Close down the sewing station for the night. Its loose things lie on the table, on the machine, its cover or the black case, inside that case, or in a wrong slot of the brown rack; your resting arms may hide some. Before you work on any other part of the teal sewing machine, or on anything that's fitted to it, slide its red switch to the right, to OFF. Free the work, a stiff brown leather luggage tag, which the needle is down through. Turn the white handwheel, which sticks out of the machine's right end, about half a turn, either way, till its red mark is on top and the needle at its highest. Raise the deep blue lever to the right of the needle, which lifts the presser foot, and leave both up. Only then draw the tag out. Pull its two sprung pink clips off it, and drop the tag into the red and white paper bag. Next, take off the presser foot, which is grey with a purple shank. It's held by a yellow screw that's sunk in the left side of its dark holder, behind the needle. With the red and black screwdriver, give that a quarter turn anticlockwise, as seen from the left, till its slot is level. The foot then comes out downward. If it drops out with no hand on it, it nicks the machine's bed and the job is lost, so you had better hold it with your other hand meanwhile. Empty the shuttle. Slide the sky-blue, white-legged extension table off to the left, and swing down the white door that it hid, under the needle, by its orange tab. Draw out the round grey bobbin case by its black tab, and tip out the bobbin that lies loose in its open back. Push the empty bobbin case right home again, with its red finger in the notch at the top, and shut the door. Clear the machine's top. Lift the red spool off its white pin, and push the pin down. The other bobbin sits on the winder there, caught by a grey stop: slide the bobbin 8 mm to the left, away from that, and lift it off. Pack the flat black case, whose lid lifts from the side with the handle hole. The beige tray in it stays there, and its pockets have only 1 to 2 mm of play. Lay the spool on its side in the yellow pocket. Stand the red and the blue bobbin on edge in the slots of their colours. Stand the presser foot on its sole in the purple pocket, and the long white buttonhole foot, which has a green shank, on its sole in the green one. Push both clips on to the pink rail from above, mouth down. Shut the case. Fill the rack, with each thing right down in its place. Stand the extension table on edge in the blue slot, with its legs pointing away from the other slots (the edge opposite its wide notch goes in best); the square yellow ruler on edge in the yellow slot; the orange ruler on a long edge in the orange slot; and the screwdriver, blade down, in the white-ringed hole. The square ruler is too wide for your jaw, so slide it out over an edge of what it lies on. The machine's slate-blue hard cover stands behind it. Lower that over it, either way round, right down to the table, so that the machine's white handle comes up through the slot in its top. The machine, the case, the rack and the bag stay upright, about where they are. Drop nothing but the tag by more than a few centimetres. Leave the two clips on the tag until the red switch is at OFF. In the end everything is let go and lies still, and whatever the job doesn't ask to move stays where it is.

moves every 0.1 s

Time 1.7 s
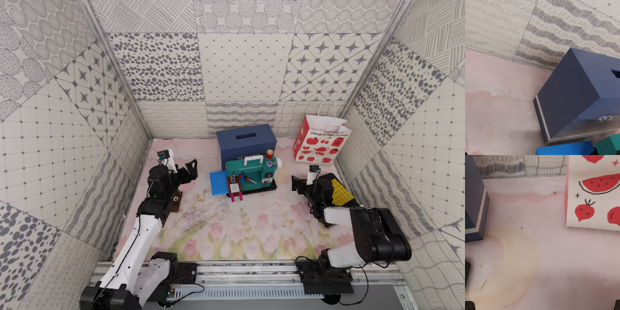C551 R583697376492539592600505506089 L449656366522529593591458492090

R502510493493501499482 L503511495495505503487
R505519487486503498482 L505521489491509506487
R499503487490504498471 L497527486488510509481
R493479492499505498480 L488527485488509510488
R487459498507504498490 L481525485489508511493
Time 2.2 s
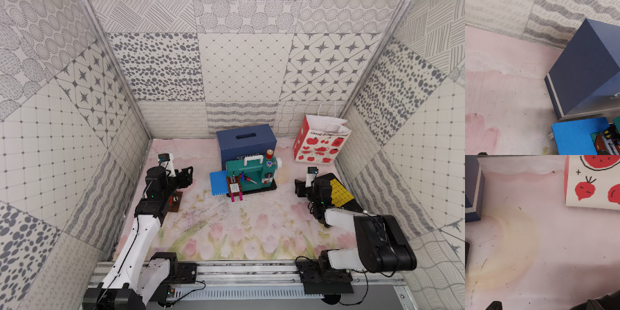C551 R582698373494546588600504505053 L445665363523542588593464493066

R478465495508504499481 L480522485490507511487
R472478490505504500481 L481519485490508511487
R466490485503503500490 L481518486490508511493
R480497487501504500500 L488510491493507508500
R483501486501505501481 L488509492494507508488
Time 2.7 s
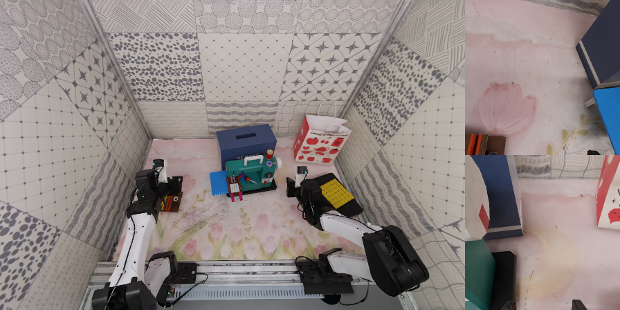C551 R567690369492540591600502508030 L436674358519557580596474495051

R480504484500504501481 L485510492493507508488
R470505481500502501490 L478512491492506509493
R477503485 L484508493494506508500
R480505485500502500484 L485509493494507508487
R478508485499502499484 L484510492493507508487
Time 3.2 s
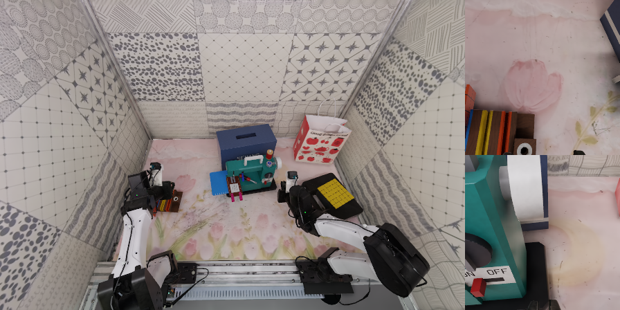C551 R555691363488539591599502512002 L427680354515567572598482496033

R469511481498499499500 L478512492492505509493
R477509486 L483509494494505508500
R478504487499501499500 L482510494493505508492
R475500488500500500500 L477512494492504508492
R468498487500498500500 L472514493491502508500
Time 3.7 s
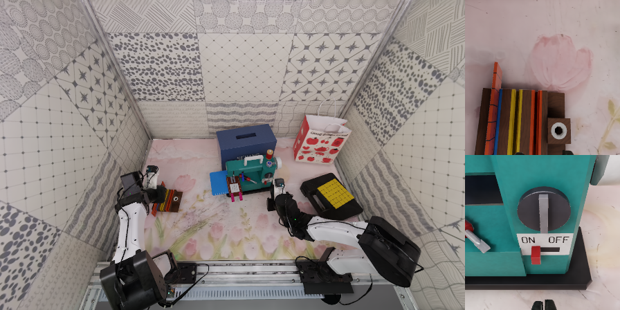C551 R541695356482542589598500519000 L418687351511576564599490496022

R474498490 L476512494492502507500
R488497496 L479510494493503507500
R498497500500504500500 L482508495494503506500
R503497502500504500500 L483507495494502506500
R502497502501503500500 L486506496494502505500
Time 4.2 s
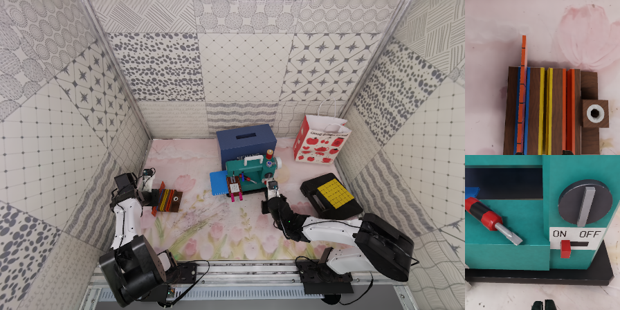C551 R536695353481543588598500521000 L411693349506583556600496496022

R501497502 L488504497495502504500
R501496502 L488503498496501503500
R500497502 L489503498497501503500
R499497501 L490502498497501503500
L491502498497501503500
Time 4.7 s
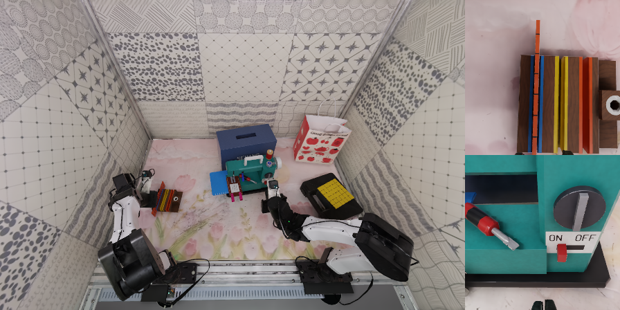C551 R536694354483542589598500518000 L408696347503586551600499496022

L492501499497501502500
L494499499
L495498500
L497497500
L497496501
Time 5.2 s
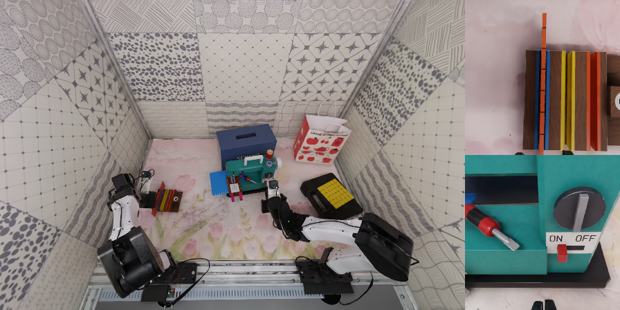C551 R536694354483542589598500518000 L406697347502587550600500495022

L498496501
L498496501
L498498501
L499500500
hold
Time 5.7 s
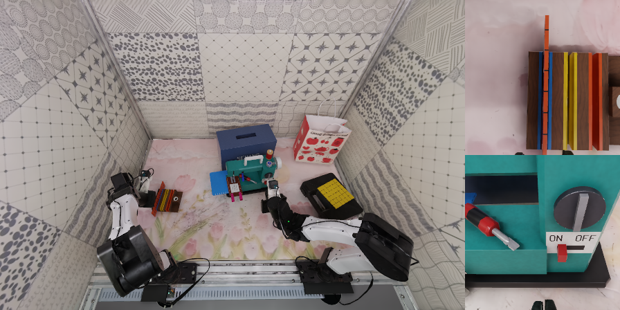C551 R536694354483542589598500518000 L406696347502587549600500495022

hold
hold
hold
R498507513 L501512508
R496513527 L502525516501501500500
R493517538 L503536523
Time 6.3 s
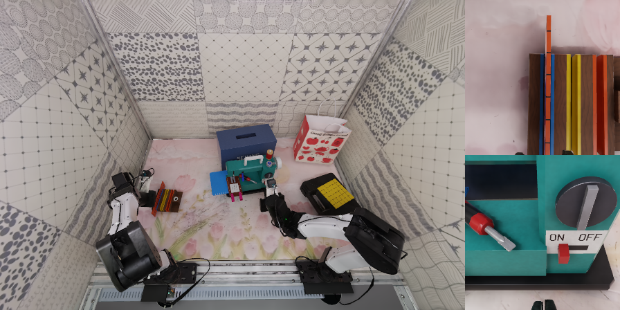C551 R536698358486544588599498517000 L405700349503588548600500494022

R493508530502499502500 L504530518
R490499524504497504500 L502523516503499501500
R491496521504497504500 L500516516504498502500
R492498519503497503500 L501516514503499501500
R496501517503498502500 L503517510
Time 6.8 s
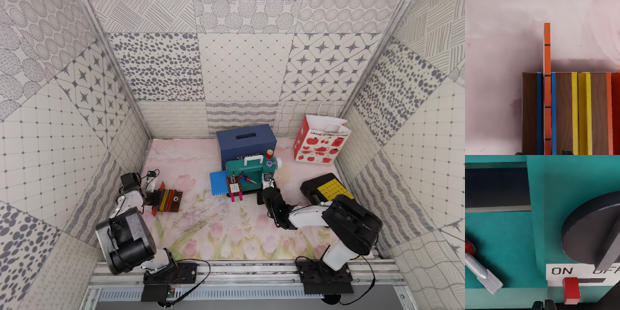C551 R534702367485544589599500516000 L406708355504587549600500493022

R497500512502498502500 L502513506
R497499509502498501500 L503511505
R506497508502498501500 L504509502
R516496508502498501500 L504508500
R524497509 L504507499
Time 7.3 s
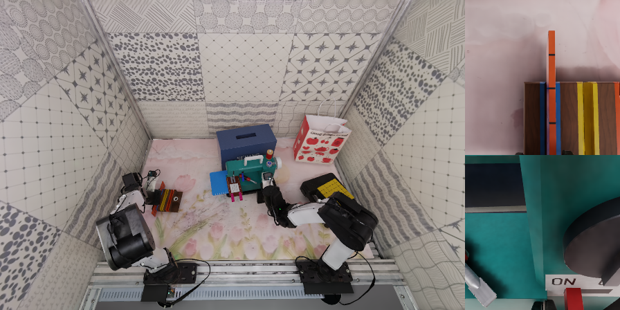C551 R535704369484545588598500518000 L406710356503587550600501493022

R530495510503499501500 L504507499
R521490508504499502500 L504507498
R511490502504498501500 L504507498
R505490500504499501500 L504506498
R505491500503500501500 L503503500
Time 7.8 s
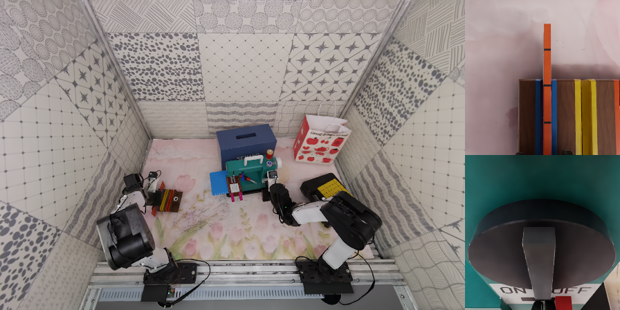C551 R540704371483544588598500518000 L406711356503587550600500493022

R500487489
R495484478
R495486480
R500491478
R510497479
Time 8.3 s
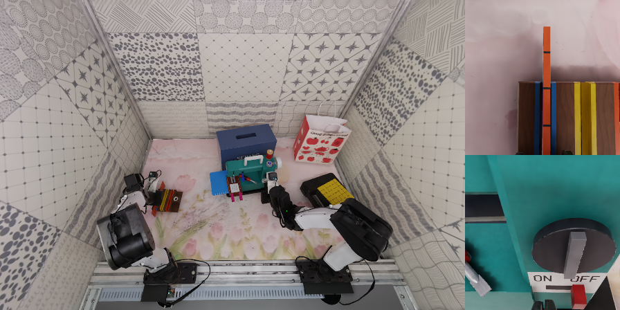C551 R538698366481541590598501520000 L407711356503587550600500494022

R513497477498502499500
R510496479
R508498483
R507501485498502499500
R507503487498502498500
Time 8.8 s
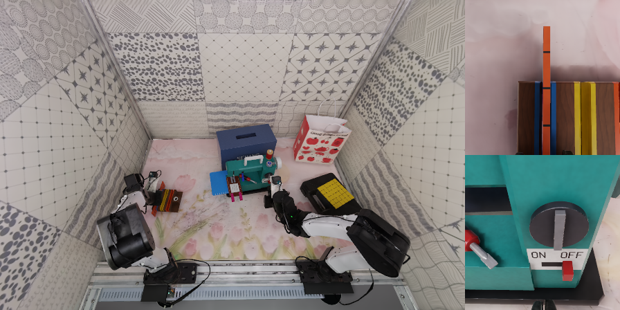C551 R540695360482540590598501520000 L407711356503587550600500494022

R508502488498502499500
R508501488
R507501488
R506502490
R505505492
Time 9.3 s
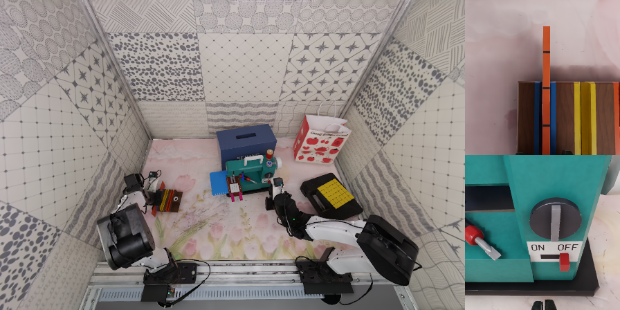C551 R541693357482540590598501519000 L407711356503587550600500494022

R505505495
R504505496
R504504496
R504503496
R503503497
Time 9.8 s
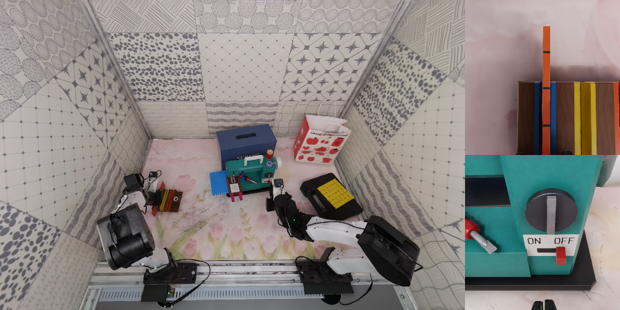C551 R542694356483542589598501518000 L407711356503587550600500494022

R502501498
hold
hold
hold
hold
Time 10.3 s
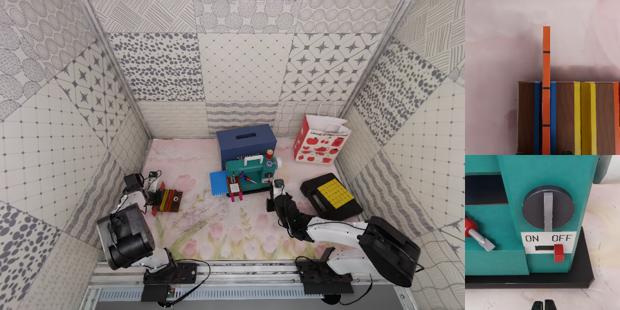C551 R542694356483542589598501518000 L407711356503587550600500494022

R499510495495495495514 L500500499500500500478
R498519489490490491507 L500501499500500500478
R506521486486485487506 L500500499500500500493
R514520485484482485500
R528512488483481485500
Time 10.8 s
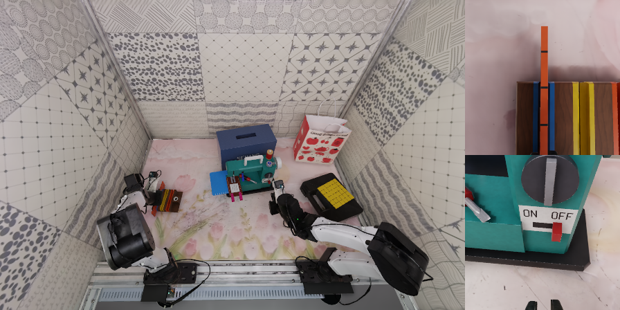C551 R546698353480553583596494527007 L407711356503587550600500494004

R534508488483480485500
R523507489485482488500
R520503489486480489507
R522500491486479488507
R520498494488482491500
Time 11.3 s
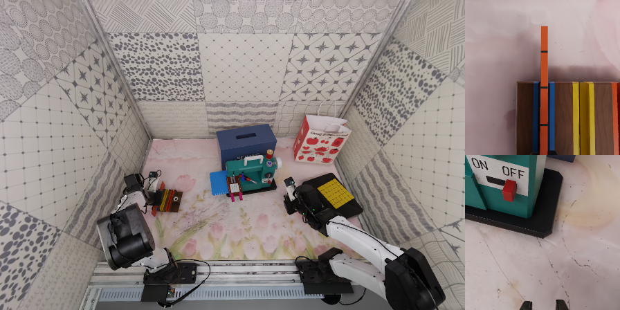C551 R562698352480568570591486539014 L407711356503586550600500494004

R522495494489482491500
R523496492487481490500
R522496493489484491500
R524496494488483491507
R527500493486482490507
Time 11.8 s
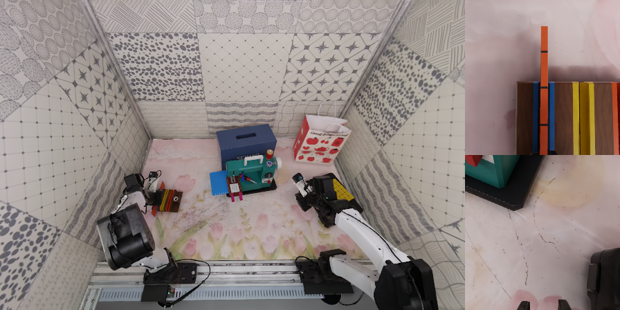C551 R574696351482579559583480552018 L407711356503586550600500494004

R525501494487484491500
R527498493487484491500 L500493500
R528498492486483491500 L500485499
R525498494487485493500 L500483499
R527498494486484492508 L499476501
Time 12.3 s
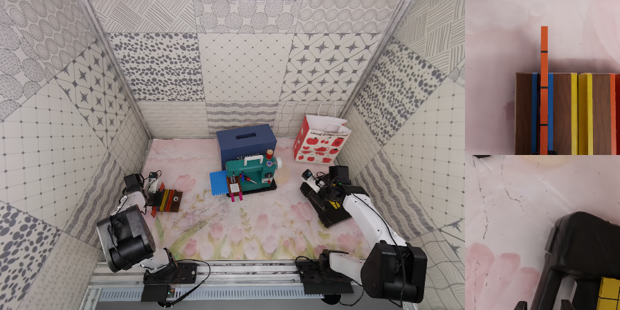C551 R589694352489589545575477563022 L407711354503588548600500494004

R529499492485483491508 L499469505
R525499493487485493500 L499469508504500500497
R530499493486486492500 L501471507504498499497
R533499491484485491500 L503476505502496499497
R530499493485488492500 L503478505502496499497
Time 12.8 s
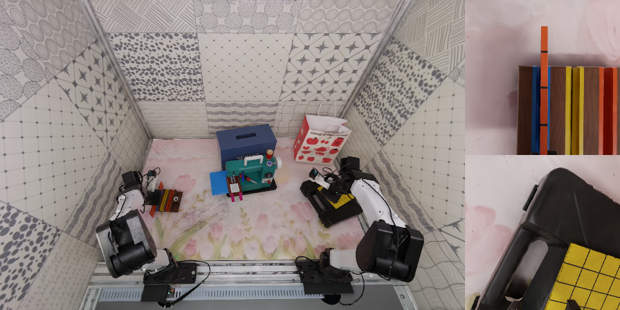C551 R603692352496595531563479575028 L407706353502589545600500495004

R533499492485487491507 L513477509504498499497
R535500490483486491507 L523476511506500500497
R531500491485488492500 L523477512507500500497
R534500491484488492500 L525487509506500500497
R535500490482487491500 L528500505504500499497
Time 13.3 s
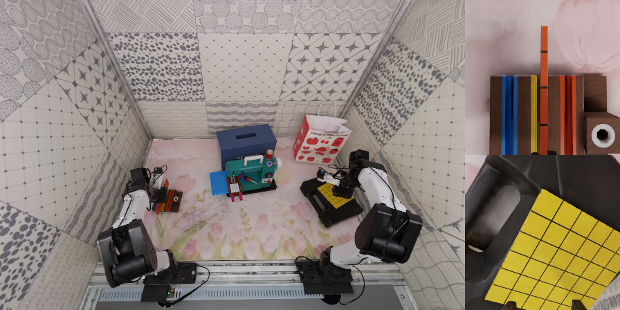C551 R616691352507598517551482584034 L416702354503588547600501493004

R531500491484489493500 L524504505503500498497
R534500492484489492500 L513500509505499499497
R533500491484488493500 L501495514507497500497
R535500493484489493500 L500496512507498499497
R524502493487492496500 L500494512506499499497
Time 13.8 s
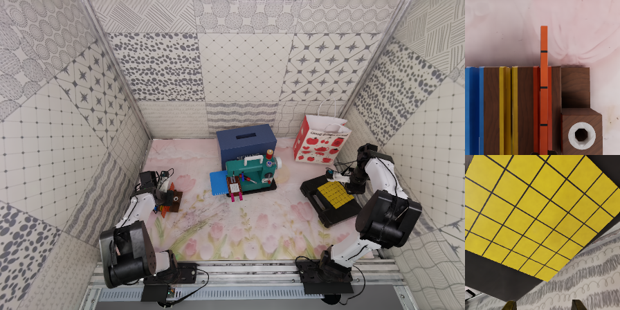C551 R630689353519598506540487591034 L421706352503589545600500492004

R518503491487493498500 L501493512506499499497
R516503492488493499500 L501492512506499499497
R518503493489494499500 L501492512506499499497
R516504493490495499500 L501491512506499499497
R513504493490495500500 L501491512506499499497
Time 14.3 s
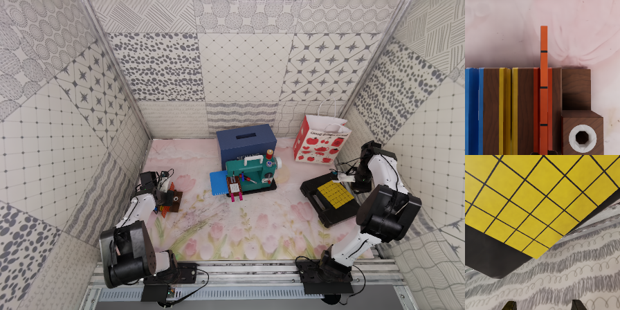C551 R637688353525597500535491593034 L421707353503589546600500493004

R510504494491496500500 L501491511505500499497
R510504494492496501500 L501493508504500499497
R509505493492497501500 L501494506
R510505493492497501500 L501495505
R508505494492497502500 L501495504
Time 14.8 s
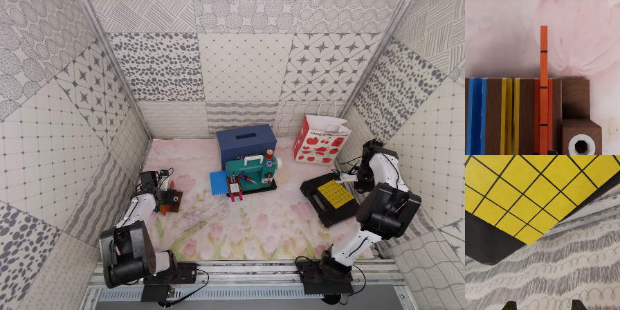C551 R641688354529596497532493595034 L421706355503587549600500494004

R505506493493498503500 L500496503
R502506493493498503500 L500496502
R500506493494498504500 L500498501
R500506493494499504500
R500506493494499504500
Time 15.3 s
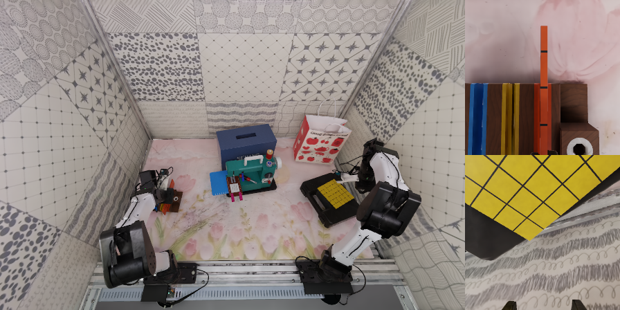C551 R642688353529596495531496595034 L421705355504587550600500494004

R499506494495499504500
R498504496497499503500
R498501498
hold
hold
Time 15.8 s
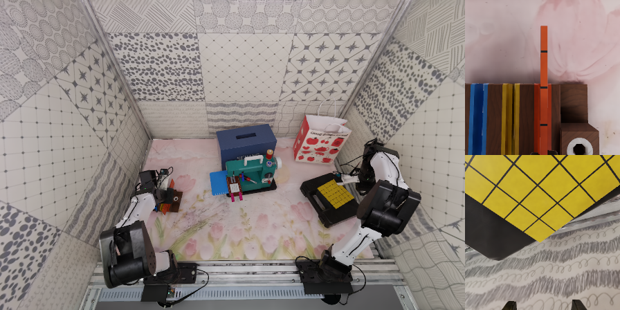C551 R642689352527596491530500595034 L421705356503587550600500494004

hold
hold
L500503499
L500505499
L500508499
L500510499
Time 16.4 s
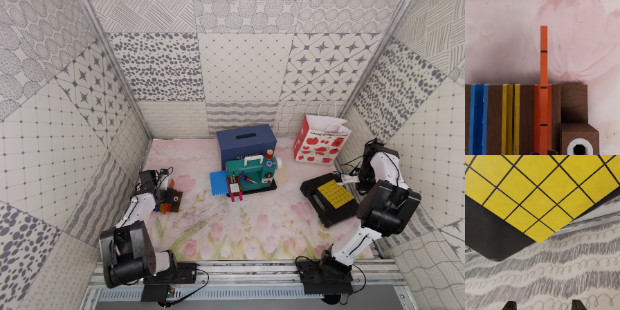C551 R642689352527596492530500595034 L421704356503586551600500494004

L500513499
L500516498
L501520496
L501521495
L501519495
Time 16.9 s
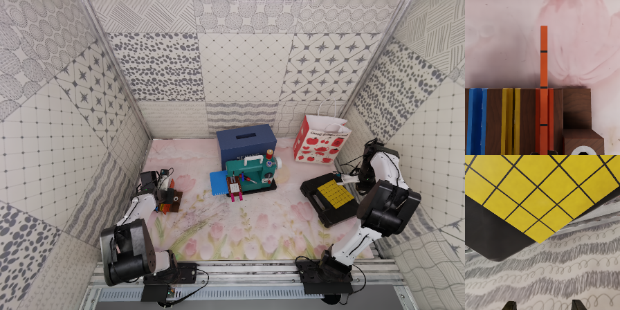C551 R642689352527596492530500595034 L421706356503586551600500494004

L501519496
L500520496
L500520496
L500516495
L500513496
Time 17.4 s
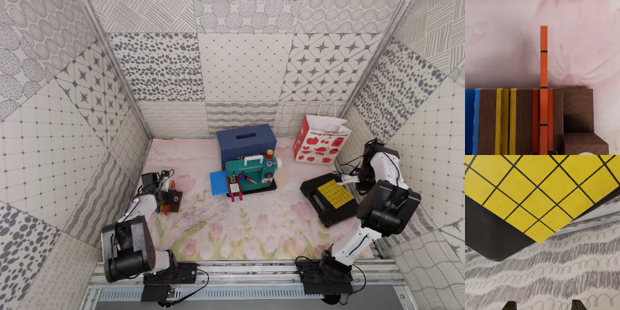C551 R642689352527596492530500595034 L421709357504586552600500493004

L500512495
L500512495
L500512495
L500510495
L499506497
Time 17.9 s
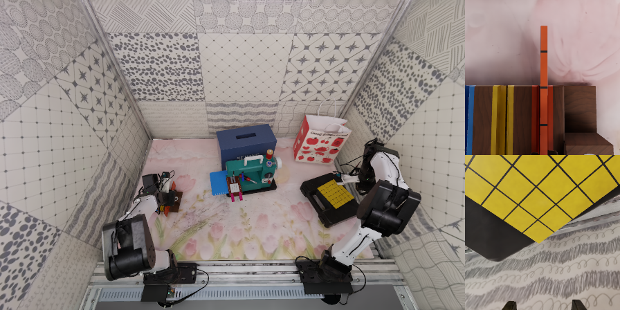C551 R642689352527596492530500595034 L421711356504586551600499494004

L499503498
L499502498
L499502498
L499502498
L499502498
L500502498
L500502498
L500502498
L500502498
L500502498
L500502498
R499513499 L500502498499500500519
R498525498 L500502498499500500519
R497536497 L500501499499500500515
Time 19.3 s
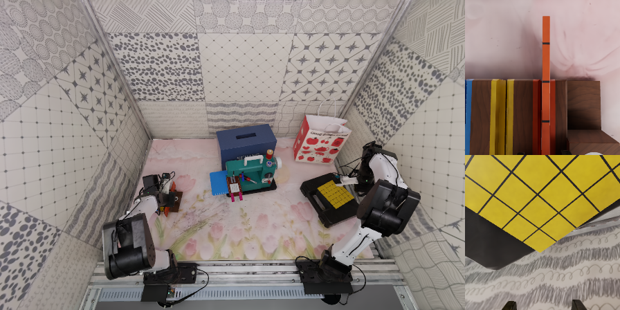C551 R642694351526596491530501595034 L421712355503587549600500494021

R498538498 L501497501
R500525502 L501497501
R501516504 L501489496
R501508504 L500483493
R500507502 L501478490
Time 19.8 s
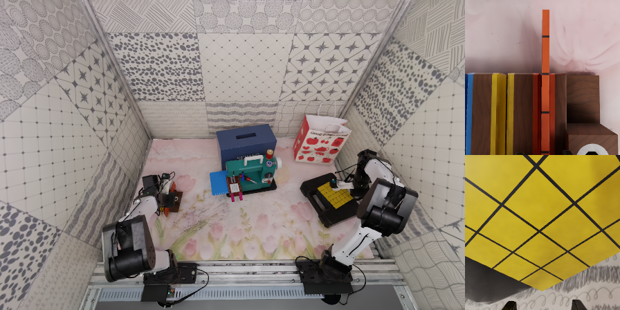C551 R642701351527596492530499595034 L421711353503587548600500494021

R498508499 L501476491
R497508498 L500477495
R497507498 L499479498
R497507498 L499480500
R497507497 L499480501503500500500
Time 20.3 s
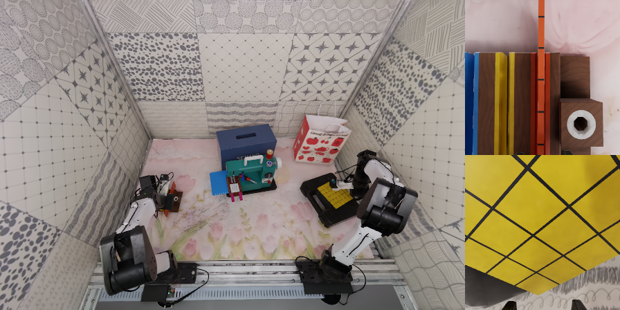C551 R642702352527596493530498595034 L421708349503588547600500494021

R497510497 L499482503504500500500
R497512497 L499484505504500500500
R497511498 L499486506504500500500
R498507499 L498486506504500500500
R498504500 L498486507505500500500
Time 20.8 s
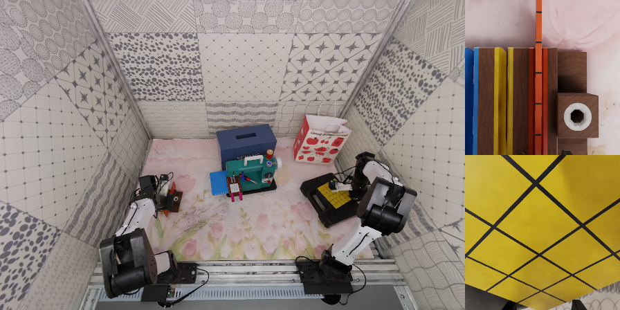C551 R642704351527596492530499595034 L421707348504589546600499494021

R498503499 L498486508505500500500
R498503499 L498487507505500500500
R498503498 L499492505503500500500
R498502499 L500497502
R499501499
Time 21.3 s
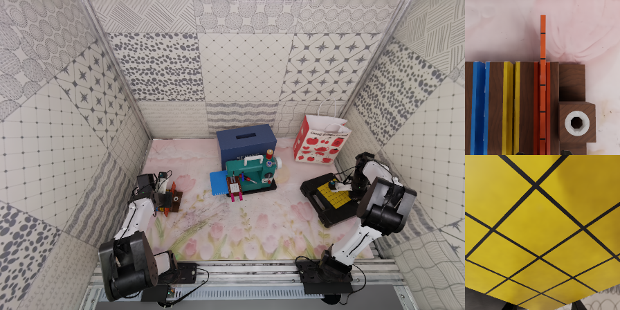C551 R642705351527596492530499595034 L421703350503587550600500494021

R499501499
hold
R499501499
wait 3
R499501499
hold
hold
R496501500
R494501501
R491501501
R488501502
R485501503500500502500
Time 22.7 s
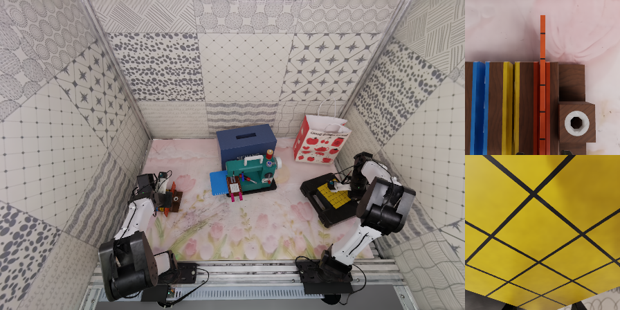C551 R641705351529595491531500595034 L421703350503587550600500494021

R482501503500502503500
R476501505500501504500
R471501507500501504500
R468501507500500505500
R469501508501501505500
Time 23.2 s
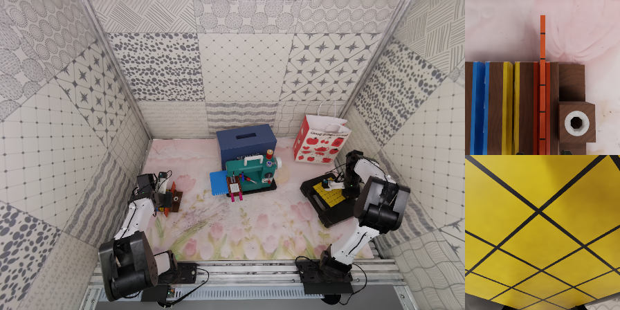C551 R635705353530595490531500595034 L421703350503587550600500494021

R470501508501501504500
R468501508501501505500
R465501509501500506500
R465502509501500507500
R470502509501500507500
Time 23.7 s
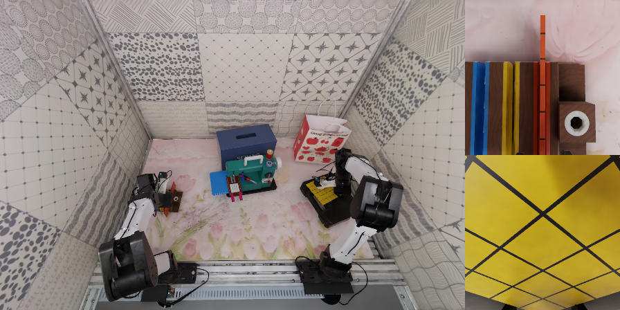C551 R626704356531594490531500595034 L421703350503587550600500494021

R474502508502500506500
R478502508502500506500
R480502509502500505500
R481502509502499505500
R481502509502499505500
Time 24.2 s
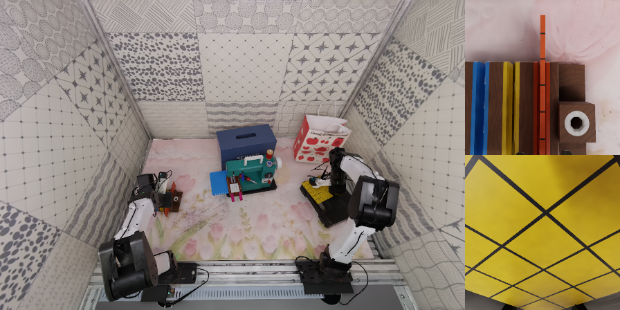C551 R622704357531595490530500595034 L421703350503587550600500494021

R482502510501499505500
R484502509501499505500
R487502508502499505500
R489502507502499505500
R490502507502499505500
R490502507502499505500
R490502507502499505500
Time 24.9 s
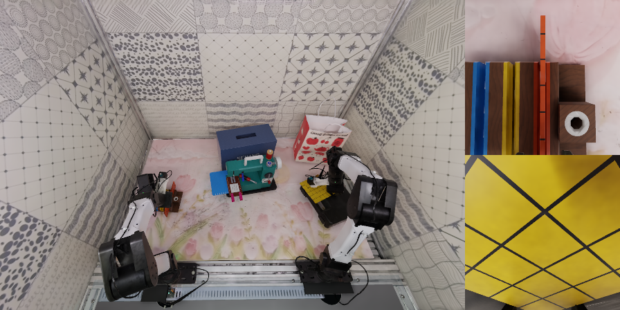C551 R619704358530595490530501595034 L421703350503587550600500494021

R490502507502499505500
R492502506502500504500
R495502504
R498502503
R499502502
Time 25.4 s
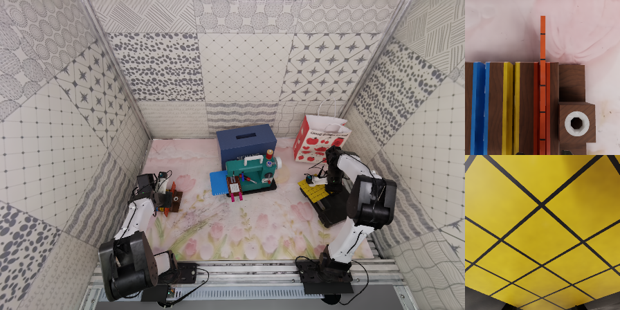C551 R617704359527596491530500595034 L421703350503587550600500494021

R499501502
R499502502
R499501502
R499501502
R499501502
R500501502
R500501502
R500501502
R500501502
R503491500 L501499502501493497500
R507481499 L501498504502485495500
R507480499502503501500 L515496503503483493500
R509479497503507499500 L530495501504484492500
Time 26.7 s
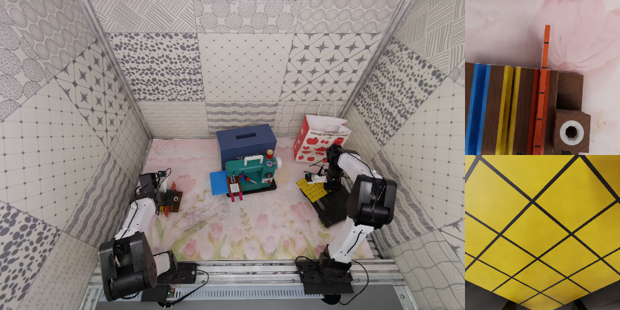C551 R615703361521598493531500595035 L424703352502586551600496503021

R509481495504510498500 L539494498505485491500
R512480493505512497500 L539491497505485491505
R514477494507514497500 L536489499505484491505
R516474494509515496500 L535488500506485491500
R516473494508512495500 L523492499504487493500
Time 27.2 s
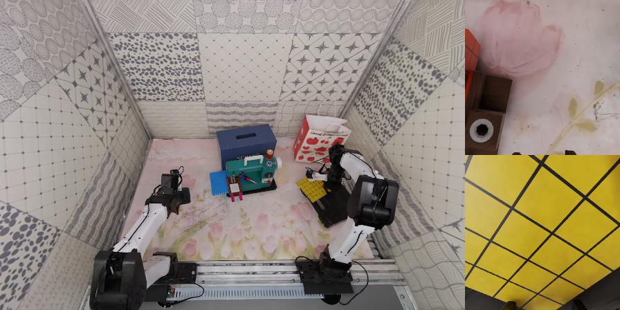C551 R614703361515599495543498590035 L442698353506582558598485511026

R516472494510511495500 L522490500505487493500
R516474493510512495500 L525488501505487493500
R517475492511514495500 L533484503507489492500
R516477493509512494500 L523484504507490493500
R516478494509512495500 L521479508509489492500
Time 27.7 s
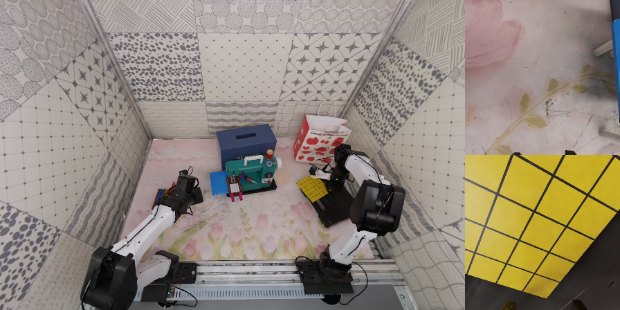C551 R615700360512599502555492583035 L455696352508579561596476518026

R516478494510513495500 L525476509510489491500
R518478492511515495500 L535473510511490490500
R517478493509512494500 L526477509509491492500
R517477494510512494500 L524480510508489491506
R517479494510513495500 L526481509508489490506
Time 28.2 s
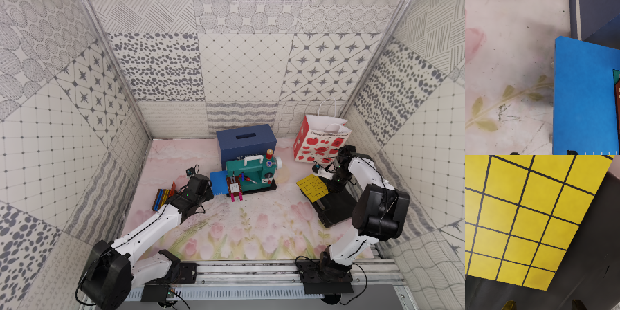C551 R615698360509599508565487575035 L468689354512572568591465521030

R517479491511515496500 L534479509509490489500
R517479493509513495500 L526481508508492491500
R517479494510513494500 L525481510509491489500
R517479494510514494500 L528481509510490488500
R517480491511515495500 L538480509510491486500
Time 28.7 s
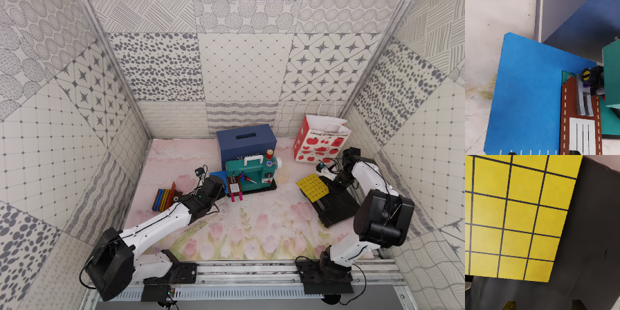C551 R616697358508599515576485564035 L482685355517565574585453522031

R517479493510513494500 L529482508509492489500
R517479493510513495500 L528482509509491487500
R517479492510514495500 L530483508510491486500
R518480489511516495500 L539484507510492484500
R517480490509513494500 L529486507509493487500
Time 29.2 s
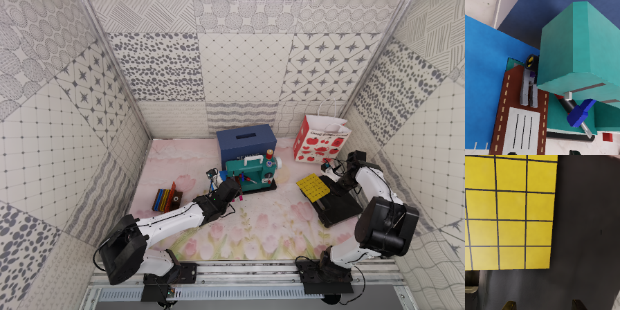C551 R617696355507598521584483551035 L496683356522556580577439522031

R517480491510514494500 L529487507509492486506
R518479492510515494500 L532488507509492485506
R518480489511517495500 L541491506510493483500
R517480491509514494500 L530491505508494486500
R516481494508510493500 L528493505508493485500
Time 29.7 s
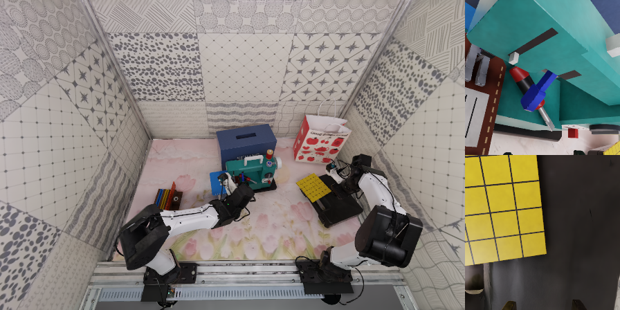C551 R618694353507596527591482538035 L510684357526547584566428520036

R516483496506506493500 L531493505508492484500
R516485496504505492500 L540497503509493483500
R516485496504505492500 L531498502507494486500
R515484496503504492500 L529498502507494486500
R514486495503504492500 L530498504507493484500
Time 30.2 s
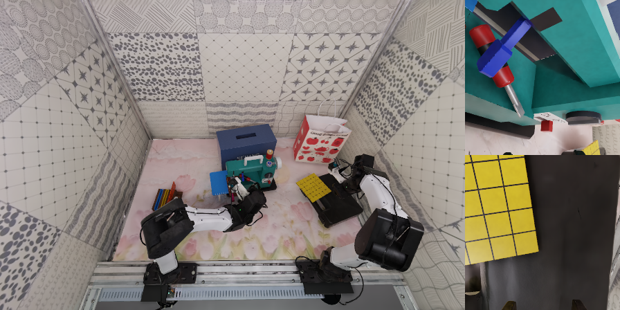C551 R619692353510595531592479535035 L524686357529537588554418517036

R511491496501503493500 L538502502507494483500
R508496497500502495500 L528503501505495487500
R504501498 L527503501505495487505
R502502499 L529503502506494486505
L537508501506495485500
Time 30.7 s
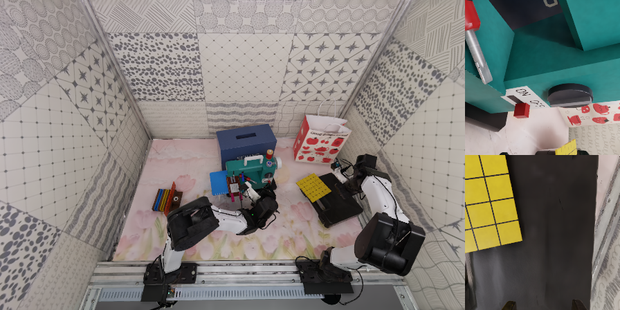C551 R622690352516594531591474532035 L538691357531528591540409514041

L527508498504496489500
L526508498504496488500
L529505500504495487500
L537509500505495485500
L527511498503496490500
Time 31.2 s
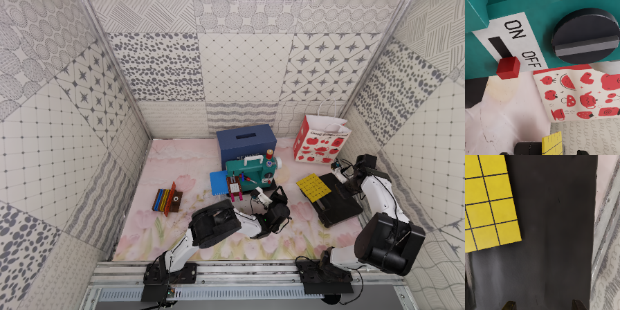C551 R622690352516594531591474532035 L552696357532519593527404511041

L526511497503497490500
L528509499503496490500
L535510500503497488500
L527512497502498492500
L522511496501498493500
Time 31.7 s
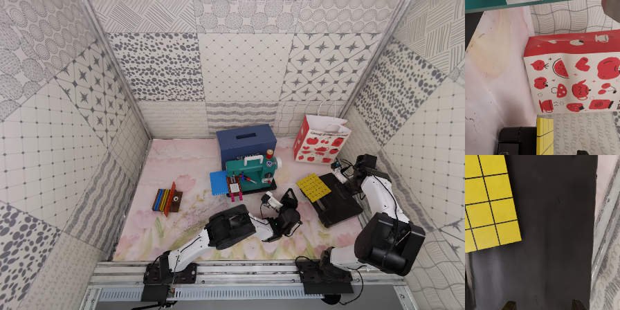C551 R622690352516594531591474532035 L565700357532512594514401508041

L519507498501498493500
L519505499502498493500
L516507498501498494500
L513509497501498496500
L511508497500499497500
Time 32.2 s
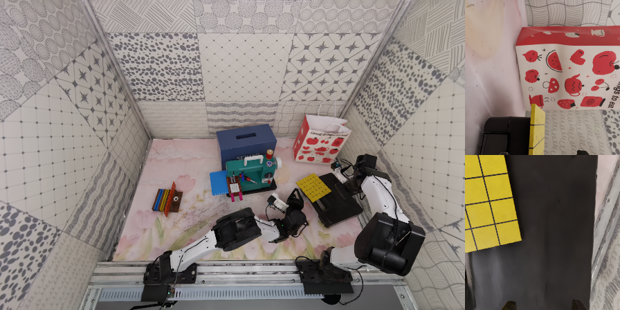C551 R622690352516594531591474532035 L572701357532507594505400506041

L509508496500499498500
L508507497500499498500
L509509497500499498500
L509510496
L506510496500499499500
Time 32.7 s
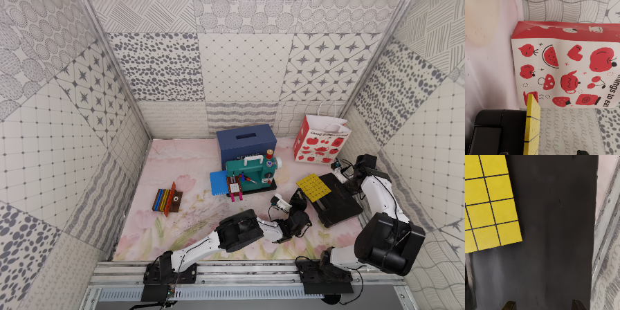C551 R622690352516594531591474532035 L576701357532505595501400505041

L503510496
L501509497
L500508497
L500507497
L500507497
L501507497
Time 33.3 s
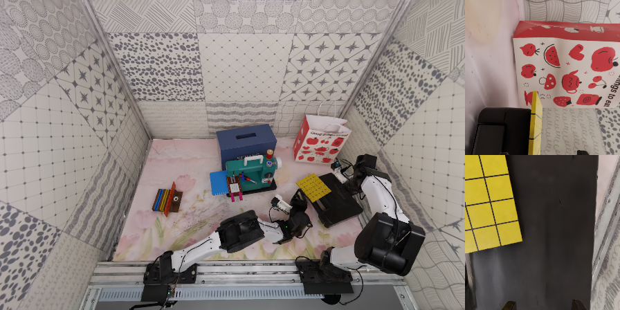C551 R621690352516594531591474532035 L576702357531504595500400505041

L501505498
L500502499
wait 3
L501500509
L503500517500498500500
L504502524
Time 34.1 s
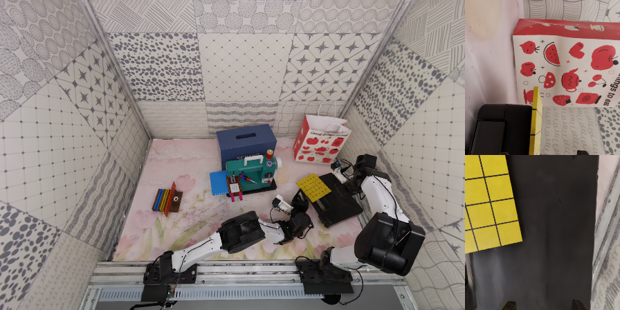C551 R621690352516594531591474532035 L578701357531503595498400504041

L502507528500497503500
L500511530499497504500
L501512527499499505500
L502510518499500506500
L503509514499502505500
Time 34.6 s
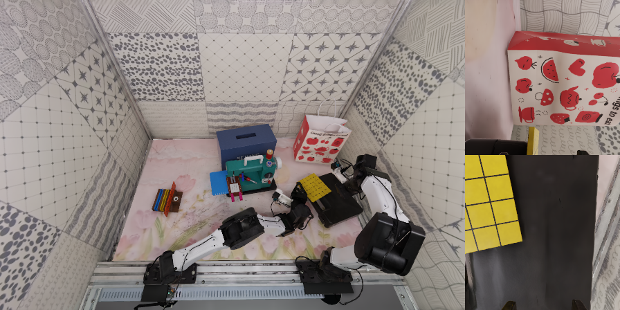C551 R621690352516594531591474532035 L578702367526502597497400503041

L504508514499502505500
L505508513499502505500
L504509512499502505500
L503509512499502505500
L502510513499502505500
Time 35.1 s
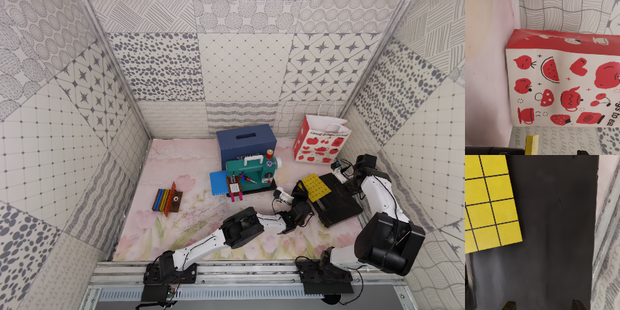C551 R621690352516594531591474532035 L580702369527502596497400504041

L502509512499502505500
L502508511499502505500
L502508510499502505500
L502508508499502504500
L501508507499502504500
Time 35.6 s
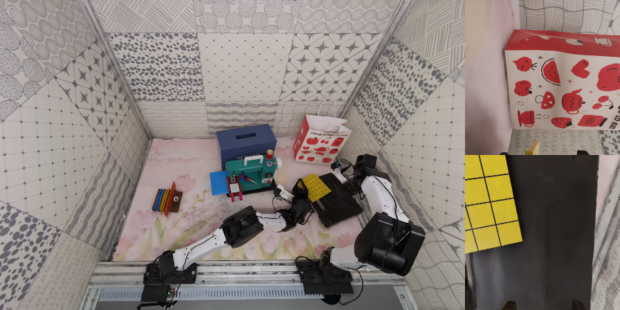C551 R621690352516594531591474532035 L580702372527503596497400504041

L500508506499501505500
L500508505499501504500
L500507505499501504500
L500507505499501504500
L500507505499501504500
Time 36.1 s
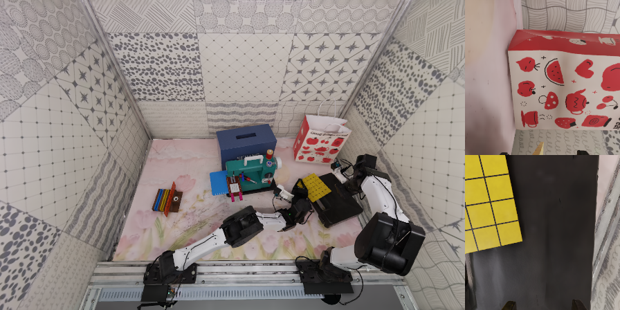C551 R621690352516594531591474532035 L580703372527504596499400505041

L500505504
L500502501
hold
hold
hold
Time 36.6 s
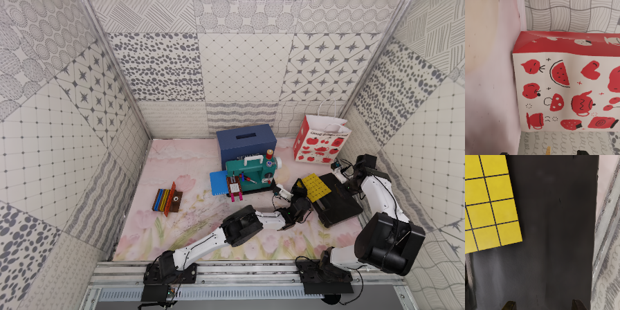C551 R621690352516594531591474532035 L580704373528505596501400505041

L500499500500500500460
L500499500500500499460
L499499500500500499481
L499504499
L499502500
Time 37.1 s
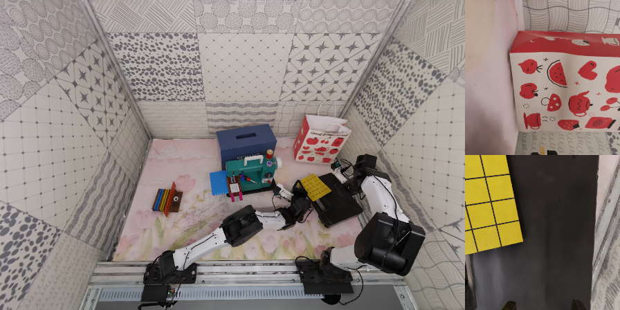C551 R621690352516594531591474532035 L580704373528505596500400505004

L499502500
L499502500
L499502499
L499502499
hold
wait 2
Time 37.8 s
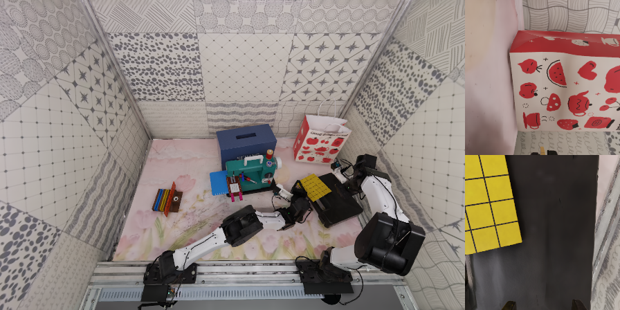C551 R621690352516594531591474532035 L580704373528504596499400504004

hold
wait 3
L499492500
L499484500
L500475500
L500468501
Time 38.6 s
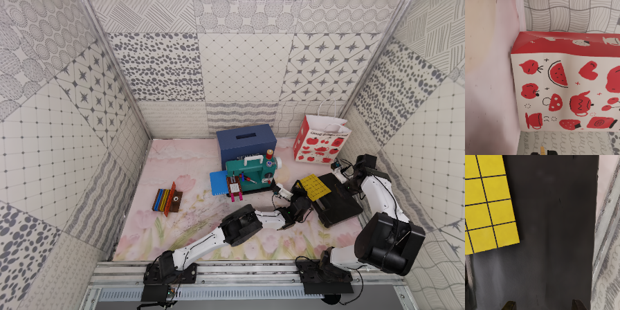C551 R621690352516594531591474532035 L580703373528507596503400506004

L500469499501501506497
L499469498501503511497
L492461493502504515497
L485454488502505517497
L486457488503504514497
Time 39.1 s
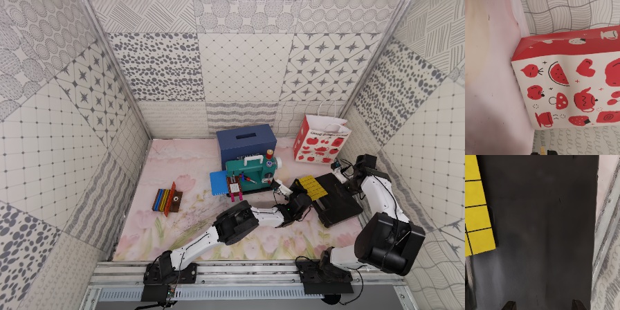C551 R621690352516594531591474532035 L575697371529515595523403509004

R498501497499503500500 L482458485503505512497
R496502494498507500500 L480458482502505510497
R495503491497510499500 L474456479502505510497
R496502492498508498500 L486459484503504505497
R487502490498505498500 L486459484503504503497
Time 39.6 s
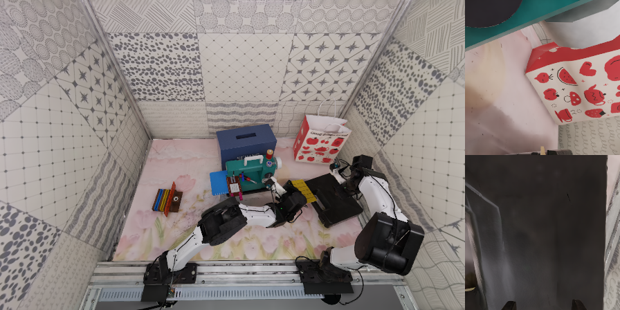C551 R619692351516595528593476527035 L563691365529524593544411510004

R479502489498503498500 L483460482503505503497
R470501489498502497500 L474457479502505504497
R479497491499502497500 L484452485504504499497
R480498490499502497500 L484449486504504497497
R479500489499502497500 L481454485503504499497
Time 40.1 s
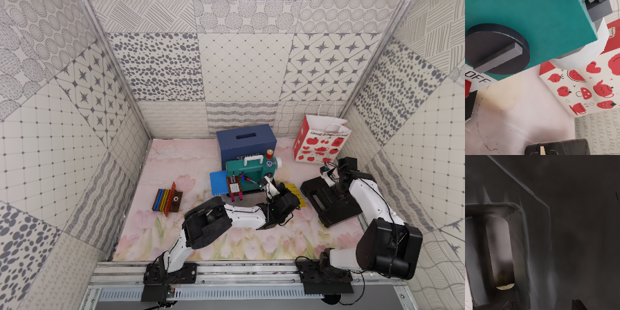C551 R609695349516596524593477529035 L552686359530531590557419509004

R472502488498501497500 L473460481502504503497
R479499491 L483460487503503499497
R481499491499501497500 L483460487503504499497
R479500490499501497500 L479463487503504500497
R472501488498499497500 L471465484502505503497
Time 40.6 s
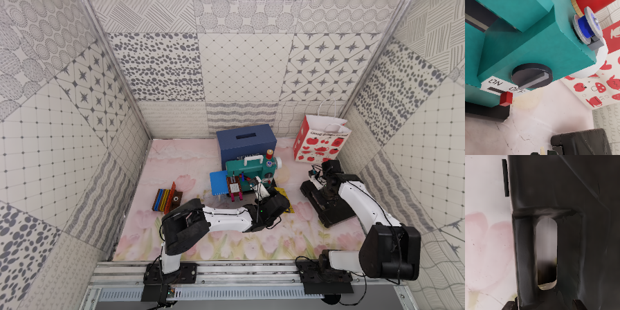C551 R597697346516596522591477534035 L538682352529538588568427509004

R480499490499500497500 L481464489503504499497
R494497493500503497500 L481463491503504499497
R503495495501504497500 L477467492502504500497
R505494497501503497500 L469470490501504503497
R505494497501502497500 L478469493502503500497
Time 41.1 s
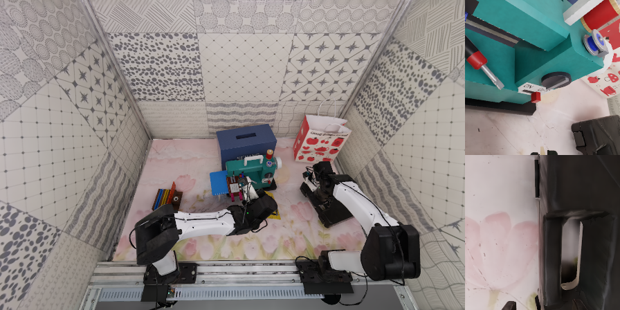C551 R593698345517596520591477533035 L526676346530543585576435506004

R505494497501501497500 L477468496502503500497
R504495498 L473472496502504502497
R502496499 L465473495501505504497
L476473497502504501497
L477472498502504500497
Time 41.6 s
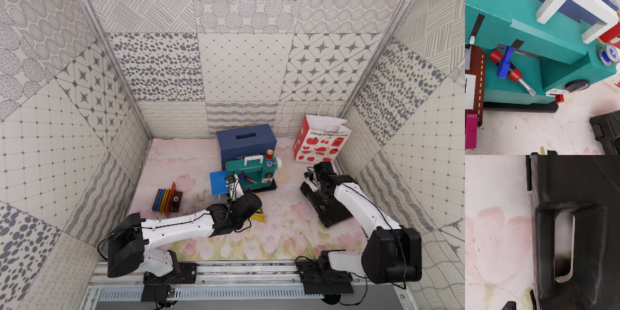C551 R594697344519596521591475532035 L512672343530548583582443504004

L475476498501505502497
L466477497501506504497
L477475499502505501497
L478475499502506501497
L476477500502507502497
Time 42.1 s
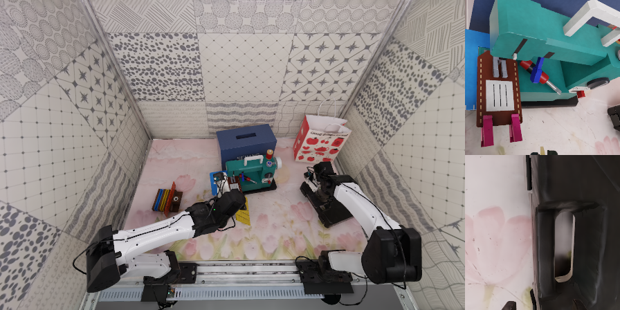C551 R594697344519596521591475532035 L499669341529554579588452501004

L469477501501508503497
L465473502502509502497
L466473503502511503497
L470477503503511503497
L472478505503512504497
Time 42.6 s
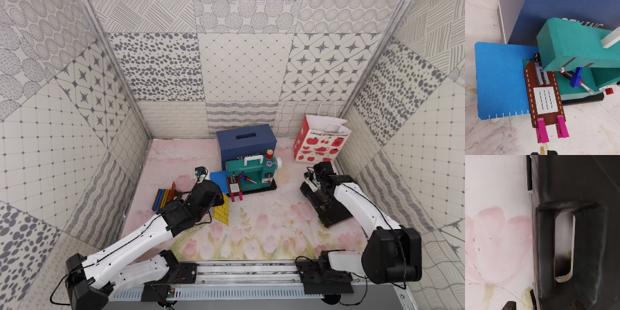C551 R594697344519596521591475533035 L480666342529560575591460497004

L473477508504513503497
L473476510505512503497
L474472513507512502497
L475468515509512502497
L474464519511512502497
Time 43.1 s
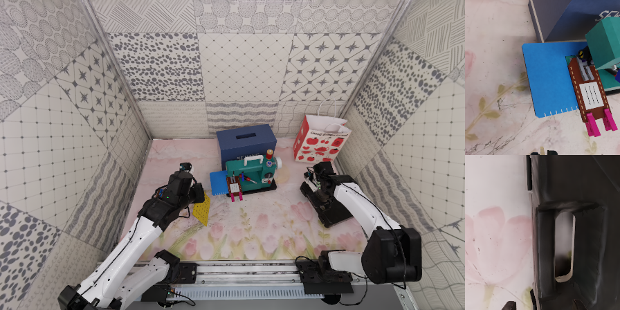C551 R594697344519596521591475533035 L462668345526568569595469495004

L487462516513511500497
L488463518513510501497
L484466522513509502497
L472466528513506504497
L480467525514506503497
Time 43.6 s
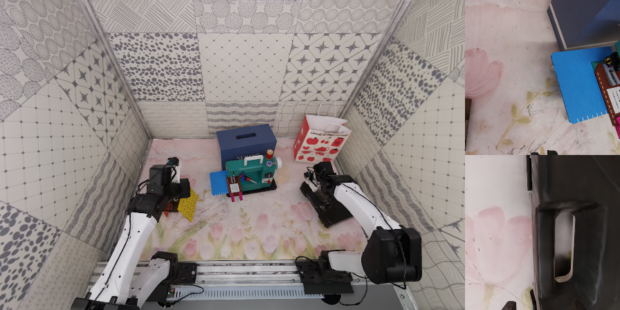C551 R594697344519596521591475533035 L450667349525570567596473492004

L482468525514507504497
L478469527514506505497
L468470533513504507497
L477470529514504506497
L478472529514505507497
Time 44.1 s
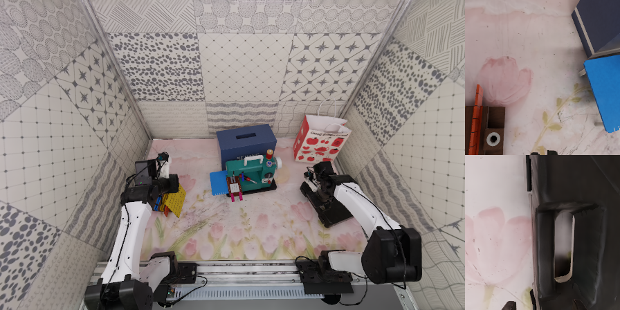C551 R594697344519596521591475532035 L439668354521572566597479491004

L474473531514504508497
L465474536514502509497
L473472533514502508497
L474475534514503509497
L471477536515502509497
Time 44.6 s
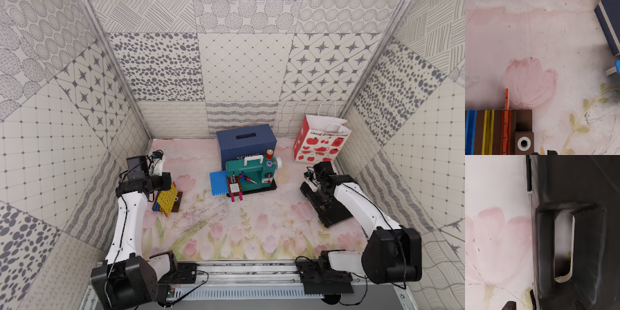C551 R594697344519596521591475532035 L428672358517575564598485492004

L462482540514500510497
L469479536514500509497
L476484534514501510497
L480488531515501511497
L479494530514500511497
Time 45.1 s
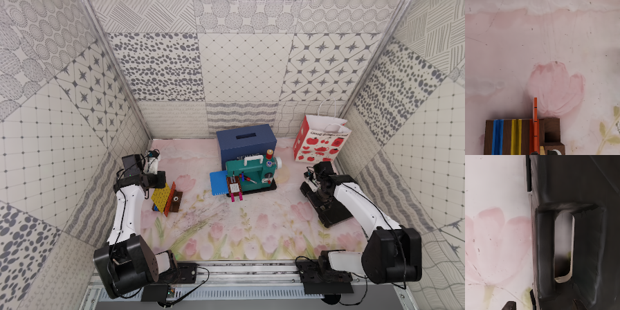C551 R594697344519596521591475532035 L420678363512576564599491492004

L479501527511498510497
L481495525511498509497
L484485524512499508497
L487478523513499507497
L488482522513499506497
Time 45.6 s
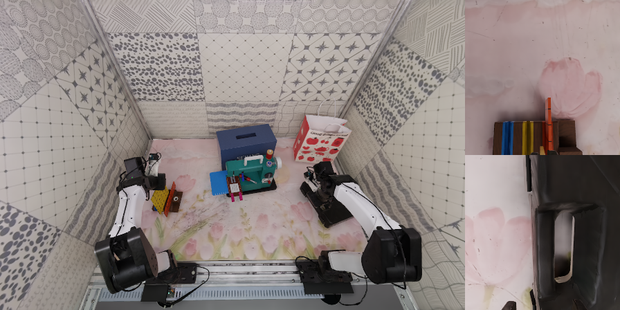C551 R594697344519596521591475532035 L418683364509577563600495493004

L490487521512499505497
L490491520511499505497
L490487521511499505497
L490485522512499505497
L490485522512499505497
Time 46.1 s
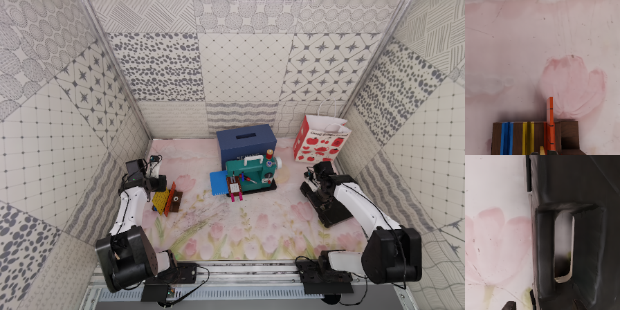C551 R594697344519596521591475532035 L417687364509577563600495493004

L490487521512499505497
L490488521512499505497
L490487521512499505497
L490484522511499505497
L490484520510499504497
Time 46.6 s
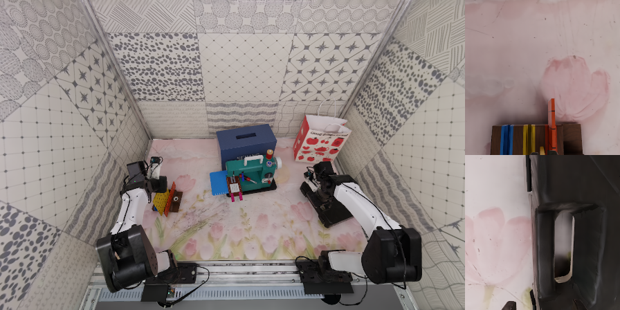C551 R594697344519596521591475532035 L417688364508576564600495493004

L491484519510499504497
L491484519510499504497
L491484519510499504497
L491484519510499504497
L491485518509499504497
L492485515508500503497
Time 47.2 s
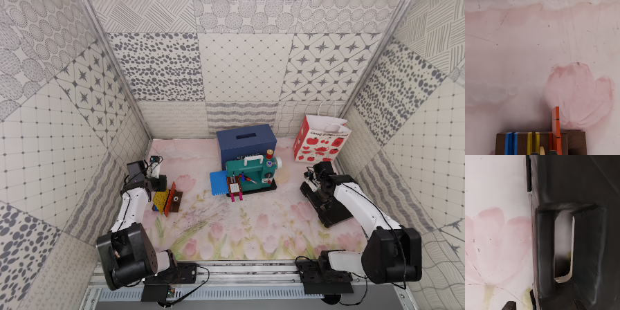C551 R594697344519596521591475532035 L416688366507574567600497493004

L494486512507500503497
L496487509506500502497
L499489507504501502497
L500491504
L501494502
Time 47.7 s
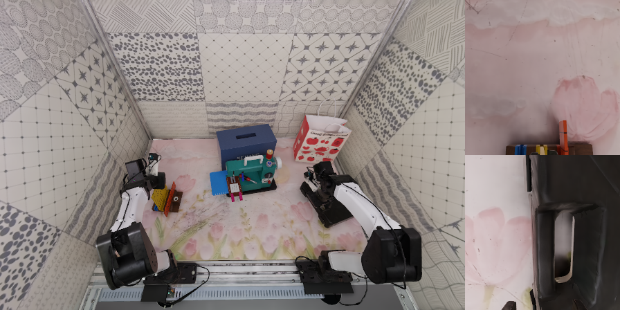C551 R594697344519596521591475532035 L415685369505571570600500493004

L501498500
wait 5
L501502499
L501504499
L501505499
L501507498
L501507498
L501507498
L501508498
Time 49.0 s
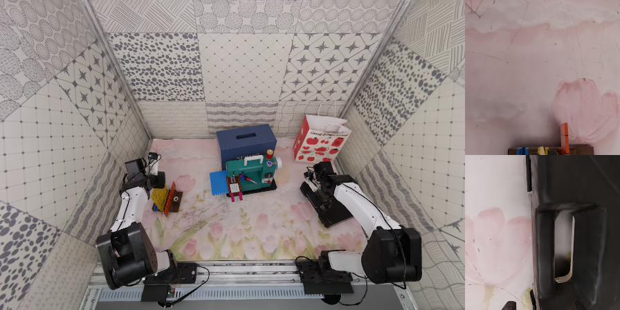C551 R594697344519596521591475532035 L414685370505570571600500493004

L501508498
L501507498
L500504499
L500502500
hold
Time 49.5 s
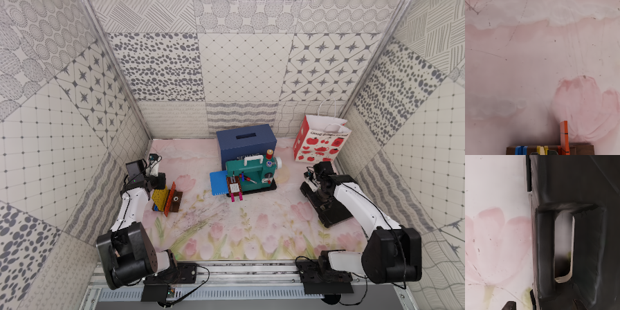C551 R594697344519596521591475532035 L415686369505571571600500493004

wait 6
L500504499
L500506499
L500508500
L500507501
L500506502501499499497
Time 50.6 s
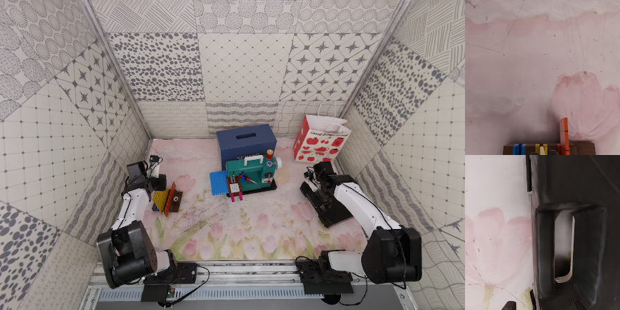C551 R594697344519596521591475532035 L415689369505571570600500493004

L499506502
L499506502
L499507502
L500505502
L500506502
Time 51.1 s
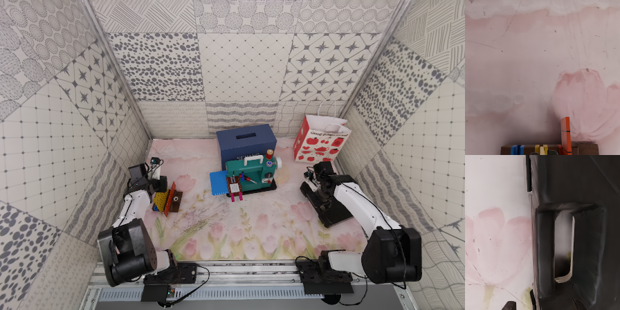C551 R594697344519596521591475532035 L415692369505571570600500493004

L500506502
L500505502
L500503502
hold
hold
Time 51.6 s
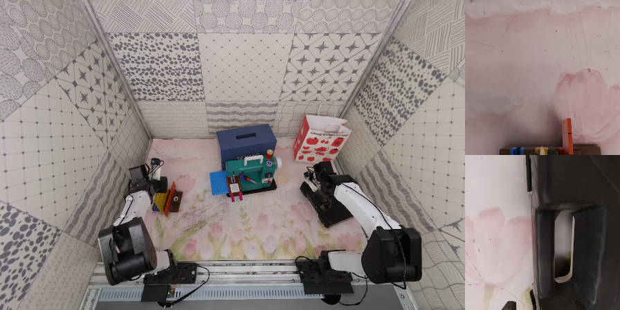C551 R594697344519596521591475532035 L415693369505571571600500493004

hold
hold
hold
hold
hold
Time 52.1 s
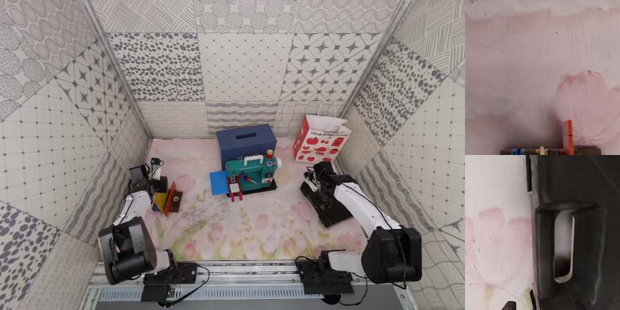C551 R594697344519596521591475532035 L415693369505570571600500494004

hold
hold
R503515503 L501501499499500500519
R506529506 L501501499499500500519
R507532505 L500501499499500500514
R508530503
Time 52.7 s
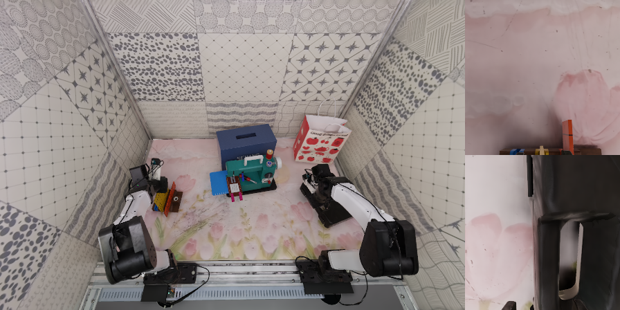C551 R595704345520596520591475533035 L415694369505571571600499494021

R507523506
R505517506 L500493493
R504514502 L500488488
R503510500 L500484485
R504508498 L499482485
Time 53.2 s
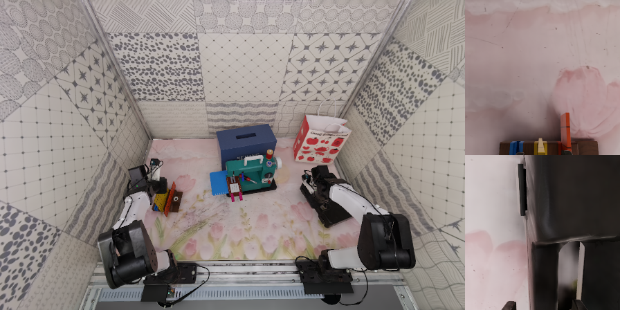C551 R595708348519595523591474533035 L415692367504571570600499494021

R504509496 L499484486
R504509494 L500488488
R503509494 L501488489
R503509494 L501487491
R503508494 L500487492
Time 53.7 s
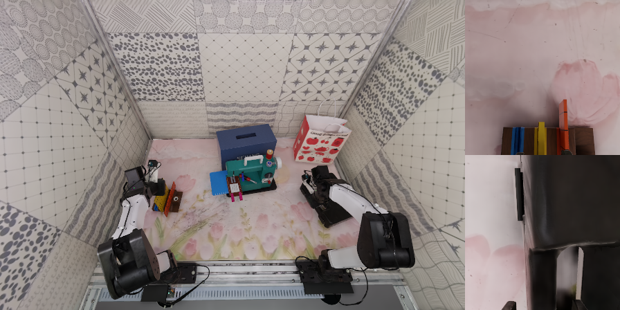C551 R596708349519595523591474533035 L415689363505572570600499495021

R503509494 L500488495
R503510494 L500489497
R503510493 L500490499
R503509493 L500489500
R503508493 L499489500502501501500
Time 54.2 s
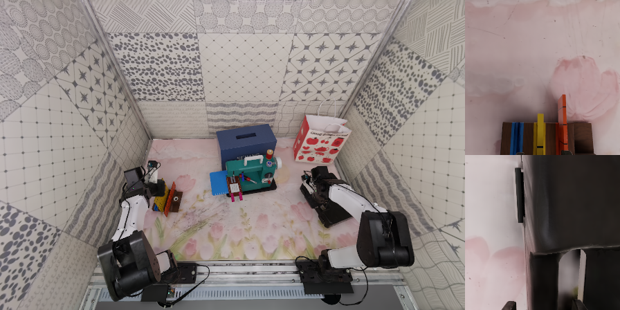C551 R596709349519595523591474533035 L415689362505572569600498495021

R503507494 L499489500502501501500
R503507493 L499489501503501501500
R503507493 L499490502
R502506494 L500494501
R501503496 L500498501
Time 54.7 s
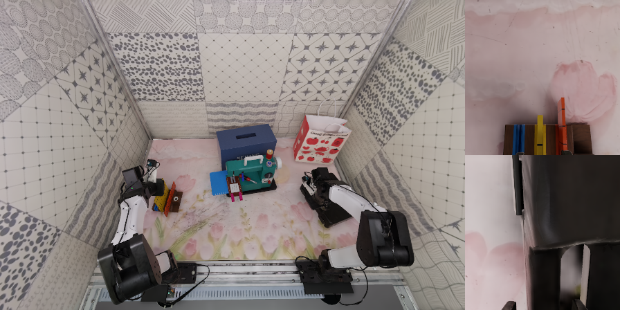C551 R596711347519596521591474533035 L415687362505571571600499493021

R501501498
hold
hold
R500499500500500500494
R500500500500500500494
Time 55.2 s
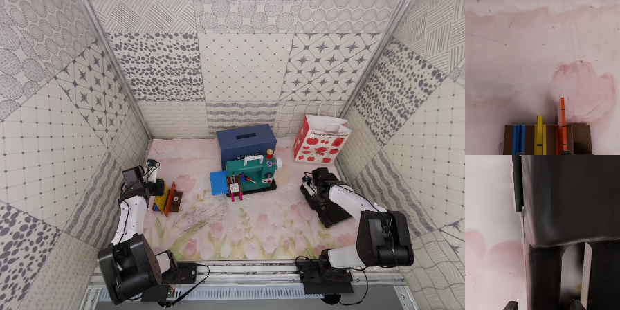C551 R597711347519596521591475533031 L415687362505571571600499493021

R500500500500500500488
R500499500500500500488
R500500500500500500488
R499500500500500500489
R499500500500500500494
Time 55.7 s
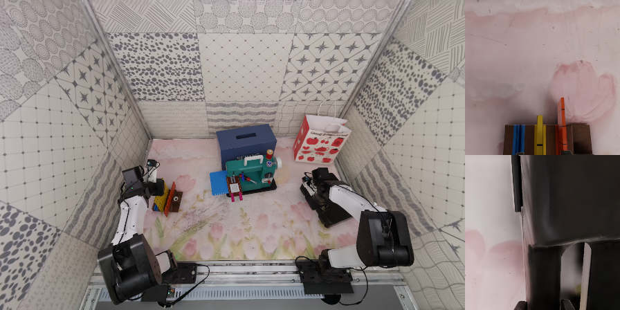C551 R597711347519596521591474533020 L415687362505571571600499493021

R499500500500500500494
R494498492496498506494
R489496484491496511504
R490486487490496517500
R491476487489496521500
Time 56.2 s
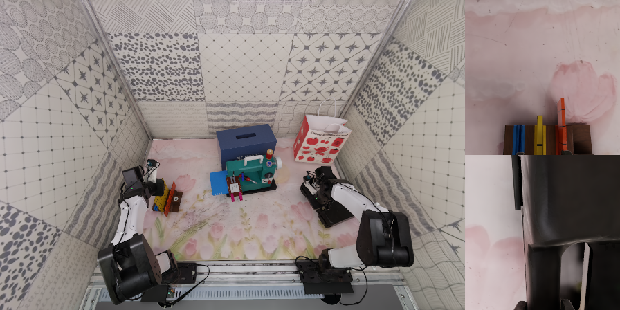C551 R597709347512598519592482534020 L415687362505571571600499493021

R492470489488497523500
R493469489488497523500
R497467493489497523500
R501465496490498523500
R508464502492500523500
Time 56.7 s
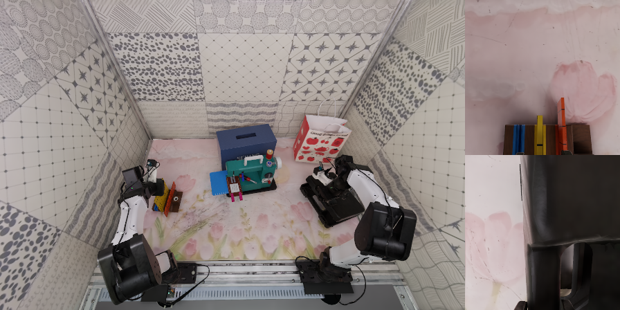C551 R600697348486599509593510534020 L415687362505571571600499493021

R514463507493501522500
R510474505495500515500
R504485501497499508500
R499493497499498503500
R499495498
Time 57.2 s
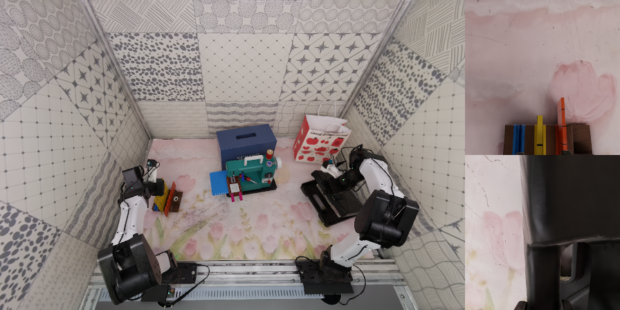C551 R603690350472596505592525530020 L415687362505571571600499493021

R499495498
R498495497
R498495498
R498496499
R498496499
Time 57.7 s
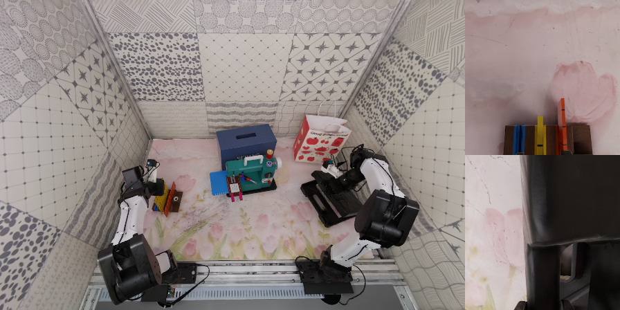C551 R603690350471596504591526532020 L415686362505570571600499493021

R498497500
R498497500
R498498500
R498498500
R499498500
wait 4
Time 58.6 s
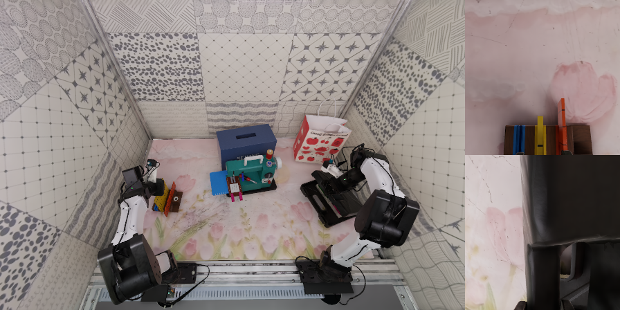C551 R603689349471596504591526532020 L415686362505570571600499493021

R499499500501501500525
R499499500501501500525
R500500500500500499516
R502502500
R503503501
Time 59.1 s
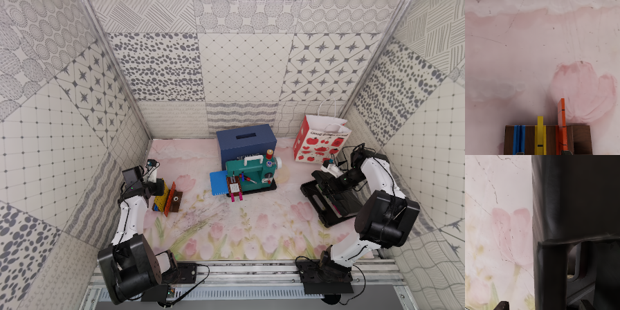C551 R602688349469595504590528532044 L415686362505570571600499493021

R503503501
R510505505502502491500
R517506509505504485500
R517506509507504479500
R514505506508503476500
R511504505508503475500
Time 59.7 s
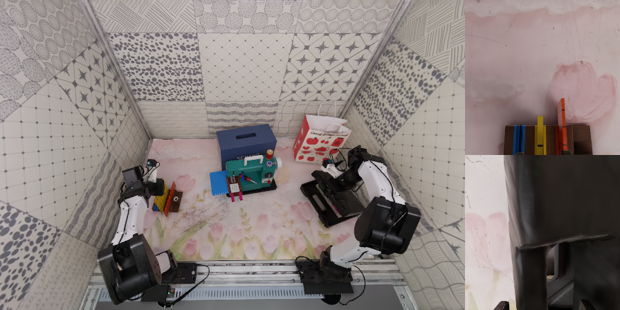C551 R605689351486598511594509532044 L415686362505570571600499493021

R512504506508503474500
R514504506509504473500
R514504507509504473500
R515502507510505473500
R515500508510505473500
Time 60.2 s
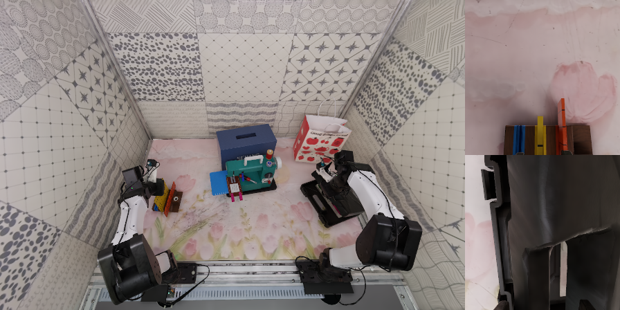C551 R605690350514597520592480533044 L415686362505570571600499493021

R513501507511504472500
R510502505511503472500
R507504503511502472500
R506504503511502472500
R509499504506500481500
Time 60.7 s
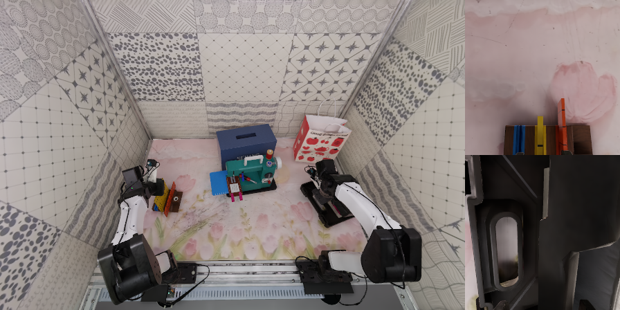C551 R603693348540587528581452534044 L415686362505570571600499493021

R512494504501498490500
R522481510501500497500
R528472514501499500500
R531468517501499502500
R531471517500498503500
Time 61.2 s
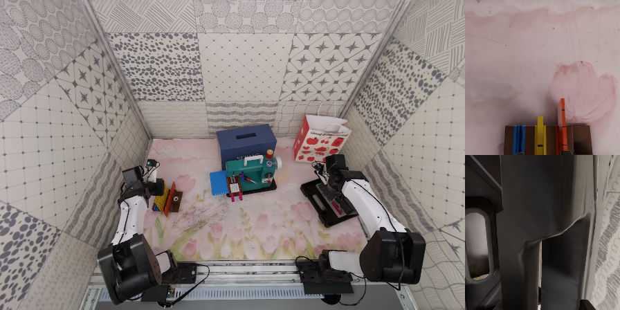C551 R611685351540587529581452532044 L415686362505570571600499493021

R535476520
R538480522500498499500
R530487518500498497500
R531489518501498497500
R534490519501498497500
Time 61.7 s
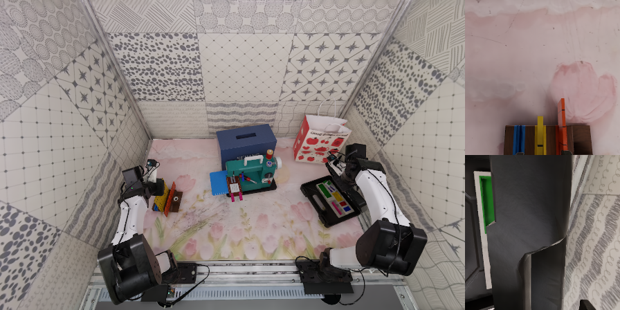C551 R622677356537588529583454532044 L415686362505570571600499493021

R543490522502499496500
R547491524502499496500
R547495524502499496500
R546497524502499496500
R541499522503499496500
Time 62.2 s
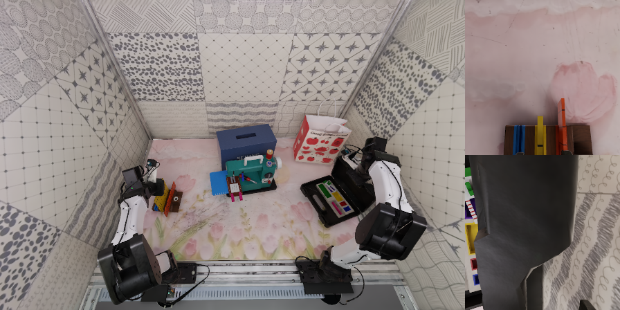C551 R637674361538588528583454531044 L415686362505570571600499493021

R535501520503499496500
R530502518503499496500
R527504516502500496500
R524505514501500496500
R522506513501500497500
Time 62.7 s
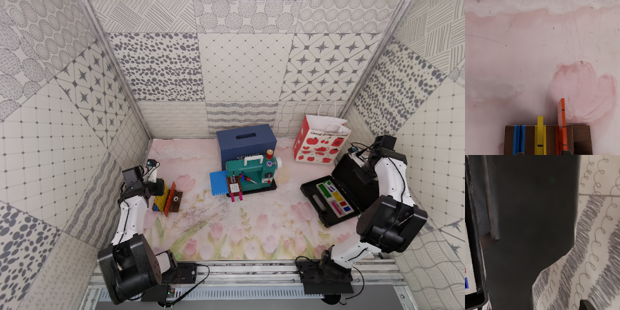C551 R645674364539587529583453530044 L415686362505570571600499493021

R520506512501500497500
R520507511
R519507511
R519507511
R516507510
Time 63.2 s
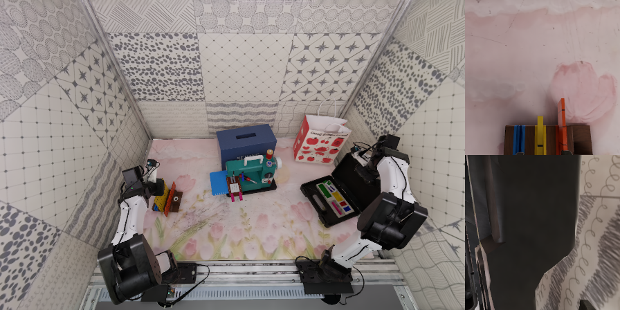C551 R649675365540587529583452530044 L415686362505570571600499493021

R513506509
R511506508
R510506508
R510506508
R510506508
R509505507
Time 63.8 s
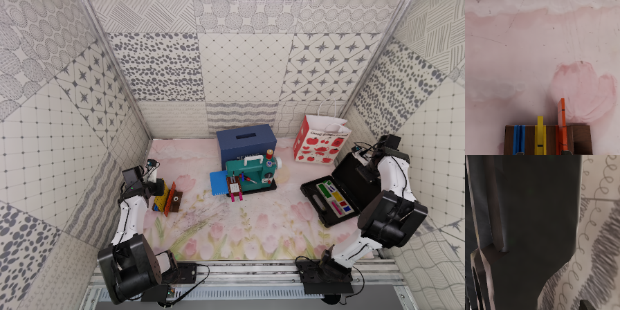C551 R651675366541586530582451530044 L415686362505570571600499493021

R505504504
R502503502
R500502500
R499502499
R498502499
R498502499
R498502499
R498502499
R499502499
R499502498
R499502498
R499502499
R494495496
R490488493
R483472487
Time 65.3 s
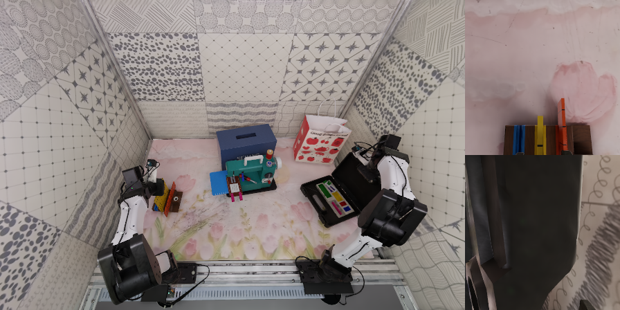C551 R652676367542586530581450530044 L415687362505570571600499493021

R477456482
R468461473495502504500
R464470467492502506500
R473482471493502505500
R470487484495499505493
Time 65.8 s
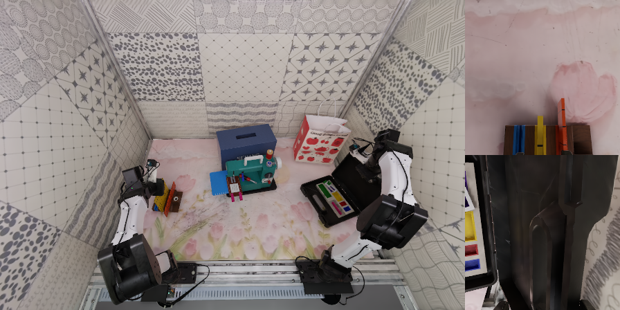C551 R642669361536591523585458533043 L415687362505570571600499493021

R464485498498497504493
R461485501499495504495
R461497509499493505495
R469508513499494505500
R473513517500494504500
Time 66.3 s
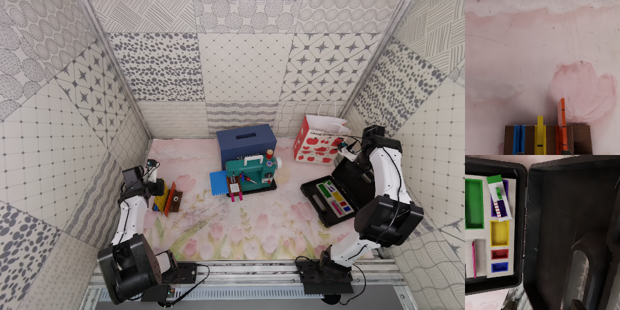C551 R629669364529593521584465542034 L415687362505570571600499493021

R477524519498494505500
R482531519498494505500
R486534518498495505500
R490536516497496504493
R492536515498496504493
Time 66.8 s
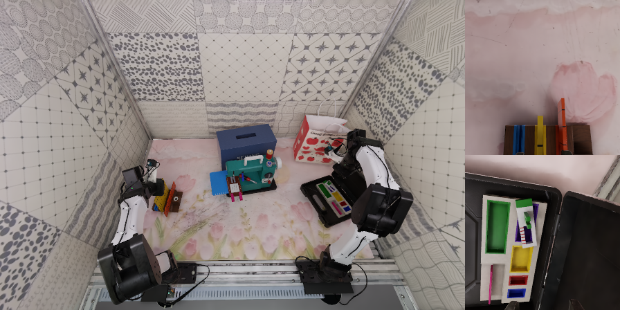C551 R623683370521597516583474550029 L415687362505570571600499493021

R494534513498496503500
R495524509499496502500
R497518509500496502500
R498515508500497501500
R498516506500497501500
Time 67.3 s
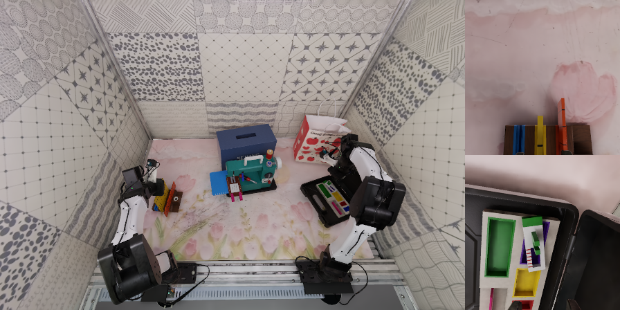C551 R622693372517598512583479551027 L415687362505570571600499493021

R498517504499497501500
R498513503499497501500
R498509504499496501500
R499508503500497501500
R499508503500497501500
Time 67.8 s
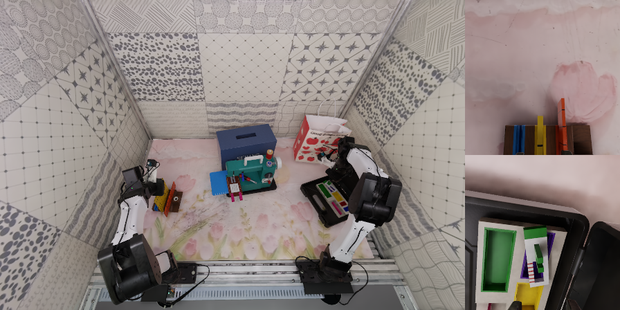C551 R622699373516598510583481553027 L415687362505570571600499493021

R499507502500497501500
R499508501499497501500
R499506500499497501500
R499503500
hold
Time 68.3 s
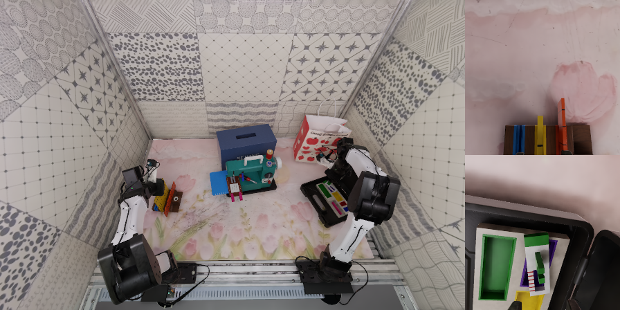C551 R622701374515598509583482554027 L415687362505570571600499493021

hold
hold
R500509500
R501516501
R501519501
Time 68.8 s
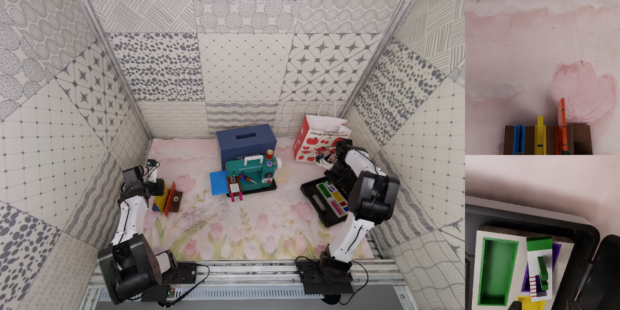C551 R622704374515598509582483555027 L415687362505570571600499493021

R501518503
R502514504
R502512503
R502510503
R502509502
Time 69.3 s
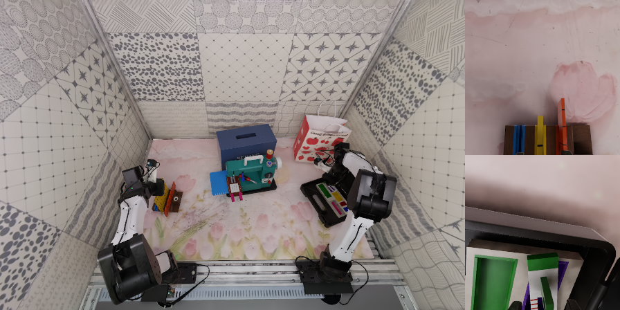C551 R622709374515598509581483555027 L415687362505570571600499493021

R503509502
R502508501
R502507500
R502506500
R502505499
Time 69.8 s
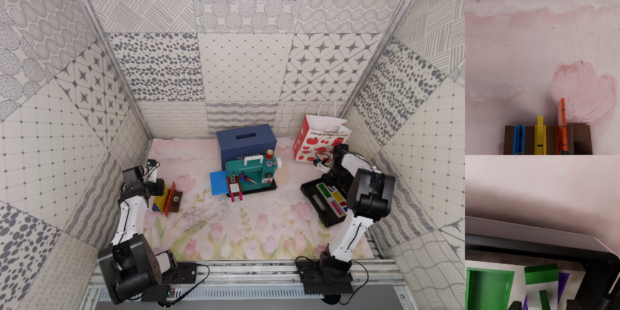C551 R622712375515598510581482555027 L415687362505570571600499493021

R502503499
R502502499
R502502499
R502502499
R502501498
R501501498
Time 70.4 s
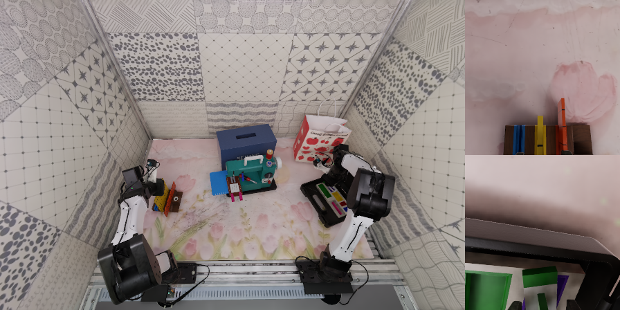C551 R623713375515598510581482555027 L415687362505570571600499493021

hold
hold
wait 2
R500499500501499500492
R500499500501499500492
R500499500501500500485
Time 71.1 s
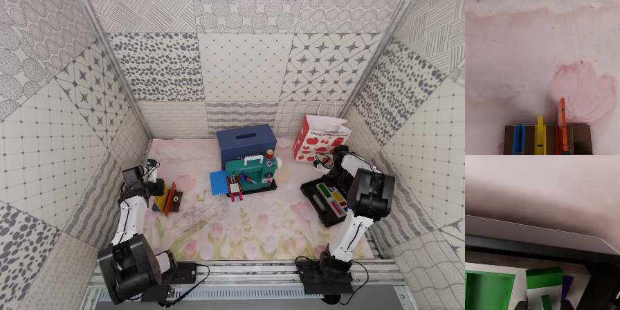C551 R623713374514599510581483556017 L415687362505570571600499493021

R501497502501500499487
R501497502501500499490
R501497501501500499495
R501497501
R501497501
R501497501
R501491501
R501485500
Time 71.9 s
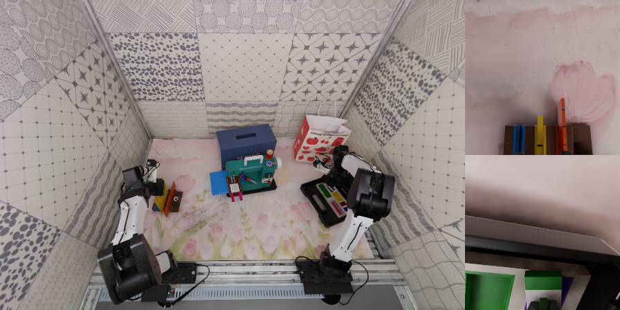C551 R623714374514599510581483556005 L415687362505570571600499493021

R496485494498505503497
R491484487495510506497
R486482489496514508497
R482482491498517510497
R483487493499515509497
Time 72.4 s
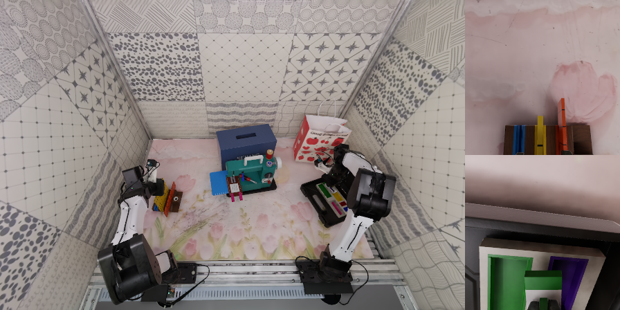C551 R620711371509600504588490547005 L415687362505570571600499493021

R485492494499512508497
R488495496499510506497
R489497496499508505497
R490499496498508505497
R489501496498507505497
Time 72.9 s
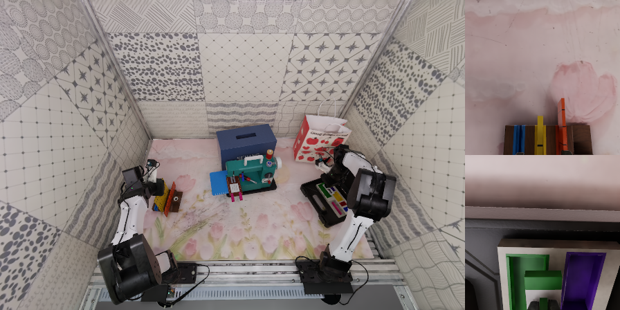C551 R618711370504600502592496538005 L415687362505570571600499493021

R490502496498506505497
R492501497498504504497
R493501497498503503497
R493501496498502503497
R494501497498501502497
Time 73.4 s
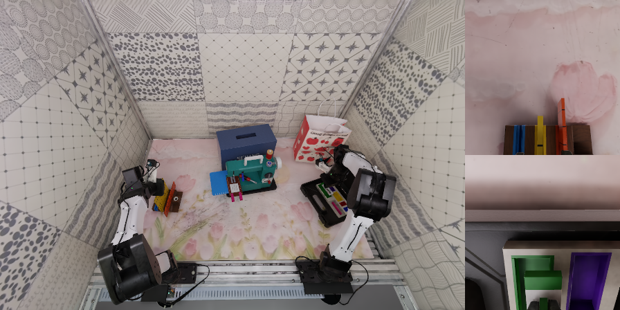C551 R617711370502600502594498535005 L415687362505570571600499493021

R494501497498501502497
R495501497
R496501498
R497501499
hold
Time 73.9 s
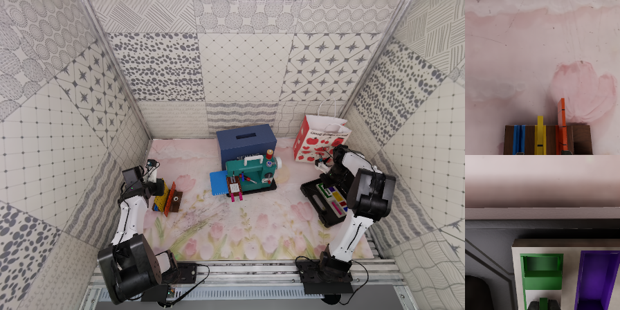C551 R615711369500600500594500534005 L415687362505570571600499493021

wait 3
R501502501
R501503502501500500497
R501505502
R501508502
R501511502
R501512501
R500513501
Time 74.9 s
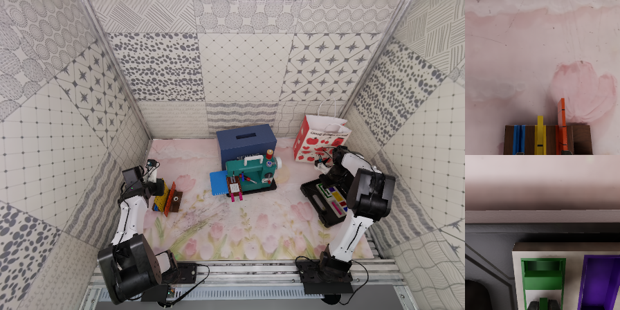C551 R615712369500600501594500534005 L415687362505570571600499493021

R500515500499500500497
R500513501
R501510502
R501507501
R501506501
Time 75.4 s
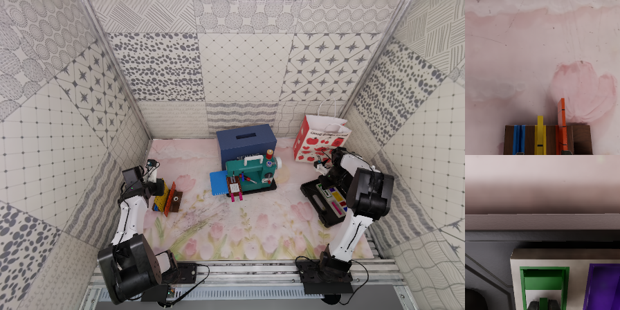C551 R615714369500600500594500534005 L415687362505570571600499493021

R501506501
R501506501
R501505500
R500503500
hold
hold
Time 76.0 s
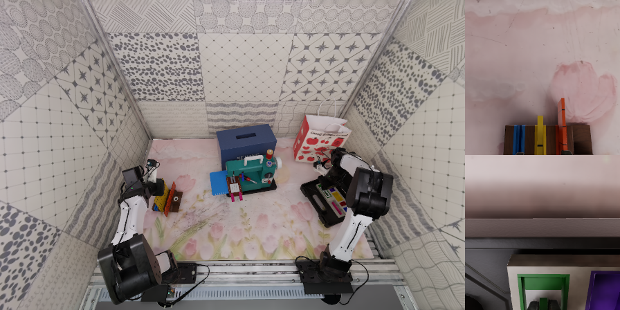C551 R615716369500600500594500534005 L415687362505570571600499493021

hold
hold
R500500500500500500514
R500500500500500500512
R501500500500500500509
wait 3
R500480499
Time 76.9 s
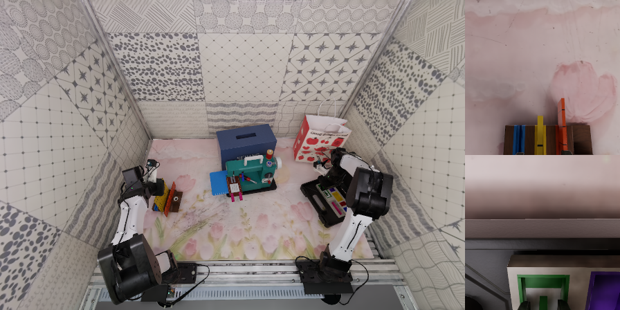C551 R615716369500600500594500534016 L415687362505570571600499493021

R500460499
R500460508507497497500
R500465517515495493500
R490472506519491491500
R483474498521487489500
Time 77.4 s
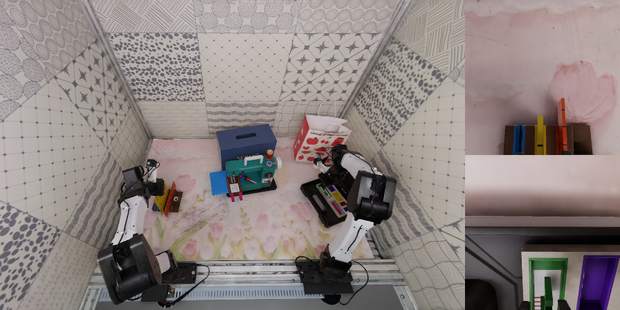C551 R612709369503600507592495538016 L415687362505570571600499493021

R481471494523485488504
R484467499525485487500
R487466502526486487505
R488467502526486486500
R487468501526487486500
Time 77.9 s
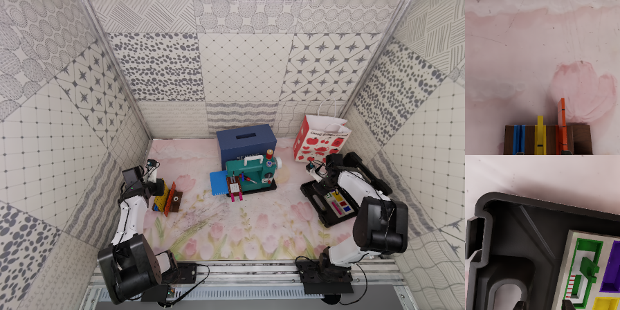C551 R602703362510595531582475551022 L415687362505570571600499493021

R486468500527487486500
R484468501527488486500
R483468501528489486500
R479470502528491485505
R477471502529492485505
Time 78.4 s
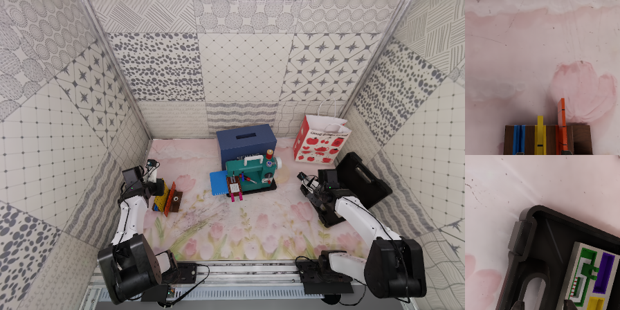C551 R592698356514582556567451555025 L415687362505570571600499493021

R473472503529494486500
R471472503531496487500
R469473504531497490500
R469473504531499493500
R477472507527502496500
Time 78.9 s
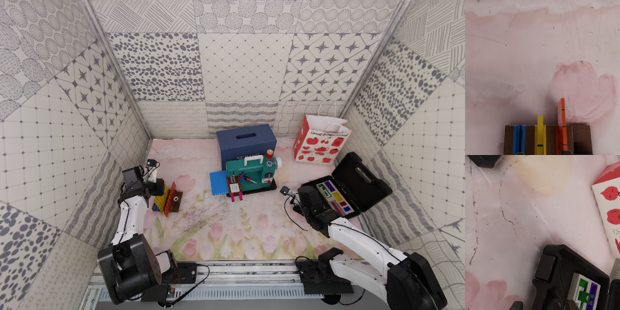C551 R575698351513563576547428551026 L415687362505571571600499493021

R476472507526502498505
R473473506525502500505
R467479502524500500500
R465482500522499500500
R465482500522499500500
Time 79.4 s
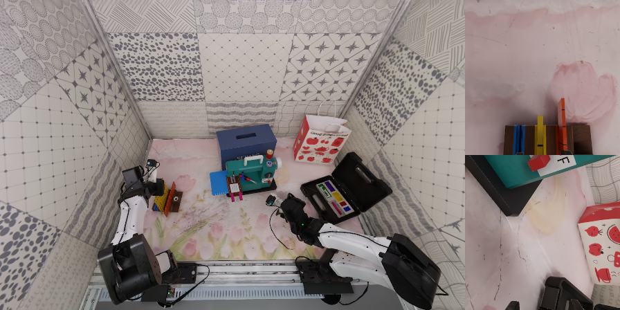C551 R560698349508548588536417542031 L415687362505571571600499493021

R464481499521499501500
R477478502518502503500
R477478501517501502500
R473480499517500501500
R464486494516497497500
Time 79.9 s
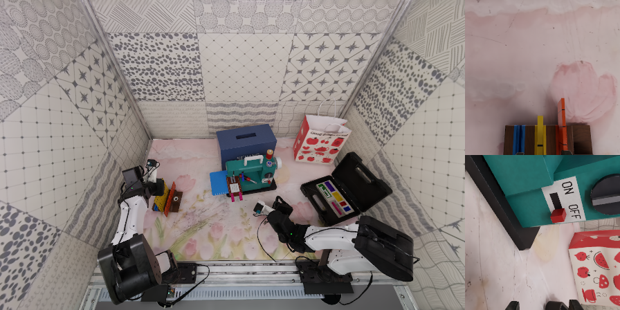C551 R547700345502536593526410534031 L415687362505571571600499493021

R474485497513499500500
R474478498514499501500
R468475498515498501500
R459479494515495499500
R458482491514494497500
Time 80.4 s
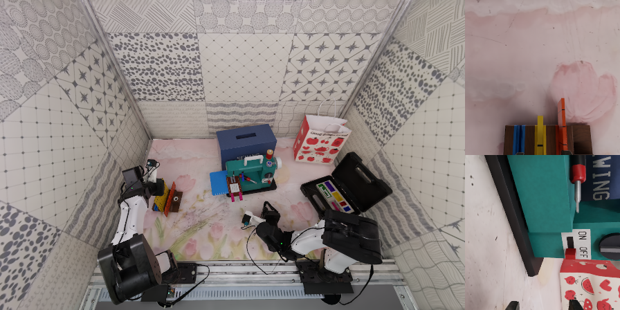C551 R533702341495527596511405528031 L415687362505571571600499493021

R459480490514495498500
R461479490513495499500
R472479495511498502500
R478480496509499502500
R481481496508500502500
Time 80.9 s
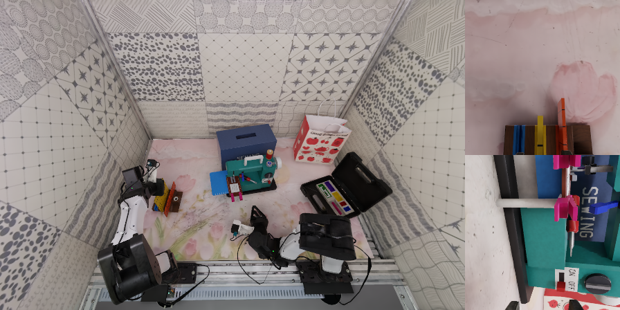C551 R521702336486519597500402519031 L415687362505571571600499493021

R480482495508499502500
R482484496507499503500
R486485497506500503500
R488485498505501504500
R489485498505501504500
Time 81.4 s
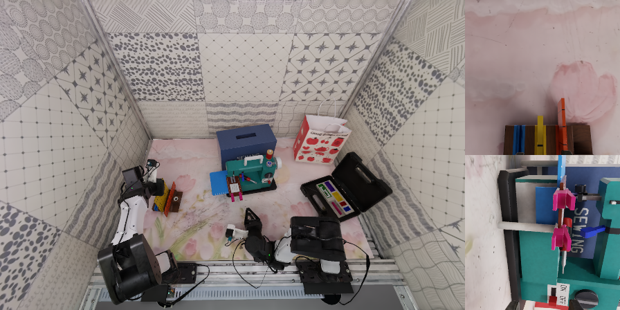C551 R514701334481515597495401515031 L415687362505571571600499493021

R491486499504501504500
R491487499504501504500
R491487499504501504500
R493487500504502505500
R496488500503502505500
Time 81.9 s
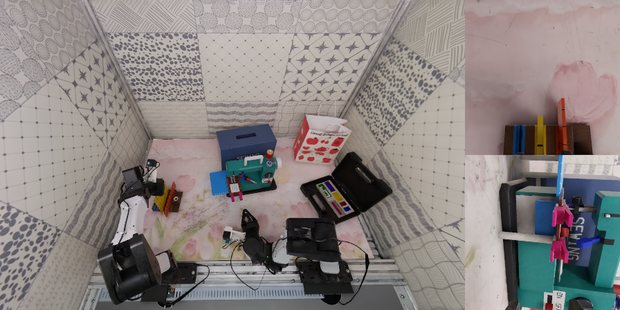C551 R511701332479514597493401513031 L415687362505571571600499493021

R498487502503503506500
R499487502503503506500
R499487502502503506500
R499488502502503506500
R499489501502503505500
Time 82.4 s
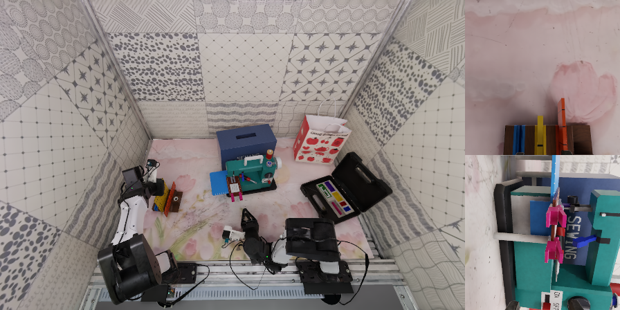C551 R511700333480512597495401511031 L415687362505571571600499493021

R500491501501502504500
R500494500
R500497500
R500497500
R499497500
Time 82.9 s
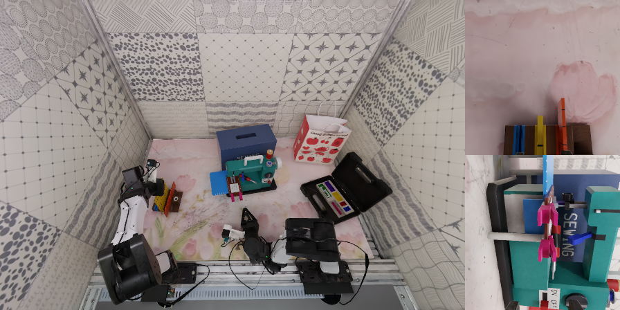C551 R511699333481511598497401511031 L415687362505571571600499493021

R499497500
hold
hold
hold
hold
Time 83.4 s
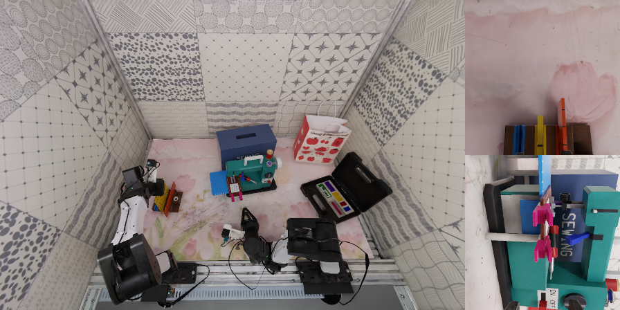C551 R511698333481511598498401511031 L415687362505571571600499493021

hold
hold
hold
R497501513
R495502523
R493503529
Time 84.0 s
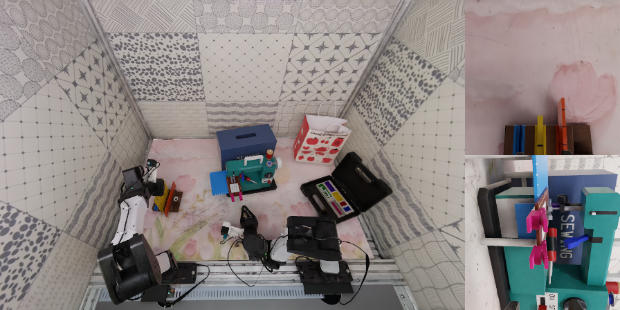C551 R510697336482510598501401511031 L415687362505571571600499493021

R494507528
R494510516500497496500
R495511512500497496500
R496510512500497496500
R496510514501498497500
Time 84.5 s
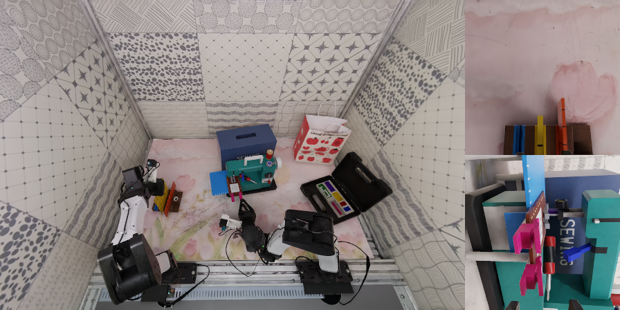C551 R508697343482510598501401511031 L415687362505571571600499493021

R497510513500499497500
R497510511500499497500
R497508510500498497500
R498510510500498496500
R499511509500499495500
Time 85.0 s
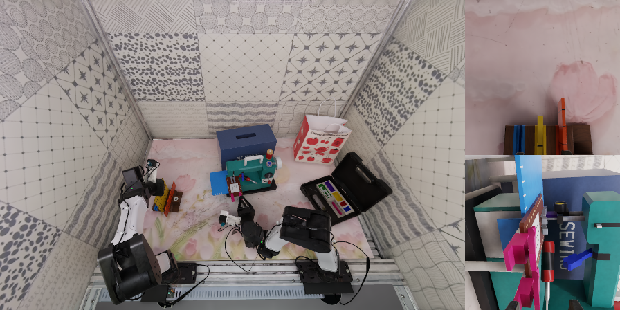C551 R507697347482510598502401510031 L415687362505571571600499493021

R499511508500499496500
R499510506500499496500
R500509506500499497500
R500508505
R500508505
R500508505
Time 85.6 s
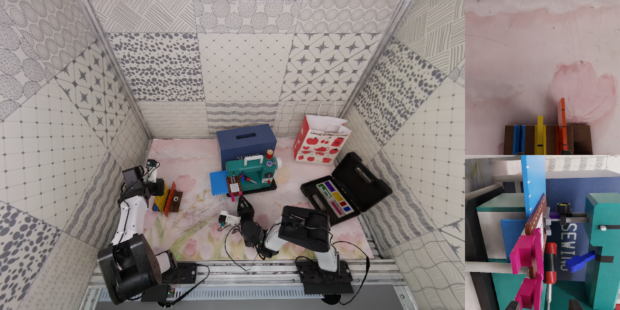C551 R507698347482510598500401510031 L415687362505571571600499493021

R500508505
R500506505
R500502504
R500501503
R500501503
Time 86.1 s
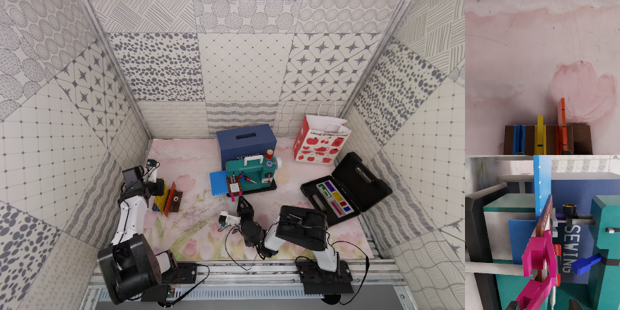C551 R507699347481510598498401510031 L415687362505571571600499493021

R500501503
R500501502
R500501502
R500501502
R500501502
R500501502
R500501503
R500501502
R500501502499500500494
R500501502499500500494
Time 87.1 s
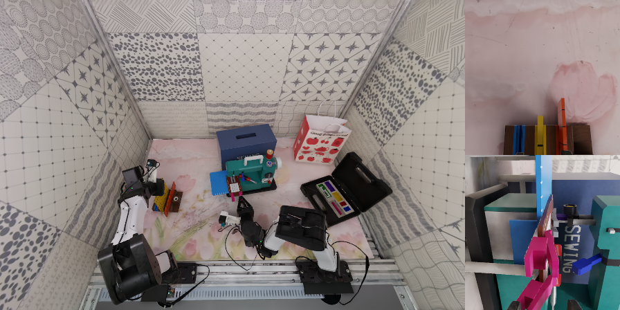C551 R507700347481510598497401510027 L415687362505571571600499493021

R500500503500500500488
R500498503500500501488
R500497503500500502488
R500494503501500503491
R500493503501500504493
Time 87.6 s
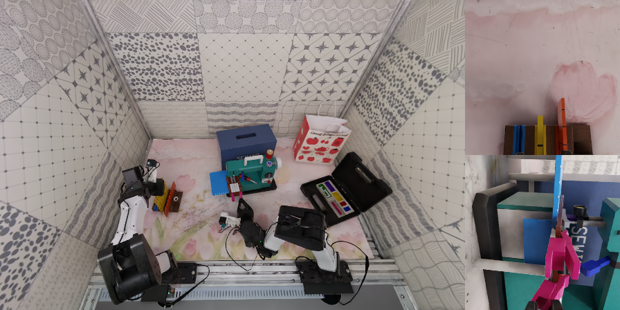C551 R507702347481512597494401511006 L415687362505571571600499493021

R499491503501501505495
R500493502501501503500
R500494502501501503500
R500493502501501503500
R501494497501501503504
R502494493501501503500
R503494490501501503500
R502494490500501503500
R504495488500501503500
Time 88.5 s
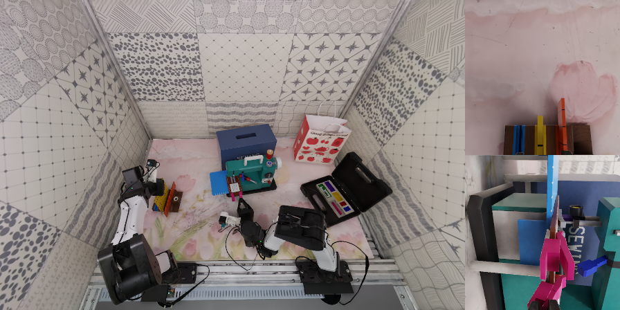C551 R507701348481511597496401511004 L415687362505571571600499493021

R505495486
R505495483
R506494482
R507494484501502503500
R507493487501502503500
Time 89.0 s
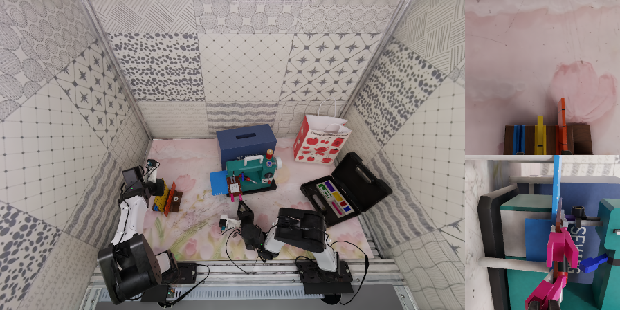C551 R507702345480512597495401511004 L415687362505571571600499493021

R506492489501502503500
R506492491500502502500
R505492491500502502500
R505492491500502502500
R505493491500502502500
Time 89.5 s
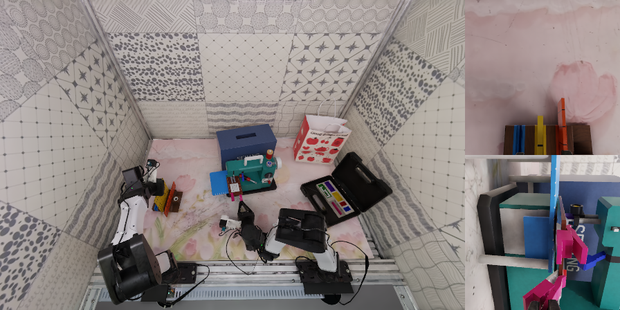C551 R508701344480511597496401511004 L415687362505571571600499493021

R505494493
R504496497
R503499499
hold
R500503499
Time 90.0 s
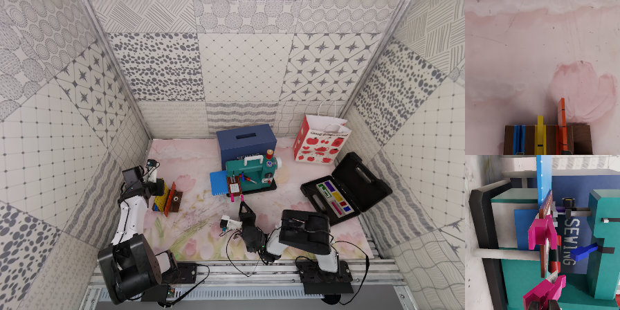C551 R509699342482511598499401511004 L415687362505571571600499493021

R499502499
R499502499
hold
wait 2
R499509496495497503500
R498517492489494507500
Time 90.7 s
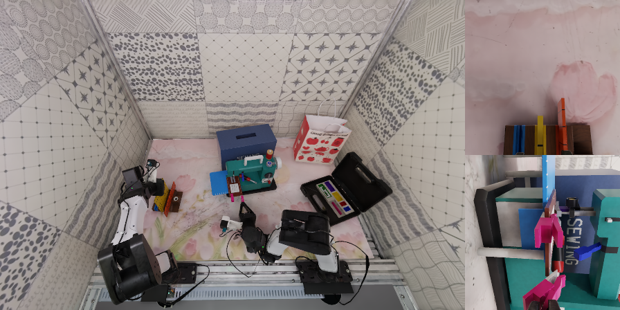C551 R509701342481513597499401513004 L415687362505571571600499493021

R500515489485491512500
R500508488483490516500
R502506490482489518500
R503509493481489519500
R505514496479488518500
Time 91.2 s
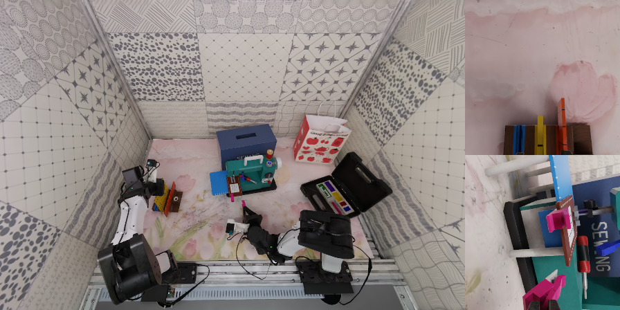C551 R512703338467526591514406532004 L415687362505571571600499493021

R506516499479489517500
R503513499479488518500
R499511498479488518500
R497508498478487519500
R495506498478487519500
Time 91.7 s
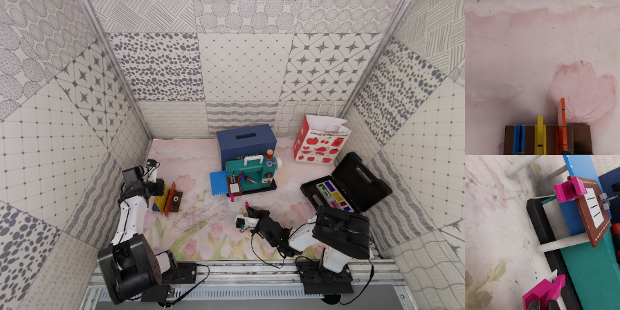C551 R516707339452539579528422556004 L415687362505571571600499493021

R493503498479487519500
R491503497479487519500
R490501497479487519500
R490499498480487520500
R489497498480487521500
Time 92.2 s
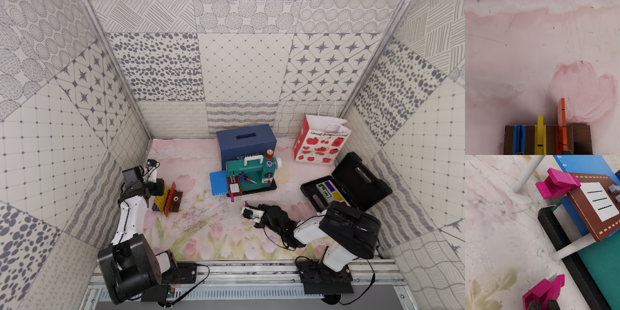C551 R516708341436544563537446575004 L415687362505571571600499493021

R488494498481486521500
R487493499482486522500
R487492500483486522500
R488496503483487522500
R490497504483487522500
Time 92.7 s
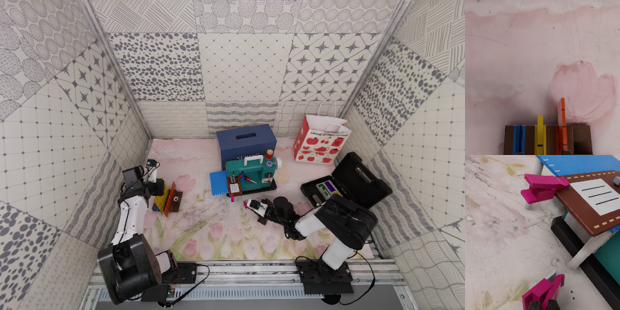C551 R516709343422541547539474588004 L415687362505571571600499493021

R493502505484489520500
R494504503486490518500
R494504501488491515500
R494501501492492513500
R495499501496494510500
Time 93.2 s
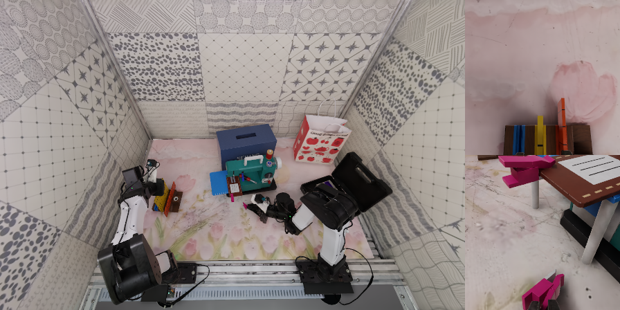C551 R516714345413535535537498593004 L415687362505571571600499493021

R495500501499495507500
R496502500501496505500
R497503501501497503500
R498504502502497503500
R498504502502498502500
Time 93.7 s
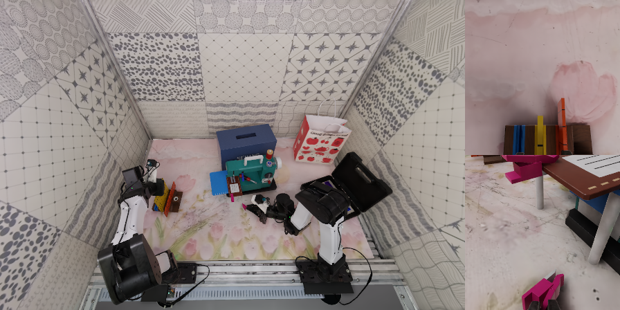C551 R515716344411533533535500594004 L415687362505571571600499493021

R499503502502498502500
R499503502
R500503502
R500503502
R500502501
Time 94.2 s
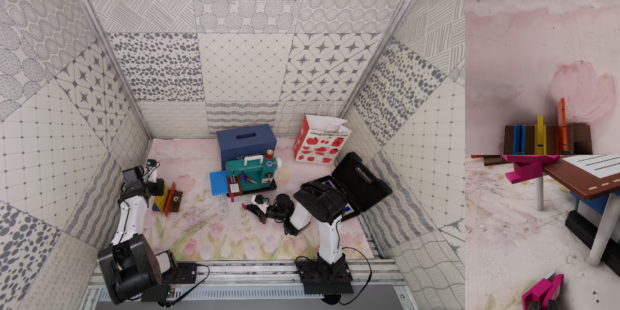C551 R515716344411531533534500594004 L415687362505571571600499493021

R500502501
R500502501
R500502500
R500502500
R500502500
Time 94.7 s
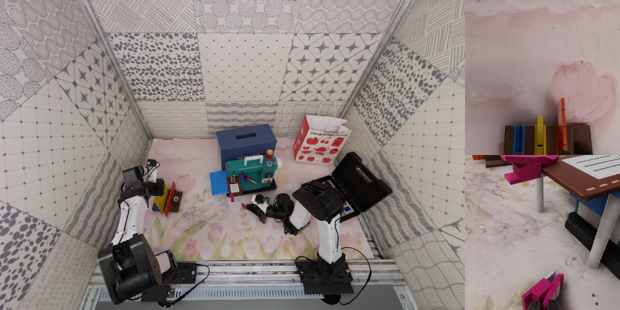C551 R515716345410530532533500594004 L415687362505571571600499493021

R500502499
hold
R501502499
hold
R501502499499500500514
R501502499499500500511
R500501499499500500507
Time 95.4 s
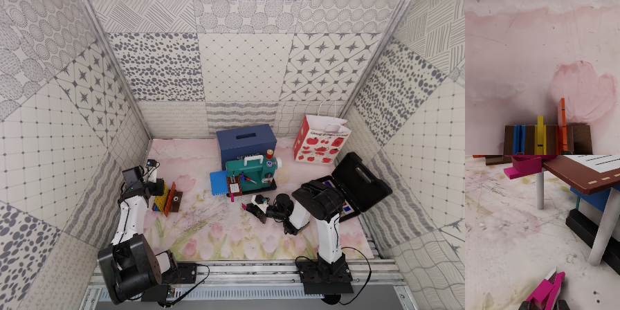C551 R515717345410531531533500594015 L415687362505571571600499493021

hold
hold
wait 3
R509496497
R518493494
R521489503501508500505
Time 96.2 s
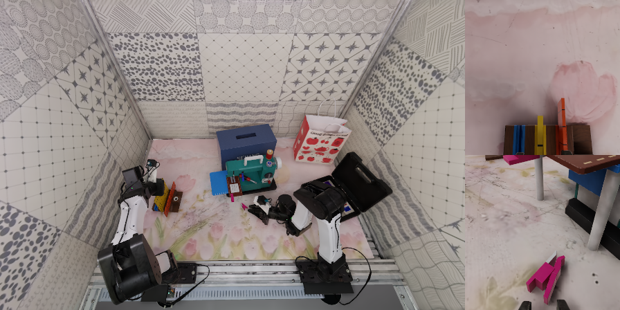C551 R519717344411533532535503594016 L415687362505571571600499493021

R517484515504515501505
R512486515503521500509
R513489511501525500506
R511492505500527499509
R510491505500529499506
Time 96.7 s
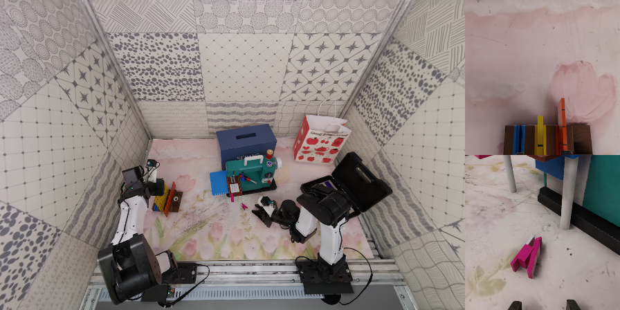C551 R523717343421537549554502584029 L415687362505571571600499493021

R508493505500531499509
R507495504499533499506
R503495501500532499507
R501495499500530499505
R503495501500526499500
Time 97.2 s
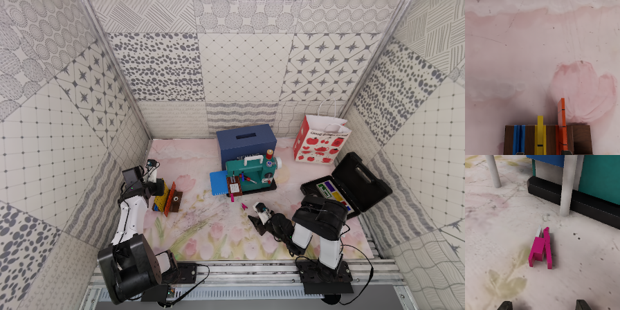C551 R520718337438542566573500568040 L415687362505571571600499493021

R504493505501523500500
R503492507501519501500
R501491504501516502500
R499491503502513502500
R498490502502512502500
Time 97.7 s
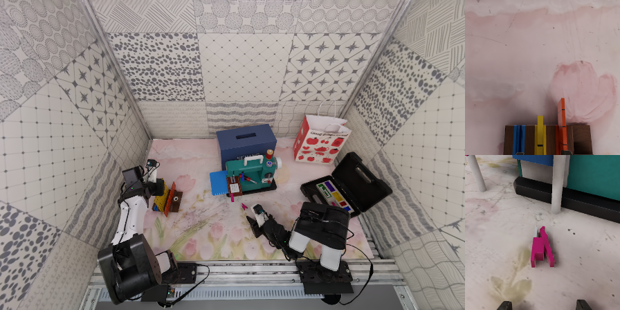C551 R519717336449543575583500556040 L415687362505571571600499493021

R497490502502511502500
R496489501502510503500
R497489502502509503500
R500491503502507502500
R501491505502506502500
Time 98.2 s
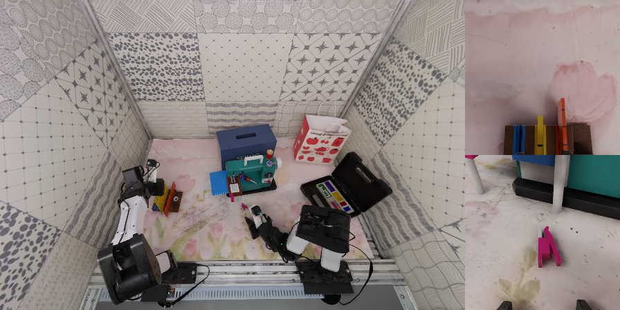C551 R518717335454544577586499551040 L415687362505571571600499493021

R500490505503505503500
R499489505503504503500
R498489504503504503500
R498490503502503503500
R499493502502502502500
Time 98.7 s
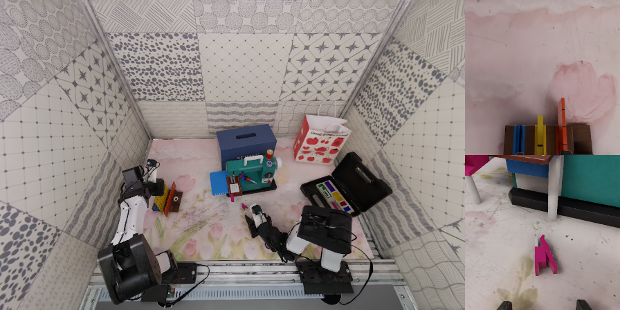C551 R518715336456541580587500548040 L415687362505571571600499493021

R501498501
hold
hold
hold
hold
R495505507500498500500
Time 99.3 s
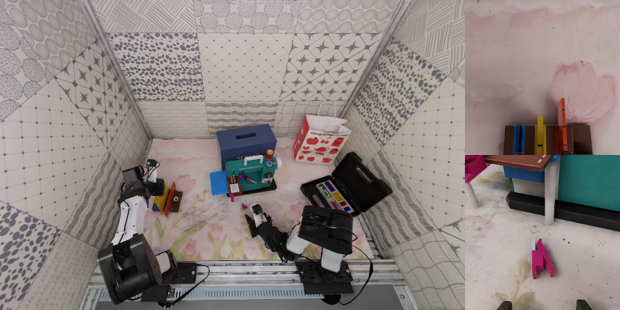C551 R518714336457540581588500547040 L415687362505571571600499493021

R492508513500497500500
R490510516499496500500
R490509515500495499500
R490507512500494500500
R490507509500494499500
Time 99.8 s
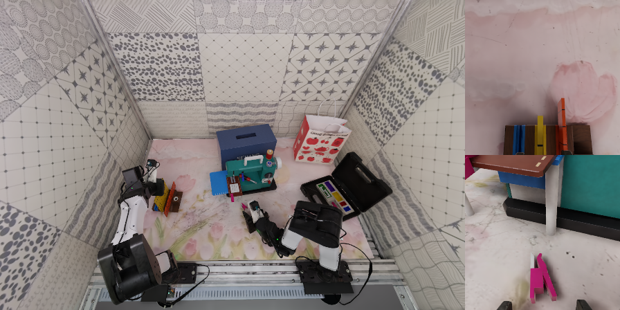C551 R515717342455540580587501549040 L415687362505571571600499493021

R492507507500494499500
R493506507500495499500
R494507507500495499500
R495507506500496498500
R495507505499496498500
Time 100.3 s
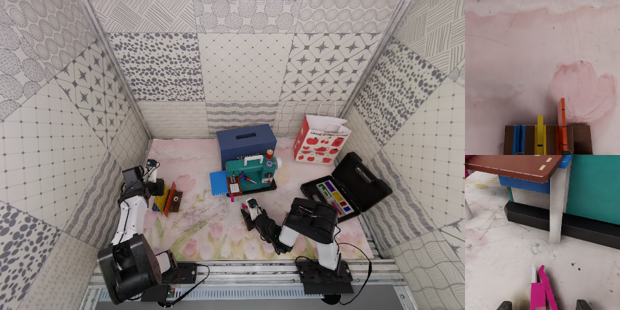C551 R513718344452539579586501551040 L415687362505571571600499493021

R495507504499496498500
R497507504499497498500
R500509502499497498500
R501508501499497498500
R500507500499497498500
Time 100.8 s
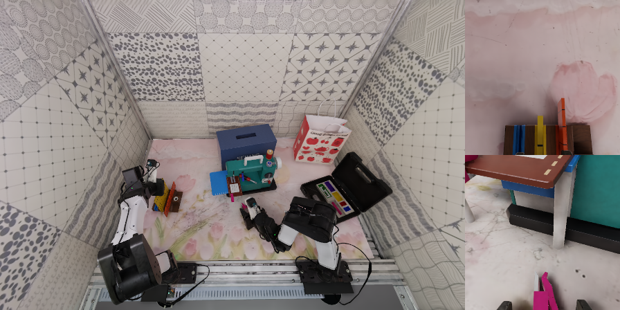C551 R512718345451539578585502552040 L415687362505571571600499493021

R500506500499498498500
R500506500
R501505500
R501504500
hold
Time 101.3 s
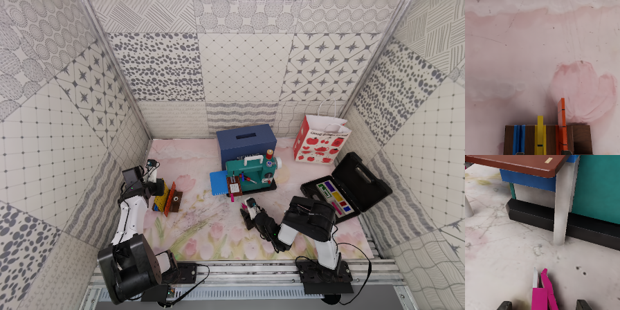C551 R512719345451541577584501554040 L415687362505571571600499493021

hold
hold
R500501500500500500494
R500501500500500500494
R500501500500500500488
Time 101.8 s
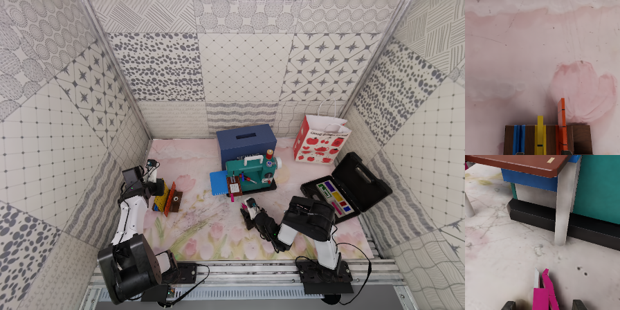C551 R512719345450540577584501554033 L415687362505571571600499493021

R500501500500500500488
R500501500500500500488
R501501500500500499488
R501501500500500499488
R501501500500500499491
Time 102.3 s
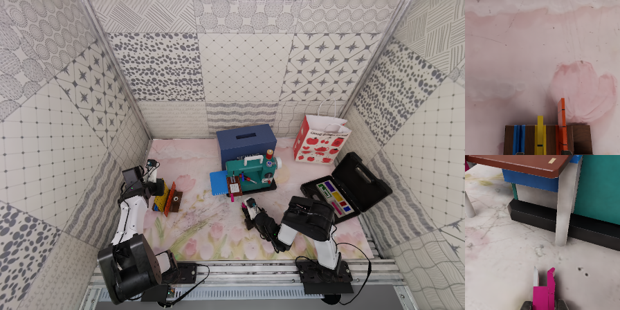C551 R512719345450540577584501554013 L415687362505571571600499493021

R501501500500500499493
R501501500500500499493
R501501500500500499495
R501501500499500500495
R501493500499500500504
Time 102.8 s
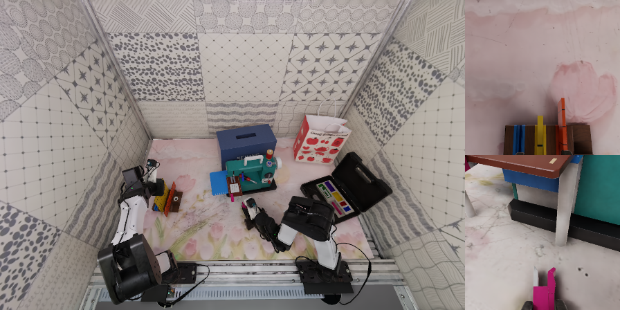C551 R512719345450540577584501554012 L415687362505571571600499493021

R501486500
R501479500
R500473500
R499478499
R499487499
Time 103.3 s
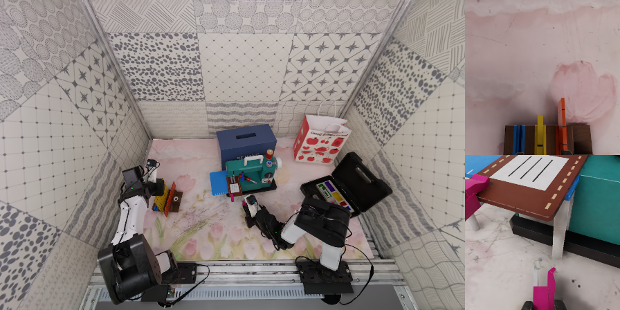C551 R512713346451541577584500554012 L415687362505571571600499493021

R499494498
R499494499
R498491500
R497490500502500503500
R497490500502500503500
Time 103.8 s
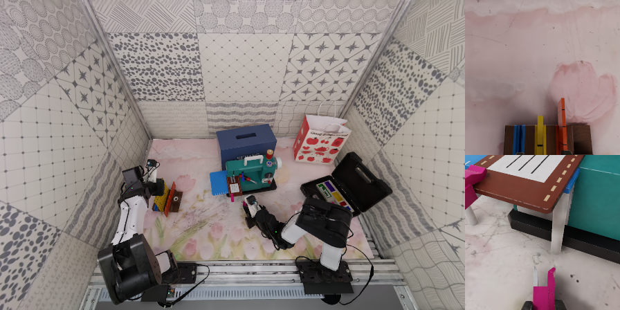C551 R513714345451543576584499554012 L415687362505571571600499493021

R497491500502500503500
R499494501
R499496501
R500497500
hold
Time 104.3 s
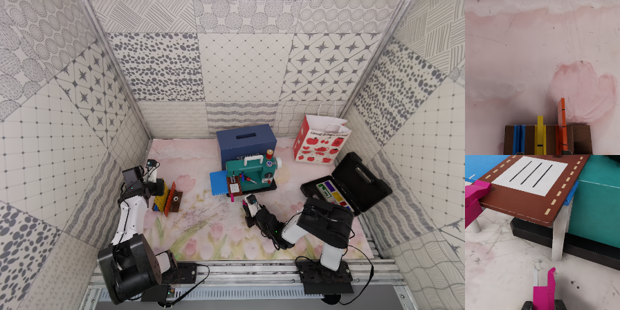C551 R512712346450541577584500554012 L415687362505571571600499493021

hold
hold
hold
hold
R510512497494502495500
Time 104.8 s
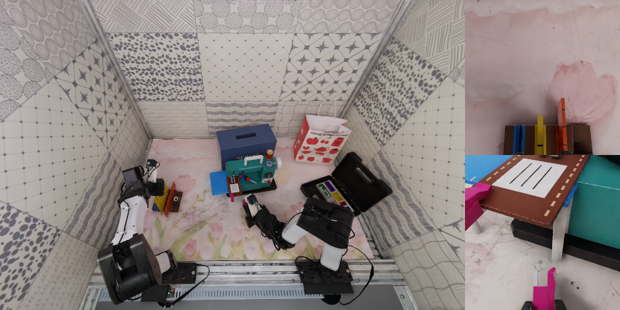C551 R513712346450540577584501554012 L415687362505571571600499493021

R519524493488504490500
R520525493488504490500
R529520493485507489500
R538513494483509488500
R544503496481510488500
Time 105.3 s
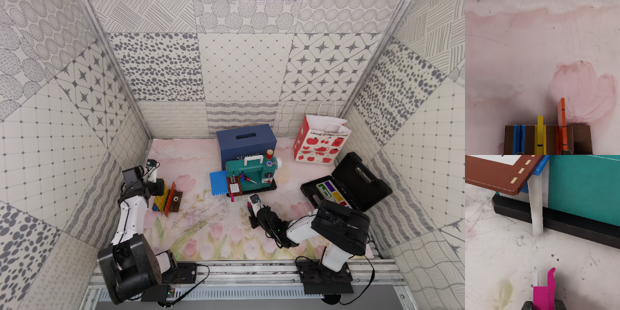C551 R520713344458552574587500549012 L415687362505571571600499493021

R546501495479509488500
R545506491476507486500
R543506488474505485500
R544504484473503485500
R546501481472501485500
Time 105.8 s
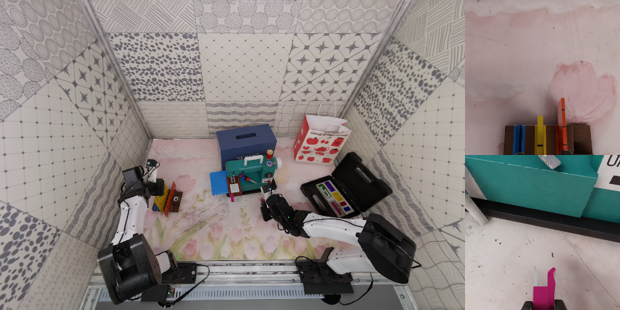C551 R535705346472569567592500539012 L415687362505571571600499493021

R536506480477500487500
R536506478477497487500
R538504477476496487500
R538498481478496489500
R538492483480496491500
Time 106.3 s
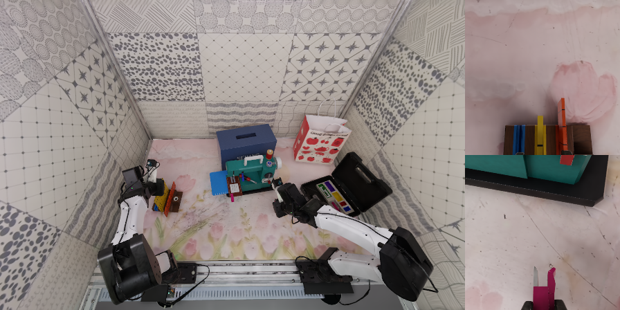C551 R550702344482584552593498536012 L415687362505571571600499493021

R539493481479494491500
R542494480479494490500
R543494481479494491500
R542495481479493491500
R543495481479493492500
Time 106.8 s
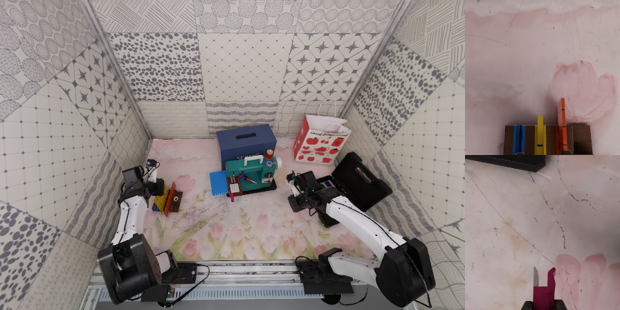C551 R568697343492593537593494536012 L415687362505571571600499493021

R529498482483493494500
R528502482482493495500
R532503482480494495500
R540501486479496494500
R530500487483496496500
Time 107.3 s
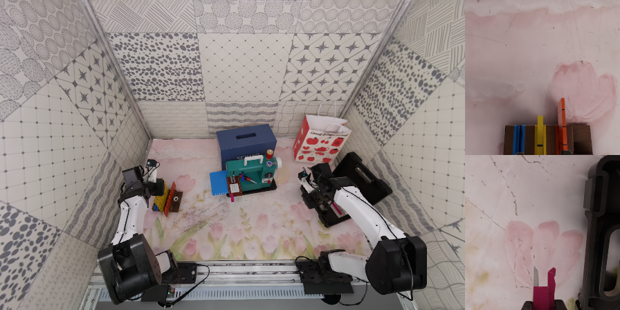C551 R583695342500597523592491537012 L415687362505571571600499493021

R529501486482495496500
R533502485481496496500
R541502487479498495500
R531502487482498496500
R531503486480498496500
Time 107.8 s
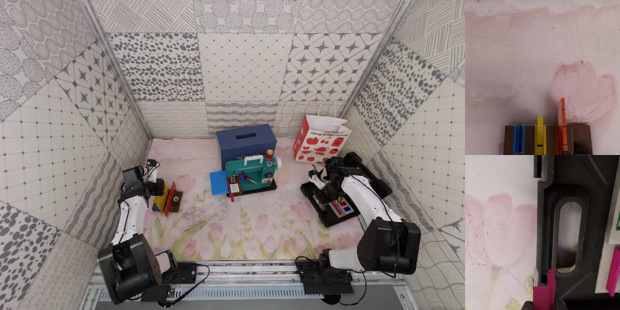C551 R597695343506599510592490538012 L415687362505571571600499493021

R534504486478498496500
R539504488476500496500
R541507491475501496500
R537508492475501497500
R532509493476502498500
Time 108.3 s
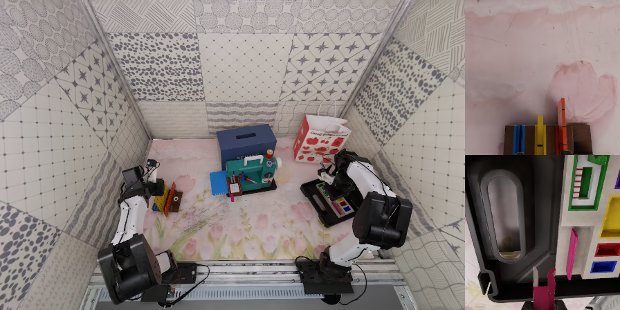C551 R613697346514599491593491536012 L415687362505571571600499493021

R521507489479501499500
R513509488481501501500
R508510487481501502500
R507512489482502503500
R505512489483502503500
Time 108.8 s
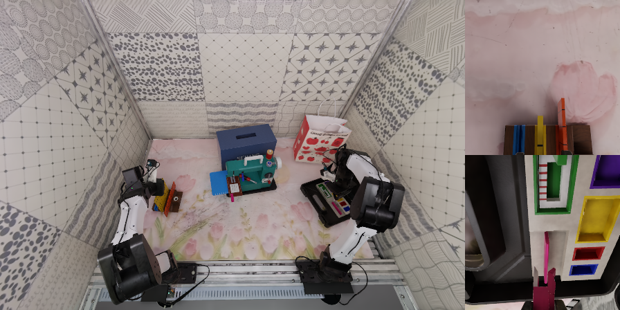C551 R619701349516596478593492536012 L415687362505571571600499493021

R503510487484502503500
R502508487485502503500
R502507487485502503500
R502507486485503503500
R502508486485503503500
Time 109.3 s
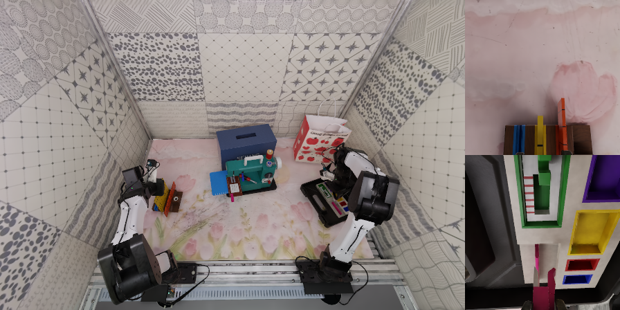C551 R621704351517595473593494536012 L415687362505571571600499493021

R500506484486503503500
R499504483488503503500
R498501482489503503500
R497500482489502503500
R497500482489502503500
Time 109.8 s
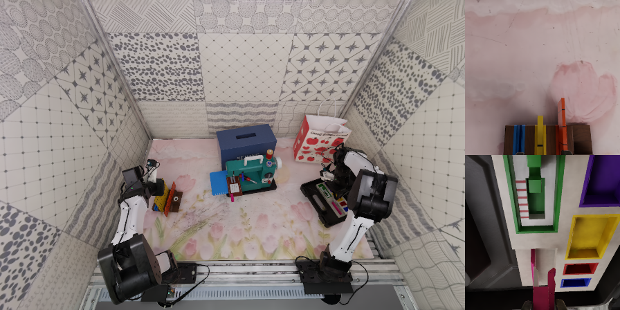C551 R622705351517594470593495535012 L415687362505571571600499493021

R497501483489502503500
R497501484490502503500
R497500486492502503500
R497498489494501502500
R498498494497500501500
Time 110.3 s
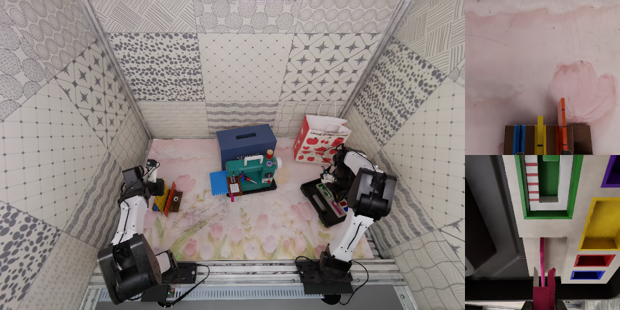C551 R622705347514592462594499534012 L415687362505571571600499493021

R498499498
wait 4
R500502502
R501504504502500500500
R501507504
R501510504
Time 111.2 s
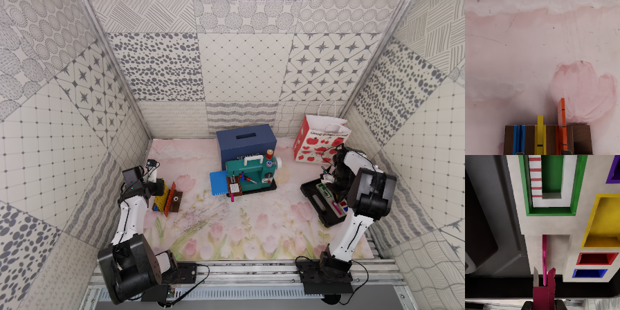C551 R622706347514591462594500534012 L415687362505571571600499493021

R500513503
R500514500
R499513499
R499513499500500500500
R500513500
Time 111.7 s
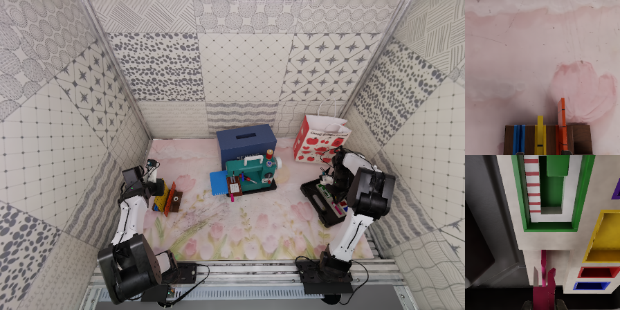C551 R622709347514591462594500534012 L415687362505571571600499493021

R499513499
R500510499
R500507500
R500505500
R499504500
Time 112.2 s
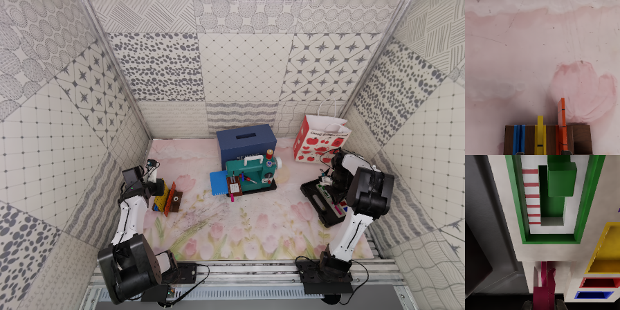C551 R622711347514591462594500534012 L415687362505571571600499493021

R499504500
R500504499
R500504499
R500504499
R499504500
R499504500
R499504499
R500504499
R500504499
R500504500500500501519
R499504500500500501519
R499484500500500501513
R500461501
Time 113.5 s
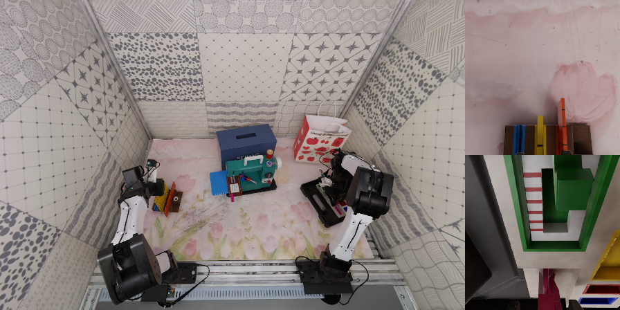C551 R622711346514591461594500534030 L415687362505571571600499493021

R497463509507496499500
R493471515514493497500
R482479507518489496500
R473481505521485495500
R469479506524484494500
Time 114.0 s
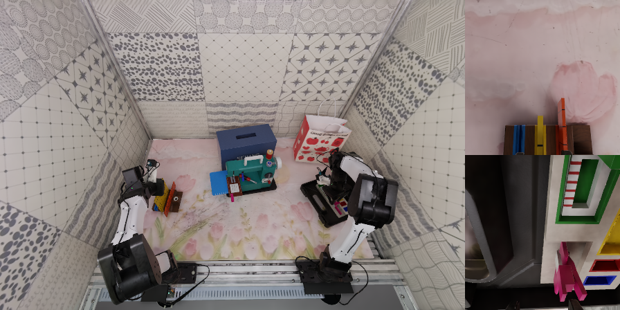C551 R616705346520595475591492542030 L415687362505571571600499493021

R471477510526484494500
R473478513527484493505
R473479513527484493505
R472480514527485492500
R472479516527485492500
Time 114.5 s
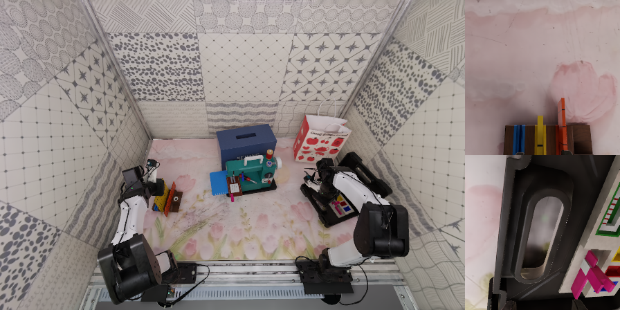C551 R602702345528596506579474556035 L415687362505571571600499493021

R471479517528486492500
R470479518529488492500
R467480519530489493500
R466479520531490493500
R464480522531490494506
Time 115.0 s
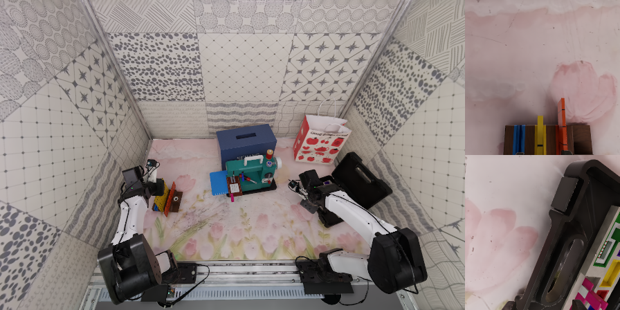C551 R587700345531588536562452563036 L415687362505571571600499493021

R462480523532491495506
R459480523532491496500
R457480522532492498500
R469478521527496500500
R468478520526496501500
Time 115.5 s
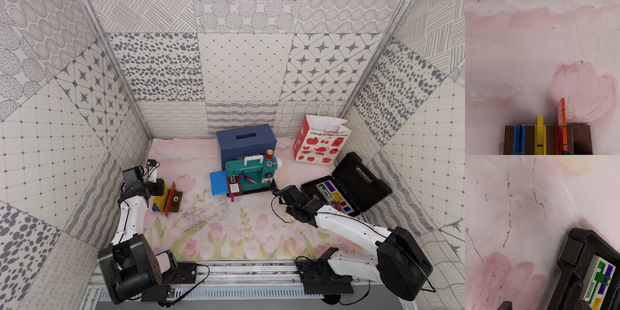C551 R572701347528573562546433558040 L415687362505571571600499493021

R464480519526495501500
R464484515523495501500
R462486513523494501500
R460483513524494502500
R460483512522494502500
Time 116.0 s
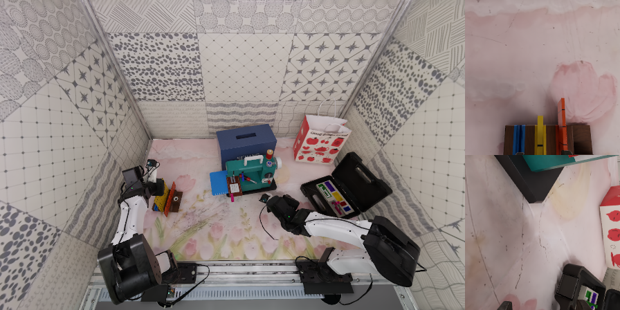C551 R558703348521559578534421551040 L415687362505571571600499493021

R457483510522493501505
R455481508522493501505
R457483506521493500500
R457481503521493500500
R456479501521493500500
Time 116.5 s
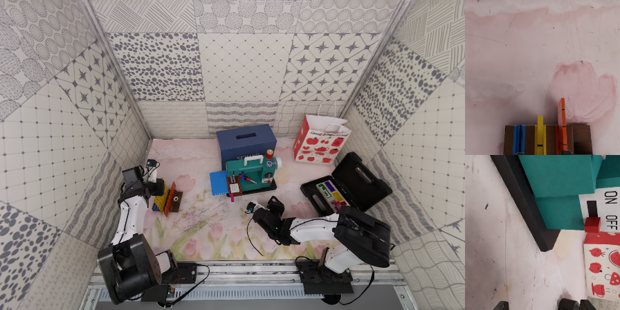C551 R542705347512544589521411541045 L415687362505571571600499493021

R456478499520492500500
R455476497519492500500
R454473496518492501500
R453471494518492501500
R450470492517492501500
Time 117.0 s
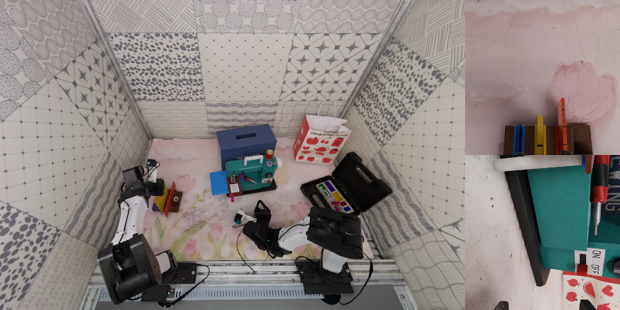C551 R527706343500530596506405530045 L415687362505571571600499493021

R450470490516492502500
R452471488514492502500
R462473492511494504500
R467475494510496504500
R471477496508497505500
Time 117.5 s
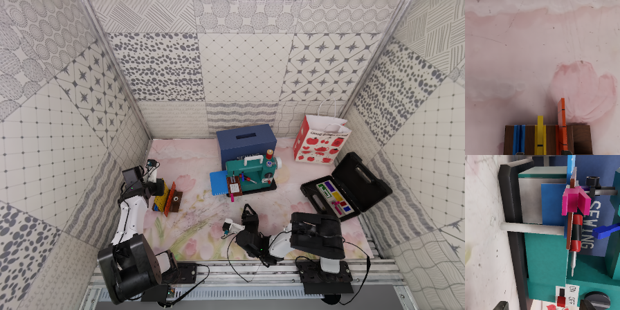C551 R513703338489520597497402519045 L415687362505571571600499493021

R471480496507497505500
R474481496507497505500
R477482497506498505500
R481482497505498505500
R483482498505499506500
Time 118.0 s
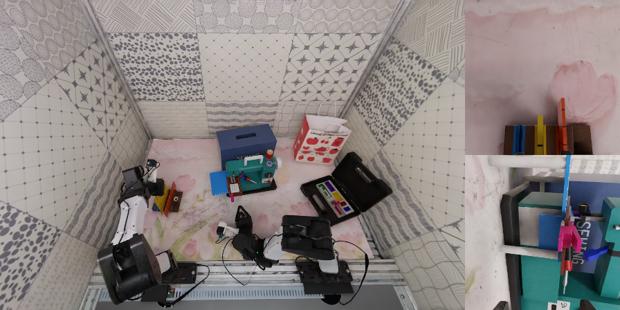C551 R506702336484516597493401515045 L415687362505571571600499493021

R483482498504499507500
R483484498504499506500
R483484497504499506500
R486484498504499506500
R489485499503500507500
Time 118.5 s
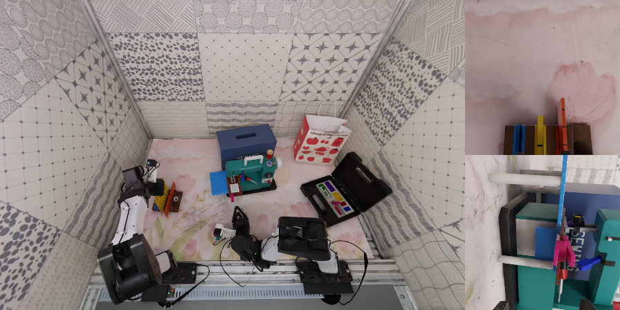C551 R503702335482514597492401513045 L415687362505571571600499493021

R491485500503500507500
R492485500502501507500
R492485500502501507500
R492486500502501507500
R493487500502501507500
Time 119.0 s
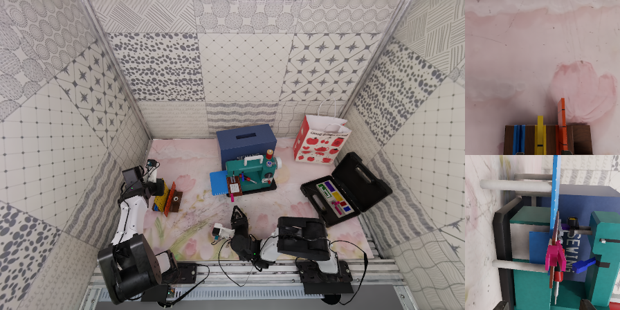C551 R501700335482512598495401511045 L415687362505571571600499493021

R497491500501500505500
R499495500
R500497500
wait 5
R499499510
R497500517
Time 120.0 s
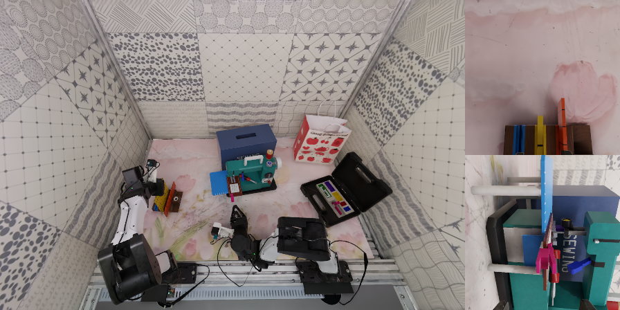C551 R500699336482511598498401511045 L415687362505571571600499493021

R495500522
R494501523
R493505518
R493508514
R494510511500498497500
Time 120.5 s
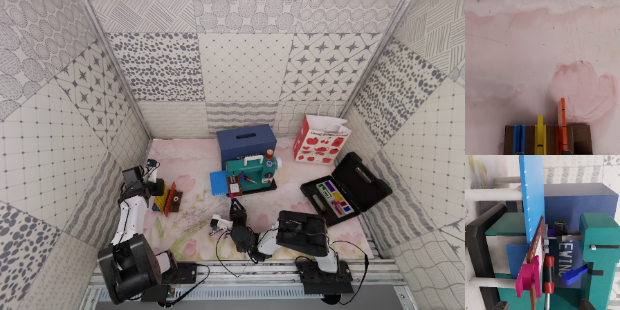C551 R499697342483510598501401510045 L415687362505571571600499493021

R494511511500498497500
R495510511
R496510510
R496509509
R496510509
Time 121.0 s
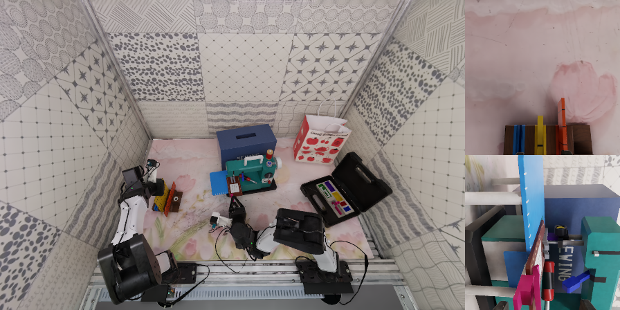C551 R499697345483509598500400510045 L415687362505571571600499493021

R496510507
R497510505
R497510504
R497509503
R497509503
R498510503
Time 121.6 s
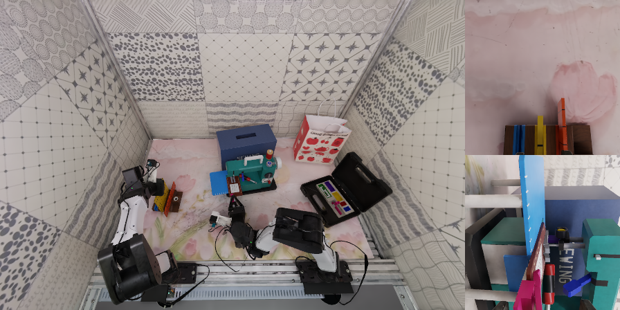C551 R498698346482510598499400510045 L415687362505571571600499493021

R499509503
R499505502
hold
hold
hold
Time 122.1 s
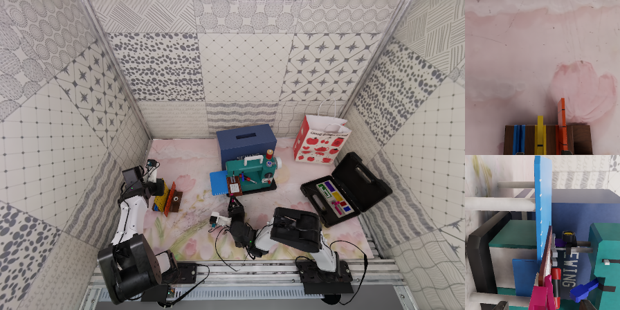C551 R498699347481510598498401510045 L415687362505571571600499493021

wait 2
R501500500500500500494
R501500500500500500494
R501500500500500500488
R501500500500500500488
R501500500500500500488
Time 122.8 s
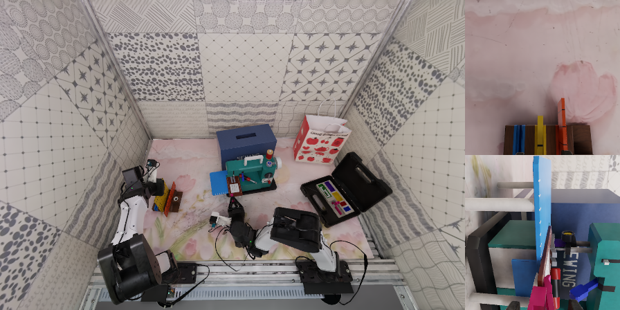C551 R498699347481510598498401510028 L415687362505571571600499493021

R501501500500500500488
R501501500500500500488
R501501500500500500489
R501501500500500500491
R501501500500500500493
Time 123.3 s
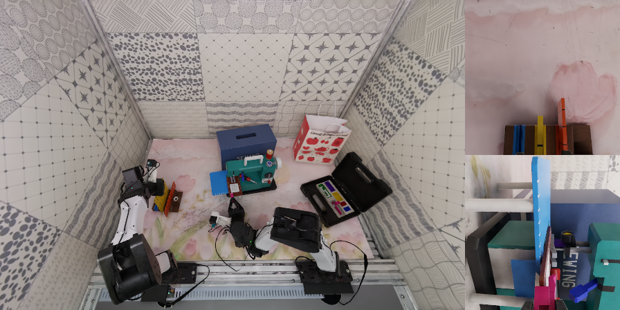C551 R497699347481510598499401510012 L415687362505571571600499493021

R501501500500501499493
R501501500500501499495
R501501500500501499495
R502501495499501500504
R503501491
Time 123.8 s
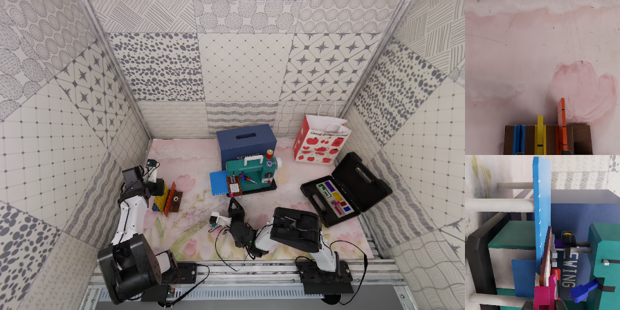C551 R498700347481510598498401510012 L415687362505571571600499493021

R504501488
R503499490
R501497489
R501497489
R502497487
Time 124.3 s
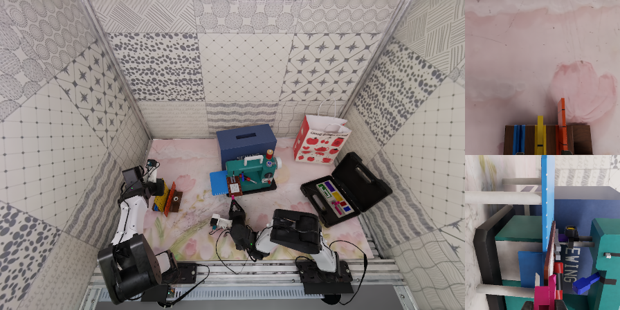C551 R499700344482511598498401510012 L415687362505571571600499493021

R502497486
R502497488
R502494492
R501492495
R501491496
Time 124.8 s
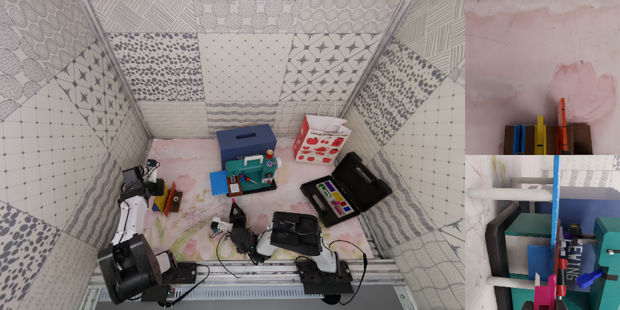C551 R499702342482511598496401511012 L415687362505571571600499493021

R500491496
R500491496
R500491497
R500493499
R501497500
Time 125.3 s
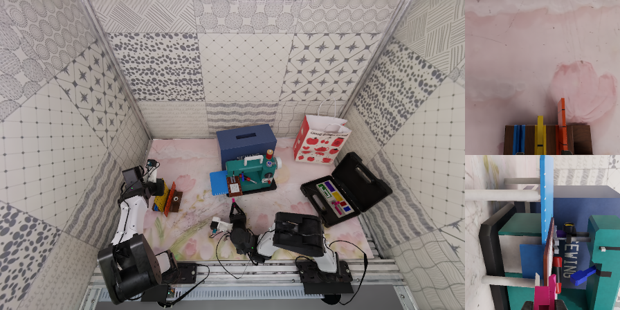C551 R499700341482511598499401511012 L415687362505571571600499493021

hold
hold
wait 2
R510509499495502501500
R520519498489504503500
R533519496486506505500
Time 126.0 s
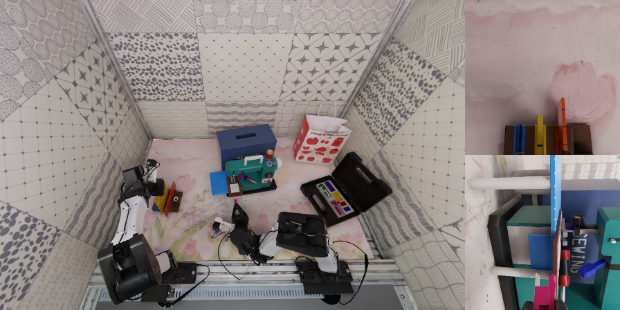C551 R503702340484516597500401516012 L415687362505571571600499493021

R541515497484508508500
R536512498487507506500
R537513498486507506500
R540516497485506504500
R543517496484506503500
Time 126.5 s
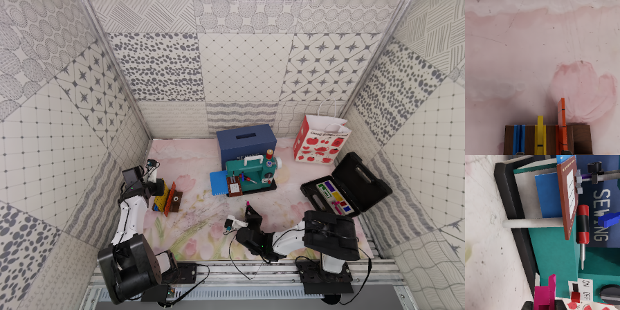C551 R517702338490529595512405530012 L415687362505571571600499493021

R544514495484506503500
R544514494483506503500
R548514492482506502500
R536514494486504500500
R536513493485504499500
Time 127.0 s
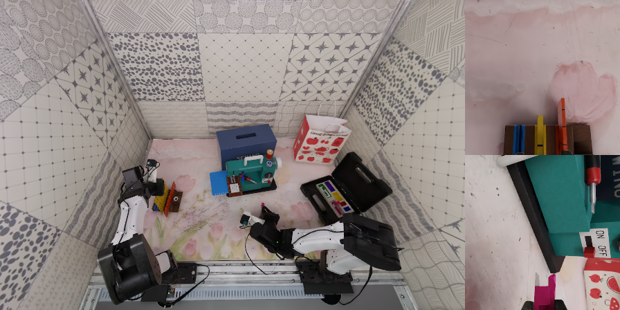C551 R533702337495543590522412543012 L415687362505571571600499493021

R538513491483504499500
R546511490481505499500
R534510492485503499500
R535510490483502499500
R538510488481502499500
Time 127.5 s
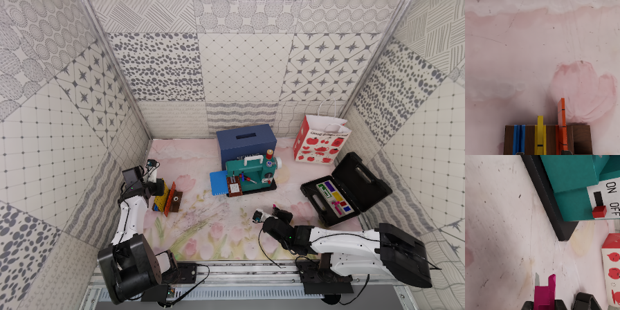C551 R547701335498556583529421554012 L415687362505571571600499493021

R540506489481503500500
R539501489480503503500
R539501488477502503500
R532500489479500503500
R529489492480500505500
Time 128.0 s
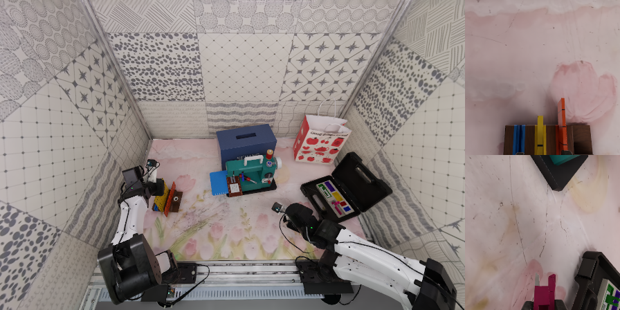C551 R564697335501570572544436563012 L415687362505571571600499493021

R531484494480501507500
R535481497479503508500
R532482496480502508500
R519489493482498506500
R518492494482498506500
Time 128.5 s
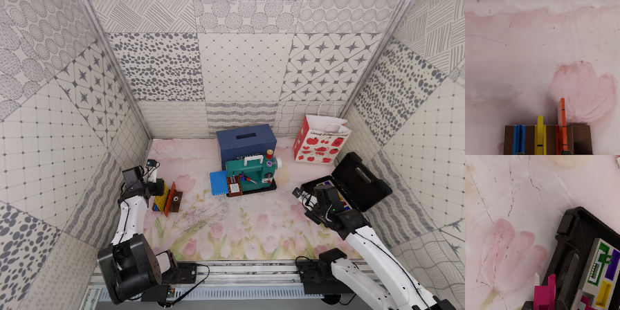C551 R581688336504581559560451563012 L415687362505571571600499493021

R522493496482500506500
R524492499484503506500
R525492501485504507500
R526495501485504507500
R524496501487504507500
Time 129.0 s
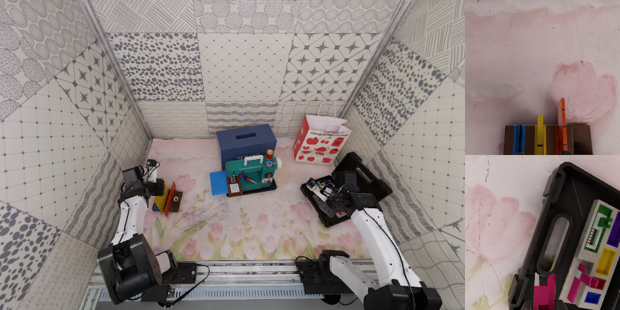C551 R595685338507590542572466561012 L415687362505571571600499493021

R526500502487505506500
R528505503487506507500
R527506504487506507500
R529511503488507506500
R528515503488507506500
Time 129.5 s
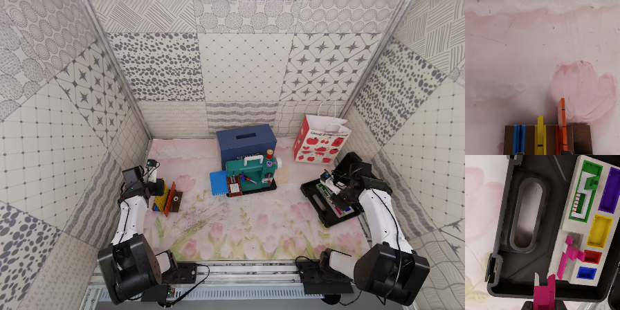C551 R609687339508596527582478553012 L415687362505571571600499493021

R527516502489507506500
R525521501489508507500
R522522500489508507500
R520522500490508506500
R515517501492506505500
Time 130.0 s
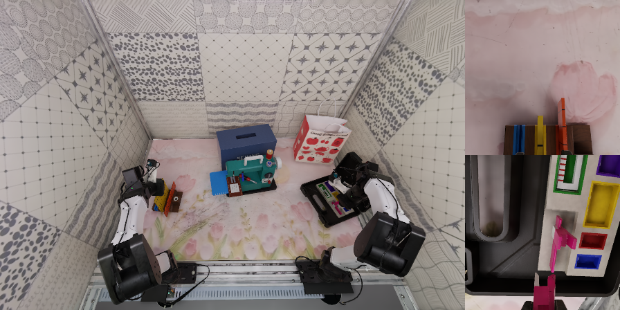C551 R619696339506599512589489544012 L415687362505571571600499493021

R511514501494505504500
R508513501494505504500
R507514500494505505500
R506513499494505505500
R505511499495505504500
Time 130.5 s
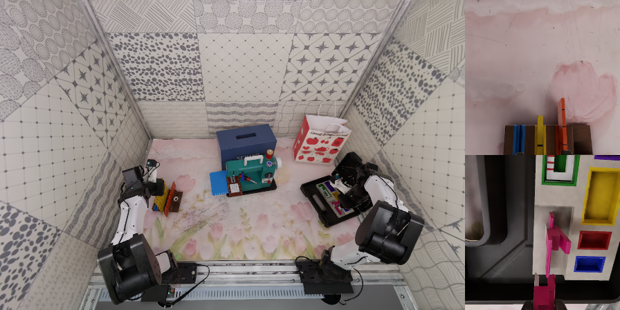C551 R622701339504600506592494539012 L415687362505571571600499493021

R505510500495505504500
R504510500495504504500
R505511499495504504500
R503509499495504504500
R502506499496503503500
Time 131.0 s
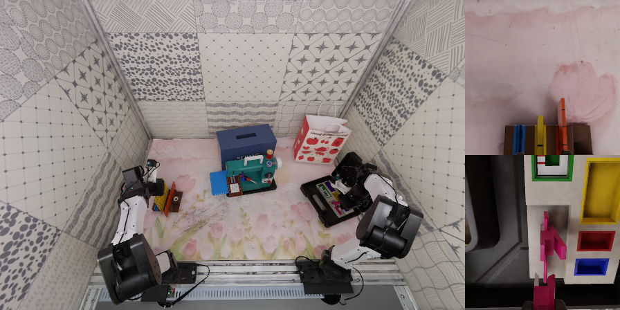C551 R624704339503600502594496535012 L415687362505571571600499493021

R501504499497502503500
R501503499498501503500
R500503499498500503500
R500503499498500503500
R499503499498500503500
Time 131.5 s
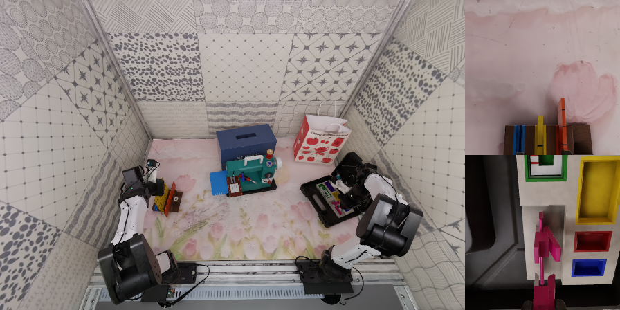C551 R625704340503600501594497534012 L415687362505571571600499493021

R498502498498500503500
R497501498499499503500
R497500498
R497500499
R498500500
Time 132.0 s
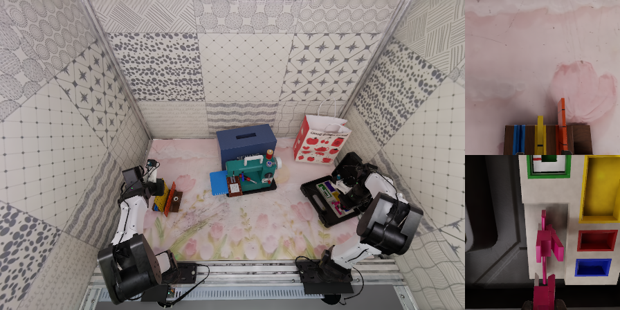C551 R624704339501600500594499533012 L415687362505571571600499493021

hold
hold
hold
hold
R501501502
R502503503501500499500
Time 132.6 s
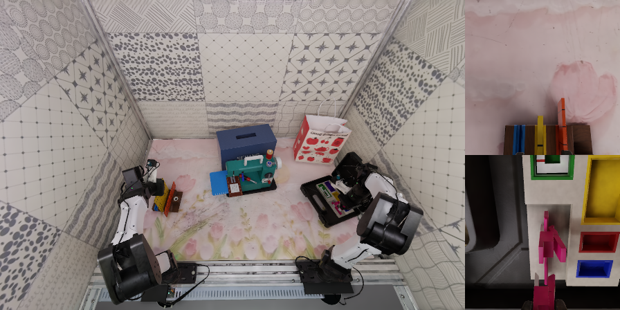C551 R624704339500600500594500534012 L415687362505571571600499493021

R502506503
R502508503
R501512501
R500514499
R499514497
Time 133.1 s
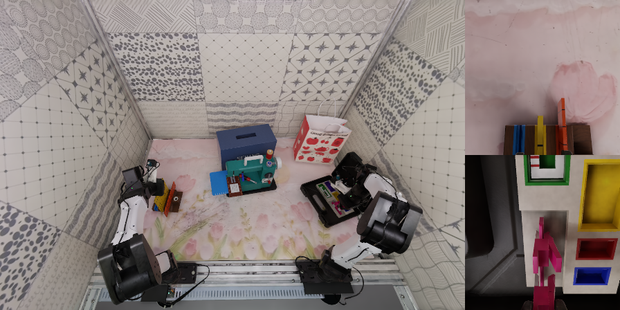C551 R624706340501600501594499534012 L415687362505571571600499493021

R499513498
R499513498499501500500
R498514497
R498512497
R498509497
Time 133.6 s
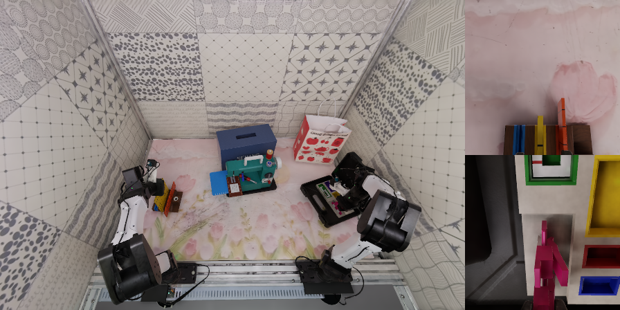C551 R624709339500600500594500534012 L415687362505571571600499493021

R499506498
R499506498
R499504498
R499503499
R500502499
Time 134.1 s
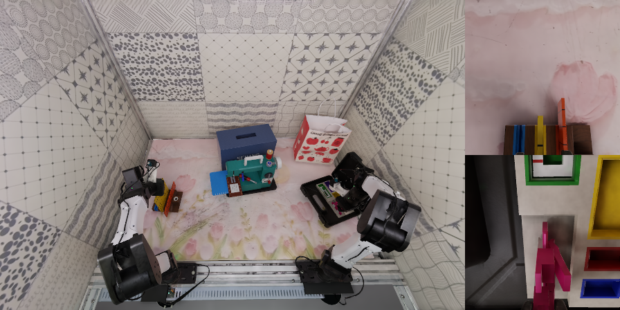C551 R624710339500600501594499534012 L415687362505571571600499493021

R500502499
R500502499
R500502499
R500502499
R500502499
R500502499
R500502499
R500502499
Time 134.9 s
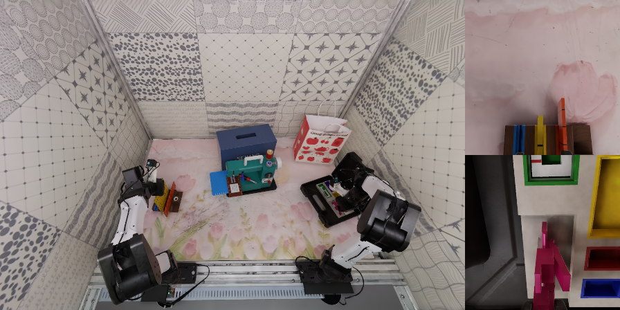C551 R624710339500600501594499533012 L415687362505571571600499493021

R500502499499499500519
R500501499499499500519
R500482498499500500513
R501460500
R499459508506506500505
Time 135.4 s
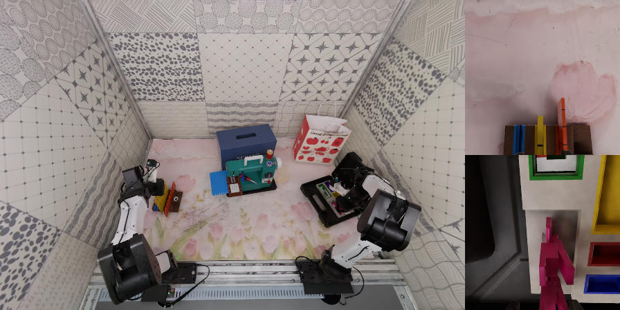C551 R624708339500600499595501533031 L415687362505571571600499493021

R496465515512512500505
R486476514516516502507
R481481516518518504505
R477482518520519506507
R477480522523519506505
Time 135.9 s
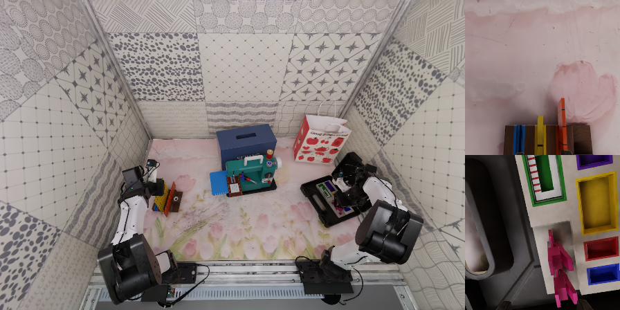C551 R619702342499599515599499514042 L415687362505571571600499493021

R478479525524519508507
R478479526525519509505
R478478527525518511507
R478477528525517512505
R478475528525516513507
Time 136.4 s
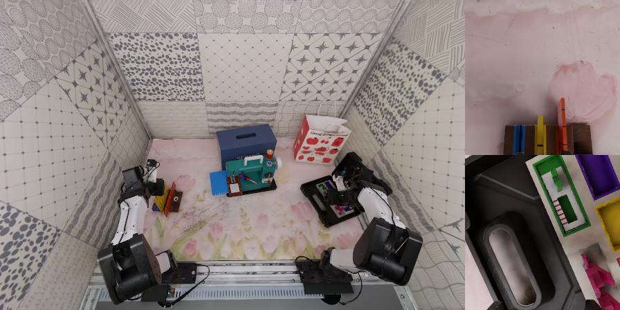C551 R610700347494593537599510491053 L415687362505571571600499493021

R478474529525515514505
R477473529525514516507
R477472529525513517505
R476470529525511518507
R476469529525510519505
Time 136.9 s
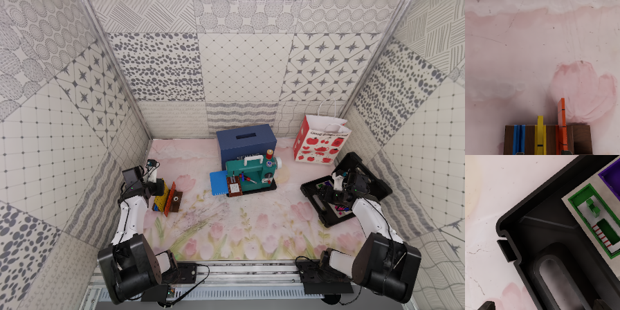C551 R601697353486581557592532478063 L415687362505571571600499493021

R476467529525508520507
R476465529525507521505
R475463529525505522507
R474461528525504522505
R474460527524502523507
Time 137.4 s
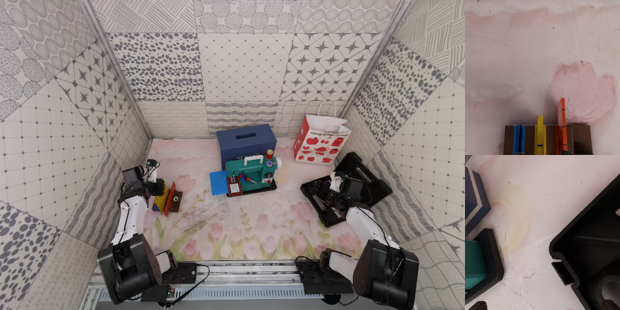C551 R592695359474563573577559477074 L415687362505571571600499493021

R474458527524501523505
R474457526523499524507
R473458525522497524505
R472460523520495525507
R472460521519493525505
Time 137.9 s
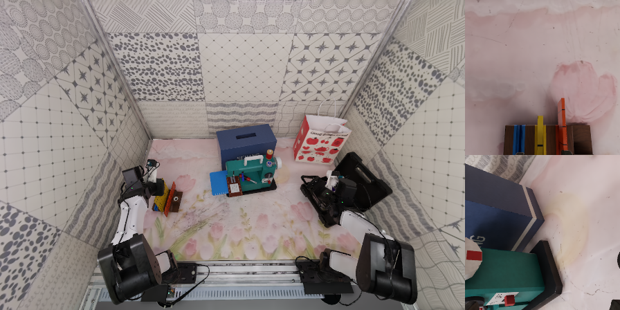C551 R582690365458541581554583486085 L415687362505571571600499493021

R471459520518491525505
R471458519517490524500
R470459517515488524500
R470461514514487524500
R471465514511486522500
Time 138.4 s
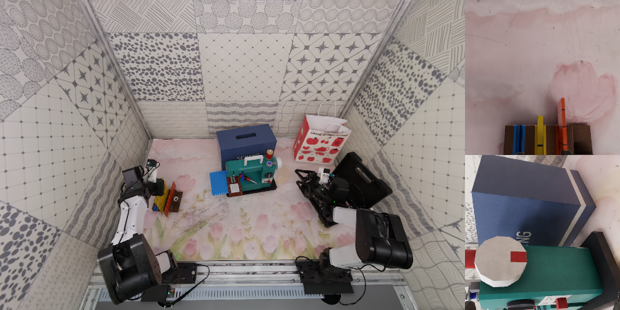C551 R572687370441521578525597493088 L415687362505571571600499493021

R473469513510486519500
R478469512510487515500
R482467513511489511500
R485468512511491508500
R487471510510492506500
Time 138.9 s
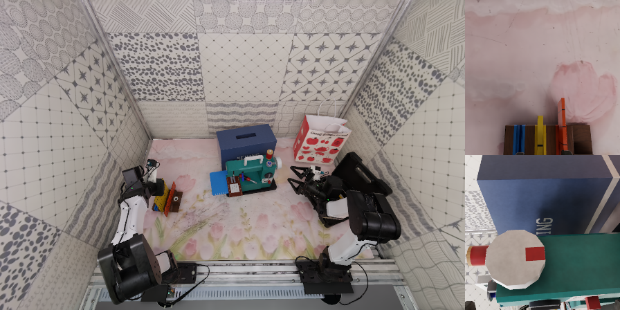C551 R565686374429510570507600493088 L415687362505571571600499493021

R488476509509493505500
R489479509508493505500
R489480509508493504500
R490480508508494504500
R493480506509496502500
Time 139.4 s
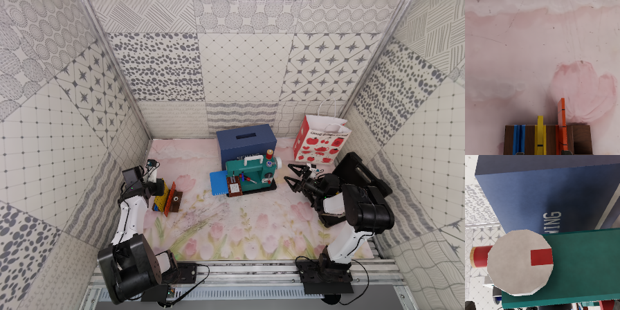C551 R562685376425505566500600492088 L415687362505571571600499493021

R495480505509497501500
R497481504509498500500
R497482505509498499500
R497483505509498499500
R497483505509498499500
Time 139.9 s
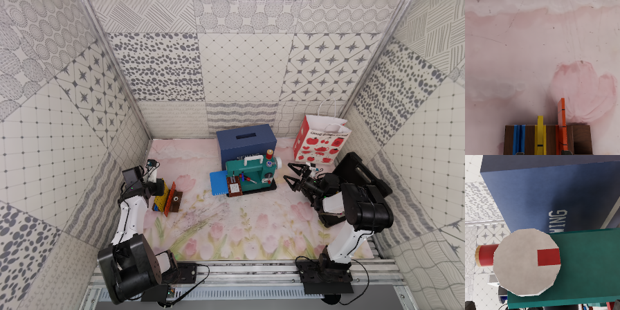C551 R561683376424503565499600494088 L415687362505571571600499493021

R498486504508499499500
R499491501505499499500
R499496500
hold
hold
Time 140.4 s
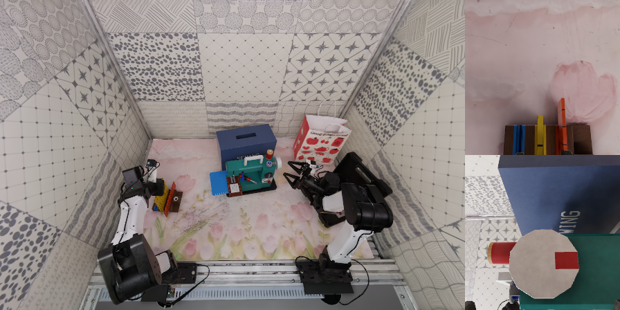C551 R561680377423500564499600499088 L415687362505571571600499493021

hold
R489499510
R477499519
R479501519
R486506518498503500500
R492509517496505500500
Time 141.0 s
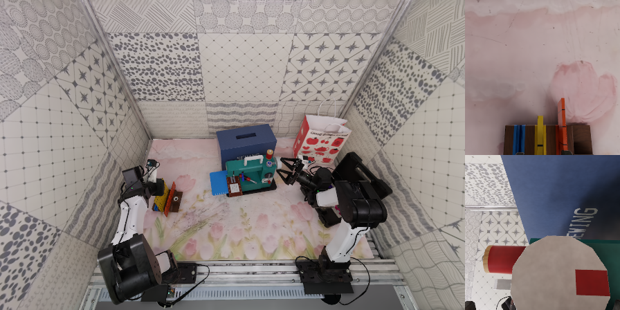C551 R552678381420497560499600503088 L415687362505571571600499493021

R494508517497506500500
R493507515497505500500
R497507512497504499500
R500508510497504499500
R502508508497504499500
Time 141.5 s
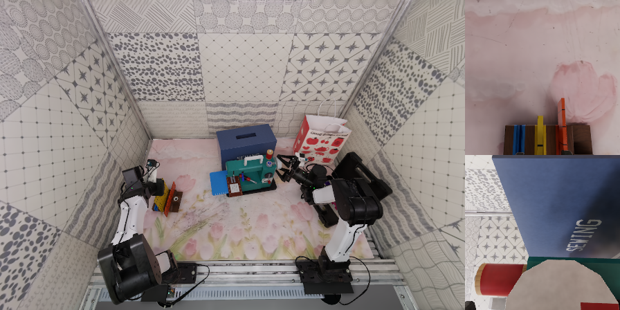C551 R549678385421497562499600503088 L415687362505571571600499493021

R502509505497503499500
R502508504497503499494
R502508504497503500494
R502507504497503500488
R503507504497503500488
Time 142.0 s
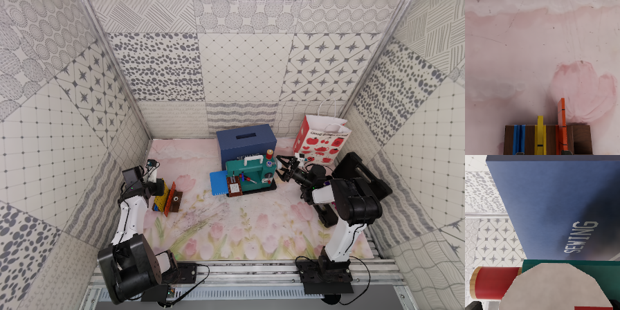C551 R549679385422498563499600502077 L415687362505571571600499493021

R503505503498502500488
R502504502499501500488
R501503501499501500488
R501501501500501500488
R501499500500500500490
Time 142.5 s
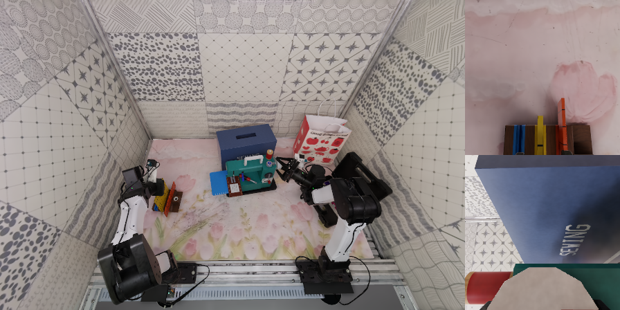C551 R549680386423500564499600500060 L415687362505571571600499493021

R501499500500500500491
R501499500500500500494
R501499500500500500504
R501510500493500499500
R501521499486500498500
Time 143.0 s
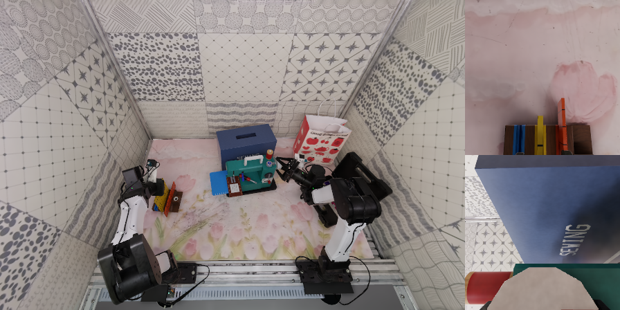C551 R549680386423500564499600500060 L415687362505571571600499493021

R500521499486500498500
R500523497480500497500
R501524496475500496500
R501524495470500495500
R501525493468500495500
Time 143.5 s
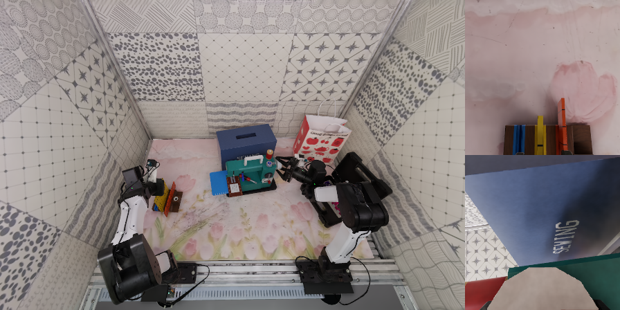C551 R549681386423512563502599484060 L415687362505571571600499493021

R502525492467500494500
R502524490467500494500
R502524489466501494500
R502523487466501494500
R502522486466501494500
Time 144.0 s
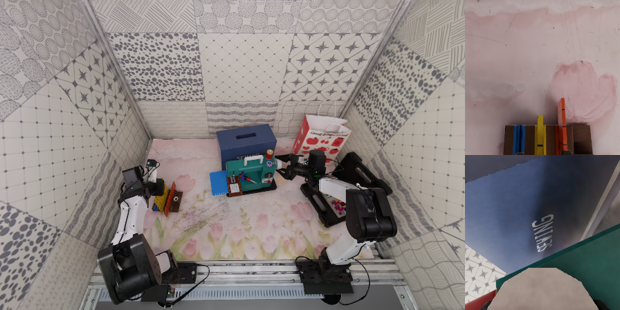C551 R549681386423534555508589456060 L415687362505571571600499493021

R502520485466502493500
R503519484466502493500
R503518483466502493500
R502513486467501494500
R502509489469500494500
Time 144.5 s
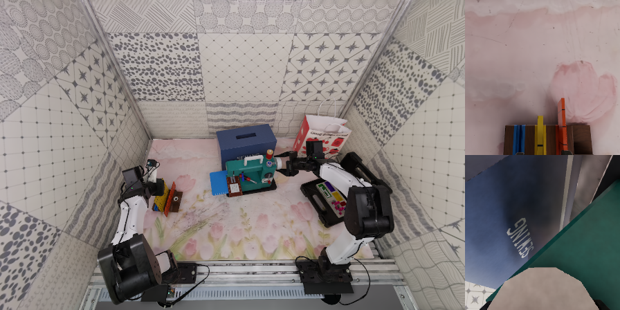C551 R549682385427555541512570429060 L415687362505571571600499493021

R501506494470500494500
R501502499473500495500
R501501499481500496500
R501501500490500498500
hold
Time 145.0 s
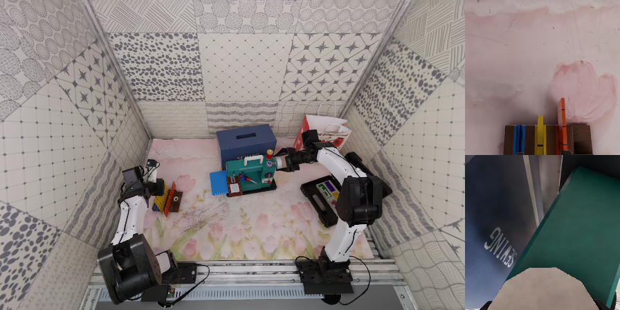C551 R549682385430567524515547413060 L415687362505571571600499493021

hold
R501501501500500499530
R501501501500500499530
R500501500500500500519
hold
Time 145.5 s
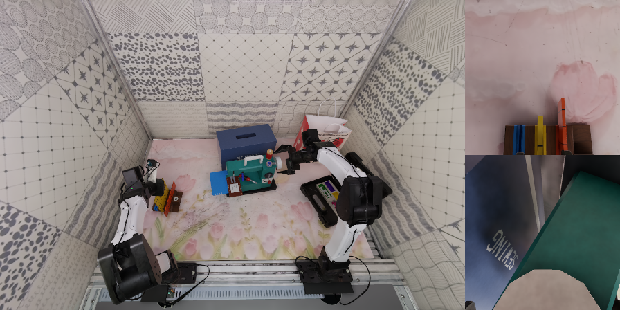C551 R550682386431568525516548414089 L415687362505571571600499493021

R499501498
R499501498
R499501498
R499501498
R499501498
R499501499
R499501498
R499501498
R499501498
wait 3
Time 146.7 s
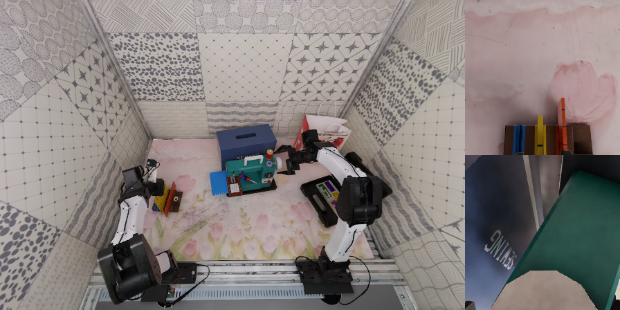C551 R550682385431568524516547413089 L415687362505571571600499493021

R499494508507500501500
R498487516515499502500
R501484515521499503500
R503479511526500504500
R503475506530500505500
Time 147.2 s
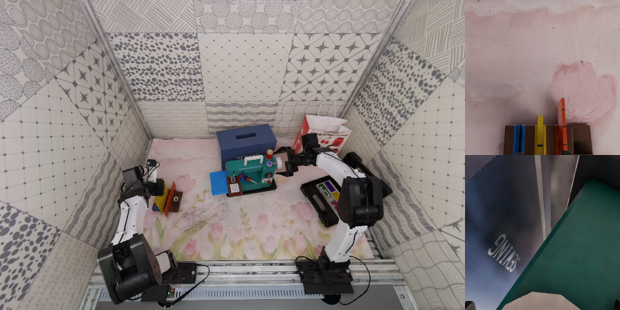C551 R549685386429563531515557420089 L415687362505571571600499493021

R504467507534500505500
R504464510536500505500
R503464511536500505500
R502466510536500505500
R502466509536501505500
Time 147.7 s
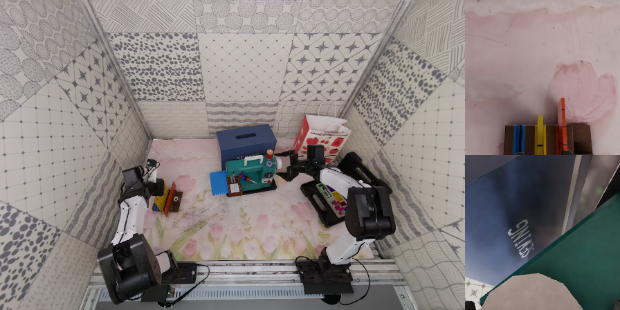C551 R550683385425546548511580441089 L415687362505571571600499493021

R502466508536501505500
R502464507537501505500
R502463507537501505500
R502462506537501505500
R502468505534501505500
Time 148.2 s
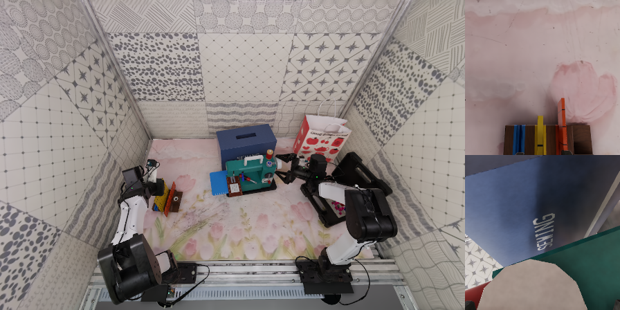C551 R550681384423524559506595470089 L415687362505571571600499493021

R501478505531501505500
R499492506527501505500
R498498506525501505500
R498490506521501504500
R500484504516502503500
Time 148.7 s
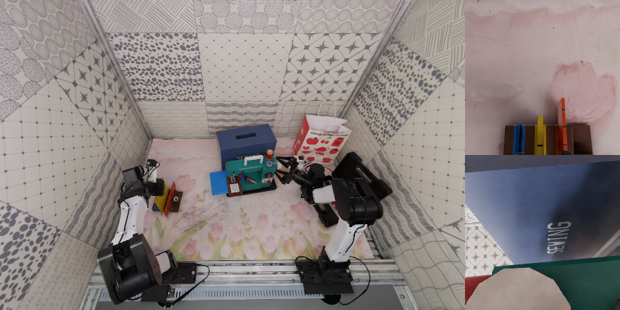C551 R550684386422506563501600493089 L415687362505571571600499493021

R500484502510502502500
R500485502508502501500
R500488502506502501494
R500491502504502501494
R500493502503501501488
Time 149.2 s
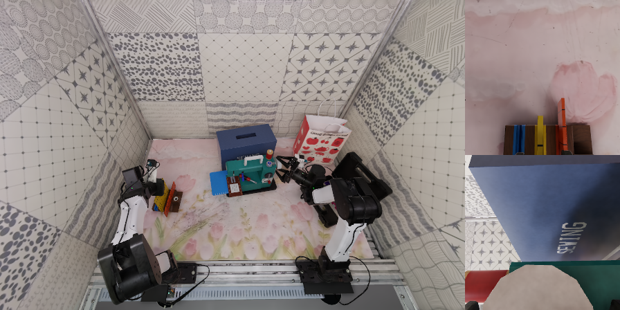C551 R549681386422501563500600499082 L415687362505571571600499493021

R500496502502501500488
R501498502501502500488
R501499502500501500488
R501500501500501500488
R501500501500500500488
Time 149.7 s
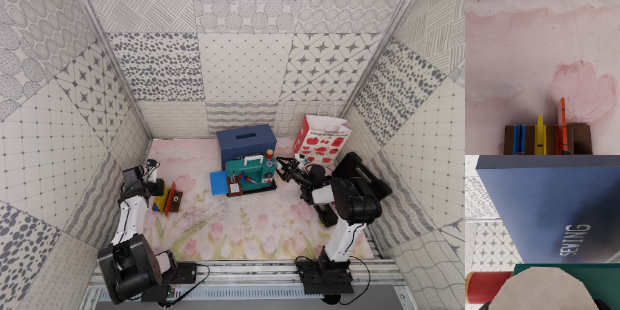C551 R549680386423500564500600500061 L415687362505571571600499493021

R500499500500500500490
R500499500500500500491
R500499500500500500494
R500499500500500500494
R501510500493500499504
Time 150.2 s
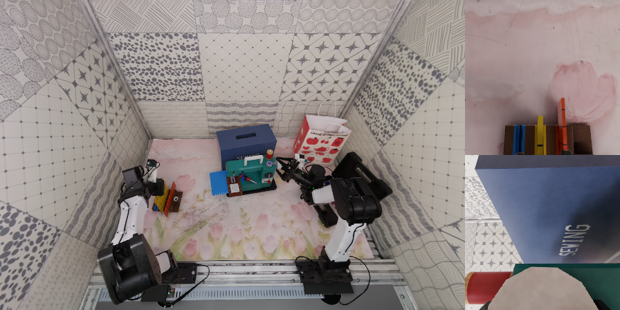C551 R549680386423500564500600500060 L415687362505571571600499493021

R500521499486500498500
R500521499486500498500
R501523498480500497500
R501525496475500496500
R501525495470500495500
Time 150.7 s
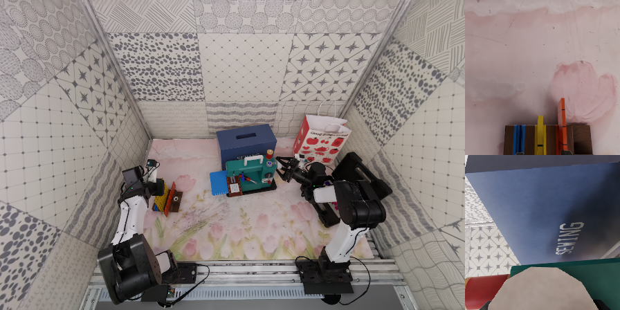C551 R549681386423507563501600490060 L415687362505571571600499493021

R501525494467500495500
R501525492466500495500
R501524490466500494500
R502524489465501494500
R502523487464501494500
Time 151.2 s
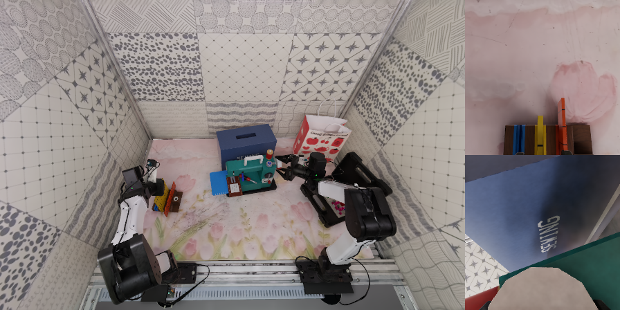C551 R549681386423529558506593463060 L415687362505571571600499493021

R502522486464501494500
R502521485464501494500
R502519484465501493500
R502518483465501493500
R502514487466500494500
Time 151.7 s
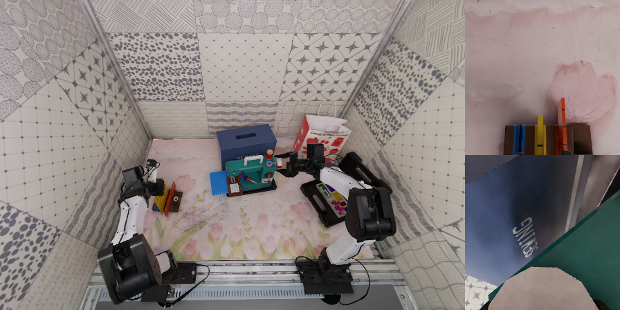C551 R550682385427551545511575435060 L415687362505571571600499493021

R502510489468500494500
R501506494470500494500
R501502500472500495500
R501502500480500496500
R501502500489500498500
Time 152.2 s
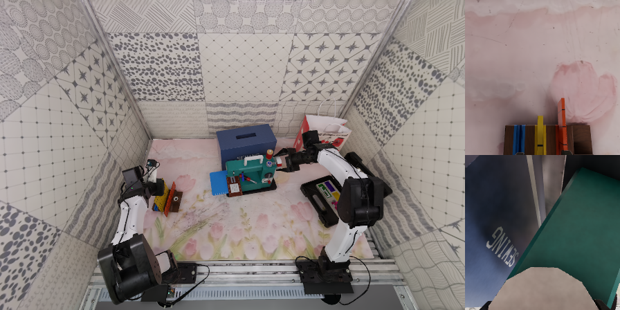C551 R550682385430567526515549414060 L415687362505571571600499493021

R501502500497500499500
hold
R501501501499500499530
R501501501499500499530
R500501500498500500518
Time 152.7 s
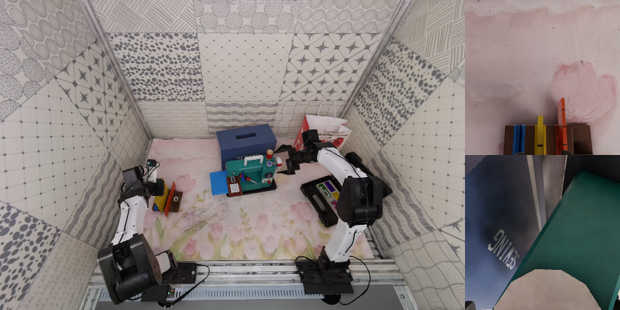C551 R550682386431568526515549414089 L415687362505571571600499493021

R499502498
R499502497
R499501497
R499500497
R499499498
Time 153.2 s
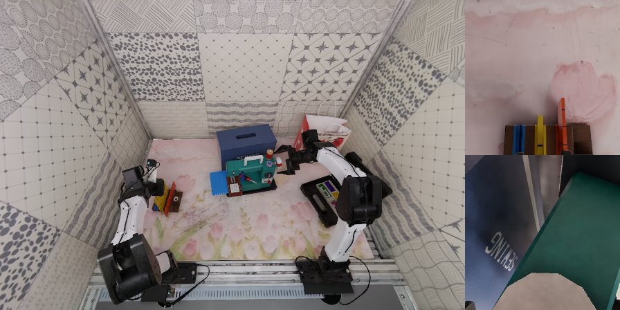C551 R550683386431568525515547413089 L415687362505571571600499493021

hold
hold
hold
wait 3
R499493508508499501500
R498487516516498502500
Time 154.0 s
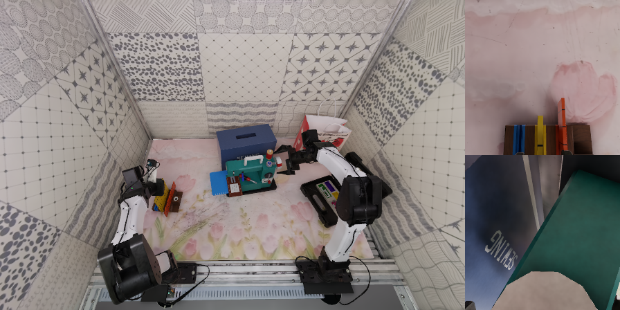C551 R550682386430567525515548414089 L415687362505571571600499493021

R501484515523499503500
R503484510527499504500
R505482503529500504500
R505474505533500505500
R505471508535500505500
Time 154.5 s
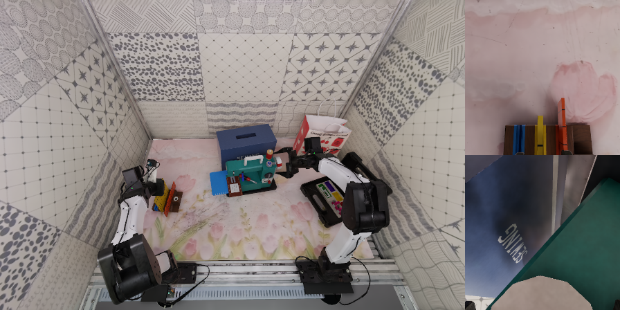C551 R550683386427556539513568428089 L415687362505571571600499493021

R505471508536500505500
R504473508535500505500
R504472506535501505500
R503471505536501505500
R503470504536501505500
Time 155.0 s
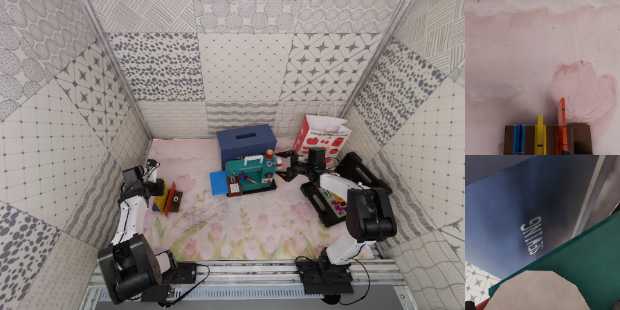C551 R550682386424537553509587452089 L415687362505571571600499493021

R503469503536501505500
R504469503536502505500
R503475502533502505500
R503484501530502505500
R501497502526502505500
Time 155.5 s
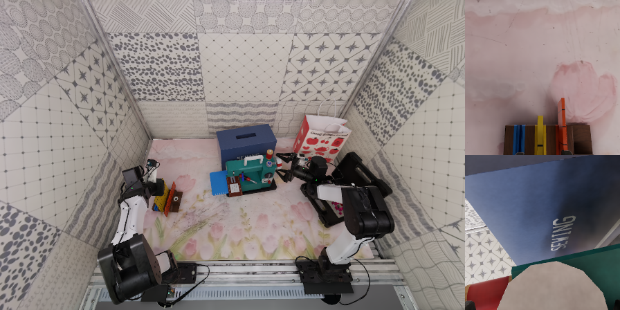C551 R550680385423515561504598481089 L415687362505571571600499493021

R499503502525501505500
R499496502520501504500
R501486500517502503500
R501484497511502502500
R501487497508502501500
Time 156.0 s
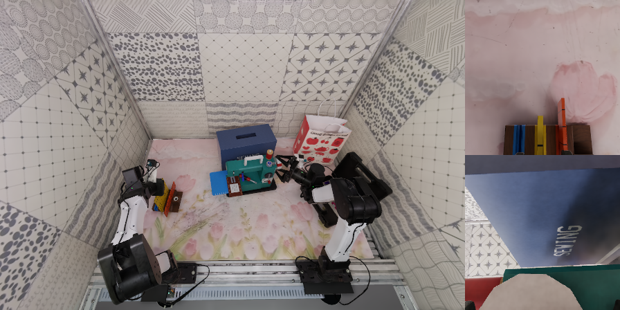C551 R549682387422503563500600496089 L415687362505571571600499493021

R501492497505502501494
R501494497504502501494
R501495498503501501488
R501495500502501500488
R502497501501501500488
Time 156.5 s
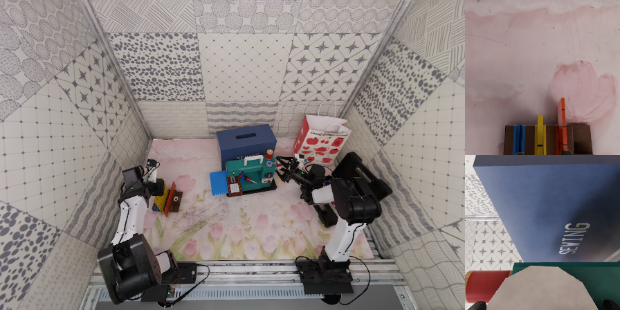C551 R549681386422500563500600500072 L415687362505571571600499493021

R502499501500501500488
R501499501500501500488
R501499501500501500488
R501499500500501500490
R501499500500501500494
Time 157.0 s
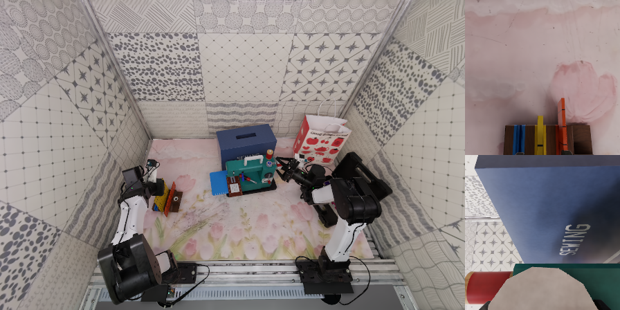C551 R549680386423500563500600500061 L415687362505571571600499493021

R501499500500501500494
R501511500493501499494
R501522499485501498504
R501523498479500497500
R501525496474500496500
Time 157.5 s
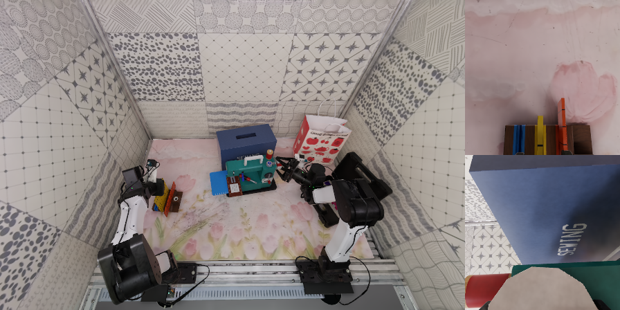C551 R549681386423504564501600494061 L415687362505571571600499493021

R501525495470500495500
R501525493468499495500
R501525492467499495500
R501525490467499495500
R502524489466499495500
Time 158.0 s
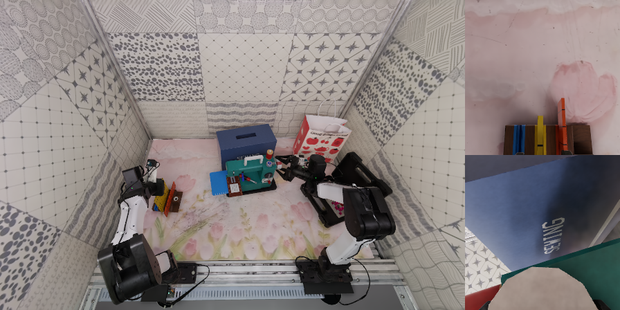C551 R549681386424525560505595468061 L415687362505571571600499493021

R502523487465499494500
R502522486465499494500
R502521485465500494500
R502519484465500494500
R502518483465500494500
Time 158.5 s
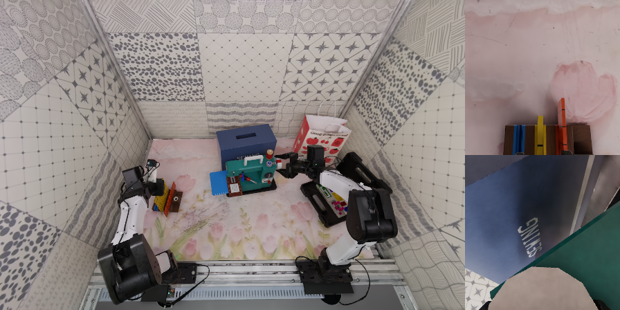C551 R549681386427547550510579440061 L415687362505571571600499493021

R502514486466499495500
R501510489468498495500
R501506494469498496500
R500502499471498496500
R501502500480498497500
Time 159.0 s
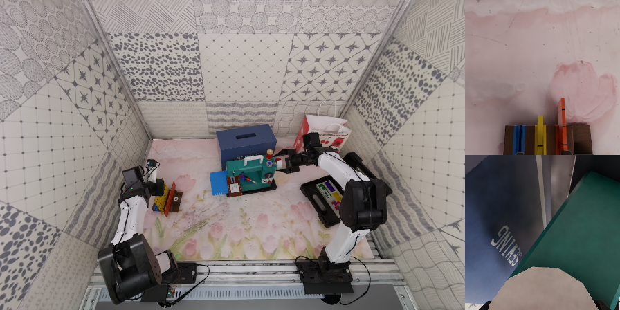C551 R550682385430566529515552416061 L415687362505571571600499493021

R501502500489499499500
R501502500496499500500
hold
R501501501498499500529
R501501501498499500529
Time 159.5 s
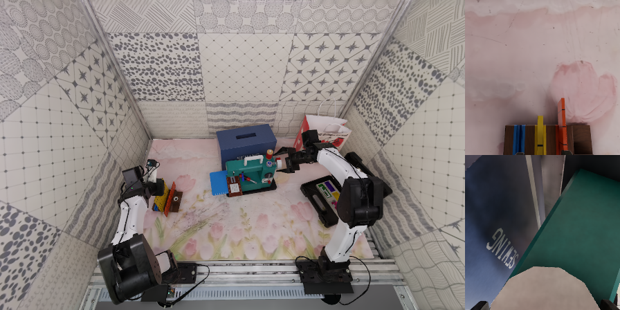C551 R550681386431568526515549414079 L415687362505571571600499493021

R500502500498499500519
R499505498
R499505497
R499502498
R511489495501500501500
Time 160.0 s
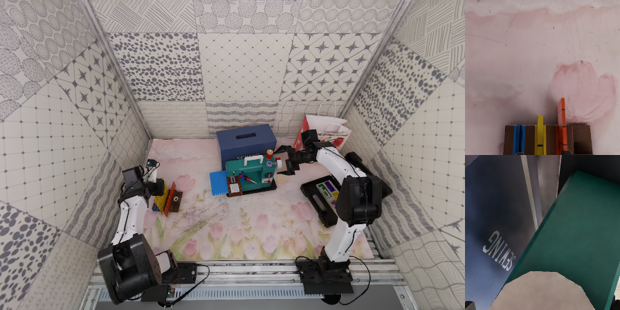C551 R550683385431569524516547413089 L415687362505571571600499493021

R522478491
R531467488503500502500
R535457485505499502500
R521461485506498502500
R506470486505497502500
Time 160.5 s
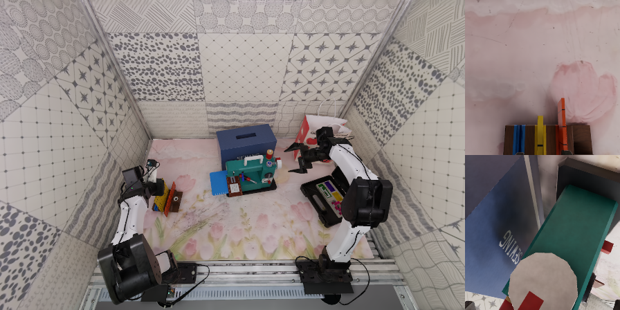C551 R562676384432569526514547413089 L415687362505571571600499493021

R497481489503497502500
R494486492502497503500
R495486494503498502500
R495486496503498502500
R496486497503499502500
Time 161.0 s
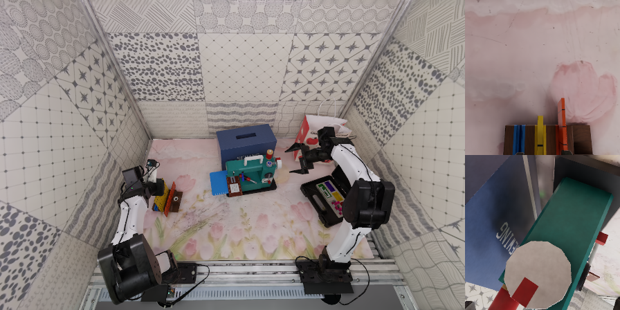C551 R562674382431568525515548413089 L415687362505571571600499493021

R496488498503499502500
R497493499
R499498500
hold
R500502501
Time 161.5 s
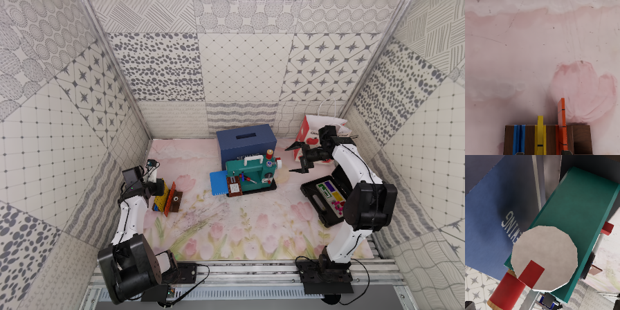C551 R561671381430566526515550415089 L415687362505571571600499493021

R501502501
R501502501
R501502501
R501502501
R501502501
R501502501
R500502501
R501503505506501494495
R501505509512502489495
R495506497516501484492
R491503484519500481494
R491498478521499480491
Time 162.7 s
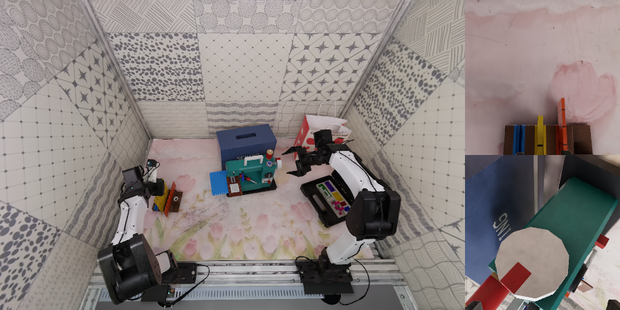C551 R557673377437570533525558423078 L415687362505571571600499493021

R494496480522500479494
R498498486523500478492
R499501488523501478495
R499503492523501478492
R499502495524502478494
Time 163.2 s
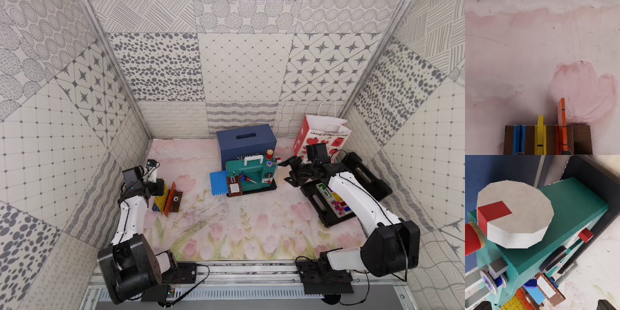C551 R552673366451573548544568442066 L415687362505571571600499493021

R497501500524502478491
R496500503525502478494
R494500506526503479491
R494501507526503479494
R492500508526503480492
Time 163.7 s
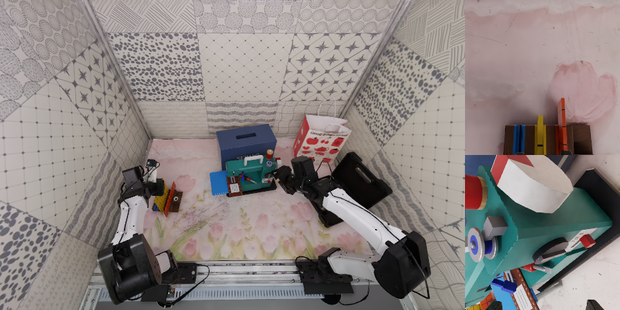C551 R544676362464568563564568463052 L415687362505571571600499493021

R490498510527504480495
R488497510528504481491
R487497510528504481494
R487499511527504481491
R485501511526504481494
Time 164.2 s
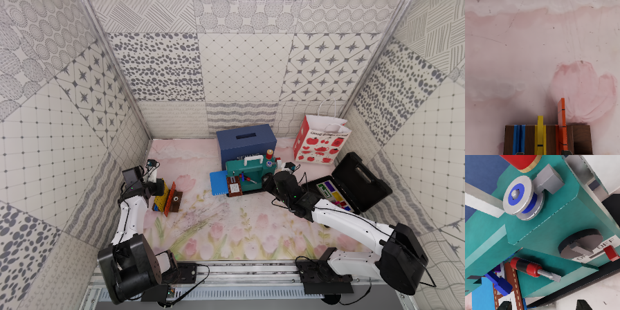C551 R534679360473555579580559487039 L415687362505571571600499493021

R484502509526504481492
R484501507526504481494
R484499505526504482491
R484497504526504483494
R484496502526504483500
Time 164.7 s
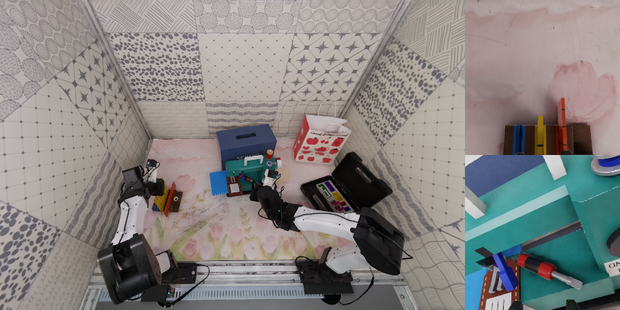C551 R523683359478538590592539506027 L415687362505571571600499493021

R485495500526504483500
R487498497524503484500
R490500496521503486500
R494500496518503488500
R500497498513504493500
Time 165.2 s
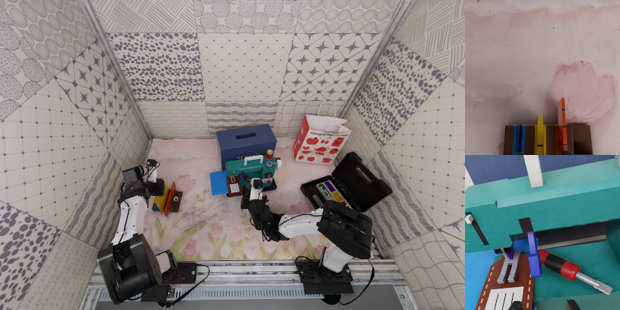C551 R514687357479521596597516517027 L415687362505571571600499493021

R502498498511504494500
R503500498509504495500
R502506497507503494500
R503509496506503494500
R503508496505503494500
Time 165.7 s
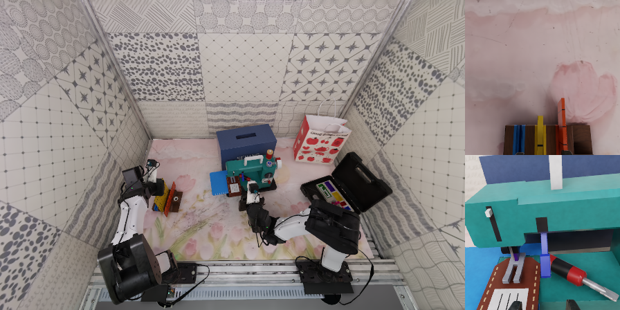C551 R512687356479514597598507520027 L415687362505571571600499493021

R503508496505503495500
R503509496505503494500
R504508497504503496500
R506507498503503497500
R507504499502504499500
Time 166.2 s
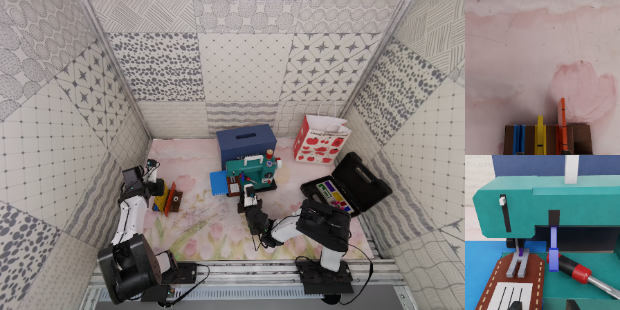C551 R511689355479511597598501521027 L415687362505571571600499493021

R508504499501504500500
R508505499500504500500
R507506499500503500500
R506506499500503499500
R504505499
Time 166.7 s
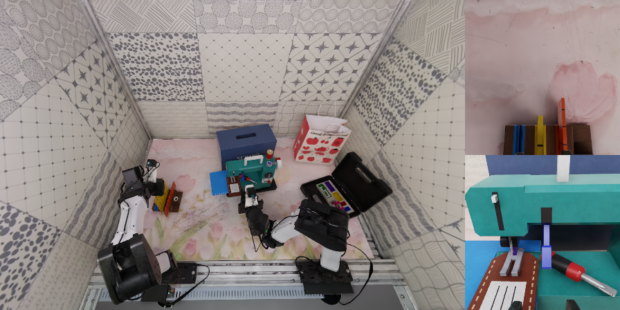C551 R512690355481510598598500519027 L415687362505571571600499493021

R502502499
hold
hold
hold
hold
R497501513
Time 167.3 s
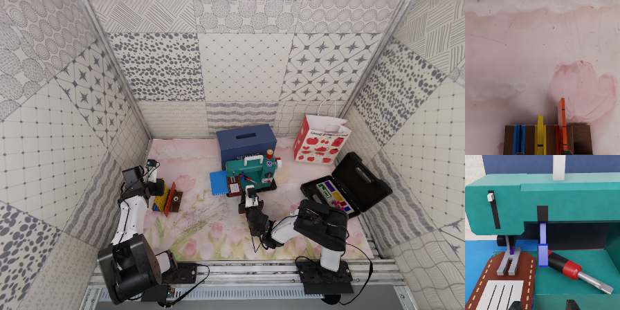C551 R513690355482510598598500518027 L415687362505571571600499493021

R495502523
R493502529
R492499529
R492498519
R491498515500497500500
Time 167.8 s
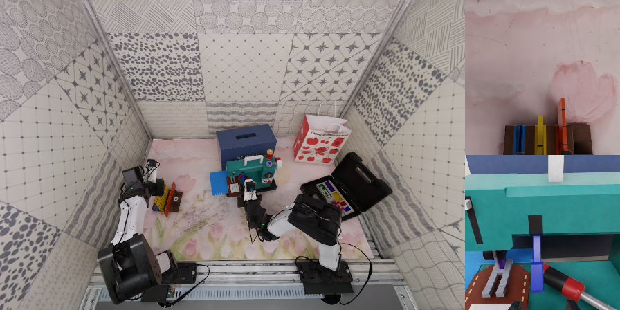C551 R512691363484510598599500516027 L415687362505571571600499493021

R492499515500497500500
R493500516
R494500515
R494500513
R494499513
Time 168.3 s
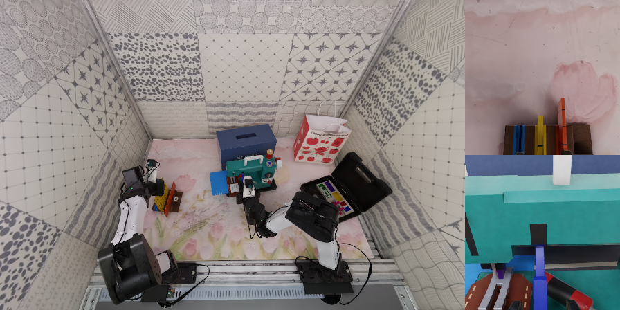C551 R511691367483509598599501517027 L415687362505571571600499493021

R495499512
R495500511
R495500510
R495500508
R496499507
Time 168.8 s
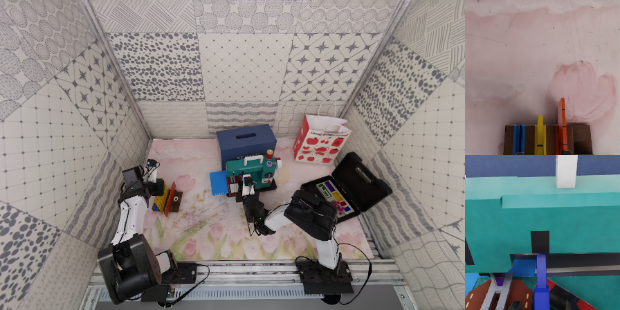C551 R510692369483510598599501517027 L415687362505571571600499493021

R497499506
R497499506
R497499506
R497499506
R498499505
R498500502
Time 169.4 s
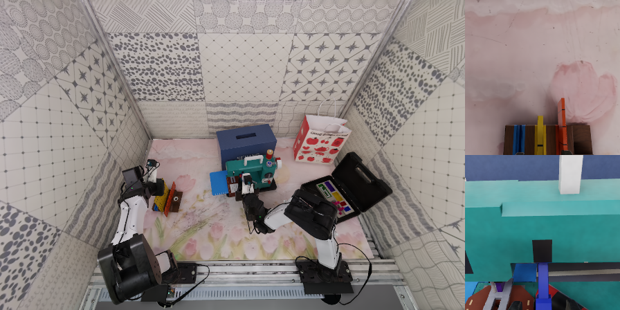C551 R509691370482510598598501518027 L415687362505571571600499493021

hold
hold
hold
R500500500500500500495
R500500500500500500495
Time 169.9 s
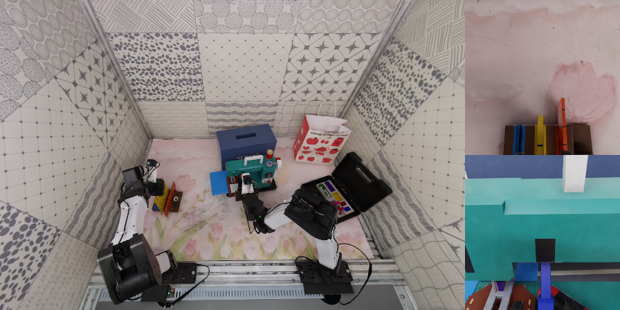C551 R509692370482510598598500518024 L415687362505571571600499493021

R500500500500500500495
R500500500500500500495
R500499500500500500495
R500500500500500500495
R500499500500500500495
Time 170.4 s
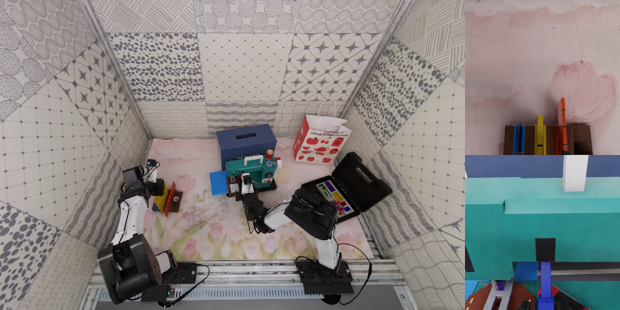C551 R509692370482510598598500518015 L415687362505571571600499493021

R500499500500500500495
R500499500500500500495
R500499500500500501495
R500499500500500501495
R500499500500500501495
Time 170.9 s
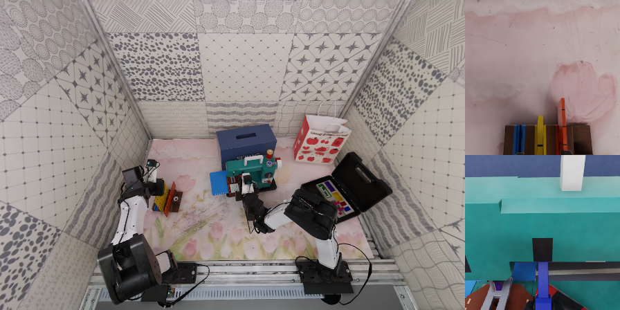C551 R510692370482510598598500518009 L415687362505571571600499493021

R499499499500500501495
R499499499500500500495
R502512497494500496509
R505524496487500493500
R506522493482500492500
R506520489478500491500
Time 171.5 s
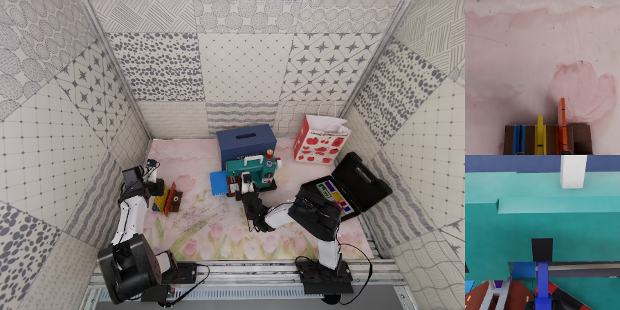C551 R510692370483517597598500517009 L415687362505571571600499493021

R507517486476499490500
R509515484476500490500
R510514483475499490500
R510512482475499490500
R511510480473499490500
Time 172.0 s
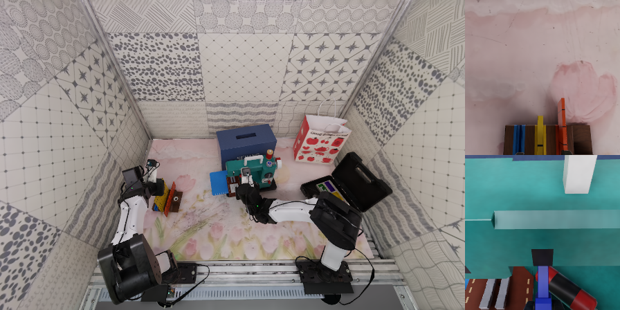C551 R510691368484540590598500518009 L415687362505571571600499493021

R511509479473499490500
R512506478471499489500
R513504477471498489500
R513501477470498490500
R513498477469498490500
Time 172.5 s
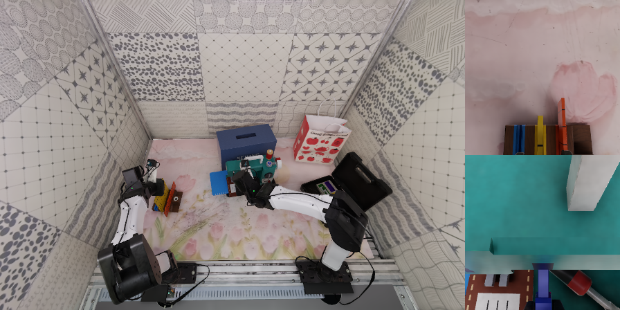C551 R510688366486566573598500519009 L415687362505571571600499493021

R513495478469499490500
R513495480469499489500
R510492486471500491500
R507486492472500492500
R502480502479501495500
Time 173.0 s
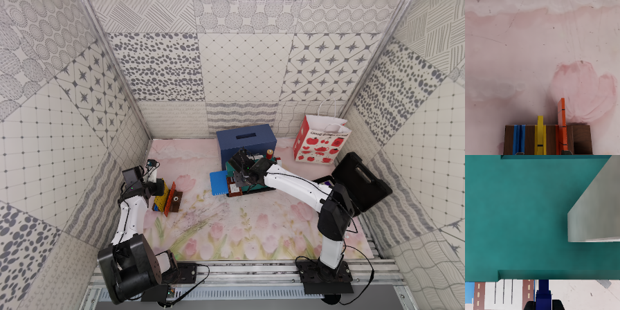C551 R511683365492589545598499519009 L415687362505571571600499493021

R497475512486501498500
R496478511494500500500
R496481510
R496486508505500503500
R497490507505500502500
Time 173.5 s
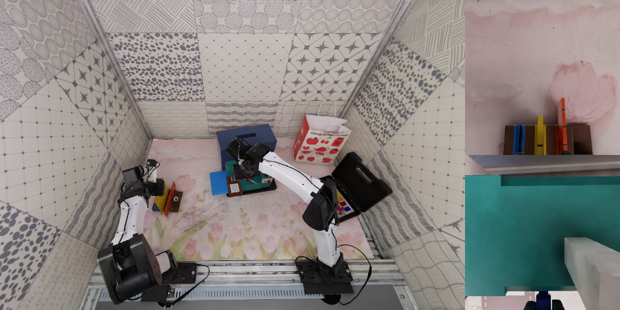C551 R510680366495594533598499518009 L415687362505571571600499493021

R498490507505500502500
R498490507505500502500
R498490507505500502500
R497491507505500502500
R498491507505500502500
R498491506505500502500
R498491506505500502500
R498491506504500502500
R498492506504501502500
R498492506504500502500
R497492506504500502500
R498493505503501502500
R498497501
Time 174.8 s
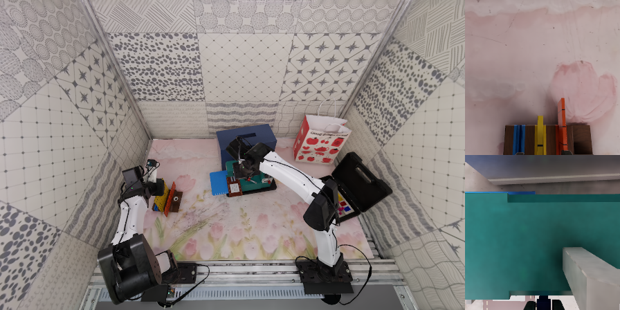C551 R510678368494593537598499518009 L415687362505571571600499493021

R498499499
hold
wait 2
R499499499500500501522
R499499499500500501522
R503506493496500498512
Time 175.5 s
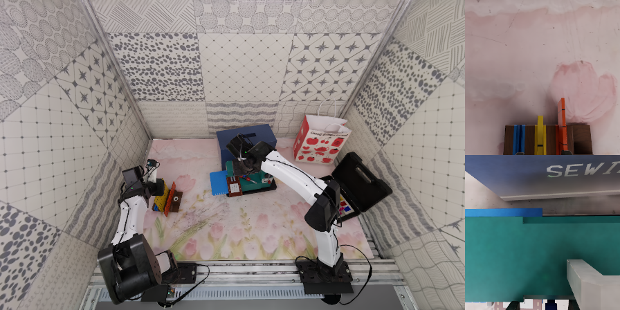C551 R508673371488589544598504518030 L415687362505571571600499493021

R505515491494500496500
R511524486490500492500
R512526484489500491500
R513518478492499492500
R513509473495499493500
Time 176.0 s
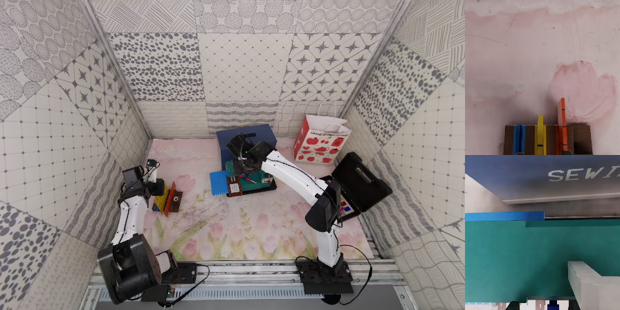C551 R508674370490590543598503517030 L415687362505571571600499493021

R501498486503498499500
R489484502511497506500
R487482506518495509500
R491484502522493510500
R494486493525491509500
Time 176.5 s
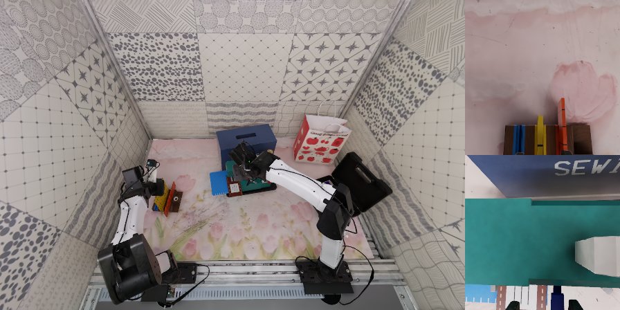C551 R508676366484584551597505522030 L415687362505571571600499493021

R491482493527489511500
R488480495529489512500
R488480497529489512500
R488480497529489512500
R488478496529489512500
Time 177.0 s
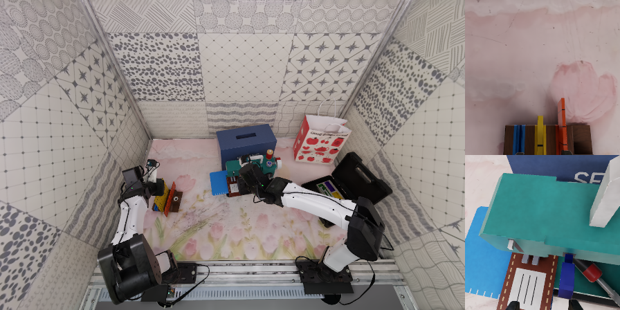C551 R508677360468565568593508537030 L415687362505571571600499493021

R489477495530489513500
R489476494530489513500
R492481491528489512500
R493484490525490511500
R494484492521492509500
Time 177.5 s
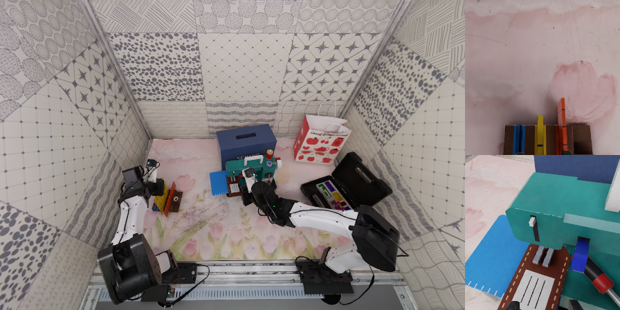C551 R508681356453543578587505549030 L415687362505571571600499493021

R494484494517493508500
R494484495515494507500
R494488494512494505500
R495492493510494504500
R494495493508494503500
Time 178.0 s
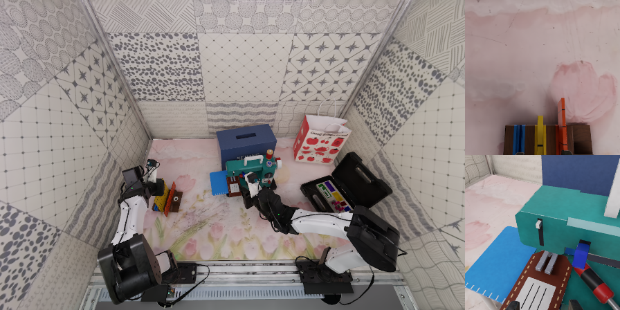C551 R509680354449530581585503553030 L415687362505571571600499493021

R495499492507494502500
R494502492506495501500
R494503493505495500500
R494503494504495500500
R494502496502496499500
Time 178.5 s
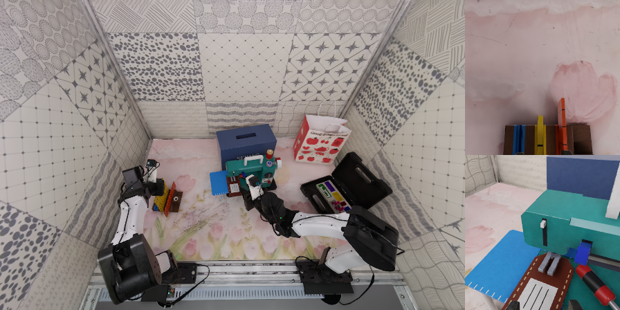C551 R509680353446524581583502555030 L415687362505571571600499493021

R494502496502496499500
R495503496501497499500
R494503496501497499500
R496504497500497499500
R497504497
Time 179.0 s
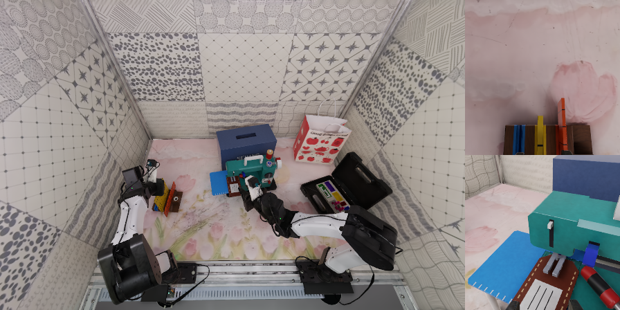C551 R508680352444523580582501557030 L415687362505571571600499493021

R499503499
hold
hold
hold
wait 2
R501494502499504508500
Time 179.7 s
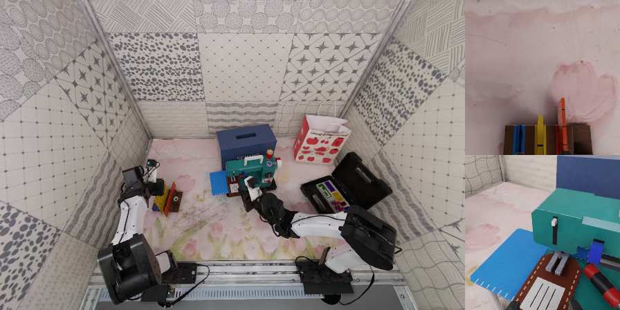C551 R508680352443524579581501558030 L415687362505571571600499493021

R502488504499506515500
R501492502496509522500
R501497500494511525500
R501503498492512527500
R502504498491512529500
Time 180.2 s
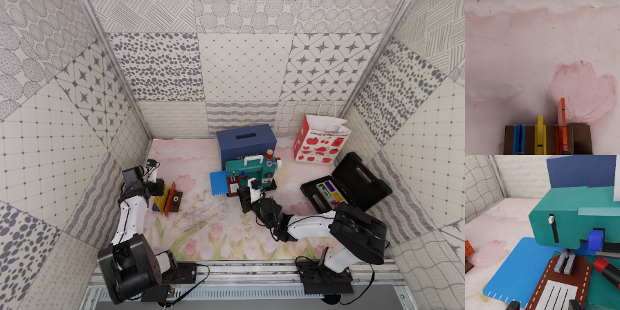C551 R507682351445517582583522551030 L415687362505571571600499493021

R504503498491513530500
R504502498492513531500
R503502497492514531500
R504504496491514531500
R504504496491514531500
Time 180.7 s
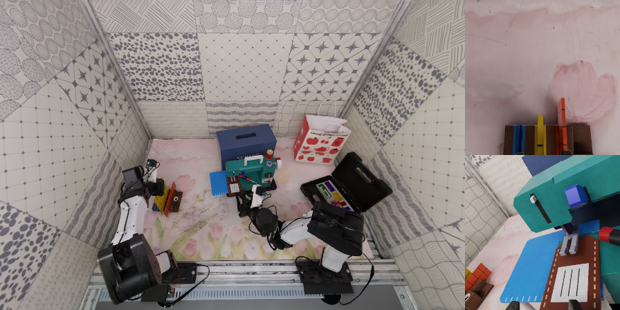C551 R505687348451511587577552537030 L415687362505571571600499493021

R505505496491514531500
R505507496491514530500
R505508496490514530500
R504508497490514530500
R503507498490514530500
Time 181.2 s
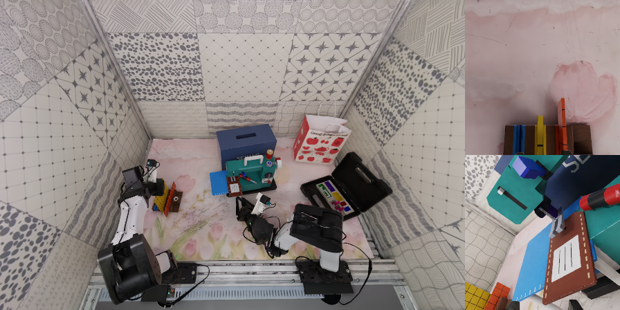C551 R506693345460508591561577520030 L415687362505571571600499493021

R501508499491514529500
R501509499491514529500
R501510500491514528500
R501511501490513527500
R500510503490513527500
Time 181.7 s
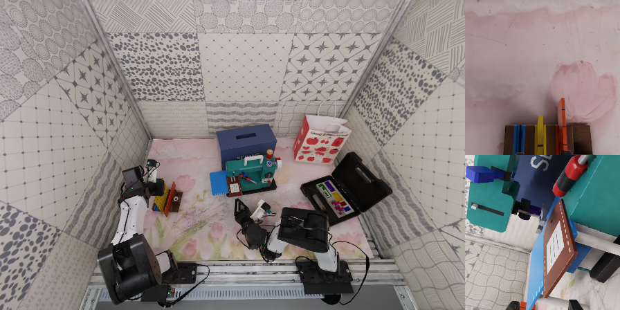C551 R504697344470506595533594504030 L415687362505571571600499493021

R498511505490513526500
R497511509490513525500
R497510513490513524500
R500509510492510516500
R503509507495507508500
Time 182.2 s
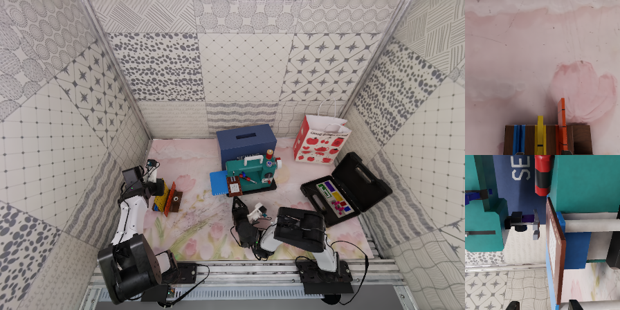C551 R501697346478508597502600493030 L415687362505571571600499493021

R505510504496505502500
R505508504498504499500
R505507504498504498500
R505507504499504497500
R503506509499503498500
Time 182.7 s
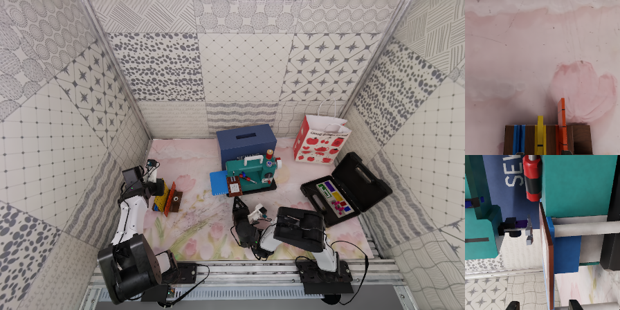C551 R502699347480509598500600490030 L415687362505571571600499493021

R500504513
R499502514
R497501512
R495501507
R494502506500497499500
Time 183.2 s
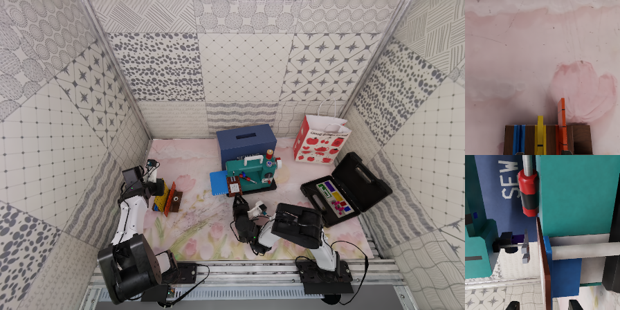C551 R503700352484510598500600490030 L415687362505571571600499493021

R493501507500497499500
R493501507500497499500
R494500506500497499500
R494500504500497498500
R495501503500497498500
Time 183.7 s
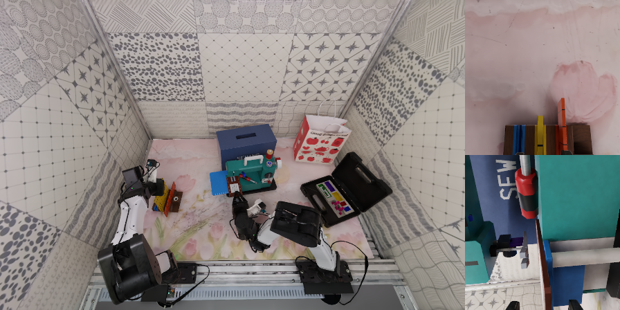C551 R502700354484510598499599490030 L415687362505571571600499493021

R495501501500497498500
R495501500500497498500
R495501500500497498500
R496500500500498498500
R496500500
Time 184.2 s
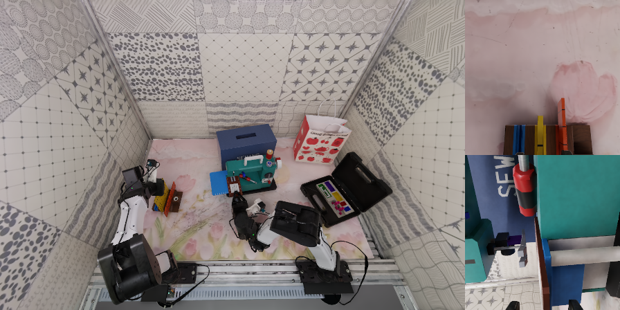C551 R502700354483510598500599490030 L415687362505571571600499493021

R498500500
hold
hold
hold
R500500500500500500492
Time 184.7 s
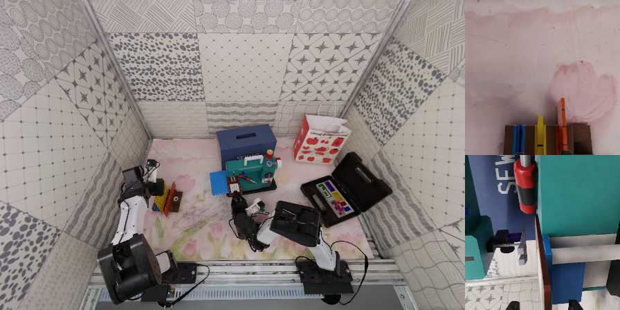C551 R501700354482510598501599490028 L415687362505571571600499493021

R500500500500500500492
R500500500500500500484
R500500500500500500486
R500500500500500500489
R500500500500500500493
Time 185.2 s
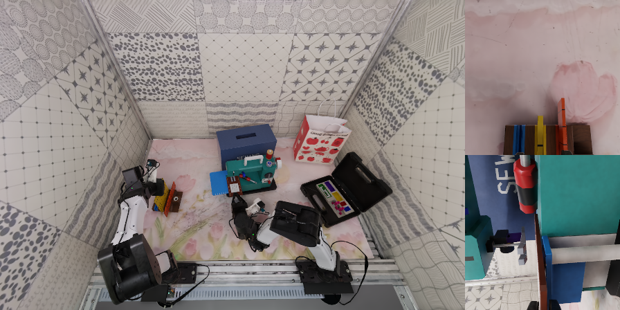C551 R501700354482510598501599490005 L415687362505571571600499493021

R500500500500500500495
hold
R501502500
R501504499
R504504484
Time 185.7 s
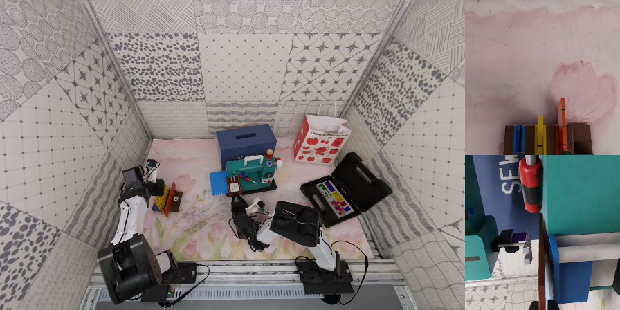C551 R501699355482509598499600491003 L415687362505571571600499493021

R507503470
R508504472
R509503465
R511503462
R511503469
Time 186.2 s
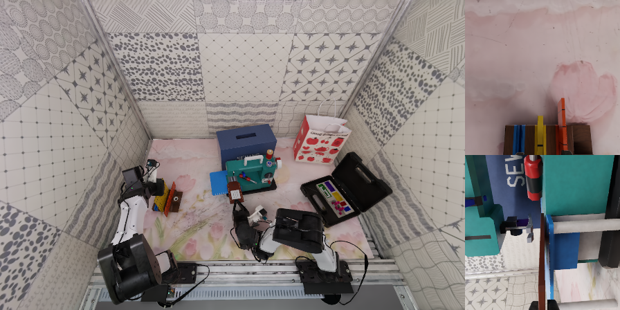C551 R502698343481508598500600492003 L415687362505571571600499493021

R515502479500505491498
R520500490501509484498
R531490482503510477498
R539480473504510471498
R549469469505510469498
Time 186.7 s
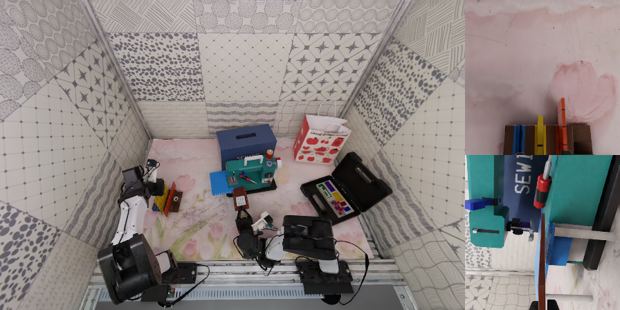C551 R509696335487510599521598493003 L415687362505571571600499493021

R553459471506510470498
R556451479506510474498
R558448485506510475498
R556446494505510477498
R553445500504509478498
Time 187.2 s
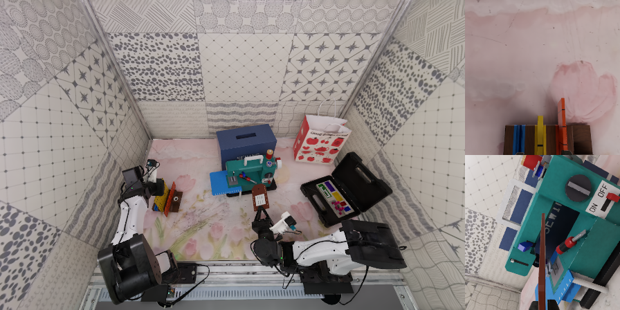C551 R528676328496506600546589496003 L415687362505571571600499493021

R550447510502508478498
R550450518501508478498
R549456528500509478498
R542459532499506480498
R536457538499506483498
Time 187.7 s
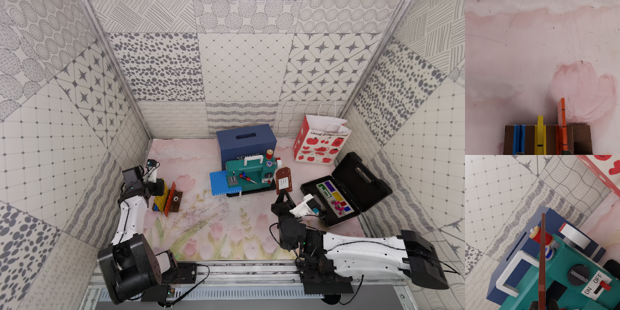C551 R548658339512505599563576489003 L415687362505571571600499493021

R533453542500505486498
R526457539500504489498
R520462534500503491498
R515466531501502493498
R509474523501501495498
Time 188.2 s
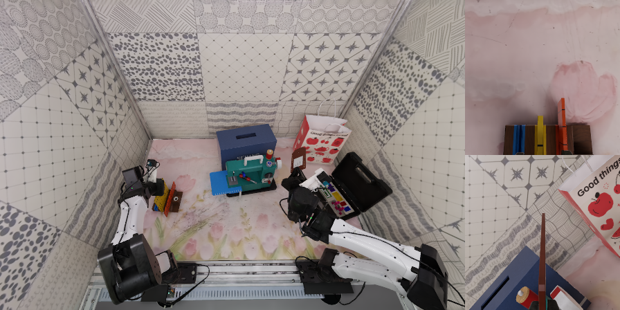C551 R560646354525505597573565478003 L415687362505571571600499493021

R511475524501502496498
R513472526502504496498
R517467531503506496498
R514470524503505498498
R513471524503505498498
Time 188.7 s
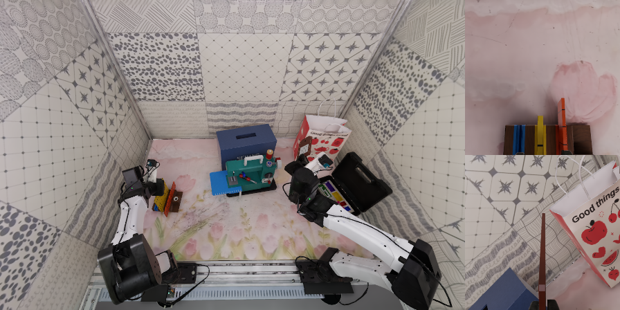C551 R567642366534506594577556469003 L415687362505571571600499493021

R514470527503506497498
R518469534502509495498
R515473526503507497498
R514473525502507496498
R515473527501508495498
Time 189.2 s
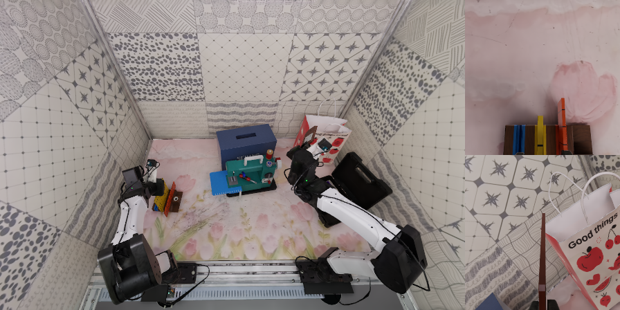C551 R572637379544507589578547458003 L415687362505571571600499493021

R519471534501510494498
R514475524502508496498
R514478524501509496498
R516477526500510495498
R519475531500513494498
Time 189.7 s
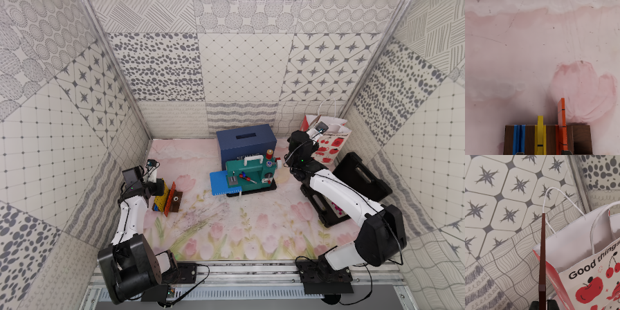C551 R577634393554508584577536447003 L415687362505571571600499493021

R523479532498516493498
R522482532496517492498
R519482525497515493498
R521486524495517492498
R523488524494519491498
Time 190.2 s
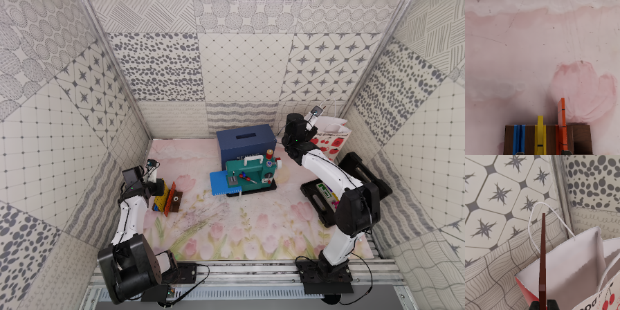C551 R584632408569508572569521431003 L415687362505571571600499493021

R525491526492522491498
R526498525490524491498
R525502520490525492498
R524504515490525492498
R518502504494519494498
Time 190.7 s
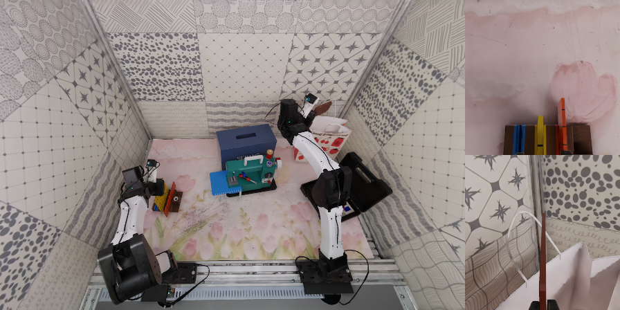C551 R592635422586508551551502414003 L415687362505571571600499493021

R517504497497512497498
R517504493501508499498
R516502496505505500498
R513500497506505500498
R510497497508504501498
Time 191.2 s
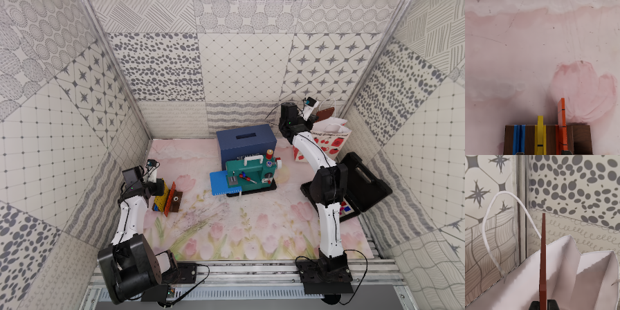C551 R597643423589509544545492411003 L415687362505571571600499493021

R508488498510503502498
R508491498510502502498
R509493499509502501498
R508494499508502501498
R507489499509501502498
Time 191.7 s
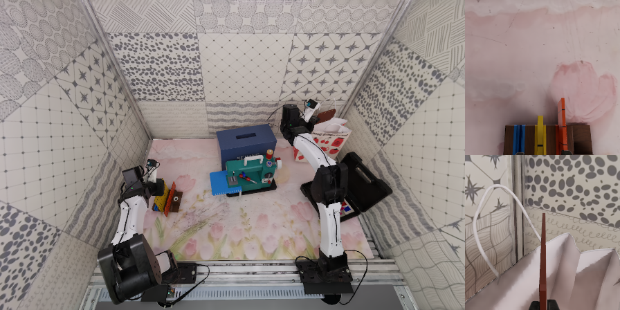C551 R599645423590509543544492410003 L415687362505571571600499493021

R506487499510501502498
R504488499509501502498
R503487499509501502498
R502485498509500502498
R501485498509500502498
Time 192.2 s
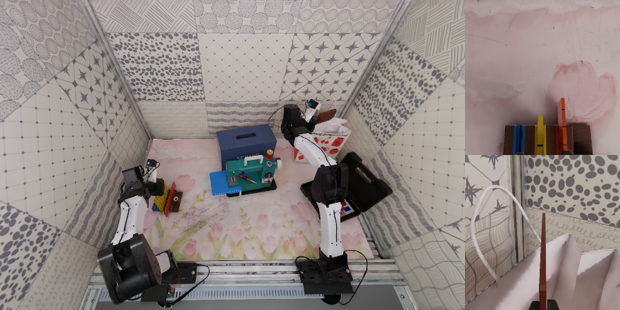C551 R600646424590508543544493410003 L415687362505571571600499493021

R502486498509501502498
R502484497508501502498
R502485497508501502498
R502486497506501501498
R501487497506501501498
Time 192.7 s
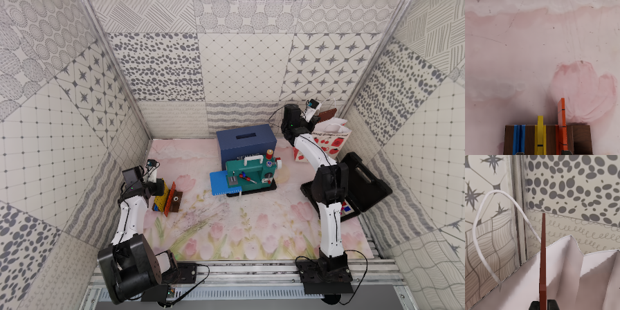C551 R600645424590507544544497410003 L415687362505571571600499493021

R501489496504501501498
R501491496
R501491496
R501492496
R501494497
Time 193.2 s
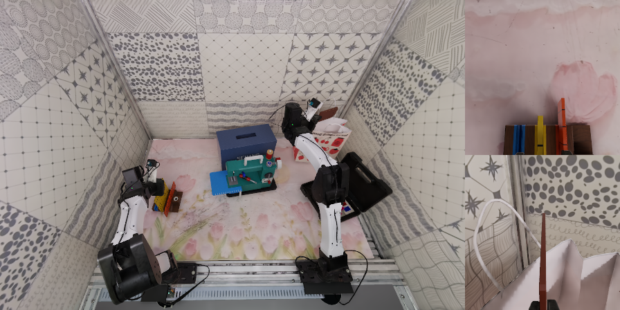C551 R601643424590507544544501410003 L415687362505571571600499493021

R500497498
hold
R500503500
R500503501
R500503501
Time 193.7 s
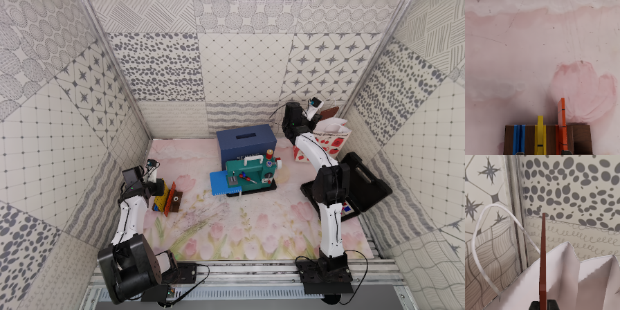C551 R601642423590507543543501410003 L415687362505571571600499493021

R499503501
R500503501
R500502501
R500502501
R500502501
R500502501
R500502501500500500528
R500502501500500500528
R500502501500500500520
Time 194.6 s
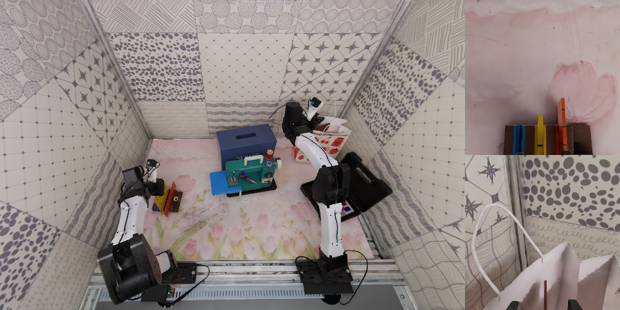C551 R601642423590507543543501410030 L415687362505571571600499493021

R500502501
R499502501
R500502501
R500502501
R500502501
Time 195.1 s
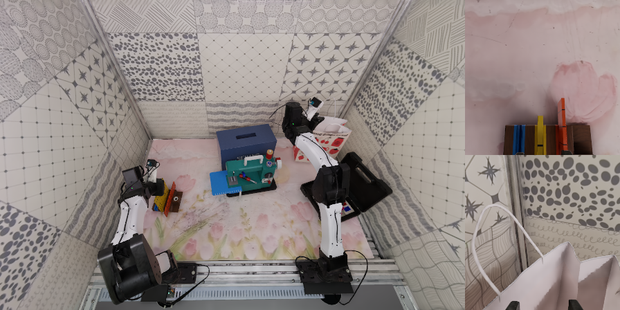C551 R601642423590507543543501410030 L415687362505571571600499493021

R488495495
R476488489
R469483485
R462480483
R462482482
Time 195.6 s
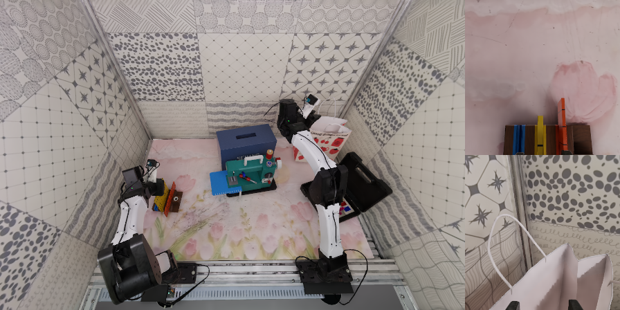C551 R592634420590506544543505410030 L415687362505571571600499493021

R471494487497495501500
R478510495496491503500
R477528494491485503500
R472524488490479504500
R466515478492475506505
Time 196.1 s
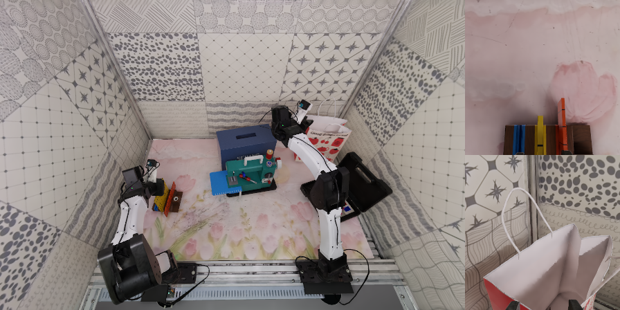C551 R584641415584513553554497416031 L415687362505571571600499493021

R462504475496472508505
R462504475497471508505
R462510477496471507500
R461516480494471505500
R459518480494470504500
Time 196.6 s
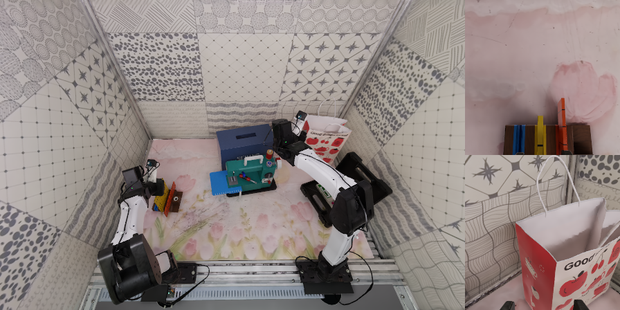C551 R573645403562523575578498437037 L415687362505571571600499493021

R458518479494469504500
R458516477495469504500
R458514477496469504505
R458514476496469503505
R457515475496468502505
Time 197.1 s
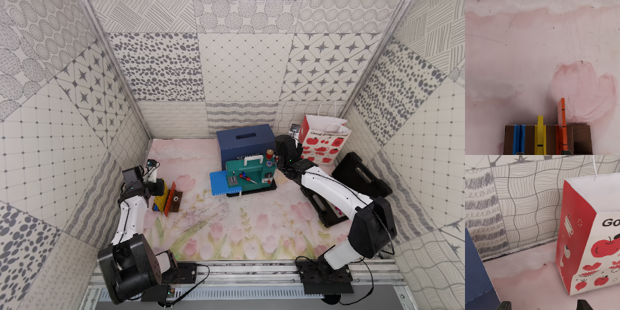C551 R561652392533532589594498466042 L415687362505571571600499493021

R457515474497468502500
R459516474498469502500
R463514475498472502500
R467512478499475501500
R474506486500482501500
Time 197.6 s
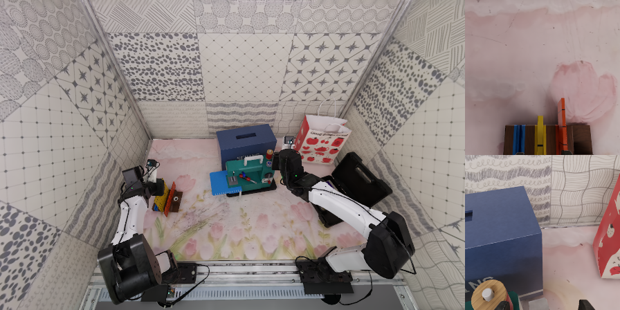C551 R551659383505536593600499495043 L415687362505571571600499493021

R477505488500485501500
R480505488500486501500
R482507486500487500500
R484507487500488500500
R484505489500489500500
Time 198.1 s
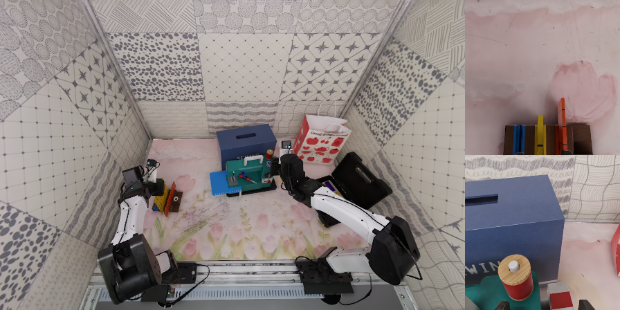C551 R547661379494537593600500506043 L415687362505571571600499493021

R485505489500489500500
R485504489500489500500
R486504489500490500500
R486503491501491501500
R488502492501492501500
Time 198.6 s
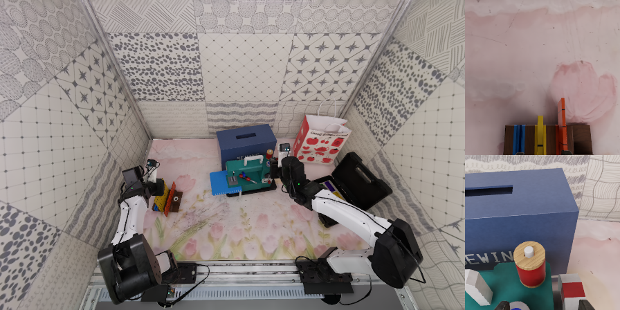C551 R545663377488538592599500513043 L415687362505571571600499493021

R490502494501494500500
R491500495501495500500
R492499495501495500500
R492500495501495500500
R492500495501495500500
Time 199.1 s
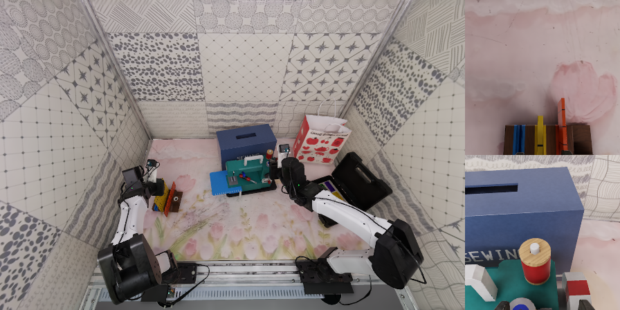C551 R544663376486538592599500515043 L415687362505571571600499493021

R494500496501496500500
R496500498
R498500499
hold
hold
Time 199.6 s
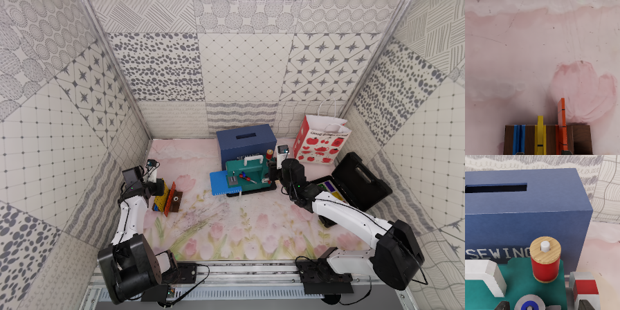C551 R542663375483537591598500518043 L415687362505571571600499493021

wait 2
R499504511
R497508520
R496511526
R496510526
R497503524
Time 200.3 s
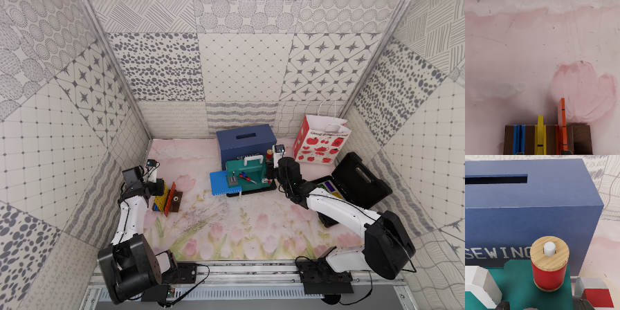C551 R541668380482539590598499519043 L415687362505571571600499493021

R497497522
R498497521
R499500518
R499501516
R499502516
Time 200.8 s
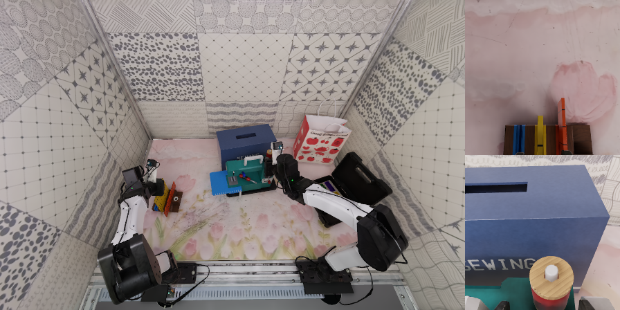C551 R540668384482537591598500519043 L415687362505571571600499493021

R500501515
R501501515
R501501514
R500500512
R501500510
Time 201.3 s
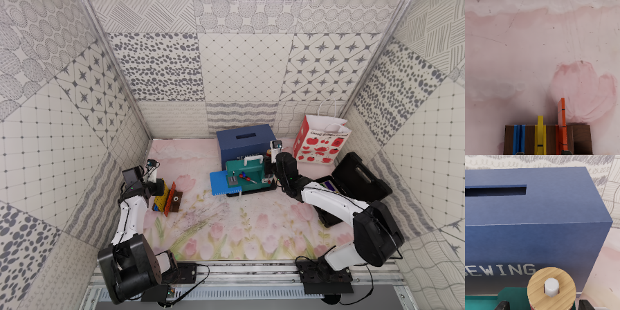C551 R540668387482537591598500519043 L415687362505571571600499493021

R501500509
R501500509
R501500509
R501501507
R501501504
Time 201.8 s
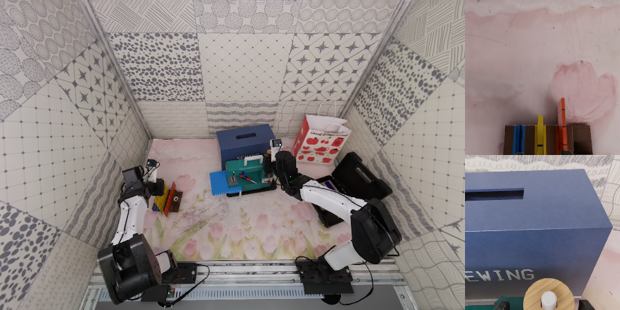C551 R540668388483537591598500519043 L415687362505571571600499493021

hold
hold
hold
R500500500500500500495
R500500500500500500495
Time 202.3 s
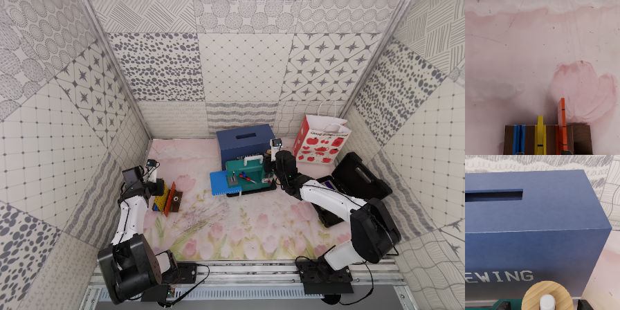C551 R540668389483537591598500518040 L415687362505571571600499493021

R500501500499500500490
R500500500500500500490
R500501500500500500490
R500501499499500500490
R499502498499500500490
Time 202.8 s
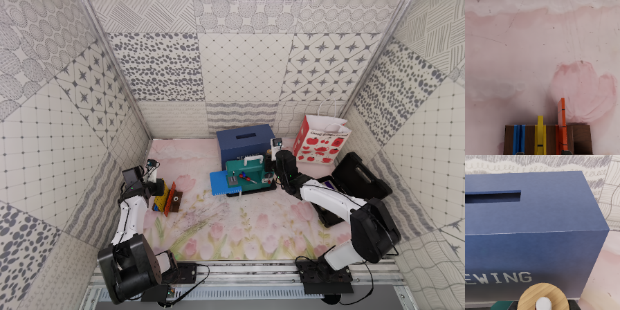C551 R540668389483537592598500518027 L415687362505571571600499493021

R499501499499500500490
R500501499499500500495
R500501499499500500495
R500500499499500500495
R500498499500500500505
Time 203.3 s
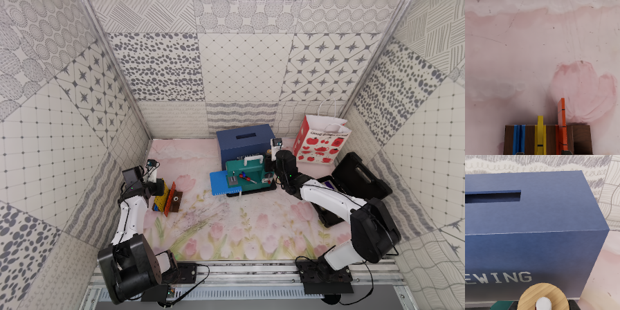C551 R540668389483537591598500518027 L415687362505571571600499494021

R500496499
R500494499
R501495498499500499500
R501495498
R501492498
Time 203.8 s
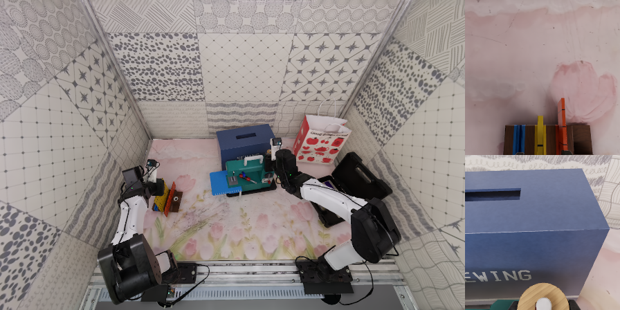C551 R540668389484539591598500518027 L415687362505571571600499494021

R501488498
R500485498
R500482498
R500479498
R501476498
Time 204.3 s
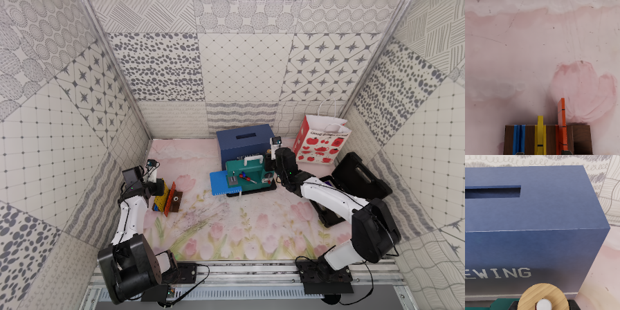C551 R540668389484542589598499518027 L415687362505571571600499493021

R501473498503500501500
R501470498504500502500
R500465498505501502500
R500462499506501503500
R500457499507501503500
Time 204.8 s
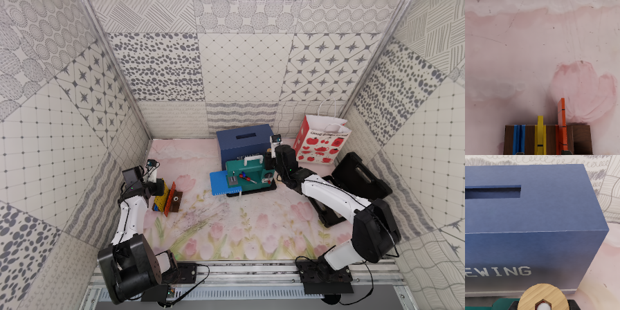C551 R540666389484545588598499519027 L415687362505571571600499494021

R500454499509501504500
R500456499509501504500
R500458499510501504500
R500460499510501504500
R500460499510501504500
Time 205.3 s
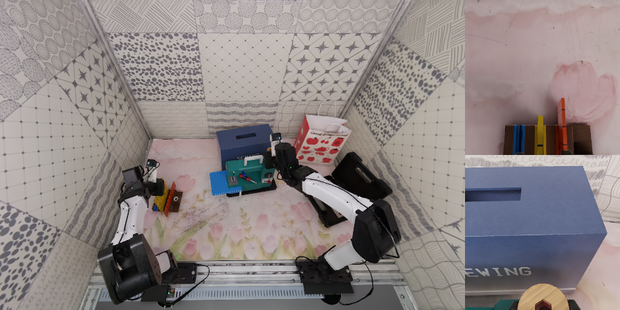C551 R540665389484546587598498518027 L415687362505571571600499494021

R500461499510501504500
R500461499511500504500
R500462499511501504500
R500468500509500504500
R499495501
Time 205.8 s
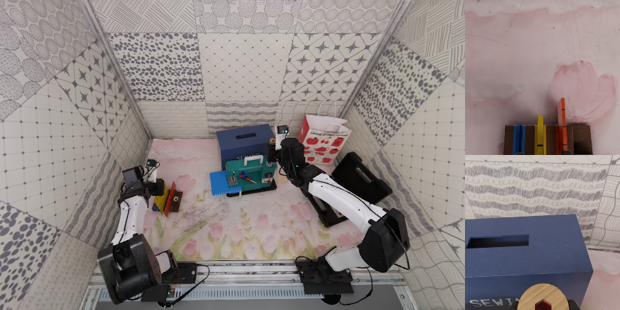C551 R540647388482531593598503518027 L415687362505571571600499494021

R500524503495500497500
R500535502491500495500
R500533502492500496500
R501526500493500496500
R502516499496500498500
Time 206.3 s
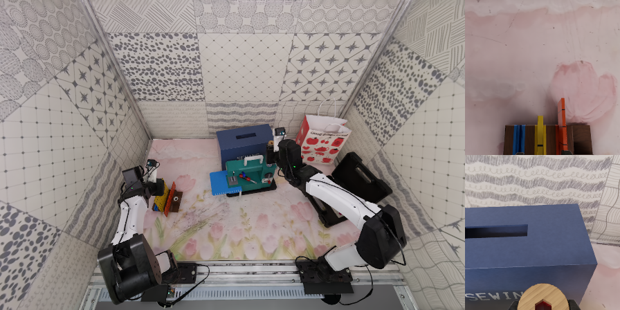C551 R540654389483536592598500518027 L415687362505571571600499494021

R502505499
hold
hold
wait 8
R503511494493500497500
R507523488486501493500
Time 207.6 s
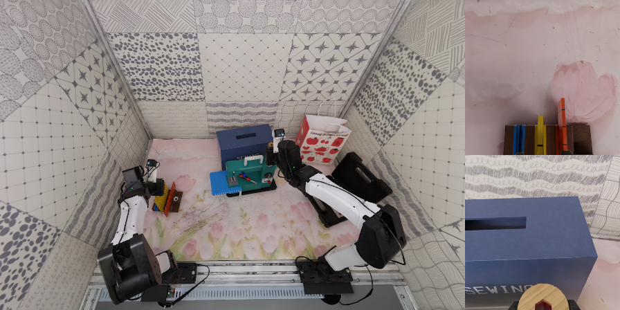C551 R540656388483539591598499518027 L415687362505571571600499494021

R516515480482502491500
R523504472480502489500
R531507463479503488500
R537510459481504488500
R536510462485504490500
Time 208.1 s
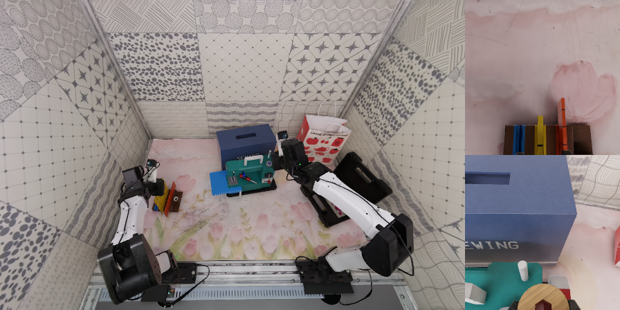C551 R548658379490557581598492518027 L415687362505571571600499494021

R534514465486504489500
R534521466486504488500
R532526468486504488500
R533530470485504487500
R534530472486504486500
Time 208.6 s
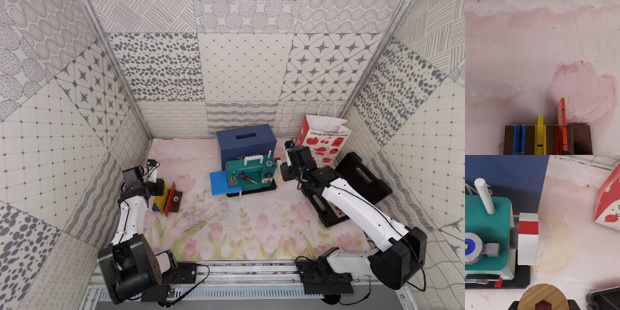C551 R558665367499571571597484517027 L415687362505571571600499494021

R530525477488503487500
R532527479486502486500
R534527481485502485500
R530523484487502487500
R532526485485501486500
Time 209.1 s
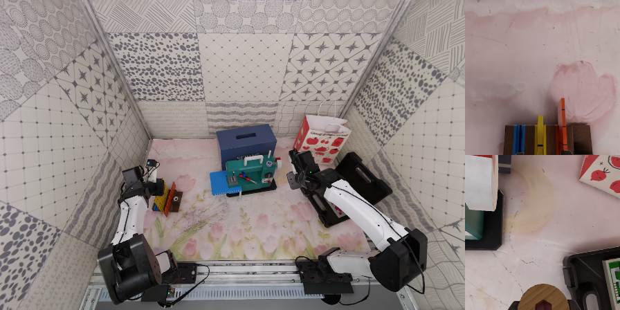C551 R568675361511580559595474518027 L415687362505571571600499494021

R535529487483500485500
R533527490484501487500
R536528490483500487500
R538526491482499487500
R537523492483499488500
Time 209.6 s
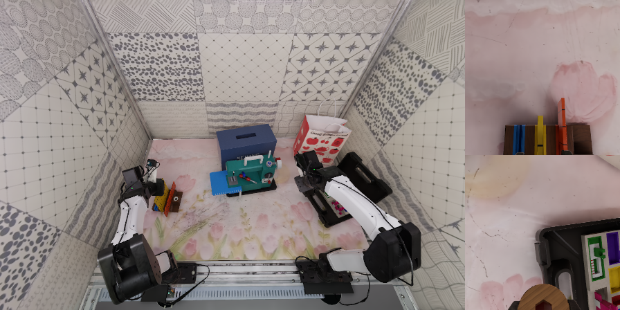C551 R581683359523587544591465521027 L415687362505571571600499494021

R538523492481499489500
R540520492480499490500
R540517493481500491500
R541512495481500492500
R541510495481499493500
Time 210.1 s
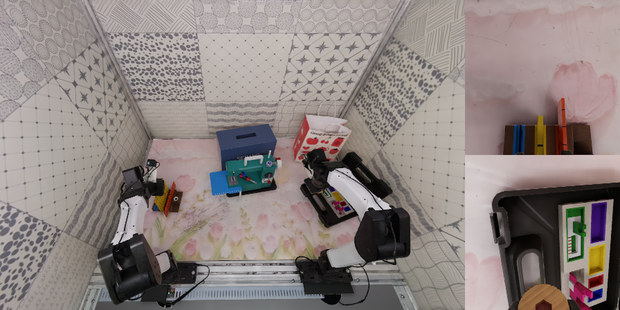C551 R597691358532592524589462526027 L415687362505571571600499494021

R541509494481499494500
R542510492480500495500
R543509491478500496500
R539508491479501497500
R538509491479502498500
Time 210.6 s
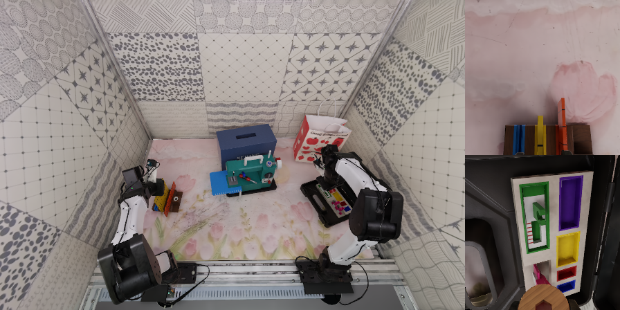C551 R613695359535593505589465529027 L415687362505571571600499494021

R534509490480502499500
R531508490481502500500
R525506490482501500500
R519506490483501501500
R514506491484501501500
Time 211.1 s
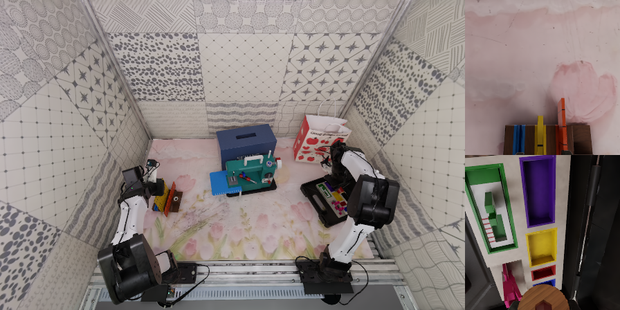C551 R624699360534593490591470530027 L415687362505571571600499494021

R512507490485501501500
R509507489486501501500
R508506489486501502500
R508505490487501502500
R509505490487501502500
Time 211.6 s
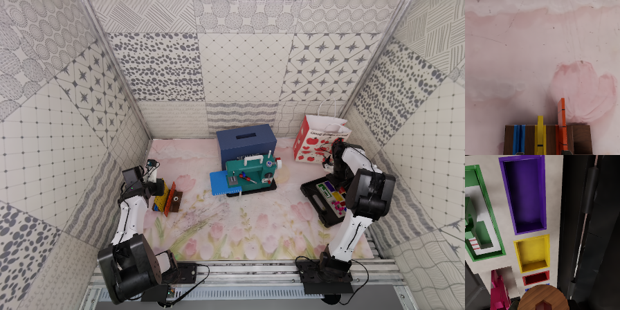C551 R627702361532593481592474530027 L415687362505571571600499494021

R507505489487501502500
R504503488489500501500
R502502488490500501500
R501500487491499501500
R501500488491499501500
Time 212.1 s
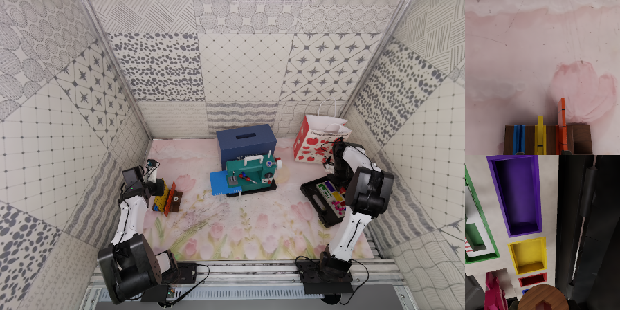C551 R629703361531593478592476531027 L415687362505571571600499494021

R501500488492500500500
R501500489492500500500
R501501489493500500500
R501500492495500500500
R501499494497500500500
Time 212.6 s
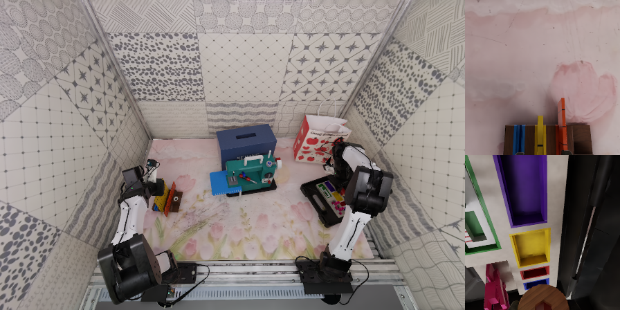C551 R629703359531591472592479532027 L415687362505571571600499494021

R500499497
hold
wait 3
R500507502
R500513502
R500517502
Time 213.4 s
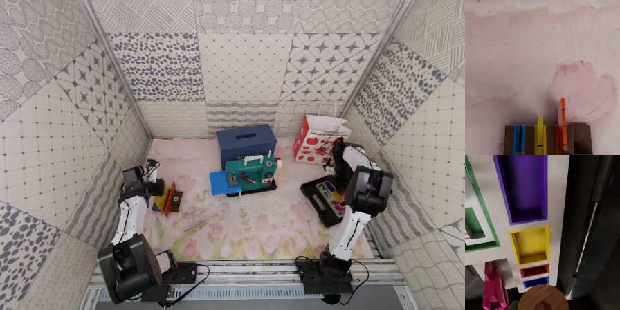C551 R629703359531591472592479532027 L415687362505571571600499494021

R500516500
R500516500
R500514501
R500515501
R500515500
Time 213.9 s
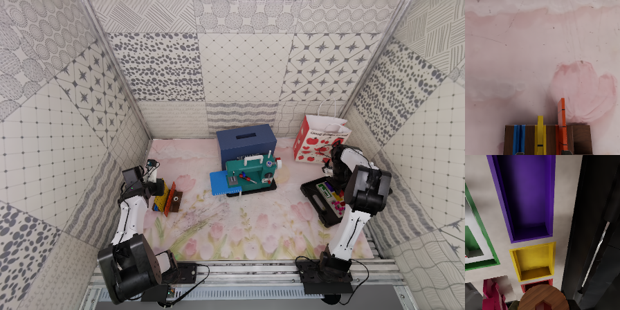C551 R629707359531591472592479532027 L415687362505571571600499494021

R499515500
R499515500
R499512500
R499509500
R499506500
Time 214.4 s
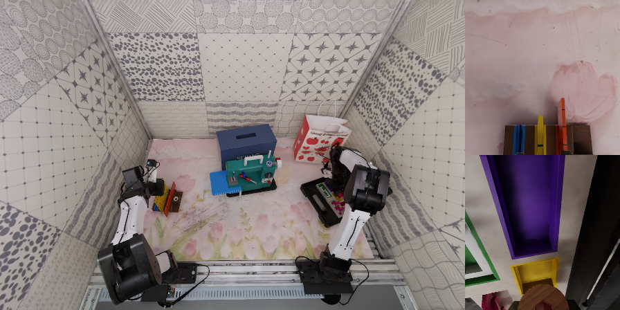C551 R629710359531591472592479532027 L415687362505571571600499494021

R499506500
R499506499
R499506499
R499505499
R499503500
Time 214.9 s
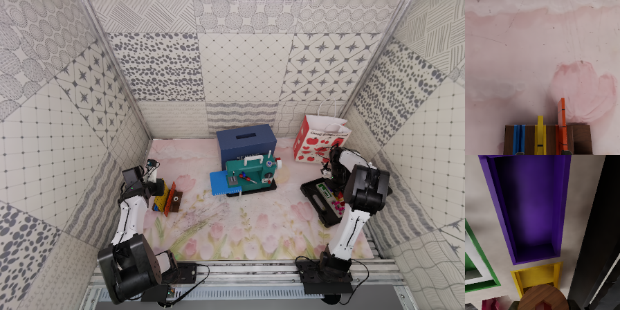C551 R629711359531591472592479532027 L415687362505571571600499494021

hold
hold
hold
R500502499
R500504499
R500506500
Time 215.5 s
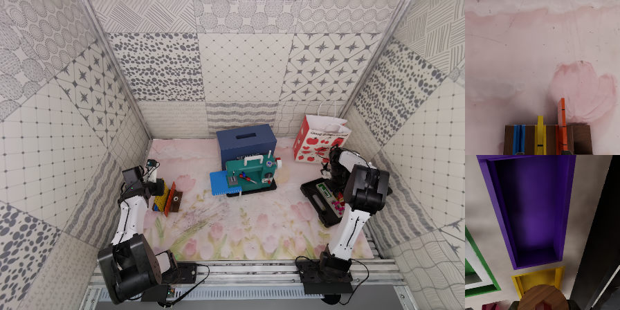C551 R629712358531591472592479532027 L415687362505571571600499494021

R499507501
R500505501
R499504500
R500502499
R499501499
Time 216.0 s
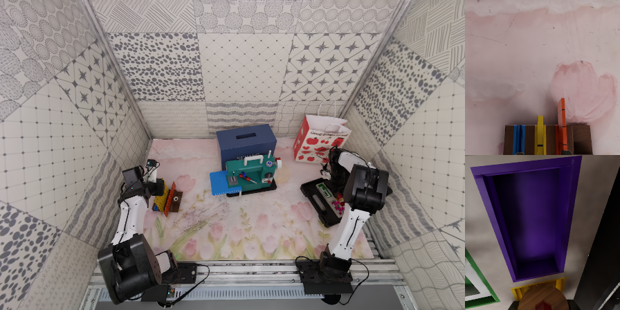C551 R629714359531591472592478532027 L415687362505571571600499494021

hold
hold
R499500499499500500514
R500500499499500500510
R500480499499500500506
R500459498
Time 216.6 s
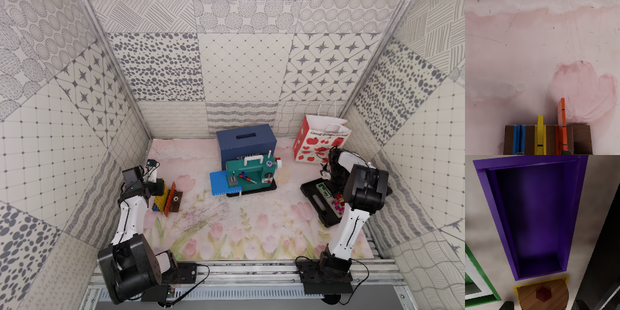C551 R629713358530591471592479533038 L415687362505571571600499494021

R488457506506501502495
R476462512513501504495
R464465512516501506493
R456465514517499507495
R454465515518499507500
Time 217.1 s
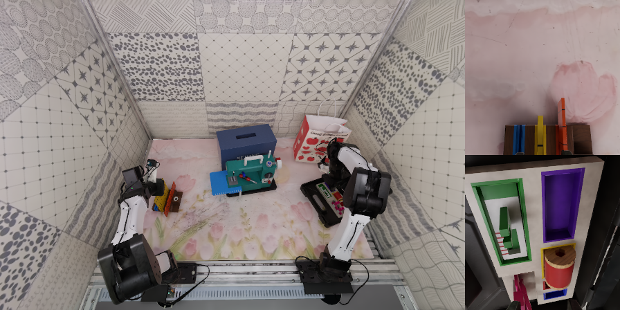C551 R620702362527594481592480532029 L415687362505571571600499494021

R467473510514500505500
R462468512516500506500
R453463515519499507500
R442455519522497509495
R435449522525496511495
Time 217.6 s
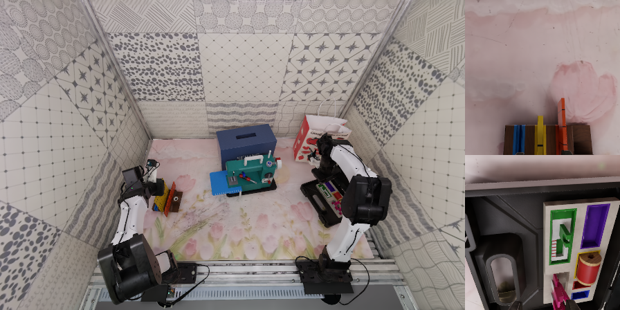C551 R603693366522598498592480535025 L415687362505571571600499494021

R437448524525496513490
R439447527525497514492
R438445529526496515491
R437443529526495516495
R436442529526494517495
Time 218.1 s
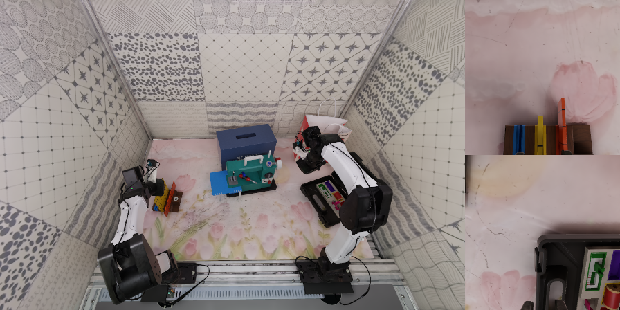C551 R580679373508598520591484539012 L415687362505571571600499494021

R436440530526493518500
R437440530527492519500
R437440529527490520500
R442443527526490520495
R447444525525490520495
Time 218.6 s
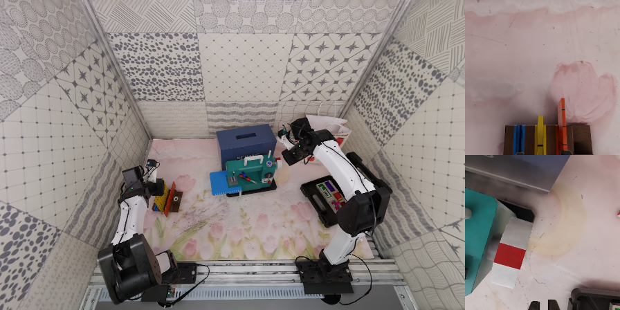C551 R558668382488591539587491548002 L415687362505571571600499494021

R457447522523492518500
R460450520522491518500
R463452518521491518500
R465454516521491517500
R470458512519491515500
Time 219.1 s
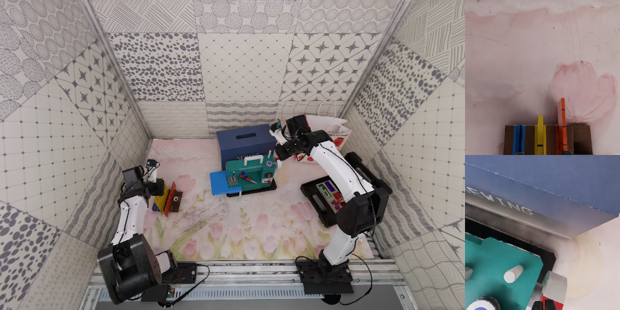C551 R547663387472583549584496555000 L415687362505571571600499494021

R475467508516492514500
R480472507515492513500
R483475505514492512500
R484474506514492511500
R485471507515493511500
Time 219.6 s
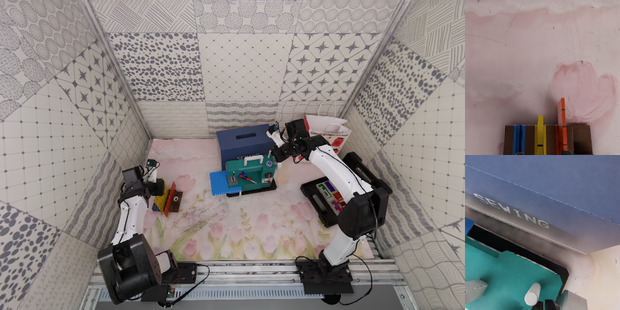C551 R543666388464579550581500559000 L415687362505571571600499494021

R485470507515492511500
R484471507515492511500
R485469505514493511500
R485468504513493510500
R486466503512494509500
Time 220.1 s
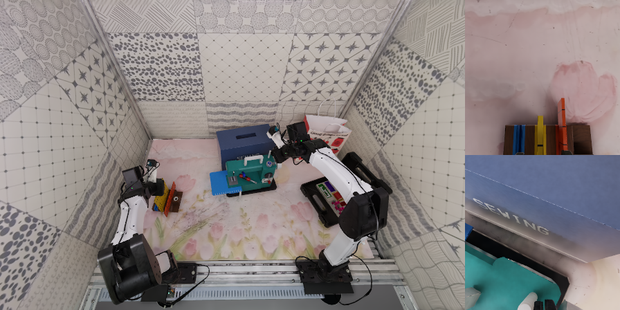C551 R543667389460576552580501560000 L415687362505571571600499494021

R486465502512494508500
R486465502512494508500
R486465502511494508500
R486467502511494508500
R488473501508495506500
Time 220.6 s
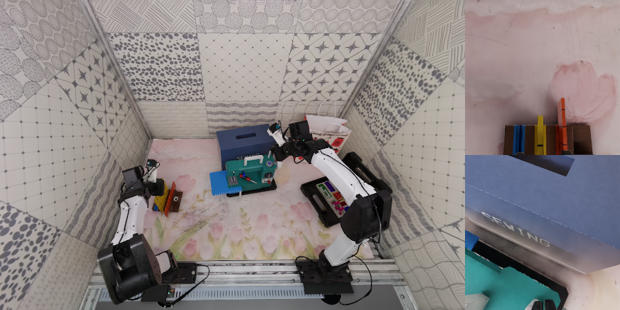C551 R541661390455570556578500563000 L415687362505571571600499494021

R490483500505496504500
R496495501
R504502504
R507504505499504498500
R507504504499504498500
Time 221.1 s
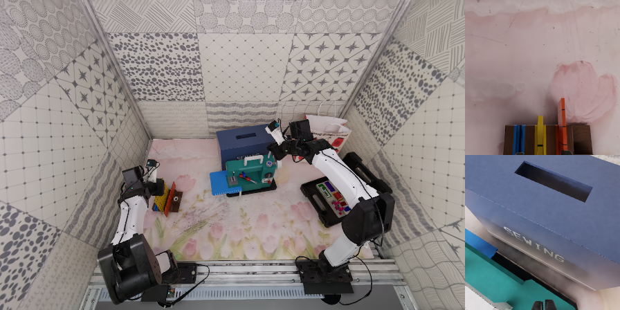C551 R537657389449565556574501567000 L415687362505571571600499494021

R507504504499504498500
R506505503499503498500
R504505502499502498500
R503505501
R502504501
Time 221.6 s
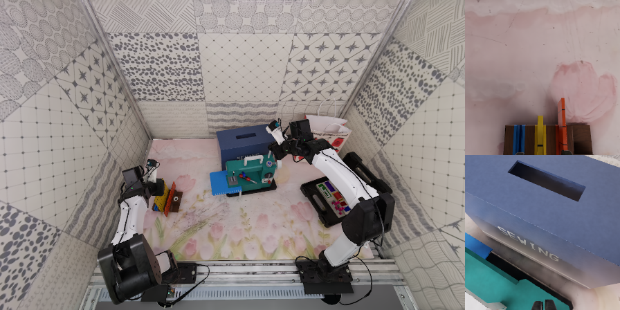C551 R538658389451566557576499565000 L415687362505571571600499494021

R501504500
R501504500
R500504500
R500504500
R500504500
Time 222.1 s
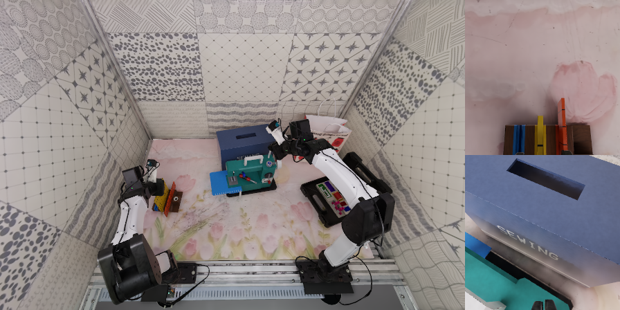C551 R539658389451566557576499565000 L415687362505571571600499494021

R500503501
R500502500
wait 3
R500504500
R500508500
R500512500
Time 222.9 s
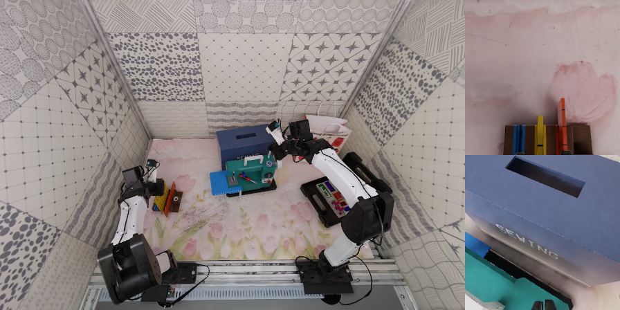C551 R539659389452567557576500565000 L415687362505571571600499494021

R500515500
R499511503502500501500
R498505506505500502500
R498512503503500501500
R499518500
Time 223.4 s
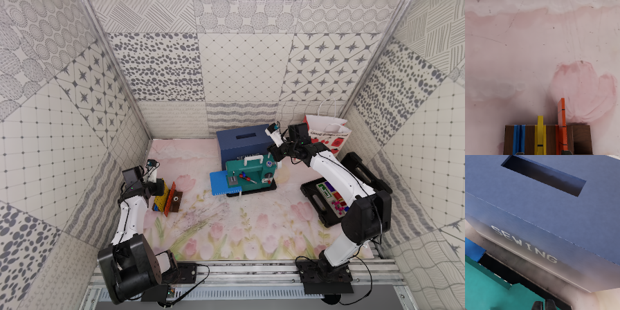C551 R538662391451564559576499565000 L415687362505571571600499494021

R501522497
R502524494497500499500
R503525491495501498500
R503524490494501498500
R504525490493501498500
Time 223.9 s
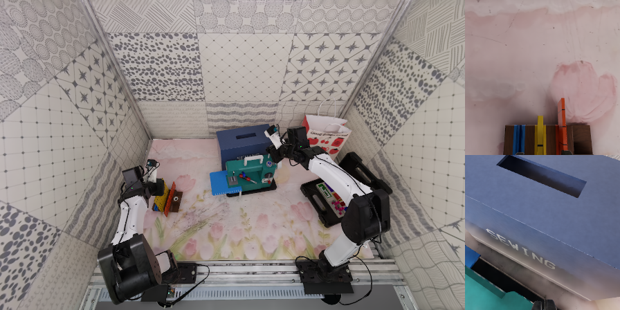C551 R537665392450562561576497565000 L415687362505571571600499494021

R504526489493501498500
R504527488493501497500
R504528488492501497500
R504525488492501497500
R504523488492500497500
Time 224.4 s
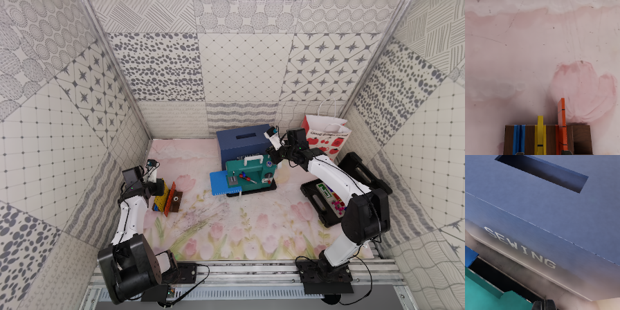C551 R537667393450561561576497565000 L415687362505571571600499494021

R504523488492500497500
R504523488492500497500
R504523488492501497500
R504523488492501497500
R504521488492501497500
R503516489493500498500
R503512491494500498500
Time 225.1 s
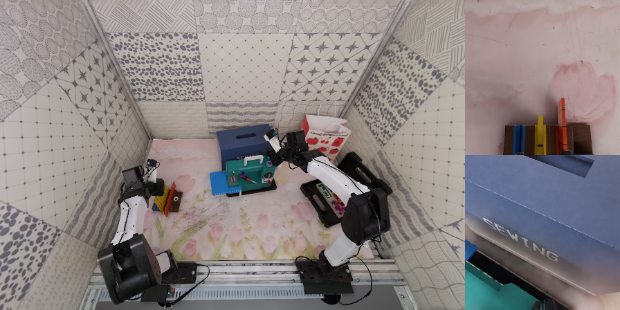C551 R538671391450564559576498565000 L415687362505571571600499494021

R502508493496500499500
R501505495497500499500
R501503497
R501501498
R501501498
R501501498
R501501498
R500501498
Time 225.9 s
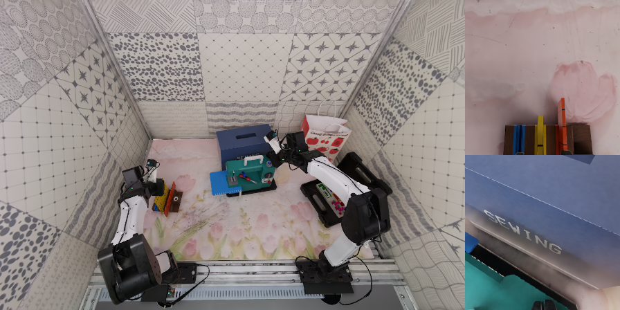C551 R538672390451565558576499565000 L415687362505571571600499494021

hold
hold
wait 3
R501493499
R501484499
R501477500
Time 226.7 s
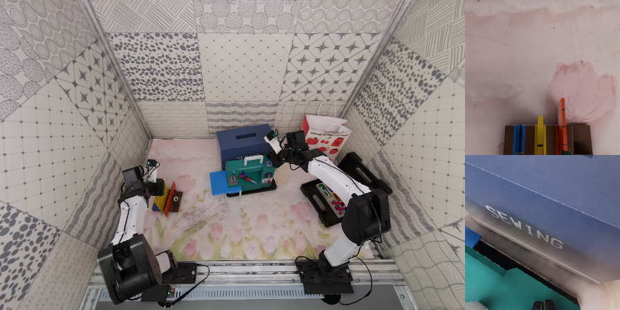C551 R539672388452569555576501565000 L415687362505571571600499494021

R499469503
R503456500505500502500
R505439501511500504500
R506435515519506507508
R506432529526512508508
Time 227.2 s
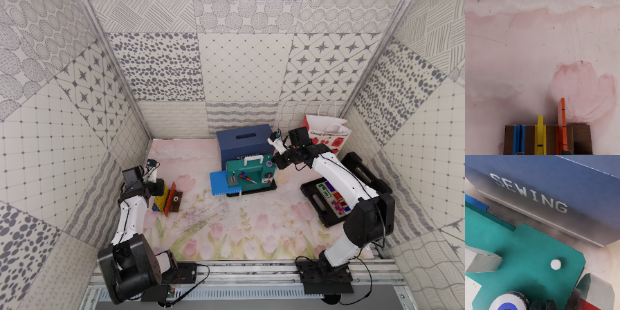C551 R544669381458577548579505562004 L415687362505571571600499494021

R501442525531518509510
R496454515532522510506
R492462500532524510509
R487456498535526512506
R487457498535527513510
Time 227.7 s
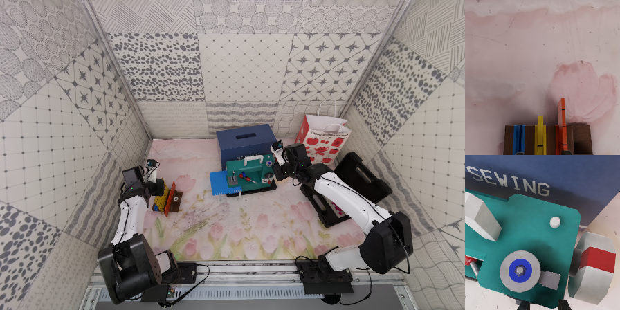C551 R545673372475572565590494542018 L415687362505571571600499494021

R488455501536529514507
R488452506537529516509
R487450507537529517506
R488449510537529519509
R489449511536529519506
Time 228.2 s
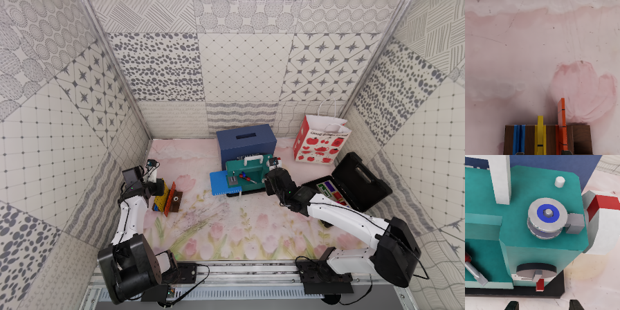C551 R542677363497557582597483515033 L415687362505571571600499494021

R488452512535529520506
R487458511532527519500
R488464511527521518500
R490465510524517518500
R489465509522514518500
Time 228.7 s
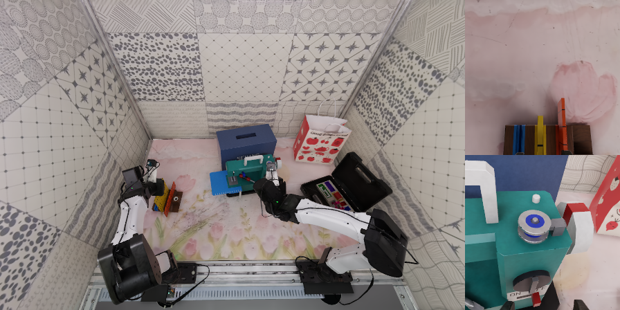C551 R541675362517540590598482490037 L415687362505571571600499494021

R486468508521512518500
R483471507519511518500
R483471507519510518500
R482470507519509518500
R483468508517507518500
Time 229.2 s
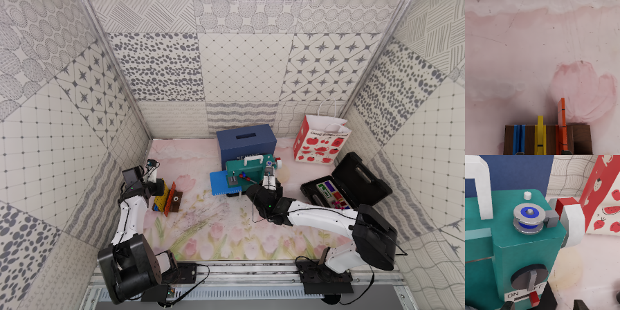C551 R540677360525533591596482480037 L415687362505571571600499494021

R483466510516505519500
R484466511515504519500
R484468510514503518500
R484470510513502517500
R483471510512501516500
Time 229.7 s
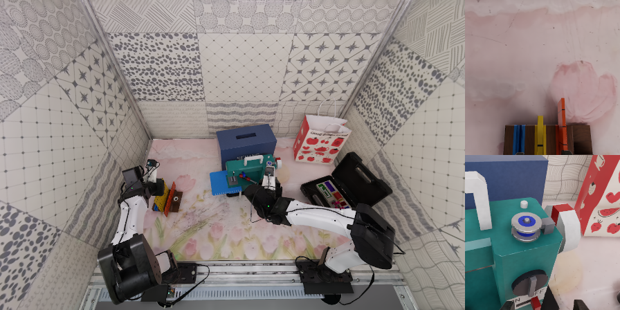C551 R539674361527530592596486476037 L415687362505571571600499494021

R484473509512501515500
R488479508510501514500
R491485506508500511500
R493489505506500509500
R494491504505500507500
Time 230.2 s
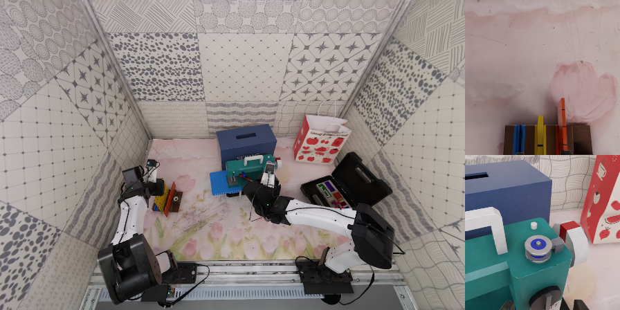C551 R536670362526525593597496475037 L415687362505571571600499494021

R496493503504500505500
R497495502502500504500
R498498501
hold
hold
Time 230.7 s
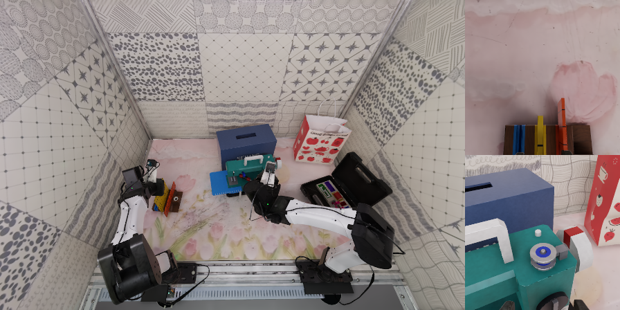C551 R536668363525524594597500474037 L415687362505571571600499494021

hold
hold
R503504512
R505506521
R506507526
R505506523
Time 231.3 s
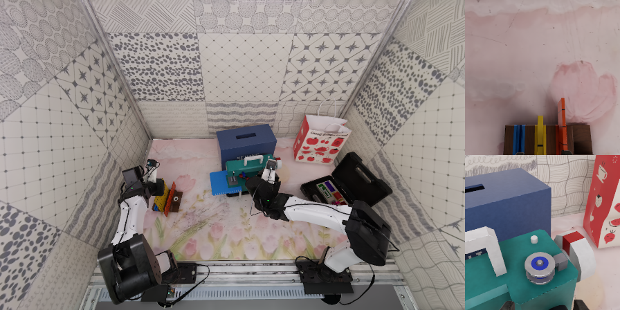C551 R538670368527524593596501472037 L415687362505571571600499494021

R501504519500496499500
R499503516500496499500
R500504514500496499500
R501505512499497499500
R501505511499497499500
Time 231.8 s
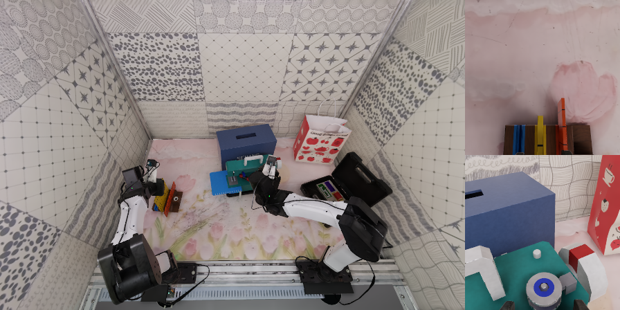C551 R538670373526523594596502473037 L415687362505571571600499494021

R501506510499497499500
R501505509499497499500
R501504508
R501504507
R501504505
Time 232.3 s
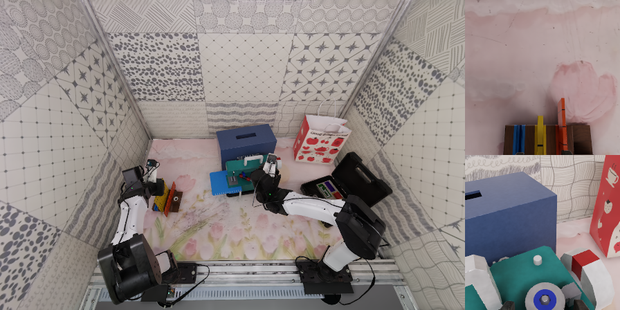C551 R539671376525523594596502474037 L415687362505571571600499494021

R500504504
R500504503
R500504503
R501504502
R501503502
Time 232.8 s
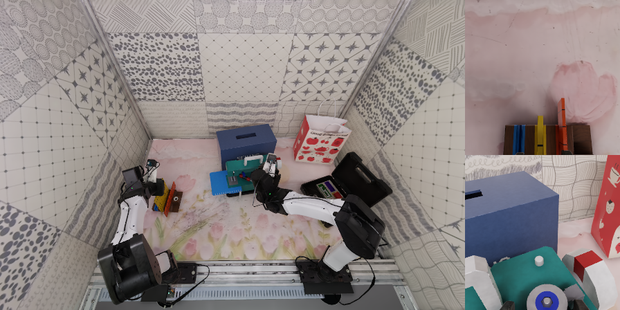C551 R539671376524523594597502474037 L415687362505571571600499494021

R501503502
R500503501
R500503500
R500503499
R501503499
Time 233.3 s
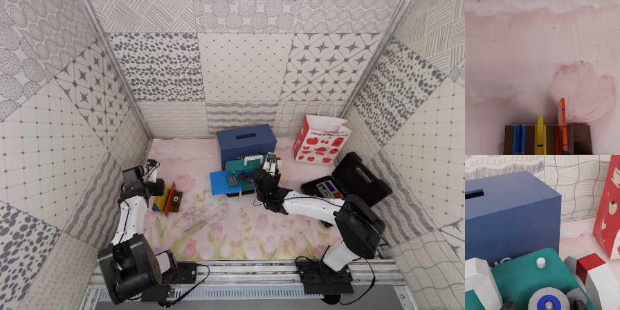C551 R538672377523524594597501476037 L415687362505571571600499494021

R501503499
R501502499
hold
hold
R501501500499501499495
R501501500499501499495
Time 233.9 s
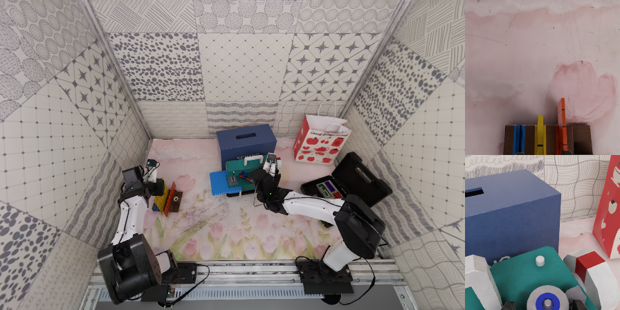C551 R538672377523524594597501476034 L415687362505571571600499494021

R501501500499501499490
R501501499499501499490
R501501500499501499490
R500501500499500499490
R500501500499500499495
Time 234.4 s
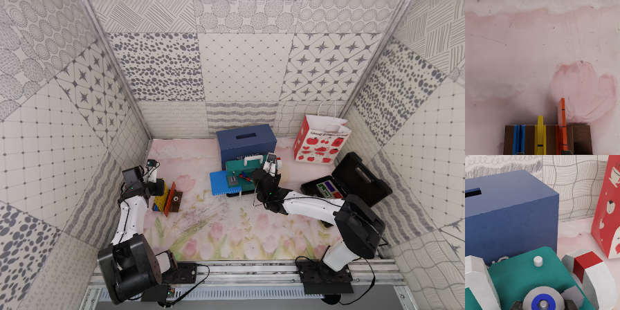C551 R539672377524524594597501475025 L415687362505571571600499494021

R499501500499500500495
R496501499499500500495
R493501499500500500505
R492501499
R491501499
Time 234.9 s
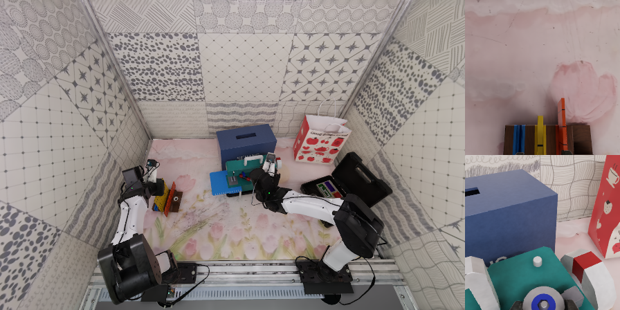C551 R539672377526524594596499473025 L415687362505571571600499494021

R488501498
R486501498
R487501498500497502500
R489501498500497502500
R491501499500497502500
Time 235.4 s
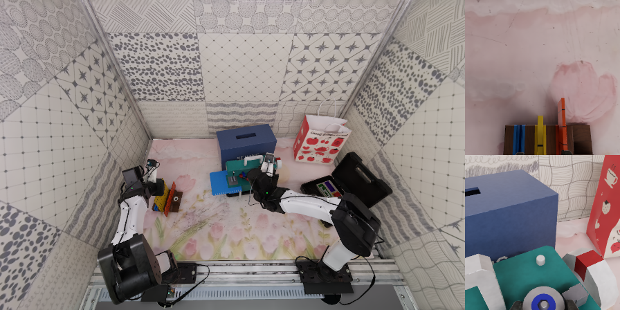C551 R538672377528523593596499472025 L415687362505571571600499494021

R490501499500496502500
R490501499500496502500
R490501499500496502500
R492501499500497502500
R494500499
R494501499
R494500499
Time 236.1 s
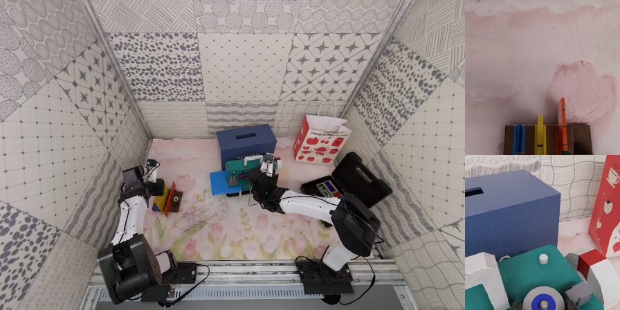C551 R537672377527523593596499472025 L415687362505571571600499494021

R495501499
R495500499
R495500499
R495501499
R495500499
R495500499
R495500500
R496500500
R496500500
R496500500
R496500500
R496500500
R496500500
R496500500
R496500500
R496500500
R498500500
R500500500
R502500501
R504500501
R504500501
R504500501
R504501501
R504500501
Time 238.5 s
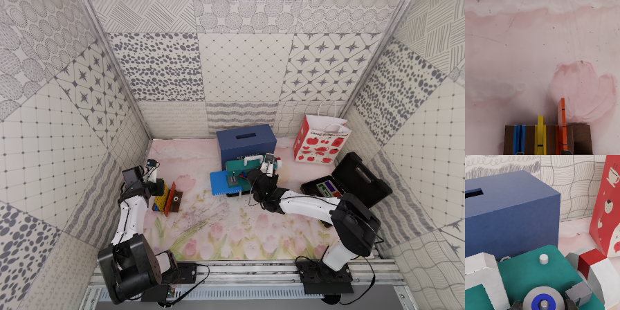C551 R537672377527523594596501472025 L415687362505571571600499494021

R503500501
R503501501
R503499501
R503497501
R503495501
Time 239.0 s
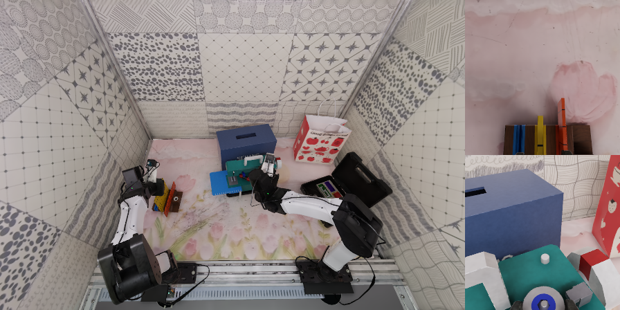C551 R537672377524524594597501475025 L415687362505571571600499494021

R503494501
R503491501
R503487501
R503484501
R503481501
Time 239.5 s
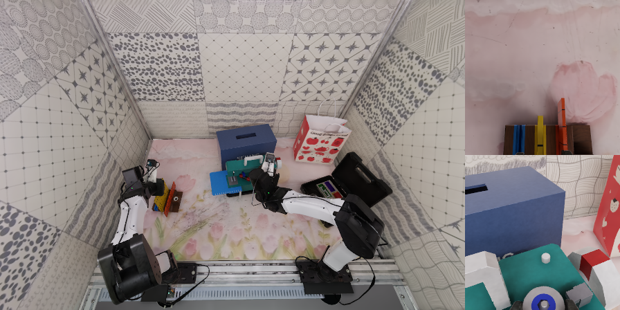C551 R537672376523526594597499476025 L415687362505571571600499494021

R504482501502503500500
R503482501503503501500
R503482501504503502500
R503482501504504502500
R503482501504504502500
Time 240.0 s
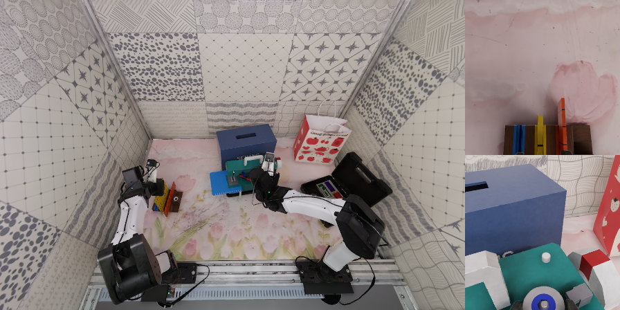C551 R537672376523527594597498477025 L415687362505571571600499494021

R503482501504504502500
R503482501504504502500
R503482501505504503500
R503483501505504503500
R503483501506503503500
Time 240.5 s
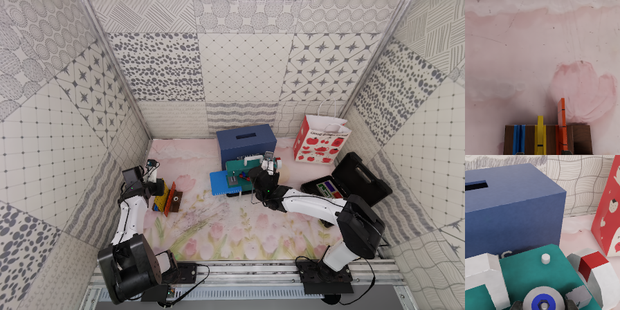C551 R537670377524527593597497477025 L415687362505571571600499494021

R503485501505503503500
R503492501504502502500
R506502501501503499500
R513512501498504496500
R513514500496504494500
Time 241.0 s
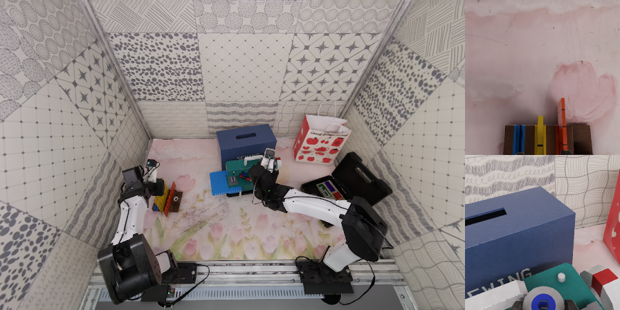C551 R534664377520522595597506479025 L415687362505571571600499494021

R511515500496504494500
R511513499497504495500
R508512499497503496500
R504510499497501497500
R501506500
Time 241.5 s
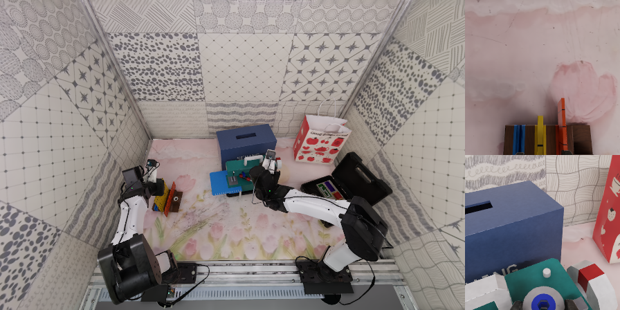C551 R537666376524524594597501475025 L415687362505571571600499494021

R500504501
R499503501
R499502501
R498501500
hold
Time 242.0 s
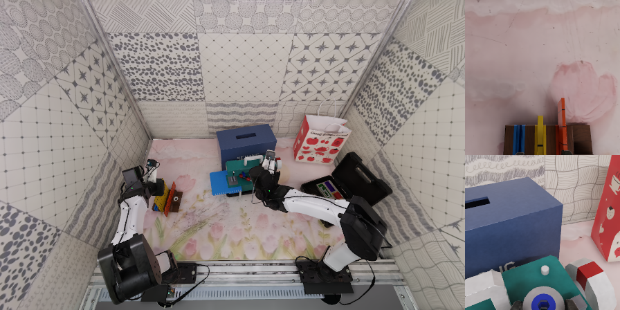C551 R537667376524524594597500475025 L415687362505571571600499494021

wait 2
R501508497494498495500
R503516493488497491500
R513505488483494488500
R524494484479492486500
R536491479478492486500
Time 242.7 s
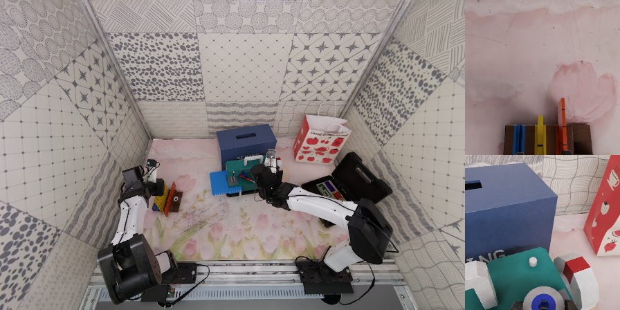C551 R542667374524534591597489479025 L415687362505571571600499494021

R542491477480492487500
R541490477482492489500
R526493483487493492500
R526498482487493492500
R529502482486493491500
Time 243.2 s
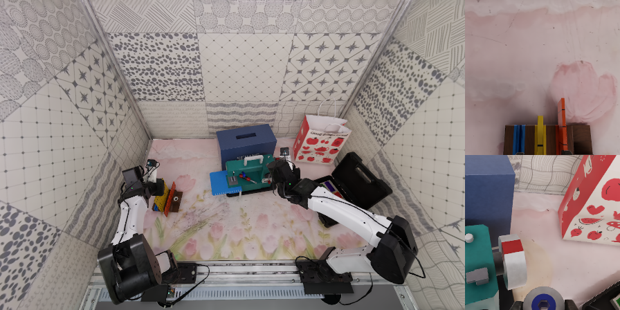C551 R556665368525548584596474486025 L415687362505571571600499494021

R537500480486493491500
R542501478486494491500
R540505477485493490500
R535509478484492490500
R535513479483492490500
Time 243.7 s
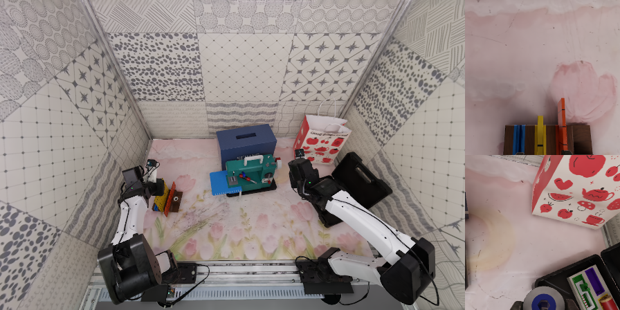C551 R574666362530558576592462493025 L415687362505571571600499494021

R536514480483492490500
R533513481484492491500
R532514482484492492500
R531514483484492492500
R529514484485493493500
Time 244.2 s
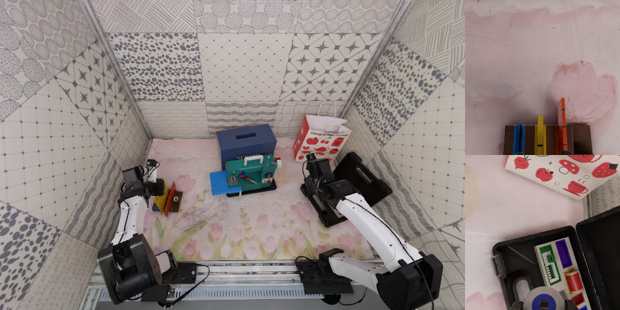C551 R590672356536569563588452503025 L415687362505571571600499494021

R529515484484493494500
R530516485484493494500
R529515486485493494500
R529518486484493495500
R529520487482494496500
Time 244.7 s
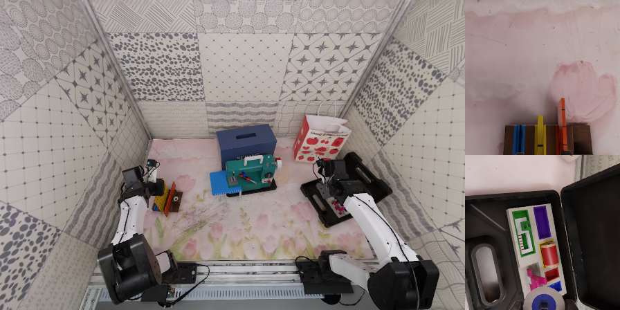C551 R605677351542577549584447512025 L415687362505571571600499494021

R528520489482495496500
R528522488481495497500
R529520488482496498500
R528517490484496499500
R527518490483497500500
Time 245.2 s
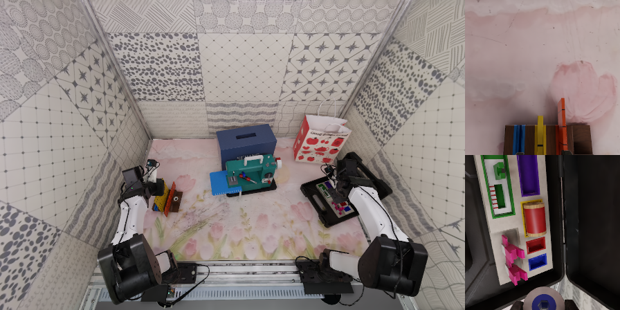C551 R620688346546585527582448523025 L415687362505571571600499494021

R527518491482498501500
R523513493485498501500
R521512494486499503500
R518511495487500504500
R517511496488501504500
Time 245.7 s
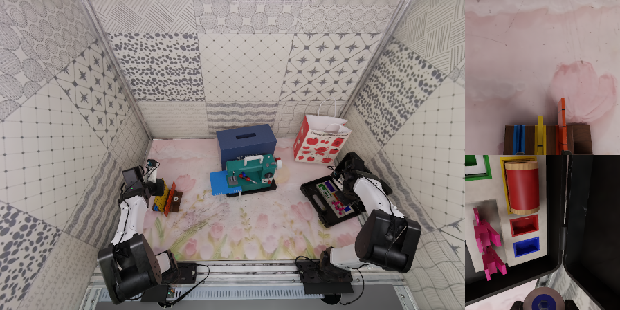C551 R631695342544589507585456529025 L415687362505571571600499494021

R512509497490501504500
R507507497491500504500
R505505499492500504500
R504505499493501504500
R503505498493501504500
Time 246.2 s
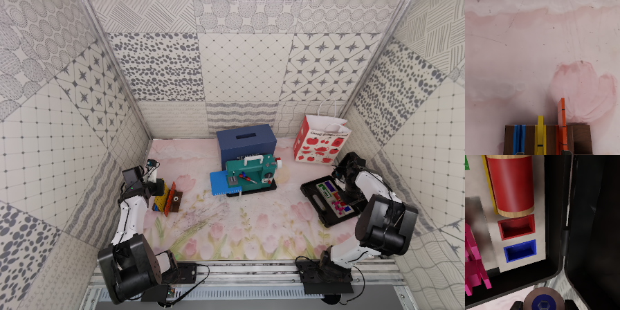C551 R634700343541591496587462531025 L415687362505571571600499494021

R502504497493501504500
R502504498493501504500
R502504498494501504500
R501503497495501504500
R500500496496500503500
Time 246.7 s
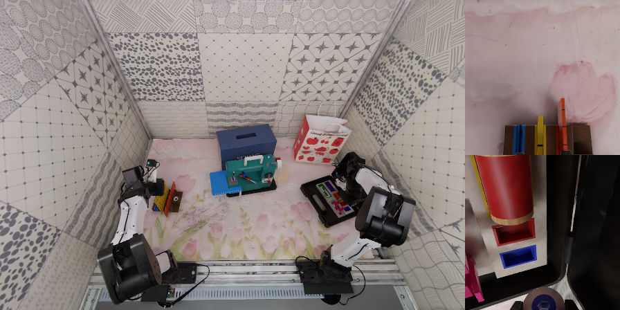C551 R636703343538592489589467531025 L415687362505571571600499494021

R498498497497500503500
R498497498
R498497498
R497497498
R497498498
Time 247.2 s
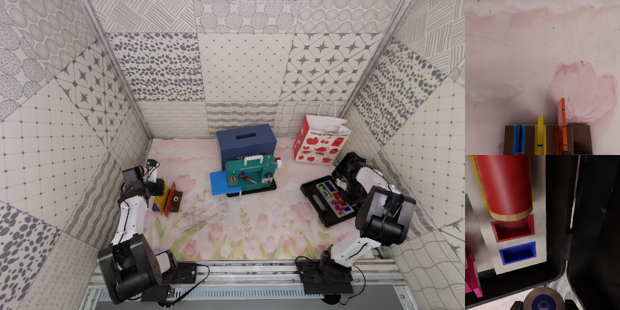C551 R636702342537592488589468531025 L415687362505571571600499494021

R497499498
R498500499
hold
hold
hold
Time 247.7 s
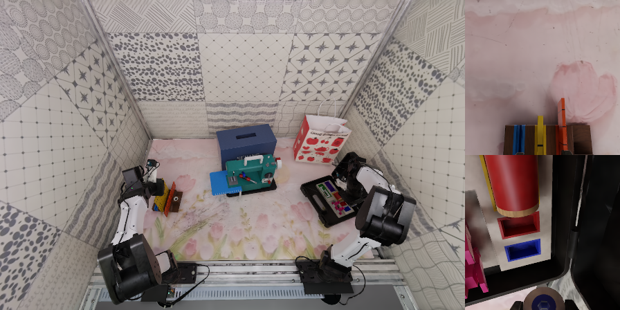C551 R636702342536592487590470532025 L415687362505571571600499494021

hold
R501507501
R501513501
R501517501
R500516499
R500515499
R500513500
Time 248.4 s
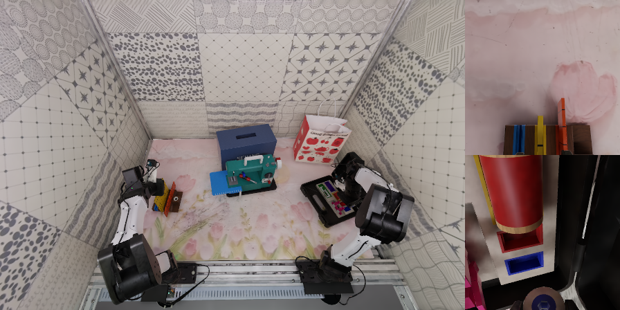C551 R636706342536592487590469532025 L415687362505571571600499494021

R500514499
R499515498
R499515498
R500514499
R500510499
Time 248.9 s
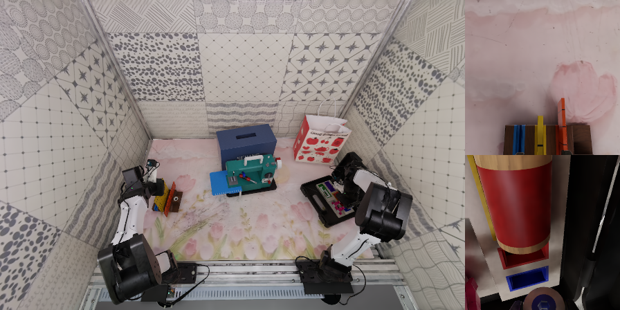C551 R636710342536592487590469532025 L415687362505571571600499494021

R499507499
R499505498
R499505497
R499505497
R499505497
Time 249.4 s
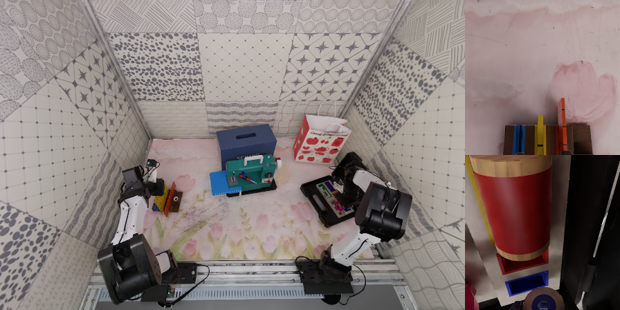C551 R636710343536592487590469532025 L415687362505571571600499494021

R499504497
R499503499
hold
hold
hold
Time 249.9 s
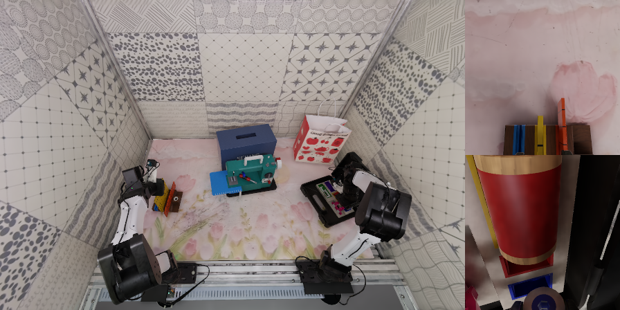C551 R636711342536592487590469532025 L415687362505571571600499494021

R500502500501500499500
R500504499
R500506500
R501505502
R501503502
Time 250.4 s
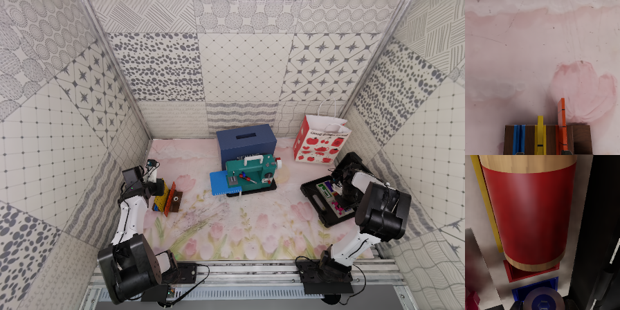C551 R636713341536592487590469532025 L415687362505571571600499494021

R501503502
R500503501
R500503501
R500503501
R500503501
R500503501
R500503501
R500503501
R500503501
R500503501
R500503501
R500503501
R500500502
R499497502
R499497502
R500497502
R500497503
R500497503
R500497503
R501497503
R501498503
R501500503
R501501503
R501503502
R501503502
R500503502
R500503501
R500503501
R501503501
R500503501
R500503501
R500503501
R501503501
R500503501
R500502501
R500502501
R500502500
R499499501499500503500
R498496501499500504500
R498495501499500504500
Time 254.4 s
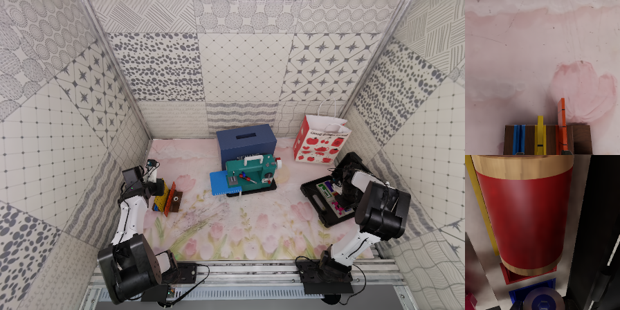C551 R636713342536592487590469532025 L415687362505571571600499494021

R498496501500499504500
R498494499
R499492499
R499493499
R500495499
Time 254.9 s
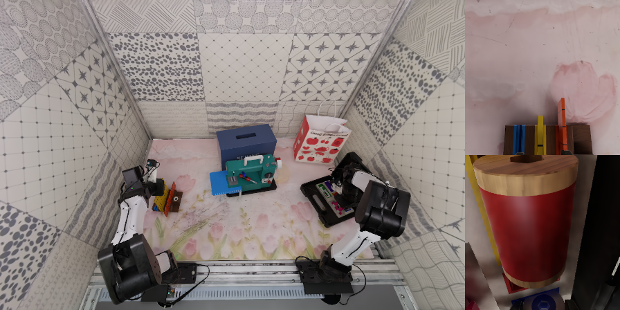C551 R636714342534593487590471531025 L415687362505571571600499494021

R500498499
R500500499
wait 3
R499499498
R499499498
hold
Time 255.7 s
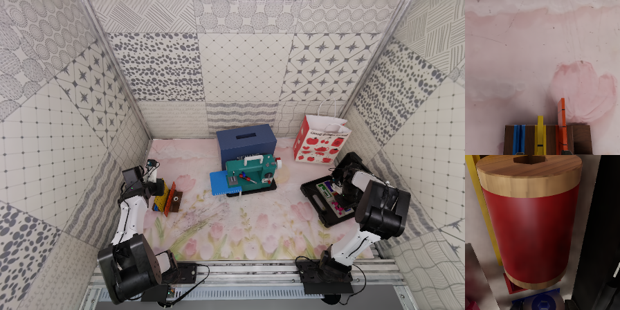C551 R636714342534593487590472532025 L415687362505571571600499494021

R500499499499500500514
R500499499500500500507
hold
R497500498
R499499498
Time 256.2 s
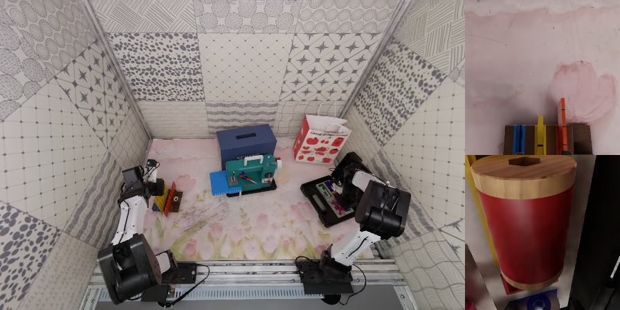C551 R636714343534593488590472532032 L415687362505571571600499494021

R499499498
R499499499
R499479498
R498459498
R487458500502497501500
R478464503507494502500
R462467500509489503500
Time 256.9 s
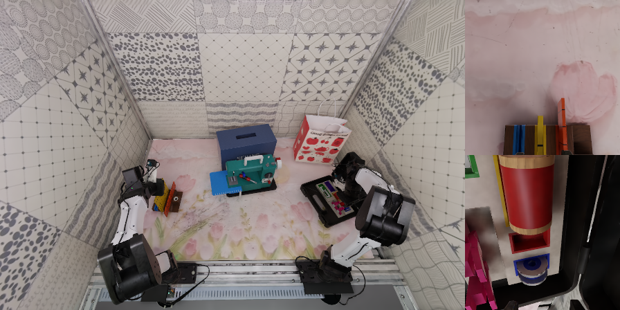C551 R632704343533594492590471534032 L415687362505571571600499494021

R450465498510485504500
R448455503513484502500
R451447508517485500500
R456446514519486499500
R459446518520488498500
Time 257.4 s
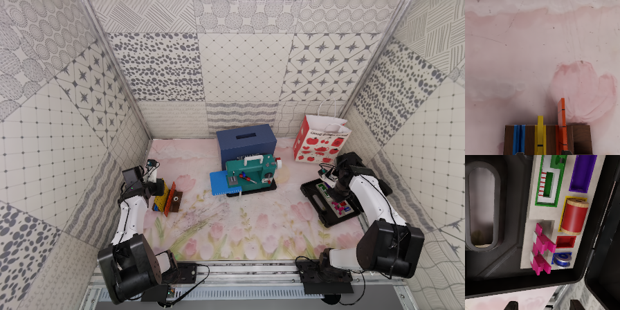C551 R612687345531594517580465548032 L415687362505571571600499494021

R461449524522490497500
R461451527525491497500
R462459526525493497500
R466463527526495496500
R476470524523498497500
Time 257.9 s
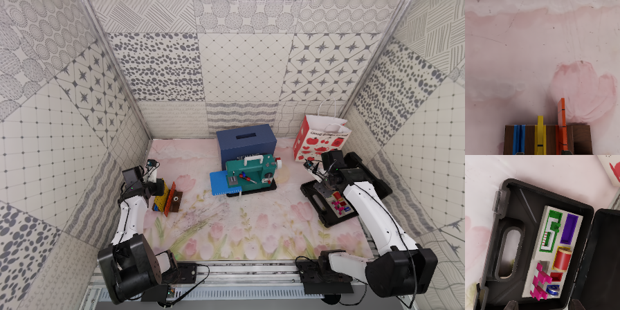C551 R594674352526586544570452552032 L415687362505571571600499494021

R475478522523499497500
R472483521524499497500
R472485520522498497500
R471486520523499498500
R470488520524499499500
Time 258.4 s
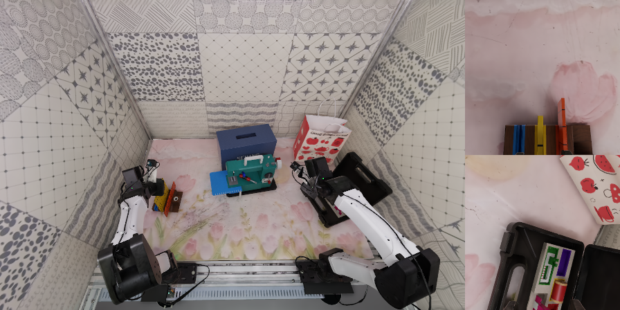C551 R582675356524576560563441550032 L415687362505571571600499494021

R465491518525498499500
R464493516525498500500
R464493515525499501500
R463493515525499502500
R474489515521501503500
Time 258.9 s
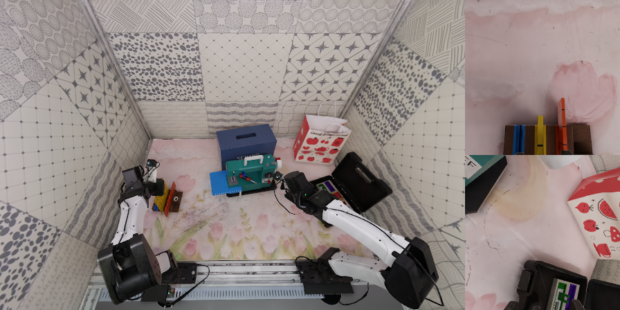C551 R566681356518564575554430547032 L415687362505571571600499494021

R474492514520502502500
R471495511520501502500
R463502507520499501500
R473498508517500503500
R473495508518501503500
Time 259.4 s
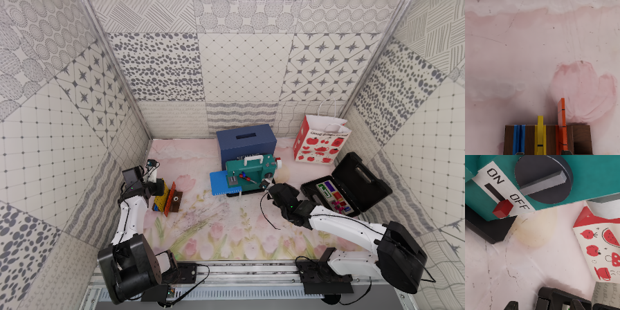C551 R554688356515554583547423542032 L415687362505571571600499494021

R469494507519500503500
R461500503519498501500
R471498504515499501500
R472494504516500501500
R469492502517499501500
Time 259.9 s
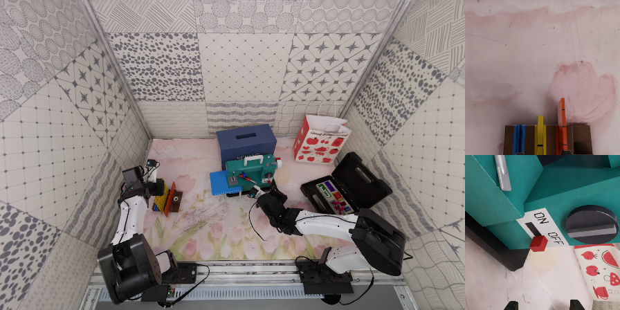C551 R542694355510544589540416537032 L415687362505571571600499494021

R461499498517497499500
R472497499514499500500
R472493499515499500500
R468490498516498499500
R460495494516495497500
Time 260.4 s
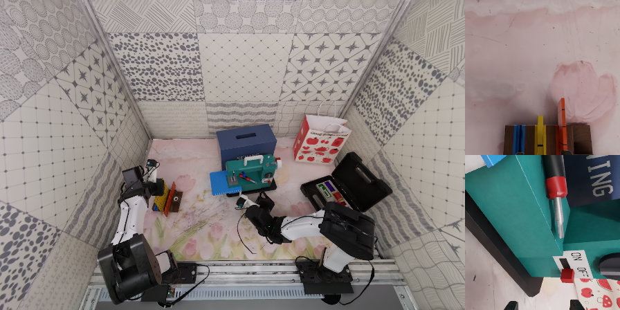C551 R529700352504534594528409532032 L415687362505571571600499494021

R470492497513498499500
R468484498514498500500
R462479498516497500500
R456483495516495498500
R455487492515494496500
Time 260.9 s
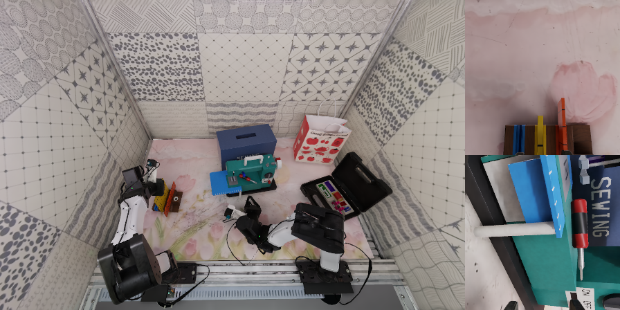C551 R515704348496524597513404524032 L415687362505571571600499494021

R457485492514494497500
R458483493513494498500
R470483495511497501500
R475485497510498501500
R479486498509499501500
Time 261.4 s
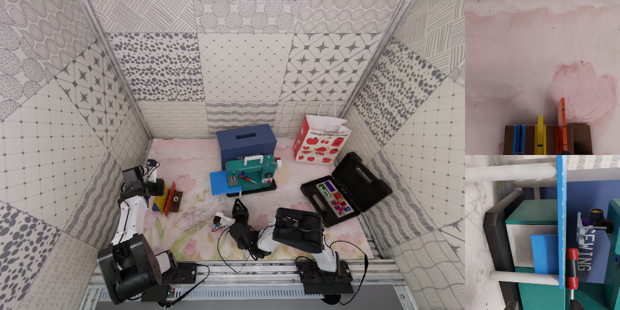C551 R502703346487515598502401515032 L415687362505571571600499494021

R478488498508499502500
R480488498507499502500
R483489498506499503500
R486490498505499503500
R487492498505499504500
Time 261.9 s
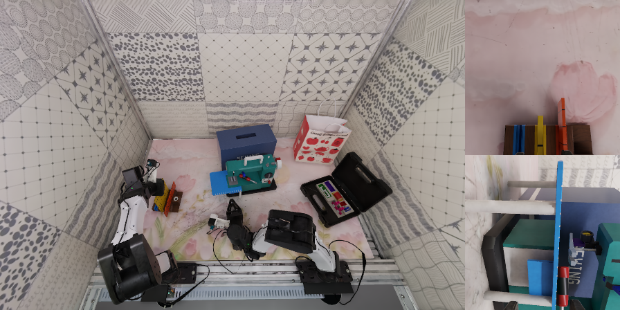C551 R496703345484510598496401510032 L415687362505571571600499494021

R486492498504499504500
R486493497504499504500
R486492497504498504500
R489492497503499505500
R492493498503499505500
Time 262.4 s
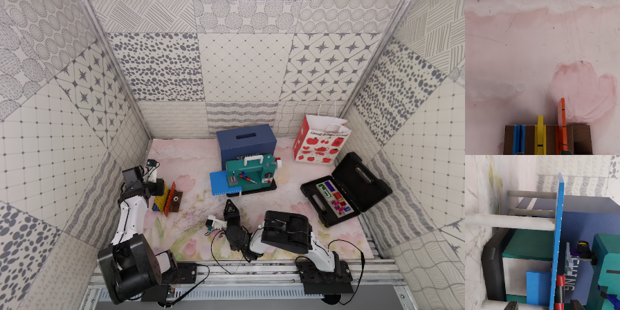C551 R493703345482508598494400507032 L415687362505571571600499494021

R494493498502500506500
R494493498502500506500
R494494498502500506500
R494494498502500506500
R495495499501500506500
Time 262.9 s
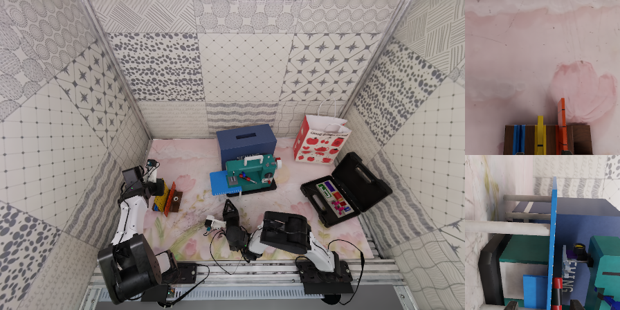C551 R492702345481506598496400506032 L415687362505571571600499494021

R498496499501501504500
R500497500
hold
R502501500
R502501501
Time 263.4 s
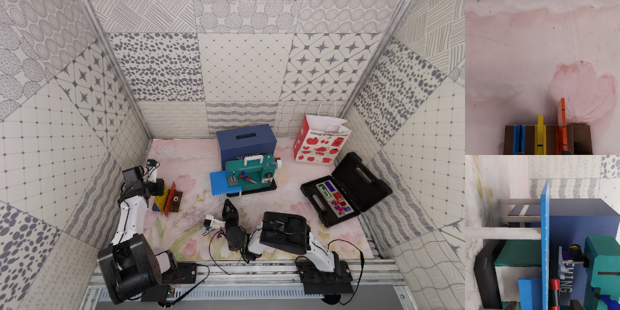C551 R491701345482505598499400505032 L415687362505571571600499494021

R502501501
hold
hold
hold
R498501512
R496501522
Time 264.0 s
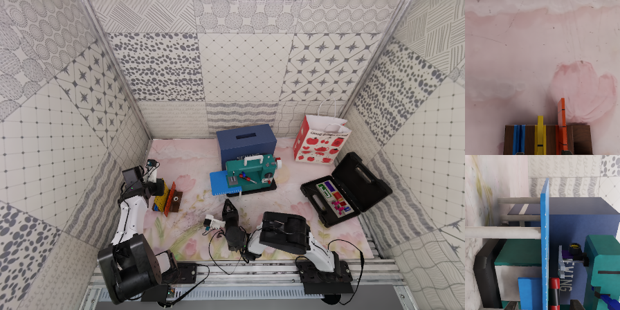C551 R491701345482505598500400505032 L415687362505571571600499494021

R494502527
R496503526
R496505520499497497500
R494505515499496497500
R494504513499496497500
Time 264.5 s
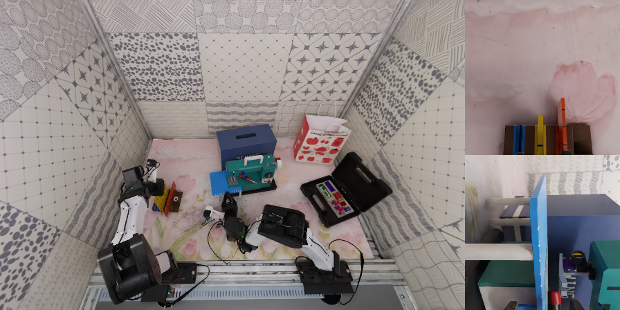C551 R491701354484504599501400505032 L415687362505571571600499494021

R494504511499497498500
R495504511499498498500
R496504511500498498500
R496504510499498498500
R497504509499498497500
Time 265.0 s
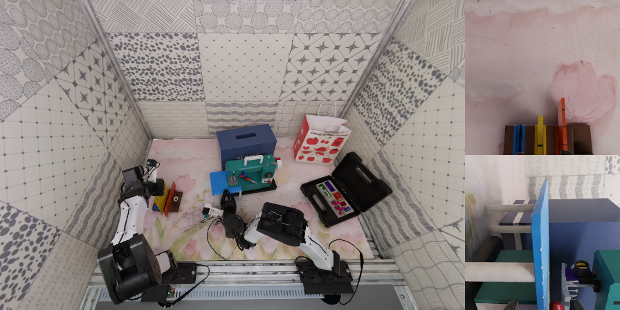C551 R489701357484505599501400505032 L415687362505571571600499494021

R497502508500498498500
R498502506500498498500
R498503505500498498500
R499502503500498498500
R499501503
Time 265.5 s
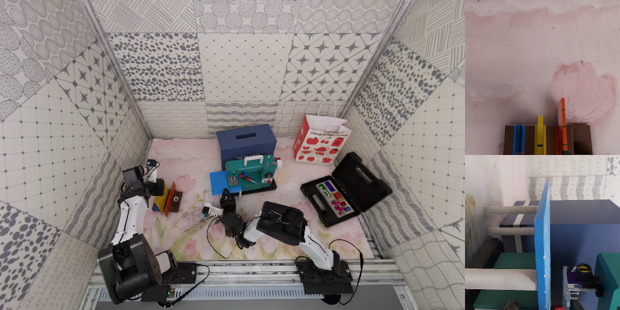C551 R489702358484505599501400505032 L415687362505571571600499494021

R499501503
R499501503
R499501503
R499501502
hold
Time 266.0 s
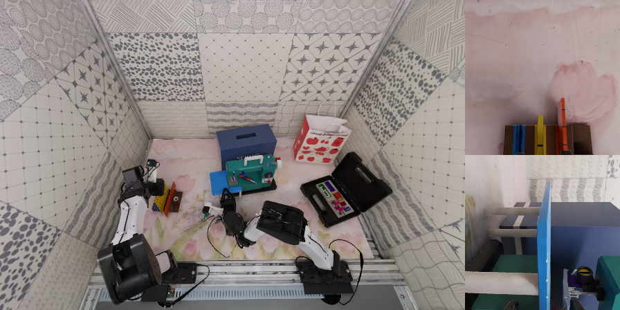C551 R489702359482505598499400505032 L415687362505571571600499494021

hold
hold
hold
R500500500500500500469
R501500500500500500469
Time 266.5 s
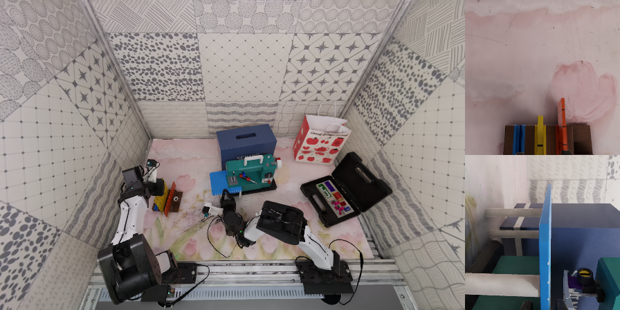C551 R489701359482504598500400504009 L415687362505571571600499494021

R501500500500500500488
R501504499
R501504499
R501504499
R498505498499501497498
R495506498498501496498
R486506497499501496498
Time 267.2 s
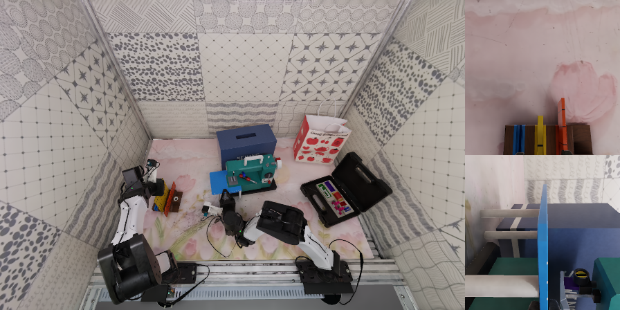C551 R488701359483504598500400504004 L415687362505571571600499494021

R478505496499501496498
R470504494500500497498
R464504493500497498497
R459503491500494498498
R456502489500490498497
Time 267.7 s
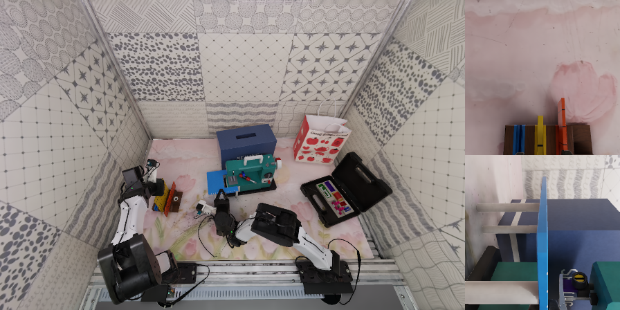C551 R482701359491503600500400503004 L415687362505571571600499494021

R461501489499489499498
R474501493500493499498
R480501495500495500498
R480501495500495500498
R480500495500495500498
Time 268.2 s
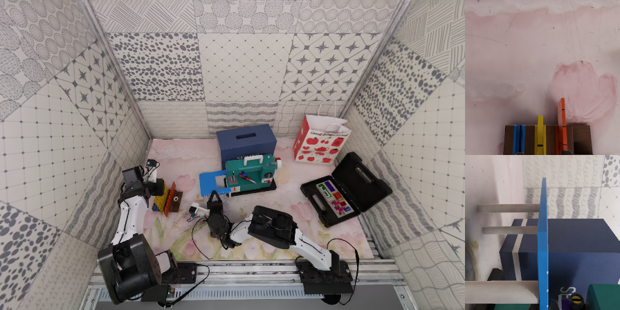C551 R475701358488503599500400503004 L415687362505571571600499494021

R480500494500494500498
R480500494500494500498
R483500495500494500498
R485500495500495500498
R487500496500495500498
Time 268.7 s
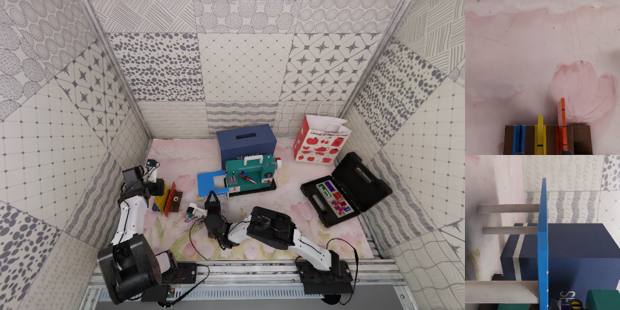C551 R473701357487503599500400503004 L415687362505571571600499494021

R488500496500495500498
R488500496500495500498
R489500496500495500498
R490500496500495500498
R496500496
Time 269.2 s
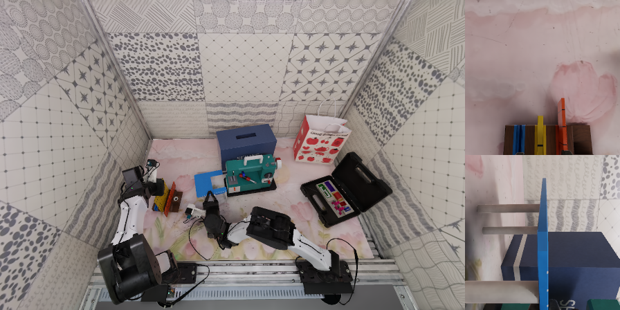C551 R470701357483503598499400503004 L415687362505571571600499494021

R498500497
R500500497
hold
hold
R502500500
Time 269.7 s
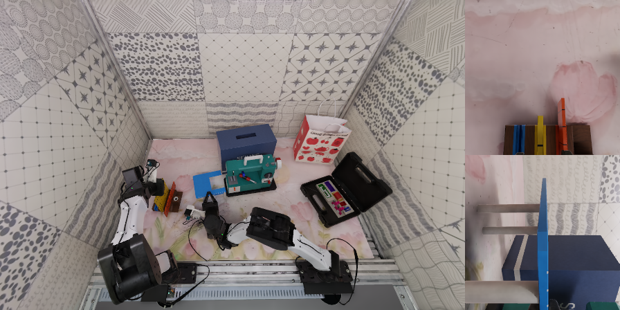C551 R469701356481503598499400503004 L415687362505571571600499494021

R503500500
R503500501
R503500501
R503500501
R503500501
R502500501
R501507499493500503498
R499514497486499505498
R497506492481498509498
R496498488478496512498
R496494482476495513498
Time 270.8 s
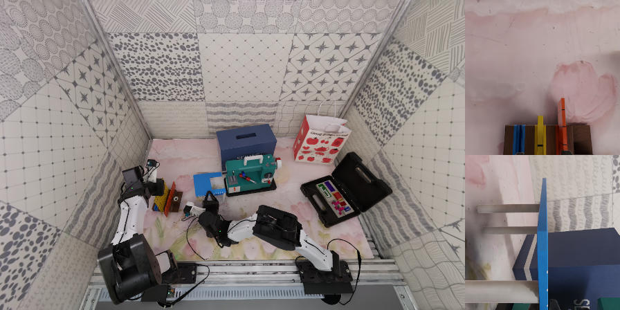C551 R470699355482513597513402516004 L415687362505571571600499494021

R496490476475495515498
R497487473475495517498
R500483472475497519498
R502479472475499520498
R504475473476501521498
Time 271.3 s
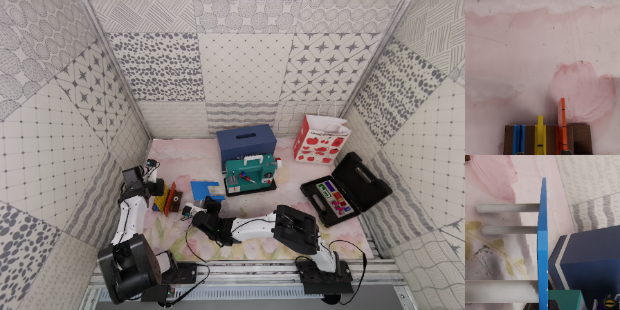C551 R470695346474536590529414543004 L415687362505571571600499494021

R505471472476502522498
R506467473477503524498
R507462474477505525498
R508458476478507526498
R508456477478508527498
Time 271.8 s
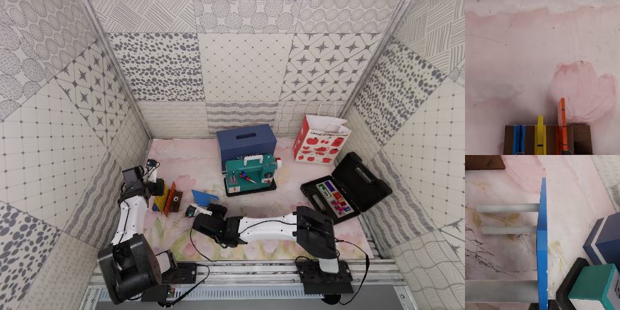C551 R473691335468554577545437563004 L415687362505571571600499494021

R508455477478509527498
R509455477478509527498 L506500489497504504500
R509455478478510526498 L514501478494507507500
R509458481480509524498 L522493470494510511500
R508461484482509523498 L529487467495511512500
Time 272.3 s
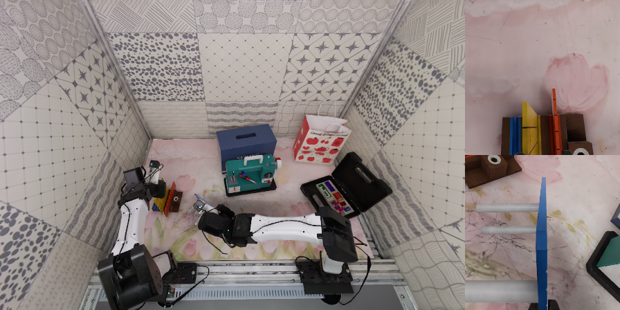C551 R478684326462566565563467571004 L419683358505571570599506487021

R507463486484508521498 L530487467495511512500
R508465486485508520498 L528488467494510512505
R509466487485508519498 L526487468494509512505
R510468487485507518498 L525483470495508513500
R511471488485507517498 L524477472497508513500
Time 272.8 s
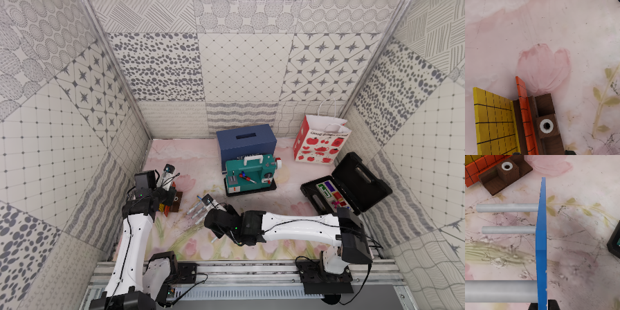C551 R481679321456571555572491569004 L433675348507573568594519471026

R511472489485507517498 L523476473498508513500
R511473491485508517498 L521477472498507513500
R512473492485508516498 L520480471498507513500
R512472493485508516498 L520481470498507512500
R512472495485509516498 L519481470499507511500
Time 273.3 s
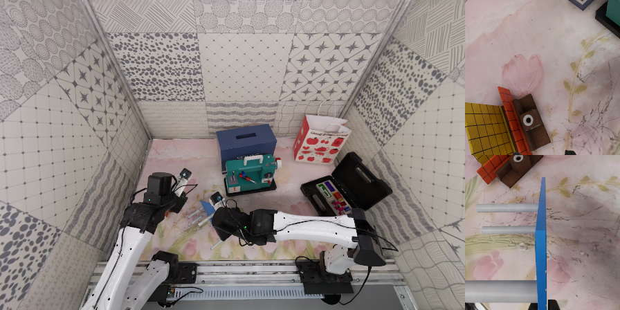C551 R484676315450575544576513563004 L447665338510573568583532454026

R509475499490507514498 L508487479499503508500
R509476499489507514498 L507489479499503507505
R510476498488507514498 L509488476499505507505
R511474498487508515498 L518485472500510507500
R511472498485508516498 L518484470501510505500
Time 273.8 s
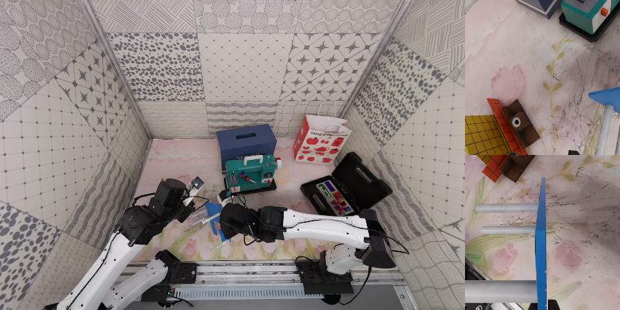C551 R488674313446576536579530554004 L457659328518573567571538440030

R511472498484509516498 L515485470501509504500
R510474498485508515498 L512486472501508502500
R511476498485508515498 L512484474501508500500
R511477498484508515498 L513483475501508498500
R511476499485507515498 L514484478501507497500
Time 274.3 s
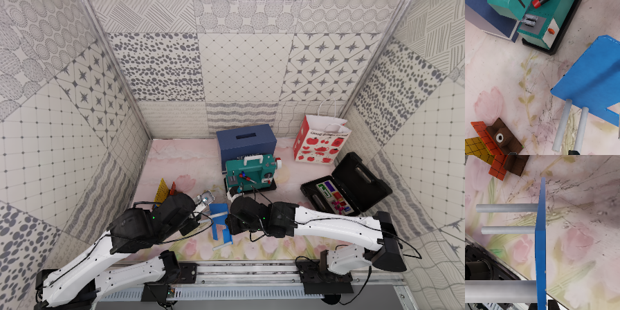C551 R493672312441577526579548538004 L468652316534571562556537426030

R510475500484507515498 L517483479502508496500
R510475499484507515498 L519483480502508496500
R508476500485506514498 L518484483502508496500
R508477500485506514498 L518482483502507494500
R508477500484506514498 L520481481502508493500
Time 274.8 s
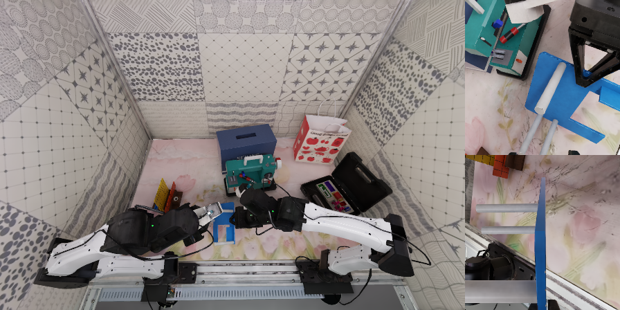C551 R497670312436575517577561520004 L478646306551567554543534417030

R508477501485506514498 L520481481502508492500
R509476502483507515498 L512487491502503495500
R510475502481507516498 L504492501502498497500
R510475504479507517498 L501493505502496497500
R509474504478507518498 L500493505502496498500
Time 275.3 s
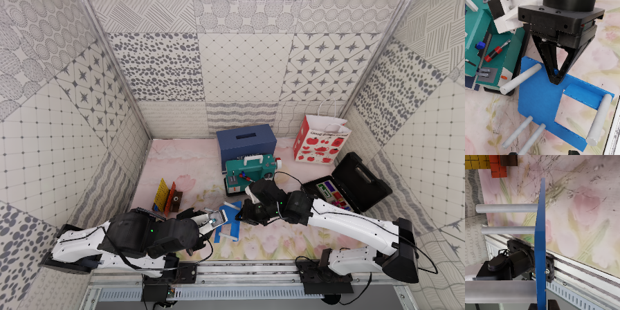C551 R502670314431572506572570493004 L482643301557565550538533413030

R507474505477506518498 L500494505502496498500
R506473505477506518498 L500494505502497498500
R505473505477505518498 L500496503
R505474505477504517498 L501497502
R506474505477504517498 L501498501
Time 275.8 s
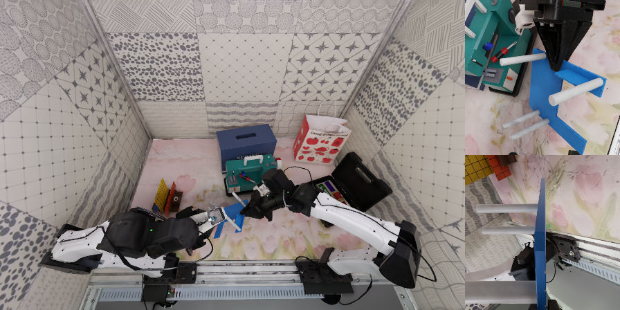C551 R506669319423563494560570462004 L481642302557563552541533415030

R505475506477503516498
R505478506476502515498
R505480506475502514498
R505482505474501513498
R505481503474500513498
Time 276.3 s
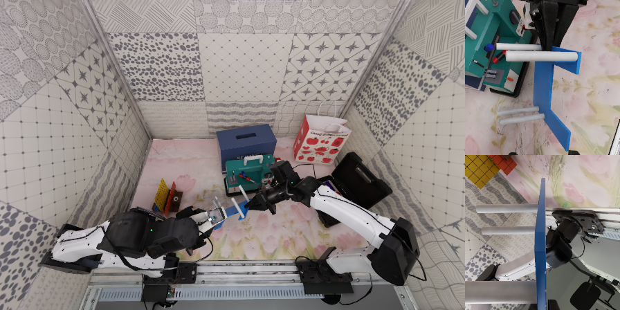C551 R510667323415550483548559435004 L482641303557563553541533415030

R505481502476500512498
R506480501478499511498
R506480500481499510498
R507481499482499509498
R507479499482499509498
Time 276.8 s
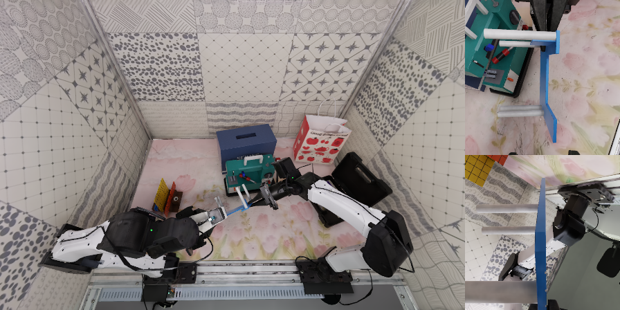C551 R512666325412539474543542420004 L482641303557563553541533415030

R508478500482498509498
R506480499487498508498
R503479498492498507498
R501478497497498507498
R501479498499498507498
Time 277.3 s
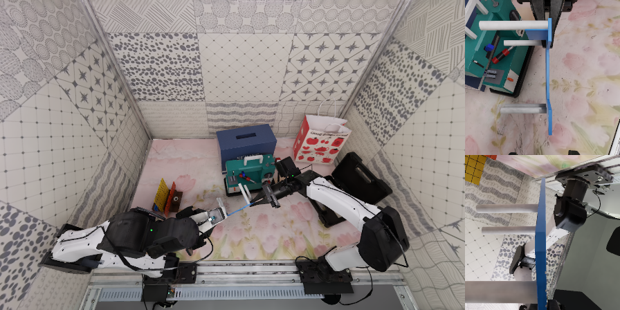C551 R514666325411534469541532415004 L482641303557563553541533415030

R501480499500498506498
R501480499500498506498
R500483500501499505498
R501489499501499504498
R501494499
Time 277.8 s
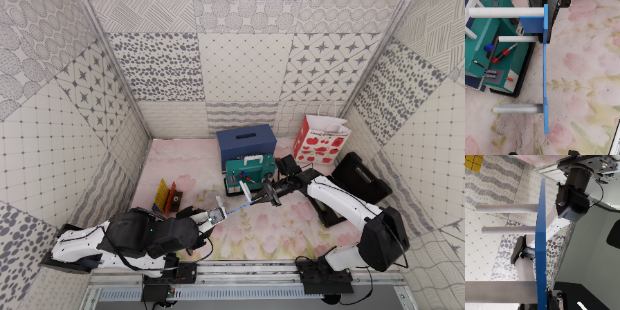C551 R513662325410529468541532415004 L482641303557563553541533415030

R501495499
R500496499
R500497499
R500498500
hold
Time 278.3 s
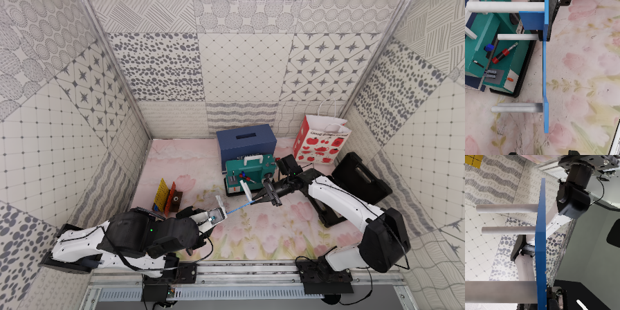C551 R514661325410528468541533415004 L482641303557563553541533415030

hold
hold
L506511505500500499500
L511520509501501498500
L513524512501501497500
L512512508501502495500
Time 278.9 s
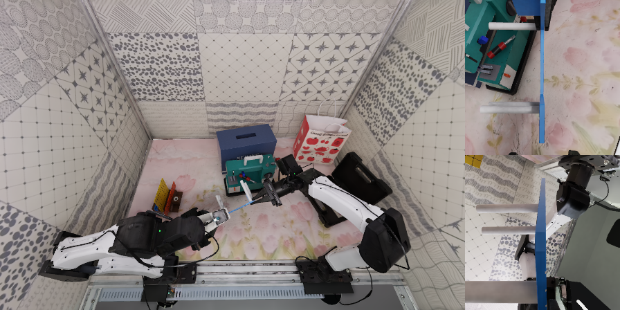C551 R514661325410528468541533415004 L483650305555564553542534416030

L515503507502503494500
L515501507502503495500
L513503508501502497500
L511503507501501497500
L510502506
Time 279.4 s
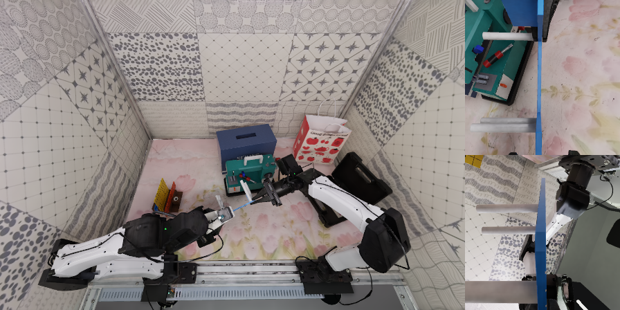C551 R514661325410528468541534415004 L487652307559562553542533415030

L510503506
L509503507
L508503506
L506503505
L505503504
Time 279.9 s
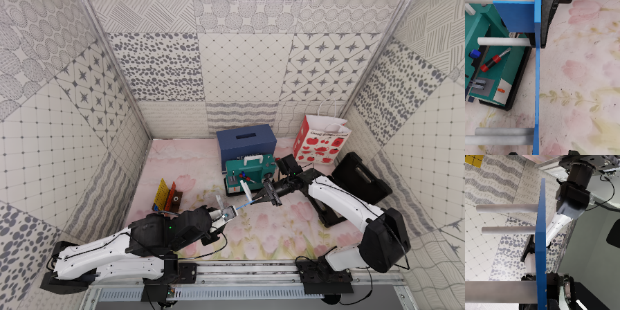C551 R514661325410528468541534415004 L490653309559561552542532415030

L504501504
L503501503
L502500503
L501500503
L500501503
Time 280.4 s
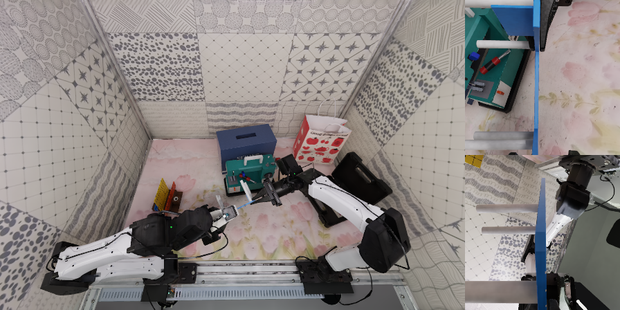C551 R514661325410528468541534415004 L491653309560561552542532415030

L500501502
hold
hold
hold
L500500501500500500470
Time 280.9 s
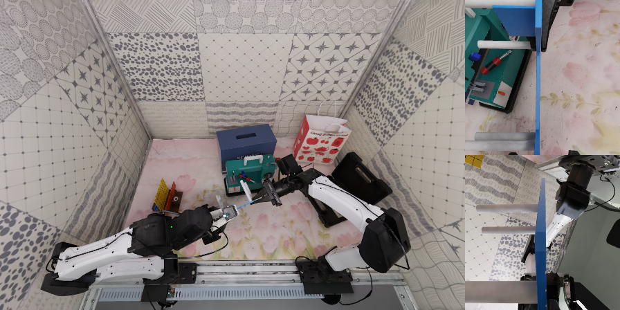C551 R514661325410528468541534415004 L491654310560560553542533415021

L500500501500500501470
L500500500500500501488
hold
hold
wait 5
R500500500500500500529
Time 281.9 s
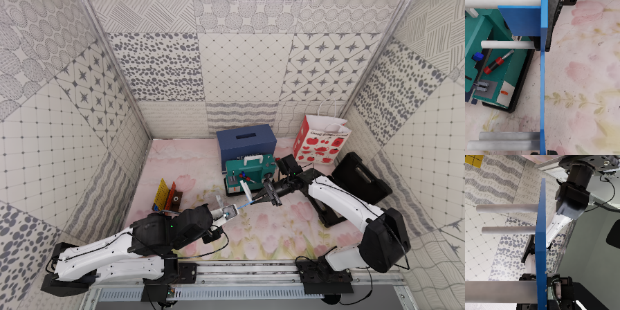C551 R514661325410528468541534415008 L491653310559561553542534416004

R500500500500500500529
R500500500500500500520
R501502499 L498494500501500497497
R501502498 L499493501502500496497
R501502498 L500495501502500497497
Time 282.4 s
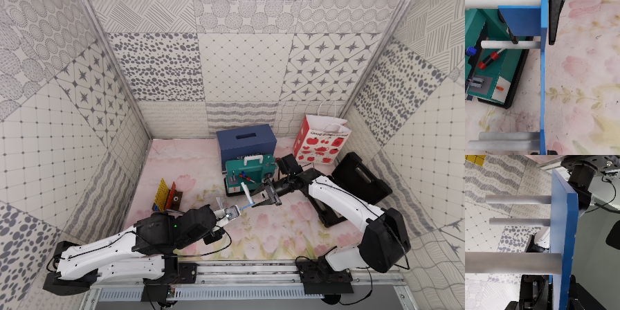C551 R513661325409528468541536416031 L491655310557563552541533415004

R508503492497498498500 L500495501
R516503486496496498500 L501497501
R521499493497497499500 L502498501
R522495500499498500500 L502499501
R519494505499499501500
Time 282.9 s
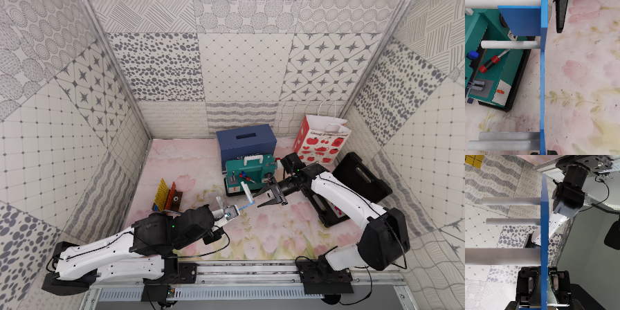C551 R519659326410530468541535416031 L491654310559562552541533415004

R513497501 L500501502
R511499499497499501500 L499501502
R510499500497499501500
R509498503
R508498503
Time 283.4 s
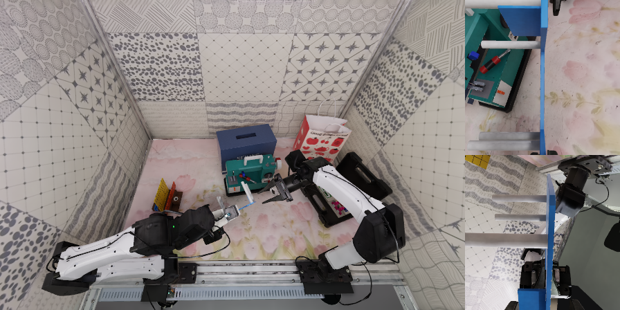C551 R523658328410530469541536416031 L491654310559561553541533415004

R507499502497499501500
R508499501497500501500
R508498502497500501500
R506498501497500501500
R503499500496499501500
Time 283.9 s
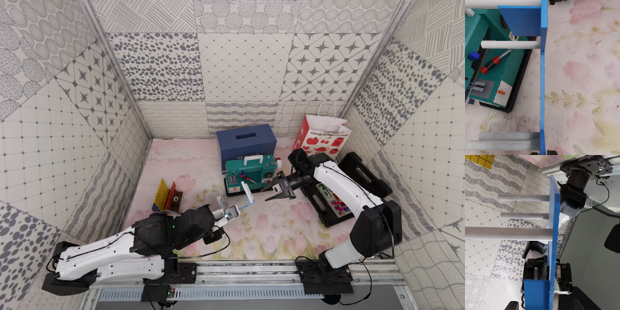C551 R526657330410530469541537416031 L491654310559561553541533415004

R501501498496499501500
R501501498496500501500
R501501498496500501500
R501501498496500501500
R501502498496500501500
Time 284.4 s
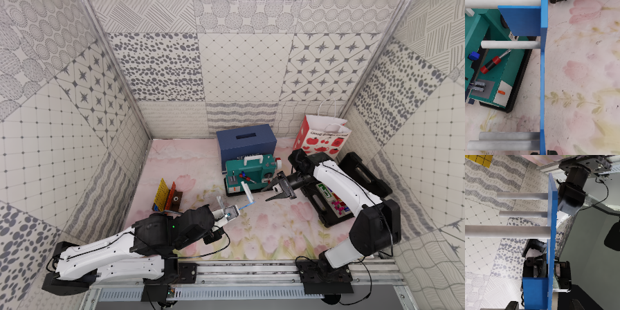C551 R526657330410530469541536416031 L491654310559561553541533415004

R500502499
hold
hold
R500502499
R500502499
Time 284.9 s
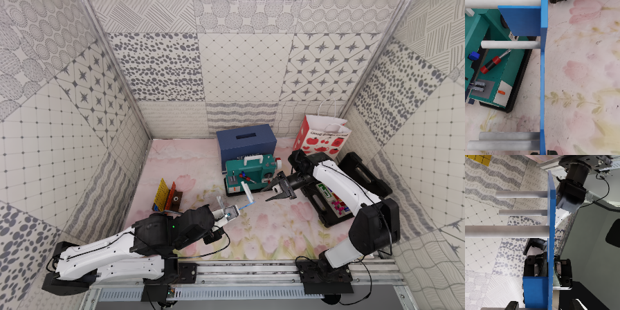C551 R526657330410528468541535415031 L491654310559561553541533415004

hold
hold
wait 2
R499508506507500495500 L488505499495499502497
R498515511513500490500 L475511498491498505497
R496518513518499487500 L463507502489496504497
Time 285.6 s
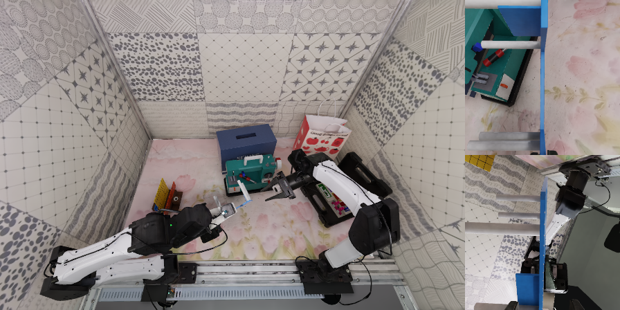C551 R526659331410532470542537417031 L487655312556564553544531416004

R495518512520499486500 L458501505489494502497
R494514509519499487500 L464495504491495500497
R494513510522499486500 L467489504492496498497
R494512511525499486500 L469488504492498498497
R496507510522499488500 L478492501494500498497
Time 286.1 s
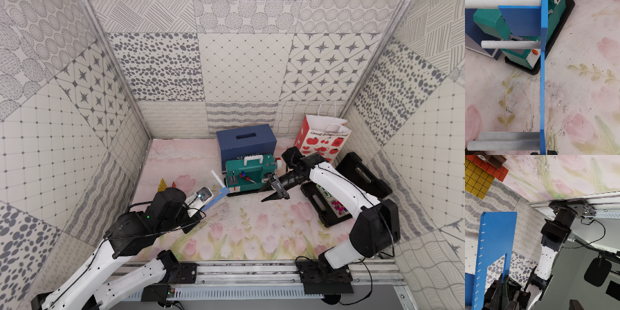C551 R523666333418550474551545427031 L469653319545567559562524425004

R496508512523499488500 L481491498494502498497
R496509514525500487500 L483490497494504497497
R494510515528499485500 L474487503494499497497
R493509517530499485500 L474487505494498497497
R494509519530500485495 L477490504492500497497
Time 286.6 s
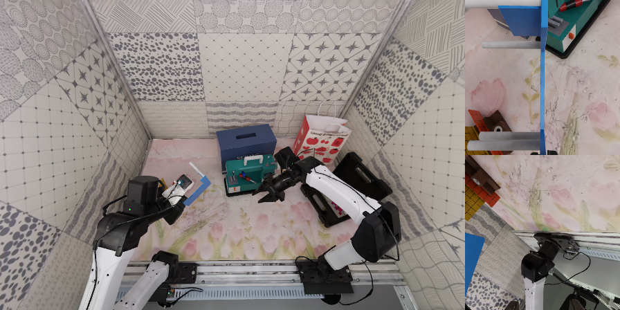C551 R520671334428567483562551441030 L454649324536570562573520435004

R495508520529500486495 L478491504492500496497
R497504519526501489500 L485492502493502495497
R498502519525501490500 L486491502494501495497
R497500519525501491500 L484489504494498494497
R496500519526500491500 L479488507494495494497
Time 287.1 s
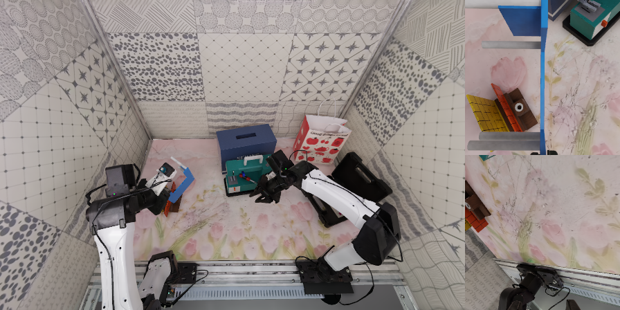C551 R518677337439579496571553453027 L440646329527575561582516445004

R495499519526500491500 L476489510494492494497
R495498520526500491500 L476491510494492494497
R495496520526500491500 L476491510494491493497
R494496521527500491500 L474491511494490493497
R494496521527500491500 L473493513494489493497
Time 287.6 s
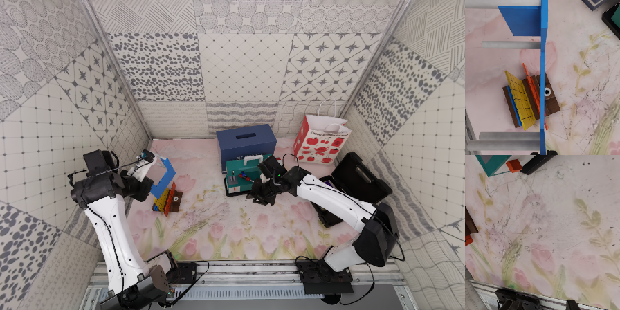C551 R516681338449586510580551467027 L423644337516580558591510460004

R495495521526500492500 L474493512495488494497
R494495522527500492500 L473498512495486494497
R494495523527500492500 L470503513494484494497
R493494522526501492500 L471505513494484494497
R492494523527501492495 L477516512493483494497
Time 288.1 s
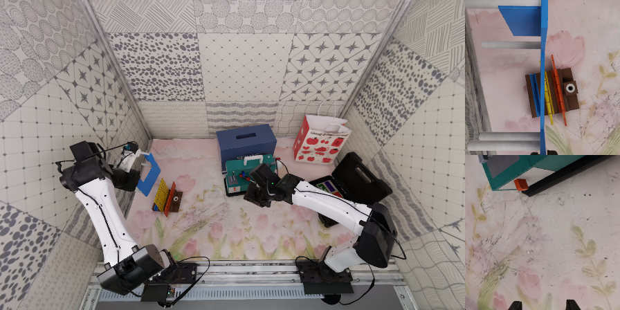C551 R513684340458587526587547482026 L410646342508583555597506477004

R492495524527501491495 L484527509492483494497
R493496523525501492500 L490531506493484494497
R491498524527501491500 L495523503494489494497
R490499524529501490500 L500509504498494496497
R488500524531500488500 L500504508503497499497
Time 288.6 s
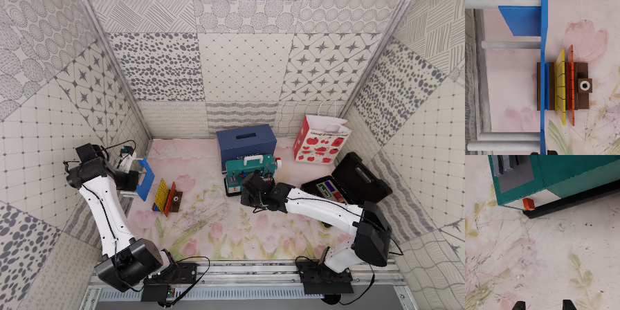C551 R510688342468584544593538496023 L405654343501587549600502493004

R487499525533501488500 L499508512505499500497
R488497526534501488500 L501520510504500499497
R488494525534501489500 L503526507503500499497
R488494523533501489500 L505531504502500498497
R488494521531502491500 L506530502502501498497
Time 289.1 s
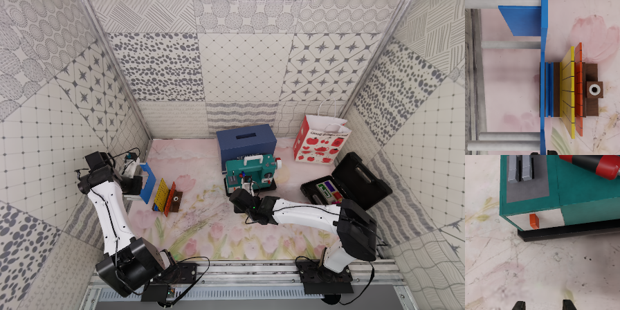C551 R506696345478573564598519512023 L404666345501587549600503494004

R490493519527502493500 L505524503503501498497
R492491516523502495500 L506518503503501498497
R494489515520503496500 L506514503502501498497
R494488513518503498500 L506511502502501498497
R495490511515503498500 L506510501501501497497
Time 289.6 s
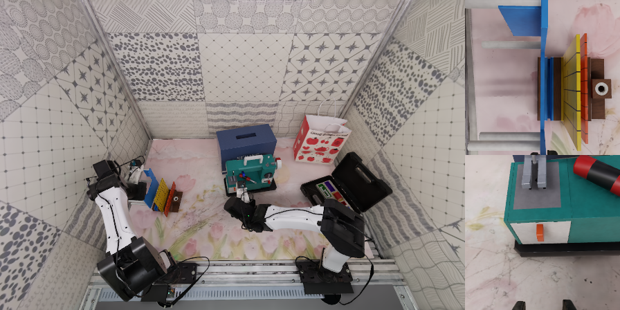C551 R504699347483564575598506517023 L404675344501587549600502494004

R496490509514503499500 L507508501501501497497
R496490508513503499500 L507507500501501497497
R496490507512503500500 L507507500501501497497
R497491507511503500500 L508507499501501497497
R497491507511503500500 L508506499501501497497
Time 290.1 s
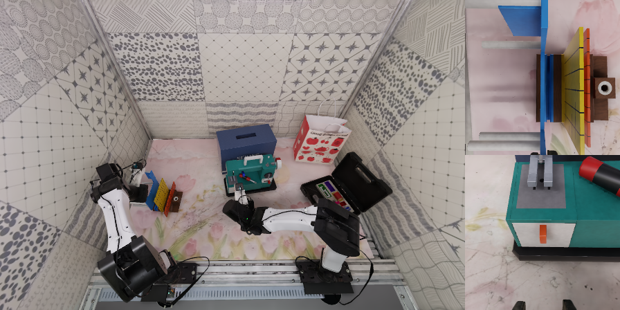C551 R503701348484560578598501519023 L404679344501587549600502494004

R498489507510503500500 L507503500501501497497
R498488506510504501500 L507500500501501497497
R498487506509504502500 L507499500501501497497
R498487506508504503500 L507499500500501496497
R499488506508504502500 L508499500500501496497
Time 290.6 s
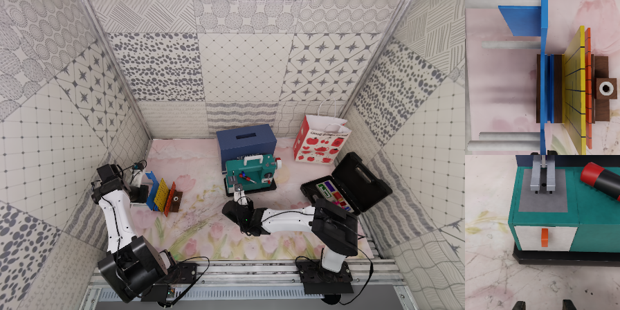C551 R503701348484557581598500519023 L404679344501587549600502494004

R499489505506504502500 L508499499500501496497
R500492504505503501500 L507499499500501496497
R500495502503502501500 L507499499500501497497
R500497502 L507499499500501497497
L505499500
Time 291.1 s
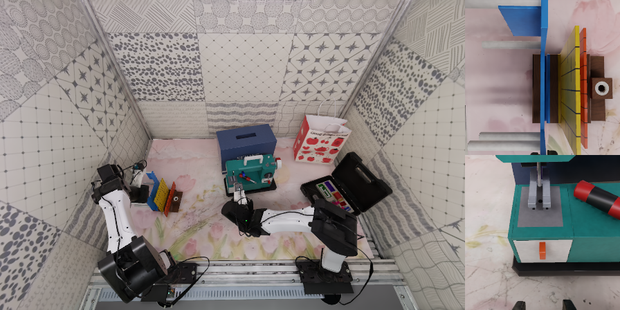C551 R503698350486552584599500516023 L406679344503587549600500493004

L504499500
hold
hold
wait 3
L499501502499499500497
L498503503
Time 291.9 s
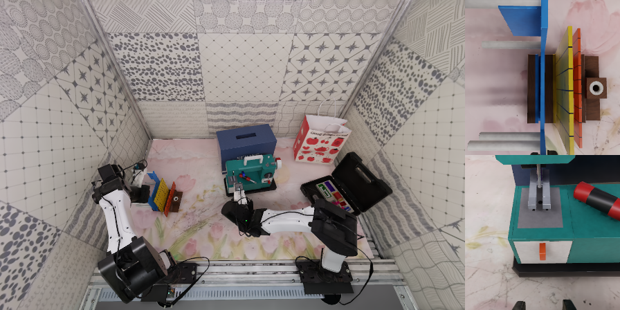C551 R503698350486552584599500516023 L407679344504587549600499493004

L498503503
L497503502
L496503502
L496503502
L496503502
L496503502
L496503502
L496502502
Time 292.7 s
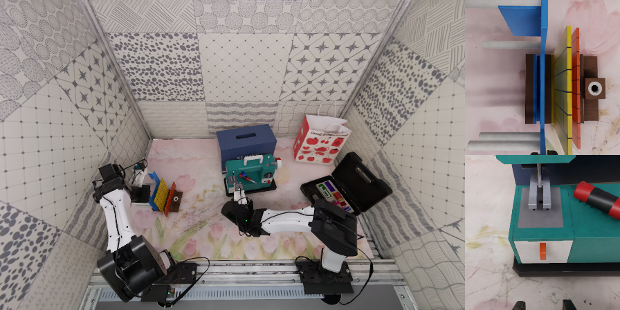C551 R503698350486552584599500516023 L407680344505588548600498493004

L497501502
L497499502
L497499501
L498499501
hold
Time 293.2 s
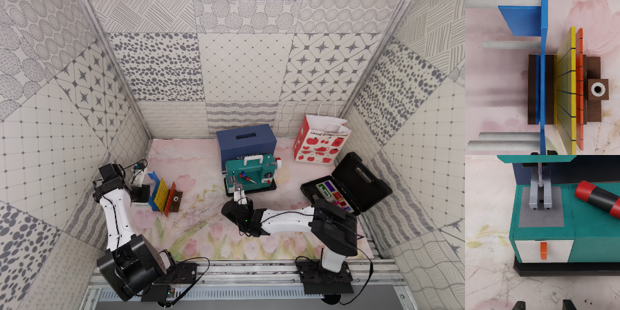C551 R502698350486552584599501517023 L406680345504588548600499494004

hold
L499499500
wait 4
L500503500
L500506500
L500509500
L500512499
L502516498
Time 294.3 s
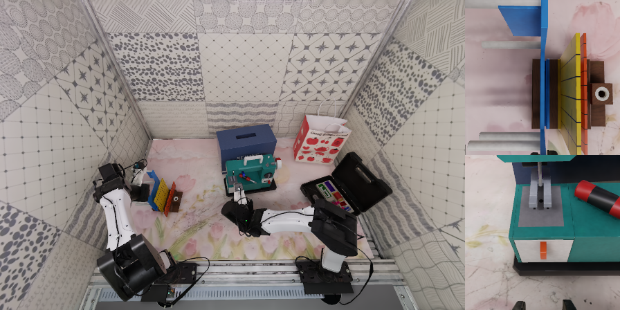C551 R503698349486552584599500517022 L405680346503587550600500494004

L503518497497500499497
L503516497497500499497
L502518496497500499497
L502520496
L502521496497500499497
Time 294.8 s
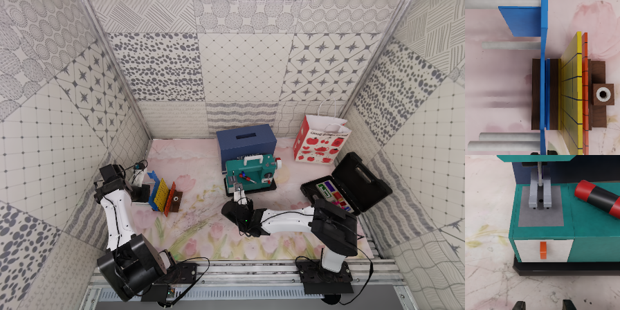C551 R503698349486553584599500517022 L405681346503586550600500494004

L502521496497500499497
L502521495496500499497
L502521494495500499497
L502521493495500499497
L502521493495500499497
L502521493495500499497
L502521493494500499497
L502521493494500499497
L502521493494500499497
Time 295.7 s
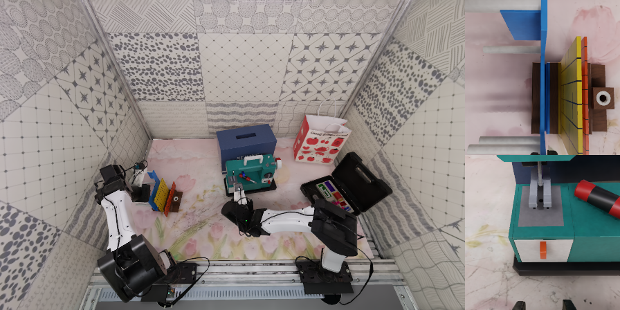C551 R503698349486553584599500517022 L405681347503585552600500494004

L502521493494500499497
L502520493494500498497
L503520493494500498497
L503520493494500498497
L500500500500500500497
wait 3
L500498500
L500496499
L500496499
L501496498
L501497497500501499497
L502497496
L502497496
L503497496
L503497496
L503497496
L503497496
L503497496
L503497496
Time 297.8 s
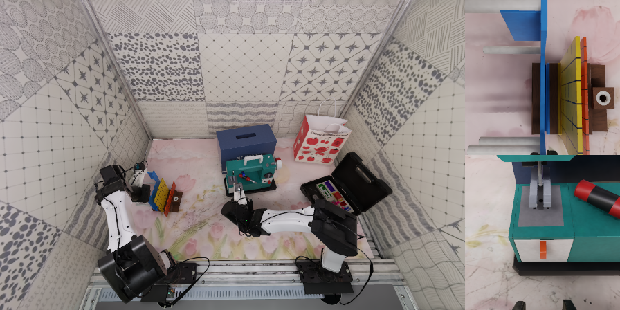C551 R503698349486553584599500517022 L405681346503585552600501493004

L503497497
L503497497
L503497498
L502497499
L500496502
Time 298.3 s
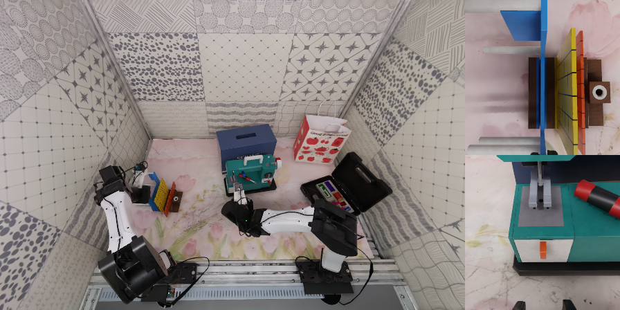C551 R503698349486553584599500517022 L406681345504586551600499493004

L500496503
L500497503
L499498503
L499498503
L499499503
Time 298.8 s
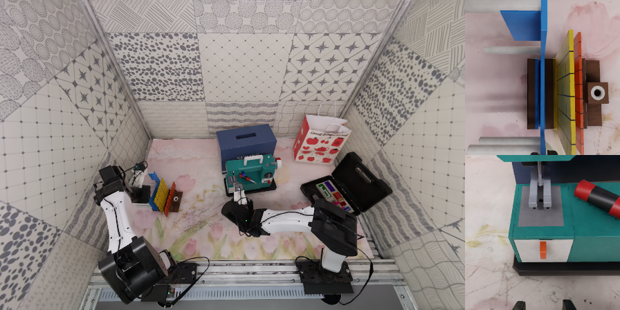C551 R503698349486553584599500517022 L407680345505586551600499493004

L499499502
L499499502
L499499502
L498500502
L498501502
L498502501
L498503500
L499504500
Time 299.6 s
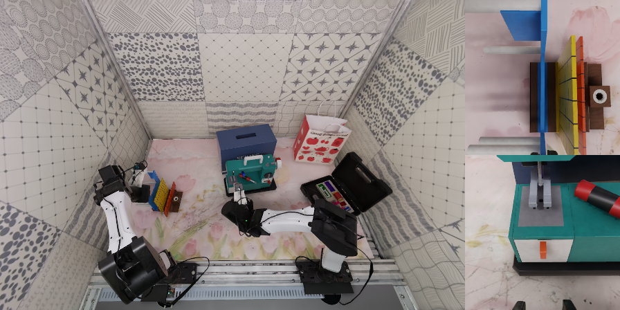C551 R503698349486553584599500517022 L406680346504585553600500493004

L499506499
L500507499
L500509498
L500509498
L501510497
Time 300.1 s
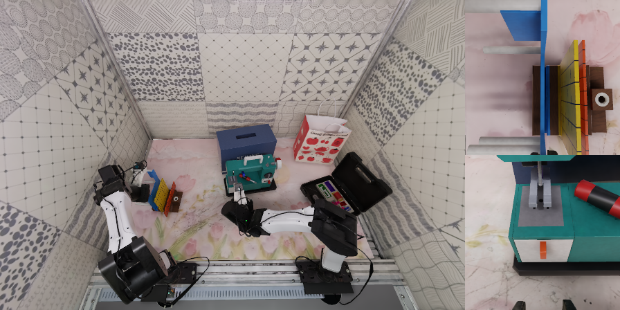C551 R503698349486553584599500517022 L405679347503584554600501493004

L501510496497500498497
L502510496497500498497
L502511496497500498497
L502511496497500498497
L501510496497500498497
L501507497
L500505498
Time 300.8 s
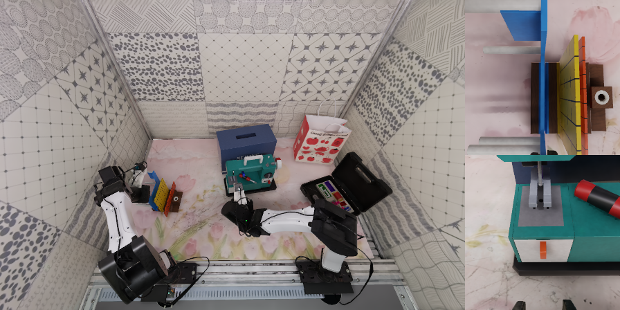C551 R503698349486553584599500517022 L406681346504585553600500493004

L501504499
L501504499
L501504499
L501504499
L501504499
L501504499
L501504499
L501504499
L501504499
L501502499
L502500499
L502500498
L502500498
L501500498
L502500498
L502502498
L502504498
L501505498
L501506498
L501506498
L501506498
L501506498
L501506498
L501506498
L501506498
L501506498
L501506498
L501506498
L501506498
L501506498
L501506498
L501506498
L501503498
L501501498
L501498498
L501496498
L501496498
L501496498
L501496498
L501496497
L501496497
L501496497
L501496497
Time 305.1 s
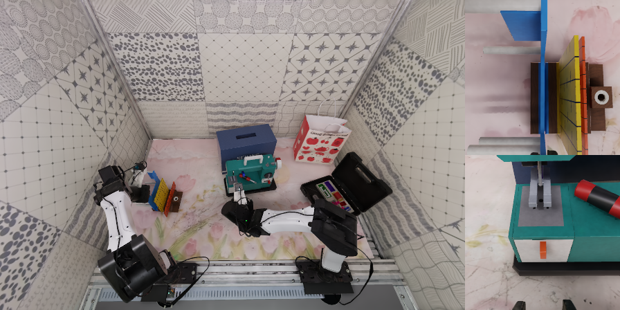C551 R503698349486553584599500517022 L406681346505585552600499493004

L501496498
L500495500
L500495501
L500495502
L500495502
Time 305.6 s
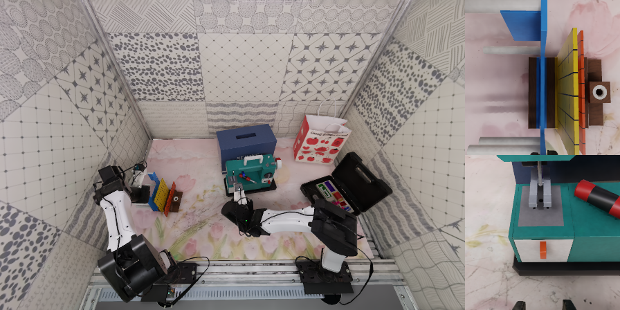C551 R503698349486553584599500517022 L406681345505586550600498493004

L500495502
L500496502
L500496503
L499497503
L499498504503500502497
L499500504503500501497
L499503503
L498507503
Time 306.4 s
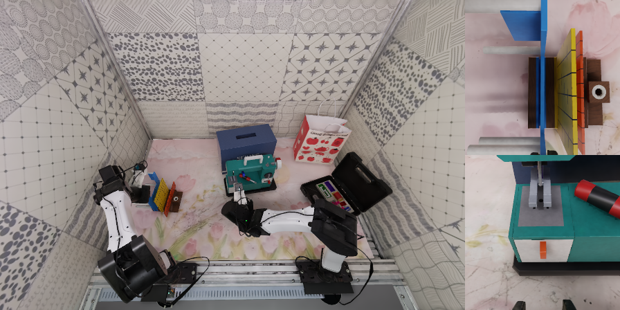C551 R503698349486553584599500517022 L406681345504586550600499493004

L499510502
L499509502
L499510502
L498510502
L498512502
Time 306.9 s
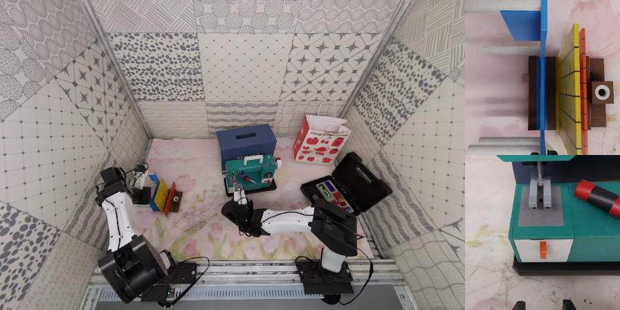C551 R503698349486553584599500517022 L406683345504586551600499493004

L498512502
L498510502
L498507503
L498505503
L498504503
L498504503
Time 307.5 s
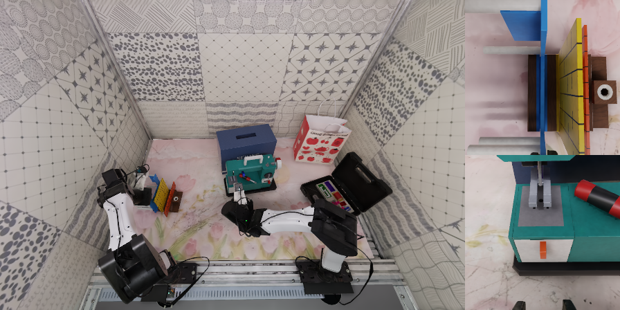C551 R503698349486553584599500517022 L406685345504586551600499493004

L498504503
L499503502
L499502501
hold
hold
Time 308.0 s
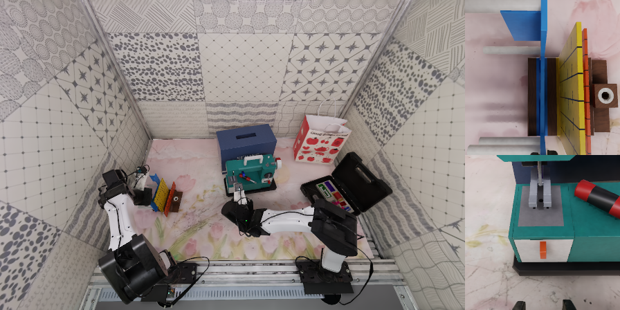C551 R503698349486553584599500517022 L406686346504585552600499493004

hold
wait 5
R498507513 L500501500499500500519
R495515525 L500501500499500500519
R494516526 L500501500499500500514
R491512525 L501501498
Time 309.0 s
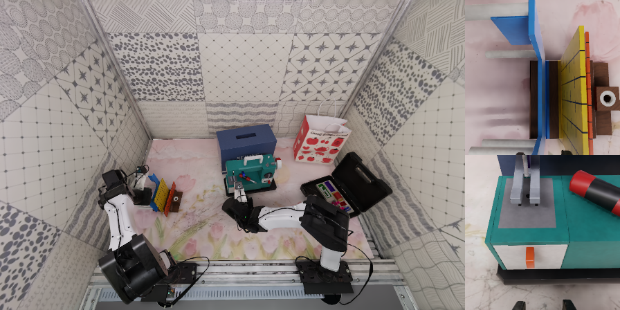C551 R504705355490554583599497514022 L406686346504584553600500493021

R486503521501497504500 L501502498
R484497516502497505500 L501494493
R486497512501497504500 L501488490
R490497509501498503500 L500483487
R491497507501498503500 L500478489
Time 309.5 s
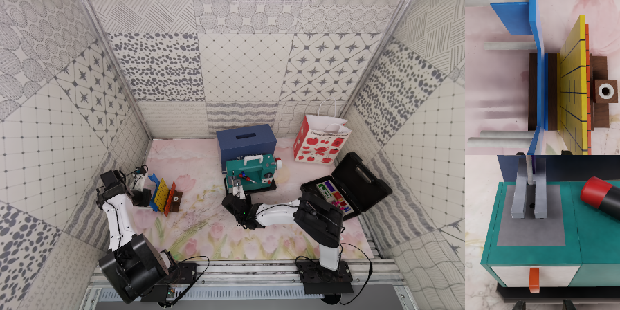C551 R502706359487553584599498516022 L405685344504586551600498494021

R492497506 L501477490
R493497506 L502480491
R493498506 L502482491
R494498505 L502483492
R493498505 L502483493
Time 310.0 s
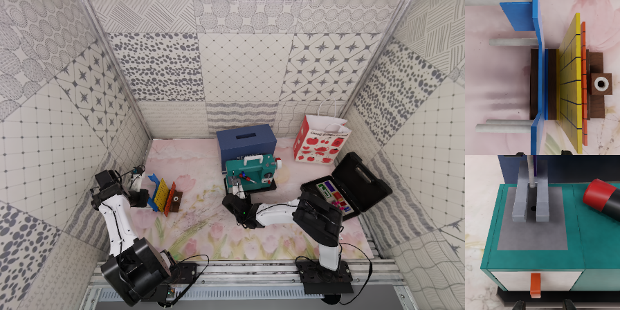C551 R502706360487553584599498516022 L405681341504586551600498494021

R493498506 L502485495
R493499507 L502488496
R493498507 L502489498
R493497506 L501489498
R492496505 L501489498
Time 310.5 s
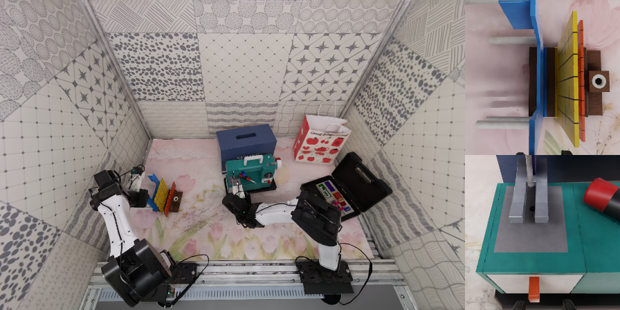C551 R502707361487553584599498516022 L406680341505586551600498494021

R493496504 L501489499
R493496504 L501490499
R495497503 L501494499
R496498502
R498499501
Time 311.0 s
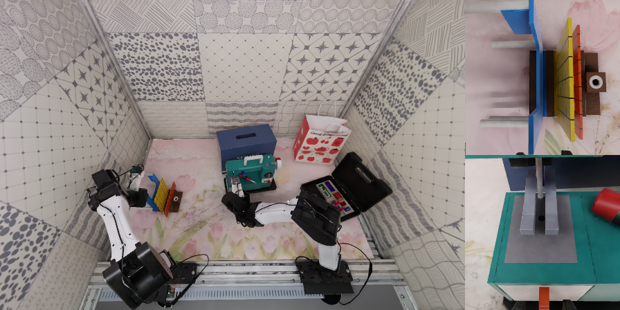C551 R500706362485553584598500517022 L406678340504585552600499493021

hold
hold
hold
R500500500500500500495
R500500500500500500495
R501500500500500500495
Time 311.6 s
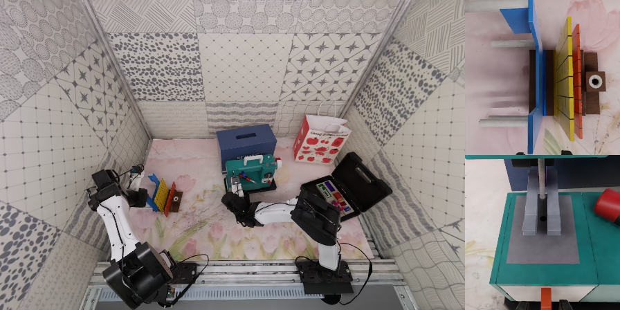C551 R500706362485553584598501518017 L406678340504585552600499493021

R501500500500500500495
R500500500500500500495
R500500500500500500495
R500500500500500500495
R500500500500500500495
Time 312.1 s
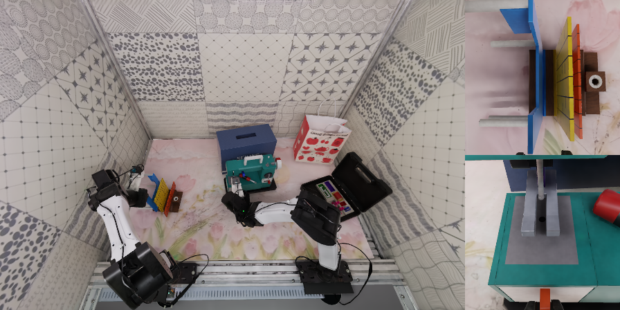C551 R500706362485553584598500517007 L406678340504585552600499493021

R500500500500500500495
R499500499500500500495
R499500499500500500495
hold
R497490504505502504508
R494480509511503507500
R495480505516503509500
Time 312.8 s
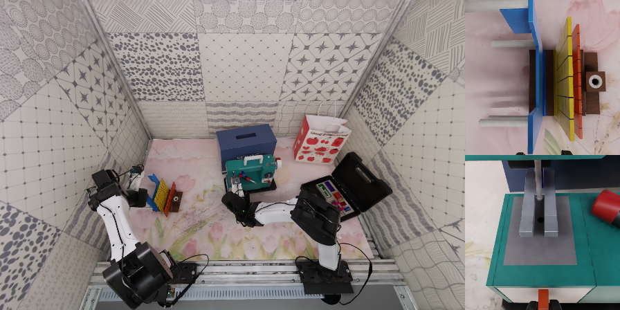C551 R500706362485551585599500517006 L406678340504585552600499493021

R496480501521503510500
R497483497523503510500
R498485494523503510500
R500491492520502509500
R501496491517501507500
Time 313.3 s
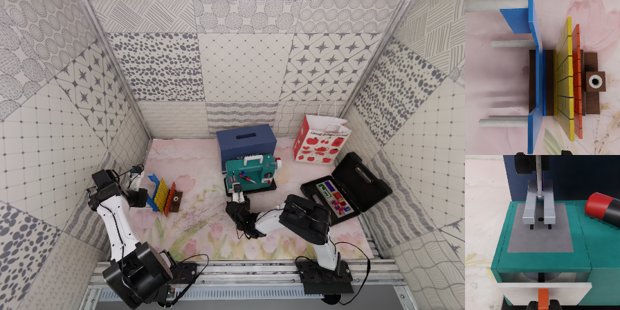C551 R501707360484531594599500517006 L406678340504585552600499493021

R501500490514501505500
R501499491509501504500
R501502491506500503500
R502505491505500502500
R502507491504500501500
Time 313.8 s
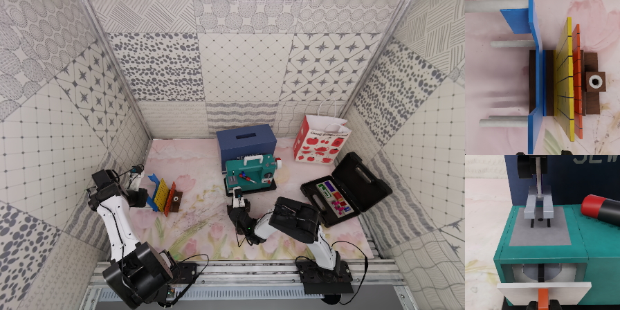C551 R501707359484520597599501516006 L406678340504585552600499493021

R502509490504500501500
R503512490503499500500
R503514489
R503515490501498498500
R503515490500499497500
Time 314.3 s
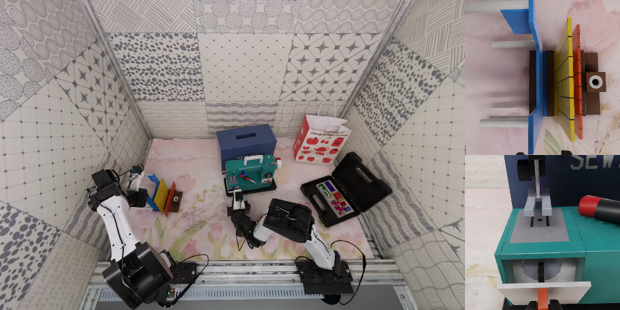C551 R501708359484513598599503515006 L406678340504585552600499493021

R503514491499499497500
R503514491498499497500
R503514491497498497500
R503514491497498497500
R503513492497499497500
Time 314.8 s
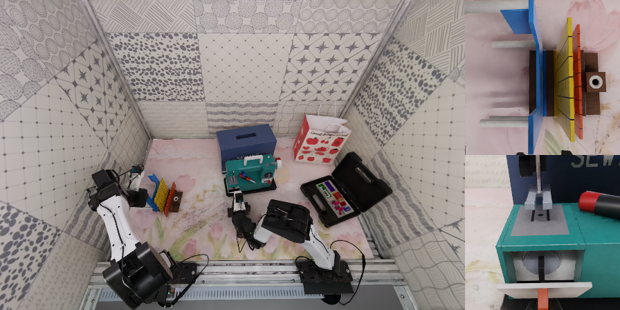C551 R501709357484513598599502516006 L406678340504585552600499493021

R502511495498499497500
R501507498
R501506499
R501505499
R501505500
R501504500
R501504500
R501503500
R501503501
R501502501
R501502501
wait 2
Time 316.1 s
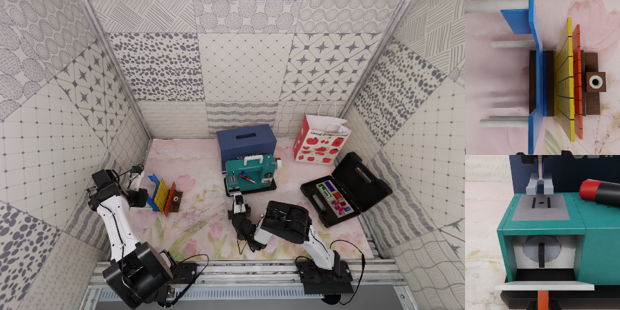C551 R501711356483515597599501517006 L406678340504585552600499493021

hold
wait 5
R500499501500500500517
R500499501500500501517
R499494502501501503510
R497484503503501506500
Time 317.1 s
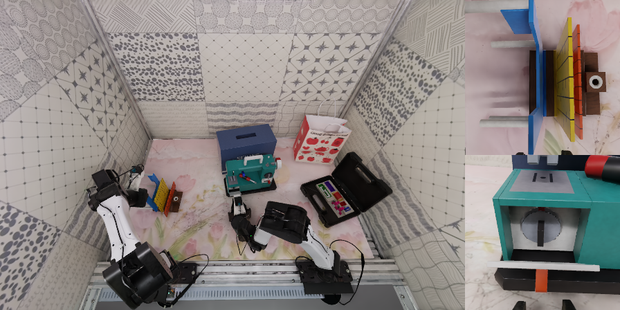C551 R502715355483519597598496518022 L406678340504585552600499493021

R497484503503501505500
R497484503503501505500
R498484496503501505500
R499483488503501505500
R502493488497501500500
R505502489491500495500
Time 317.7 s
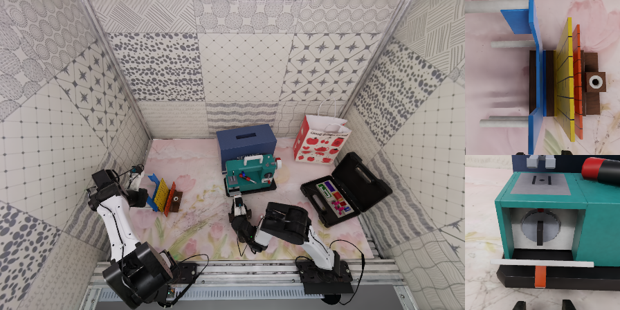C551 R502714354483520597598497518022 L406678340504585552600499493021

R503491496488501495500
R503480500487501497500
R499465504486501500500
R495455509486501503500
R495472515483500500500
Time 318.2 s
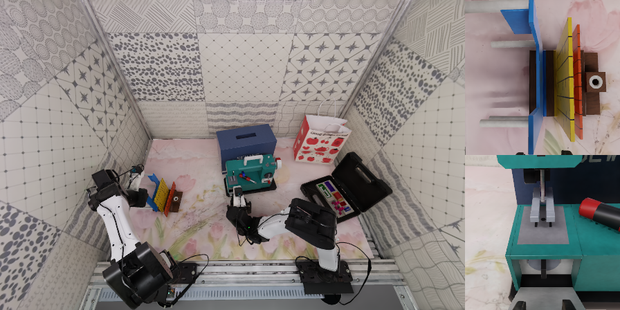C551 R501700356483531594599502517022 L406678340504585552600499493021

R497493518480499496500
R500513511484499494500
R501518501489499496500
R502522492493499497500
R500523489496499498500
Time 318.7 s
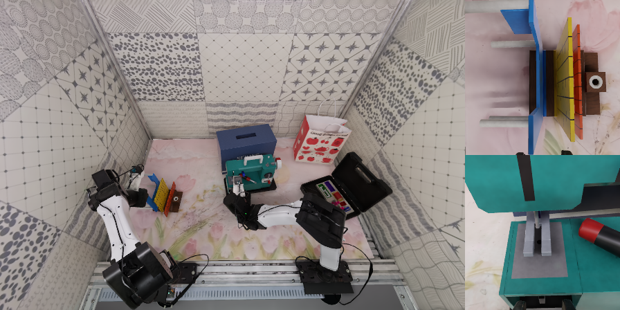C551 R501699361485543589599504515022 L406678340504585552600499493021

R501527485497499497500
R501532481497498496500
R501532482498498497500
R501528486
R501523490500500499500
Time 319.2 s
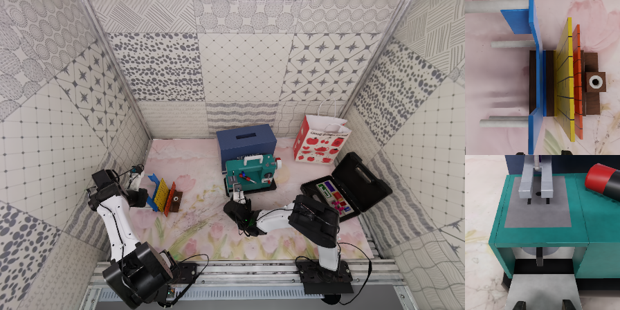C551 R502709356484547587599501517022 L406678340504585552600499493021

R500515493
R500508495
R500505495
R501505495
R501499493508501500500
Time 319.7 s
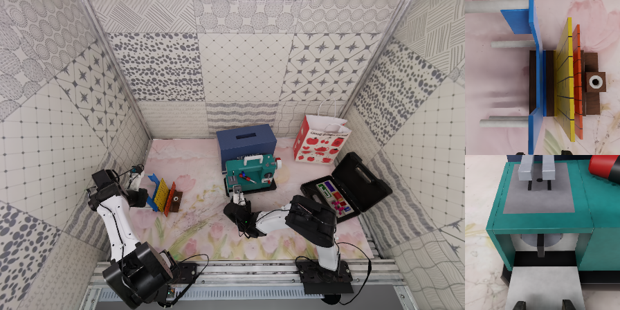C551 R501711356484546587598502517022 L406678340504585552600499493021

R501492492516501501500
R501486492522501501500
R500480495524502502500
R499479499519502503500
R499481501513502503500
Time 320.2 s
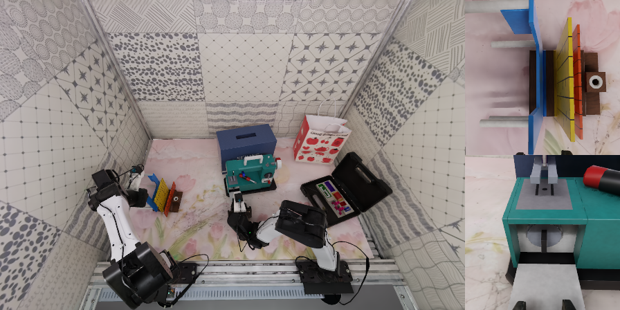C551 R501709353483528594598500518022 L406678340504585552600499493021

R500484502508502503500
R500491501504502501500
R501497499
hold
hold
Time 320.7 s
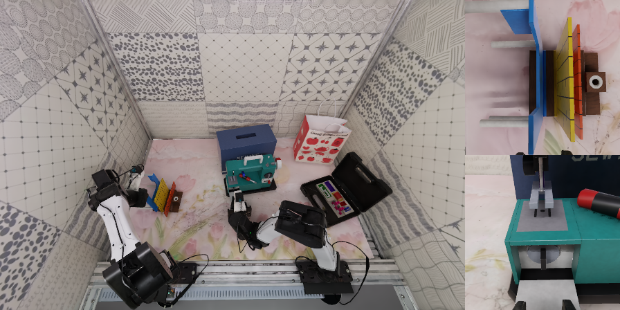C551 R501706353484523596599501516022 L406678340504585552600499493021

hold
hold
hold
hold
R498504512
R496506521
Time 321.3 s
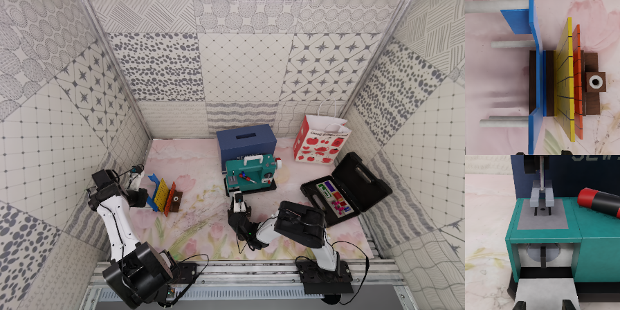C551 R501707354484523596599500516022 L406678340504585552600499493021

R494505527
R494502526
R493499522501497502500
R492499517501497502500
R492500515500497502500
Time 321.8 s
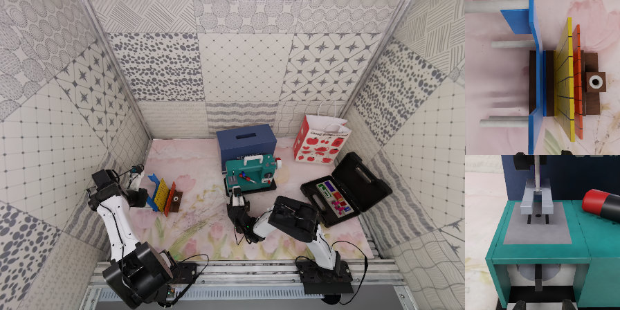C551 R501709361486523596599498515022 L406678340504585552600499493021

R493498514500497502500
R493497513500497502500
R494499513500498502500
R494499512
R495499511
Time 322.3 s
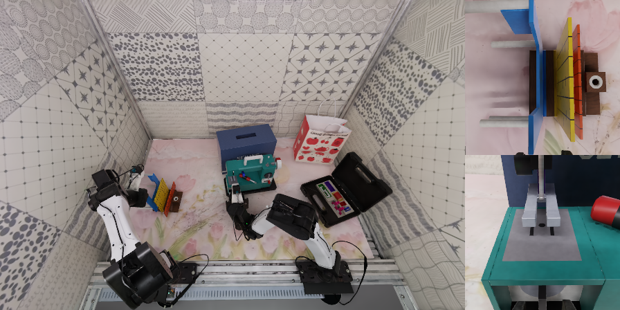C551 R500709365485522596599499515022 L406678340504585552600499493021

R496499510
R496500508
R496500507
R497500505
R497499505
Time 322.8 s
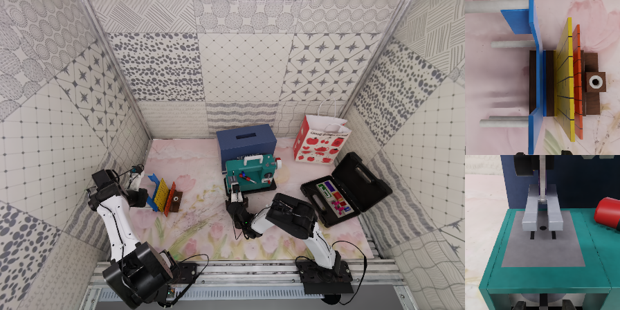C551 R499710366485522596599499516022 L406678340504585552600499493021

R497499505
R497499505
R498499504
R498499503
hold
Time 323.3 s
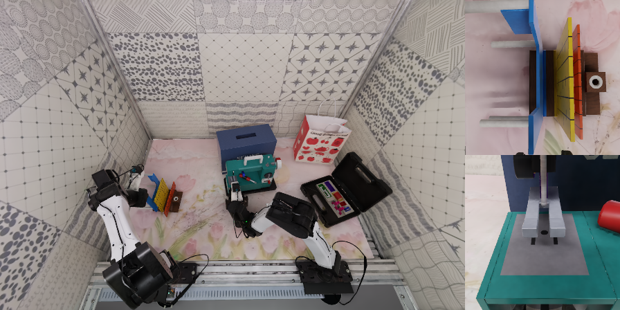C551 R499710367484523596599500517022 L406678340504585552600499493021

hold
R500499500500500500478
R501500500500500500478
R501500500500500500493
hold
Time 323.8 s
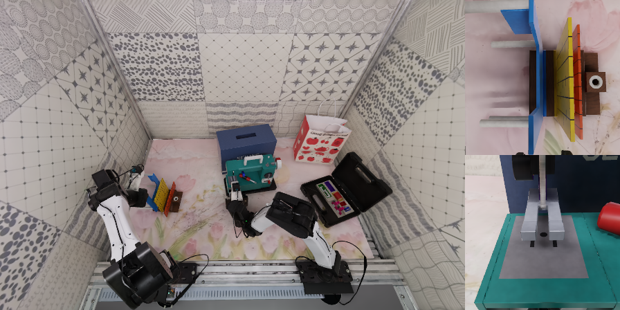C551 R499709367484523596599500516004 L406678340504585552600499493021

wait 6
R501500494
R502500490
R504501486
R504501483
R504501481
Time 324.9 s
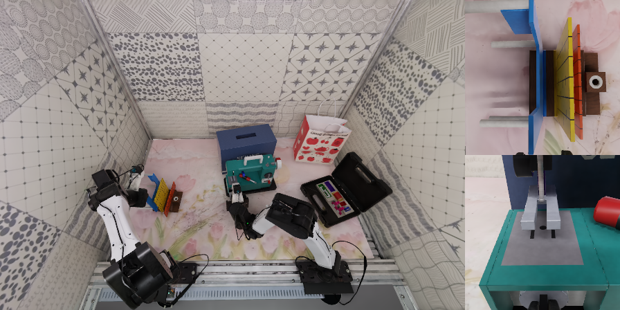C551 R499710365483521596598502517004 L406678340504585552600499493021

R504501481
R504501482498501497497
R504497488
R506495490500503500497
R507495490500503500497
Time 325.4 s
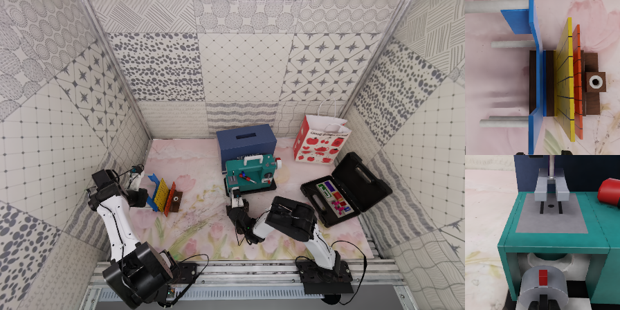C551 R499711360481522596598500519004 L406678340504585552600499493021

R507495488500503500497
R507495488500503500497
R507495490500503500497
R506495493500503500497
R506494495500503500497
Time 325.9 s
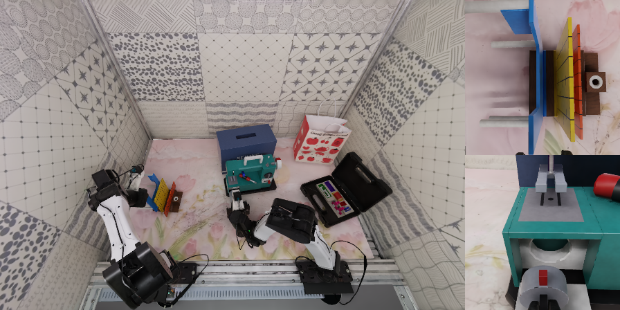C551 R500711357481522596598500520004 L406678340504585552600499493021

R506494496500503500497
R505494496500503500497
R505494497500503500497
R504495498500503500497
R503495500
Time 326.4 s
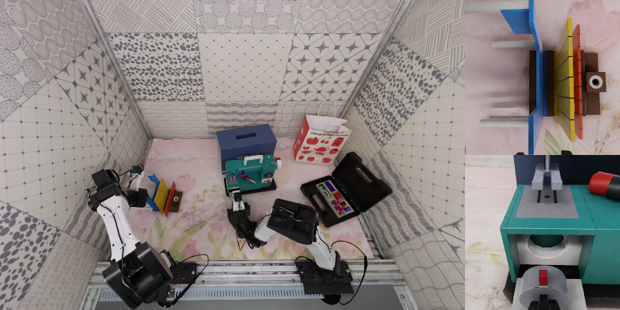C551 R501711356482523596598499518004 L406678340504585552600499493021

R502495501
R501496501
R500497500
hold
hold
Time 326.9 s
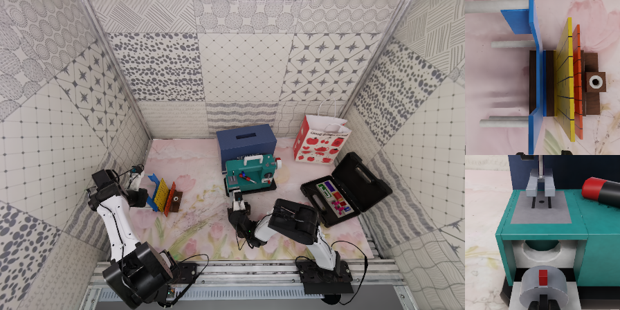C551 R501710356484523596599499517004 L406678340504585552600499493021

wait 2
R507501492499503499497
R515502484498507498497
R524497475497507498497
R530491472496506499497
R531490476497506499497
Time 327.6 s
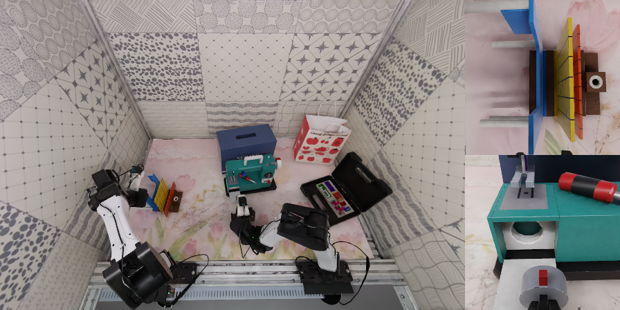C551 R507707348488525596599500513004 L406678340504585552600499493021

R534493479497506500497
R537500479496506498497
R540504479495506497497
R540505479496506497497
R541507479496506497497
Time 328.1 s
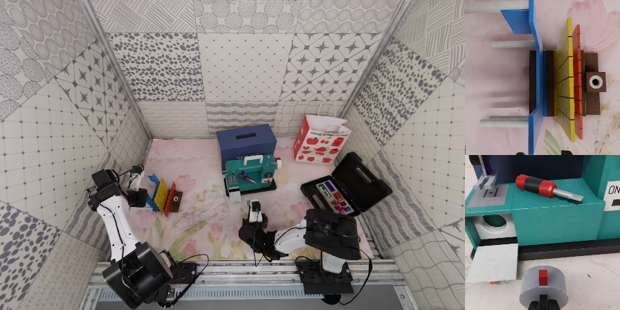C551 R520703339491529595600502508004 L406678340504585552600499493021

R541510479496506496497
R542512478496505497497
R541512479496505498497
R539513480496504498497
R530510487497504497497
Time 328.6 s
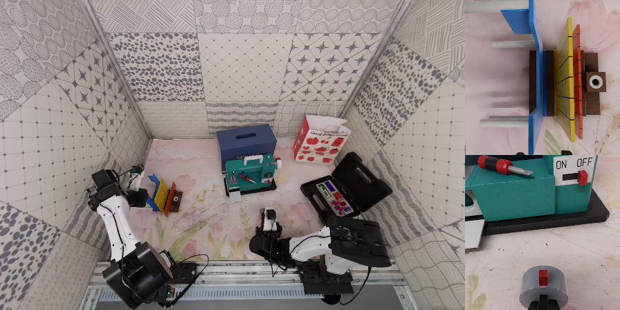C551 R533705331493534594600505505004 L406678340504585552600499493021

R524514491497504496497
R520517493498504495497
R518519494498503494497
R517519495498503494497
R515518496498503494497
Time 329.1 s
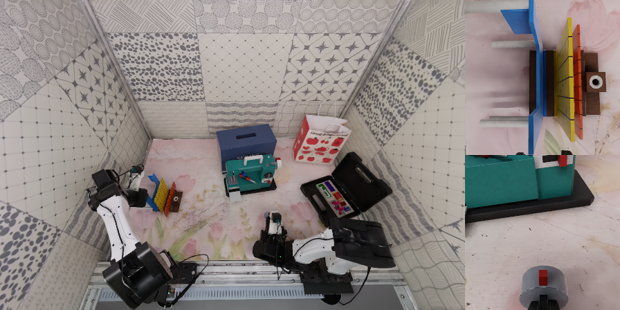C551 R538709328496537593600506503004 L406678340504585552600499493021

R513516496498502494497
R513515496498502493497
R513515497498501493497
R513516497498501493497
R511514497499501493497
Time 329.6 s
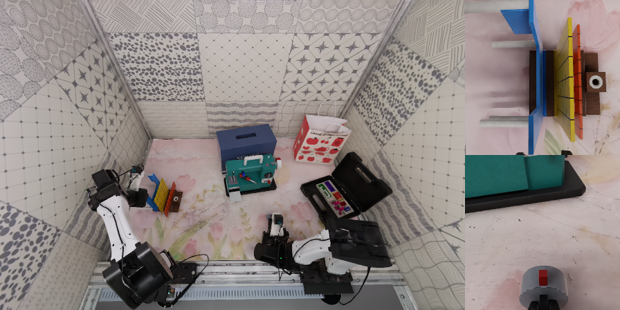C551 R541712327497538592600505501004 L406678340504585552600499493021

R508512498499501494497
R506509499499500494497
R506507499499500494497
R506507499499500494497
R506507499499500494497
R506507499499500495497
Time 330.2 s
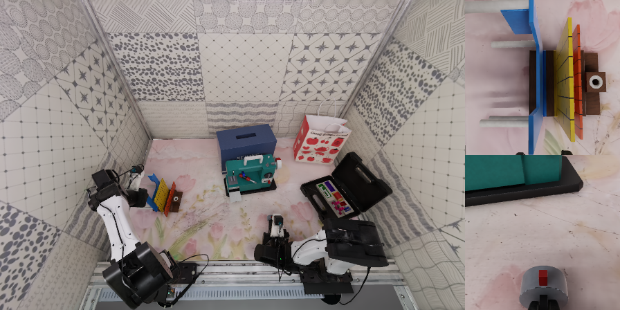C551 R541713326498539592600503501004 L406678340504585552600499493021

R504505500500500496497
R503503500
hold
hold
hold
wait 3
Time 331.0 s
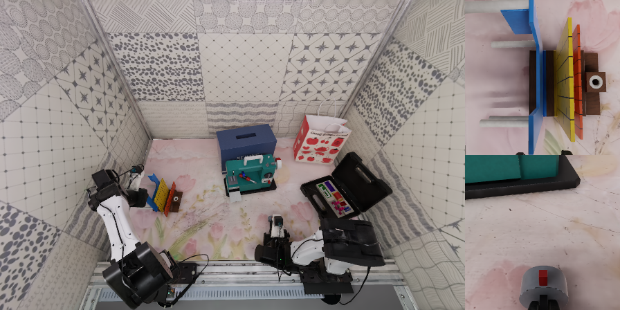C551 R542715326499539592600500501004 L406678340504585552600499493021

R503506497494499495497
R506513494488497490497
R505511494480497491497
R500505496475497496497
R499504496469497498497
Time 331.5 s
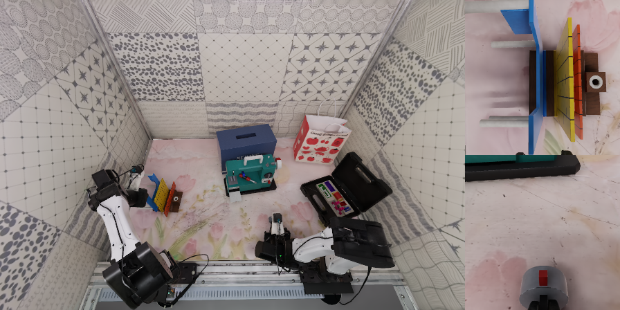C551 R544716326501552586600496502004 L406678340504585552600499493021

R498503495468497499497
R497503495467496498497
R496502494467496499497
R497502493467495499497
R497501492467495500497
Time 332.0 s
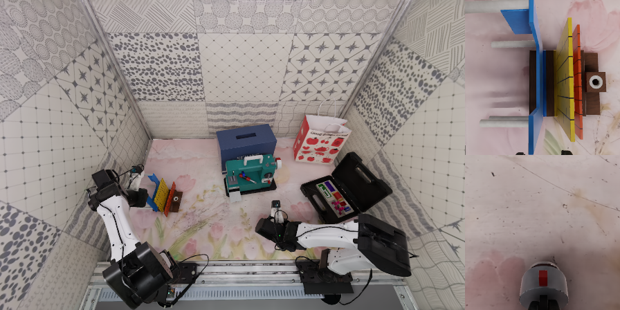C551 R544714329503577563600496501004 L406678340504585552600499493021

R497500491467495501497
R497500491467495501497
R496499494467496502497
R495499497467497502497
R495498502468498502497
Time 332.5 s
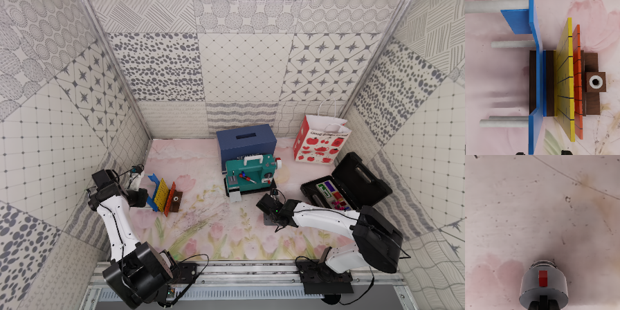C551 R544714332503595533600497499004 L406678340504585552600499493021

R494497506468499503497
R494497500476498503497
R496498492484497503497
R498489485490496503497
R497479488493497503497
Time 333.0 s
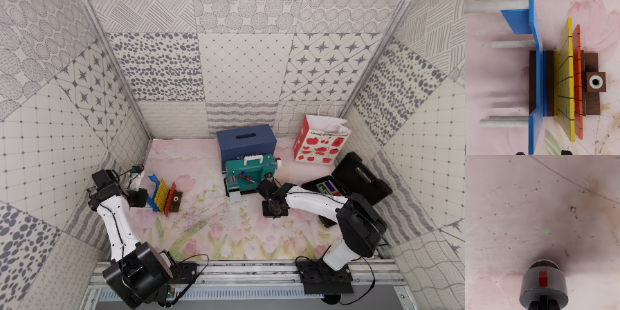C551 R543713335503599512600497499004 L406678340504585552600499493021

R496470492495498503497
R494463496497499504497
R495470495498499504497
R497479494497499504497
R499488492497499503497
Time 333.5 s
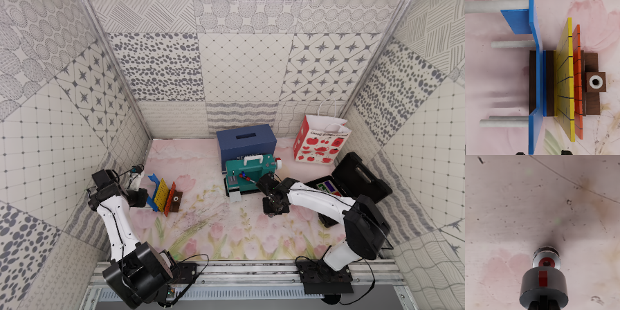C551 R543707335503599511600497499004 L406678340504585552600499493021

R497490494497499503497
R496490496498499504497
R495490496498499504497
R495490498499499504497
R496492499500500503497
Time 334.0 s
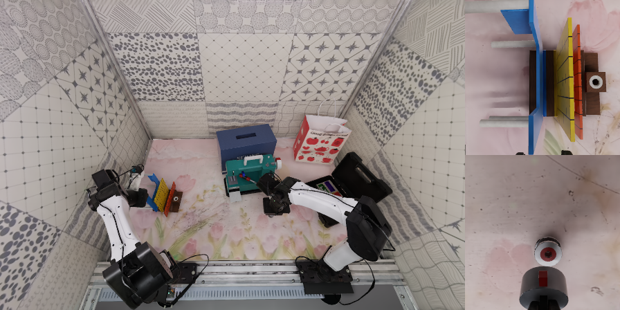C551 R542705333501600509600499500004 L406678340504585552600499493021

R498496500
hold
hold
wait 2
R497496508507499502497
R494491515514497505497
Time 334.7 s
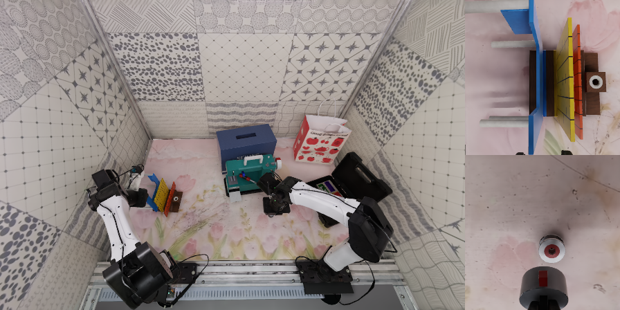C551 R541703334499599510600501501004 L406678340504585552600499493021

R494487518521495507497
R496487517525494508497
R496492516527494507497
R495495519529495507497
R491497524530496507497
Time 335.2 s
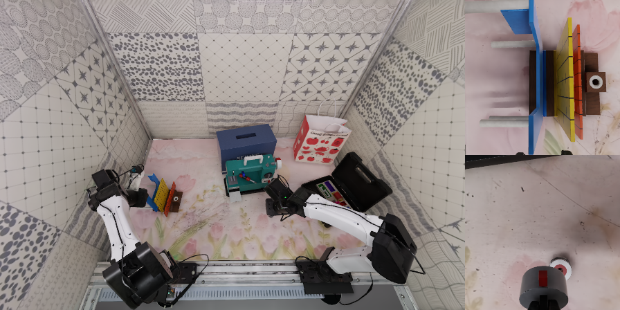C551 R541700337487592536599510509004 L406678340504585552600499493021

R489496527531497507497
R483493531533498507497
R479490532534499508497
R472484534535500508497
R468480535535501508497
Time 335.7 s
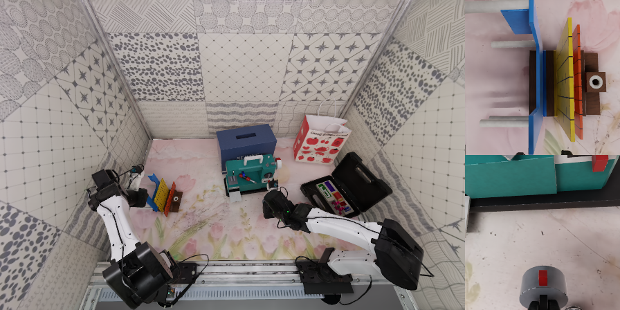C551 R535700343479575563597512519004 L406678340504585552600499493021

R461478534535503508497
R459479531534504507497
R470482524526505506497
R470480521525506507497
R467479520526507507497
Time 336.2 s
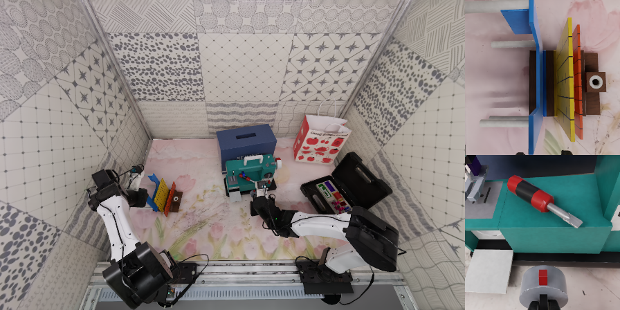C551 R522698351476552582597509523004 L406678340504585552600499493021

R467482516524506506497
R465491513521505505497
R467496512520506505497
R466503509518505504497
R475503506514505504497
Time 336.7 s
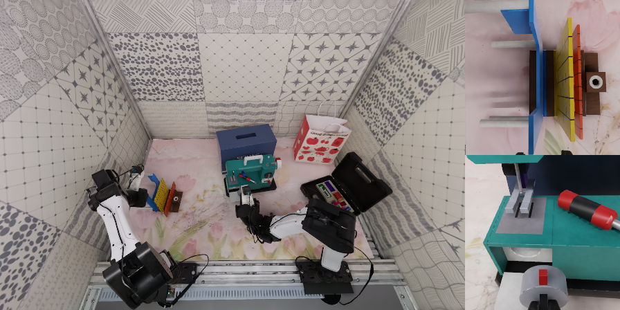C551 R507703353477536590597503524004 L406678340504585552600499493021

R484501509512506504497
R489500512511506504497
R491505512509506503497
R494509510507505502497
R496507508506505502497
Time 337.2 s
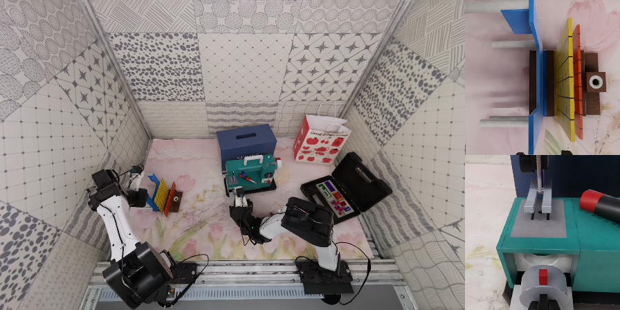C551 R502706356480529594598501521004 L406678340504585552600499493021

R497504507506505502497
R498504506506504502497
R499506506505504502497
R499508505504504501497
R499507505504504501497
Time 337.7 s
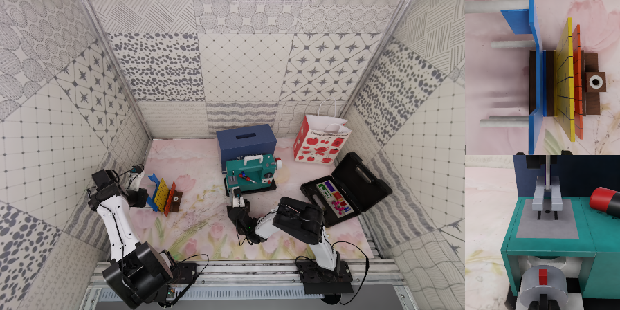C551 R500708358481526595598500519004 L406678340504585552600499493021

R501505504504504501497
R503503502503503502497
R504503501503503502497
R504502501502503502497
R504503501502503502497
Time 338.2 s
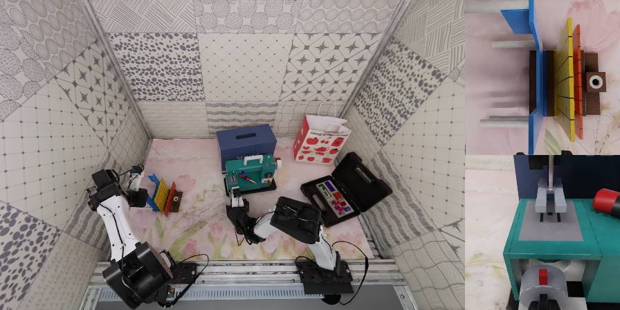C551 R499708359482524595598500518004 L406678340504585552600499493021

R504504501502503501497
R503503501
R502502500
hold
hold
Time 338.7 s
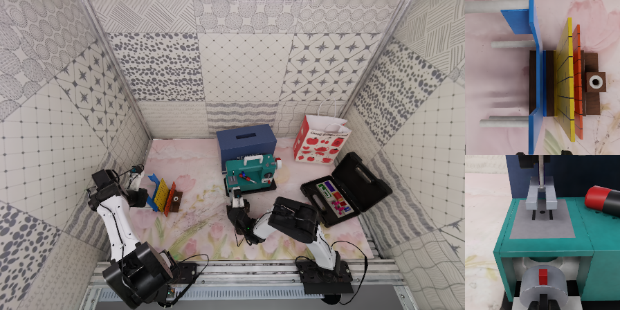C551 R500709359485522596599501516004 L406678340504585552600499493021

hold
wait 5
R499501502
R498501505
R498501506
R498500509
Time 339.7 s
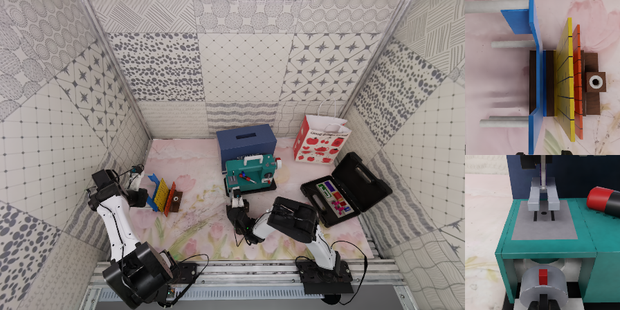C551 R500709360485522596599500516004 L406678340504585552600499493021

R498500510
R498501511
R499501509
R499502506
R499502504
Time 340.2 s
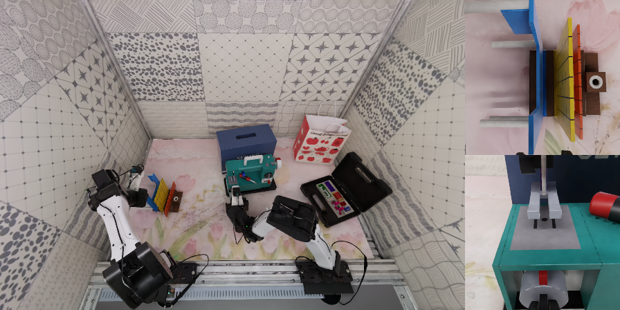C551 R499709362485522596599500515004 L406678340504585552600499493021

R499501503
R499501503
R499501503
R499501503
R500501502
hold
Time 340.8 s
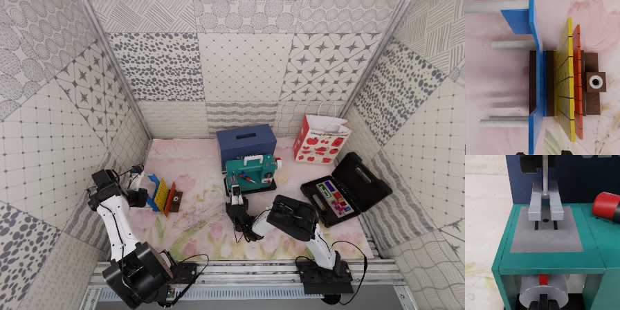C551 R499709363484522596599500516004 L406678340504585552600499493021

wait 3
R501500501
R502500502
R502500502
R501500502
hold
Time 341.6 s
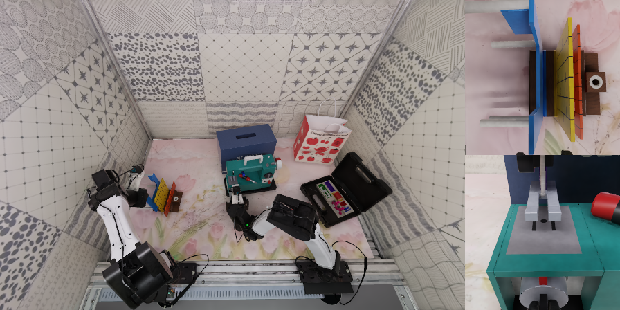C551 R499709363484523596599500516004 L406678340504585552600499493021

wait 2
R500499502
R500499504
R499499505
R498499506
R498500504
R499500502
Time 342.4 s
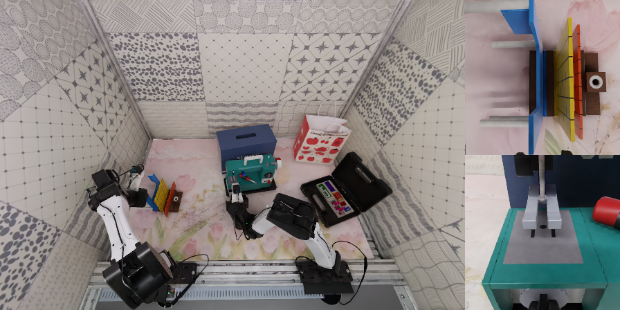C551 R499709365484523596599500516004 L406678340504585552600499493021

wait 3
R499500503
R499500506
R498500508
R499500509
R499500506
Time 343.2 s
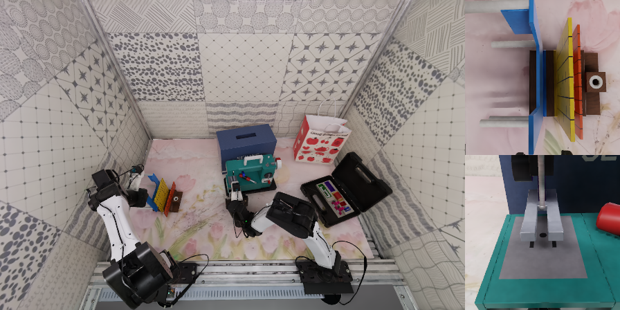C551 R499709367484522596599500516004 L406678340504585552600499493021

R499500503
R499500503
R499500503
R499500503
R499500503
R500500503
R500500503
R500500503
R500500503
R500500503
R500500502
R500500503
R500500503500499501521
R500500503500499501521
R500500502500500500516
R502499500
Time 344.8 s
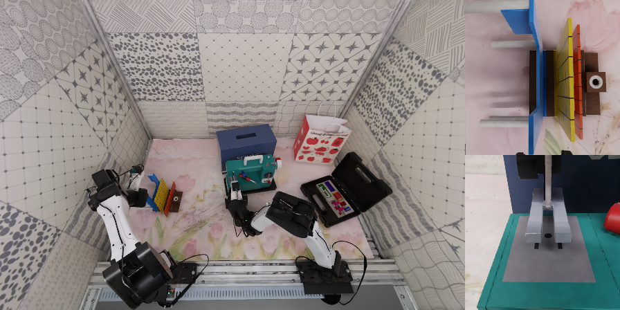C551 R498710368483523596598500518024 L406678340504585552600499493021

R502499500
R502499500
R503498492
R505497485
R506496478
R507494473
R504486463
R504479456502500504500
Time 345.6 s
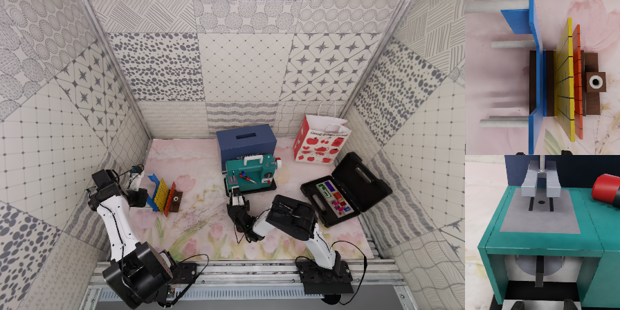C551 R501712360484525595598496518024 L406678340504585552600499493021

R505477458502501505500
R507486466497502504500
R509497474492503503500
R511506477488502501500
R511512475486501499500
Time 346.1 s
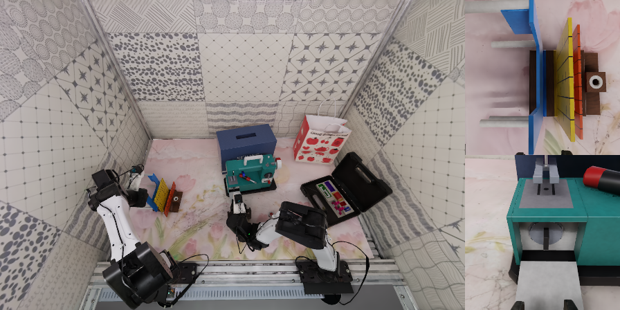C551 R502710351484530594599499517024 L406678340504585552600499493021

R509511478489501499500
R506513485493500499500
R503513492496499500500
R501509494
R501511496
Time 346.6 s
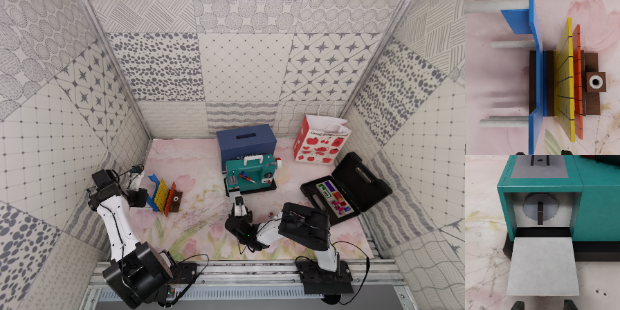C551 R503713348485536592599499517024 L406678340504585552600499493021

R500513496
R500513497
R500511498
R500508499
R498506500
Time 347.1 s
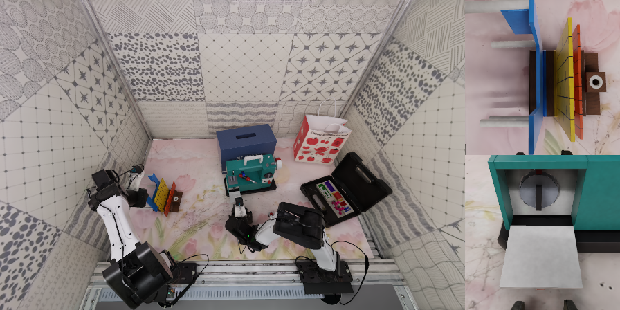C551 R503718349485537591599499517024 L406678340504585552600499493021

R498506501
R497504500
R497501499
R497499497
R497500496
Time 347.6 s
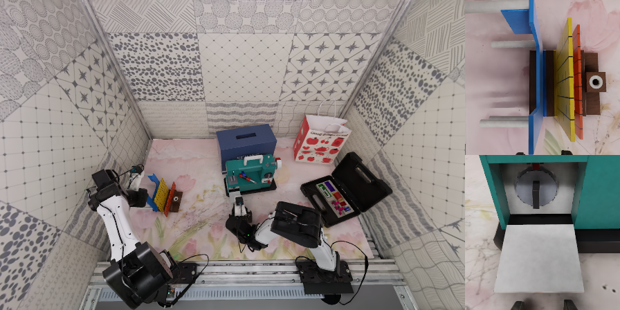C551 R503719350485537591599500517024 L406678340504585552600499493021

R498500496
R498500496
R498501497
R499501497
R500501498
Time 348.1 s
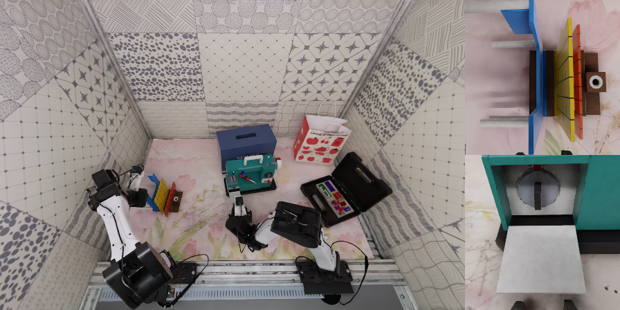C551 R503719350484537591599500517024 L406678340504585552600499493021

R500501498
R500501498
R501501498
R501501498
R501501498
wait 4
R499500501
R498501502
R498501505
R497501507
R497501510
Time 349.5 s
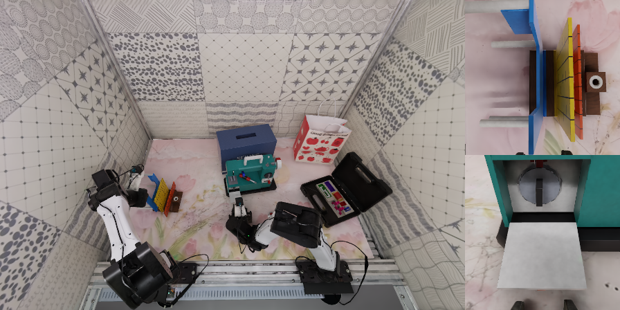C551 R503719349483537591598500518024 L406678340504585552600499493021

R497501512
R498501510
R499500508
R499501506
R499501505
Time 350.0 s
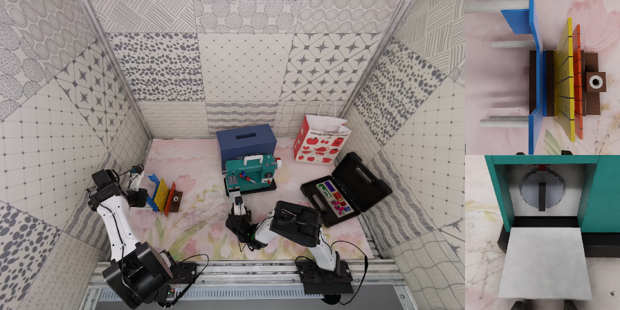C551 R502719351483537591598500518024 L406678340504585552600499493021

R499501505
R499501505
R499501505
R500501503
R501501502
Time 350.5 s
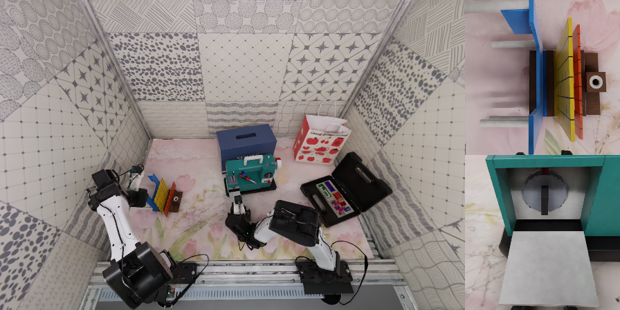C551 R501719352483537591598501518024 L406678340504585552600499493021

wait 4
R501496500
R501492500
R501488501
R501484501
R502484502501500499500
R501484502501500498500
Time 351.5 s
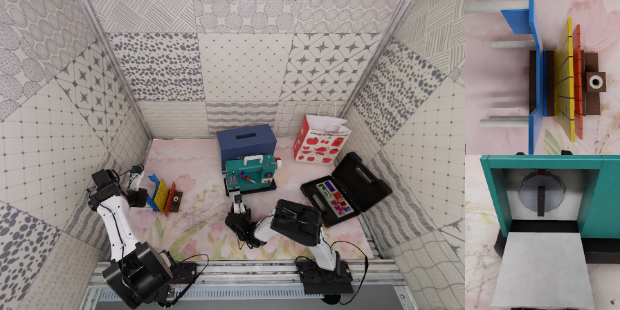C551 R502719352484539591598498518024 L406678340504585552600499493021

R499478505502499500500
R497472507
R495467511502499503500
R492462514503500505500
R490460518504500507500
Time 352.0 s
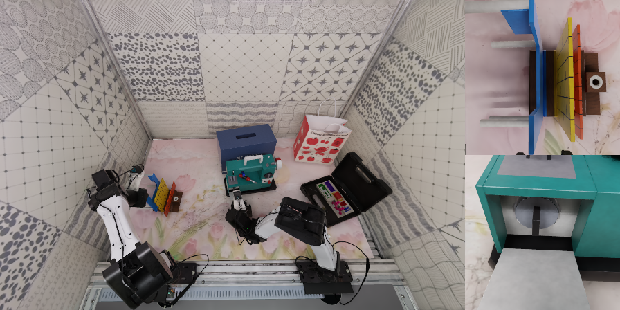C551 R503715355485540591598494518024 L406678340504585552600499493021

R490461521504500507500
R490466523503500507500
R490469525503500506500
R491473517503500506500
R492477509503499506500
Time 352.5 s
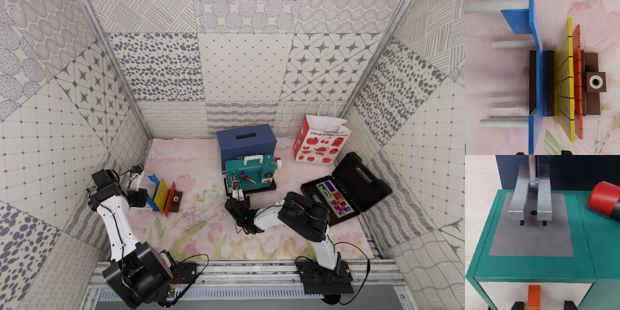C551 R501710364486539591599496517024 L406678340504585552600499493021

R493481502503499505500
R493481503503499505500
R495480493504499506500
R497479484504499506500
R498478479505499506500
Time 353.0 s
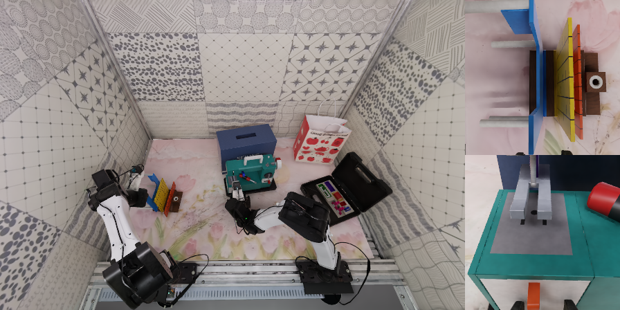C551 R501710362485538591598496518024 L406678340504585552600499493021

R499480481504500506500
R500482483504501505500
R503484486504502505500
R505485485504503505500
R504485486504502505500
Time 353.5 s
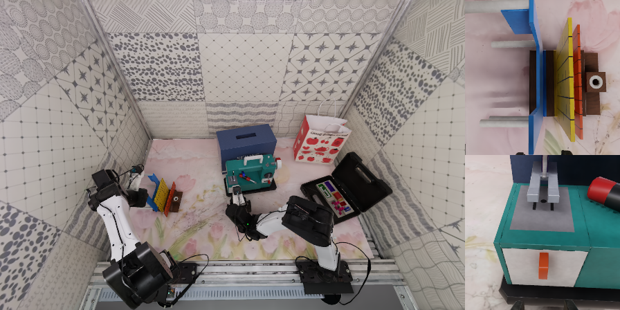C551 R501708357484537591598496519024 L406678340504585552600499493021

R503484487504502506500
R503484488504503506500
R503484487504503506500
R502484489504502506500
R503485491503502505500
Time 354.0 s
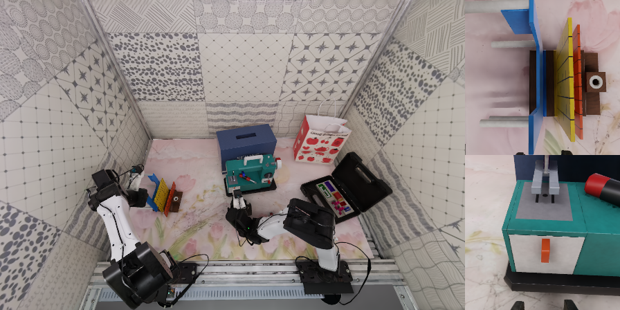C551 R502707353483536592598496519024 L406678340504585552600499493021

R502486495503502506500
R502486496503503505500
R502487496503502505500
R502488495502502505500
R501489496502502505500
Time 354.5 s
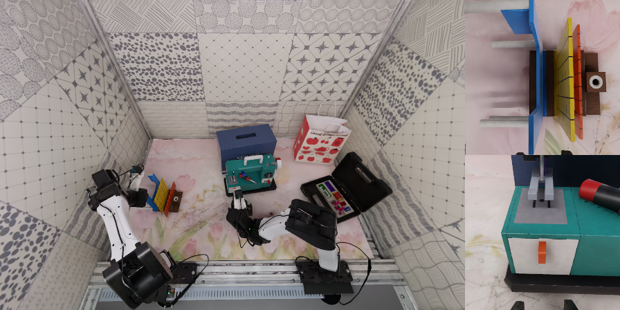C551 R502705353483534593598498518024 L406678340504585552600499493021

R500492498501501503500
R501497499
hold
hold
hold
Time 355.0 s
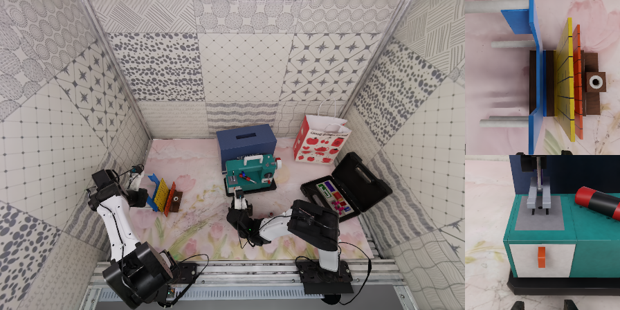C551 R502704352484533593599500517024 L406678340504585552600499493021

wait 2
R493500498499493499500
R486500497498486498500
R496498497496480497500
R508496500494477495500
R523493504493478495505
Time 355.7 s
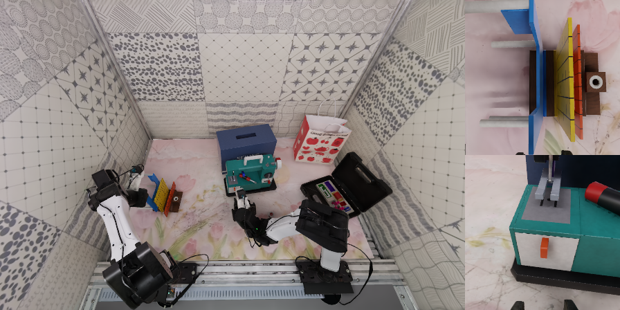C551 R505703351472538588595499531025 L406678340504585552600499493021

R527490507494479496505
R519495503495481496500
R519497502495483496500
R520497503495485496500
R523496503495486496500
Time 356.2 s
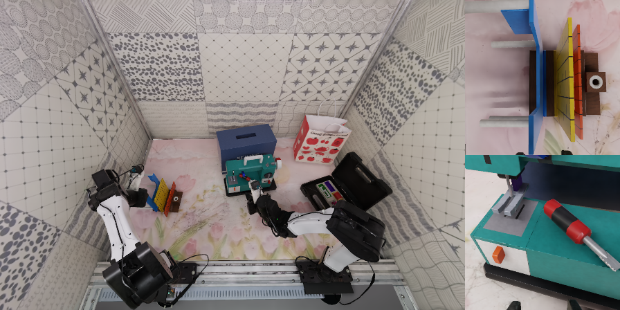C551 R518697355460541582590500543029 L406678340504585552600499493021

R515497503497489497500
R510500500497489497500
R507504499497490496500
R509503500497491497500
R510500503498493498500
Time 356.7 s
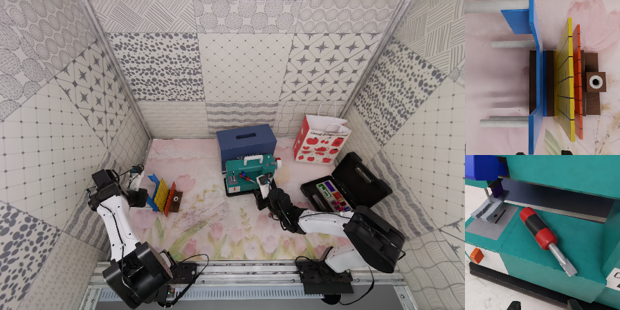C551 R525694358456543579588500548029 L406678340504585552600499493021

R507500501498493498500
R505502500498493498500
R503502500498494498500
R504503500498494498500
R504502500498494498500
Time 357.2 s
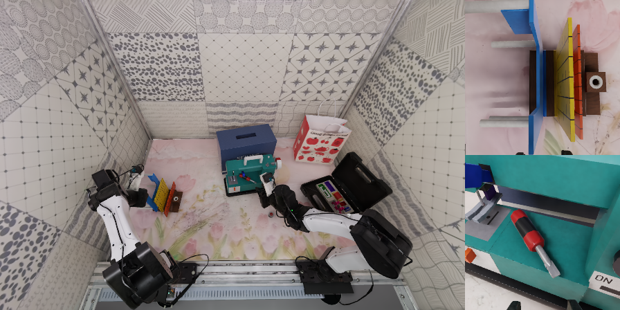C551 R529692359454543578586500550029 L406678340504585552600499493021

R503501500498495498500
R501502499499495498500
R498503499499496499500
R498503499499496499500
R498503499499496499500
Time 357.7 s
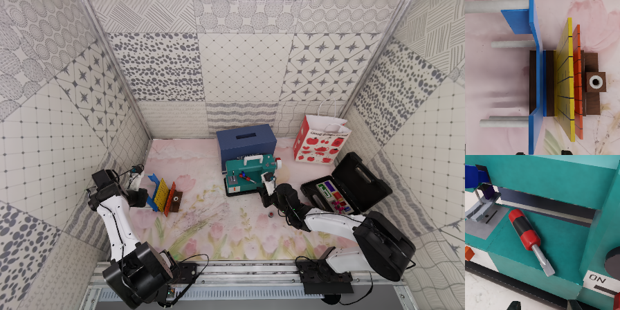C551 R530692359453544577586500552029 L406678340504585552600499493021

R498503500499497499500
R498503500499497499500
R498502500
R498502500
R499502500
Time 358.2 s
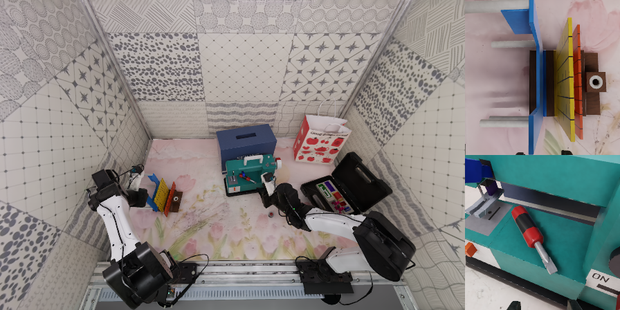C551 R530692359452545575584500554029 L406678340504585552600499493021

hold
hold
hold
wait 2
R495504508500500500506
R491507515500500500506
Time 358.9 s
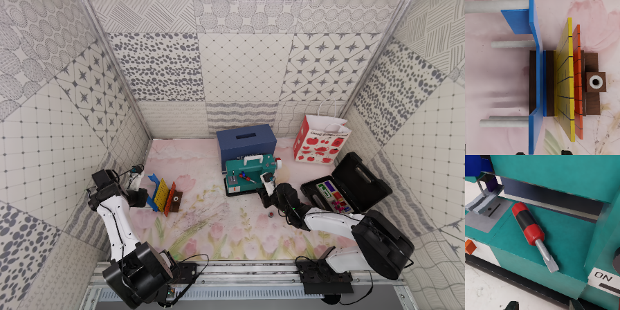C551 R529694360452547574584500554033 L406678340504585552600499493021

R487508521501500501505
R486502522503500502500
R488496517504500503500
R489493515505500503500
R491493514504500503500
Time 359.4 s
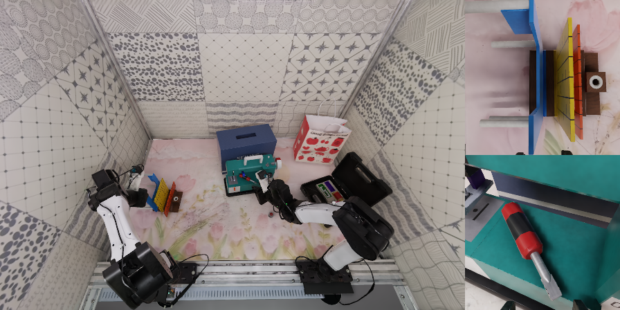C551 R525699366453548574584500554036 L406678340504585552600499493021

R491496513504500502500
R493496511503500502500
R493496510503500502500
R493498510
R494498509
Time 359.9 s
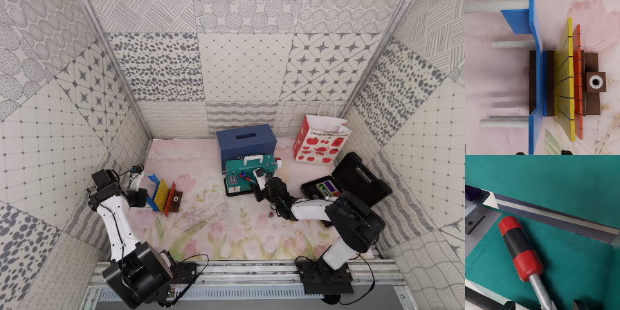C551 R523699369452546575584500554036 L406678340504585552600499493021

R495499507
R496499505
R497500504
R498500503
R499500502
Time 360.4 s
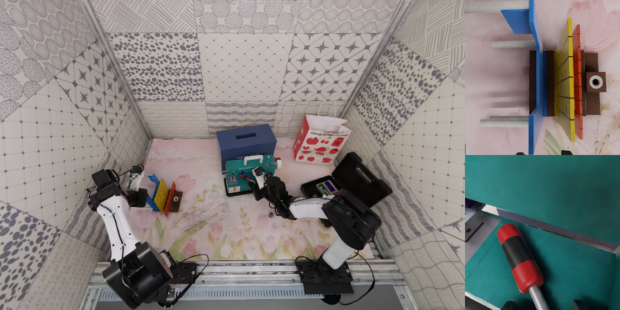C551 R522699371452545575584500554036 L406678340504585552600499493021

hold
hold
hold
hold
R500500501500500500492
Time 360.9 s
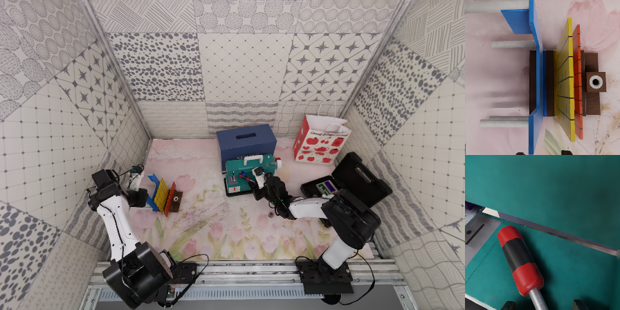C551 R522699371452545575584500554034 L406678340504585552600499493021

R500500500500500500492
R500500500500500500484
R500500500500500500484
R500500500500500500486
R500500500500500500490
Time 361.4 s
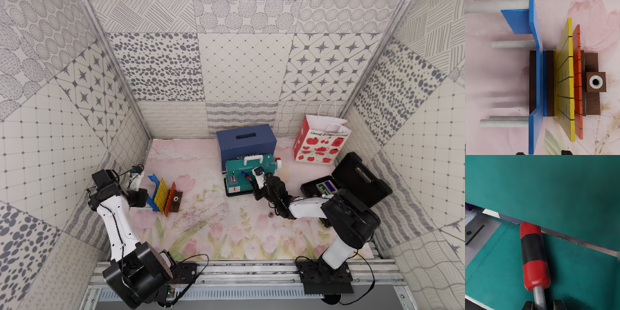C551 R522699371452545575584500554010 L406678340504585552600499493021

R501500500500500500492
R501500500500500500493
R500500500500500500494
R500500499500500500495
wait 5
R500496499
R500491499
R505492493
R510492487
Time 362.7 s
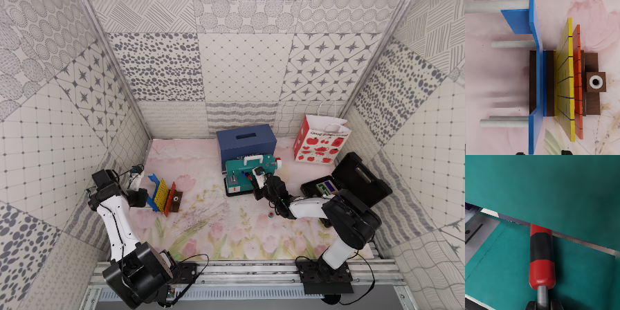C551 R523699370452545575584500554007 L406678340504585552600499493021

R517492475500501500494
R522494466
R521494467500500500494
R520492466
R520492466
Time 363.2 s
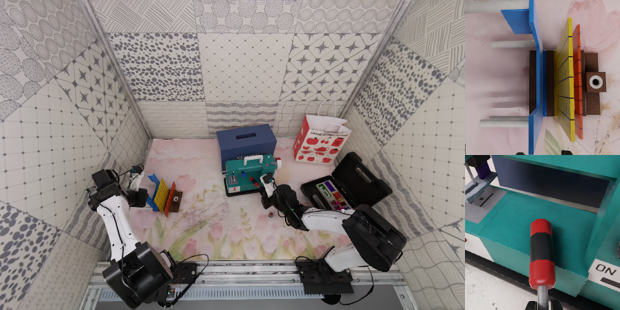C551 R531697358452546575584500554007 L406678340504585552600499493021

R520493465
R511501467499494499494
R502509468496488497494
R500507467498483499494
R500500464501480501494
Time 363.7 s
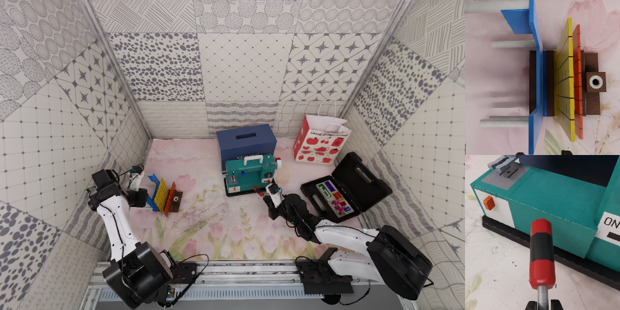C551 R535697346445547569578500562007 L406678340504585552600499493021

R490492468504478503494
R479489474506477504494
R466495478505475503494
R459499480504475502494
R452501481504473502494
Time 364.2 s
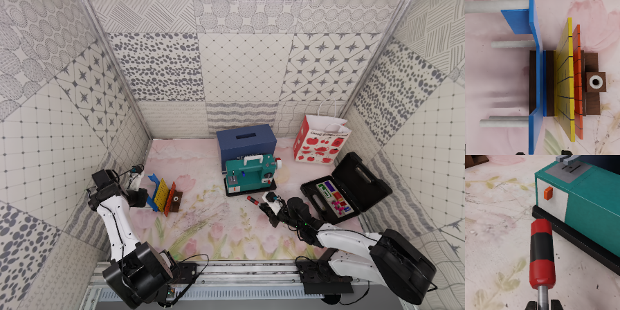C551 R527699337429546552559500581007 L406678340504585552600499493021

R449495486506473504494
R451497492506474505494
R454504493505475505494
R465504494505480505494
R475507494504483504494
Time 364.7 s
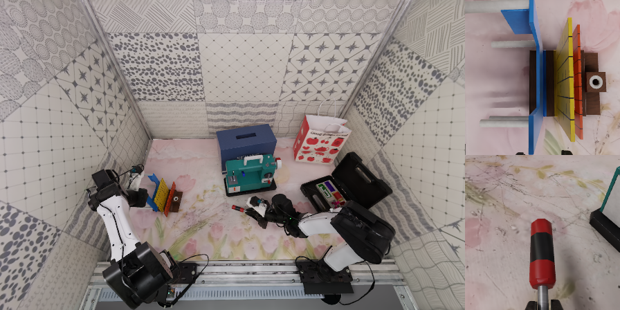C551 R513707335418548531536501593007 L406678340504585552600499493021

R483507496504486504494
R486509498503488504494
R489510498502490503494
R492506499502491503494
R492502500503493503494
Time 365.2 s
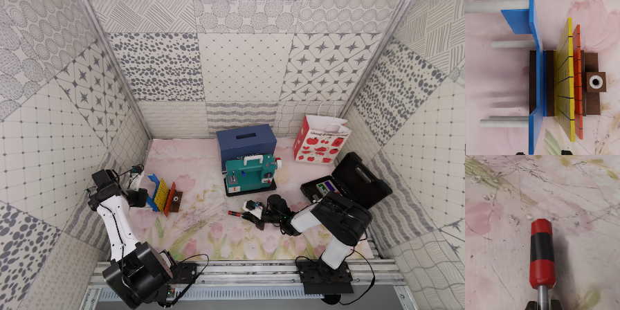C551 R510714333415548521525501597007 L406678340504585552600499493021

R494501501503494503494
R495502500502496503494
R496503500502497503494
R497503500502498503494
R497503500502498503494
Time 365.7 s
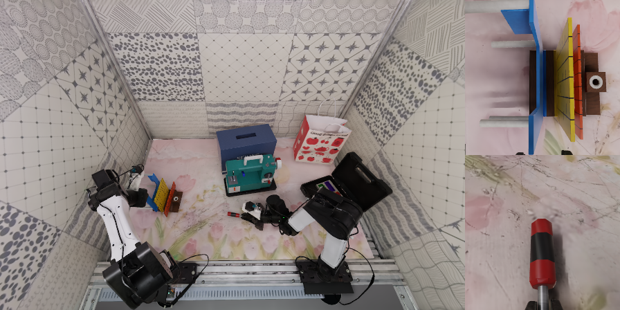C551 R509717334414548519522500598007 L406678340504585552600499493021

R497501500501498503494
R498499499501498503494
R498496499501498502494
R498496499
R499497499
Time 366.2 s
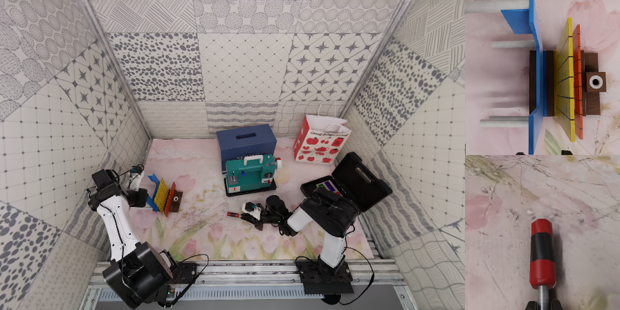C551 R508718334414547519522500598007 L406678340504585552600499493021

R499497499
R499497499
R499498499
R499498500
R499498500
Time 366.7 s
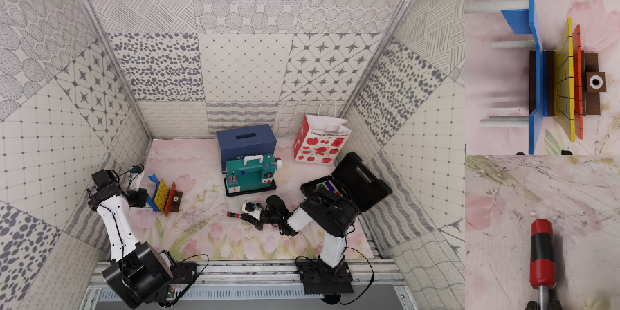C551 R508718333413546518520500598007 L406678340504585552600499493021

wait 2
R500501501
R500503501
R500506501
R500509500
R501509499
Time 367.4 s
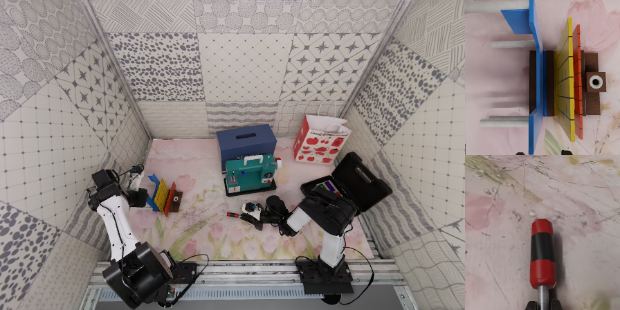C551 R508718333413545518520499598007 L406678340504585552600499493021

R501505500
R500503500
R501504500
R501504499
R501504499
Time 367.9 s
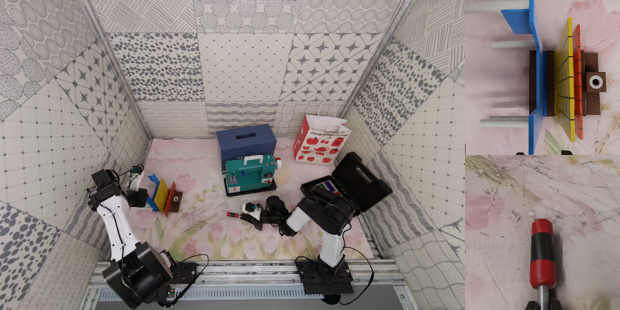C551 R508719334413545519520499598007 L406678340504585552600499493021

R501504499
R501503499
R501502499
R500501500
hold
R501501500499500500520
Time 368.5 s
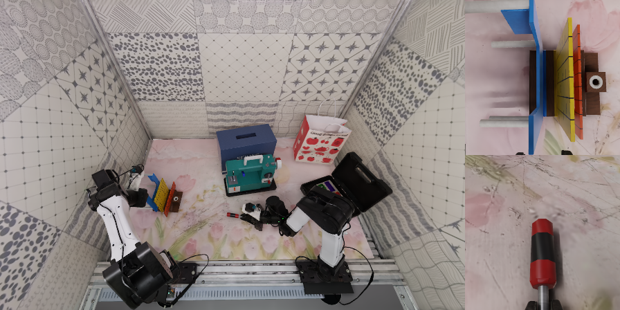C551 R508719334413545518520499598009 L406678340504585552600499493021

R500501500499500500520
R500501500499500500516
hold
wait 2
R514495496
R527488494
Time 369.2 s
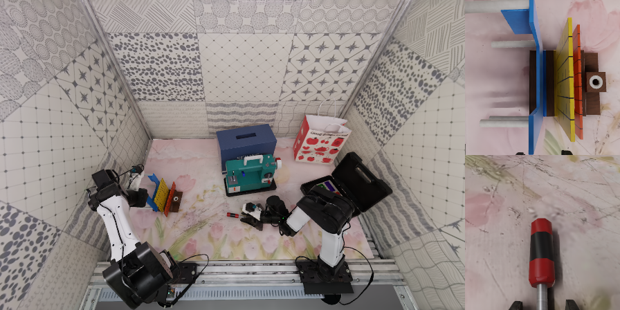C551 R510719334413545518521500598026 L406678340504585552600499493021

R527488493
R523496482500493497500
R518509470499485493500
R515513470498486493500
R522493475501485498507
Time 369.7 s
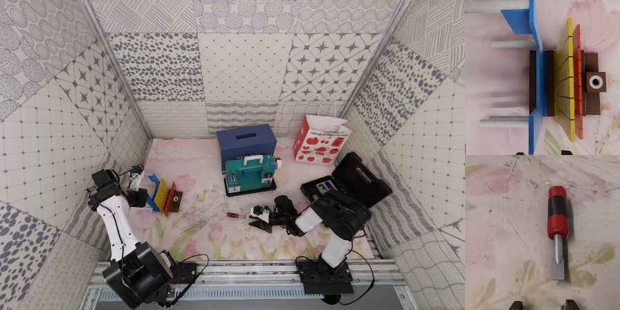C551 R518719329414549511513501599028 L406678340504585552600499493021

R529471480505485503507
R538468488506488506508
R540475493506491507505
R539490492502492506500
R539502491499496505500
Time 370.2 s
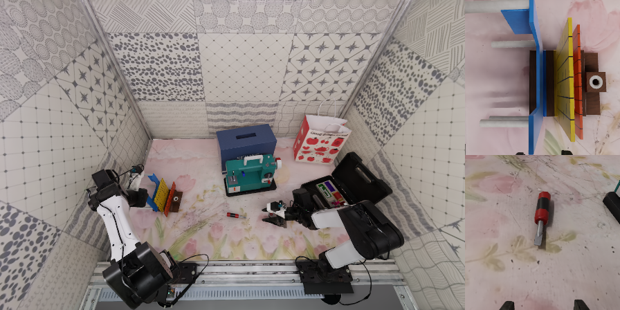C551 R534710332410543512509492599037 L406678340504585552600499493021

R537504492498499505500
R535506495498502505500
R526506492497501504500
R522506491496501504500
R518503491496502504500
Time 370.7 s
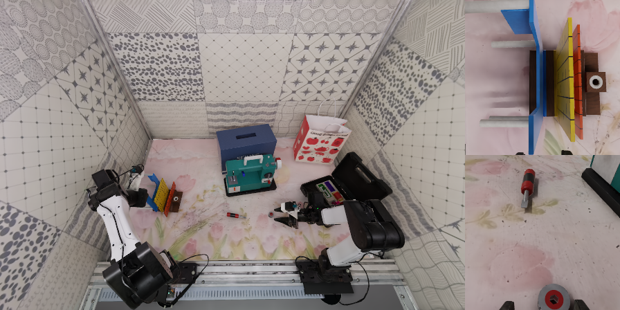C551 R547712334410540518517494598037 L406678340504585552600499493021

R517502493496503503500
R514501493496502503500
R511501492496501503500
R508501493496501503500
R506500492496501503500
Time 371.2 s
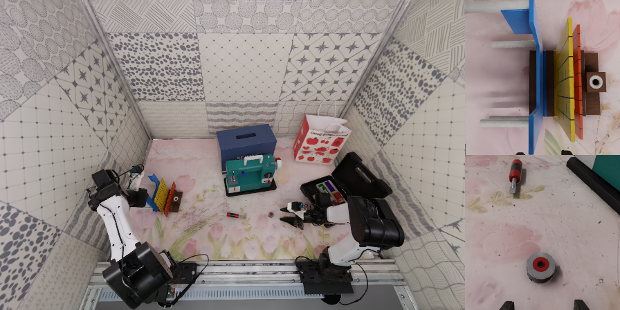C551 R554714334411539523523495597037 L406678340504585552600499493021

R505500492496501503500
R506499493496501504500
R506499494496502504500
R503498494496501503500
R499497493497499503500
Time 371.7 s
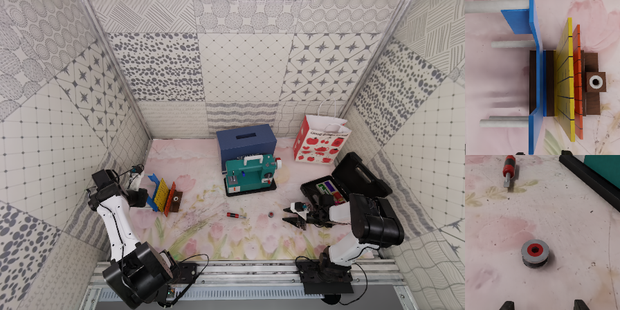C551 R557715335412539525526496597037 L406678340504585552600499493021

R497497492496499503500
R497497493497499503500
R497497493496499503500
R498497493496499503500
R498498494497499503500
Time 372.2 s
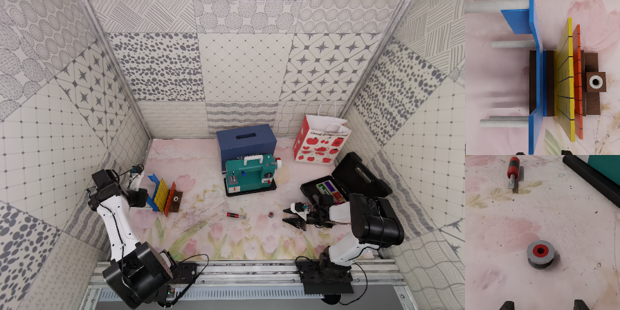C551 R557714333411538524525498597037 L406678340504585552600499493021

R499498497
R499499498
hold
hold
hold
R493504502
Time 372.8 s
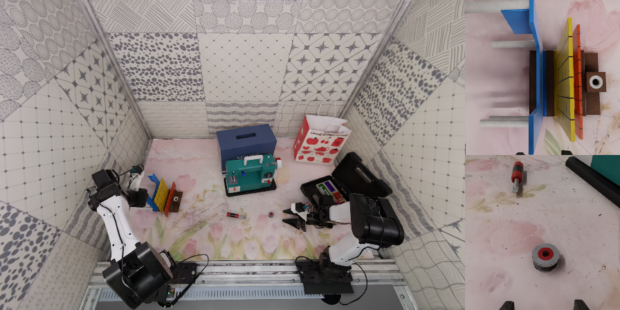C551 R556714333410537523525499597037 L406678340504585552600499493021

R486507505
R479509506
R478509509
R486507512502503498500
R490505515503505497500
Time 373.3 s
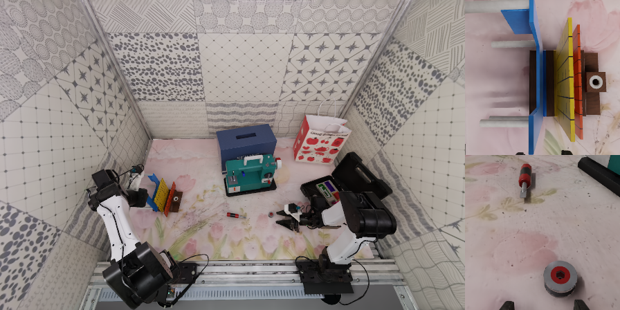C551 R549717332409536519522503598037 L406678340504585552600499493021

R491505515503505497500
R490505512502504497500
R492505511502504497500
R494504510503504497500
R494504509502504497500
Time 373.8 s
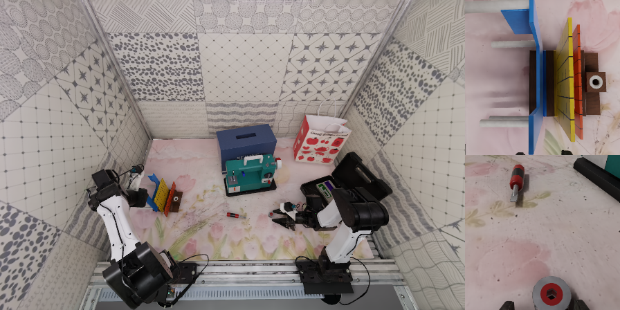C551 R545718335409536521523502597037 L406678340504585552600499493021

R495504508502503497500
R495504507502503498500
R496504507502503498500
R497503506502503498500
R499502505502503497500
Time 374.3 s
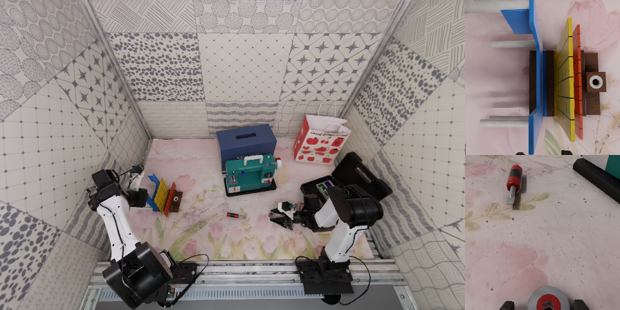C551 R544719336409535521523502597037 L406678340504585552600499493021

R500502504501503497500
R500502504501503497500
R500502504501503497500
R500502503501503498500
R501502502
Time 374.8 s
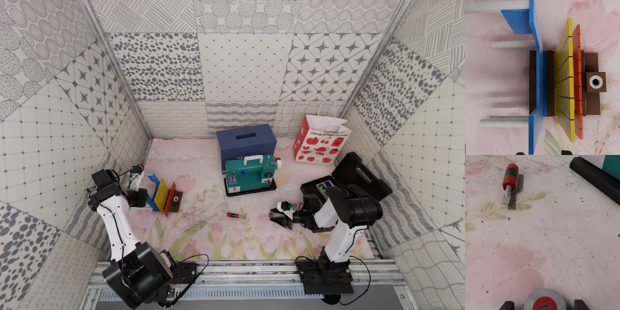C551 R543719336410536523525501597037 L406678340504585552600499493021

R501502502
R501501502
hold
hold
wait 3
R500502500500500499495 L513502496499506498500
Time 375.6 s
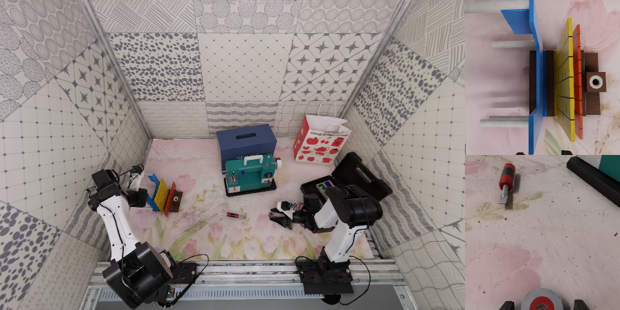C551 R543719337410537524526500597037 L406678340504585552600499493021

R500501500500500499495 L527503492499512496500
R500501500500500499490 L535490492501518495505
R500501500500500500490 L538477492503522494505
R500501500500500500490 L531474495504519495500
R501501500500500499490 L531468499507520497500
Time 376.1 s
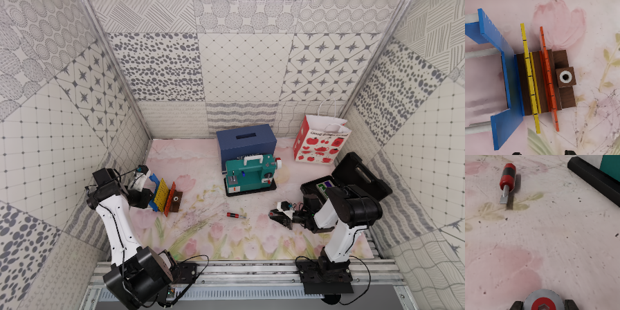C551 R543719337410537524525500597025 L414673339516584552597496476026

R501501500500500500495 L535469500508521496500
R501501500500500500495 L545477500510523496500
R500501500500500500495 L551484500511524495505
R500501500500500500505 L541492498508518496505
L539504497506516495505
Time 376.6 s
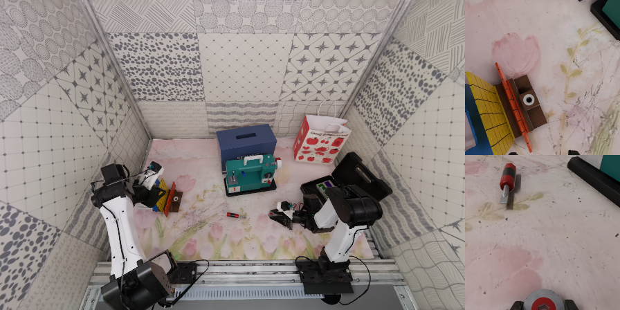C551 R543719337410537524525500597025 L428666340531578555588498453030

L539512498505516494500
L544516499506517494500
L543515502508517494500
L542515504510516494500
L542515505510516494500
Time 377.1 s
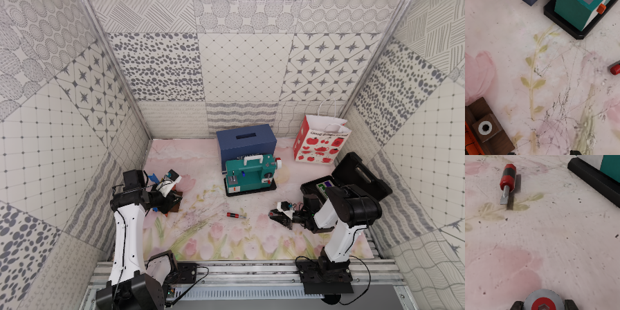C551 R543719337410536524525500597025 L444675338547574549575495435032

R503506497495502497500 L541517505510516493505
R505512495490505494500 L540517505510517493505
R507515494487506492500 L537516505510516493500
R509515491485509488500 L537516505510517493500
R512514488483511484500 L537518505510518492500
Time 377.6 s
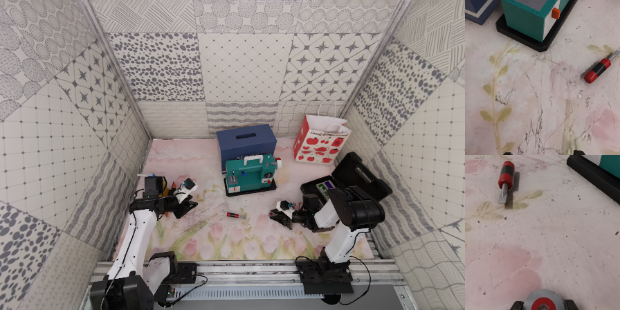C551 R543719337412540524527502596025 L458685337562567541559496419036

R513515487482511483500 L532517504509516492500
R517512485482513481500 L532519503508518492500
R519508483482513480500 L533520502510520492505
R518508484483512482500 L529516501509518493500
R521504484484513482500 L528519498508520492505
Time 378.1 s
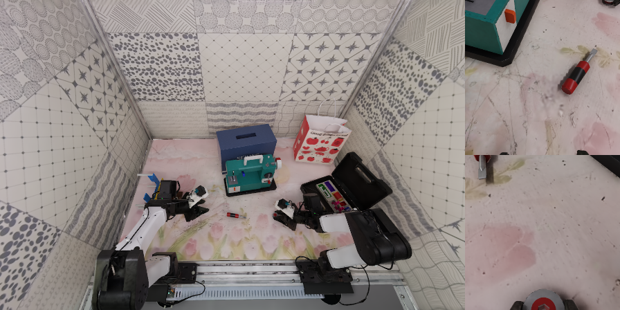C551 R548718335426560530540503592025 L469696337573561529541494409041

R523500485485513482500 L529520499509522491500
R519500487488511486500 L524516498507519492500
R521497488489511485500 L523517494507520491500
R523492491491511485500 L523515494508522489500
R529486493492513482500 L525520494506526488500
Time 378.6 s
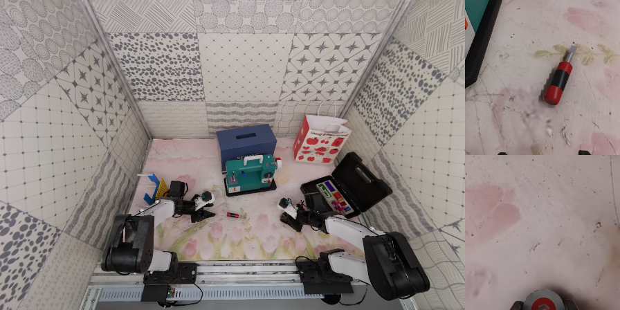C551 R557718332447579531553502585025 L477707336583555512519493402043

R531483495492514482500 L526520495505528487500
R532481498493515482500 L528512503508528485500
R534480499493515482500 L530509503507528485500
R536480500494515482500 L522503497505520488500
R536479502494515482500 L513497492502512491500
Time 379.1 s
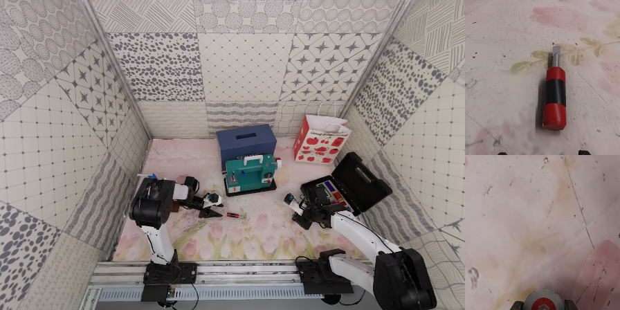C551 R570712332476593529565493576025 L486715339588546489488499401043

R538478505495516482500 L505493488500506493500
R539477506494516483500 L504493490498504494500
R541478508493516483500 L504494492497503495500
R541478509493516483500 L503495493496502496500
R541478511493515484500 L503497495496501497500
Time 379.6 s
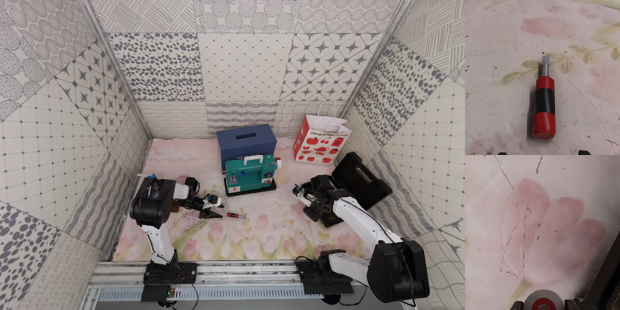C551 R586706335505598520574483565025 L486714337590542486484501401043

R542478512493515485500 L502498496497501498500
R532482509496512489500 L502499497
R531483509496511490500
R533483509495511491500
R534483512495511492500
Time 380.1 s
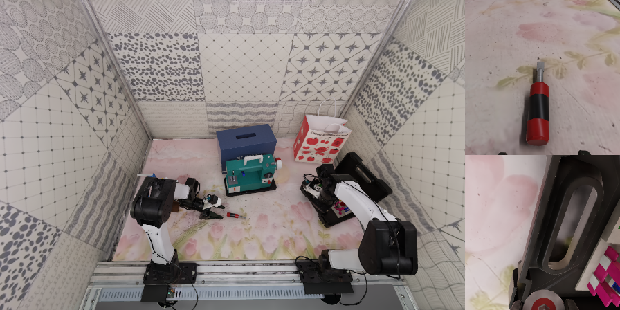C551 R601701340524597507579476556025 L487713336590540485483499401043

R536484513495511492500
R537485511495510493500
R540486511494510493500
R541489511494511494500
R540493511494511495500
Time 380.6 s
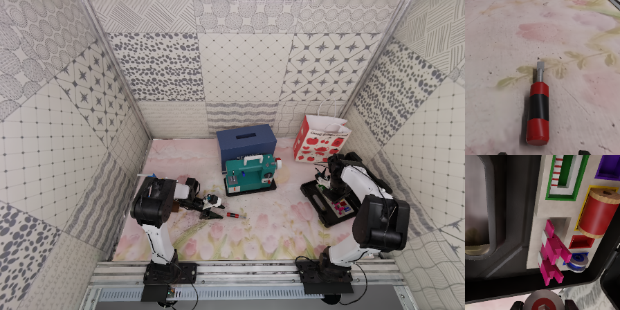C551 R618698345535593492584473547025 L487713336590540485483499401043

R536496509495510497500
R529496507496509498500
R521498506497508499500
R515500505497507500500
R511503504497507500500
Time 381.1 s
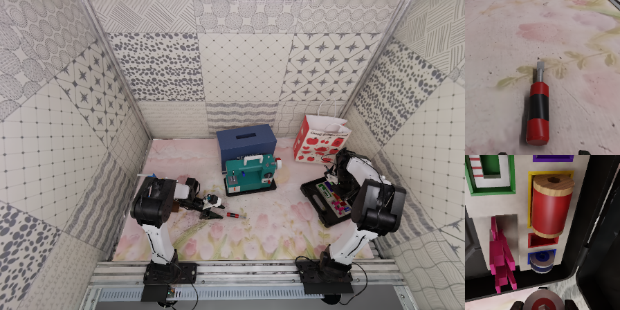C551 R629700348536591480587474541025 L487713336590540485483499401043

R509502502498507501500
R508501502500507501500
R507499502501507500500
R506499503501507500500
R506499504500507500500
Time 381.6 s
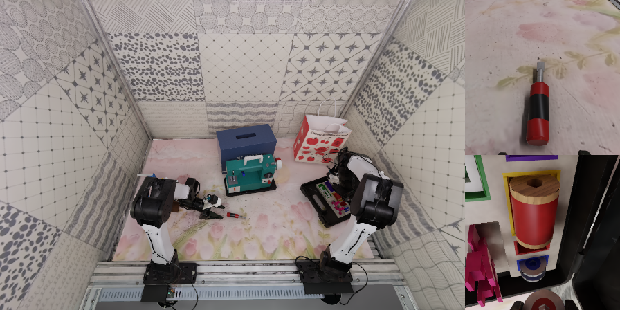C551 R632703348536590474589476538025 L487713336590540485483499401043

R505500503500507500500
R503498502501506500500
R501496500502505501500
R500494500503504501500
R500494501503504501500
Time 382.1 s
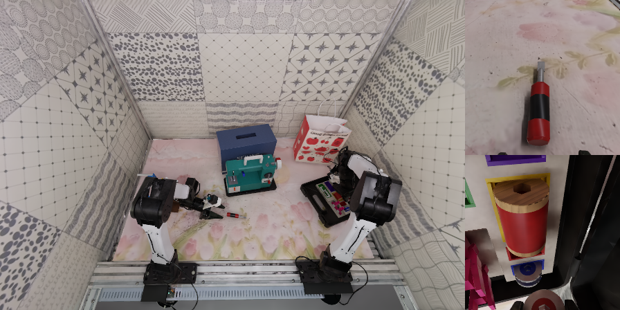C551 R634704349535589471590476536025 L487713336590540485483500401043

R499494501503503501500
R499494502503503501500
R498495502503503501500
R498496501503502501500
R497498501
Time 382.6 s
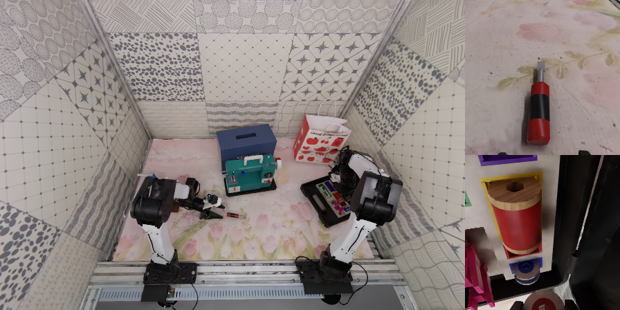C551 R634703349534590472591476533025 L487713336590540485483500401043

R498498501
R499497500
R499497500
R500497500
R500497500
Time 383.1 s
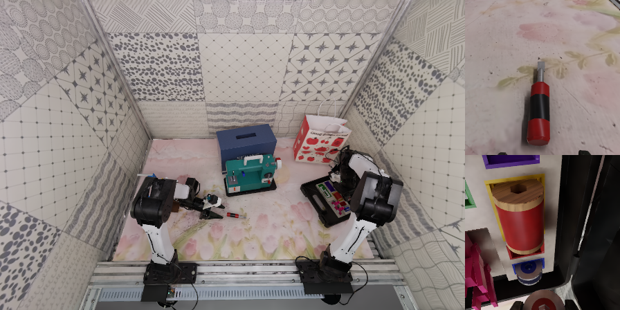C551 R633703349533590473591476533025 L487713336590540485483500401043

hold
hold
hold
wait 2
R500508499
R500514500
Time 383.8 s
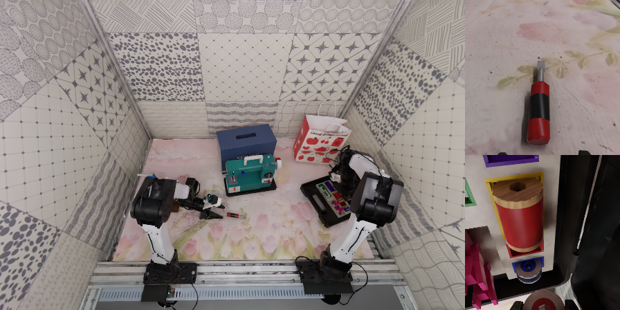C551 R633703349533590473591476533025 L487713336590540485483500401043

R500518501
R501514503
R501514504
R501515504
R501516503
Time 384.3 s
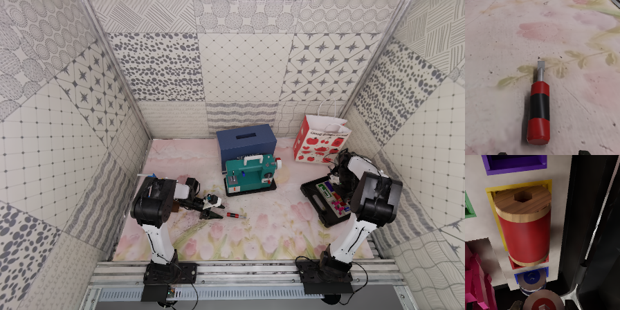C551 R633706348534590474591475532025 L487713336590540485483500401043

R501518502
R501519502
R500519502
R500517502
R500515501
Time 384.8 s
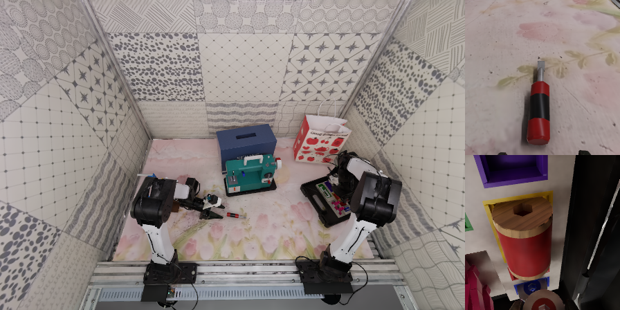C551 R633708349534591475591474532025 L487713336590540485483500401043

R500514501497500501500
R500514500497500501500
R500513500497500501500
R500513501
R500510501
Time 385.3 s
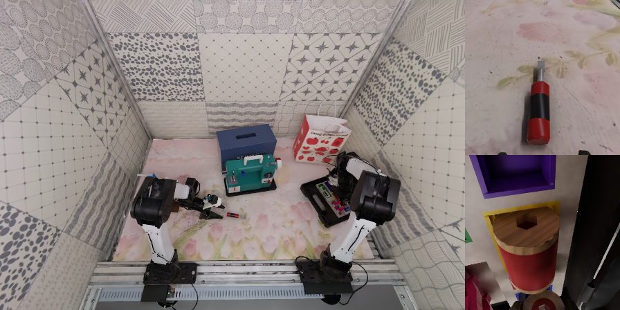C551 R633711349534590473591476532025 L487713336590540485483500401043

R500506501
hold
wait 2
R500502501
R500504501
R500507500
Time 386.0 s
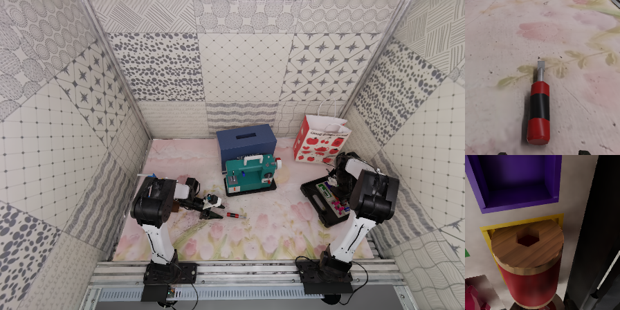C551 R634712349534590473591476532025 L487713336590540485483500401043

R500508500
R499507498
R499505498
R499504498
R499504498
R499504498
R499504498
R499504498
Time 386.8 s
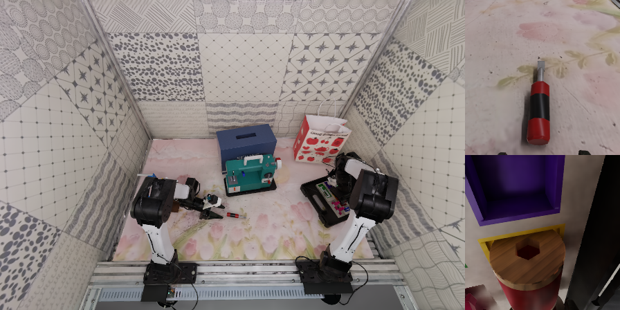C551 R634713350534590473591475533025 L487713336590540485483500401043

R499504498
R499504498
R499504498
R499504498
R499504498
R499504498
R499503498
R499502497
R499501497
R499500496
R499500496
R499500496
R499502496
R499504496
R499504496
R499504496
R499504496
R499504496
R499504496
R499504496
R499504496
R499504496
R499504496
R499504496
R499504496
R499504496
R499504496
R499502496
R499500496
R499498496
R499496496
R499496496
R499496496
R499496496
R499496496
R499496496
R499496496
R499496496
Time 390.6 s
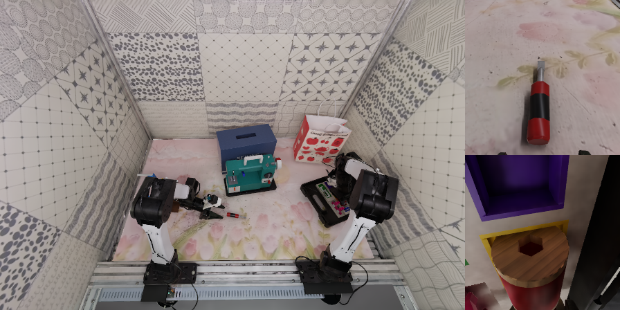C551 R633713349534590473591476533025 L487713336590540485483500401043

R499496498
R500496501
R500496501
R500496501
R500497501
R501498503
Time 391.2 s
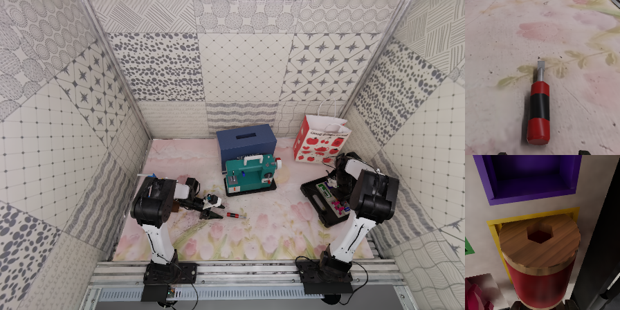C551 R633713348533590471592477533025 L487713336590540485483500401043

R501498504
R501499504
R501500503
R501500503
R502500504
R502501504
R502503504
R501504503
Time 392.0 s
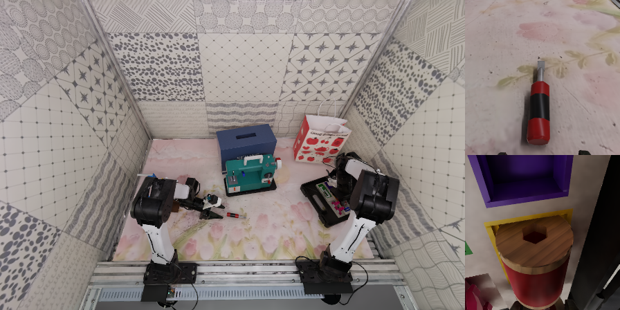C551 R633712348533590472592476532025 L487713336590540485483500401043

R501506502
R500507501
R500507500
R500507499
R499507498
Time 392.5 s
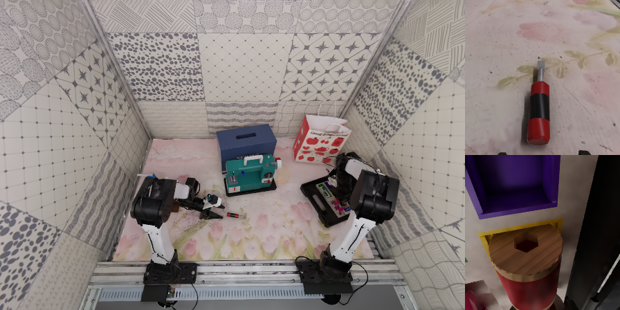C551 R634713349534590474591475532025 L487713336590540485483500401043

R499507497
R499506497
R499506497
R499506498
R499505498
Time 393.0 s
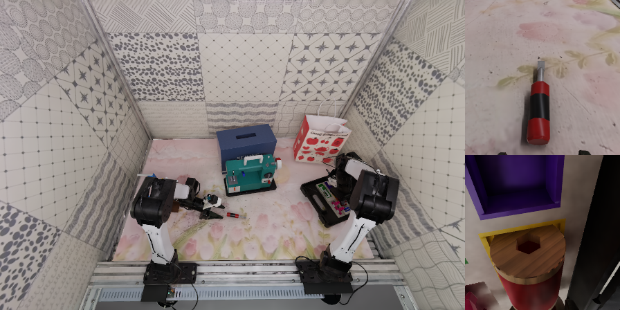C551 R634713349534590474591475532025 L487713336590540485483500401043

R500505498
R500504498
R500504499
R500503499
hold
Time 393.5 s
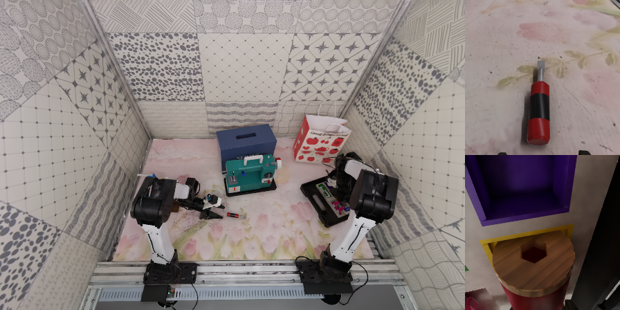C551 R633714349533590473591476532025 L487713336590540485483500401043

hold
hold
hold
R500500500500500500514 L511506499
R500500500500500500507 L523512497500502500500
L528514498
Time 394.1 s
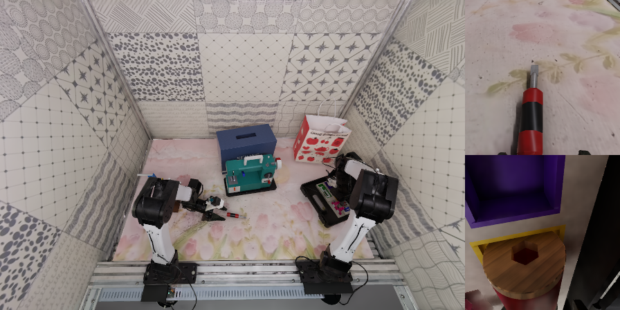C551 R634714349535590473591475532034 L491715334590540482481498402043

R497501499 L526513503501501500500
R498500500 L518510508
L514508509
R498492499 L509506508
R499485499 L505505507
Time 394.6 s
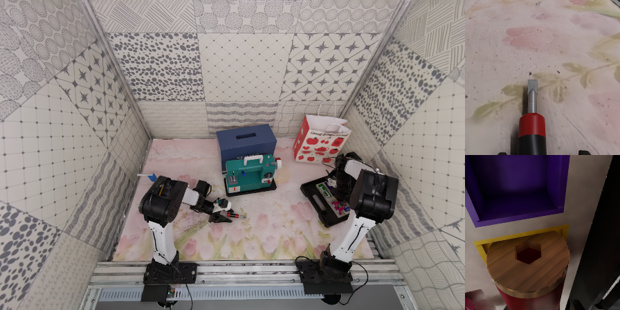C551 R634714349534590473591475532032 L497718334590540481480498402043

R499480499 L503504506
R499477500 L502504505
R501476502 L501504504
R501475503 L501504503
R502475503503500498500 L501504502
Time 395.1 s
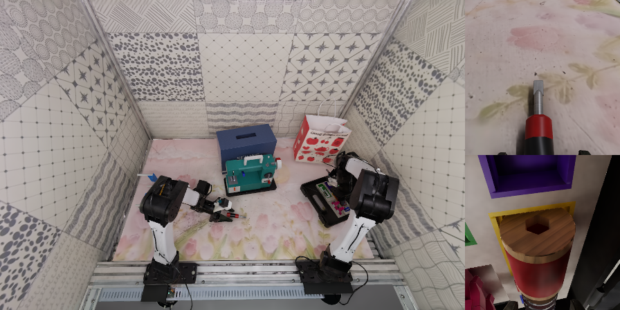C551 R633711348532590470592478533032 L498718335590540482481498402043

R502475503503500498500 L501503502
R502474503504500498500 L501502501
R502475504504500497500 L501502501
R502477504504500497500 L500502500
R502480504504500497500 L500502499
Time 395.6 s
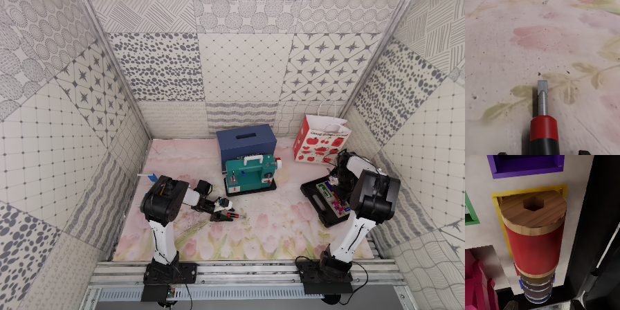C551 R633708348532590469592479533032 L498718335590540483481500402043

R503482504504500497500 L499502499
R503483504504500497500 L499502499
R504483504505500497500 L499502499
R504483504505500497500 L499502499
R503485504504500497500 L499502499
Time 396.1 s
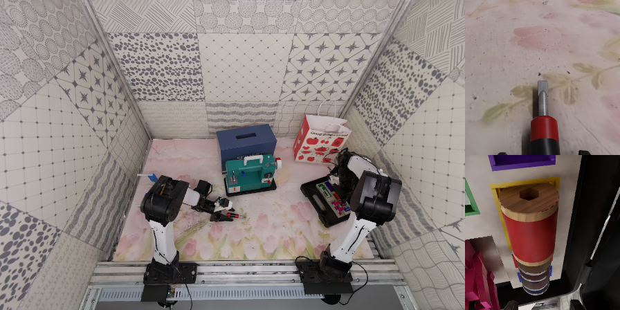C551 R633705348533590471592477533032 L499718335590540483481500402043

R502490503502500498500 L499502499
R502497501 L499502499
R502501498
R501501499
hold
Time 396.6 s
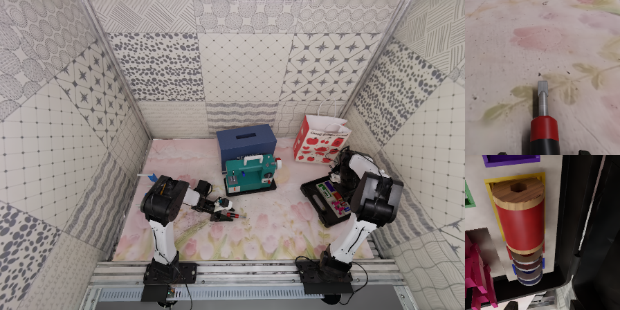C551 R633703349534590473591476532032 L499718335590540482481500402043

hold
R501502500
hold
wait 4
L500501500500501501460
L500501500500501501460
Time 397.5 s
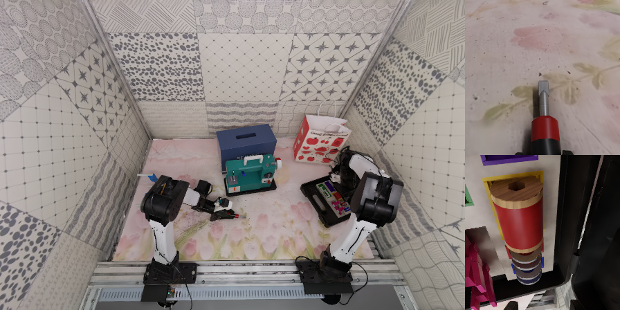C551 R634703349534590473591475532032 L499718335590540482481500402020

L500501499500501501478
L499501499500500501483
L499501499500500501483
L500501499500500501483
hold
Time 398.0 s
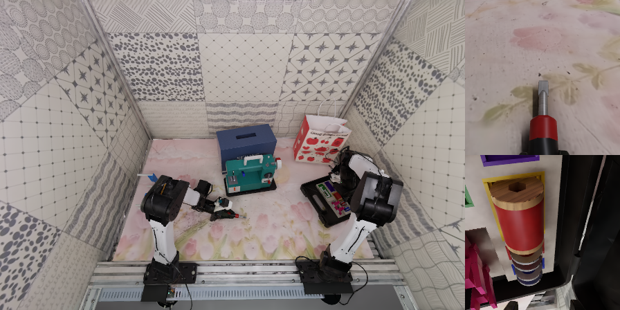C551 R633704349534590472592476532032 L499718335590540482480500402017

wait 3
R484498498501501506500
R469497496502502512500
R464496495502503515500
R458486494505503516500
R456475494507503515500
R454466494509503515500
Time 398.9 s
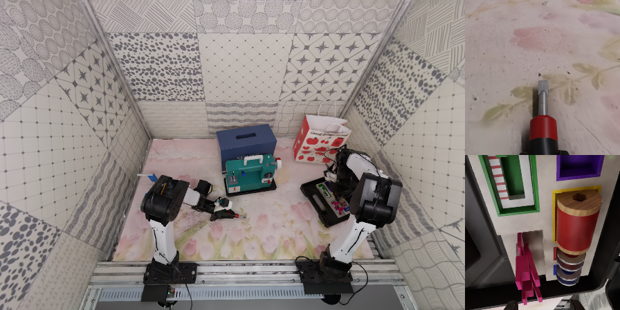C551 R623702349521595475595487529032 L499718335590540482480500402017

R462471494507502512500
R463471495509503512500
R462470497511504513500
R458465499513505513500
R451462501518506514500 L499488499
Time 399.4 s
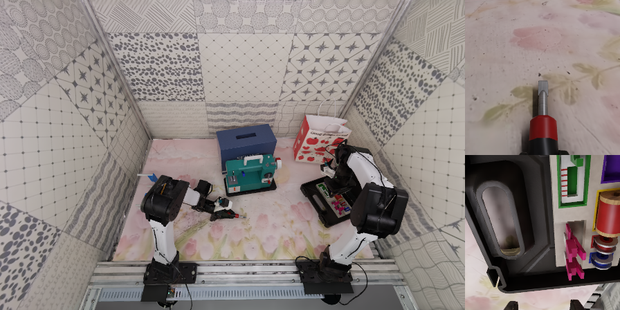C551 R611692349509599486597495525032 L499718335590540482480500402017

R447463504521508514500 L499475499
R444471504523509514500 L500471507506496500490
R444480504522510514500 L503469518513492497490
R457490505517508512500 L506470522515493493490
R458495508518508511500 L505467522519493491490
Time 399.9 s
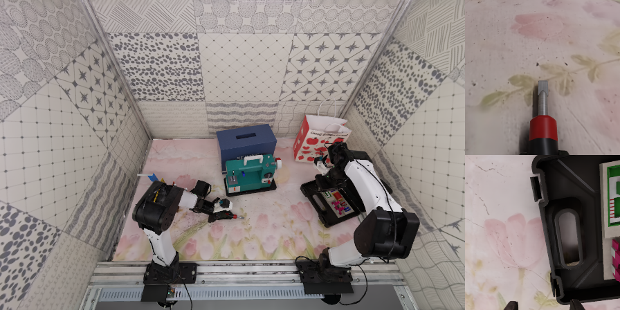C551 R593683349497600510599501517032 L496717334586549489487499401017

R457499510519508510500 L503464520522494491490
R454499508520507509500 L501462515524494490490
R453498511521507509500 L500461517525495490490
R454499514522507509500 L498463518525495490490
R453501515523508509500 L496465518525495491490
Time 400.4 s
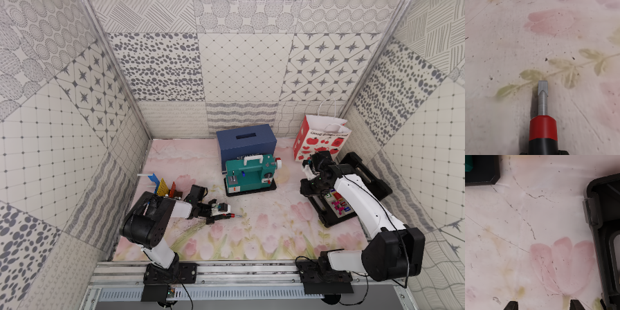C551 R575686349491596527599506513032 L493715334585552504496515401017

R468498514518507507500 L499466518522497491490
R469496517519507506500 L497465519522497491490
R466496519520507506500 L495465519523498492490
R458499515522505506500 L492465516525497492490
R467496514519505506500 L496465515523499492490
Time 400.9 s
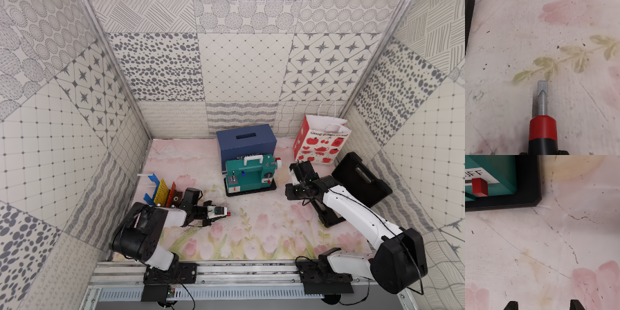C551 R560691350488590541599508512032 L488713334583553517502528404017

R469492517520506507500 L496464516524500493490
R465491519521506507500 L495462517525500493490
R457494517522505507500 L492461517527500494490
R466494515518504506500 L495463515524501494490
R468494518518505505500 L496461517525502494490
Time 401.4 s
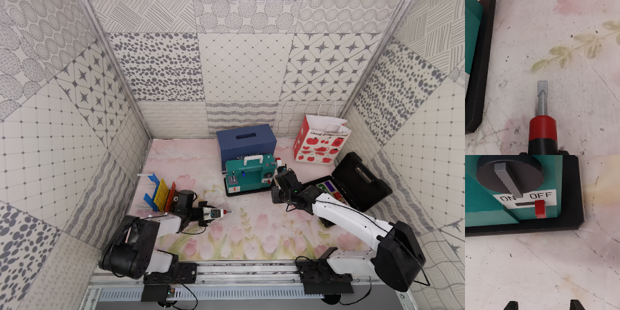C551 R546692352486582556599509512032 L484710336581551529506542409017

R466493518519505505500 L494459517526502495490
R457494517520504505500 L492457517528502495490
R467494514517503505500 L495460515525503495490
R469490516518504505500 L496461515524503495490
R466486517520504504500 L496459517525503496490
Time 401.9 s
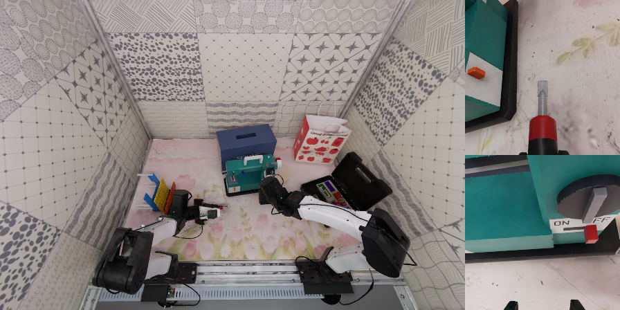C551 R533694356486572568599507513032 L479705339579548539507556417018

R457487516521503504500 L494455519528503496490
R466486514517503504500 L497457517525504495490
R466478516518503506500 L497456518526505496490
R462474517520502506500 L498454520528505496490
R453476515521501505500 L496449523531505496490
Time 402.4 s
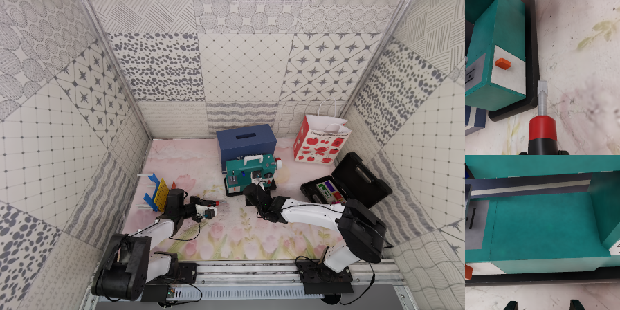C551 R519695358486561578599503515032 L475702343576545547506567426018

R464480512517501504500 L499449521529506495490
R465481511517501504500 L500448522530507495490
R463479510519501503500 L500445523532507496490
R453481509521499502500 L499443527534508496490
R463483506517499502500 L500446523530508496490
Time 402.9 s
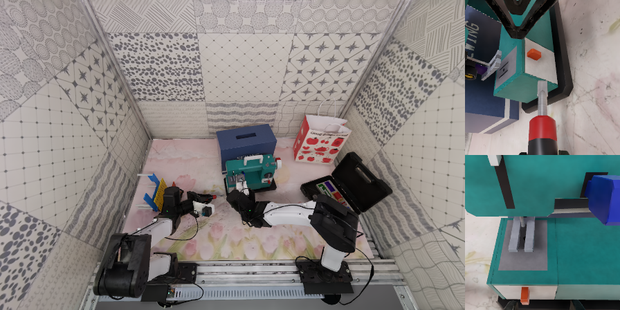C551 R503696359485548586598498518032 L472697349574538555505578438017

R480481506513501504500 L499446527533509497490
R493478507509502505500 L497444531538509498490
R496479506507502505500 L495446539542509499490
R496483505506501504500 L495447542545510500490
R497485504505501504500 L499453542544511500490
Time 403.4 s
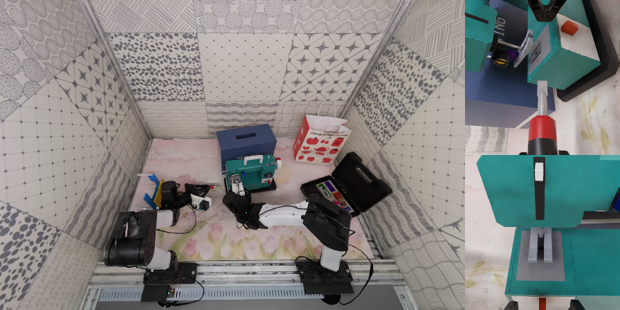C551 R501694360486543589599498517032 L468695361574528561503590456018

R497486503505500504500 L502459538542512500490
R497488502504500503500 L504462531539512500490
R498491501503500503500 L504459520534511500490
R499494500 L506459513531511499490
R500496500 L509462509529511499490
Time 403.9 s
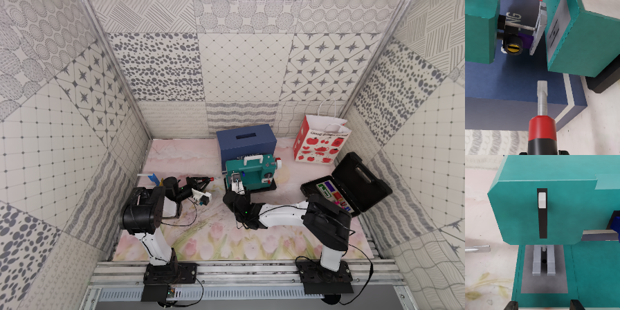C551 R500691361485539591599500517032 L468696371577516562501597475017

R500498499 L510470509526511499490
L511472506523510500490
L511469505523510500490
L512468504522511500490
L511472504521510499490
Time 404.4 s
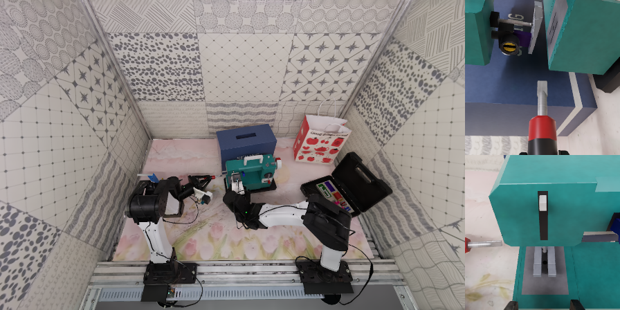C551 R500691361485538591599500517032 L470697375578511562500598482017

L511474503520510499490
L510474501519510499490
L509470499518510499490
L507468498518509499490
R501502499 L506469497517509499490
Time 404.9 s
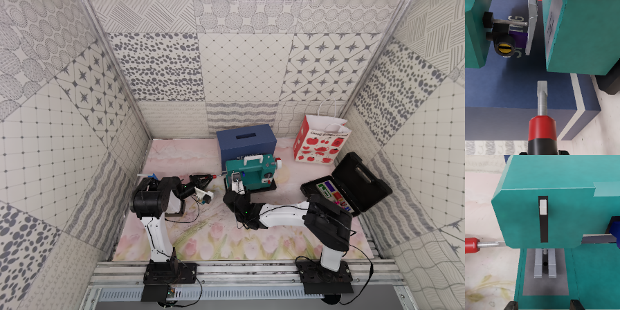C551 R500691361484538591599501517032 L471698376579509561499599486017

R501502499 L506470497516509499490
L506472497515509499490
L505475496513507499490
L504481495510506500490
L502487496507504500490
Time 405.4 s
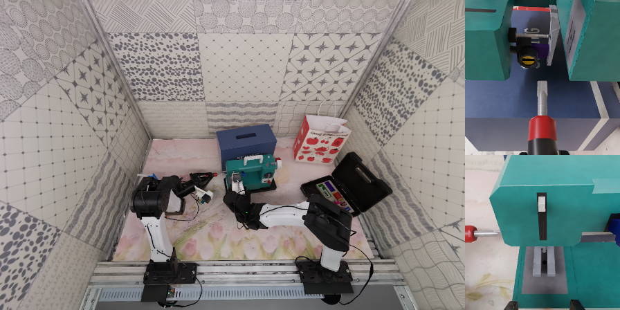C551 R500691361484538591599500517032 L473693376583503556499600496017

L501491498505502500490
L500493500503501500490
L499495501
L499497501
L499498501
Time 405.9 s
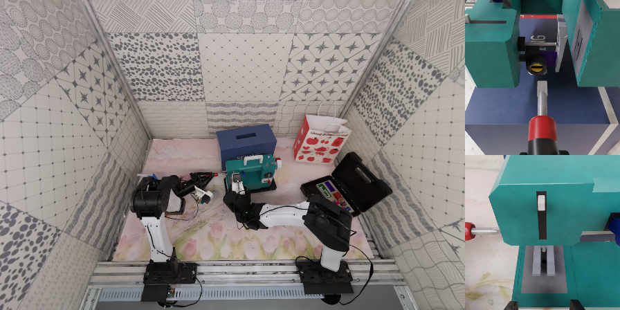C551 R500691361485538591599500517032 L473691375584500554500600500018

hold
hold
hold
L499502501
L499502501
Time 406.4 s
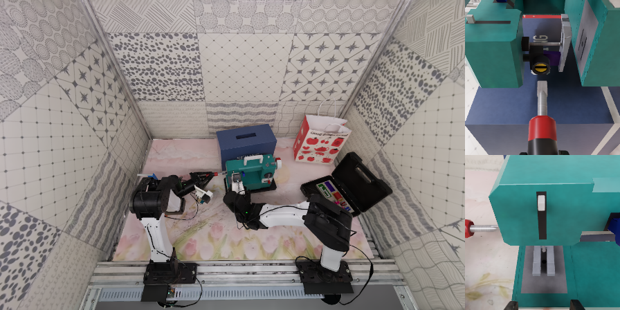C551 R500691361485538591599500517032 L473691375584500554500600500018

L499502501
hold
hold
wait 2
R498504510 L502500501
R496507518 L504499502
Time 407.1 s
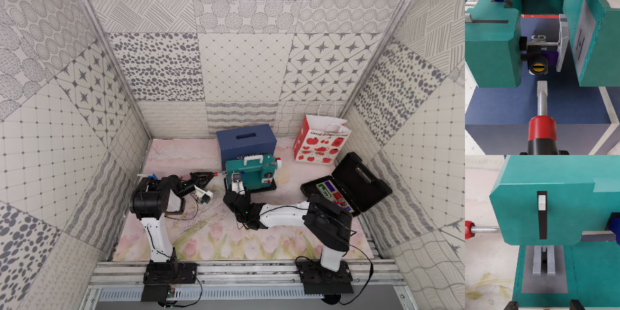C551 R500691361484539591599500517032 L473691375584501554500600499018

R495509524 L506499502
R494509523 L505499502
R493511521 L508499502501500500490
R492511517 L509499502
R492510517 L510499502
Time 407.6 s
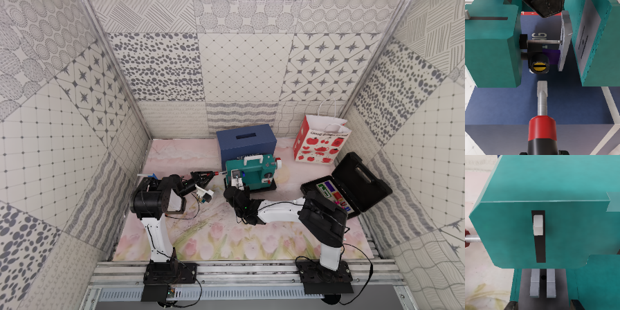C551 R499693367484539591599500517032 L474691376583501555499600500018

R494510517 L508499502
R494510516 L508500501
R494510516 L507501501
R494509514 L507501501
R495509513 L506501501
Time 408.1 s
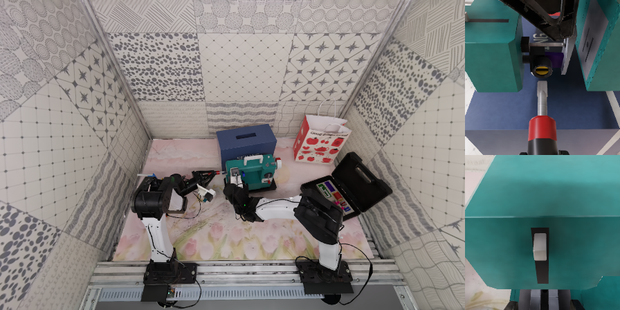C551 R498694370484539591598501517032 L476690377583500556499600500018

R495508513 L505501500
R495508512 L505502499
R496508510 L505502499
R497508508 L504502499
R497508508 L502501500
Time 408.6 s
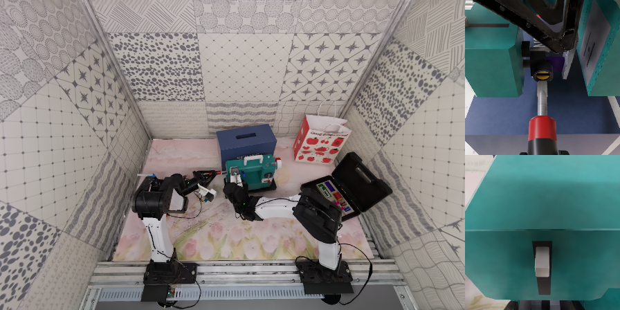C551 R498694371484539591598501518032 L477690377583500555499600500018

R497508508
R497508508
R498507506 L500502500
R499503504 L500502500
R499499502 L500502500
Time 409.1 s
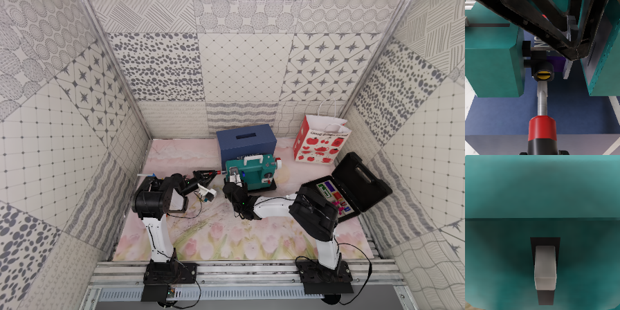C551 R498696373484539591599500517032 L477690377583500555499600501018

R499498501 L500502500
L500502500
L500502500
L500502500
L500502500
R500501500499501499493 L500502499
R500501500499500499493
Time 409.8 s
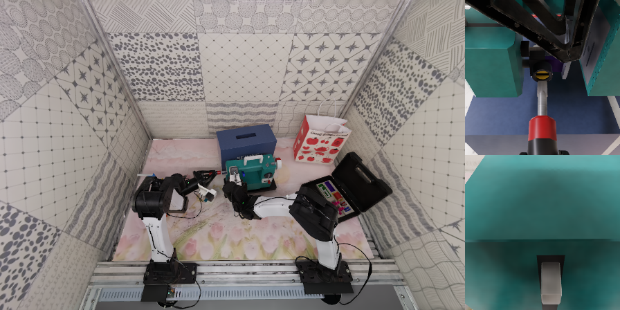C551 R497695373484538591598501517027 L477690377583500555499600500018

R501501500499500499486
R501503499499500499486
R500502498499500500488
R499502498500500500489
R500502498500500499493
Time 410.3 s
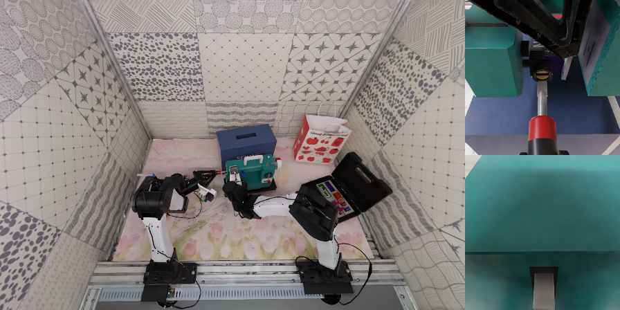C551 R497695374484539591599501517019 L477690377583500555499600500018

R501502499500500499493
R501501499497500499493
R501501498494500499490
R501500498492500498490
R501500497490499498490
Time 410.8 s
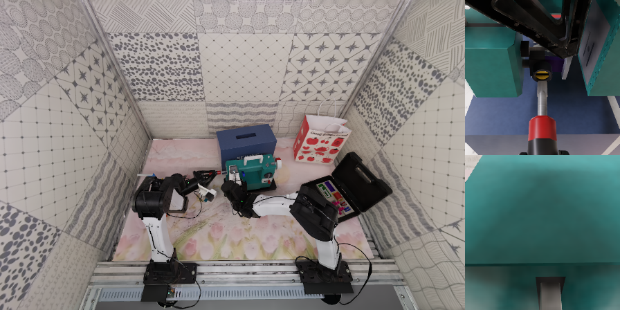C551 R498695374487541590599499515019 L477690377583500555499600500018

R500500496491499499490
R500500497493498500490
R500500497495498501490
R500500497496498502490
R500500497496498502490
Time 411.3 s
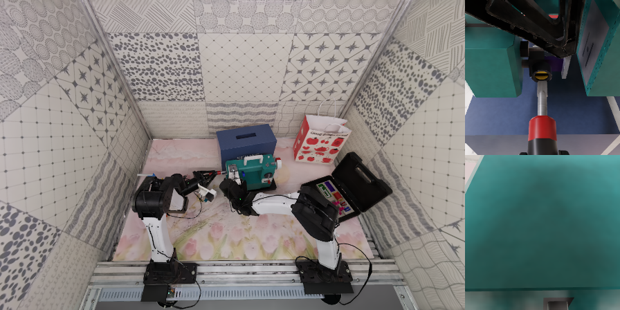C551 R498695373488545589599498515019 L477690377583500555499600500018

R500500497496498502490
R500501497497498501490
R500501497
R500501498
R500501498
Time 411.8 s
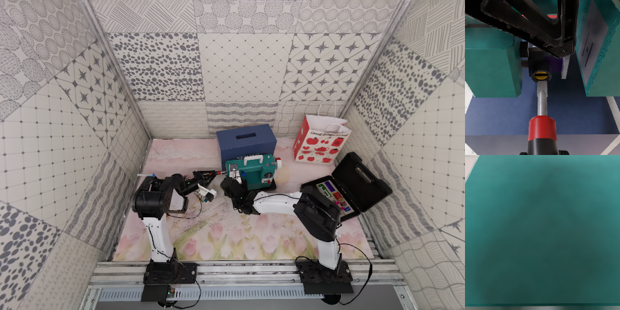C551 R498695373486547587599500516019 L477690377583501555499600500018

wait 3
L501500501501499500490
L501500501
L503499501
L505498501
L507498501
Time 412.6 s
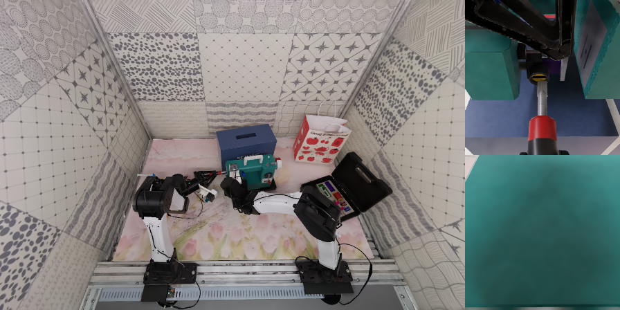C551 R498695373485547587599501516019 L478691377583500556499600500018

L507498501
L506499501
L505499501
L505499501
L505499501
L505499501
L505499502
L505499502
L505499501
L505500501
L505499502
L505499502
L505499502
L505499502
L502499502
L500499502
L498500501
L496500501
L496500501
L496500501
L496500501
L496500502
L496500502
L498499501
L498499501
L498499501
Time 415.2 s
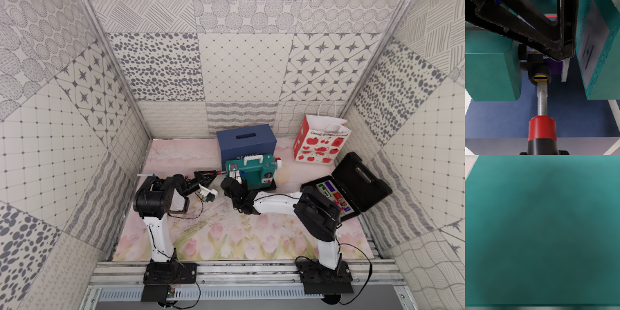C551 R498695373485547587599500516019 L478690377583500556499600501018

hold
hold
hold
hold
L501500500
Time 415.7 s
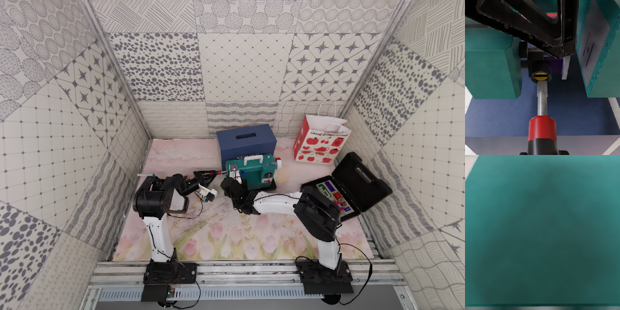C551 R498695373485547587599500516019 L477690377583500556499600501018

L501500501
L503500501
L505500501
L507500500
L507501501
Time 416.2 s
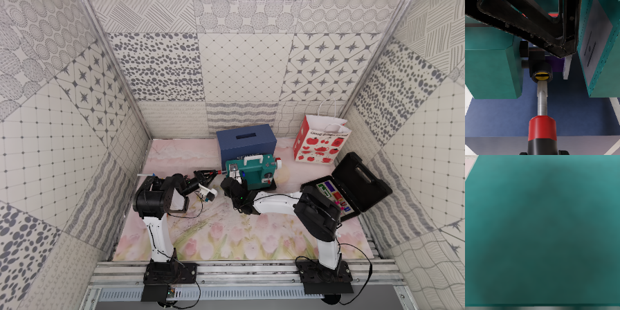C551 R498695373485547587599500516019 L477690377583500556499600501018

L507501501
L506501501
L506501500
L506501500
L506501501
L506501500
L506501501
L505501501
L505501501
L505501501
L505501501
L505501501
L505501501
L505501501
L505501501
L505500501
L503501499
L501501498
L499501497
L497501496
L497501496
L497501496
L497501496
L497501497
L497500497
L498499498
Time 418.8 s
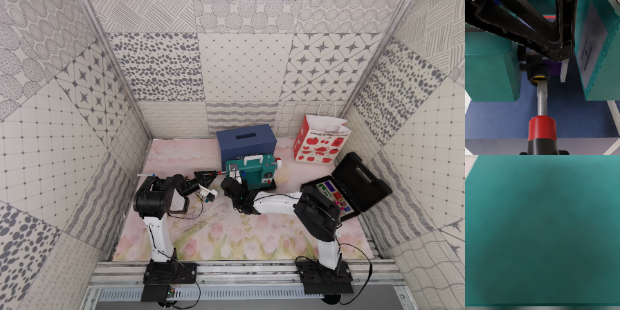C551 R498695373485547587599500516019 L478691377583500556499600501018

L499499499
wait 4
L500499501
L502498501
L504498501
L506498501
L507498502501500500490
L507498501
L506498501
L506499501
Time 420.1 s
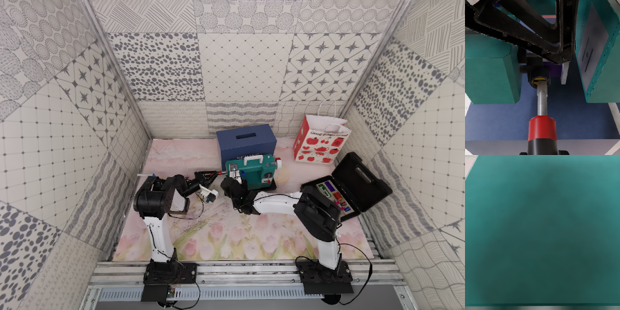C551 R498695373485547587599500516019 L478691377583500556499600501018

L504499501
L503499502
L502499502
L502499502
L501499502
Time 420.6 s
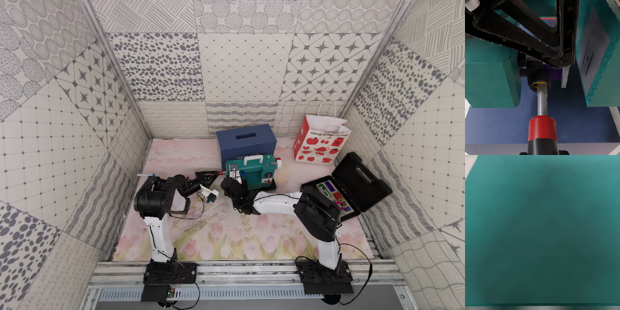C551 R498695373485547587599500516019 L479691377583500556499600501018

L501499502
hold
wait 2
L500507500492500499490
L500514500484500498490
L500514499476500497490
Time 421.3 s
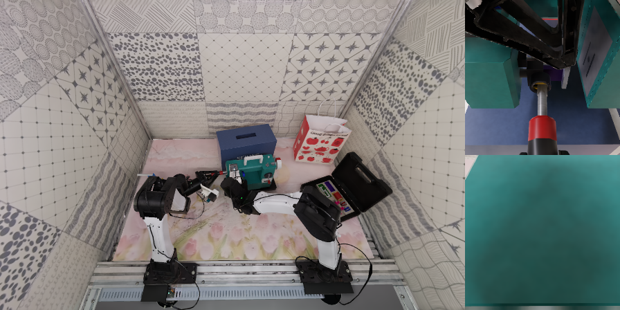C551 R498695373485547587599500516019 L479691377583501556500600497017

L500513498471501496490
L501513497468501496490
L501513496467500495490
L500513496466500495490
L500512495466500495490
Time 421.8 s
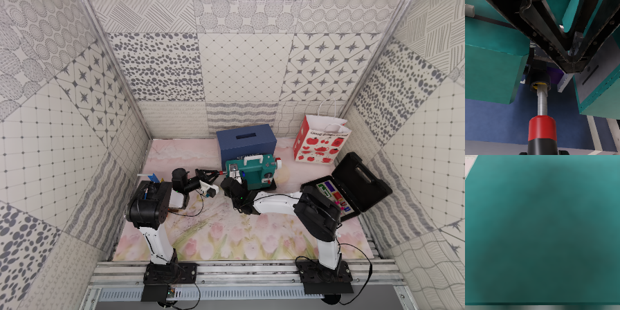C551 R498695373486547587599500516019 L479691377584513553505595469018

L501511495465500495490
L501511494466500495490
L500510494466500495490
L500510493466499495490
L500509493466499495490
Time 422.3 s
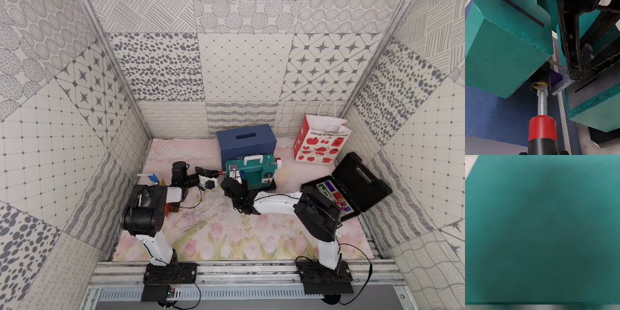C551 R498695373486547587599500516019 L479691377585525546510579439018

L500508493467499495490
L500507492467500495490
L500507492468500495490
L500506492468499496490
L500505492468499495490
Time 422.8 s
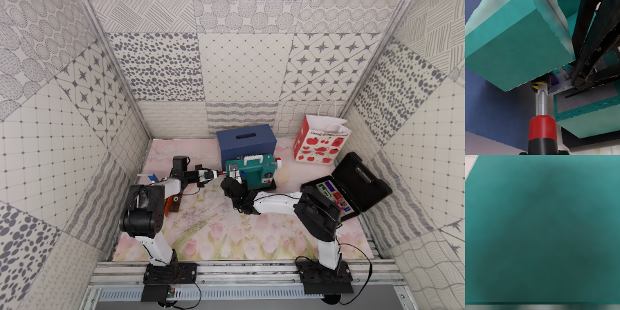C551 R498695373486547587599500516019 L479691376586535537513555417017

L500505491468500495490
L500505492468500494490
L500504491468501493490
L500504491468501493490
L500503493469501493490
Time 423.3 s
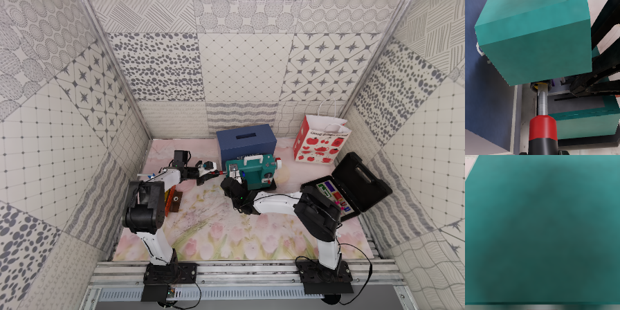C551 R498695373486547587599500516019 L479690376587542525516525404017

L500502494469500492490
L501501497471500492490
L500500500474500493490
L500499501478500493490
L500500499485500495490
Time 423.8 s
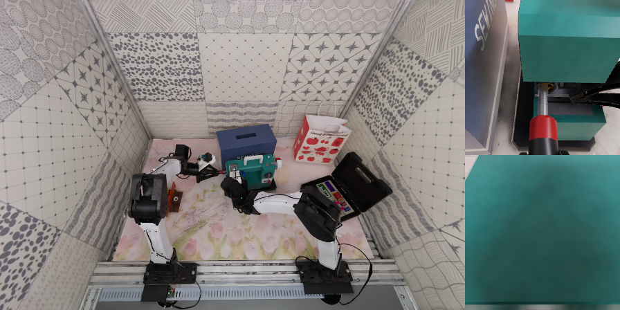C551 R498695373486547587599500516019 L479690377589543513516496401017

L500500498490500495490
L500500498494500496490
L500500498495500496490
L500500498495500496490
L496500498499500496490
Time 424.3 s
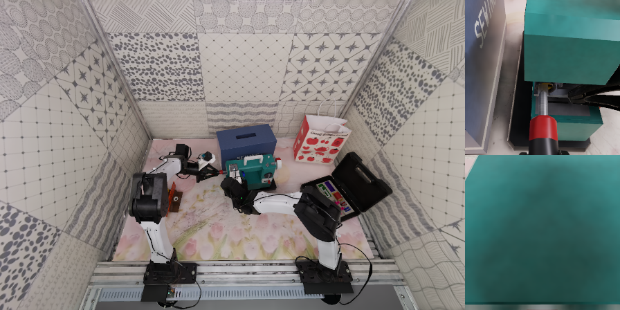C551 R498695373486547587599500516019 L479690377590543512517492402017

L492500497504500497490
L488500496506500498490
L484500495508500499490
L483499495508500500490
L488497495507501500490
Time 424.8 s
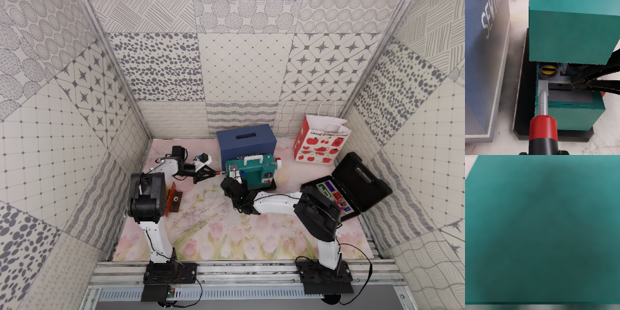C551 R498695373486547587599500516019 L475692377590541514518496402017

L491495494506501500490
L493495492506501500490
L491495492506501500490
L489494492506501500490
L490492493506501500490
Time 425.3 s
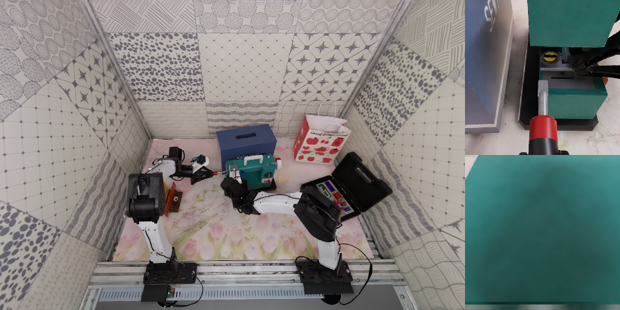C551 R498695373486547587599500516019 L472693377589542516517500402017

L493492493505501499490
L497491493504501499490
L499491493503501499490
L499491493503501499490
L499491493502501499490
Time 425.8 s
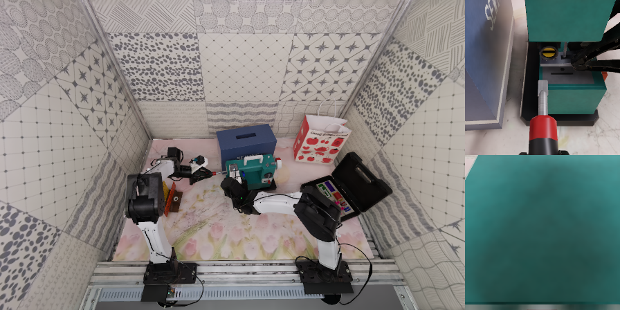C551 R498695373486547587599500516019 L471692376589542517517503401018

L499492494
L500495496
L500499497
hold
hold
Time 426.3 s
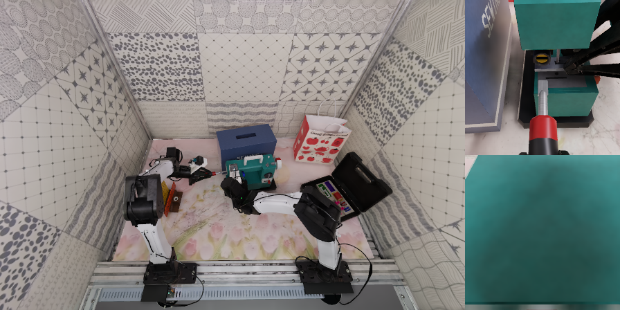C551 R498695373486547587599500516019 L471690375590541516516504401018

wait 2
R500501500
R499501500500500501490
R499504500
R500508500
R500508500
R500510500
R500513500
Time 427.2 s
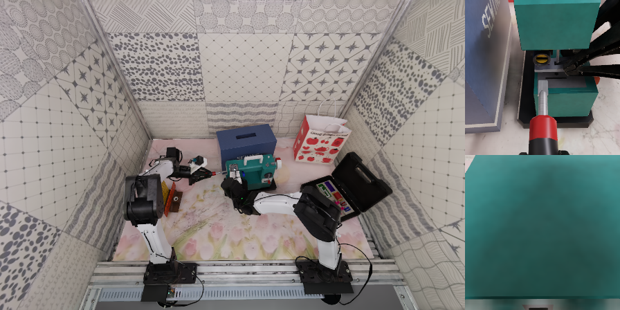C551 R498695373485547587599501516019 L471690375590541516516504401018

R500514500
R500512500
R500509500
R500506500
R498500502
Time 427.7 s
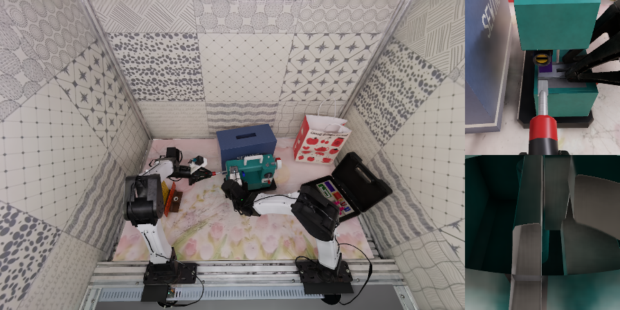C551 R498699372486549586599499517019 L471690375590541516516504401018

R498500502
R498500502
R498500502
R498499502
R499499501
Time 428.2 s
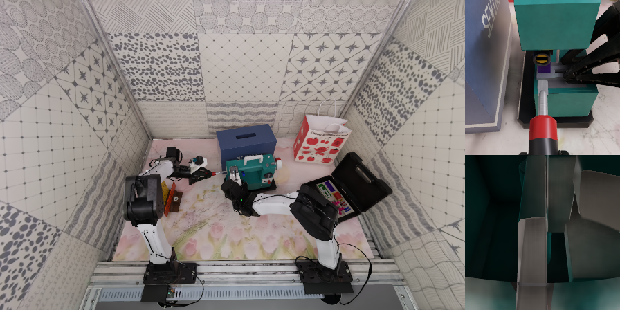C551 R498699373485547587599500516019 L471690375590541516516504401018

hold
hold
R503499501 L494505490498503506490
R506499502 L487509480495505513490
R509499502 L477504482497507520490
R512499502 L470497487501507525490
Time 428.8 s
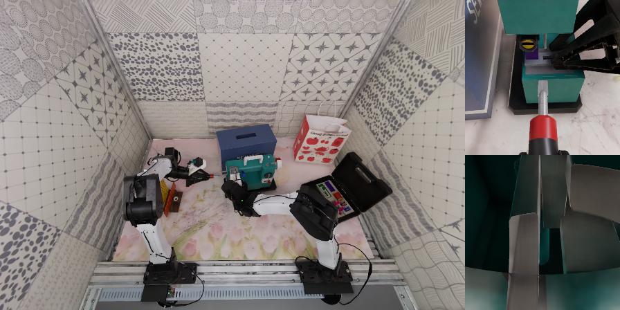C551 R498699373485546587599502516019 L467690372586549513513503401018

R510499501 L466493489503508528490
R510499501 L465495486503508530490
R512499492498500497490 L465495482502509531490
R513499484498500497490 L464494481502509531490
R514500476498500496490 L464494481502509531490
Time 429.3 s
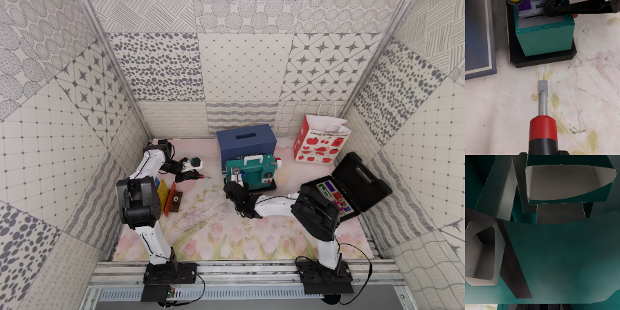C551 R499699371484545588599503517019 L456687370568573510502511401018

R513499472498500497490 L463495481502508531490
R512499467498501497490 L463495481503508531490
R513498465498501497490 L463495482503508532490
R514497464498501497490 L464494484503508532490
R515497464498502497490 L464494485503508532490
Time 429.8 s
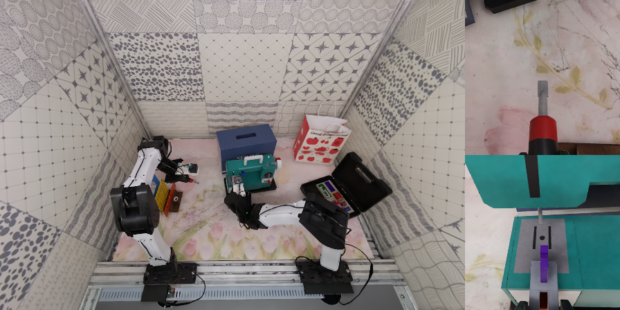C551 R501699359483546587598502518019 L444685364541591509490514401018

R521497468498506498490 L465496486503508532490
R527498471499510499490 L467496486504508532490
R534497470500509500490 L470498486503508531490
R536483472504508504490 L471501486503507530490
R528472481506507507490 L476502491502506525490
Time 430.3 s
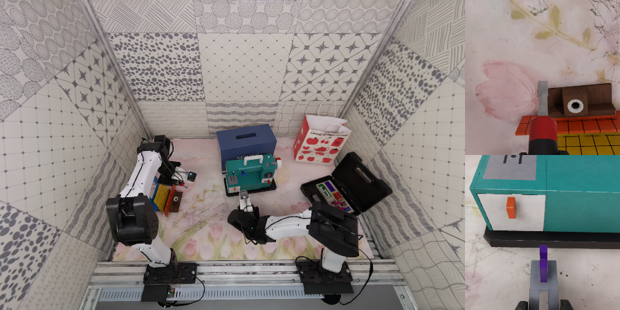C551 R511706344489553584599495516019 L436684359512599511478513403018

R530469491507507508490 L477504495503505524490
R535473497507507508490 L477504497504505525490
R537478498507506506490 L479503497504504523490
R538478502507507507490 L482504498504505523490
R537478506508507509490 L483507498504505524490
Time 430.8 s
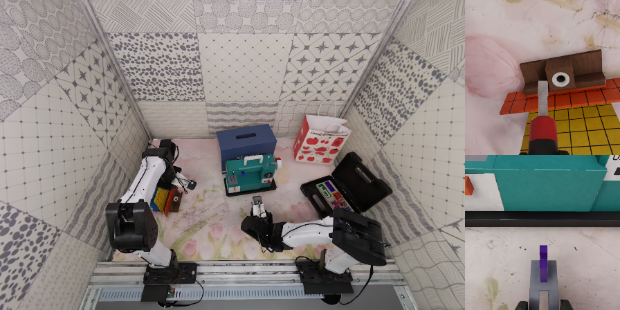C551 R525706339490553584599496514019 L431687356491599512470509405018

R535478508508508509490 L485508498504505523490
R535485509508508509490 L488514497503506523490
R533490509508508509490 L489517498503506523490
R533494509508508509490 L491518498503506523490
R523499508507506507490 L491510502503504518490
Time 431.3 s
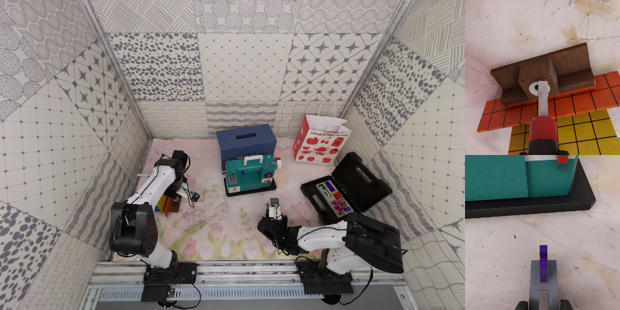C551 R542710338497552585600497506019 L430696352472595512460500408018

R512501508507505506490 L490499506505502513490
R505502508506504505490 L490494508505500509490
R504503507505504503490 L492494505504500507490
R503498508506504504490 L493495503502500506490
R500496509506503505490 L494496502502500506490
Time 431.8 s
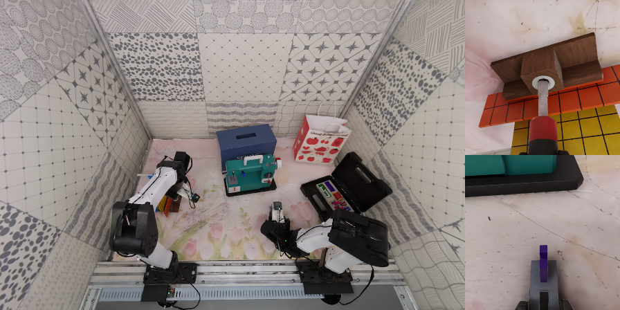C551 R546717338499553585600496504019 L429696353467593515460500408017

R499495509507503505490 L495496501501500505490
R498494509507503506490 L497497500501501504490
R497494509506503505490 L498498500
R499495507505502504490
R500498506504502502490
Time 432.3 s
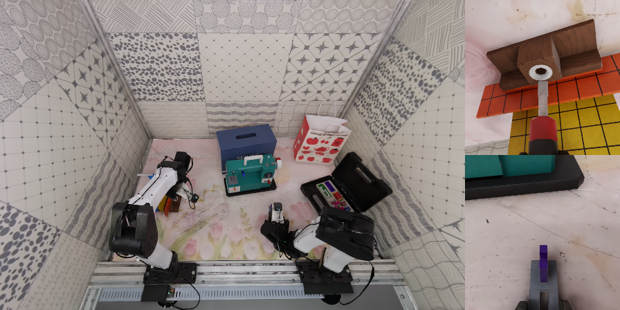C551 R545719339499549587600499502019 L428695353463591516459500409018

R501500505503502502490
R501500504
R501500502
R502500501
R502500501
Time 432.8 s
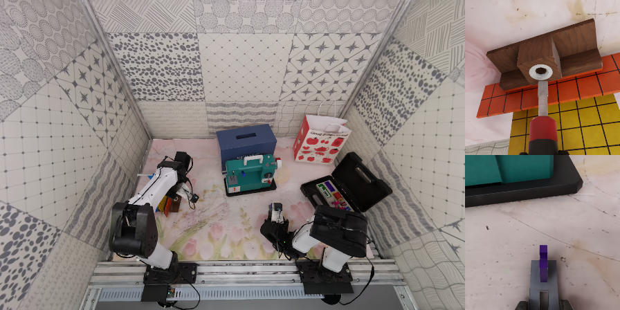C551 R545719340499547588600501500019 L428695353463591516459500409018

R502500501
R502500501
R502500501
hold
hold
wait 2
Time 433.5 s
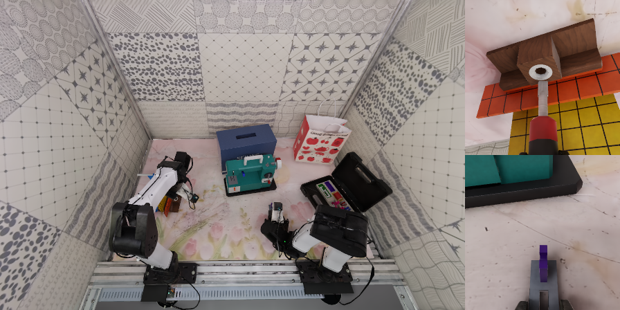C551 R545719340499547588600501500019 L428695353463591516459500409018

hold
hold
hold
R500500499500500499520 L501502500
R500499499500500499520 L501503501500502500490
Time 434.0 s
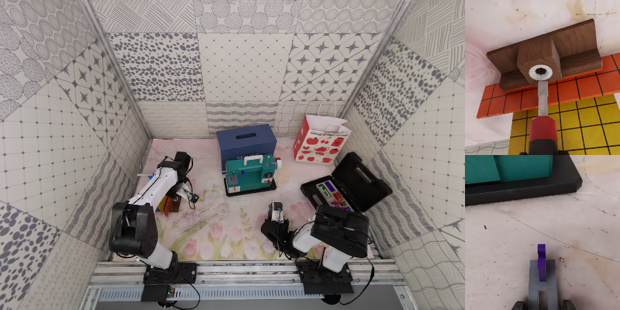C551 R546719340500548588600500500030 L428695353463591516459500409018

R500499499500500500515 L502505501
L502505502500503500490
R498499500 L502506502
R498499500 L501507502
R498497495 L500507502
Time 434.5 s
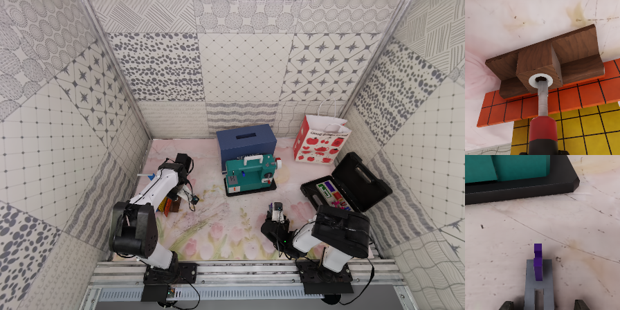C551 R546719340500548588600500500038 L428697353463591517457499410018

R498495491 L501506502
R499493489 L500505502
R500492491 L500504501
R500491493502502502500 L500504501
R500490495503503502500 L500504501
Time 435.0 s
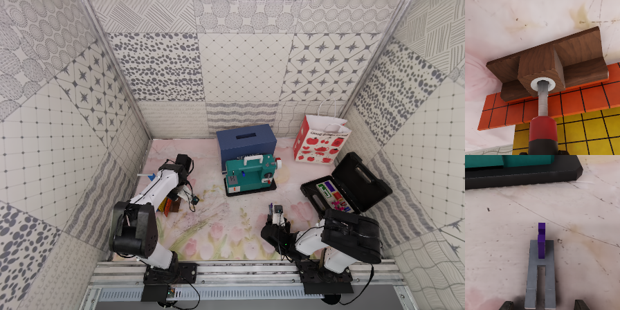C551 R546719335498551586600498504038 L428698354463591518456500410018

R500488495504503502500 L500505501
R500487496505504503500 L500505500
R500487500506504503500 L500505500
R500487503506505504500 L500504500
R499487506506505504500 L500503501
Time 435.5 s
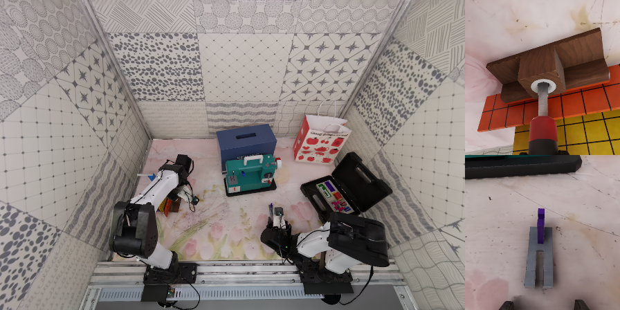C551 R546719333498553585600497504038 L428698354463591518456500410018

R498487506507504504500 L500503500
R497487506507504504500 L500503500
R497487506507504504500 L500503500
R496488506506503504500 L500503500
R495490505505502504500 L500502500
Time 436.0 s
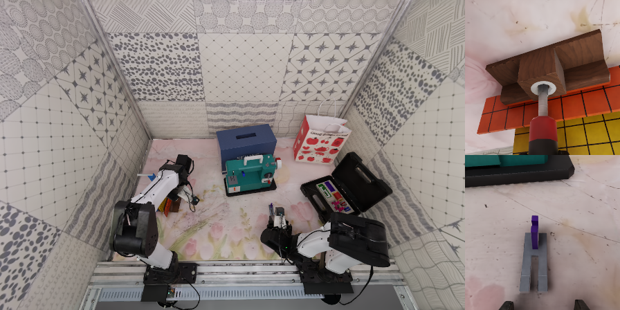C551 R547718333500550587600497501038 L428699354463591518456500410018

R495492504503501503500
R496495502502501503500
R498498501
hold
hold
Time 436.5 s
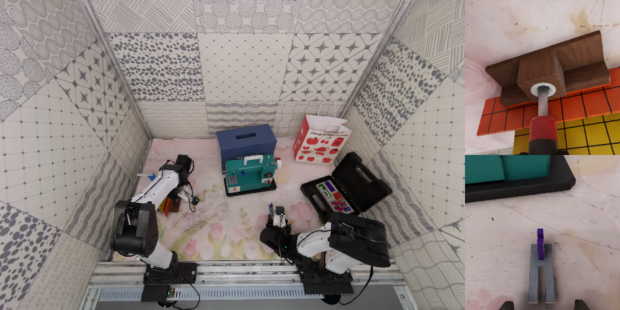C551 R546716334500547588600501500038 L428699354463591517456500410018

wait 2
L500504500
L500507500
L500510500
L500511500
L500510501
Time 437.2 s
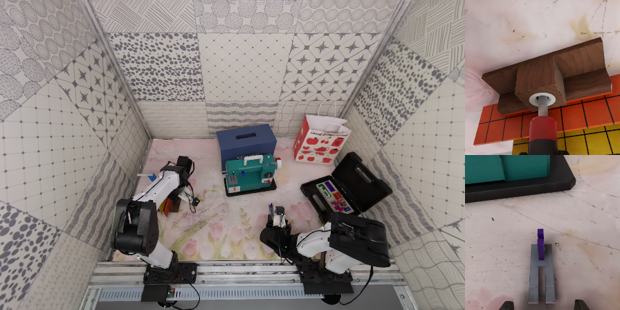C551 R546716334500547588600501500038 L428702354463591517456499410018

L500510501
L500508501
L500505501
L500503501
hold
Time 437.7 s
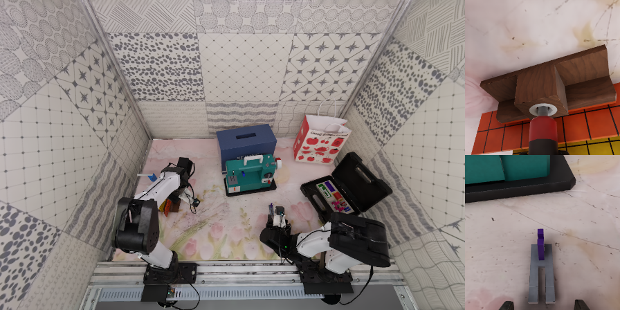C551 R546716334499547588600501500038 L428704354463591517456499410017

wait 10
R494501499498492497500 L500502501501500500515
R487500499497484495500 L500502501501500500515
R490501496495478492500 L500501501501500500513
R494499495494475491500 L499498500
R498500491493474491500 L500497500
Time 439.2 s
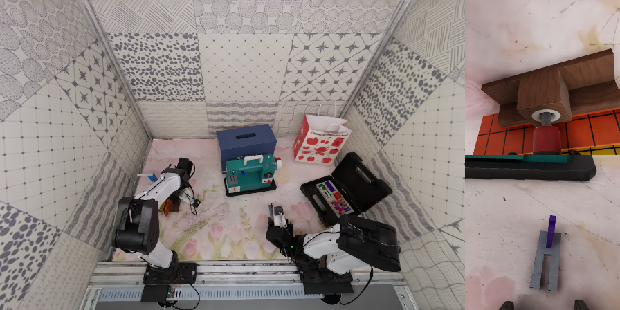C551 R546717332488554583598494518038 L429705354463591518456500410031

R499501488492472490500 L500497499
R497503486492473490500 L505483496
R498505485492475490500 L510470493
R498506484492476490500 L515457492
R498507487494482492500 L512463492
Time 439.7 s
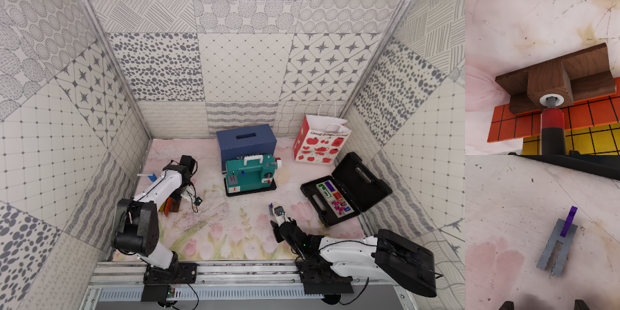C551 R547716329472561574590491543038 L432698354464591519454501411031

R497503486494479494500 L504476491
R496500484493476495500 L499490490
R495491486495472497500 L498494492
R491487486495468498500 L499493496
R491485489496466497500 L499493497
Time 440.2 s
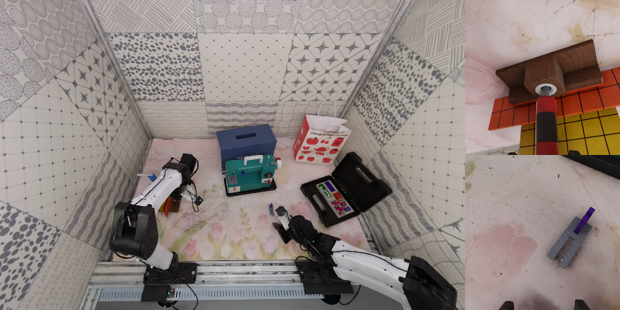C551 R549713327457566562578492562038 L433696352464592517455499411031

R488480492497464498500 L499493498
R488476498499463500500 L500493500
R489476501500463500500 L500495501
R492480504499463499500 L500497502
R493482506499463500500
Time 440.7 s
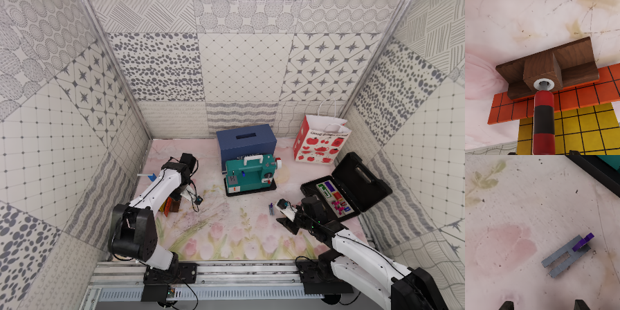C551 R550707331444571542555494583038 L433694352464591518456500410031

R495485510499463501500
R497487511499463502500
R499490514500465503500
R500492514500469504500
R501495510500474504500
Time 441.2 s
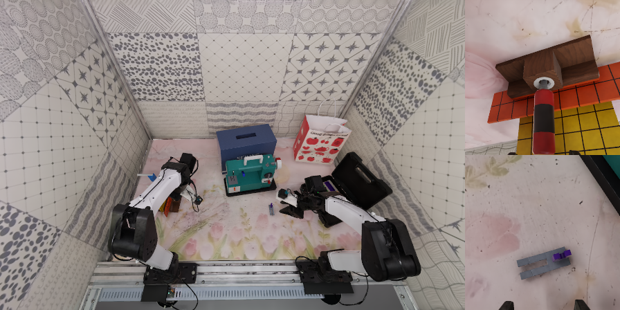C551 R554706341436575518525498597038 L433694352463591518456500410031

R500496506500478505500
R499495504500482505500
R499495503499485506500
R499495503499487505500
R499495502499489505500
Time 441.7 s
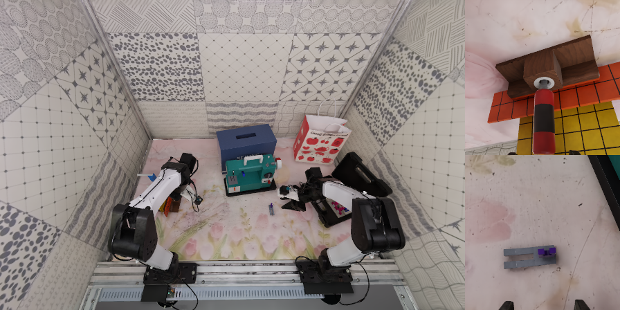C551 R556707345434575506507498600038 L433694352463591518456500410031

R498495502499491505500
R498495502498492506500
R498496503498493506500
R498496501498494505500
R496495498498496505500
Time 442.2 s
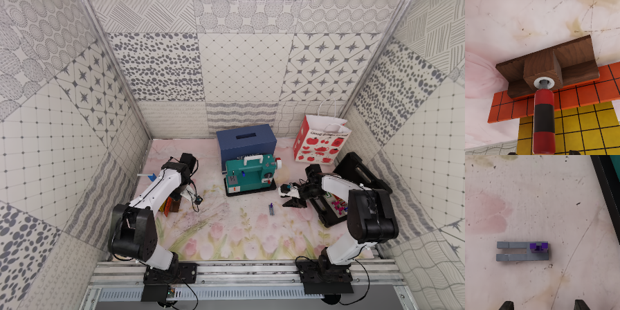C551 R557707348433574502500498600038 L433694352463591518456500410031

R495494496498497505500
R495494497498498505500
R495494497498498505500
R495494498498498505500
R496496498498499504500
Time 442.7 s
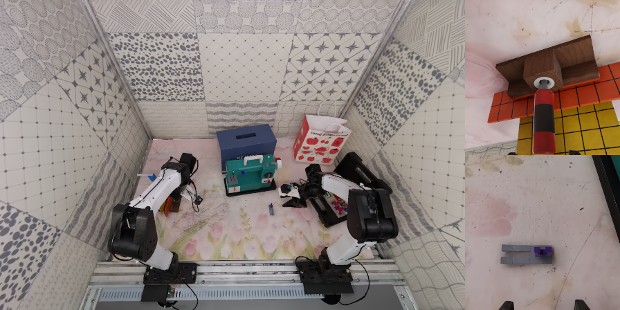C551 R556706347431573500498499600038 L433694352463591518456500410031

R498498498498499503500
R499499498
hold
hold
hold
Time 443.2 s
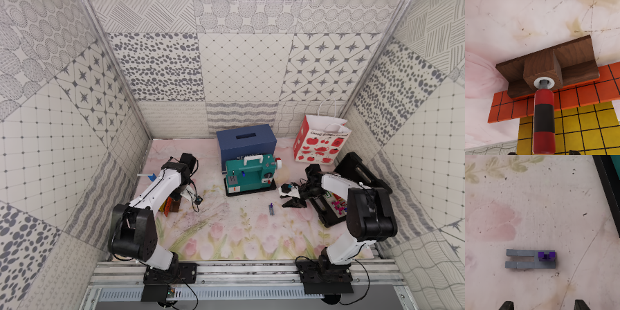C551 R555706346430571498498500600038 L433694352463591518456500410031

hold
R491510501
R484517501
R480522501500501500500
R480523500
R487516502501503500500
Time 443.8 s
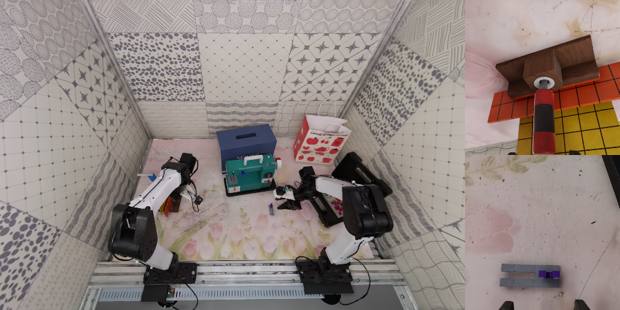C551 R550711346429571497497501600038 L433694352463591518456500410031

R490512504501503499500
R490511503501503499500
R490512502
R491513499
R493512500
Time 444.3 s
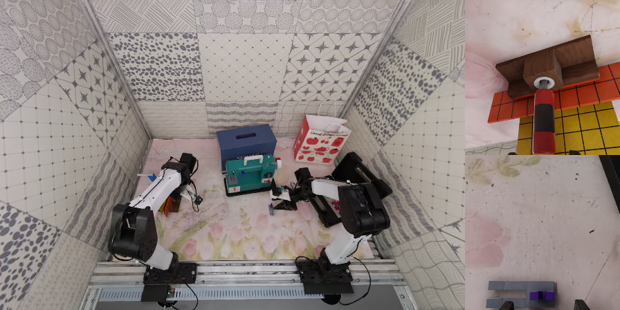C551 R547714347429570499498500600038 L433694352463591518456500410031

R493511500
R494511500
R495511498
R496511498
R497509498
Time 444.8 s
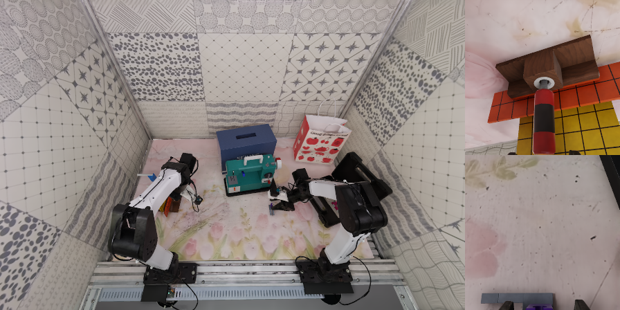C551 R545715347428570499498500600038 L433694352463591518456500410031

R498508498
R500507498
R500507498
R500507497
R500506498
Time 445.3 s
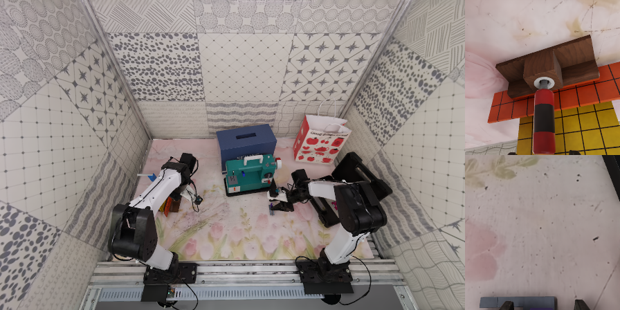C551 R544717347429570499499500600038 L433694352463591518456500410031

R501504499
R501502501
hold
hold
hold
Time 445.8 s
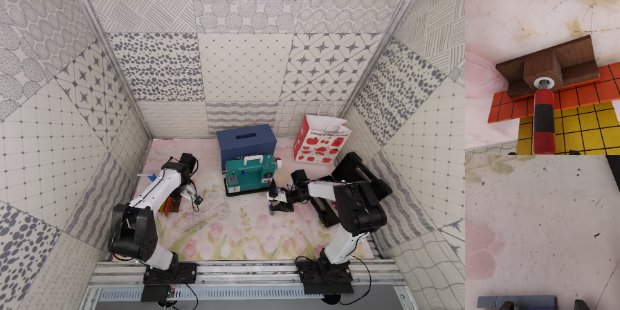C551 R544717347430571500500500600038 L433694352463591518456500410031

hold
R500500499500500501492
R500499499500500501492
R500487499500500501484
R500474500500500501484
R500471506500508500485
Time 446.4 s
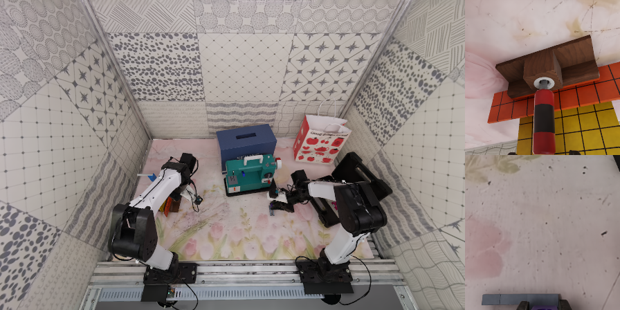C551 R545716346430572499500502600017 L433694352463591518456500410031

R500469514501516501488
R503471514501522500490
R506475509500526500494
R510477507500527500494
R513476510502528501494
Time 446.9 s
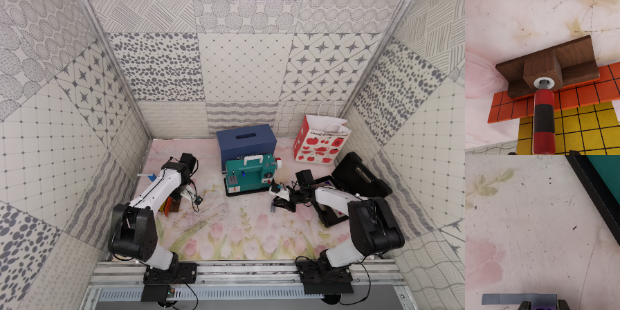C551 R547708347433573515526504597016 L433694352463591518456500410031

R516477514503529501490
R519478514503529501490
R522479515504530500490
R525479517504530500490
R529480518504531500490
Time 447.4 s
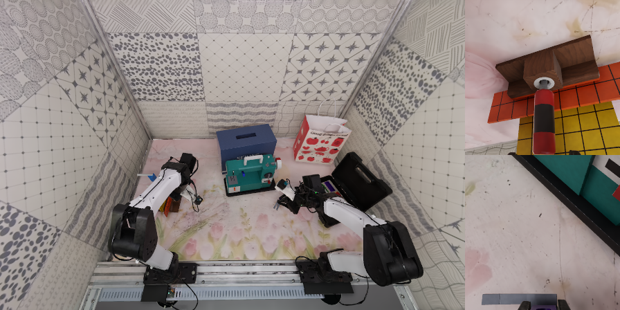C551 R553704348443574535556504583016 L433694352463591518456500410031

R531480519505531500490
R533481518505531500490
R534481518506530500490
R536481519506530500490
R538481519506530500490
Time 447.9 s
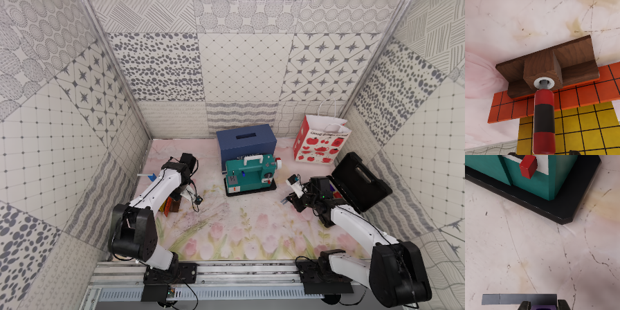C551 R564700351459575552581503558016 L433694352463591518456500410031

R539481519507531500490
R540481518507531500490
R540481518507531500490
R541480518508531499490
R542480518508531499490
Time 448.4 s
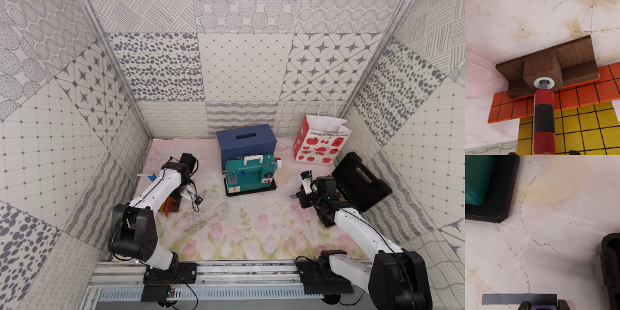C551 R577699354481576562596502527016 L433694352463591518456500410031

R543478519509531499490
R543477519510531499490
R543476520510531499490
R543475521510531498490
R543475522510531498490
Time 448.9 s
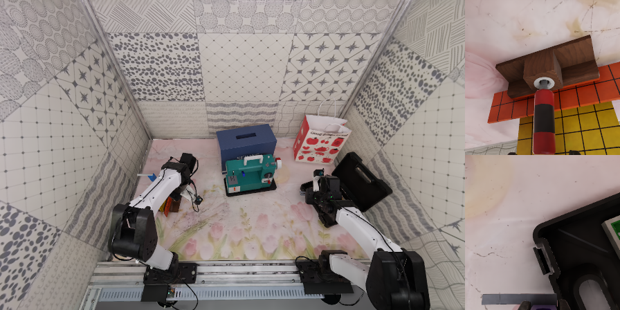C551 R590699356504577564600500493016 L433694352463591518456500410031

R543475522511531498490
R543475521511532498490
R542476520511532497490
R541476519511532497490
R540478517511532497490
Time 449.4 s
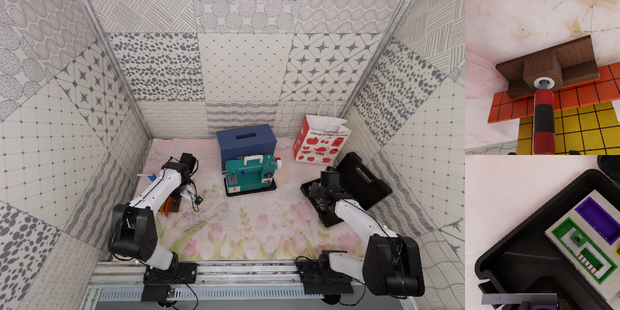C551 R602699360527576559592499460016 L433694352463591518456500410031

R540480515510533497490
R538482514510533497490
R537483512509533497490
R534486509509533496490
R533489507508533496490
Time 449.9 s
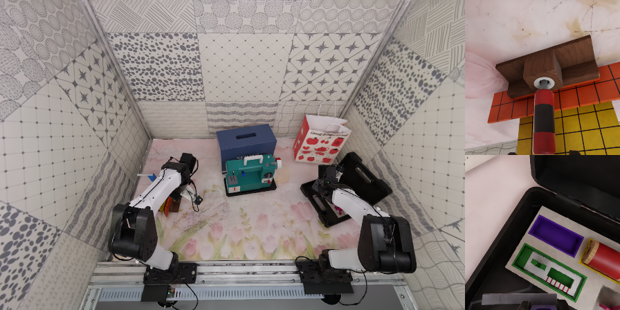C551 R611700363547575547572499431016 L433694352463591518456500410031

R529492506507532496490
R525493506506530496490
R520491505507525496490
R517491505506521495490
R513492504506518495490
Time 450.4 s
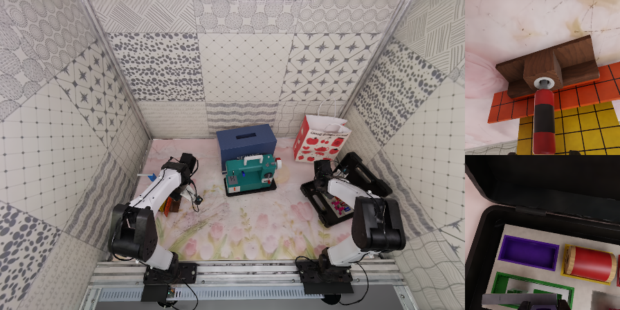C551 R617703364559574532549499413016 L433694352463591518456500410031

R511492506505515495490
R509493507505514495490
R509493507504514495490
R509491507504512495490
R508489505504508495490
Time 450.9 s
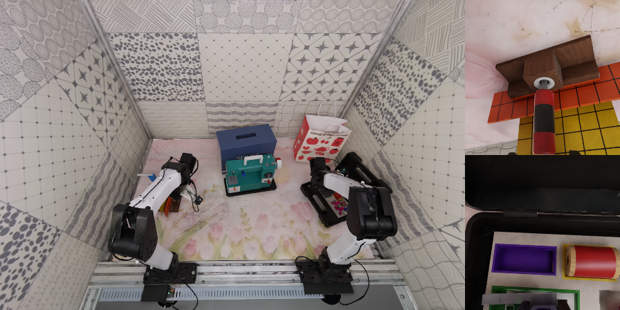C551 R618706365562575524537498407016 L433694352463591518456500410031

R508487503504505494490
R508486504504504494490
R507486504504503494490
R507486505504503495490
R506488505503502495490
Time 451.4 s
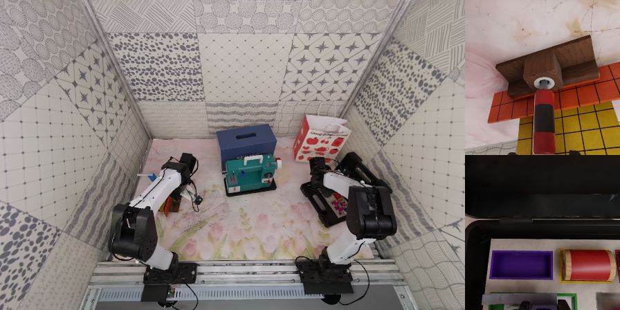C551 R619705365565572523534499406016 L433694352463591518456500410031

R504490504503501497490
R502494502
R501497501
R500498501
R500498501
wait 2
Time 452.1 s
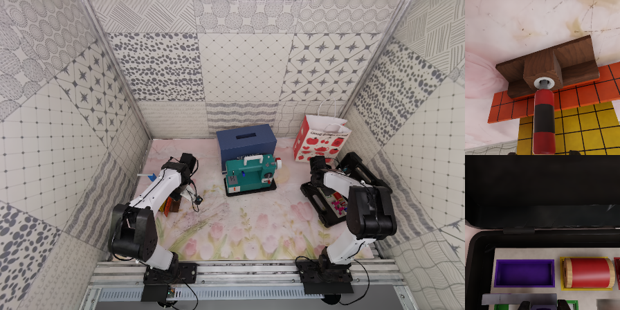C551 R620703366567571523533500406016 L433694352463591518456500410031

hold
hold
hold
hold
hold
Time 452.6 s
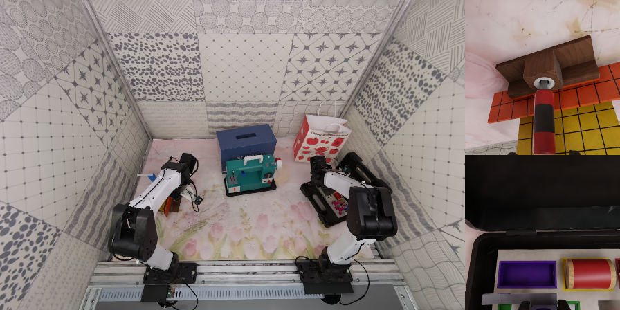C551 R620702366567570524533501406016 L433694352463591518456500410031

hold
R500502499
R499502499
R506507502
R512511504
R515515505
R512516503
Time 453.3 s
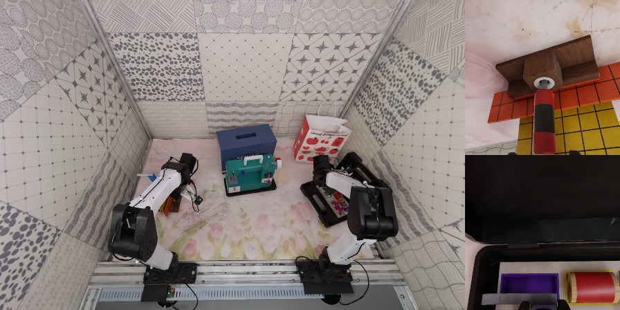C551 R623702367568569525533503405016 L433694352463591518456500410031

R507521502497499501490
R504522502496499501490
R504523501496499501490
R504523500496499501490
R504522500497499502490
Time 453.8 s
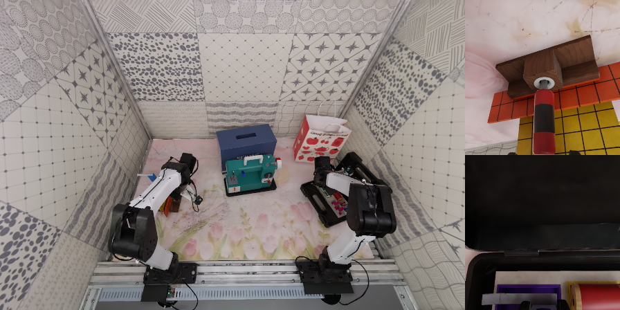C551 R625705369568569526533502406016 L433694352463591518456500410031

R504522500497499502490
R504521500497500502490
R503519500497500502490
R501517499497499502490
R500515498497499501490
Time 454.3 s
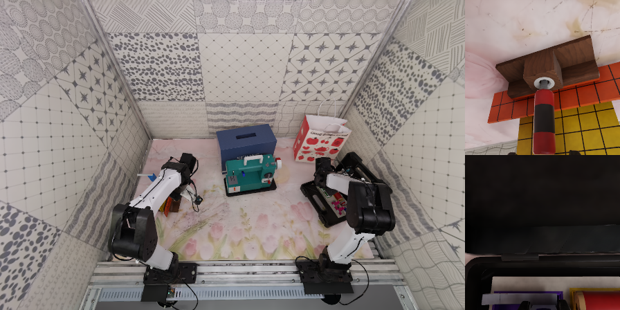C551 R626708369568569526533503406016 L433694352463591518456500410031

R500514498497499501490
R500513498496500501490
R500513498496500502490
R500511498497500502490
R500506499
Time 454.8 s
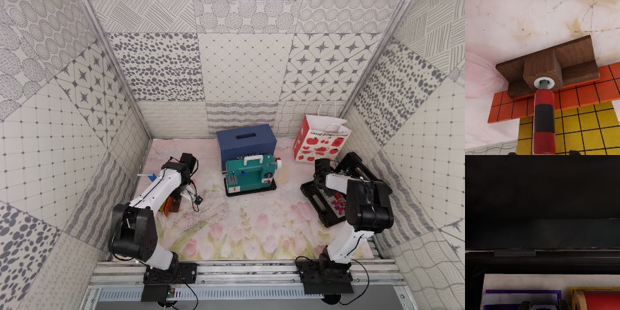C551 R626711369567570524534501406016 L433694352463591518456500410031

R500502499
hold
hold
R500502500
R500502501
R500504501
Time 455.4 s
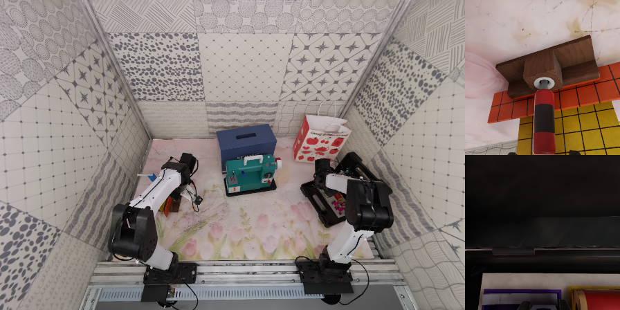C551 R626711369566571524534500406016 L433694352463591518456500410031

R500505501
R500506501
R500508500
R500508500
R499508500
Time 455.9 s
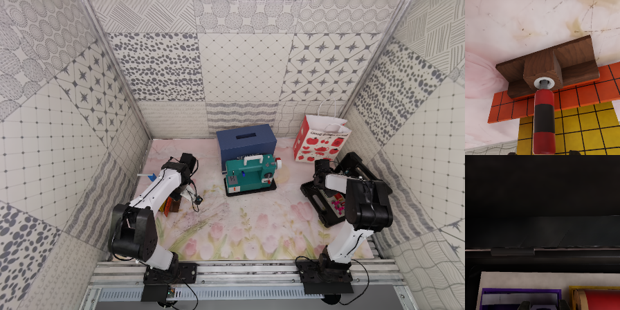C551 R627712369567570524534501406016 L433694352463591518456500410031

R499508500
R499505499
R499504499
R499504499
R499503499
R499503499
R499503499
R499503499
R499503499
R499503499
R499503499
R499503499
R499503499499500500514
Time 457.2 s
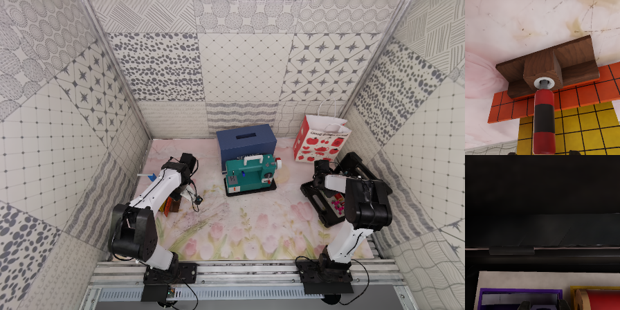C551 R627713369567570524533501406016 L433694352463591518456500410031

R499503499499500500512
R499503499499500500509
R498503498
R498503497
R499502497
R495489495
R491476493
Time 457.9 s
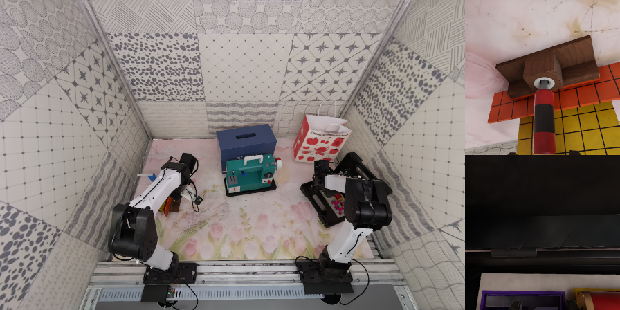C551 R627713369567570524533501406027 L433694352463591518456500410031

R482466491
R475457490
R470452492
R471450492505502499500
R483459494505503498500
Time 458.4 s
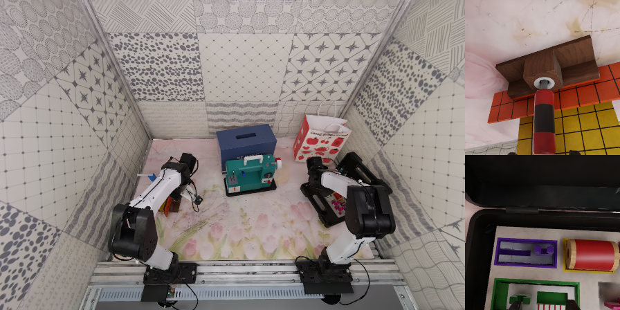C551 R615705365564574523537497407027 L433694352463591518456500410031

R495469496505504497500
R504477499505504496500
R505478502506503496500
R505477505507503496500
R505477506507503497500
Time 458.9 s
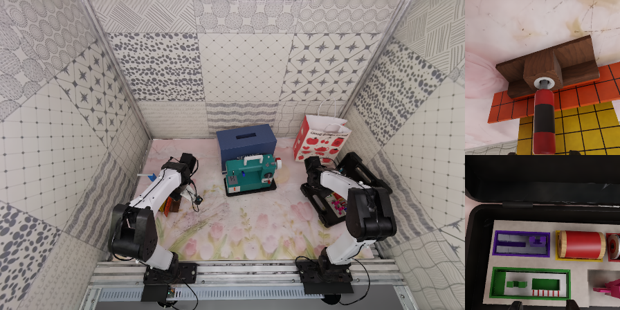C551 R614702363565573521535496406027 L433694352463591518456500410031

R504479506507502497500
R503484505506501498500
R501493502503501499500
hold
hold
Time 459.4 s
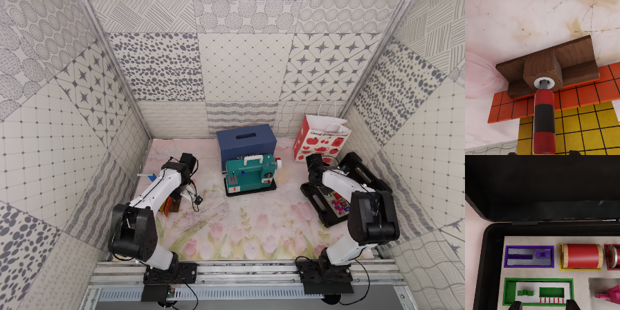C551 R615697364567570524533501406027 L433694352463591518456500410031

R500502501
R500502500
R499502500
R499503500
R499502500
R500502500
R499502500
R499503500
R498502498493494500500
R498502495487489499500
R498493495484483499506
R499484496482479500506
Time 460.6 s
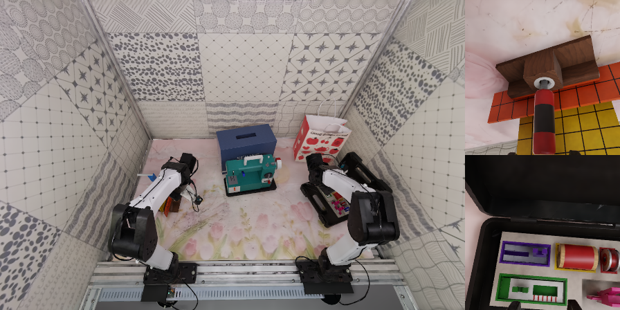C551 R615697364566571523541491409030 L433694352463591518456500410031

R500476498483477501506
R502470498484476501500
R504470496484475501505
R504473495482475501500
R505475493482474501505
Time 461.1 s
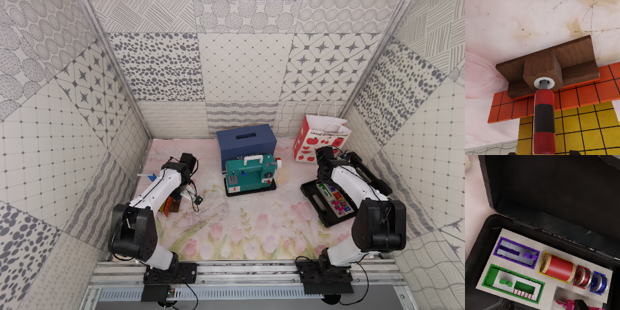C551 R618687363561576524562474426038 L433694352463591518456500410031

R505475494482474501500
R505475493482474501505
R506474493483473501500
R507475493483473501505
R507475492483473501500
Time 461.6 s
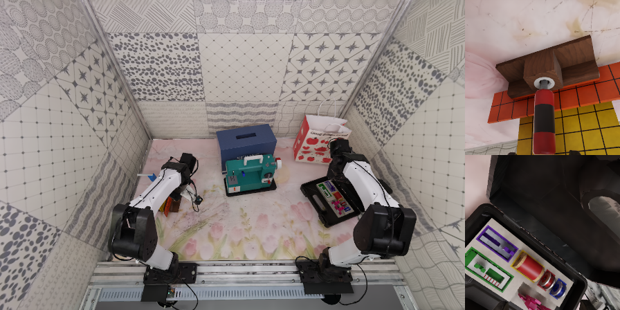C551 R623677362555580522578460452045 L433694352463591518456500410031

R507475494483473501505
R507476494484473501500
R508480494483473502505
R509484495482473502500
R510487497482473502500
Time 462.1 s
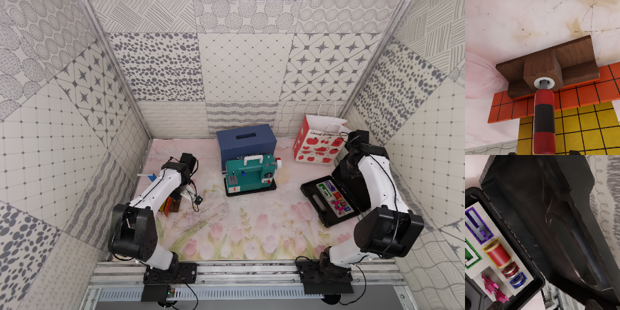C551 R629666360550584522586453482052 L433694352463591518456500410031

R510490499481473502500
R514492501481473502500
R517491503482474502500
R519494506484476501500
R518497507486478502500
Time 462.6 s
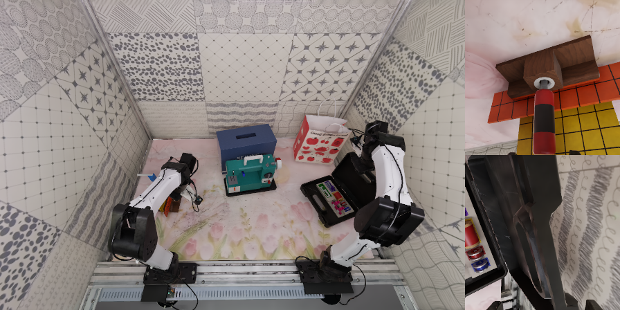C551 R639660362547587517586451513052 L433694352463591518456500410031

R514500507488481502500
R508502505491485503500
R501504503494489503500
R496504501497493503500
R495509502499495503500
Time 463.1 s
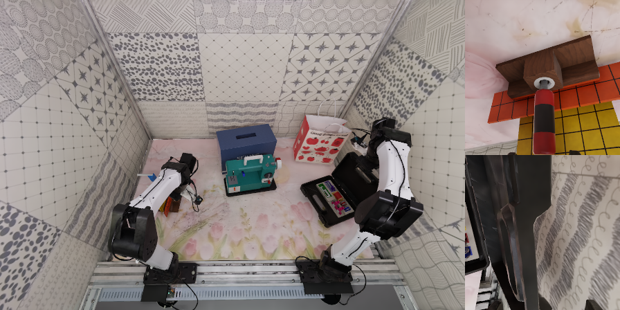C551 R643659363546588514583452528052 L433694352463591518456500410031

R496513503500496503500
R496516503500497503500
R496512503501497503500
R497508504502497503500
R497508505503497502500
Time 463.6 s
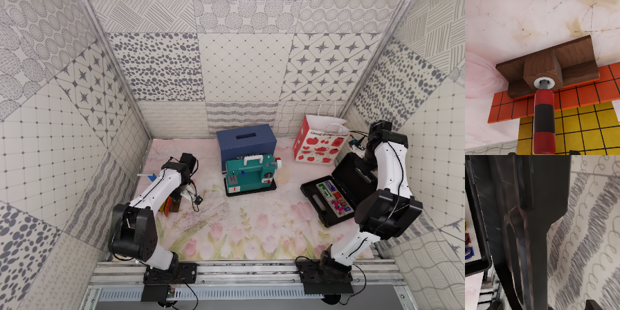C551 R643664363545589512584454529052 L433694352463591518456500410031

R497510504503497502500
R497511503502498502500
R497505503503498502500
R497500503504498502500
R496500503504497502500
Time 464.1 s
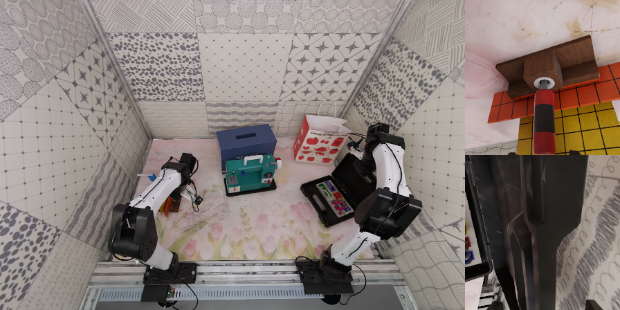C551 R643667363545589512584454530052 L433694352463591518456500410031

R496500502503497502500
R496500501503497502500
R496498501503498502500
R496498501503498502500
R498496501
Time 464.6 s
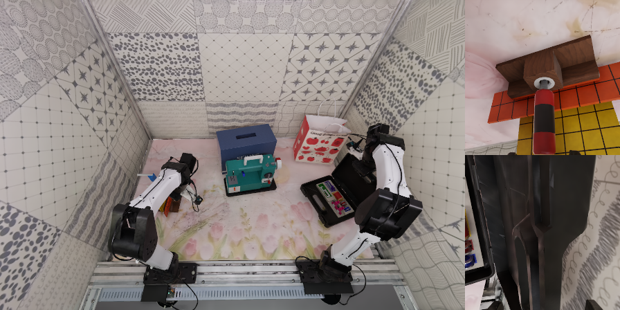C551 R642667364543589514584455530052 L433694352463591518456500410031

R499497500
hold
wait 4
R501502502500500499500
R502502504502500499500
R501506503501500499500
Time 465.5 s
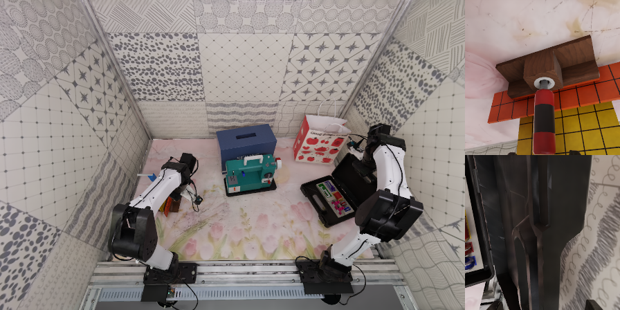C551 R642667364543589516584454530052 L433694352463591518456500410031

R501508502
R500508501
R500503501
R501502501501500499500
R501502501
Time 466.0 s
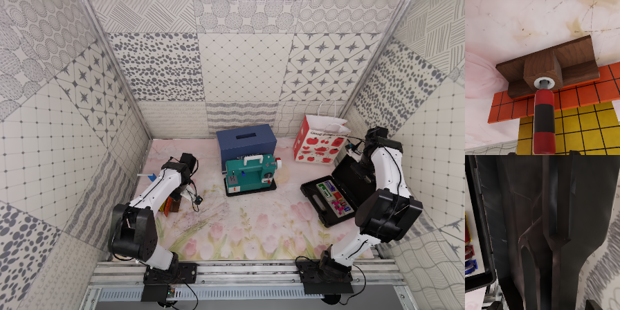C551 R642671364543589515584455530052 L433694352463591518456500410031

R500505500
R500506500500500500500
R500503501
hold
hold
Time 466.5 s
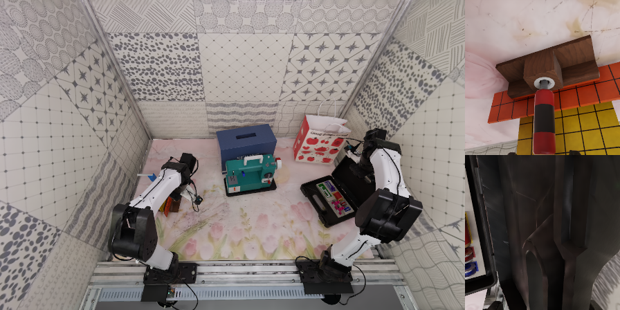C551 R642673363542589515584455531052 L433694352463591518456500410031

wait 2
R490501494498502503500
R480501487497504505500
R467501482496503509500
R456500480496502511500
R458500483496501511500
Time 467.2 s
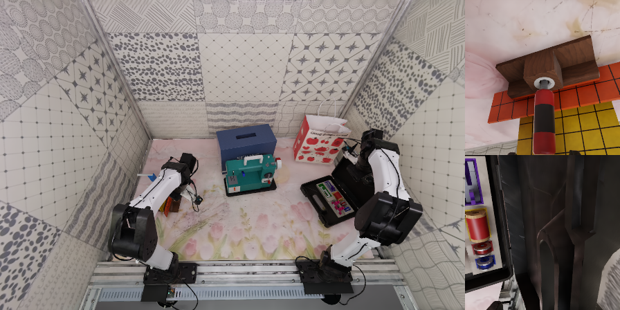C551 R635672360539591514586459530052 L433694352463591518456500410031

R454503483495501513500
R452506483495502515500
R461507486495502513500
R459510487496502513500
R458513488497502512500
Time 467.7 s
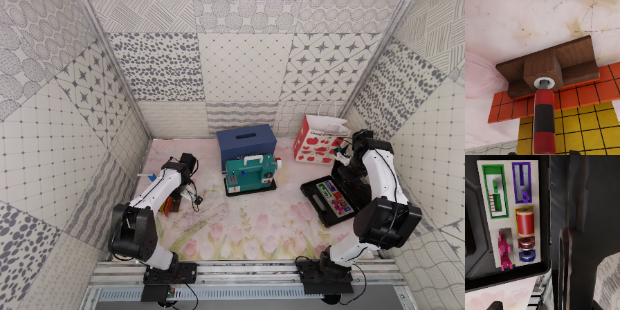C551 R623673357528595511590470530052 L433694352463591518456500410031

R452518486497502512500
R449521485497502512500
R462516488498502510500
R465519491499502509500
R466522494500502509500
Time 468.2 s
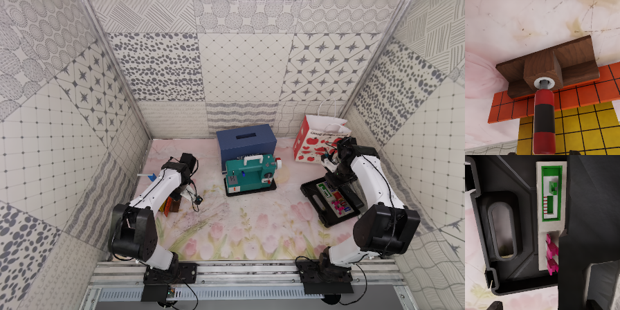C551 R608680352519598509593479532052 L433694352463591518456500410031

R471519495500501508500
R471523496499501508500
R471526498500501508500
R475523498500501507500
R476527497499500508500
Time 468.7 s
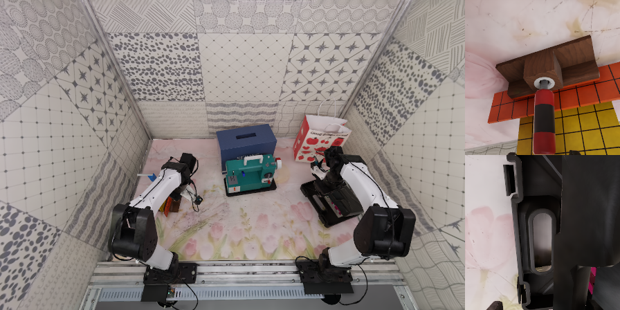C551 R599690350512599507593487533052 L433694352463591518456500410031

R478530496499500508500
R478532495498500507500
R481536493496500507500
R484538493495501507500
R485544490493501508500
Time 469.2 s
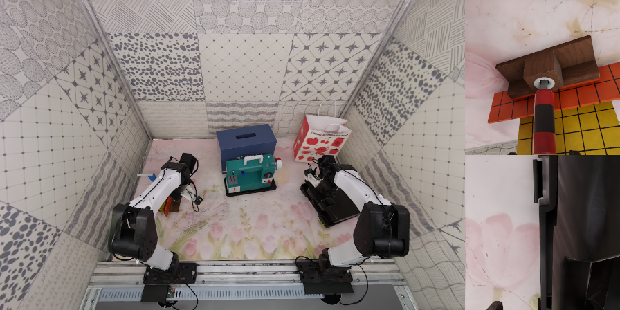C551 R594702347505600505594493534052 L433694352463591518456500410031

R488534492494500506500
R490521495495500505500
R493508499497500503500
R494505500498500502500
R497489499497500502500
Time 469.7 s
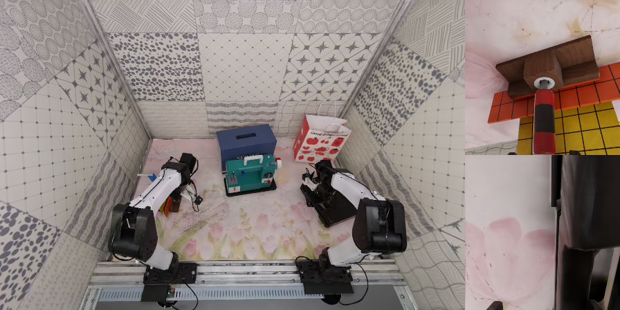C551 R592708346502600503594497534052 L433694352463591518456500410031

R498472499497500502500
R512473503497500501500
R524480506497500501500
R522493499495500501500
R522499499494499501500
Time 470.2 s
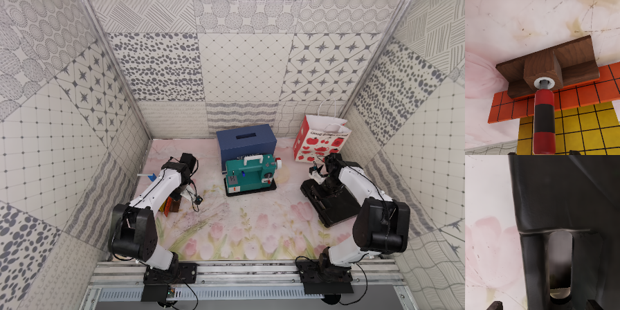C551 R599700349501600504595497531052 L433694352463591518456500410031

R519502500495497501500
R519500503496497501500
R516500503497498500500
R509504502497498501500
R505508500497498501500
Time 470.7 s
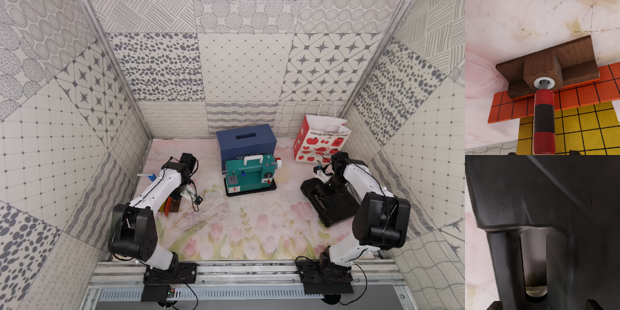C551 R604700350501600503595498532052 L433694352463591518456500410031

R505510500497498501500
R503511500497499501500
R502513499497499501500
R501512498497499501500
R500513496497499501500
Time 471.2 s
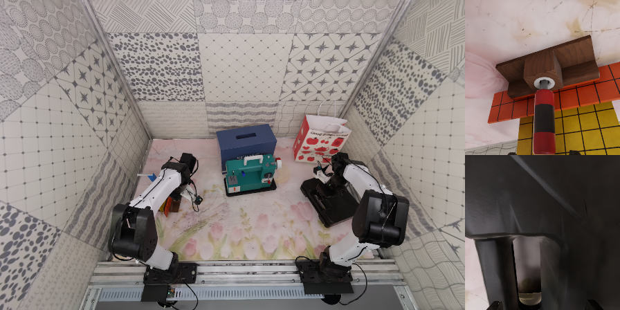C551 R605703351501600503594498533052 L433694352463591518456500410031

R500514496497499501500
R500512496497500501500
R500509497497500501500
R501507497497500501500
R500507497496500501500
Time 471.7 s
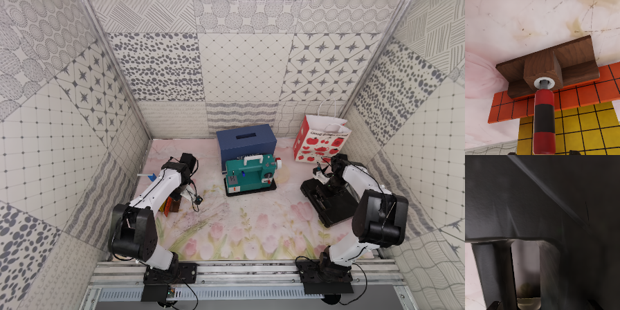C551 R605704351501600504594497533052 L433694352463591518456500410031

R500507496496500501500
R500507496496500501500
R500505496497500501500
R500504497
R500504497
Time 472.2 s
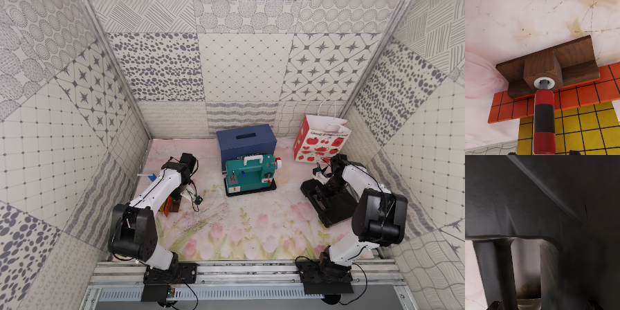C551 R605705351501600502594498533052 L433694352463591518456500410031

R500504497
R500504497
R500504497
R500503497
R500504497
R500504497
R500504497
R500504497
R500489497 L504499502501500495505
R500474497 L507497504503501491505
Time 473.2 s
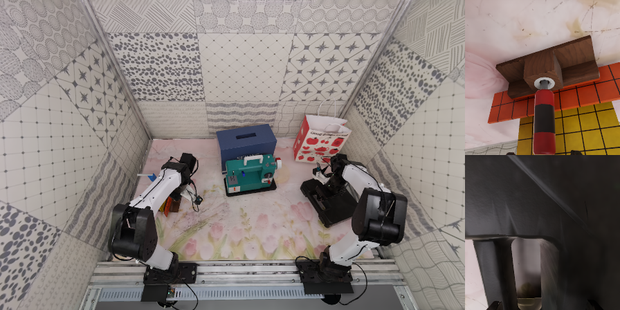C551 R605704351500600501594499533052 L433694352464592518456501410034

R500459496 L510495505505501488500
R499463499 L508494505505501490500
R493468504506497503500 L507487508510499487506
R487472506511496506500 L507483511513498483506
R482464515519494508500 L509480516516498480508
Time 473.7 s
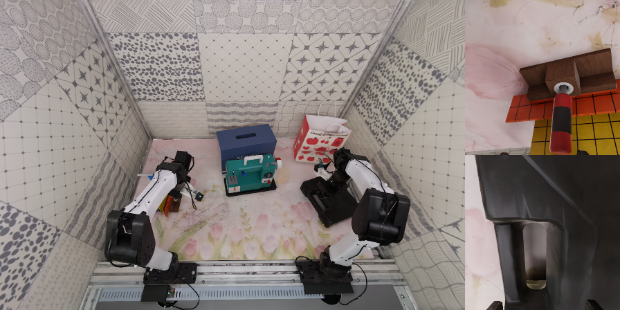C551 R604697352496600501594503535052 L435691355478594526459515410042

R481454523526494508500 L513481520518499478505
R479452529531493508495 L517485524518501477507
R477454532532493509495 L519487528518502477505
R474459534531492510494 L520486533519503477508
R471464533530491511500 L522484537521503476506
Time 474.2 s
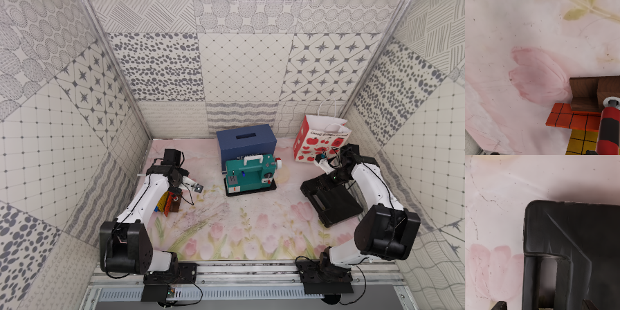C551 R598686359484595528591503541046 L439687363500590543467541415053

R469466534530491511500 L524484540522504476508
R467465535531490512500 L525483542523504476505
R465464537532490512495 L526483544523506476507
R466463538533490513495 L526485546523506476505
R466464538533491515495 L526488547522508476508
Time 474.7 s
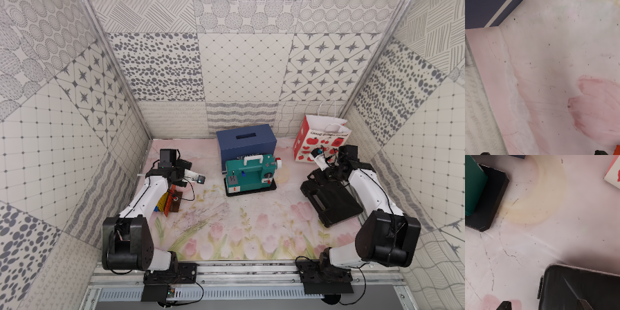C551 R588682369467581549586504551040 L447685376524575561476566428064

R466463539533491516500 L527488547522508476506
R466463539533491517500 L528485546523510477508
R466462540533491517500 L529484545524511477505
R467466539532491519500 L529483543525512478507
R467471538529491520500 L529484541525513479505
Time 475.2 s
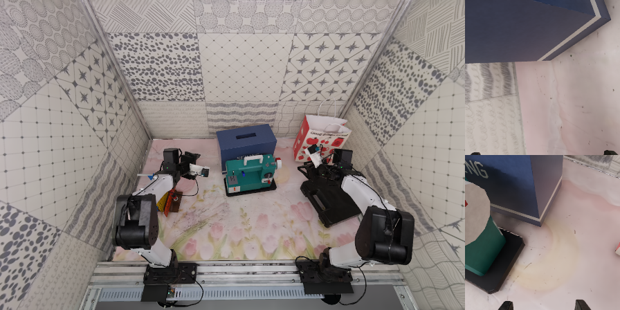C551 R578680381449556565581506559039 L457688392547553571488583445075

R468477536525491523494 L529483538525515480505
R468477535522491524494 L530482535525516481500
R470479534517491526493 L531484532524517482500
R472481533512492526500 L533484532524518483500
R475483534508492525493 L534483528524518486500
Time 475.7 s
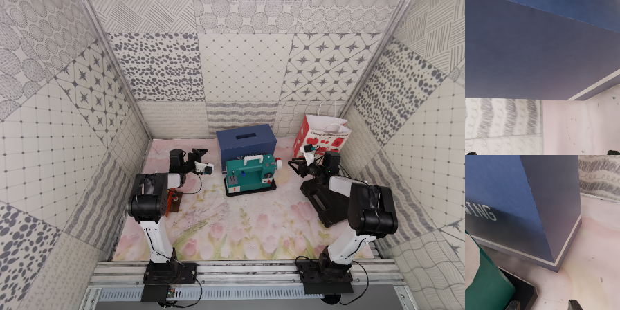C551 R569688393432533565573524564029 L466693405566529569499593462079

R478480535506493523495 L534483521523518488500
R481474534507494520500 L531483513520517490500
R483472528508496516500 L520481507516512493500
R484474521508496512500 L511481502511508495500
R485477517508497509500 L506482500508505497500
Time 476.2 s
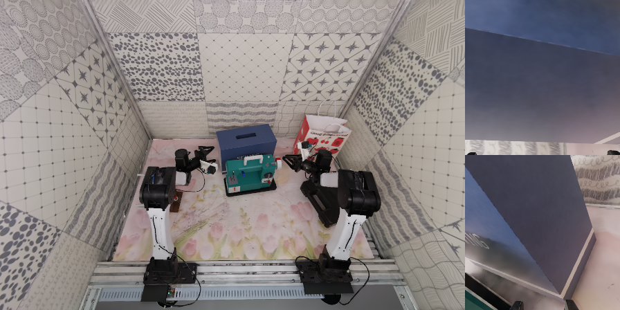C551 R565691403424520562564541565025 L474693409577513562503597476079

R486478515507497507500 L504486500506503497500
R488479513507497506500 L503489501505502498500
R489479512507497505500 L503491501504502498500
R489480511507498504500 L503494500503502498500
R489481510507498504500 L502497500
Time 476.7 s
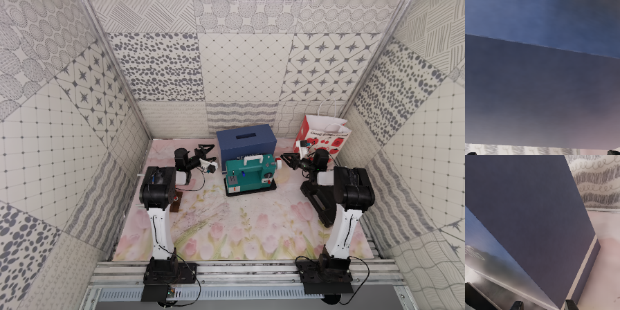C551 R563693407423516561561546565025 L474689410579508561504598481079

R488482510507498504500
R490481509507498503500
R492479507507498502500
R492477505508498501500
R493477504508498501500
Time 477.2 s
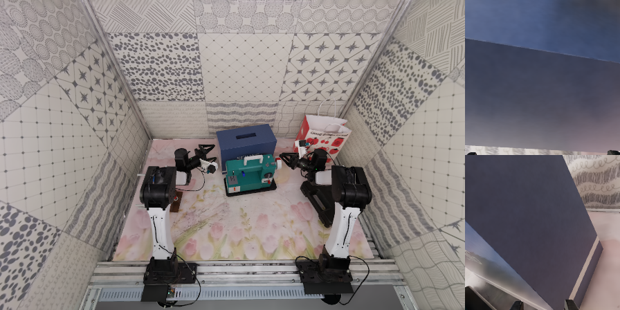C551 R562693408422515561559548565025 L475689410579507561505598481079

R493478504508498501500
R493478504508499501500
R494481503507499500500
R495486502505499500500
R498490501503500500500
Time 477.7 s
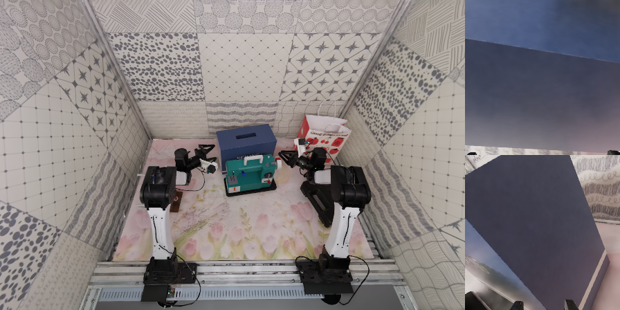C551 R560690409421511560558545568025 L475689410579508561505598481079

R500492501
R501494500
R501496500
R501496500
R501496500
R501496500
R501496500
R501497500
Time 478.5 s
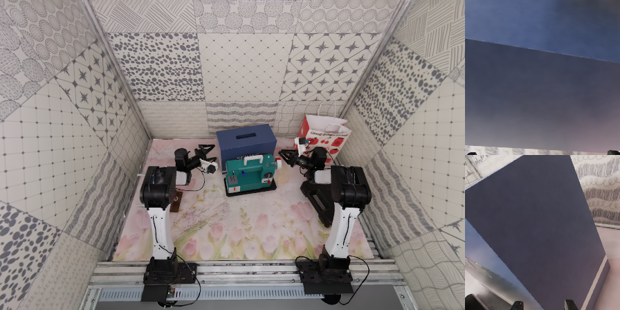C551 R560688409421510560558544569025 L475689410579508561505598481079

hold
hold
R500502500
R500502500
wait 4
R499499504500500503500
R497496507499500506500
R494499513498499509500
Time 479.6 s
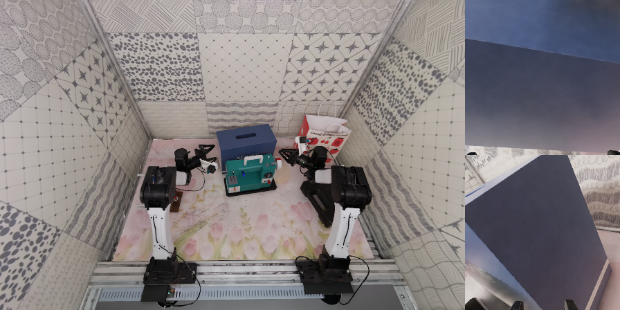C551 R560686410421508561557545569025 L475689409579508561505598481079

R491506519497498510500
R488517521493497511500
R488524520489496512500
R491521512490497509500
R492517511489496510500
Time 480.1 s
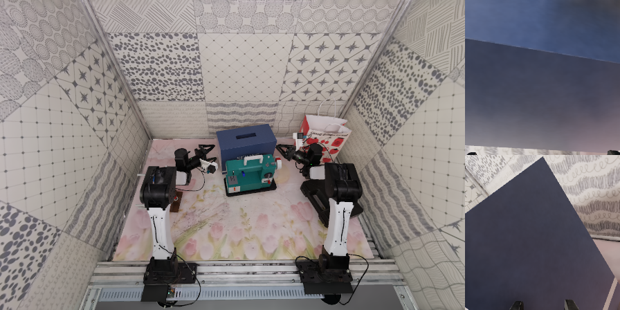C551 R557687417419502559550556566025 L475689410579508561505598481079

R492515510488496510500
R492517512488495510500
R493520509485495510500
R494521508483495511500
R495520506484496510500
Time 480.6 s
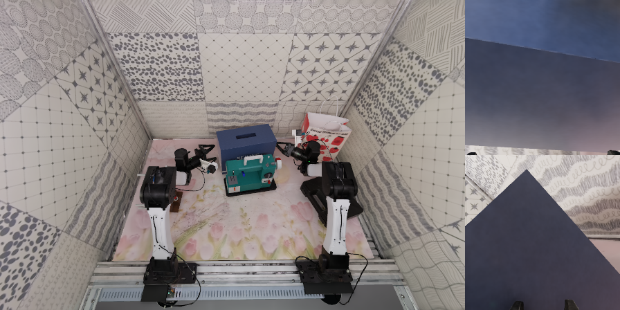C551 R556686422417499556540568561025 L475689410579508561505598481079

R495520505482496510500
R495521503479495511500
R495521502477495512500
R495523502475495513500
R495525500474495513509
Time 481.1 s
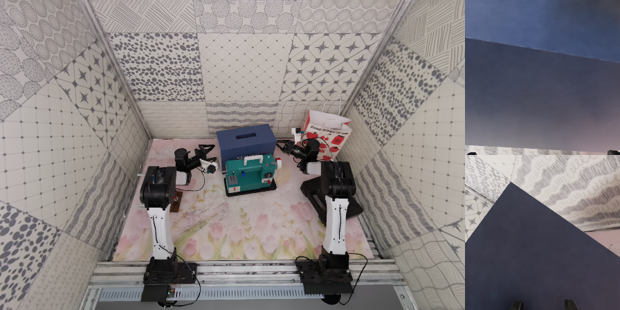C551 R555685423415498553528583548027 L475689410579508561505598481079

R495525500473495513509
R496524499473495513512
R496522500473495513507
R496522500474495513514
R497525500472496513511
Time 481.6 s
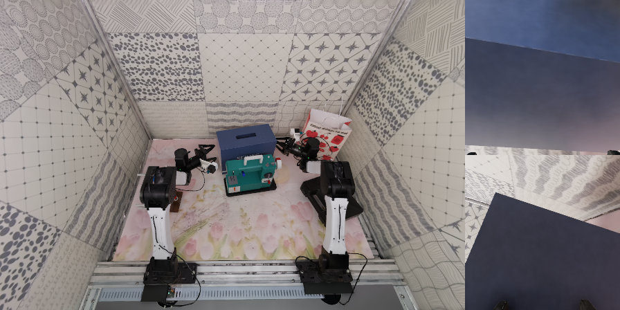C551 R554684423413498550512596527047 L475689410579508561505598481079

R497528500471496512522
R497526500472496512516
R498523501480497509525
R498522501486497506517
R498522500491498503509
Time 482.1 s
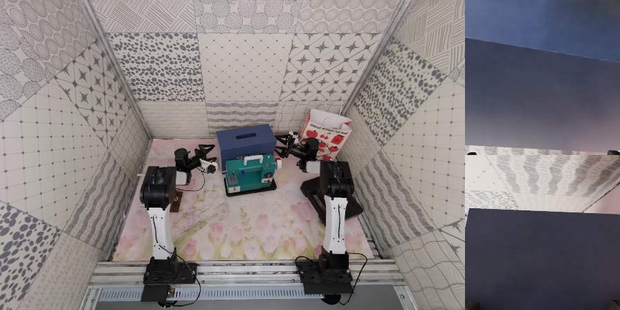C551 R553686424412499548501600504082 L475689410579508561505598481079

R498521500494498501500
R498520500496498501500
R499520500496498500500
R499518499497499500500
R499511499
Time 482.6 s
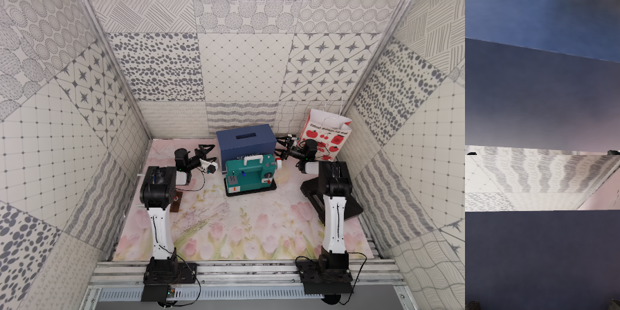C551 R553690424412500547500600500082 L475689410579508561505598481079

R499504499
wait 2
R498501500 L501500501
R496500500 L503500502500499500500
R492500499 L507500503
R490500499 L510500503
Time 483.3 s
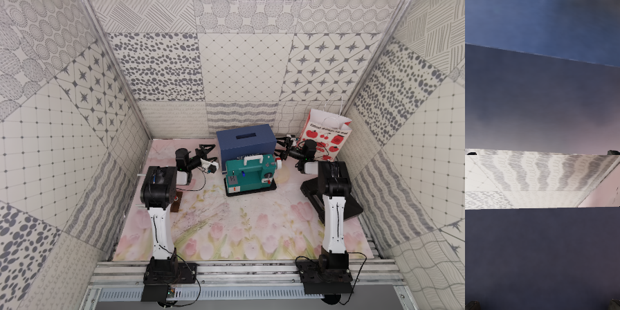C551 R552691423411500546500600499082 L476689410579508561505598481079

R490500499 L510500503
R491501499 L508500503
R491501498 L507500502
R489501497 L508500502
R487500497 L511499501
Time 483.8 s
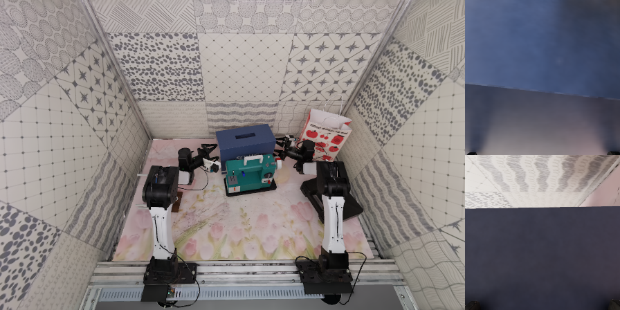C551 R550691424412500548500600499082 L478690411578508563505598482079

R488499496 L511499500
R488498496 L511499499
R488498494 L510499498499503500500
R488498494 L510499497499503500500
R488498494501497500500 L511499496500503500500
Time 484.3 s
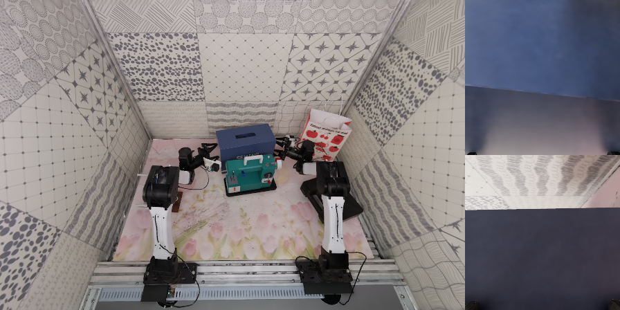C551 R550691424413500550500600499082 L478690412577509564504598481079

R487498494501497500500 L510499496500503499500
R488498494501497500500 L510499496500503499500
R488498494500496500500 L510499496500503499500
R489498494500496500500 L509499496500503499500
R489498494500496500500 L509499496500503499500
R489498494500496500500 L509499496500503499500
R490498494500496500500 L509499496500503499500
R490498494500496500500 L509499496500503499500
R490498494500496500500 L509499496500503499500
R490498494500496500500 L509499496500503499500
R490498494500496500500 L509499496500503499500
R490498494500496500500 L509499496500503499500
R490498494500496500500 L508499496500503499500
R490498494500496500500 L509499496500503499500
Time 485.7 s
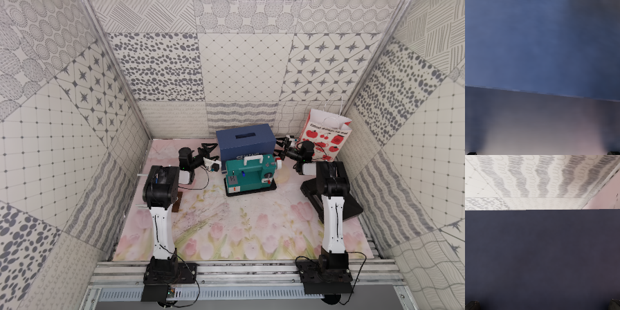C551 R550691424414500551500600500082 L478690412577509564504598481079

R490492494500496500500 L509493496500503499500
R490486494500496500500 L509487496500503499500
R490474494500496500500 L508475496500503499500
R490462494500496500500 L508463495500503499500
R490447494501496500500 L509448494501503499500
R490433494503496500500 L510434493502504499500
R491423494505496500500 L510424492505505499500
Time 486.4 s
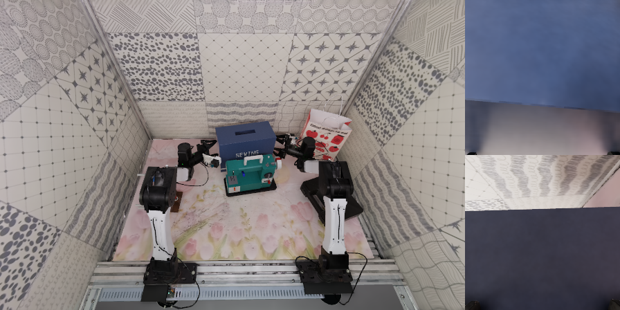C551 R550685424414503550500600494082 L477683413575513565504597476079

R492419495506496500500 L511420491506506499500
R492420496506496500500 L512421489506506499500
R492423495506496500500 L512424488505506499500
R492425494505496501500 L512426487505506499500
R492425493505496500500 L512426486505506499500
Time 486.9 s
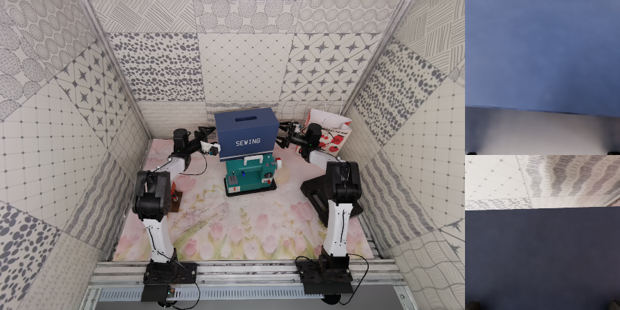C551 R550664425414502550500600495082 L477662415575512565504597477079

R492423492505496500500 L512425484505506499500
R492422490505496500500 L512423483505506498500
R493421485505496500500 L513423478505507498500
R494422480505496500500 L514424474505507498500
R495426472505497500500 L515427467505507499500
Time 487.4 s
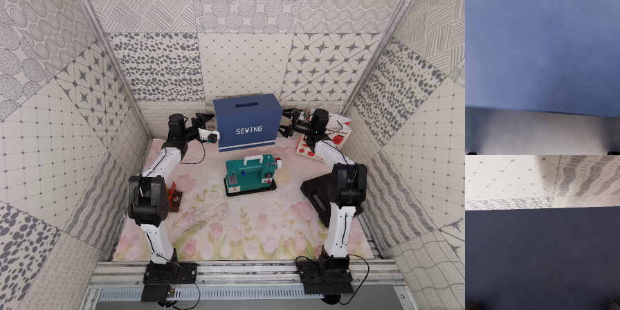C551 R550645425414503550500600495082 L477643414574513566504597476079

R497428466505497500500 L517429462505507499500
R499432458505497500500 L519434454505508498500
R502437453506497500500 L522439448506509498500
R504447447505498501500 L524448442506510498500
R505456444505498501500 L525457440505510498500
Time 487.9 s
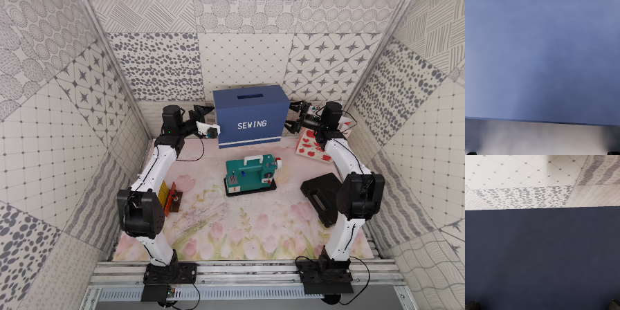C551 R552628412415502552500600496082 L479627404574513566504597477079

R501466456504497501500 L522468450504510498500
R500474457504496500500 L521475450504510498500
R501479454504496500500 L522481448504510498500
R501483457504496500500 L522485452504510498500
R502480453506496500500 L523483448506511497500
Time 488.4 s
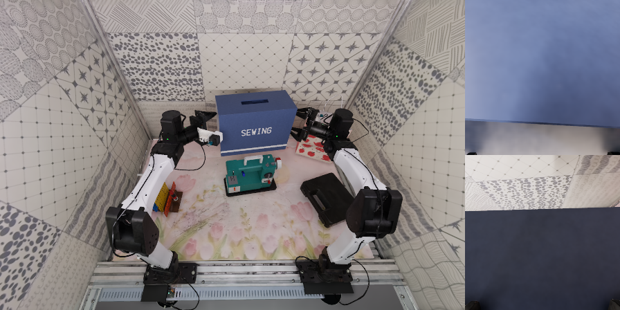C551 R555626400416504555500600493082 L481625391574515565503597474079

R501478449507496500500 L522482446507511497500
R500480455507495500500 L520484452507511497500
R501481453508495500500 L521485451508511497500
R501484452509494500500 L520489449508512497500
R500488457508494500500 L519492455507511497500
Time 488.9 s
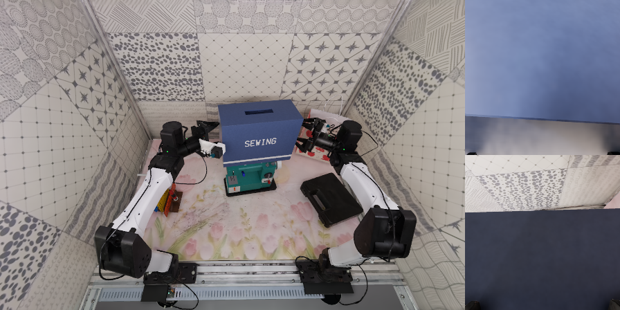C551 R558629387418505557499600491082 L485627378575516564503596473079

R499492462509493500500 L518497461508511497500
R497496466510492500500 L515503467509510497500
R496496470510492499500 L514503473508510497500
R494495480510491499500 L512502481509510497500
R493489487512491499500 L510497489510509497500
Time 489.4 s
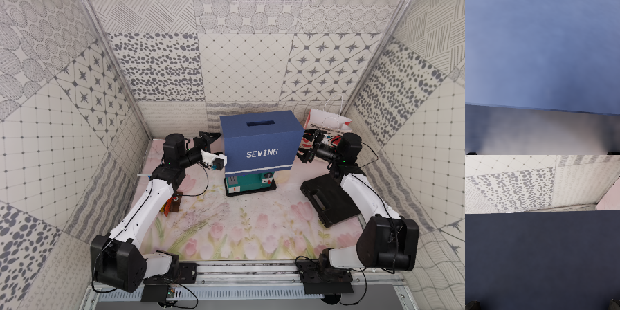C551 R559637381419505559499599490082 L486634373576516563503596472079

R493490489512491499500 L510498491511509497500
R492489489510491500500 L509496490509509497500
R492491492509491500500 L509497491508509497500
R492492493509490500500 L508498492507509498500
R491493494508490500500 L508499493506509498500
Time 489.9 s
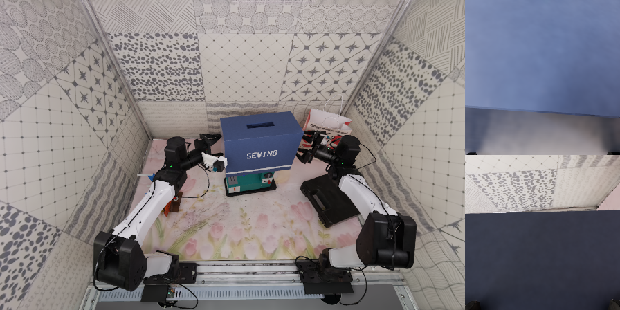C551 R559639383419503559500600494082 L486637374576514563503597475079

R491494493507490500500 L508500493506509498500
R491492491507490500500 L507497491506509498500
R490491491507490500500 L507497491506509498500
R490492491507490500500 L506497491506509498500
R490492492507491500500 L506498491506509498500
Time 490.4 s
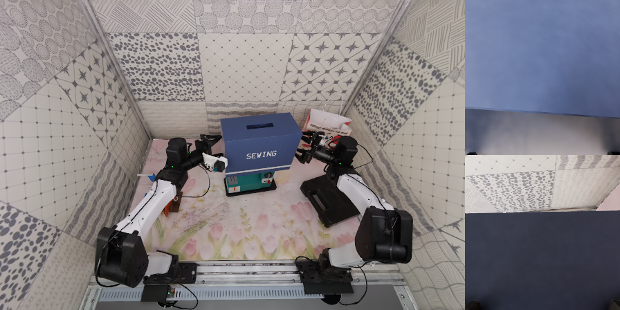C551 R559642384419503559499600494082 L486640376576514564503597475079

R490491491507491500500 L506497490506509498500
R490488490506491500500 L507494489506510498500
R491486489507491500500 L508492488506510497500
R491486489506491500500 L508491487506510498500
R491486489506491500500 L508491486506510498500
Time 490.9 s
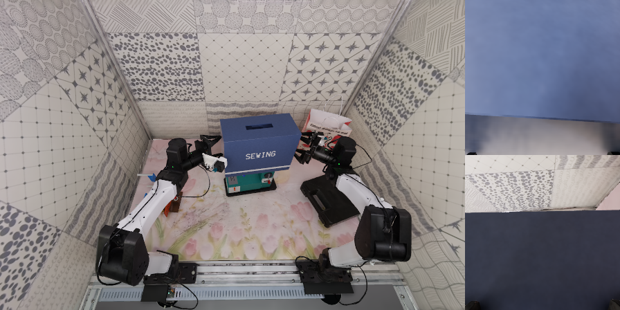C551 R559642384419503558500600495082 L486641376576513564503597476079

R491487489506491500500 L508491486506510498500
R491487489506491500500 L508491486506510498500
R491487489506491500500 L508491486506510498500
R491487489506491500500 L508492486505510498500
R491487489506491500500 L508492486505510498500
R491487489506491500500 L508492486505510498500
R491487489506491500500 L508491486505510498500
R491487489506491500500 L508492486505510498500
R490492485507491500500 L507497481507510498500
R490496481508491500500 L507501477508510498500
R490506481508491500500 L507511477507510498500
R490509483509491500500 L507514478508510498500
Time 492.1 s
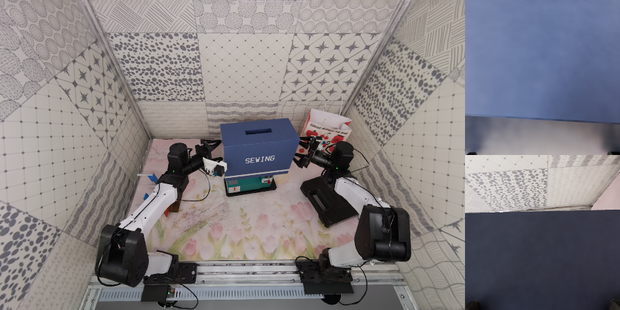C551 R559649382419503558500600494082 L485647375576514564503597475079

R490511486510491500500 L507516482509510497500
R491512489510491500500 L508517483509510497500
R491508491509491500500 L508513485509510498500
R492504491509491500500 L508509487509510498500
R492499490510491500500 L508504487509510498500
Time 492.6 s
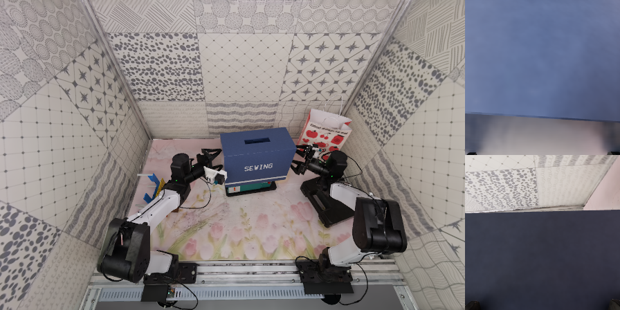C551 R559660382419503558500600494082 L485658374575514564503597476079

R491498490509491500500 L508503487508510498500
R491497490509491500500 L508501486508510498500
R491494490508491500500 L508499486507510498500
R491494490508491500500 L508498486507510498500
R491494490508491500500 L508498486507510498500
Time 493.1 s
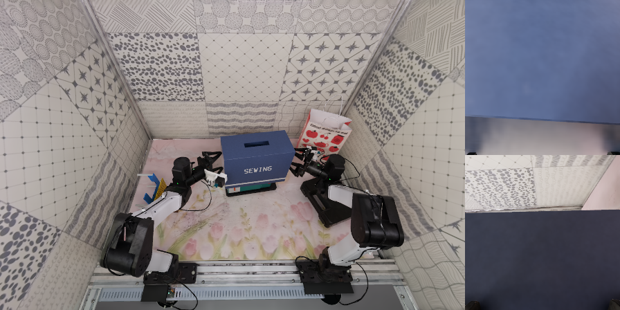C551 R559664382419502558500600496082 L485662374575512565503597477079

R491496490507491500500 L508499486506510498500
R491496490506491500500 L508499485506510498500
R491492490506491500500 L508496485506510498500
R491490490506491500500 L508493485506510498500
R492489490506491500500 L508492486506510498500
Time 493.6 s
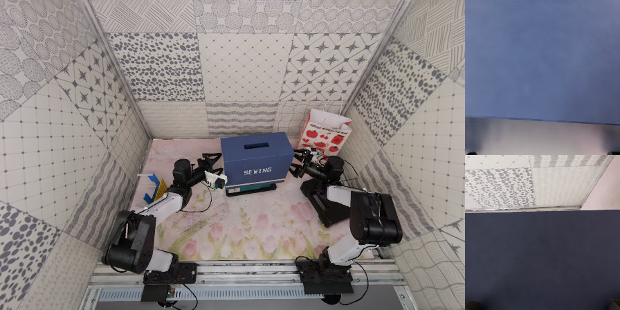C551 R558666382419502558500600497082 L485664374575512565503598478079

R491489490506491500500 L508492486506510498500
R491489490506491500500 L508492485505510498500
R492490490505491500500 L508493485505510498500
R491490490505491500500 L508493485505510498500
R491490490505491500500 L508493485505510498500
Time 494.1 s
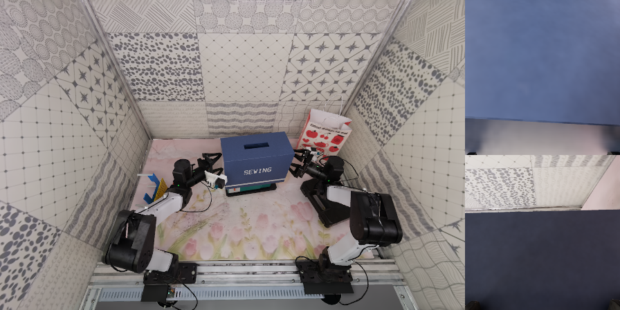C551 R558665382419501558500600498082 L485664374575511565503598479079

R492490490505491500500 L508493485505510498500
R491490490505491500500 L508493485504510498500
R491490490505491500500 L508493485504510498500
R492491490505491500500 L508493485504510498500
R492491490505491500500 L508493485504510498500
R492491490505491500500 L508493485504510498500
R492496491505491500500 L508498485504510498500
R492501491505491500500 L508503485504510498500
R492510491505491500500 L508512485504510498500
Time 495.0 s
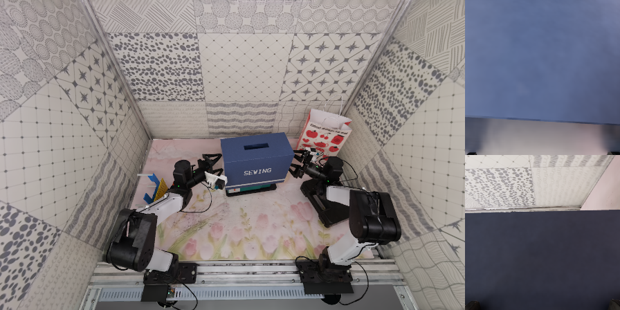C551 R558667382419501558500600498082 L485666374575512565504598479079

R491514491505490500500 L508516485505509498500
R491507492506490500500 L507510485506509498500
R491502492507490500500 L507505486507509498500
R491497491509491500500 L507500487508509498500
R492498491509491500500 L507500487508509498500
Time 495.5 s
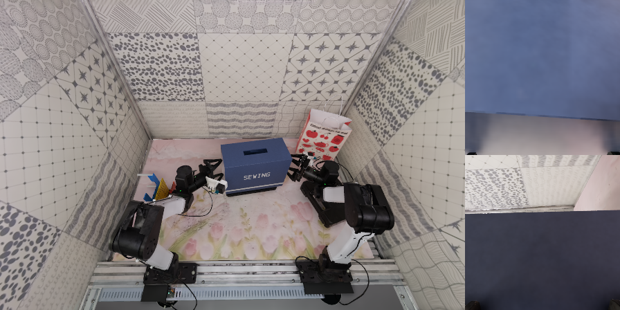C551 R558676383418502557500600496082 L485675374575512565504597478079

R491500490507491501500 L507501487507509499500
R491497491507491501500 L507498487507509499500
R491496490507491500500 L507497487507509499500
R491495491507490500500 L507497486506509498500
R491497490506490500500 L507499486506509498500
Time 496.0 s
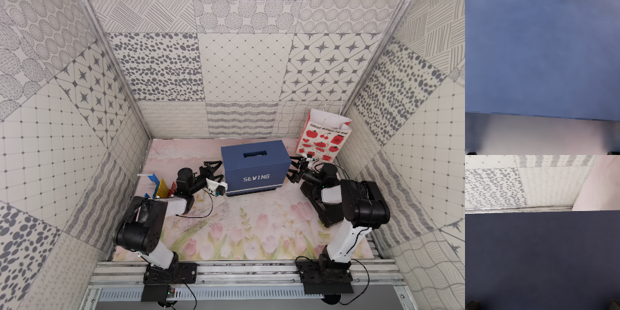C551 R558679383418501557500600497082 L485678374575512565503598479079

R491497490506490500500 L507498486506508499500
R491494490506491500500 L507495487506509499500
R491491490506491500500 L507492487505509499500
R491491490506491500500 L507491487505509499500
R491491490505491500500 L507492487505509499500
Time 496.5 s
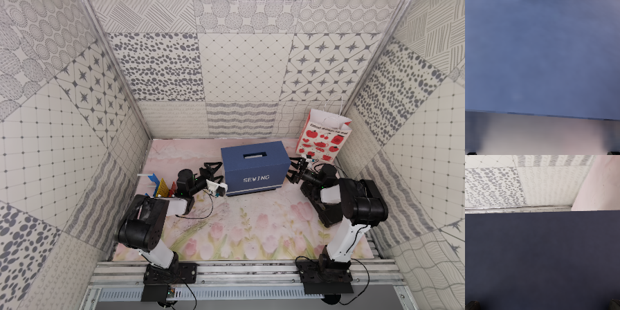C551 R558680383418501557500600498082 L485679374575511565503598479079

R491491490505491500500 L507492487505509499500
R492491490505491500500 L507492487505509499500
R491491490505491500500 L507492487505509499500
R491491490505491500500 L507492487505509499500
R491491490505491500500 L507492487505509499500
R491491490505491500500 L507492487505509499500
R491491490505491500500 L507492487505509499500
R491491490505491500500 L507492487505509499500
R491491490505491500500 L507492487505509499500
R491492490505491500500 L507493487505509499500
R491494490505491500500 L507494487505509499500
R491496491505491500500 L506497488505508499500
R491499492505491500500 L506500488505508499500
R490500492505491500500 L506501488505509499500
R490500492506491500500 L505501488506508499500
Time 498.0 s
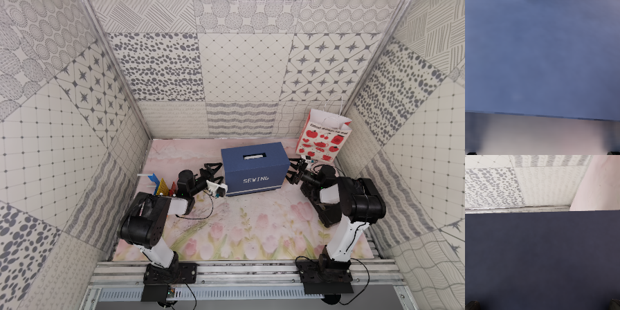C551 R558683383418501557500600497082 L485682374575512565503598478079

R490497492506491500500 L505498488506509499500
R490497492506491500500 L506498487506509498500
R491496492506491500500 L506497488506509498500
R491496492506491500500 L507497487506509498500
R491495493506491500500 L507496486506509499500
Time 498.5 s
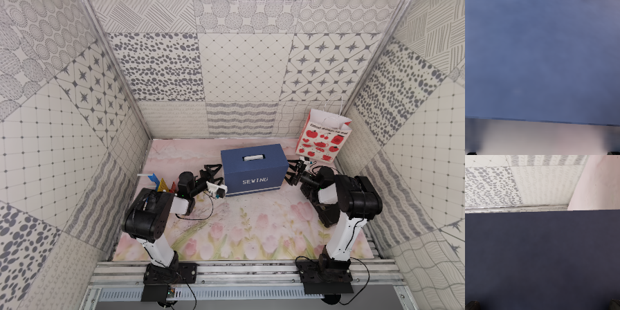C551 R558686383418501557500600498082 L485685375575512566503598479079

R491493492506491500500 L507493486506509499500
R491491492506491501500 L507491486506509499500
R491490492506491500500 L507490486506509499500
R491490492506491500500 L507491486505509498500
R491490492505491500500 L507491486505509498500
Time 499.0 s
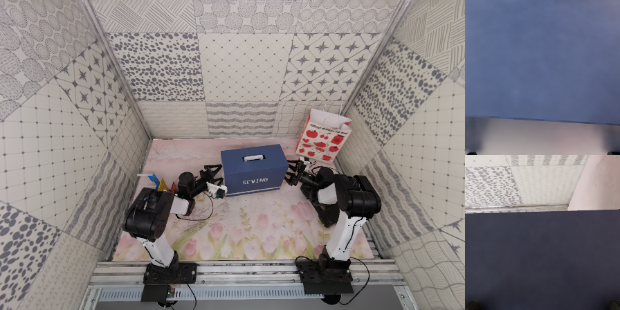C551 R558686383417501556500600498082 L485685375575511566503598479079

R491490492505491500500 L507491486505509498500
R491490492505491500500 L507491486505509498500
R491490492505491500500 L507491486505509498500
R491490492505491500500 L507491487505509498500
R491490492505491500500 L507491487505509498500
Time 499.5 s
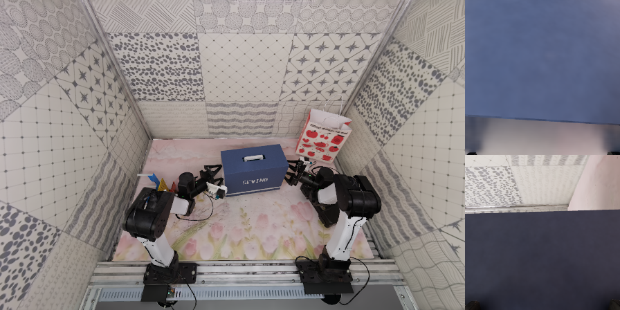C551 R558686383417501556500600498082 L485685375575511566503598480079

R491490492505491500500 L507491487505509499500
R491490492505491500500 L507491486505509499500
R491490492505491500500 L507490486505509499500
R491491493505491500500 L507491486504509499500
R491492494505490500500 L507492486504508499500
R491496494505490500500 L507496486504508499500
R491498494505490500500 L507498486504508499500
R491497494505491500500 L507498487505508498500
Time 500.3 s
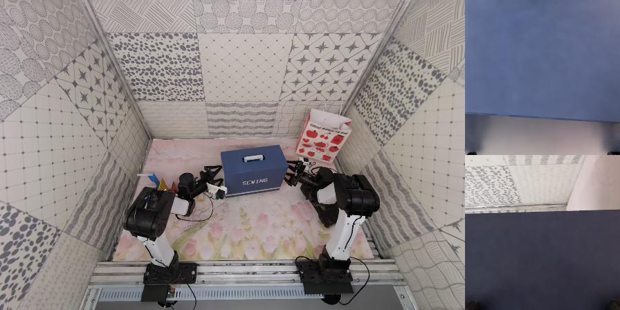C551 R558688384417501556499600497082 L485687374575512565503598478079

R491496493506491500500 L507497488505508498500
R491496493506491500500 L507497488506508498500
R491496493506491500500 L507496487506508498500
R491495493506491500500 L507496487506508498500
R491495493506491500500 L507495487505508499500
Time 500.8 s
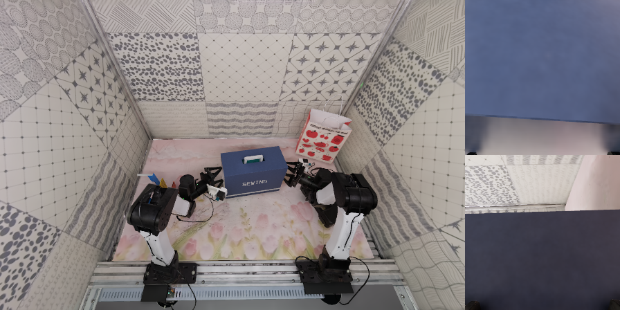C551 R558690384417501556500600499082 L485689375575511566504598480079

R491495493505491501500 L507495487504508499500
R491495493504491501500 L507495487504508499500
R491495493504491500500 L507495487503508499500
R492495493503491500500 L507494487503508499500
R492495493503491500500 L507495487503508499500
R491495493503491500500 L507495487503508499500
R492495493503491500500 L507495487503508499500
R492495493503491500500 L507495487503508499500
R491495493503491500500 L507495487503508499500
R492495493503491500500 L507495487503508499500
R492495493503491500500 L507495487503508499500
R492495493503491500500 L507495487503508499500
R492495493503491500500 L507495487503508499500
R497496495502493500500 L501496490502506499500
R502496497501496500500 L495497492501504499500
R507496499501498500500 L489498495501502500500
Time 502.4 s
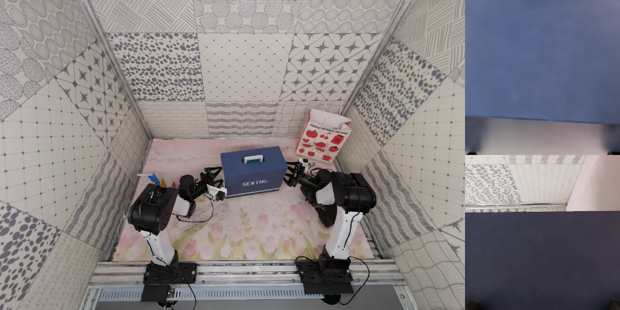C551 R557690384417500555499600500082 L485689374575510566503598481079

R512497502500500500500 L483499497500500500500
R514485503 L480488496
R517474504 L477476495
R520463506 L475465495
R522455506502503500500 L472461497
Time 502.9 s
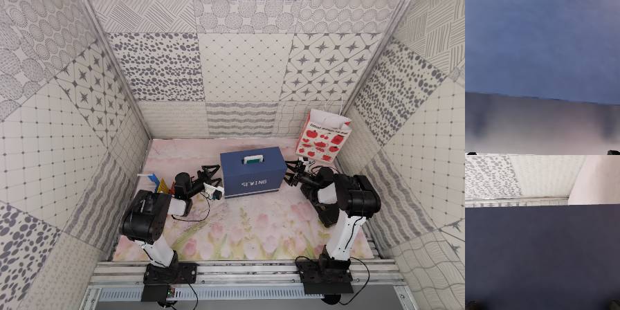C551 R557685382414500552500600499082 L482682372577509563504598482079

R521466508501504500500 L476477499499497501500
R521480510500505500500 L481491501498497501500
R521492511499506501500 L484501502497497501500
R521494511500506500500 L485501503499496501500
R521493511500506500500 L484497504501496501500
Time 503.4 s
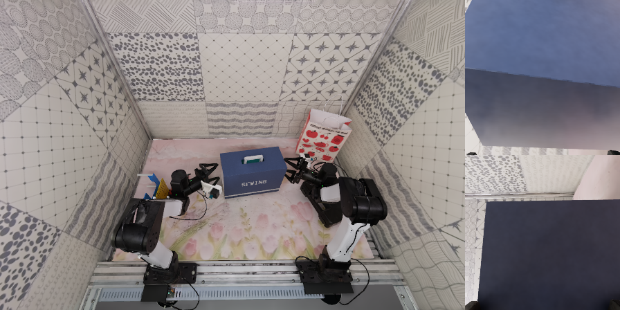C551 R557680381413500550500600499082 L481679372578511562503598479079

R521493511500506500500 L484496504502496501500
R518493510501506500500 L487495503502496501500
R514493508502506500500 L493495501
R507494505502504500500 L497496500
R503495503 L498500500
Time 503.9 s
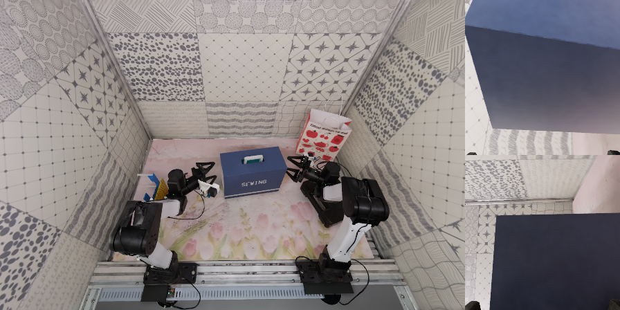C551 R561679383415500553500600499082 L477677373576510565503598481079

R503496503 L498502500
R503498503
R502499502
hold
hold
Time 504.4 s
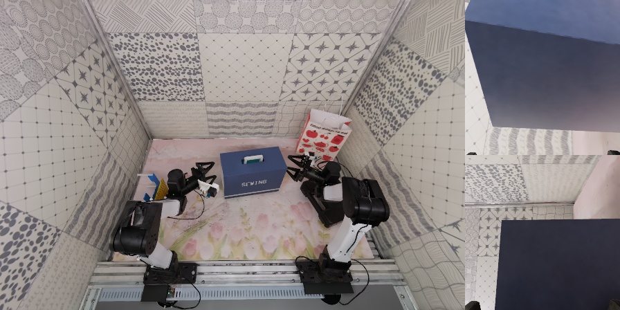C551 R562678384416500554500600500082 L477677373575510565503598481079

hold
R502507501497502496496
R504515502494504492500
R507510502495507487493
R509504501497509483495
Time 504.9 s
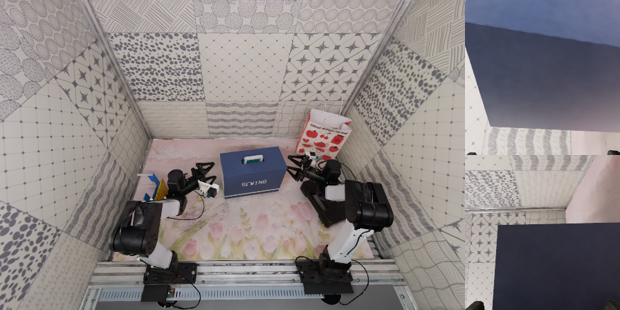C551 R563678384419507558506600498076 L477678372575511565503598481079

R512498502499510479492
R515496502499511477495
R517497504499511475493
R519499504498511475495
R521499504498512475492
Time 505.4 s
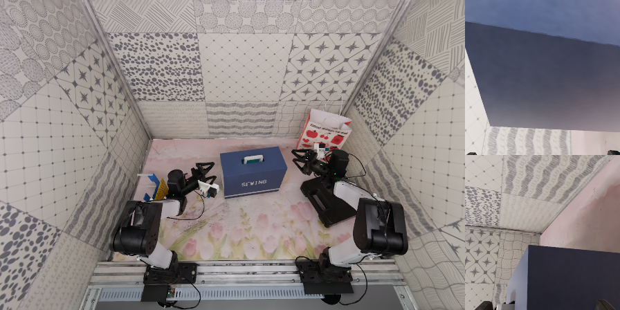C551 R568668387432522570533594502064 L477678372575511565503598480079

R522498504498512475495
R523496504499512474493
R524494505500512474495
R524494506500512474492
R524493506500512474495
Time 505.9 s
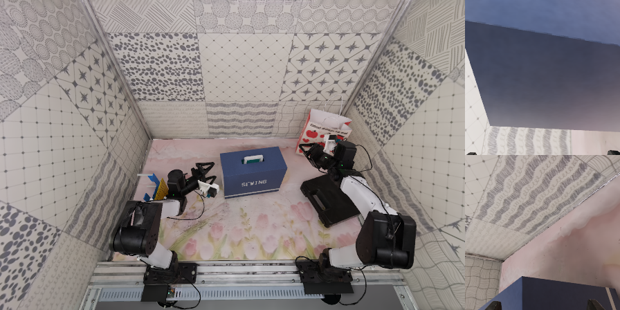C551 R578660390454535582559580499053 L477678372575511565503598480079

R524492507500512474493
R523490507500511474495
R522489507501511474493
R523488507501512474495
R522488508501512474493
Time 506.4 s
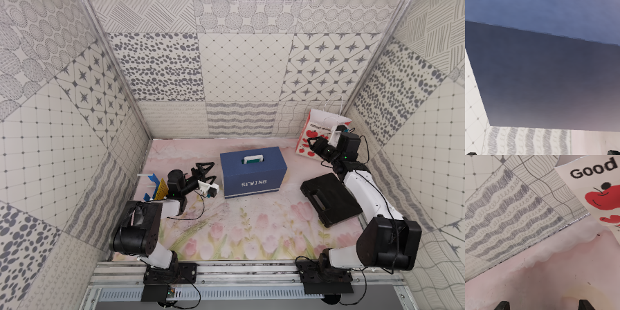C551 R587653394480541589580560491042 L477678372575511565503598480079

R522487509502512474495
R523487510502512474492
R523490512502513474495
R522492514501513474500
R521494517501513475500
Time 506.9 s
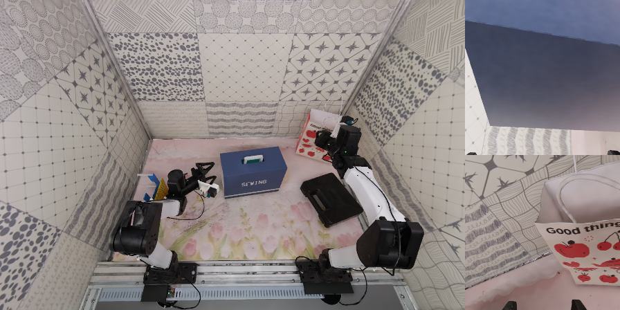C551 R595644397506536593592535480034 L477678372575511565503598480079

R519499520501513475500
R516501520501512477500
R511502518501509481500
R508503517501507484500
R505504516501506487500
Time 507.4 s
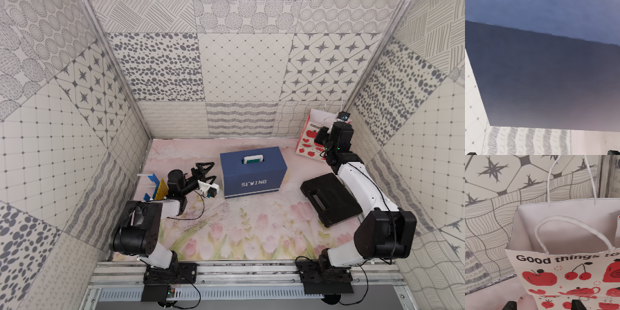C551 R601643402526530592594514469034 L477678372575511565503598480079

R502506516500505489500
R500508516500504490500
R500508515500503490500
R500508515500503491500
R499508512499502493500
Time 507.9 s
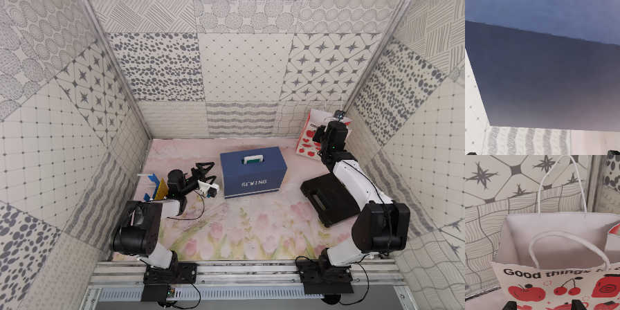C551 R603643406534526590593504464034 L477678372575511565503598480079

R497508510498501495500
R496507508498500497500
R495506508
R495508508
R494510507
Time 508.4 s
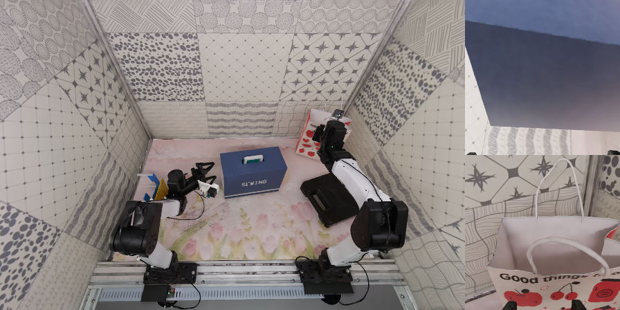C551 R603643407536525590593502462034 L477678372575510565503598481079

R495510506
R497506503
R499502501
hold
hold
R503503510500500499500
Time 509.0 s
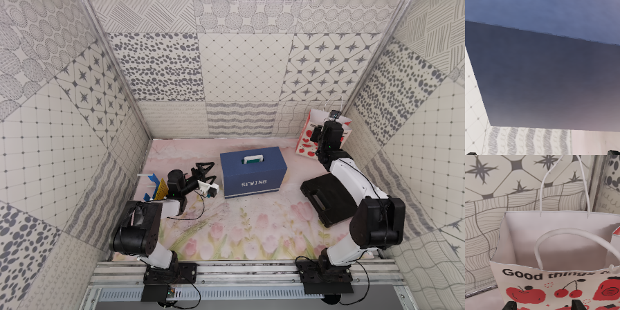C551 R602645408536526590593500463034 L477678373575510565503598481079

R506506519500499498500
R509508526499499497500
R509509525499499497500
R509505520499499497500
R508502516
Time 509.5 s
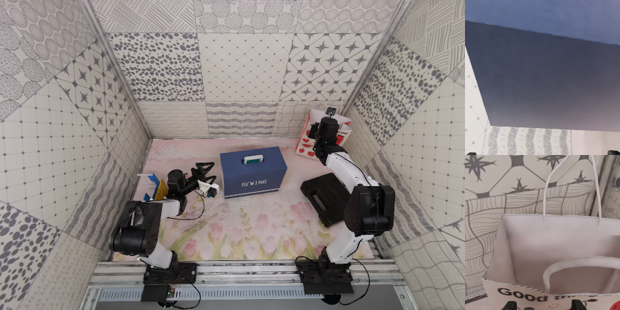C551 R603649417537526589593496463034 L477678373575510565503598481079

R507500513
R507501512500498499500
R506503510
R506504509
R505504509499498499500
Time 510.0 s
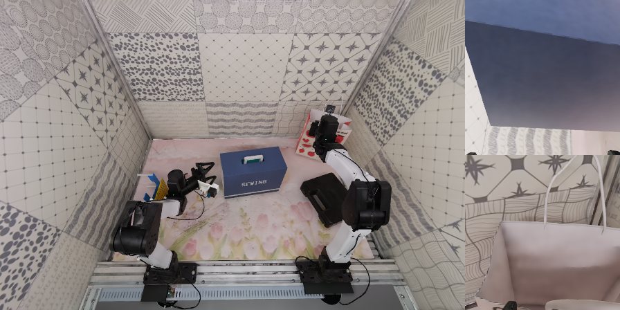C551 R605649421536525590593494464034 L477678373575510565503598481079

R505503508
R505503507
R505503506
R504503504
R504502503
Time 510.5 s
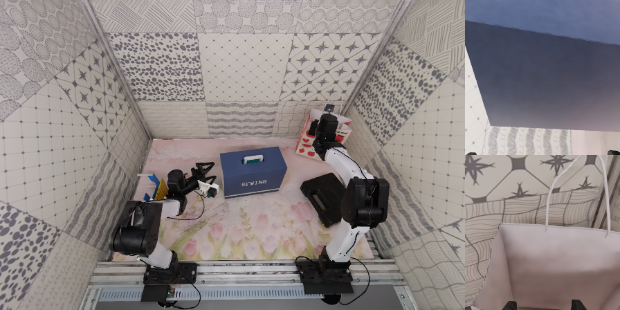C551 R605650423536525590593493464034 L477678373575510565503598481079

R504502502
R504501502
R504502501
R503502501
R503503501
R501502501
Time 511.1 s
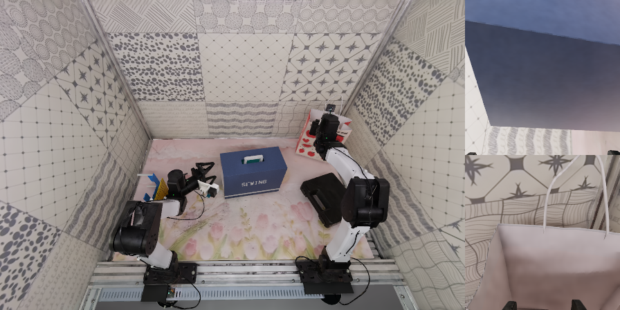C551 R606650424536525590593493465034 L477678373575510565503598481079

hold
hold
hold
hold
R500499500500500500493
R501499500500500500493
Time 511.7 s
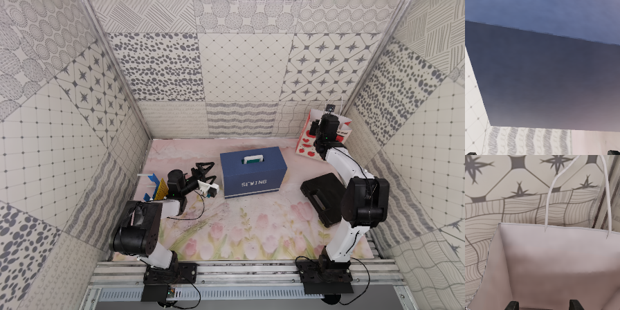C551 R606650424535526590594494465029 L477678373575510565503598481079

R500500500500500500486
R500501499500500500486
R501501499500500500487
R501501499500500500490
R500501499500500500492
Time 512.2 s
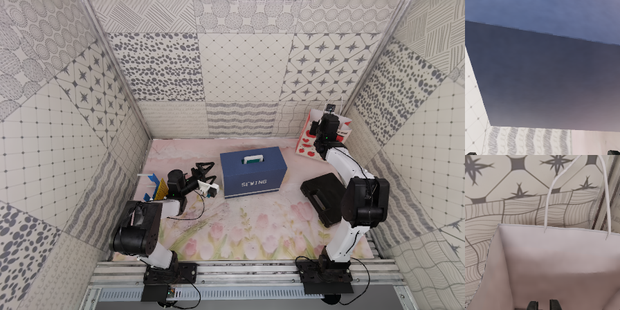C551 R606650424535525590594494465005 L477678373575510565503598481079

R500501499500500500495
hold
hold
hold
hold
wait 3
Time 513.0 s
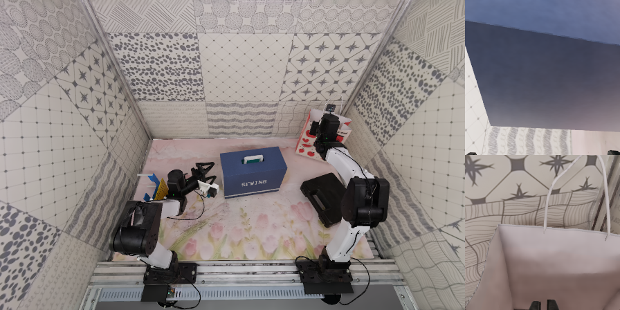C551 R606650424535525590594494465003 L477678373575510565503598481079

hold
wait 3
R497500499499498500499
R495499499500496500499
R495498496500495500499
R494498493500493500499
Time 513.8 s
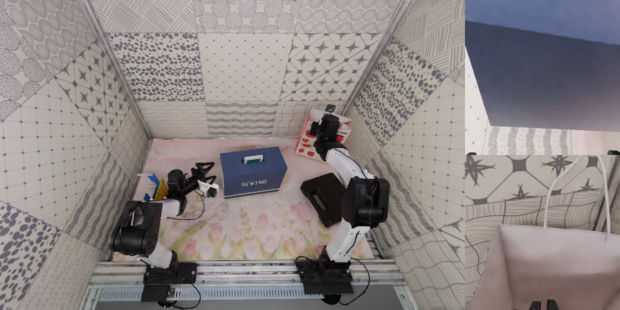C551 R606650424534524591594493467003 L477678373575510565503598481079

R493498490499492500499
R494498489499491500499
R494498489499491500499
R495498489499491500499
R495498489499492500499
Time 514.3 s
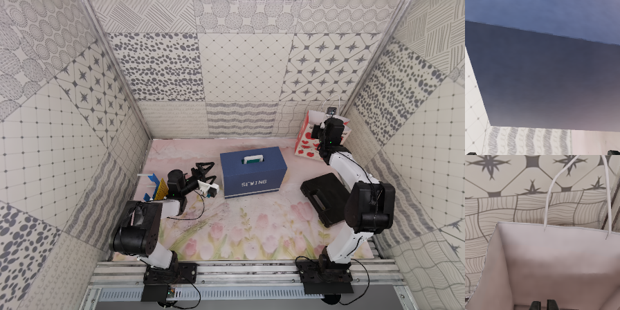C551 R605650420526525593597493475003 L477678373575510565503598481079

R495498489499492500499
R495498489500492500499
R495498489500492500499
R496498488500492500499
R496498489500492500499
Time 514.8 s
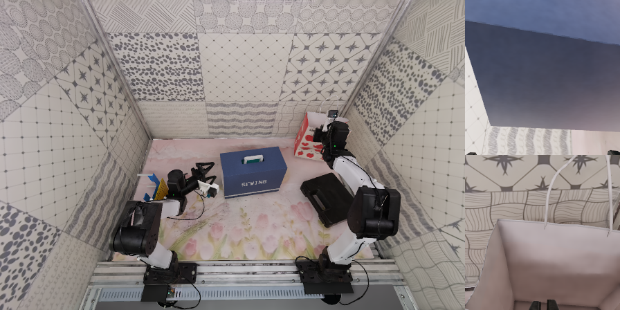C551 R604650416518525595598493483003 L477678373575510565503598481079

R497498490500493500499
R498498491500494500499
R499499490499495500499
R499500490499496500499
R499500492499497500499
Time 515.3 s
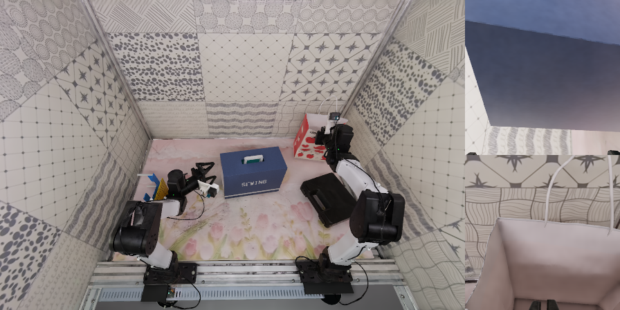C551 R604650413512525596599493489003 L477678373575510565503598481079

R500500495
R500499497
R500499497
R500499497
R500499497
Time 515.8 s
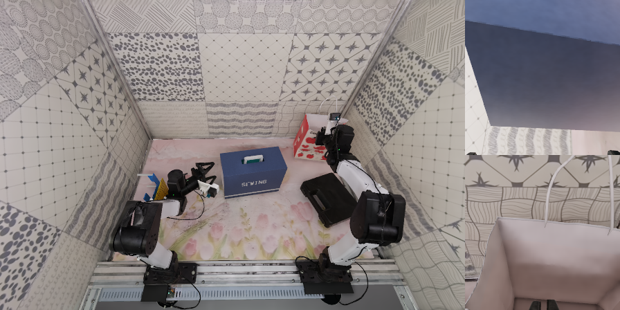C551 R604650412511525596599493490003 L477678373575510565503598481079

R500499497
R500499498
hold
hold
hold
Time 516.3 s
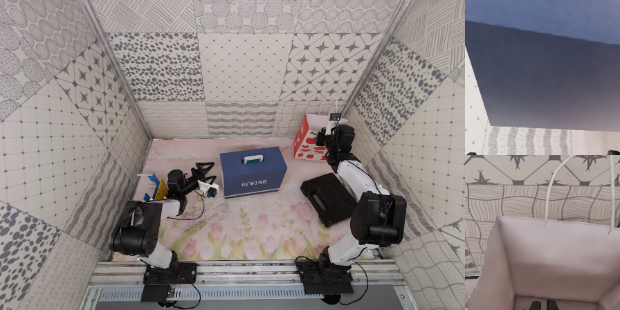C551 R604650412511526596599492491003 L477678373575510565503598481079

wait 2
R500500500500500501499
R500501499498500501499
R500501498497500501499
R500502498495500501499
R500500499494500501499
R500498501494500501499
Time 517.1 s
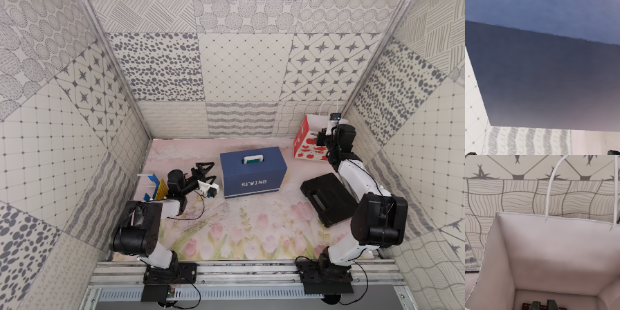C551 R604651411511530595599492491003 L477678373575510565503598481079

R500497502495500501499
R500495503496500501499
R499495504
R500495506
R500496507
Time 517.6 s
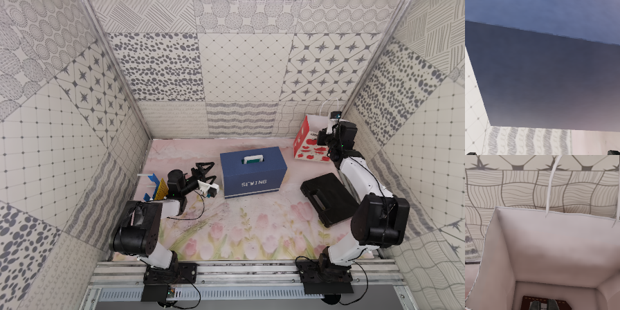C551 R604651410510535593599493492003 L477678373575510565503598481079

R500496507
R500496507
R500496507
R500496507
R500496507
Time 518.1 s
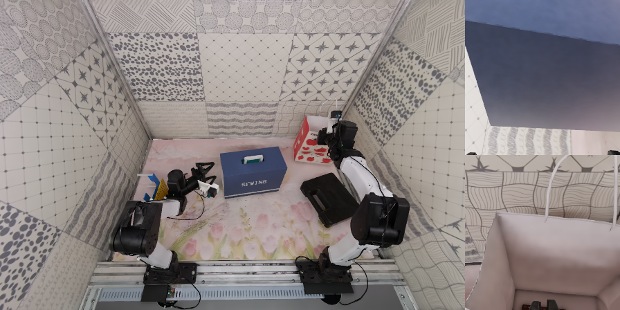C551 R604650411510535593599493492003 L477678373575510565503598481079

R500498505
R500499503
R500500502
hold
hold
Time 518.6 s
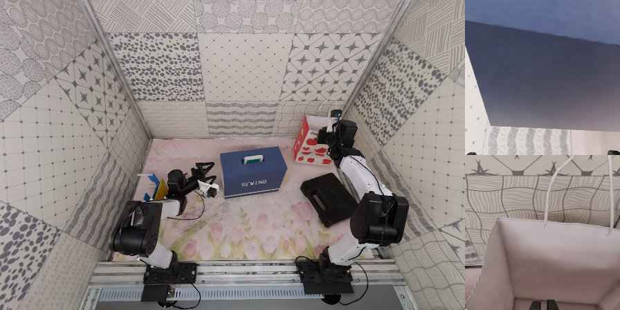C551 R604649412510534593599493492003 L477678373575510565503598481079

hold
hold
hold
R500501500499500500529
R500501500499500500529
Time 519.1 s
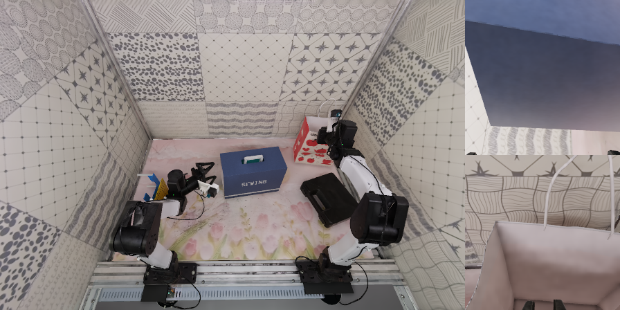C551 R604649412510534593599493492020 L477678373575510565503598481079

R500501500499500500519
hold
hold
hold
R499500488
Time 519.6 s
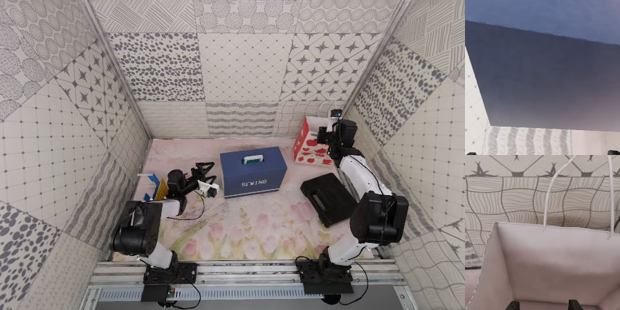C551 R604649412510534593599493492030 L477678373575510565503598481079

R497499477
R496499466
R495494459
R495490454
R494493453
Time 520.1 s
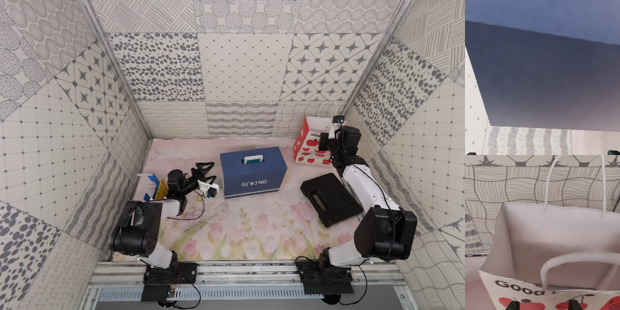C551 R602649400510535593599493492030 L477678373575510565503598481079

R495498454
R496501467
R497502473
R498505475
R498506474
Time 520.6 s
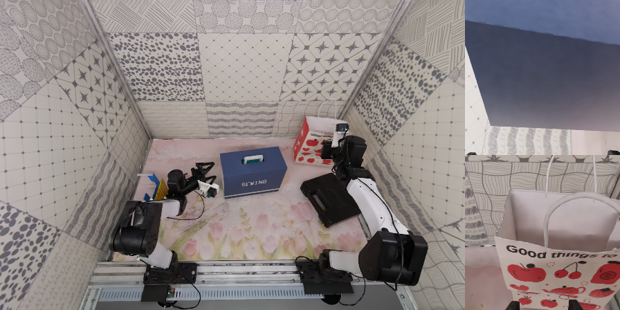C551 R601648389510534593599493492030 L477678373575510565503598481079

R498503476
R498501480
R499503483
R499505484
R499505484
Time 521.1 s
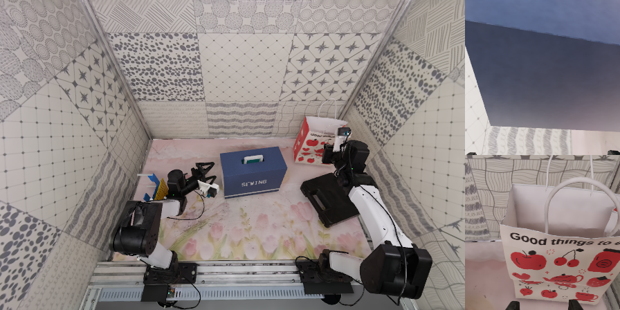C551 R600648384510534593599493492030 L477678373575510565503598481079

R499505484
R499504485
R500504488
R500504491
R500504492
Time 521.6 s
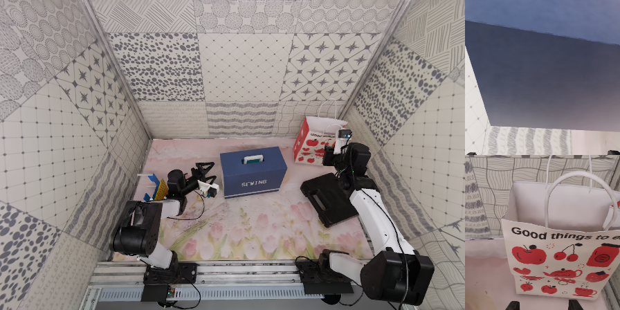C551 R600648381510534593599493491030 L477678373575510565503598481079

R500505493
R500504493
R500504493
R500502494
R500501497
hold
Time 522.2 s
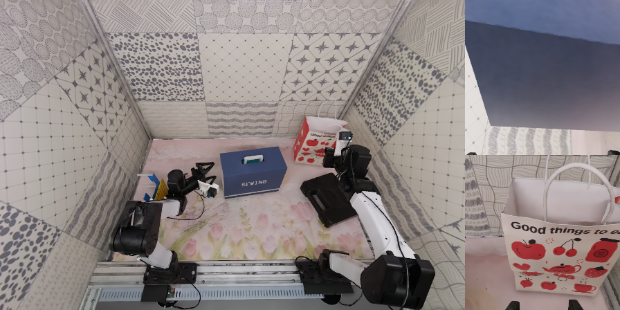C551 R600648379510534593599493491030 L477678373575510565503598481079

hold
hold
hold
hold
hold
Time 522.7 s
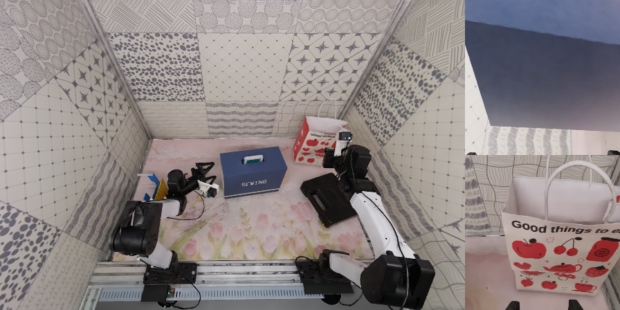C551 R600649379510535593599494492030 L477678373575510565503598481079

hold
hold
hold
hold
hold
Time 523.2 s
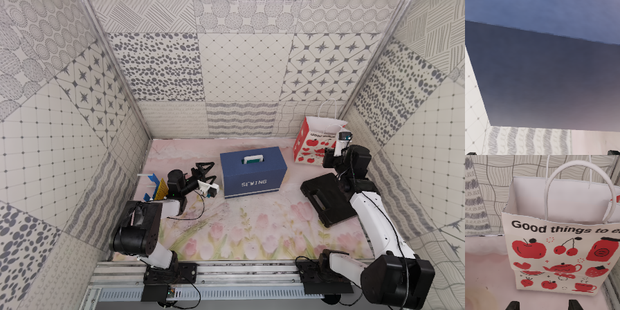C551 R600649379510535593599494492030 L477678373575510565503598481079

hold
hold
hold
hold
hold
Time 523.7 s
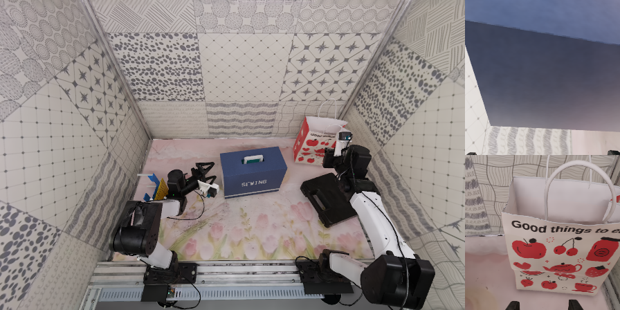C551 R600649379510535593599494492030 L477678373575510565503598481079

done
